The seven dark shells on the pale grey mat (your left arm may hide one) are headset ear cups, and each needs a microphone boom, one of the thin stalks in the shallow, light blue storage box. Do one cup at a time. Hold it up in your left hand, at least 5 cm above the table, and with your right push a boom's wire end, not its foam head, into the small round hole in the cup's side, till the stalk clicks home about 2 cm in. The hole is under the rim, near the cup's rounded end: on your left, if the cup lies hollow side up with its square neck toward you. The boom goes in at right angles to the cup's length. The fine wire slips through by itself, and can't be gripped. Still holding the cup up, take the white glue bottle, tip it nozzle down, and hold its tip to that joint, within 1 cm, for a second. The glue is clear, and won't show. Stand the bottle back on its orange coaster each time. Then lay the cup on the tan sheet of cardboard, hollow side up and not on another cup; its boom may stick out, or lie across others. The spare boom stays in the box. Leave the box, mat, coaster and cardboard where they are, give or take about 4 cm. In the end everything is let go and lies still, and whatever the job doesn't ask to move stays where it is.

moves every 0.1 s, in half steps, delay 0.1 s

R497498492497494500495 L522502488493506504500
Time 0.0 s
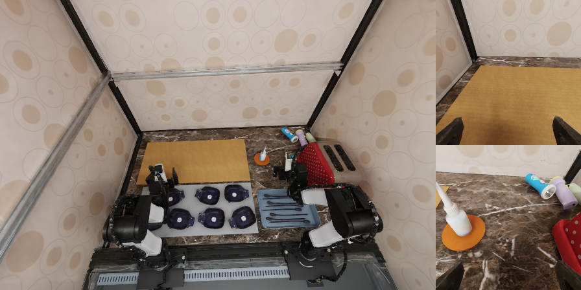C552 R583708379502545589600493501097 L426699367480518596598507519097

R491496483496488501495 L544502475486510509500
R487490473493482501487 L565502462482516513491
R483484469494478503490 L572504455478518517491
R481486471493478501494 L560518455473514519495
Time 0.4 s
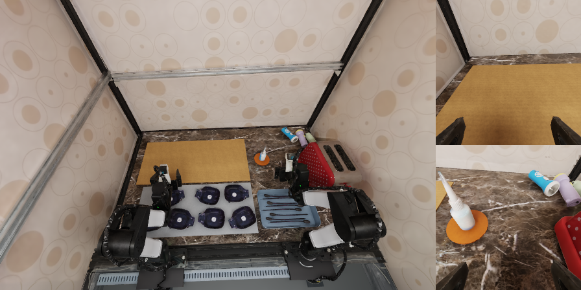C552 R583707377498547588600494506085 L434697364487521597599510511091

R478492465490476502488 L557530453466512520493
R477498461489472500489 L557536450465512522493
R477498461489472500494 L555534450465512522500
R475498459489472500490 L555528453466512523494
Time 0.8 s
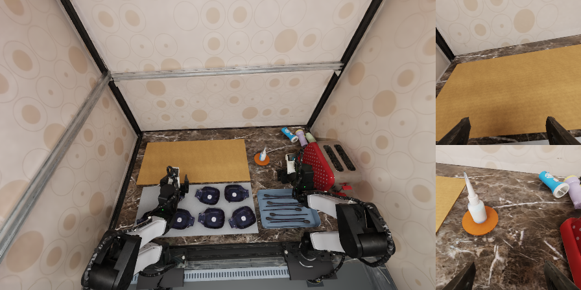C552 R581705372488550586599495516072 L447698357497531595598518498083

R474500458487470502490 L556520454468512524494
R475500459487472502495 L555512458472510523500
R477502461489470500491 L553510457473510522493
R475502459489470500491 L553508457473508522493
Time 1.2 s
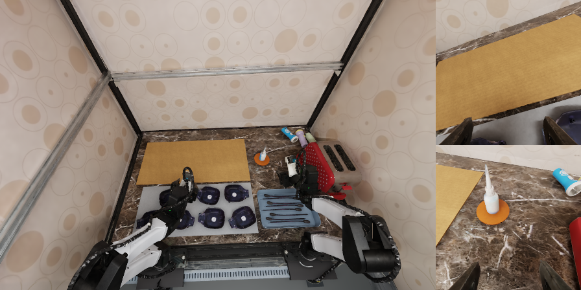C552 R578704367478554581596497528060 L459700350504544590595527482076

R476500462490470499495 L550506457475508520500
R477496463491470497492 L552502458476508519494
R477494463491468497492 L550506457475508520494
R478490468494470497500 L549506458475506520500
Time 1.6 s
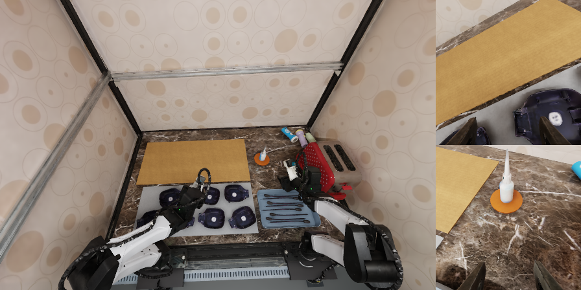C552 R576706360468560573591499541047 L473701342509557582588533467065

R478486471496468499493 L550504457475508520493
R477484472497468497493 L553502457476508519493
R478484473497470497500 L549502458478508520500
R477484472497468497493 L550502457478508520494
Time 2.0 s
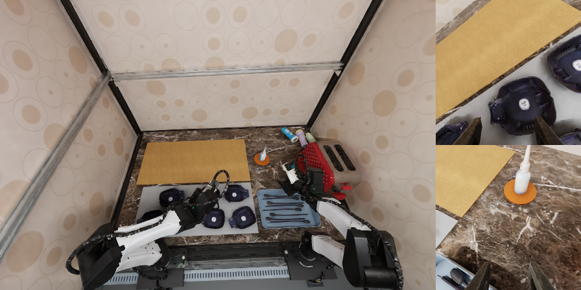C552 R574707356461563567586499551040 L483702336511567574582535455059

R481486471497468497493 L552502456478510520494
R483486472497470497500 L549502458479510519500
R481488471497470497494 L553502457476512519493
R480488469497468497494 L557504453473512519494
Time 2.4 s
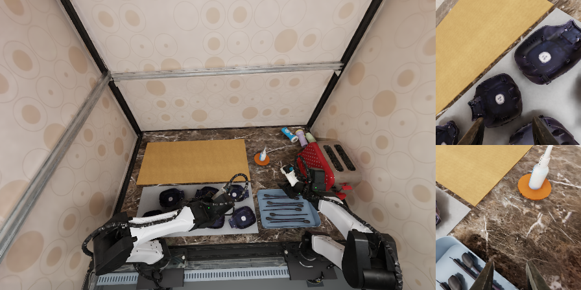C552 R573707352455566559579499561032 L494703330511575565574537445052

R481486471497470497500 L557502453475514517500
R481488471497468497494 L559504451473514519493
R481490468497468497494 L556504448472516520493
R481492468496470499500 L556504451475516520500
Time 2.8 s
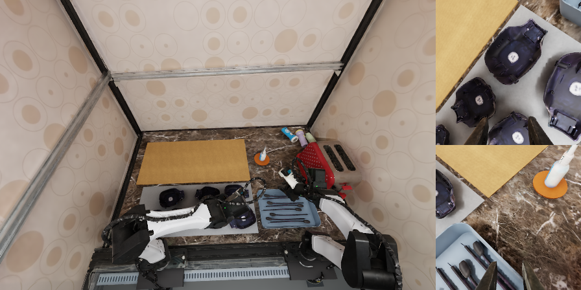C552 R571707347449570551569498572023 L508703323510584553565535432041

R481494465496470499494 L556506448473516522494
R481494465493468499494 L555506447473516522494
R483492466494470500500 L550506448473516522500
R483492469494472500495 L545508449473516522494
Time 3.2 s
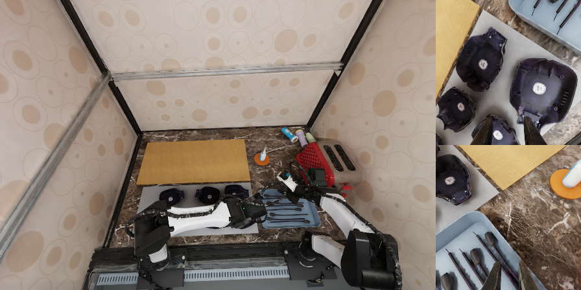C552 R569708342445573541559499580017 L521704316509590542555531423035

R484492470496476501495 L535510450476514521494
R486492475496478501500 L528510454478514520500
R486490480496482501500 L519510460482512519500
R487488485497484503500 L508506469486510517500
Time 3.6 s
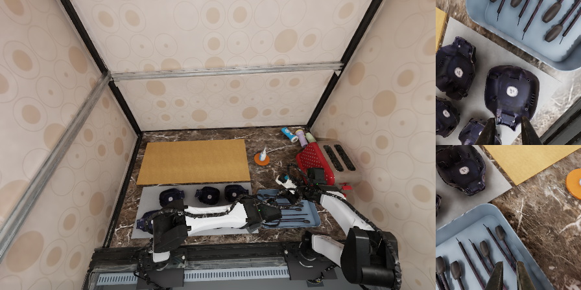C552 R569709339444575535552499585013 L529705311506594534549526417030

R487488487497486503500 L501510473490508513500
R489488489497488506500 L493514476492506511500
R489488489497490506500 L491516477494504511500
R489486489497490506500 L491518480496504510500
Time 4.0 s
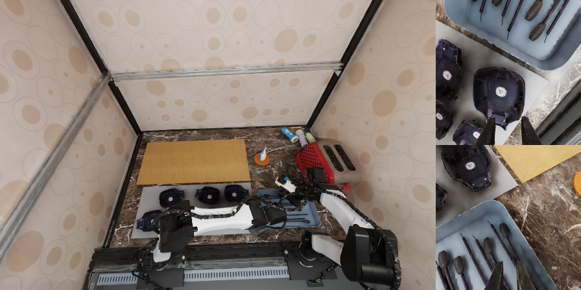C552 R568709338443576532548500588013 L531707307505596529545524414030

R487486490497492506500 L491520480496502510500
R489484492499492504500 L491518483497502509500
R489486492497492506500 L490520485496500510500
R489486494500492506500 L487518487497500509500
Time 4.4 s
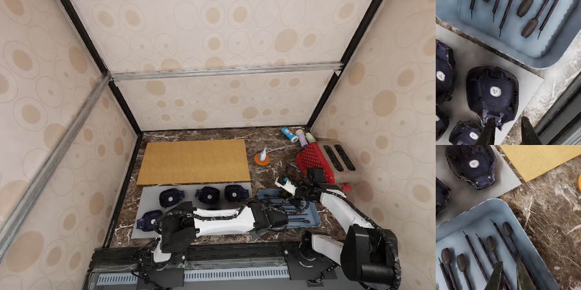C552 R568709337443576530546500589013 L532708305504596528543524413030

R489486494500494506500 L487514490497500509500
R490486496499494507500 L487510493499500507500
R490486496499496507500 L487510493499498507500
R489486497500496506500 L487508493499498507500
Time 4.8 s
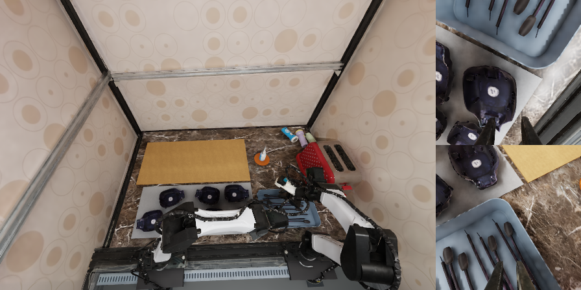C552 R568709337442576529545500589013 L532709305504596528543524413030

R491492497 L486508495499498507500
R494496497 L487508496499500507500
R497496500 L489508497497500506500
L490506499
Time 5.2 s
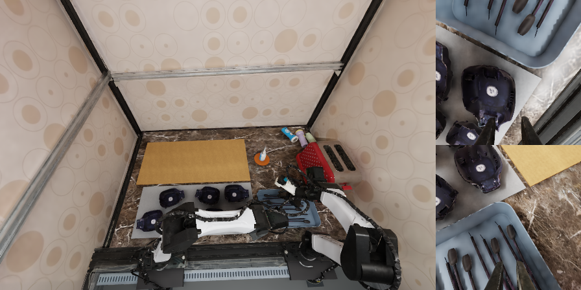C552 R567708336440575528544502590013 L531710305503596528543524413030

L493504499
L496502499
hold
hold
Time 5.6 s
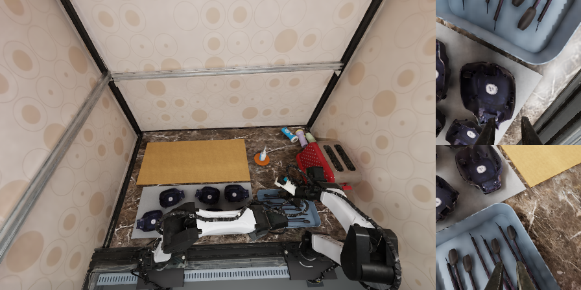C552 R567708336440575528544502590013 L530710304501596527543524413030

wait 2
L500512500500502500500
L497526500500506500500
L499534499501508499500
L504536499503510497500
L514520503503508494500
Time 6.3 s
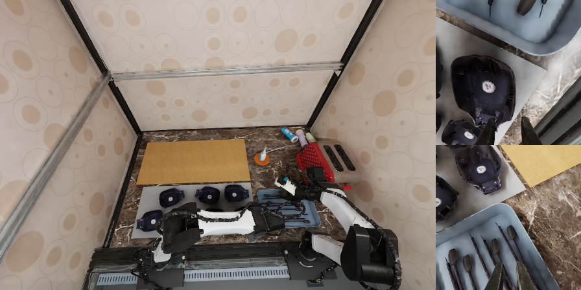C552 R567708336440575528544501590013 L527715303499596526541524412030

L518506504501506493500
L518510507501504493500
L516518510503504494500
L513526510
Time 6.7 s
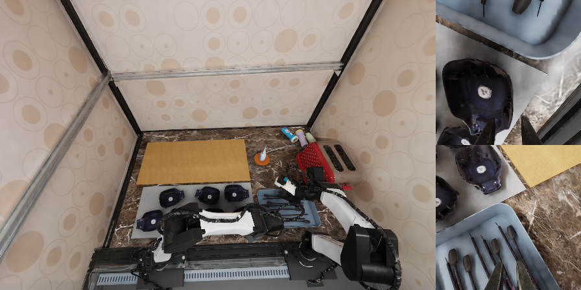C552 R567708336440575528544501590013 L528718304500596526540524411030

L511520508
L513514510
L513510513
L511514511
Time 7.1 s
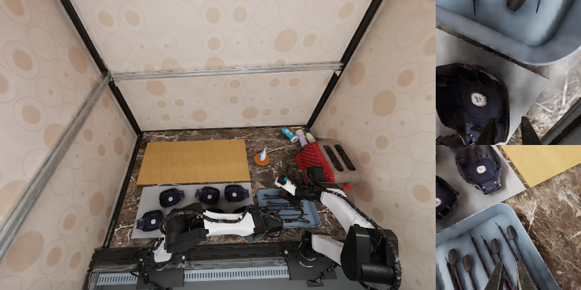C552 R567707336440575528544501590013 L529721304501596527539524411030

L509516514
L509518514
L509510514
L509504514
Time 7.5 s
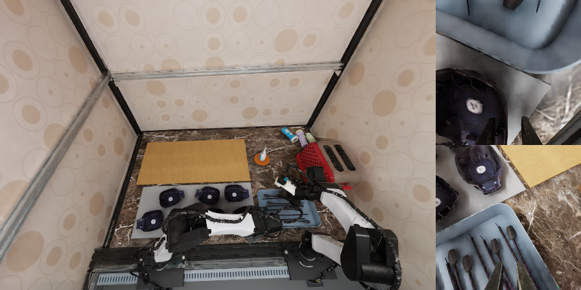C552 R567707336440575528544501590013 L529724304500596527538524411030

L509500511
L509498511
L507500510
L506500511
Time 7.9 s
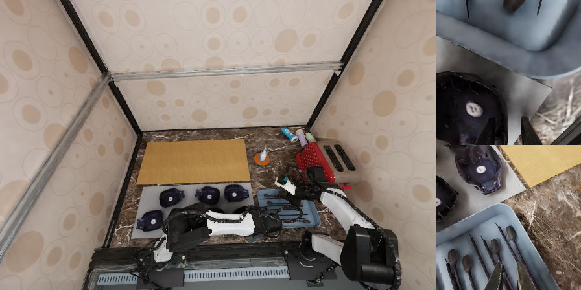C552 R567707336440575528544501590013 L529724304501596527538524411030

L506500508
L503500506
hold
hold
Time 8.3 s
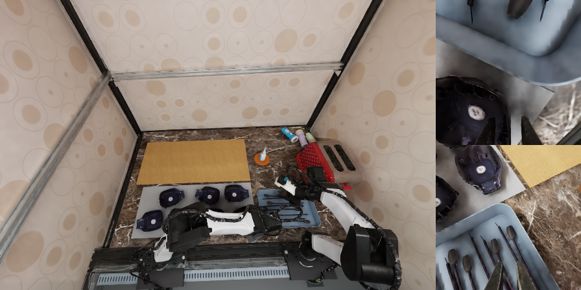C552 R567707336440575528544501590013 L530724305502596527538524411030

hold
L499500501500498500471
L499498501500498500471
L499500501500498500489
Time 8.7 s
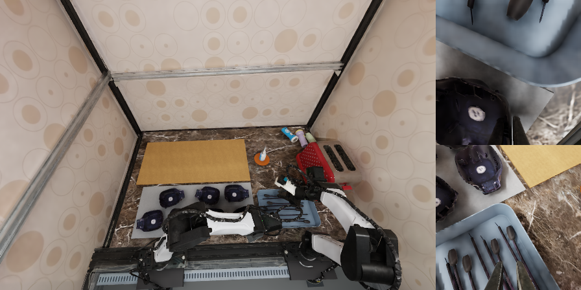C552 R567707336440575528544501590013 L530724305503596527538524411010

L499500501500500500493
L499500501500500500493
L499500501500500500493
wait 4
L499474501
L499450501
L499420501
L500394503500502497493
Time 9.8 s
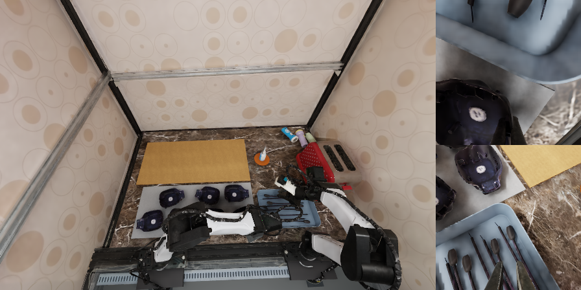C552 R567707336440575528544501590013 L529723305501596527538524411008

L487386504500516497493
L469388506501530499493
L449410506500542503493
L442432505500548506493
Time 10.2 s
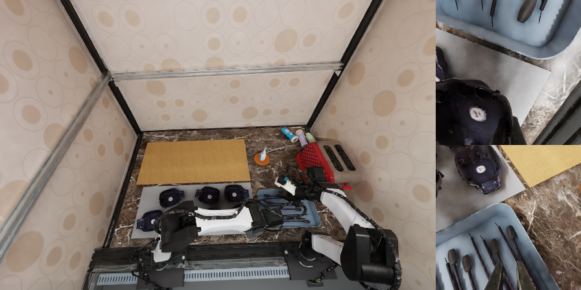C552 R567707336440575528544501590013 L527709307504596528529525408008

R496502493499492501500 L436458502500552508493
R491506486499484501500 L439470499500556508493
R484510473499470504500 L446474501500558506493
R478512465497460506500 L452472503500558503493
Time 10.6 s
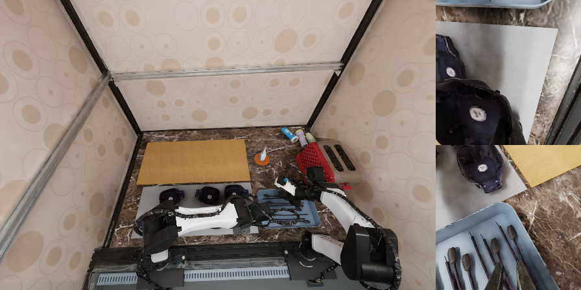C552 R567708335440575526539500592013 L515707308501597526503526403008

R471512458497452509500 L459470505500558500493
R468510455499450510500 L459472505500558500493
R467512451500448511500 L460472503500558500493
R468516449499448513500 L459474502500558500493
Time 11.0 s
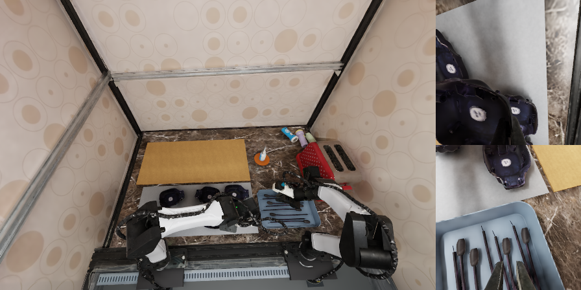C552 R564711332435575513520500598013 L507706309503597525480525405008

R471526455499454513500 L459476502500560500493
R474534461497462511500 L459478502500560500493
R481540471497476511500 L459478502499560499493
R488542478497486509500 L463478500499556499493
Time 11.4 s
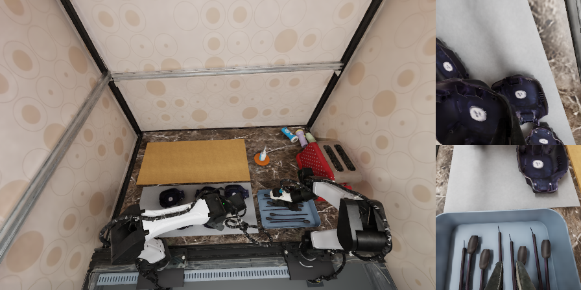C552 R561716327433574499499500600013 L497705311505597523456523413008

R491534480497494509500 L477480497500546497493
R491520483497498509500 L483482495500542497493
R491508486496498507500 L484484493499536496493
R493504485493500507500 L483484495499532496494
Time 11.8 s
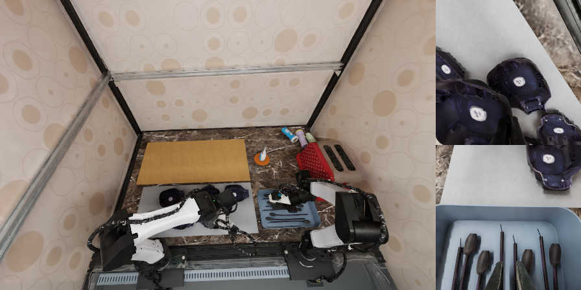C552 R561720327432574498494498600013 L492704312507597522438522425008

R493504482490500507500 L486482495499528496494
R491504480490500507500 L493484493497522494494
R491504480490500507500 L491486492496520496494
R493502482490500507500 L489486492496518496494
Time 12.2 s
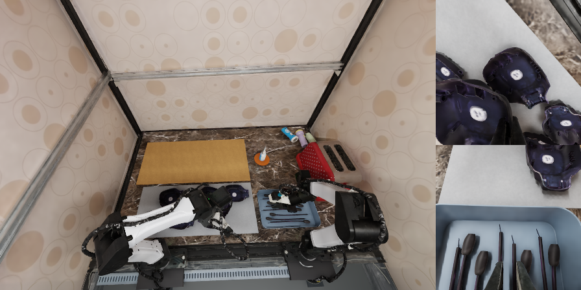C552 R561720327432573498494498600013 L489703313508597521429521432008

R494500486493500504500 L487486490499520496494
R497500489494500503500 L491486489497516494494
R500500492 L496486487497512494494
R500500494 L501486490497508494494
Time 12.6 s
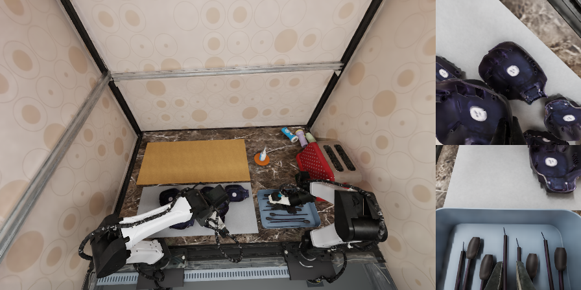C552 R560721325430571496494500600013 L487703313508597521424520438008

L503486489497504492494
L504486490497504492494
L504486490497502492494
L504490493497502494494
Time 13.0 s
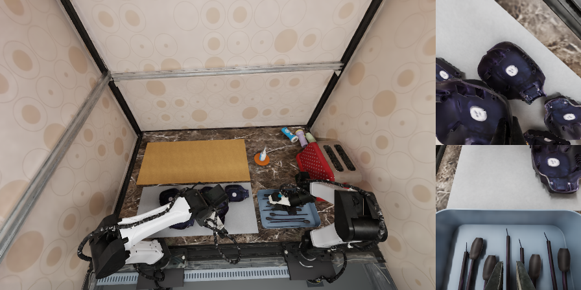C552 R560720324430571495494501600013 L487703313510597520423520439008

L503494494
L503498497
hold
L501496501
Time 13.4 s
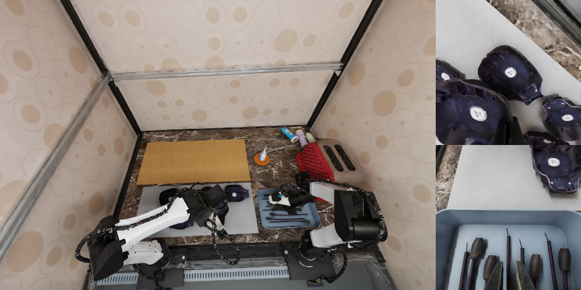C552 R560721324430571495494501600013 L487702312511598518423520439008

L503496503
L503496503
L503496503
L503496503
L503496503
L503496503
L503496503
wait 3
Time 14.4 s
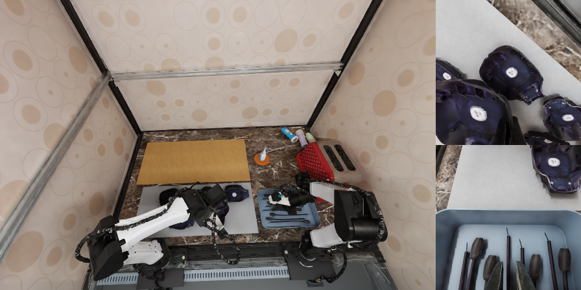C552 R560721324430571495494501600013 L487702312512598519423521439008

hold
R501510501
R501518499500502500500
R503518500
R501520499
R500522500
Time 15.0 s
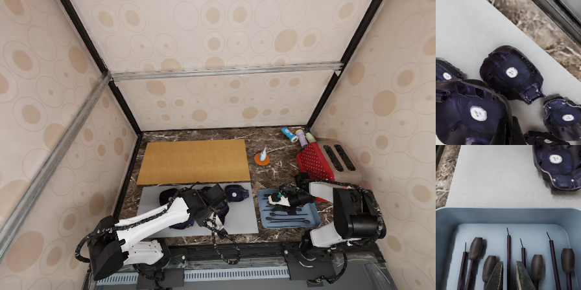C552 R560722324430571494494502600013 L487702312512598519423521439008

R501524499
R501524499
R500522500
R500520500
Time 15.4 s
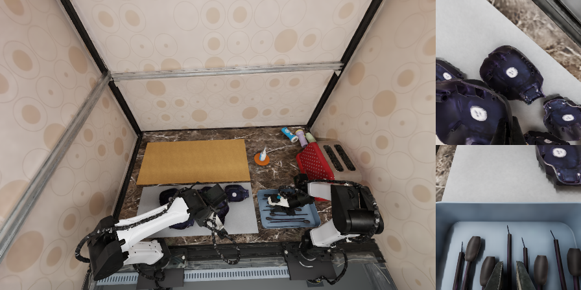C552 R560725324430571494494502600013 L487702312512598519423521439008

R500514500
R501510499
R501508499
R500508497
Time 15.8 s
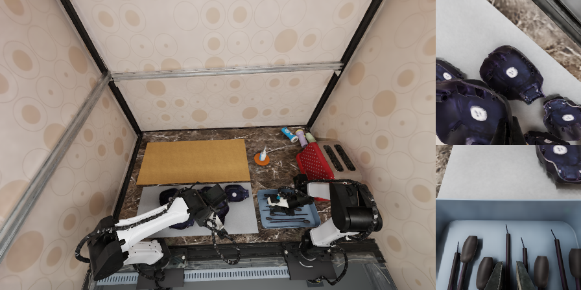C552 R559726324429571495494502600013 L487702312512598519423521439008

R501508496
R503508497
R503508497
R503508497
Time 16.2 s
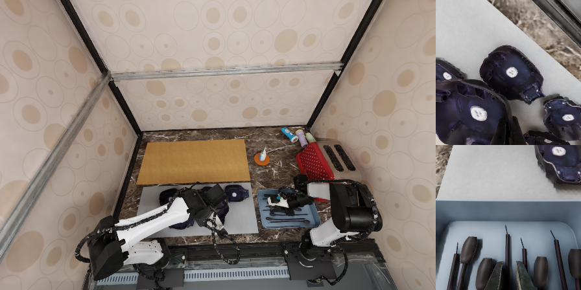C552 R559726325429570496495501600013 L487702312512598519423521439008

R503508497
R504508496
R506508497
R506508497
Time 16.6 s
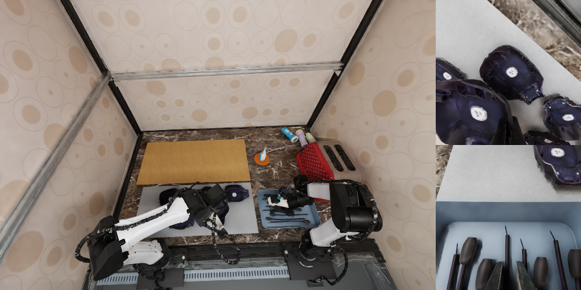C552 R559726325428569496495501600013 L487702312512598519423521439008

R506508497
R506508497500500494487
R506508497500500494487
R506506503
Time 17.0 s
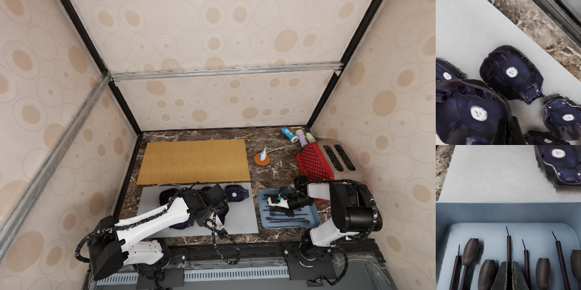C552 R559726324427569496495501600003 L487702312512598519423521439007

R506506503
R506506503
R506506503
R506506503
R506506503
R506506503
R506506503
R506506503
R506506503
R506506503
R506506503
R506506503
R506506503
R506506503
R506506503
R506476503
R506448503
R499412504501498496498
R487384507500494500498
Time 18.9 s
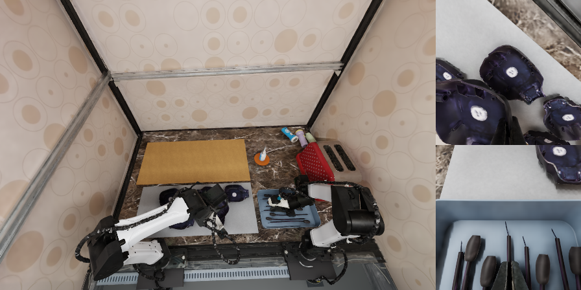C552 R560723325431572497495499600003 L487702312512598519423521439007

R455388509496478504498
R426404504489464506498
R411430500485458507498
R411446502483458506498
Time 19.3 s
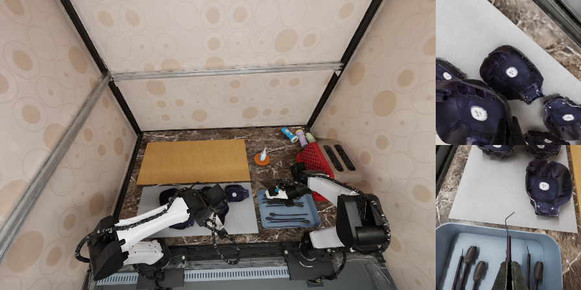C552 R553710329432572490481496598003 L487702312512598519423521439007

R435458501487470507498
R434458505490468507498
R427454507493464510498
R432456506493466510498
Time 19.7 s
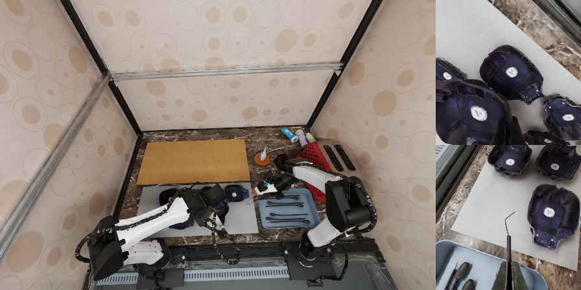C552 R543707331436572473462501593003 L487702312512598519423521439007

R428454505494464511498
R429452501492462511498
R434454499492466511498
R436458485490472510498
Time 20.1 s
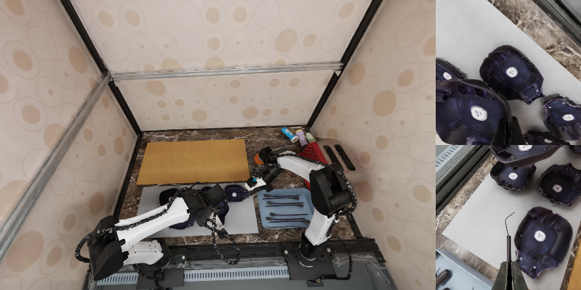C552 R531705336442572461445500583003 L487702312512598519423521439007

R446462470489480509498
R447462468490482507498
R450464474492486509498
R464466482492492509498
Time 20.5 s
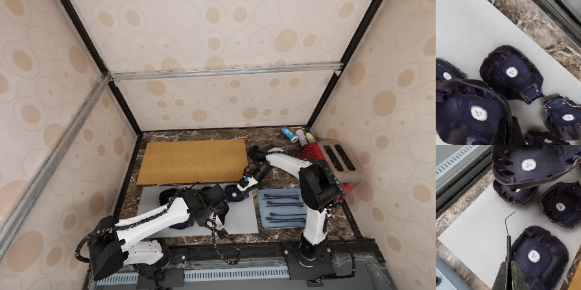C552 R524704334447571454435501576003 L487702312512598519423521439007

R471470481492498509498
R474472478492500509498
R471472475492500509498
R471472475492500509498
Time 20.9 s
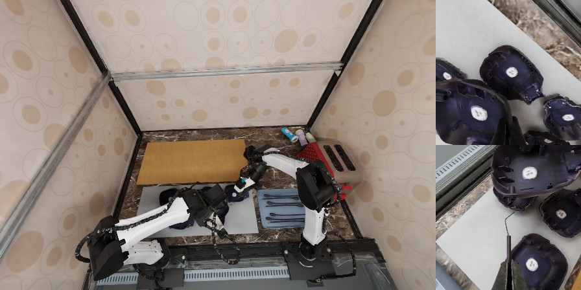C552 R521704333449571452433501574003 L487702312512598519423521439007

R471472475492502509498
R474474475492502509498
R476472476492504509498
R477470480493504510498
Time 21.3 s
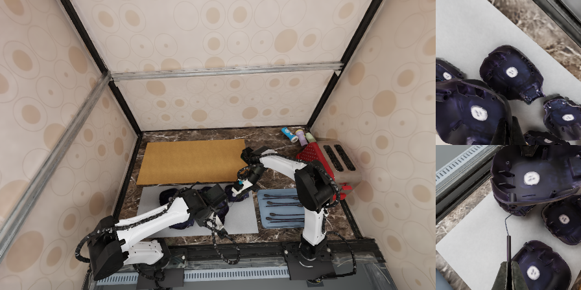C552 R519705331450571451432502573003 L487702312512598519423521439007

R481466485494504511498
R483462489494502511498
R484462487494502511498
R484460487494502511498
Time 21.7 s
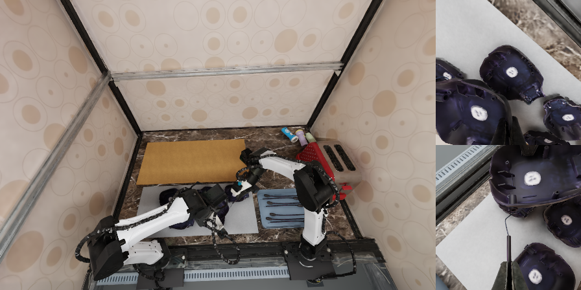C552 R518705330450571451433503574003 L487702312512598519423521439007

R484460487494502511498
R487462490496500510498
R491470492497500509498
R496480496
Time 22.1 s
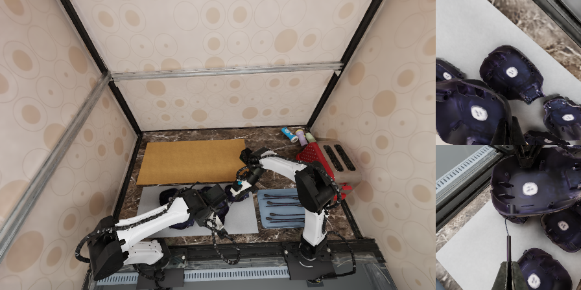C552 R516702329446568450433502574003 L487702312512598519423521439007

R499490499
hold
hold
hold
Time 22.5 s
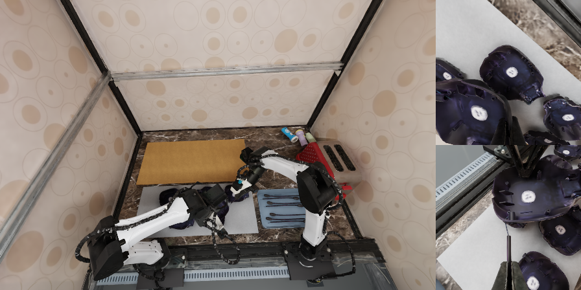C552 R516700329445567450433502574003 L487702312512598519423521439007

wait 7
R494508500499496501498
R489514500496492504498
R483518500493490507498
R483526495489488506498
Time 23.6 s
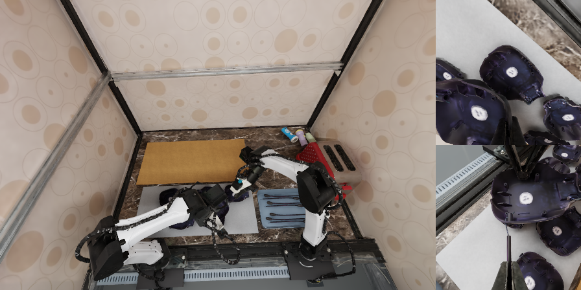C552 R515700330445566449431499573003 L487702312512598519423521439007

R489524492489490503498
R491516486490494502498
R491508486493498501498
R491508483492500500498
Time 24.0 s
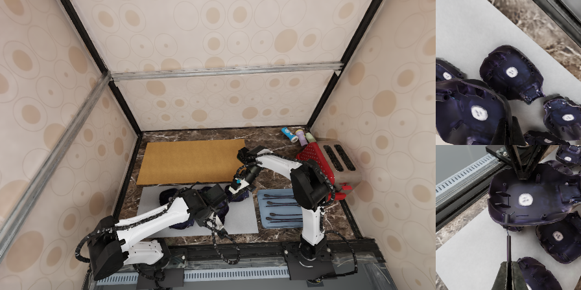C552 R513702329446565446429499570003 L487702312512598519423521439007

R493510485493500499498
R493510487493500499498
R493510487493502499498
R493510490493502499498
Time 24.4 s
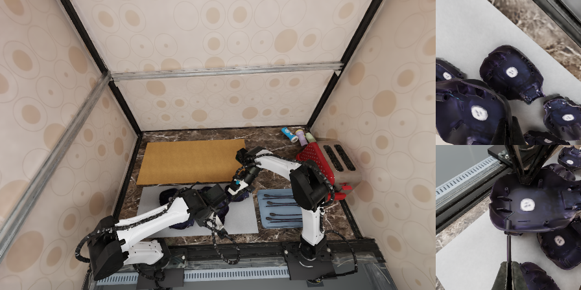C552 R512701328446564445428499569003 L487702312512598519423521439007

R493510490494502500498
R496510490494502500498
R497510492493504499498
R500510492494504497498
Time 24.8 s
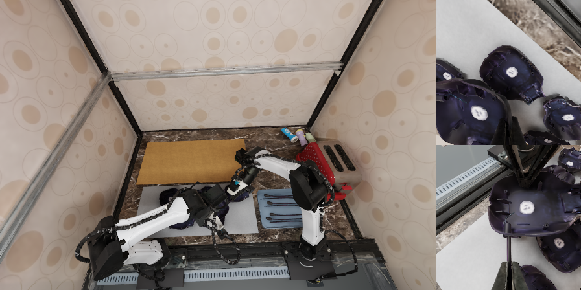C552 R511701328446564445428498569003 L487702312512598519423521439007

R500510492494502497498
R500510492494502497498
R500508494
R501506496
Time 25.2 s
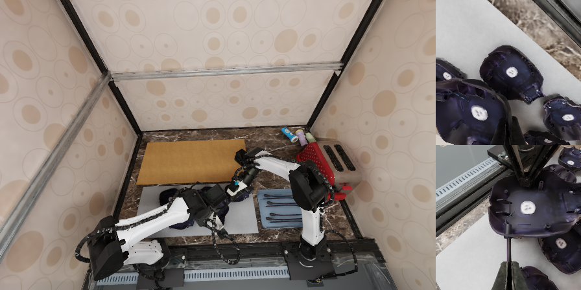C552 R511702327446563444428500570003 L487702312512598519423521439007

R501504499
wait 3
R500498500
R499496501
R499492501
R500490500
R500490500
R500490500
R499490499
R499492499
R494494494
R491496492
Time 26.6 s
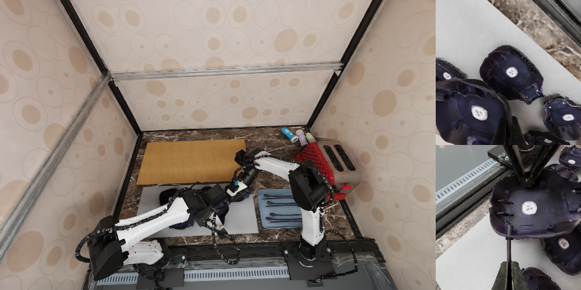C552 R511702326446563444429502570003 L487702312512598519423521440007

R490496493
R493496496
R496496499
R497496500
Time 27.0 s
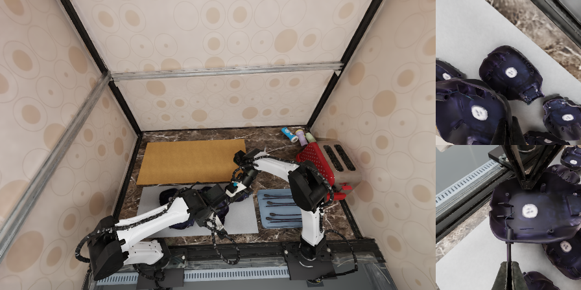C552 R510702325447563443429503570003 L487702312511598518423520440007

R497496500
R497496500
R499496501
hold
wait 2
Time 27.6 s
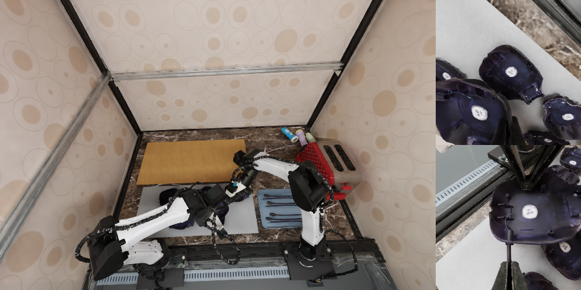C552 R510702325447563444429502570003 L487702312511598519423520440007

R496500496
R491502492
R491502492
R489502489
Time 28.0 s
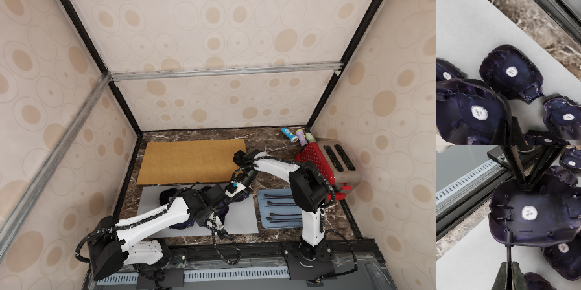C552 R509702325446564444428500570003 L487701312511598519423521440007

R490504487
R491504489
R493504490
R494502492
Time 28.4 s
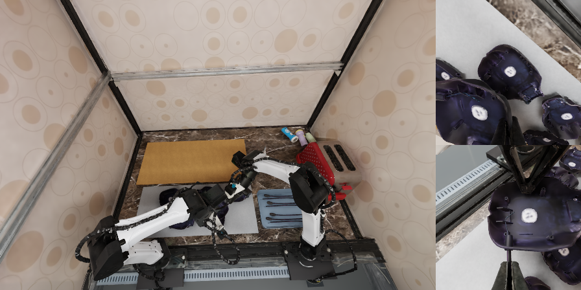C552 R508702324446564445429500570003 L486702312511598518423520439007

R496502493
R497502494
R499502496
R499502496
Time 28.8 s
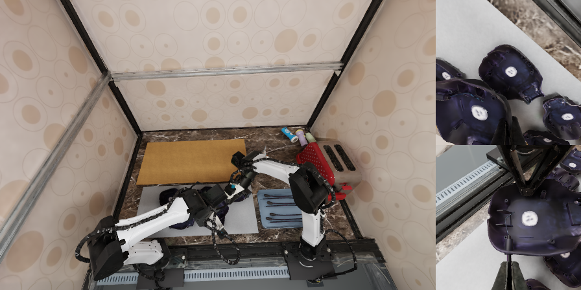C552 R508702324446564445429501570003 L487702312511598519423520440007

R500502497
hold
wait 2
R500502497499500501523
R499502499499500501523
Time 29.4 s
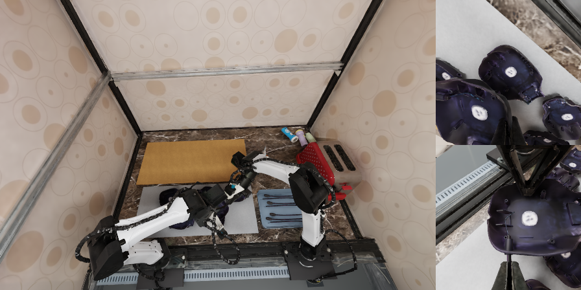C552 R508702323446563444429501570008 L487702312511598519423520440007

R500502500500500500516
R500500506 L494502497
R501502507 L494502497
R501502507 L494502497
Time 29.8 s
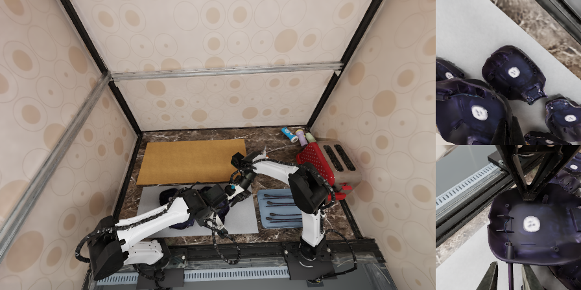C552 R508702322446562443428501570024 L488701312512597519423522440007

R509476514 L494502497
R517450522 L494502497
R530430535501504501507 L494502497
R540420542500508503507 L494502497
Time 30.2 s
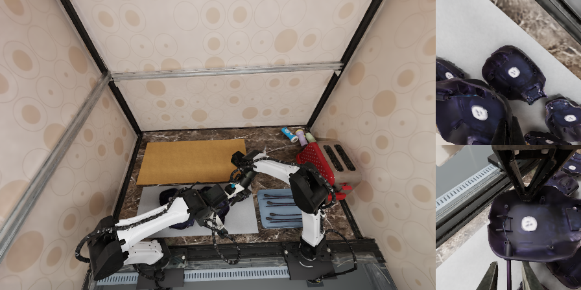C552 R508699324446563444429501570026 L488701312512597519423522440007

R550424540499512501500 L494502497
R556442546496520504500 L496502496
R557460553496530507500 L497502497
R546476542496526507500
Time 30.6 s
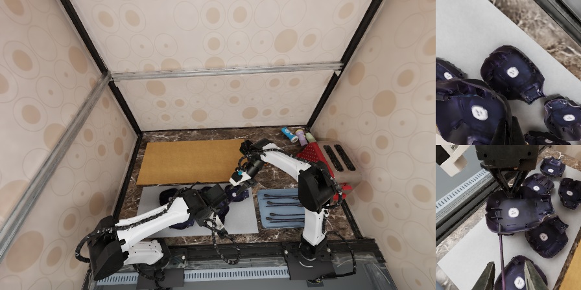C552 R514689333439562450436498577031 L487701312512597519423521440007

R544488546496530507508
R543496556497536509508
R532500545497528509500
R536498558499534510500
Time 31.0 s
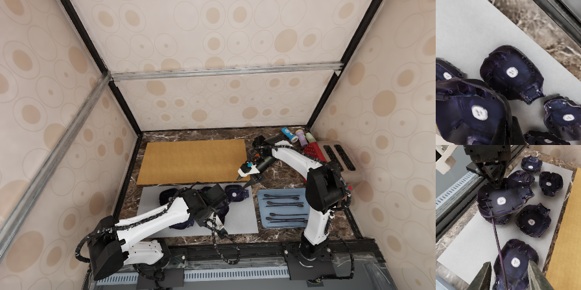C552 R523687342428558462452498588038 L487701312512598519423521440007

R538496565500538511500
R530496549500530508500
R535494559502534510507
R538494567502538513507
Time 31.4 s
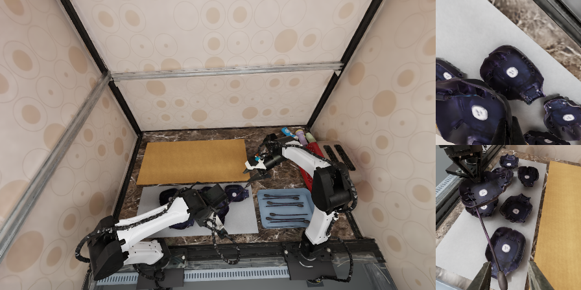C552 R528687349421555473466497594040 L487701312512598519423521440007

R529498553499530510500
R536498563500536511500
R538496570502540513500
R530496555502532510500
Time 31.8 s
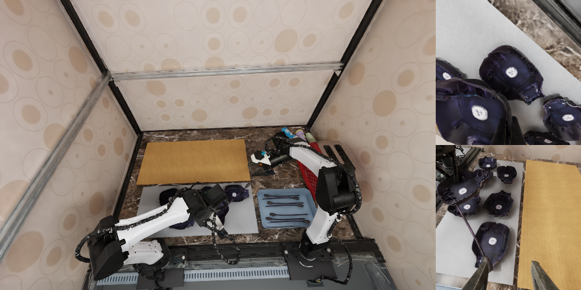C552 R534688357415552487483497598044 L487702312511598519423521439007

R536492566503536511507 L500500528506494494494
R540490576503538511507 L499504555508490489494
R533494558503532508500 L501502554508492489494
R536492560503532508500 L508502566513492484494
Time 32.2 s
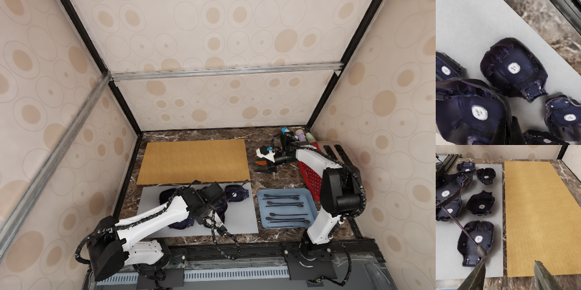C552 R540689367412548504504498600051 L485702317512597522428524435007

R536490563504532510500 L514504575515494481494
R536490563504532510500 L512506582514492480494
R542492569506536511508 L518506590515492479494
R543490573506538511508 L525502594517492477494
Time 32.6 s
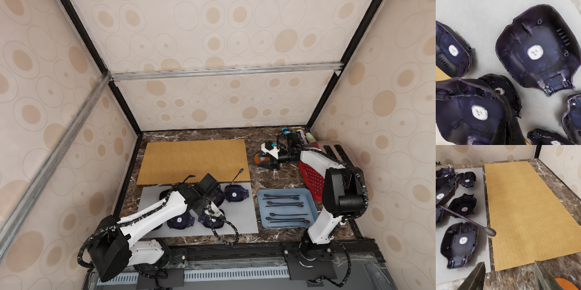C552 R545689373412545515517500599053 L484703326516595527434531432007

R540488570507536510500 L528500592518494479494
R543484576509538508500 L534498594520494477494
R548486577507540507500 L541494599522492474494
R548490574507540504500 L542490597522492474494
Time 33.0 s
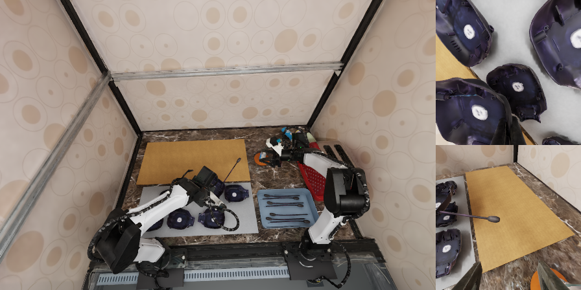C552 R550689381413540529533503594058 L485706338521592533441539429007

R548498583507540504508 L548486603522490474494
R545506591507540504508 L555480607524490473494
R544512593507538504505 L556474605524488473494
R532528584504530501500 L555472604525488471494
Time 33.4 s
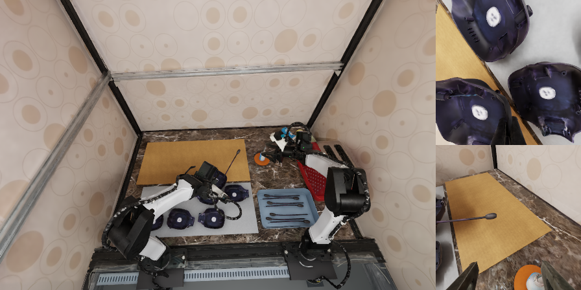C552 R555688391418536544549504587066 L490710351525588540449548429007

R523528573504522499500 L552470598524488473494
R518522565507516496500 L548472591522490474494
R513510561510514496500 L543472582520490477494
R513504552513512496500 L536470566517494480494
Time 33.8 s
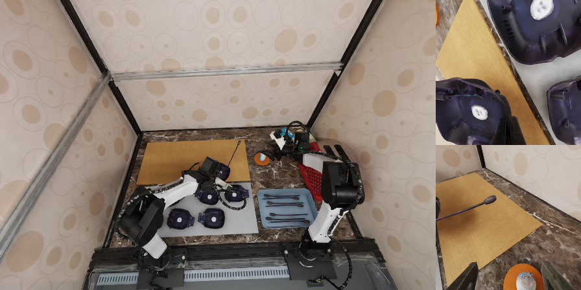C552 R556693396420536548554507584066 L494710359529584546455555429007

R515502542511510494500 L533470558517494483494
R513500535510508496500 L530470555515494484494
R513500532510508496500 L527474552514494486494
R512500531510508496500 L526474551514496486494
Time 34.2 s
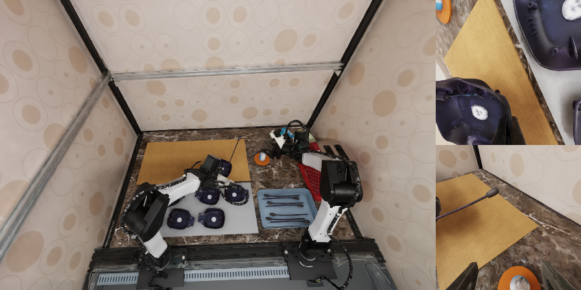C552 R557693399421536549555506584066 L497710365531581550460559430007

R512502528508508494500 L523476548514496486494
R510502524507508496500 L522474549513496487494
R509500517506506497500 L523474551513496487494
R506498511 L523474545514496489494
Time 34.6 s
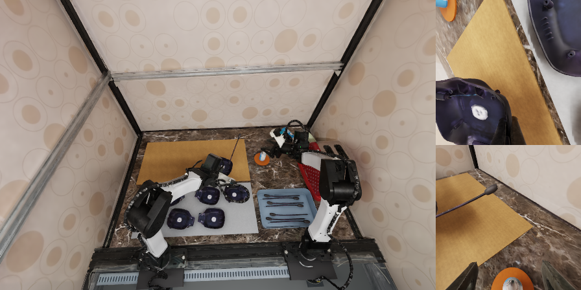C552 R558693401423536552557503582066 L498710367532580551462560430007

R503500506 L519474538513498490494
L515476531511498491494
L513476530511498491494
L513476530511498491494
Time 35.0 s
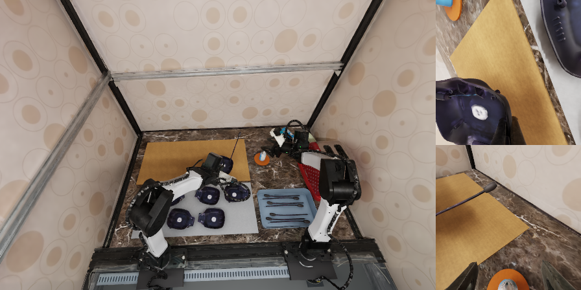C552 R558693402423535554558501582066 L499710368532579552464561430007

L513476530511498491494
L512480525510498493494
L509484520506498494494
L504492510
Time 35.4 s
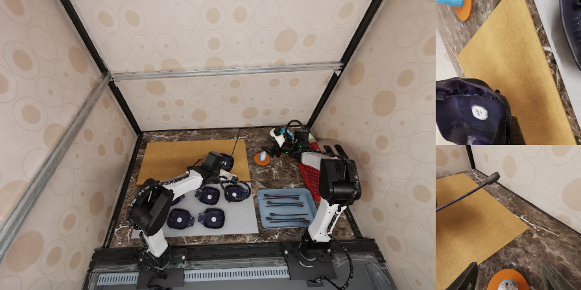C552 R558693402423535554558501582066 L501708371534576555466565432007

L501498504
hold
L500504497
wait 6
R500524497501500504500
R500546497504502507500
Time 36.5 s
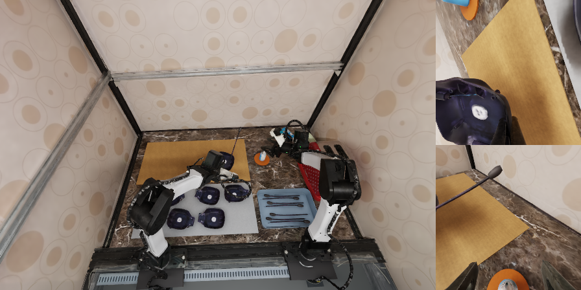C552 R558693403423535554558501581066 L501707372535575556467566433007

R500574494507504513496
R497582494510504515500
R499558499514504514500
R500530506520504511493
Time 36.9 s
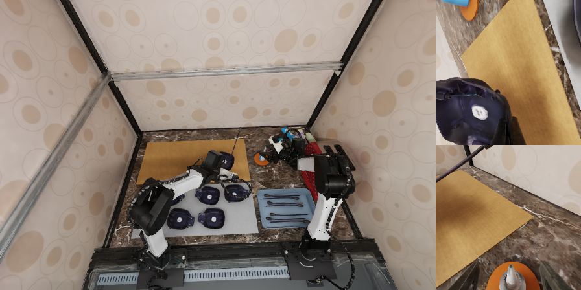C552 R558707401423533555560506580063 L501707372535575556467566433007

R500510508521502510493
R500508506520502508500
R500516500514502505500
R500512497510500504500
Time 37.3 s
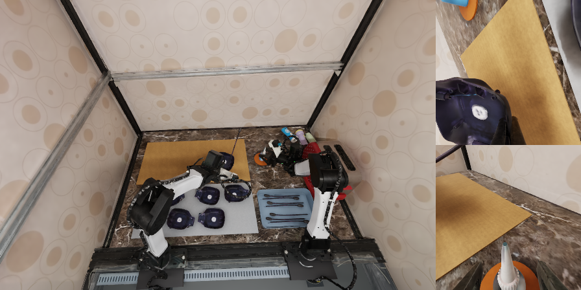C552 R558713402423526558561504579057 L501707372535575556467566432007

R500508497509500503491
R500508497507500501491
R500512494
R500518494
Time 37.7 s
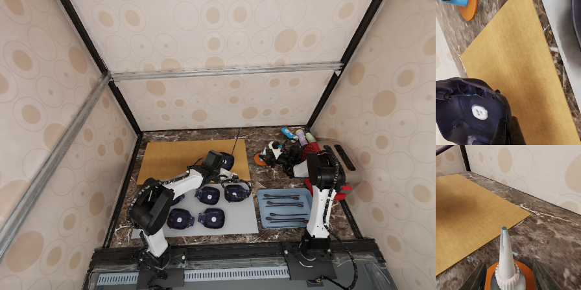C552 R558715402423523560562502579048 L501707372535575556467566432007

R500520494
R500518494
R500512494501500501494
R500504494501500501494
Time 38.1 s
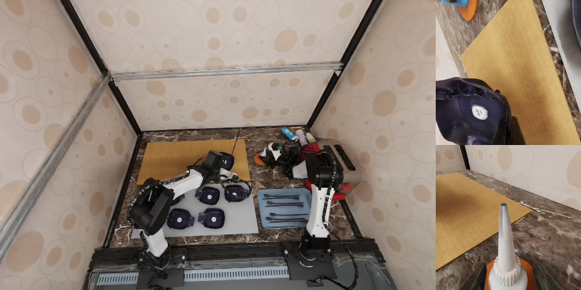C552 R558718402423523560562502579046 L501707372535575556467566432007

R500500494
R500500494
R500502494
R500502494
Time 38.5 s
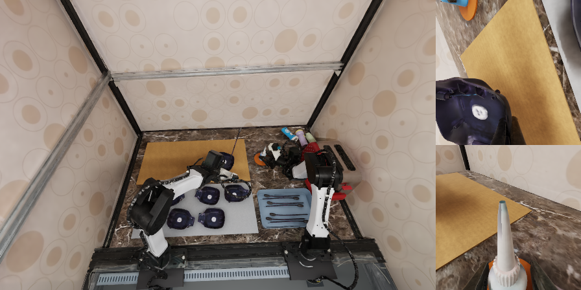C552 R558718402423523560562502579043 L501707372535575556467566432007

R500502494501498501491
R500502494500498500491
R500502497500500500495
hold
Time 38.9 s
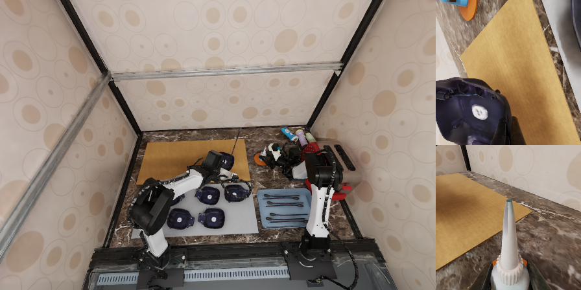C552 R558718402423522559561502579034 L501707372535575556467566432007

hold
hold
R501502501500500500490
R501500501500500500490
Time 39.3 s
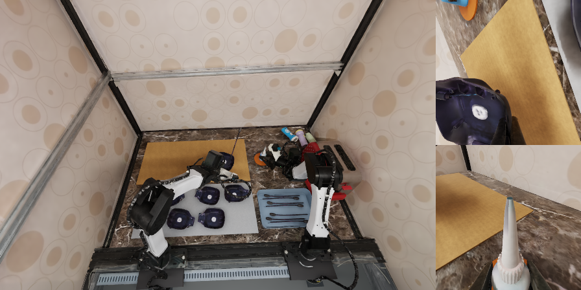C552 R558718402423522559561502579033 L501707372535575556467566432007

R501500501500500500493
R500502500500500500495
R501500501500500500495
R500500500500500500495
R500500500500500500505
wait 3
R500474500
R500446500
R490404496497496500500
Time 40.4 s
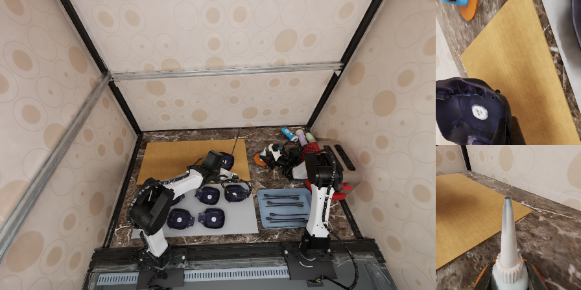C552 R558718401423522559561502579029 L501707372535575556467566432007

R479364493497492500500
R447348485496478501500
R423358478492466503500
R395386464483454503500
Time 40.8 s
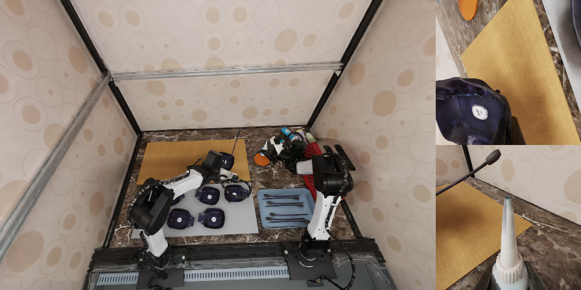C552 R556701402421523556559504581029 L501707372535575556467566432007

R383408450475450503500
R388414443472450503500
R392410442475450503500
R410412446480456503500
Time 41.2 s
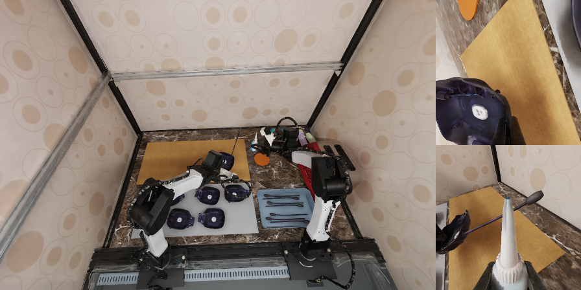C552 R537687398409526532536516592029 L501707372535575556467566432007

R424424449483462503500
R454456455441486512500
R476480465398508518500
R488494475364524521500
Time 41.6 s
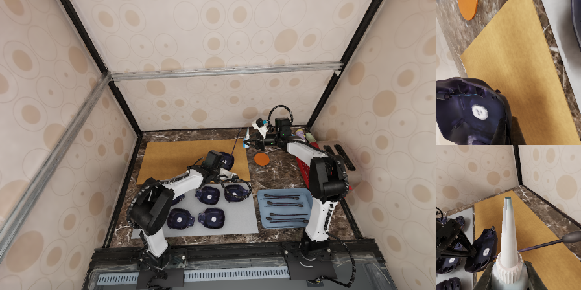C552 R529678394405527518527535590029 L501707372535575556467566432007

R488490483350532524500
R489484489345536527500
R489480492343538529500
R489480492341538529500
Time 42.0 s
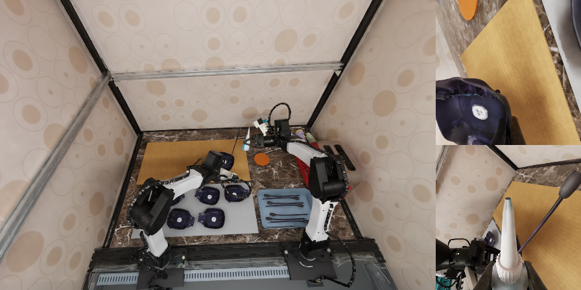C552 R529679393405528516533583546029 L501707372535575556467566432007

R489480492341540529500
R490478493341540529500
R489478494341540529500
R489478494342540527500
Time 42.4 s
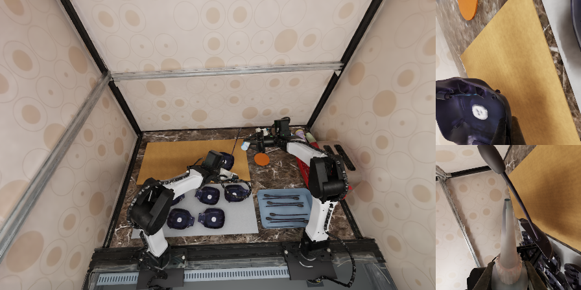C552 R529679393405528516519589458029 L501707372535575556467566432007

R489478494342540527500
R479474485381520521500
R469470478422502516500
R453464462452482512500
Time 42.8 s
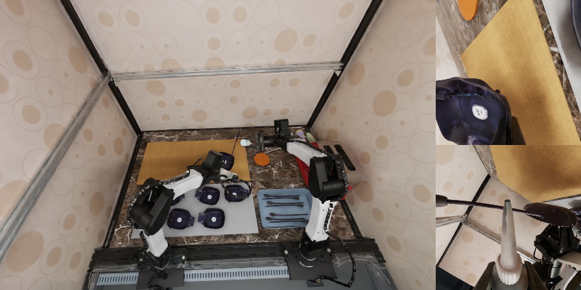C552 R529679392405528514502551414029 L501707372535575556467566432007

R439462448465470510500
R431460436469462512500
R434464430472460512500
R454474441479468510500
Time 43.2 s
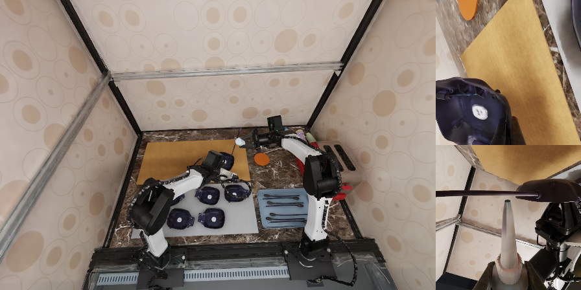C552 R519675387403524496512533406029 L501707372535575556467566432007

R460480447482474507500
R464482454485478507500
R461480459487478507500
R461478462492480509500
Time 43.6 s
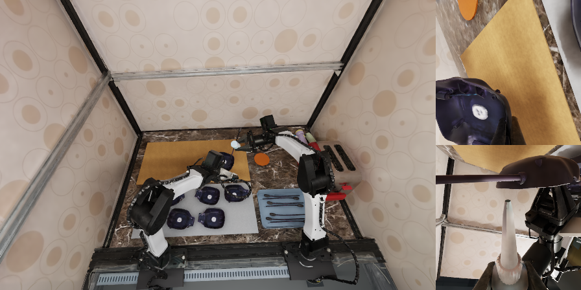C552 R514675383404522485520525405029 L501707372535575556467566432007

R467484471494484509500
R473486476496488507500
R476488485499492507500
R476488488500492506500
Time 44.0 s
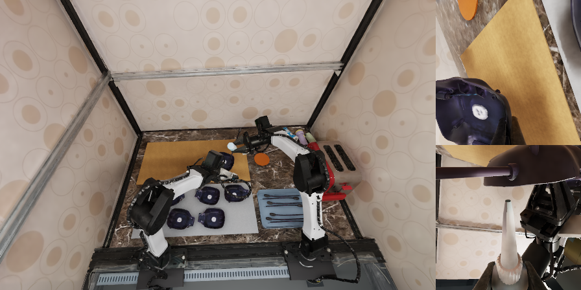C552 R511676381404520481524523406029 L501707372535575556467566432007

R474488489500494506500
R476492488499494504500
R480492489499494504500
R486494486499494504500
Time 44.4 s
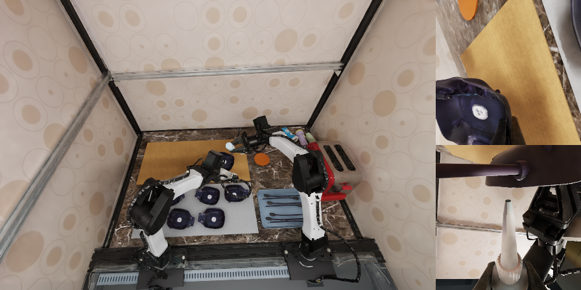C552 R509676381404520480524524406029 L501707372535575556467566432007

R489494486497494503500
R490492485497494503500
R490492485497494503500
R490490485497494503500
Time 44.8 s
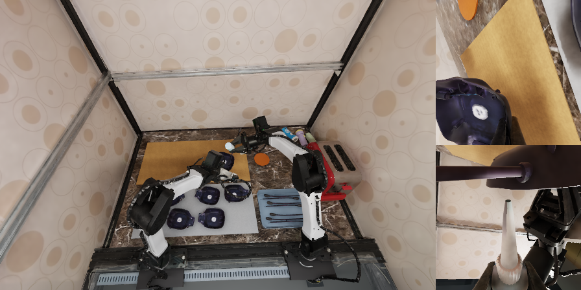C552 R509676382404520480524524406029 L501707372535575556467566432007

R491490486497496503500
R493490490
R497492494
R500494497
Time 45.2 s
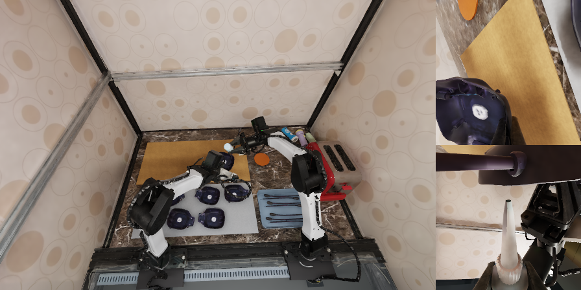C552 R507676380404519478526523406029 L501707372535575556467566432007

R501494499
R501496499
R501494499
R501492499
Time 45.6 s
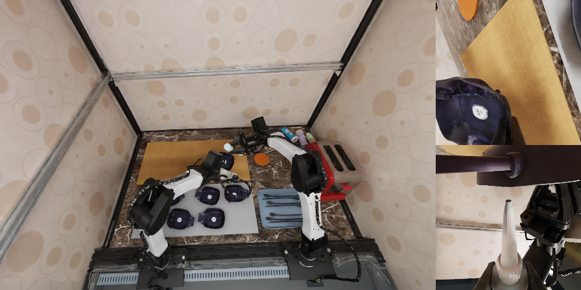C552 R507676380404518478526522406029 L501707372535575556467566432007

R501490499
R501490499
R501490499
R501490499
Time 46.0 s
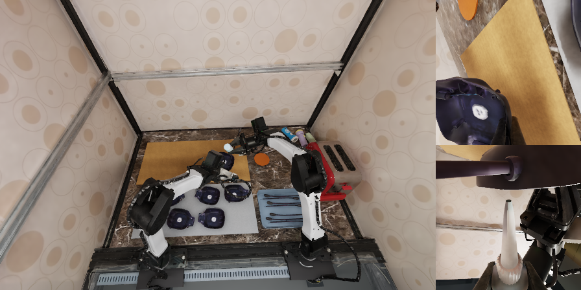C552 R507677380404518478526522406029 L501707372535575556467566432007

R497496500
R493502501
R490508502
R487514502
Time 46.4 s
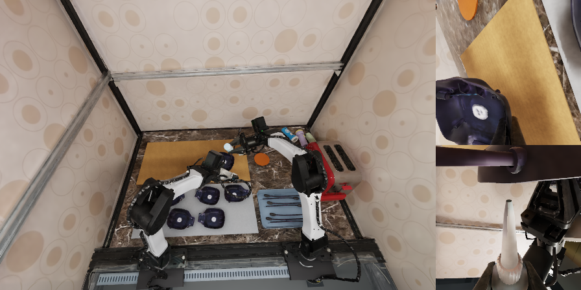C552 R507676380404518478526523406029 L501707372535575556467566432007

R486516503
R484516504
R489514506
R492514506
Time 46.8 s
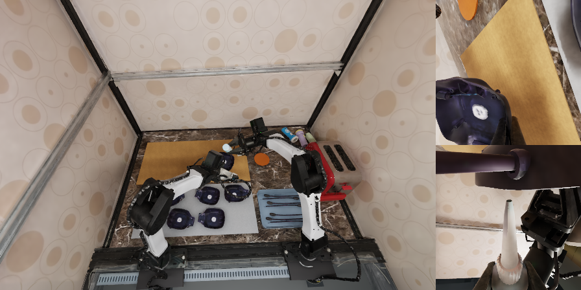C552 R505677380404517478526523406029 L501707372535575556467566432007

R496514507
R497516506
R497516506
R499516504
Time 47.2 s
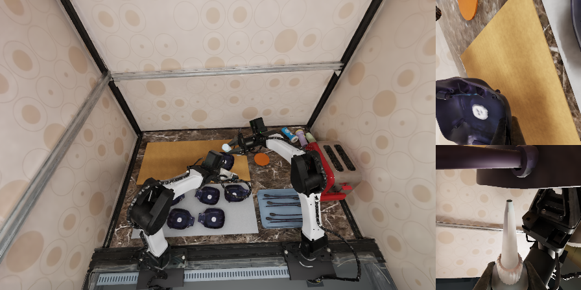C552 R505676380404517478526524406029 L501707372535575556467566432007

R499516504
R499516504
R497516503
R497514503
R497514503
R500512503
R500510503
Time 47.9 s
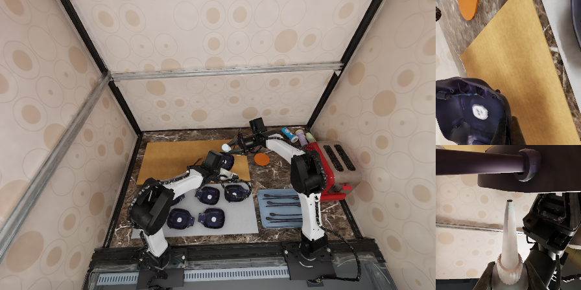C552 R504677380404518478526524406029 L501707372535575556467566432007

R500508503
R500504500
R500500500
hold
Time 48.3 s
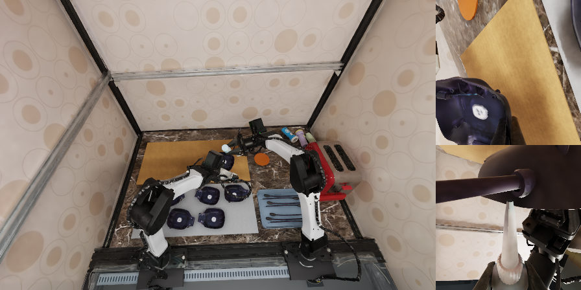C552 R504678380404518478526523406029 L501707372535575556467566432007

hold
R500502500
R500504500
R500504500
R500504500
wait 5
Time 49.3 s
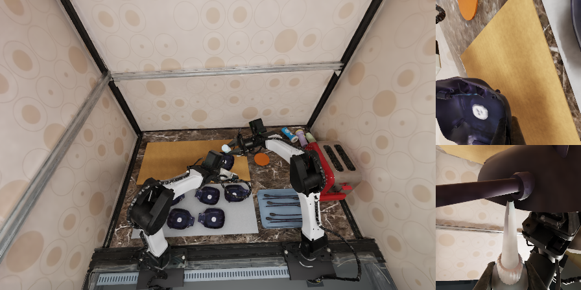C552 R504679380404518478526523406029 L501707372535575556467566432007

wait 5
R507480496
R511460491
R535460504507510499500
R558456521517520497500
R577462536527530495500
R590464551534538494500
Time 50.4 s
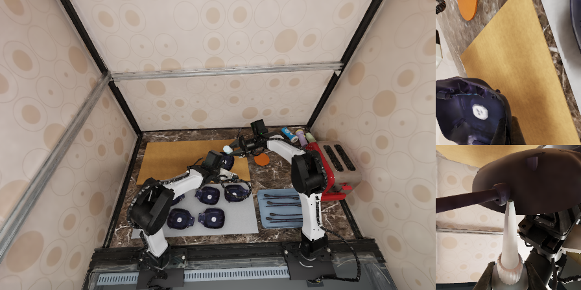C552 R508680380404520482523521405029 L501707372535575556467566432007

R584470557538538495500
R576474557538536495500
R560472550535532495500
R550468543532526495500
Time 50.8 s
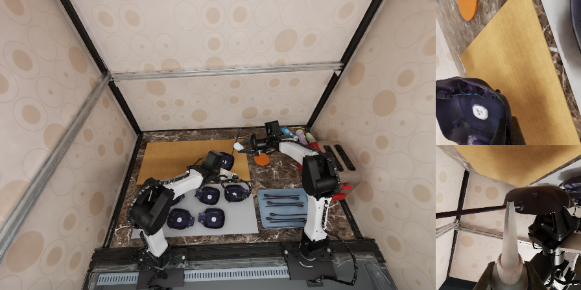C552 R522683388403526503505531405029 L501707372535575556467566432007

R531458531573506493500
R519452521614486489500
R510450513647472484500
R509452508664466481500
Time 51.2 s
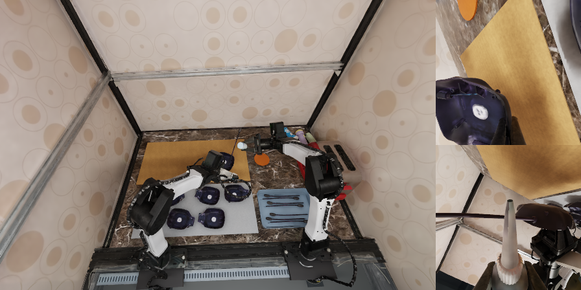C552 R525684391404527510507554416029 L501707372535575556467566432007

R509452506674462480500
R509452506679460480500
R509452506679458480500
R509452506682458479500
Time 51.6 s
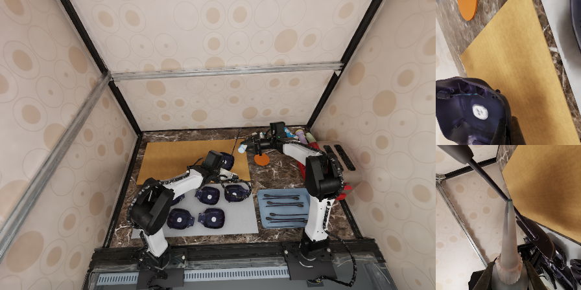C552 R525684391404528511524594475029 L501707372535575556467566432007

R509452506682458479500
R510452504682458479500
R509454503682458479500
R509454503682458479500
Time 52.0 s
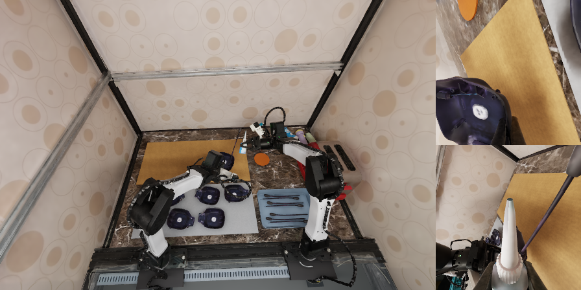C552 R525684391404527511529580553029 L501707372535575556467566432007

R526468508641476481500
R545482516600496486500
R565498525566516489500
R578504534552526492500
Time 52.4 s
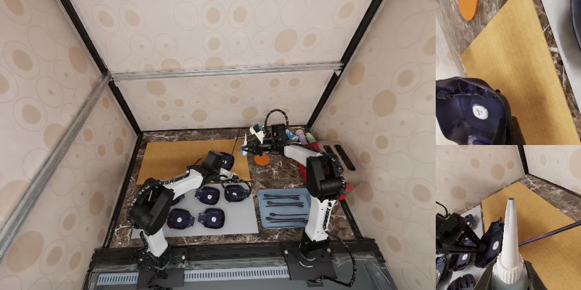C552 R528687391405528515524535590029 L501707372535575556467566432007

R573496537544528495500
R570490540542530494500
R570488543541530495500
R568488542540530497500
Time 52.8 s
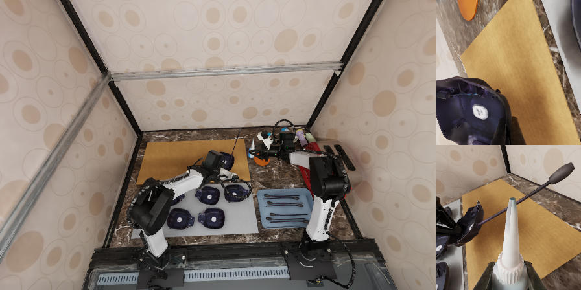C552 R539696393409529530537524590029 L501707372535575556467566432007

R574492544538532495500
R575500546535534495500
R570506543532532495500
R564528540528528497500 L503500511496494501494
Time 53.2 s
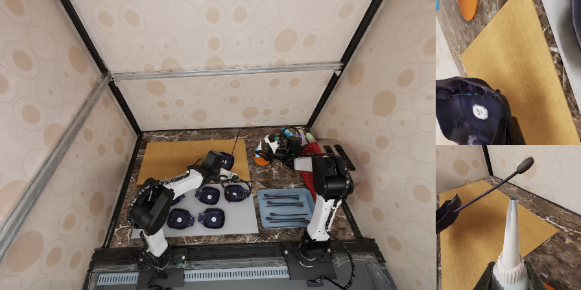C552 R550701397416527548552511585029 L501707372535575556467566432007

R557544536523526497500 L507500521492486503494
R541528529520520497500 L506500520492488503494
R527520524517514497500 L509504525484478502494
R517512522518508498500 L509512528476470505494
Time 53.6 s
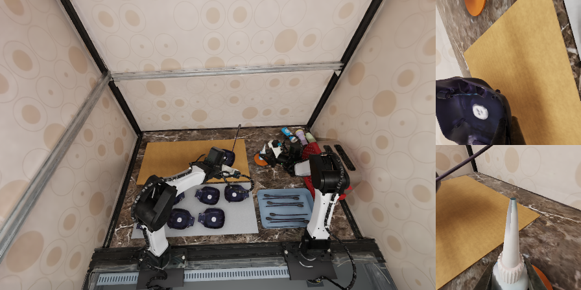C552 R556711399421526556559507580029 L503705377532576557471565430007

R513516521516506498500 L516514541470462505494
R513522515511506500500 L515518539468458507494
R513510515511506500500 L512522534463456509494
R513498515511506500500 L507526532462456510494
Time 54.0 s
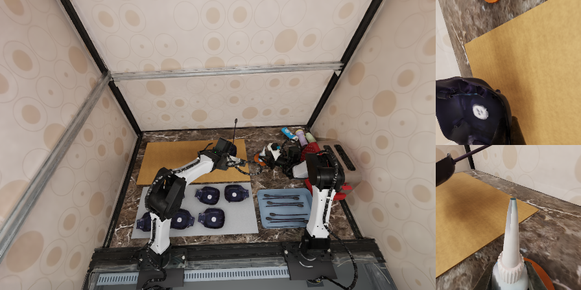C552 R556717400421525556559506580029 L508704389523581554486558420007

R513494515511506500500 L507540532462464510494
R513496513508506500500 L506554531462472510494
R513496513506506500500 L496554513468482510494
R513496510504506499500 L486572489465490510494
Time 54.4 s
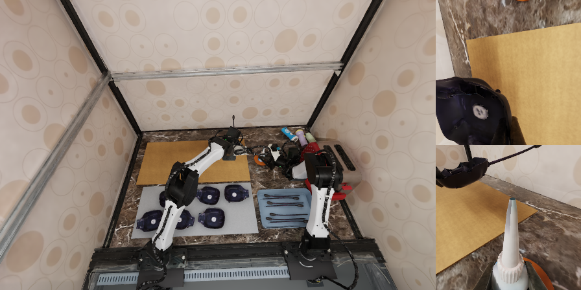C552 R556718401421523557559503580029 L515707399516586548498549413007

R513496510503506500500 L474584475462494510494
R513498510503506500514 L477578478468496507494
R513500510503506500510 L480574480470498505494
R511500508501504499527 L484560476476498505494
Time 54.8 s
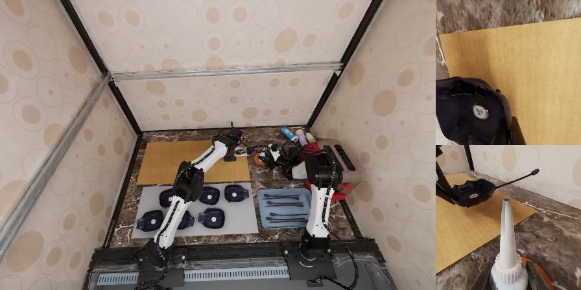C552 R556718401422522558560503580037 L513716399512591539498539408007

R510498507501504499520 L488544480484500502494
R513474501501502499511 L491526483489500500494
R517450497 L491520486490500502494
R521424484 L491516486490500502494
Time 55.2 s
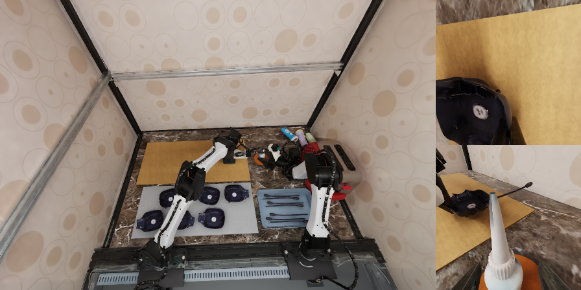C552 R558718401423524559561504579059 L513722398512593534498534406007

R522398474 L490516487492500503494
R518396473507498499500 L490514487492500503494
R511416460506496500500 L490514487492500503514
R505444449 L490514487492500503506
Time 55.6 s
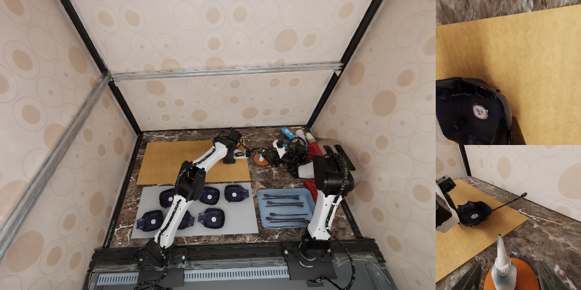C552 R562704398424522561563501578059 L513722397512594533498534406008

R502462443 L491514489493498501500
R499462452 L494512492
R501460465 L496510493
R501460470504496499500 L499510493496500501510
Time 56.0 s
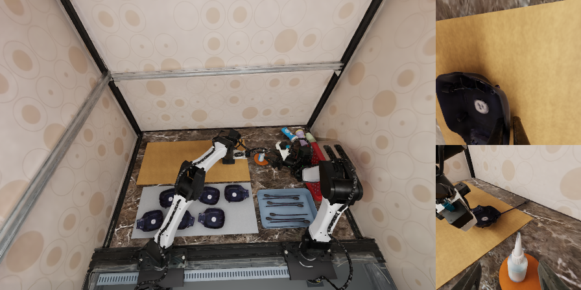C552 R562702391424523560563504578059 L512722397511594532499532405013

R500466475504496499500 L499508496499500501510
R501468476504496499500 L500504497500500500506
R500470477504496499500
R501470476506496500500
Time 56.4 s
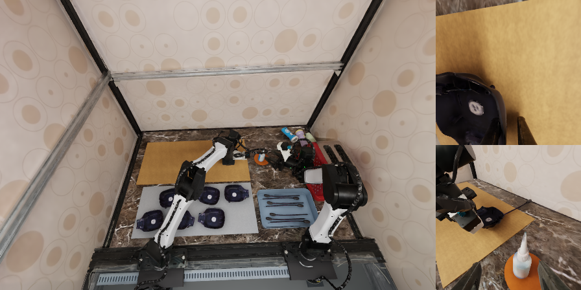C552 R562699388424523560563504578059 L511724396510595530498530405022

R500470477506496500500 L503494503
R500470480506496500500 L503494503
R500472486506496500500 L501492501
R498476490506496500500 L501492501
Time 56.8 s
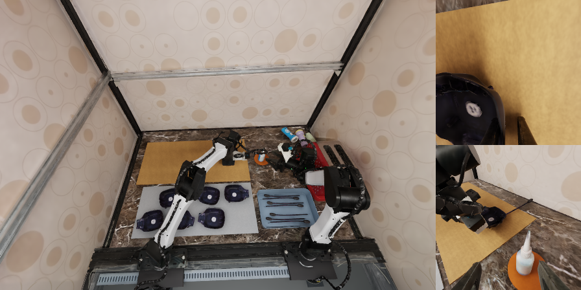C552 R562698386424523560563504578059 L511725396511595530498530405022

R498478490506496500500 L501490501
R498480490504496499500 L500490500
R498480490504496499500 L500490500
R499480493506498500500 L500490500
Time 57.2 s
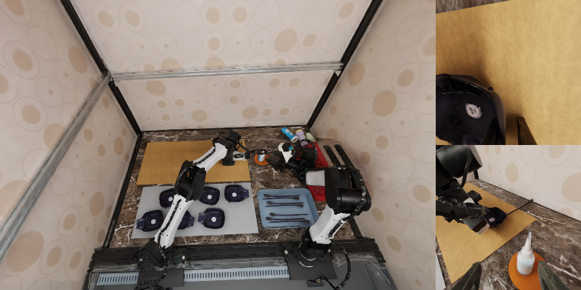C552 R562696385423523560562504578059 L512725396511595530499531405022

R499488496 L500490500
L500490500
L500490500
L500490500
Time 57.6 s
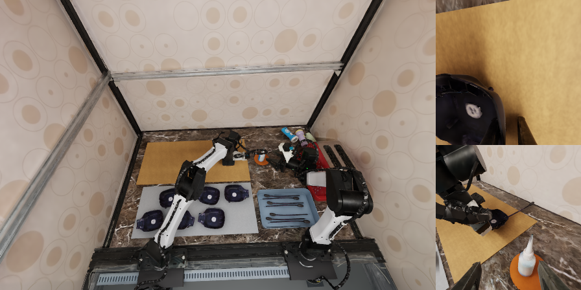C552 R562695384423522559561503579059 L512725396511595530499531405022

L500492500
L500492500
L500492500
L500494500
hold
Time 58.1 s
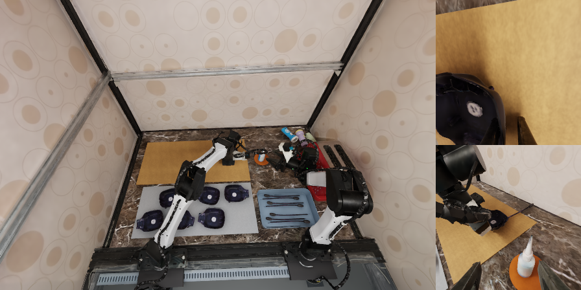C552 R562695385423522560561502579059 L511724396511595531499531405022

hold
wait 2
R500508480499492493494 L500474500
R498514462498484484494 L500446500
R498520442497476477487 L498420487
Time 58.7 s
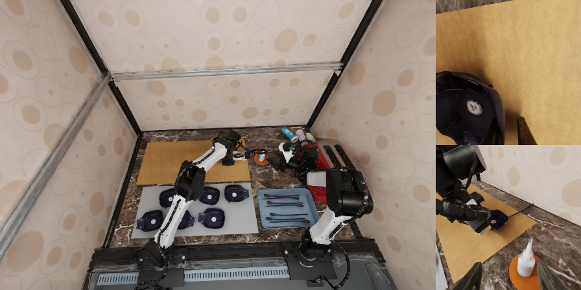C552 R562695384422523559561501580056 L511723395510595530498530405022

R495526428497472475490 L497404477
R493532427494470475495 L494412463
R493534424494470475489 L488444441497500500500
R493532424494468475489 L484482422494500503500
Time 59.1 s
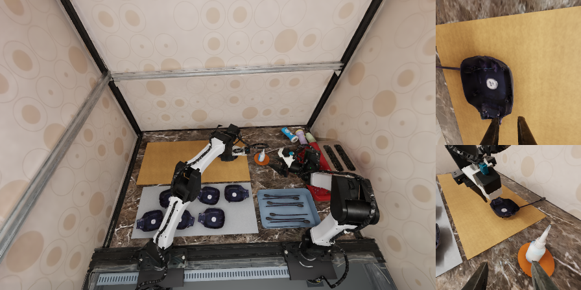C552 R562697375420532550551494586042 L510708393512594532499533405022

R495524425497468475494 L485508407492500503500
R495512445498474482500 L499510443
R494512441497474483490 L504502453504500496500
R495516436496474482490 L502496452507498493500
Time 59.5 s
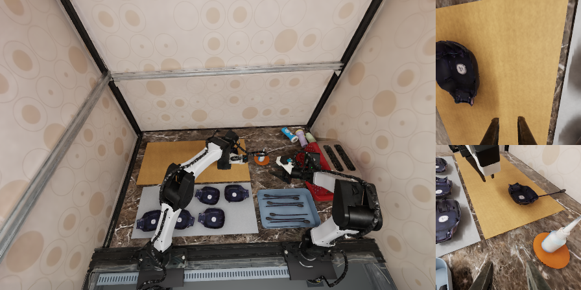C552 R562702365418543538538489592030 L505707378509596527498527404022

R496516429497472477495 L494498432504498496500
R499512446496478482500 L505492455506500494500
R501512445497478480489 L508492457506500494500
R499516441496476479489 L501500450506498494500
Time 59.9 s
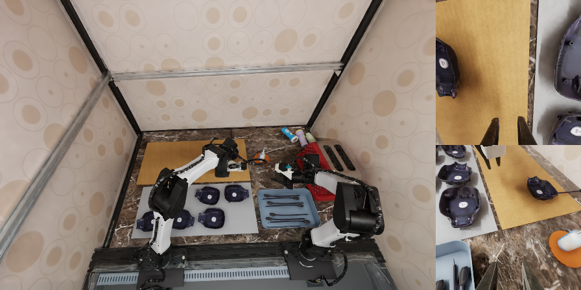C552 R562704358418549530527486595022 L503706368510596526498526404022

R499518429494472475494 L492508428
R499512443494478480500 L498502448
R499516441494478480493 L502498452
R498518436494474477493 L498500451506498497500
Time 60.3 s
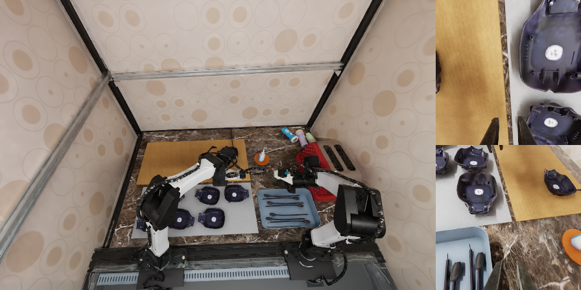C552 R562706350422558522515483597010 L501706355512596526498526404022

R495524425494472475500 L489506431501498499500
R494520435491476480500 L495504451
R495534439488480483495 L497502452
R497546446487484487495 L494504446503496500500
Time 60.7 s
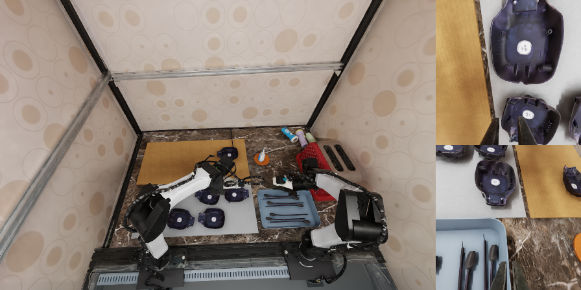C552 R562708344426565516503480598000 L499706345513596526498526404022

R498558445487484487500 L486508425
R498544456487488490500 L494504446
R497542472490490493500 L491504449500496500505
R497542480493492496500 L488508444499494501505
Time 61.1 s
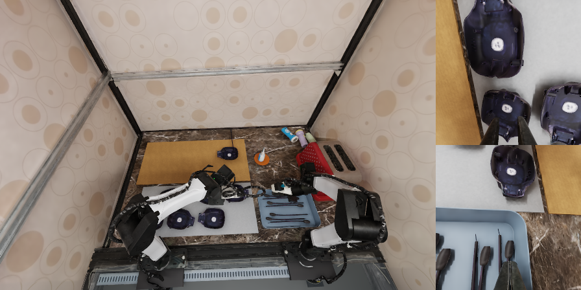C552 R562714339428569512498482598000 L497705334514596525497526404023

R496550482491494497500 L481512425497496503500
R496540482490494499500 L489508442
R496524484493496499500 L485506444
R496512484493496499500 L482510438499494504500
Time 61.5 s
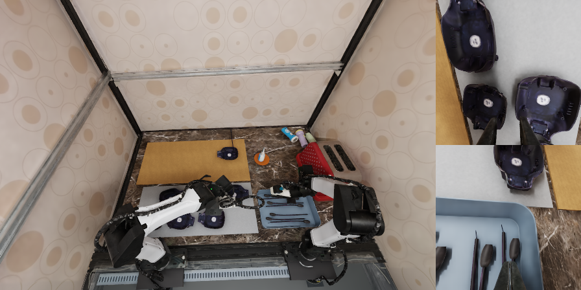C552 R562719339429570511497482598000 L495705323516596525497525403027

R496510482490496499500 L476512421497494506500
R494508480490496499500 L482510441499496504500
R494508480489496500500 L481514451499494504500
R496508482489496500500 L481522456499492504500
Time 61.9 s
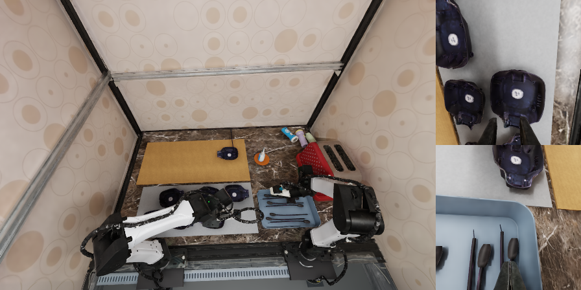C552 R562720339429570511497481598000 L493705312517596523496524403027

R497506483490498499500 L480526455499494507500
R498502490494498500500 L485522458500494506500
R499500496 L488516475500494506500
L490520487501494504500
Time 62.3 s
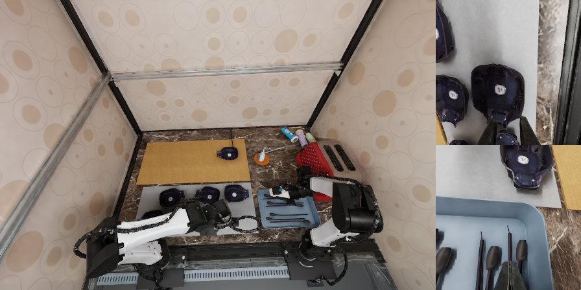C552 R562721337429570507495485599000 L491708304516596522497523403027

L491524494501494504500
L493528496503496506500
L499526499
L503522500
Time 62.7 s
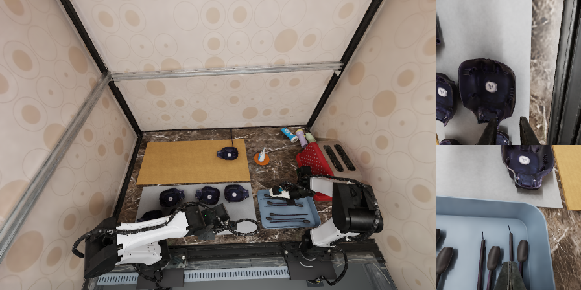C552 R562721337429570507495486599000 L489711302514597522498522402027

L503522500
L503522500
L503518503
L504512507
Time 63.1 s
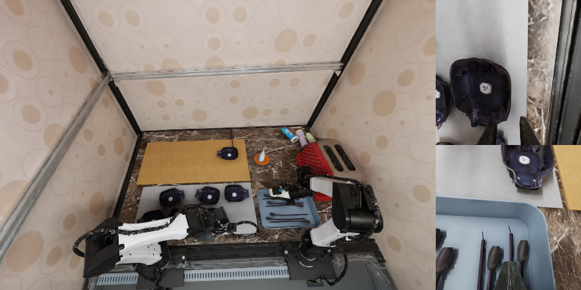C552 R562721337429570507495486599000 L488713301514597522498522402027

L504508507
L504506507
L503506506
L503508506
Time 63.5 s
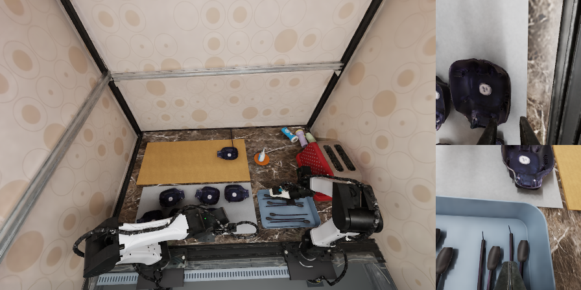C552 R562721337429570507495486599000 L488713301515596522499523403027

L501508504
L500508503
L499506501
hold
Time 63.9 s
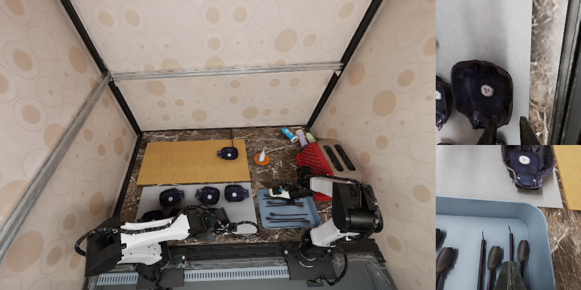C552 R562721337429570507495486599000 L489714302514596524499524403027

hold
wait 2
R490508502 L503508500497506500500
R479516502 L504516501499512501500
R472522500 L504514501499512499500
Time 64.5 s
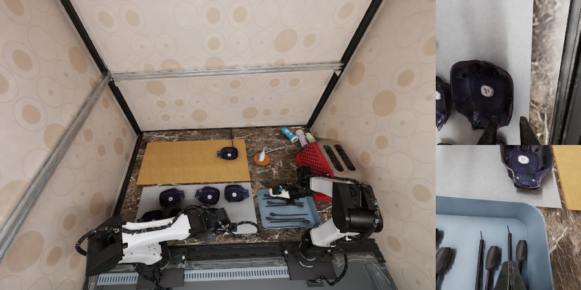C552 R561721338429570507495484599000 L489715302513596524498524403027

R470526493 L506508500499510499500
R482522493 L509516506500506497500
R491514497 L511528508
R497508500496504499514 L511542511
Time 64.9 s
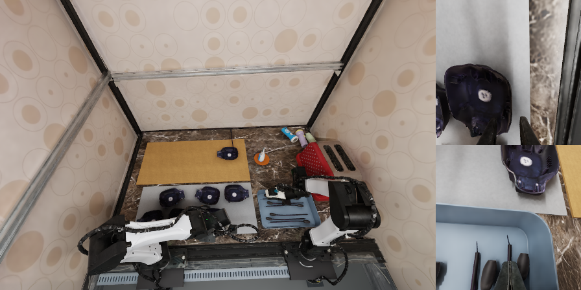C552 R558724338429570507494483598000 L489718302513596524494525403027

R497506500494502500510 L511542514
R497506497494502500506 L514526514500502494500
R499504499496502499504 L516508510500502492500
R499500499499502499506 L513498507499502493500
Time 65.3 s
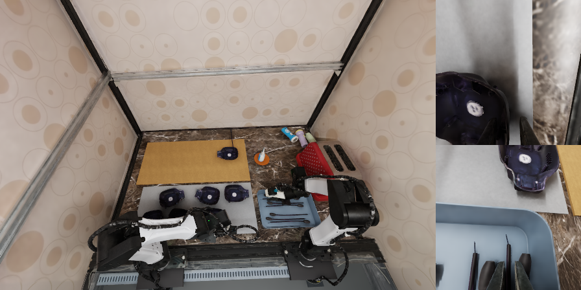C552 R558725338429570507494485599011 L489724303512596524494524403027

R507500501 L510496504
R516502501 L506498503
R514502500 L504498501
R516504498 L504498501
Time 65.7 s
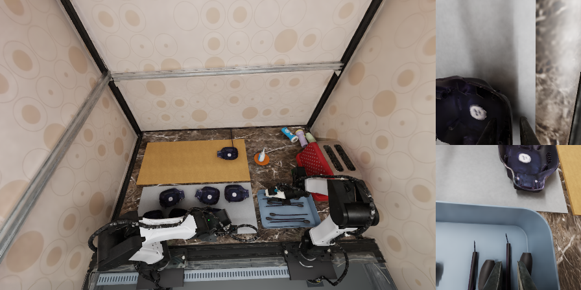C552 R558725338429570507495485599015 L490724304513596524494525403027

R516504498 L504498501
R518506498 L504498501
R514504497 L504498501
R508508494 L504496501
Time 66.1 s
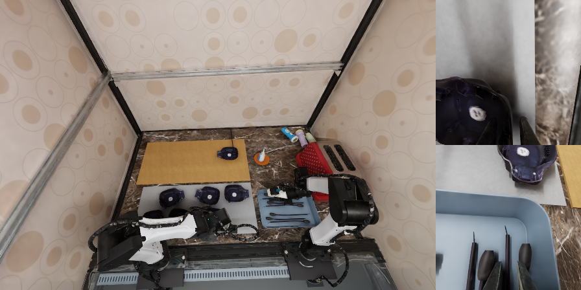C552 R561725339429570508495485599015 L490724304514596522494524403027

R504512493 L504496501
R503512494 L504496501
R503510494 L504496501
R503510494 L504496501
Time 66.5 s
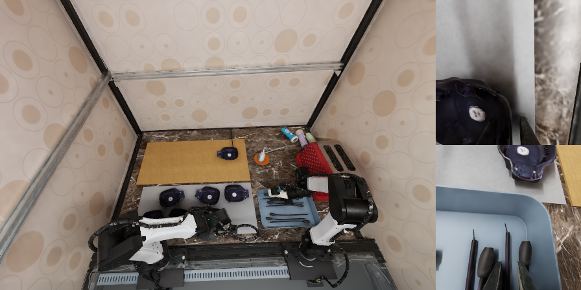C552 R561726339428569507495484599015 L490724304514596522493523403027

R506510494
R506510494
R506510494
R504510493
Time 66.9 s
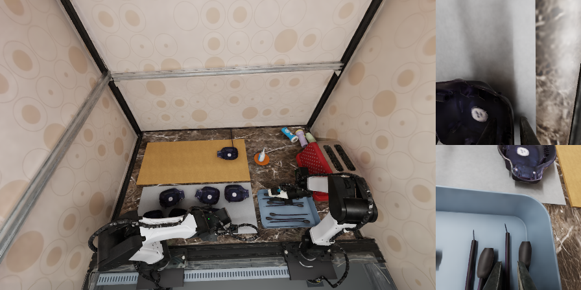C552 R561726339428569507495484599015 L491724304515596523494524403027

R504510496
R504510496
R504510496
R504510496
R504510496
R506510494
R506510494
R504508496499500496485 L497500500500500500473
R504508496497500497485 L497500500500500500473
R503506497 L497502500500500500490
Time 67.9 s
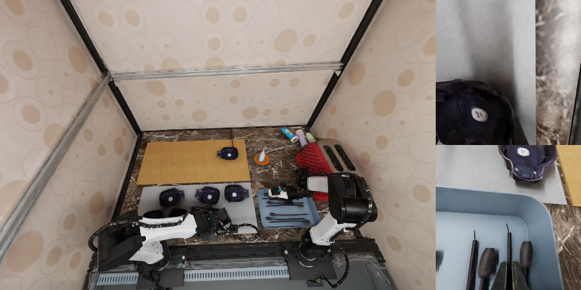C552 R561726339427568507495485599004 L491724304515596523494524403009

R504506499 L499500499500500500494
R503506497 L499500499500500500494
R504506499 L499500499500500500494
R503506497
R503506497
R503506497
R503506497
R504506499
R504506499
R503506497
R503506497
R503506497
R504506499
R503506497
R504506499
R504506499
R504506499
R503506497
R503478497 L500474500
R503452497 L500448500
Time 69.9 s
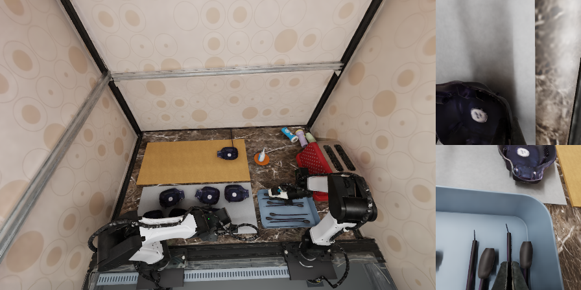C552 R561726339427568507495485599003 L490723304514596522494523403007

R500418497499498496498 L503418503501504501494
R492388500499494499498 L509398508503508500494
R462386499496482504498 L502412510504522504494
R435402487489470509498 L490434507503534511494
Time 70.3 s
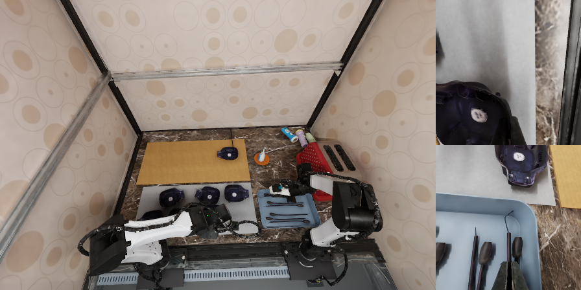C552 R562718340431572507493484598003 L492712304517596523493525403007

R437432475485472510498 L483464506502532516494
R432450473482468510498 L487474510502540516494
R423460475480464512498 L492476514504548513494
R406456481480456512498 L497476517506554511494
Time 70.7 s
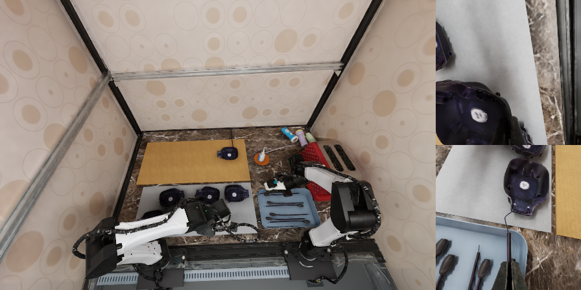C552 R552710339432573489474490596003 L489706306513597522474525407007

R402452486482454513498 L502476518507558510494
R404448484482454513498 L503478520507562510494
R405448480480454514498 L503480520507562510494
R404448473478454514498 L503482520507562510494
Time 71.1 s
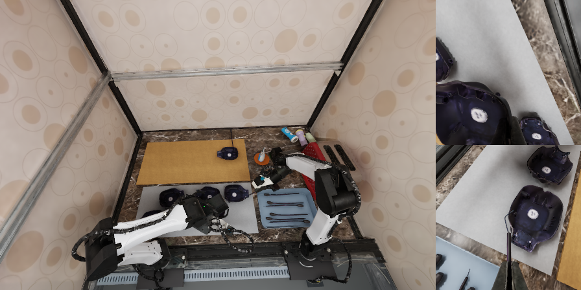C552 R539708340438572470452495588003 L487704308512597521452525416007

R408448469478456514498 L506482517506560508494
R433450468479470513498 L509484514503548506494
R444452460480480512498 L510486513503538503494
R453454457480488512498 L510488510501530501494
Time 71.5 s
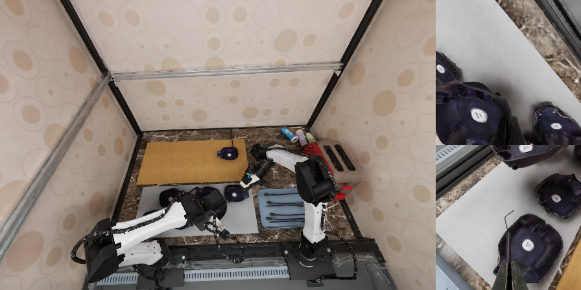C552 R526707339447570452432499574003 L486703310512597521431524432007

R450458460483492512498 L509490508501524501494
R450460465483494512498 L510490507501520501494
R463462475486498511498 L513490507500514500494
R467462479486502511498 L513490507499510499494
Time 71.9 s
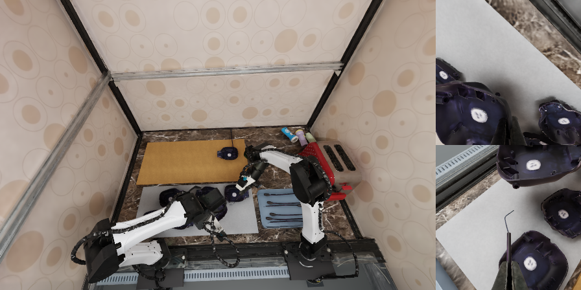C552 R522706335450568447428500569003 L486703310512597521425523438007

R470464476487504510498 L513490507499506499494
R469464475487504510498 L511492506
R467466474487506510498 L511494506
R467468476489506511498 L509496506
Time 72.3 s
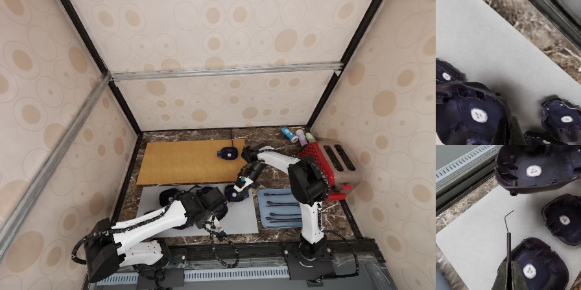C552 R519706334451568445426501568003 L487702311513597520423523440007

R469468475489508511498 L504498501
R471466478490506510498
R476462482490506510498
R477458486492506511498
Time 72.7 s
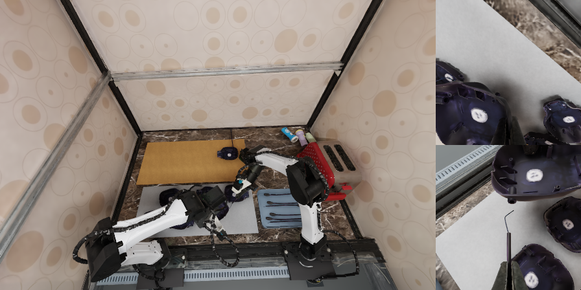C552 R518707332451567445427502568003 L487702311513597520423523441007

R481458487492506511498
R481458487492506511498
R481458487493506513498
R481458487493506513498
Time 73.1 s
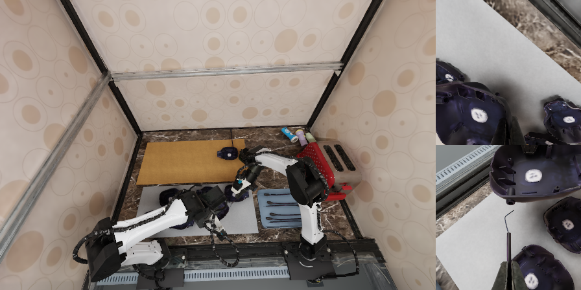C552 R517707332451567445427503568003 L487702311513597520423523441007

R484460487493504513498
R489466492496504510498
R493480493494502506498
R499490496
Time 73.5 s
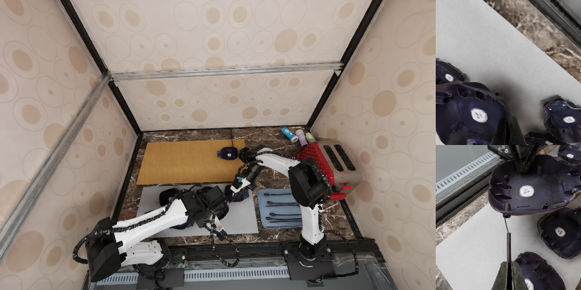C552 R515703331446564445428500570003 L487702311513597520423523441007

R501498496
hold
hold
hold
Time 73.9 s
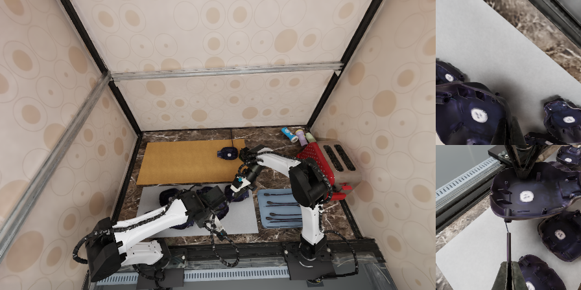C552 R515702330446562444429501570003 L487702311513597520423523441007

R500502503
R500504503
R500502503
R500502503
R500502503
R500504503
R501504501
R501504501
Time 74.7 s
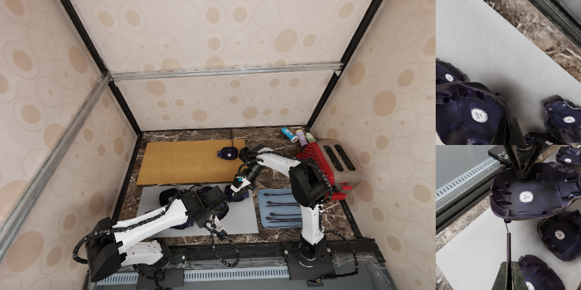C552 R515701330445562444429501570003 L487702311513597520423523441007

R501504501
R496506496
R490508490
R489508489
R489508489
R491508489
R494506489
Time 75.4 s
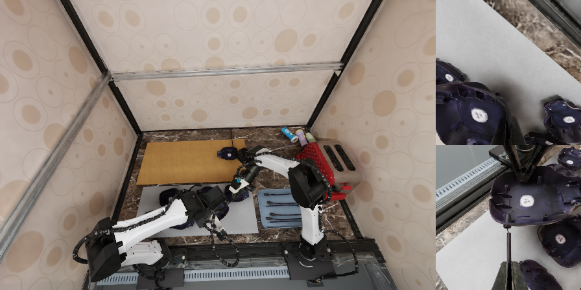C552 R513702329446562443428501569003 L487702311513597520423523441007

R494504489
R494502492
R494500492
R494498492
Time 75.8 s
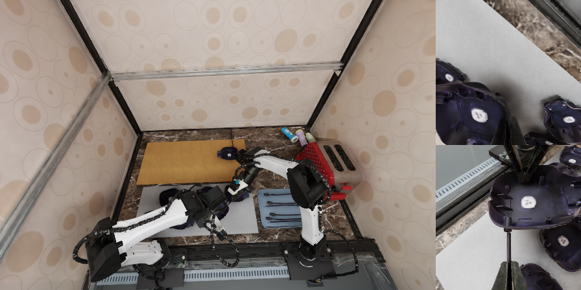C552 R512703328447563443428502569003 L487702311513597520423523441007

R496496493
R497494494
R499494496
R499494496
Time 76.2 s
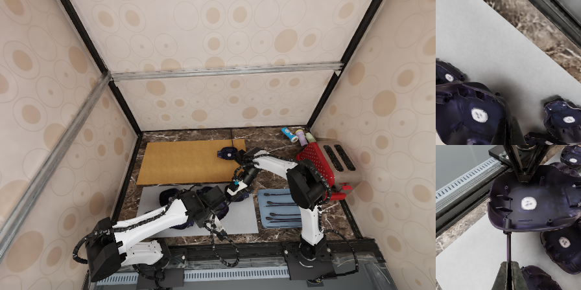C552 R512703327447563443428502569003 L487702311513597520423523441007

R499494496
R499494496
R499494499
hold
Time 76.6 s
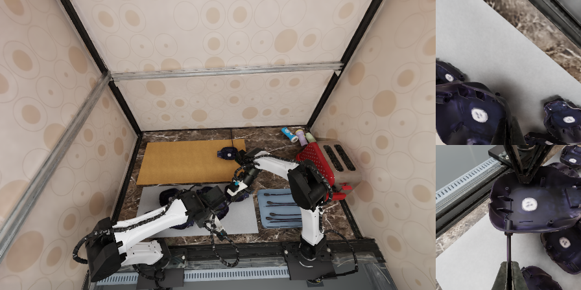C552 R512703327446563444428501570003 L487702311513597520423523441007

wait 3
R499498499
hold
hold
R500496500
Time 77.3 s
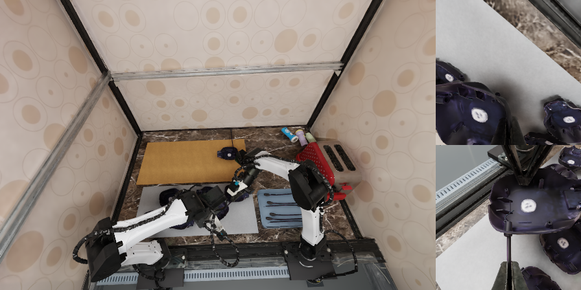C552 R512702327446563444429501570003 L487702311513597520423523441007

R501492499
R501490499
R501488499
R501488499
R501490499
R500492497
R500492497
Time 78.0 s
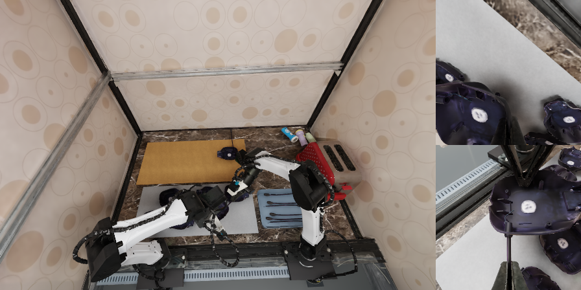C552 R512702326446563444429501570003 L487702311513597520423523441007

R494494494
R491498492
R493500493
R494500497
hold
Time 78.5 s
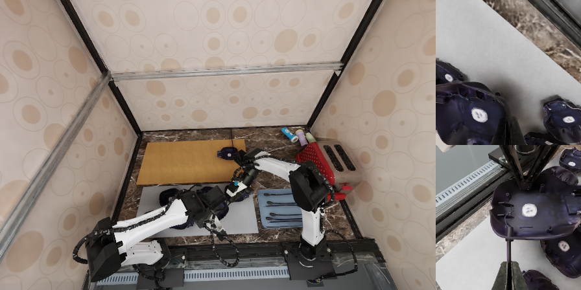C552 R511701325446563444428502570003 L487702311513597519423523441007

hold
hold
R493500496
R489502492
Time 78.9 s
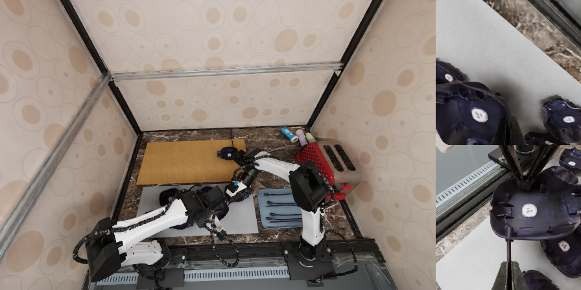C552 R511701325446563444429502570003 L487702311513597520423523441007

R490502493
R489502492
R489502492
R491502492
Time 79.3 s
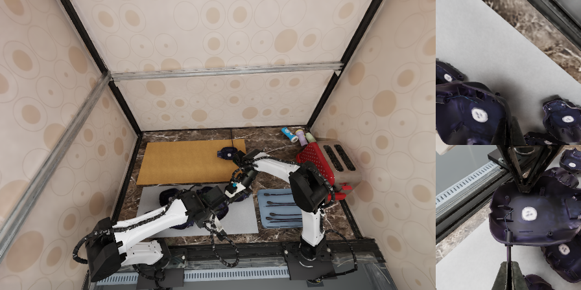C552 R509702324446563444429501570003 L487702311513597519423522440007

R493502493 L503498503
R496500496 L506498506
R496500496 L506498506
R496500496 L507498504
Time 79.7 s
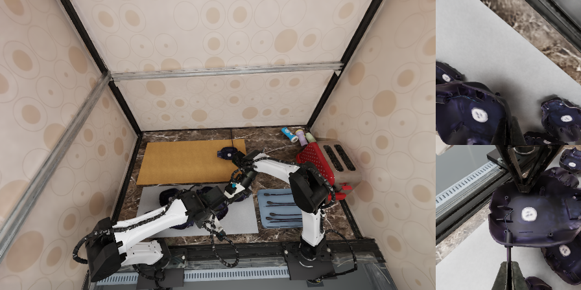C552 R509702324446563444429502570003 L486702311512597519423521440007

R496500496 L506498503
R497500497 L504498504
hold
hold
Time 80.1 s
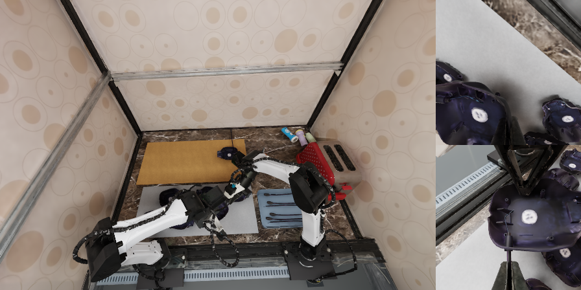C552 R508702324446563444429501570003 L487702311513597519423522441007

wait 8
R500500500500500500523
R500500500500500500523
R500500500500500500516
R503502503 L491502494
R504504504 L489504492496500504494
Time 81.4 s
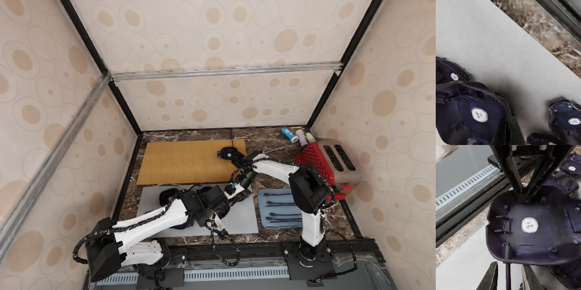C552 R508701323446562443428501570024 L489701312516596521423525441007

R504504504 L489504492
R511478511 L490504490
R520452520 L491504492
R532430534503504500507 L493502493
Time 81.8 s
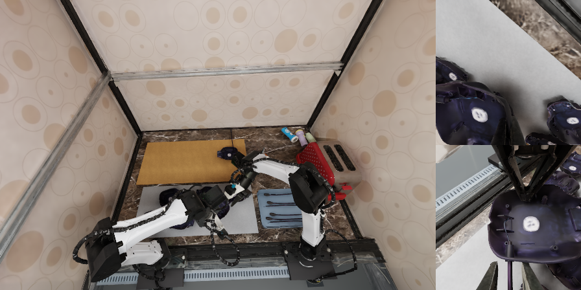C552 R508700323446562443428502570024 L488701312514597520423524441007

R540418545504508501507 L497502494
R549420545501512501500 L499500496
R554442550499520501500
R557462556496530504500
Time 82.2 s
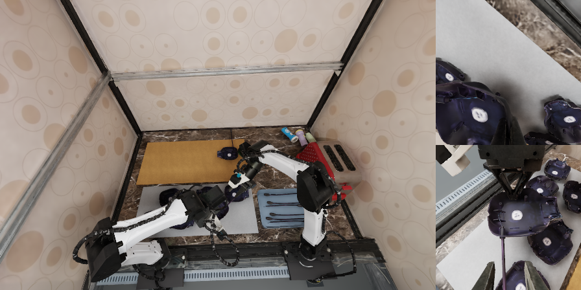C552 R513690331441562448433499574031 L487702311513597520423523440007

R546478545496526504500
R543486548496530507507
R542494557497536509507
R529496545497530509500
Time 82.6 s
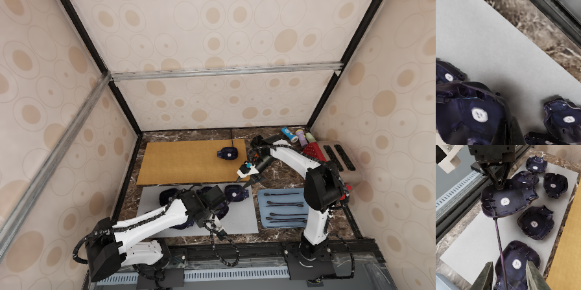C552 R522687340431559458447498585037 L487702311513597520423523440007

R533496558500534511500
R535494567502538513500
R526494553502530510500
R533494563502536510508
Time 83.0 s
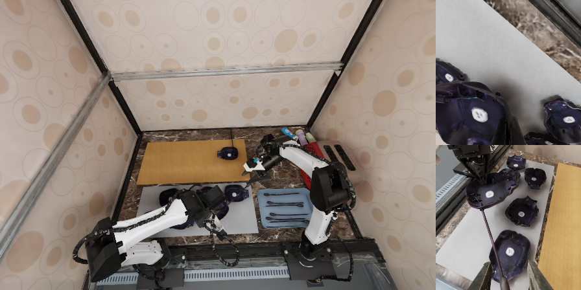C552 R528687348422556471464497593037 L487702311514597519423523440007

R535494570502540513508
R528494555502532510500
R535492567502536510500
R536490575502538513500
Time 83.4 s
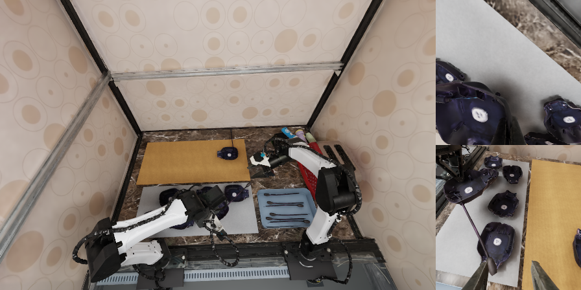C552 R534688356416553486481496598044 L487702311514597519423523440007

R529492559502530510500
R536492566503536511507 L500504528504496496494
R539492574504540513507 L501506557508490489494
R530490560503532511500 L502506555508490491494
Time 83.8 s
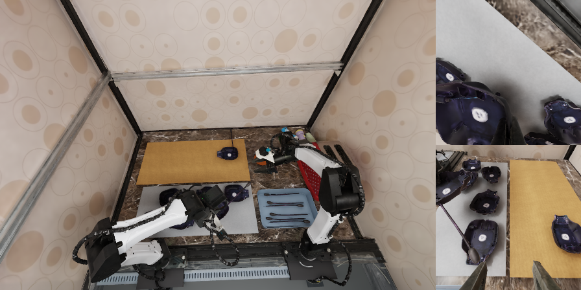C552 R539688364413549500499498600051 L487701314515597521425525439007

R533488566504532510500 L505510564511490489494
R533486569506532511500 L506516571510490487494
R535490565504534510500 L504520582510488487494
R539488572504536510508 L510522588511488486494
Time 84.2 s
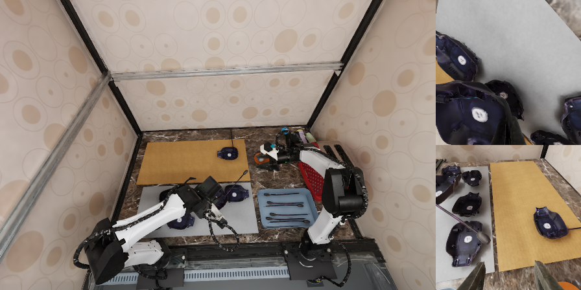C552 R543689370412546512513499599051 L487701323520594527431533435007

R540484576507538510508 L517520589513488484494
R539484574509536508500 L519518583514490483494
R543486576509538508500 L525514589515488481494
R546486581509542508500 L532510593515488481494
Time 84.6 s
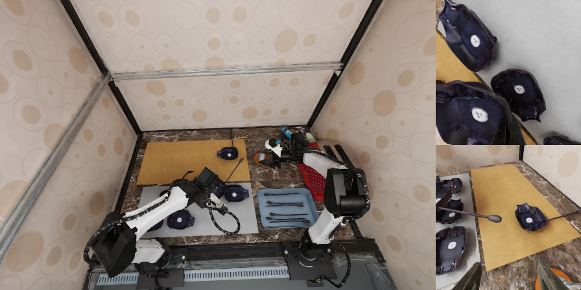C552 R549689378413541525529502596058 L488703335523591533439540432007

R548488580509540506500 L534510592515488481494
R548492589509542506508 L541504596517486480494
R545498597510540504508 L548494603520484477494
R544508596507538504500 L548490600520484477494
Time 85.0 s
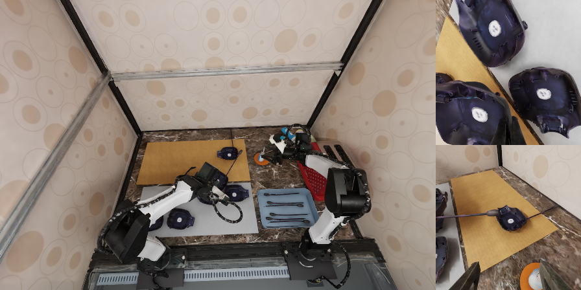C552 R554688386416537540544503590064 L491707346527588539446547430007

R532524587504530501500 L548492597518482479494
R524524576504522499500 L542494589515484479494
R516516569508516497500 L539494580515484481494
R512506565511512497500 L531496572514486483494
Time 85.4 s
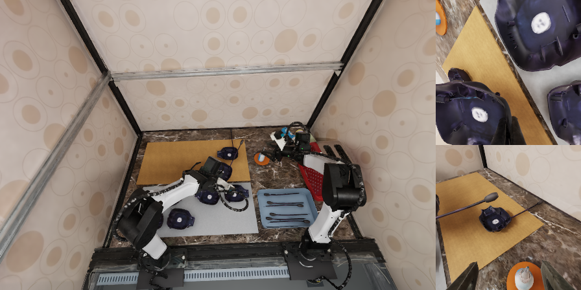C552 R556692394420537547553507585066 L497707358531583546454555430007

R513500555513512496500 L523494556511488486494
R512498545511510494500 L519494552511488489494
R512496537510510496500 L518494548510490490494
R510496535510508496500 L516496546508490491494
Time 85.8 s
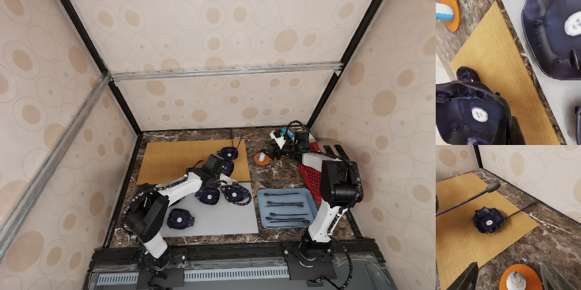C552 R557693398421536549555506583066 L501707363533580550460559430007

R510498532510508496500 L513498544508490491494
R510496532510508496500 L510500541507490493494
R509498528508506497500 L509500542507490493494
R507498518506504497500 L509500542508490494494
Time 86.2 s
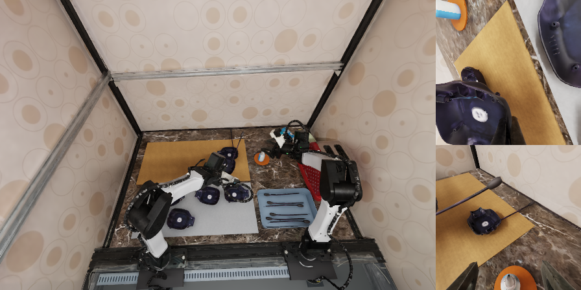C552 R558693400422536551556504583066 L503707366534579551463561430007

R504498510 L508498538508492494494
R503498503 L503498531507492496494
L500498528507494496494
L500498528507494496494
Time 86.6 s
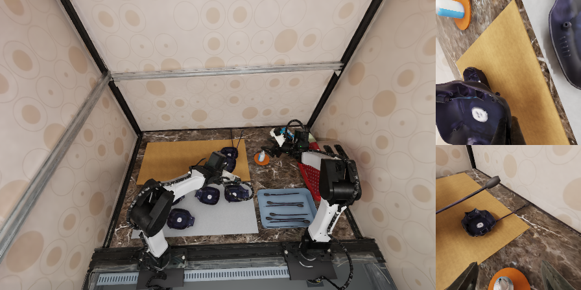C552 R558693402423536553558502582066 L504707368534578552464562430007

L500498525506494497494
L502500524506494497494
L500500520504494499494
L500500514504496499494
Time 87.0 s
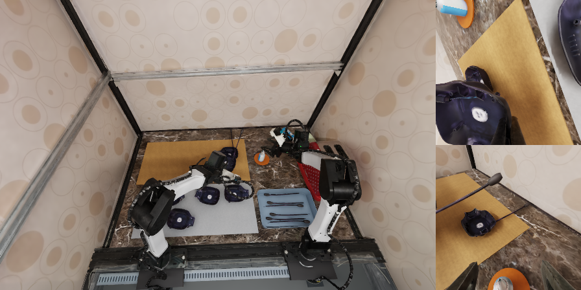C552 R558693402423536553558502582066 L504707370534577554466564431007

L499498510
L499498504
hold
hold
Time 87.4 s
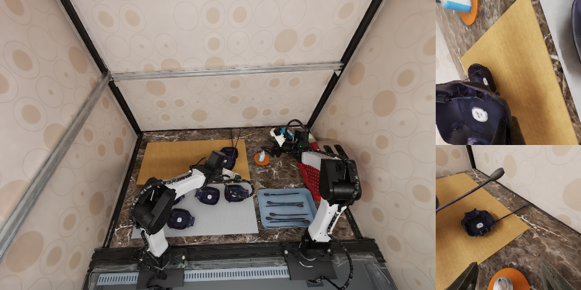C552 R558693402423536553558502582066 L504707372534576556467565431007

hold
hold
R497524497503502506500
R496546496506504508500
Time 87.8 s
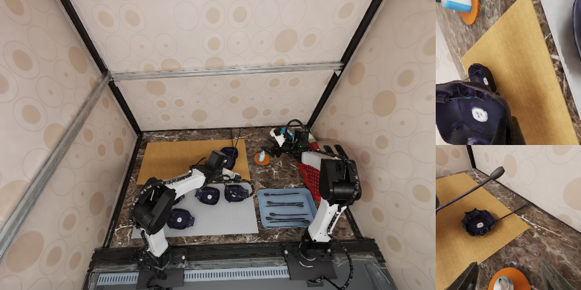C552 R558693402423535554558501582066 L504707372534576556467565431007

R493576493509506514500
R491590489507506515500
R490568493511506514500
R490542499516504513490
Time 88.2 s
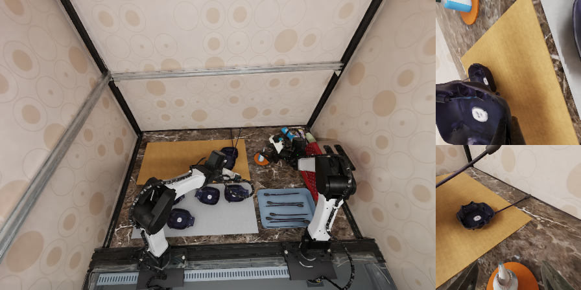C552 R558706401423532556560505580066 L504707372534576556467565431007

R489522503519504510490
R489522500516502510494
R489526494510502507500
R490520493506502506500
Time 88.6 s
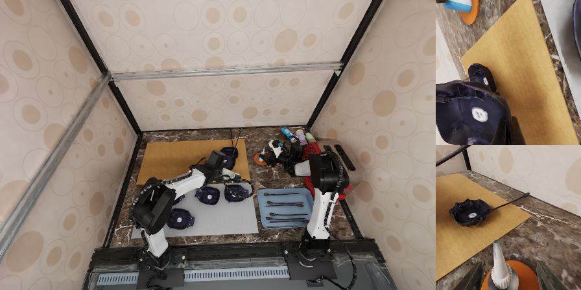C552 R558712402423525559562502579057 L504707372534576556467565431007

R491516492504500504492
R491516492503500503492
R493524490500500503495
R491530489
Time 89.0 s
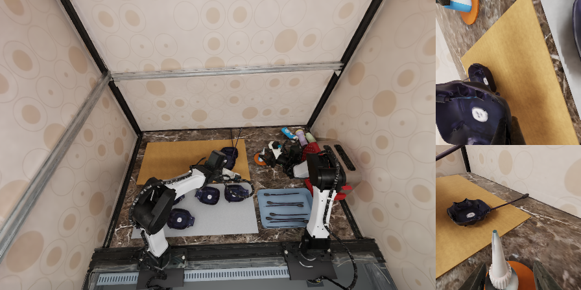C552 R557714402423523560562500579049 L504707372534576556467565431007

R493530487
R493526487
R493518487499500501494
R491514489499500501494
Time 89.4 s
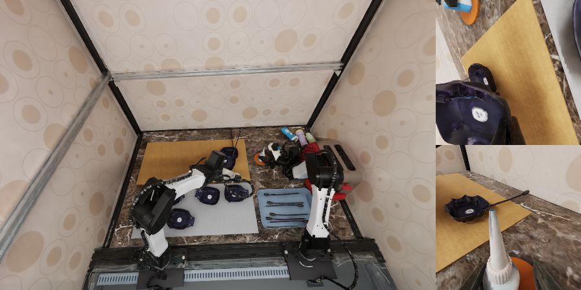C552 R557716402423522560562501579047 L504707372534576556467565431007

R493512487
R493514487
R493514487
R493514487
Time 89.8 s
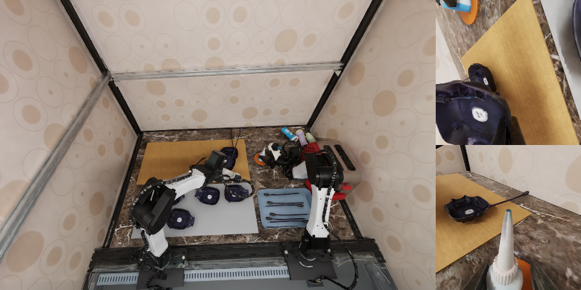C552 R557716402423522560562500579043 L504707372534576556467565431007

R494512489496500501491
R497508494499500501491
R500502500500502500495
hold
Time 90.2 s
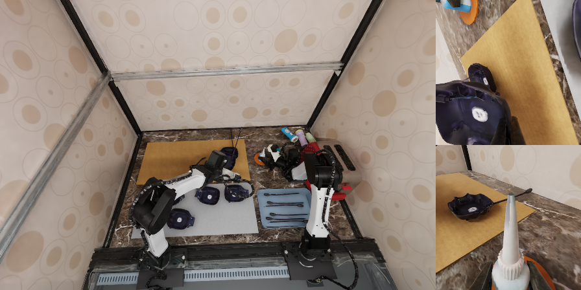C552 R556718400423522560561502579035 L504707372534576556467565431007

hold
hold
R500500500500500500490
R500500500500500500490
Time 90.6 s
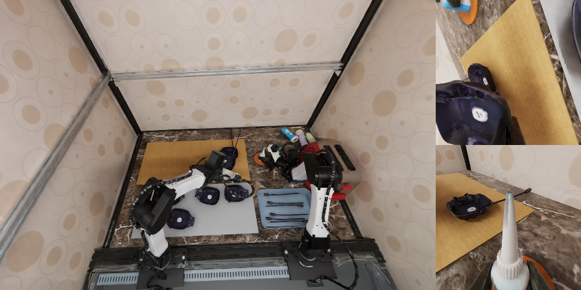C552 R556718400423522560562502578033 L504707372534576555467565431007

R500500500500500500493
R500500500500500500495
R500500500500500500495
R500500500500500500495
R500500500500500500506
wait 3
R500472500
R500444500
R489402494497494500500
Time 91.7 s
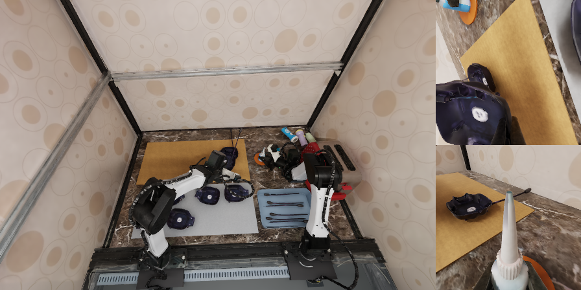C552 R557718400423523560562502578029 L503707372534576555467565431007

R477362495499490501500
R449350486494476503500
R425362480489464503500
R406388470479454502500
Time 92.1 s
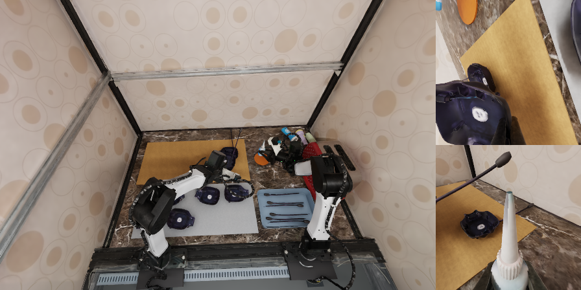C552 R551697400419523554556504582029 L503707372534576555467565431007

R400410456473450502500
R403418447470448502500
R406416445472448503500
R423420450477454503500
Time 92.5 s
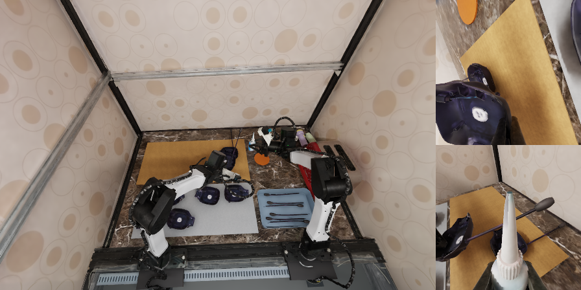C552 R534685397409527531536514592029 L503707372534576555467565431007

R437434453480460503500
R466470461436486511500
R487496470394508517500
R500506477362526521500
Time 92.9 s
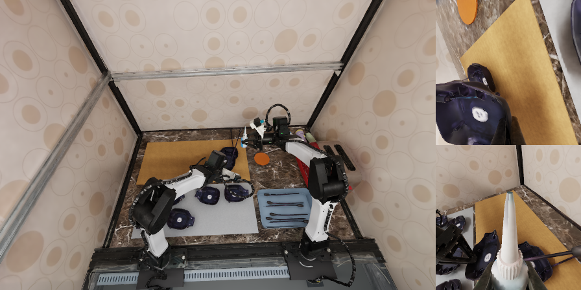C552 R526677393406529517526533591029 L503707372534576555467565431007

R503496486348534524500
R501486490342538527500
R501482493341540529500
R500480497341542529500
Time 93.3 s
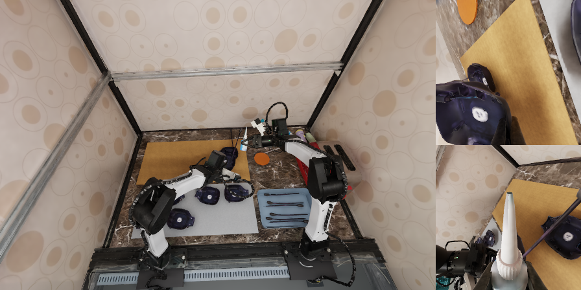C552 R526679392406530514533586538029 L503707372534576555467565431007

R500480497339542527500
R501480499339542527500
R501478499339542527500
R501476499341544529500
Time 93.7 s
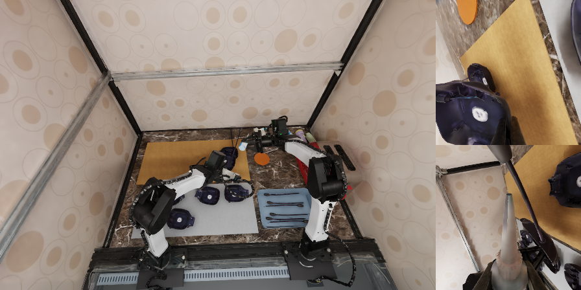C552 R526679392406530514525592468029 L503707372534576555467565431007

R501476499341544529500
R491472492381524521500
R481470482422504516500
R466464466452484515500
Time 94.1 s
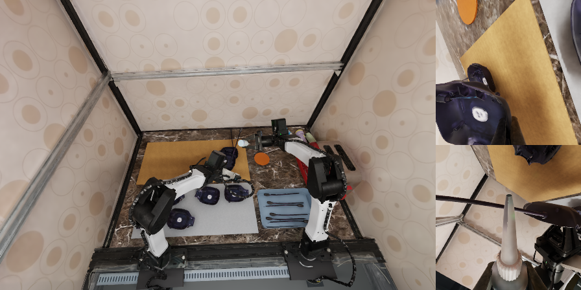C552 R526679391405530512503547412029 L503707372534576555467565431007

R454462452463470515500
R446460441469462515500
R448462438469460515500
R468470447478470512500
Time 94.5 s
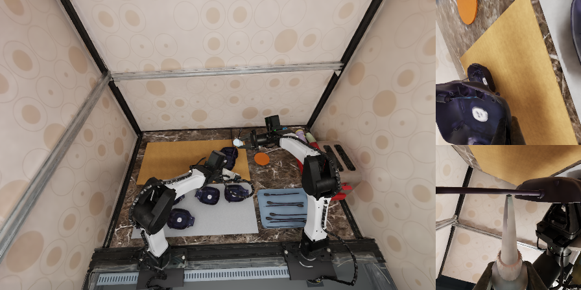C552 R518676388404527498512535407029 L503707372534576555467565431007

R473476451480474512500
R475480456482478510500
R471478466485478513500
R474478469487480513500
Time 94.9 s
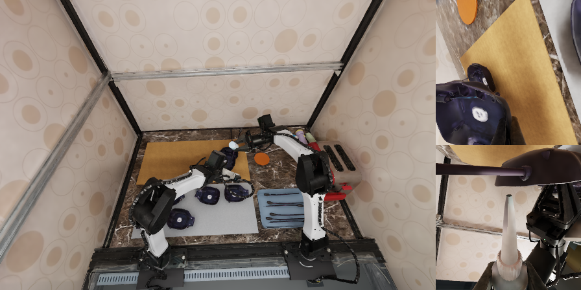C552 R513675382404524484522526406029 L503707372534576555467565431007

R481482476492486511500
R487484482493490510500
R489484489496494510500
R487488493497494509500
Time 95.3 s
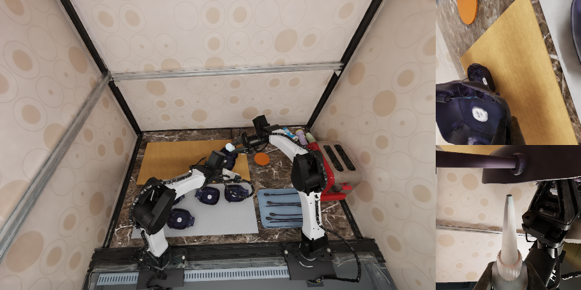C552 R509676380405522479526524407029 L503707372534576555467565431007

R486492495497496509500
R486494495496496507500
R491494494496496507500
R497488494496496507500
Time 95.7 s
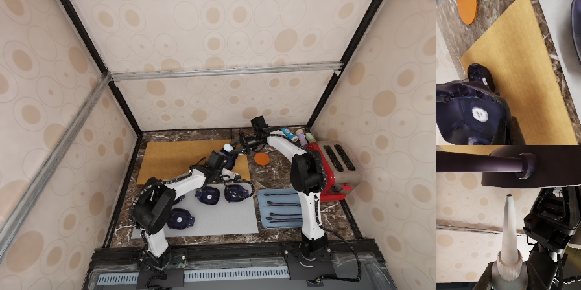C552 R507676380405521478527524407029 L503707372534576555467565431007

R500488494496496507500
R501488493494496506500
R501488493494496506500
R501490493494496506500
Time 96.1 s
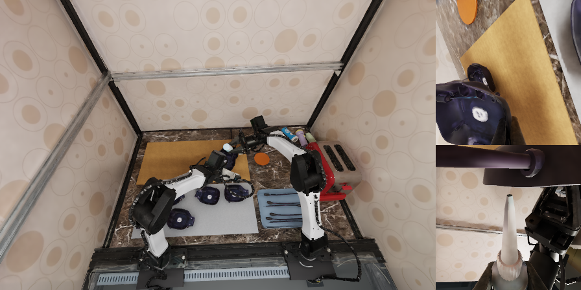C552 R507676380405521478527525407029 L503707372534576555467565431007

R501490493494496506500
R501490496496498504500
R501492496
R501494499
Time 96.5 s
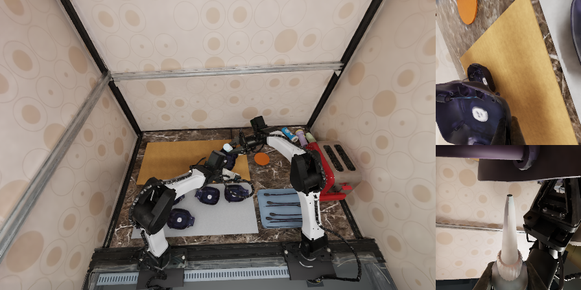C552 R507676380405518476528523407029 L503707372534576555467565431007

R501496501
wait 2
R500504503
R499510501
R499512501
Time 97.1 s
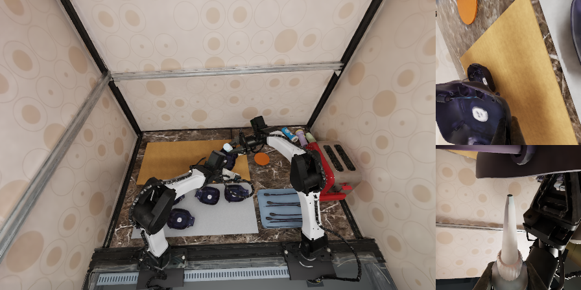C552 R507675380404518476527523407029 L503707372534576555467565431007

R499518501
R497518503
R497518503
R497516503
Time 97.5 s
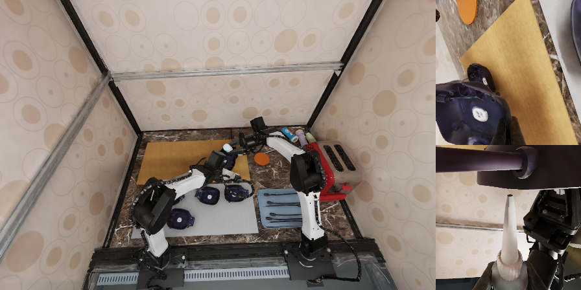C552 R506677380404517476527523407029 L503707372534576555467565431007

R497514500
R497514500
R497514500
R497512500
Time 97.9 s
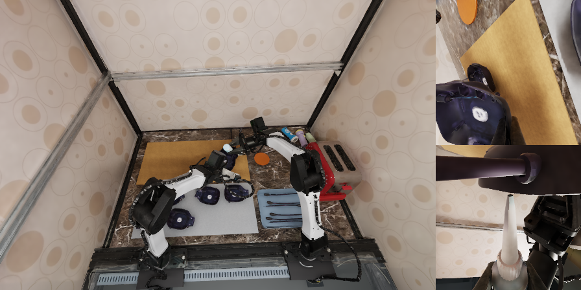C552 R506677380404517477527524407029 L503707372534576555467565431007

R497512500
R499510499
R499508499
R499504499
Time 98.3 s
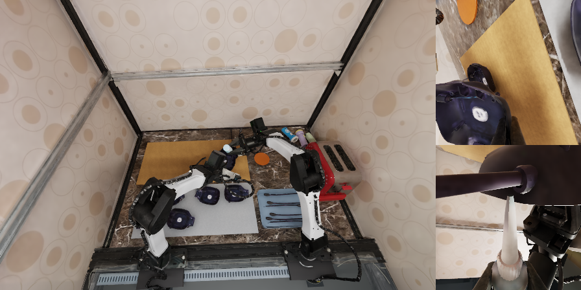C552 R506678380404517477527523407029 L503707372534576555467565431007

hold
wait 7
R507480499
R513460493
R535460507510512496500
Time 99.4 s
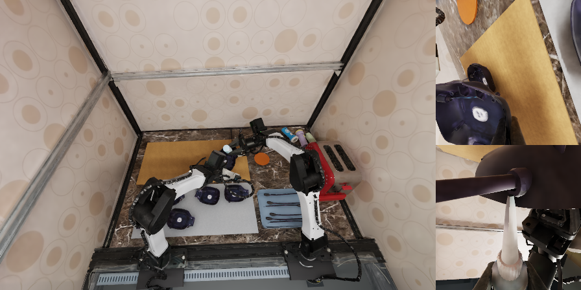C552 R506678379405518476528522406029 L503707371534576555467565431007

R555458523520522494500
R571466536527530493500
R581466551534536494500
R577472558538538492500
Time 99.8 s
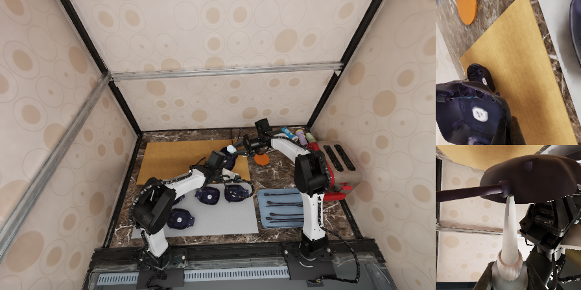C552 R513679381404522485521523405029 L503707371534576555467565431007

R570478557538536492500
R556476552535532493500
R547470546532526495500
R530460535572506495500
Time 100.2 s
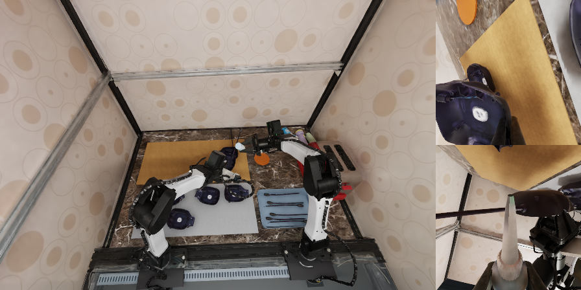C552 R523682387404528503507532406029 L503707371534576555467565431007

R519456524612486492500
R511454514647470487500
R510454510665462485500
R510454507672458484500
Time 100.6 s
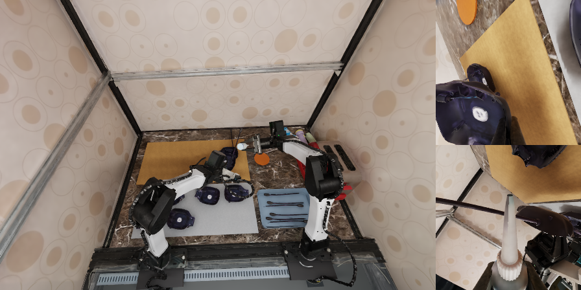C552 R525683390405529508514567427029 L503707371534576555467565431007

R510456507677456482500
R509456506679456482500
R509454506679456482500
R509454506681454484500
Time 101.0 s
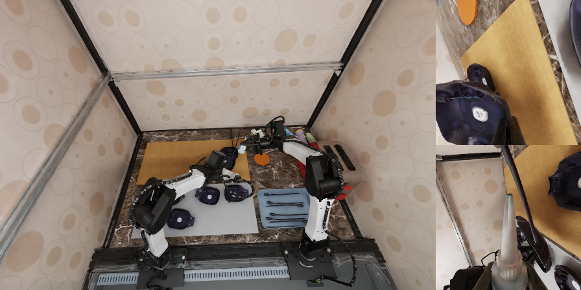C552 R525683390405529509529596497029 L503707371534576555467565431007

R510454507682454482500
R509454506682454482500
R509454506682454482500
R527470512640476486500
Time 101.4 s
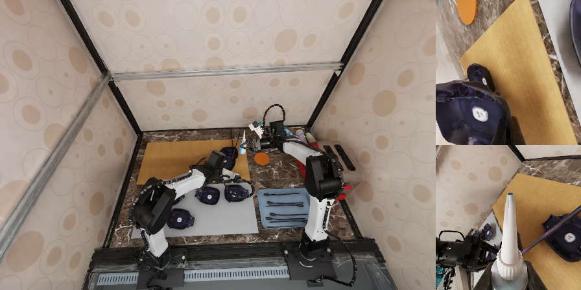C552 R525683390405529509527566570029 L503707371534576555467565431007

R545484519597496489500
R565500528565516494500
R577504539551526494500
R571498542545528497500
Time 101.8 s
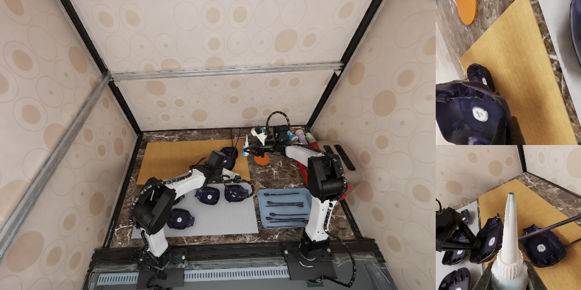C552 R531689390406530517526532591029 L503707371534576555467565431007

R570492546542530497500
R568490547542532497500
R570488546540532500500
R573492549538534498500
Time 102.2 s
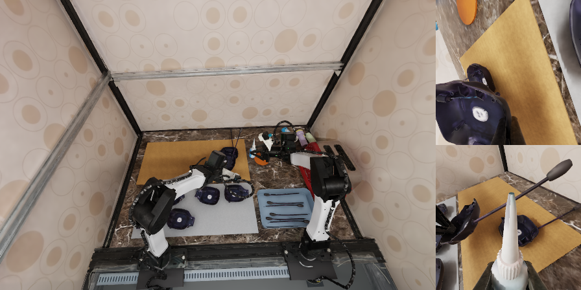C552 R542699394411530534541520589029 L503707371534576555467565431007

R574498550537534500500
R571504550533534498500
R566526544528530500500 L487500513496492501494
R558542540524528498500 L472500523490486502494
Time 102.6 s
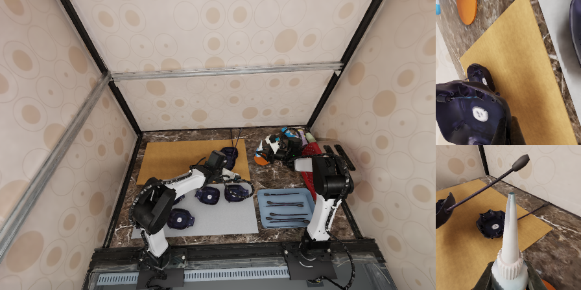C552 R552704398418527550554510584029 L503707371534576555467565431007

R543526533521520498500 L473500524490486502494
R530520527518514498500 L458502537484476502494
R519514524518510498500 L445508542476470505494
R514504520517508500500 L455512532479474504494
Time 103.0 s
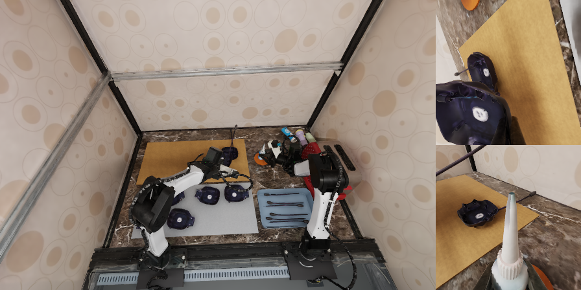C552 R556712400421526556559507581029 L499706376530578555473563427007

R514510514511508500500 L444514535475470506494
R514508514511506500500 L438518532472468506494
R513498515511506500500 L449518526475474506494
R511500514508506500500 L440518530475472506494
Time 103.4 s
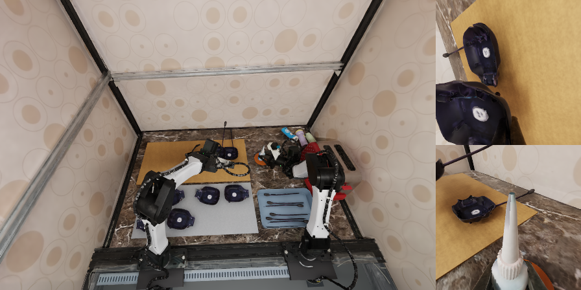C552 R556716400422525557560505580029 L491705384521582552484556419007

R513496513508506500500 L435518529472470506494
R513494513508506500500 L444516526475474506494
R513498513507504501500 L437526530476480505494
R513498513506504500500 L434536528476488505494
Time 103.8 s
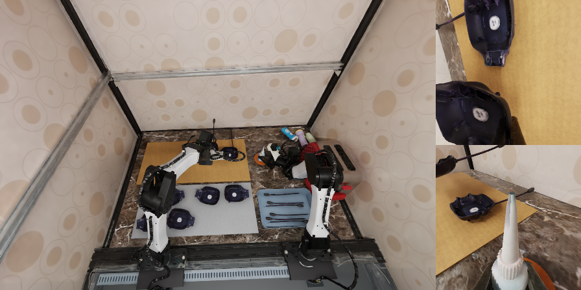C552 R556717401422524557560504580029 L483706391514587548494549413007

R513496513506504500500 L441540526477492503494
R513494513506504500500 L461558512473498502494
R511494511506504500500 L484574496469502500494
R511496511506504500514 L504576487470506499494
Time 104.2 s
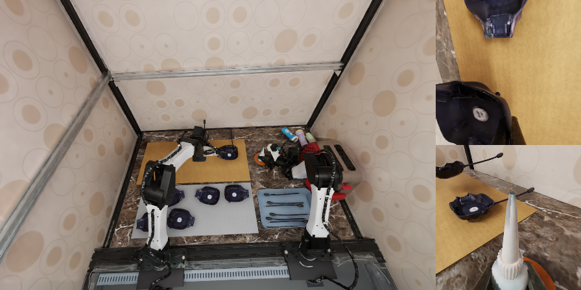C552 R556718401422523557560503580029 L473711397509590542500542409007

R511498511504504501509 L507574484472506498494
R511496511503504500526 L503556483479504499494
R510492510503504500520 L503540489486504497494
R511466506504504501512 L500524492491504497494
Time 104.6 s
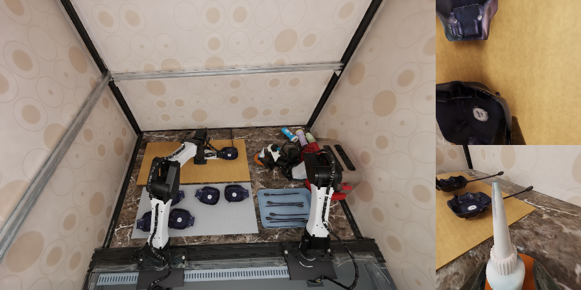C552 R557719401422523558560503580053 L474721396509594532499533405007

R517444500 L501518493491504497494
R522418488 L500516492493502499494
R524396476 L500518492493502499494
R519398471 L500518492493502499494
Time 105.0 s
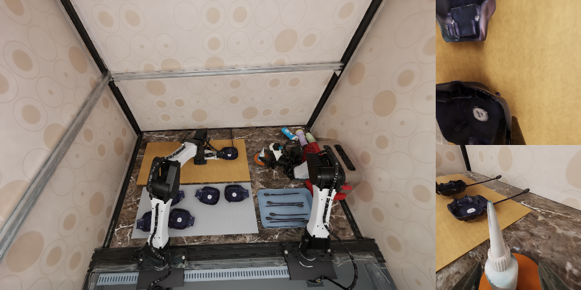C552 R560711400424522560562502578059 L474721396510594532499533405007

R509422456 L500518492493502499514
R504450445 L498516490492502500506
R501468439494496500500 L499514493493502499500
R499468449 L499508493
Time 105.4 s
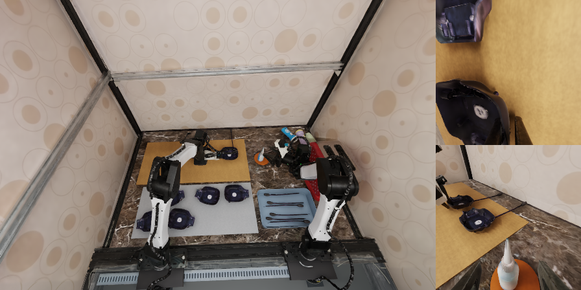C552 R562702395424522561563502578059 L474723396510595531499531405015

R501468462 L501500496
R501470467 L501498496497500500510
R501474470 L500498497499500501510
R500476472 L500500497499500501505
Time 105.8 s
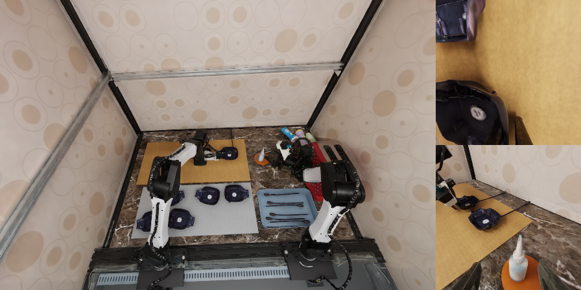C552 R562699390424522561563503578059 L474723395511595529498529404022

R498476473
R498476473
R498476473
R500476477
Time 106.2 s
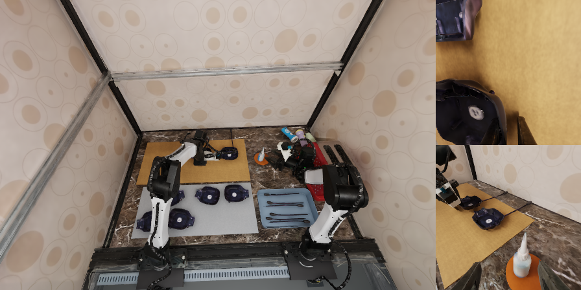C552 R562698387424523561563504578059 L474723395511595528498529404022

R498480482
R500484486
R498486487
R498486487
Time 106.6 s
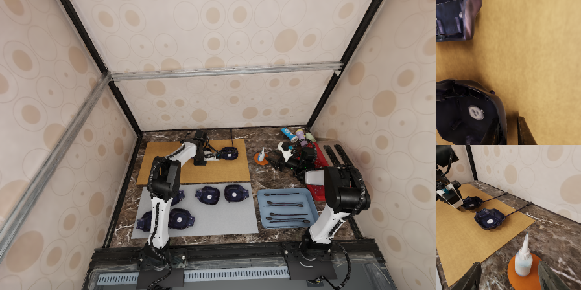C552 R562697387424522561563504578059 L474724395511595528498529404022

R498484487
R498486490
R500492494
hold
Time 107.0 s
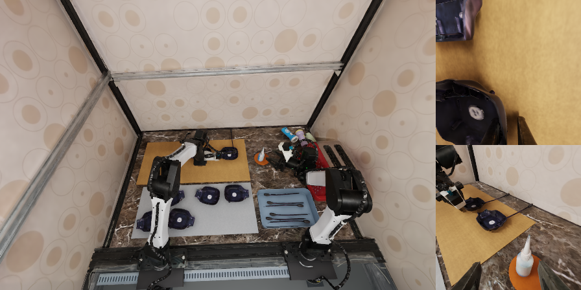C552 R562695386423522560562502578059 L474724395511595528498529404022

hold
hold
hold
hold
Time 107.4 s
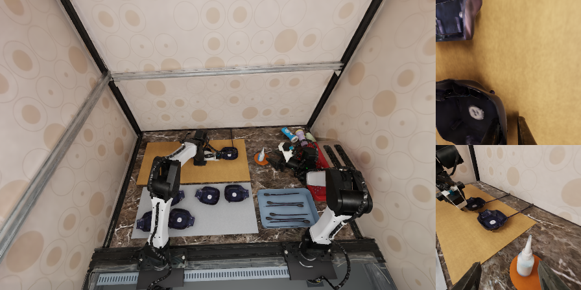C552 R562695385423522560562502579059 L473724395510595528498529404022

R500514489498498490495 L500470503
R500528477496494482495 L501440501
R501540465493490473487 L503420483
R502548455490488468490 L502414460497502500500
R504552453488488466494 L501410442497504500500
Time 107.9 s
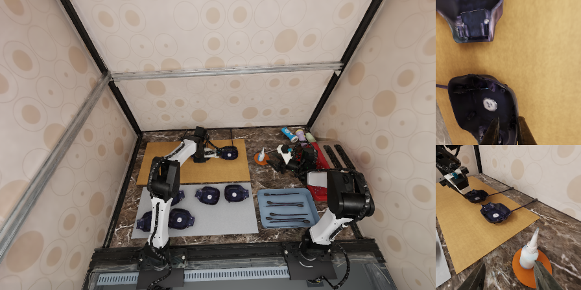C552 R562698381422530555558498582046 L474717396510595528498529404022

R505550449488488466490 L508420424499506499500
R505550446490486468490 L512442405499508499500
R504546442488484469495 L511470391496510499500
R502538455491486475500 L509484416496508499500
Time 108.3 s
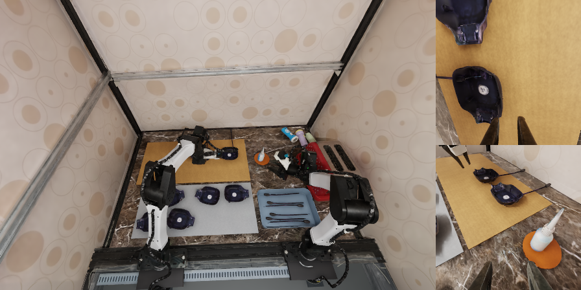C552 R562703374424542549552494585036 L475709386511596528495528404022

R502534449490484476491 L510484426499506496500
R502530443490482476491 L513478426503506494500
R501526434488478475495 L516478409503508494500
R502520446491482480500 L516474429503506494500
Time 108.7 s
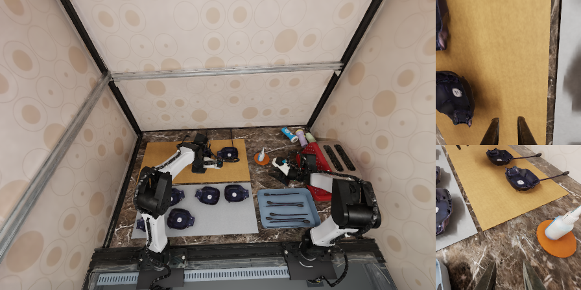C552 R562708366425552541544492590028 L476710373511597523490524403022

R502516441490480482491 L516474432504504493500
R501512436490478482491 L515480428501504493500
R501508425488474480495 L513488407499506493500
R502506441490478485500 L513484426500504494500
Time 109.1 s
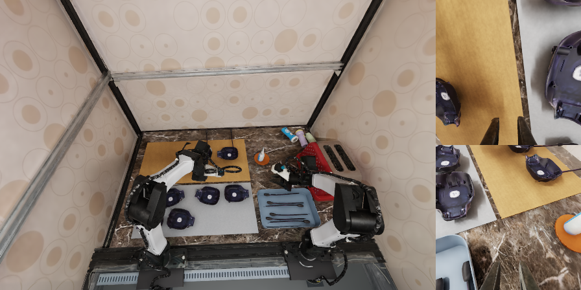C552 R562709356426560530532491594019 L478709360512597522485524404022

R501506436489476486491 L513484426501504493505
R501504431489474486492 L513486421501504493505
R500500422487470485500 L512492402497504494500
R501498436490476487500 L510488424499502493500
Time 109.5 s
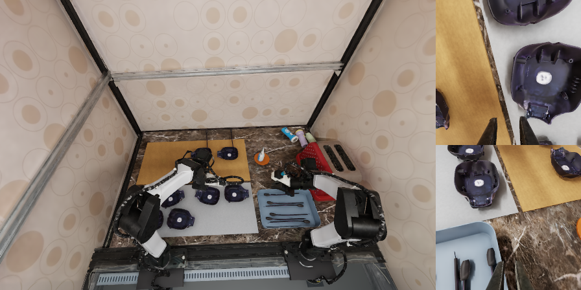C552 R562710347427565521521493597011 L480708350514597522482524405026

R501500428487472490500 L506496428497502494500
R502504418486470492500 L502508421
R502504412484468490500 L500514411496502496500
R505518424486472492489 L498522431
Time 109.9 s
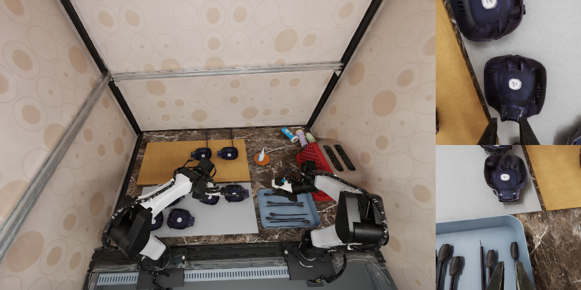C552 R562710337428569508506495600011 L482709336516597519477522405026

R506530436486478495489 L492524462
R508540446487484496500 L491530480501496496500
R508540455486488497500 L494524486501496496500
R507536467486492497500 L497512492503496494500
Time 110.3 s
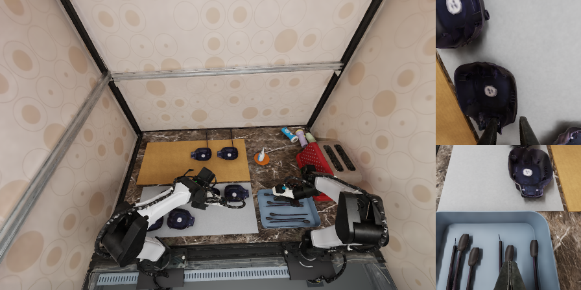C552 R563713331429570502498496600000 L481713331516597518477522405026

R507530479489494497500 L499504493503496494500
R507528484490496499500 L499500493
R505528486490498499500 L497500492
R505528486490498499500 L496500490
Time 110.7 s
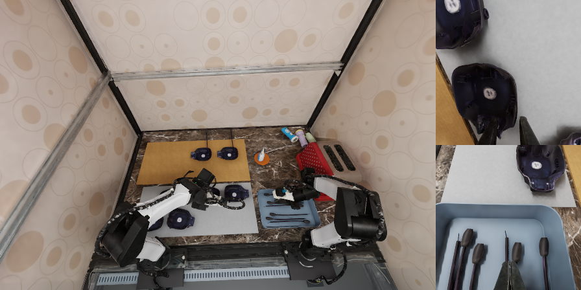C552 R564717330429570499495497600000 L482714332517597519477523405026

R505528486490498499500 L494500489
R505524486490498499500 L496498490
R503518486490498499500 L500496494
R501512484490498499500 L500498497
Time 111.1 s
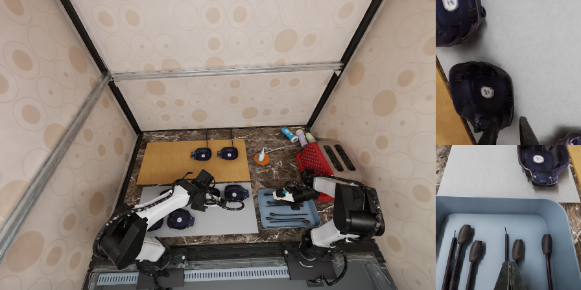C552 R564720330429570499495497600000 L481714331517596520479524405026

R500510483490500499500 L500500497
R500508483489500497500
R500508483487500499500
R500506486490500499500
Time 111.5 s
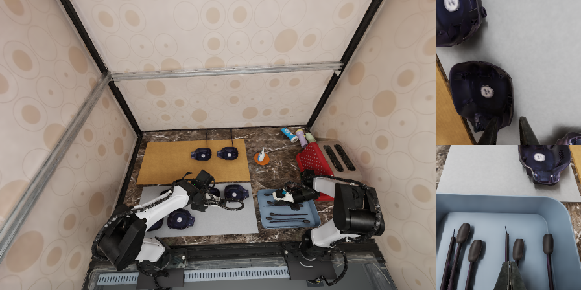C552 R564720329429571499495496600000 L481714330518596520479524405026

R500504486490500499500
R500500489493500499500
R500500492
R499500496
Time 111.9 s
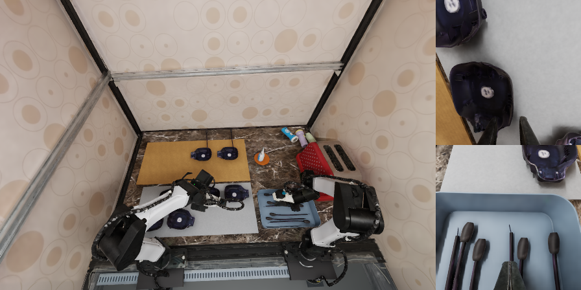C552 R565721328430571496495500600000 L481714330518596520479524405026

hold
hold
hold
R487508499 L503508500
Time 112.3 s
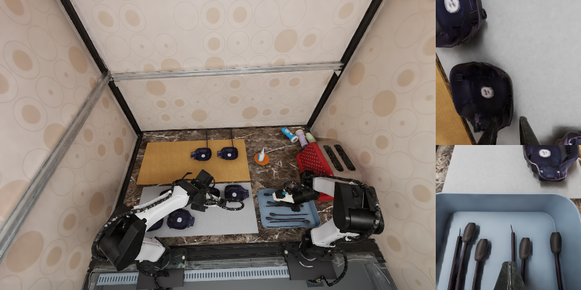C552 R565721328430571496495501600000 L481714330518596520479524405026

R476516499 L504514499
R470522499 L509530503
R472522506 L511542508
R482514516506504503500 L513552513
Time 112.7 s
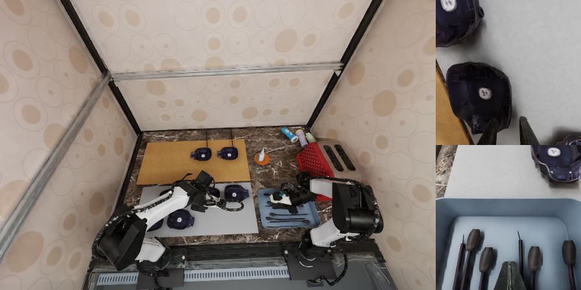C552 R561724325430572493494504600000 L481717330518596520479523405026

R488506521506504503500 L514554514
R493500527509502503514 L513536513
R493498530507500504510 L513520513
R493496527509500503512 L510508510
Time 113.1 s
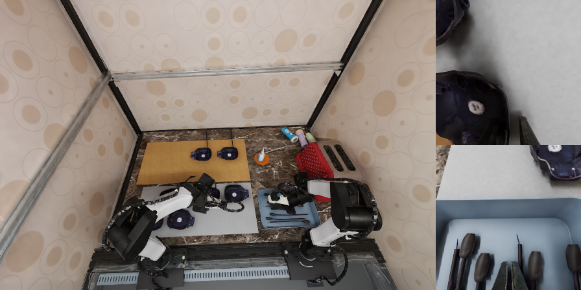C552 R560725326431572494496505600012 L482723331518596519479523405026

R496494527509500503500 L507508504
R504492521510500504500 L504508501
R513494518510498504500 L504510501
R513494515510498504500 L503508500
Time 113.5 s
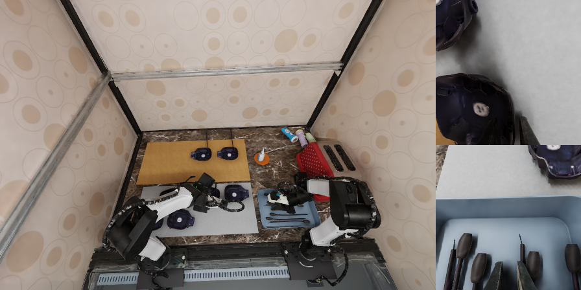C552 R561726327431572494496505600014 L482723332519596520479524405026

R513496513509498503500 L503506500
R511496511509496503500
R514498508509496503500
R513500510509496503500
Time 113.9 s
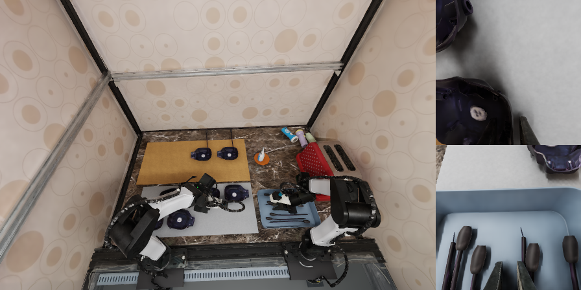C552 R563726327430571494497505600014 L483724332518596520479523405026

R509504511509496503500
R506508511507496501500
R506508511506498500500
R506508511507498499500
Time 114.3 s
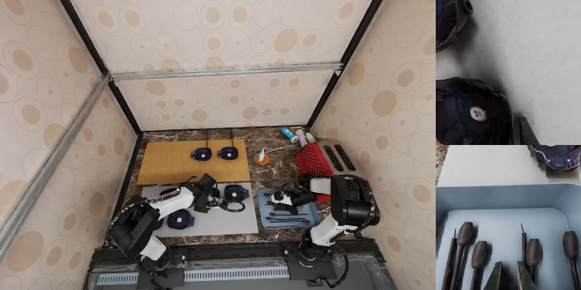C552 R564726327429570494497504600014 L483724332518596520479523405026

R506508511508498497500
R506508511508496497500
R506508511508496497500
R506508511508496497500
R506508511507498496500
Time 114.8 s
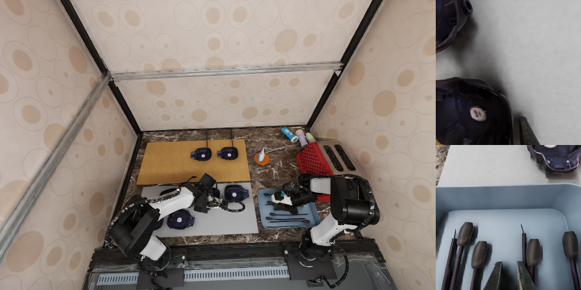C552 R564726327428569495496504600014 L483724332518596520479523405026

R506508511506498494500
R506508511506498494500
R506508511506500494500
R506506511506500494500
R506506511507500496500
R507506510507500496500
R506506508504500496500
R504506507504500496500
R504506507504498496500
R504506507504500496500
R506506508504500496500
R506506508504500496500
R506506508504500496500
R504506507504500496500
R504506507504500496500
R506506508504500496500
R497492506504508496500
R487480504504514496500
R476476505504514496500
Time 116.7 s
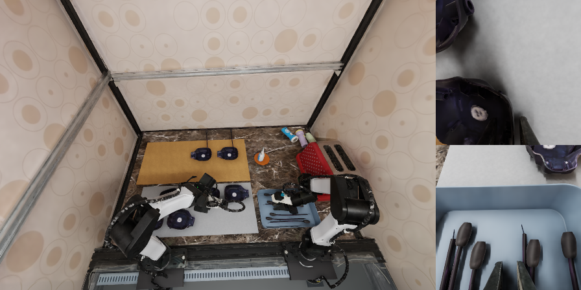C552 R564726328429571498498501600014 L483724332518596520479523405026

R467474502500510500500
R470480502494508506500
R479486499490508507500
R486488500492506509500
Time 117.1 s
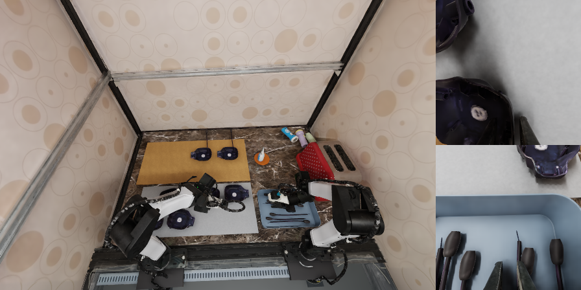C552 R561725330432573502501498600014 L483724332518596520479523405026

R487488502492504509500
R489488506494502509500
R487488510494502509500
R492488506496502507500
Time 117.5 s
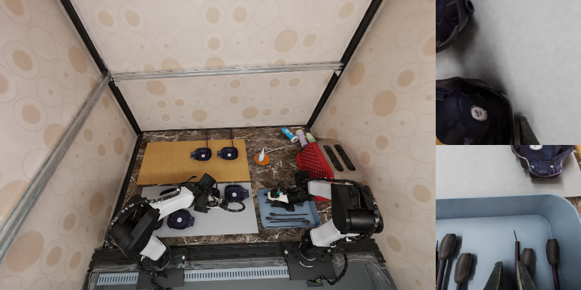C552 R561725331432573502502499600014 L483724332518596520479523405026

R494488503496502507500
R503490497496500507500
R511490497496500507500
R515494493496500507500
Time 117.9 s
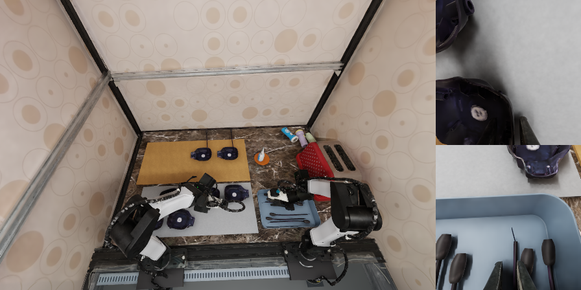C552 R561725332431573502502499600014 L483724332518596520479523405026

R514496489494500506500
R507494484496498507500
R503492486494498506500
R501498484494498506500
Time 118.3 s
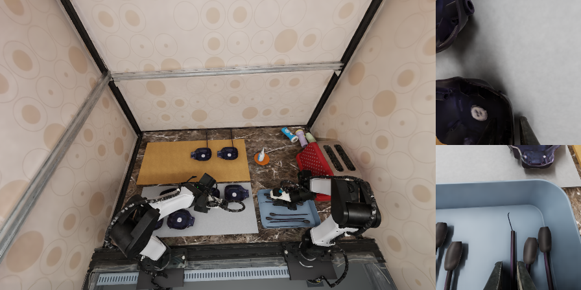C552 R565726333431572503503498600014 L483724332518596520479523405026

R500504486493498504500
R498508484493498504500
R498508484494498503500
R500506486
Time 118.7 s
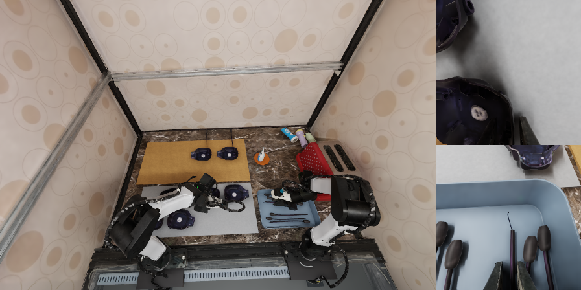C552 R565726333429570503503499600014 L483724332518596520479523405026

R500506486
R500506486
R500506486494498500500
R500506486494498500500
R500506486494498500500
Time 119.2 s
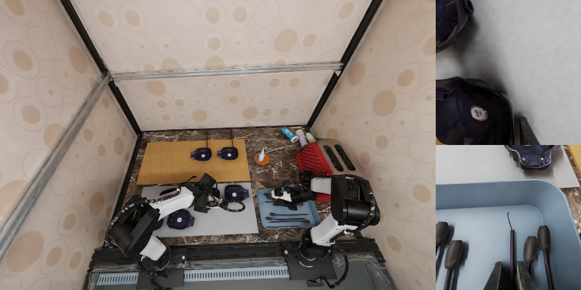C552 R565726333428570503503499600014 L483724332518596520479523405026

R500506486494498497500
R500506486494498497500
R500506486494498497500
R500506486494498497500
R500506486494498497500
R500506486494498497500
R500506486494498497485 L500500500500500500474
R500506486494498497485 L500500500500500500474
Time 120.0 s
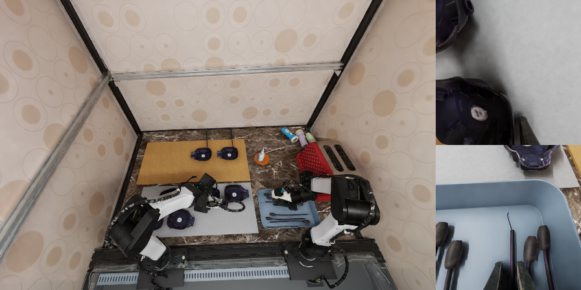C552 R565726332428570503503500600004 L483724332518596520479523405011

R500506489 L500500500500500500490
R501506490 L497500500500500500494
R501506490 L497500500500500500494
R501506490 L497500500500500500494
R500506492
R500506492
R500506492
R500506492
R501506490
R501506490
R500506492
R500506492
R501506490
R501506490
R501506490
R501506490
R500506492
R501478490 L501476499
R501450490 L501454499
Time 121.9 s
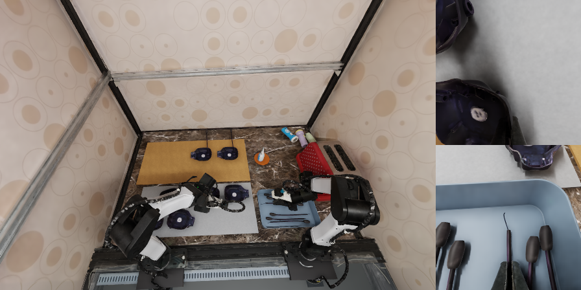C552 R565726332428570503503500600003 L483724332518596520479524405008

R494414492496496499498 L501426499
R484384493497492503498 L506406506504502499494
R449384495494478511498 L507406493506512503494
R421398487487466516498 L505420474504524507494
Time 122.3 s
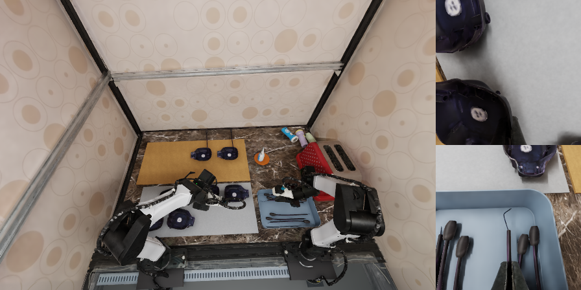C552 R566717334433575502499496600003 L483714332519596520478524405008

R401426481483456517498 L502444458504534513494
R399444483482456519498 L499460452506540514494
R428458482483470517498 L498474467506530511494
R428456485485472519498 L501478473507532510494
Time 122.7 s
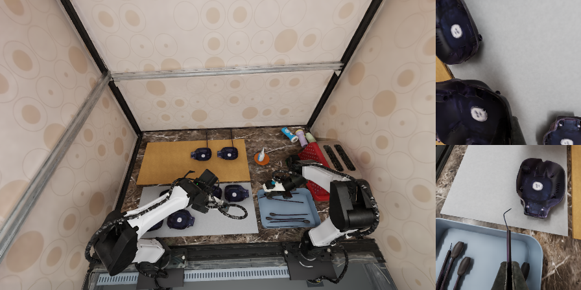C552 R551710335436574482472500596003 L484705324518597518460524411008

R421450490486468520498 L504482473509536511494
R428450491489472520498 L505484480509530508494
R422450491488468521498 L507482476510532507494
R421448487485466521498 L505484474511534508494
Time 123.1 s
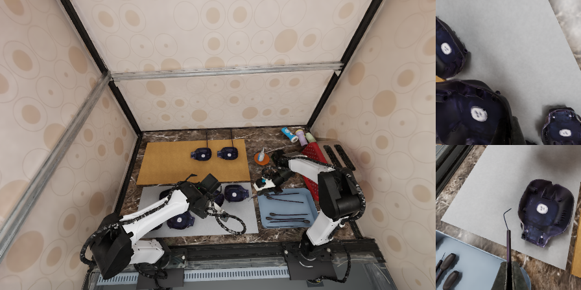C552 R543709337439574470456500590003 L485704320516597518446523419008

R431450488485472521498 L504488479510528507494
R425448482483470520498 L503490475509530508494
R426446478482468519498 L500494472509530508494
R432448481482474519498 L498496476506526508494
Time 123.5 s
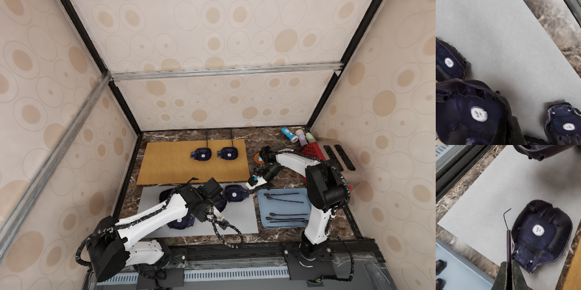C552 R534707339444572460442500581003 L487702316516597519434525429008

R435452470480480517498 L497498480506522508494
R446454458479486513498 L496500487504516507494
R446454461480490514498 L496500490506514506494
R447456465482492513498 L498498490504512504494
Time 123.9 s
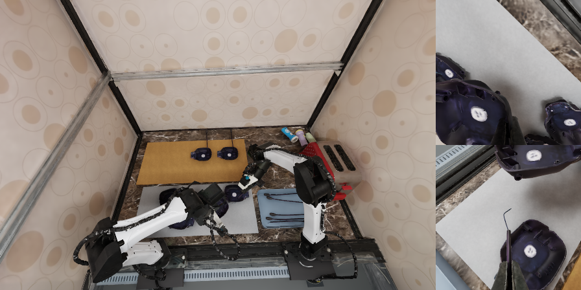C552 R525706338449571451430499572003 L487702313515597519426524437008

R464460471482498513498 L497498494503508503494
R471462472482504513498 L497498497503504503494
R474462472480506512498
R471464469482506513498
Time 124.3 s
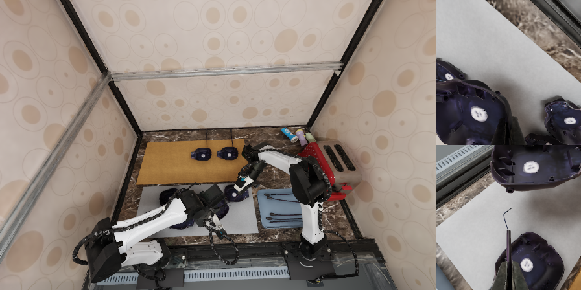C552 R520706335451570448427499568003 L487702312515597519423523440007

R470466468483506512498
R470466468483508512498
R471464469483508512498
R474462472483508512498
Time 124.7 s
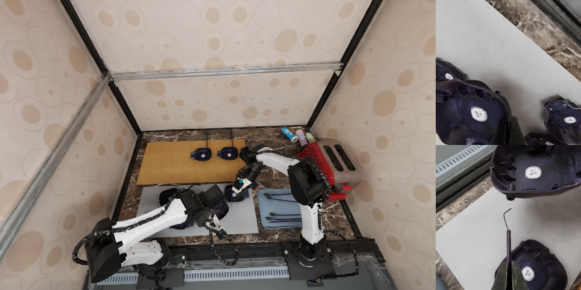C552 R518707333452570447426500568003 L487702312514597519423523441007

R479458476485508513498
R483458480485508513498
R486456480485508513498
R486456480485508513498
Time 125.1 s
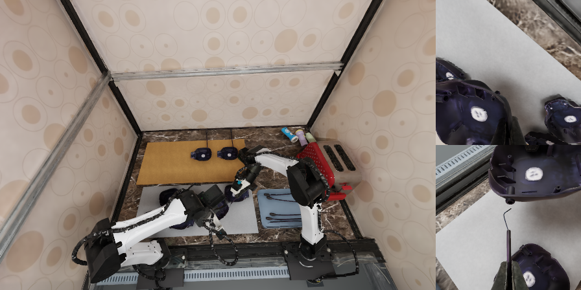C552 R517707332452570447427501568003 L487701312514597520423523441007

R486456480486508511498
R487458482486506511498
R490464485490504510498
R493474487492502509498
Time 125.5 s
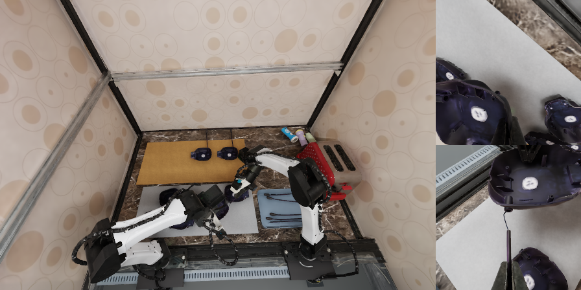C552 R516704331449567446428501570003 L487701312514597520423523441007

R496486493496502504498
R497494497
hold
hold
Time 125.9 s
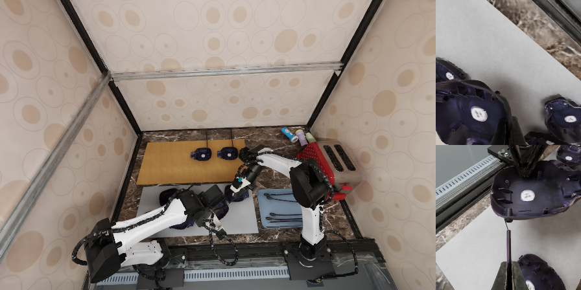C552 R515702330446563445429501570003 L487701312514597520423523441008

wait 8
R496506499
R491508497
R491508497
R490504499
R490502499
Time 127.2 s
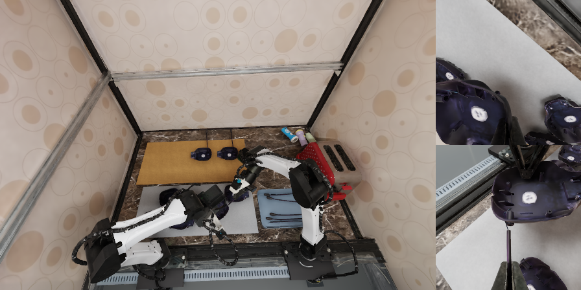C552 R514702329447563444429502570003 L487702312514597520423523441008

R490502499
R491500497
R490500499
R490500499
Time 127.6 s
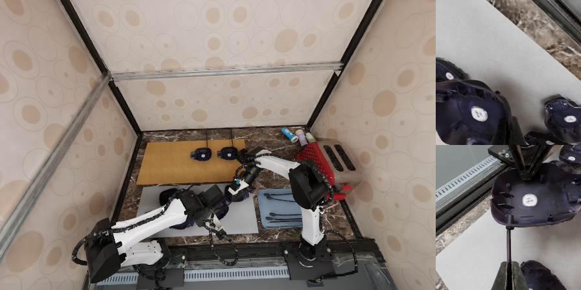C552 R513702328447564444429502570003 L487702312514597520423523441007

R492500500
R493500499
R494500500
R494500503
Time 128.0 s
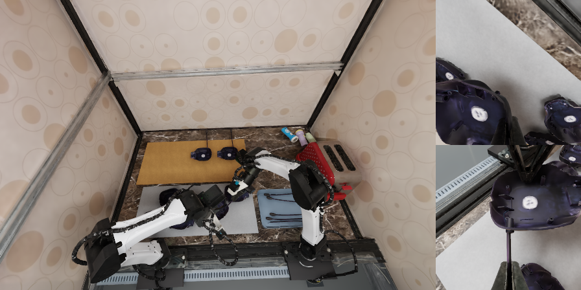C552 R512703327447564444429502570003 L487702312514597520423523441007

R494500503
R494500503
R494500503
R497500503
R497500503
hold
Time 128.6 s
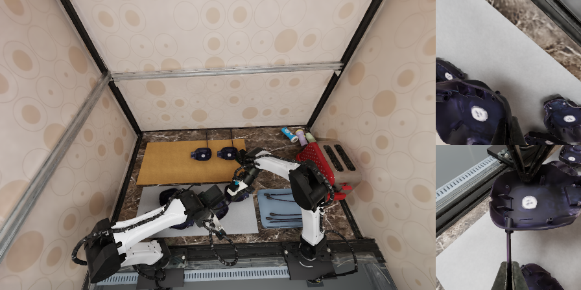C552 R512703327447564445429501570003 L487702312514597519423523441007

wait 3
R499498499
R496498499
R497500500
hold
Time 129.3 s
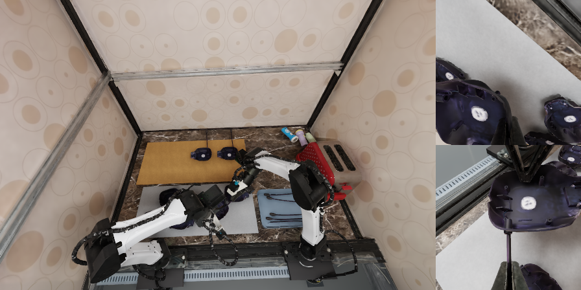C552 R512703327447564445429501570003 L487702312514597520423523441007

R499496501
R500492500
R500488500
R500486500
R500486500
R500486500
R499486499
R499488499
R494490494
R490494490
R491500492
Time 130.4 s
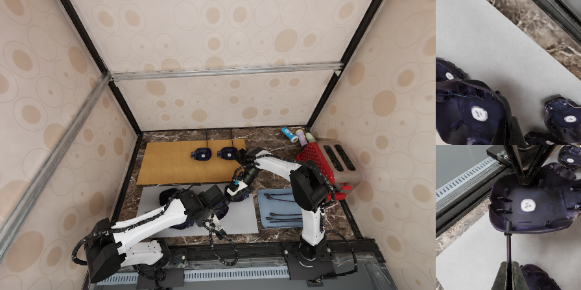C552 R511701327447565445429501570003 L487701312514597520423523441007

R494502494
R494504497
R496504499
R496504499
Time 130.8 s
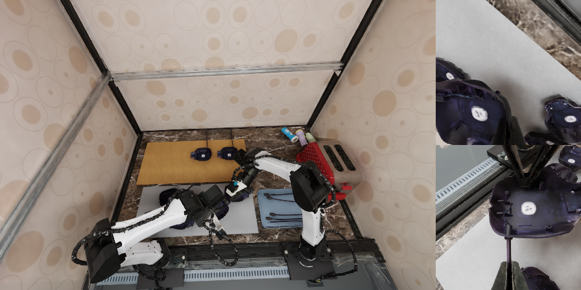C552 R511701326447565445429502570003 L487701312514597520423524441007

R496502499
R496504499
R497504500
R499504499
R499502499
hold
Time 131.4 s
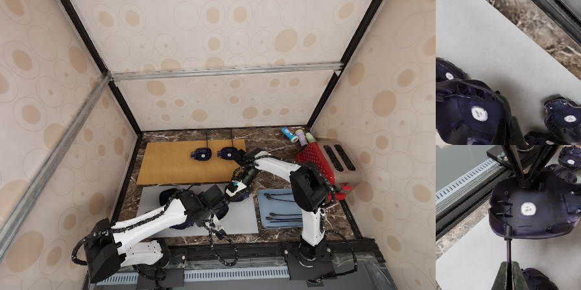C552 R511701326447564445429501570003 L487701312514597520423523441007

R496502496
R493502493
R493502493
R491502492
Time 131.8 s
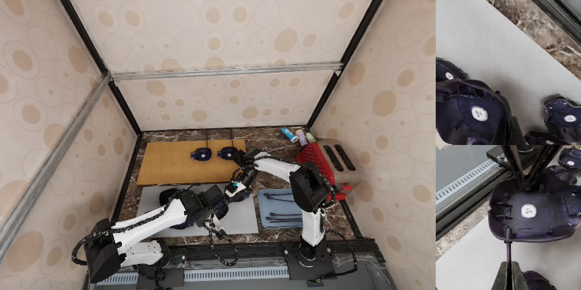C552 R510702325446564445429501570003 L486702312514597520423523441007

R490502490
R491502492 L503500503
R494500494 L504500504
L504500504
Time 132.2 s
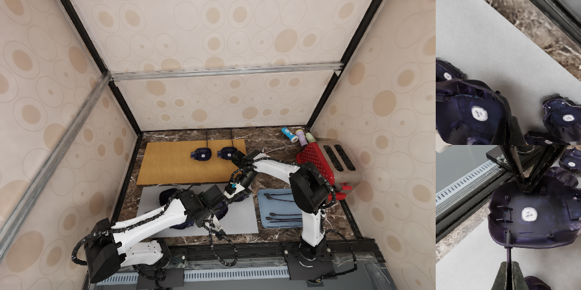C552 R508702324446564445429501570003 L486702311513597519423522441007

L506500503
L506500503
L506500503
L504500504
L506500503
L506500503
L506500503
L506498503
L504498501
L504498501
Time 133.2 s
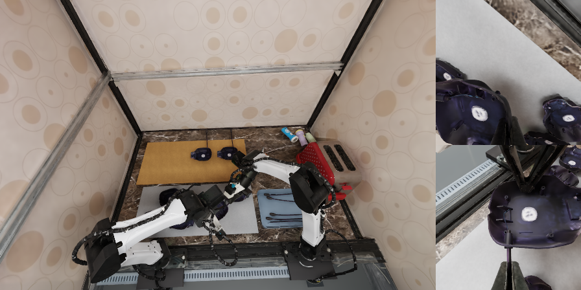C552 R509702324447564445429501571003 L486702312513597519423522441007

L503498503
R499500499499500501523 L503498503
R499500499499500501523 L504498501
R499500499499500501516
R504504501 L486504492497500506494
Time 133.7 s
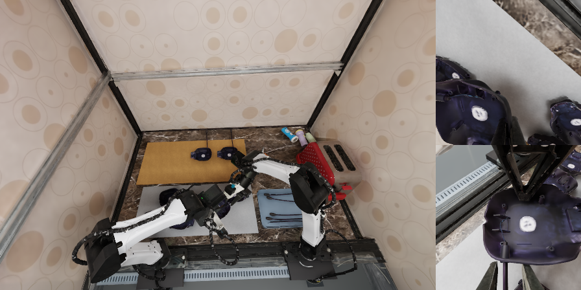C552 R508702324446563445429500570025 L489701313517596521424527441007

R506504503 L483504492496500507494
R506504503 L483504492496500507494
R514478511 L484504490497500506494
R523454520 L487504490497500506494
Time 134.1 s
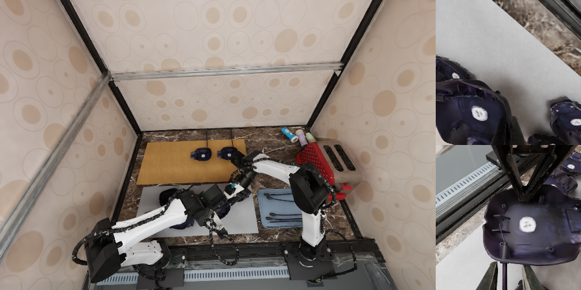C552 R508701324446563445429500570025 L488701313517596521423526441007

R531432531500504500506 L490502493
R539422543501508501506 L491502497
R547424540499510501500 L494500500
R553444546497520503505
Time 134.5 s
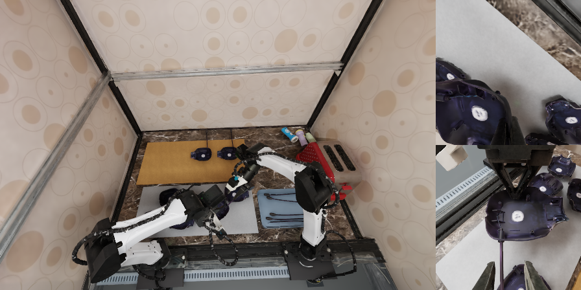C552 R511693330443563448432499573030 L487702312515597519423524441007

R557464553494530506505
R544480540496526504500
R542494546494530506500
R540502556496536507500
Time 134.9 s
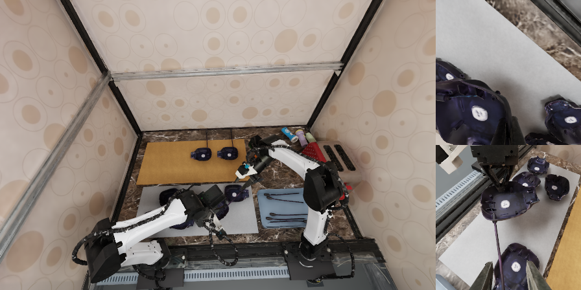C552 R519686338433560456443497582034 L487702312515597519423523441007

R545504569496544510507
R550502583499550513507
R546498587500550514507
R543498587500548514500
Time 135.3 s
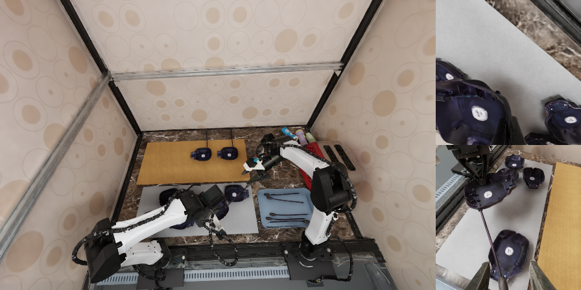C552 R527687347422556471463497593042 L487702312515597519423523441007

R542500589500550514506
R546500590502550513500
R548498591503552514506 L500502528506496494494
R546494596503552514500 L501504557508490489494
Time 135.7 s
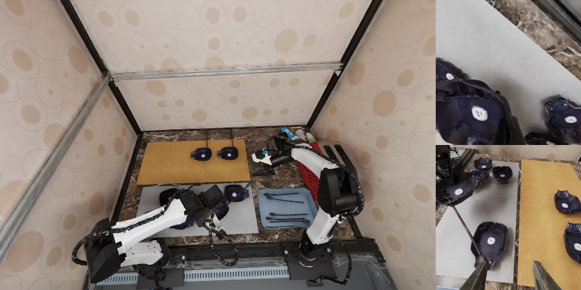C552 R536688360414550495492497600050 L487702312515597520423524441007

R543494590503548514506 L504506582511484483494
R541492587504544513500 L511504595514484480494
R535492579506538511500 L518508587514488480494
R535490576506538511500 L525510589512490479494
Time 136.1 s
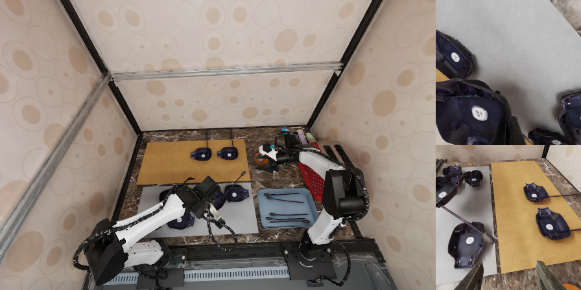C552 R543688371412545514515499599055 L485702325518594528431533435007

R538490576507538510500 L529508590514488477494
R538490573506536508500 L531506589514488477494
R542490577507538507507 L536502592514488477494
R545492580507542507507 L544500596514488474494
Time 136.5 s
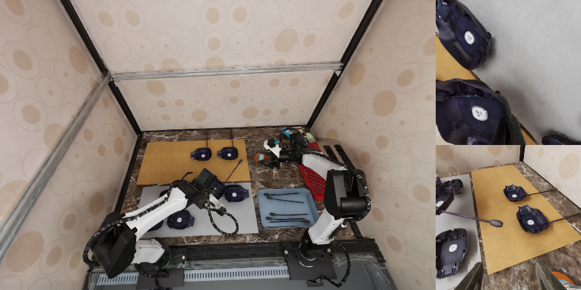C552 R547688378413540527530502595058 L486705337522591535439541432007

R545496577507542504500 L545496594515488476494
R545502586507542504505 L555486601518486473494
R545506597509542503505 L561480607521484470494
R542512597509540503500 L559480603519484471494
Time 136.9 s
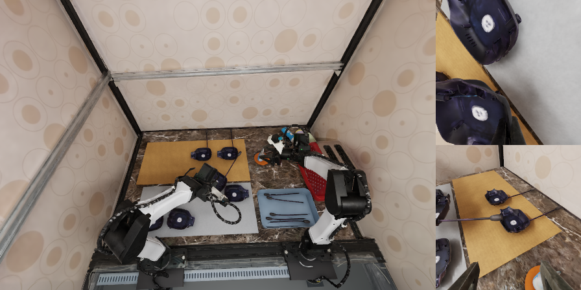C552 R552687387416536541545503589066 L490708348525588540446547431007

R534528589504532501500 L556482600518484473494
R522530578504522499500 L553482591517484474494
R516524569506516497500 L549482587517486474494
R515514565510514496500 L542482577514486477494
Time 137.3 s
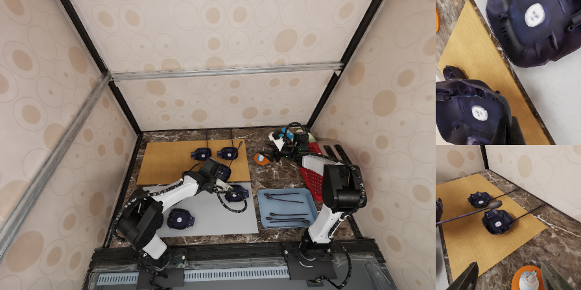C552 R554692394420536547553507585066 L496709359529583547454555430007

R513506555511512494500 L533482563513490481494
R515504545511512494500 L532480556511490483494
R515502539508510494500 L529482551510492484494
R515502537508510494500 L527484549510492484494
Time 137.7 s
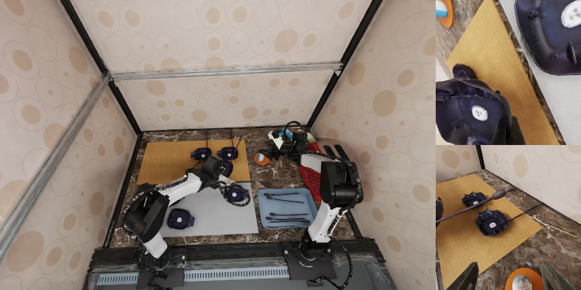C552 R554692397420536548554506584066 L499708363531581550459559430007

R513504535508510494500 L523486548508492486494
R513508532507510496500 L522486546510492487494
R513508527506508497500 L522486546510492487494
R510502518506506497500 L522486546510492487494
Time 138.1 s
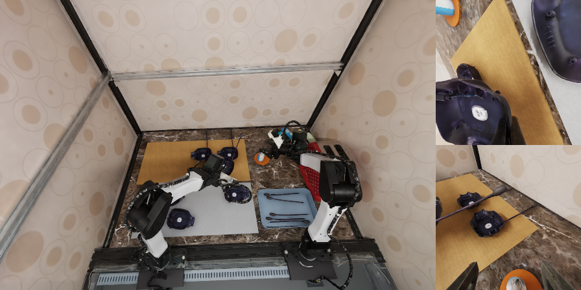C552 R555694399422536551556504583066 L501709367532579552462561431007

R506494511504504499500 L519486541508492489494
R503492506 L515484537507494490494
R501496501 L513484532507494490494
L512486531507496490494
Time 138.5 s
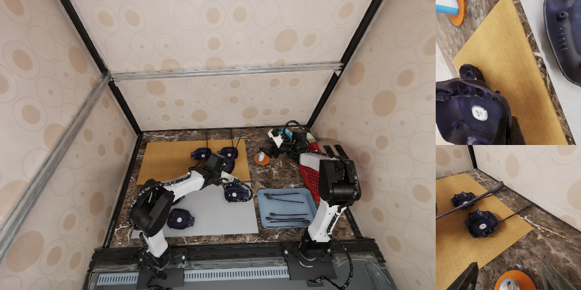C552 R555693401423536553557502582066 L502708368533578553464562431007

L510486530507496493494
L512488528507496493494
L510490524504496493494
L507492515503498494494
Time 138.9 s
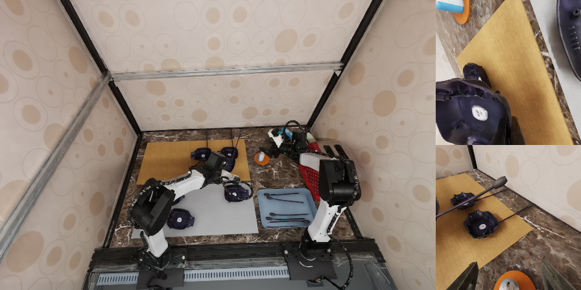C552 R555693401423535553558502582066 L503708371533577555466564431007

L503494508
hold
hold
L503502497
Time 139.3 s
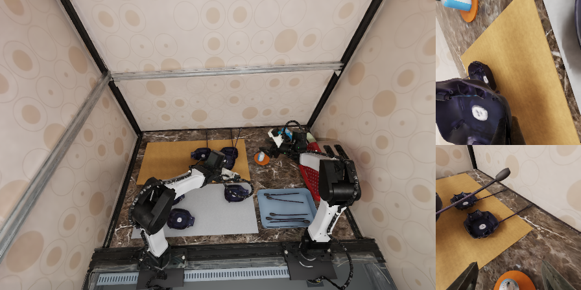C552 R555693401423535553558502582066 L503707372534576556467565432007

L503502497
L503502497
hold
hold
hold
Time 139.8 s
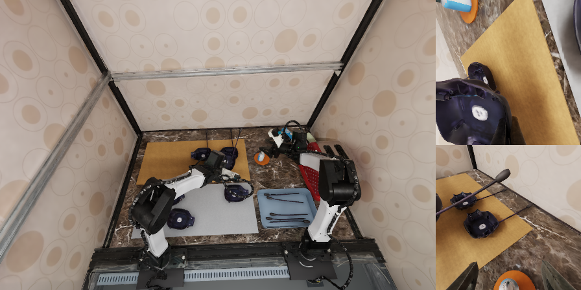C552 R555693401423535553558502582066 L503707372534576556467565432007

hold
R497522497503500503500
R499544499506502508500
R499574496509504511500
R499592499509506514500
R499574501510506513500
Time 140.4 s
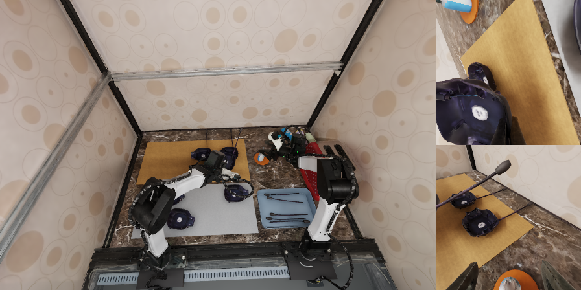C552 R555700400423532555559503581066 L503707372534576556467565432007

R499548507514504511490
R499526510519504510490
R500524508517502508494
R500532500511502506500
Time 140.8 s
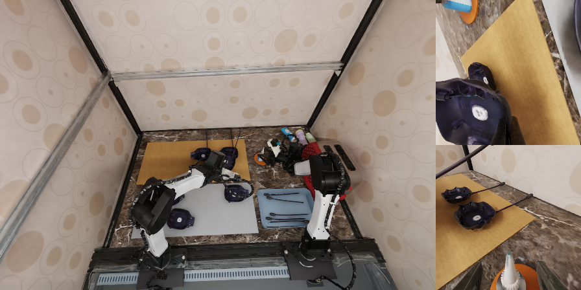C552 R555710401423527558561503579057 L503707372534576556467565432007

R499526499507502504500
R500522497506500503492
R500522497504500501492
R499530496501500501495
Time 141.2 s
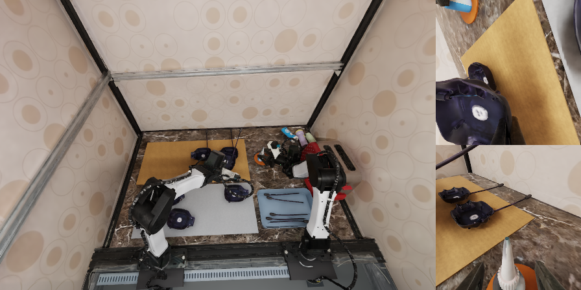C552 R555712401423523559561502579051 L503707372534576556467565432007

R499534496
R500534494
R500530494
R500522494500500500494
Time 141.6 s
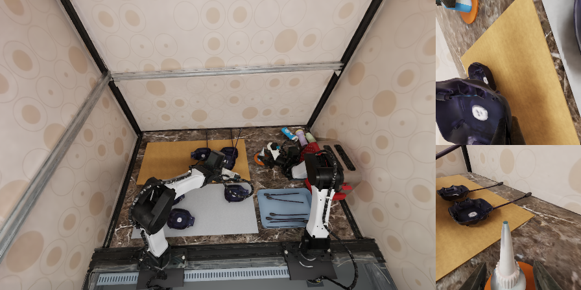C552 R556715401423522560561502579049 L503707372534576556467565432007

R500518494500500500494
R500516494
R499518493
R499520493
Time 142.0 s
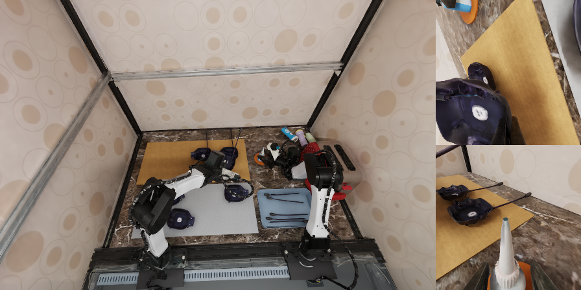C552 R556715401423522560561501579043 L503707372534576556467565431007

R499520493
R499518493497500500491
R500512494497500500491
R499502499500500500495
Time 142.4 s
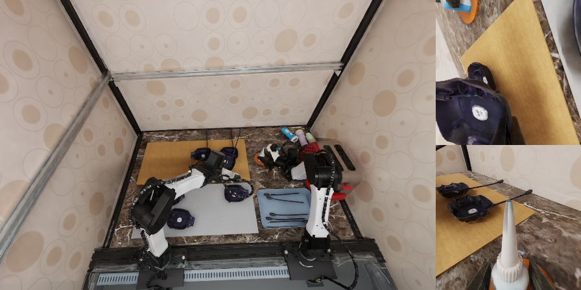C552 R556717401423522560562502579037 L503707372534576556467565431007

hold
hold
hold
R500500500500500500490
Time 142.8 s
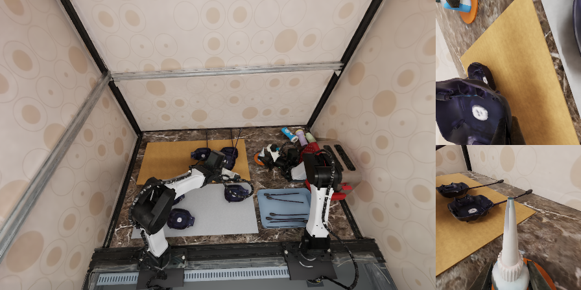C552 R556717401423522560562502579035 L503707372534576556467565431007

R500502500500500500490
R500502500500500500493
R500502500500500500495
R500502500500500500495
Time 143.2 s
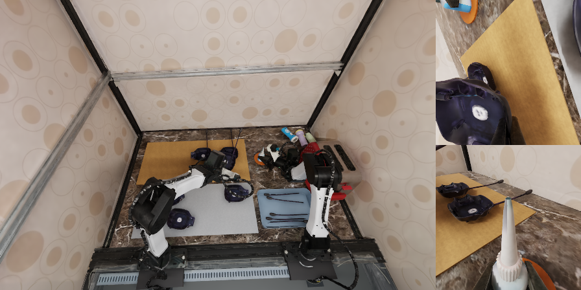C552 R556717401423522560562501579029 L503707372534576556467565431007

R500500500500500500495
R500502500500500500505
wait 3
R500474500
R500446500
R490404496496494499500
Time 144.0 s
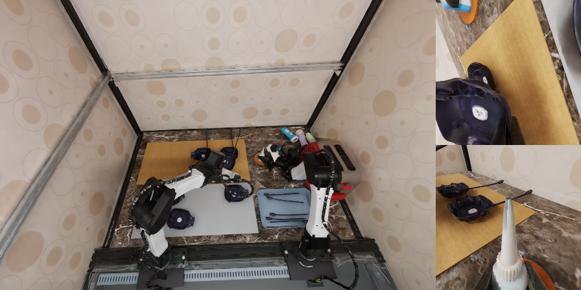C552 R555717400423523560562502579029 L503707372534576556467565431007

R479364493497490500500
R450346488496476501500
R423354481490464502500
R399382469483454500500
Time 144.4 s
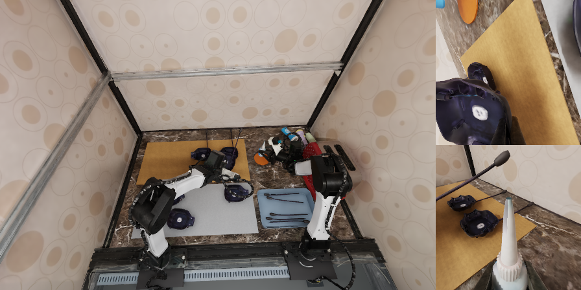C552 R553701401420523556558505581029 L503707372534576556467565431007

R393406455475450500500
R399416446473448502500
R405414446473450502500
R419420449479456502500
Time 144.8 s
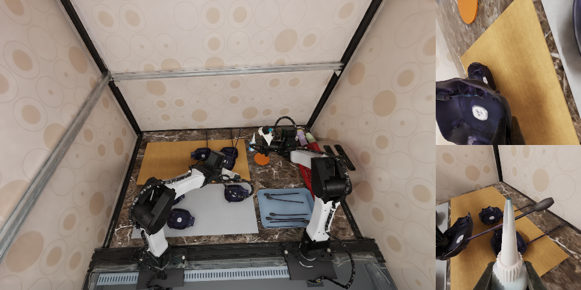C552 R535685398409527531535514593029 L503707372534576556467565431007

R433436451480462500500
R460470458438486509500
R480494469396508515500
R493502476363526520500
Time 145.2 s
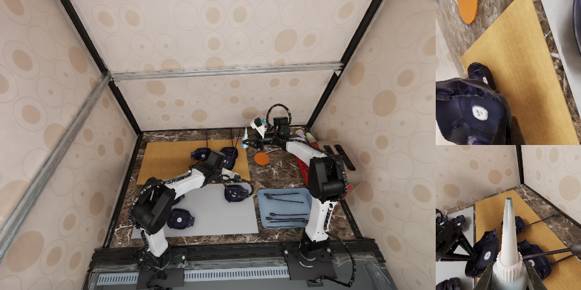C552 R527678394405529516526534591029 L503707372534576556467565431007

R494492486352534523500
R493480490348540524500
R493474493343542526500
R493474493343542526500
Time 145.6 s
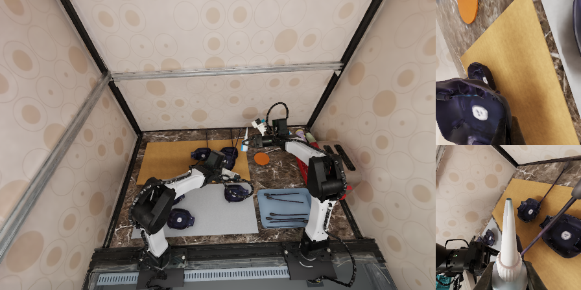C552 R527680393406530514533587537029 L503707372534576556467565431007

R493474493343542526500
R493474496343542526500
R493472496343542526500
R493472496343544526500
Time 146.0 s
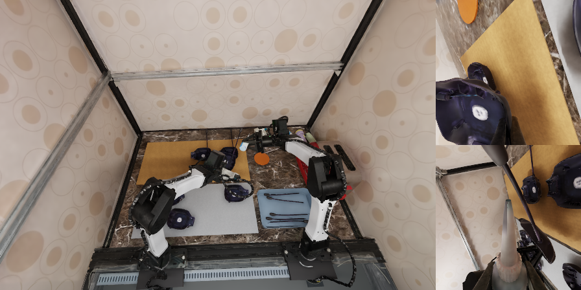C552 R527680392406530514522588459029 L503707372534576556467565431007

R494472497343544526500
R484470487383524520500
R476466479424504515500
R460460467452484512500
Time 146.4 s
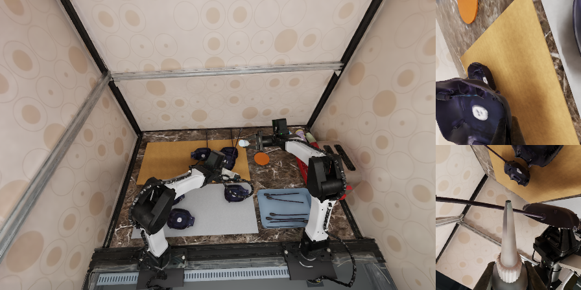C552 R527680392405530512505551414029 L503707372534576556467565431007

R449458453465472513500
R441458440468464513500
R443462433470462513500
R460468444478470512500
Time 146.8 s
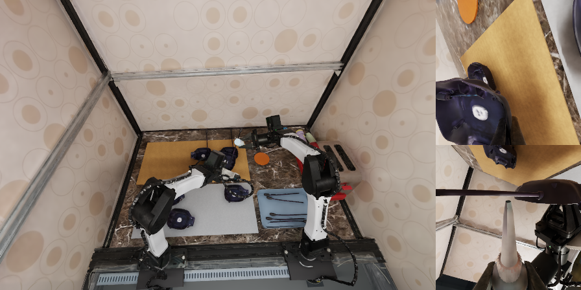C552 R520676388404526498512534407029 L503707372534576556467565431007

R465474449482474510500
R468476455485476510500
R466476464487478510500
R468476464490480510500
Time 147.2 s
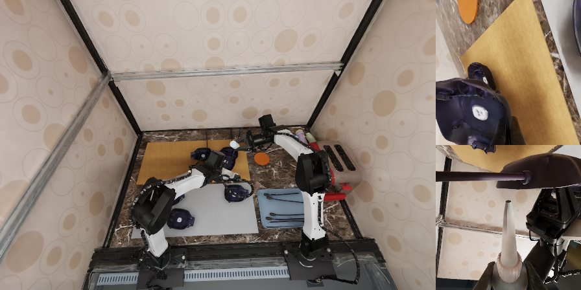C552 R514676384404523484521526406029 L503707372534576556467565431007

R474480469493486507500
R480480478496490507500
R481484485499492507500
R480486489499494507500
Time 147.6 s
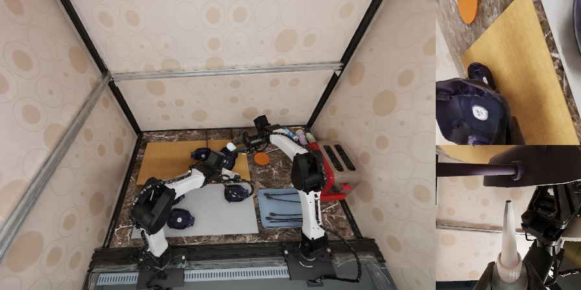C552 R511676381405521479526523406029 L503707372534576556467565431007

R479488490499494507500
R480488492499494507500
R484490490497496506500
R490490490497496506500
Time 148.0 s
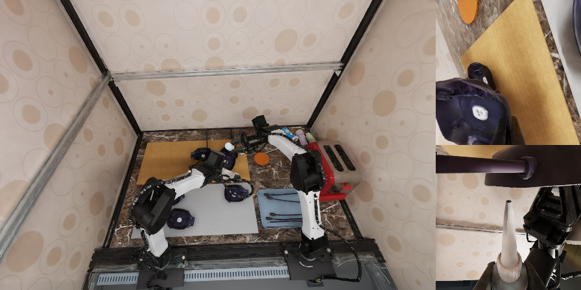C552 R509676381405520478526524407029 L503707372534576556467565431007

R493490487497496506500
R493484487499496504500
R494482486499494504500
R494480486499494504500
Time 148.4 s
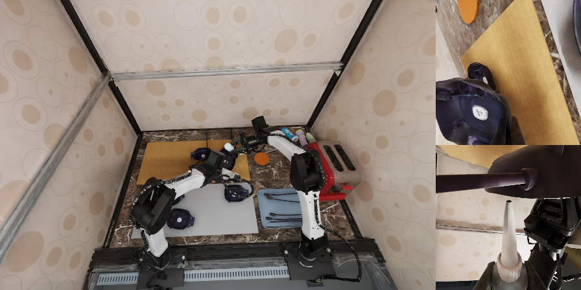C552 R508678382404520478526523406029 L503707372534576556467565431007

R496480487499496504500
R496484493501496504500
R499488496
R500490497
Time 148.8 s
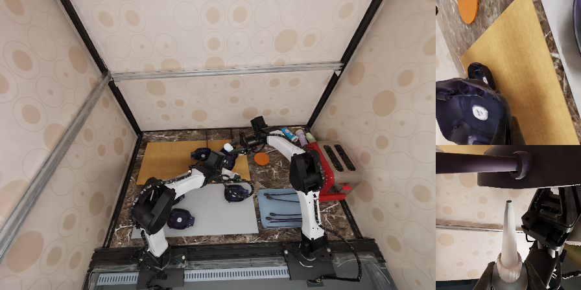C552 R507676380405519476528522406029 L503707372534576556467565431007

R500492500
R500496500
R501496501
hold
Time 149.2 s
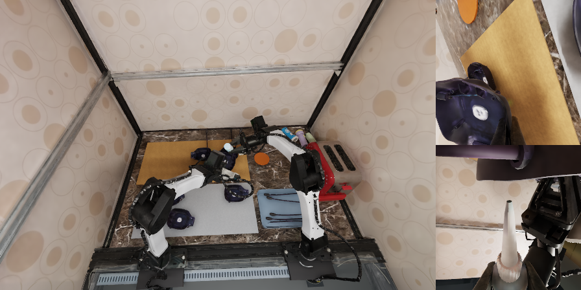C552 R507676380405518476528522407029 L503707372534576556467565431007

hold
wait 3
R499506501
R496512501
R494518500
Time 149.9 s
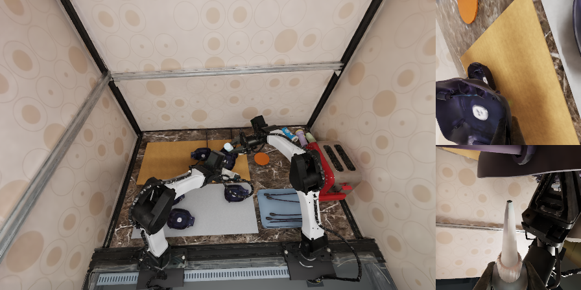C552 R507675380405518476528523407029 L503707372534576556467565431007

R493522501
R493530499
R491530497
R493528499
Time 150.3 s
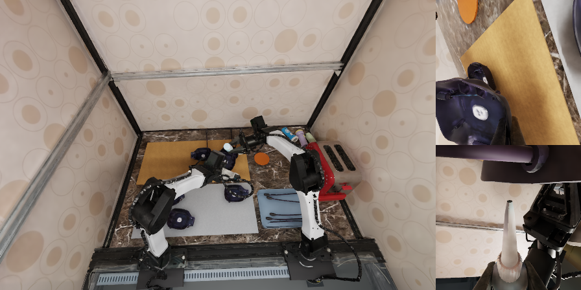C552 R507676380405518476528525407029 L503707372534576556467565431007

R496522499
R497516500
R499518499
R499518499
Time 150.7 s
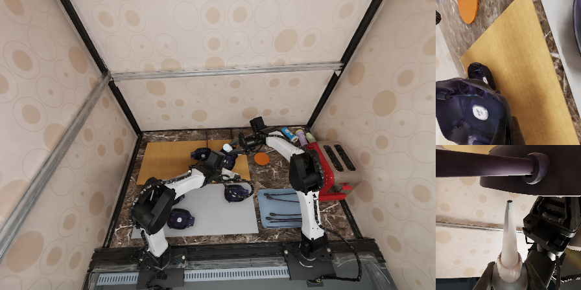C552 R506677380405518476528526407029 L503707372534576556467565431007

R499518499
R499516499
R499512499
R497508500
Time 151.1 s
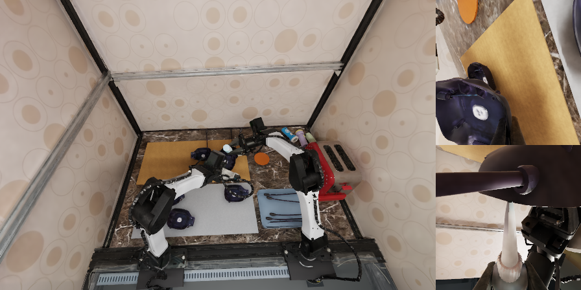C552 R506678380405518476528524407029 L503707372534576556467565431007

R499506501
R500504503
R501504501
R501504501
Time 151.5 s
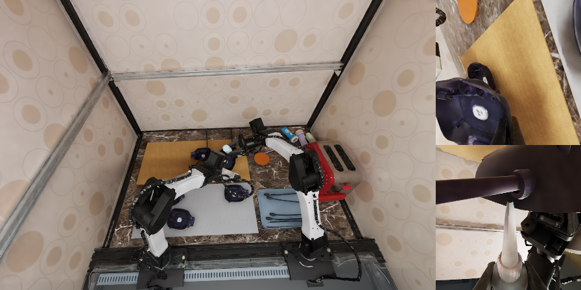C552 R506679380405518476528523407029 L503707372534576556467565431007

R501504501
R501504501
R501504501
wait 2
R508482497
R517462494
R537460508508512497500
R555460523517522497500
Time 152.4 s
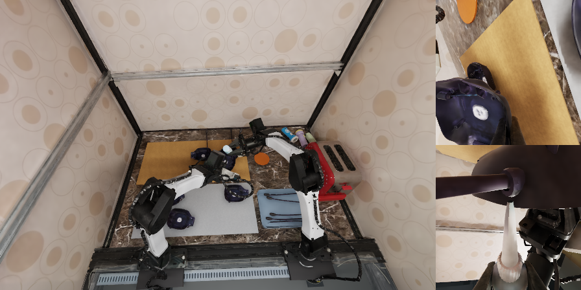C552 R506679379405519475528522407029 L503707372534576555467565431007

R573472537525532494500
R578468551534536494500
R573466557540536494500
R564470557541534492500
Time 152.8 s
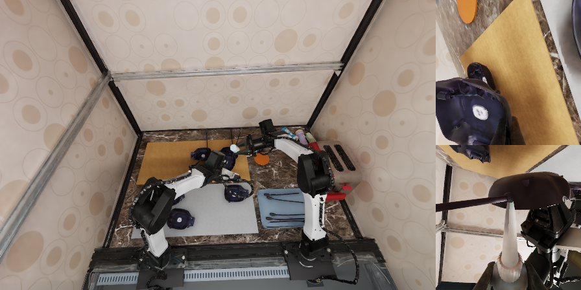C552 R518681384404525493514526405029 L503707372534576555467565431007

R553472549537530494500
R544468543535526495500
R527462529572504495500
R516454521613484493500
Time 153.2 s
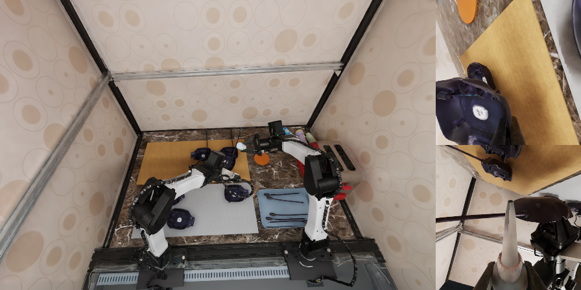C552 R525684389405530506505535406029 L503707372534576555467565431007

R509450514647468490500
R506452508664460487500
R506454506672456484500
R507454504678456484500
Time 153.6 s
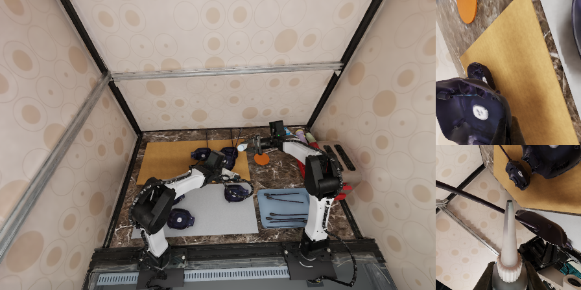C552 R525684390405530508519579441029 L503707372534576555467565431007

R507452504681454484500
R507452504681454484500
R506452506681452484500
R507452504682452482500
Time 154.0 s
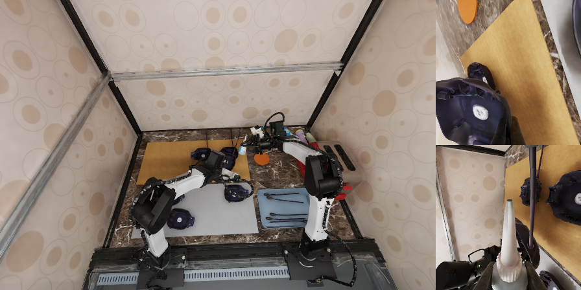C552 R526684390405530509531594517029 L503707372534576555467565431007

R506452503682452482500
R506452503681452484500
R524464510638474487500
R543478516597494492500
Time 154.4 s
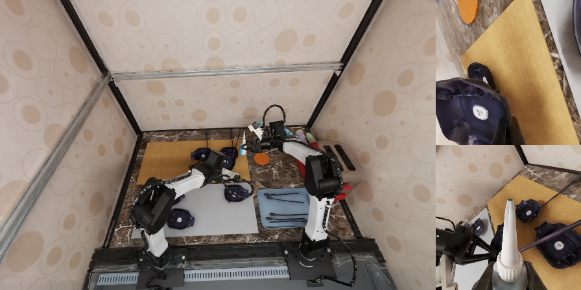C552 R526684391405530509524551582029 L503707372534576556467565431007

R564494526565514494500 L476500505500496500494
R574500539551526497500 L455500509497492500494
R568492542544528498500 L442502511496488501494
R563486542542526500500 L424502509493486501494
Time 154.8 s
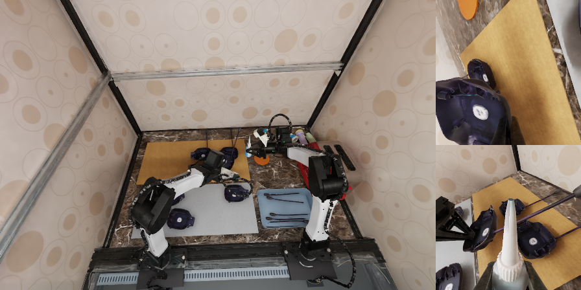C552 R535692392407531521530529591029 L500707374533576556469565431007

R561478543540526500500 L414502505490486502494
R564480543540528500500 L405498503489486500494
R551474536533524501500 L425494497492490500494
R550480538531524500500 L429492492490492499494
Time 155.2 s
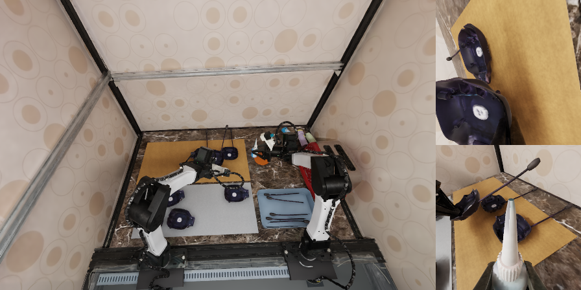C552 R545699396412530537543518588029 L485708379526578557477563425007

R551484539531524500500 L428496491489492500494
R561498540528528500500 L414498494486490500494
R556500535523524500500 L426496492489492500494
R547512532520522500500 L431494494490492499494
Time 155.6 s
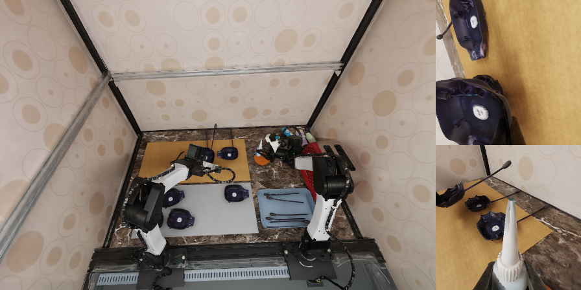C552 R552701399417527549553510585029 L473709380521581555482559421007

R539514529520518500500 L431488497490492499494
R540520528520518500500 L419486502490490499494
R536512524517516500500 L434482502493492499494
R527508521516514501500 L436482505491492497494
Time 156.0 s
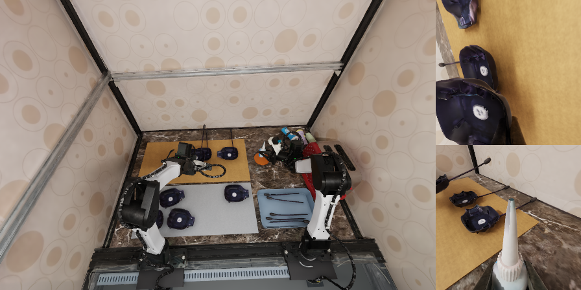C552 R556707401420526554558507581029 L462709382517583554487556418007

R517502517516508501500 L436488502490492496494
R511508514513506501500 L421490504489488497494
R510506513511504500500 L434500499489490497494
R510504510510504501500 L436508497484492499494
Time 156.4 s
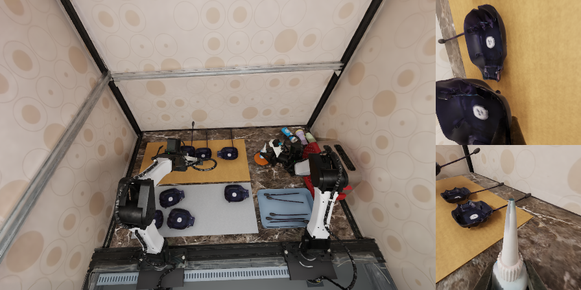C552 R558712402422525557560505580029 L450706385513583554494555417007

R510498510510504501500 L436514497483492497494
R510500510510504501500 L424512501483490497494
R510496510508504500500 L436510497486492497494
R510496510508504500500 L436508497486492497494
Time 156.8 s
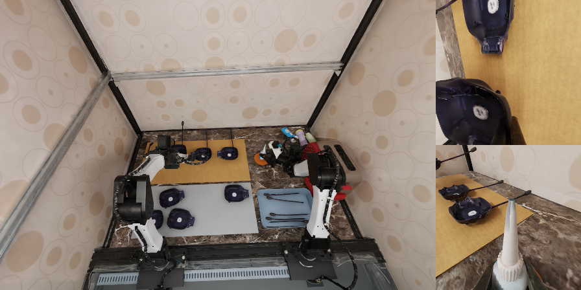C552 R558715402422525557560505580029 L436706388508585552502552414007

R510496510508504500500 L436510497484494496494
R510498510508504500500 L424508501484490496494
R509496508508504500500 L438510495484492496494
R510492510508504500500 L441510492487498496494
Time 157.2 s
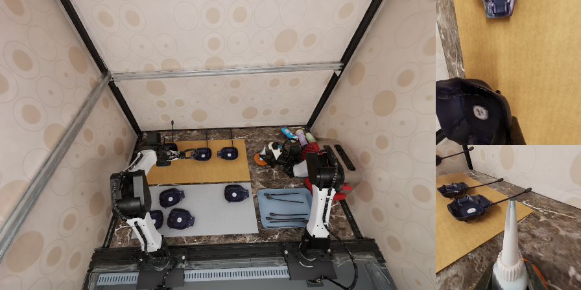C552 R558717402422525557560505580029 L426706391504587550507549413007

R510490510508504500500 L442512494487502496494
R510492510508504500500 L428512499489504494494
R510492510508504500500 L439510496490504496494
R509494508508504500500 L442514494490506493494
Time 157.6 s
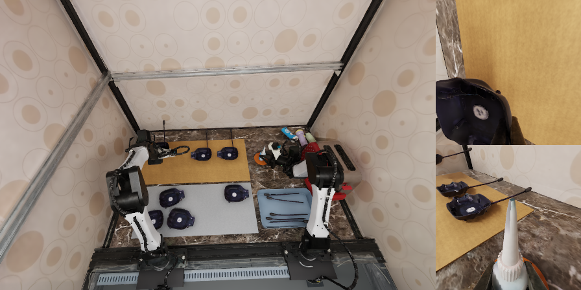C552 R558717402422524557560504580029 L412707394502588548510548413007

R509496508507504501500 L445518494490506493494
R510496507506504500500 L435520501489506492494
R510496507504504501500 L453518493490506493494
R509496506 L470542488481506490494
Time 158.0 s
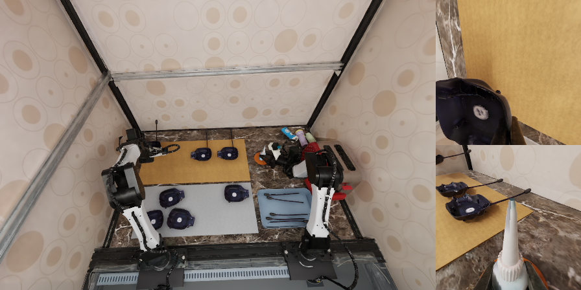C552 R558717403422523558560503580029 L400708396502588547510547412007

R509496506 L487566485474508489494
R509498506503504500514 L497578486470506488494
R509500506503504500510 L503584477469504489494
R509500506503504500527 L508566469474502489494
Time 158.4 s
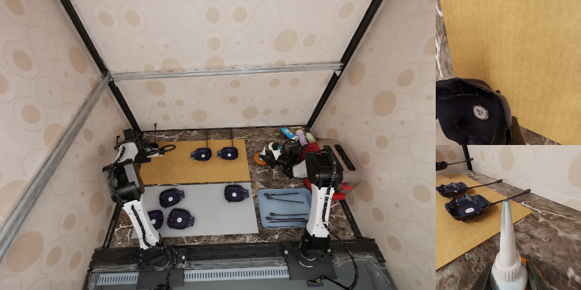C552 R558717403422523558560502580036 L397716398504591540508540409007

R506498503501502501520 L507546473483502492494
R508474497500502500511 L505524477489502494494
R514452491 L504516482491502494494
R518426481 L503514480493502496494
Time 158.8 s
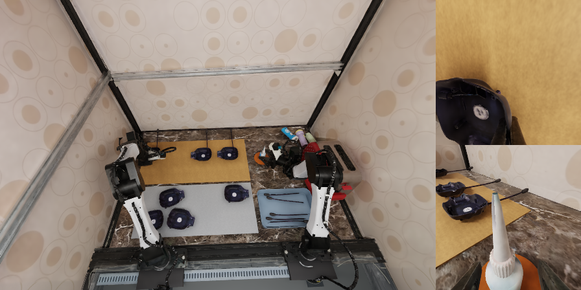C552 R559718402423524559561504579059 L398722397506594535509534406007

R521394476 L504514482493500496494
R517390474508498500500 L504514482491500494494
R508412460507496499500 L504514479491500494514
R501442448503494500500 L504514479491500494506
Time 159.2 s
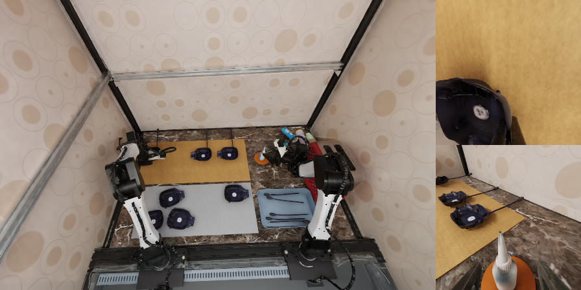C552 R563706400424522562564502577059 L398722397506593535509535407008

R498460442499494499500 L504512482493500496500
R498460451501494499500 L507512484493500496500
R498456465504494499500 L508512489496502496500
R498458470506494500500 L507510490496502496510
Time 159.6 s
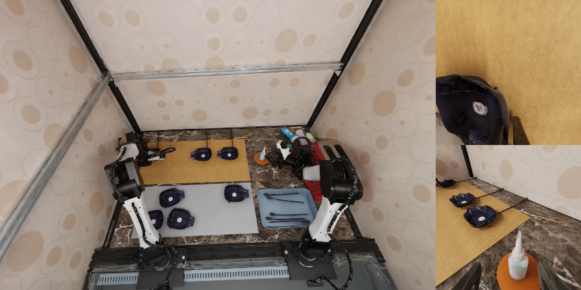C552 R563701393424524561563504577059 L397722395507594533509533406013

R498464473506494500500 L506508494497502497510
R497468475506496500500 L503506497499500499505
R497468475506496500500
R495464476507496499500
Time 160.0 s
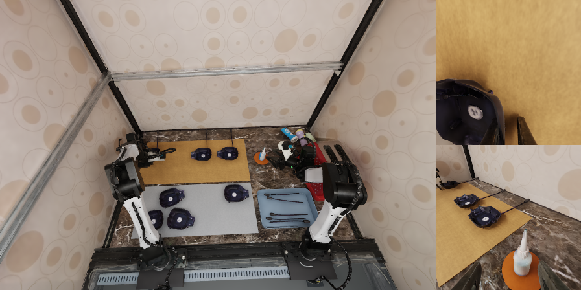C552 R564699390424524561563505577059 L398723394508594532509531405022

R497464477507496499500
R497466480507496499500
R497472486507496499500
R497476489506494500500
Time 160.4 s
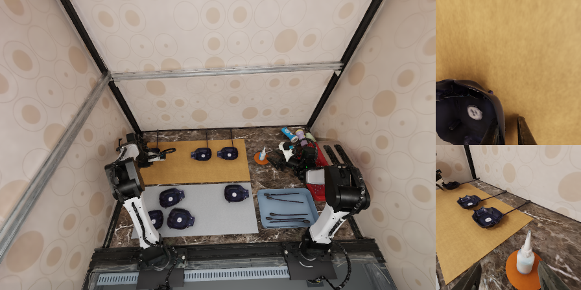C552 R564697387424523561563504577059 L398724394508594532509531405022

R497478492506494500500
R497478492506494500500
R496476493507496499500
R496476493507496499500
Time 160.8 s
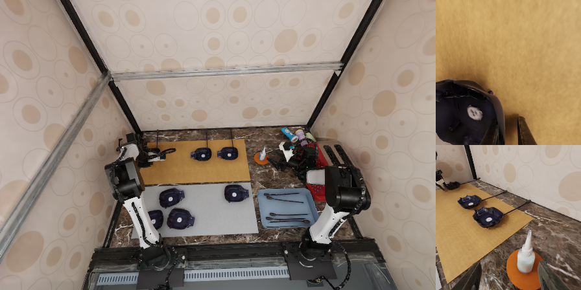C552 R564697387424523560563505578059 L398724394508594532509531405022

R496478493507496499500
R496486496
R497496497
hold
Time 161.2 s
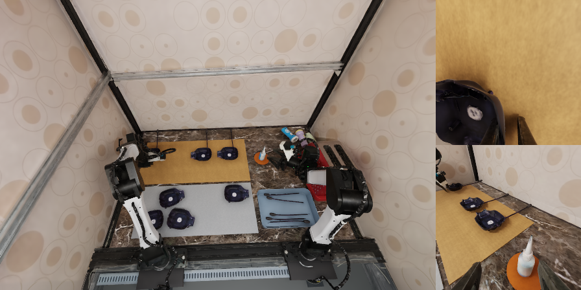C552 R563694386423522560561502579059 L398724394508594532509531405022

hold
hold
R499508499490504502500 L500472500
R497514497482508504500 L500446500
R496520496472514506500 L503418489499500501500
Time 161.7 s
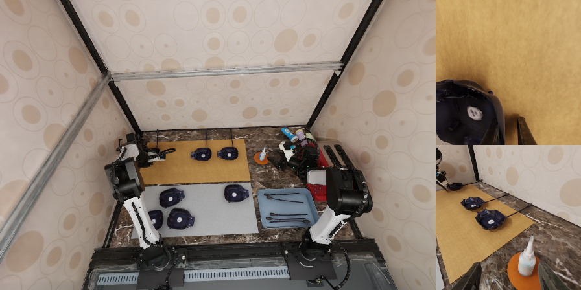C552 R563695386423523559562503579059 L398723394508594532509531405022

R496524496465518507500 L504394479499498501500
R494526497465518507500 L504386473
R494530497463518509500 L507396456501496504500
R496532499462520508500 L509416439503496506500
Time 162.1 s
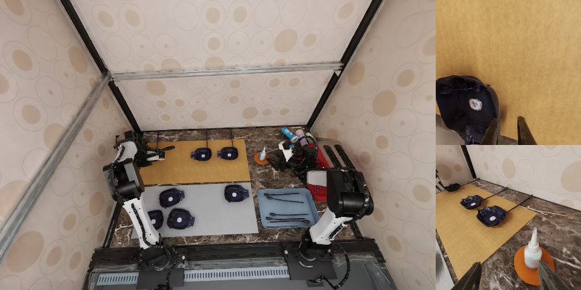C552 R563698385426529560566517573059 L400714389510596527509526404022

R496532496462520508500 L512442419497494506500
R496528496462522508494 L512462411494492506500
R497526494462522508494 L507468415496492507500
R497528494462522508500 L505468418497492509500
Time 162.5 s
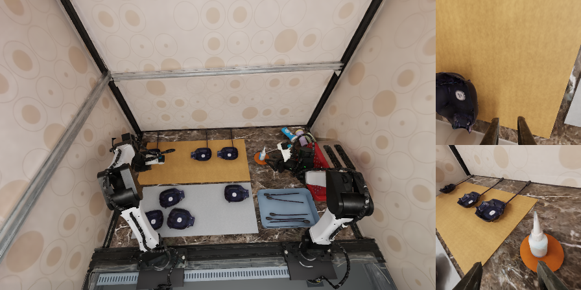C552 R562701384429536560570529565056 L404711376511597523511522403022

R499522496472518506500 L497466452502494510500
R499520496473518505500 L497464455503494511500
R499518496472518503500 L499470446502492510500
R497518492468520505500 L506474422497492509500
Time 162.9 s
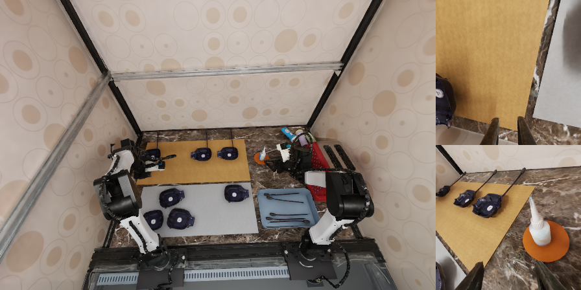C552 R561704382432543559574541554054 L407710364510598518513517402022

R499514496475516503500 L498470448502494510500
R499512496475518503495 L497470449502494510500
R501510496473520502495 L501476439499494510500
R500508494470522502500 L506480419494492509500
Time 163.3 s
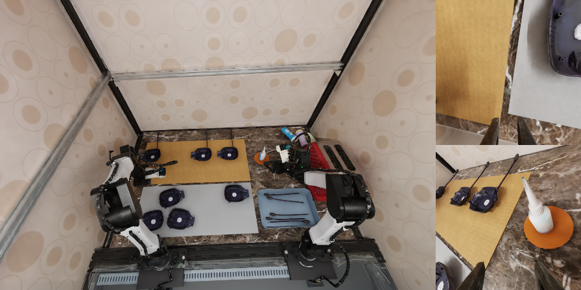C552 R561707380435550557576549542050 L409709353509598516515514402022

R500502500479518502500 L499476443497494509500
R500502500479518502500 L499476443497494509504
R501500499477520500500 L503480436496494507500
R500498497475522500500 L509484414493492507500
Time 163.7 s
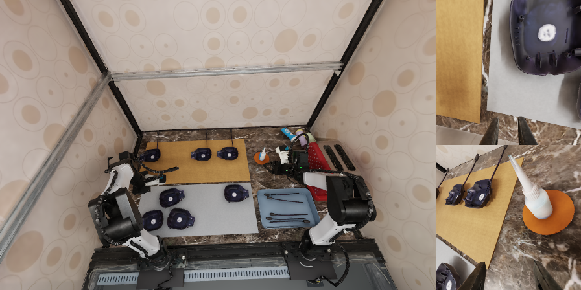C552 R561709377438556555578554532050 L411709344508599513517512402024

R500492503482518499500 L504480439496494507500
R503494503482520499500 L504480439496494507500
R504498499477522497500 L505484432493494507500
R504498493473524499500 L510488412490494507500
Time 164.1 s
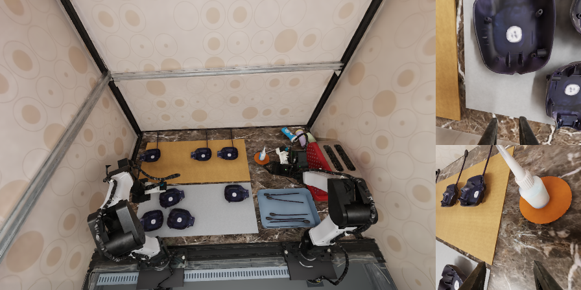C552 R560710375442562552580558519050 L413708334507599510519509402025

R504494499482520499500 L506486433493496507500
R504496496480520497493 L506486433493496507500
R506498491479522496493 L506490428492496506500
R506496489474524495500 L512492411489494506500
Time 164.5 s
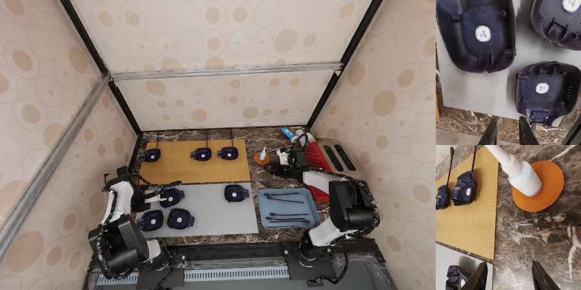C552 R561711372447570549581559504043 L416708321506600506522505403025

R507494484472528495500 L514498405490496507500
R510494481469532495500 L516506406490498507500
R511498483473530493500 L513510421490500504500
R514500474469532492495 L511520440493502504500
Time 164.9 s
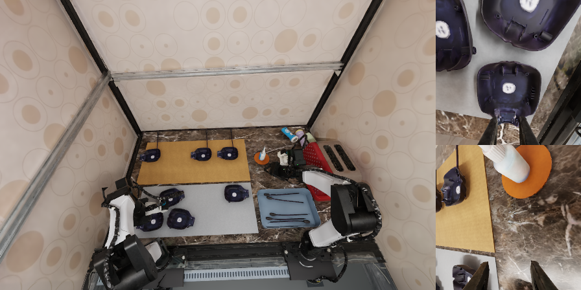C552 R561711368453577544581557487043 L419709308505600503526501403025

R517498469466536489495 L508532455496502504500
R518496462463540486495 L504526470497504506500
R522494457463542483500 L494510489501504507500
R528498452463544481500 L486494506504504510500
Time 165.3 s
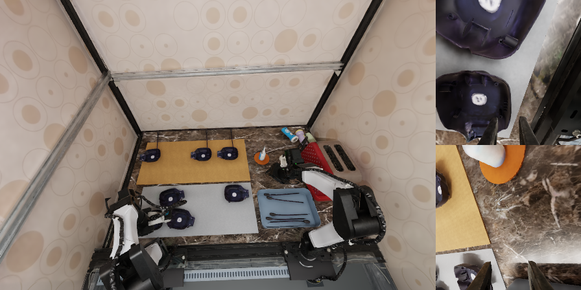C552 R562711363461584537580551468037 L422714301507600499526497403025

R532500447460546478500 L486492506504502510500
R536500443463548475495 L487492504503502508500
R540498442464548474495 L489492503503502508500
R545498440467548471494 L490492502503502506500
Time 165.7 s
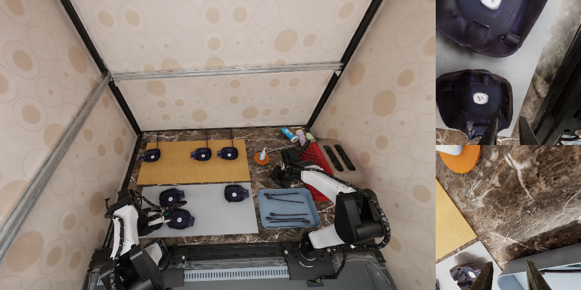C552 R565711354476594525575534443032 L421714301505600500525498403025

R549496439468548466500 L493494501
R550496437471548464500 L494496503
R552494436474548461500 L497496503
R557494436478548456495 L497496503
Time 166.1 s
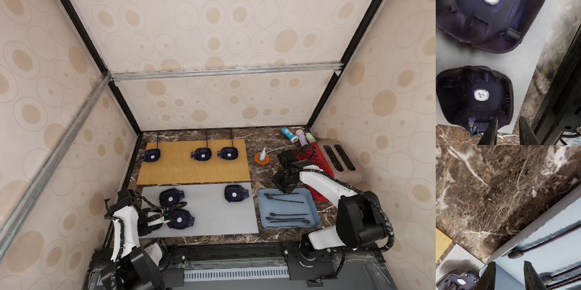C552 R569711344492599513565515425029 L421714301504600500524499403025

R561492437481546454495 L497496503
R566490438484546451494 L497496503
R570490437487544448500
R573490437489542445495
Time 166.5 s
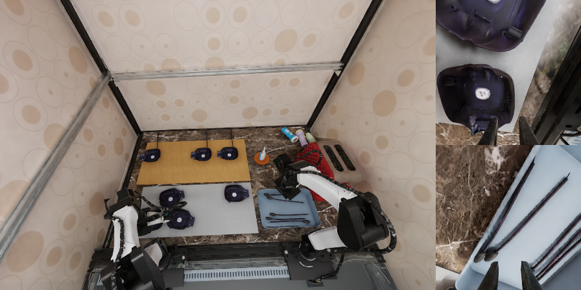C552 R575711336511599504550498413021 L420713302503600501525500403025

R576490434492540442500
R580492433495538439495
R584490434498536436500
R584490440502534435495
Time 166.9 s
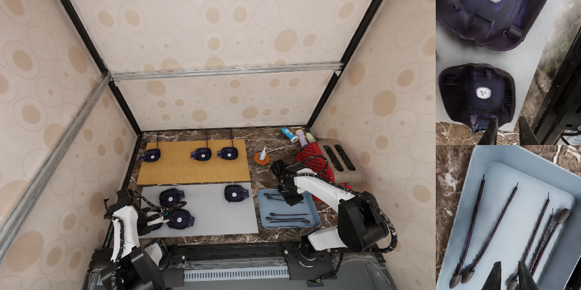C552 R581712329530596498535487407016 L420713302503600501525500403025

R584490445506532433500
R574504455506524442500
R563514467504518450500
R551520477502512460500
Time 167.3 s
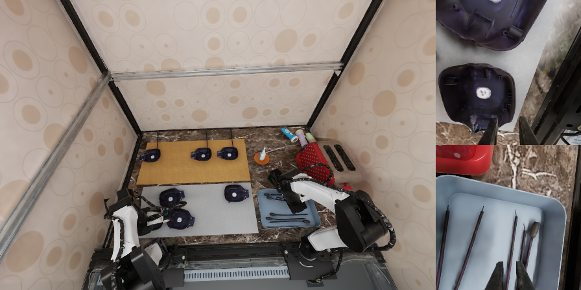C552 R590714320551586493516482403013 L420713302503600501525500403025

R537512491504506467500
R527510498504502476500
R521508501503500480500
R521510498501498482500
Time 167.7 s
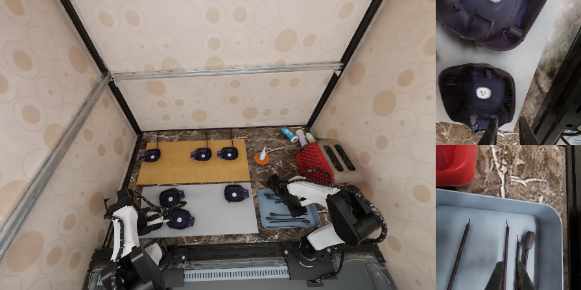C552 R592718319556582492511483402013 L420713302503600501525500403025

R520510497500498483500
R520510497498498482500
R518510498497496483500
R520508497497496483500
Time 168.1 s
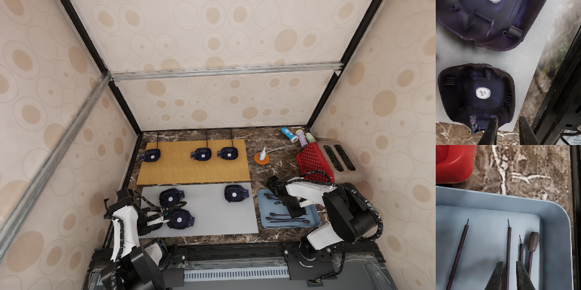C552 R593721319557582492510483402013 L420713302503600501525500403025

R520500497498496484500
R520496497497496483500
R521492496497496483500
R521492493496496482500
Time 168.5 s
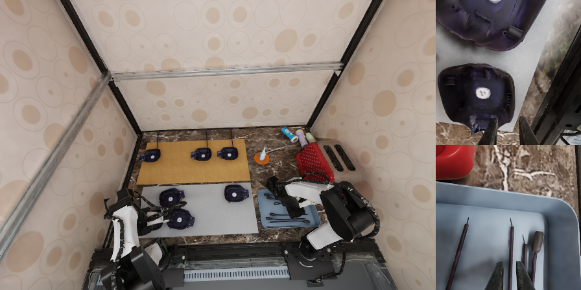C552 R592722320556582493510484402012 L420713302503600501525500403025

R521490493496496482500
R521490493496496482500
R520490491496496484500
R517490491496498487500
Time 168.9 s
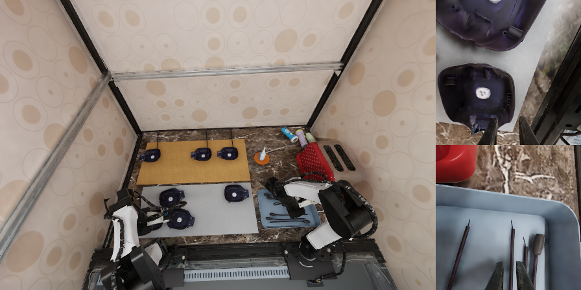C552 R594722320560580494511484402012 L420713302503600501525500403025

R511492491496500493500
R506496494
hold
hold
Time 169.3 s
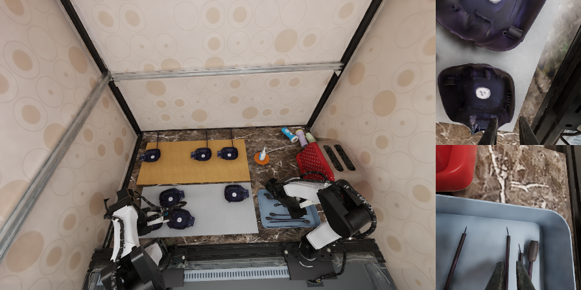C552 R595721319563577492511482402012 L420713302503600501525500403025

hold
hold
R490510502 L503510497500502500500
R484518502501502501500 L504518496500504500500
R484522502 L504534496
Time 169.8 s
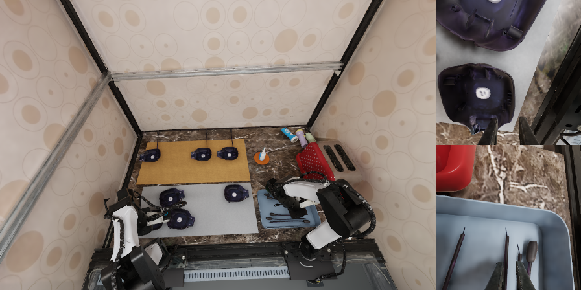C552 R595721318564576491511480403012 L420713302503600501524500403025

R486520506504504504500 L507546496
R490516507504504507500 L504542499
R490516504504504507500 L501538501
R490516504503502506500 L500532506
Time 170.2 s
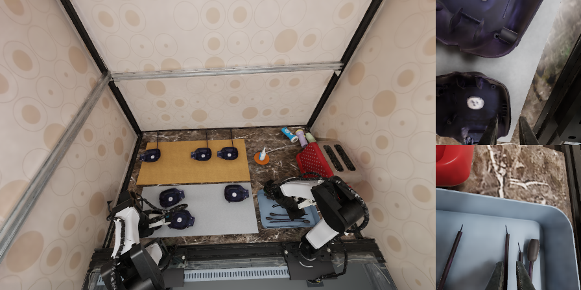C552 R594723319565576491510480402012 L421719301504600500524499403025

R492516503503502506500 L501532504
R493516501503502506500 L503530503
R493514501503502506500 L501526501
R492518503503502506500 L503520500
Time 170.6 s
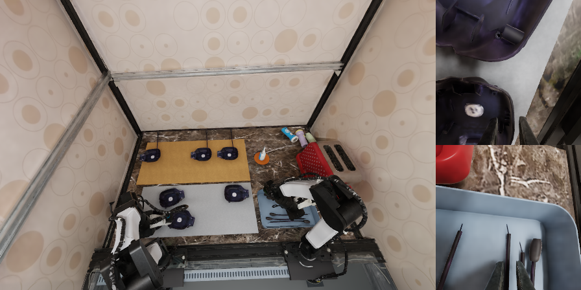C552 R595724318565576491510480402012 L420722301504600500524499403025

R492522503503502506500 L503514500
R492524503503502506500 L504512499
R492518503503502506500 L506512497
R490514504504502507500 L506512497
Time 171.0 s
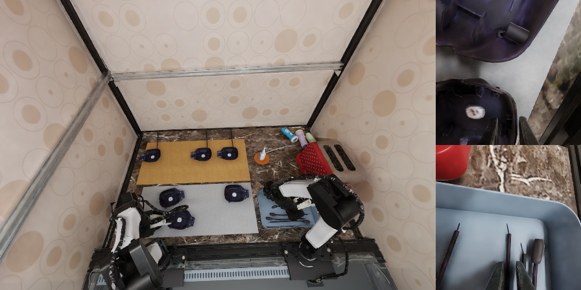C552 R595726318565576491510480403012 L420722302503600501524500403025

R490510504504502507500 L504510496
R492510503503502506500 L501504499
R492510503503502506500 L500502500
R492510503503502506500
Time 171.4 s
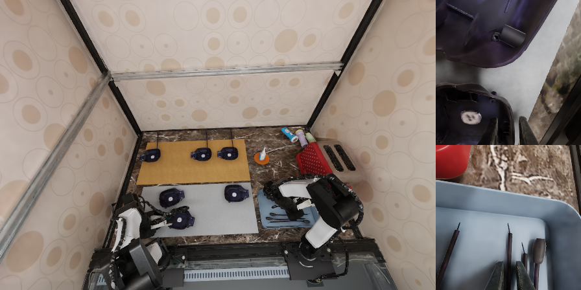C552 R595726318565576491510480402012 L421724301503600501523500403025

R492510503503502506500
R492510503503502506500
R492508503503502506500
R492508503503502506500
R492508503503500506500
R493508504501500507500
R493508504
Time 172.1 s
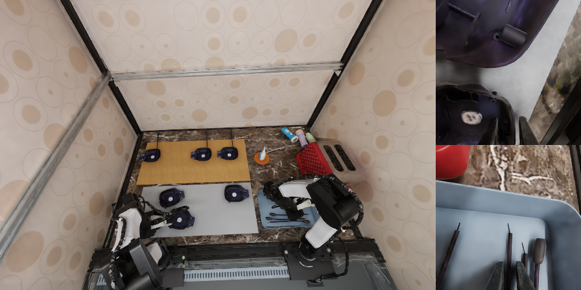C552 R595726318565576492510481402012 L421724301503600501523500403025

R493508504
R493508504
R493508504
R493508504
R493508504
R493508504
R493508504503502506488 L501500499500500500475
R493508504503502506488 L501500499500500500475
R494506497 L501500499500500500490
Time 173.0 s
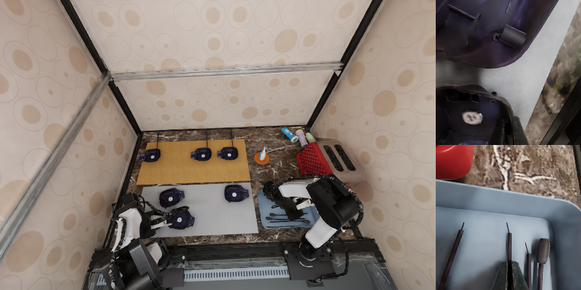C552 R594726319565576493510482402003 L421723301503600501523501403011

R494506497497502506500 L500504497497500500490
R494506497497502506500 L500504497497500500491
R496506496497502506498
R494506497497502506498
R494506497497502506498
R494506497497502506498
R494506497497502506498
R494506497497502506498
R494506497
R494506497
R494506497
R494506497
R494506497
R494506497
R494506497
R494478497 L499476499
R494450497 L500452500
R492416500499498504498 L503424497
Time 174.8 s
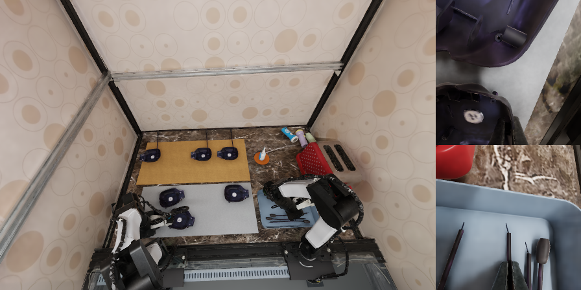C552 R594726319564577493510482402003 L421722302503600502523501403009

R496386504499494499498 L508412491497502500493
R503394511497476489498 L528410494499510501493
R504414513493460482498 L547416498501520504493
R513440504490462479498 L541444492499516501494
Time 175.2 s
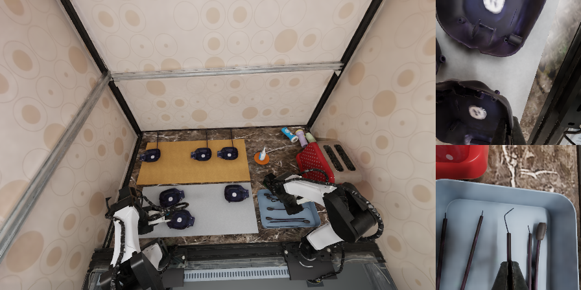C552 R588717323555583497513488402003 L423710303503600503517503401008

R512448517494458477498 L549462492500516503494
R507448532503454477498 L559474499503520506494
R506450534504458479498 L552476506506520506494
R502450541508454480498 L551478511510518507494
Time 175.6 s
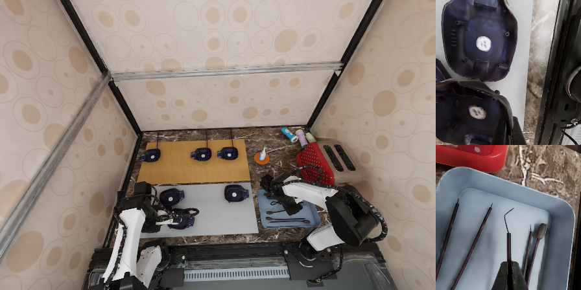C552 R585714324556583505533483407003 L436705303503600503495503400008

R499450547511450480498 L554480516511518508494
R502450544513456481498 L548482519511518508494
R498452545513454481498 L551480525516516507494
R496452547513452481498 L557480533520516508494
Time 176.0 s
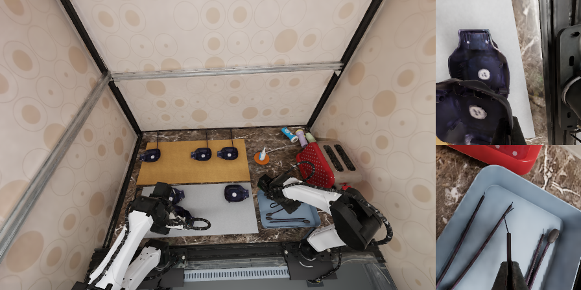C552 R582713328554583516550484415003 L444705302502600503480504402008

R499456541513458481498 L553480535520516505494
R499454541514456483498 L558480540521516504494
R498456540513454481498 L566478544523516503494
R502458533513460481498 L560478542521516501494
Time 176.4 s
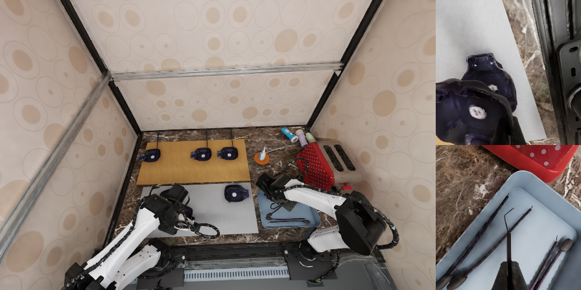C552 R579711332549583527564487424003 L453705303499600506465505406008

R500458534514458480498 L567478543523520500494
R498460534514454480498 L573480543523522500494
R502460530514462480498 L567476540521522498494
R499460533514460483498 L575478543523524497494
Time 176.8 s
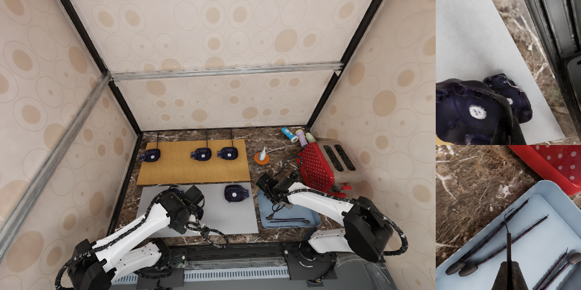C552 R575710335541583538578489439003 L463705305497600509450506414008

R495460534515456484498 L580476544523526497494
R500462528515464484498 L571478539523524497494
R495462528515460484498 L578478540521526496494
R489464531514456486498 L584476540523532497494
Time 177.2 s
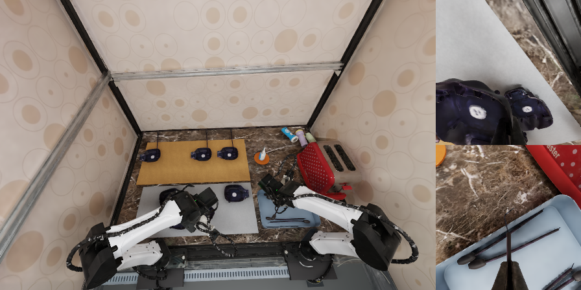C552 R573708338533582547589490455003 L473704307497599513438509422008

R495468526513464487498 L571478539520526497494
R489466526513462490498 L565478536518524496494
R485466527513458490498 L556478535517520494494
R481468526513452493498 L546478531516516496494
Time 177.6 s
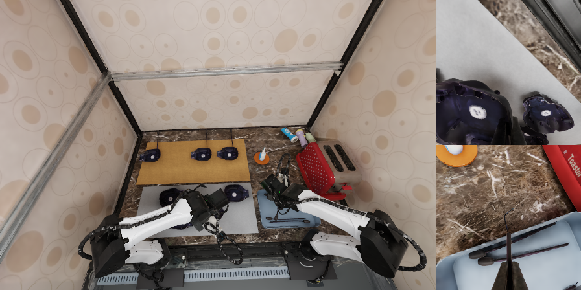C552 R568707341521581555597490477003 L482704309498598517427510433008

R478466529513448493498 L536480526514510494494
R475466529513448496498 L521480524513504493494
R473468527513446496498 L517480522511502494494
R471468524513446496498 L517480522511502494494
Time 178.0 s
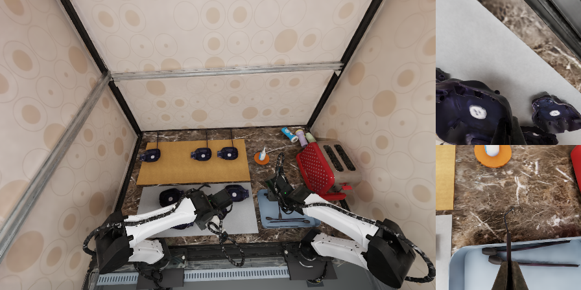C552 R564706343504580560600492504003 L485704310499598518424511436007

R471470522513444496498 L517480522511502494494
R468468522514444497498 L514482520508500494494
R469470520513444498498 L509490514506500497494
R466470517513444498498 L504496507
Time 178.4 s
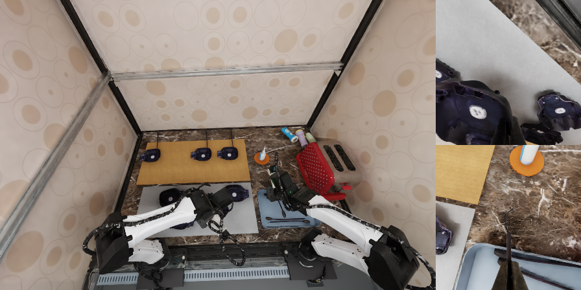C552 R559705344488580559596494528003 L487702311501598521424515437007

R466470515513444498498
R465472513513444501498
R466472512513444501498
R463472512513444501498
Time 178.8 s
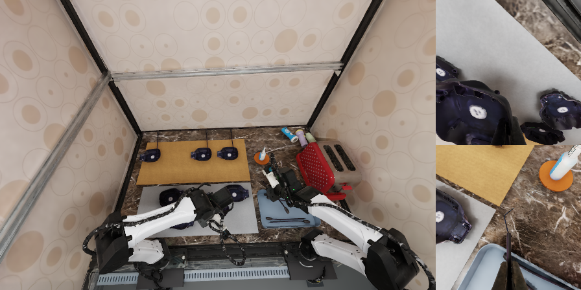C552 R554704345468579553583496556003 L487701312501597522424516437007

R462470510513442501498
R461464512513442501498
R461458515514442503498
R461460512513442504498
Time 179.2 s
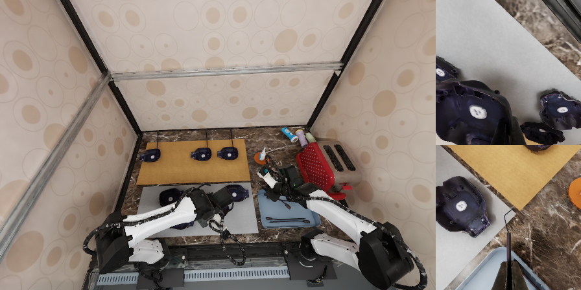C552 R548704345453578541564498577003 L487702312501597522424515437007

R463468503511442503498
R466474498507444501498
R467476493507444501498
R467476493507444501498
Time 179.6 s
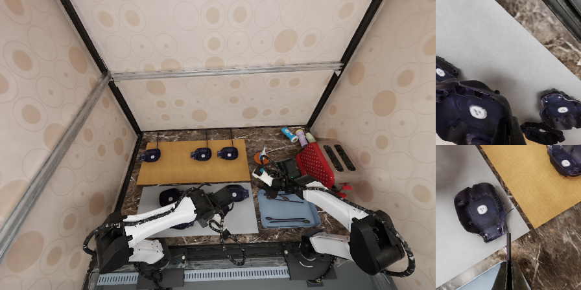C552 R543703345442576529543499590003 L487702312501597522424515437007

R470478490506444500498
R472480489506442500498
R472482486503442500498
R474484483503442500498
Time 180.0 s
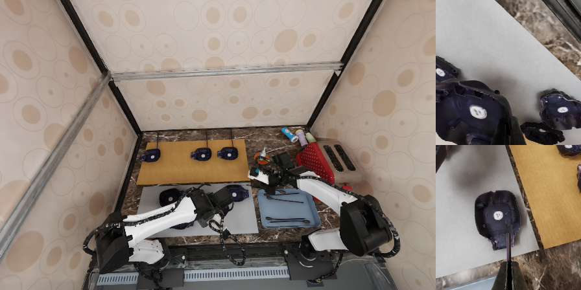C552 R537702344434575511516499599003 L487702312501597522424515437007

R474486478501442499498
R477486475501444499498
R476486471499442499498
R474488466499440499498
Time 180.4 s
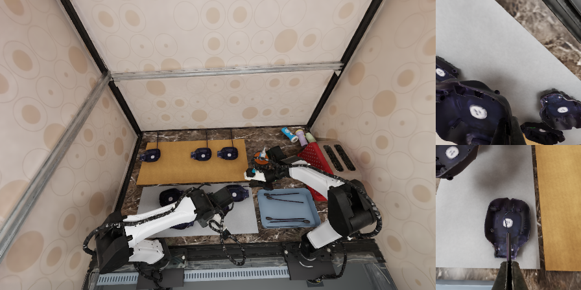C552 R533702344432574494489498599003 L487702312501597522424515437007

R474488466497440497498
R477490461496440496498
R478488459496440496498
R481490456494442494498
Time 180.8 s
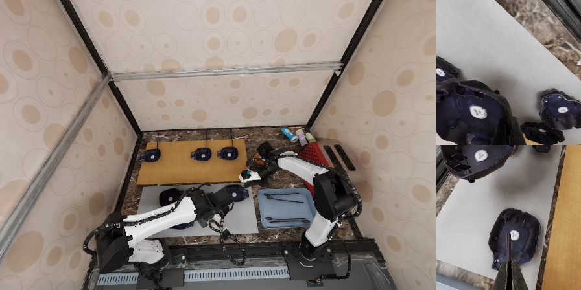C552 R527702343436573475461497592003 L487702312501597522424515437007

R481490454491442494498
R480490446491450494498
R480490444491460492498
R485490444491470492498
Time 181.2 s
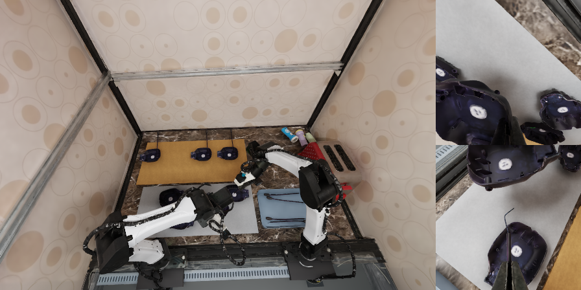C552 R521703340444573460438496578003 L487702312501597522424515437007

R494488458491478492498
R498490467494488492498
R500490472494494492498
R498490470494496492498
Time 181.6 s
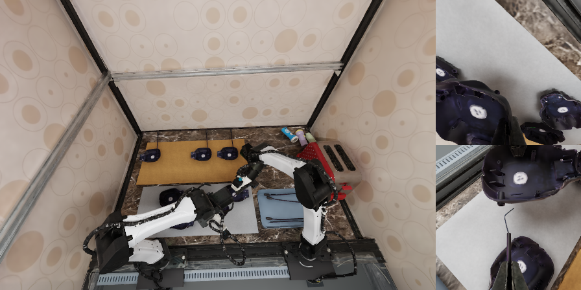C552 R517703335449572453430496571003 L487702312501597522424515437007

R495490470494498492498
R497492472494500492498
R497492472493500490498
R500490475494502492498
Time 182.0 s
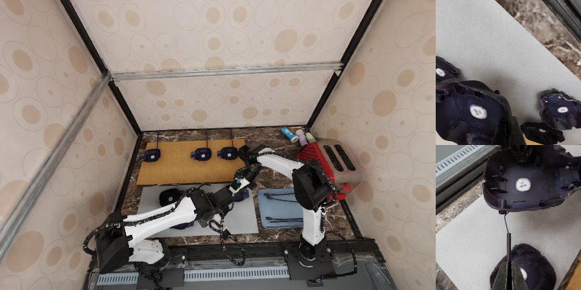C552 R515704333450572452429497570003 L487702312501597522424515437007

R503486480494502492498
R508486483494502492498
R508484486497502492498
R508484486497500492498
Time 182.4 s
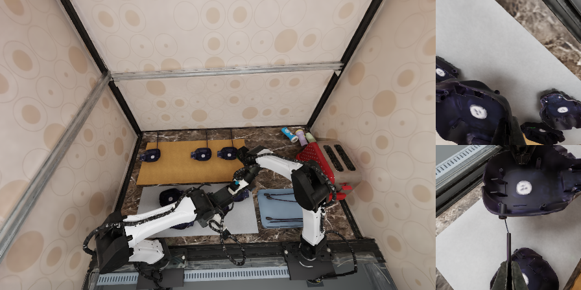C552 R514704332450572452429498571003 L487702312501597522424515437007

R510484484497500492498
R510484487497500492498
R510484490499500493498
R508488497
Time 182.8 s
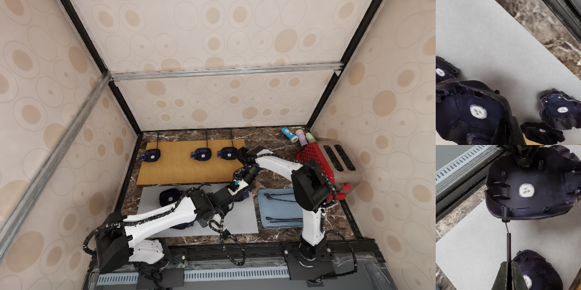C552 R514703330451572450429501571003 L487702312501597522424515437007

R504492501
R501498504
hold
hold
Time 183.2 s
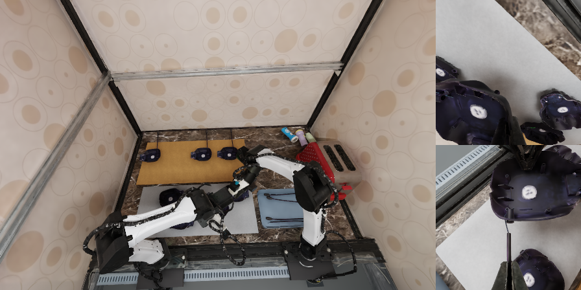C552 R515702330452573450429502571003 L487702312501597522424515437007

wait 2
R494506500497500506498
R490510496494498509498
R487516493493498510498
R484520493490498513498
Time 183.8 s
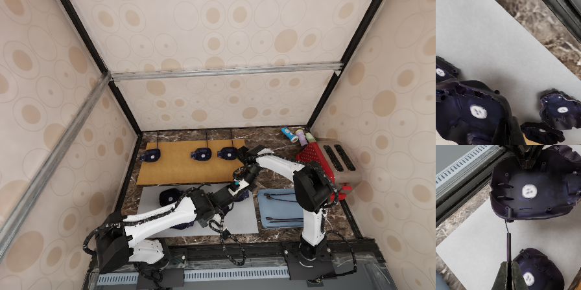C552 R515702330452573451429501571003 L487702312501597522424515437007

R486520492490498510498
R487522487490498507498
R487522485490498504498
R487524482490498504498
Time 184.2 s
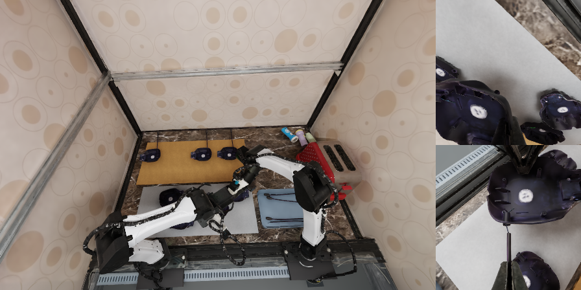C552 R514701330450571450429499570003 L487702312501597522424515437007

R488522483490500504498
R490522485489500503498
R490520487490502502498
R490518490492502503498
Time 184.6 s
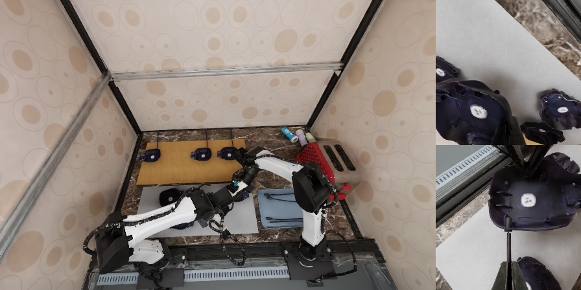C552 R512702328451571450428499569003 L487702312501597522424515437007

R491518489492502503498
R493516490492502503498
R494516492490502502498
R494514492492502503498
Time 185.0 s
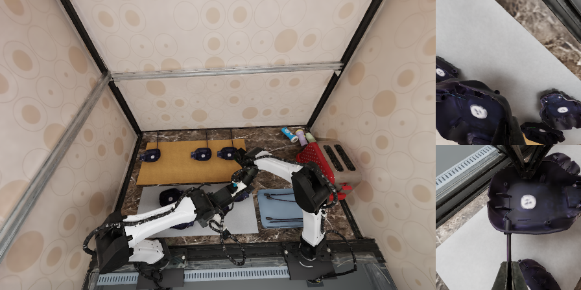C552 R512702328450571450428499569003 L487702312501597522424515437007

R496514493492502503498
R496514493492502503498
R497512494493500501498
R497510494493500501498
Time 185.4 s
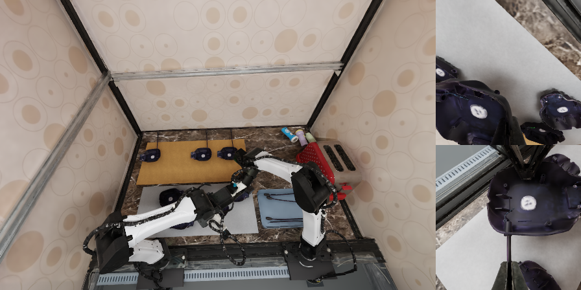C552 R511703327450570449428499570003 L487702312501597522424515437007

R499508496
R500506497
hold
hold
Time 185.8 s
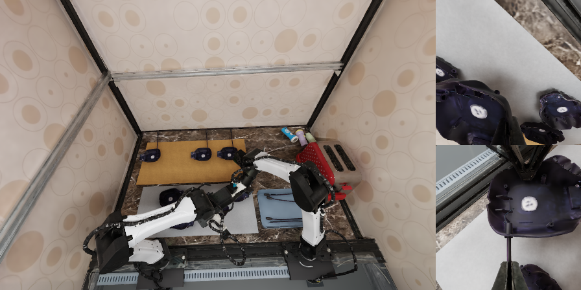C552 R511704327449568447429501570003 L487702312501597522424515437007

hold
R501500501
R501496501
R503494500
R504490501
R503490500
R503490500
R501490499
R501490499
R497492494
R491494492
R491494492
R493494493
R496492493
R496492493
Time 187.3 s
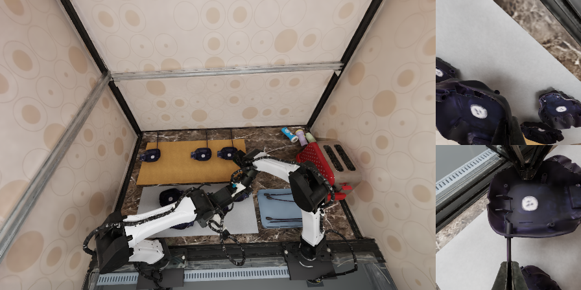C552 R511704327449568447429501570003 L486702312500598522423514437007

R496492493
R496492493
R497492494
R497492494 L504498501
R499492496 L506498503
R499492496 L504498504
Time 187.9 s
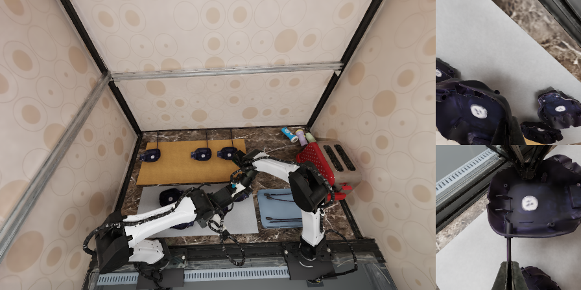C552 R510704326449568447429502570003 L486702312500598521423514437007

R499492496 L504498504
R499492499 L506498503
R499492499 L506498503
R499492499 L504498504
R499492499 L504498504
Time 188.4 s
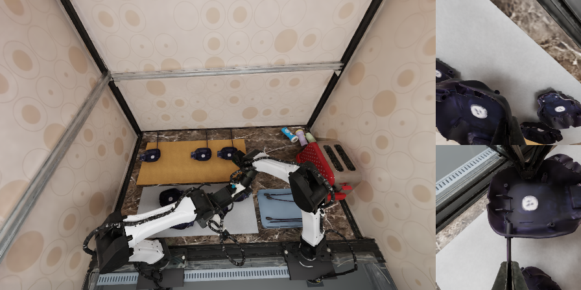C552 R511704326450569447429502570003 L486702311500598521423514437007

R499494499 L506498503
R497494497 L506498503
R497494497 L503498503
R497494497 L503498503
R497494497 L503498503
R497494497 L503498503
R499496499 L503498503
R499496499 L503498503
R499496499 L503498503
R497496497 L503498503
R499496499 L503498503
R501500501
R506502506 L504498501
R506502506 L504498501
R504502504
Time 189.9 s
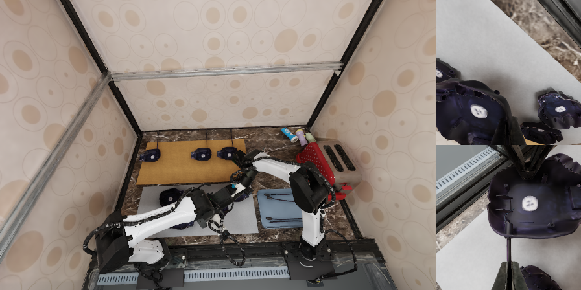C552 R511704326450569448428501570003 L486702312501598521423514437007

R503502503
R499502499
R494502494
R496502496
R496502496
R494502497
R494502497
R494502497
R494502497
R494502497
R494502497
R494502497
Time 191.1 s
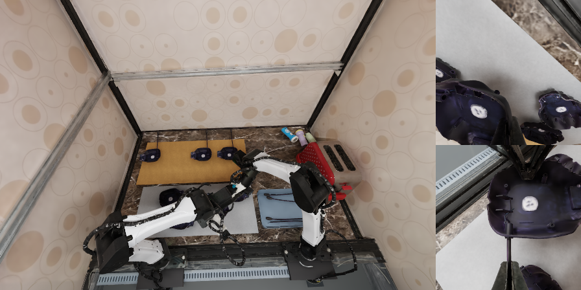C552 R511704326450569448429501570003 L487702312501598522423514437007

R496502499
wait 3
R500504503
R503508508
R506510511
R506510511
R506510511
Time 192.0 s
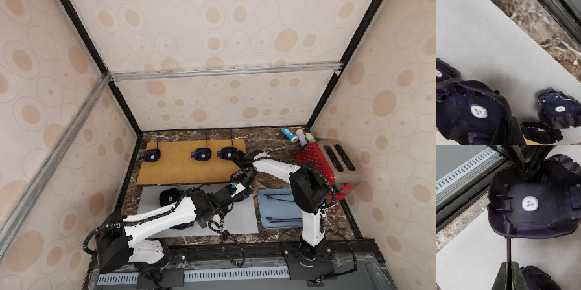C552 R511704326450569448428501570003 L486702311500598521423514437007

R504510510
R506510508
R506510508
R506510508
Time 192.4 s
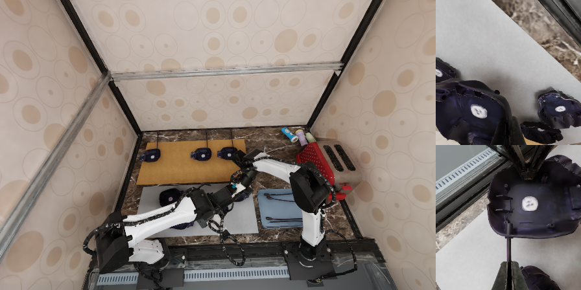C552 R511704326449569448428500570003 L486701312500598522423514437007

R506510508
R504510507
R504510507
R504510507
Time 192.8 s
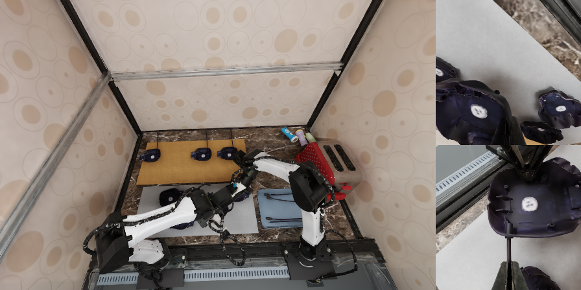C552 R511704327448566446429501570003 L486701312500598522424514437007

R504508507504500496498
R504508507506500494498
R504508507506500494498
R504508507504500496498
R504508507504500496498
R503508506504500496498
R503508506504500496498
R503508506504500496498
R504508504
R503506503
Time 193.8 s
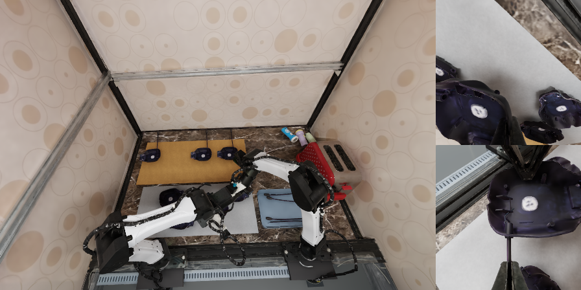C552 R511704327449567447428501570003 L487701312501597523424515437007

R501504501
R500502500 L493502496
R500496497 L477506486494500509494
R501494499 L456516474489500520494
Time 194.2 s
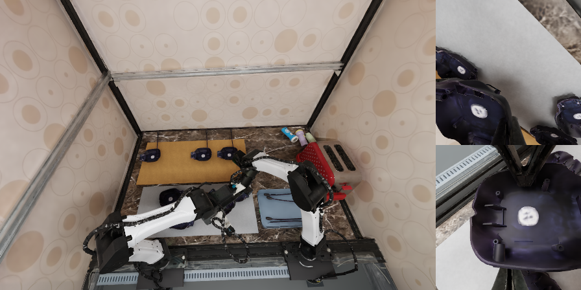C552 R511706327450569448428500569003 L493699316510595528426526438007

R506496500 L447520468486500523494
R506496500 L447520471486500523494
R506496500 L450518471488500521494
R506498500 L457516475489502520494
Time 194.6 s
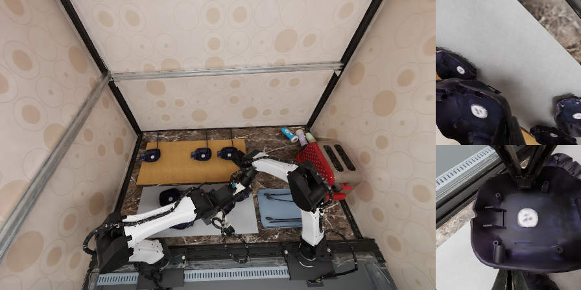C552 R510705327449568447428500569003 L491700315508596527425523438007

R504498499 L467510479492502514494
R504498499 L474508486494500511494
R504498499 L480508489494500509494
R504498499 L484508490494500509494
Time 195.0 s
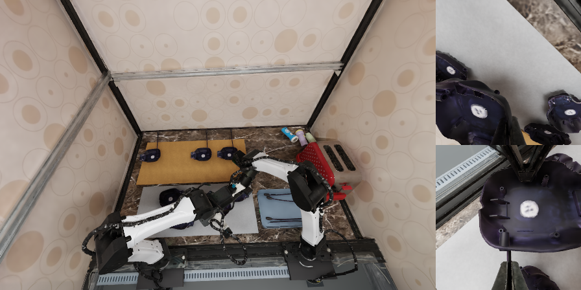C552 R510705327450568447428501569003 L489700313505597525424520438007

R504498499 L486508492496500507494
L493504496
L507500504
L513496507
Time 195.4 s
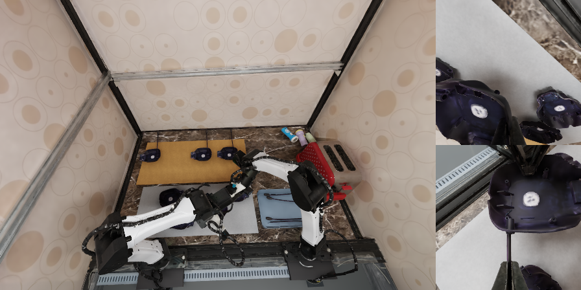C552 R511705327450568447428502570003 L486702311500598522423514437007

L513496507
L513496507
L511496506
L509496506
L507498504
L504498504
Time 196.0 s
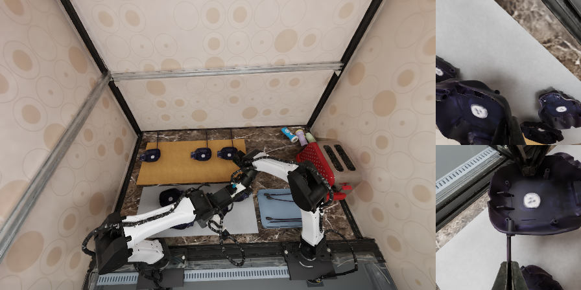C552 R511705327450568447428502570003 L486702312501597523424516437007

L504498501
L503498503
R499498504
R499500510
R500496508
R501490507
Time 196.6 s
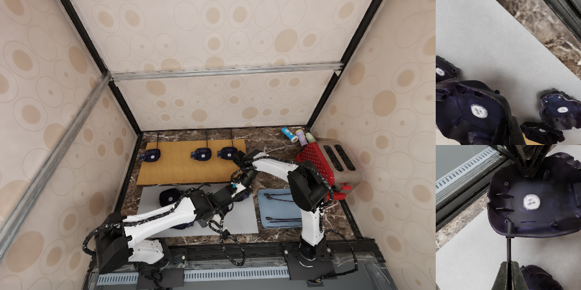C552 R511705327450568447428502570003 L487702312501597523424516437007

R500490506
R496490504
R493490504
R492490503
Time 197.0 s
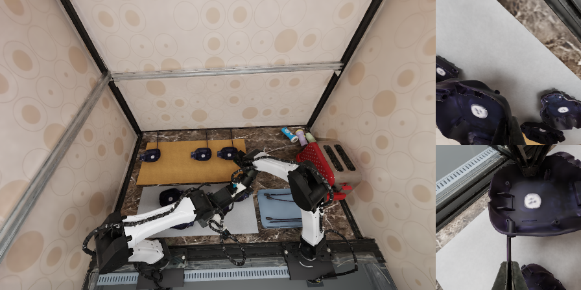C552 R512705327450568446429502570003 L487701312502597523424516437007

R492492503
R493490504
R493490507
R493492507
R494492506
R494492506
R496494501
R496496501
hold
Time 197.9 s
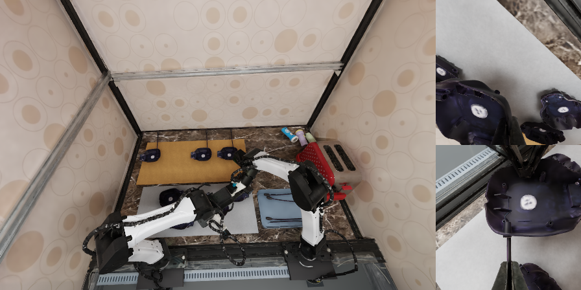C552 R511704328449568447428501570003 L487701312502597523424516437007

hold
R501494499
R504490499
R506488500
R504486499
R504488499
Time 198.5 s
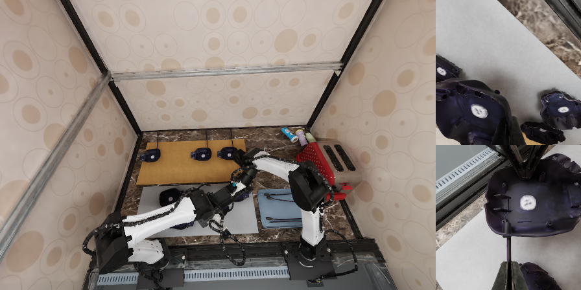C552 R511704328450568447429501570003 L487701312502597523424516437007

R504488499
R503490497
R500494497
R494498494
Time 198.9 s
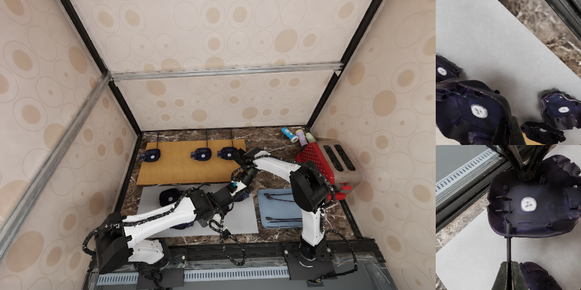C552 R511702328450569447428501570003 L487701312502597523424516437007

R490502490
R491500492
R493502493
R496502496
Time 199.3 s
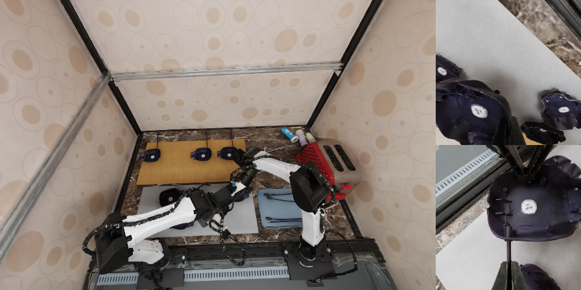C552 R511702327450569447428502570003 L487701312502597523424517437007

R497502497
R497502497
R497502497
R497502497
R497502497
R497502497
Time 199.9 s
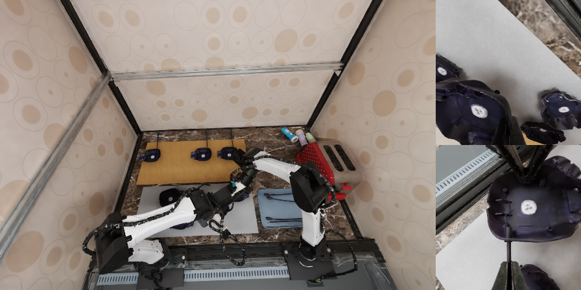C552 R511702327450569447429501570003 L487701312502597523424516437007

hold
hold
hold
hold
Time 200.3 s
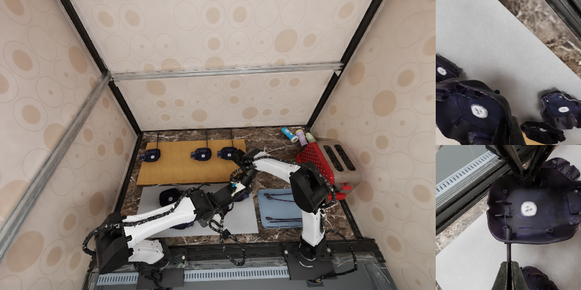C552 R510702326449568447429501570003 L487701312502597523424516437007

R497502494
R491504492
R493504493
R491502492
R491502489
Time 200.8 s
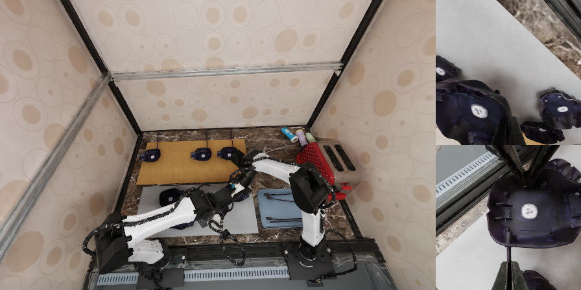C552 R509703326449568447428501570003 L487701312501597523424516437007

R493500490
R494500492 L504498501
R497498494 L506498503
L506498503
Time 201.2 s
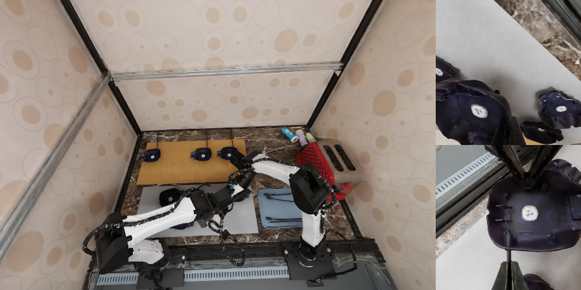C552 R508703324449568447429501570003 L486702312501597523424515437007

L504498501
L504498501
hold
hold
hold
L503498503
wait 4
R500500500500500500523
R500500500500500500523
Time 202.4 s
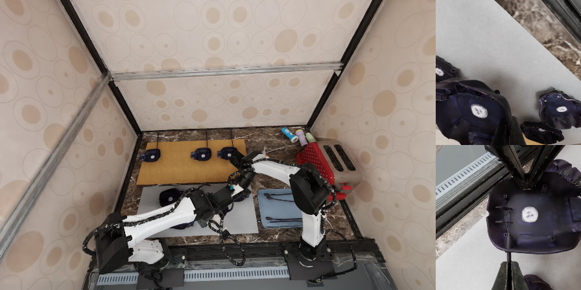C552 R508703324449568447429501570006 L487702312501597523424515437007

R500500500500500500516
R501502504 L493500496
R503504506 L491500494
R501504504 L491500494
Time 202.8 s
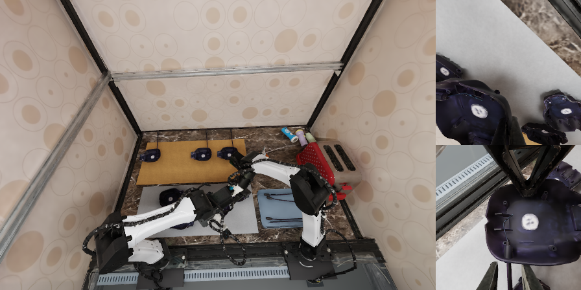C552 R508703324449568447428501570024 L488701313503597524424518438007

R510478513 L490500496
R520452522 L493500496
R530432535500504503507 L494500497
R539424546501508504507 L496500499
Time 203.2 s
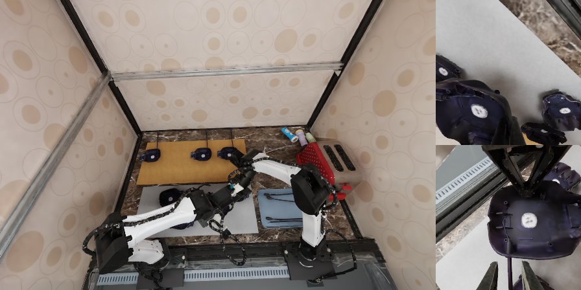C552 R509699325449568447429501570026 L487701313502597524424517437007

R546426542499512504500
R551444547497520506500
R553462555497530509500
R542478543497526509500
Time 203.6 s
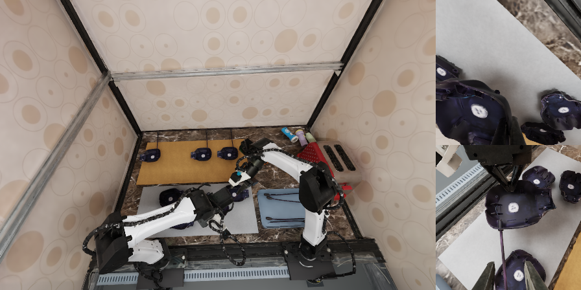C552 R516689336440566455438498578030 L487701312502597523424516437007

R540492548496530510508
R539498558497534511508
R527502546499528510500
R532498559502532513500
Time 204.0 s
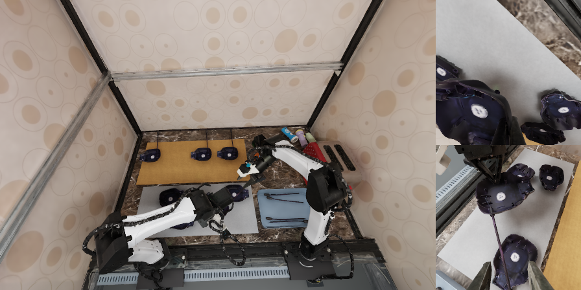C552 R523688342432563462450498587038 L487701312502597523424516437007

R533496566503536514500
R525496552502530513500
R532496562502534513507
R536496569503538514507
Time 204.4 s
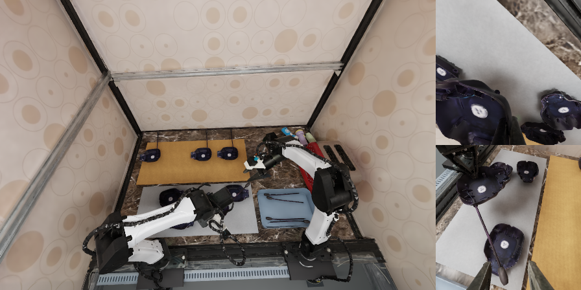C552 R529688351423559476468496595041 L487701312502597523424516437007

R528496555503530511500
R533496563502534513500
R535494573503538514500
R528496558503530511500
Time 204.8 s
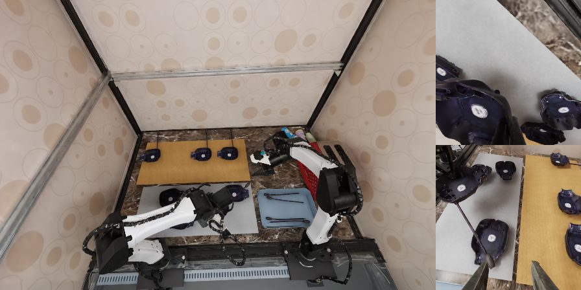C552 R534688358417555488483496599044 L487701312502597523424516437007

R535494567504534513507 L502502527506496494494
R539492574506538514507 L502504555508490489494
R529494559504530513500 L501504551508492489494
R532492562504532513500 L504508562511492486494
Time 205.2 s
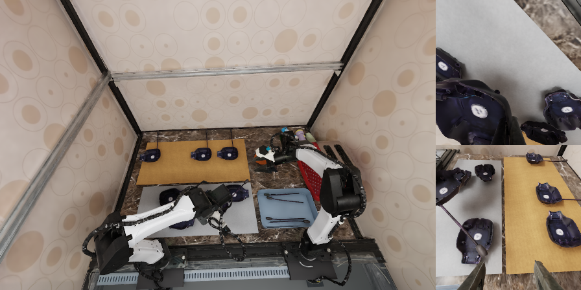C552 R540688366414551503501497600051 L486701316503597525427519435007

R530488566506532511500 L506512571513492484494
R532490565506532511500 L507514579514490483494
R538488570506536511508 L515514585515490481494
R542488574507538513508 L524518587515490479494
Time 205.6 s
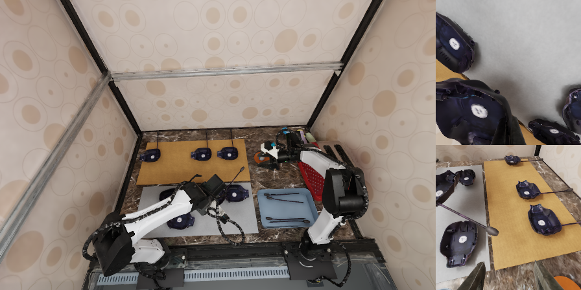C552 R545689373413547516517499598053 L485701327508594532434529431007

R539488572509536511500 L525518583514490480494
R540486576509536511500 L531514586515490479494
R543484579510538510500 L536512589517490477494
R545486577509538508500 L539510586517490477494
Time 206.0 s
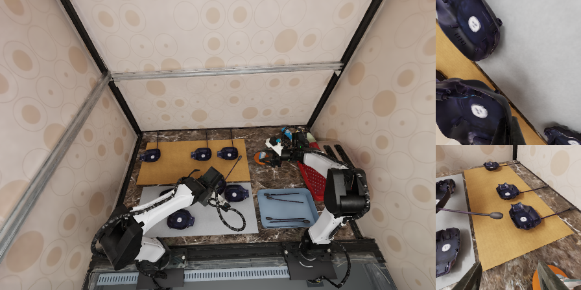C552 R550689381414541530533502594058 L487704339512591539441538429007

R545498586509540506508 L546504593519490474494
R544506593509540506508 L553496597521488473494
R541514593507538504505 L555490596521488473494
R532528584504530501500 L558486595521488473494
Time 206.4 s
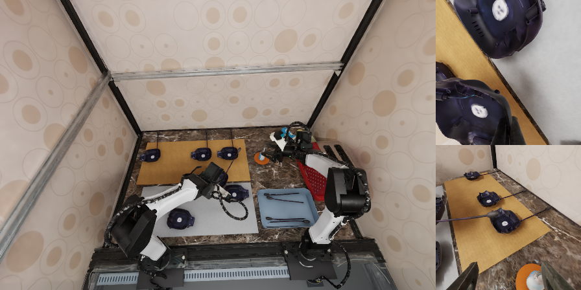C552 R555687391418536545549503587066 L491707352516587546449547428007

R522530575504522499500 L553486588519488471494
R516524566507516499500 L549488581517488474494
R512514562511512497500 L543490570517488477494
R512504554513510496500 L536488555513492481494
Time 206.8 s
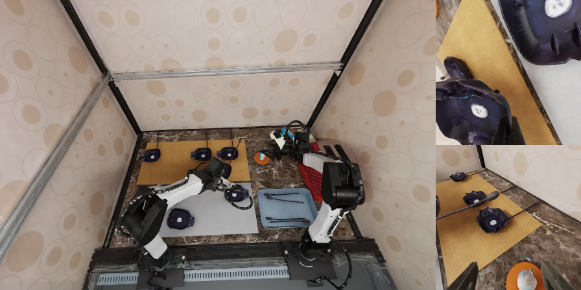C552 R556692396420537548554508584066 L496708361520583552456555429007

R512500545513510496500 L530488549511492483494
R513498538511510494500 L526488545511494486494
R513500535511508494500 L525490544511494486494
R512500534510508496500 L522492541510494487494
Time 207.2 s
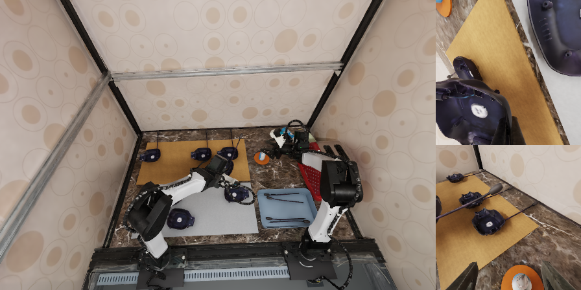C552 R556692398421536549555507583066 L499708365522581555460559429007

R512500534510508496500 L522492541510494487494
R510502527507506496500 L520490542510494487494
R509502517506506497500 L520490542510492487494
R504498510 L517490537508494489494
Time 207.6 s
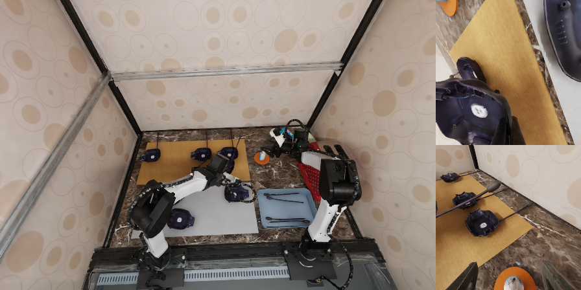C552 R557693401422536552557504582066 L501708368523579556463561430007

R501498504 L515490531508496489494
L512490525507496490494
R500504497 L510492524506496491494
R499504496 L512494522506496491494
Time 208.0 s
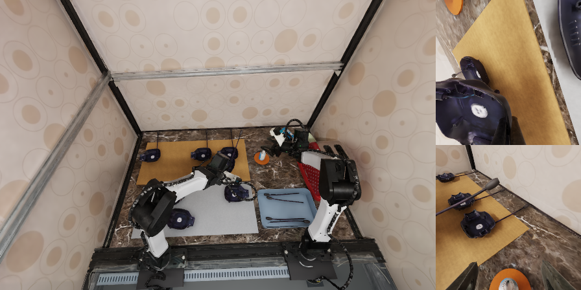C552 R558692403423535554558501582066 L501708369523578558464562430007

R499504496 L512492522507498493494
R499504496 L510494518506498494494
R500504497 L507494513504498496494
R499504496 L504494507
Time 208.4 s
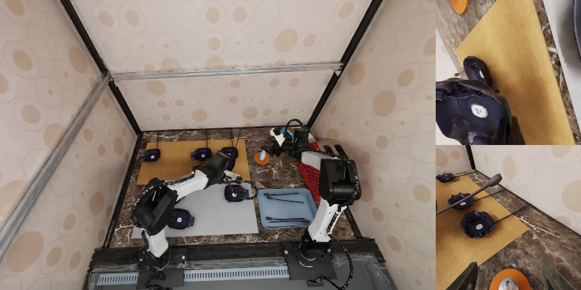C552 R558692403423535554558501582066 L502707371524577559466564431007

R499504496 L503498503
R499504496
R500504497
R500504497
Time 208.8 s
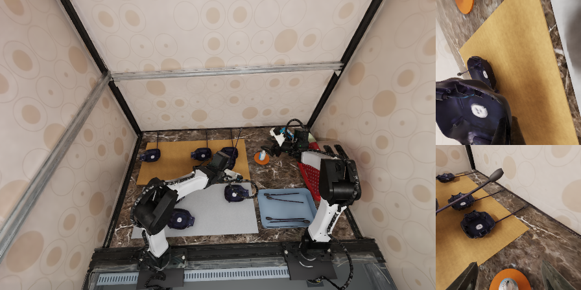C552 R558692403423535554558501582066 L503707372525576560468565431007

R500504497
R500504497
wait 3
R499522499503500503500
R499546499506502508500
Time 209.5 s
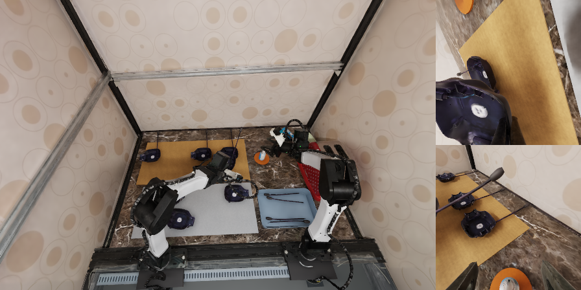C552 R558693402423535554558502581066 L503707372525576560468565431007

R497572500509504511500
R496576504513506515500
R496548510517504514500
R497522517523504511490
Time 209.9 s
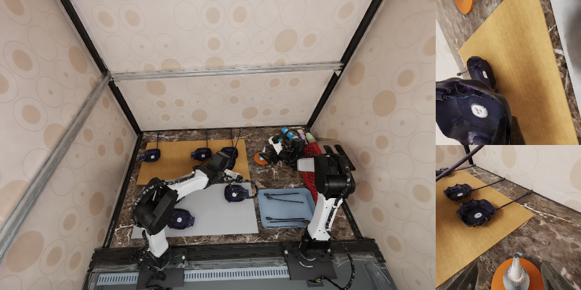C552 R558708400423534555560507580066 L503707372525576560468565431007

R497502520524502510490
R499502516523502508494
R497510509516502507500
R497506506513500504500
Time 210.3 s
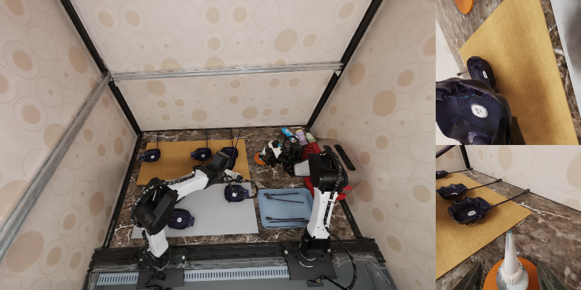C552 R558715402424526559562505578057 L503707372525576560468565431007

R497500506511500503491
R499498507510500501491
R499504504507498501495
R497512503
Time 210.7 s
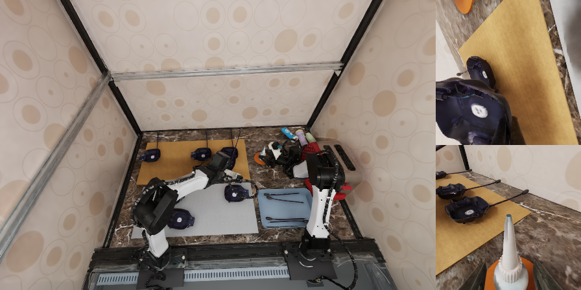C552 R558716402424524560562503578049 L503707372525576560468565431007

R499514501
R497510503
R499502504507500501494
R499496504507500501494
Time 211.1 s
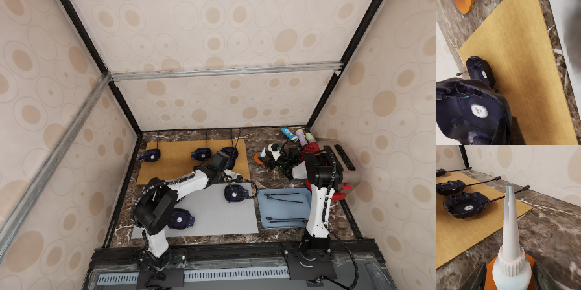C552 R558719402423524560562504578047 L503707372525576560468565431007

R499492504
R497492503
R499496501
R499496501
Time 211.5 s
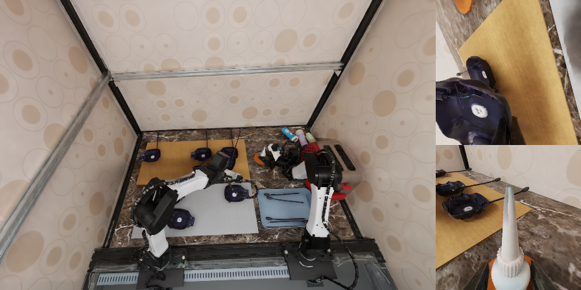C552 R558718402423523560562502578043 L503707372525576560468565431007

R499498501503498500491
R499500501500498500491
R497500500500498500495
hold
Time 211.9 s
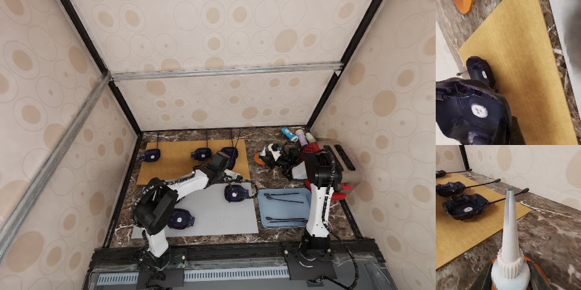C552 R558718402423522560562502578035 L503707372525576560468565431007

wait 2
R499500501500500500490
R499500501500500500490
R500498503500500500493
R499500501500500500495
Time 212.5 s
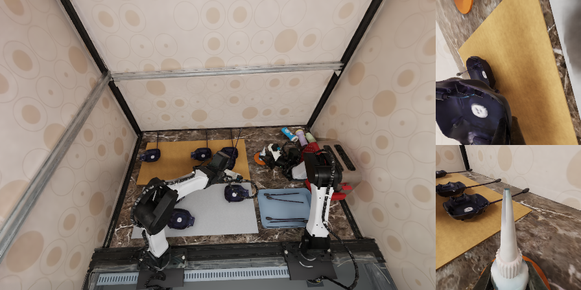C552 R557718402423522560562502578029 L503707372525576560468565431007

R499498501500500500495
R499500501500500500495
R499500501500500500505
R499500501
R500500500
hold
R500472500
R500444500
R490402496497496500500
R479362493499490501500
R449348484496478501500
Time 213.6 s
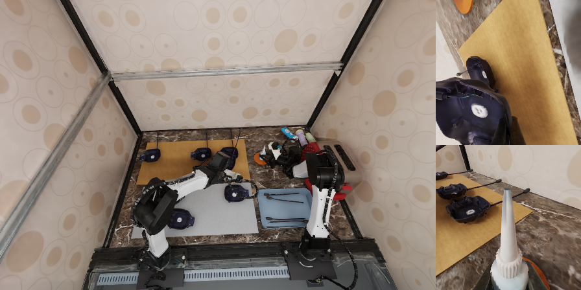C552 R557711402422524558561505579029 L503707372525576560468565431007

R423358475490466502500
R405392460482456502500
R400418447473452502500
R405428440469452500500
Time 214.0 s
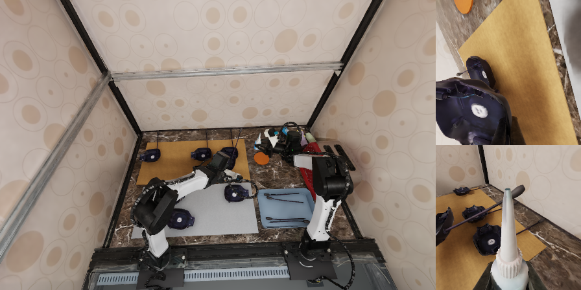C552 R545691402414524545548506588029 L503707372525576560468565431007

R409424439472452500500
R424426446477458500500
R439440448479464502500
R468476458438490509500
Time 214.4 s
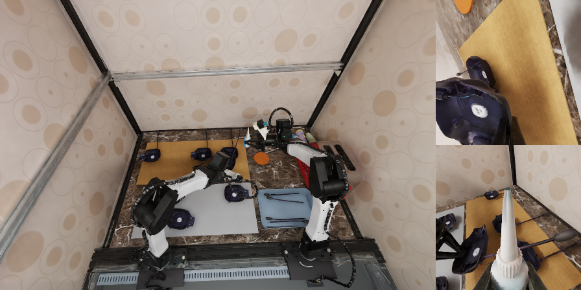C552 R530678397406527522527515595029 L503707372525576560468565431007

R488504469396512515500
R501516479360528520500
R503510489345536522500
R503502491340540523500
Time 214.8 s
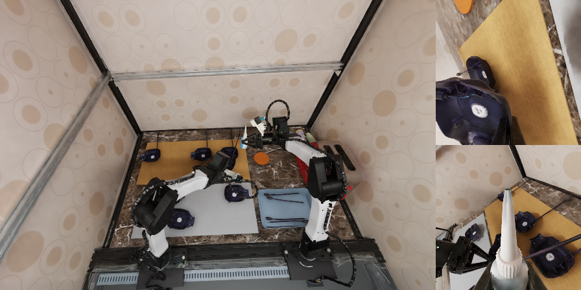C552 R527677393405528514528556578029 L503707372525576560468565431007

R501496493339542525500
R501490496339544525500
R501488496339544525500
R503488497339544525500
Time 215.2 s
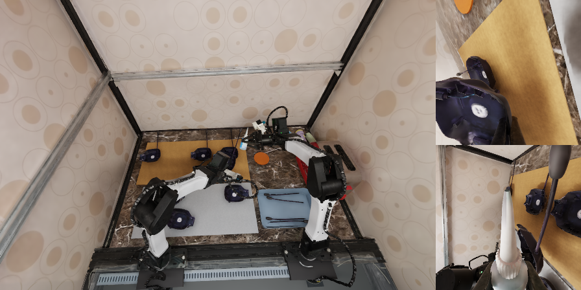C552 R527678393405529513529596499029 L503707372525576560468565431007

R503488497339544525500
R501488499339544525500
R501488499339546525500
R493486490381526518500
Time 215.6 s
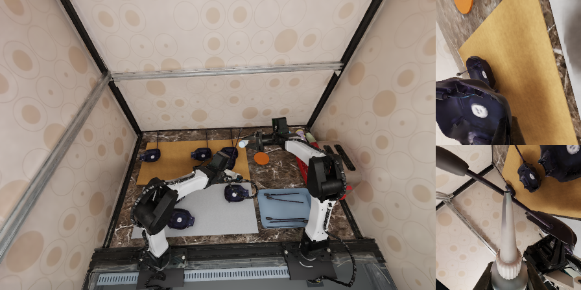C552 R527678392405529513511567427029 L503707372525576560468565431007

R481482482420506514500
R466476466451486510500
R453472451463474512500
R447472437466466512500
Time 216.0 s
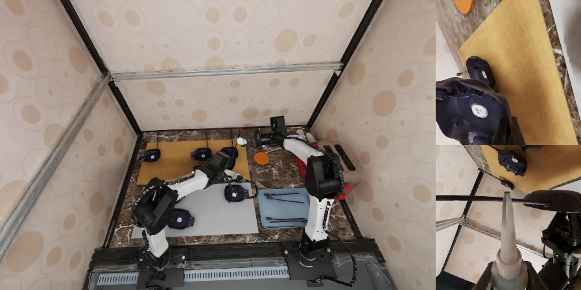C552 R523676391404527506506542409029 L503707372525576560468565431007

R450476434469464512500
R467482448476472510500
R473490454479476507500
R475494459482480507500
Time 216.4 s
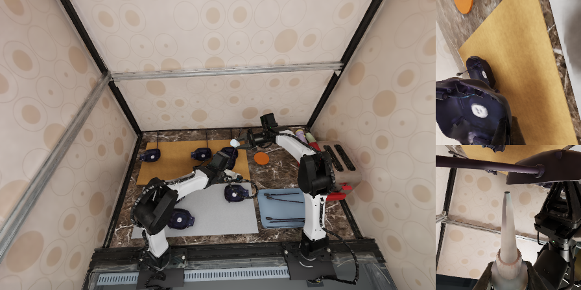C552 R515673384403523488518530407029 L503707372525576560468565431007

R473492465485480507500
R474492466487482507500
R480494475492488506500
R487496482494492506500
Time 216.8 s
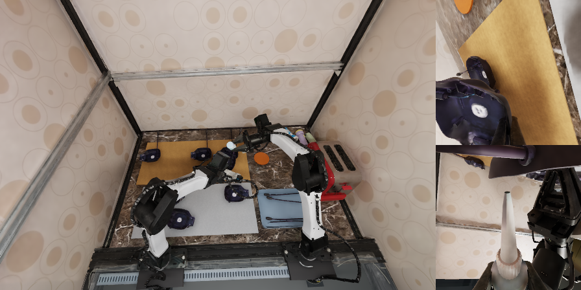C552 R510674381404521479526525407029 L503707372525576560468565431007

R489498489497496506500
R489502492497496506500
R486506495496498504500
R487506493496498504500
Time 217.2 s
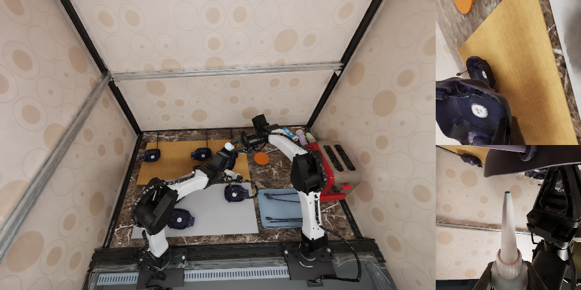C552 R508674380405520478527525407029 L503707372525576560468565431007

R493506493494498503500
R497500494496498504500
R500496494
R500496494
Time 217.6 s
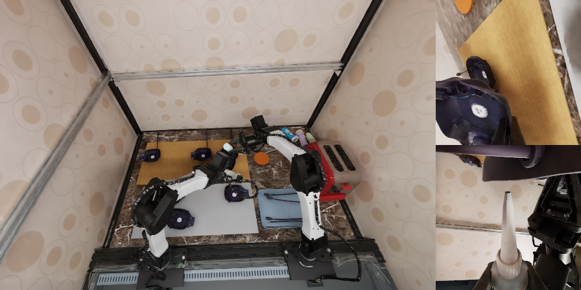C552 R507675380405520478527525407029 L503707372525576560468565431007

R501498493
R501498490494498503500
R503500491
R501498493
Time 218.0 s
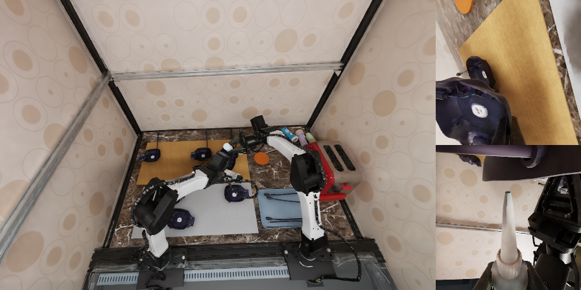C552 R507676380405519477527523407029 L503707372525576560468565431007

R501492496
R501492499
R501494499
R501494499
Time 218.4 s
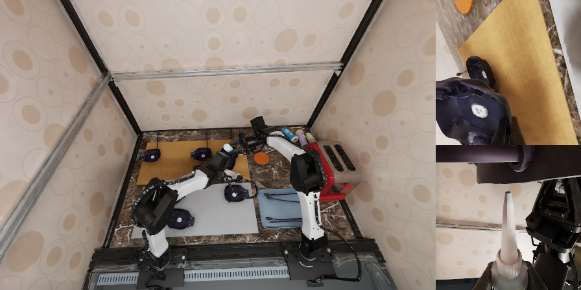C552 R507676380405518476527522406029 L503707372525576560468565431007

R501494499
R500500500
R500506500
R500508500
R500510503
R499512504
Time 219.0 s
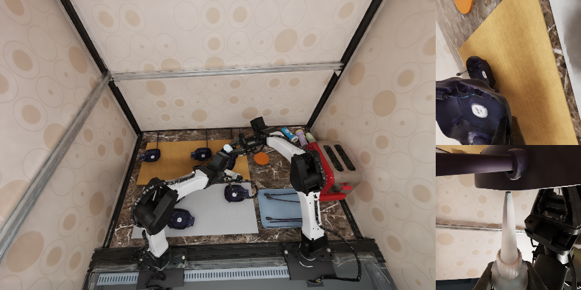C552 R507677379405518476527522406029 L503707372525576560468565431007

R499512504
R500512503
R500510503
R500508503
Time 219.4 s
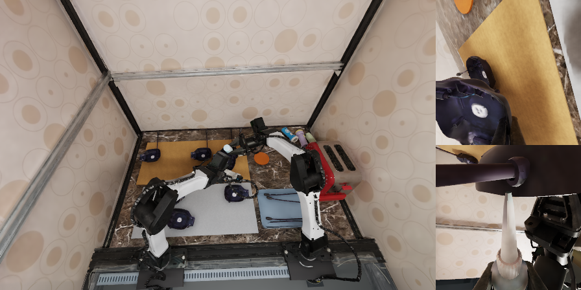C552 R507677379404518476527523407029 L503707372525576560468565431007

R500508503
R500508503
R500508503
R500508503
R500508503
R500508503
R500508503
R500508503
R499506501
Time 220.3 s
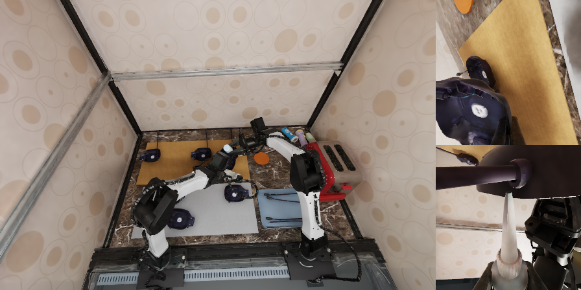C552 R507678380404518476527523407029 L503707372525576560468565431007

hold
hold
hold
hold
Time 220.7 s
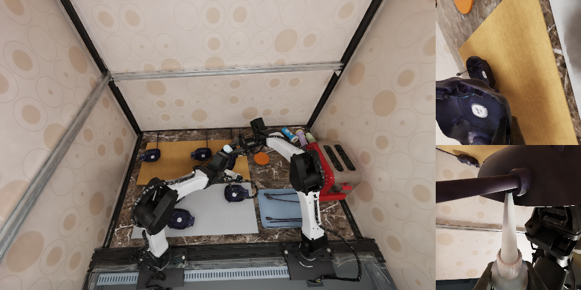C552 R507678380404518476527523407029 L503707372525576560468565431007

hold
R506480494
R511458491501500499500
R533458504508510497500
R554456522518522496500
R570466537528532494500
R578470554534538491500
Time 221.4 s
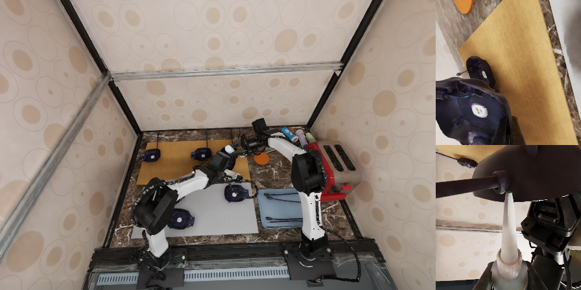C552 R510679379404519480524521405029 L503707372525576560468565431007

R574474564539538491500
R566480564539538488500
R556482555535532490500
R546476548531528491500
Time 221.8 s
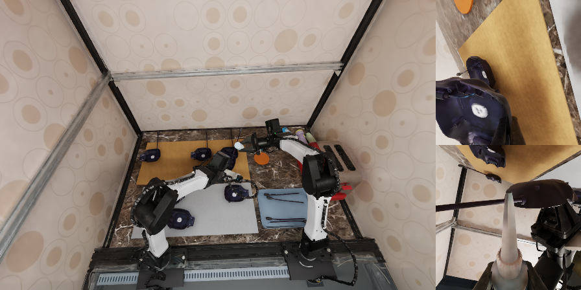C552 R522680387403525499509530405029 L503707372525576560468565431007

R530466535573508491500
R517462522613488487500
R510458515647472484500
R509458511664464484500
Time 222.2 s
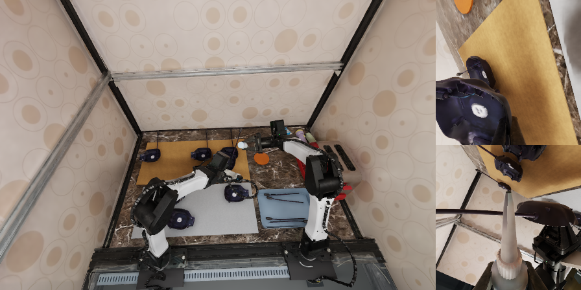C552 R526682390404528508512561421029 L503707372525576560468565431007

R507458510674462482500
R507458510678460481500
R509458508681458481500
R507458507682458479500
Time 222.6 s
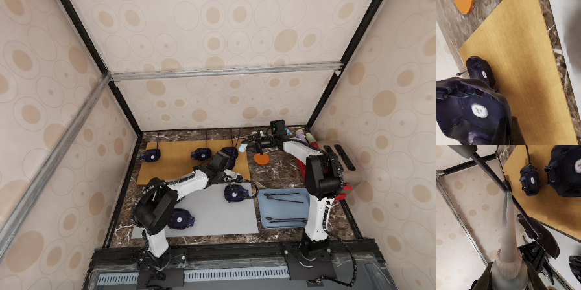C552 R526682391404528508527595487029 L503707372525576560468565431007

R507458507682458479500
R507458507681458481500
R507458507681458481500
R507460507681458481500
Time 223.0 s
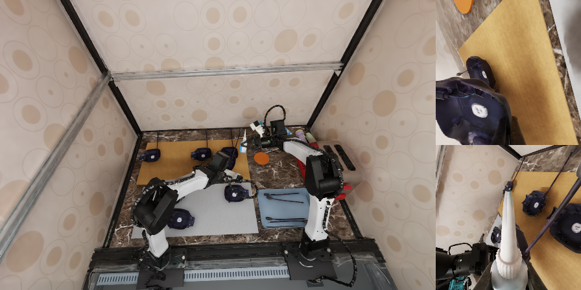C552 R526682391404528508528579555029 L503707372525576560468565431007

R524474512640478483500
R543490519597498486500
R564506529566518489500
R574510542551528491500
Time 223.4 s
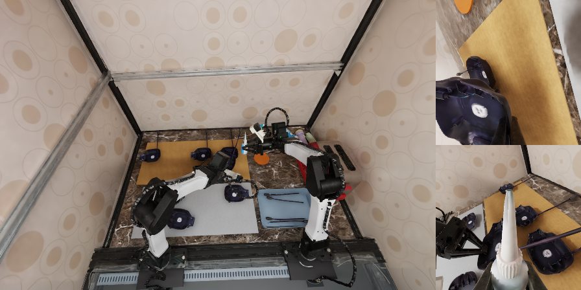C552 R529685391405528512522535591029 L503707372525576560468565431007

R570502546544530492500
R567496549542532494500
R567494549541534495500
R568496547538534495500
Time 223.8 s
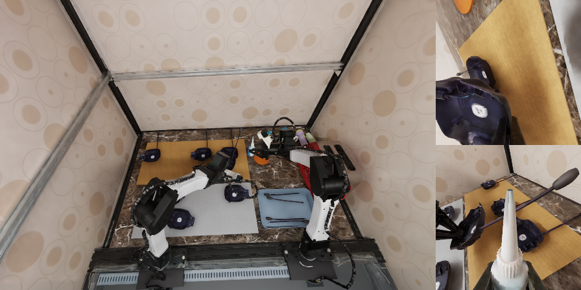C552 R540696394409529529536522591029 L503707372525576560468565431007

R573498551537536497500
R573500554537536497500
R570508552531534497500
R564528549527534495500
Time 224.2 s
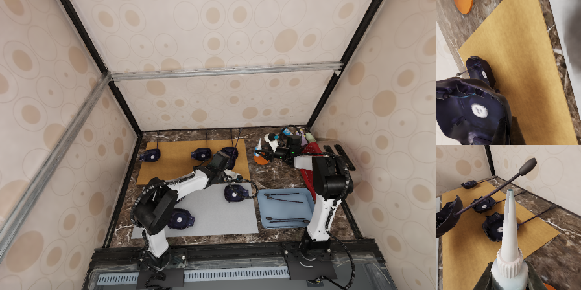C552 R549700398414527543548513587029 L503707372525576560468565431007

R561544546524532495500
R547530538520526497500
R534526531517518497500
R522518527517514497500
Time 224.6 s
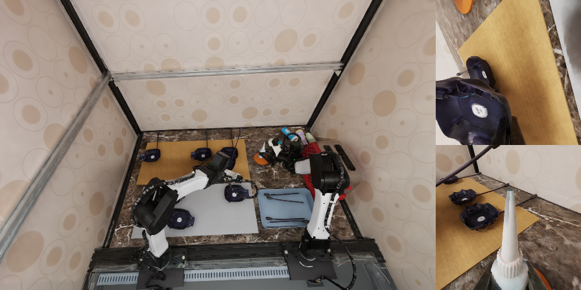C552 R556710401420526554558508581029 L503707372525576560468565431007

R516518524516510498500 L487500499494492500494
R516524518511510500500 L476500496489484500494
R514518517510508498500 L460502492479472502494
R514508517510508498500 L446502492472462500494
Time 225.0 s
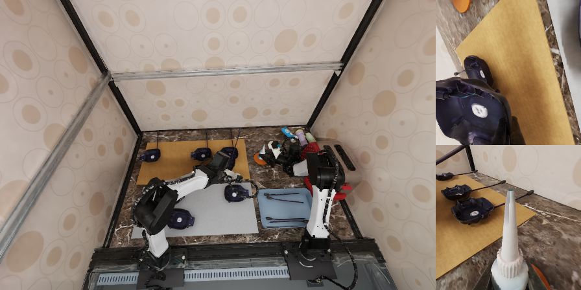C552 R556716402421524556559506581029 L502707371523578558470562428007

R514500517510508498500 L435504489467454502494
R514498517510508498500 L426512484463450503494
R513498515508508497500 L413524474462452505494
R513498515507508499500 L401530467460456506494
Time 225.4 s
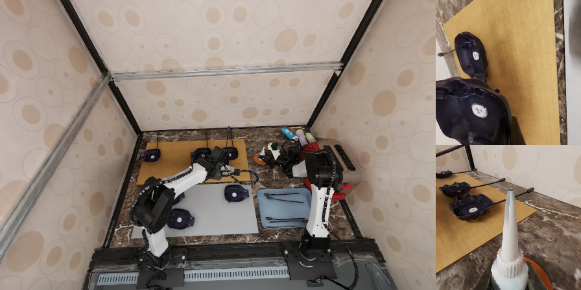C552 R556718402421523556559505581029 L494705372512585551487553416007

R513494515507508499500 L416558468459468505494
R513494515507508499500 L443576475460480503494
R514494514504508499500 L474566481470490502494
R514496514504508499514 L491564480473496499494
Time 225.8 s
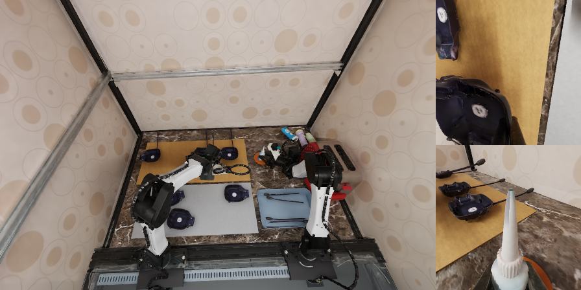C552 R556718402421523556559504581029 L483712370503592539497540408007

R513498513504508499510 L498552484477498497494
R510498510504506499527 L498544490484498496494
R507500507501504499520 L497542492487498496494
R508480500500502500511 L496526490491498497494
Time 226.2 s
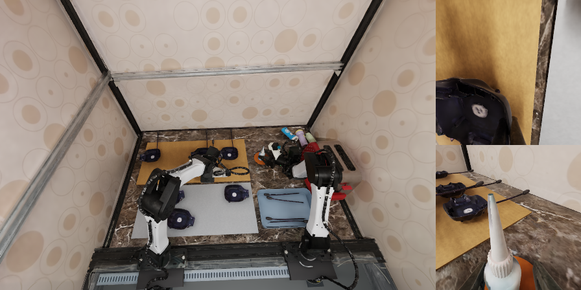C552 R558717403422522559561501579059 L483721369502595531497531405007

R514458494 L496518490494498497494
R520432483 L493514490493498499494
R521404473 L493516487493498499494
R515398470 L491516486493498499494
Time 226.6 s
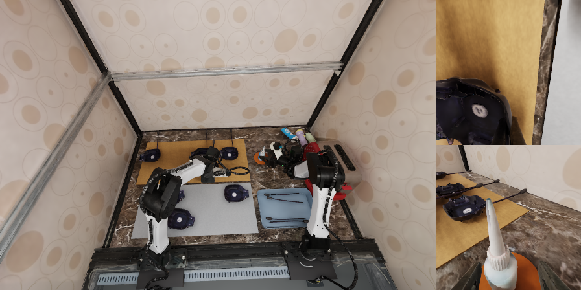C552 R560714402423523560562503578059 L484721370503595532497532405007

R509416456 L491516486493498499514
R501446445 L491516486492498500506
R499468441494496500500 L493512487494498500500
R497470449 L496510490
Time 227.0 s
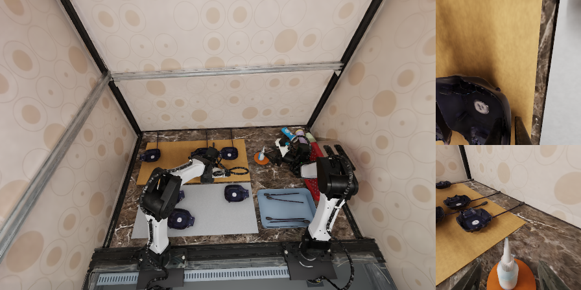C552 R563702397424522561563502578059 L483722369504595530498531405014

R498468462 L497508492
R498466467 L499502496497500500510
R500470472501494499500 L499502499497500500510
R498472473501494499500 L497502497499500501506
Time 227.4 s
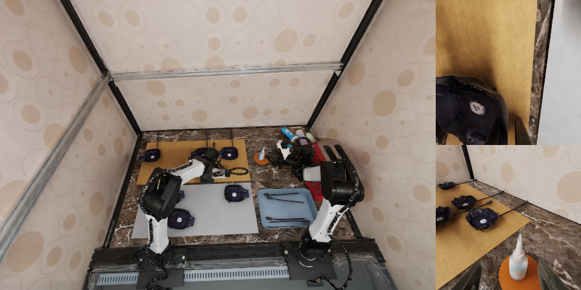C552 R563700392424522561563503577059 L483723368504596529498529404019

R498474473503494500500 L499500499
R497476472
R497476472
R497476477
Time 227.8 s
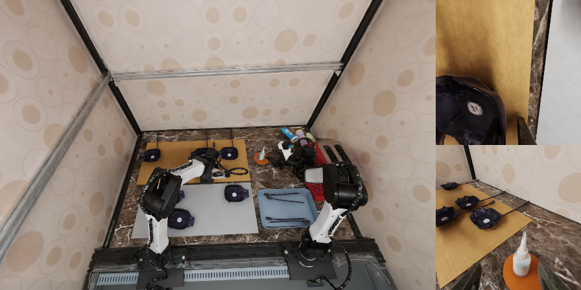C552 R563698389424523561563504578059 L482723368504596528499528404022

R497476483
R496480487
R496484487
R496484487
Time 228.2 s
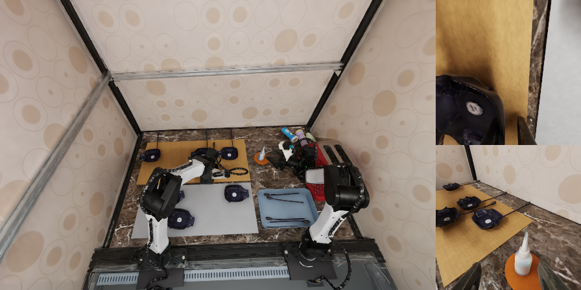C552 R563697388424522561563504578059 L482723368503596528498528404022

R496484487
R496484490
R497490494
hold
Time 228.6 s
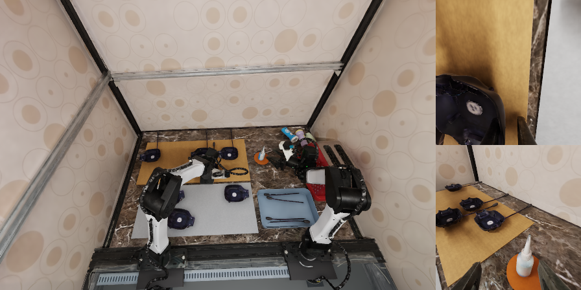C552 R563695387423521560562502579059 L482723368503596528498528404022

hold
hold
hold
hold
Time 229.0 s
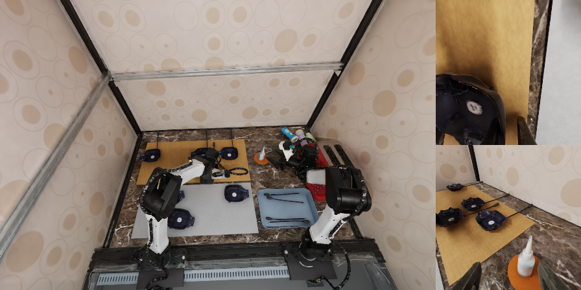C552 R563695387422522559561502579059 L482723368503596528498528404022

hold
R491512480494496492494
R483526461490492485494
R474536438486486478487
R469544425481484473490
R467552423480482472495
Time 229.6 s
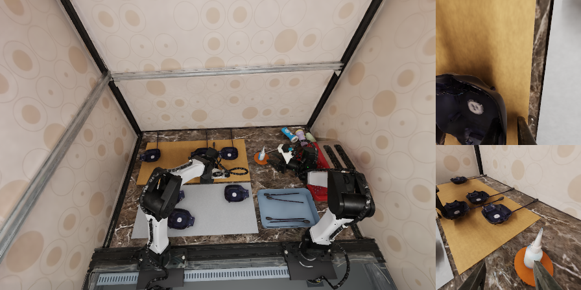C552 R561697380421530554557501582045 L482723368503596529499529404022

R471554415480480472490 L500482500
R475556411477478472490 L500464500
R478554406477478472495 L500450500
R482542429481484479500 L500456497
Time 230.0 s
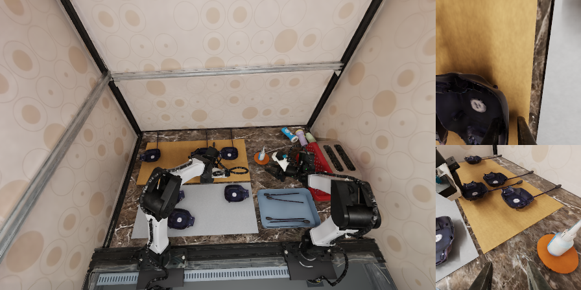C552 R557701369421542544549501587035 L482722368503596528498528404022

R486540425483482480491 L507444490497500497500
R488538418483480480491 L517428486494500497500
R485536404481476479495 L524410484493500496500
R486528422484480482500 L522426483494500494500
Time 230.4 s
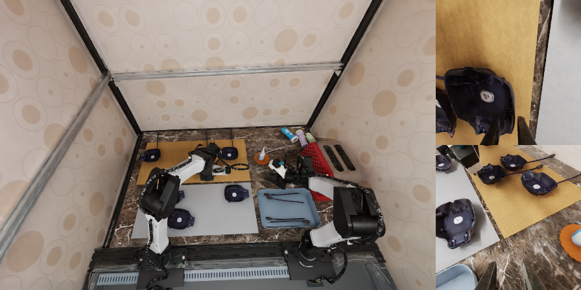C552 R555705358421551534541503591027 L483715369502596526499526404022

R489526420483478483491 L536452466483500495500
R493526412480476483491 L550476451474500495500
R492524397479472482500 L572484450469502492500
R493520412483476486500 L557504453470502493500
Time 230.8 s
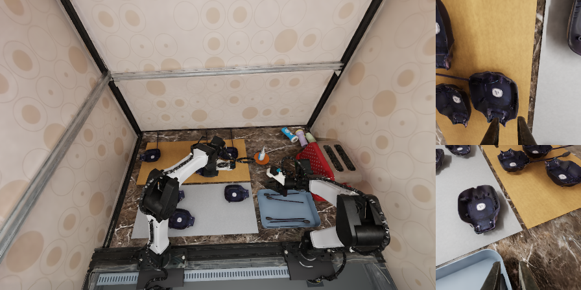C552 R553707347422558523531505595018 L491705368505597524500524403022

R496518407483476486492 L553518446465500496505
R500518402480474486492 L555518444462498496505
R499516390479470485500 L569510447460498495500
R499514409481474487500 L557508453467500493500
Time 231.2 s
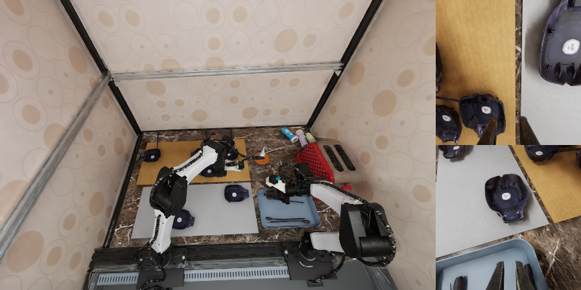C552 R553708336424563511521507598011 L501706364508599511500512401026

R502514404479474488500 L552514447466500495500
R504514398477472489500 L547520446465500496500
R506512388477470489500 L556524451465500496500
R506510405479474490500 L545524454470500496500
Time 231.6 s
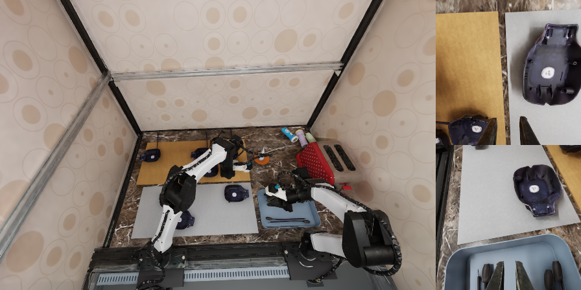C552 R553708324426567499509511599011 L511707361511599500499500400026

R505524421480478492489 L522532460475500497500
R506534436482482493489 L504534470482500499500
R506542442484486493500 L498538482486500500500
R505536452486488495500 L496542484487500499500
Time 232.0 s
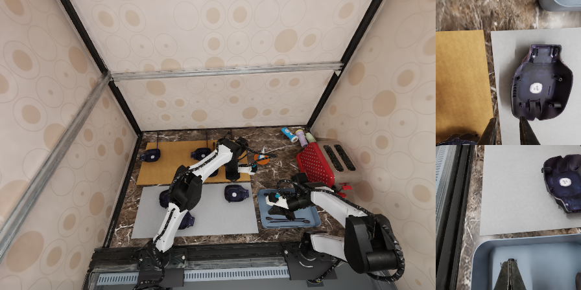C552 R553711314428568489500516599000 L516709357513599493499493400026

R501532467489490494500 L497538486489500500500
R501528482493492496500 L497530486489500500500
R501528487493494496500 L498522490492500500500
R501526487493496496500 L497518489492500500500
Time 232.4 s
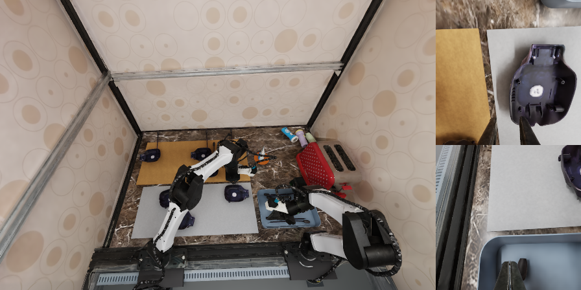C552 R553716311429569484497519598000 L516712357512599491499491400026

R501526487493496496500 L497516489492500500500
R501524487493498496500 L497516489492500500500
R501522487491498497500 L496516490493500499500
R501516487491498497500 L494512492494500500500
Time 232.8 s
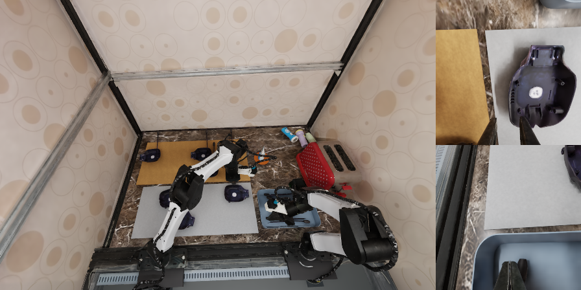C552 R553719311429569485496518598000 L516714356513599489499489401026

R501512487491498497500 L496508496
R501508487491498497500
R501506484491496497500
R501506484491498497500
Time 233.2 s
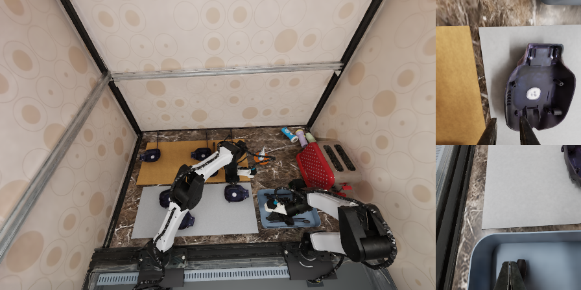C552 R553720311429569485496518598000 L515715355513598487499488401026

R501506484491498497500
R501504484491498497500
R501504487491498497500
R501502490493498499500
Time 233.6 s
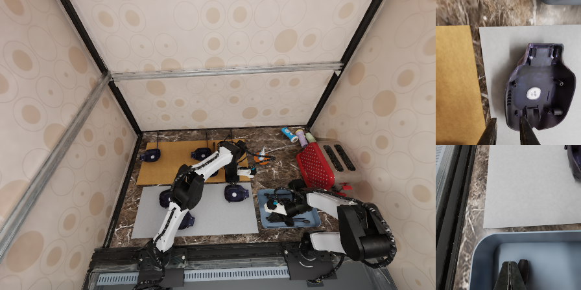C552 R553720310430569483496520598000 L515715355513598487499487401026

R501500493
hold
hold
R500498503
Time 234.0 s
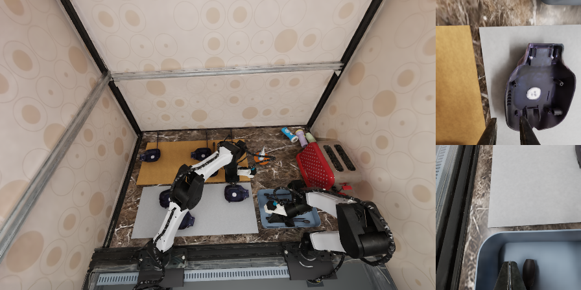C552 R554721309430569481495523597000 L515715355513598487499487401026

R499498504
R500498506
R500498506
R499498504
R499498504
R499498504
R499508504
R499518504
R500524503
R500526500
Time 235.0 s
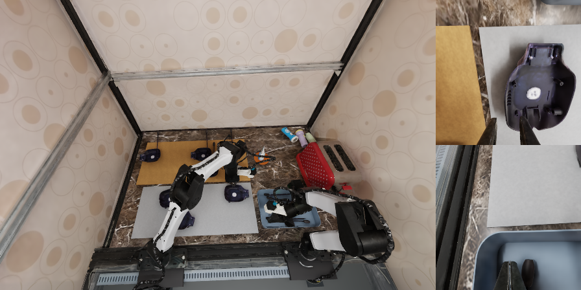C552 R553722309430569480495523597000 L515715355513598487499488401026

R500520503
R500514506
R500510508
R499506513
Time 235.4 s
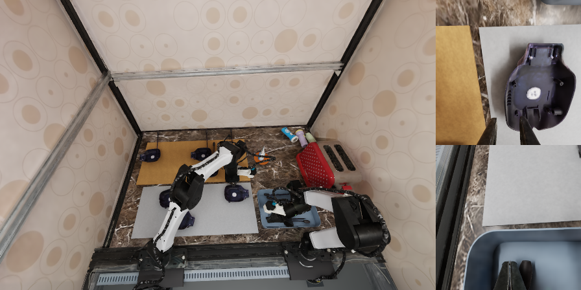C552 R553724310430569480495523597000 L515715355513598487499488401026

R500502517
R499502521
R499502518
R500502514
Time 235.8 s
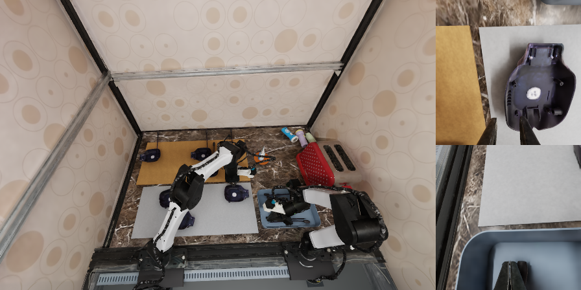C552 R553724311430569480495523597000 L515715355513598487499488401026

R509486508503502500514
R518470501503502500506
R535472495503500500505
R545482488
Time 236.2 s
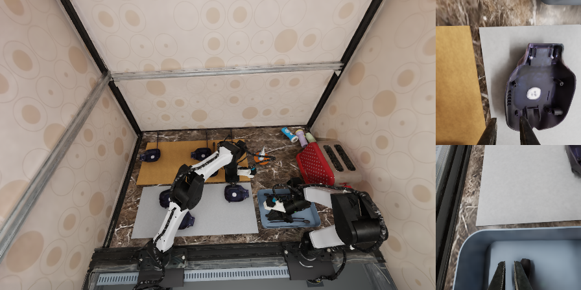C552 R554722313430569482496521598006 L515715355513598488499488401026

R545494480
R536500474496494499500
R528500477496494499505
R524500481497494500505
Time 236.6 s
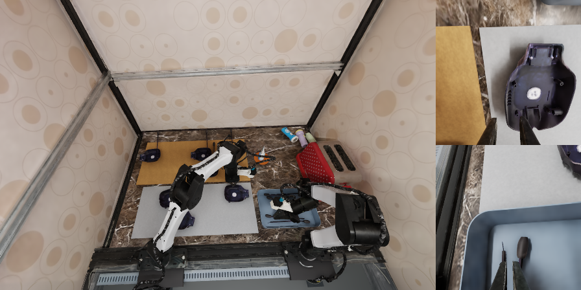C552 R561720313430569484497520598006 L515715355513598488499488401026

R521500484
R521502484
R520502486
R520502486
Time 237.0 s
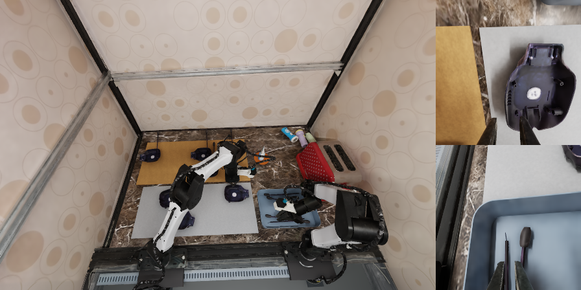C552 R565720312430569483496519598010 L515715356513598488499488401026

R514500486
R508498486
R504498487494498500500
R503498489494500500500
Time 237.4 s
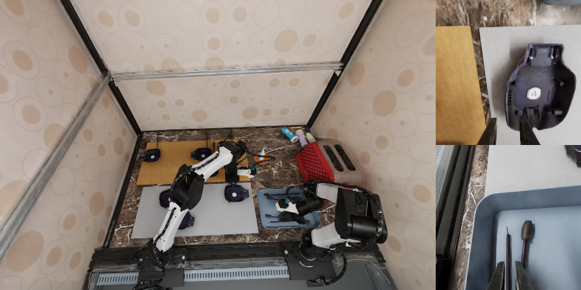C552 R566720312430570483495519598010 L515715356513598488499488401026

R501500490494500500500
R501500490494502500500
R501500490494502500500
R500500492
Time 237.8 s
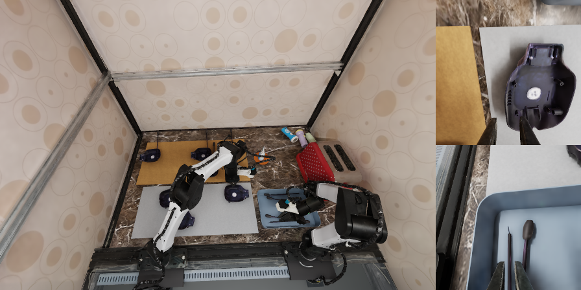C552 R566720311430570482495520598010 L515715356513598488499488401026

R499500493
R500500494
R499502496
hold
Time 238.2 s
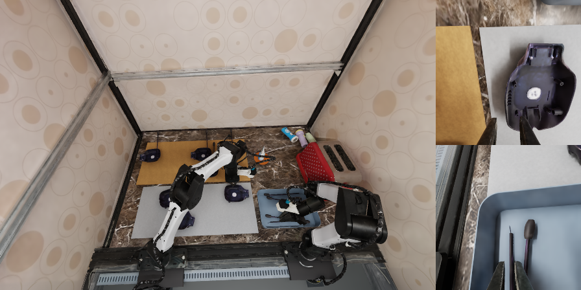C552 R566720311430569482495521598010 L515715356513598488499488401026

hold
hold
hold
hold
hold
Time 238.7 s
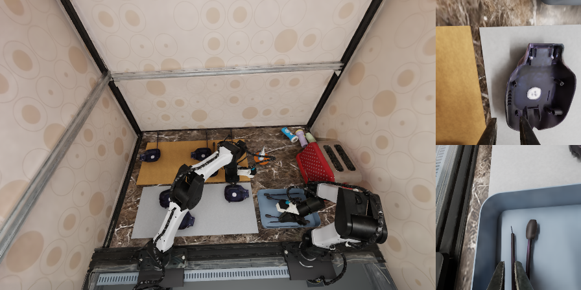C552 R566720310430569481495521598010 L515715356513598488499488401026

hold
R501510501 L499506499
R503518500500504500500 L496512499
R501524501 L499524496
R503522506 L497534492
R503520511506502500500 L498538490
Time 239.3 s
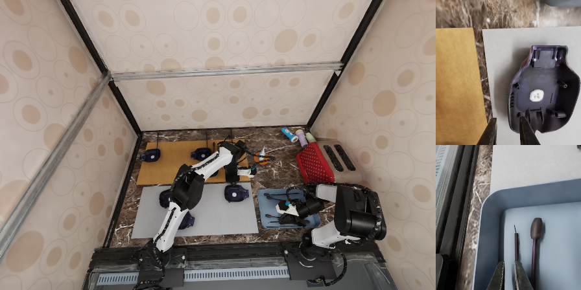C552 R566723309430568480496524597010 L516716356513598489499489401026

R503514511506502500500 L500530492
R503512511 L500526492
R502510510 L500526489
R500510508 L500530486
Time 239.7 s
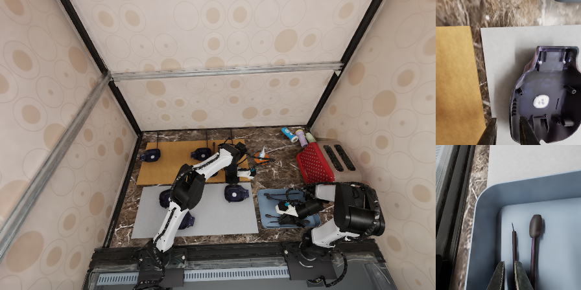C552 R566725309430568481496524597010 L516719356514598489499489401026

R500512508 L500530486
R503516508506500497500 L501532484
R503516508506500497500 L501526484
R504514510507500496500 L501520484
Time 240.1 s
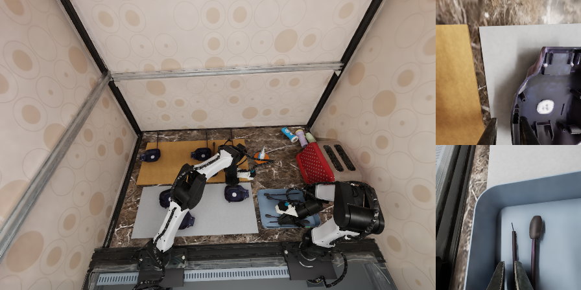C552 R566725309428567481497524597010 L516722356514598489499489401026

R506514508507500496500 L500516486
R507514510507500496500 L498514484
R507514510507500496500 L496514484
R507514510506498494500 L497512483494500503500
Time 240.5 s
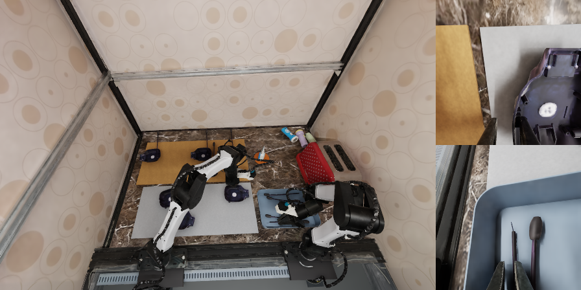C552 R566725309428567481497524597010 L516723356514598489499489401026

R507514510506498494500 L497508486
R509514508507498493500 L500504492
R509514508507498493500 L500504492
R509514508507498493500 L503502494
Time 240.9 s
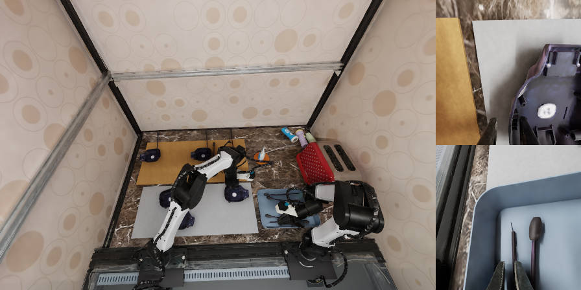C552 R565725309428566481497525597010 L515724355513598488499488401026

R509514508507498493500 L501500496
R509514508507498493500
R510514510507498493500
R509514508507498493500
R509500511507498493500
R510488513507498493500
R509488511507498493500
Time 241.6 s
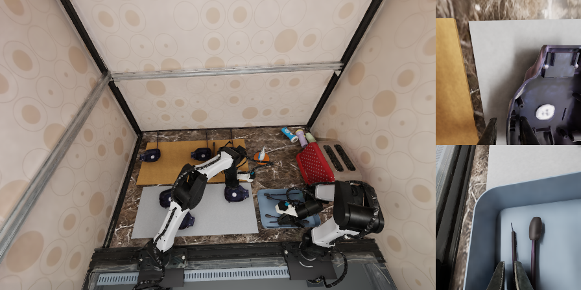C552 R566725309428567481497524597010 L515724355513598488499488401026

R509490511506498494500
R503490508
R501490507
R501488507
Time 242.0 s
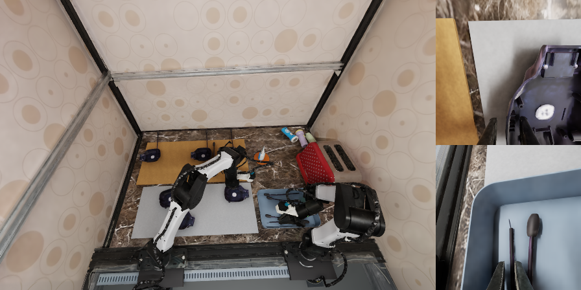C552 R567725310430569482497522597010 L515724355513598488499488401026

R500492508
R500496506
R499504501
R499508501
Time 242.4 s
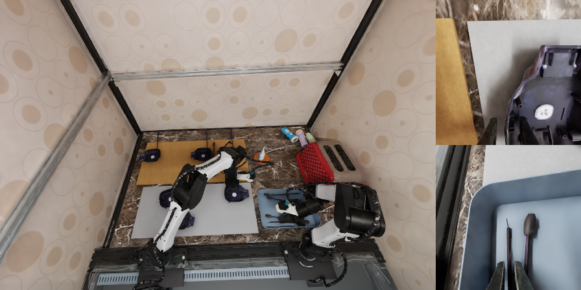C552 R567724311430569483497521598010 L515724355513598487499487401026

R499512501
R499516501
R499514499
R499510499
R497506497
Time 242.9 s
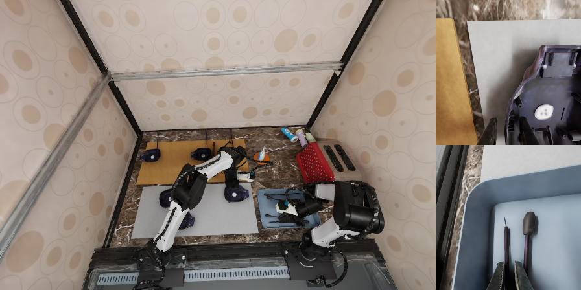C552 R567726311430569483497522598010 L515724355513598487499487401026

R497506497
R497506497
R497506497
R497506497
R499506496
R500506497
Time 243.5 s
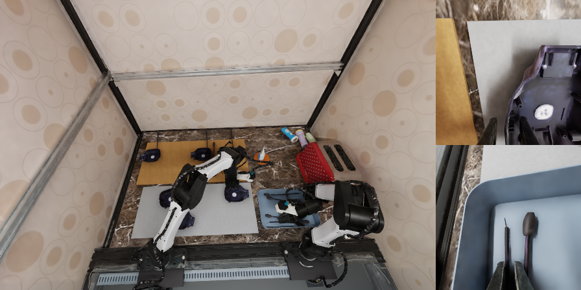C552 R567726311429569483498522598010 L515724355513598487499487401026

R501506499
R504506499
R504506499
R504506499
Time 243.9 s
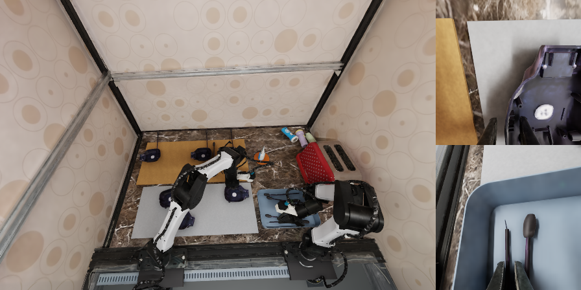C552 R566726311428568483498522598010 L515724355513598487499487401026

R504504499501498496490 L501500501500500500474
R504504499501498496490 L501500501500500500474
R504504496 L501500501500500500490
R504504496 L501504504503500500493
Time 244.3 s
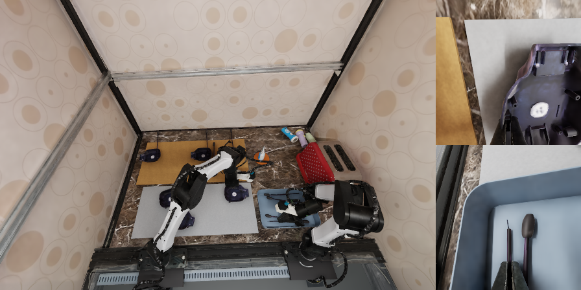C552 R566726311428568484498521598003 L515723354513598486499486401008

R503502497 L503504506503500500493
R503502497 L503504506503500500493
R503502497 L501504504
R503502497 L501504504
R503502497 L501504504
R503502497 L501504504
R503502497 L501504504
R503502497 L501504504
R503502497 L501504504
R503502497 L501504504
R503502497 L501504504
R503502497 L501504504
R503502497 L501504504
R503502497 L501504504
R503502497 L501504504
R503502497 L501478504
R503502497 L501450504
R503502497 L499422501503496500493
R503502497 L496398493501492499494
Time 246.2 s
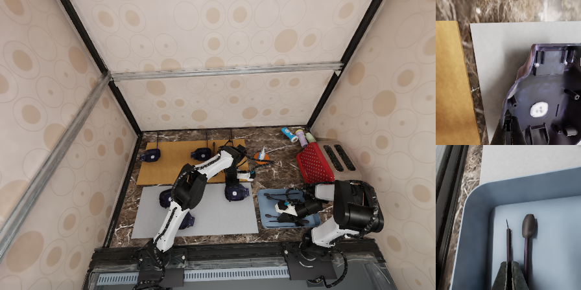C552 R566726311428568484498521598003 L516721356513598488499488401008

R503502497 L489414486500492500494
R503502497 L481414473501478499494
R503502497 L476410468504466496494
R503502497 L473410462507454493494
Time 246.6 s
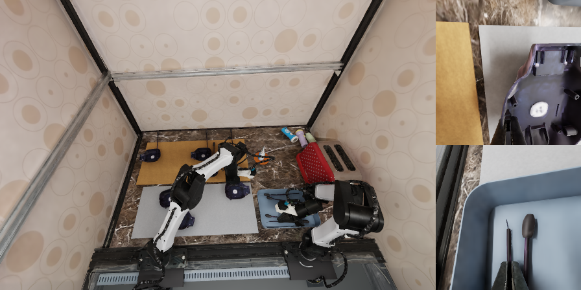C552 R566726311428568484498521598003 L515716354512598487506486401008

R503502497 L477418466510448490494
R503502497 L481434471511444489494
R503502497 L483446475511442489494
R503502497 L483454478511440489494
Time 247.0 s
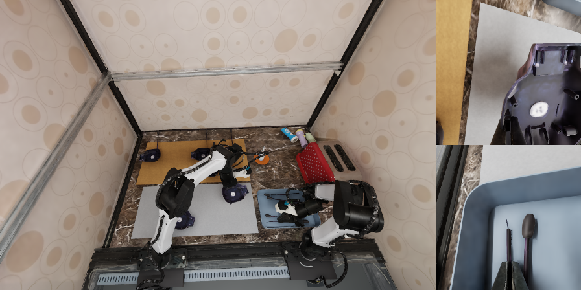C552 R566726311428568484498521598003 L510710347516598491529487405008

R503502497 L484454479513440487494
R503502497 L486454480513440487494
R503502497 L486454480514440486494
R503502497 L484456482514440486494
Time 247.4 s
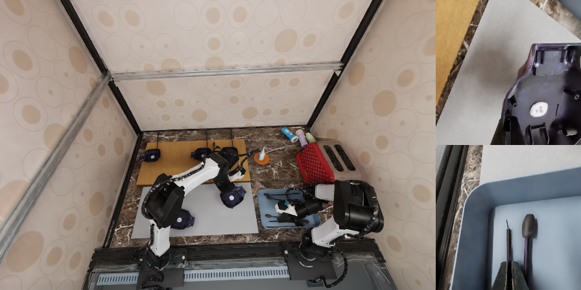C552 R566726311428568484498521598003 L505709341518598497554488416008

R503502497 L481458482513438487494
R503502497 L483460483513438487494
R503502497 L483462483514438489494
R503502497 L481462482514438489494
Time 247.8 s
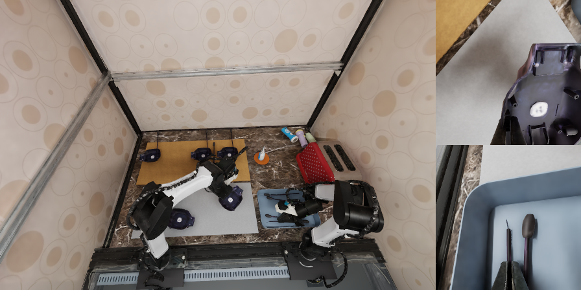C552 R566726311428568484498521598003 L502708336520598505574489434008

R503502497 L479462482514438489494
R503476497 L477462483514438486494
R503450497 L476464485515438487494
R500422500 L476466485514440489494
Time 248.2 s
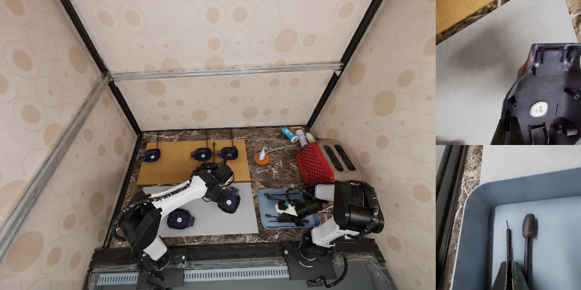C552 R567726311430569483497521598003 L499707330519597513589488457008

R493398504497500503498 L479468485514442489494
R487406502494502509498 L482470493513452490494
R463416506492494514498 L482472493513454490494
R442424511492488517498 L479472493511456491494
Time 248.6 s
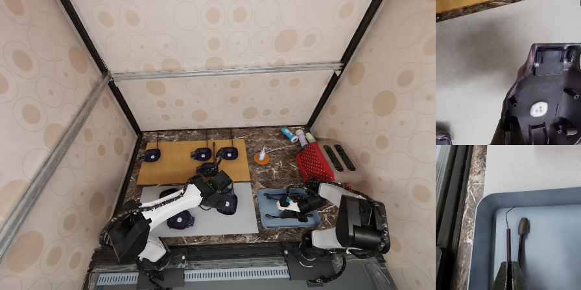C552 R567715312434573483494517598003 L496706326517596521597487481008

R432428523495486517498 L479472490511458491494
R424434538499488521498 L479470490511458491494
R417444545499488521498 L474472489513458493494
R410450549500484523498 L472476486511458494494
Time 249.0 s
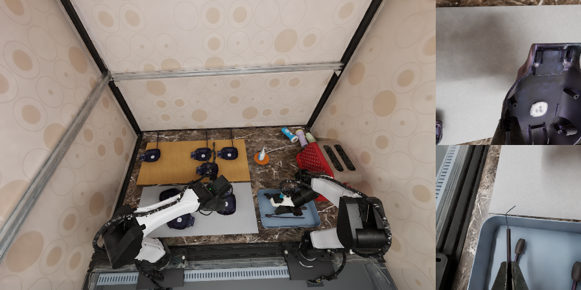C552 R559710315436573475480516597003 L494705324515596525599485497008

R431456542502492521498 L474478492510466496494
R430456546505492524498 L473478493510466496494
R426456548505490524498 L472478492510464496494
R409452556507482524498 L467478485510462496494
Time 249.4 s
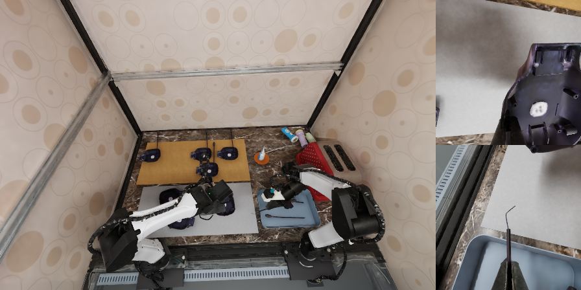C552 R550708320437571469469514594003 L493705321513595529598483512008

R428456545506488523498 L472478489508470497494
R428456542505488524498 L470478490508468497494
R424456540503486523498 L470480490508466497494
R411454545505480524498 L467480488508464497494
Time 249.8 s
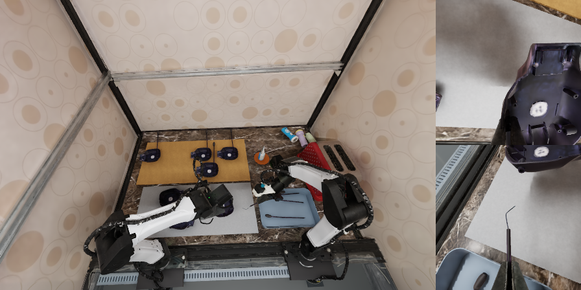C552 R539706328439571464457509590003 L491704318510594531594482527007

R431454533502486524498 L470480490510472498494
R439458513499490521498 L470480493510474498494
R445464499496494518498 L472480495508476500494
R441464495496494518498 L473480496508478500494
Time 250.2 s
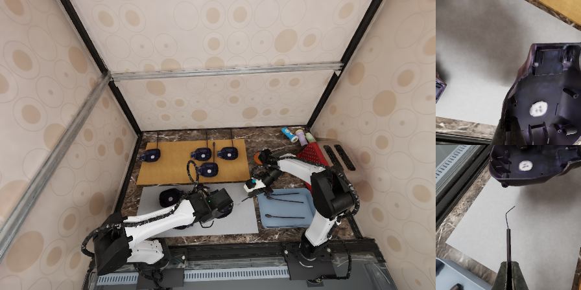C552 R530705332440570461449504586003 L489704316507594533590480538007

R442464502496496518498 L473480496508480500494
R456464508495502517498 L476480499508486500494
R460466506495504517498 L479480502508490500494
R465468502495504517498 L480482503508494500494
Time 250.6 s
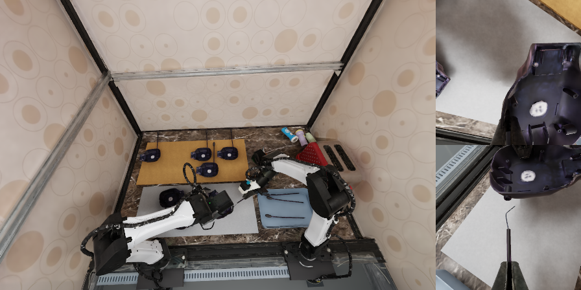C552 R526705331441570459446503584003 L489704316505594534588479543007

R463468498495504517498 L480482503507496501494
R463470495493504516498 L480482503507498501494
R465470493493504516498 L482482504507498501494
R466470492493504516498 L483484503507498501494
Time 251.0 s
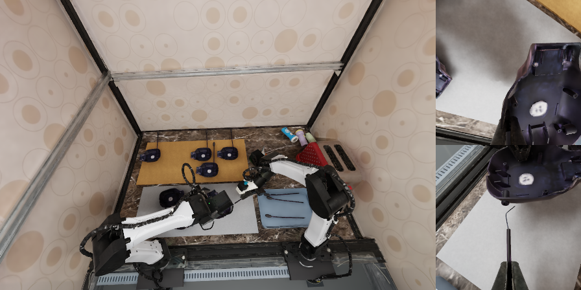C552 R522705330441570460446502584003 L488702316505593535587478544007

R472470492493504516498 L489492503
R477470495493504516498 L493500501
R482468496493504516498
R483466497493502516498
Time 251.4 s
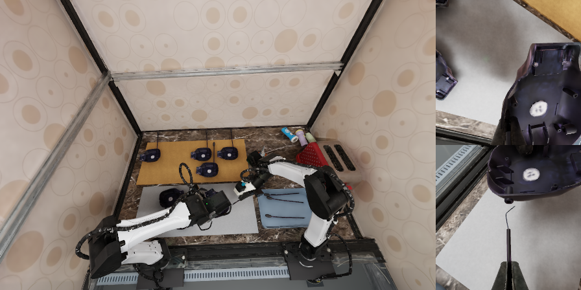C552 R521706330441570460447503585003 L486701316504593537587478544007

R483464497493502516498
R483464497493502516498
R486466497495502514498
R487470499496502513498
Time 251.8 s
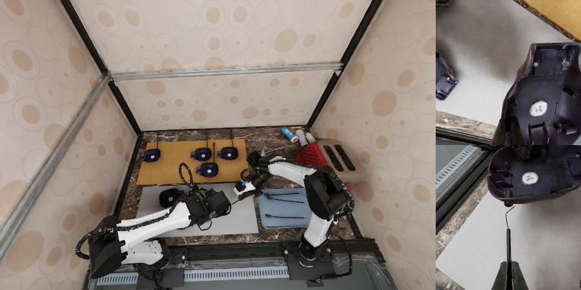C552 R520705329438567459447503585003 L486701316504593537587478544007

R492474500499500510498
R494480503500500506498
R499488504
R501498501
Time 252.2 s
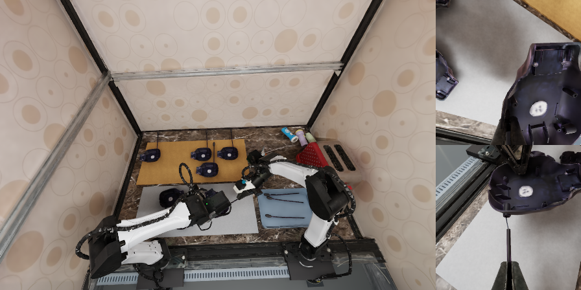C552 R519702329435564459447502585003 L486701316504593537587478544007

R503502500
R503504500
R503504500
R503504500
R503504500
R503504500
R503504500
R503504500
R503504500
R494504494
R490504490
R490504493
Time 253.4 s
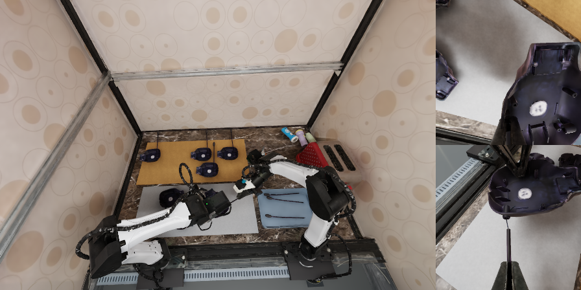C552 R518701329435564458447502585003 L486702316504593537587479544007

R487504490
R486506492
R487506493
R487506493
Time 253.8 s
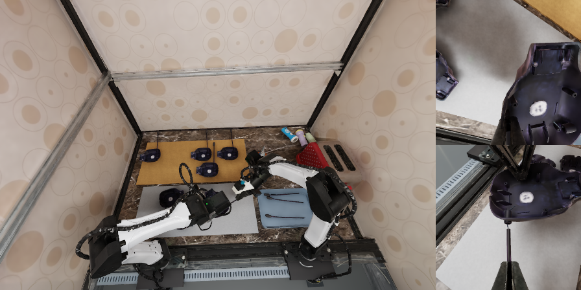C552 R517701328435564458447502585003 L486702316504593537587479544007

R489504494
R489504494
R490504496
R491506497
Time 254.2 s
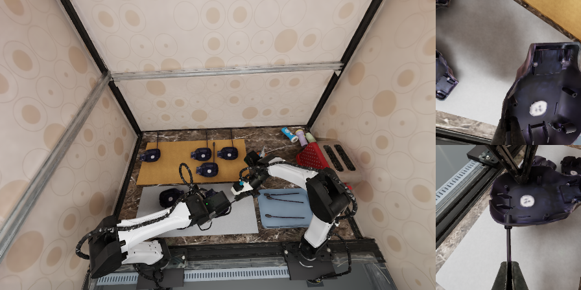C552 R515701327435564458447502585003 L486702316504593537587479544007

R493506499
R494506497
R496506499
R496506499
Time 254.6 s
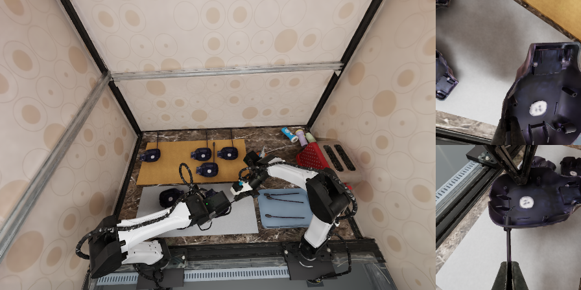C552 R515701327435564458447502585003 L486702316504593537587479544007

R497504500
hold
hold
hold
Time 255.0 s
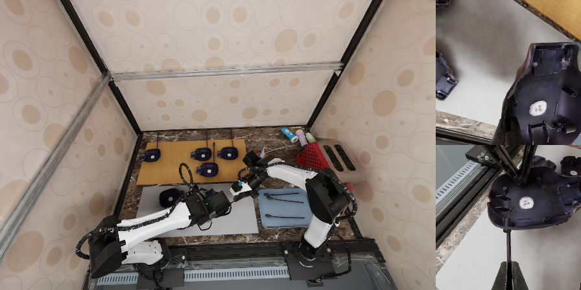C552 R515702327435564459447502585003 L486702316504593537587479544007

R499502499
R499502496
R499502496
hold
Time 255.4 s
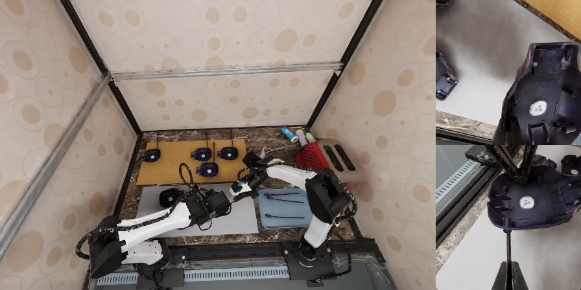C552 R514702326436564459447502585003 L486702316504593537587479544007

R500494500
R500490500
R500488500
R501488499
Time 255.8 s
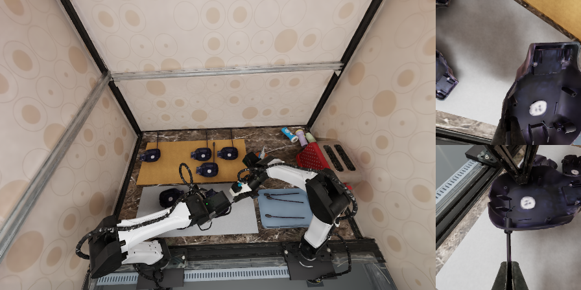C552 R514702326436564459447502585003 L486702316504593537587479544007

R501488499
R501490499
R499492499
R499494499
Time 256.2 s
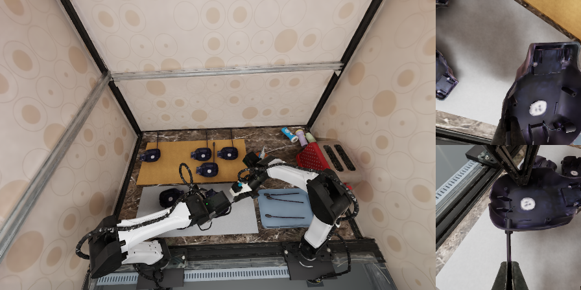C552 R515701326436565459447502585003 L486702316504593537587479544007

R493496496
R489498494
R490498496
R491496497
R493496499 L503498503
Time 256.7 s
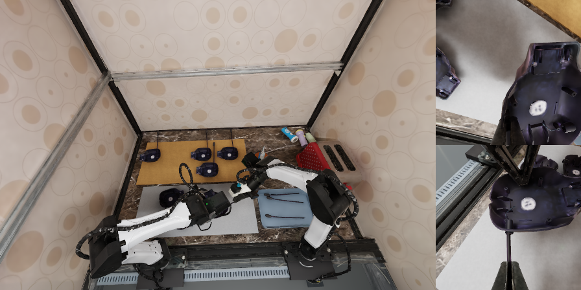C552 R514702325436565459448503585003 L485702315503593537587480544007

R494496500 L503498503
R494496500 L503498503
R494494500 L503498503
R494494500 L503498503
R494496500 L503498503
R494496500 L503498503
R494496500 L503498503
R496494499 L503498503
R496494499 L504498501
R496496499 L504498501
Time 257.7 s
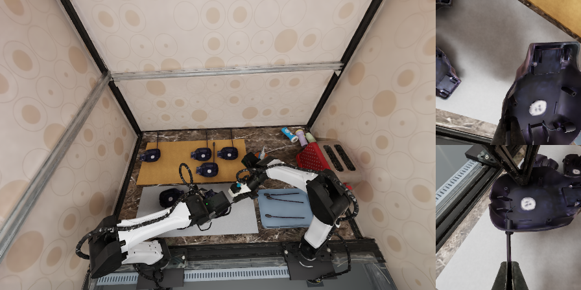C552 R514702325436565459447502585003 L486702316503593537587480544007

hold
R503500503 L496500499
R503500503 L496500499
L496500499
L496500499
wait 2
R497500497
R491502494
R491502494
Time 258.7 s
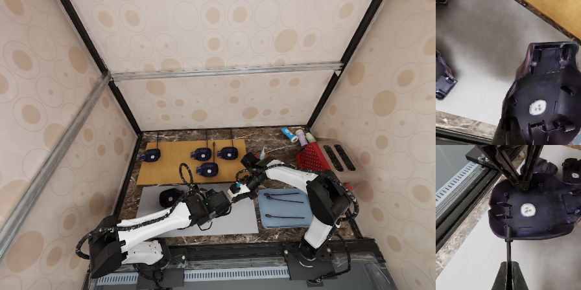C552 R513701325436565459447502585003 L486702316504593537587478544007

R487502493
R484504490
R484504490
R489504492
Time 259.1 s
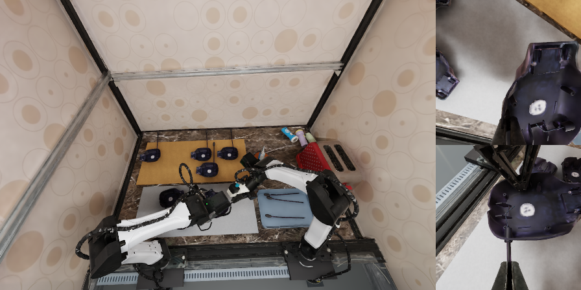C552 R512701325436565459448503585003 L486702316503593537587479544007

R491504494 L504500501
R493504493 L506500503
R493504493 L506500503
R493504493 L504500501
R496504493 L506500503
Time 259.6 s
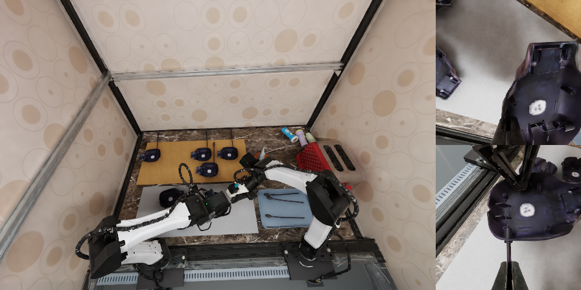C552 R511701324436565459448503586003 L485702315503593537587480544007

R496504493 L506500503
R497502494 L506498503
L504500501
L506500503
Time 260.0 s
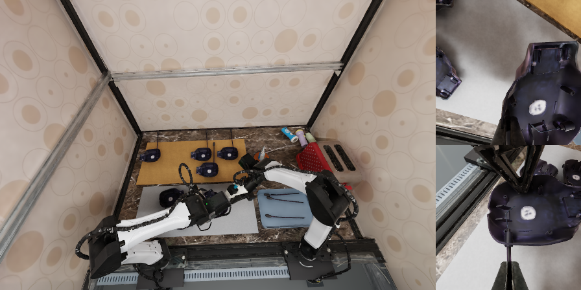C552 R510701324436565459447502585003 L485702315503593537587480544007

L506500503
L506498503
L506498503
L506498503
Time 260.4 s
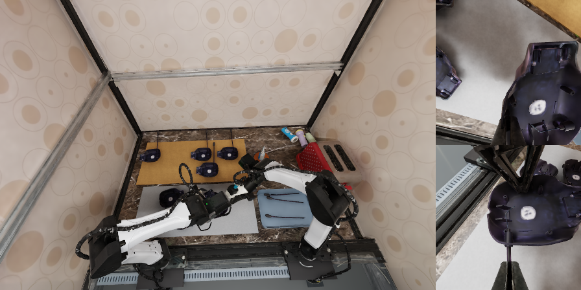C552 R510702324436565459447501585003 L485702315503593537587480544007

R501500499500500500523 L506498503
R503500500500500500523 L506498503
R503500500500500500516
R503500503 L490502493
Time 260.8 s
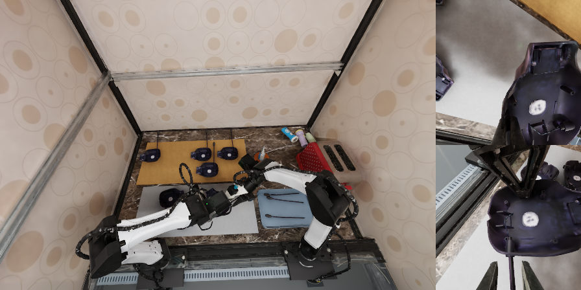C552 R510702323435564458447502585024 L487701317506592539587476544007

R503500503 L486504492496500507494
R503500503 L486504492496500507494
R513474510 L486504492496500507494
R523450517 L490502493
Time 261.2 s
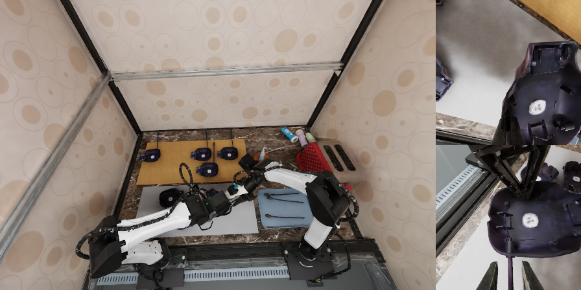C552 R510701323435564458447502585024 L487701316505592538587477544007

R534428531501506501507 L493500496
R542418546503510503507
R549422545501512504500
R536448526499506501500
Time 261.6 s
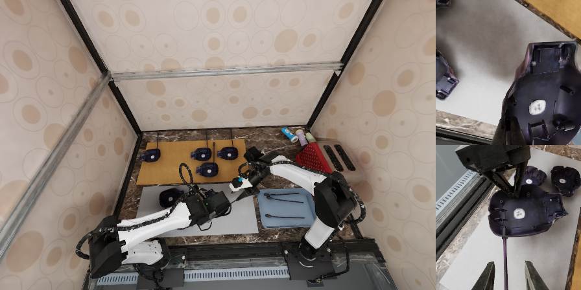C552 R516690330432564463452500588031 L486702316503593537587479544007

R537470534497514503505 L504498501
R540486550499522507505 L504498501
R540488559499526510500 L503498503
R543494570500532511505
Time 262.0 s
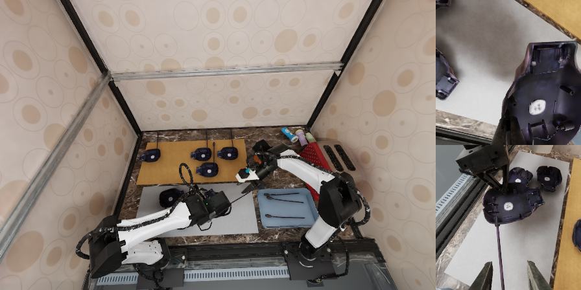C552 R521687335428562468459500591035 L486702316503593537587479544007

R540498573500534514505
R533500566502530513500
R535498573502534513505
R536496577503536514505
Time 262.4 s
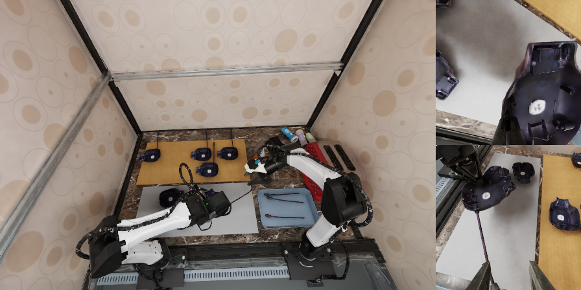C552 R529687347420558483478499598042 L486701316504593537587479544007

R533496572503532514500
R538496579503534514505
R538494582503536514500
R535496576503534514500
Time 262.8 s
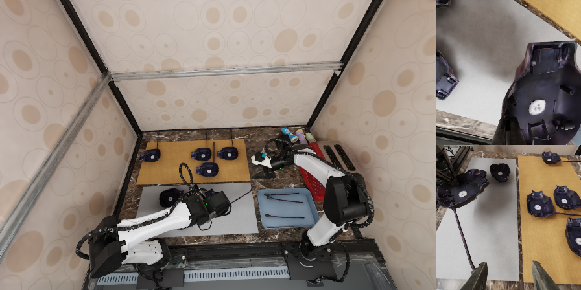C552 R535687357415553498496498600048 L486701316504593537587479544007

R539498580503536514500
R539496586504538513500
R538494582504534513500
R539494586504536513509 L500502517501494496494
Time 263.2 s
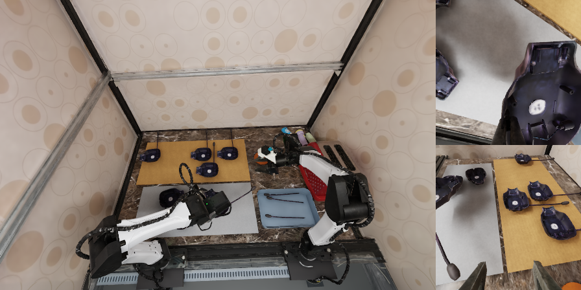C552 R541688366414549512513499599048 L486702316504593537587479544007

R543498590504538513509 L502504535506488491494
R539502583504536513500 L503504542506488489494
R545506589502538513500 L506504562510482484494
R546508596502540513500 L508506578513480481494
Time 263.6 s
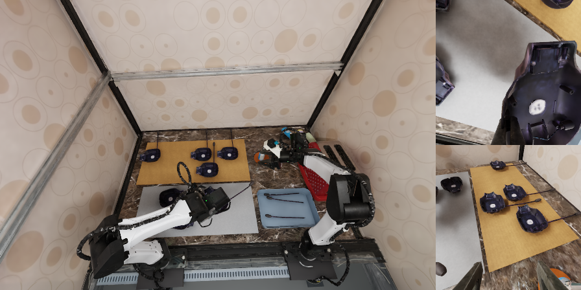C552 R547686376414543527530499595057 L486702320504592539584476549007

R546512593502538510500 L509508576513480481494
R546518596503538508510 L515508582514480480494
R545522603503538508509 L521506585514480477494
R544524601504538507505 L522504583514480477494
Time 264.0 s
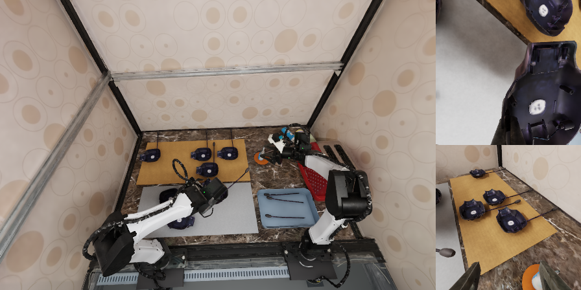C552 R553687388417537542546503589066 L486704333506590544574467559007

R532528596504530504500 L531500589517478474494
R521526590507522501500 L539492594519476471494
R512520582510516498500 L541492590519476474494
R512508565510512496500 L542492591519474474494
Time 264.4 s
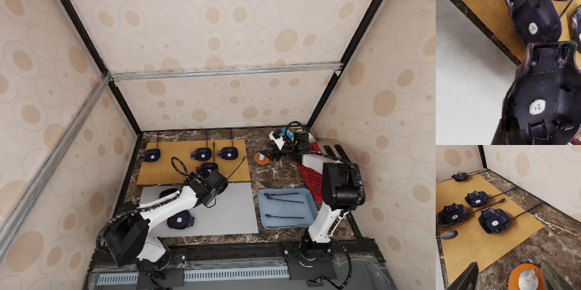C552 R555693397420536548554507584066 L489706345508587549564458564007

R513500547510510496500 L546492593519474474494
R512494537510510496500 L541490587518474476494
R512498534510508496500 L538490584520474477494
R512500531510508496500 L532488579518474479494
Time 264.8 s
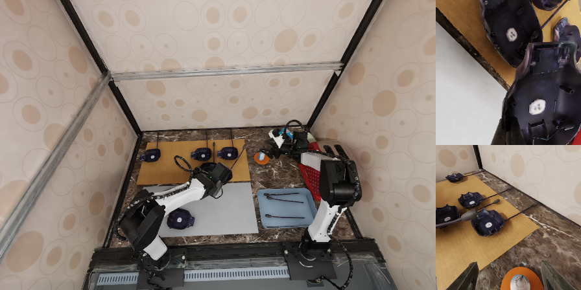C552 R555693399421536549555506584066 L496707356511583554552449568007

R512500531510508496500 L529488573518476481494
R510500527507508496500 L523490565515478484494
R507502518504506499500 L513488549514482489494
R504500510 L508490544513484490494
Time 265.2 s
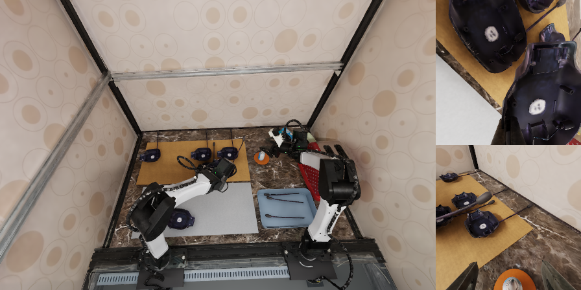C552 R556693402423536552557503582066 L501707363511581558544443570007

R503502503 L505490541511486491494
L506492540510488493494
L505492538510488493494
R500504497 L505492535511488494494
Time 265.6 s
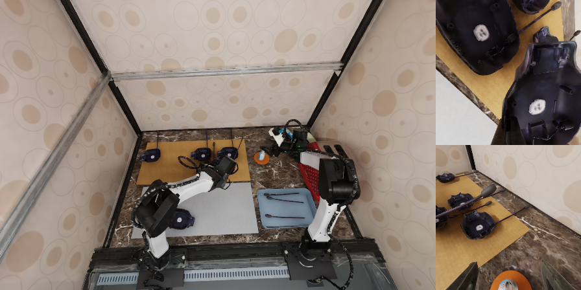C552 R557693403423535554558501582066 L503707367512579560539441571007

R500504497 L503492534511488494494
R500504497 L503494534511488494494
R499502496 L500492528510490496494
R499502496 L499492524508492497494
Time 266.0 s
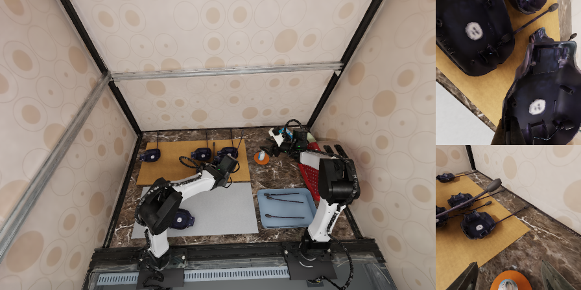C552 R557693403423535554558501582066 L504708369511578562536439571007

R499502496 L496492521508494497494
L496492518508494497494
L495494517507494499494
L495494517507494499494
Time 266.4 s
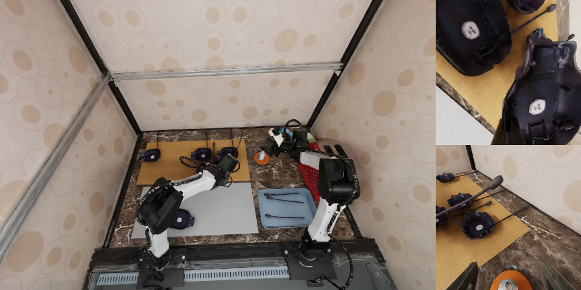C552 R557693403423535554558501582066 L504707370511577563535438570007

L495496514504496499494
L496498510
L500498506
hold
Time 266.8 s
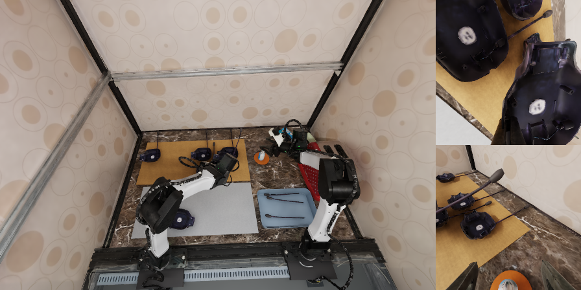C552 R557693403423535554558501582066 L503707371510576564533437570007

hold
hold
hold
hold
hold
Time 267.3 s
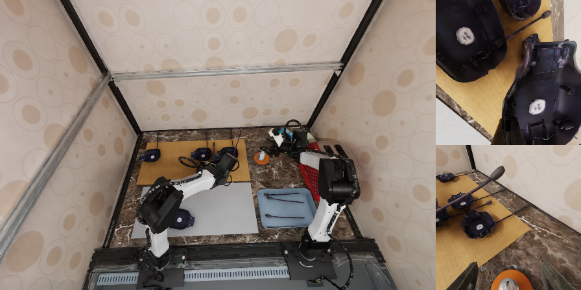C552 R557693403423535554558502582066 L503707372510576565533436570007

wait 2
R500520500503500503500
R499544499507502507500
R499570501510506513500
R499578507513508513500
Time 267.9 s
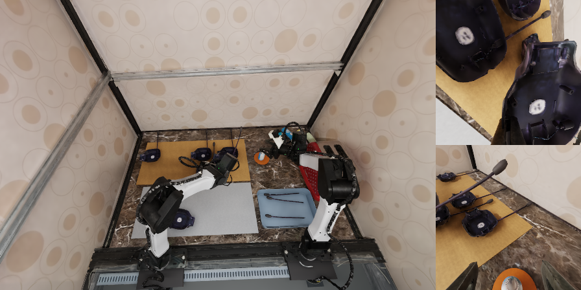C552 R556700401423534554558504581066 L504706372510576565533436570007

R499554513516506513500
R502528518521506510490
R502510521526506508490
R500512517521504507494
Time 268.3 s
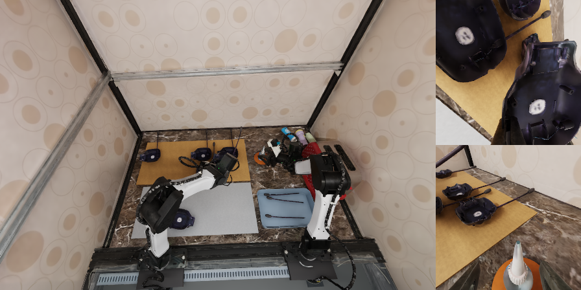C552 R556711400423530556560507580060 L504706372510576565533436570007

R500516511517504505500
R502508510513504504500
R502506510511502503491
R502506510510502501491
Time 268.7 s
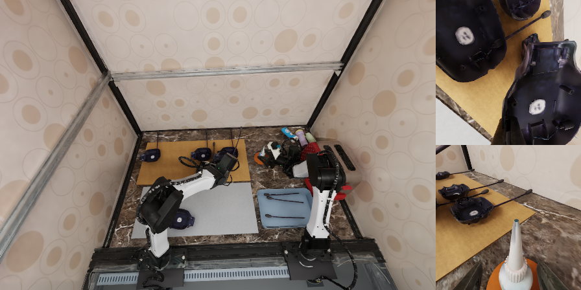C552 R556714401423524559561504579053 L504706372510576565533436570007

R502512510508502500500
R501516507506502500500
R503516508
R503514508
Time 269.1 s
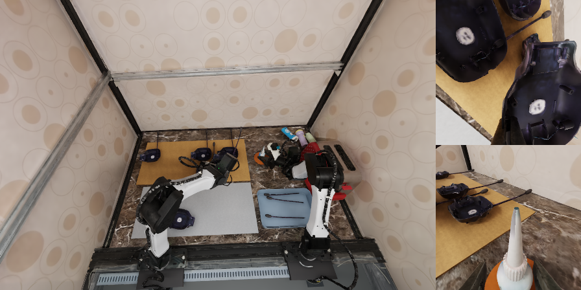C552 R556717401423524559561504579048 L503707372510576564533436570007

R501508507506502500494
R501502507506502500494
R503498508506502500500
R503500508
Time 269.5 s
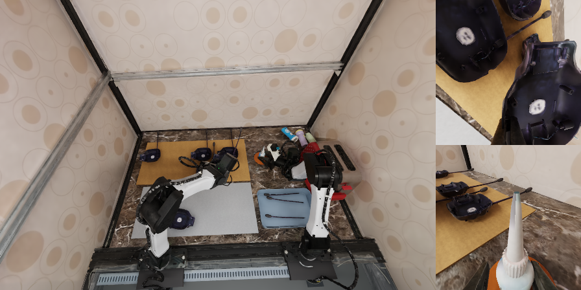C552 R556718401423523559561503579043 L503707372510576564533436570007

R501502507
R501500507
R501498507503502500491
R501496507503502500491
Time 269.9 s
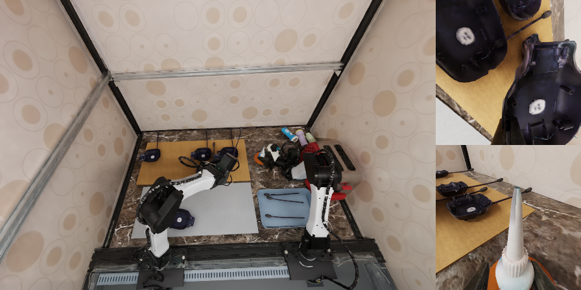C552 R556718401423523559561503579039 L503707372510576564533436570007

R501498507503502500495
R501498504
R501498504
R501498504
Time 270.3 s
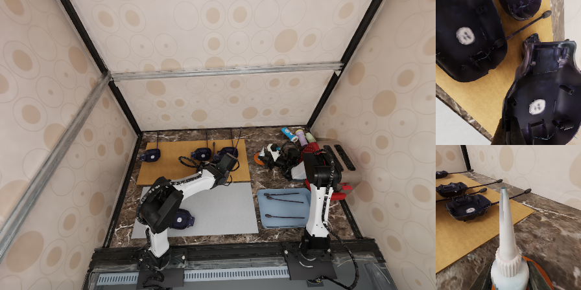C552 R556718402423522560562502579034 L503707372510576564533436570007

R501498504500500500490
R501498501500500500490
R500500500499500499493
R499502499499500499495
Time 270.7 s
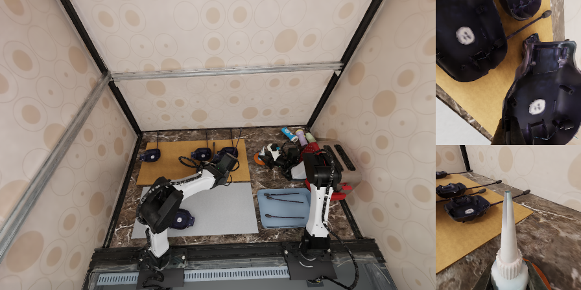C552 R556718402423522560562502579030 L503707372510576564533436570007

R499502499499500499495
R500500500500500500495
R501500499500500500505
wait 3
R499472499
R499444499
R489402494497494500500
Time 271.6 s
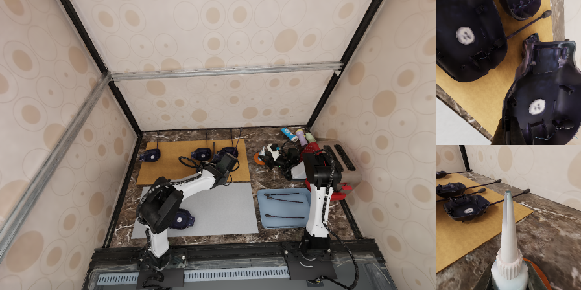C552 R556718402423523560562503578029 L503707372510576564533436570007

R479364493499490499500
R450354482494476500500
R420366470489462503500
R399396455479452502500
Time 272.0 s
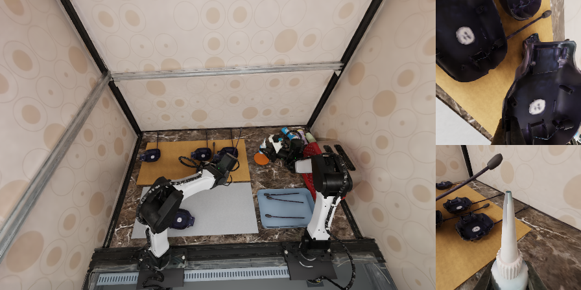C552 R554699403421523557559503581029 L503707372510576564533436570007

R392422442470446502500
R395428436467446502500
R400424433469446503500
R417432436475454503500
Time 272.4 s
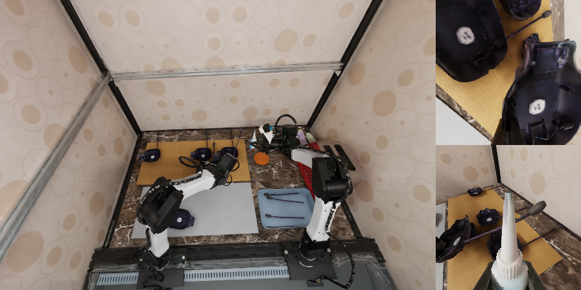C552 R536682399409527532536512593029 L503707372510576564533436570007

R431446441475460503500
R458480451434486511500
R478502465393508518500
R490514473360524523500
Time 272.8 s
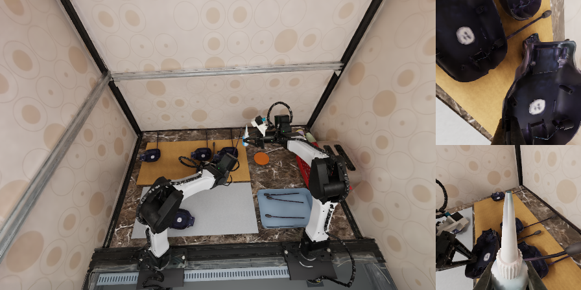C552 R528674395406529518526525593029 L503707372510576564533436570007

R493510482345534524500
R493502485339538527500
R493494487338540529500
R493492490338542529500
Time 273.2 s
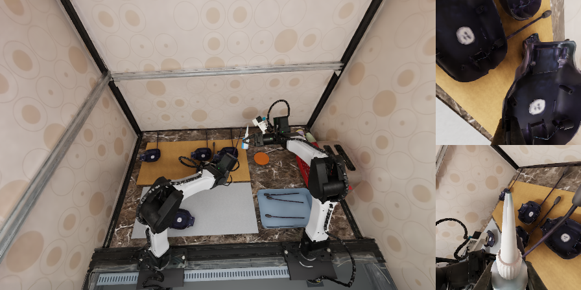C552 R528676393406530515534586539029 L503707372510576564533436570007

R491492492338542529500
R491492492338542529500
R493492493338542529500
R493492493338542529500
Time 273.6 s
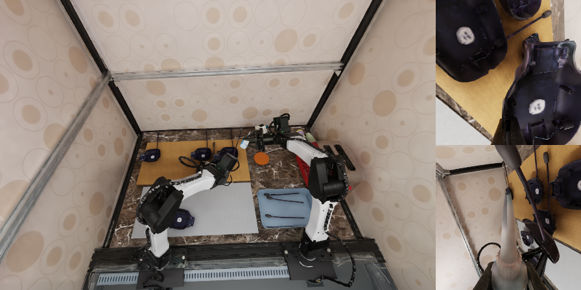C552 R528676393406530515525592470029 L503707372510576564533436570007

R493492493338542529500
R483488483376522521500
R474484475417502517500
R460478461446482515500
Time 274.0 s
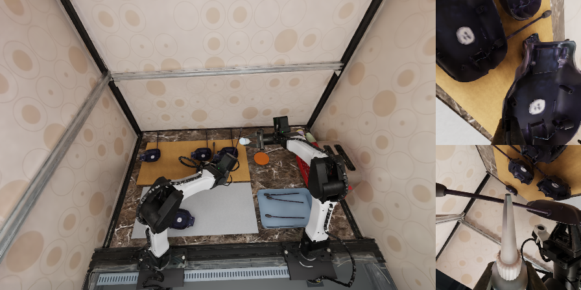C552 R528676392406530514504553415029 L503707372510576564533436570007

R448476444459470513500
R441476431463462515500
R443478427466460515500
R461484440473468513500
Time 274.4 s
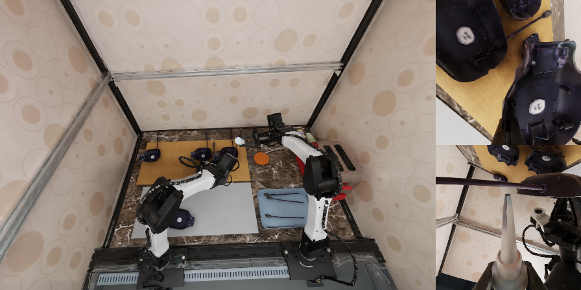C552 R520673388404527498512536408029 L503707372510576564533436570007

R465490447476472513500
R470492454479476510500
R466492458482478510500
R467490462485480510500
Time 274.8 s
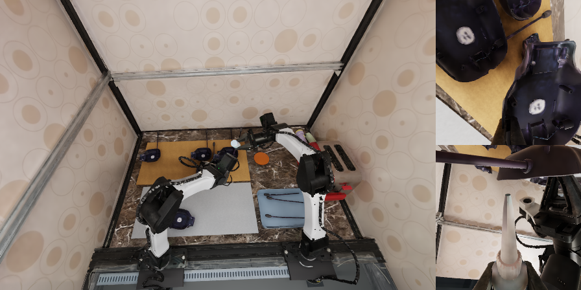C552 R514673382404524484523527407029 L503707372510576564533436570007

R473494468487486510500
R479496479490490510500
R480500486492492509500
R480504489492494509500
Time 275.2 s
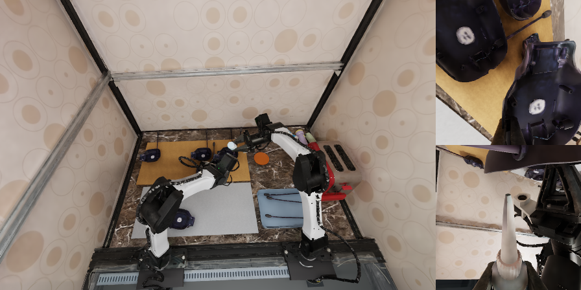C552 R511672380405522479526526407029 L503707372510576564533436570007

R479508490492494509500
R480510489490494507500
R484504487493494507500
R489502489493494507500
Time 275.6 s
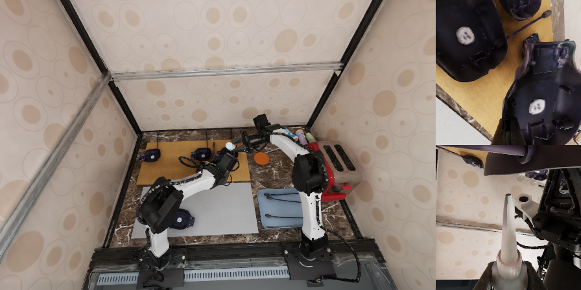C552 R509673380405521479526526407029 L503707372510576564533436570007

R491504489492494506500
R493502487492494506500
R493502487492494506500
R494500486492494506500
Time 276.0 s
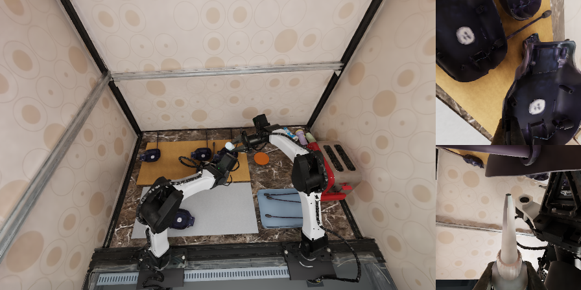C552 R509674380404521479526526407029 L503707372510576564533436570007

R493500487493496504500
R496500490494496503500
R499502493
hold
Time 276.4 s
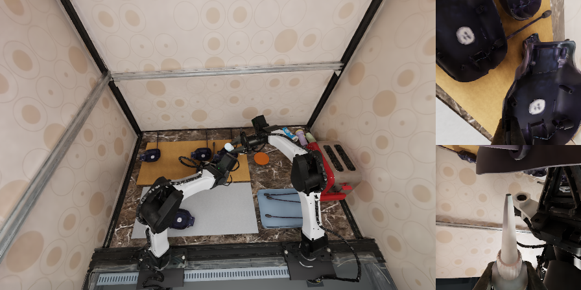C552 R508674379405518476528523407029 L503707372510576564533436570007

hold
hold
hold
hold
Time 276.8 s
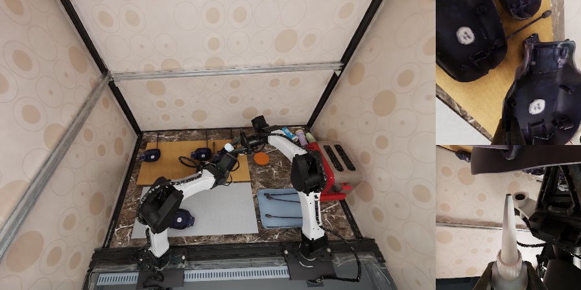C552 R508674379405518476528522407029 L503707372510576564533436570007

hold
hold
R500498503
R500496503
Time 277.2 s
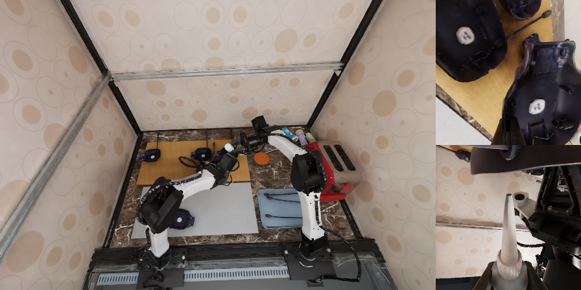C552 R508674378405518476528523407029 L503707372510576564533436570007

R500498503
R499504504
R497510506
R496514507
R494520509
R493522507
R493522507
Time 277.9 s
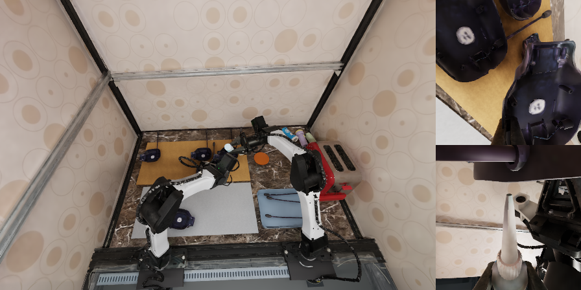C552 R508675379405518476528524407029 L503707372510576564533436570007

R493518504
R494516500
R496514499
R497514497
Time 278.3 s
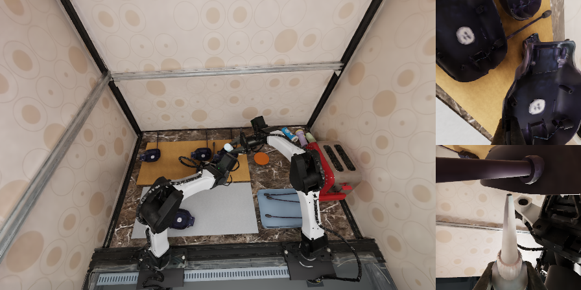C552 R507676380404518476528526407029 L503707372510576564533436570007

R497514497
R497514497
R497514497
R499510499
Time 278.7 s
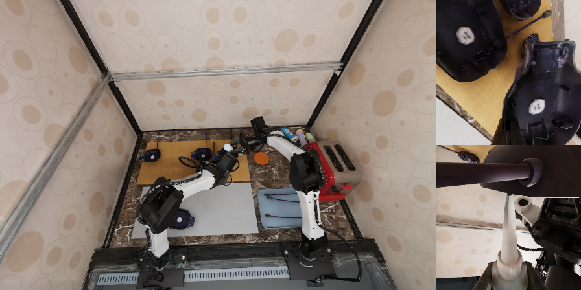C552 R507677380405518476528525407029 L503707372510576564533436570007

R499508499
hold
hold
hold
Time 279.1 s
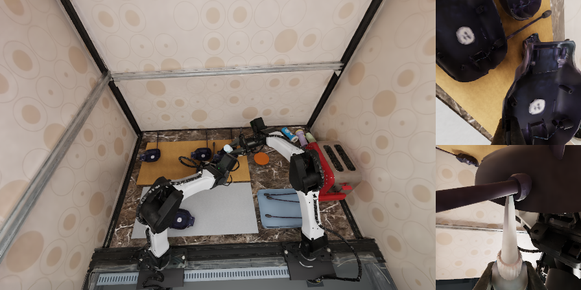C552 R507678380405518476528523407029 L503707372510576564533436570007

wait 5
R504476496
R507456487
R527454501508512497500
R548454516518522496500
R567460535525532494500
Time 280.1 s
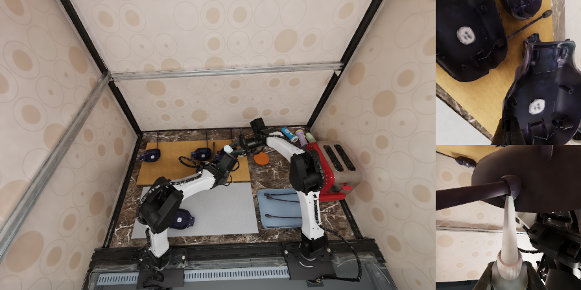C552 R508678379405519477527521406029 L503707372510576564533437570007

R577468556531538494500
R577480567535540493500
R572488567535538493500
R557484556534530494500
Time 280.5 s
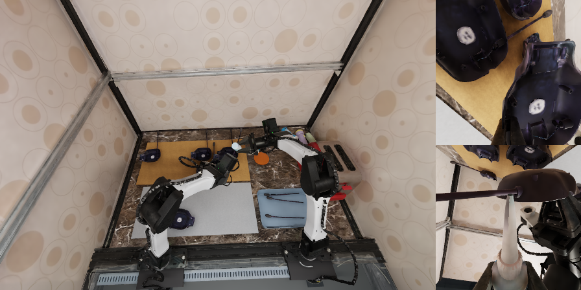C552 R520680385404526498510529405029 L503707372510576564533437570007

R547476549532526495500
R532466534572504495500
R520460522612486492500
R511458514644470487500
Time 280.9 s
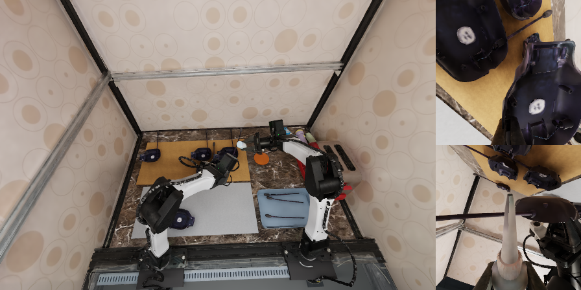C552 R525682390405529508507548413029 L503707372510576564533437570007

R510460510662462485500
R510462507671458482500
R510462507677456482500
R510462507679456482500
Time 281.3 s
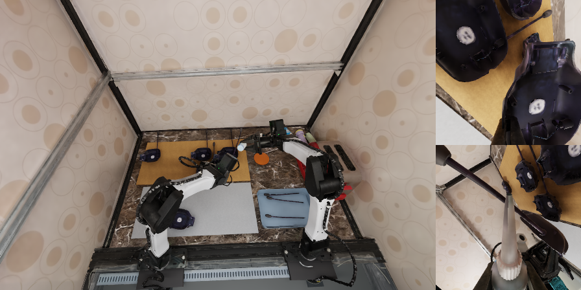C552 R525681390405529509525591468029 L504707372510576564533436570007

R510462504679456482500
R510462504679456482500
R510460504679454482500
R510458507681454481500
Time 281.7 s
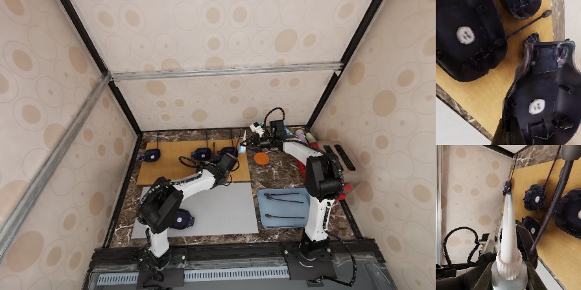C552 R525682390405529509530584546029 L504707372510576564533436570007

R510458507681454481500
R527474512638476484500
R545488519597496489500
R567506529564514492500
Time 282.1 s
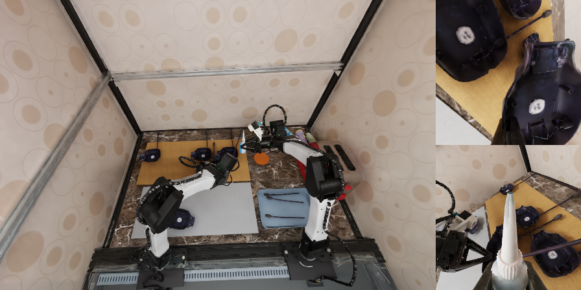C552 R526683390405529511523540589029 L504707372510576564533436570007

R577510542549524495500
R574506544542528497500
R571502544540530497500
R570498546538530498500
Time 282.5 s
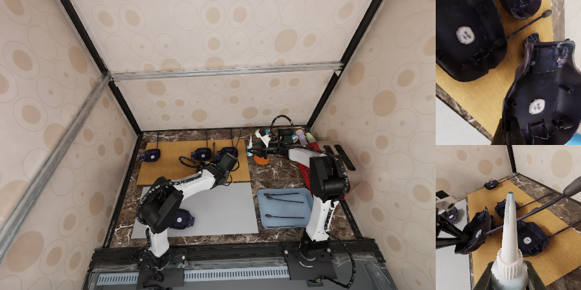C552 R537694393409531527535524591029 L504707372510576564533436570007

R570494549538530498500
R574498550537532500500 L480500506497496500494
R576508549534534500500 L462500513494492500494
R573516546530532498500 L451500516493488501494
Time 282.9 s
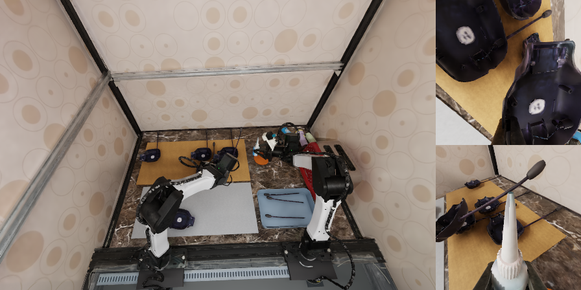C552 R546698397413528541546514588029 L503707372510576564532436570007

R564528543524528498500 L431500519489484500494
R556532540521524498500 L422500519486484500494
R548532533521522498500 L417498519483482500494
R536530526517516500500 L414496519482482499494
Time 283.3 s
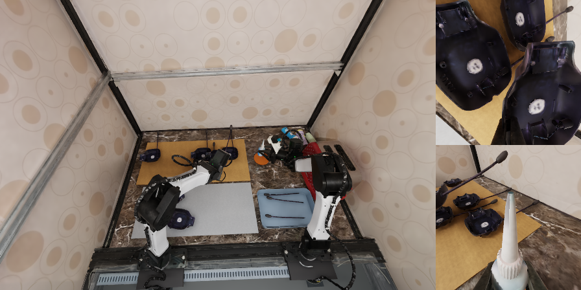C552 R554705401419526553556508582029 L492707377503578562526440575007

R524524521514512500500 L417494517480484497494
R517520520514508500500 L417500514479484499494
R516514515511506500500 L415504512479484499494
R516514513510506498500 L417508511477484500494
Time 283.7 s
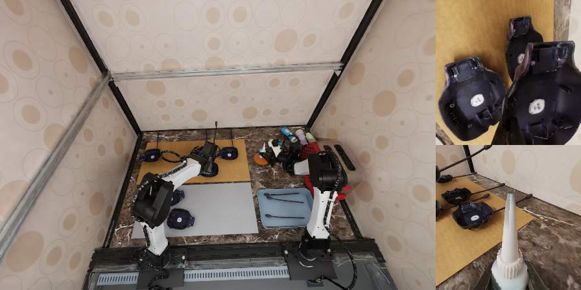C552 R556712402421524557559505580029 L478705382496582558516444581007

R514512511508506500500 L415516509475486500494
R514510511508506500500 L417520508473486502494
R514510511507506499500 L415520507472486500494
R514508508506506500500 L417518505473486499494
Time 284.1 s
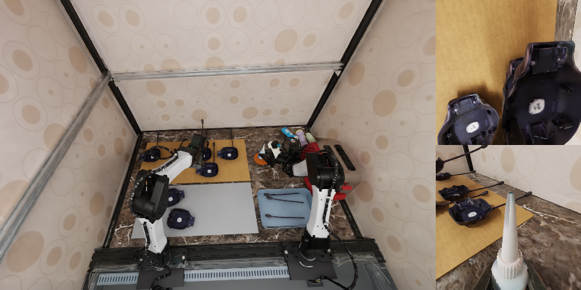C552 R556715403421524557560504580029 L464705388489585551507449586007

R514506508506506500500 L417516505476490499494
R514506508506504500500 L418516504479494499494
R513506510506504500500 L419516505482498499494
R513504510506504500500 L421524507483502497494
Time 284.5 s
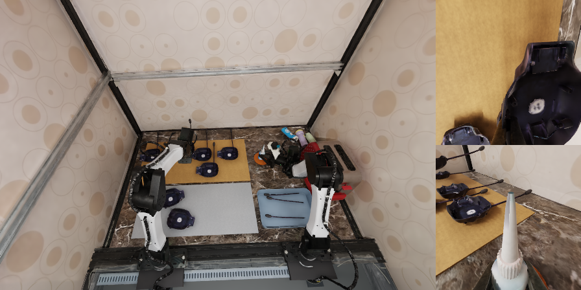C552 R556717403422524557560504580029 L449705392485588544499455589007

R513500510506504500500 L424532509483506497494
R513498510506504500500 L438534506483508497494
R513496510506504500500 L465552499477508495494
R513496510506504500500 L487570493472508495494
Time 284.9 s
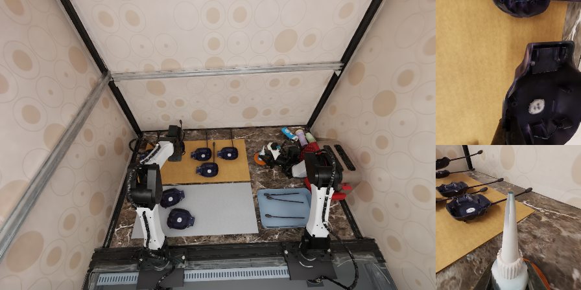C552 R556718403422524557560504580029 L435709396483591539498460592007

R513496510506504500514 L503574489472508495494
R513498510506504500510 L504572482472506495494
R513498510506504500527 L503556477480504495494
R510500507503504500520 L501540482486502495494
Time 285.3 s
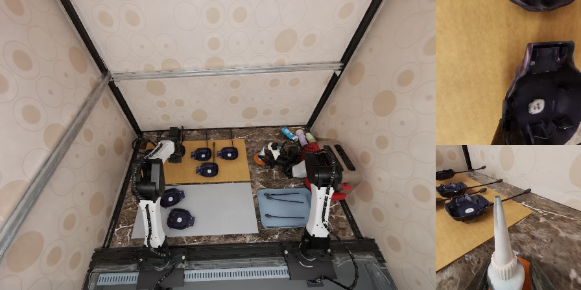C552 R557718403422523558560502580044 L435719397485594531500469595007

R511476500500502500511 L500524486491502494494
R514454494 L500520486491502494494
R517428483 L500518486493502496494
R518402470 L498518484493500496494
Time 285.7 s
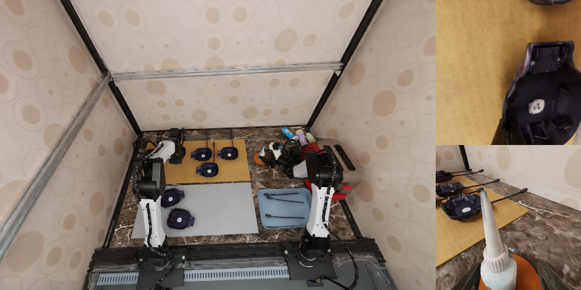C552 R560716403423523560562503578059 L435721397485594529500470595007

R512402464 L498518484493500496494
R506424450 L498518482491500494514
R501454442497494500500 L498518482490500496506
R496472438494494500500 L500516483491502497500
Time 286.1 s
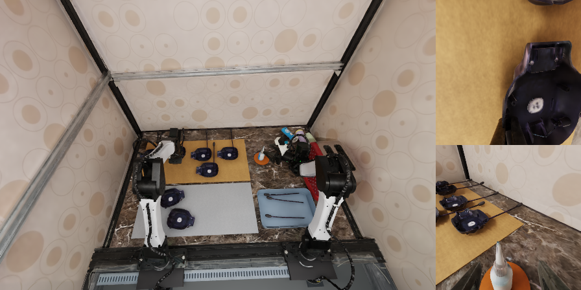C552 R563702399424521562563501577059 L435721397486595530500470595016

R497472446497494500500 L503514483493502499500
R495470456 L503510486493502499500
R497468463 L503504491496500499510
R497474466 L501500496497500500510
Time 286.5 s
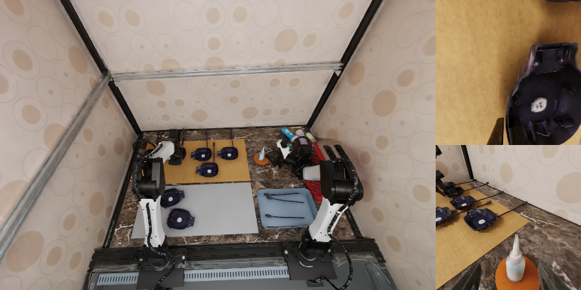C552 R563700393424522561563503578059 L435722395487595528500472596014

R497476469 L500500497499500501506
R497478469
R495478470
R494478469
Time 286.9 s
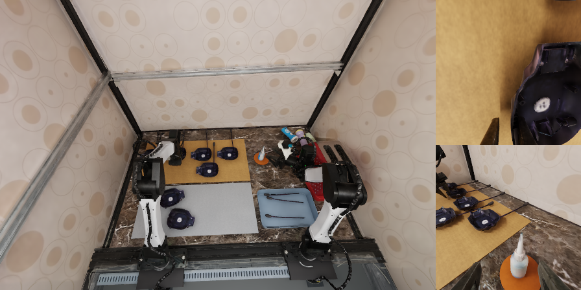C552 R563697390424522561563503578059 L435723395487596526500474596022

R495480473
R494482477
R494486483
R496488484
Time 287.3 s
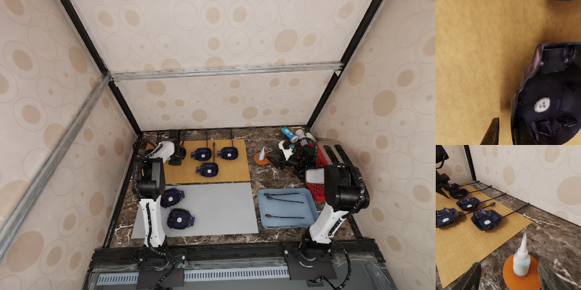C552 R563696389424522561563503578059 L435723395487596526500474596022

R496488484
R496488484
R496488487
R496494493
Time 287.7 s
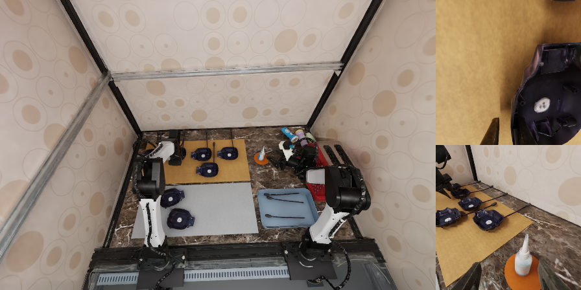C552 R563695387423522560562502579059 L435723395487596526500474596022

R499500496
R499504499
hold
hold
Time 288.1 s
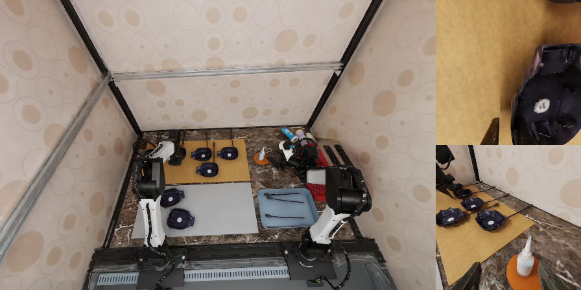C552 R563695387423522559561502579059 L435723395487596526500474596022

hold
R496508499490504502500 L501480501
R493514496482508504500 L501460501
R490524493468514507500 L500432503
R486530492458518509500 L500410503
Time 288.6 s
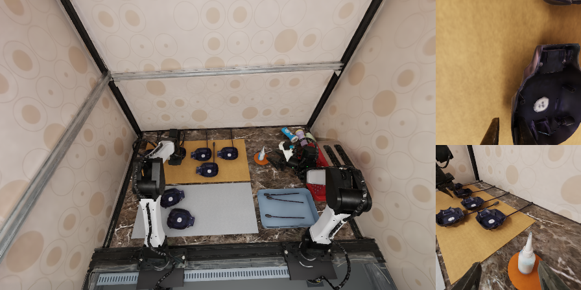C552 R563696386423524560563508578059 L435720395487596525500474597022

R480534492451520510500 L500408500
R480538492448522511500 L500410497
R484542490445526511494 L499430493497542511500
R486540489444528509494 L500444494492586523500
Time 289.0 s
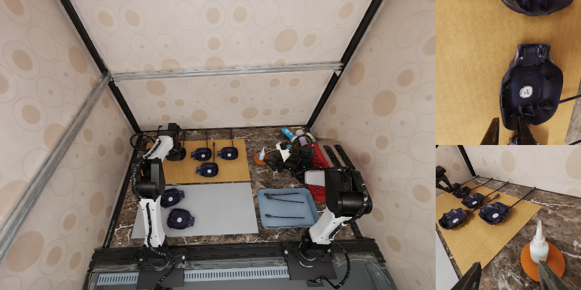C552 R559701384426534558567527569057 L435712396487596524503476597022

R487536485444528509495 L500456494488622533500
R488534483444528509500 L501460501486640537500
R490530482444530506500 L501458504488650538500
R491526480445532505500 L501458507488654538500
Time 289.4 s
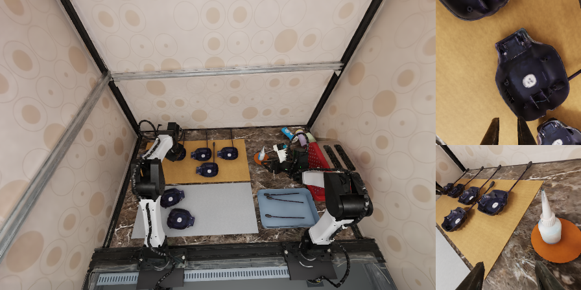C552 R557706380431547555572547551053 L435712394486597521561491579022

R493518479448532502500 L503458508489656540500
R494508480449532501500 L502458510489658540500
R497506480450534499494 L503458511489658540500
R497506477450534499494 L503458511489660540500
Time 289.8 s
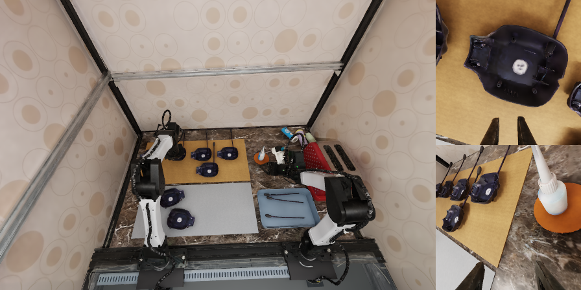C552 R555709375436558550576557531052 L435712393486597521597508525022

R500506472450536496494 L503458511489660540500
R501506467450538494500 L503458511489660540500
R504504465452538492500 L501458493490622524500
R507502462452538489500 L501458473492584509500
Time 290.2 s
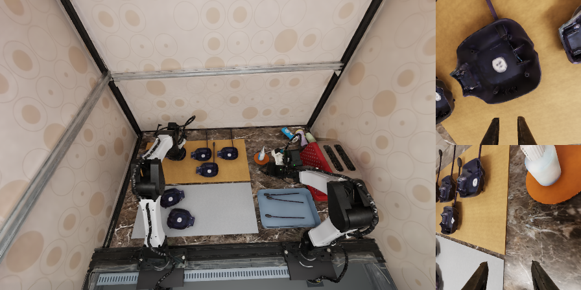C552 R554710369445572542580560502045 L434712393486597520580523444022

R511502457455540486500 L499460443487558496500
R512502456456540485500 L495462419483544486500
R512500467467532488500 L498468434487532485500
R517498469469532486494 L501472431484528482500
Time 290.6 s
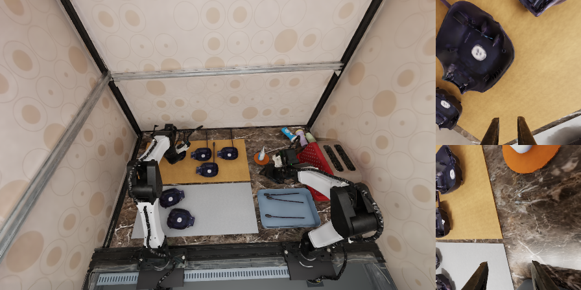C552 R554711363453582534581555480045 L432710385489598514565518426022

R518496464469532483494 L506476422481530479500
R514494472476526485500 L509478431483526480500
R515492467476528482500 L508476421481526479500
R521494462474532481500 L506476416480528478500
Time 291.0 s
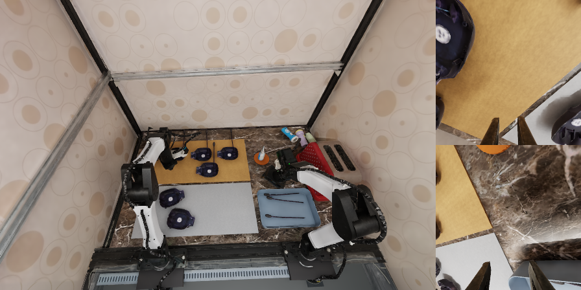C552 R555711357461588526580546462039 L431710375495600504556507417022

R518494467479528482500 L509478425484522479500
R522492463479530479495 L506476419481524479505
R526492459477534475495 L507478415480526478505
R524492467480528478500 L509478425481522479500
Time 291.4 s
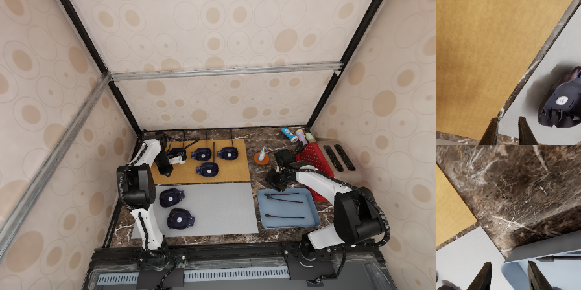C552 R557712350472594518577533446035 L429709363501600492544492411026

R529492461480532472500 L506488419479524479500
R536492454478536468500 L506498414477526478500
R542492443478538462494 L505518432481520479500
R549492439478540459494 L504530462490512482500
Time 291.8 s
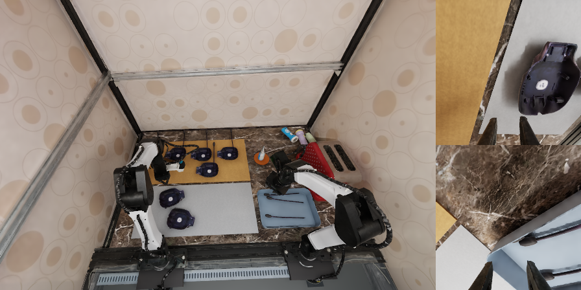C552 R559712344483598511573520435034 L428711354504598480534480408026

R556490440480542455495 L508518489498506484500
R560490438482542452500 L513510498501502487500
R564490440487542448500 L514506497501500487500
R569488438489540445500 L514504494500498489500
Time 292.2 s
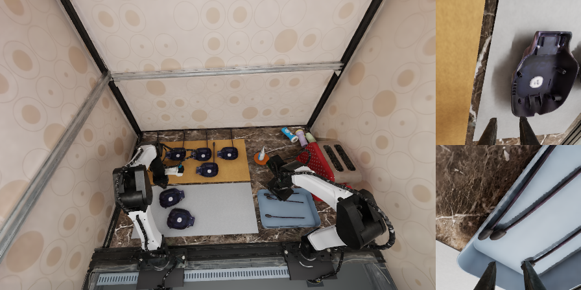C552 R564712335501600502563501422028 L427713351505597478529478407026

R574488438495538442494 L515504493497498489500
R580490438496536441494 L515502493497498489500
R584490440501534436494 L513502493498498490500
R587490442502532435500 L507502493499498493500
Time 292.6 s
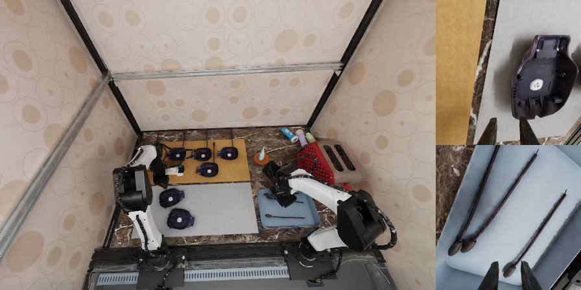C552 R572711326524597496546485412021 L428714351508597478529477407026

R587490448506530433495 L503502494
R589492452511528432500
R577506461509522439500
R563516472506516448500
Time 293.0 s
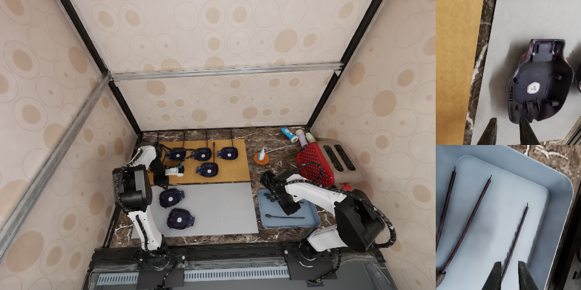C552 R580712319543590495531480407017 L429714351510597478529476407026

R551518482505510458500
R538510492505506469500
R528508500505502477500
R523508503504498482500
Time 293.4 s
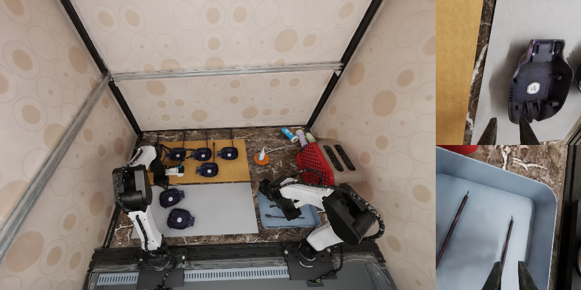C552 R584717316555583492522477405017 L429714351510597478529476407026

R521510501503498483500
R520510500501496482500
R520508500500496483500
R520508500500496483500
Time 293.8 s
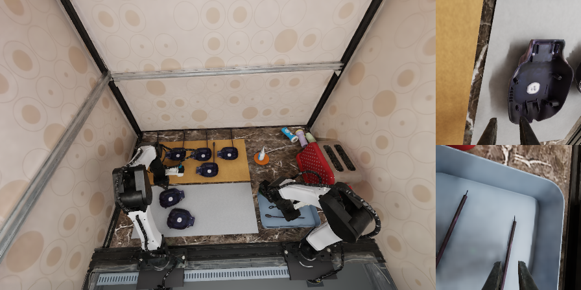C552 R585720316555583493521478405017 L429714351510597478529476407026

R520504500500496483500
R521500498500496483500
R521494498500496483500
R523492497498496482500
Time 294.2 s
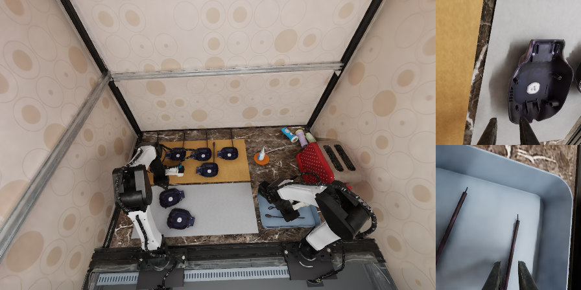C552 R585722316555583494521479405017 L429714351510597478529476407026

R523490497498496482500
R523490497498496482500
R520490494498496484500
R517490494497498489500
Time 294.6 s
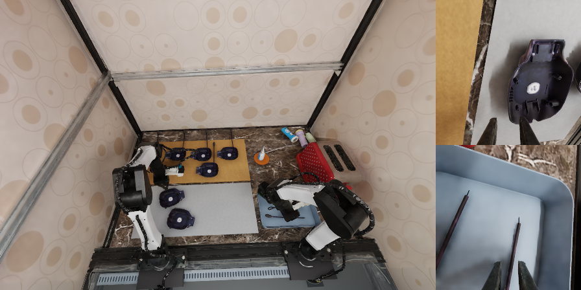C552 R586722317558581495521479405017 L429714351510597478529476407026

R513492493496498493500
R507494496
R503498497
hold
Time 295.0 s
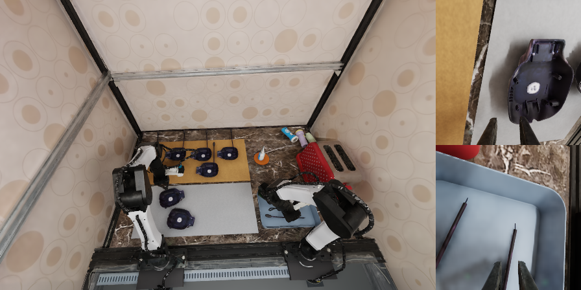C552 R587721316561579495521477405017 L429714351510597478529476407026

hold
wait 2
R497510500 L504508496
R496518499500498500500 L507516493
R496526499 L507526493
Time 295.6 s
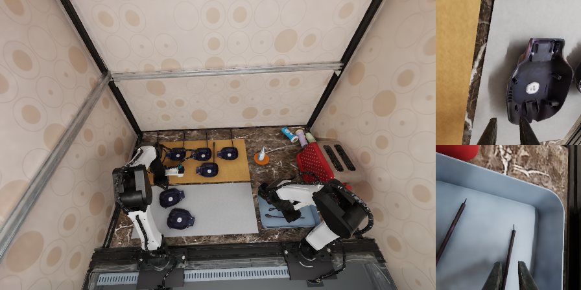C552 R588721316562578494521475405017 L429716349510596476529474408026

R494526503 L506526500
R490524507504498504500 L506526506
R490518510506498506500 L506518511507502501500
R492518509506498506500 L504514513507502501500
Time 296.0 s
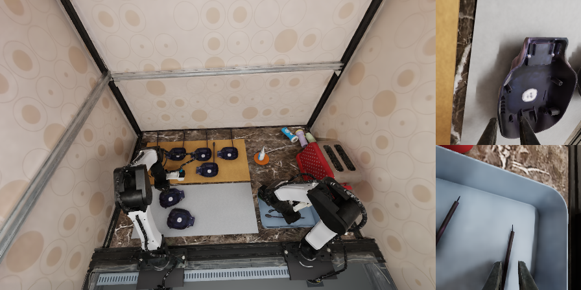C552 R588724315563577493521474406017 L429719347510596475529473408026

R493516507504498504500 L504514513
R492516506504500504500 L504518507
R492516506 L506520506
R492516506 L506520506
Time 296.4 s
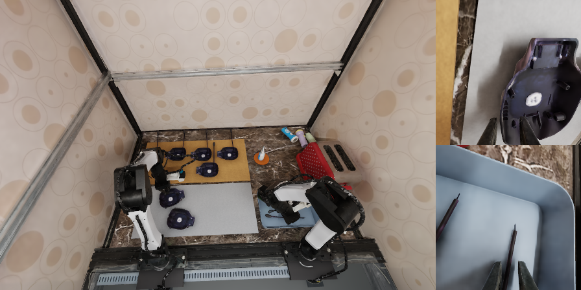C552 R588725315563578493521475406017 L429721347510597476529474408026

R492514506 L506516508
R492512506 L506512508
R492510506 L506508508
R492510506504498504500 L506508506
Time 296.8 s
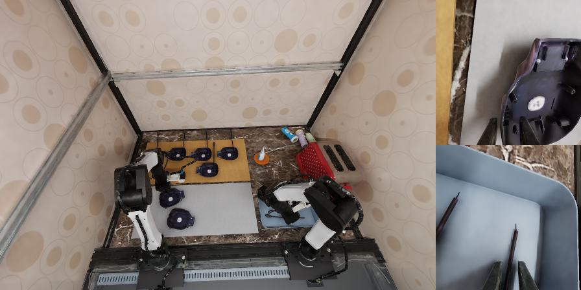C552 R588726315563577493521475406017 L429723347510597477529475408026

R492510506504498504500 L506506506
R492510506504498504500 L506506506
R492510506503500506500 L506506506
R492510506503500506500 L504504504
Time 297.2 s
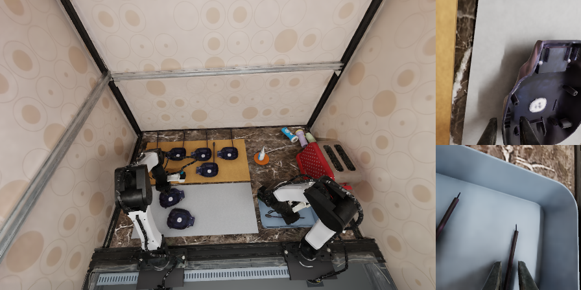C552 R588726315563577494522475406016 L430723348510597478528476407026

R492510506503500506500 L501504501
R492510506503502506500
R492510506503502506500
R493510504503502506500
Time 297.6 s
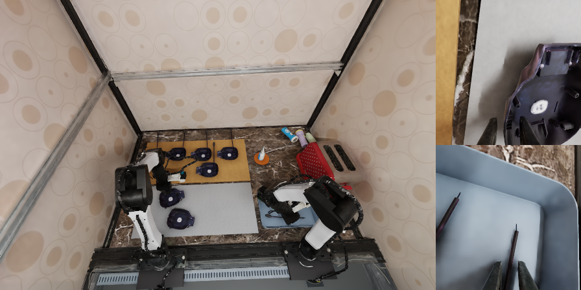C552 R588726315563577494522475406016 L430723348510597478528476407026

R493510504503502506500
R492510506503502506500
R492510506503502506500
R493510504503502506500
R493510504503502506492 L500500500500500500474
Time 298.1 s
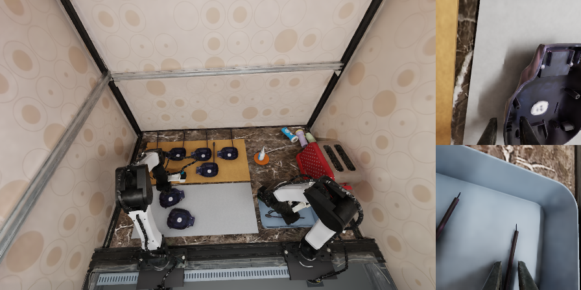C552 R588726315563577494522475406016 L430724348510597478528476407026

R492510506503502506492 L500500500500500500474
R493508501 L500500500500500500490
R494508497 L500500500500500500494
R494508497 L499500501500500500494
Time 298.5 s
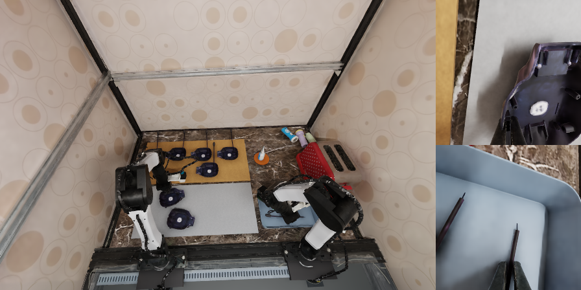C552 R588726316563577496522477405007 L430724348510597478528476407008

R494508497 L500500500500500500494
R494508497499502504493
R494506497499502504493
R493506499
R493506499
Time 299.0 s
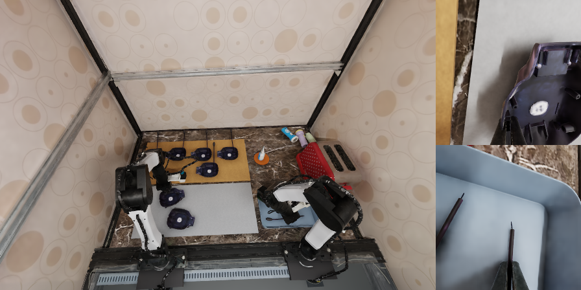C552 R588726316563577496522476405004 L430724348510597478528476407008

R493506499500502506500
R493506499
R494506500
R494506500
R494506500
R494506500
R494506500
R494506500
R494506500
R494506500
R494506500
R494506500
R494506500
R494506500
R494476500 L499474501
R494448500 L499446501
R492416503501498504498 L503416500500496500494
R496386507500492500498 L507394496501494499494
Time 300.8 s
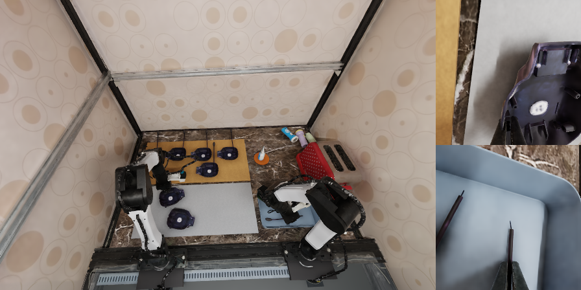C552 R585724317559581497522480405003 L430721349510597477529475407008

R499394513494476492498 L524392479501480499494
R500414517491460486498 L541398467503466497494
R500438523493448482498 L556422457504454496494
R498446534497442480498 L565444454504448493494
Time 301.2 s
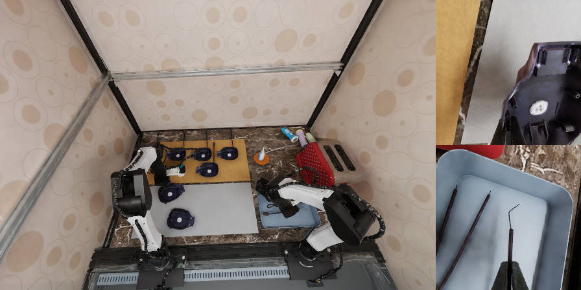C552 R581715321555583504533482407003 L432710348510598481537478410008

R495448542503440483498 L564466451504442493494
R486448551505438486498 L565476460504440493494
R484450554510438490498 L565478471508438494494
R479450555511436491498 L565480477511436494494
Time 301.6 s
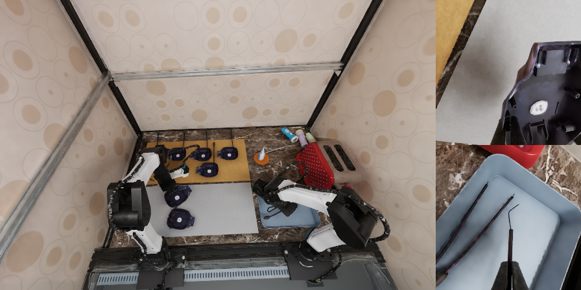C552 R578712325554582517556480420003 L441706340515597484558478422008

R478452554511436491498 L565480479514436494494
R479454550511436489498 L563480481515436493494
R482458544511438489498 L563480484515436493494
R483462540511438489498 L562482485515434493494
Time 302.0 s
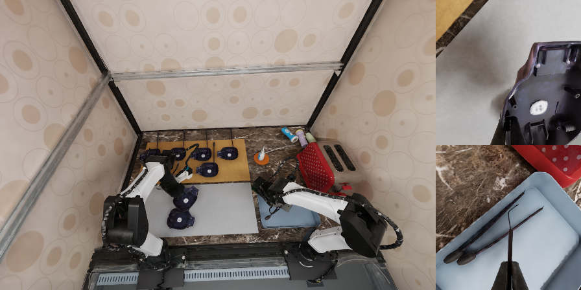C552 R573709332544583535578484439003 L451705334518598491577481440008

R481462540511438489498 L561482487515434493494
R478462540511438491498 L559484485514434491494
R476462536511438491498 L558482487515434493494
R475464534511440494498 L556484488514432494494
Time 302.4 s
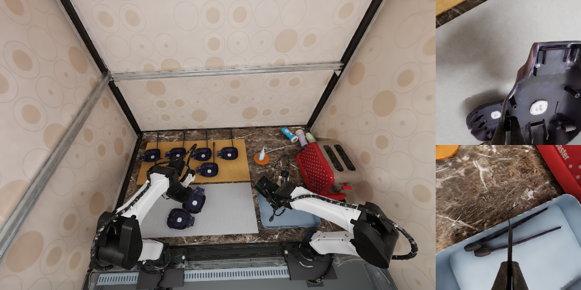C552 R568707337529582550594485468003 L462704327520598501592482465008

R472468529510440496498 L555484489516432496494
R471470527508442497498 L551484491516430496494
R469470526507442499498 L549484492516430496494
R466470526508440500498 L548484494517428494494
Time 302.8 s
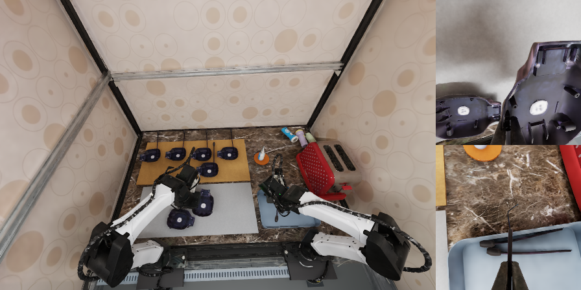C552 R563705340513581557599486496003 L471704321519598509598482490008

R465472522507440501498 L548484494518428496494
R463472517507440501498 L548484494518428496494
R461472515509440503498 L545482497520428494494
R459472513507438504498 L544482498518428493494
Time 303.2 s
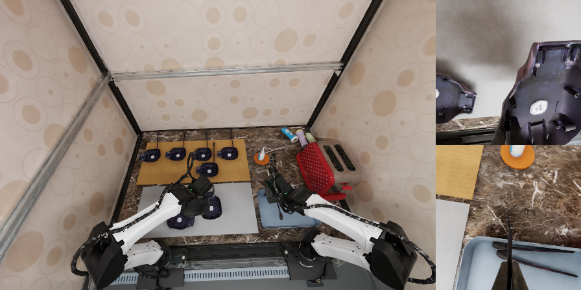C552 R559704342495581558596488524003 L480704316514598517597483516008

R459472510507438504498 L535482504518434493494
R459470510509438506498 L533482510517442494494
R458470506507438507498 L523476520518458493494
R456470505509438508498 L516474524517472491494
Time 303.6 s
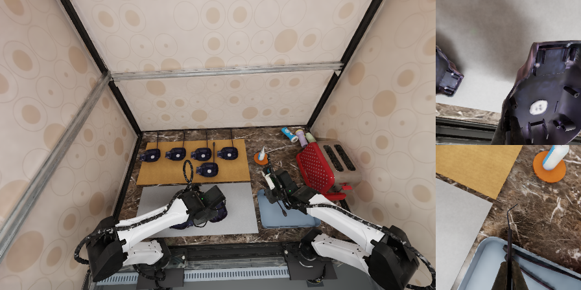C552 R555704342480582554588490547003 L485705312509597521592484537007

R456470502509438508498 L507476524515482493494
R453468502509436508498 L506476523513490493494
R455468501507436507498 L507478521513494493494
R452460503509436508498 L507476521511496494494
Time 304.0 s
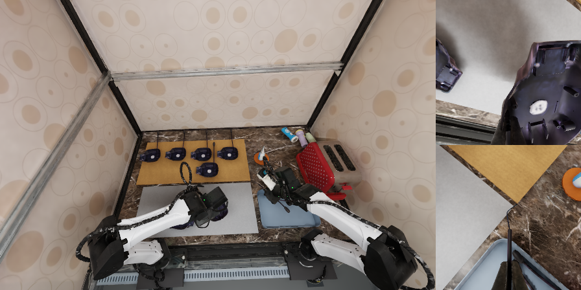C552 R550704341464582544571494570003 L485704313507597524588483544007

R452458501509438511498 L510478518511498494494
R455462495507438510498 L509482514508498494494
R460468489506438508498 L503490508506500497494
R460470486504438507498 L500496503
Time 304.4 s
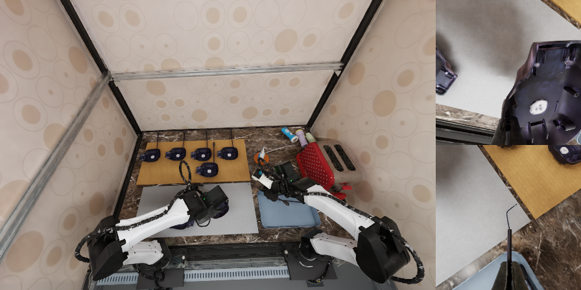C552 R544703341448581529545496589003 L486702315509595528587479544007

R462470485501438507498
R463470483501438507498
R466472481501438507498
R467474476500438506498
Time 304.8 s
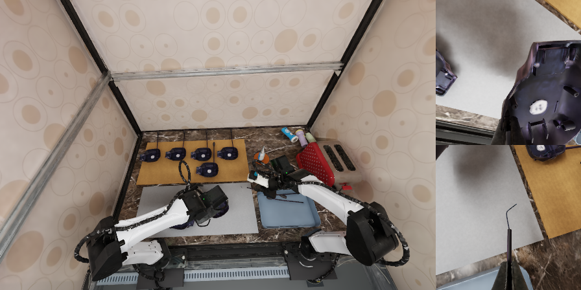C552 R538702340441580512517498598003 L486702315509595529587478544007

R469474472499438507498
R470476471497438506498
R470476468497440506498
R470478465496438504498
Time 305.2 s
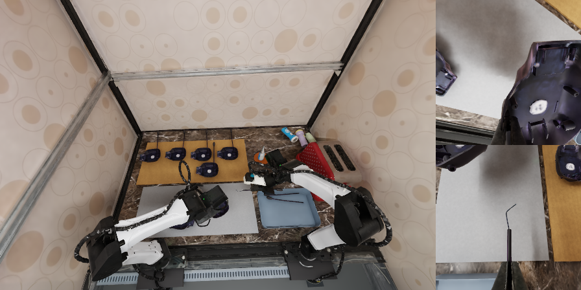C552 R534702340439579496493499600003 L486702315509595529587478544007

R467478459496438504498
R467478457493438504498
R464480451493448504498
R464480451492458503498
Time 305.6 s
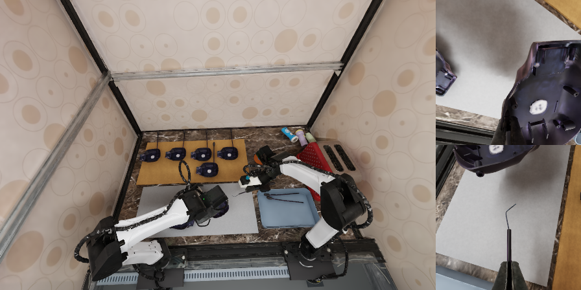C552 R528702337443579477461499592003 L486702316509595529587478544007

R468480452493468501498
R477478463493478501498
R483478472493488501498
R484480476493494501498
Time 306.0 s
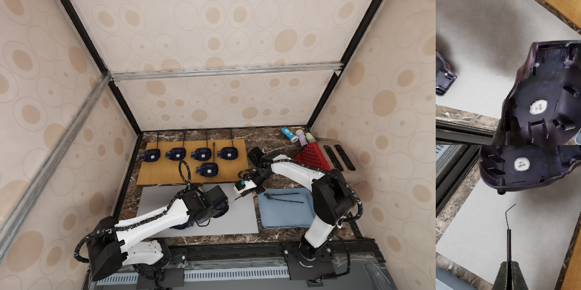C552 R523703333447579469449499586003 L486702316509595529587478544007

R484480476493498501498
R481480476493500501498
R480482480493500501498
R483482480493502501498
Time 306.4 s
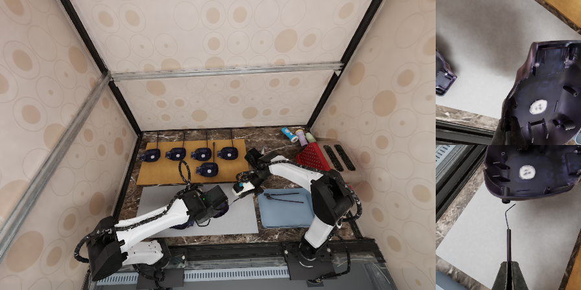C552 R521703331447578468447499585003 L486702316509595529587478544007

R484484482493502501498
R490484485493502501498
R494484486492502500498
R500484486492502500498
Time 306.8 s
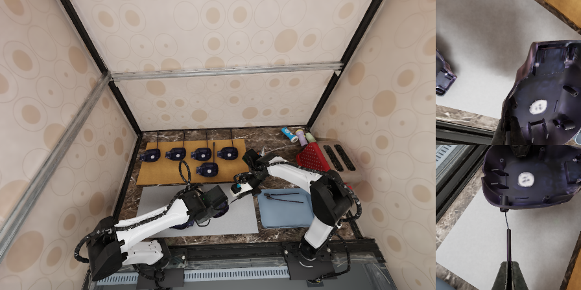C552 R519703330447578468447498585003 L486702316509595529587478544007

R500484486492502500498
R500484486492502500498
R500484486492502500498
R500486486493502499498
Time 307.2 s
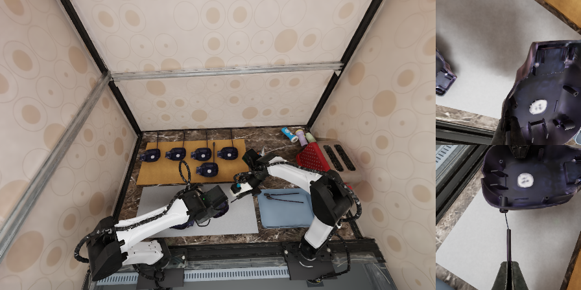C552 R519702330446578467447499585003 L486702316509595529587478544007

R500486489
R500488494
R500488500
R499488504
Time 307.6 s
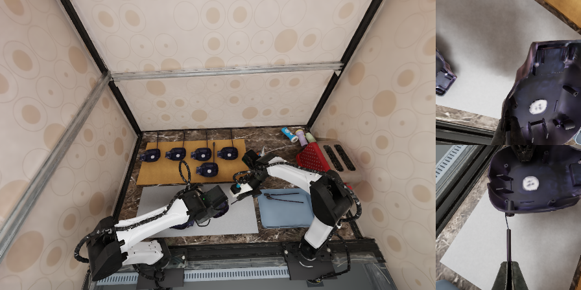C552 R519702328447577465448503585003 L486702316509595529587478544007

R499490504
R499494504
R500496503
hold
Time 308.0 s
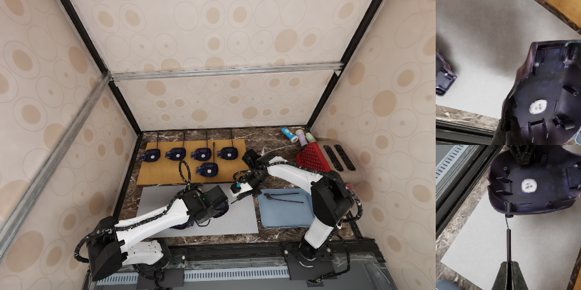C552 R519701328447577465448503585003 L486702316509595529587478544007

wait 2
R493504499
R487506496
R483508495
R482508493
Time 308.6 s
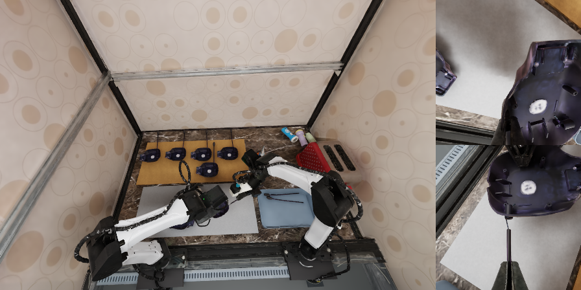C552 R517701328447577465448502585003 L486702315509595529587478544007

R484508493
R489508494
R491508494
R493508496
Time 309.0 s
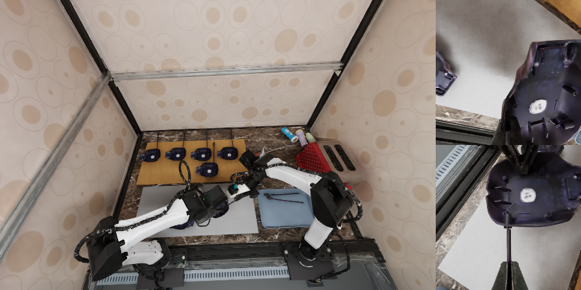C552 R515701327446577466448502585003 L486702315509595529587478544007

R491510494
R494510494
R494510494
R496510496
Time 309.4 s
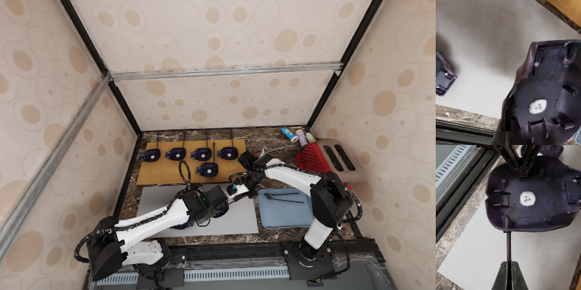C552 R514701326446577466448502585003 L486702315509595529587478544007

R497510497
R497510497
R497510497
R497508497
R500508497
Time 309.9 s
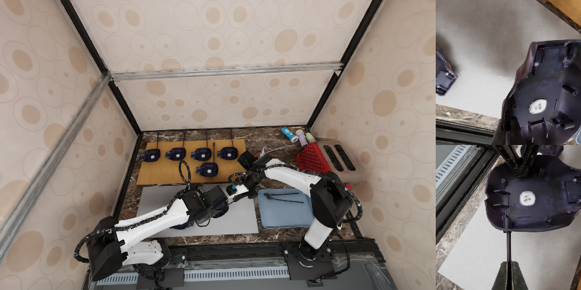C552 R514701326446577466448502586003 L486702315509596528587479544007

R500508497
R501506499 L503498503
R501504499 L503498503
R501504499 L504498504
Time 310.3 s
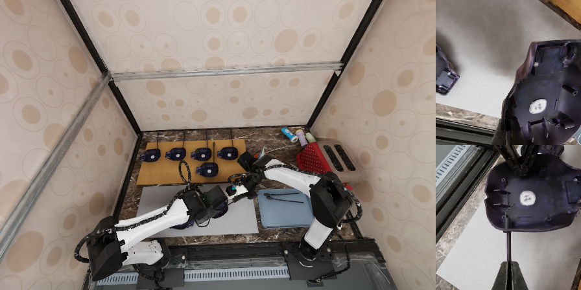C552 R514701326446577466448502585003 L485702315508596528587480544007

R503504500 L506498503
L504498501
L503498503
L503498503
R503504500 L503498503
R504506501 L504498501
R504506501 L503498503
R504506501 L503498503
R503504500 L503498503
R501504499 L503498503
R500504497 L503498503
R497504497 L503498503
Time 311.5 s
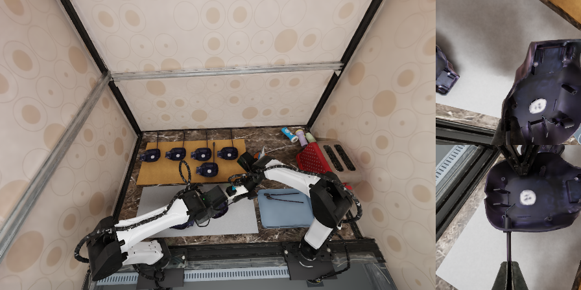C552 R514702326446577466448502586003 L486702315508596528587480544007

R497502497 L503498503
R499502496 L503498503
R497502497 L503498503
L504498501
R497502497 L504498501
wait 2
L503498503
L503498503
L503498503
L503498503
L503498503
L503498503
hold
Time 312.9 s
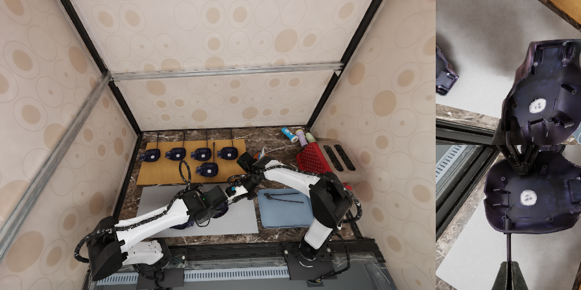C552 R514702326447578467448501586003 L486702315508596528587479544007

hold
R501500499
R501502499
R501502499
R501502499
R501496499
R501492499
R503490497
R503488497
R503488497
R503488497
R500488497
R500488497
R494490494
R490492493
R490492493
R489492494
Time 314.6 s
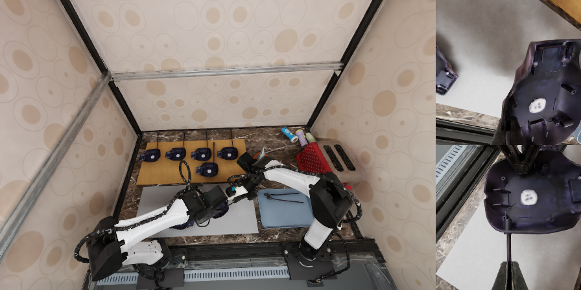C552 R514702325447578466449502586003 L486702315509596528587479544007

R489492494
R489492494
R490492496
R490492496
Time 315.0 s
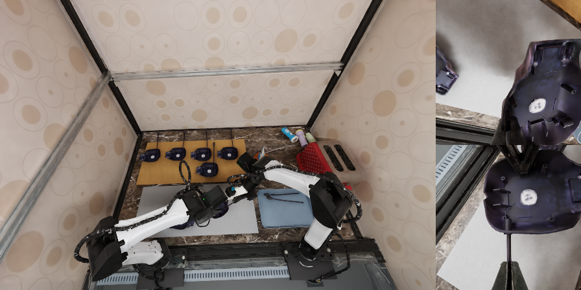C552 R514702325447578466449503586003 L486702315509596528587479544007

R490492496
R491492497
R491492497
R493492499 L503500503
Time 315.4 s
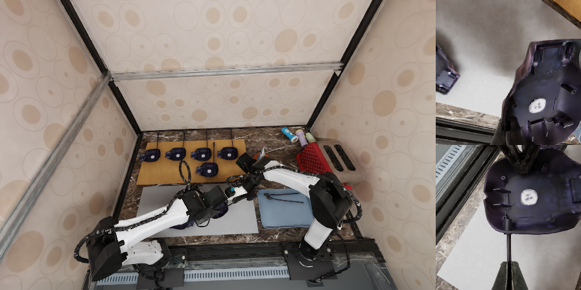C552 R513702325448579466449503586003 L485702315508596527588480544007

R493492499 L503500503
R493492499 L504500504
R494492497 L504500504
R496492499 L503500503
R496494499 L503500503
R496494499 L503500503
R496494499 L503500503
R496494499 L503500503
R496494499 L503500503
R496494499 L503500503
R496494499 L503500503
R496494499 L503500503
R499498501 L503500503
R500504506 L503500503
R501508507 L503500503
R504512510 L503500503
R506512508 L503500503
R506512508 L503500503
R506512506 L504500501
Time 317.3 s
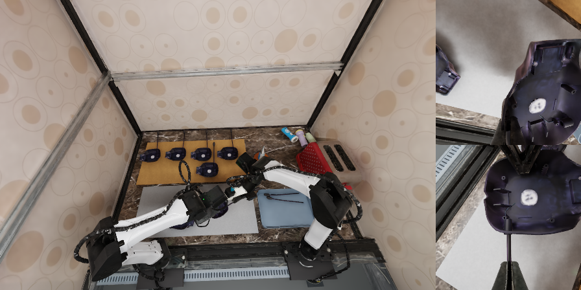C552 R513702325448579467448501585003 L485702315508596528588480544007

R506512506 L504500501
R506512506 L503500500
R506512506
R506512503
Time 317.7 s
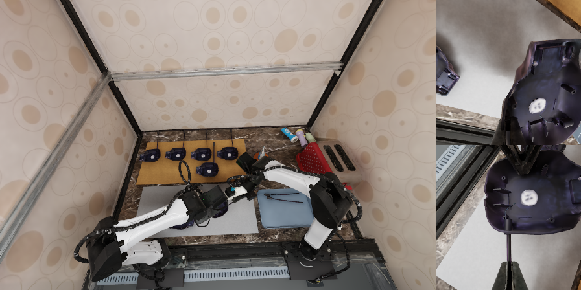C552 R513702326447578467448500585003 L486701315508595529587479544007

R504514501
R504514499 L501502496
R503514497 L500504494
R503512497 L501502496
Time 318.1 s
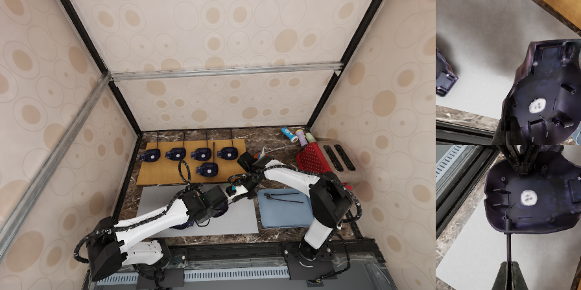C552 R513702326446577466448501585003 L486701316508595529587479544007

R504512499 L501502496
R504512499 L501502496
R504510499
R504508501
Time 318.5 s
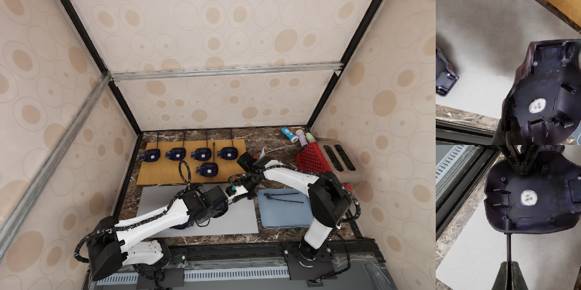C552 R513703326446577465448502585003 L486702315508595529587479544007

R504506501
R504506501
R504506501
R504506501
R503506503
R503504503
R503504503
R503504503
R503504503
R503504503
R503504503
R503502503
R503502503
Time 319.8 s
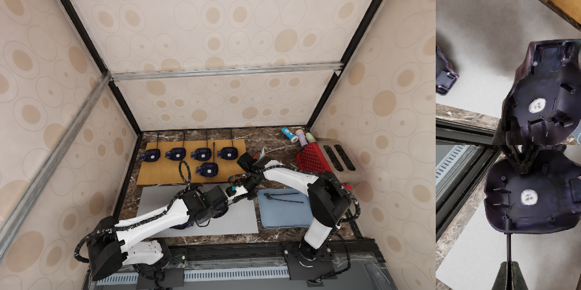C552 R514703326446577465448502585003 L486702315508596528587479544007

hold
R499494501 L491502494
R501490507 L469512481490498516494
R504490510 L454518472488498521494
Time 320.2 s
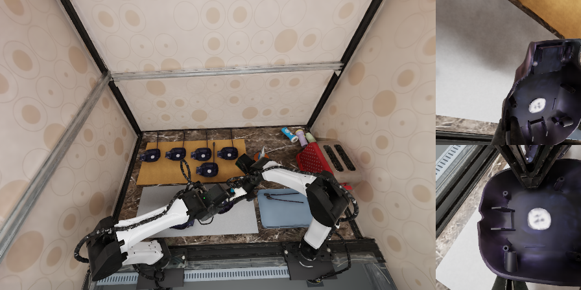C552 R513705325448578465447502584003 L492699319518592534585468542007

R504490507 L453520471486500523494
R503492506 L454518472486500523494
R503492506 L457516475488500521494
R501492504 L463514478489500517494
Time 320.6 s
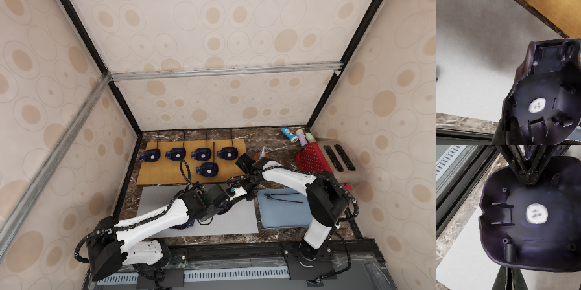C552 R513705325447578465447502585003 L490700318515593532585471543007

R501494501 L472510483492500514494
R500494500 L480508489496500510494
R500494500 L486506492496500507494
R500494500 L489506494
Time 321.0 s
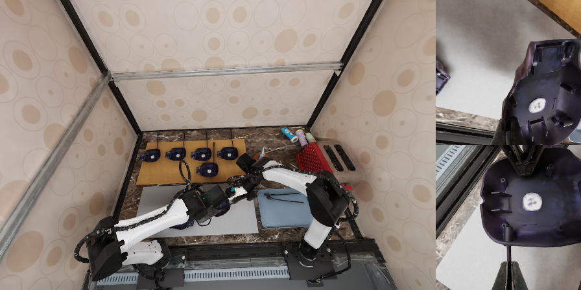C552 R513704325447577465448502585003 L487701316511595530586476544007

R500494500 L493504499
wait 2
R506500506
R510500510
R509502511
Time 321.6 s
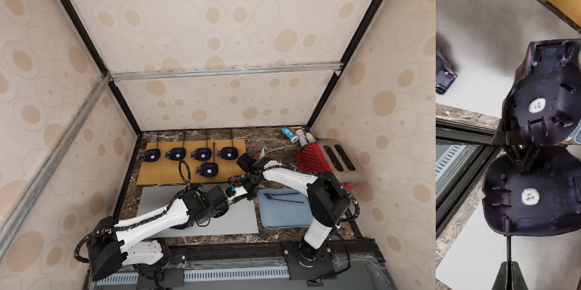C552 R514704326447577466448502585003 L486701315509595528587478545007

R506492506
R503484500
R499484499
R496486499
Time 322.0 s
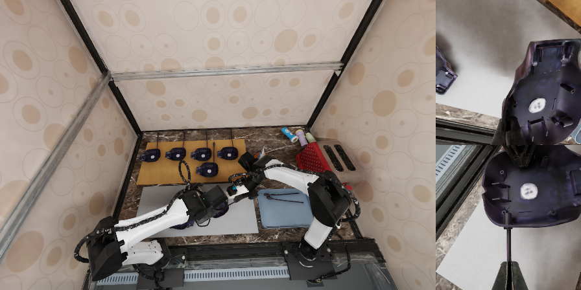C552 R515703326447577466449503586003 L486701315509595528587479545007

R493494499
R493498499
R493498501
R493498501
R493498501
R493498501
R493498501
R494500500
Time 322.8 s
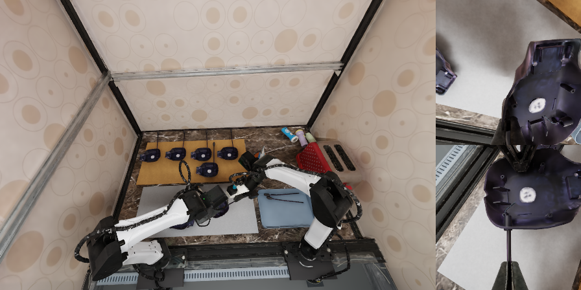C552 R515701327446577466449502586003 L486701315509595528587478545007

R496502499
R497504497
R499504499
R499504499
R499504499
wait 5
R501504499
R504506499
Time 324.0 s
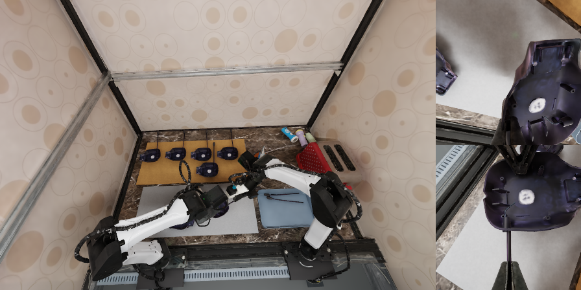C552 R514701327446577466448501585003 L486702315509596528587479544007

R503506497
R501506496
R500506494
R499506493
R499506493
R500504494
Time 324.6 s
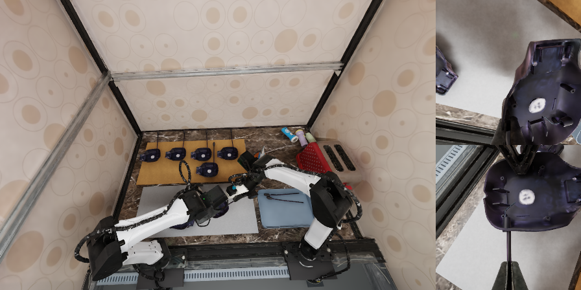C552 R514701326447578467447501585003 L486702315508596528587479544007

R500504494
R501504496
R500504494
R501504496
R501502496 L504498501
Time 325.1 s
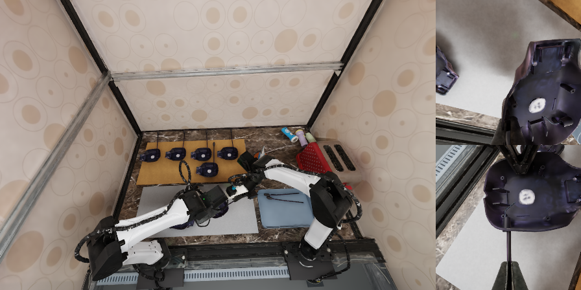C552 R514702326447578467448500585003 L486702315508596528587480544007

R501502496 L504498501
L504498501
L504496501
L504496501
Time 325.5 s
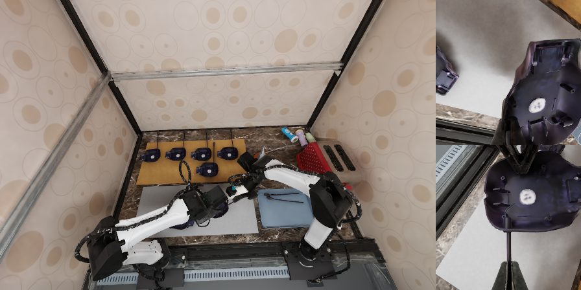C552 R514702326447578466448501585003 L486702315508596528587480544007

L504496501
L503496500
R499500499 L501498501
R497504497 L501498501
R497504497 L501498501
R499502499 L503498500
R500498503
R504496504 L496498499
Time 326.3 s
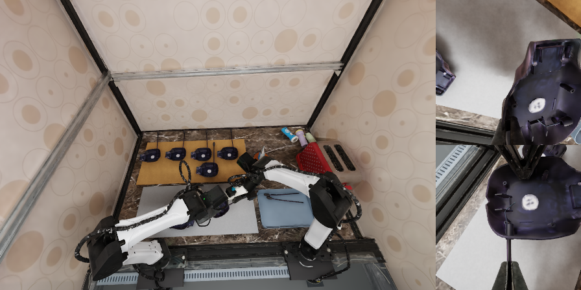C552 R513702325446577465448502585003 L487702316509595529587478544007

R504494504 L496498499
R506492503 L496498499
R504490504 L497500497
R503492503 L497500497
R503492503 L496500499
R503492503 L496500499
R497494500 L496500499
R491496497
R493496499
R494496500
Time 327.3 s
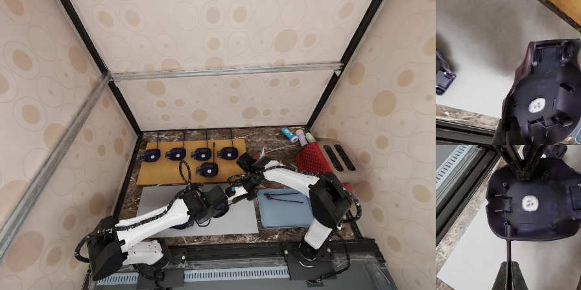C552 R513702324446577465448503585003 L486702315509596528587479544007

R499494504
R499494504
R499494504
R499494504
R499494504
R499496504
R499494504
R499496504
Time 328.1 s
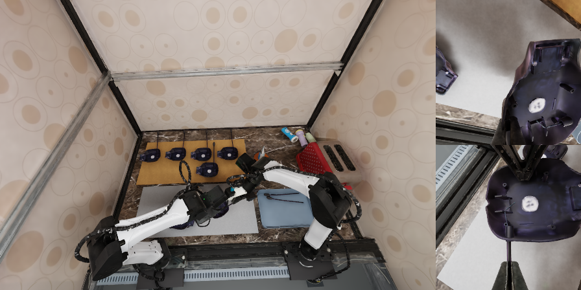C552 R512702324447577465448503585003 L486702315509596528587479544007

R500496503
R501498504
R501498504
R503498503
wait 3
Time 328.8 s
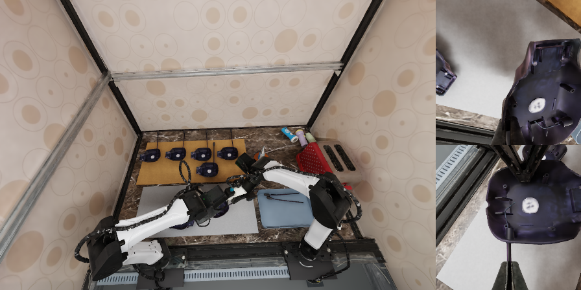C552 R512702324447577466448502585003 L486702315509595529587479544007

hold
R496502499
R491506497
R490506496
R486508492
R481508490
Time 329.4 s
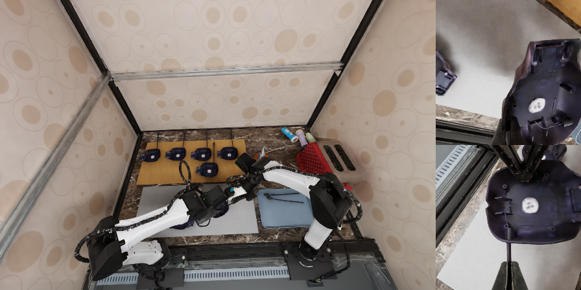C552 R512702324447578466448502585003 L486702315509596528587479544007

R481508490
R486506492 L504498501
R489506492 L506498503
R490506493 L506498503
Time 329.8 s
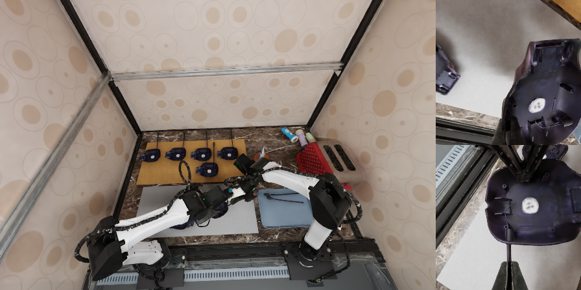C552 R511702324448579466449502586003 L485702315508596528587480544007

R490506493 L506498503
R490506493 L506498503
R490506493 L506498503
R494506494 L506498503
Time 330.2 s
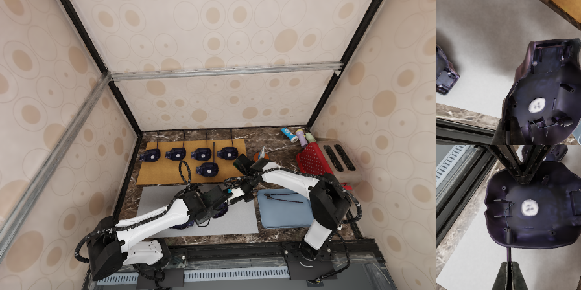C552 R510702323448578467448502586003 L485702315508596528587480544007

R499506496 L506498503
R499504496 L506498503
R500504497 L507498504
L507498504
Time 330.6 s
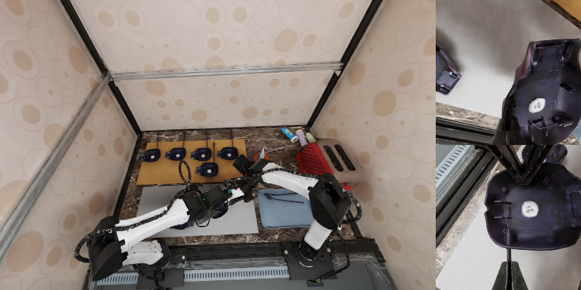C552 R510702323447578466448501585003 L485702315507596528587481545007

L507498504
L507498504
R501502499497500500523 L507498504
R501502499499500499523 L507498504
R501502499499500499516 L504498501
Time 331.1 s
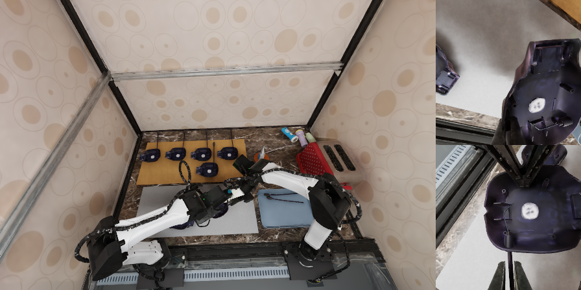C552 R509702323446577466448501585016 L487701316510595529587478544007

R504504501 L487506490497500506494
R503504503 L487506490497500506494
R503504503 L487506490497500506494
R513480510 L487506490497500506494
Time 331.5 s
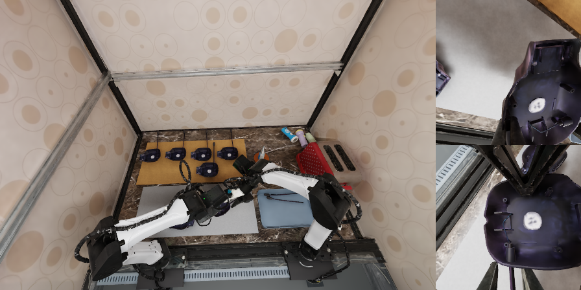C552 R509702323446577466448502585024 L488701316511595530586476544007

R523454517 L487506490497500506494
R534432531501504501507 L487506490497500506494
R542418543504506504507 L487506493497500506494
R549416545504508507500 L489506494
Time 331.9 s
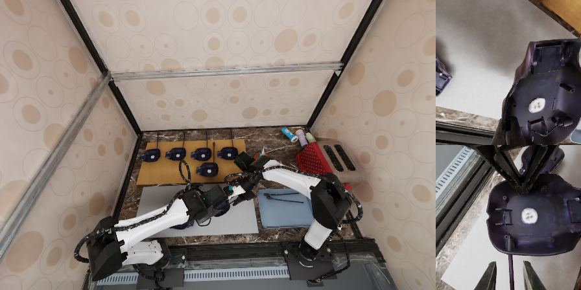C552 R512697326446577466450503587030 L487701316511595530586476544007

R553430549503516511505 L491506497
R554444556504522516505 L494504497
R547460552504522516500 L496504499
R545472557504526518500 L497504500
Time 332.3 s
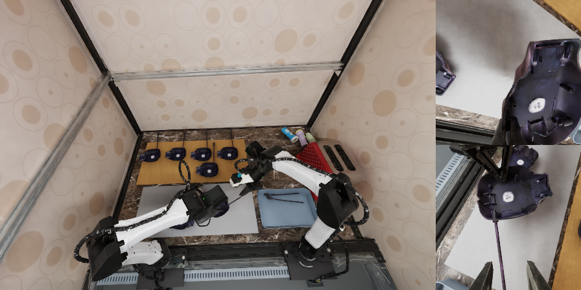C552 R519690334440575472459501591035 L486701316510595529587478545007

R543480562506530520500
R536482555507526518500
R536478566509530520508
R535476573509532523508
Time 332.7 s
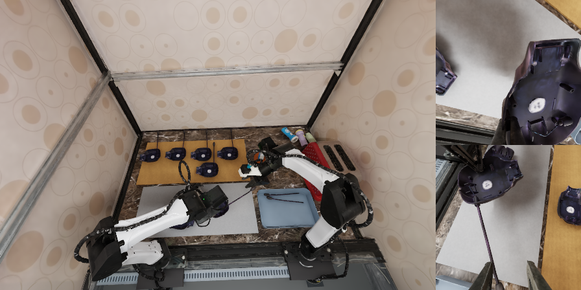C552 R527690344430570483475499597038 L486702315509595529587478545007

R530478563509528520500
R536478569509530520500
R538476573510532521500
R532476565509528520500
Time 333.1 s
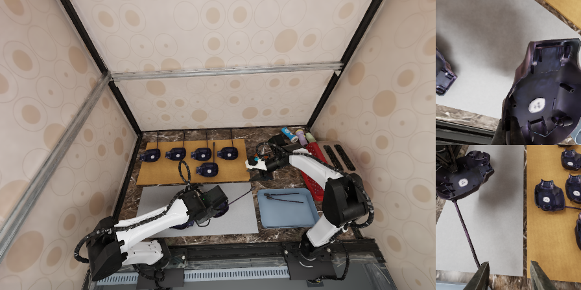C552 R533690354423564494491498600042 L486702315509595529587478545007

R538478570509532520508
R538478576509534520508
R533480566507530518500
R539478574507532518500
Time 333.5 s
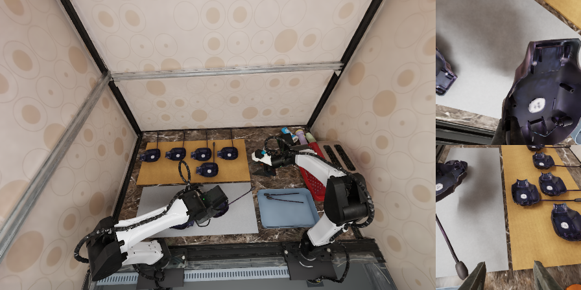C552 R538690362419558506506497600050 L486701315509595529587478545007

R542480580509534520500
R536484572507530518500
R540490576506534517508 L502502518503496494494
R542490583504536518508 L503504540506490491494
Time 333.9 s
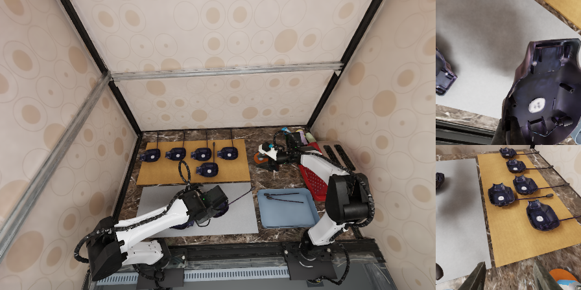C552 R544689372417551522524497597053 L486702316509595529587478545007

R539488574506532517505 L503502542507488490494
R545488580507534518505 L508502561508484486494
R546486581509534517500 L511506575513480481494
R542486577509532517500 L511506575513480481494
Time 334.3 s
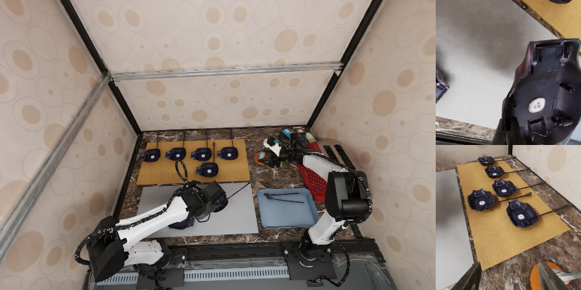C552 R550689382418545535539501592061 L485702324511593534581471552007

R542490586509532514505 L518506579512478479494
R541494593509532514505 L525502586515478476494
R538498590509530511500 L526502585515478476494
R531498586511524506500 L534498589517476474494
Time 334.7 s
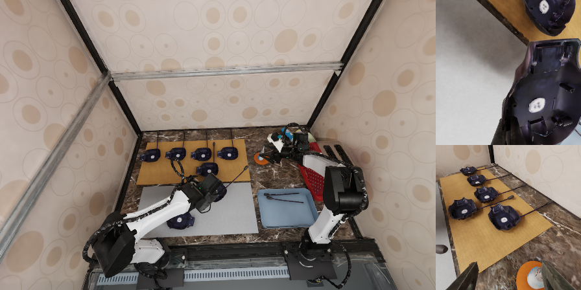C552 R553692390419540543549506587066 L486704334513591540573464558007

R521494582516518501500 L541496593517474472494
R515486576517514500500 L542492591517476472494
R515482559517512497500 L552484598521474470494
R516480544514512497500 L559474603522474469494
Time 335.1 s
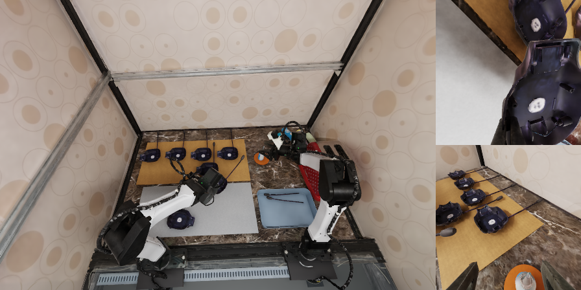C552 R554696398420538547554508584066 L488708344514588545563457564007

R517476534516510496500 L556474600522474471494
R516476532516510496500 L553474597522474471494
R517478531513508496500 L546476590519474474494
R516478530513508496500 L543476582518478476494
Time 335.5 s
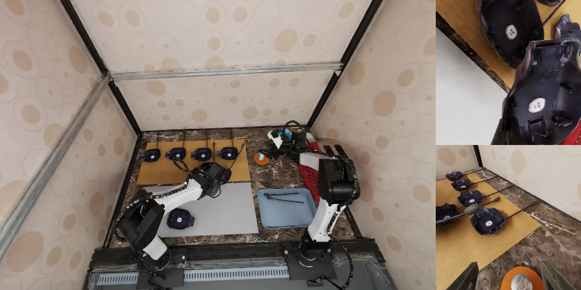C552 R555695400421537549555507583066 L496709357517583554550446567007

R514482525511508497500 L538476573518480479494
R509490517508506497500 L528476558515484481494
R506498508 L525478552513486484494
R504500504 L523478548511488486494
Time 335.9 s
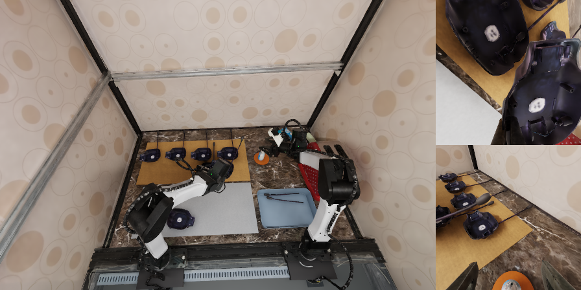C552 R555693402423535553557502582066 L499709363517579558543441568007

L522480546511488486494
L519480544510490487494
L517482542510490487494
L520480542510490487494
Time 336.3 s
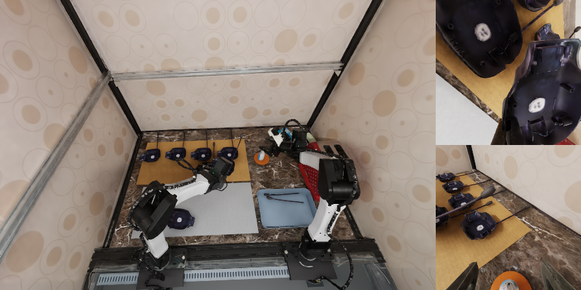C552 R556693403423535554558501582066 L501709366518578560539438568007

L519482541511490489494
L516482535510492490494
L513480530508494491494
L512480525507496493494
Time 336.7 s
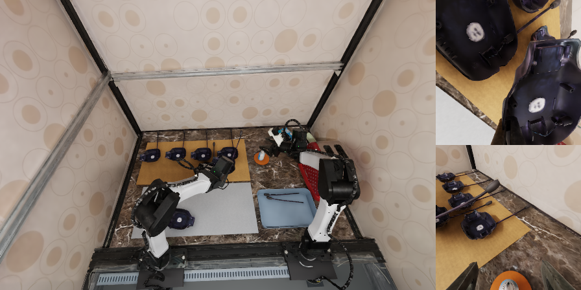C552 R556693403423535554558501582066 L502709368517576562535436569007

L512480525507496493494
L512482522507498493494
L512484522506498491494
L509486520504498493494
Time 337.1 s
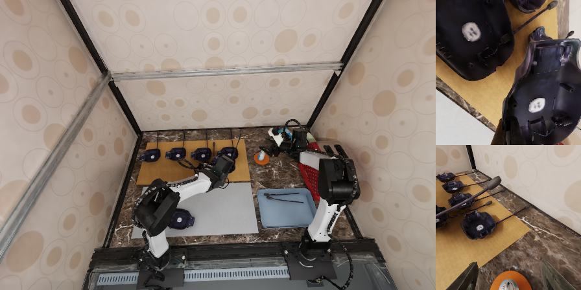C552 R556693403423535554558501582066 L503708369517576563534435568007

L506490514503498494494
L506494506
L503500500
hold
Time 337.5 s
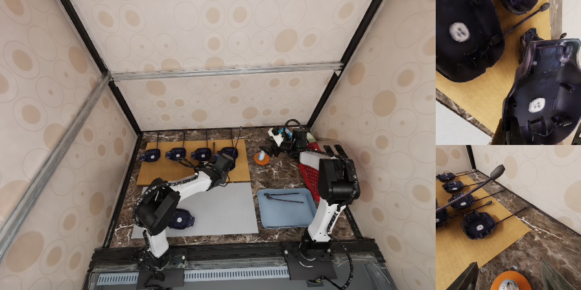C552 R556693403423535554558501582066 L504706372518574565532433567007

hold
hold
hold
hold
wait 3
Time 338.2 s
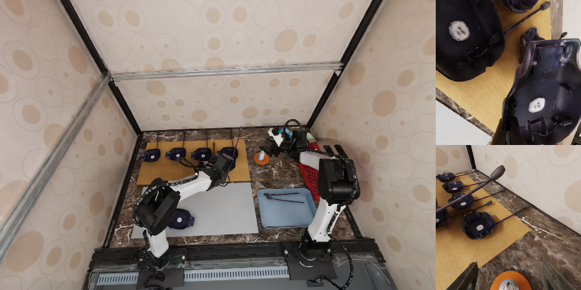C552 R556693403423535554558501582066 L504706372519574565532433567007

hold
R500524497501500504500
R500546497504502507500
R500574497507504513500
R499586493510506515500
R499564496514506514500
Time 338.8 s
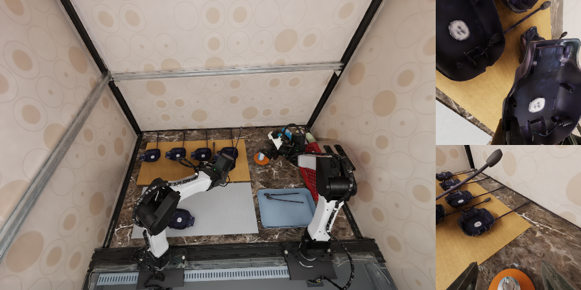C552 R556704402423533555559505580066 L504706372519574565532433567007

R499536501517504511490
R499512507521502510490
R499510504520502508494
R500518497514502505500
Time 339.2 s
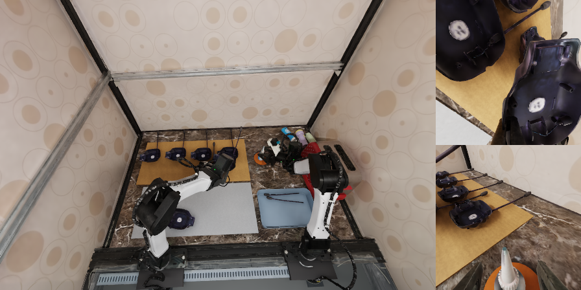C552 R556711403423527558561504579057 L504706372519574565532433567007

R499516493510502504500
R499510493509500503492
R500510494507500501492
R499516493504500501495
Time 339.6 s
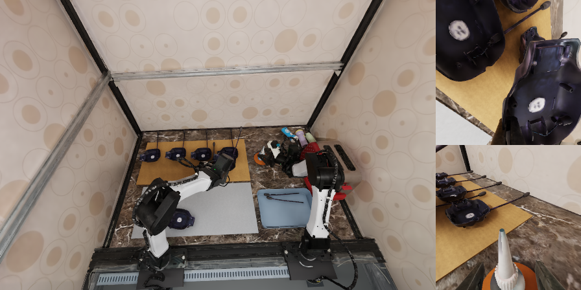C552 R556714403423524559561503579051 L504706372519574565532433567007

R500520492
R500522492
R500516492
R500512492503500500494
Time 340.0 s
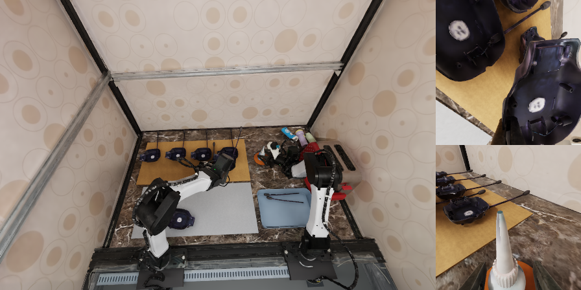C552 R556717403423523559561503579049 L504706372519574565532433567007

R499506493503500500494
R499502493
R498504490
R498504490
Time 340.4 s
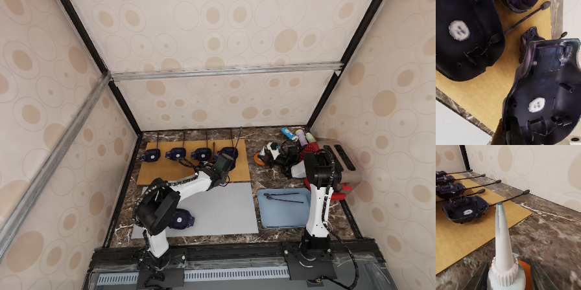C552 R556717403423522560561502579043 L504706372519574565532433567007

R498504490
R499504493500500500491
R499502496500500500491
R500502497500500500495
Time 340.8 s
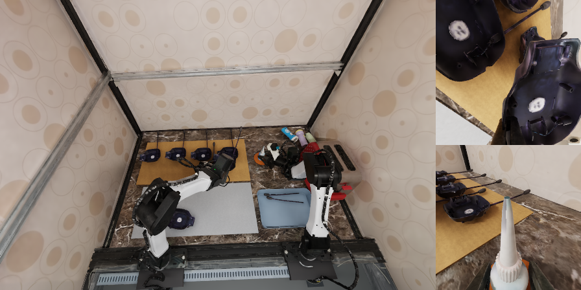C552 R556718403423522560561502579037 L504706372519574565532433567007

hold
hold
hold
R500500500500500500490
R500500500500500500490
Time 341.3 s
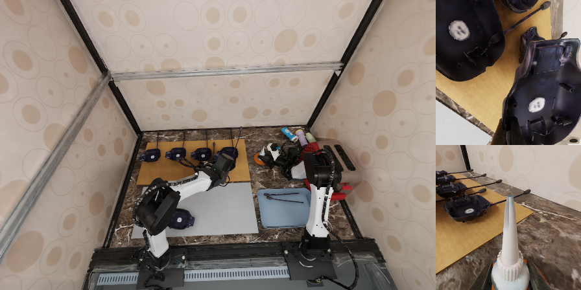C552 R556718402423522560561502579033 L504706372519574565532433567007

R500500500500500500493
R500500500500500500495
R500500500500500500495
R500500500500500500495
R500500500500500500505
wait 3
R500474500
R500444500
R487404496497494500500
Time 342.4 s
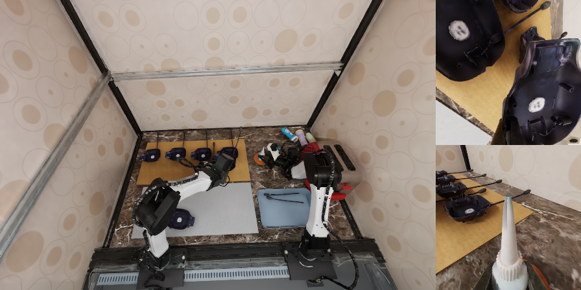C552 R556718402423522560561502579029 L504706372519574565532433567007

R477362495497490500500
R449346486496476501500
R423354478490464502500
R399380466482454502500
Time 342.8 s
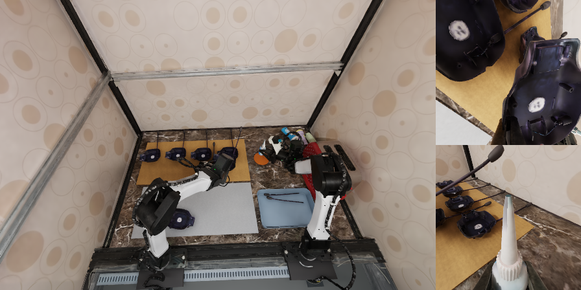C552 R554701402420523556558504581029 L504706372519574565532433567007

R392404450475450500500
R395414445472450500500
R400410442475450500500
R417414447479456502500
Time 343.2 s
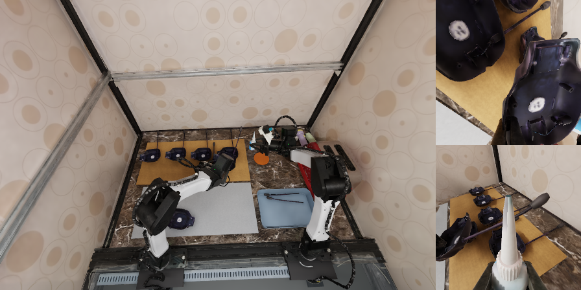C552 R537687399410527533538513592029 L504706372519574565532433567007

R433428451482462502500
R461464459438486509500
R481492468396508515500
R493504476363526520500
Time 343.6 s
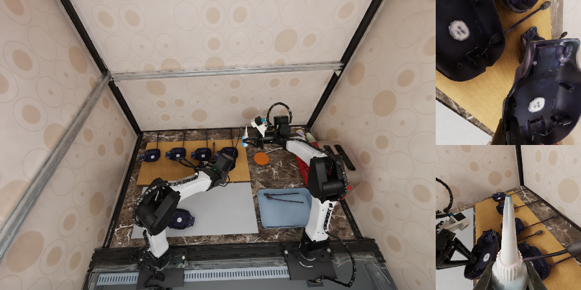C552 R528676395405527517524527593029 L504706372519574565532433567007

R494498483348534522500
R493490487343538523500
R493488490342540524500
R493484493340542526500
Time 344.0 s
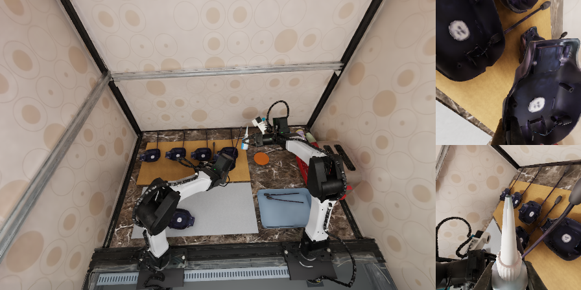C552 R528678393405529514533587538029 L504706372519574565532433567007

R493482493340542526500
R493482493340542526500
R493480493340542526500
R494482494340542526500
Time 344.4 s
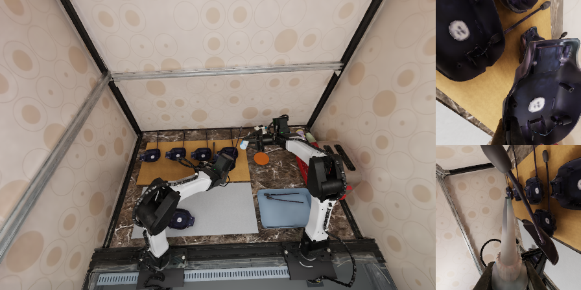C552 R528678393405529514524592469029 L504706372519574565532433567007

R493482496342542524500
R483478486381524518500
R474476478421504512500
R459468462451484510500
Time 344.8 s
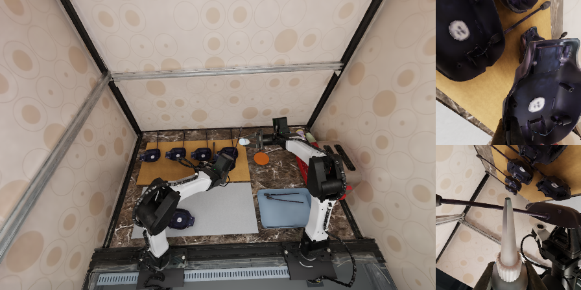C552 R527678393405529512503547412029 L504706372519574565532433567007

R447462448463472512500
R441460437468464513500
R444464431470462513500
R460470444479470510500
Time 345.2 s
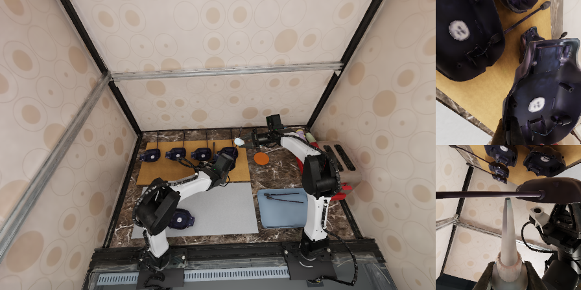C552 R520675388403526498512534407029 L504706372519574565532433567007

R465478449482474510500
R468480455483476509500
R466478461487478510500
R468478464489480509500
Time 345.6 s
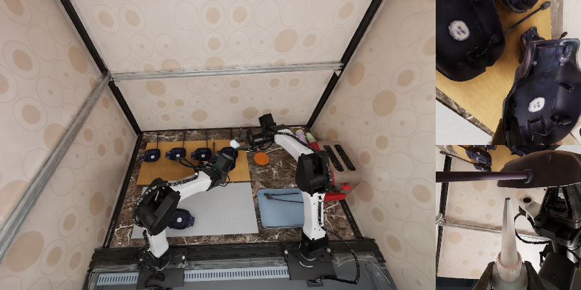C552 R514674383404522483522526406029 L504706372519574565532433567007

R476482468493486507500
R479484479496490507500
R481486485497492506500
R481490487497494506500
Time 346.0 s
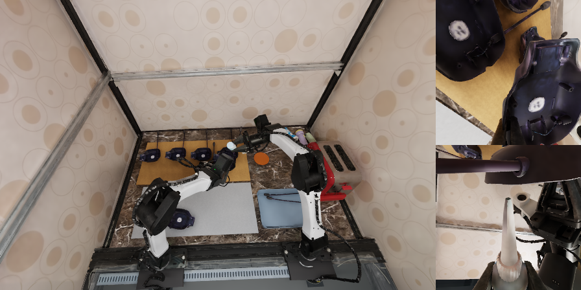C552 R511675381404521479526524406029 L504706372519574565532433567007

R479494490497494506500
R479492490499496507500
R483492489497496506500
R489490489496496504500
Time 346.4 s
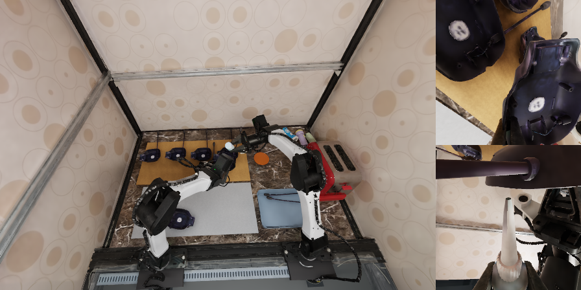C552 R508677381405520478526522406029 L504706372519574565532433567007

R493478490501496504500
R494476489501496504500
R494476489501496504500
R494476489501496504500
R494478489501496504500
R496478490501496504500
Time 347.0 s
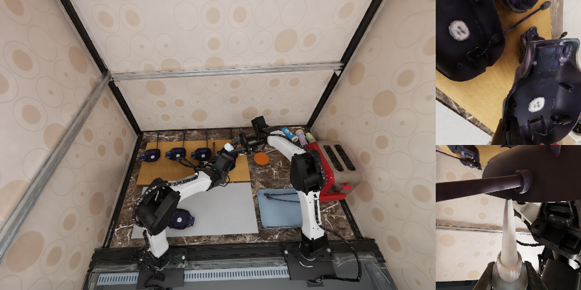C552 R508677381405520477527522406029 L504706372519574565532433567007

R497480494
R500482497
R501490499
R501496499
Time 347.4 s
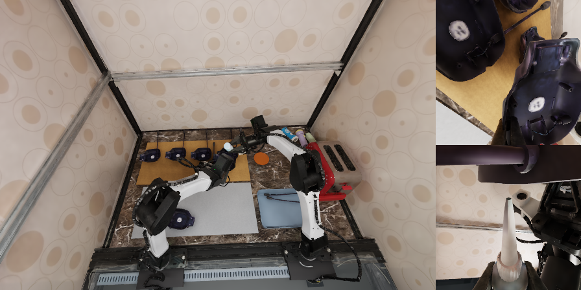C552 R507675380405518476528522406029 L504706372519574565532433567007

hold
hold
hold
hold
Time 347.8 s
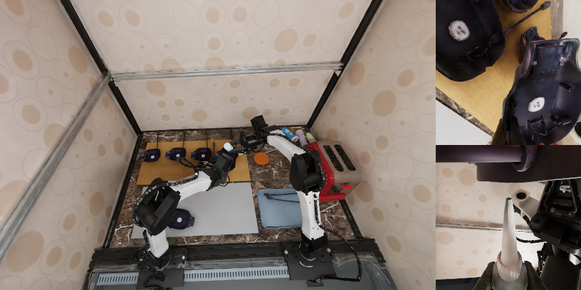C552 R507675380405518476528522407029 L504706372519574565532433567007

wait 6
R500504500
R500510500
R500514500
R500520500
R499526499
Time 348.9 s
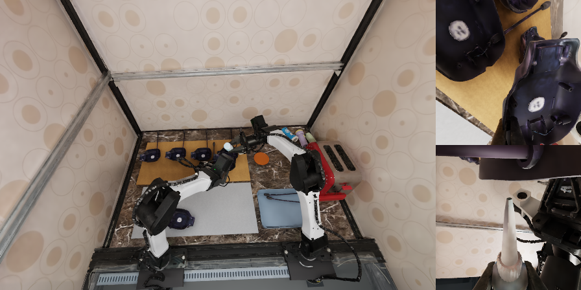C552 R507675380405518476528524407029 L504706372519574565532433567007

R499526499
R499522499
R499516499
R500514497
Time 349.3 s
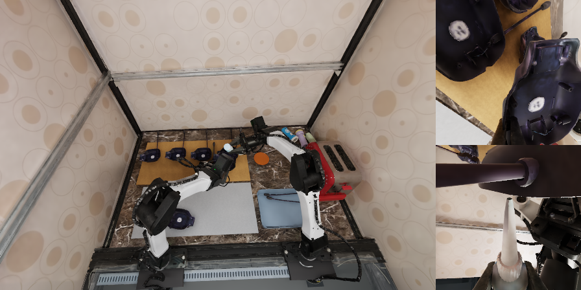C552 R507676380404518476528524407029 L504706372519574565532433567007

R500514497
R500514497
R499512499
R499508499
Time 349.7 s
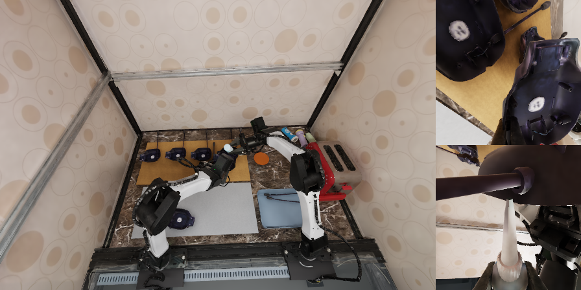C552 R507677380405518476528524407029 L504706372519574565532433567007

R500506500
hold
hold
hold
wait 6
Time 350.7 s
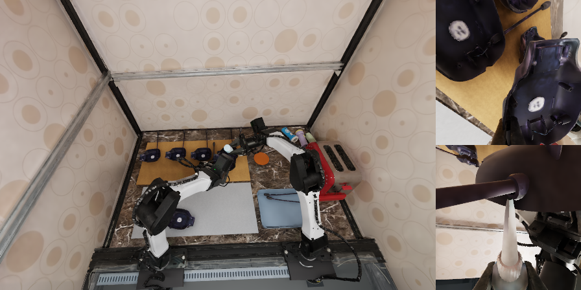C552 R507678380405518476528523407029 L504706372519574565532433567007

R503480497
R507458493
R528458508508512497500
R548460525518522496500
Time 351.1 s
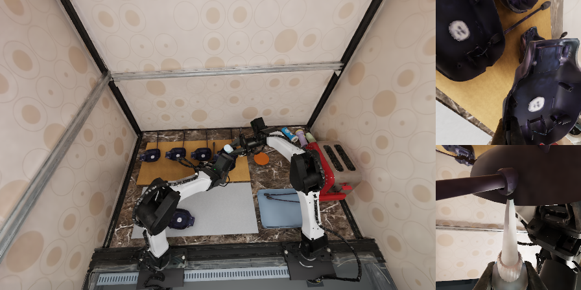C552 R507676379405518476528521406029 L504706372519574565532433567007

R566478542527532493500
R577498561531538491500
R574516570531540488500
R567522571531538488500
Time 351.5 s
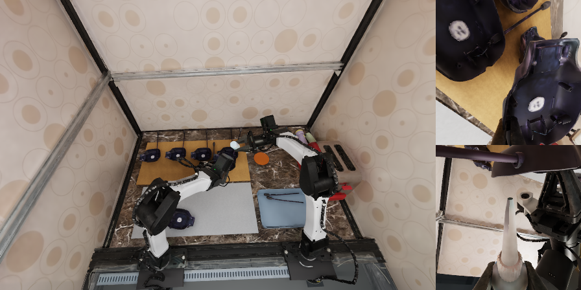C552 R517673382403522490516529406029 L504706372519574565532433567007

R554516562530532490500
R546506553528528491500
R530494541568508491500
R519490529606488489500
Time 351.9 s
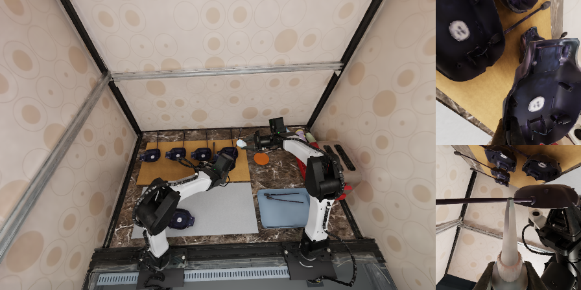C552 R525678389404528507505539408029 L504706372519574565532433567007

R510488521641472484500
R510490515660466483500
R510492515668462482500
R510490513672460481500
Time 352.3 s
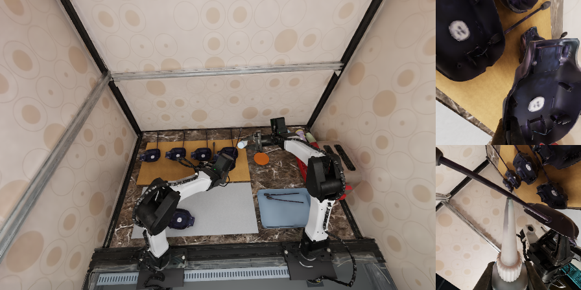C552 R525678390404528508518580443029 L504706372519574565532433567007

R509490514675458481500
R510490513677458480500
R510490513677458480500
R509490511677458480500
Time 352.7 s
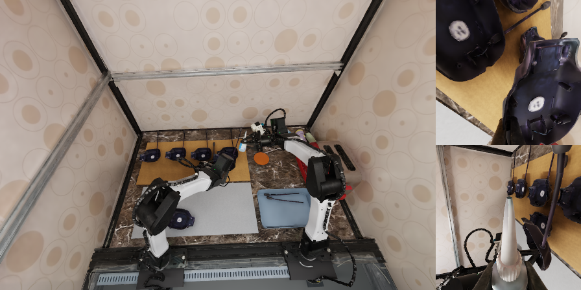C552 R525678390404528509529594519029 L504707372519574565532433567007

R509490511677458480500
R509490511677458480500
R527506518634478483500
R546522525592498486500
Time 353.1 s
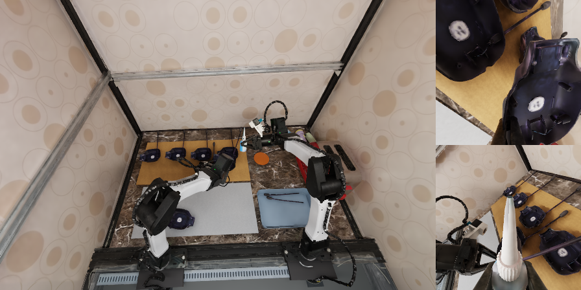C552 R525678390404528509521542588029 L504707372519574565532433567007

R565538533559518491500
R577542544545528491500
R571534547540530494500
R570526549538532495500
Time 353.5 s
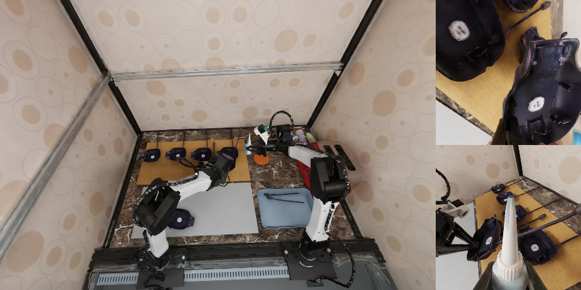C552 R534687392407529520529527592029 L504707372519574565532433567007

R571524550537532497500
R573524549534534497500
R576524551531536497500
R576534551528536497500
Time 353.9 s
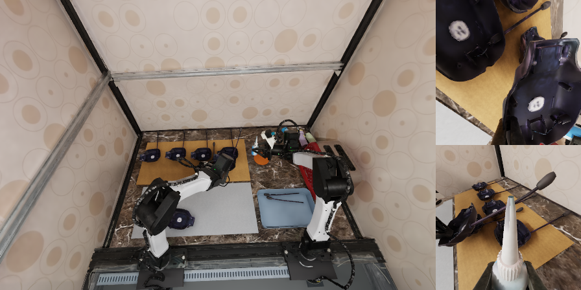C552 R544694396411528536541516590029 L504707372519574565532433567007

R571538547525534497500
R567558546523532497500 L476500499496494501494
R564574540520532497500 L453502496492488500494
R548560533516526498500 L453500496492488500494
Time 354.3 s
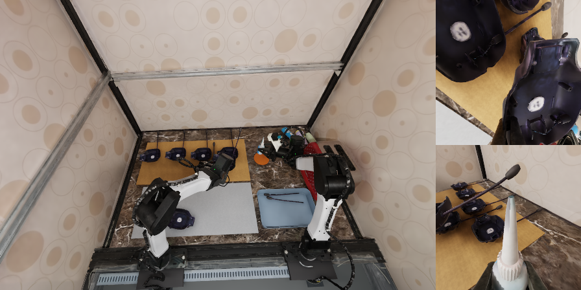C552 R553700400417525550554507584029 L502707372518575564532434568007

R534548525513518498500 L438494492489484500494
R523534522513512498500 L432482489489480497494
R519536518510510498500 L424476490489478494494
R517542514507510499500 L416478488486476495494
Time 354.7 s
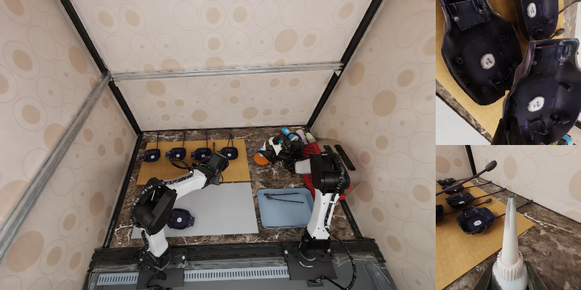C552 R556708403420523556558504581029 L490709372508580560526440576007

R517540511504510499500 L415486484483476495494
R517536508504508499500 L418490481483476495494
R516534507503508500500 L416492480482476496494
R516534507503508500500 L415492478482476496494
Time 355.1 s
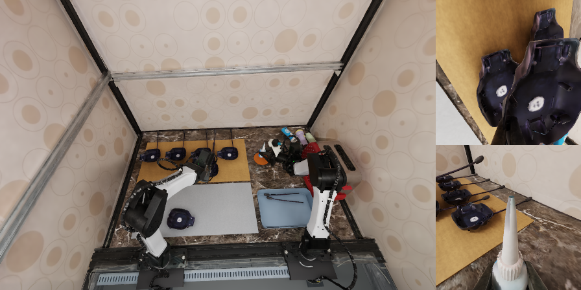C552 R556711403421522557559503581029 L475709371501584554515447583007

R516534507501508499500 L416490480483476495494
R517530505501508499500 L418488481486480495494
R517528505501508499500 L421486481489484494494
R517528505501508499500 L423486481490488496494
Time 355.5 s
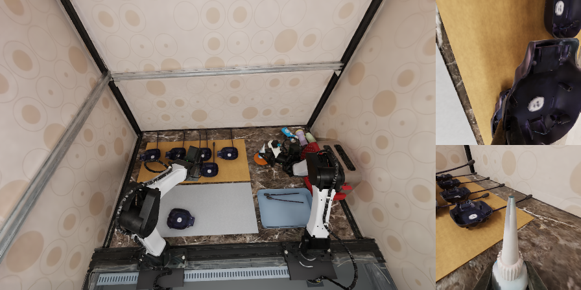C552 R556713403421522557559502581029 L460709370494588546504454589007

R517528505501508499500 L423498481490496496494
R516528504501508499500 L426510481489502494494
R517526505501508499500 L443514484490506496494
R517524505501508499500 L473530488487508496494
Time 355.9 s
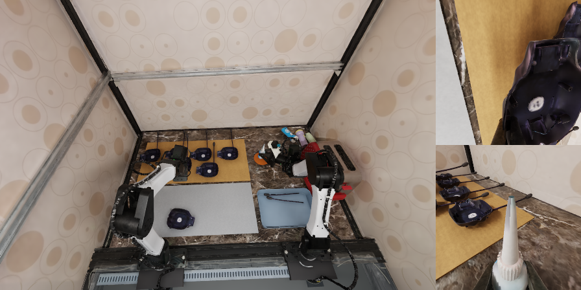C552 R556714403421522557559502581029 L445711368492591540498459591007

R516524504500508500500 L499546493483508495494
R516524504500508500514 L508558494480508495494
R516524504500508500510 L506558497483504495494
R514522503499506499527 L506536503491502494494
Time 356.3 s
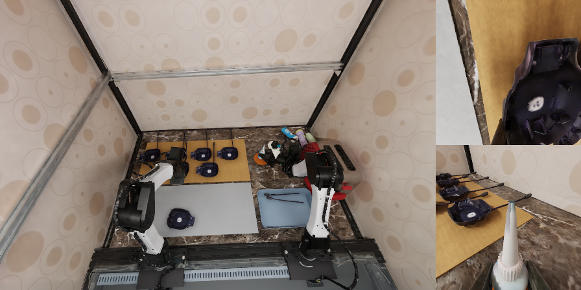C552 R557715403421522558559502580037 L444719367493594532501468595007

R510514504499504499520 L507520510
R513484498500504500511 L507510510
R517462494 L507506507
R521436481 L506502503
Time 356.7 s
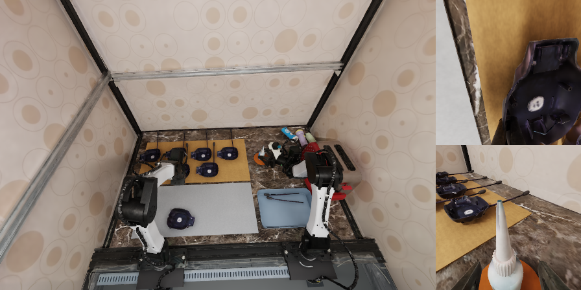C552 R558717403422522559561503580059 L444723367494595531501469595007

R522406474 L504502501
R518400473 L506502500
R511420460 L506502500500500497514
R505450449 L504504499500500497506
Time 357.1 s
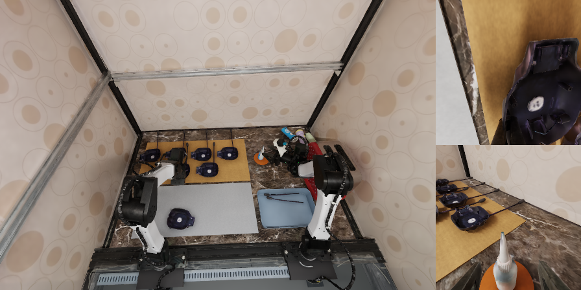C552 R562703400424520562563500578059 L445723368495595531501469595008

R501470442494496500500 L503504500
R499472452496496499500 L501504496
R500470463 L500504494
R500470469 L500504494497500500510
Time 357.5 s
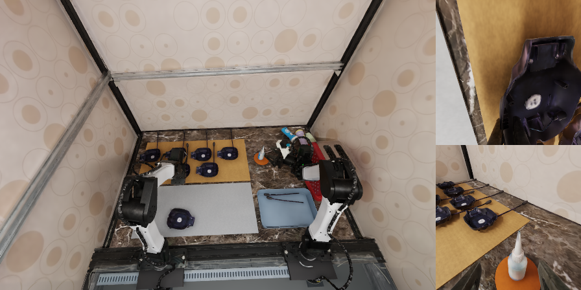C552 R563700393424522561563503577059 L445723368496595532501468595013

R500476472 L499504496497500500510
R498478473 L499502496497500500506
R498478476
R498476476
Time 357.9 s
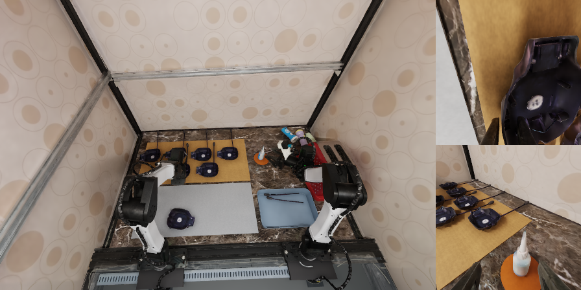C552 R563698390424523561563503577059 L445723368496595531501469595022

R500476475503496500500
R500478477503496500500
R497482483503494500500
R497486489503494500500
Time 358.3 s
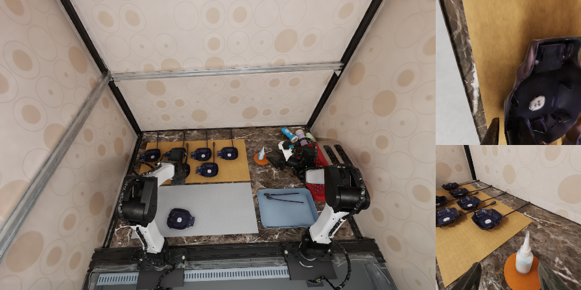C552 R563696388424523561563503578059 L445723367496595530501470595022

R496486490
R497486492
R497486492
R499488493 L501498504
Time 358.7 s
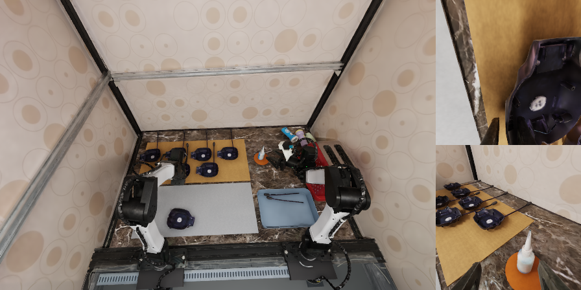C552 R563696387423523560562503578059 L445723367496595530501470595022

R499490496
R500496497
L500498503
L501498504
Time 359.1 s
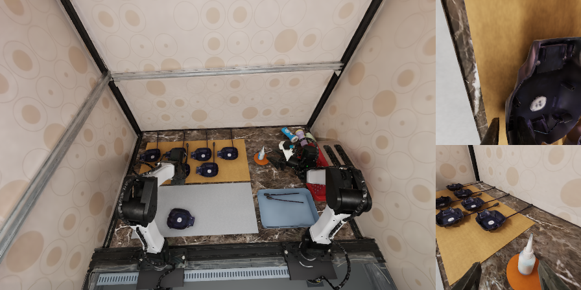C552 R563695387422522559561502579059 L445723367496595530501470595022

L500498503
hold
L500498503
R499506501493506501500 L500478503
R497514500483510503500 L500458503
R497524500469518506500 L500430503
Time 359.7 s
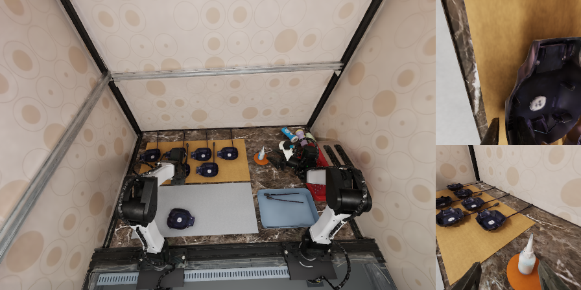C552 R563695387423522559561503579059 L445723367496595530501470595022

R496534501458524509500 L500408500
R493530501465518507500 L500422494
R493536501461520509500 L498430490
R496540501456524510500 L498446484
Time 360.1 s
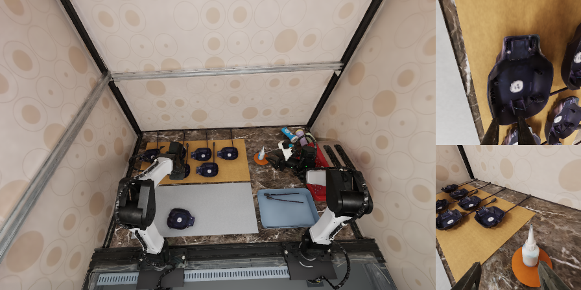C552 R563698386427530561567517572059 L445711370496595532501468595022

R494540500451528510494 L498460484496544516500
R493538499448530511494 L498468490496588530500
R497536497448532511495 L500474492498624540500
R500534497446534509500 L500478494498642545500
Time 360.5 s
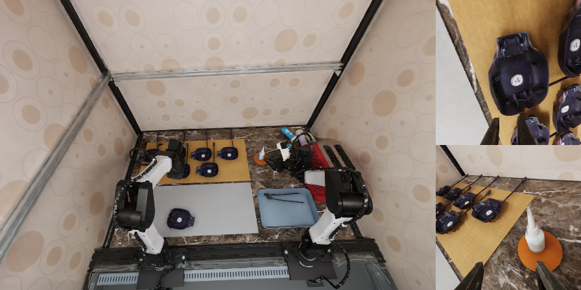C552 R562703385431539561573534560054 L445709368496596528524473593022

R501528496448536508500 L500478500499652550500
R500522497449538506500 L500476500499656550500
R501516496452538506495 L499476501501658551500
R504516493452540503495 L500476503501660551500
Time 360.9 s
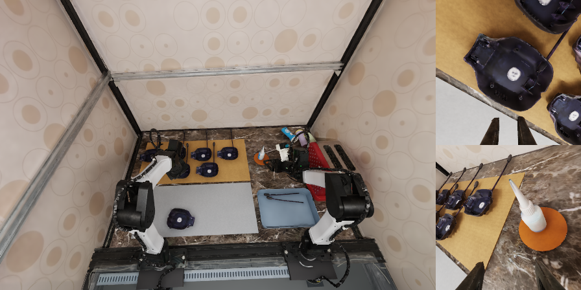C552 R561707382439552559578550537052 L445709367496596527584488554022

R508516489452542503500 L500476503501660551500
R508514486452542501500 L500476503501660551500
R510510481453542499500 L500476503501660551500
R511510480455544498500 L500476503501660551500
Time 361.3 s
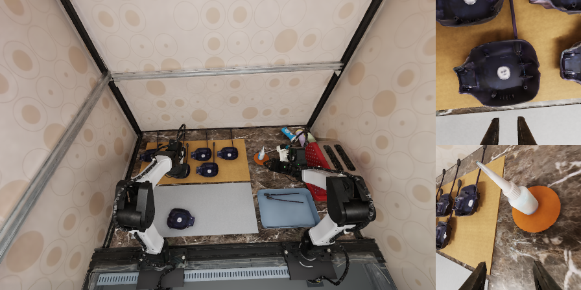C552 R561710379447565555582557511049 L445709367496596527597510480022

R514508474455544495494 L501478490499626535500
R517508472456546493494 L504478476496590521500
R519506469457546492494 L507478453490566510500
R521504464457548489500 L509480436484556504500
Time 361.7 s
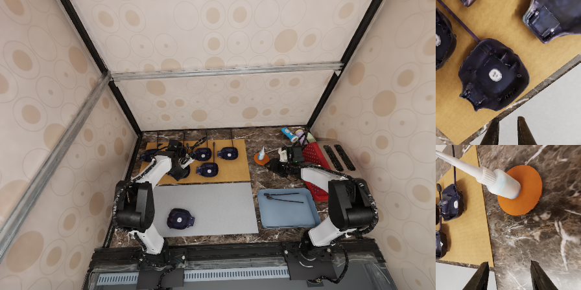C552 R562710375458577549582555483042 L445709365496597526566522429022

R525504460460550486500 L512484422479554499500
R525502457462550485500 L513492412475552497500
R531502454463550481495 L516496406472552498500
R533502454464552479495 L516498404470552496500
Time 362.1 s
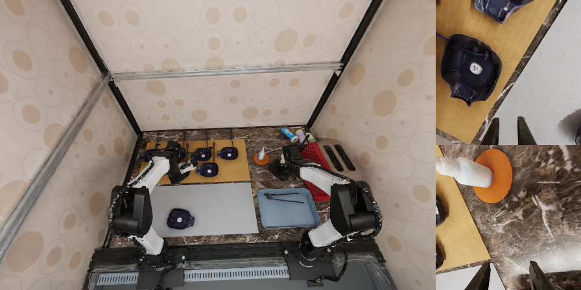C552 R565711368472588539577544454038 L445707356499599515543514411022

R536502451467552476495 L519496404470552496500
R540500447470552473500 L520494402470552496500
R545498446473552471500 L521494401470552496505
R547496446476554468500 L520494399469552495505
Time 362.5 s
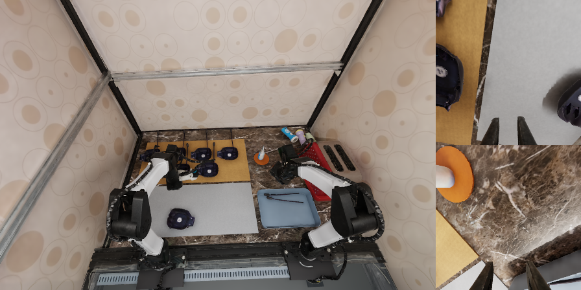C552 R568712361486595530569531435034 L446707346501600503523502403023

R550494446480554463495 L520496399467552496500
R553494446483552461495 L519498398467550496500
R557492444485552458494 L519504401467550496500
R562490446488552455500 L517510402467548496500
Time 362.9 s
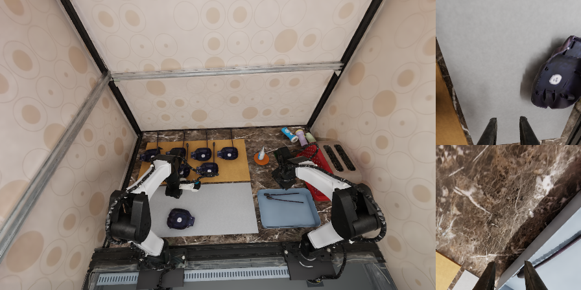C552 R573712352507598519553512416028 L448708333499599487496487401026

R562488448494550452495 L512528431474536495500
R564488448498548448500 L509546456482524496500
R567488451501546445500 L507536473487514496500
R570490448504544442500 L508526483493508496500
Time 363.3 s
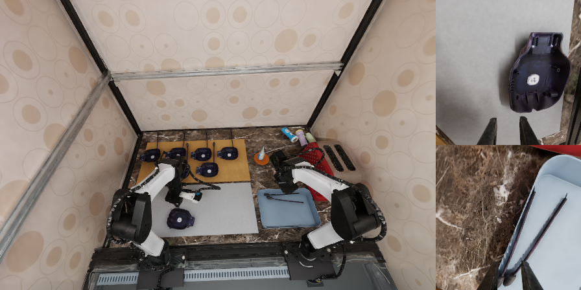C552 R578711346525596513538503407023 L449711327496597478482478404026

R574496447505540441494 L508510486496504496500
R577502444505538438494 L508506486496504496500
R567516454505530443500 L507504482494502497500
R556524465504524450500 L507504482494502497500
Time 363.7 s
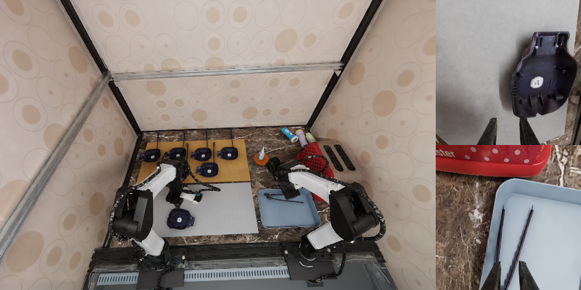C552 R585712339546588509520500402018 L449713327496597478480477405026

R546526475504516459500 L507504482
R535516487504510467500 L507500487
R527512495504504476500 L504498493
R520512500503500480500 L501498496
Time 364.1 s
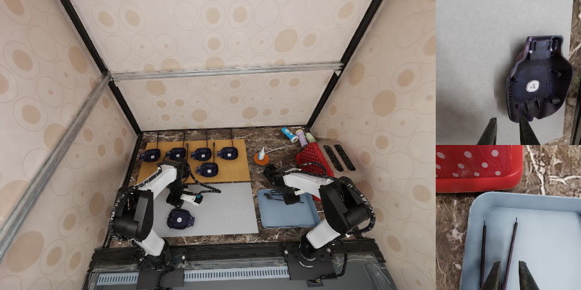C552 R590717336557582505510500400018 L450714326497597476479476405026

R518514498501498482500 L500498497
R517516497498498482500 L500498497
R516516496497498483500
R516516496497498483500
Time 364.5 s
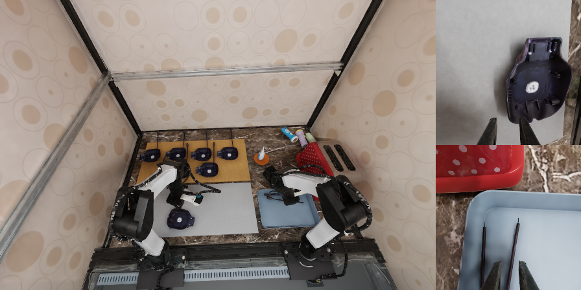C552 R590720336558581506509501400018 L450714325497597475479475405026

R517512494497498483500
R517506494497498483500
R517500494497498483500
R517498494496496482500
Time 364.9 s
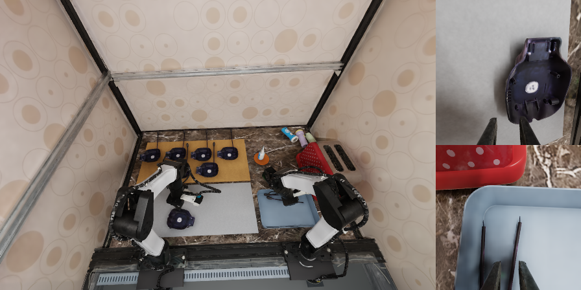C552 R590721336558581506509502400018 L450714325497597475479475405026

R517498491496496482500
R517498491496498484500
R513496493496498487500
R510494493496500493500
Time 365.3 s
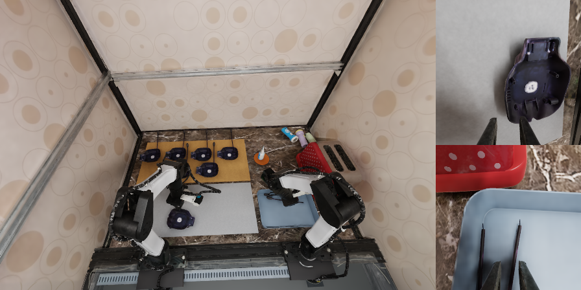C552 R591722336562578507510501400018 L450714325497597475479475405026

R506496494
R501496499
hold
hold
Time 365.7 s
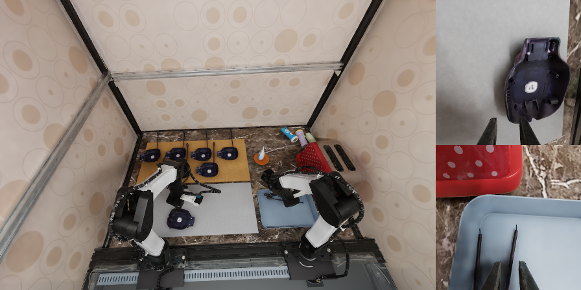C552 R592721335564576505510499401018 L450714325497597475479475405026

hold
R497500503
R497500503
R497500503
R497500503
R497500503
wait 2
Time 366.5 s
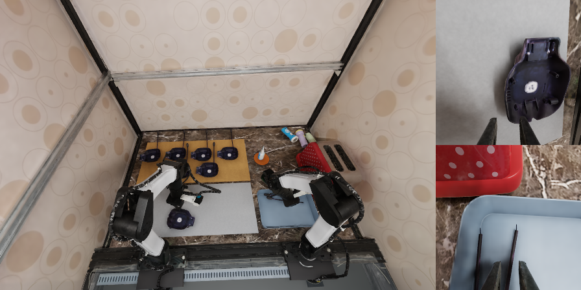C552 R592721335564577505510499401018 L450714325497597475479475405026

hold
R499510501 L499508499500496500500
R499520501 L500518497500492500500
R499526501 L501530496501492499500
R497528500 L503534500504494499500
R500528497 L503534506506496497500
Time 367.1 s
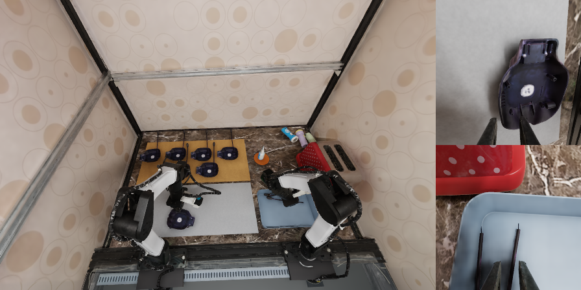C552 R592722336564577506510499401018 L450716323497596473481473406026

R500522494 L506524511506498497500
R501520493 L506522514506498497500
R501520493 L506522511
R503522491 L504526507
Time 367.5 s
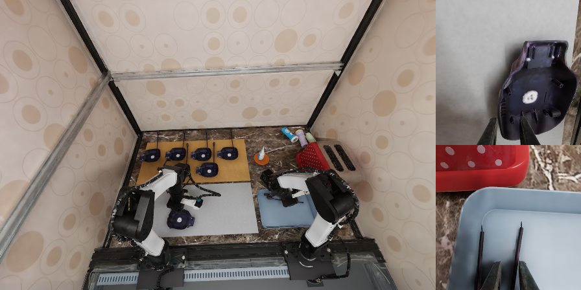C552 R591724336564577506510500401018 L450720322497597475482475405026

R503522491 L504528504
R503520491 L504528504
R503518491 L506524506
R503516491 L506518508
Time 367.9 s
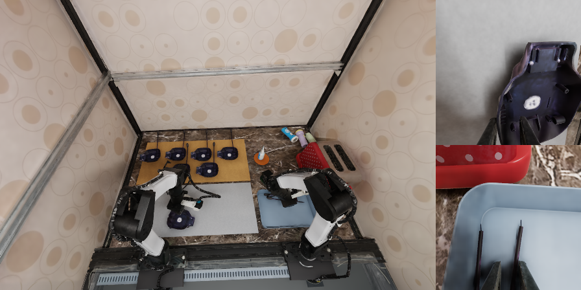C552 R591726336564577506510500401018 L449722322498597475482475405026

R503514491 L506514508
R503512491 L504512507
R504510490 L503512506
R504510490 L503512506
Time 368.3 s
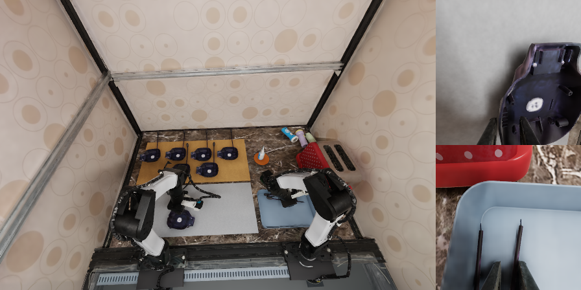C552 R592726336564577506510500401018 L450723322498597476482476405026

R503508491 L503510506
R501508493 L501506504
R500508492 L501502504
R499508493
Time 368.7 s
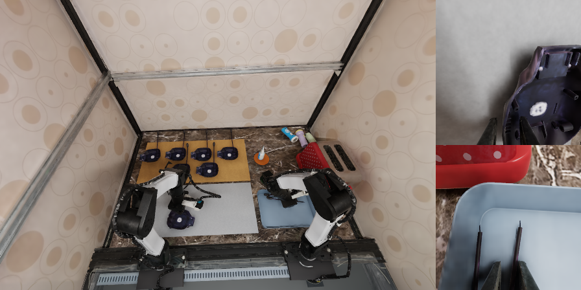C552 R592726336564576507510500401018 L450724323498597476482476405026

R499508493
R499508493
R499508493
R499508493
R499508493
R499508493
R496508493497502503491 L500498500500500500474
R496508493497502503491 L500498500500500500474
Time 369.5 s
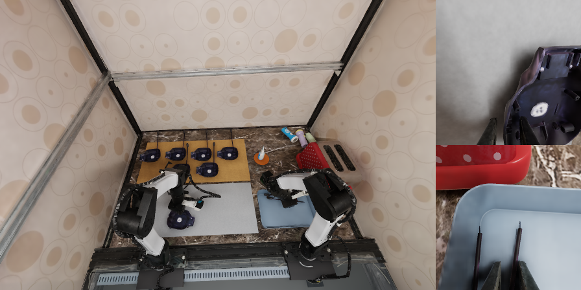C552 R592726336565576507511501401016 L450724323498597475482476405019

R497508492496502501495 L500498500500500500490
R498506490 L500500500500500500493
R498508490494502503500 L500500500500500500493
R498506490494502503500 L500500500500500500493
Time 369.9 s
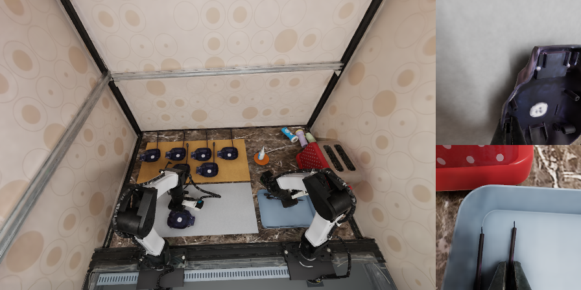C552 R592726337565575508511501401007 L450724322498597475482475405008

R498508490494502503493
R497506489494502503493
R497506489494502503500
R497506489494502503500
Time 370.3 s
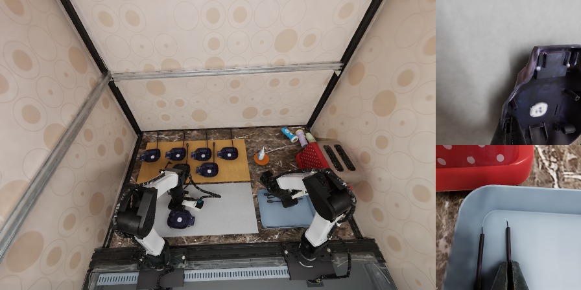C552 R592726337565575508511501401004 L450724322498597475482475405008

R498506490494504503500
R498506490494504503497
R497506489494502503497
R497506489494502503497
R497506489494502503497
R497506489494502503497
R497506489494502503497
R497506489494502503497
R497506489494502503497
R498506490494502503497
R498508490494502503497
R497506489494502503497
R497506489494502503497
R497506489494504503497
R497478489494504503497 L500472500
R497450489494502503497 L500446500
R494418492496498504497 L503418500500494500493
R493388504501494501498 L504400496503490500493
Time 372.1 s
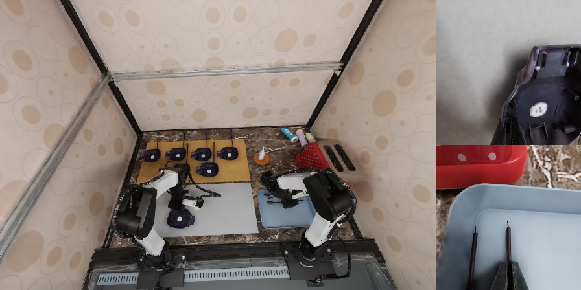C552 R592725334564577504510497401004 L450721323498597476482476405008

R485394519506476500498 L511410486500476500493
R479416521504460496498 L517428474497462497493
R478442517501448493497 L524450470494452497493
R476452521503444491498 L528460474497446497493
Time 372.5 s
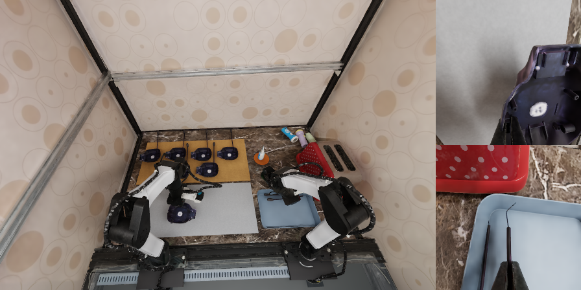C552 R588715336560579511520498402004 L452709324502598479493479402008

R476456527507442490498 L532466481501444496493
R474456536511440491498 L532470487504440496493
R472454540514440491498 L532474490504440496493
R471454541515440493497 L531482488504440496494
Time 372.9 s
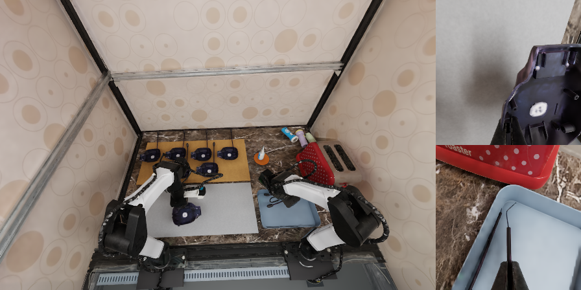C552 R584712336554580526549495413004 L457705322510598482522480405008

R468454541517440494498 L531488488504440496494
R467454543517440494497 L532492490506438494494
R465454541518440496498 L532492495507438496494
R462454541518440496498 L533494498508438494494
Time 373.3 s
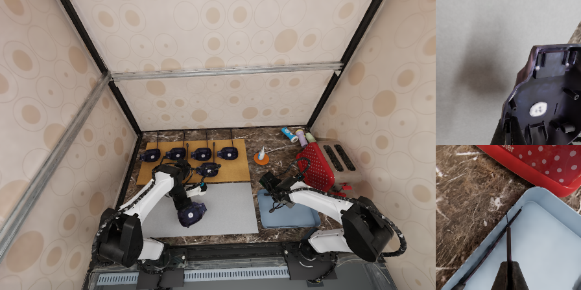C552 R580711338545580539570495429004 L461704320514598486545481413008

R459454539518440498498 L533494501508438494494
R457454536517440500498 L533494501508436494494
R452456535517440503498 L533494504510436493494
R449456532517440503497 L533494504510436493494
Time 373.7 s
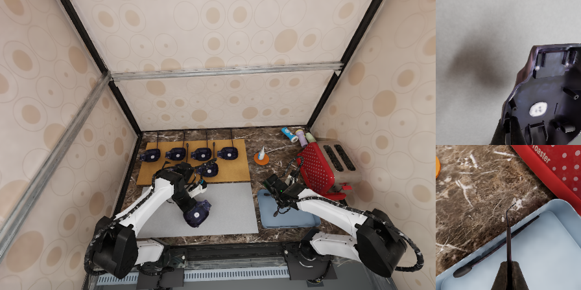C552 R576709339533580551587495451004 L466703319518598493567482428008

R448458530517440503498 L531494505511436494494
R448456530517440503498 L531494508511436494494
R447454529517440505498 L530494512513436496494
R448452530518440507498 L526494514513434496494
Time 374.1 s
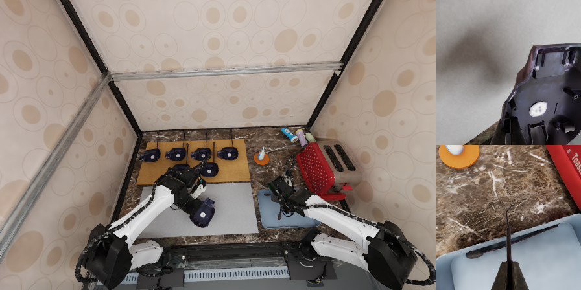C552 R571708340516580558598495479004 L471703316521598500584481449008

R449452529518440507498 L524494515514434497494
R448452527518440507497 L523494517514434497494
R447452526517440508498 L523494520516434498494
R447452526519440510498 L523492520517432497494
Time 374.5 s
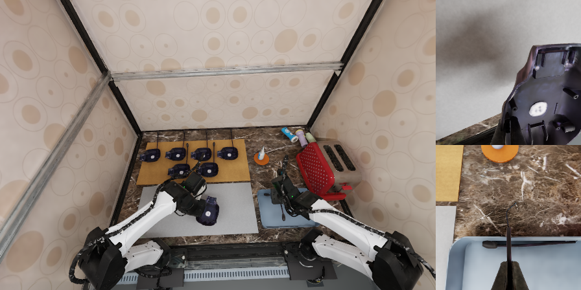C552 R565707340498581558600497508004 L476703315521597507595481474008

R447450523520440511497 L523492520517432497494
R446450520521440510498 L521490521518430496494
R445448519521438510498 L520490522518430496494
R445448519523438511498 L520490522518430496494
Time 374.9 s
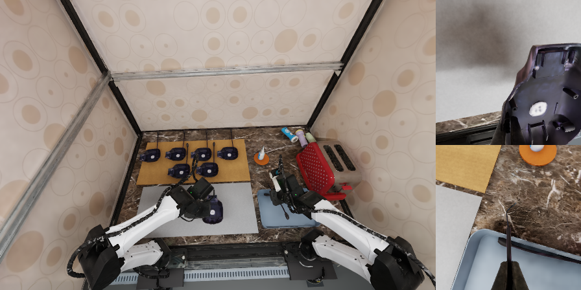C552 R560707340480582554594500535004 L480703314518597515598482501008

R446448520521438512498 L520490522518432496494
R444446520521438512498 L521490524518432496494
R442444522523438511498 L519488527518440496494
R441436523526438514498 L519482529518448496494
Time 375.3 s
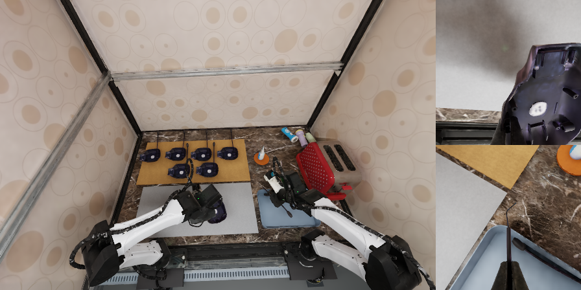C552 R555708338464582543580504560004 L483704312512597521595483528008

R442432525527438515498 L515478531518462496494
R445436522524438515498 L510478530518476496494
R446440518523438514498 L505482527517486497494
R448442513523438514498 L503484525516492498494
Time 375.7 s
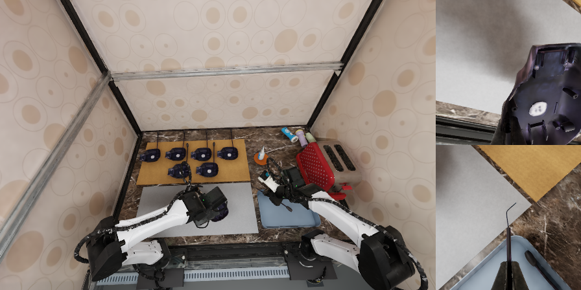C552 R549706338448580530557507582004 L485704313509597524588481543008

R451446510521438512498 L503484525516494498494
R452448509521438512498 L505484524516496498494
R453450508520438514498 L504484521513498498494
R453452505519438513498 L504486516508498497494
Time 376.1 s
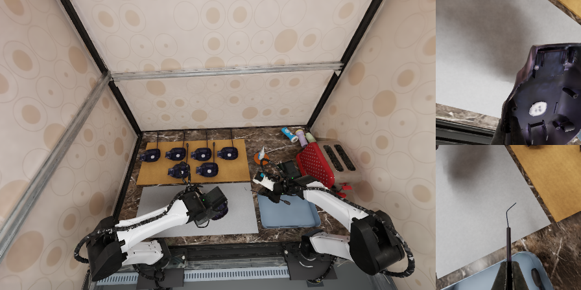C552 R543705337439578513531508595004 L485703315508596528587480544008

R456454502517438514498 L503490508
R458458500517438514498 L500496503
R458460498516440513498
R458462495516440513498
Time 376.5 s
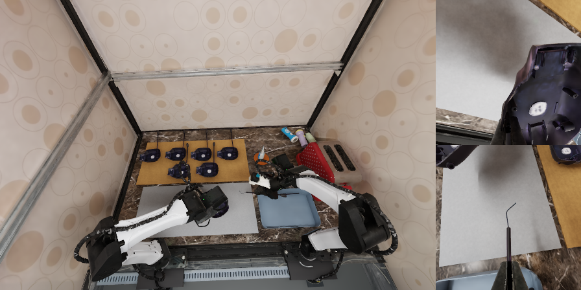C552 R539704337435576498506508599004 L486702316508595531587478544008

R456462491513438513498
R457464489513438513498
R457466486510438513498
R457468481509438511498
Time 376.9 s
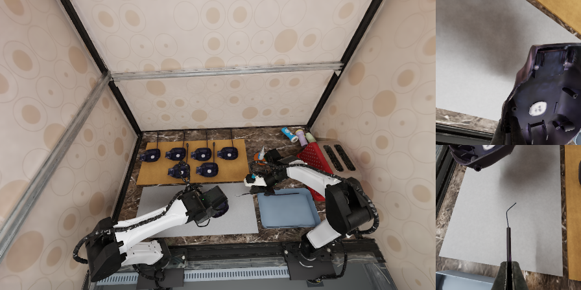C552 R533704336437574478474506596004 L486701316509595531587477544008

R452472475507448510498
R452472472506458511498
R456474474504468510498
R467472485504480510498
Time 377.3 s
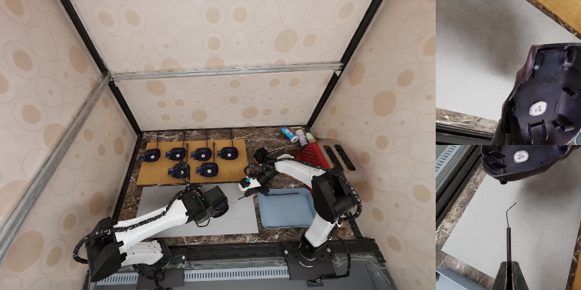C552 R527704332442574465454506588004 L486701316509595531587477544008

R470472493506488508498
R472472495506494508498
R470472496506496508498
R469474498506498508498
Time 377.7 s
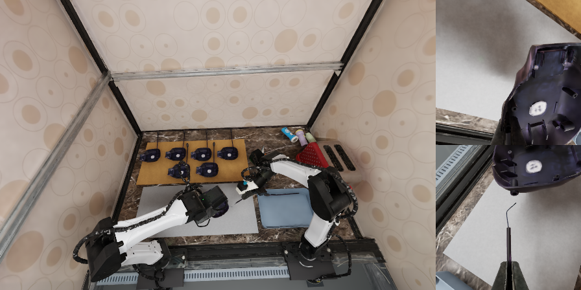C552 R524704329444573460447505585004 L486701316509595531587477544008

R469474500506500508498
R469474500504502507498
R470474502504502507498
R476474502504502507498
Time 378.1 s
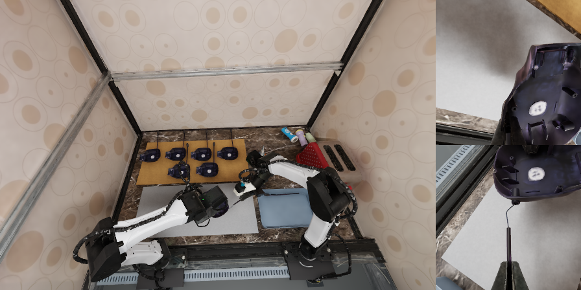C552 R521704328445573460446505584004 L486701316509595531587477544008

R480474506504502507498
R485474507504502507498
R486474506504502507498
R486474506506502508498
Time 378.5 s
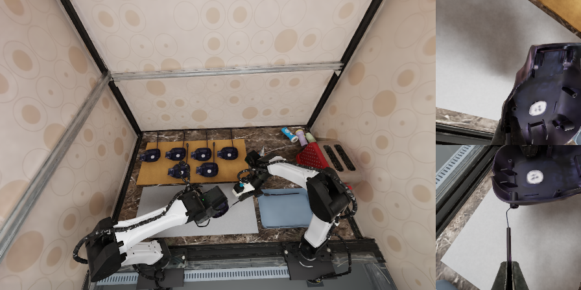C552 R521704328445573460447505584004 L486702316509595531587477544007

R486474506506502508498
R486476506506502508498
R490476504504500507498
R493480504506500506498
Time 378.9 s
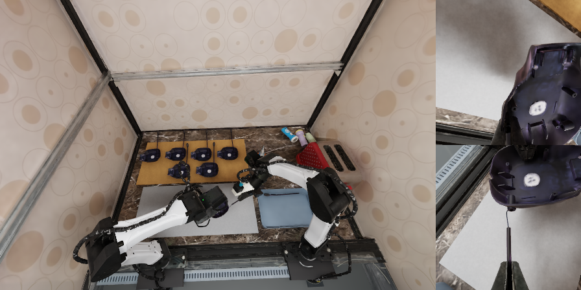C552 R520703328443572461447504585004 L486702316509595531587477544007

R496486504
R497492503
R497496503
hold
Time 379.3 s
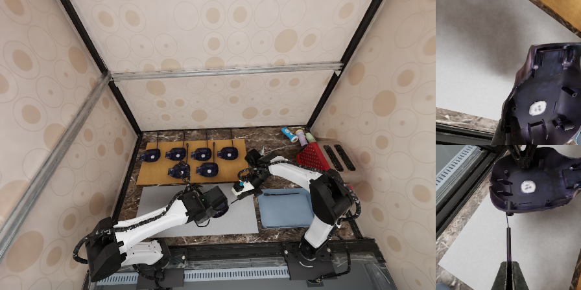C552 R519701329442572463447502585004 L486702316509595531587477544007

hold
hold
hold
R494508497
R487512493
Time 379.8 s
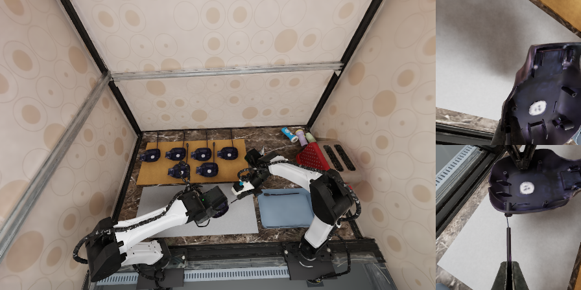C552 R519701329442572463447501585004 L486702316509595531587477544007

R486514492
R489514492
R493514490
R496514490
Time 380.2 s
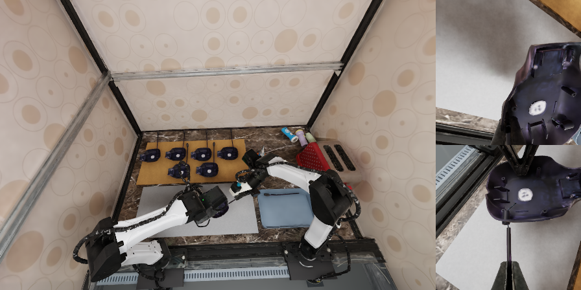C552 R516701328441572463447499585004 L486702316509595531587477544007

R497516489496502496498
R500516489496502496498
R500516489496502496498
R503516489
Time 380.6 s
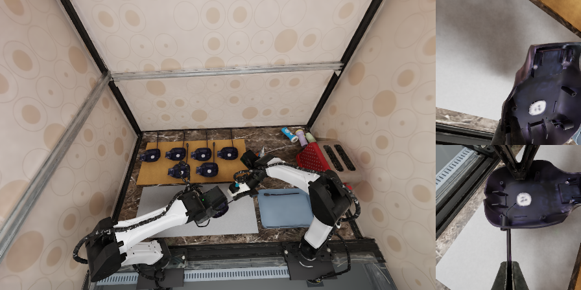C552 R514701328441572464447499585004 L486702316509595531587478544007

R503514489
R504514490 L503498503
R504512490 L503498503
R506512491 L506498503
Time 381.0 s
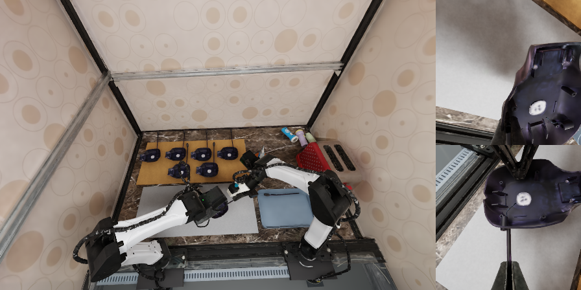C552 R514701327441572464448500585004 L485702316508595530587478544007

R506512491 L506498503
R504510493 L504498504
R504506496 L504498504
R503504497 L504498504
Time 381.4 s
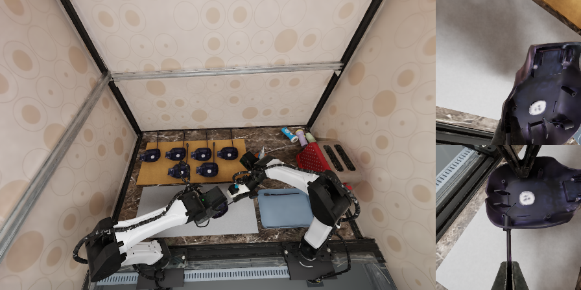C552 R514702326441572463448501585004 L485702316508595530587478544007

R501502499 L504498501
R503502500
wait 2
R500496503
R501492504
R501490504
R503486503
R500486503
R500488503
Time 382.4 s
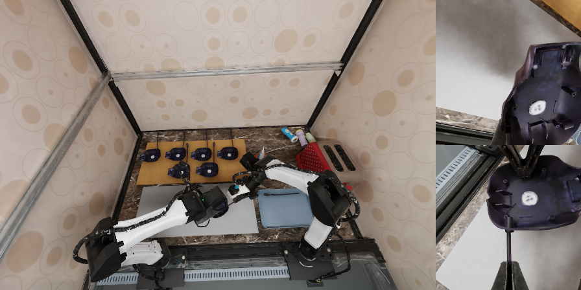C552 R514703326442572462447502585004 L486702316509595531587477544007

R499488501
R497490500
R493490499
R487492496
R487492496
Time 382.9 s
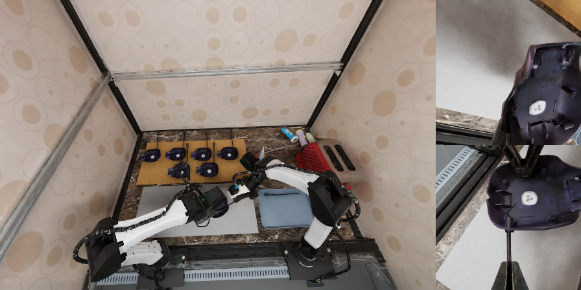C552 R514703326442572463448502585004 L486702316509595531587478544007

R489492497
R493490499 L503498503
R493490499 L504498504
R493490499 L504498504
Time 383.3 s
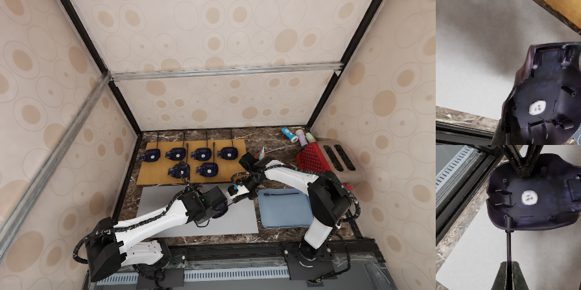C552 R514703325443573463448503585004 L485702315508595530587478544007

R493490499 L504498504
R493490499 L504498504
R493490499 L503498503
R493490499 L504498504
R494490500 L504498504
R494492500 L506498503
R494492500 L504498501
R494494500 L504500501
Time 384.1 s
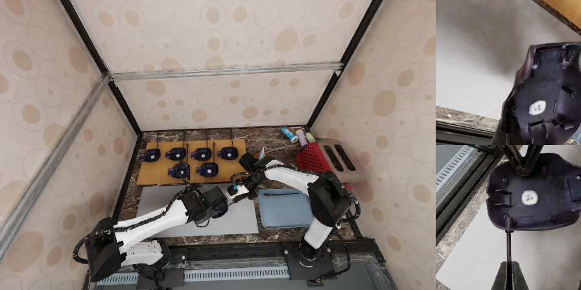C552 R514702325443574463448503585004 L485702316508595530587478544007

R494494500 L503500503
R494494500 L503500503
R494494500 L503500503
R494494500 L503500503
R494494500 L503500503
R494494500 L504500501
R496494499 L504500501
R496494499 L504500501
R496494499
R496496499
R497496497
R497496497
R497496497
R497496497
R497496497
R497496497
R497496497
R497496497
R497496497
R500502500
R503506503
R507512504
R509516506
R507516504
R506516503
R506516500
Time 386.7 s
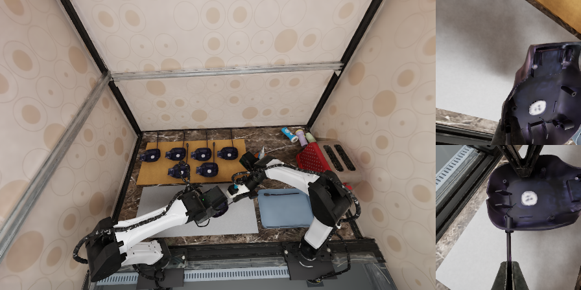C552 R514702326442573464448501585004 L485701316509595531587478544007

R506516500
R506516500
R504516499
R504516499
R504516499 L499502496
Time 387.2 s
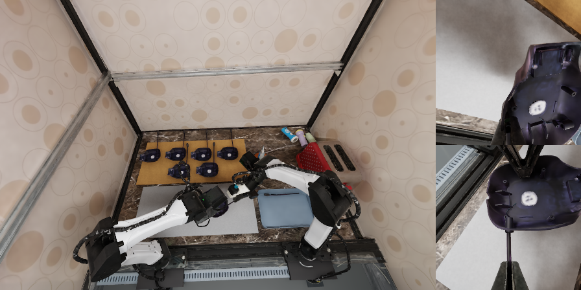C552 R514702326442573463448501585004 L486702316509595531587477544007

R504516499
R503514500
R503512500
R504512501
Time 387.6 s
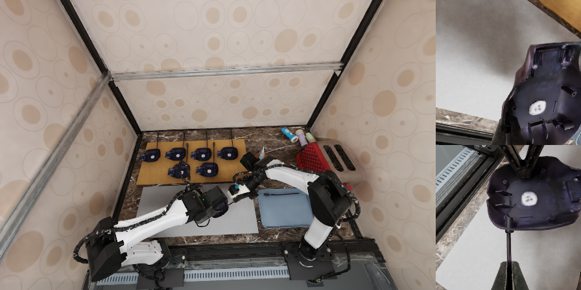C552 R514703326441571462448501585004 L485702316508595531587478544007

R504510501
R506510503
R506510503
R506508503
R506508503
R506508503
R506508503
R506508503
R506508503
R506508503
R504506501
R504506501
R504506501
R504506501
R504506501
R504506501
R504506501
R504506501
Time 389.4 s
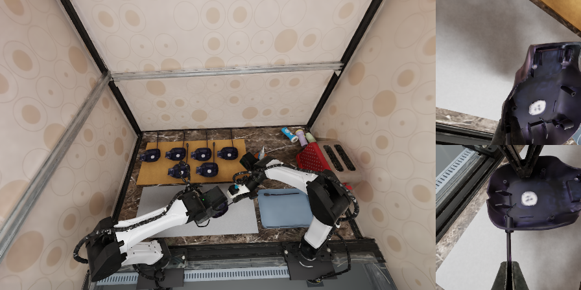C552 R514703326441571462448502585004 L485702316508595531587478544007

R503504500
L490500496
R503496500 L479504490497500511494
R504496501 L472506486495500514494
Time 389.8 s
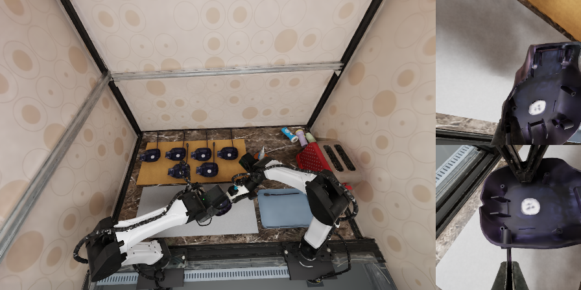C552 R514704326442573463447501585004 L489701318515593533586471543007

R504496501 L470506488495500514494
R504496501 L474506489496500513494
R517496511 L480504492496500510494
R526498517 L483502495497500509494
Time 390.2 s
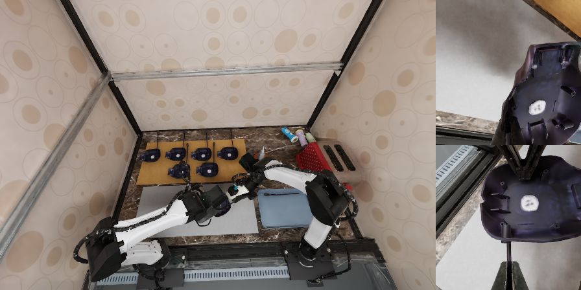C552 R514704326442573463447501585004 L488701317512594532586474543007

R531498522 L486502497499500507494
R523498517 L496498501
R511482506 L503498506
R501462499 L506496506
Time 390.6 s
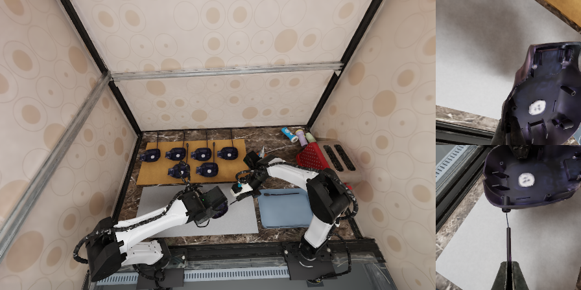C552 R519705329442573463449503586004 L485702315508595530587479544007

R496462499 L506498506
R493468499 L506498503
R494476497 L506500503
R491476497503498506498 L506500503
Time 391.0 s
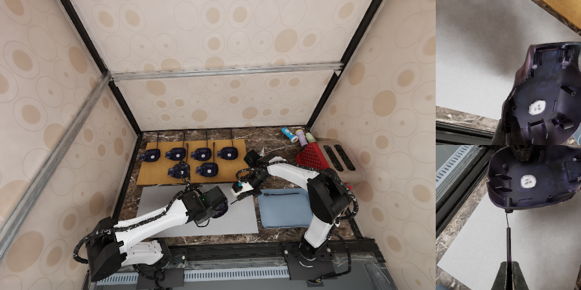C552 R519703328443573462448504585004 L485702316508595530587479544007

R493476499503498506498 L503500503
R493476499503498506498
R492476500503498506498
R492476500503498506498
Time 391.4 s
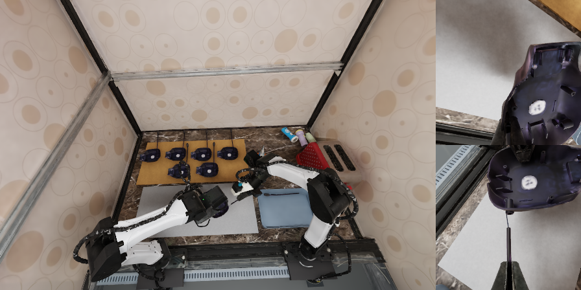C552 R519703328443573462448504585004 L486702316509595531587478543007

R492478500503498506498
R494482500504498504498
R496492499
hold
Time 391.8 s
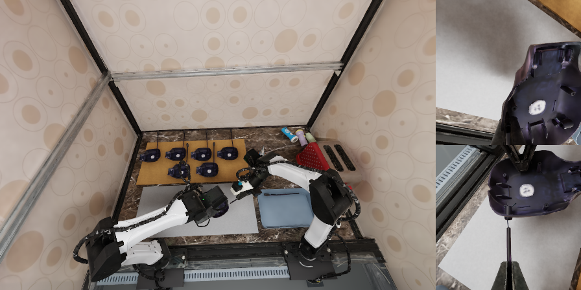C552 R518700328442572462448502585004 L486701316509595531587478543007

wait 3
R496508501
R493514501
R493516501
R491516497
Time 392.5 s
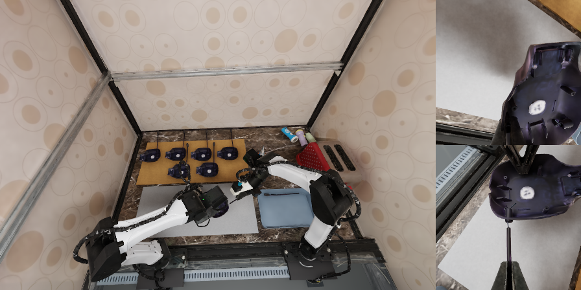C552 R517700328442572463447501585004 L486701316509595531587478543007

R491516494
R493516493
R493516493496502496498
R496516493496504496498
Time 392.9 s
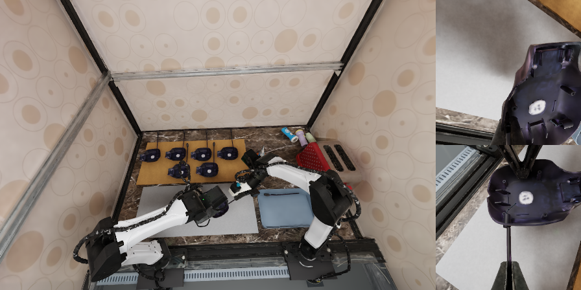C552 R515700328441572463446499584004 L486701316509595531587478543007

R497516494496504496498
R497516494496504496498
R497516494
R497516494
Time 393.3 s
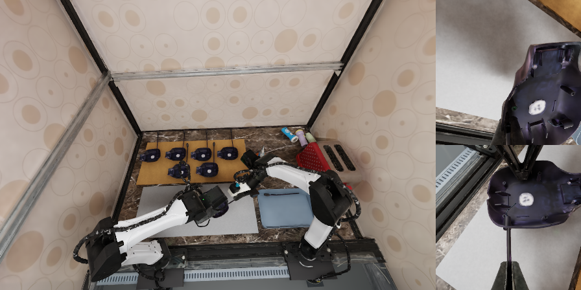C552 R515700327442572463446500584004 L486702316509595531587478543007

R499516496
R499514496
R499514496
R499514496
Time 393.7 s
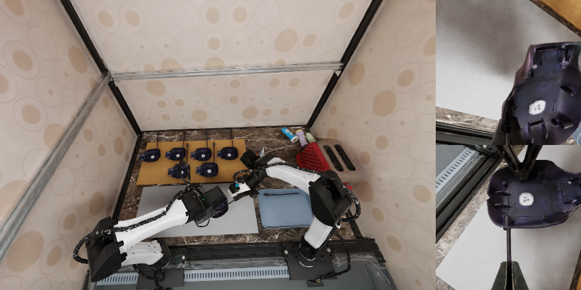C552 R515700327442572463447500585004 L485702316508595530587478543007

R500514497
R501510499 L504500501
R501508499 L504500501
R501506499
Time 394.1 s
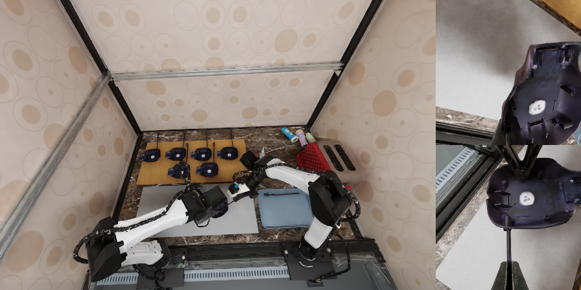C552 R514701327442572463447501585004 L485702316508595530588479543007

R501506499
R501504499
R500504500
R500504500
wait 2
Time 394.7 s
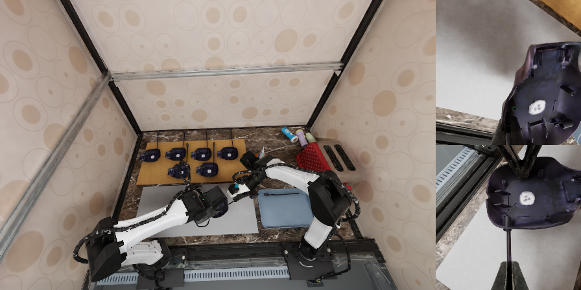C552 R514702327442572463447501585004 L485702316508595530588479543007

hold
R507500504
R513500507
R517500511
R519500513
R516498510 L497500497
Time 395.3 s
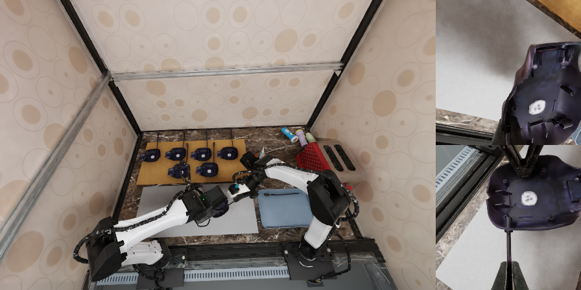C552 R515703327442572462447502585004 L487701317510594532587476543007

R511496508 L491502494
R513488510 L490502493
R516484510 L490502493
R514484511 L490502493
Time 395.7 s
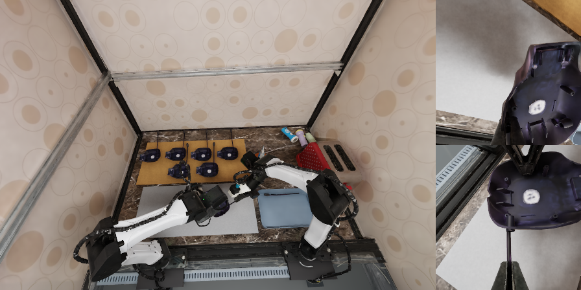C552 R516703327443572461447503585004 L487701317510594532587476543007

R511484511 L493502496
R506482511 L494502497
R504482513
R504484513
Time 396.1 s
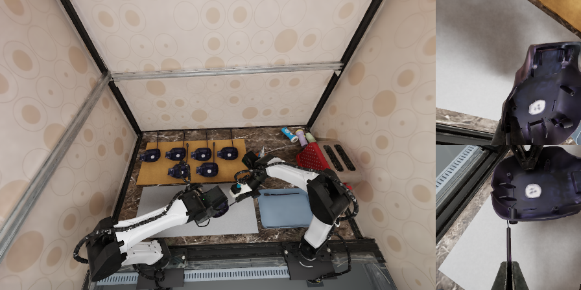C552 R517703326443572461447504584004 L486702316509595531587478543007

R504484513
R503486511
R501490504
R499492501
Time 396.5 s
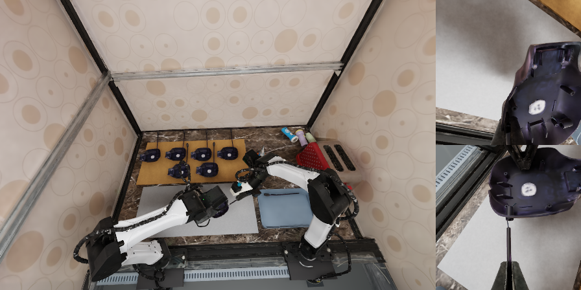C552 R518702328443572462447503585004 L486702316509595531587478543007

R500494500
R500494500
R500494500
R499494501
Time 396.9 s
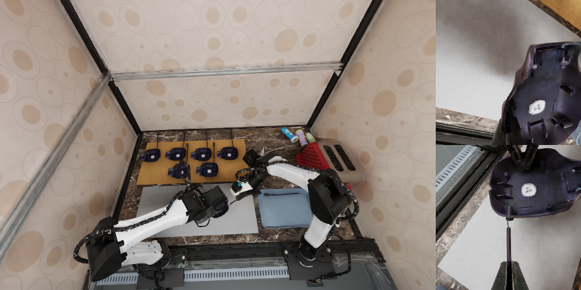C552 R518701328443572462447503585004 L486702316509595531587478543007

R499496501
R499496501
hold
hold
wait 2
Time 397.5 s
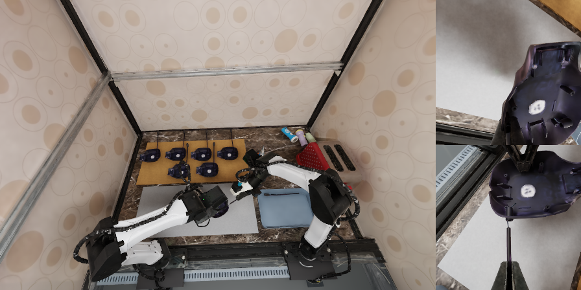C552 R518701328442572462447502585004 L486702316509595530587478543007

hold
R496508501
R493514501
R493516501
R490516496
R490514493
R490516490
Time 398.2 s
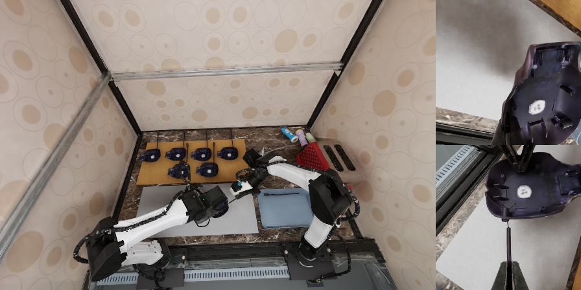C552 R517701329441572464447499585004 L486702316509595530587478543007

R489516486
R490516485
R491516483494500497498
R493516485494500497498
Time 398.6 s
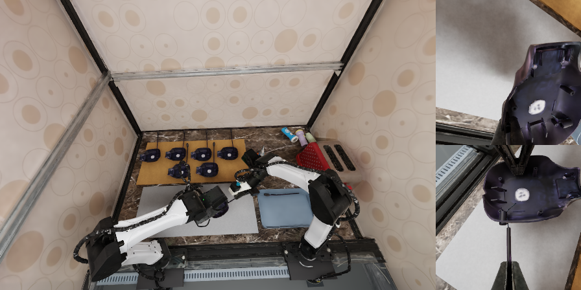C552 R515701329441572464447499585004 L486702316509595531587478543007

R493516485494500497498
R496516484496500496498
R497516486496500496498
R500516486496500496498
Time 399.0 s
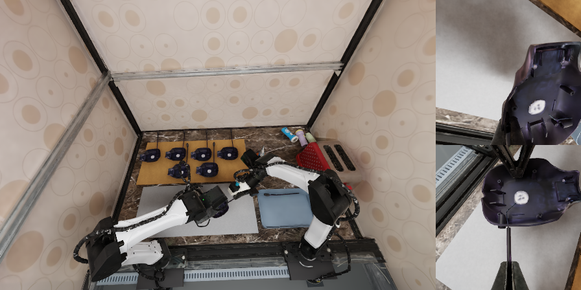C552 R515701329441572464447499585004 L486702316509595531587478543007

R500516486496500496498
R500516486496500496498
R500512489
R501508496
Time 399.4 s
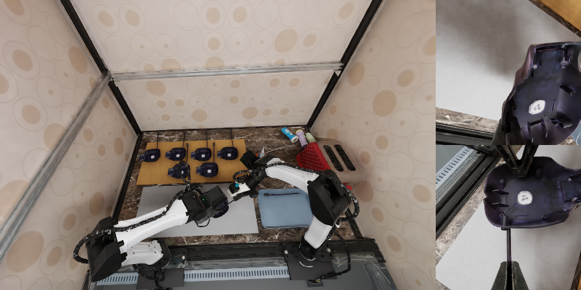C552 R514702327441572463447501585004 L486702316509595531587478543007

R500506500
R500504500
hold
hold
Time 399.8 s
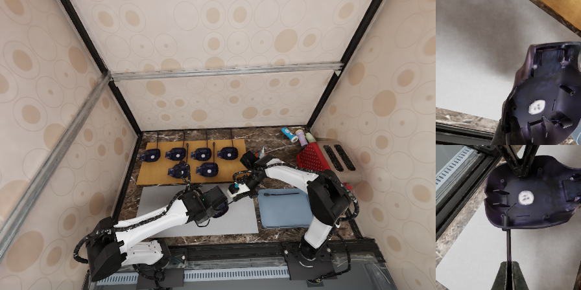C552 R514702327441572463447501585004 L486702316509595530587478543007

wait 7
R503506500
R506508500
R506506500
R504504501
R501502501
R500502500
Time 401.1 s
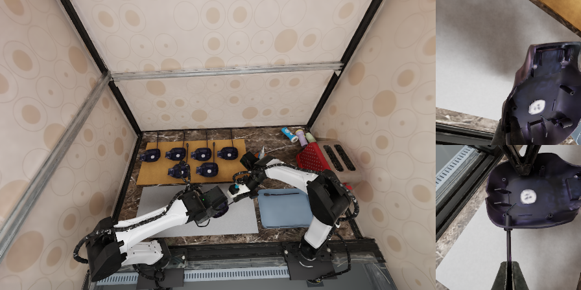C552 R515703327442572463447502585004 L486702316509595531587478543007

R499502499
R496500499
hold
hold
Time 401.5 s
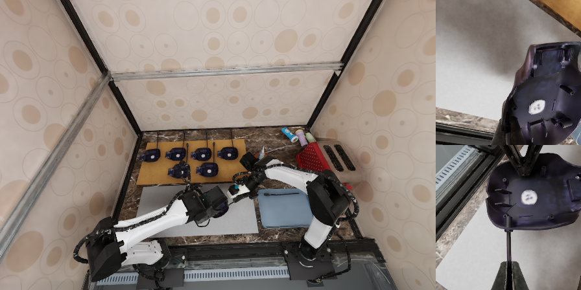C552 R514703326442572462447501585004 L486702316509595531587478543007

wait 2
R501494501
R503490503
R503488503
R503486503
R503486503
R500486503
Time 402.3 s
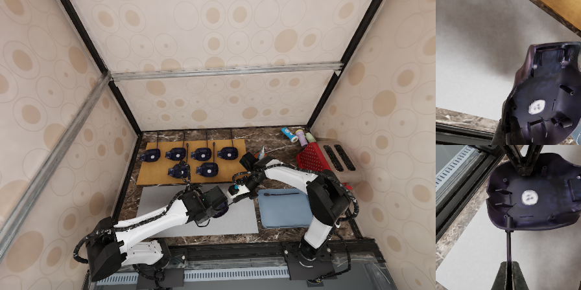C552 R514703326442572462447502585004 L486702316509595531587478543007

R500486503
R499486501
R493488499
R487490496
R489490497
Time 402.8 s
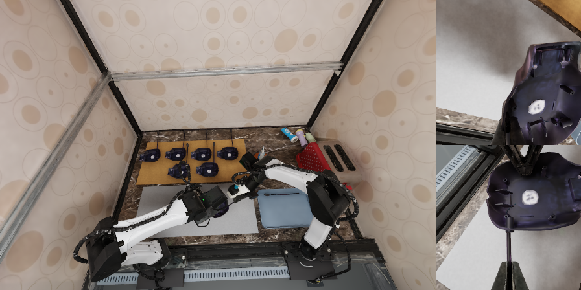C552 R514703326443573462448503585004 L486702316509595530587478543007

R490490499
R492490500
R492488500
R492490500
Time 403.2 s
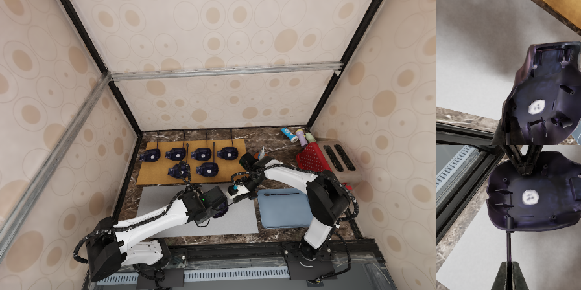C552 R514703325443573462448504585004 L485702316508595530587478543007

R492488500
R492488500
R492490500
R492490500
R492492500
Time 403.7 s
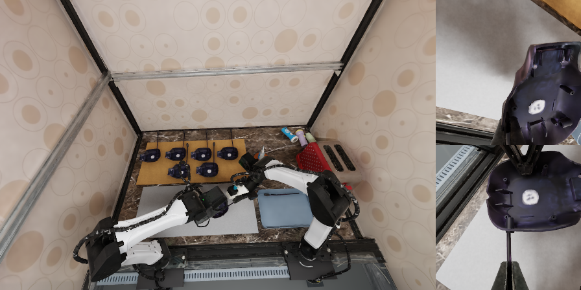C552 R514703325443574463448503585004 L485702316509595530587478543007

R494492500
R494492500
R494492500
R494492500
R494492500
R494492500
R496494499
R496494499
R496494499
R496494499
R496494499
R496494499
R496494499
R496496499
R496496499
R496496499
R496496499
R496496499
R496496499
R497496500
R497496500
R500502500
R501506501
R504512504
R507516504
R507516504
R509516503
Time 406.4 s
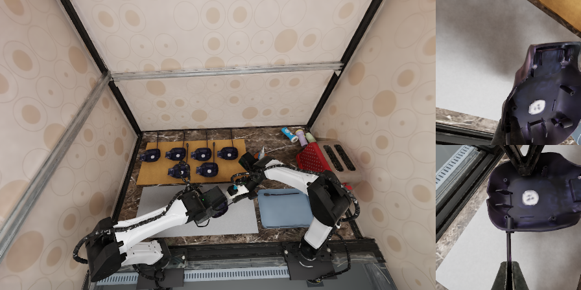C552 R514703326443574463447501585004 L485702316508595531587478543007

R507518501
R507518501
R507518501
R507518501
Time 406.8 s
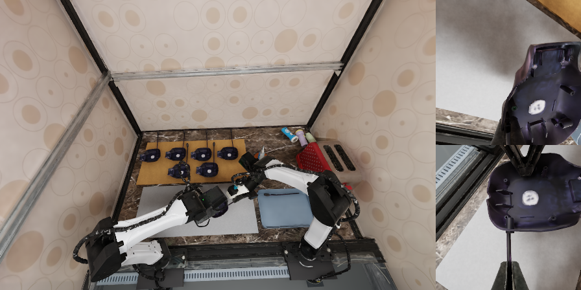C552 R514703326443573463447501585004 L485702316508595531587478544007

R507516501
R506516500
R506514500
R506514500
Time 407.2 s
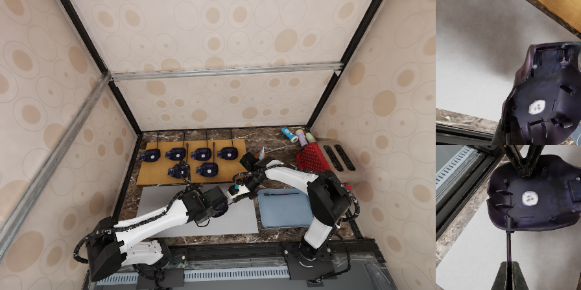C552 R514703326441572463447500585004 L485702316508595531587478544007

R506512500
R506512500
R506512500
R506510500
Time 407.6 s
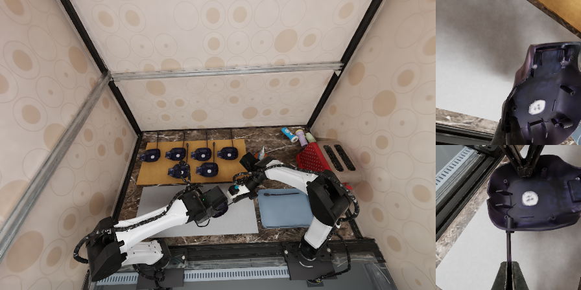C552 R514703326441571462447501585004 L485702316508595531587478544007

R507510501
R507510501500500494498
R507510501
R507508501
R507508501500500494498
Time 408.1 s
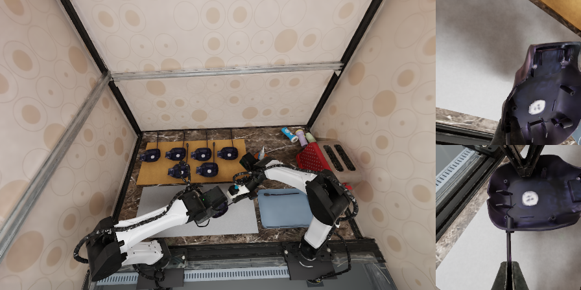C552 R514704326440571462447501585004 L485702316508595531587479544007

R507506501501500493498 L503498500
R506506503500502494498 L501498501
R506504503
R504504504
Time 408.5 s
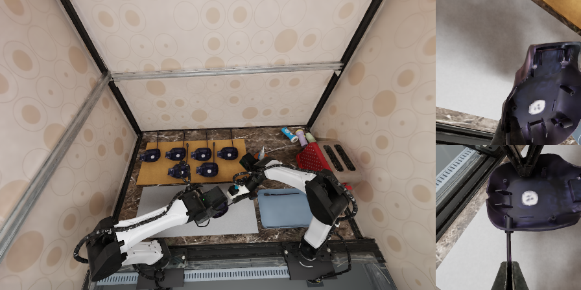C552 R514704326441571461447502585004 L485702316508595530587479544007

R504504504
R504502504
R503502503
L494498500
L487502496500498506494
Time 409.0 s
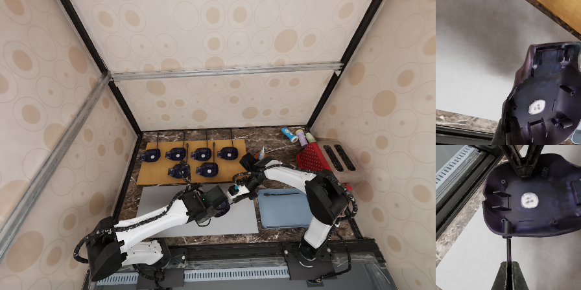C552 R514705326441572462447502585004 L487701317512594531587475543007

L484502493499498507494
L484502493499498507494
R509500506 L483502495499498507494
R516500510 L484502496499498507494
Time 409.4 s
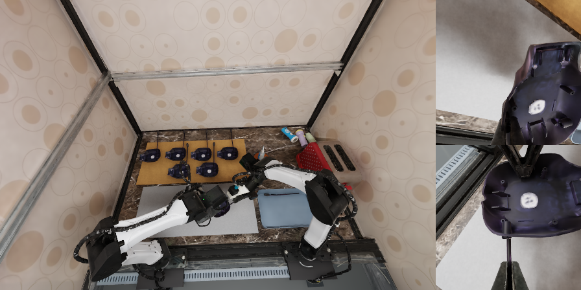C552 R514705326441572462447502585004 L487702316511595531587476543007

R520500511 L490500499
R517500508 L494500500
R511500503
R506502497
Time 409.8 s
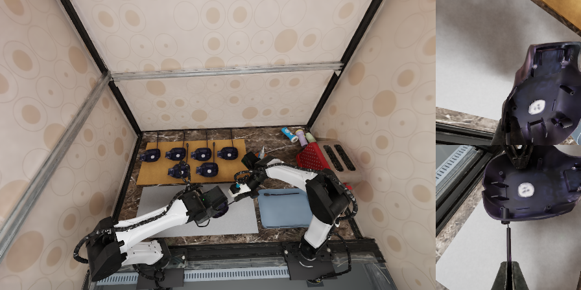C552 R516704328441572463448502586004 L485702316508595530587478544007

R508490500
R513480504
R511480503
R511488500
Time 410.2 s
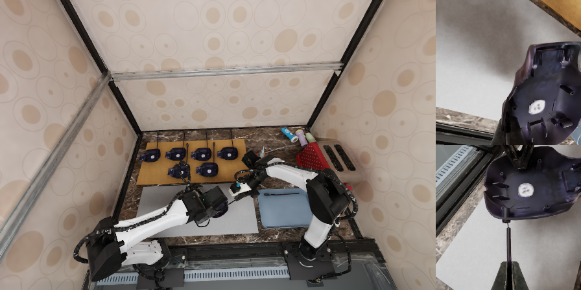C552 R516703329441572463448501586004 L485702316508595531587478544007

R510496493
R507496493
R507496496
R507496496
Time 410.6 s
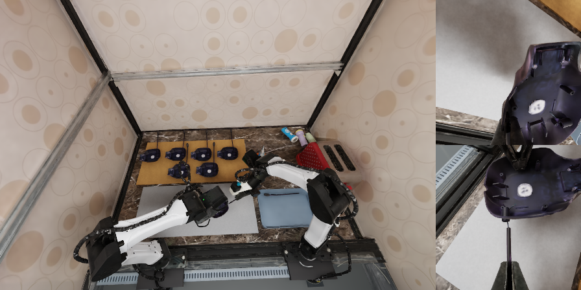C552 R517702329441572462448502585004 L486702316508595531587478544007

R506496497
R504496499
hold
hold
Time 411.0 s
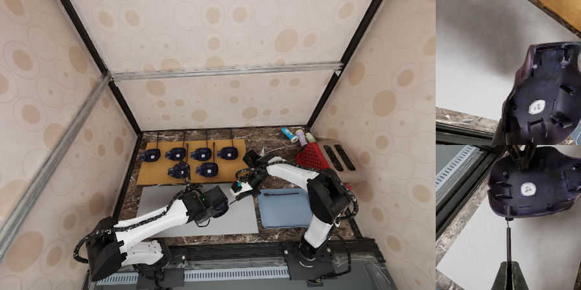C552 R518702328442572462447503585004 L486701316508595531587478544007

hold
R499496501
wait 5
R494502500500496506498
R492506500497494509498
R489508500496494510498
R486510497494496509498
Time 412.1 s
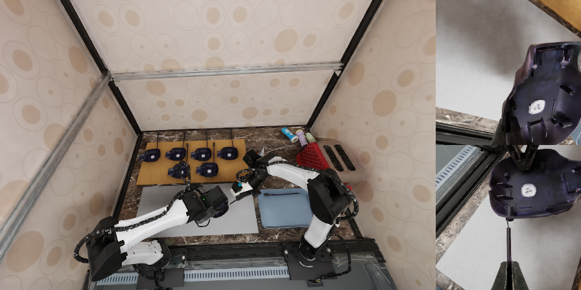C552 R517702328441571462446500584004 L486702316508595531587478544007

R486514495493496504498
R484514493493498504498
R484514493494498503498
R487514493494498503498
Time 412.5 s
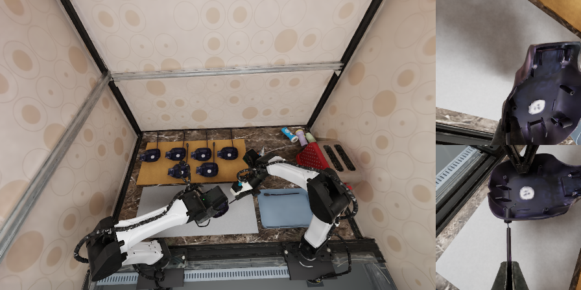C552 R517702329440571462445500584004 L486702316508595531587478544007

R489514492493498501498
R490514490492498500498
R490514490492498500498
R490514490492498500498
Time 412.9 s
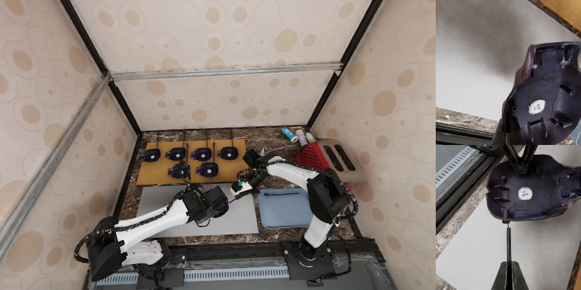C552 R516702329440570462445499584004 L486702316508595531587478544007

R491512492493500501498
R493506496
R497502497
R500504497
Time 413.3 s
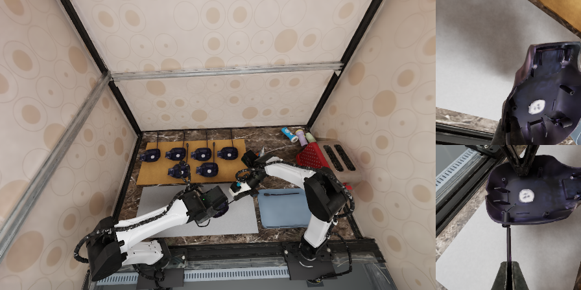C552 R515703328440569460445500584004 L486702316508595531587478544007

R501504496
R504504496
R504504496
R504506496
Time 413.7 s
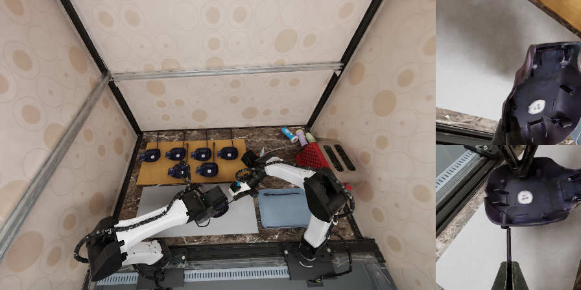C552 R515703328439569460445500584004 L486702316508595531587478544007

R503504497
hold
hold
hold
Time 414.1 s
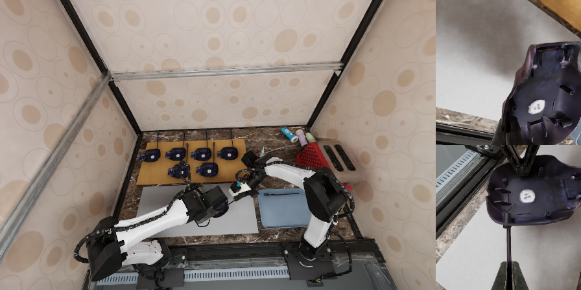C552 R515703328440569459445501584004 L486702316508595531587478544007

R500502497
R499502496
R497502494
R494498497
R496498499
R497496500
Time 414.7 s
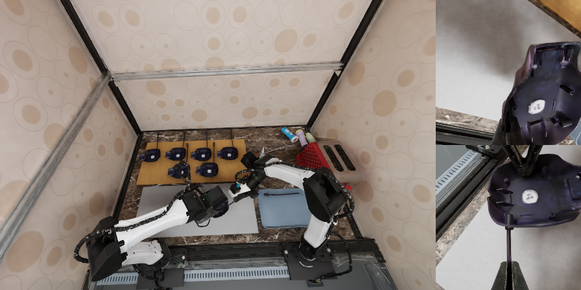C552 R515704327440569459445502584004 L486702316508595531587478544007

R499496501
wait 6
R500496500
R500494500
R500492500
R500490500
R500488500
R500488500
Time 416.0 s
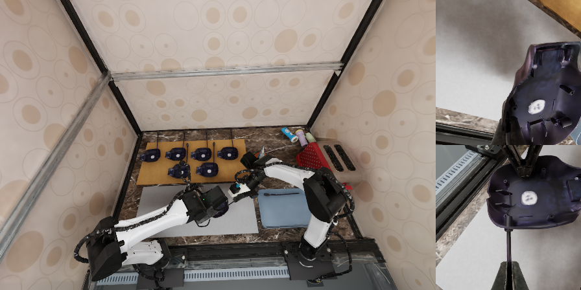C552 R514704327440569459445502584004 L486702316508595531587478544007

R500490500
R500490500
R501490501
R501490501
R501492501
R500492503
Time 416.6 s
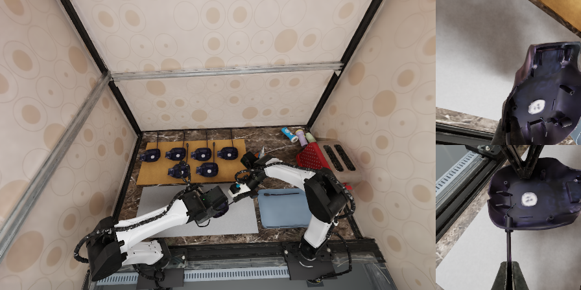C552 R514703327440569459445502584004 L486702316508595531587478544007

R500494503
R500496503
hold
hold
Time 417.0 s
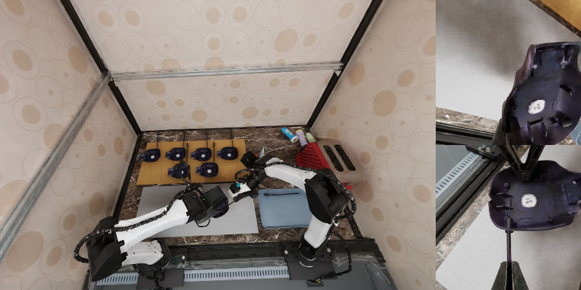C552 R515702326440569459445502584004 L486702316509595531587478544007

hold
R500498503
R500496503
R499496501
hold
R497498500
R496498499
R491498497
R489500494
R489500494
R490500496
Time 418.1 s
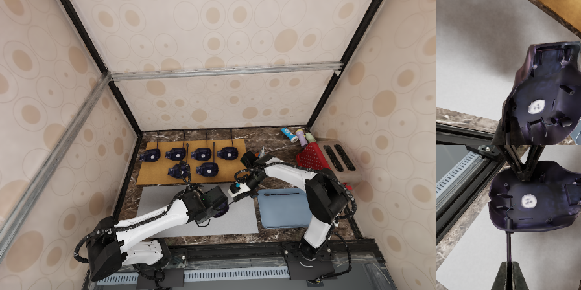C552 R514702326440569459445502584004 L486702316509595531587478544007

R493500499
R494500497
R494500497
hold
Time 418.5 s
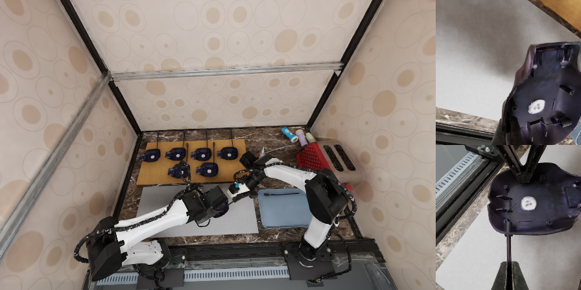C552 R513702326440569460445501584004 L486702316509595531587478544007

hold
hold
hold
hold
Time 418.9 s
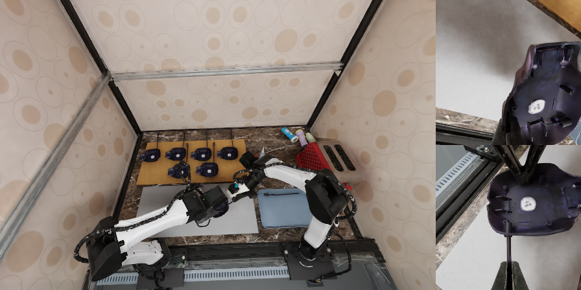C552 R513702326440569460445501584004 L486702316508595531587478544007

R496502496
R490502493
R489502494
R487502493
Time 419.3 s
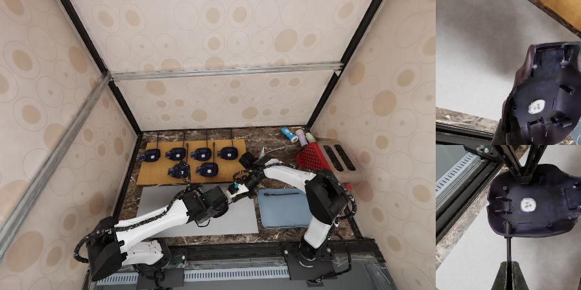C552 R512702326440569460445501584004 L486702316508595531587478544007

R486502492
R487502493
R491502494
R494500497 L506498503
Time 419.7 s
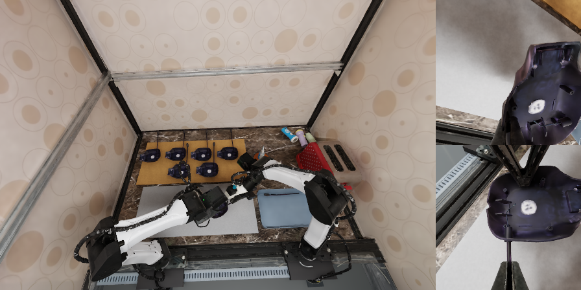C552 R511703325440569460446502584004 L485702316507595530587480544007

R494500497 L506498503
R496500499 L506498503
R497500497 L506498503
L506498503
hold
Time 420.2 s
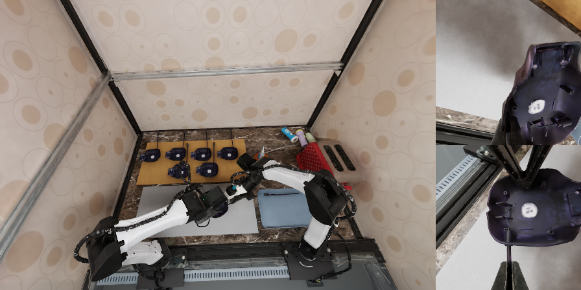C552 R511702324440569460445502584004 L485702316507595531587479544007

hold
R500502500500498500523
R500502500500500500523
R500502500500500500516
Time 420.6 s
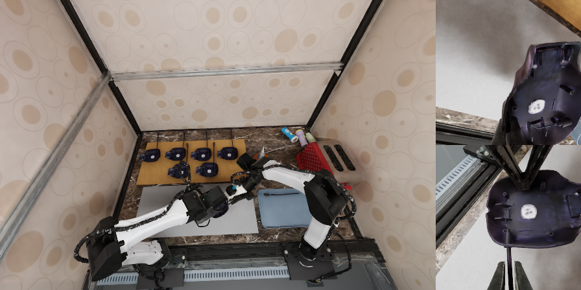C552 R510702324439568459445501583025 L487701316510594531587477544007

R503504503 L493502496
R506504503 L489502494
R504504501 L489504494
R514480508 L489502494
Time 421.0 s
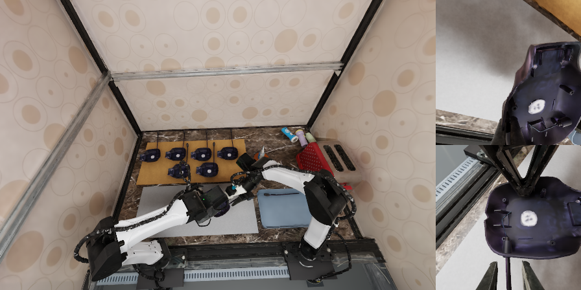C552 R510702324439568459445501583025 L487701317510594532587476544007

R524456515 L491502494
R534434528501504499506 L493502496
R541418541503506503506 L496502499
R547418538503508503500
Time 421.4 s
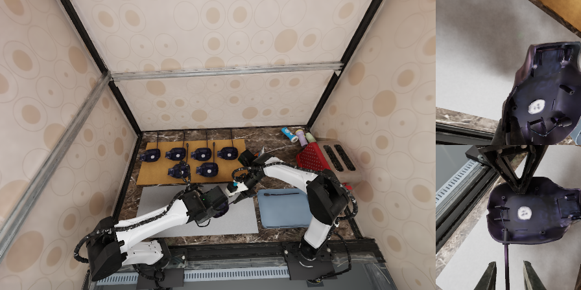C552 R512697327439568460446501584029 L486702316509595531587478544007

R551440545500516506505
R554460553497524509505
R547476549497524509500
R543486556499528513500
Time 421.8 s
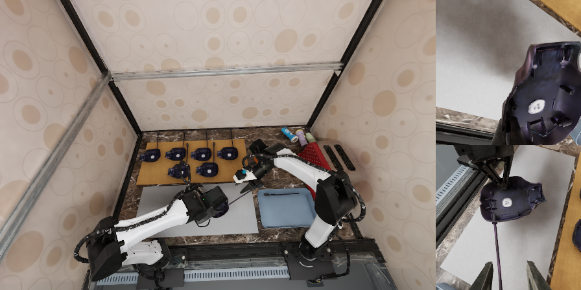C552 R520688336433567468456499590035 L486702316509595531587478544007

R542490560500530514500
R532492551499526513500
R533492563500530514508
R535492567502534516508
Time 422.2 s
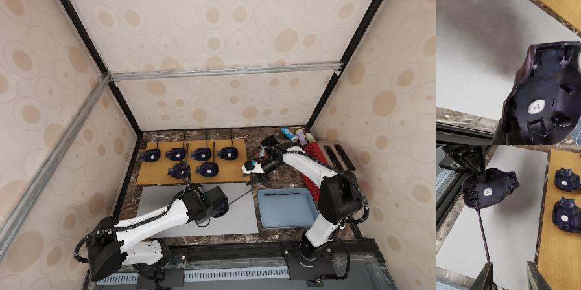C552 R527688345425563478471498596036 L486702316509595531587478544007

R530494558502530513500
R535492565503532514505
R535488573504534516500
R529490562503530514500
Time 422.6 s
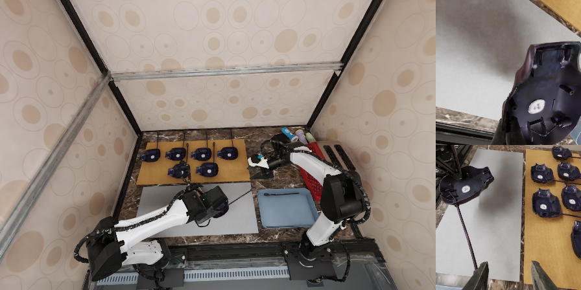C552 R532688354419558491487497599045 L486702316509595531587478544007

R536490569503534514500
R538488576503536517500
R533488566503530514500
R538488573504534516508
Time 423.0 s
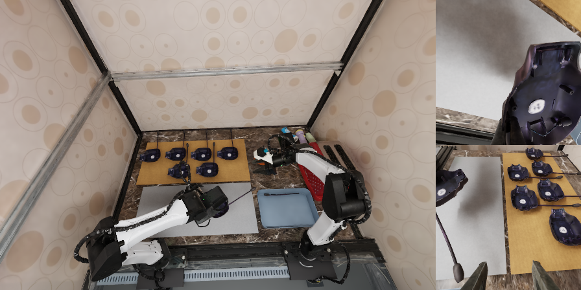C552 R538689363416553505504498600046 L486702316509595531587478544007

R539488577504536516508
R533494566503532514500
R539490574506534514500 L500502520503494494494
R542490583506536514500 L503502540507488490494
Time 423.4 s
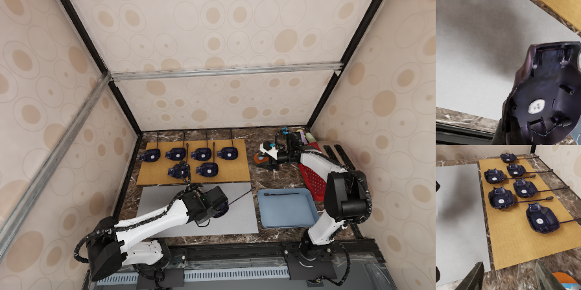C552 R544688373415548519521498598054 L486702316509595531587478544007

R538492573504532513500 L503502542506488489494
R541496579504534513508 L508502561510484484494
R543504582503536514508 L509506576511480480494
R542510577502534513500 L511510575510480481494
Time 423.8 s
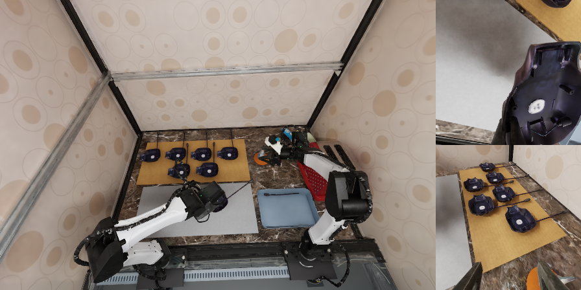C552 R549686382415542533536499593059 L485702323511593535582471549007

R542514586502536510505 L518510579511478477494
R541516596503536508505 L528508583511478474494
R538518593504534507500 L528506580511478474494
R529522587504526504500 L534506586512476473494
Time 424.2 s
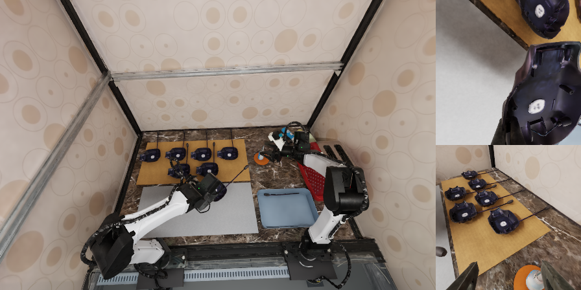C552 R553689391418537544548504587066 L485704335513590542573463557007

R519516583508520500500 L542500591514476472494
R512510576511514497500 L545496589514476472494
R512502559511512497500 L552488596517474469494
R513498541510510496500 L559480600519474466494
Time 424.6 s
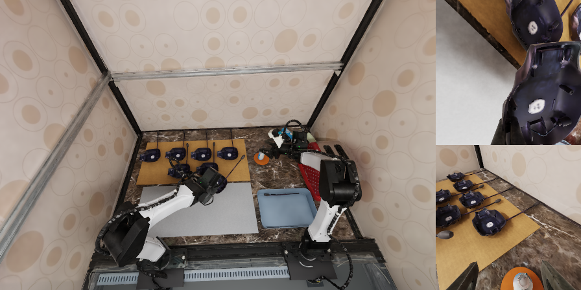C552 R555693399421536548554506584066 L488708345515587547563456563007

R512494531510508496500 L556480597519474469494
R510494530510508496500 L555482596518474470494
R510494530510508496500 L549482587517476474494
R512496528508508497500 L543482582515478476494
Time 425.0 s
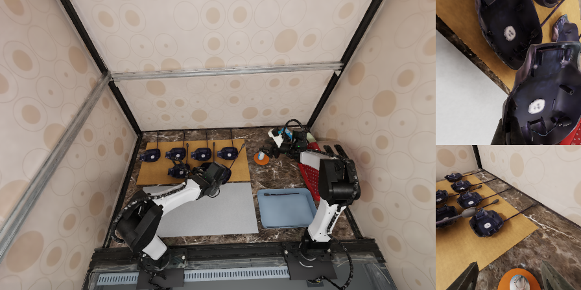C552 R555693400421536549555506583066 L495708356519583553551446566007

R510496524506508497500 L536482572515480479494
R507500515504506499500 L526482559514482483494
R506502508 L523484553513484484494
R504502504 L522484549511486486494
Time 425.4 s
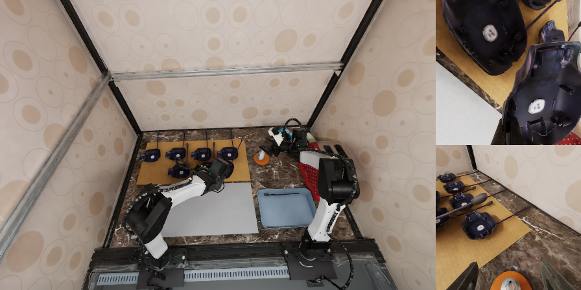C552 R556692403423535553557502582066 L499708363520579558543440567007

L522484546510488487494
L519486544508488489494
L517486542508488489494
L517488542508490489494
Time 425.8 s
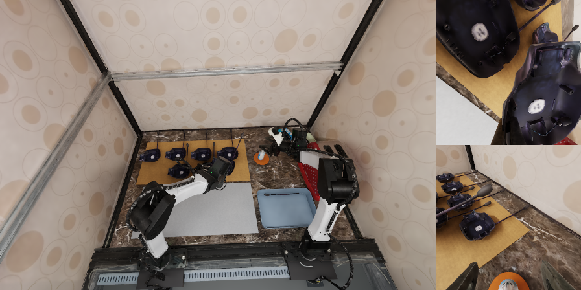C552 R556693404423535554558501582066 L501708366520577560538437568007

L516488541508490489494
L513488535507492490494
L510486532507492493494
L509486528507494493494
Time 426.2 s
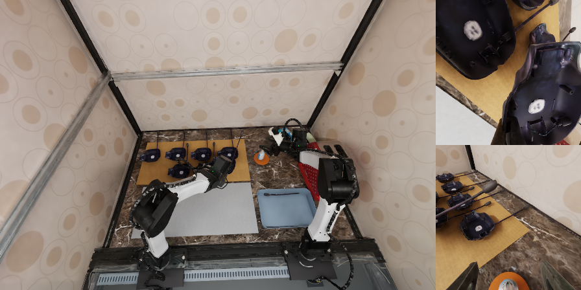C552 R556693404423535554558501582066 L502708368520576562535436568007

L507488527507494493494
L507490524506494494494
L506492523506494494494
L506492520504496496494
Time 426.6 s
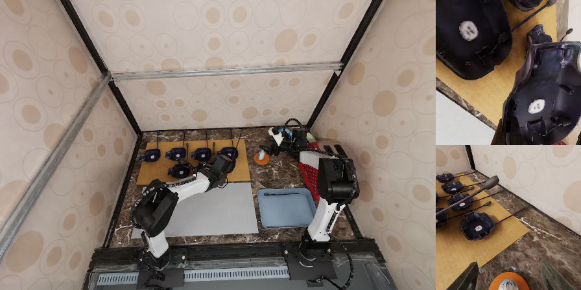C552 R556693404423535554558501582066 L503707370520575563534435568007

L503492514
L503494508
L503498503
hold
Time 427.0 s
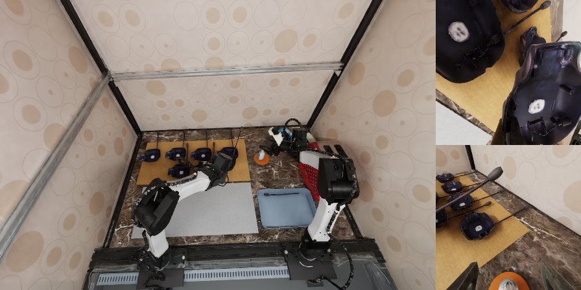C552 R556693404423535554558501582066 L503706372521574564531433567007

hold
hold
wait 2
R499524499501500504500
R499546499504502507500
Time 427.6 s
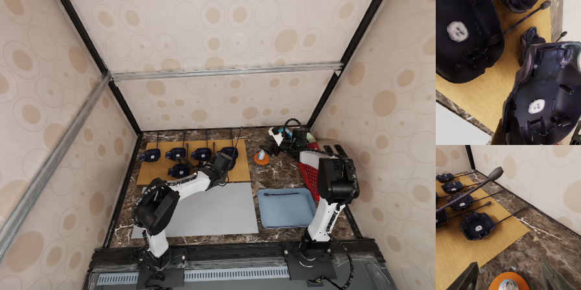C552 R556693404423535554558501582066 L503706372520574564531433567007

R500574497507504513500
R499580499511506514500
R499552504516506513500
R500526511520506511490
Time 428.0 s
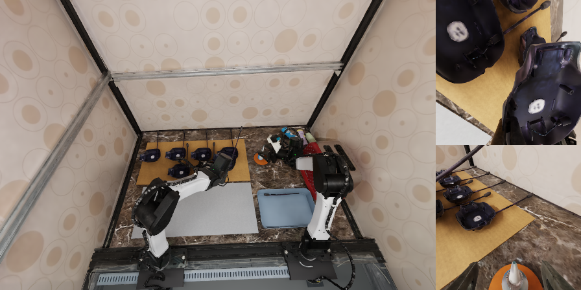C552 R556710401423533555560507580066 L503706372520574564531433567007

R502506516523504508490
R502508513520504508494
R500514506516502507500
R500510503511502506500
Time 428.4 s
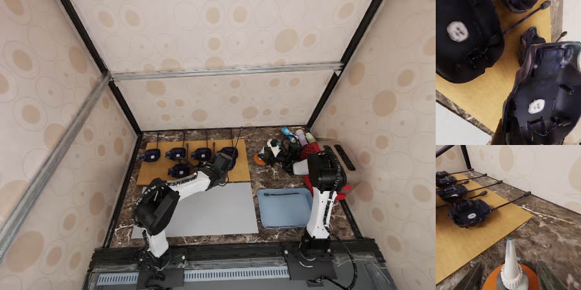C552 R556713403423526558561504579056 L503706372520574564531433567007

R500504503509500503492
R501502504509500503492
R500506503507500501495
R500514503
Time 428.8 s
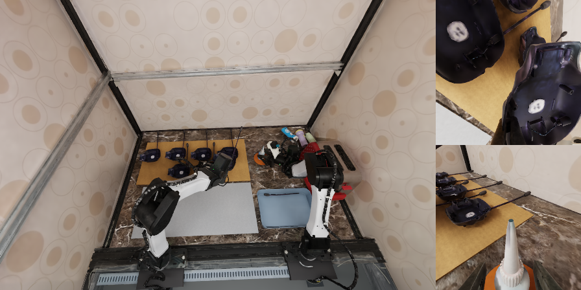C552 R556716403423523559561503579049 L503706372520574564531433567007

R501514501
R501510501
R501504501503502500494
R501498501503502500494
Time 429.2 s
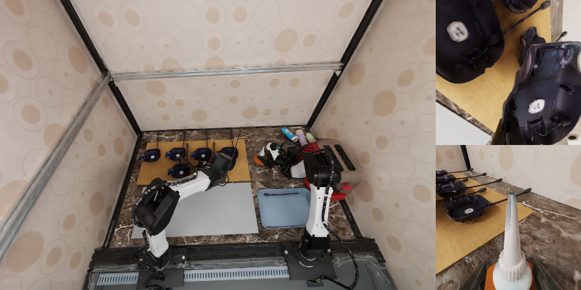C552 R556718403423523559561503579046 L503706372520574564531433567007

R501496501
hold
hold
hold
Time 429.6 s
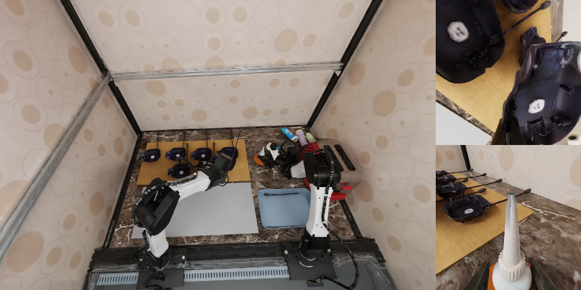C552 R556718403423523559561502579043 L503707372520574564531433567007

R501500501501502499491
R501500501501500499491
hold
hold
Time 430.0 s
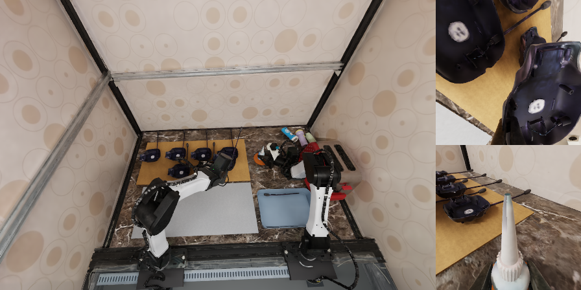C552 R556718403423522559561502579034 L503707372520574564531433567007

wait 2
R500500503500500500490
R500500503500500500490
R501500501500500500493
R500500503500500500495
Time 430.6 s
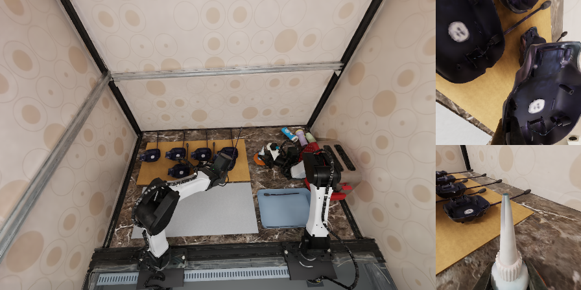C552 R556718403423522559561502579029 L503707372520574564531433567007

R501500501500500500495
R500500503500500500495
R500500503500500500505
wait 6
R500472500
R500444500
R489402494497496500500
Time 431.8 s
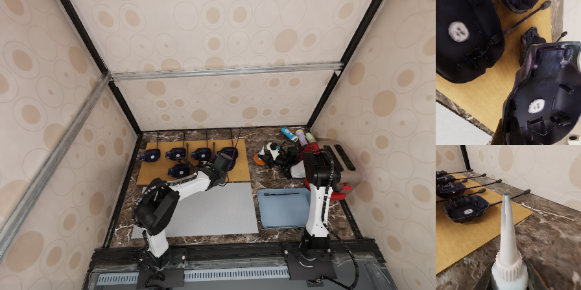C552 R556718403423523559561503579029 L503707372520574564531433567007

R479362490499490501500
R450346482497478500500
R425354471492466503500
R398386453480454503500
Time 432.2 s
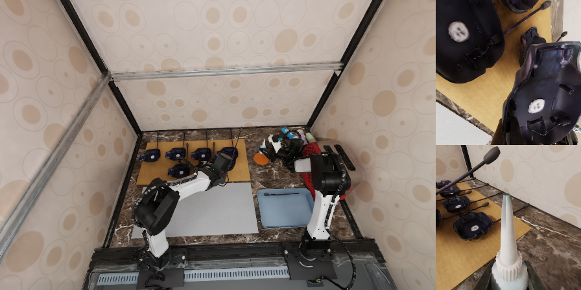C552 R553697405420523555557503582029 L503707372520574564532433567007

R385412438472446503500
R389424431469446503500
R396420429469446503500
R413426432473454505500
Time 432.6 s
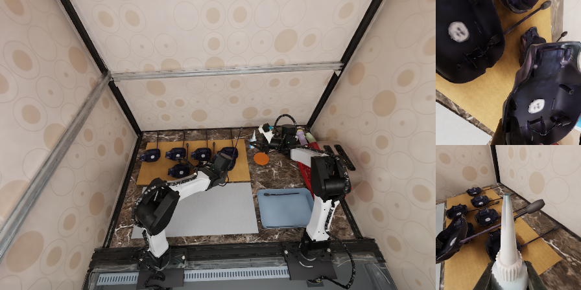C552 R536684400409527532536512593029 L503707372520574564532433567007

R427438437476460505500
R457474447435486512500
R477496461393508518500
R490508470360524523500
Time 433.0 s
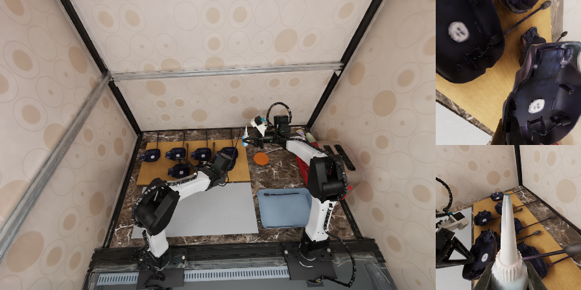C552 R528675396406528518526525593029 L503707372520574564532433567007

R493502479345534524500
R491494483339538527500
R491486486338540529500
R490484487338542529500
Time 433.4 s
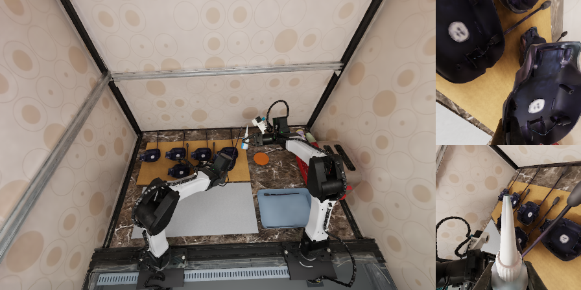C552 R528678394406530515534586539029 L503707372520574564532433567007

R491484489338542529500
R490484490338542529500
R490482490338542529500
R490484490338542529500
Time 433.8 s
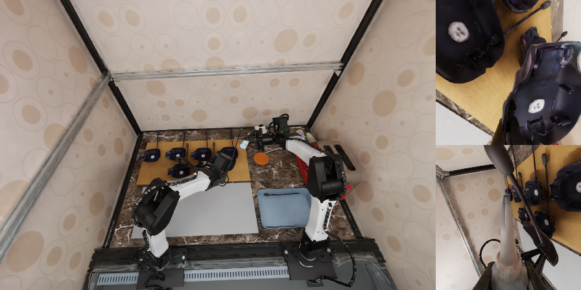C552 R528678394406530515525592469029 L503707372520574564532433567007

R490484490338542529500
R481482479377522523500
R473478471418502518500
R457472455446482515500
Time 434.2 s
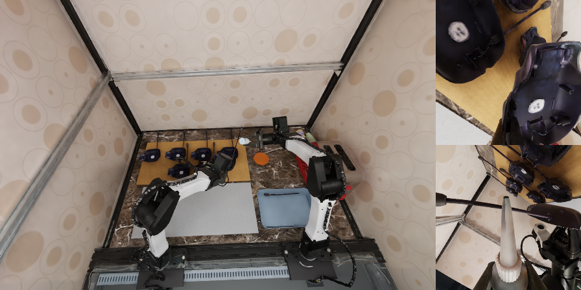C552 R527677394405530513503549413029 L503707372520574564532433567007

R444468440461470515500
R437468427463462515500
R440472422466460515500
R458478437475468512500
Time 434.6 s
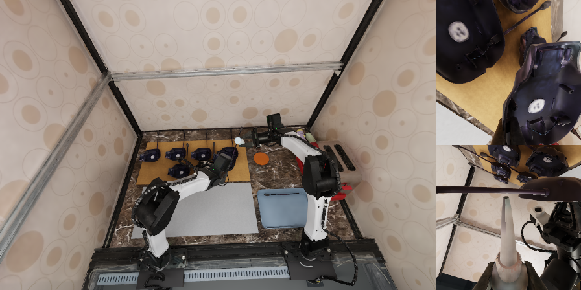C552 R520674389404526498511536407029 L503707372520574564532433567007

R464486442476472510500
R465488449479476510500
R464486454482476510500
R466486455485480510500
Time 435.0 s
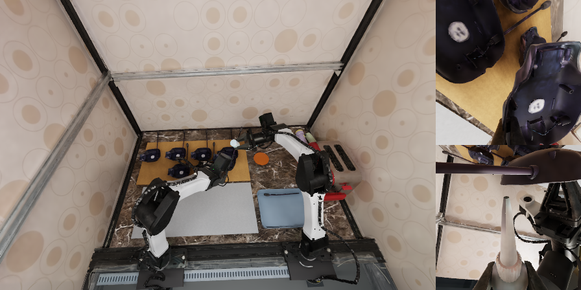C552 R514674384404523485521528406029 L503707372520574564532433567007

R473488465487484510500
R477492472489490509500
R479494482493492507500
R479498485493494507500
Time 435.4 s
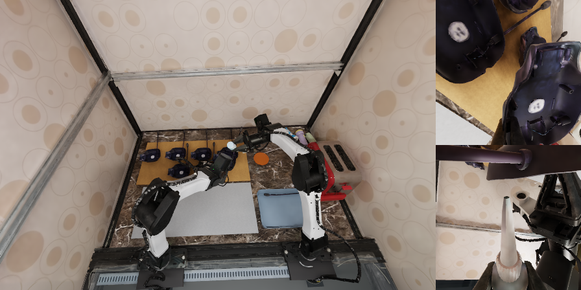C552 R511674381405522480526525407029 L503707372520574564532433567007

R476502485493494507500
R479504485492494506500
R484500485493494507500
R487496485494494506500
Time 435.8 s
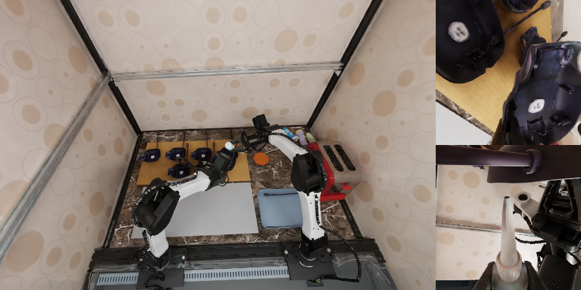C552 R509675381404521479526525407029 L503707372520574564532433567007

R490498485493494504500
R491498483492494506500
R491498483492494506500
R493496482492494506500
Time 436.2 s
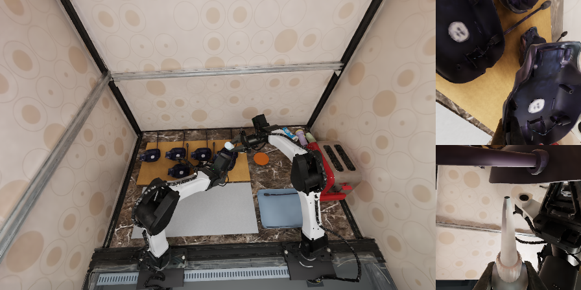C552 R508675382404520479526526407029 L503707372520574564532433567007

R494496483493494504500
R496496487494496503500
R499496493
hold
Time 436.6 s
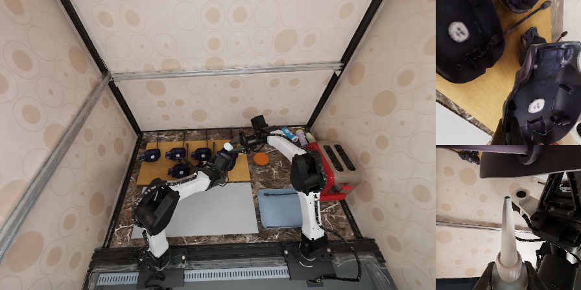C552 R507674380405518476528524407029 L503707372520574564532433567007

hold
hold
hold
hold
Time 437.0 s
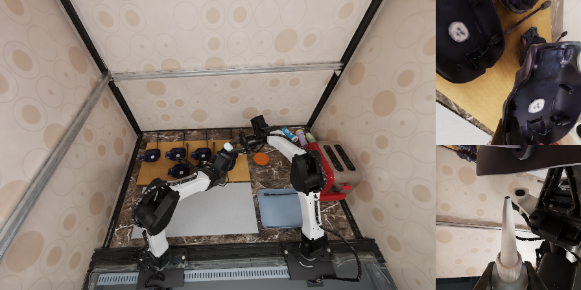C552 R507674379405518476528523407029 L503707372520574564532433567007

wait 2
R500506503
R500514503
R500516503
R499520504
R497522506
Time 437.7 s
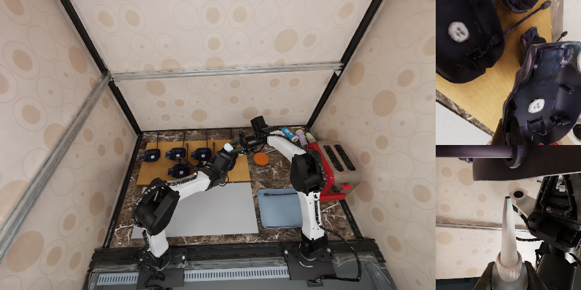C552 R507675379405518476528522406029 L503707372520574564532433567007

R497522506
R497518506
R497510506
R499506504
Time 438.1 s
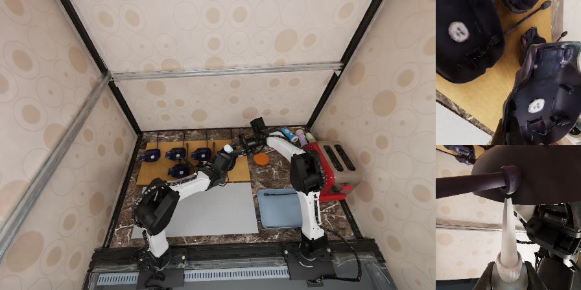C552 R507678379405518476528522406029 L503707372520574564532433567007

R499504504
R499504504
R499504504
R500504503
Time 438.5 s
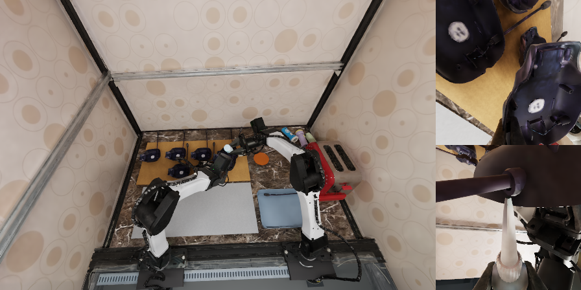C552 R507678380405518476528523407029 L503707372520574564532433567007

hold
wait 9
R504480496
R507458490
R528458505508512497500
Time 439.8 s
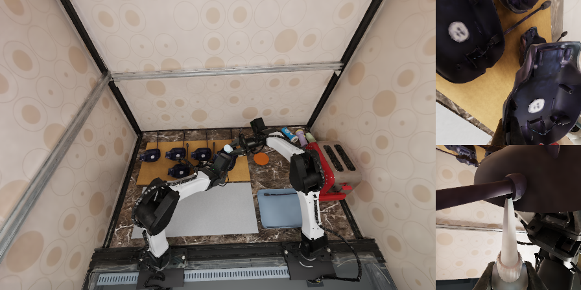C552 R507678379405518476528522406029 L503707372520574564532433567007

R548456522518522496500
R564462537527532493500
R574466556534538491500
R573472563537538491500
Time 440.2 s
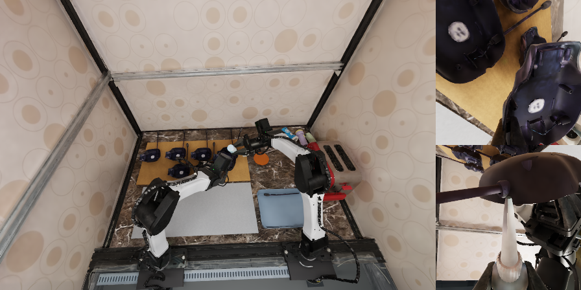C552 R515678382403522487518525405029 L503707372520574564532433567007

R567480563537538491500
R554480553532532493500
R544476546531528494500
R529464534571506494500
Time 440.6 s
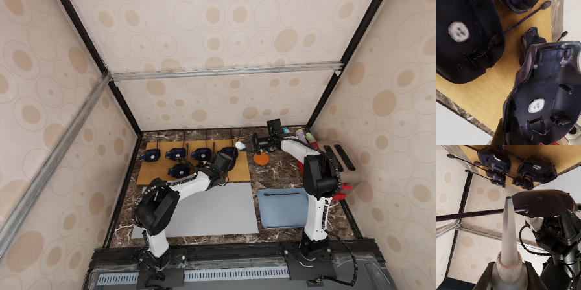C552 R524682389404528504505534406029 L503707372520574564532433567007

R516458521610486490500
R510454513644472487500
R509454508662464485500
R507454507672460484500
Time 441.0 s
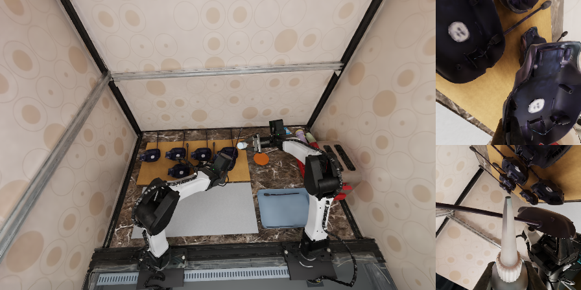C552 R525682391405529508514567427029 L503707372520574564532433567007

R507456507677458482500
R509456506679458482500
R509456506679458482500
R507456504681456481500
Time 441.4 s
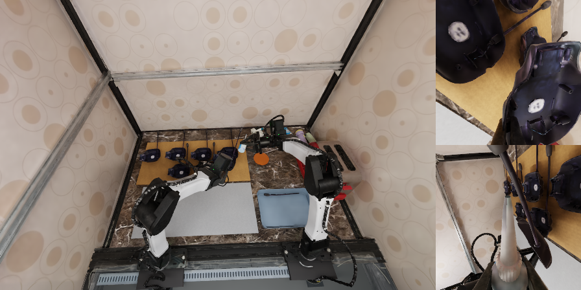C552 R525682391405529508528596497029 L503707372520574564532433567007

R507456504681456481500
R507456504681456481500
R507456504679456482500
R524472510636478484500
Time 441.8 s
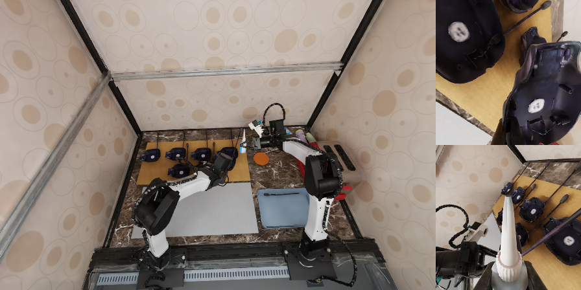C552 R525682391405529509526565571029 L503707372520574564532433567007

R543486516596498488500
R564502526564516492500 L479500499499496499494
R575506537549528495500 L459500499496494499494
R571500542542530497500 L448500496494492500494
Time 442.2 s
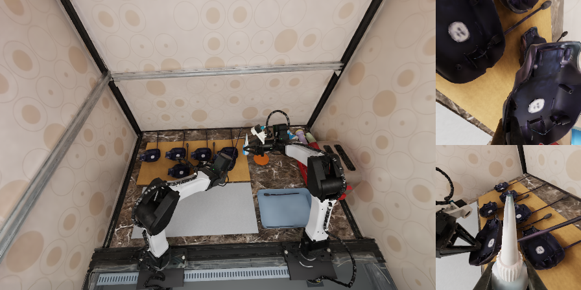C552 R531688392406530516525531592029 L503707372520574564532433568007

R567496543540530497500 L426494495493488499494
R566488547538530498500 L416486491491488497494
R567490546537532497500 L408484488491488497494
R571498544533534498500 L405488486487488499494
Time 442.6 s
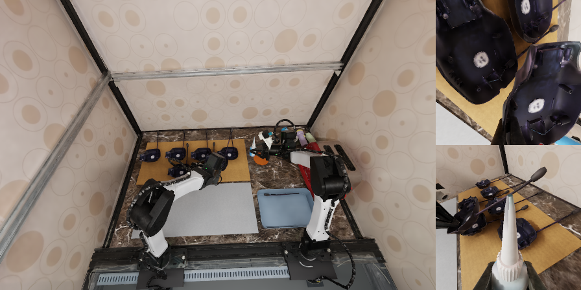C552 R542697396410529534540518590029 L490708373515577562525436572007

R571504544531534497500 L405494483486488500494
R570510546530534498500 L408498480486488500494
R551502539524526498500 L436500480489494500494
R543512533520522500500 L438500478489494500494
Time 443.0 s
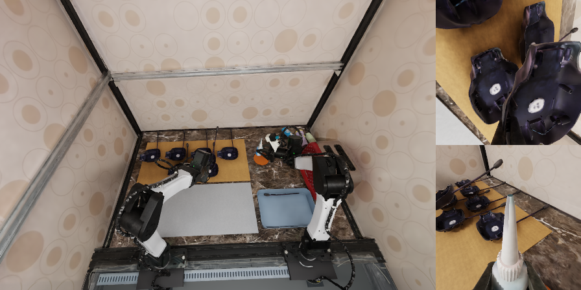C552 R551701399416527547551510585029 L477707373510579560519439577007

R539516529517520500500 L430498480487494499494
R541528529517522500500 L412498478486490500494
R536518524514518500500 L432496481489494500494
R527514521511514500500 L438498478489496500494
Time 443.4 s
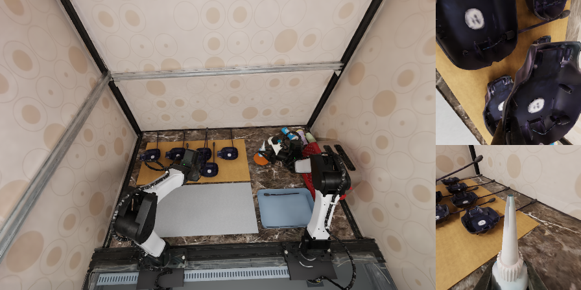C552 R556709401420526555558506581029 L464707372506582556513443581007

R517506520513510501500 L435500475487496499494
R514512517511508500500 L415500476487490499494
R513510513508508500500 L435498478489494500494
R511506511507508501500 L440498475489494500494
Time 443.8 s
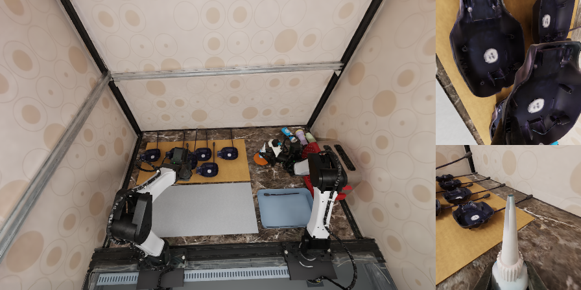C552 R556713402421524556559505581029 L452707372502585553508447585007

R513502513508508500500 L437498475487496499494
R513504513508508500500 L419496480487492499494
R511502511506506500500 L438492484490494499494
R511500511506506500500 L443486487493496499494
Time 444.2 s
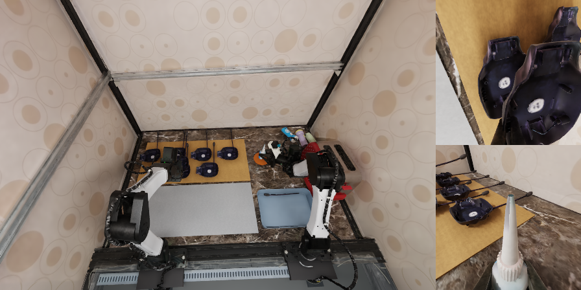C552 R557715402421524557559504581029 L440709369499588547503453588007

R511500511506506500500 L440484489494496497494
R511502511506506500500 L422484491494494497494
R511498511506506500500 L441486492494496497494
R511494511507506501500 L445488494
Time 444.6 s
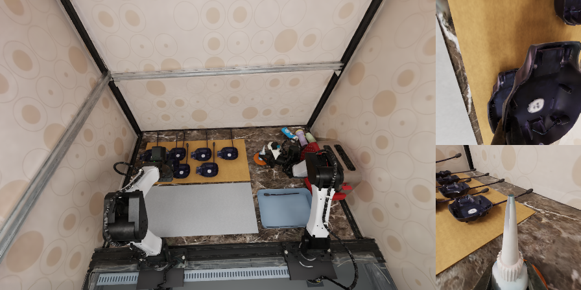C552 R557717402421524557559504581029 L430708368497589545499455589007

R513492513507506501500 L443494492496506499494
R511494511507506501500 L425498491496506499494
R511494511506506500500 L443500489496504499494
R511494511506506500500 L448508491494506497494
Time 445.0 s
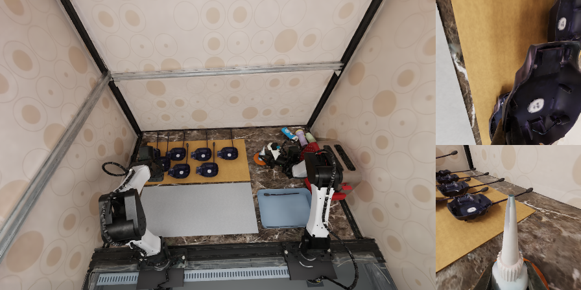C552 R557718402421524557559503581029 L417708368495590544497456590007

R511494511504506501500 L445516494493508496494
R511496511504506501500 L442518496493508496494
R511496511504506501500 L453538493484506496494
R511494511503506500500 L480554495479508496494
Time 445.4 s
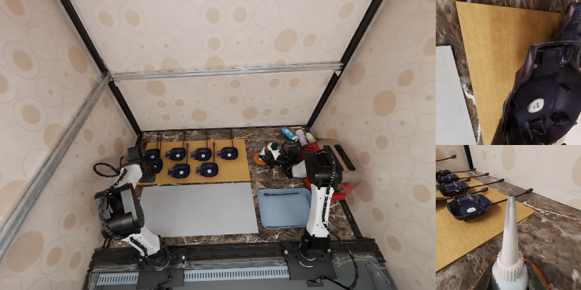C552 R557718402421523557559502581029 L407711367496591541497459591007

R511496508503506500514 L497560497479508496494
R511498508501506501510 L503558491479504496494
R511498508501506501527 L504542493487502496494
R509500508500506500520 L503528497494502497494
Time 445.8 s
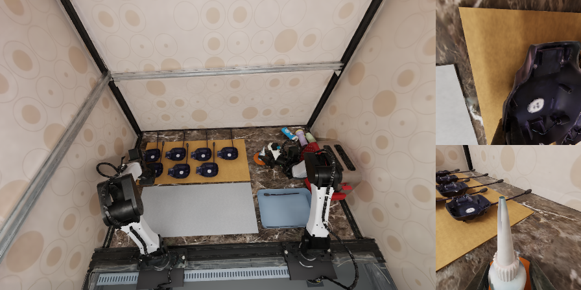C552 R557718403422522558560502580049 L407721367499595531499469595007

R511476503501504499511 L500514500
R516452496 L503506500
R521426484 L504506496
R524398476 L504506493
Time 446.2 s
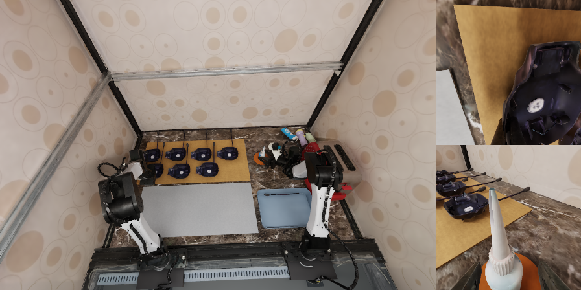C552 R559717402422524559561504579059 L407722368499595532499468595007

R519396474506500500500 L504506493
R512416459 L504506493496502499514
R506444448 L506506491496502499506
R501462442 L504506493
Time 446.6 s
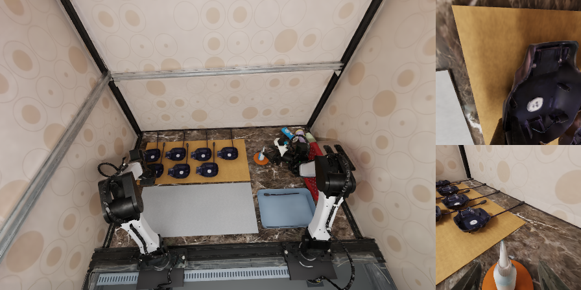C552 R562703399424522561563502578059 L407722368499595532499468595012

R499462452 L504506493
R501462465 L503506491
R501464470504498499500 L504504493497500497510
R501468473 L503502494499500499510
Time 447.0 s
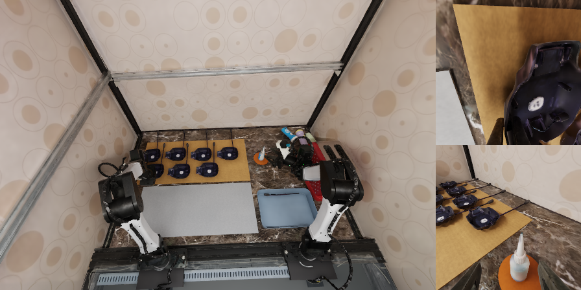C552 R562700392423523560562504578059 L407723367499595531500469595016

R501470473 L503502497499500499506
R501470476506498500500
R501470476506498500500
R500472477506496500500
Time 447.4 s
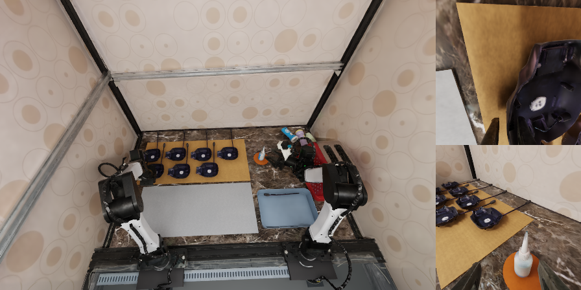C552 R563699389424523560563504578059 L407723367499595531500469595022

R500470480507496499500
R500474486507496499500
R500478489504498499500
R498482490
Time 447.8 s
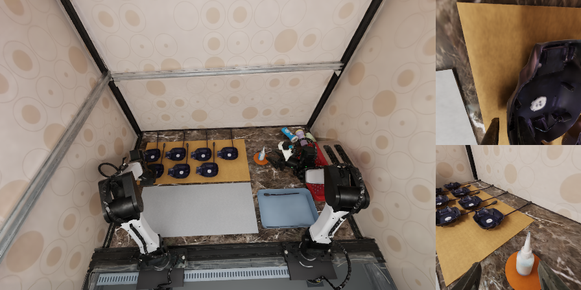C552 R563697388423523560562504578059 L407723367499595531500469595022

R498480490
R497480492507498499500
R499482493506498500500
R499490496
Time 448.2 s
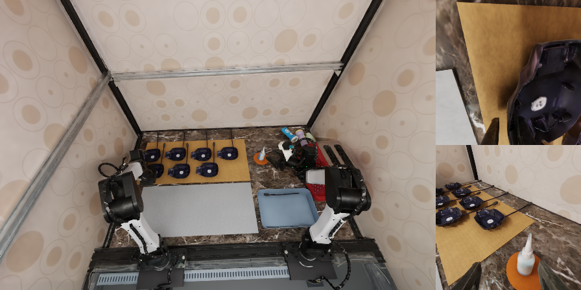C552 R563695387423522560562503578059 L407723367499595531500469595022

hold
hold
hold
L500478500
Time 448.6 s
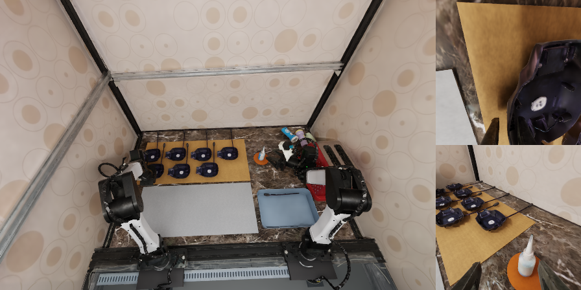C552 R563695386423522559561503579059 L407723367499595531500469595022

L500454500
L500416494
L497378494
L497354483509500503513
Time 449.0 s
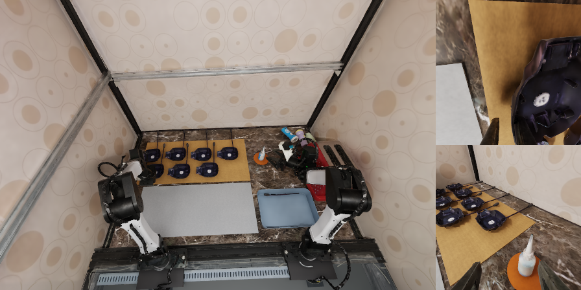C552 R563695386423522559561503579059 L408718365501596527499473596022

L498350470507500504513
L500378460503500503512
L498404459500500500506
L498440467
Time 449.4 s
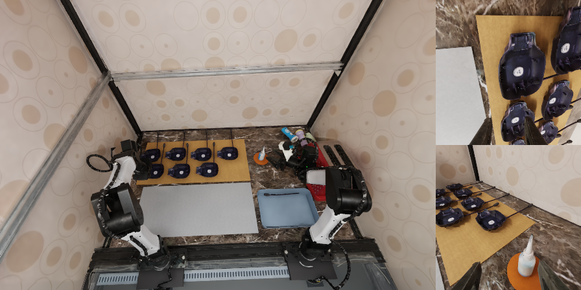C552 R563695386423522560561503579059 L408700363499595531500469595038

L497460480
L497470492
L494468500506500503500
L493468504507500504500
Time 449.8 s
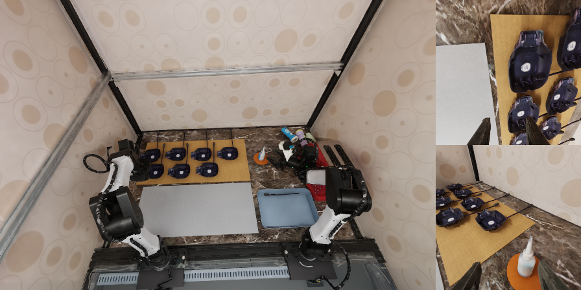C552 R563695387423522560561502579059 L409698359501596527499473596040

L492466506509500506500
L492470506507500504500
L494478503506500503500
L496488501
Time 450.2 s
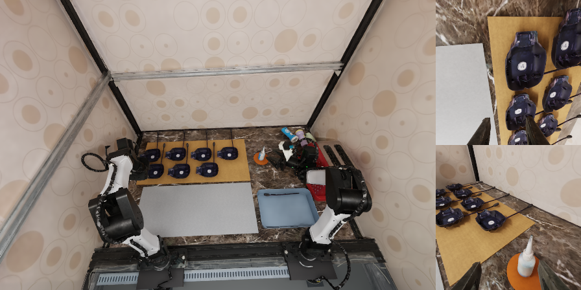C552 R563695387423522560561502579059 L408695360500596530500470596040

hold
hold
hold
hold
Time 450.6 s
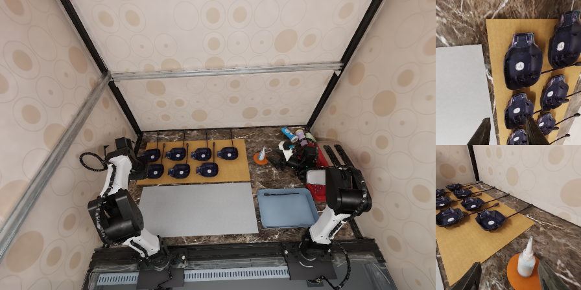C552 R563695387423522560561502579059 L408694360499595530500470595040

hold
hold
hold
hold
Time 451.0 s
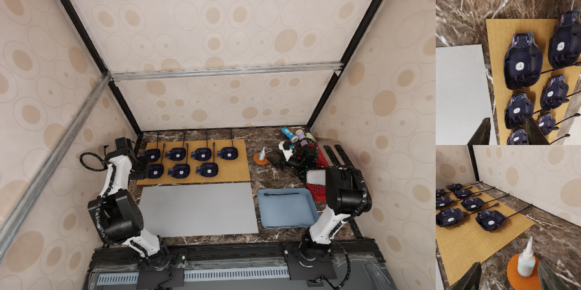C552 R563695387423522560561502579059 L408694360499595530500470595040

hold
hold
hold
hold
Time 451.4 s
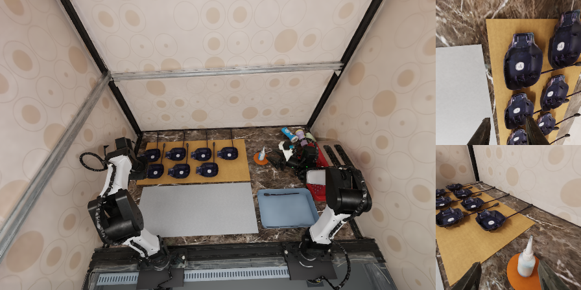C552 R563695387423522560561502579059 L408694360499595530500470595040

hold
hold
hold
hold
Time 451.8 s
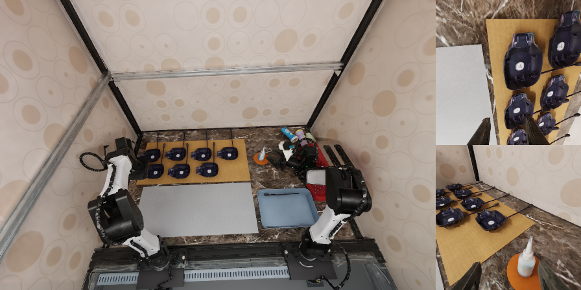C552 R563695387423522560561502579059 L408694360499595530500470595040

done
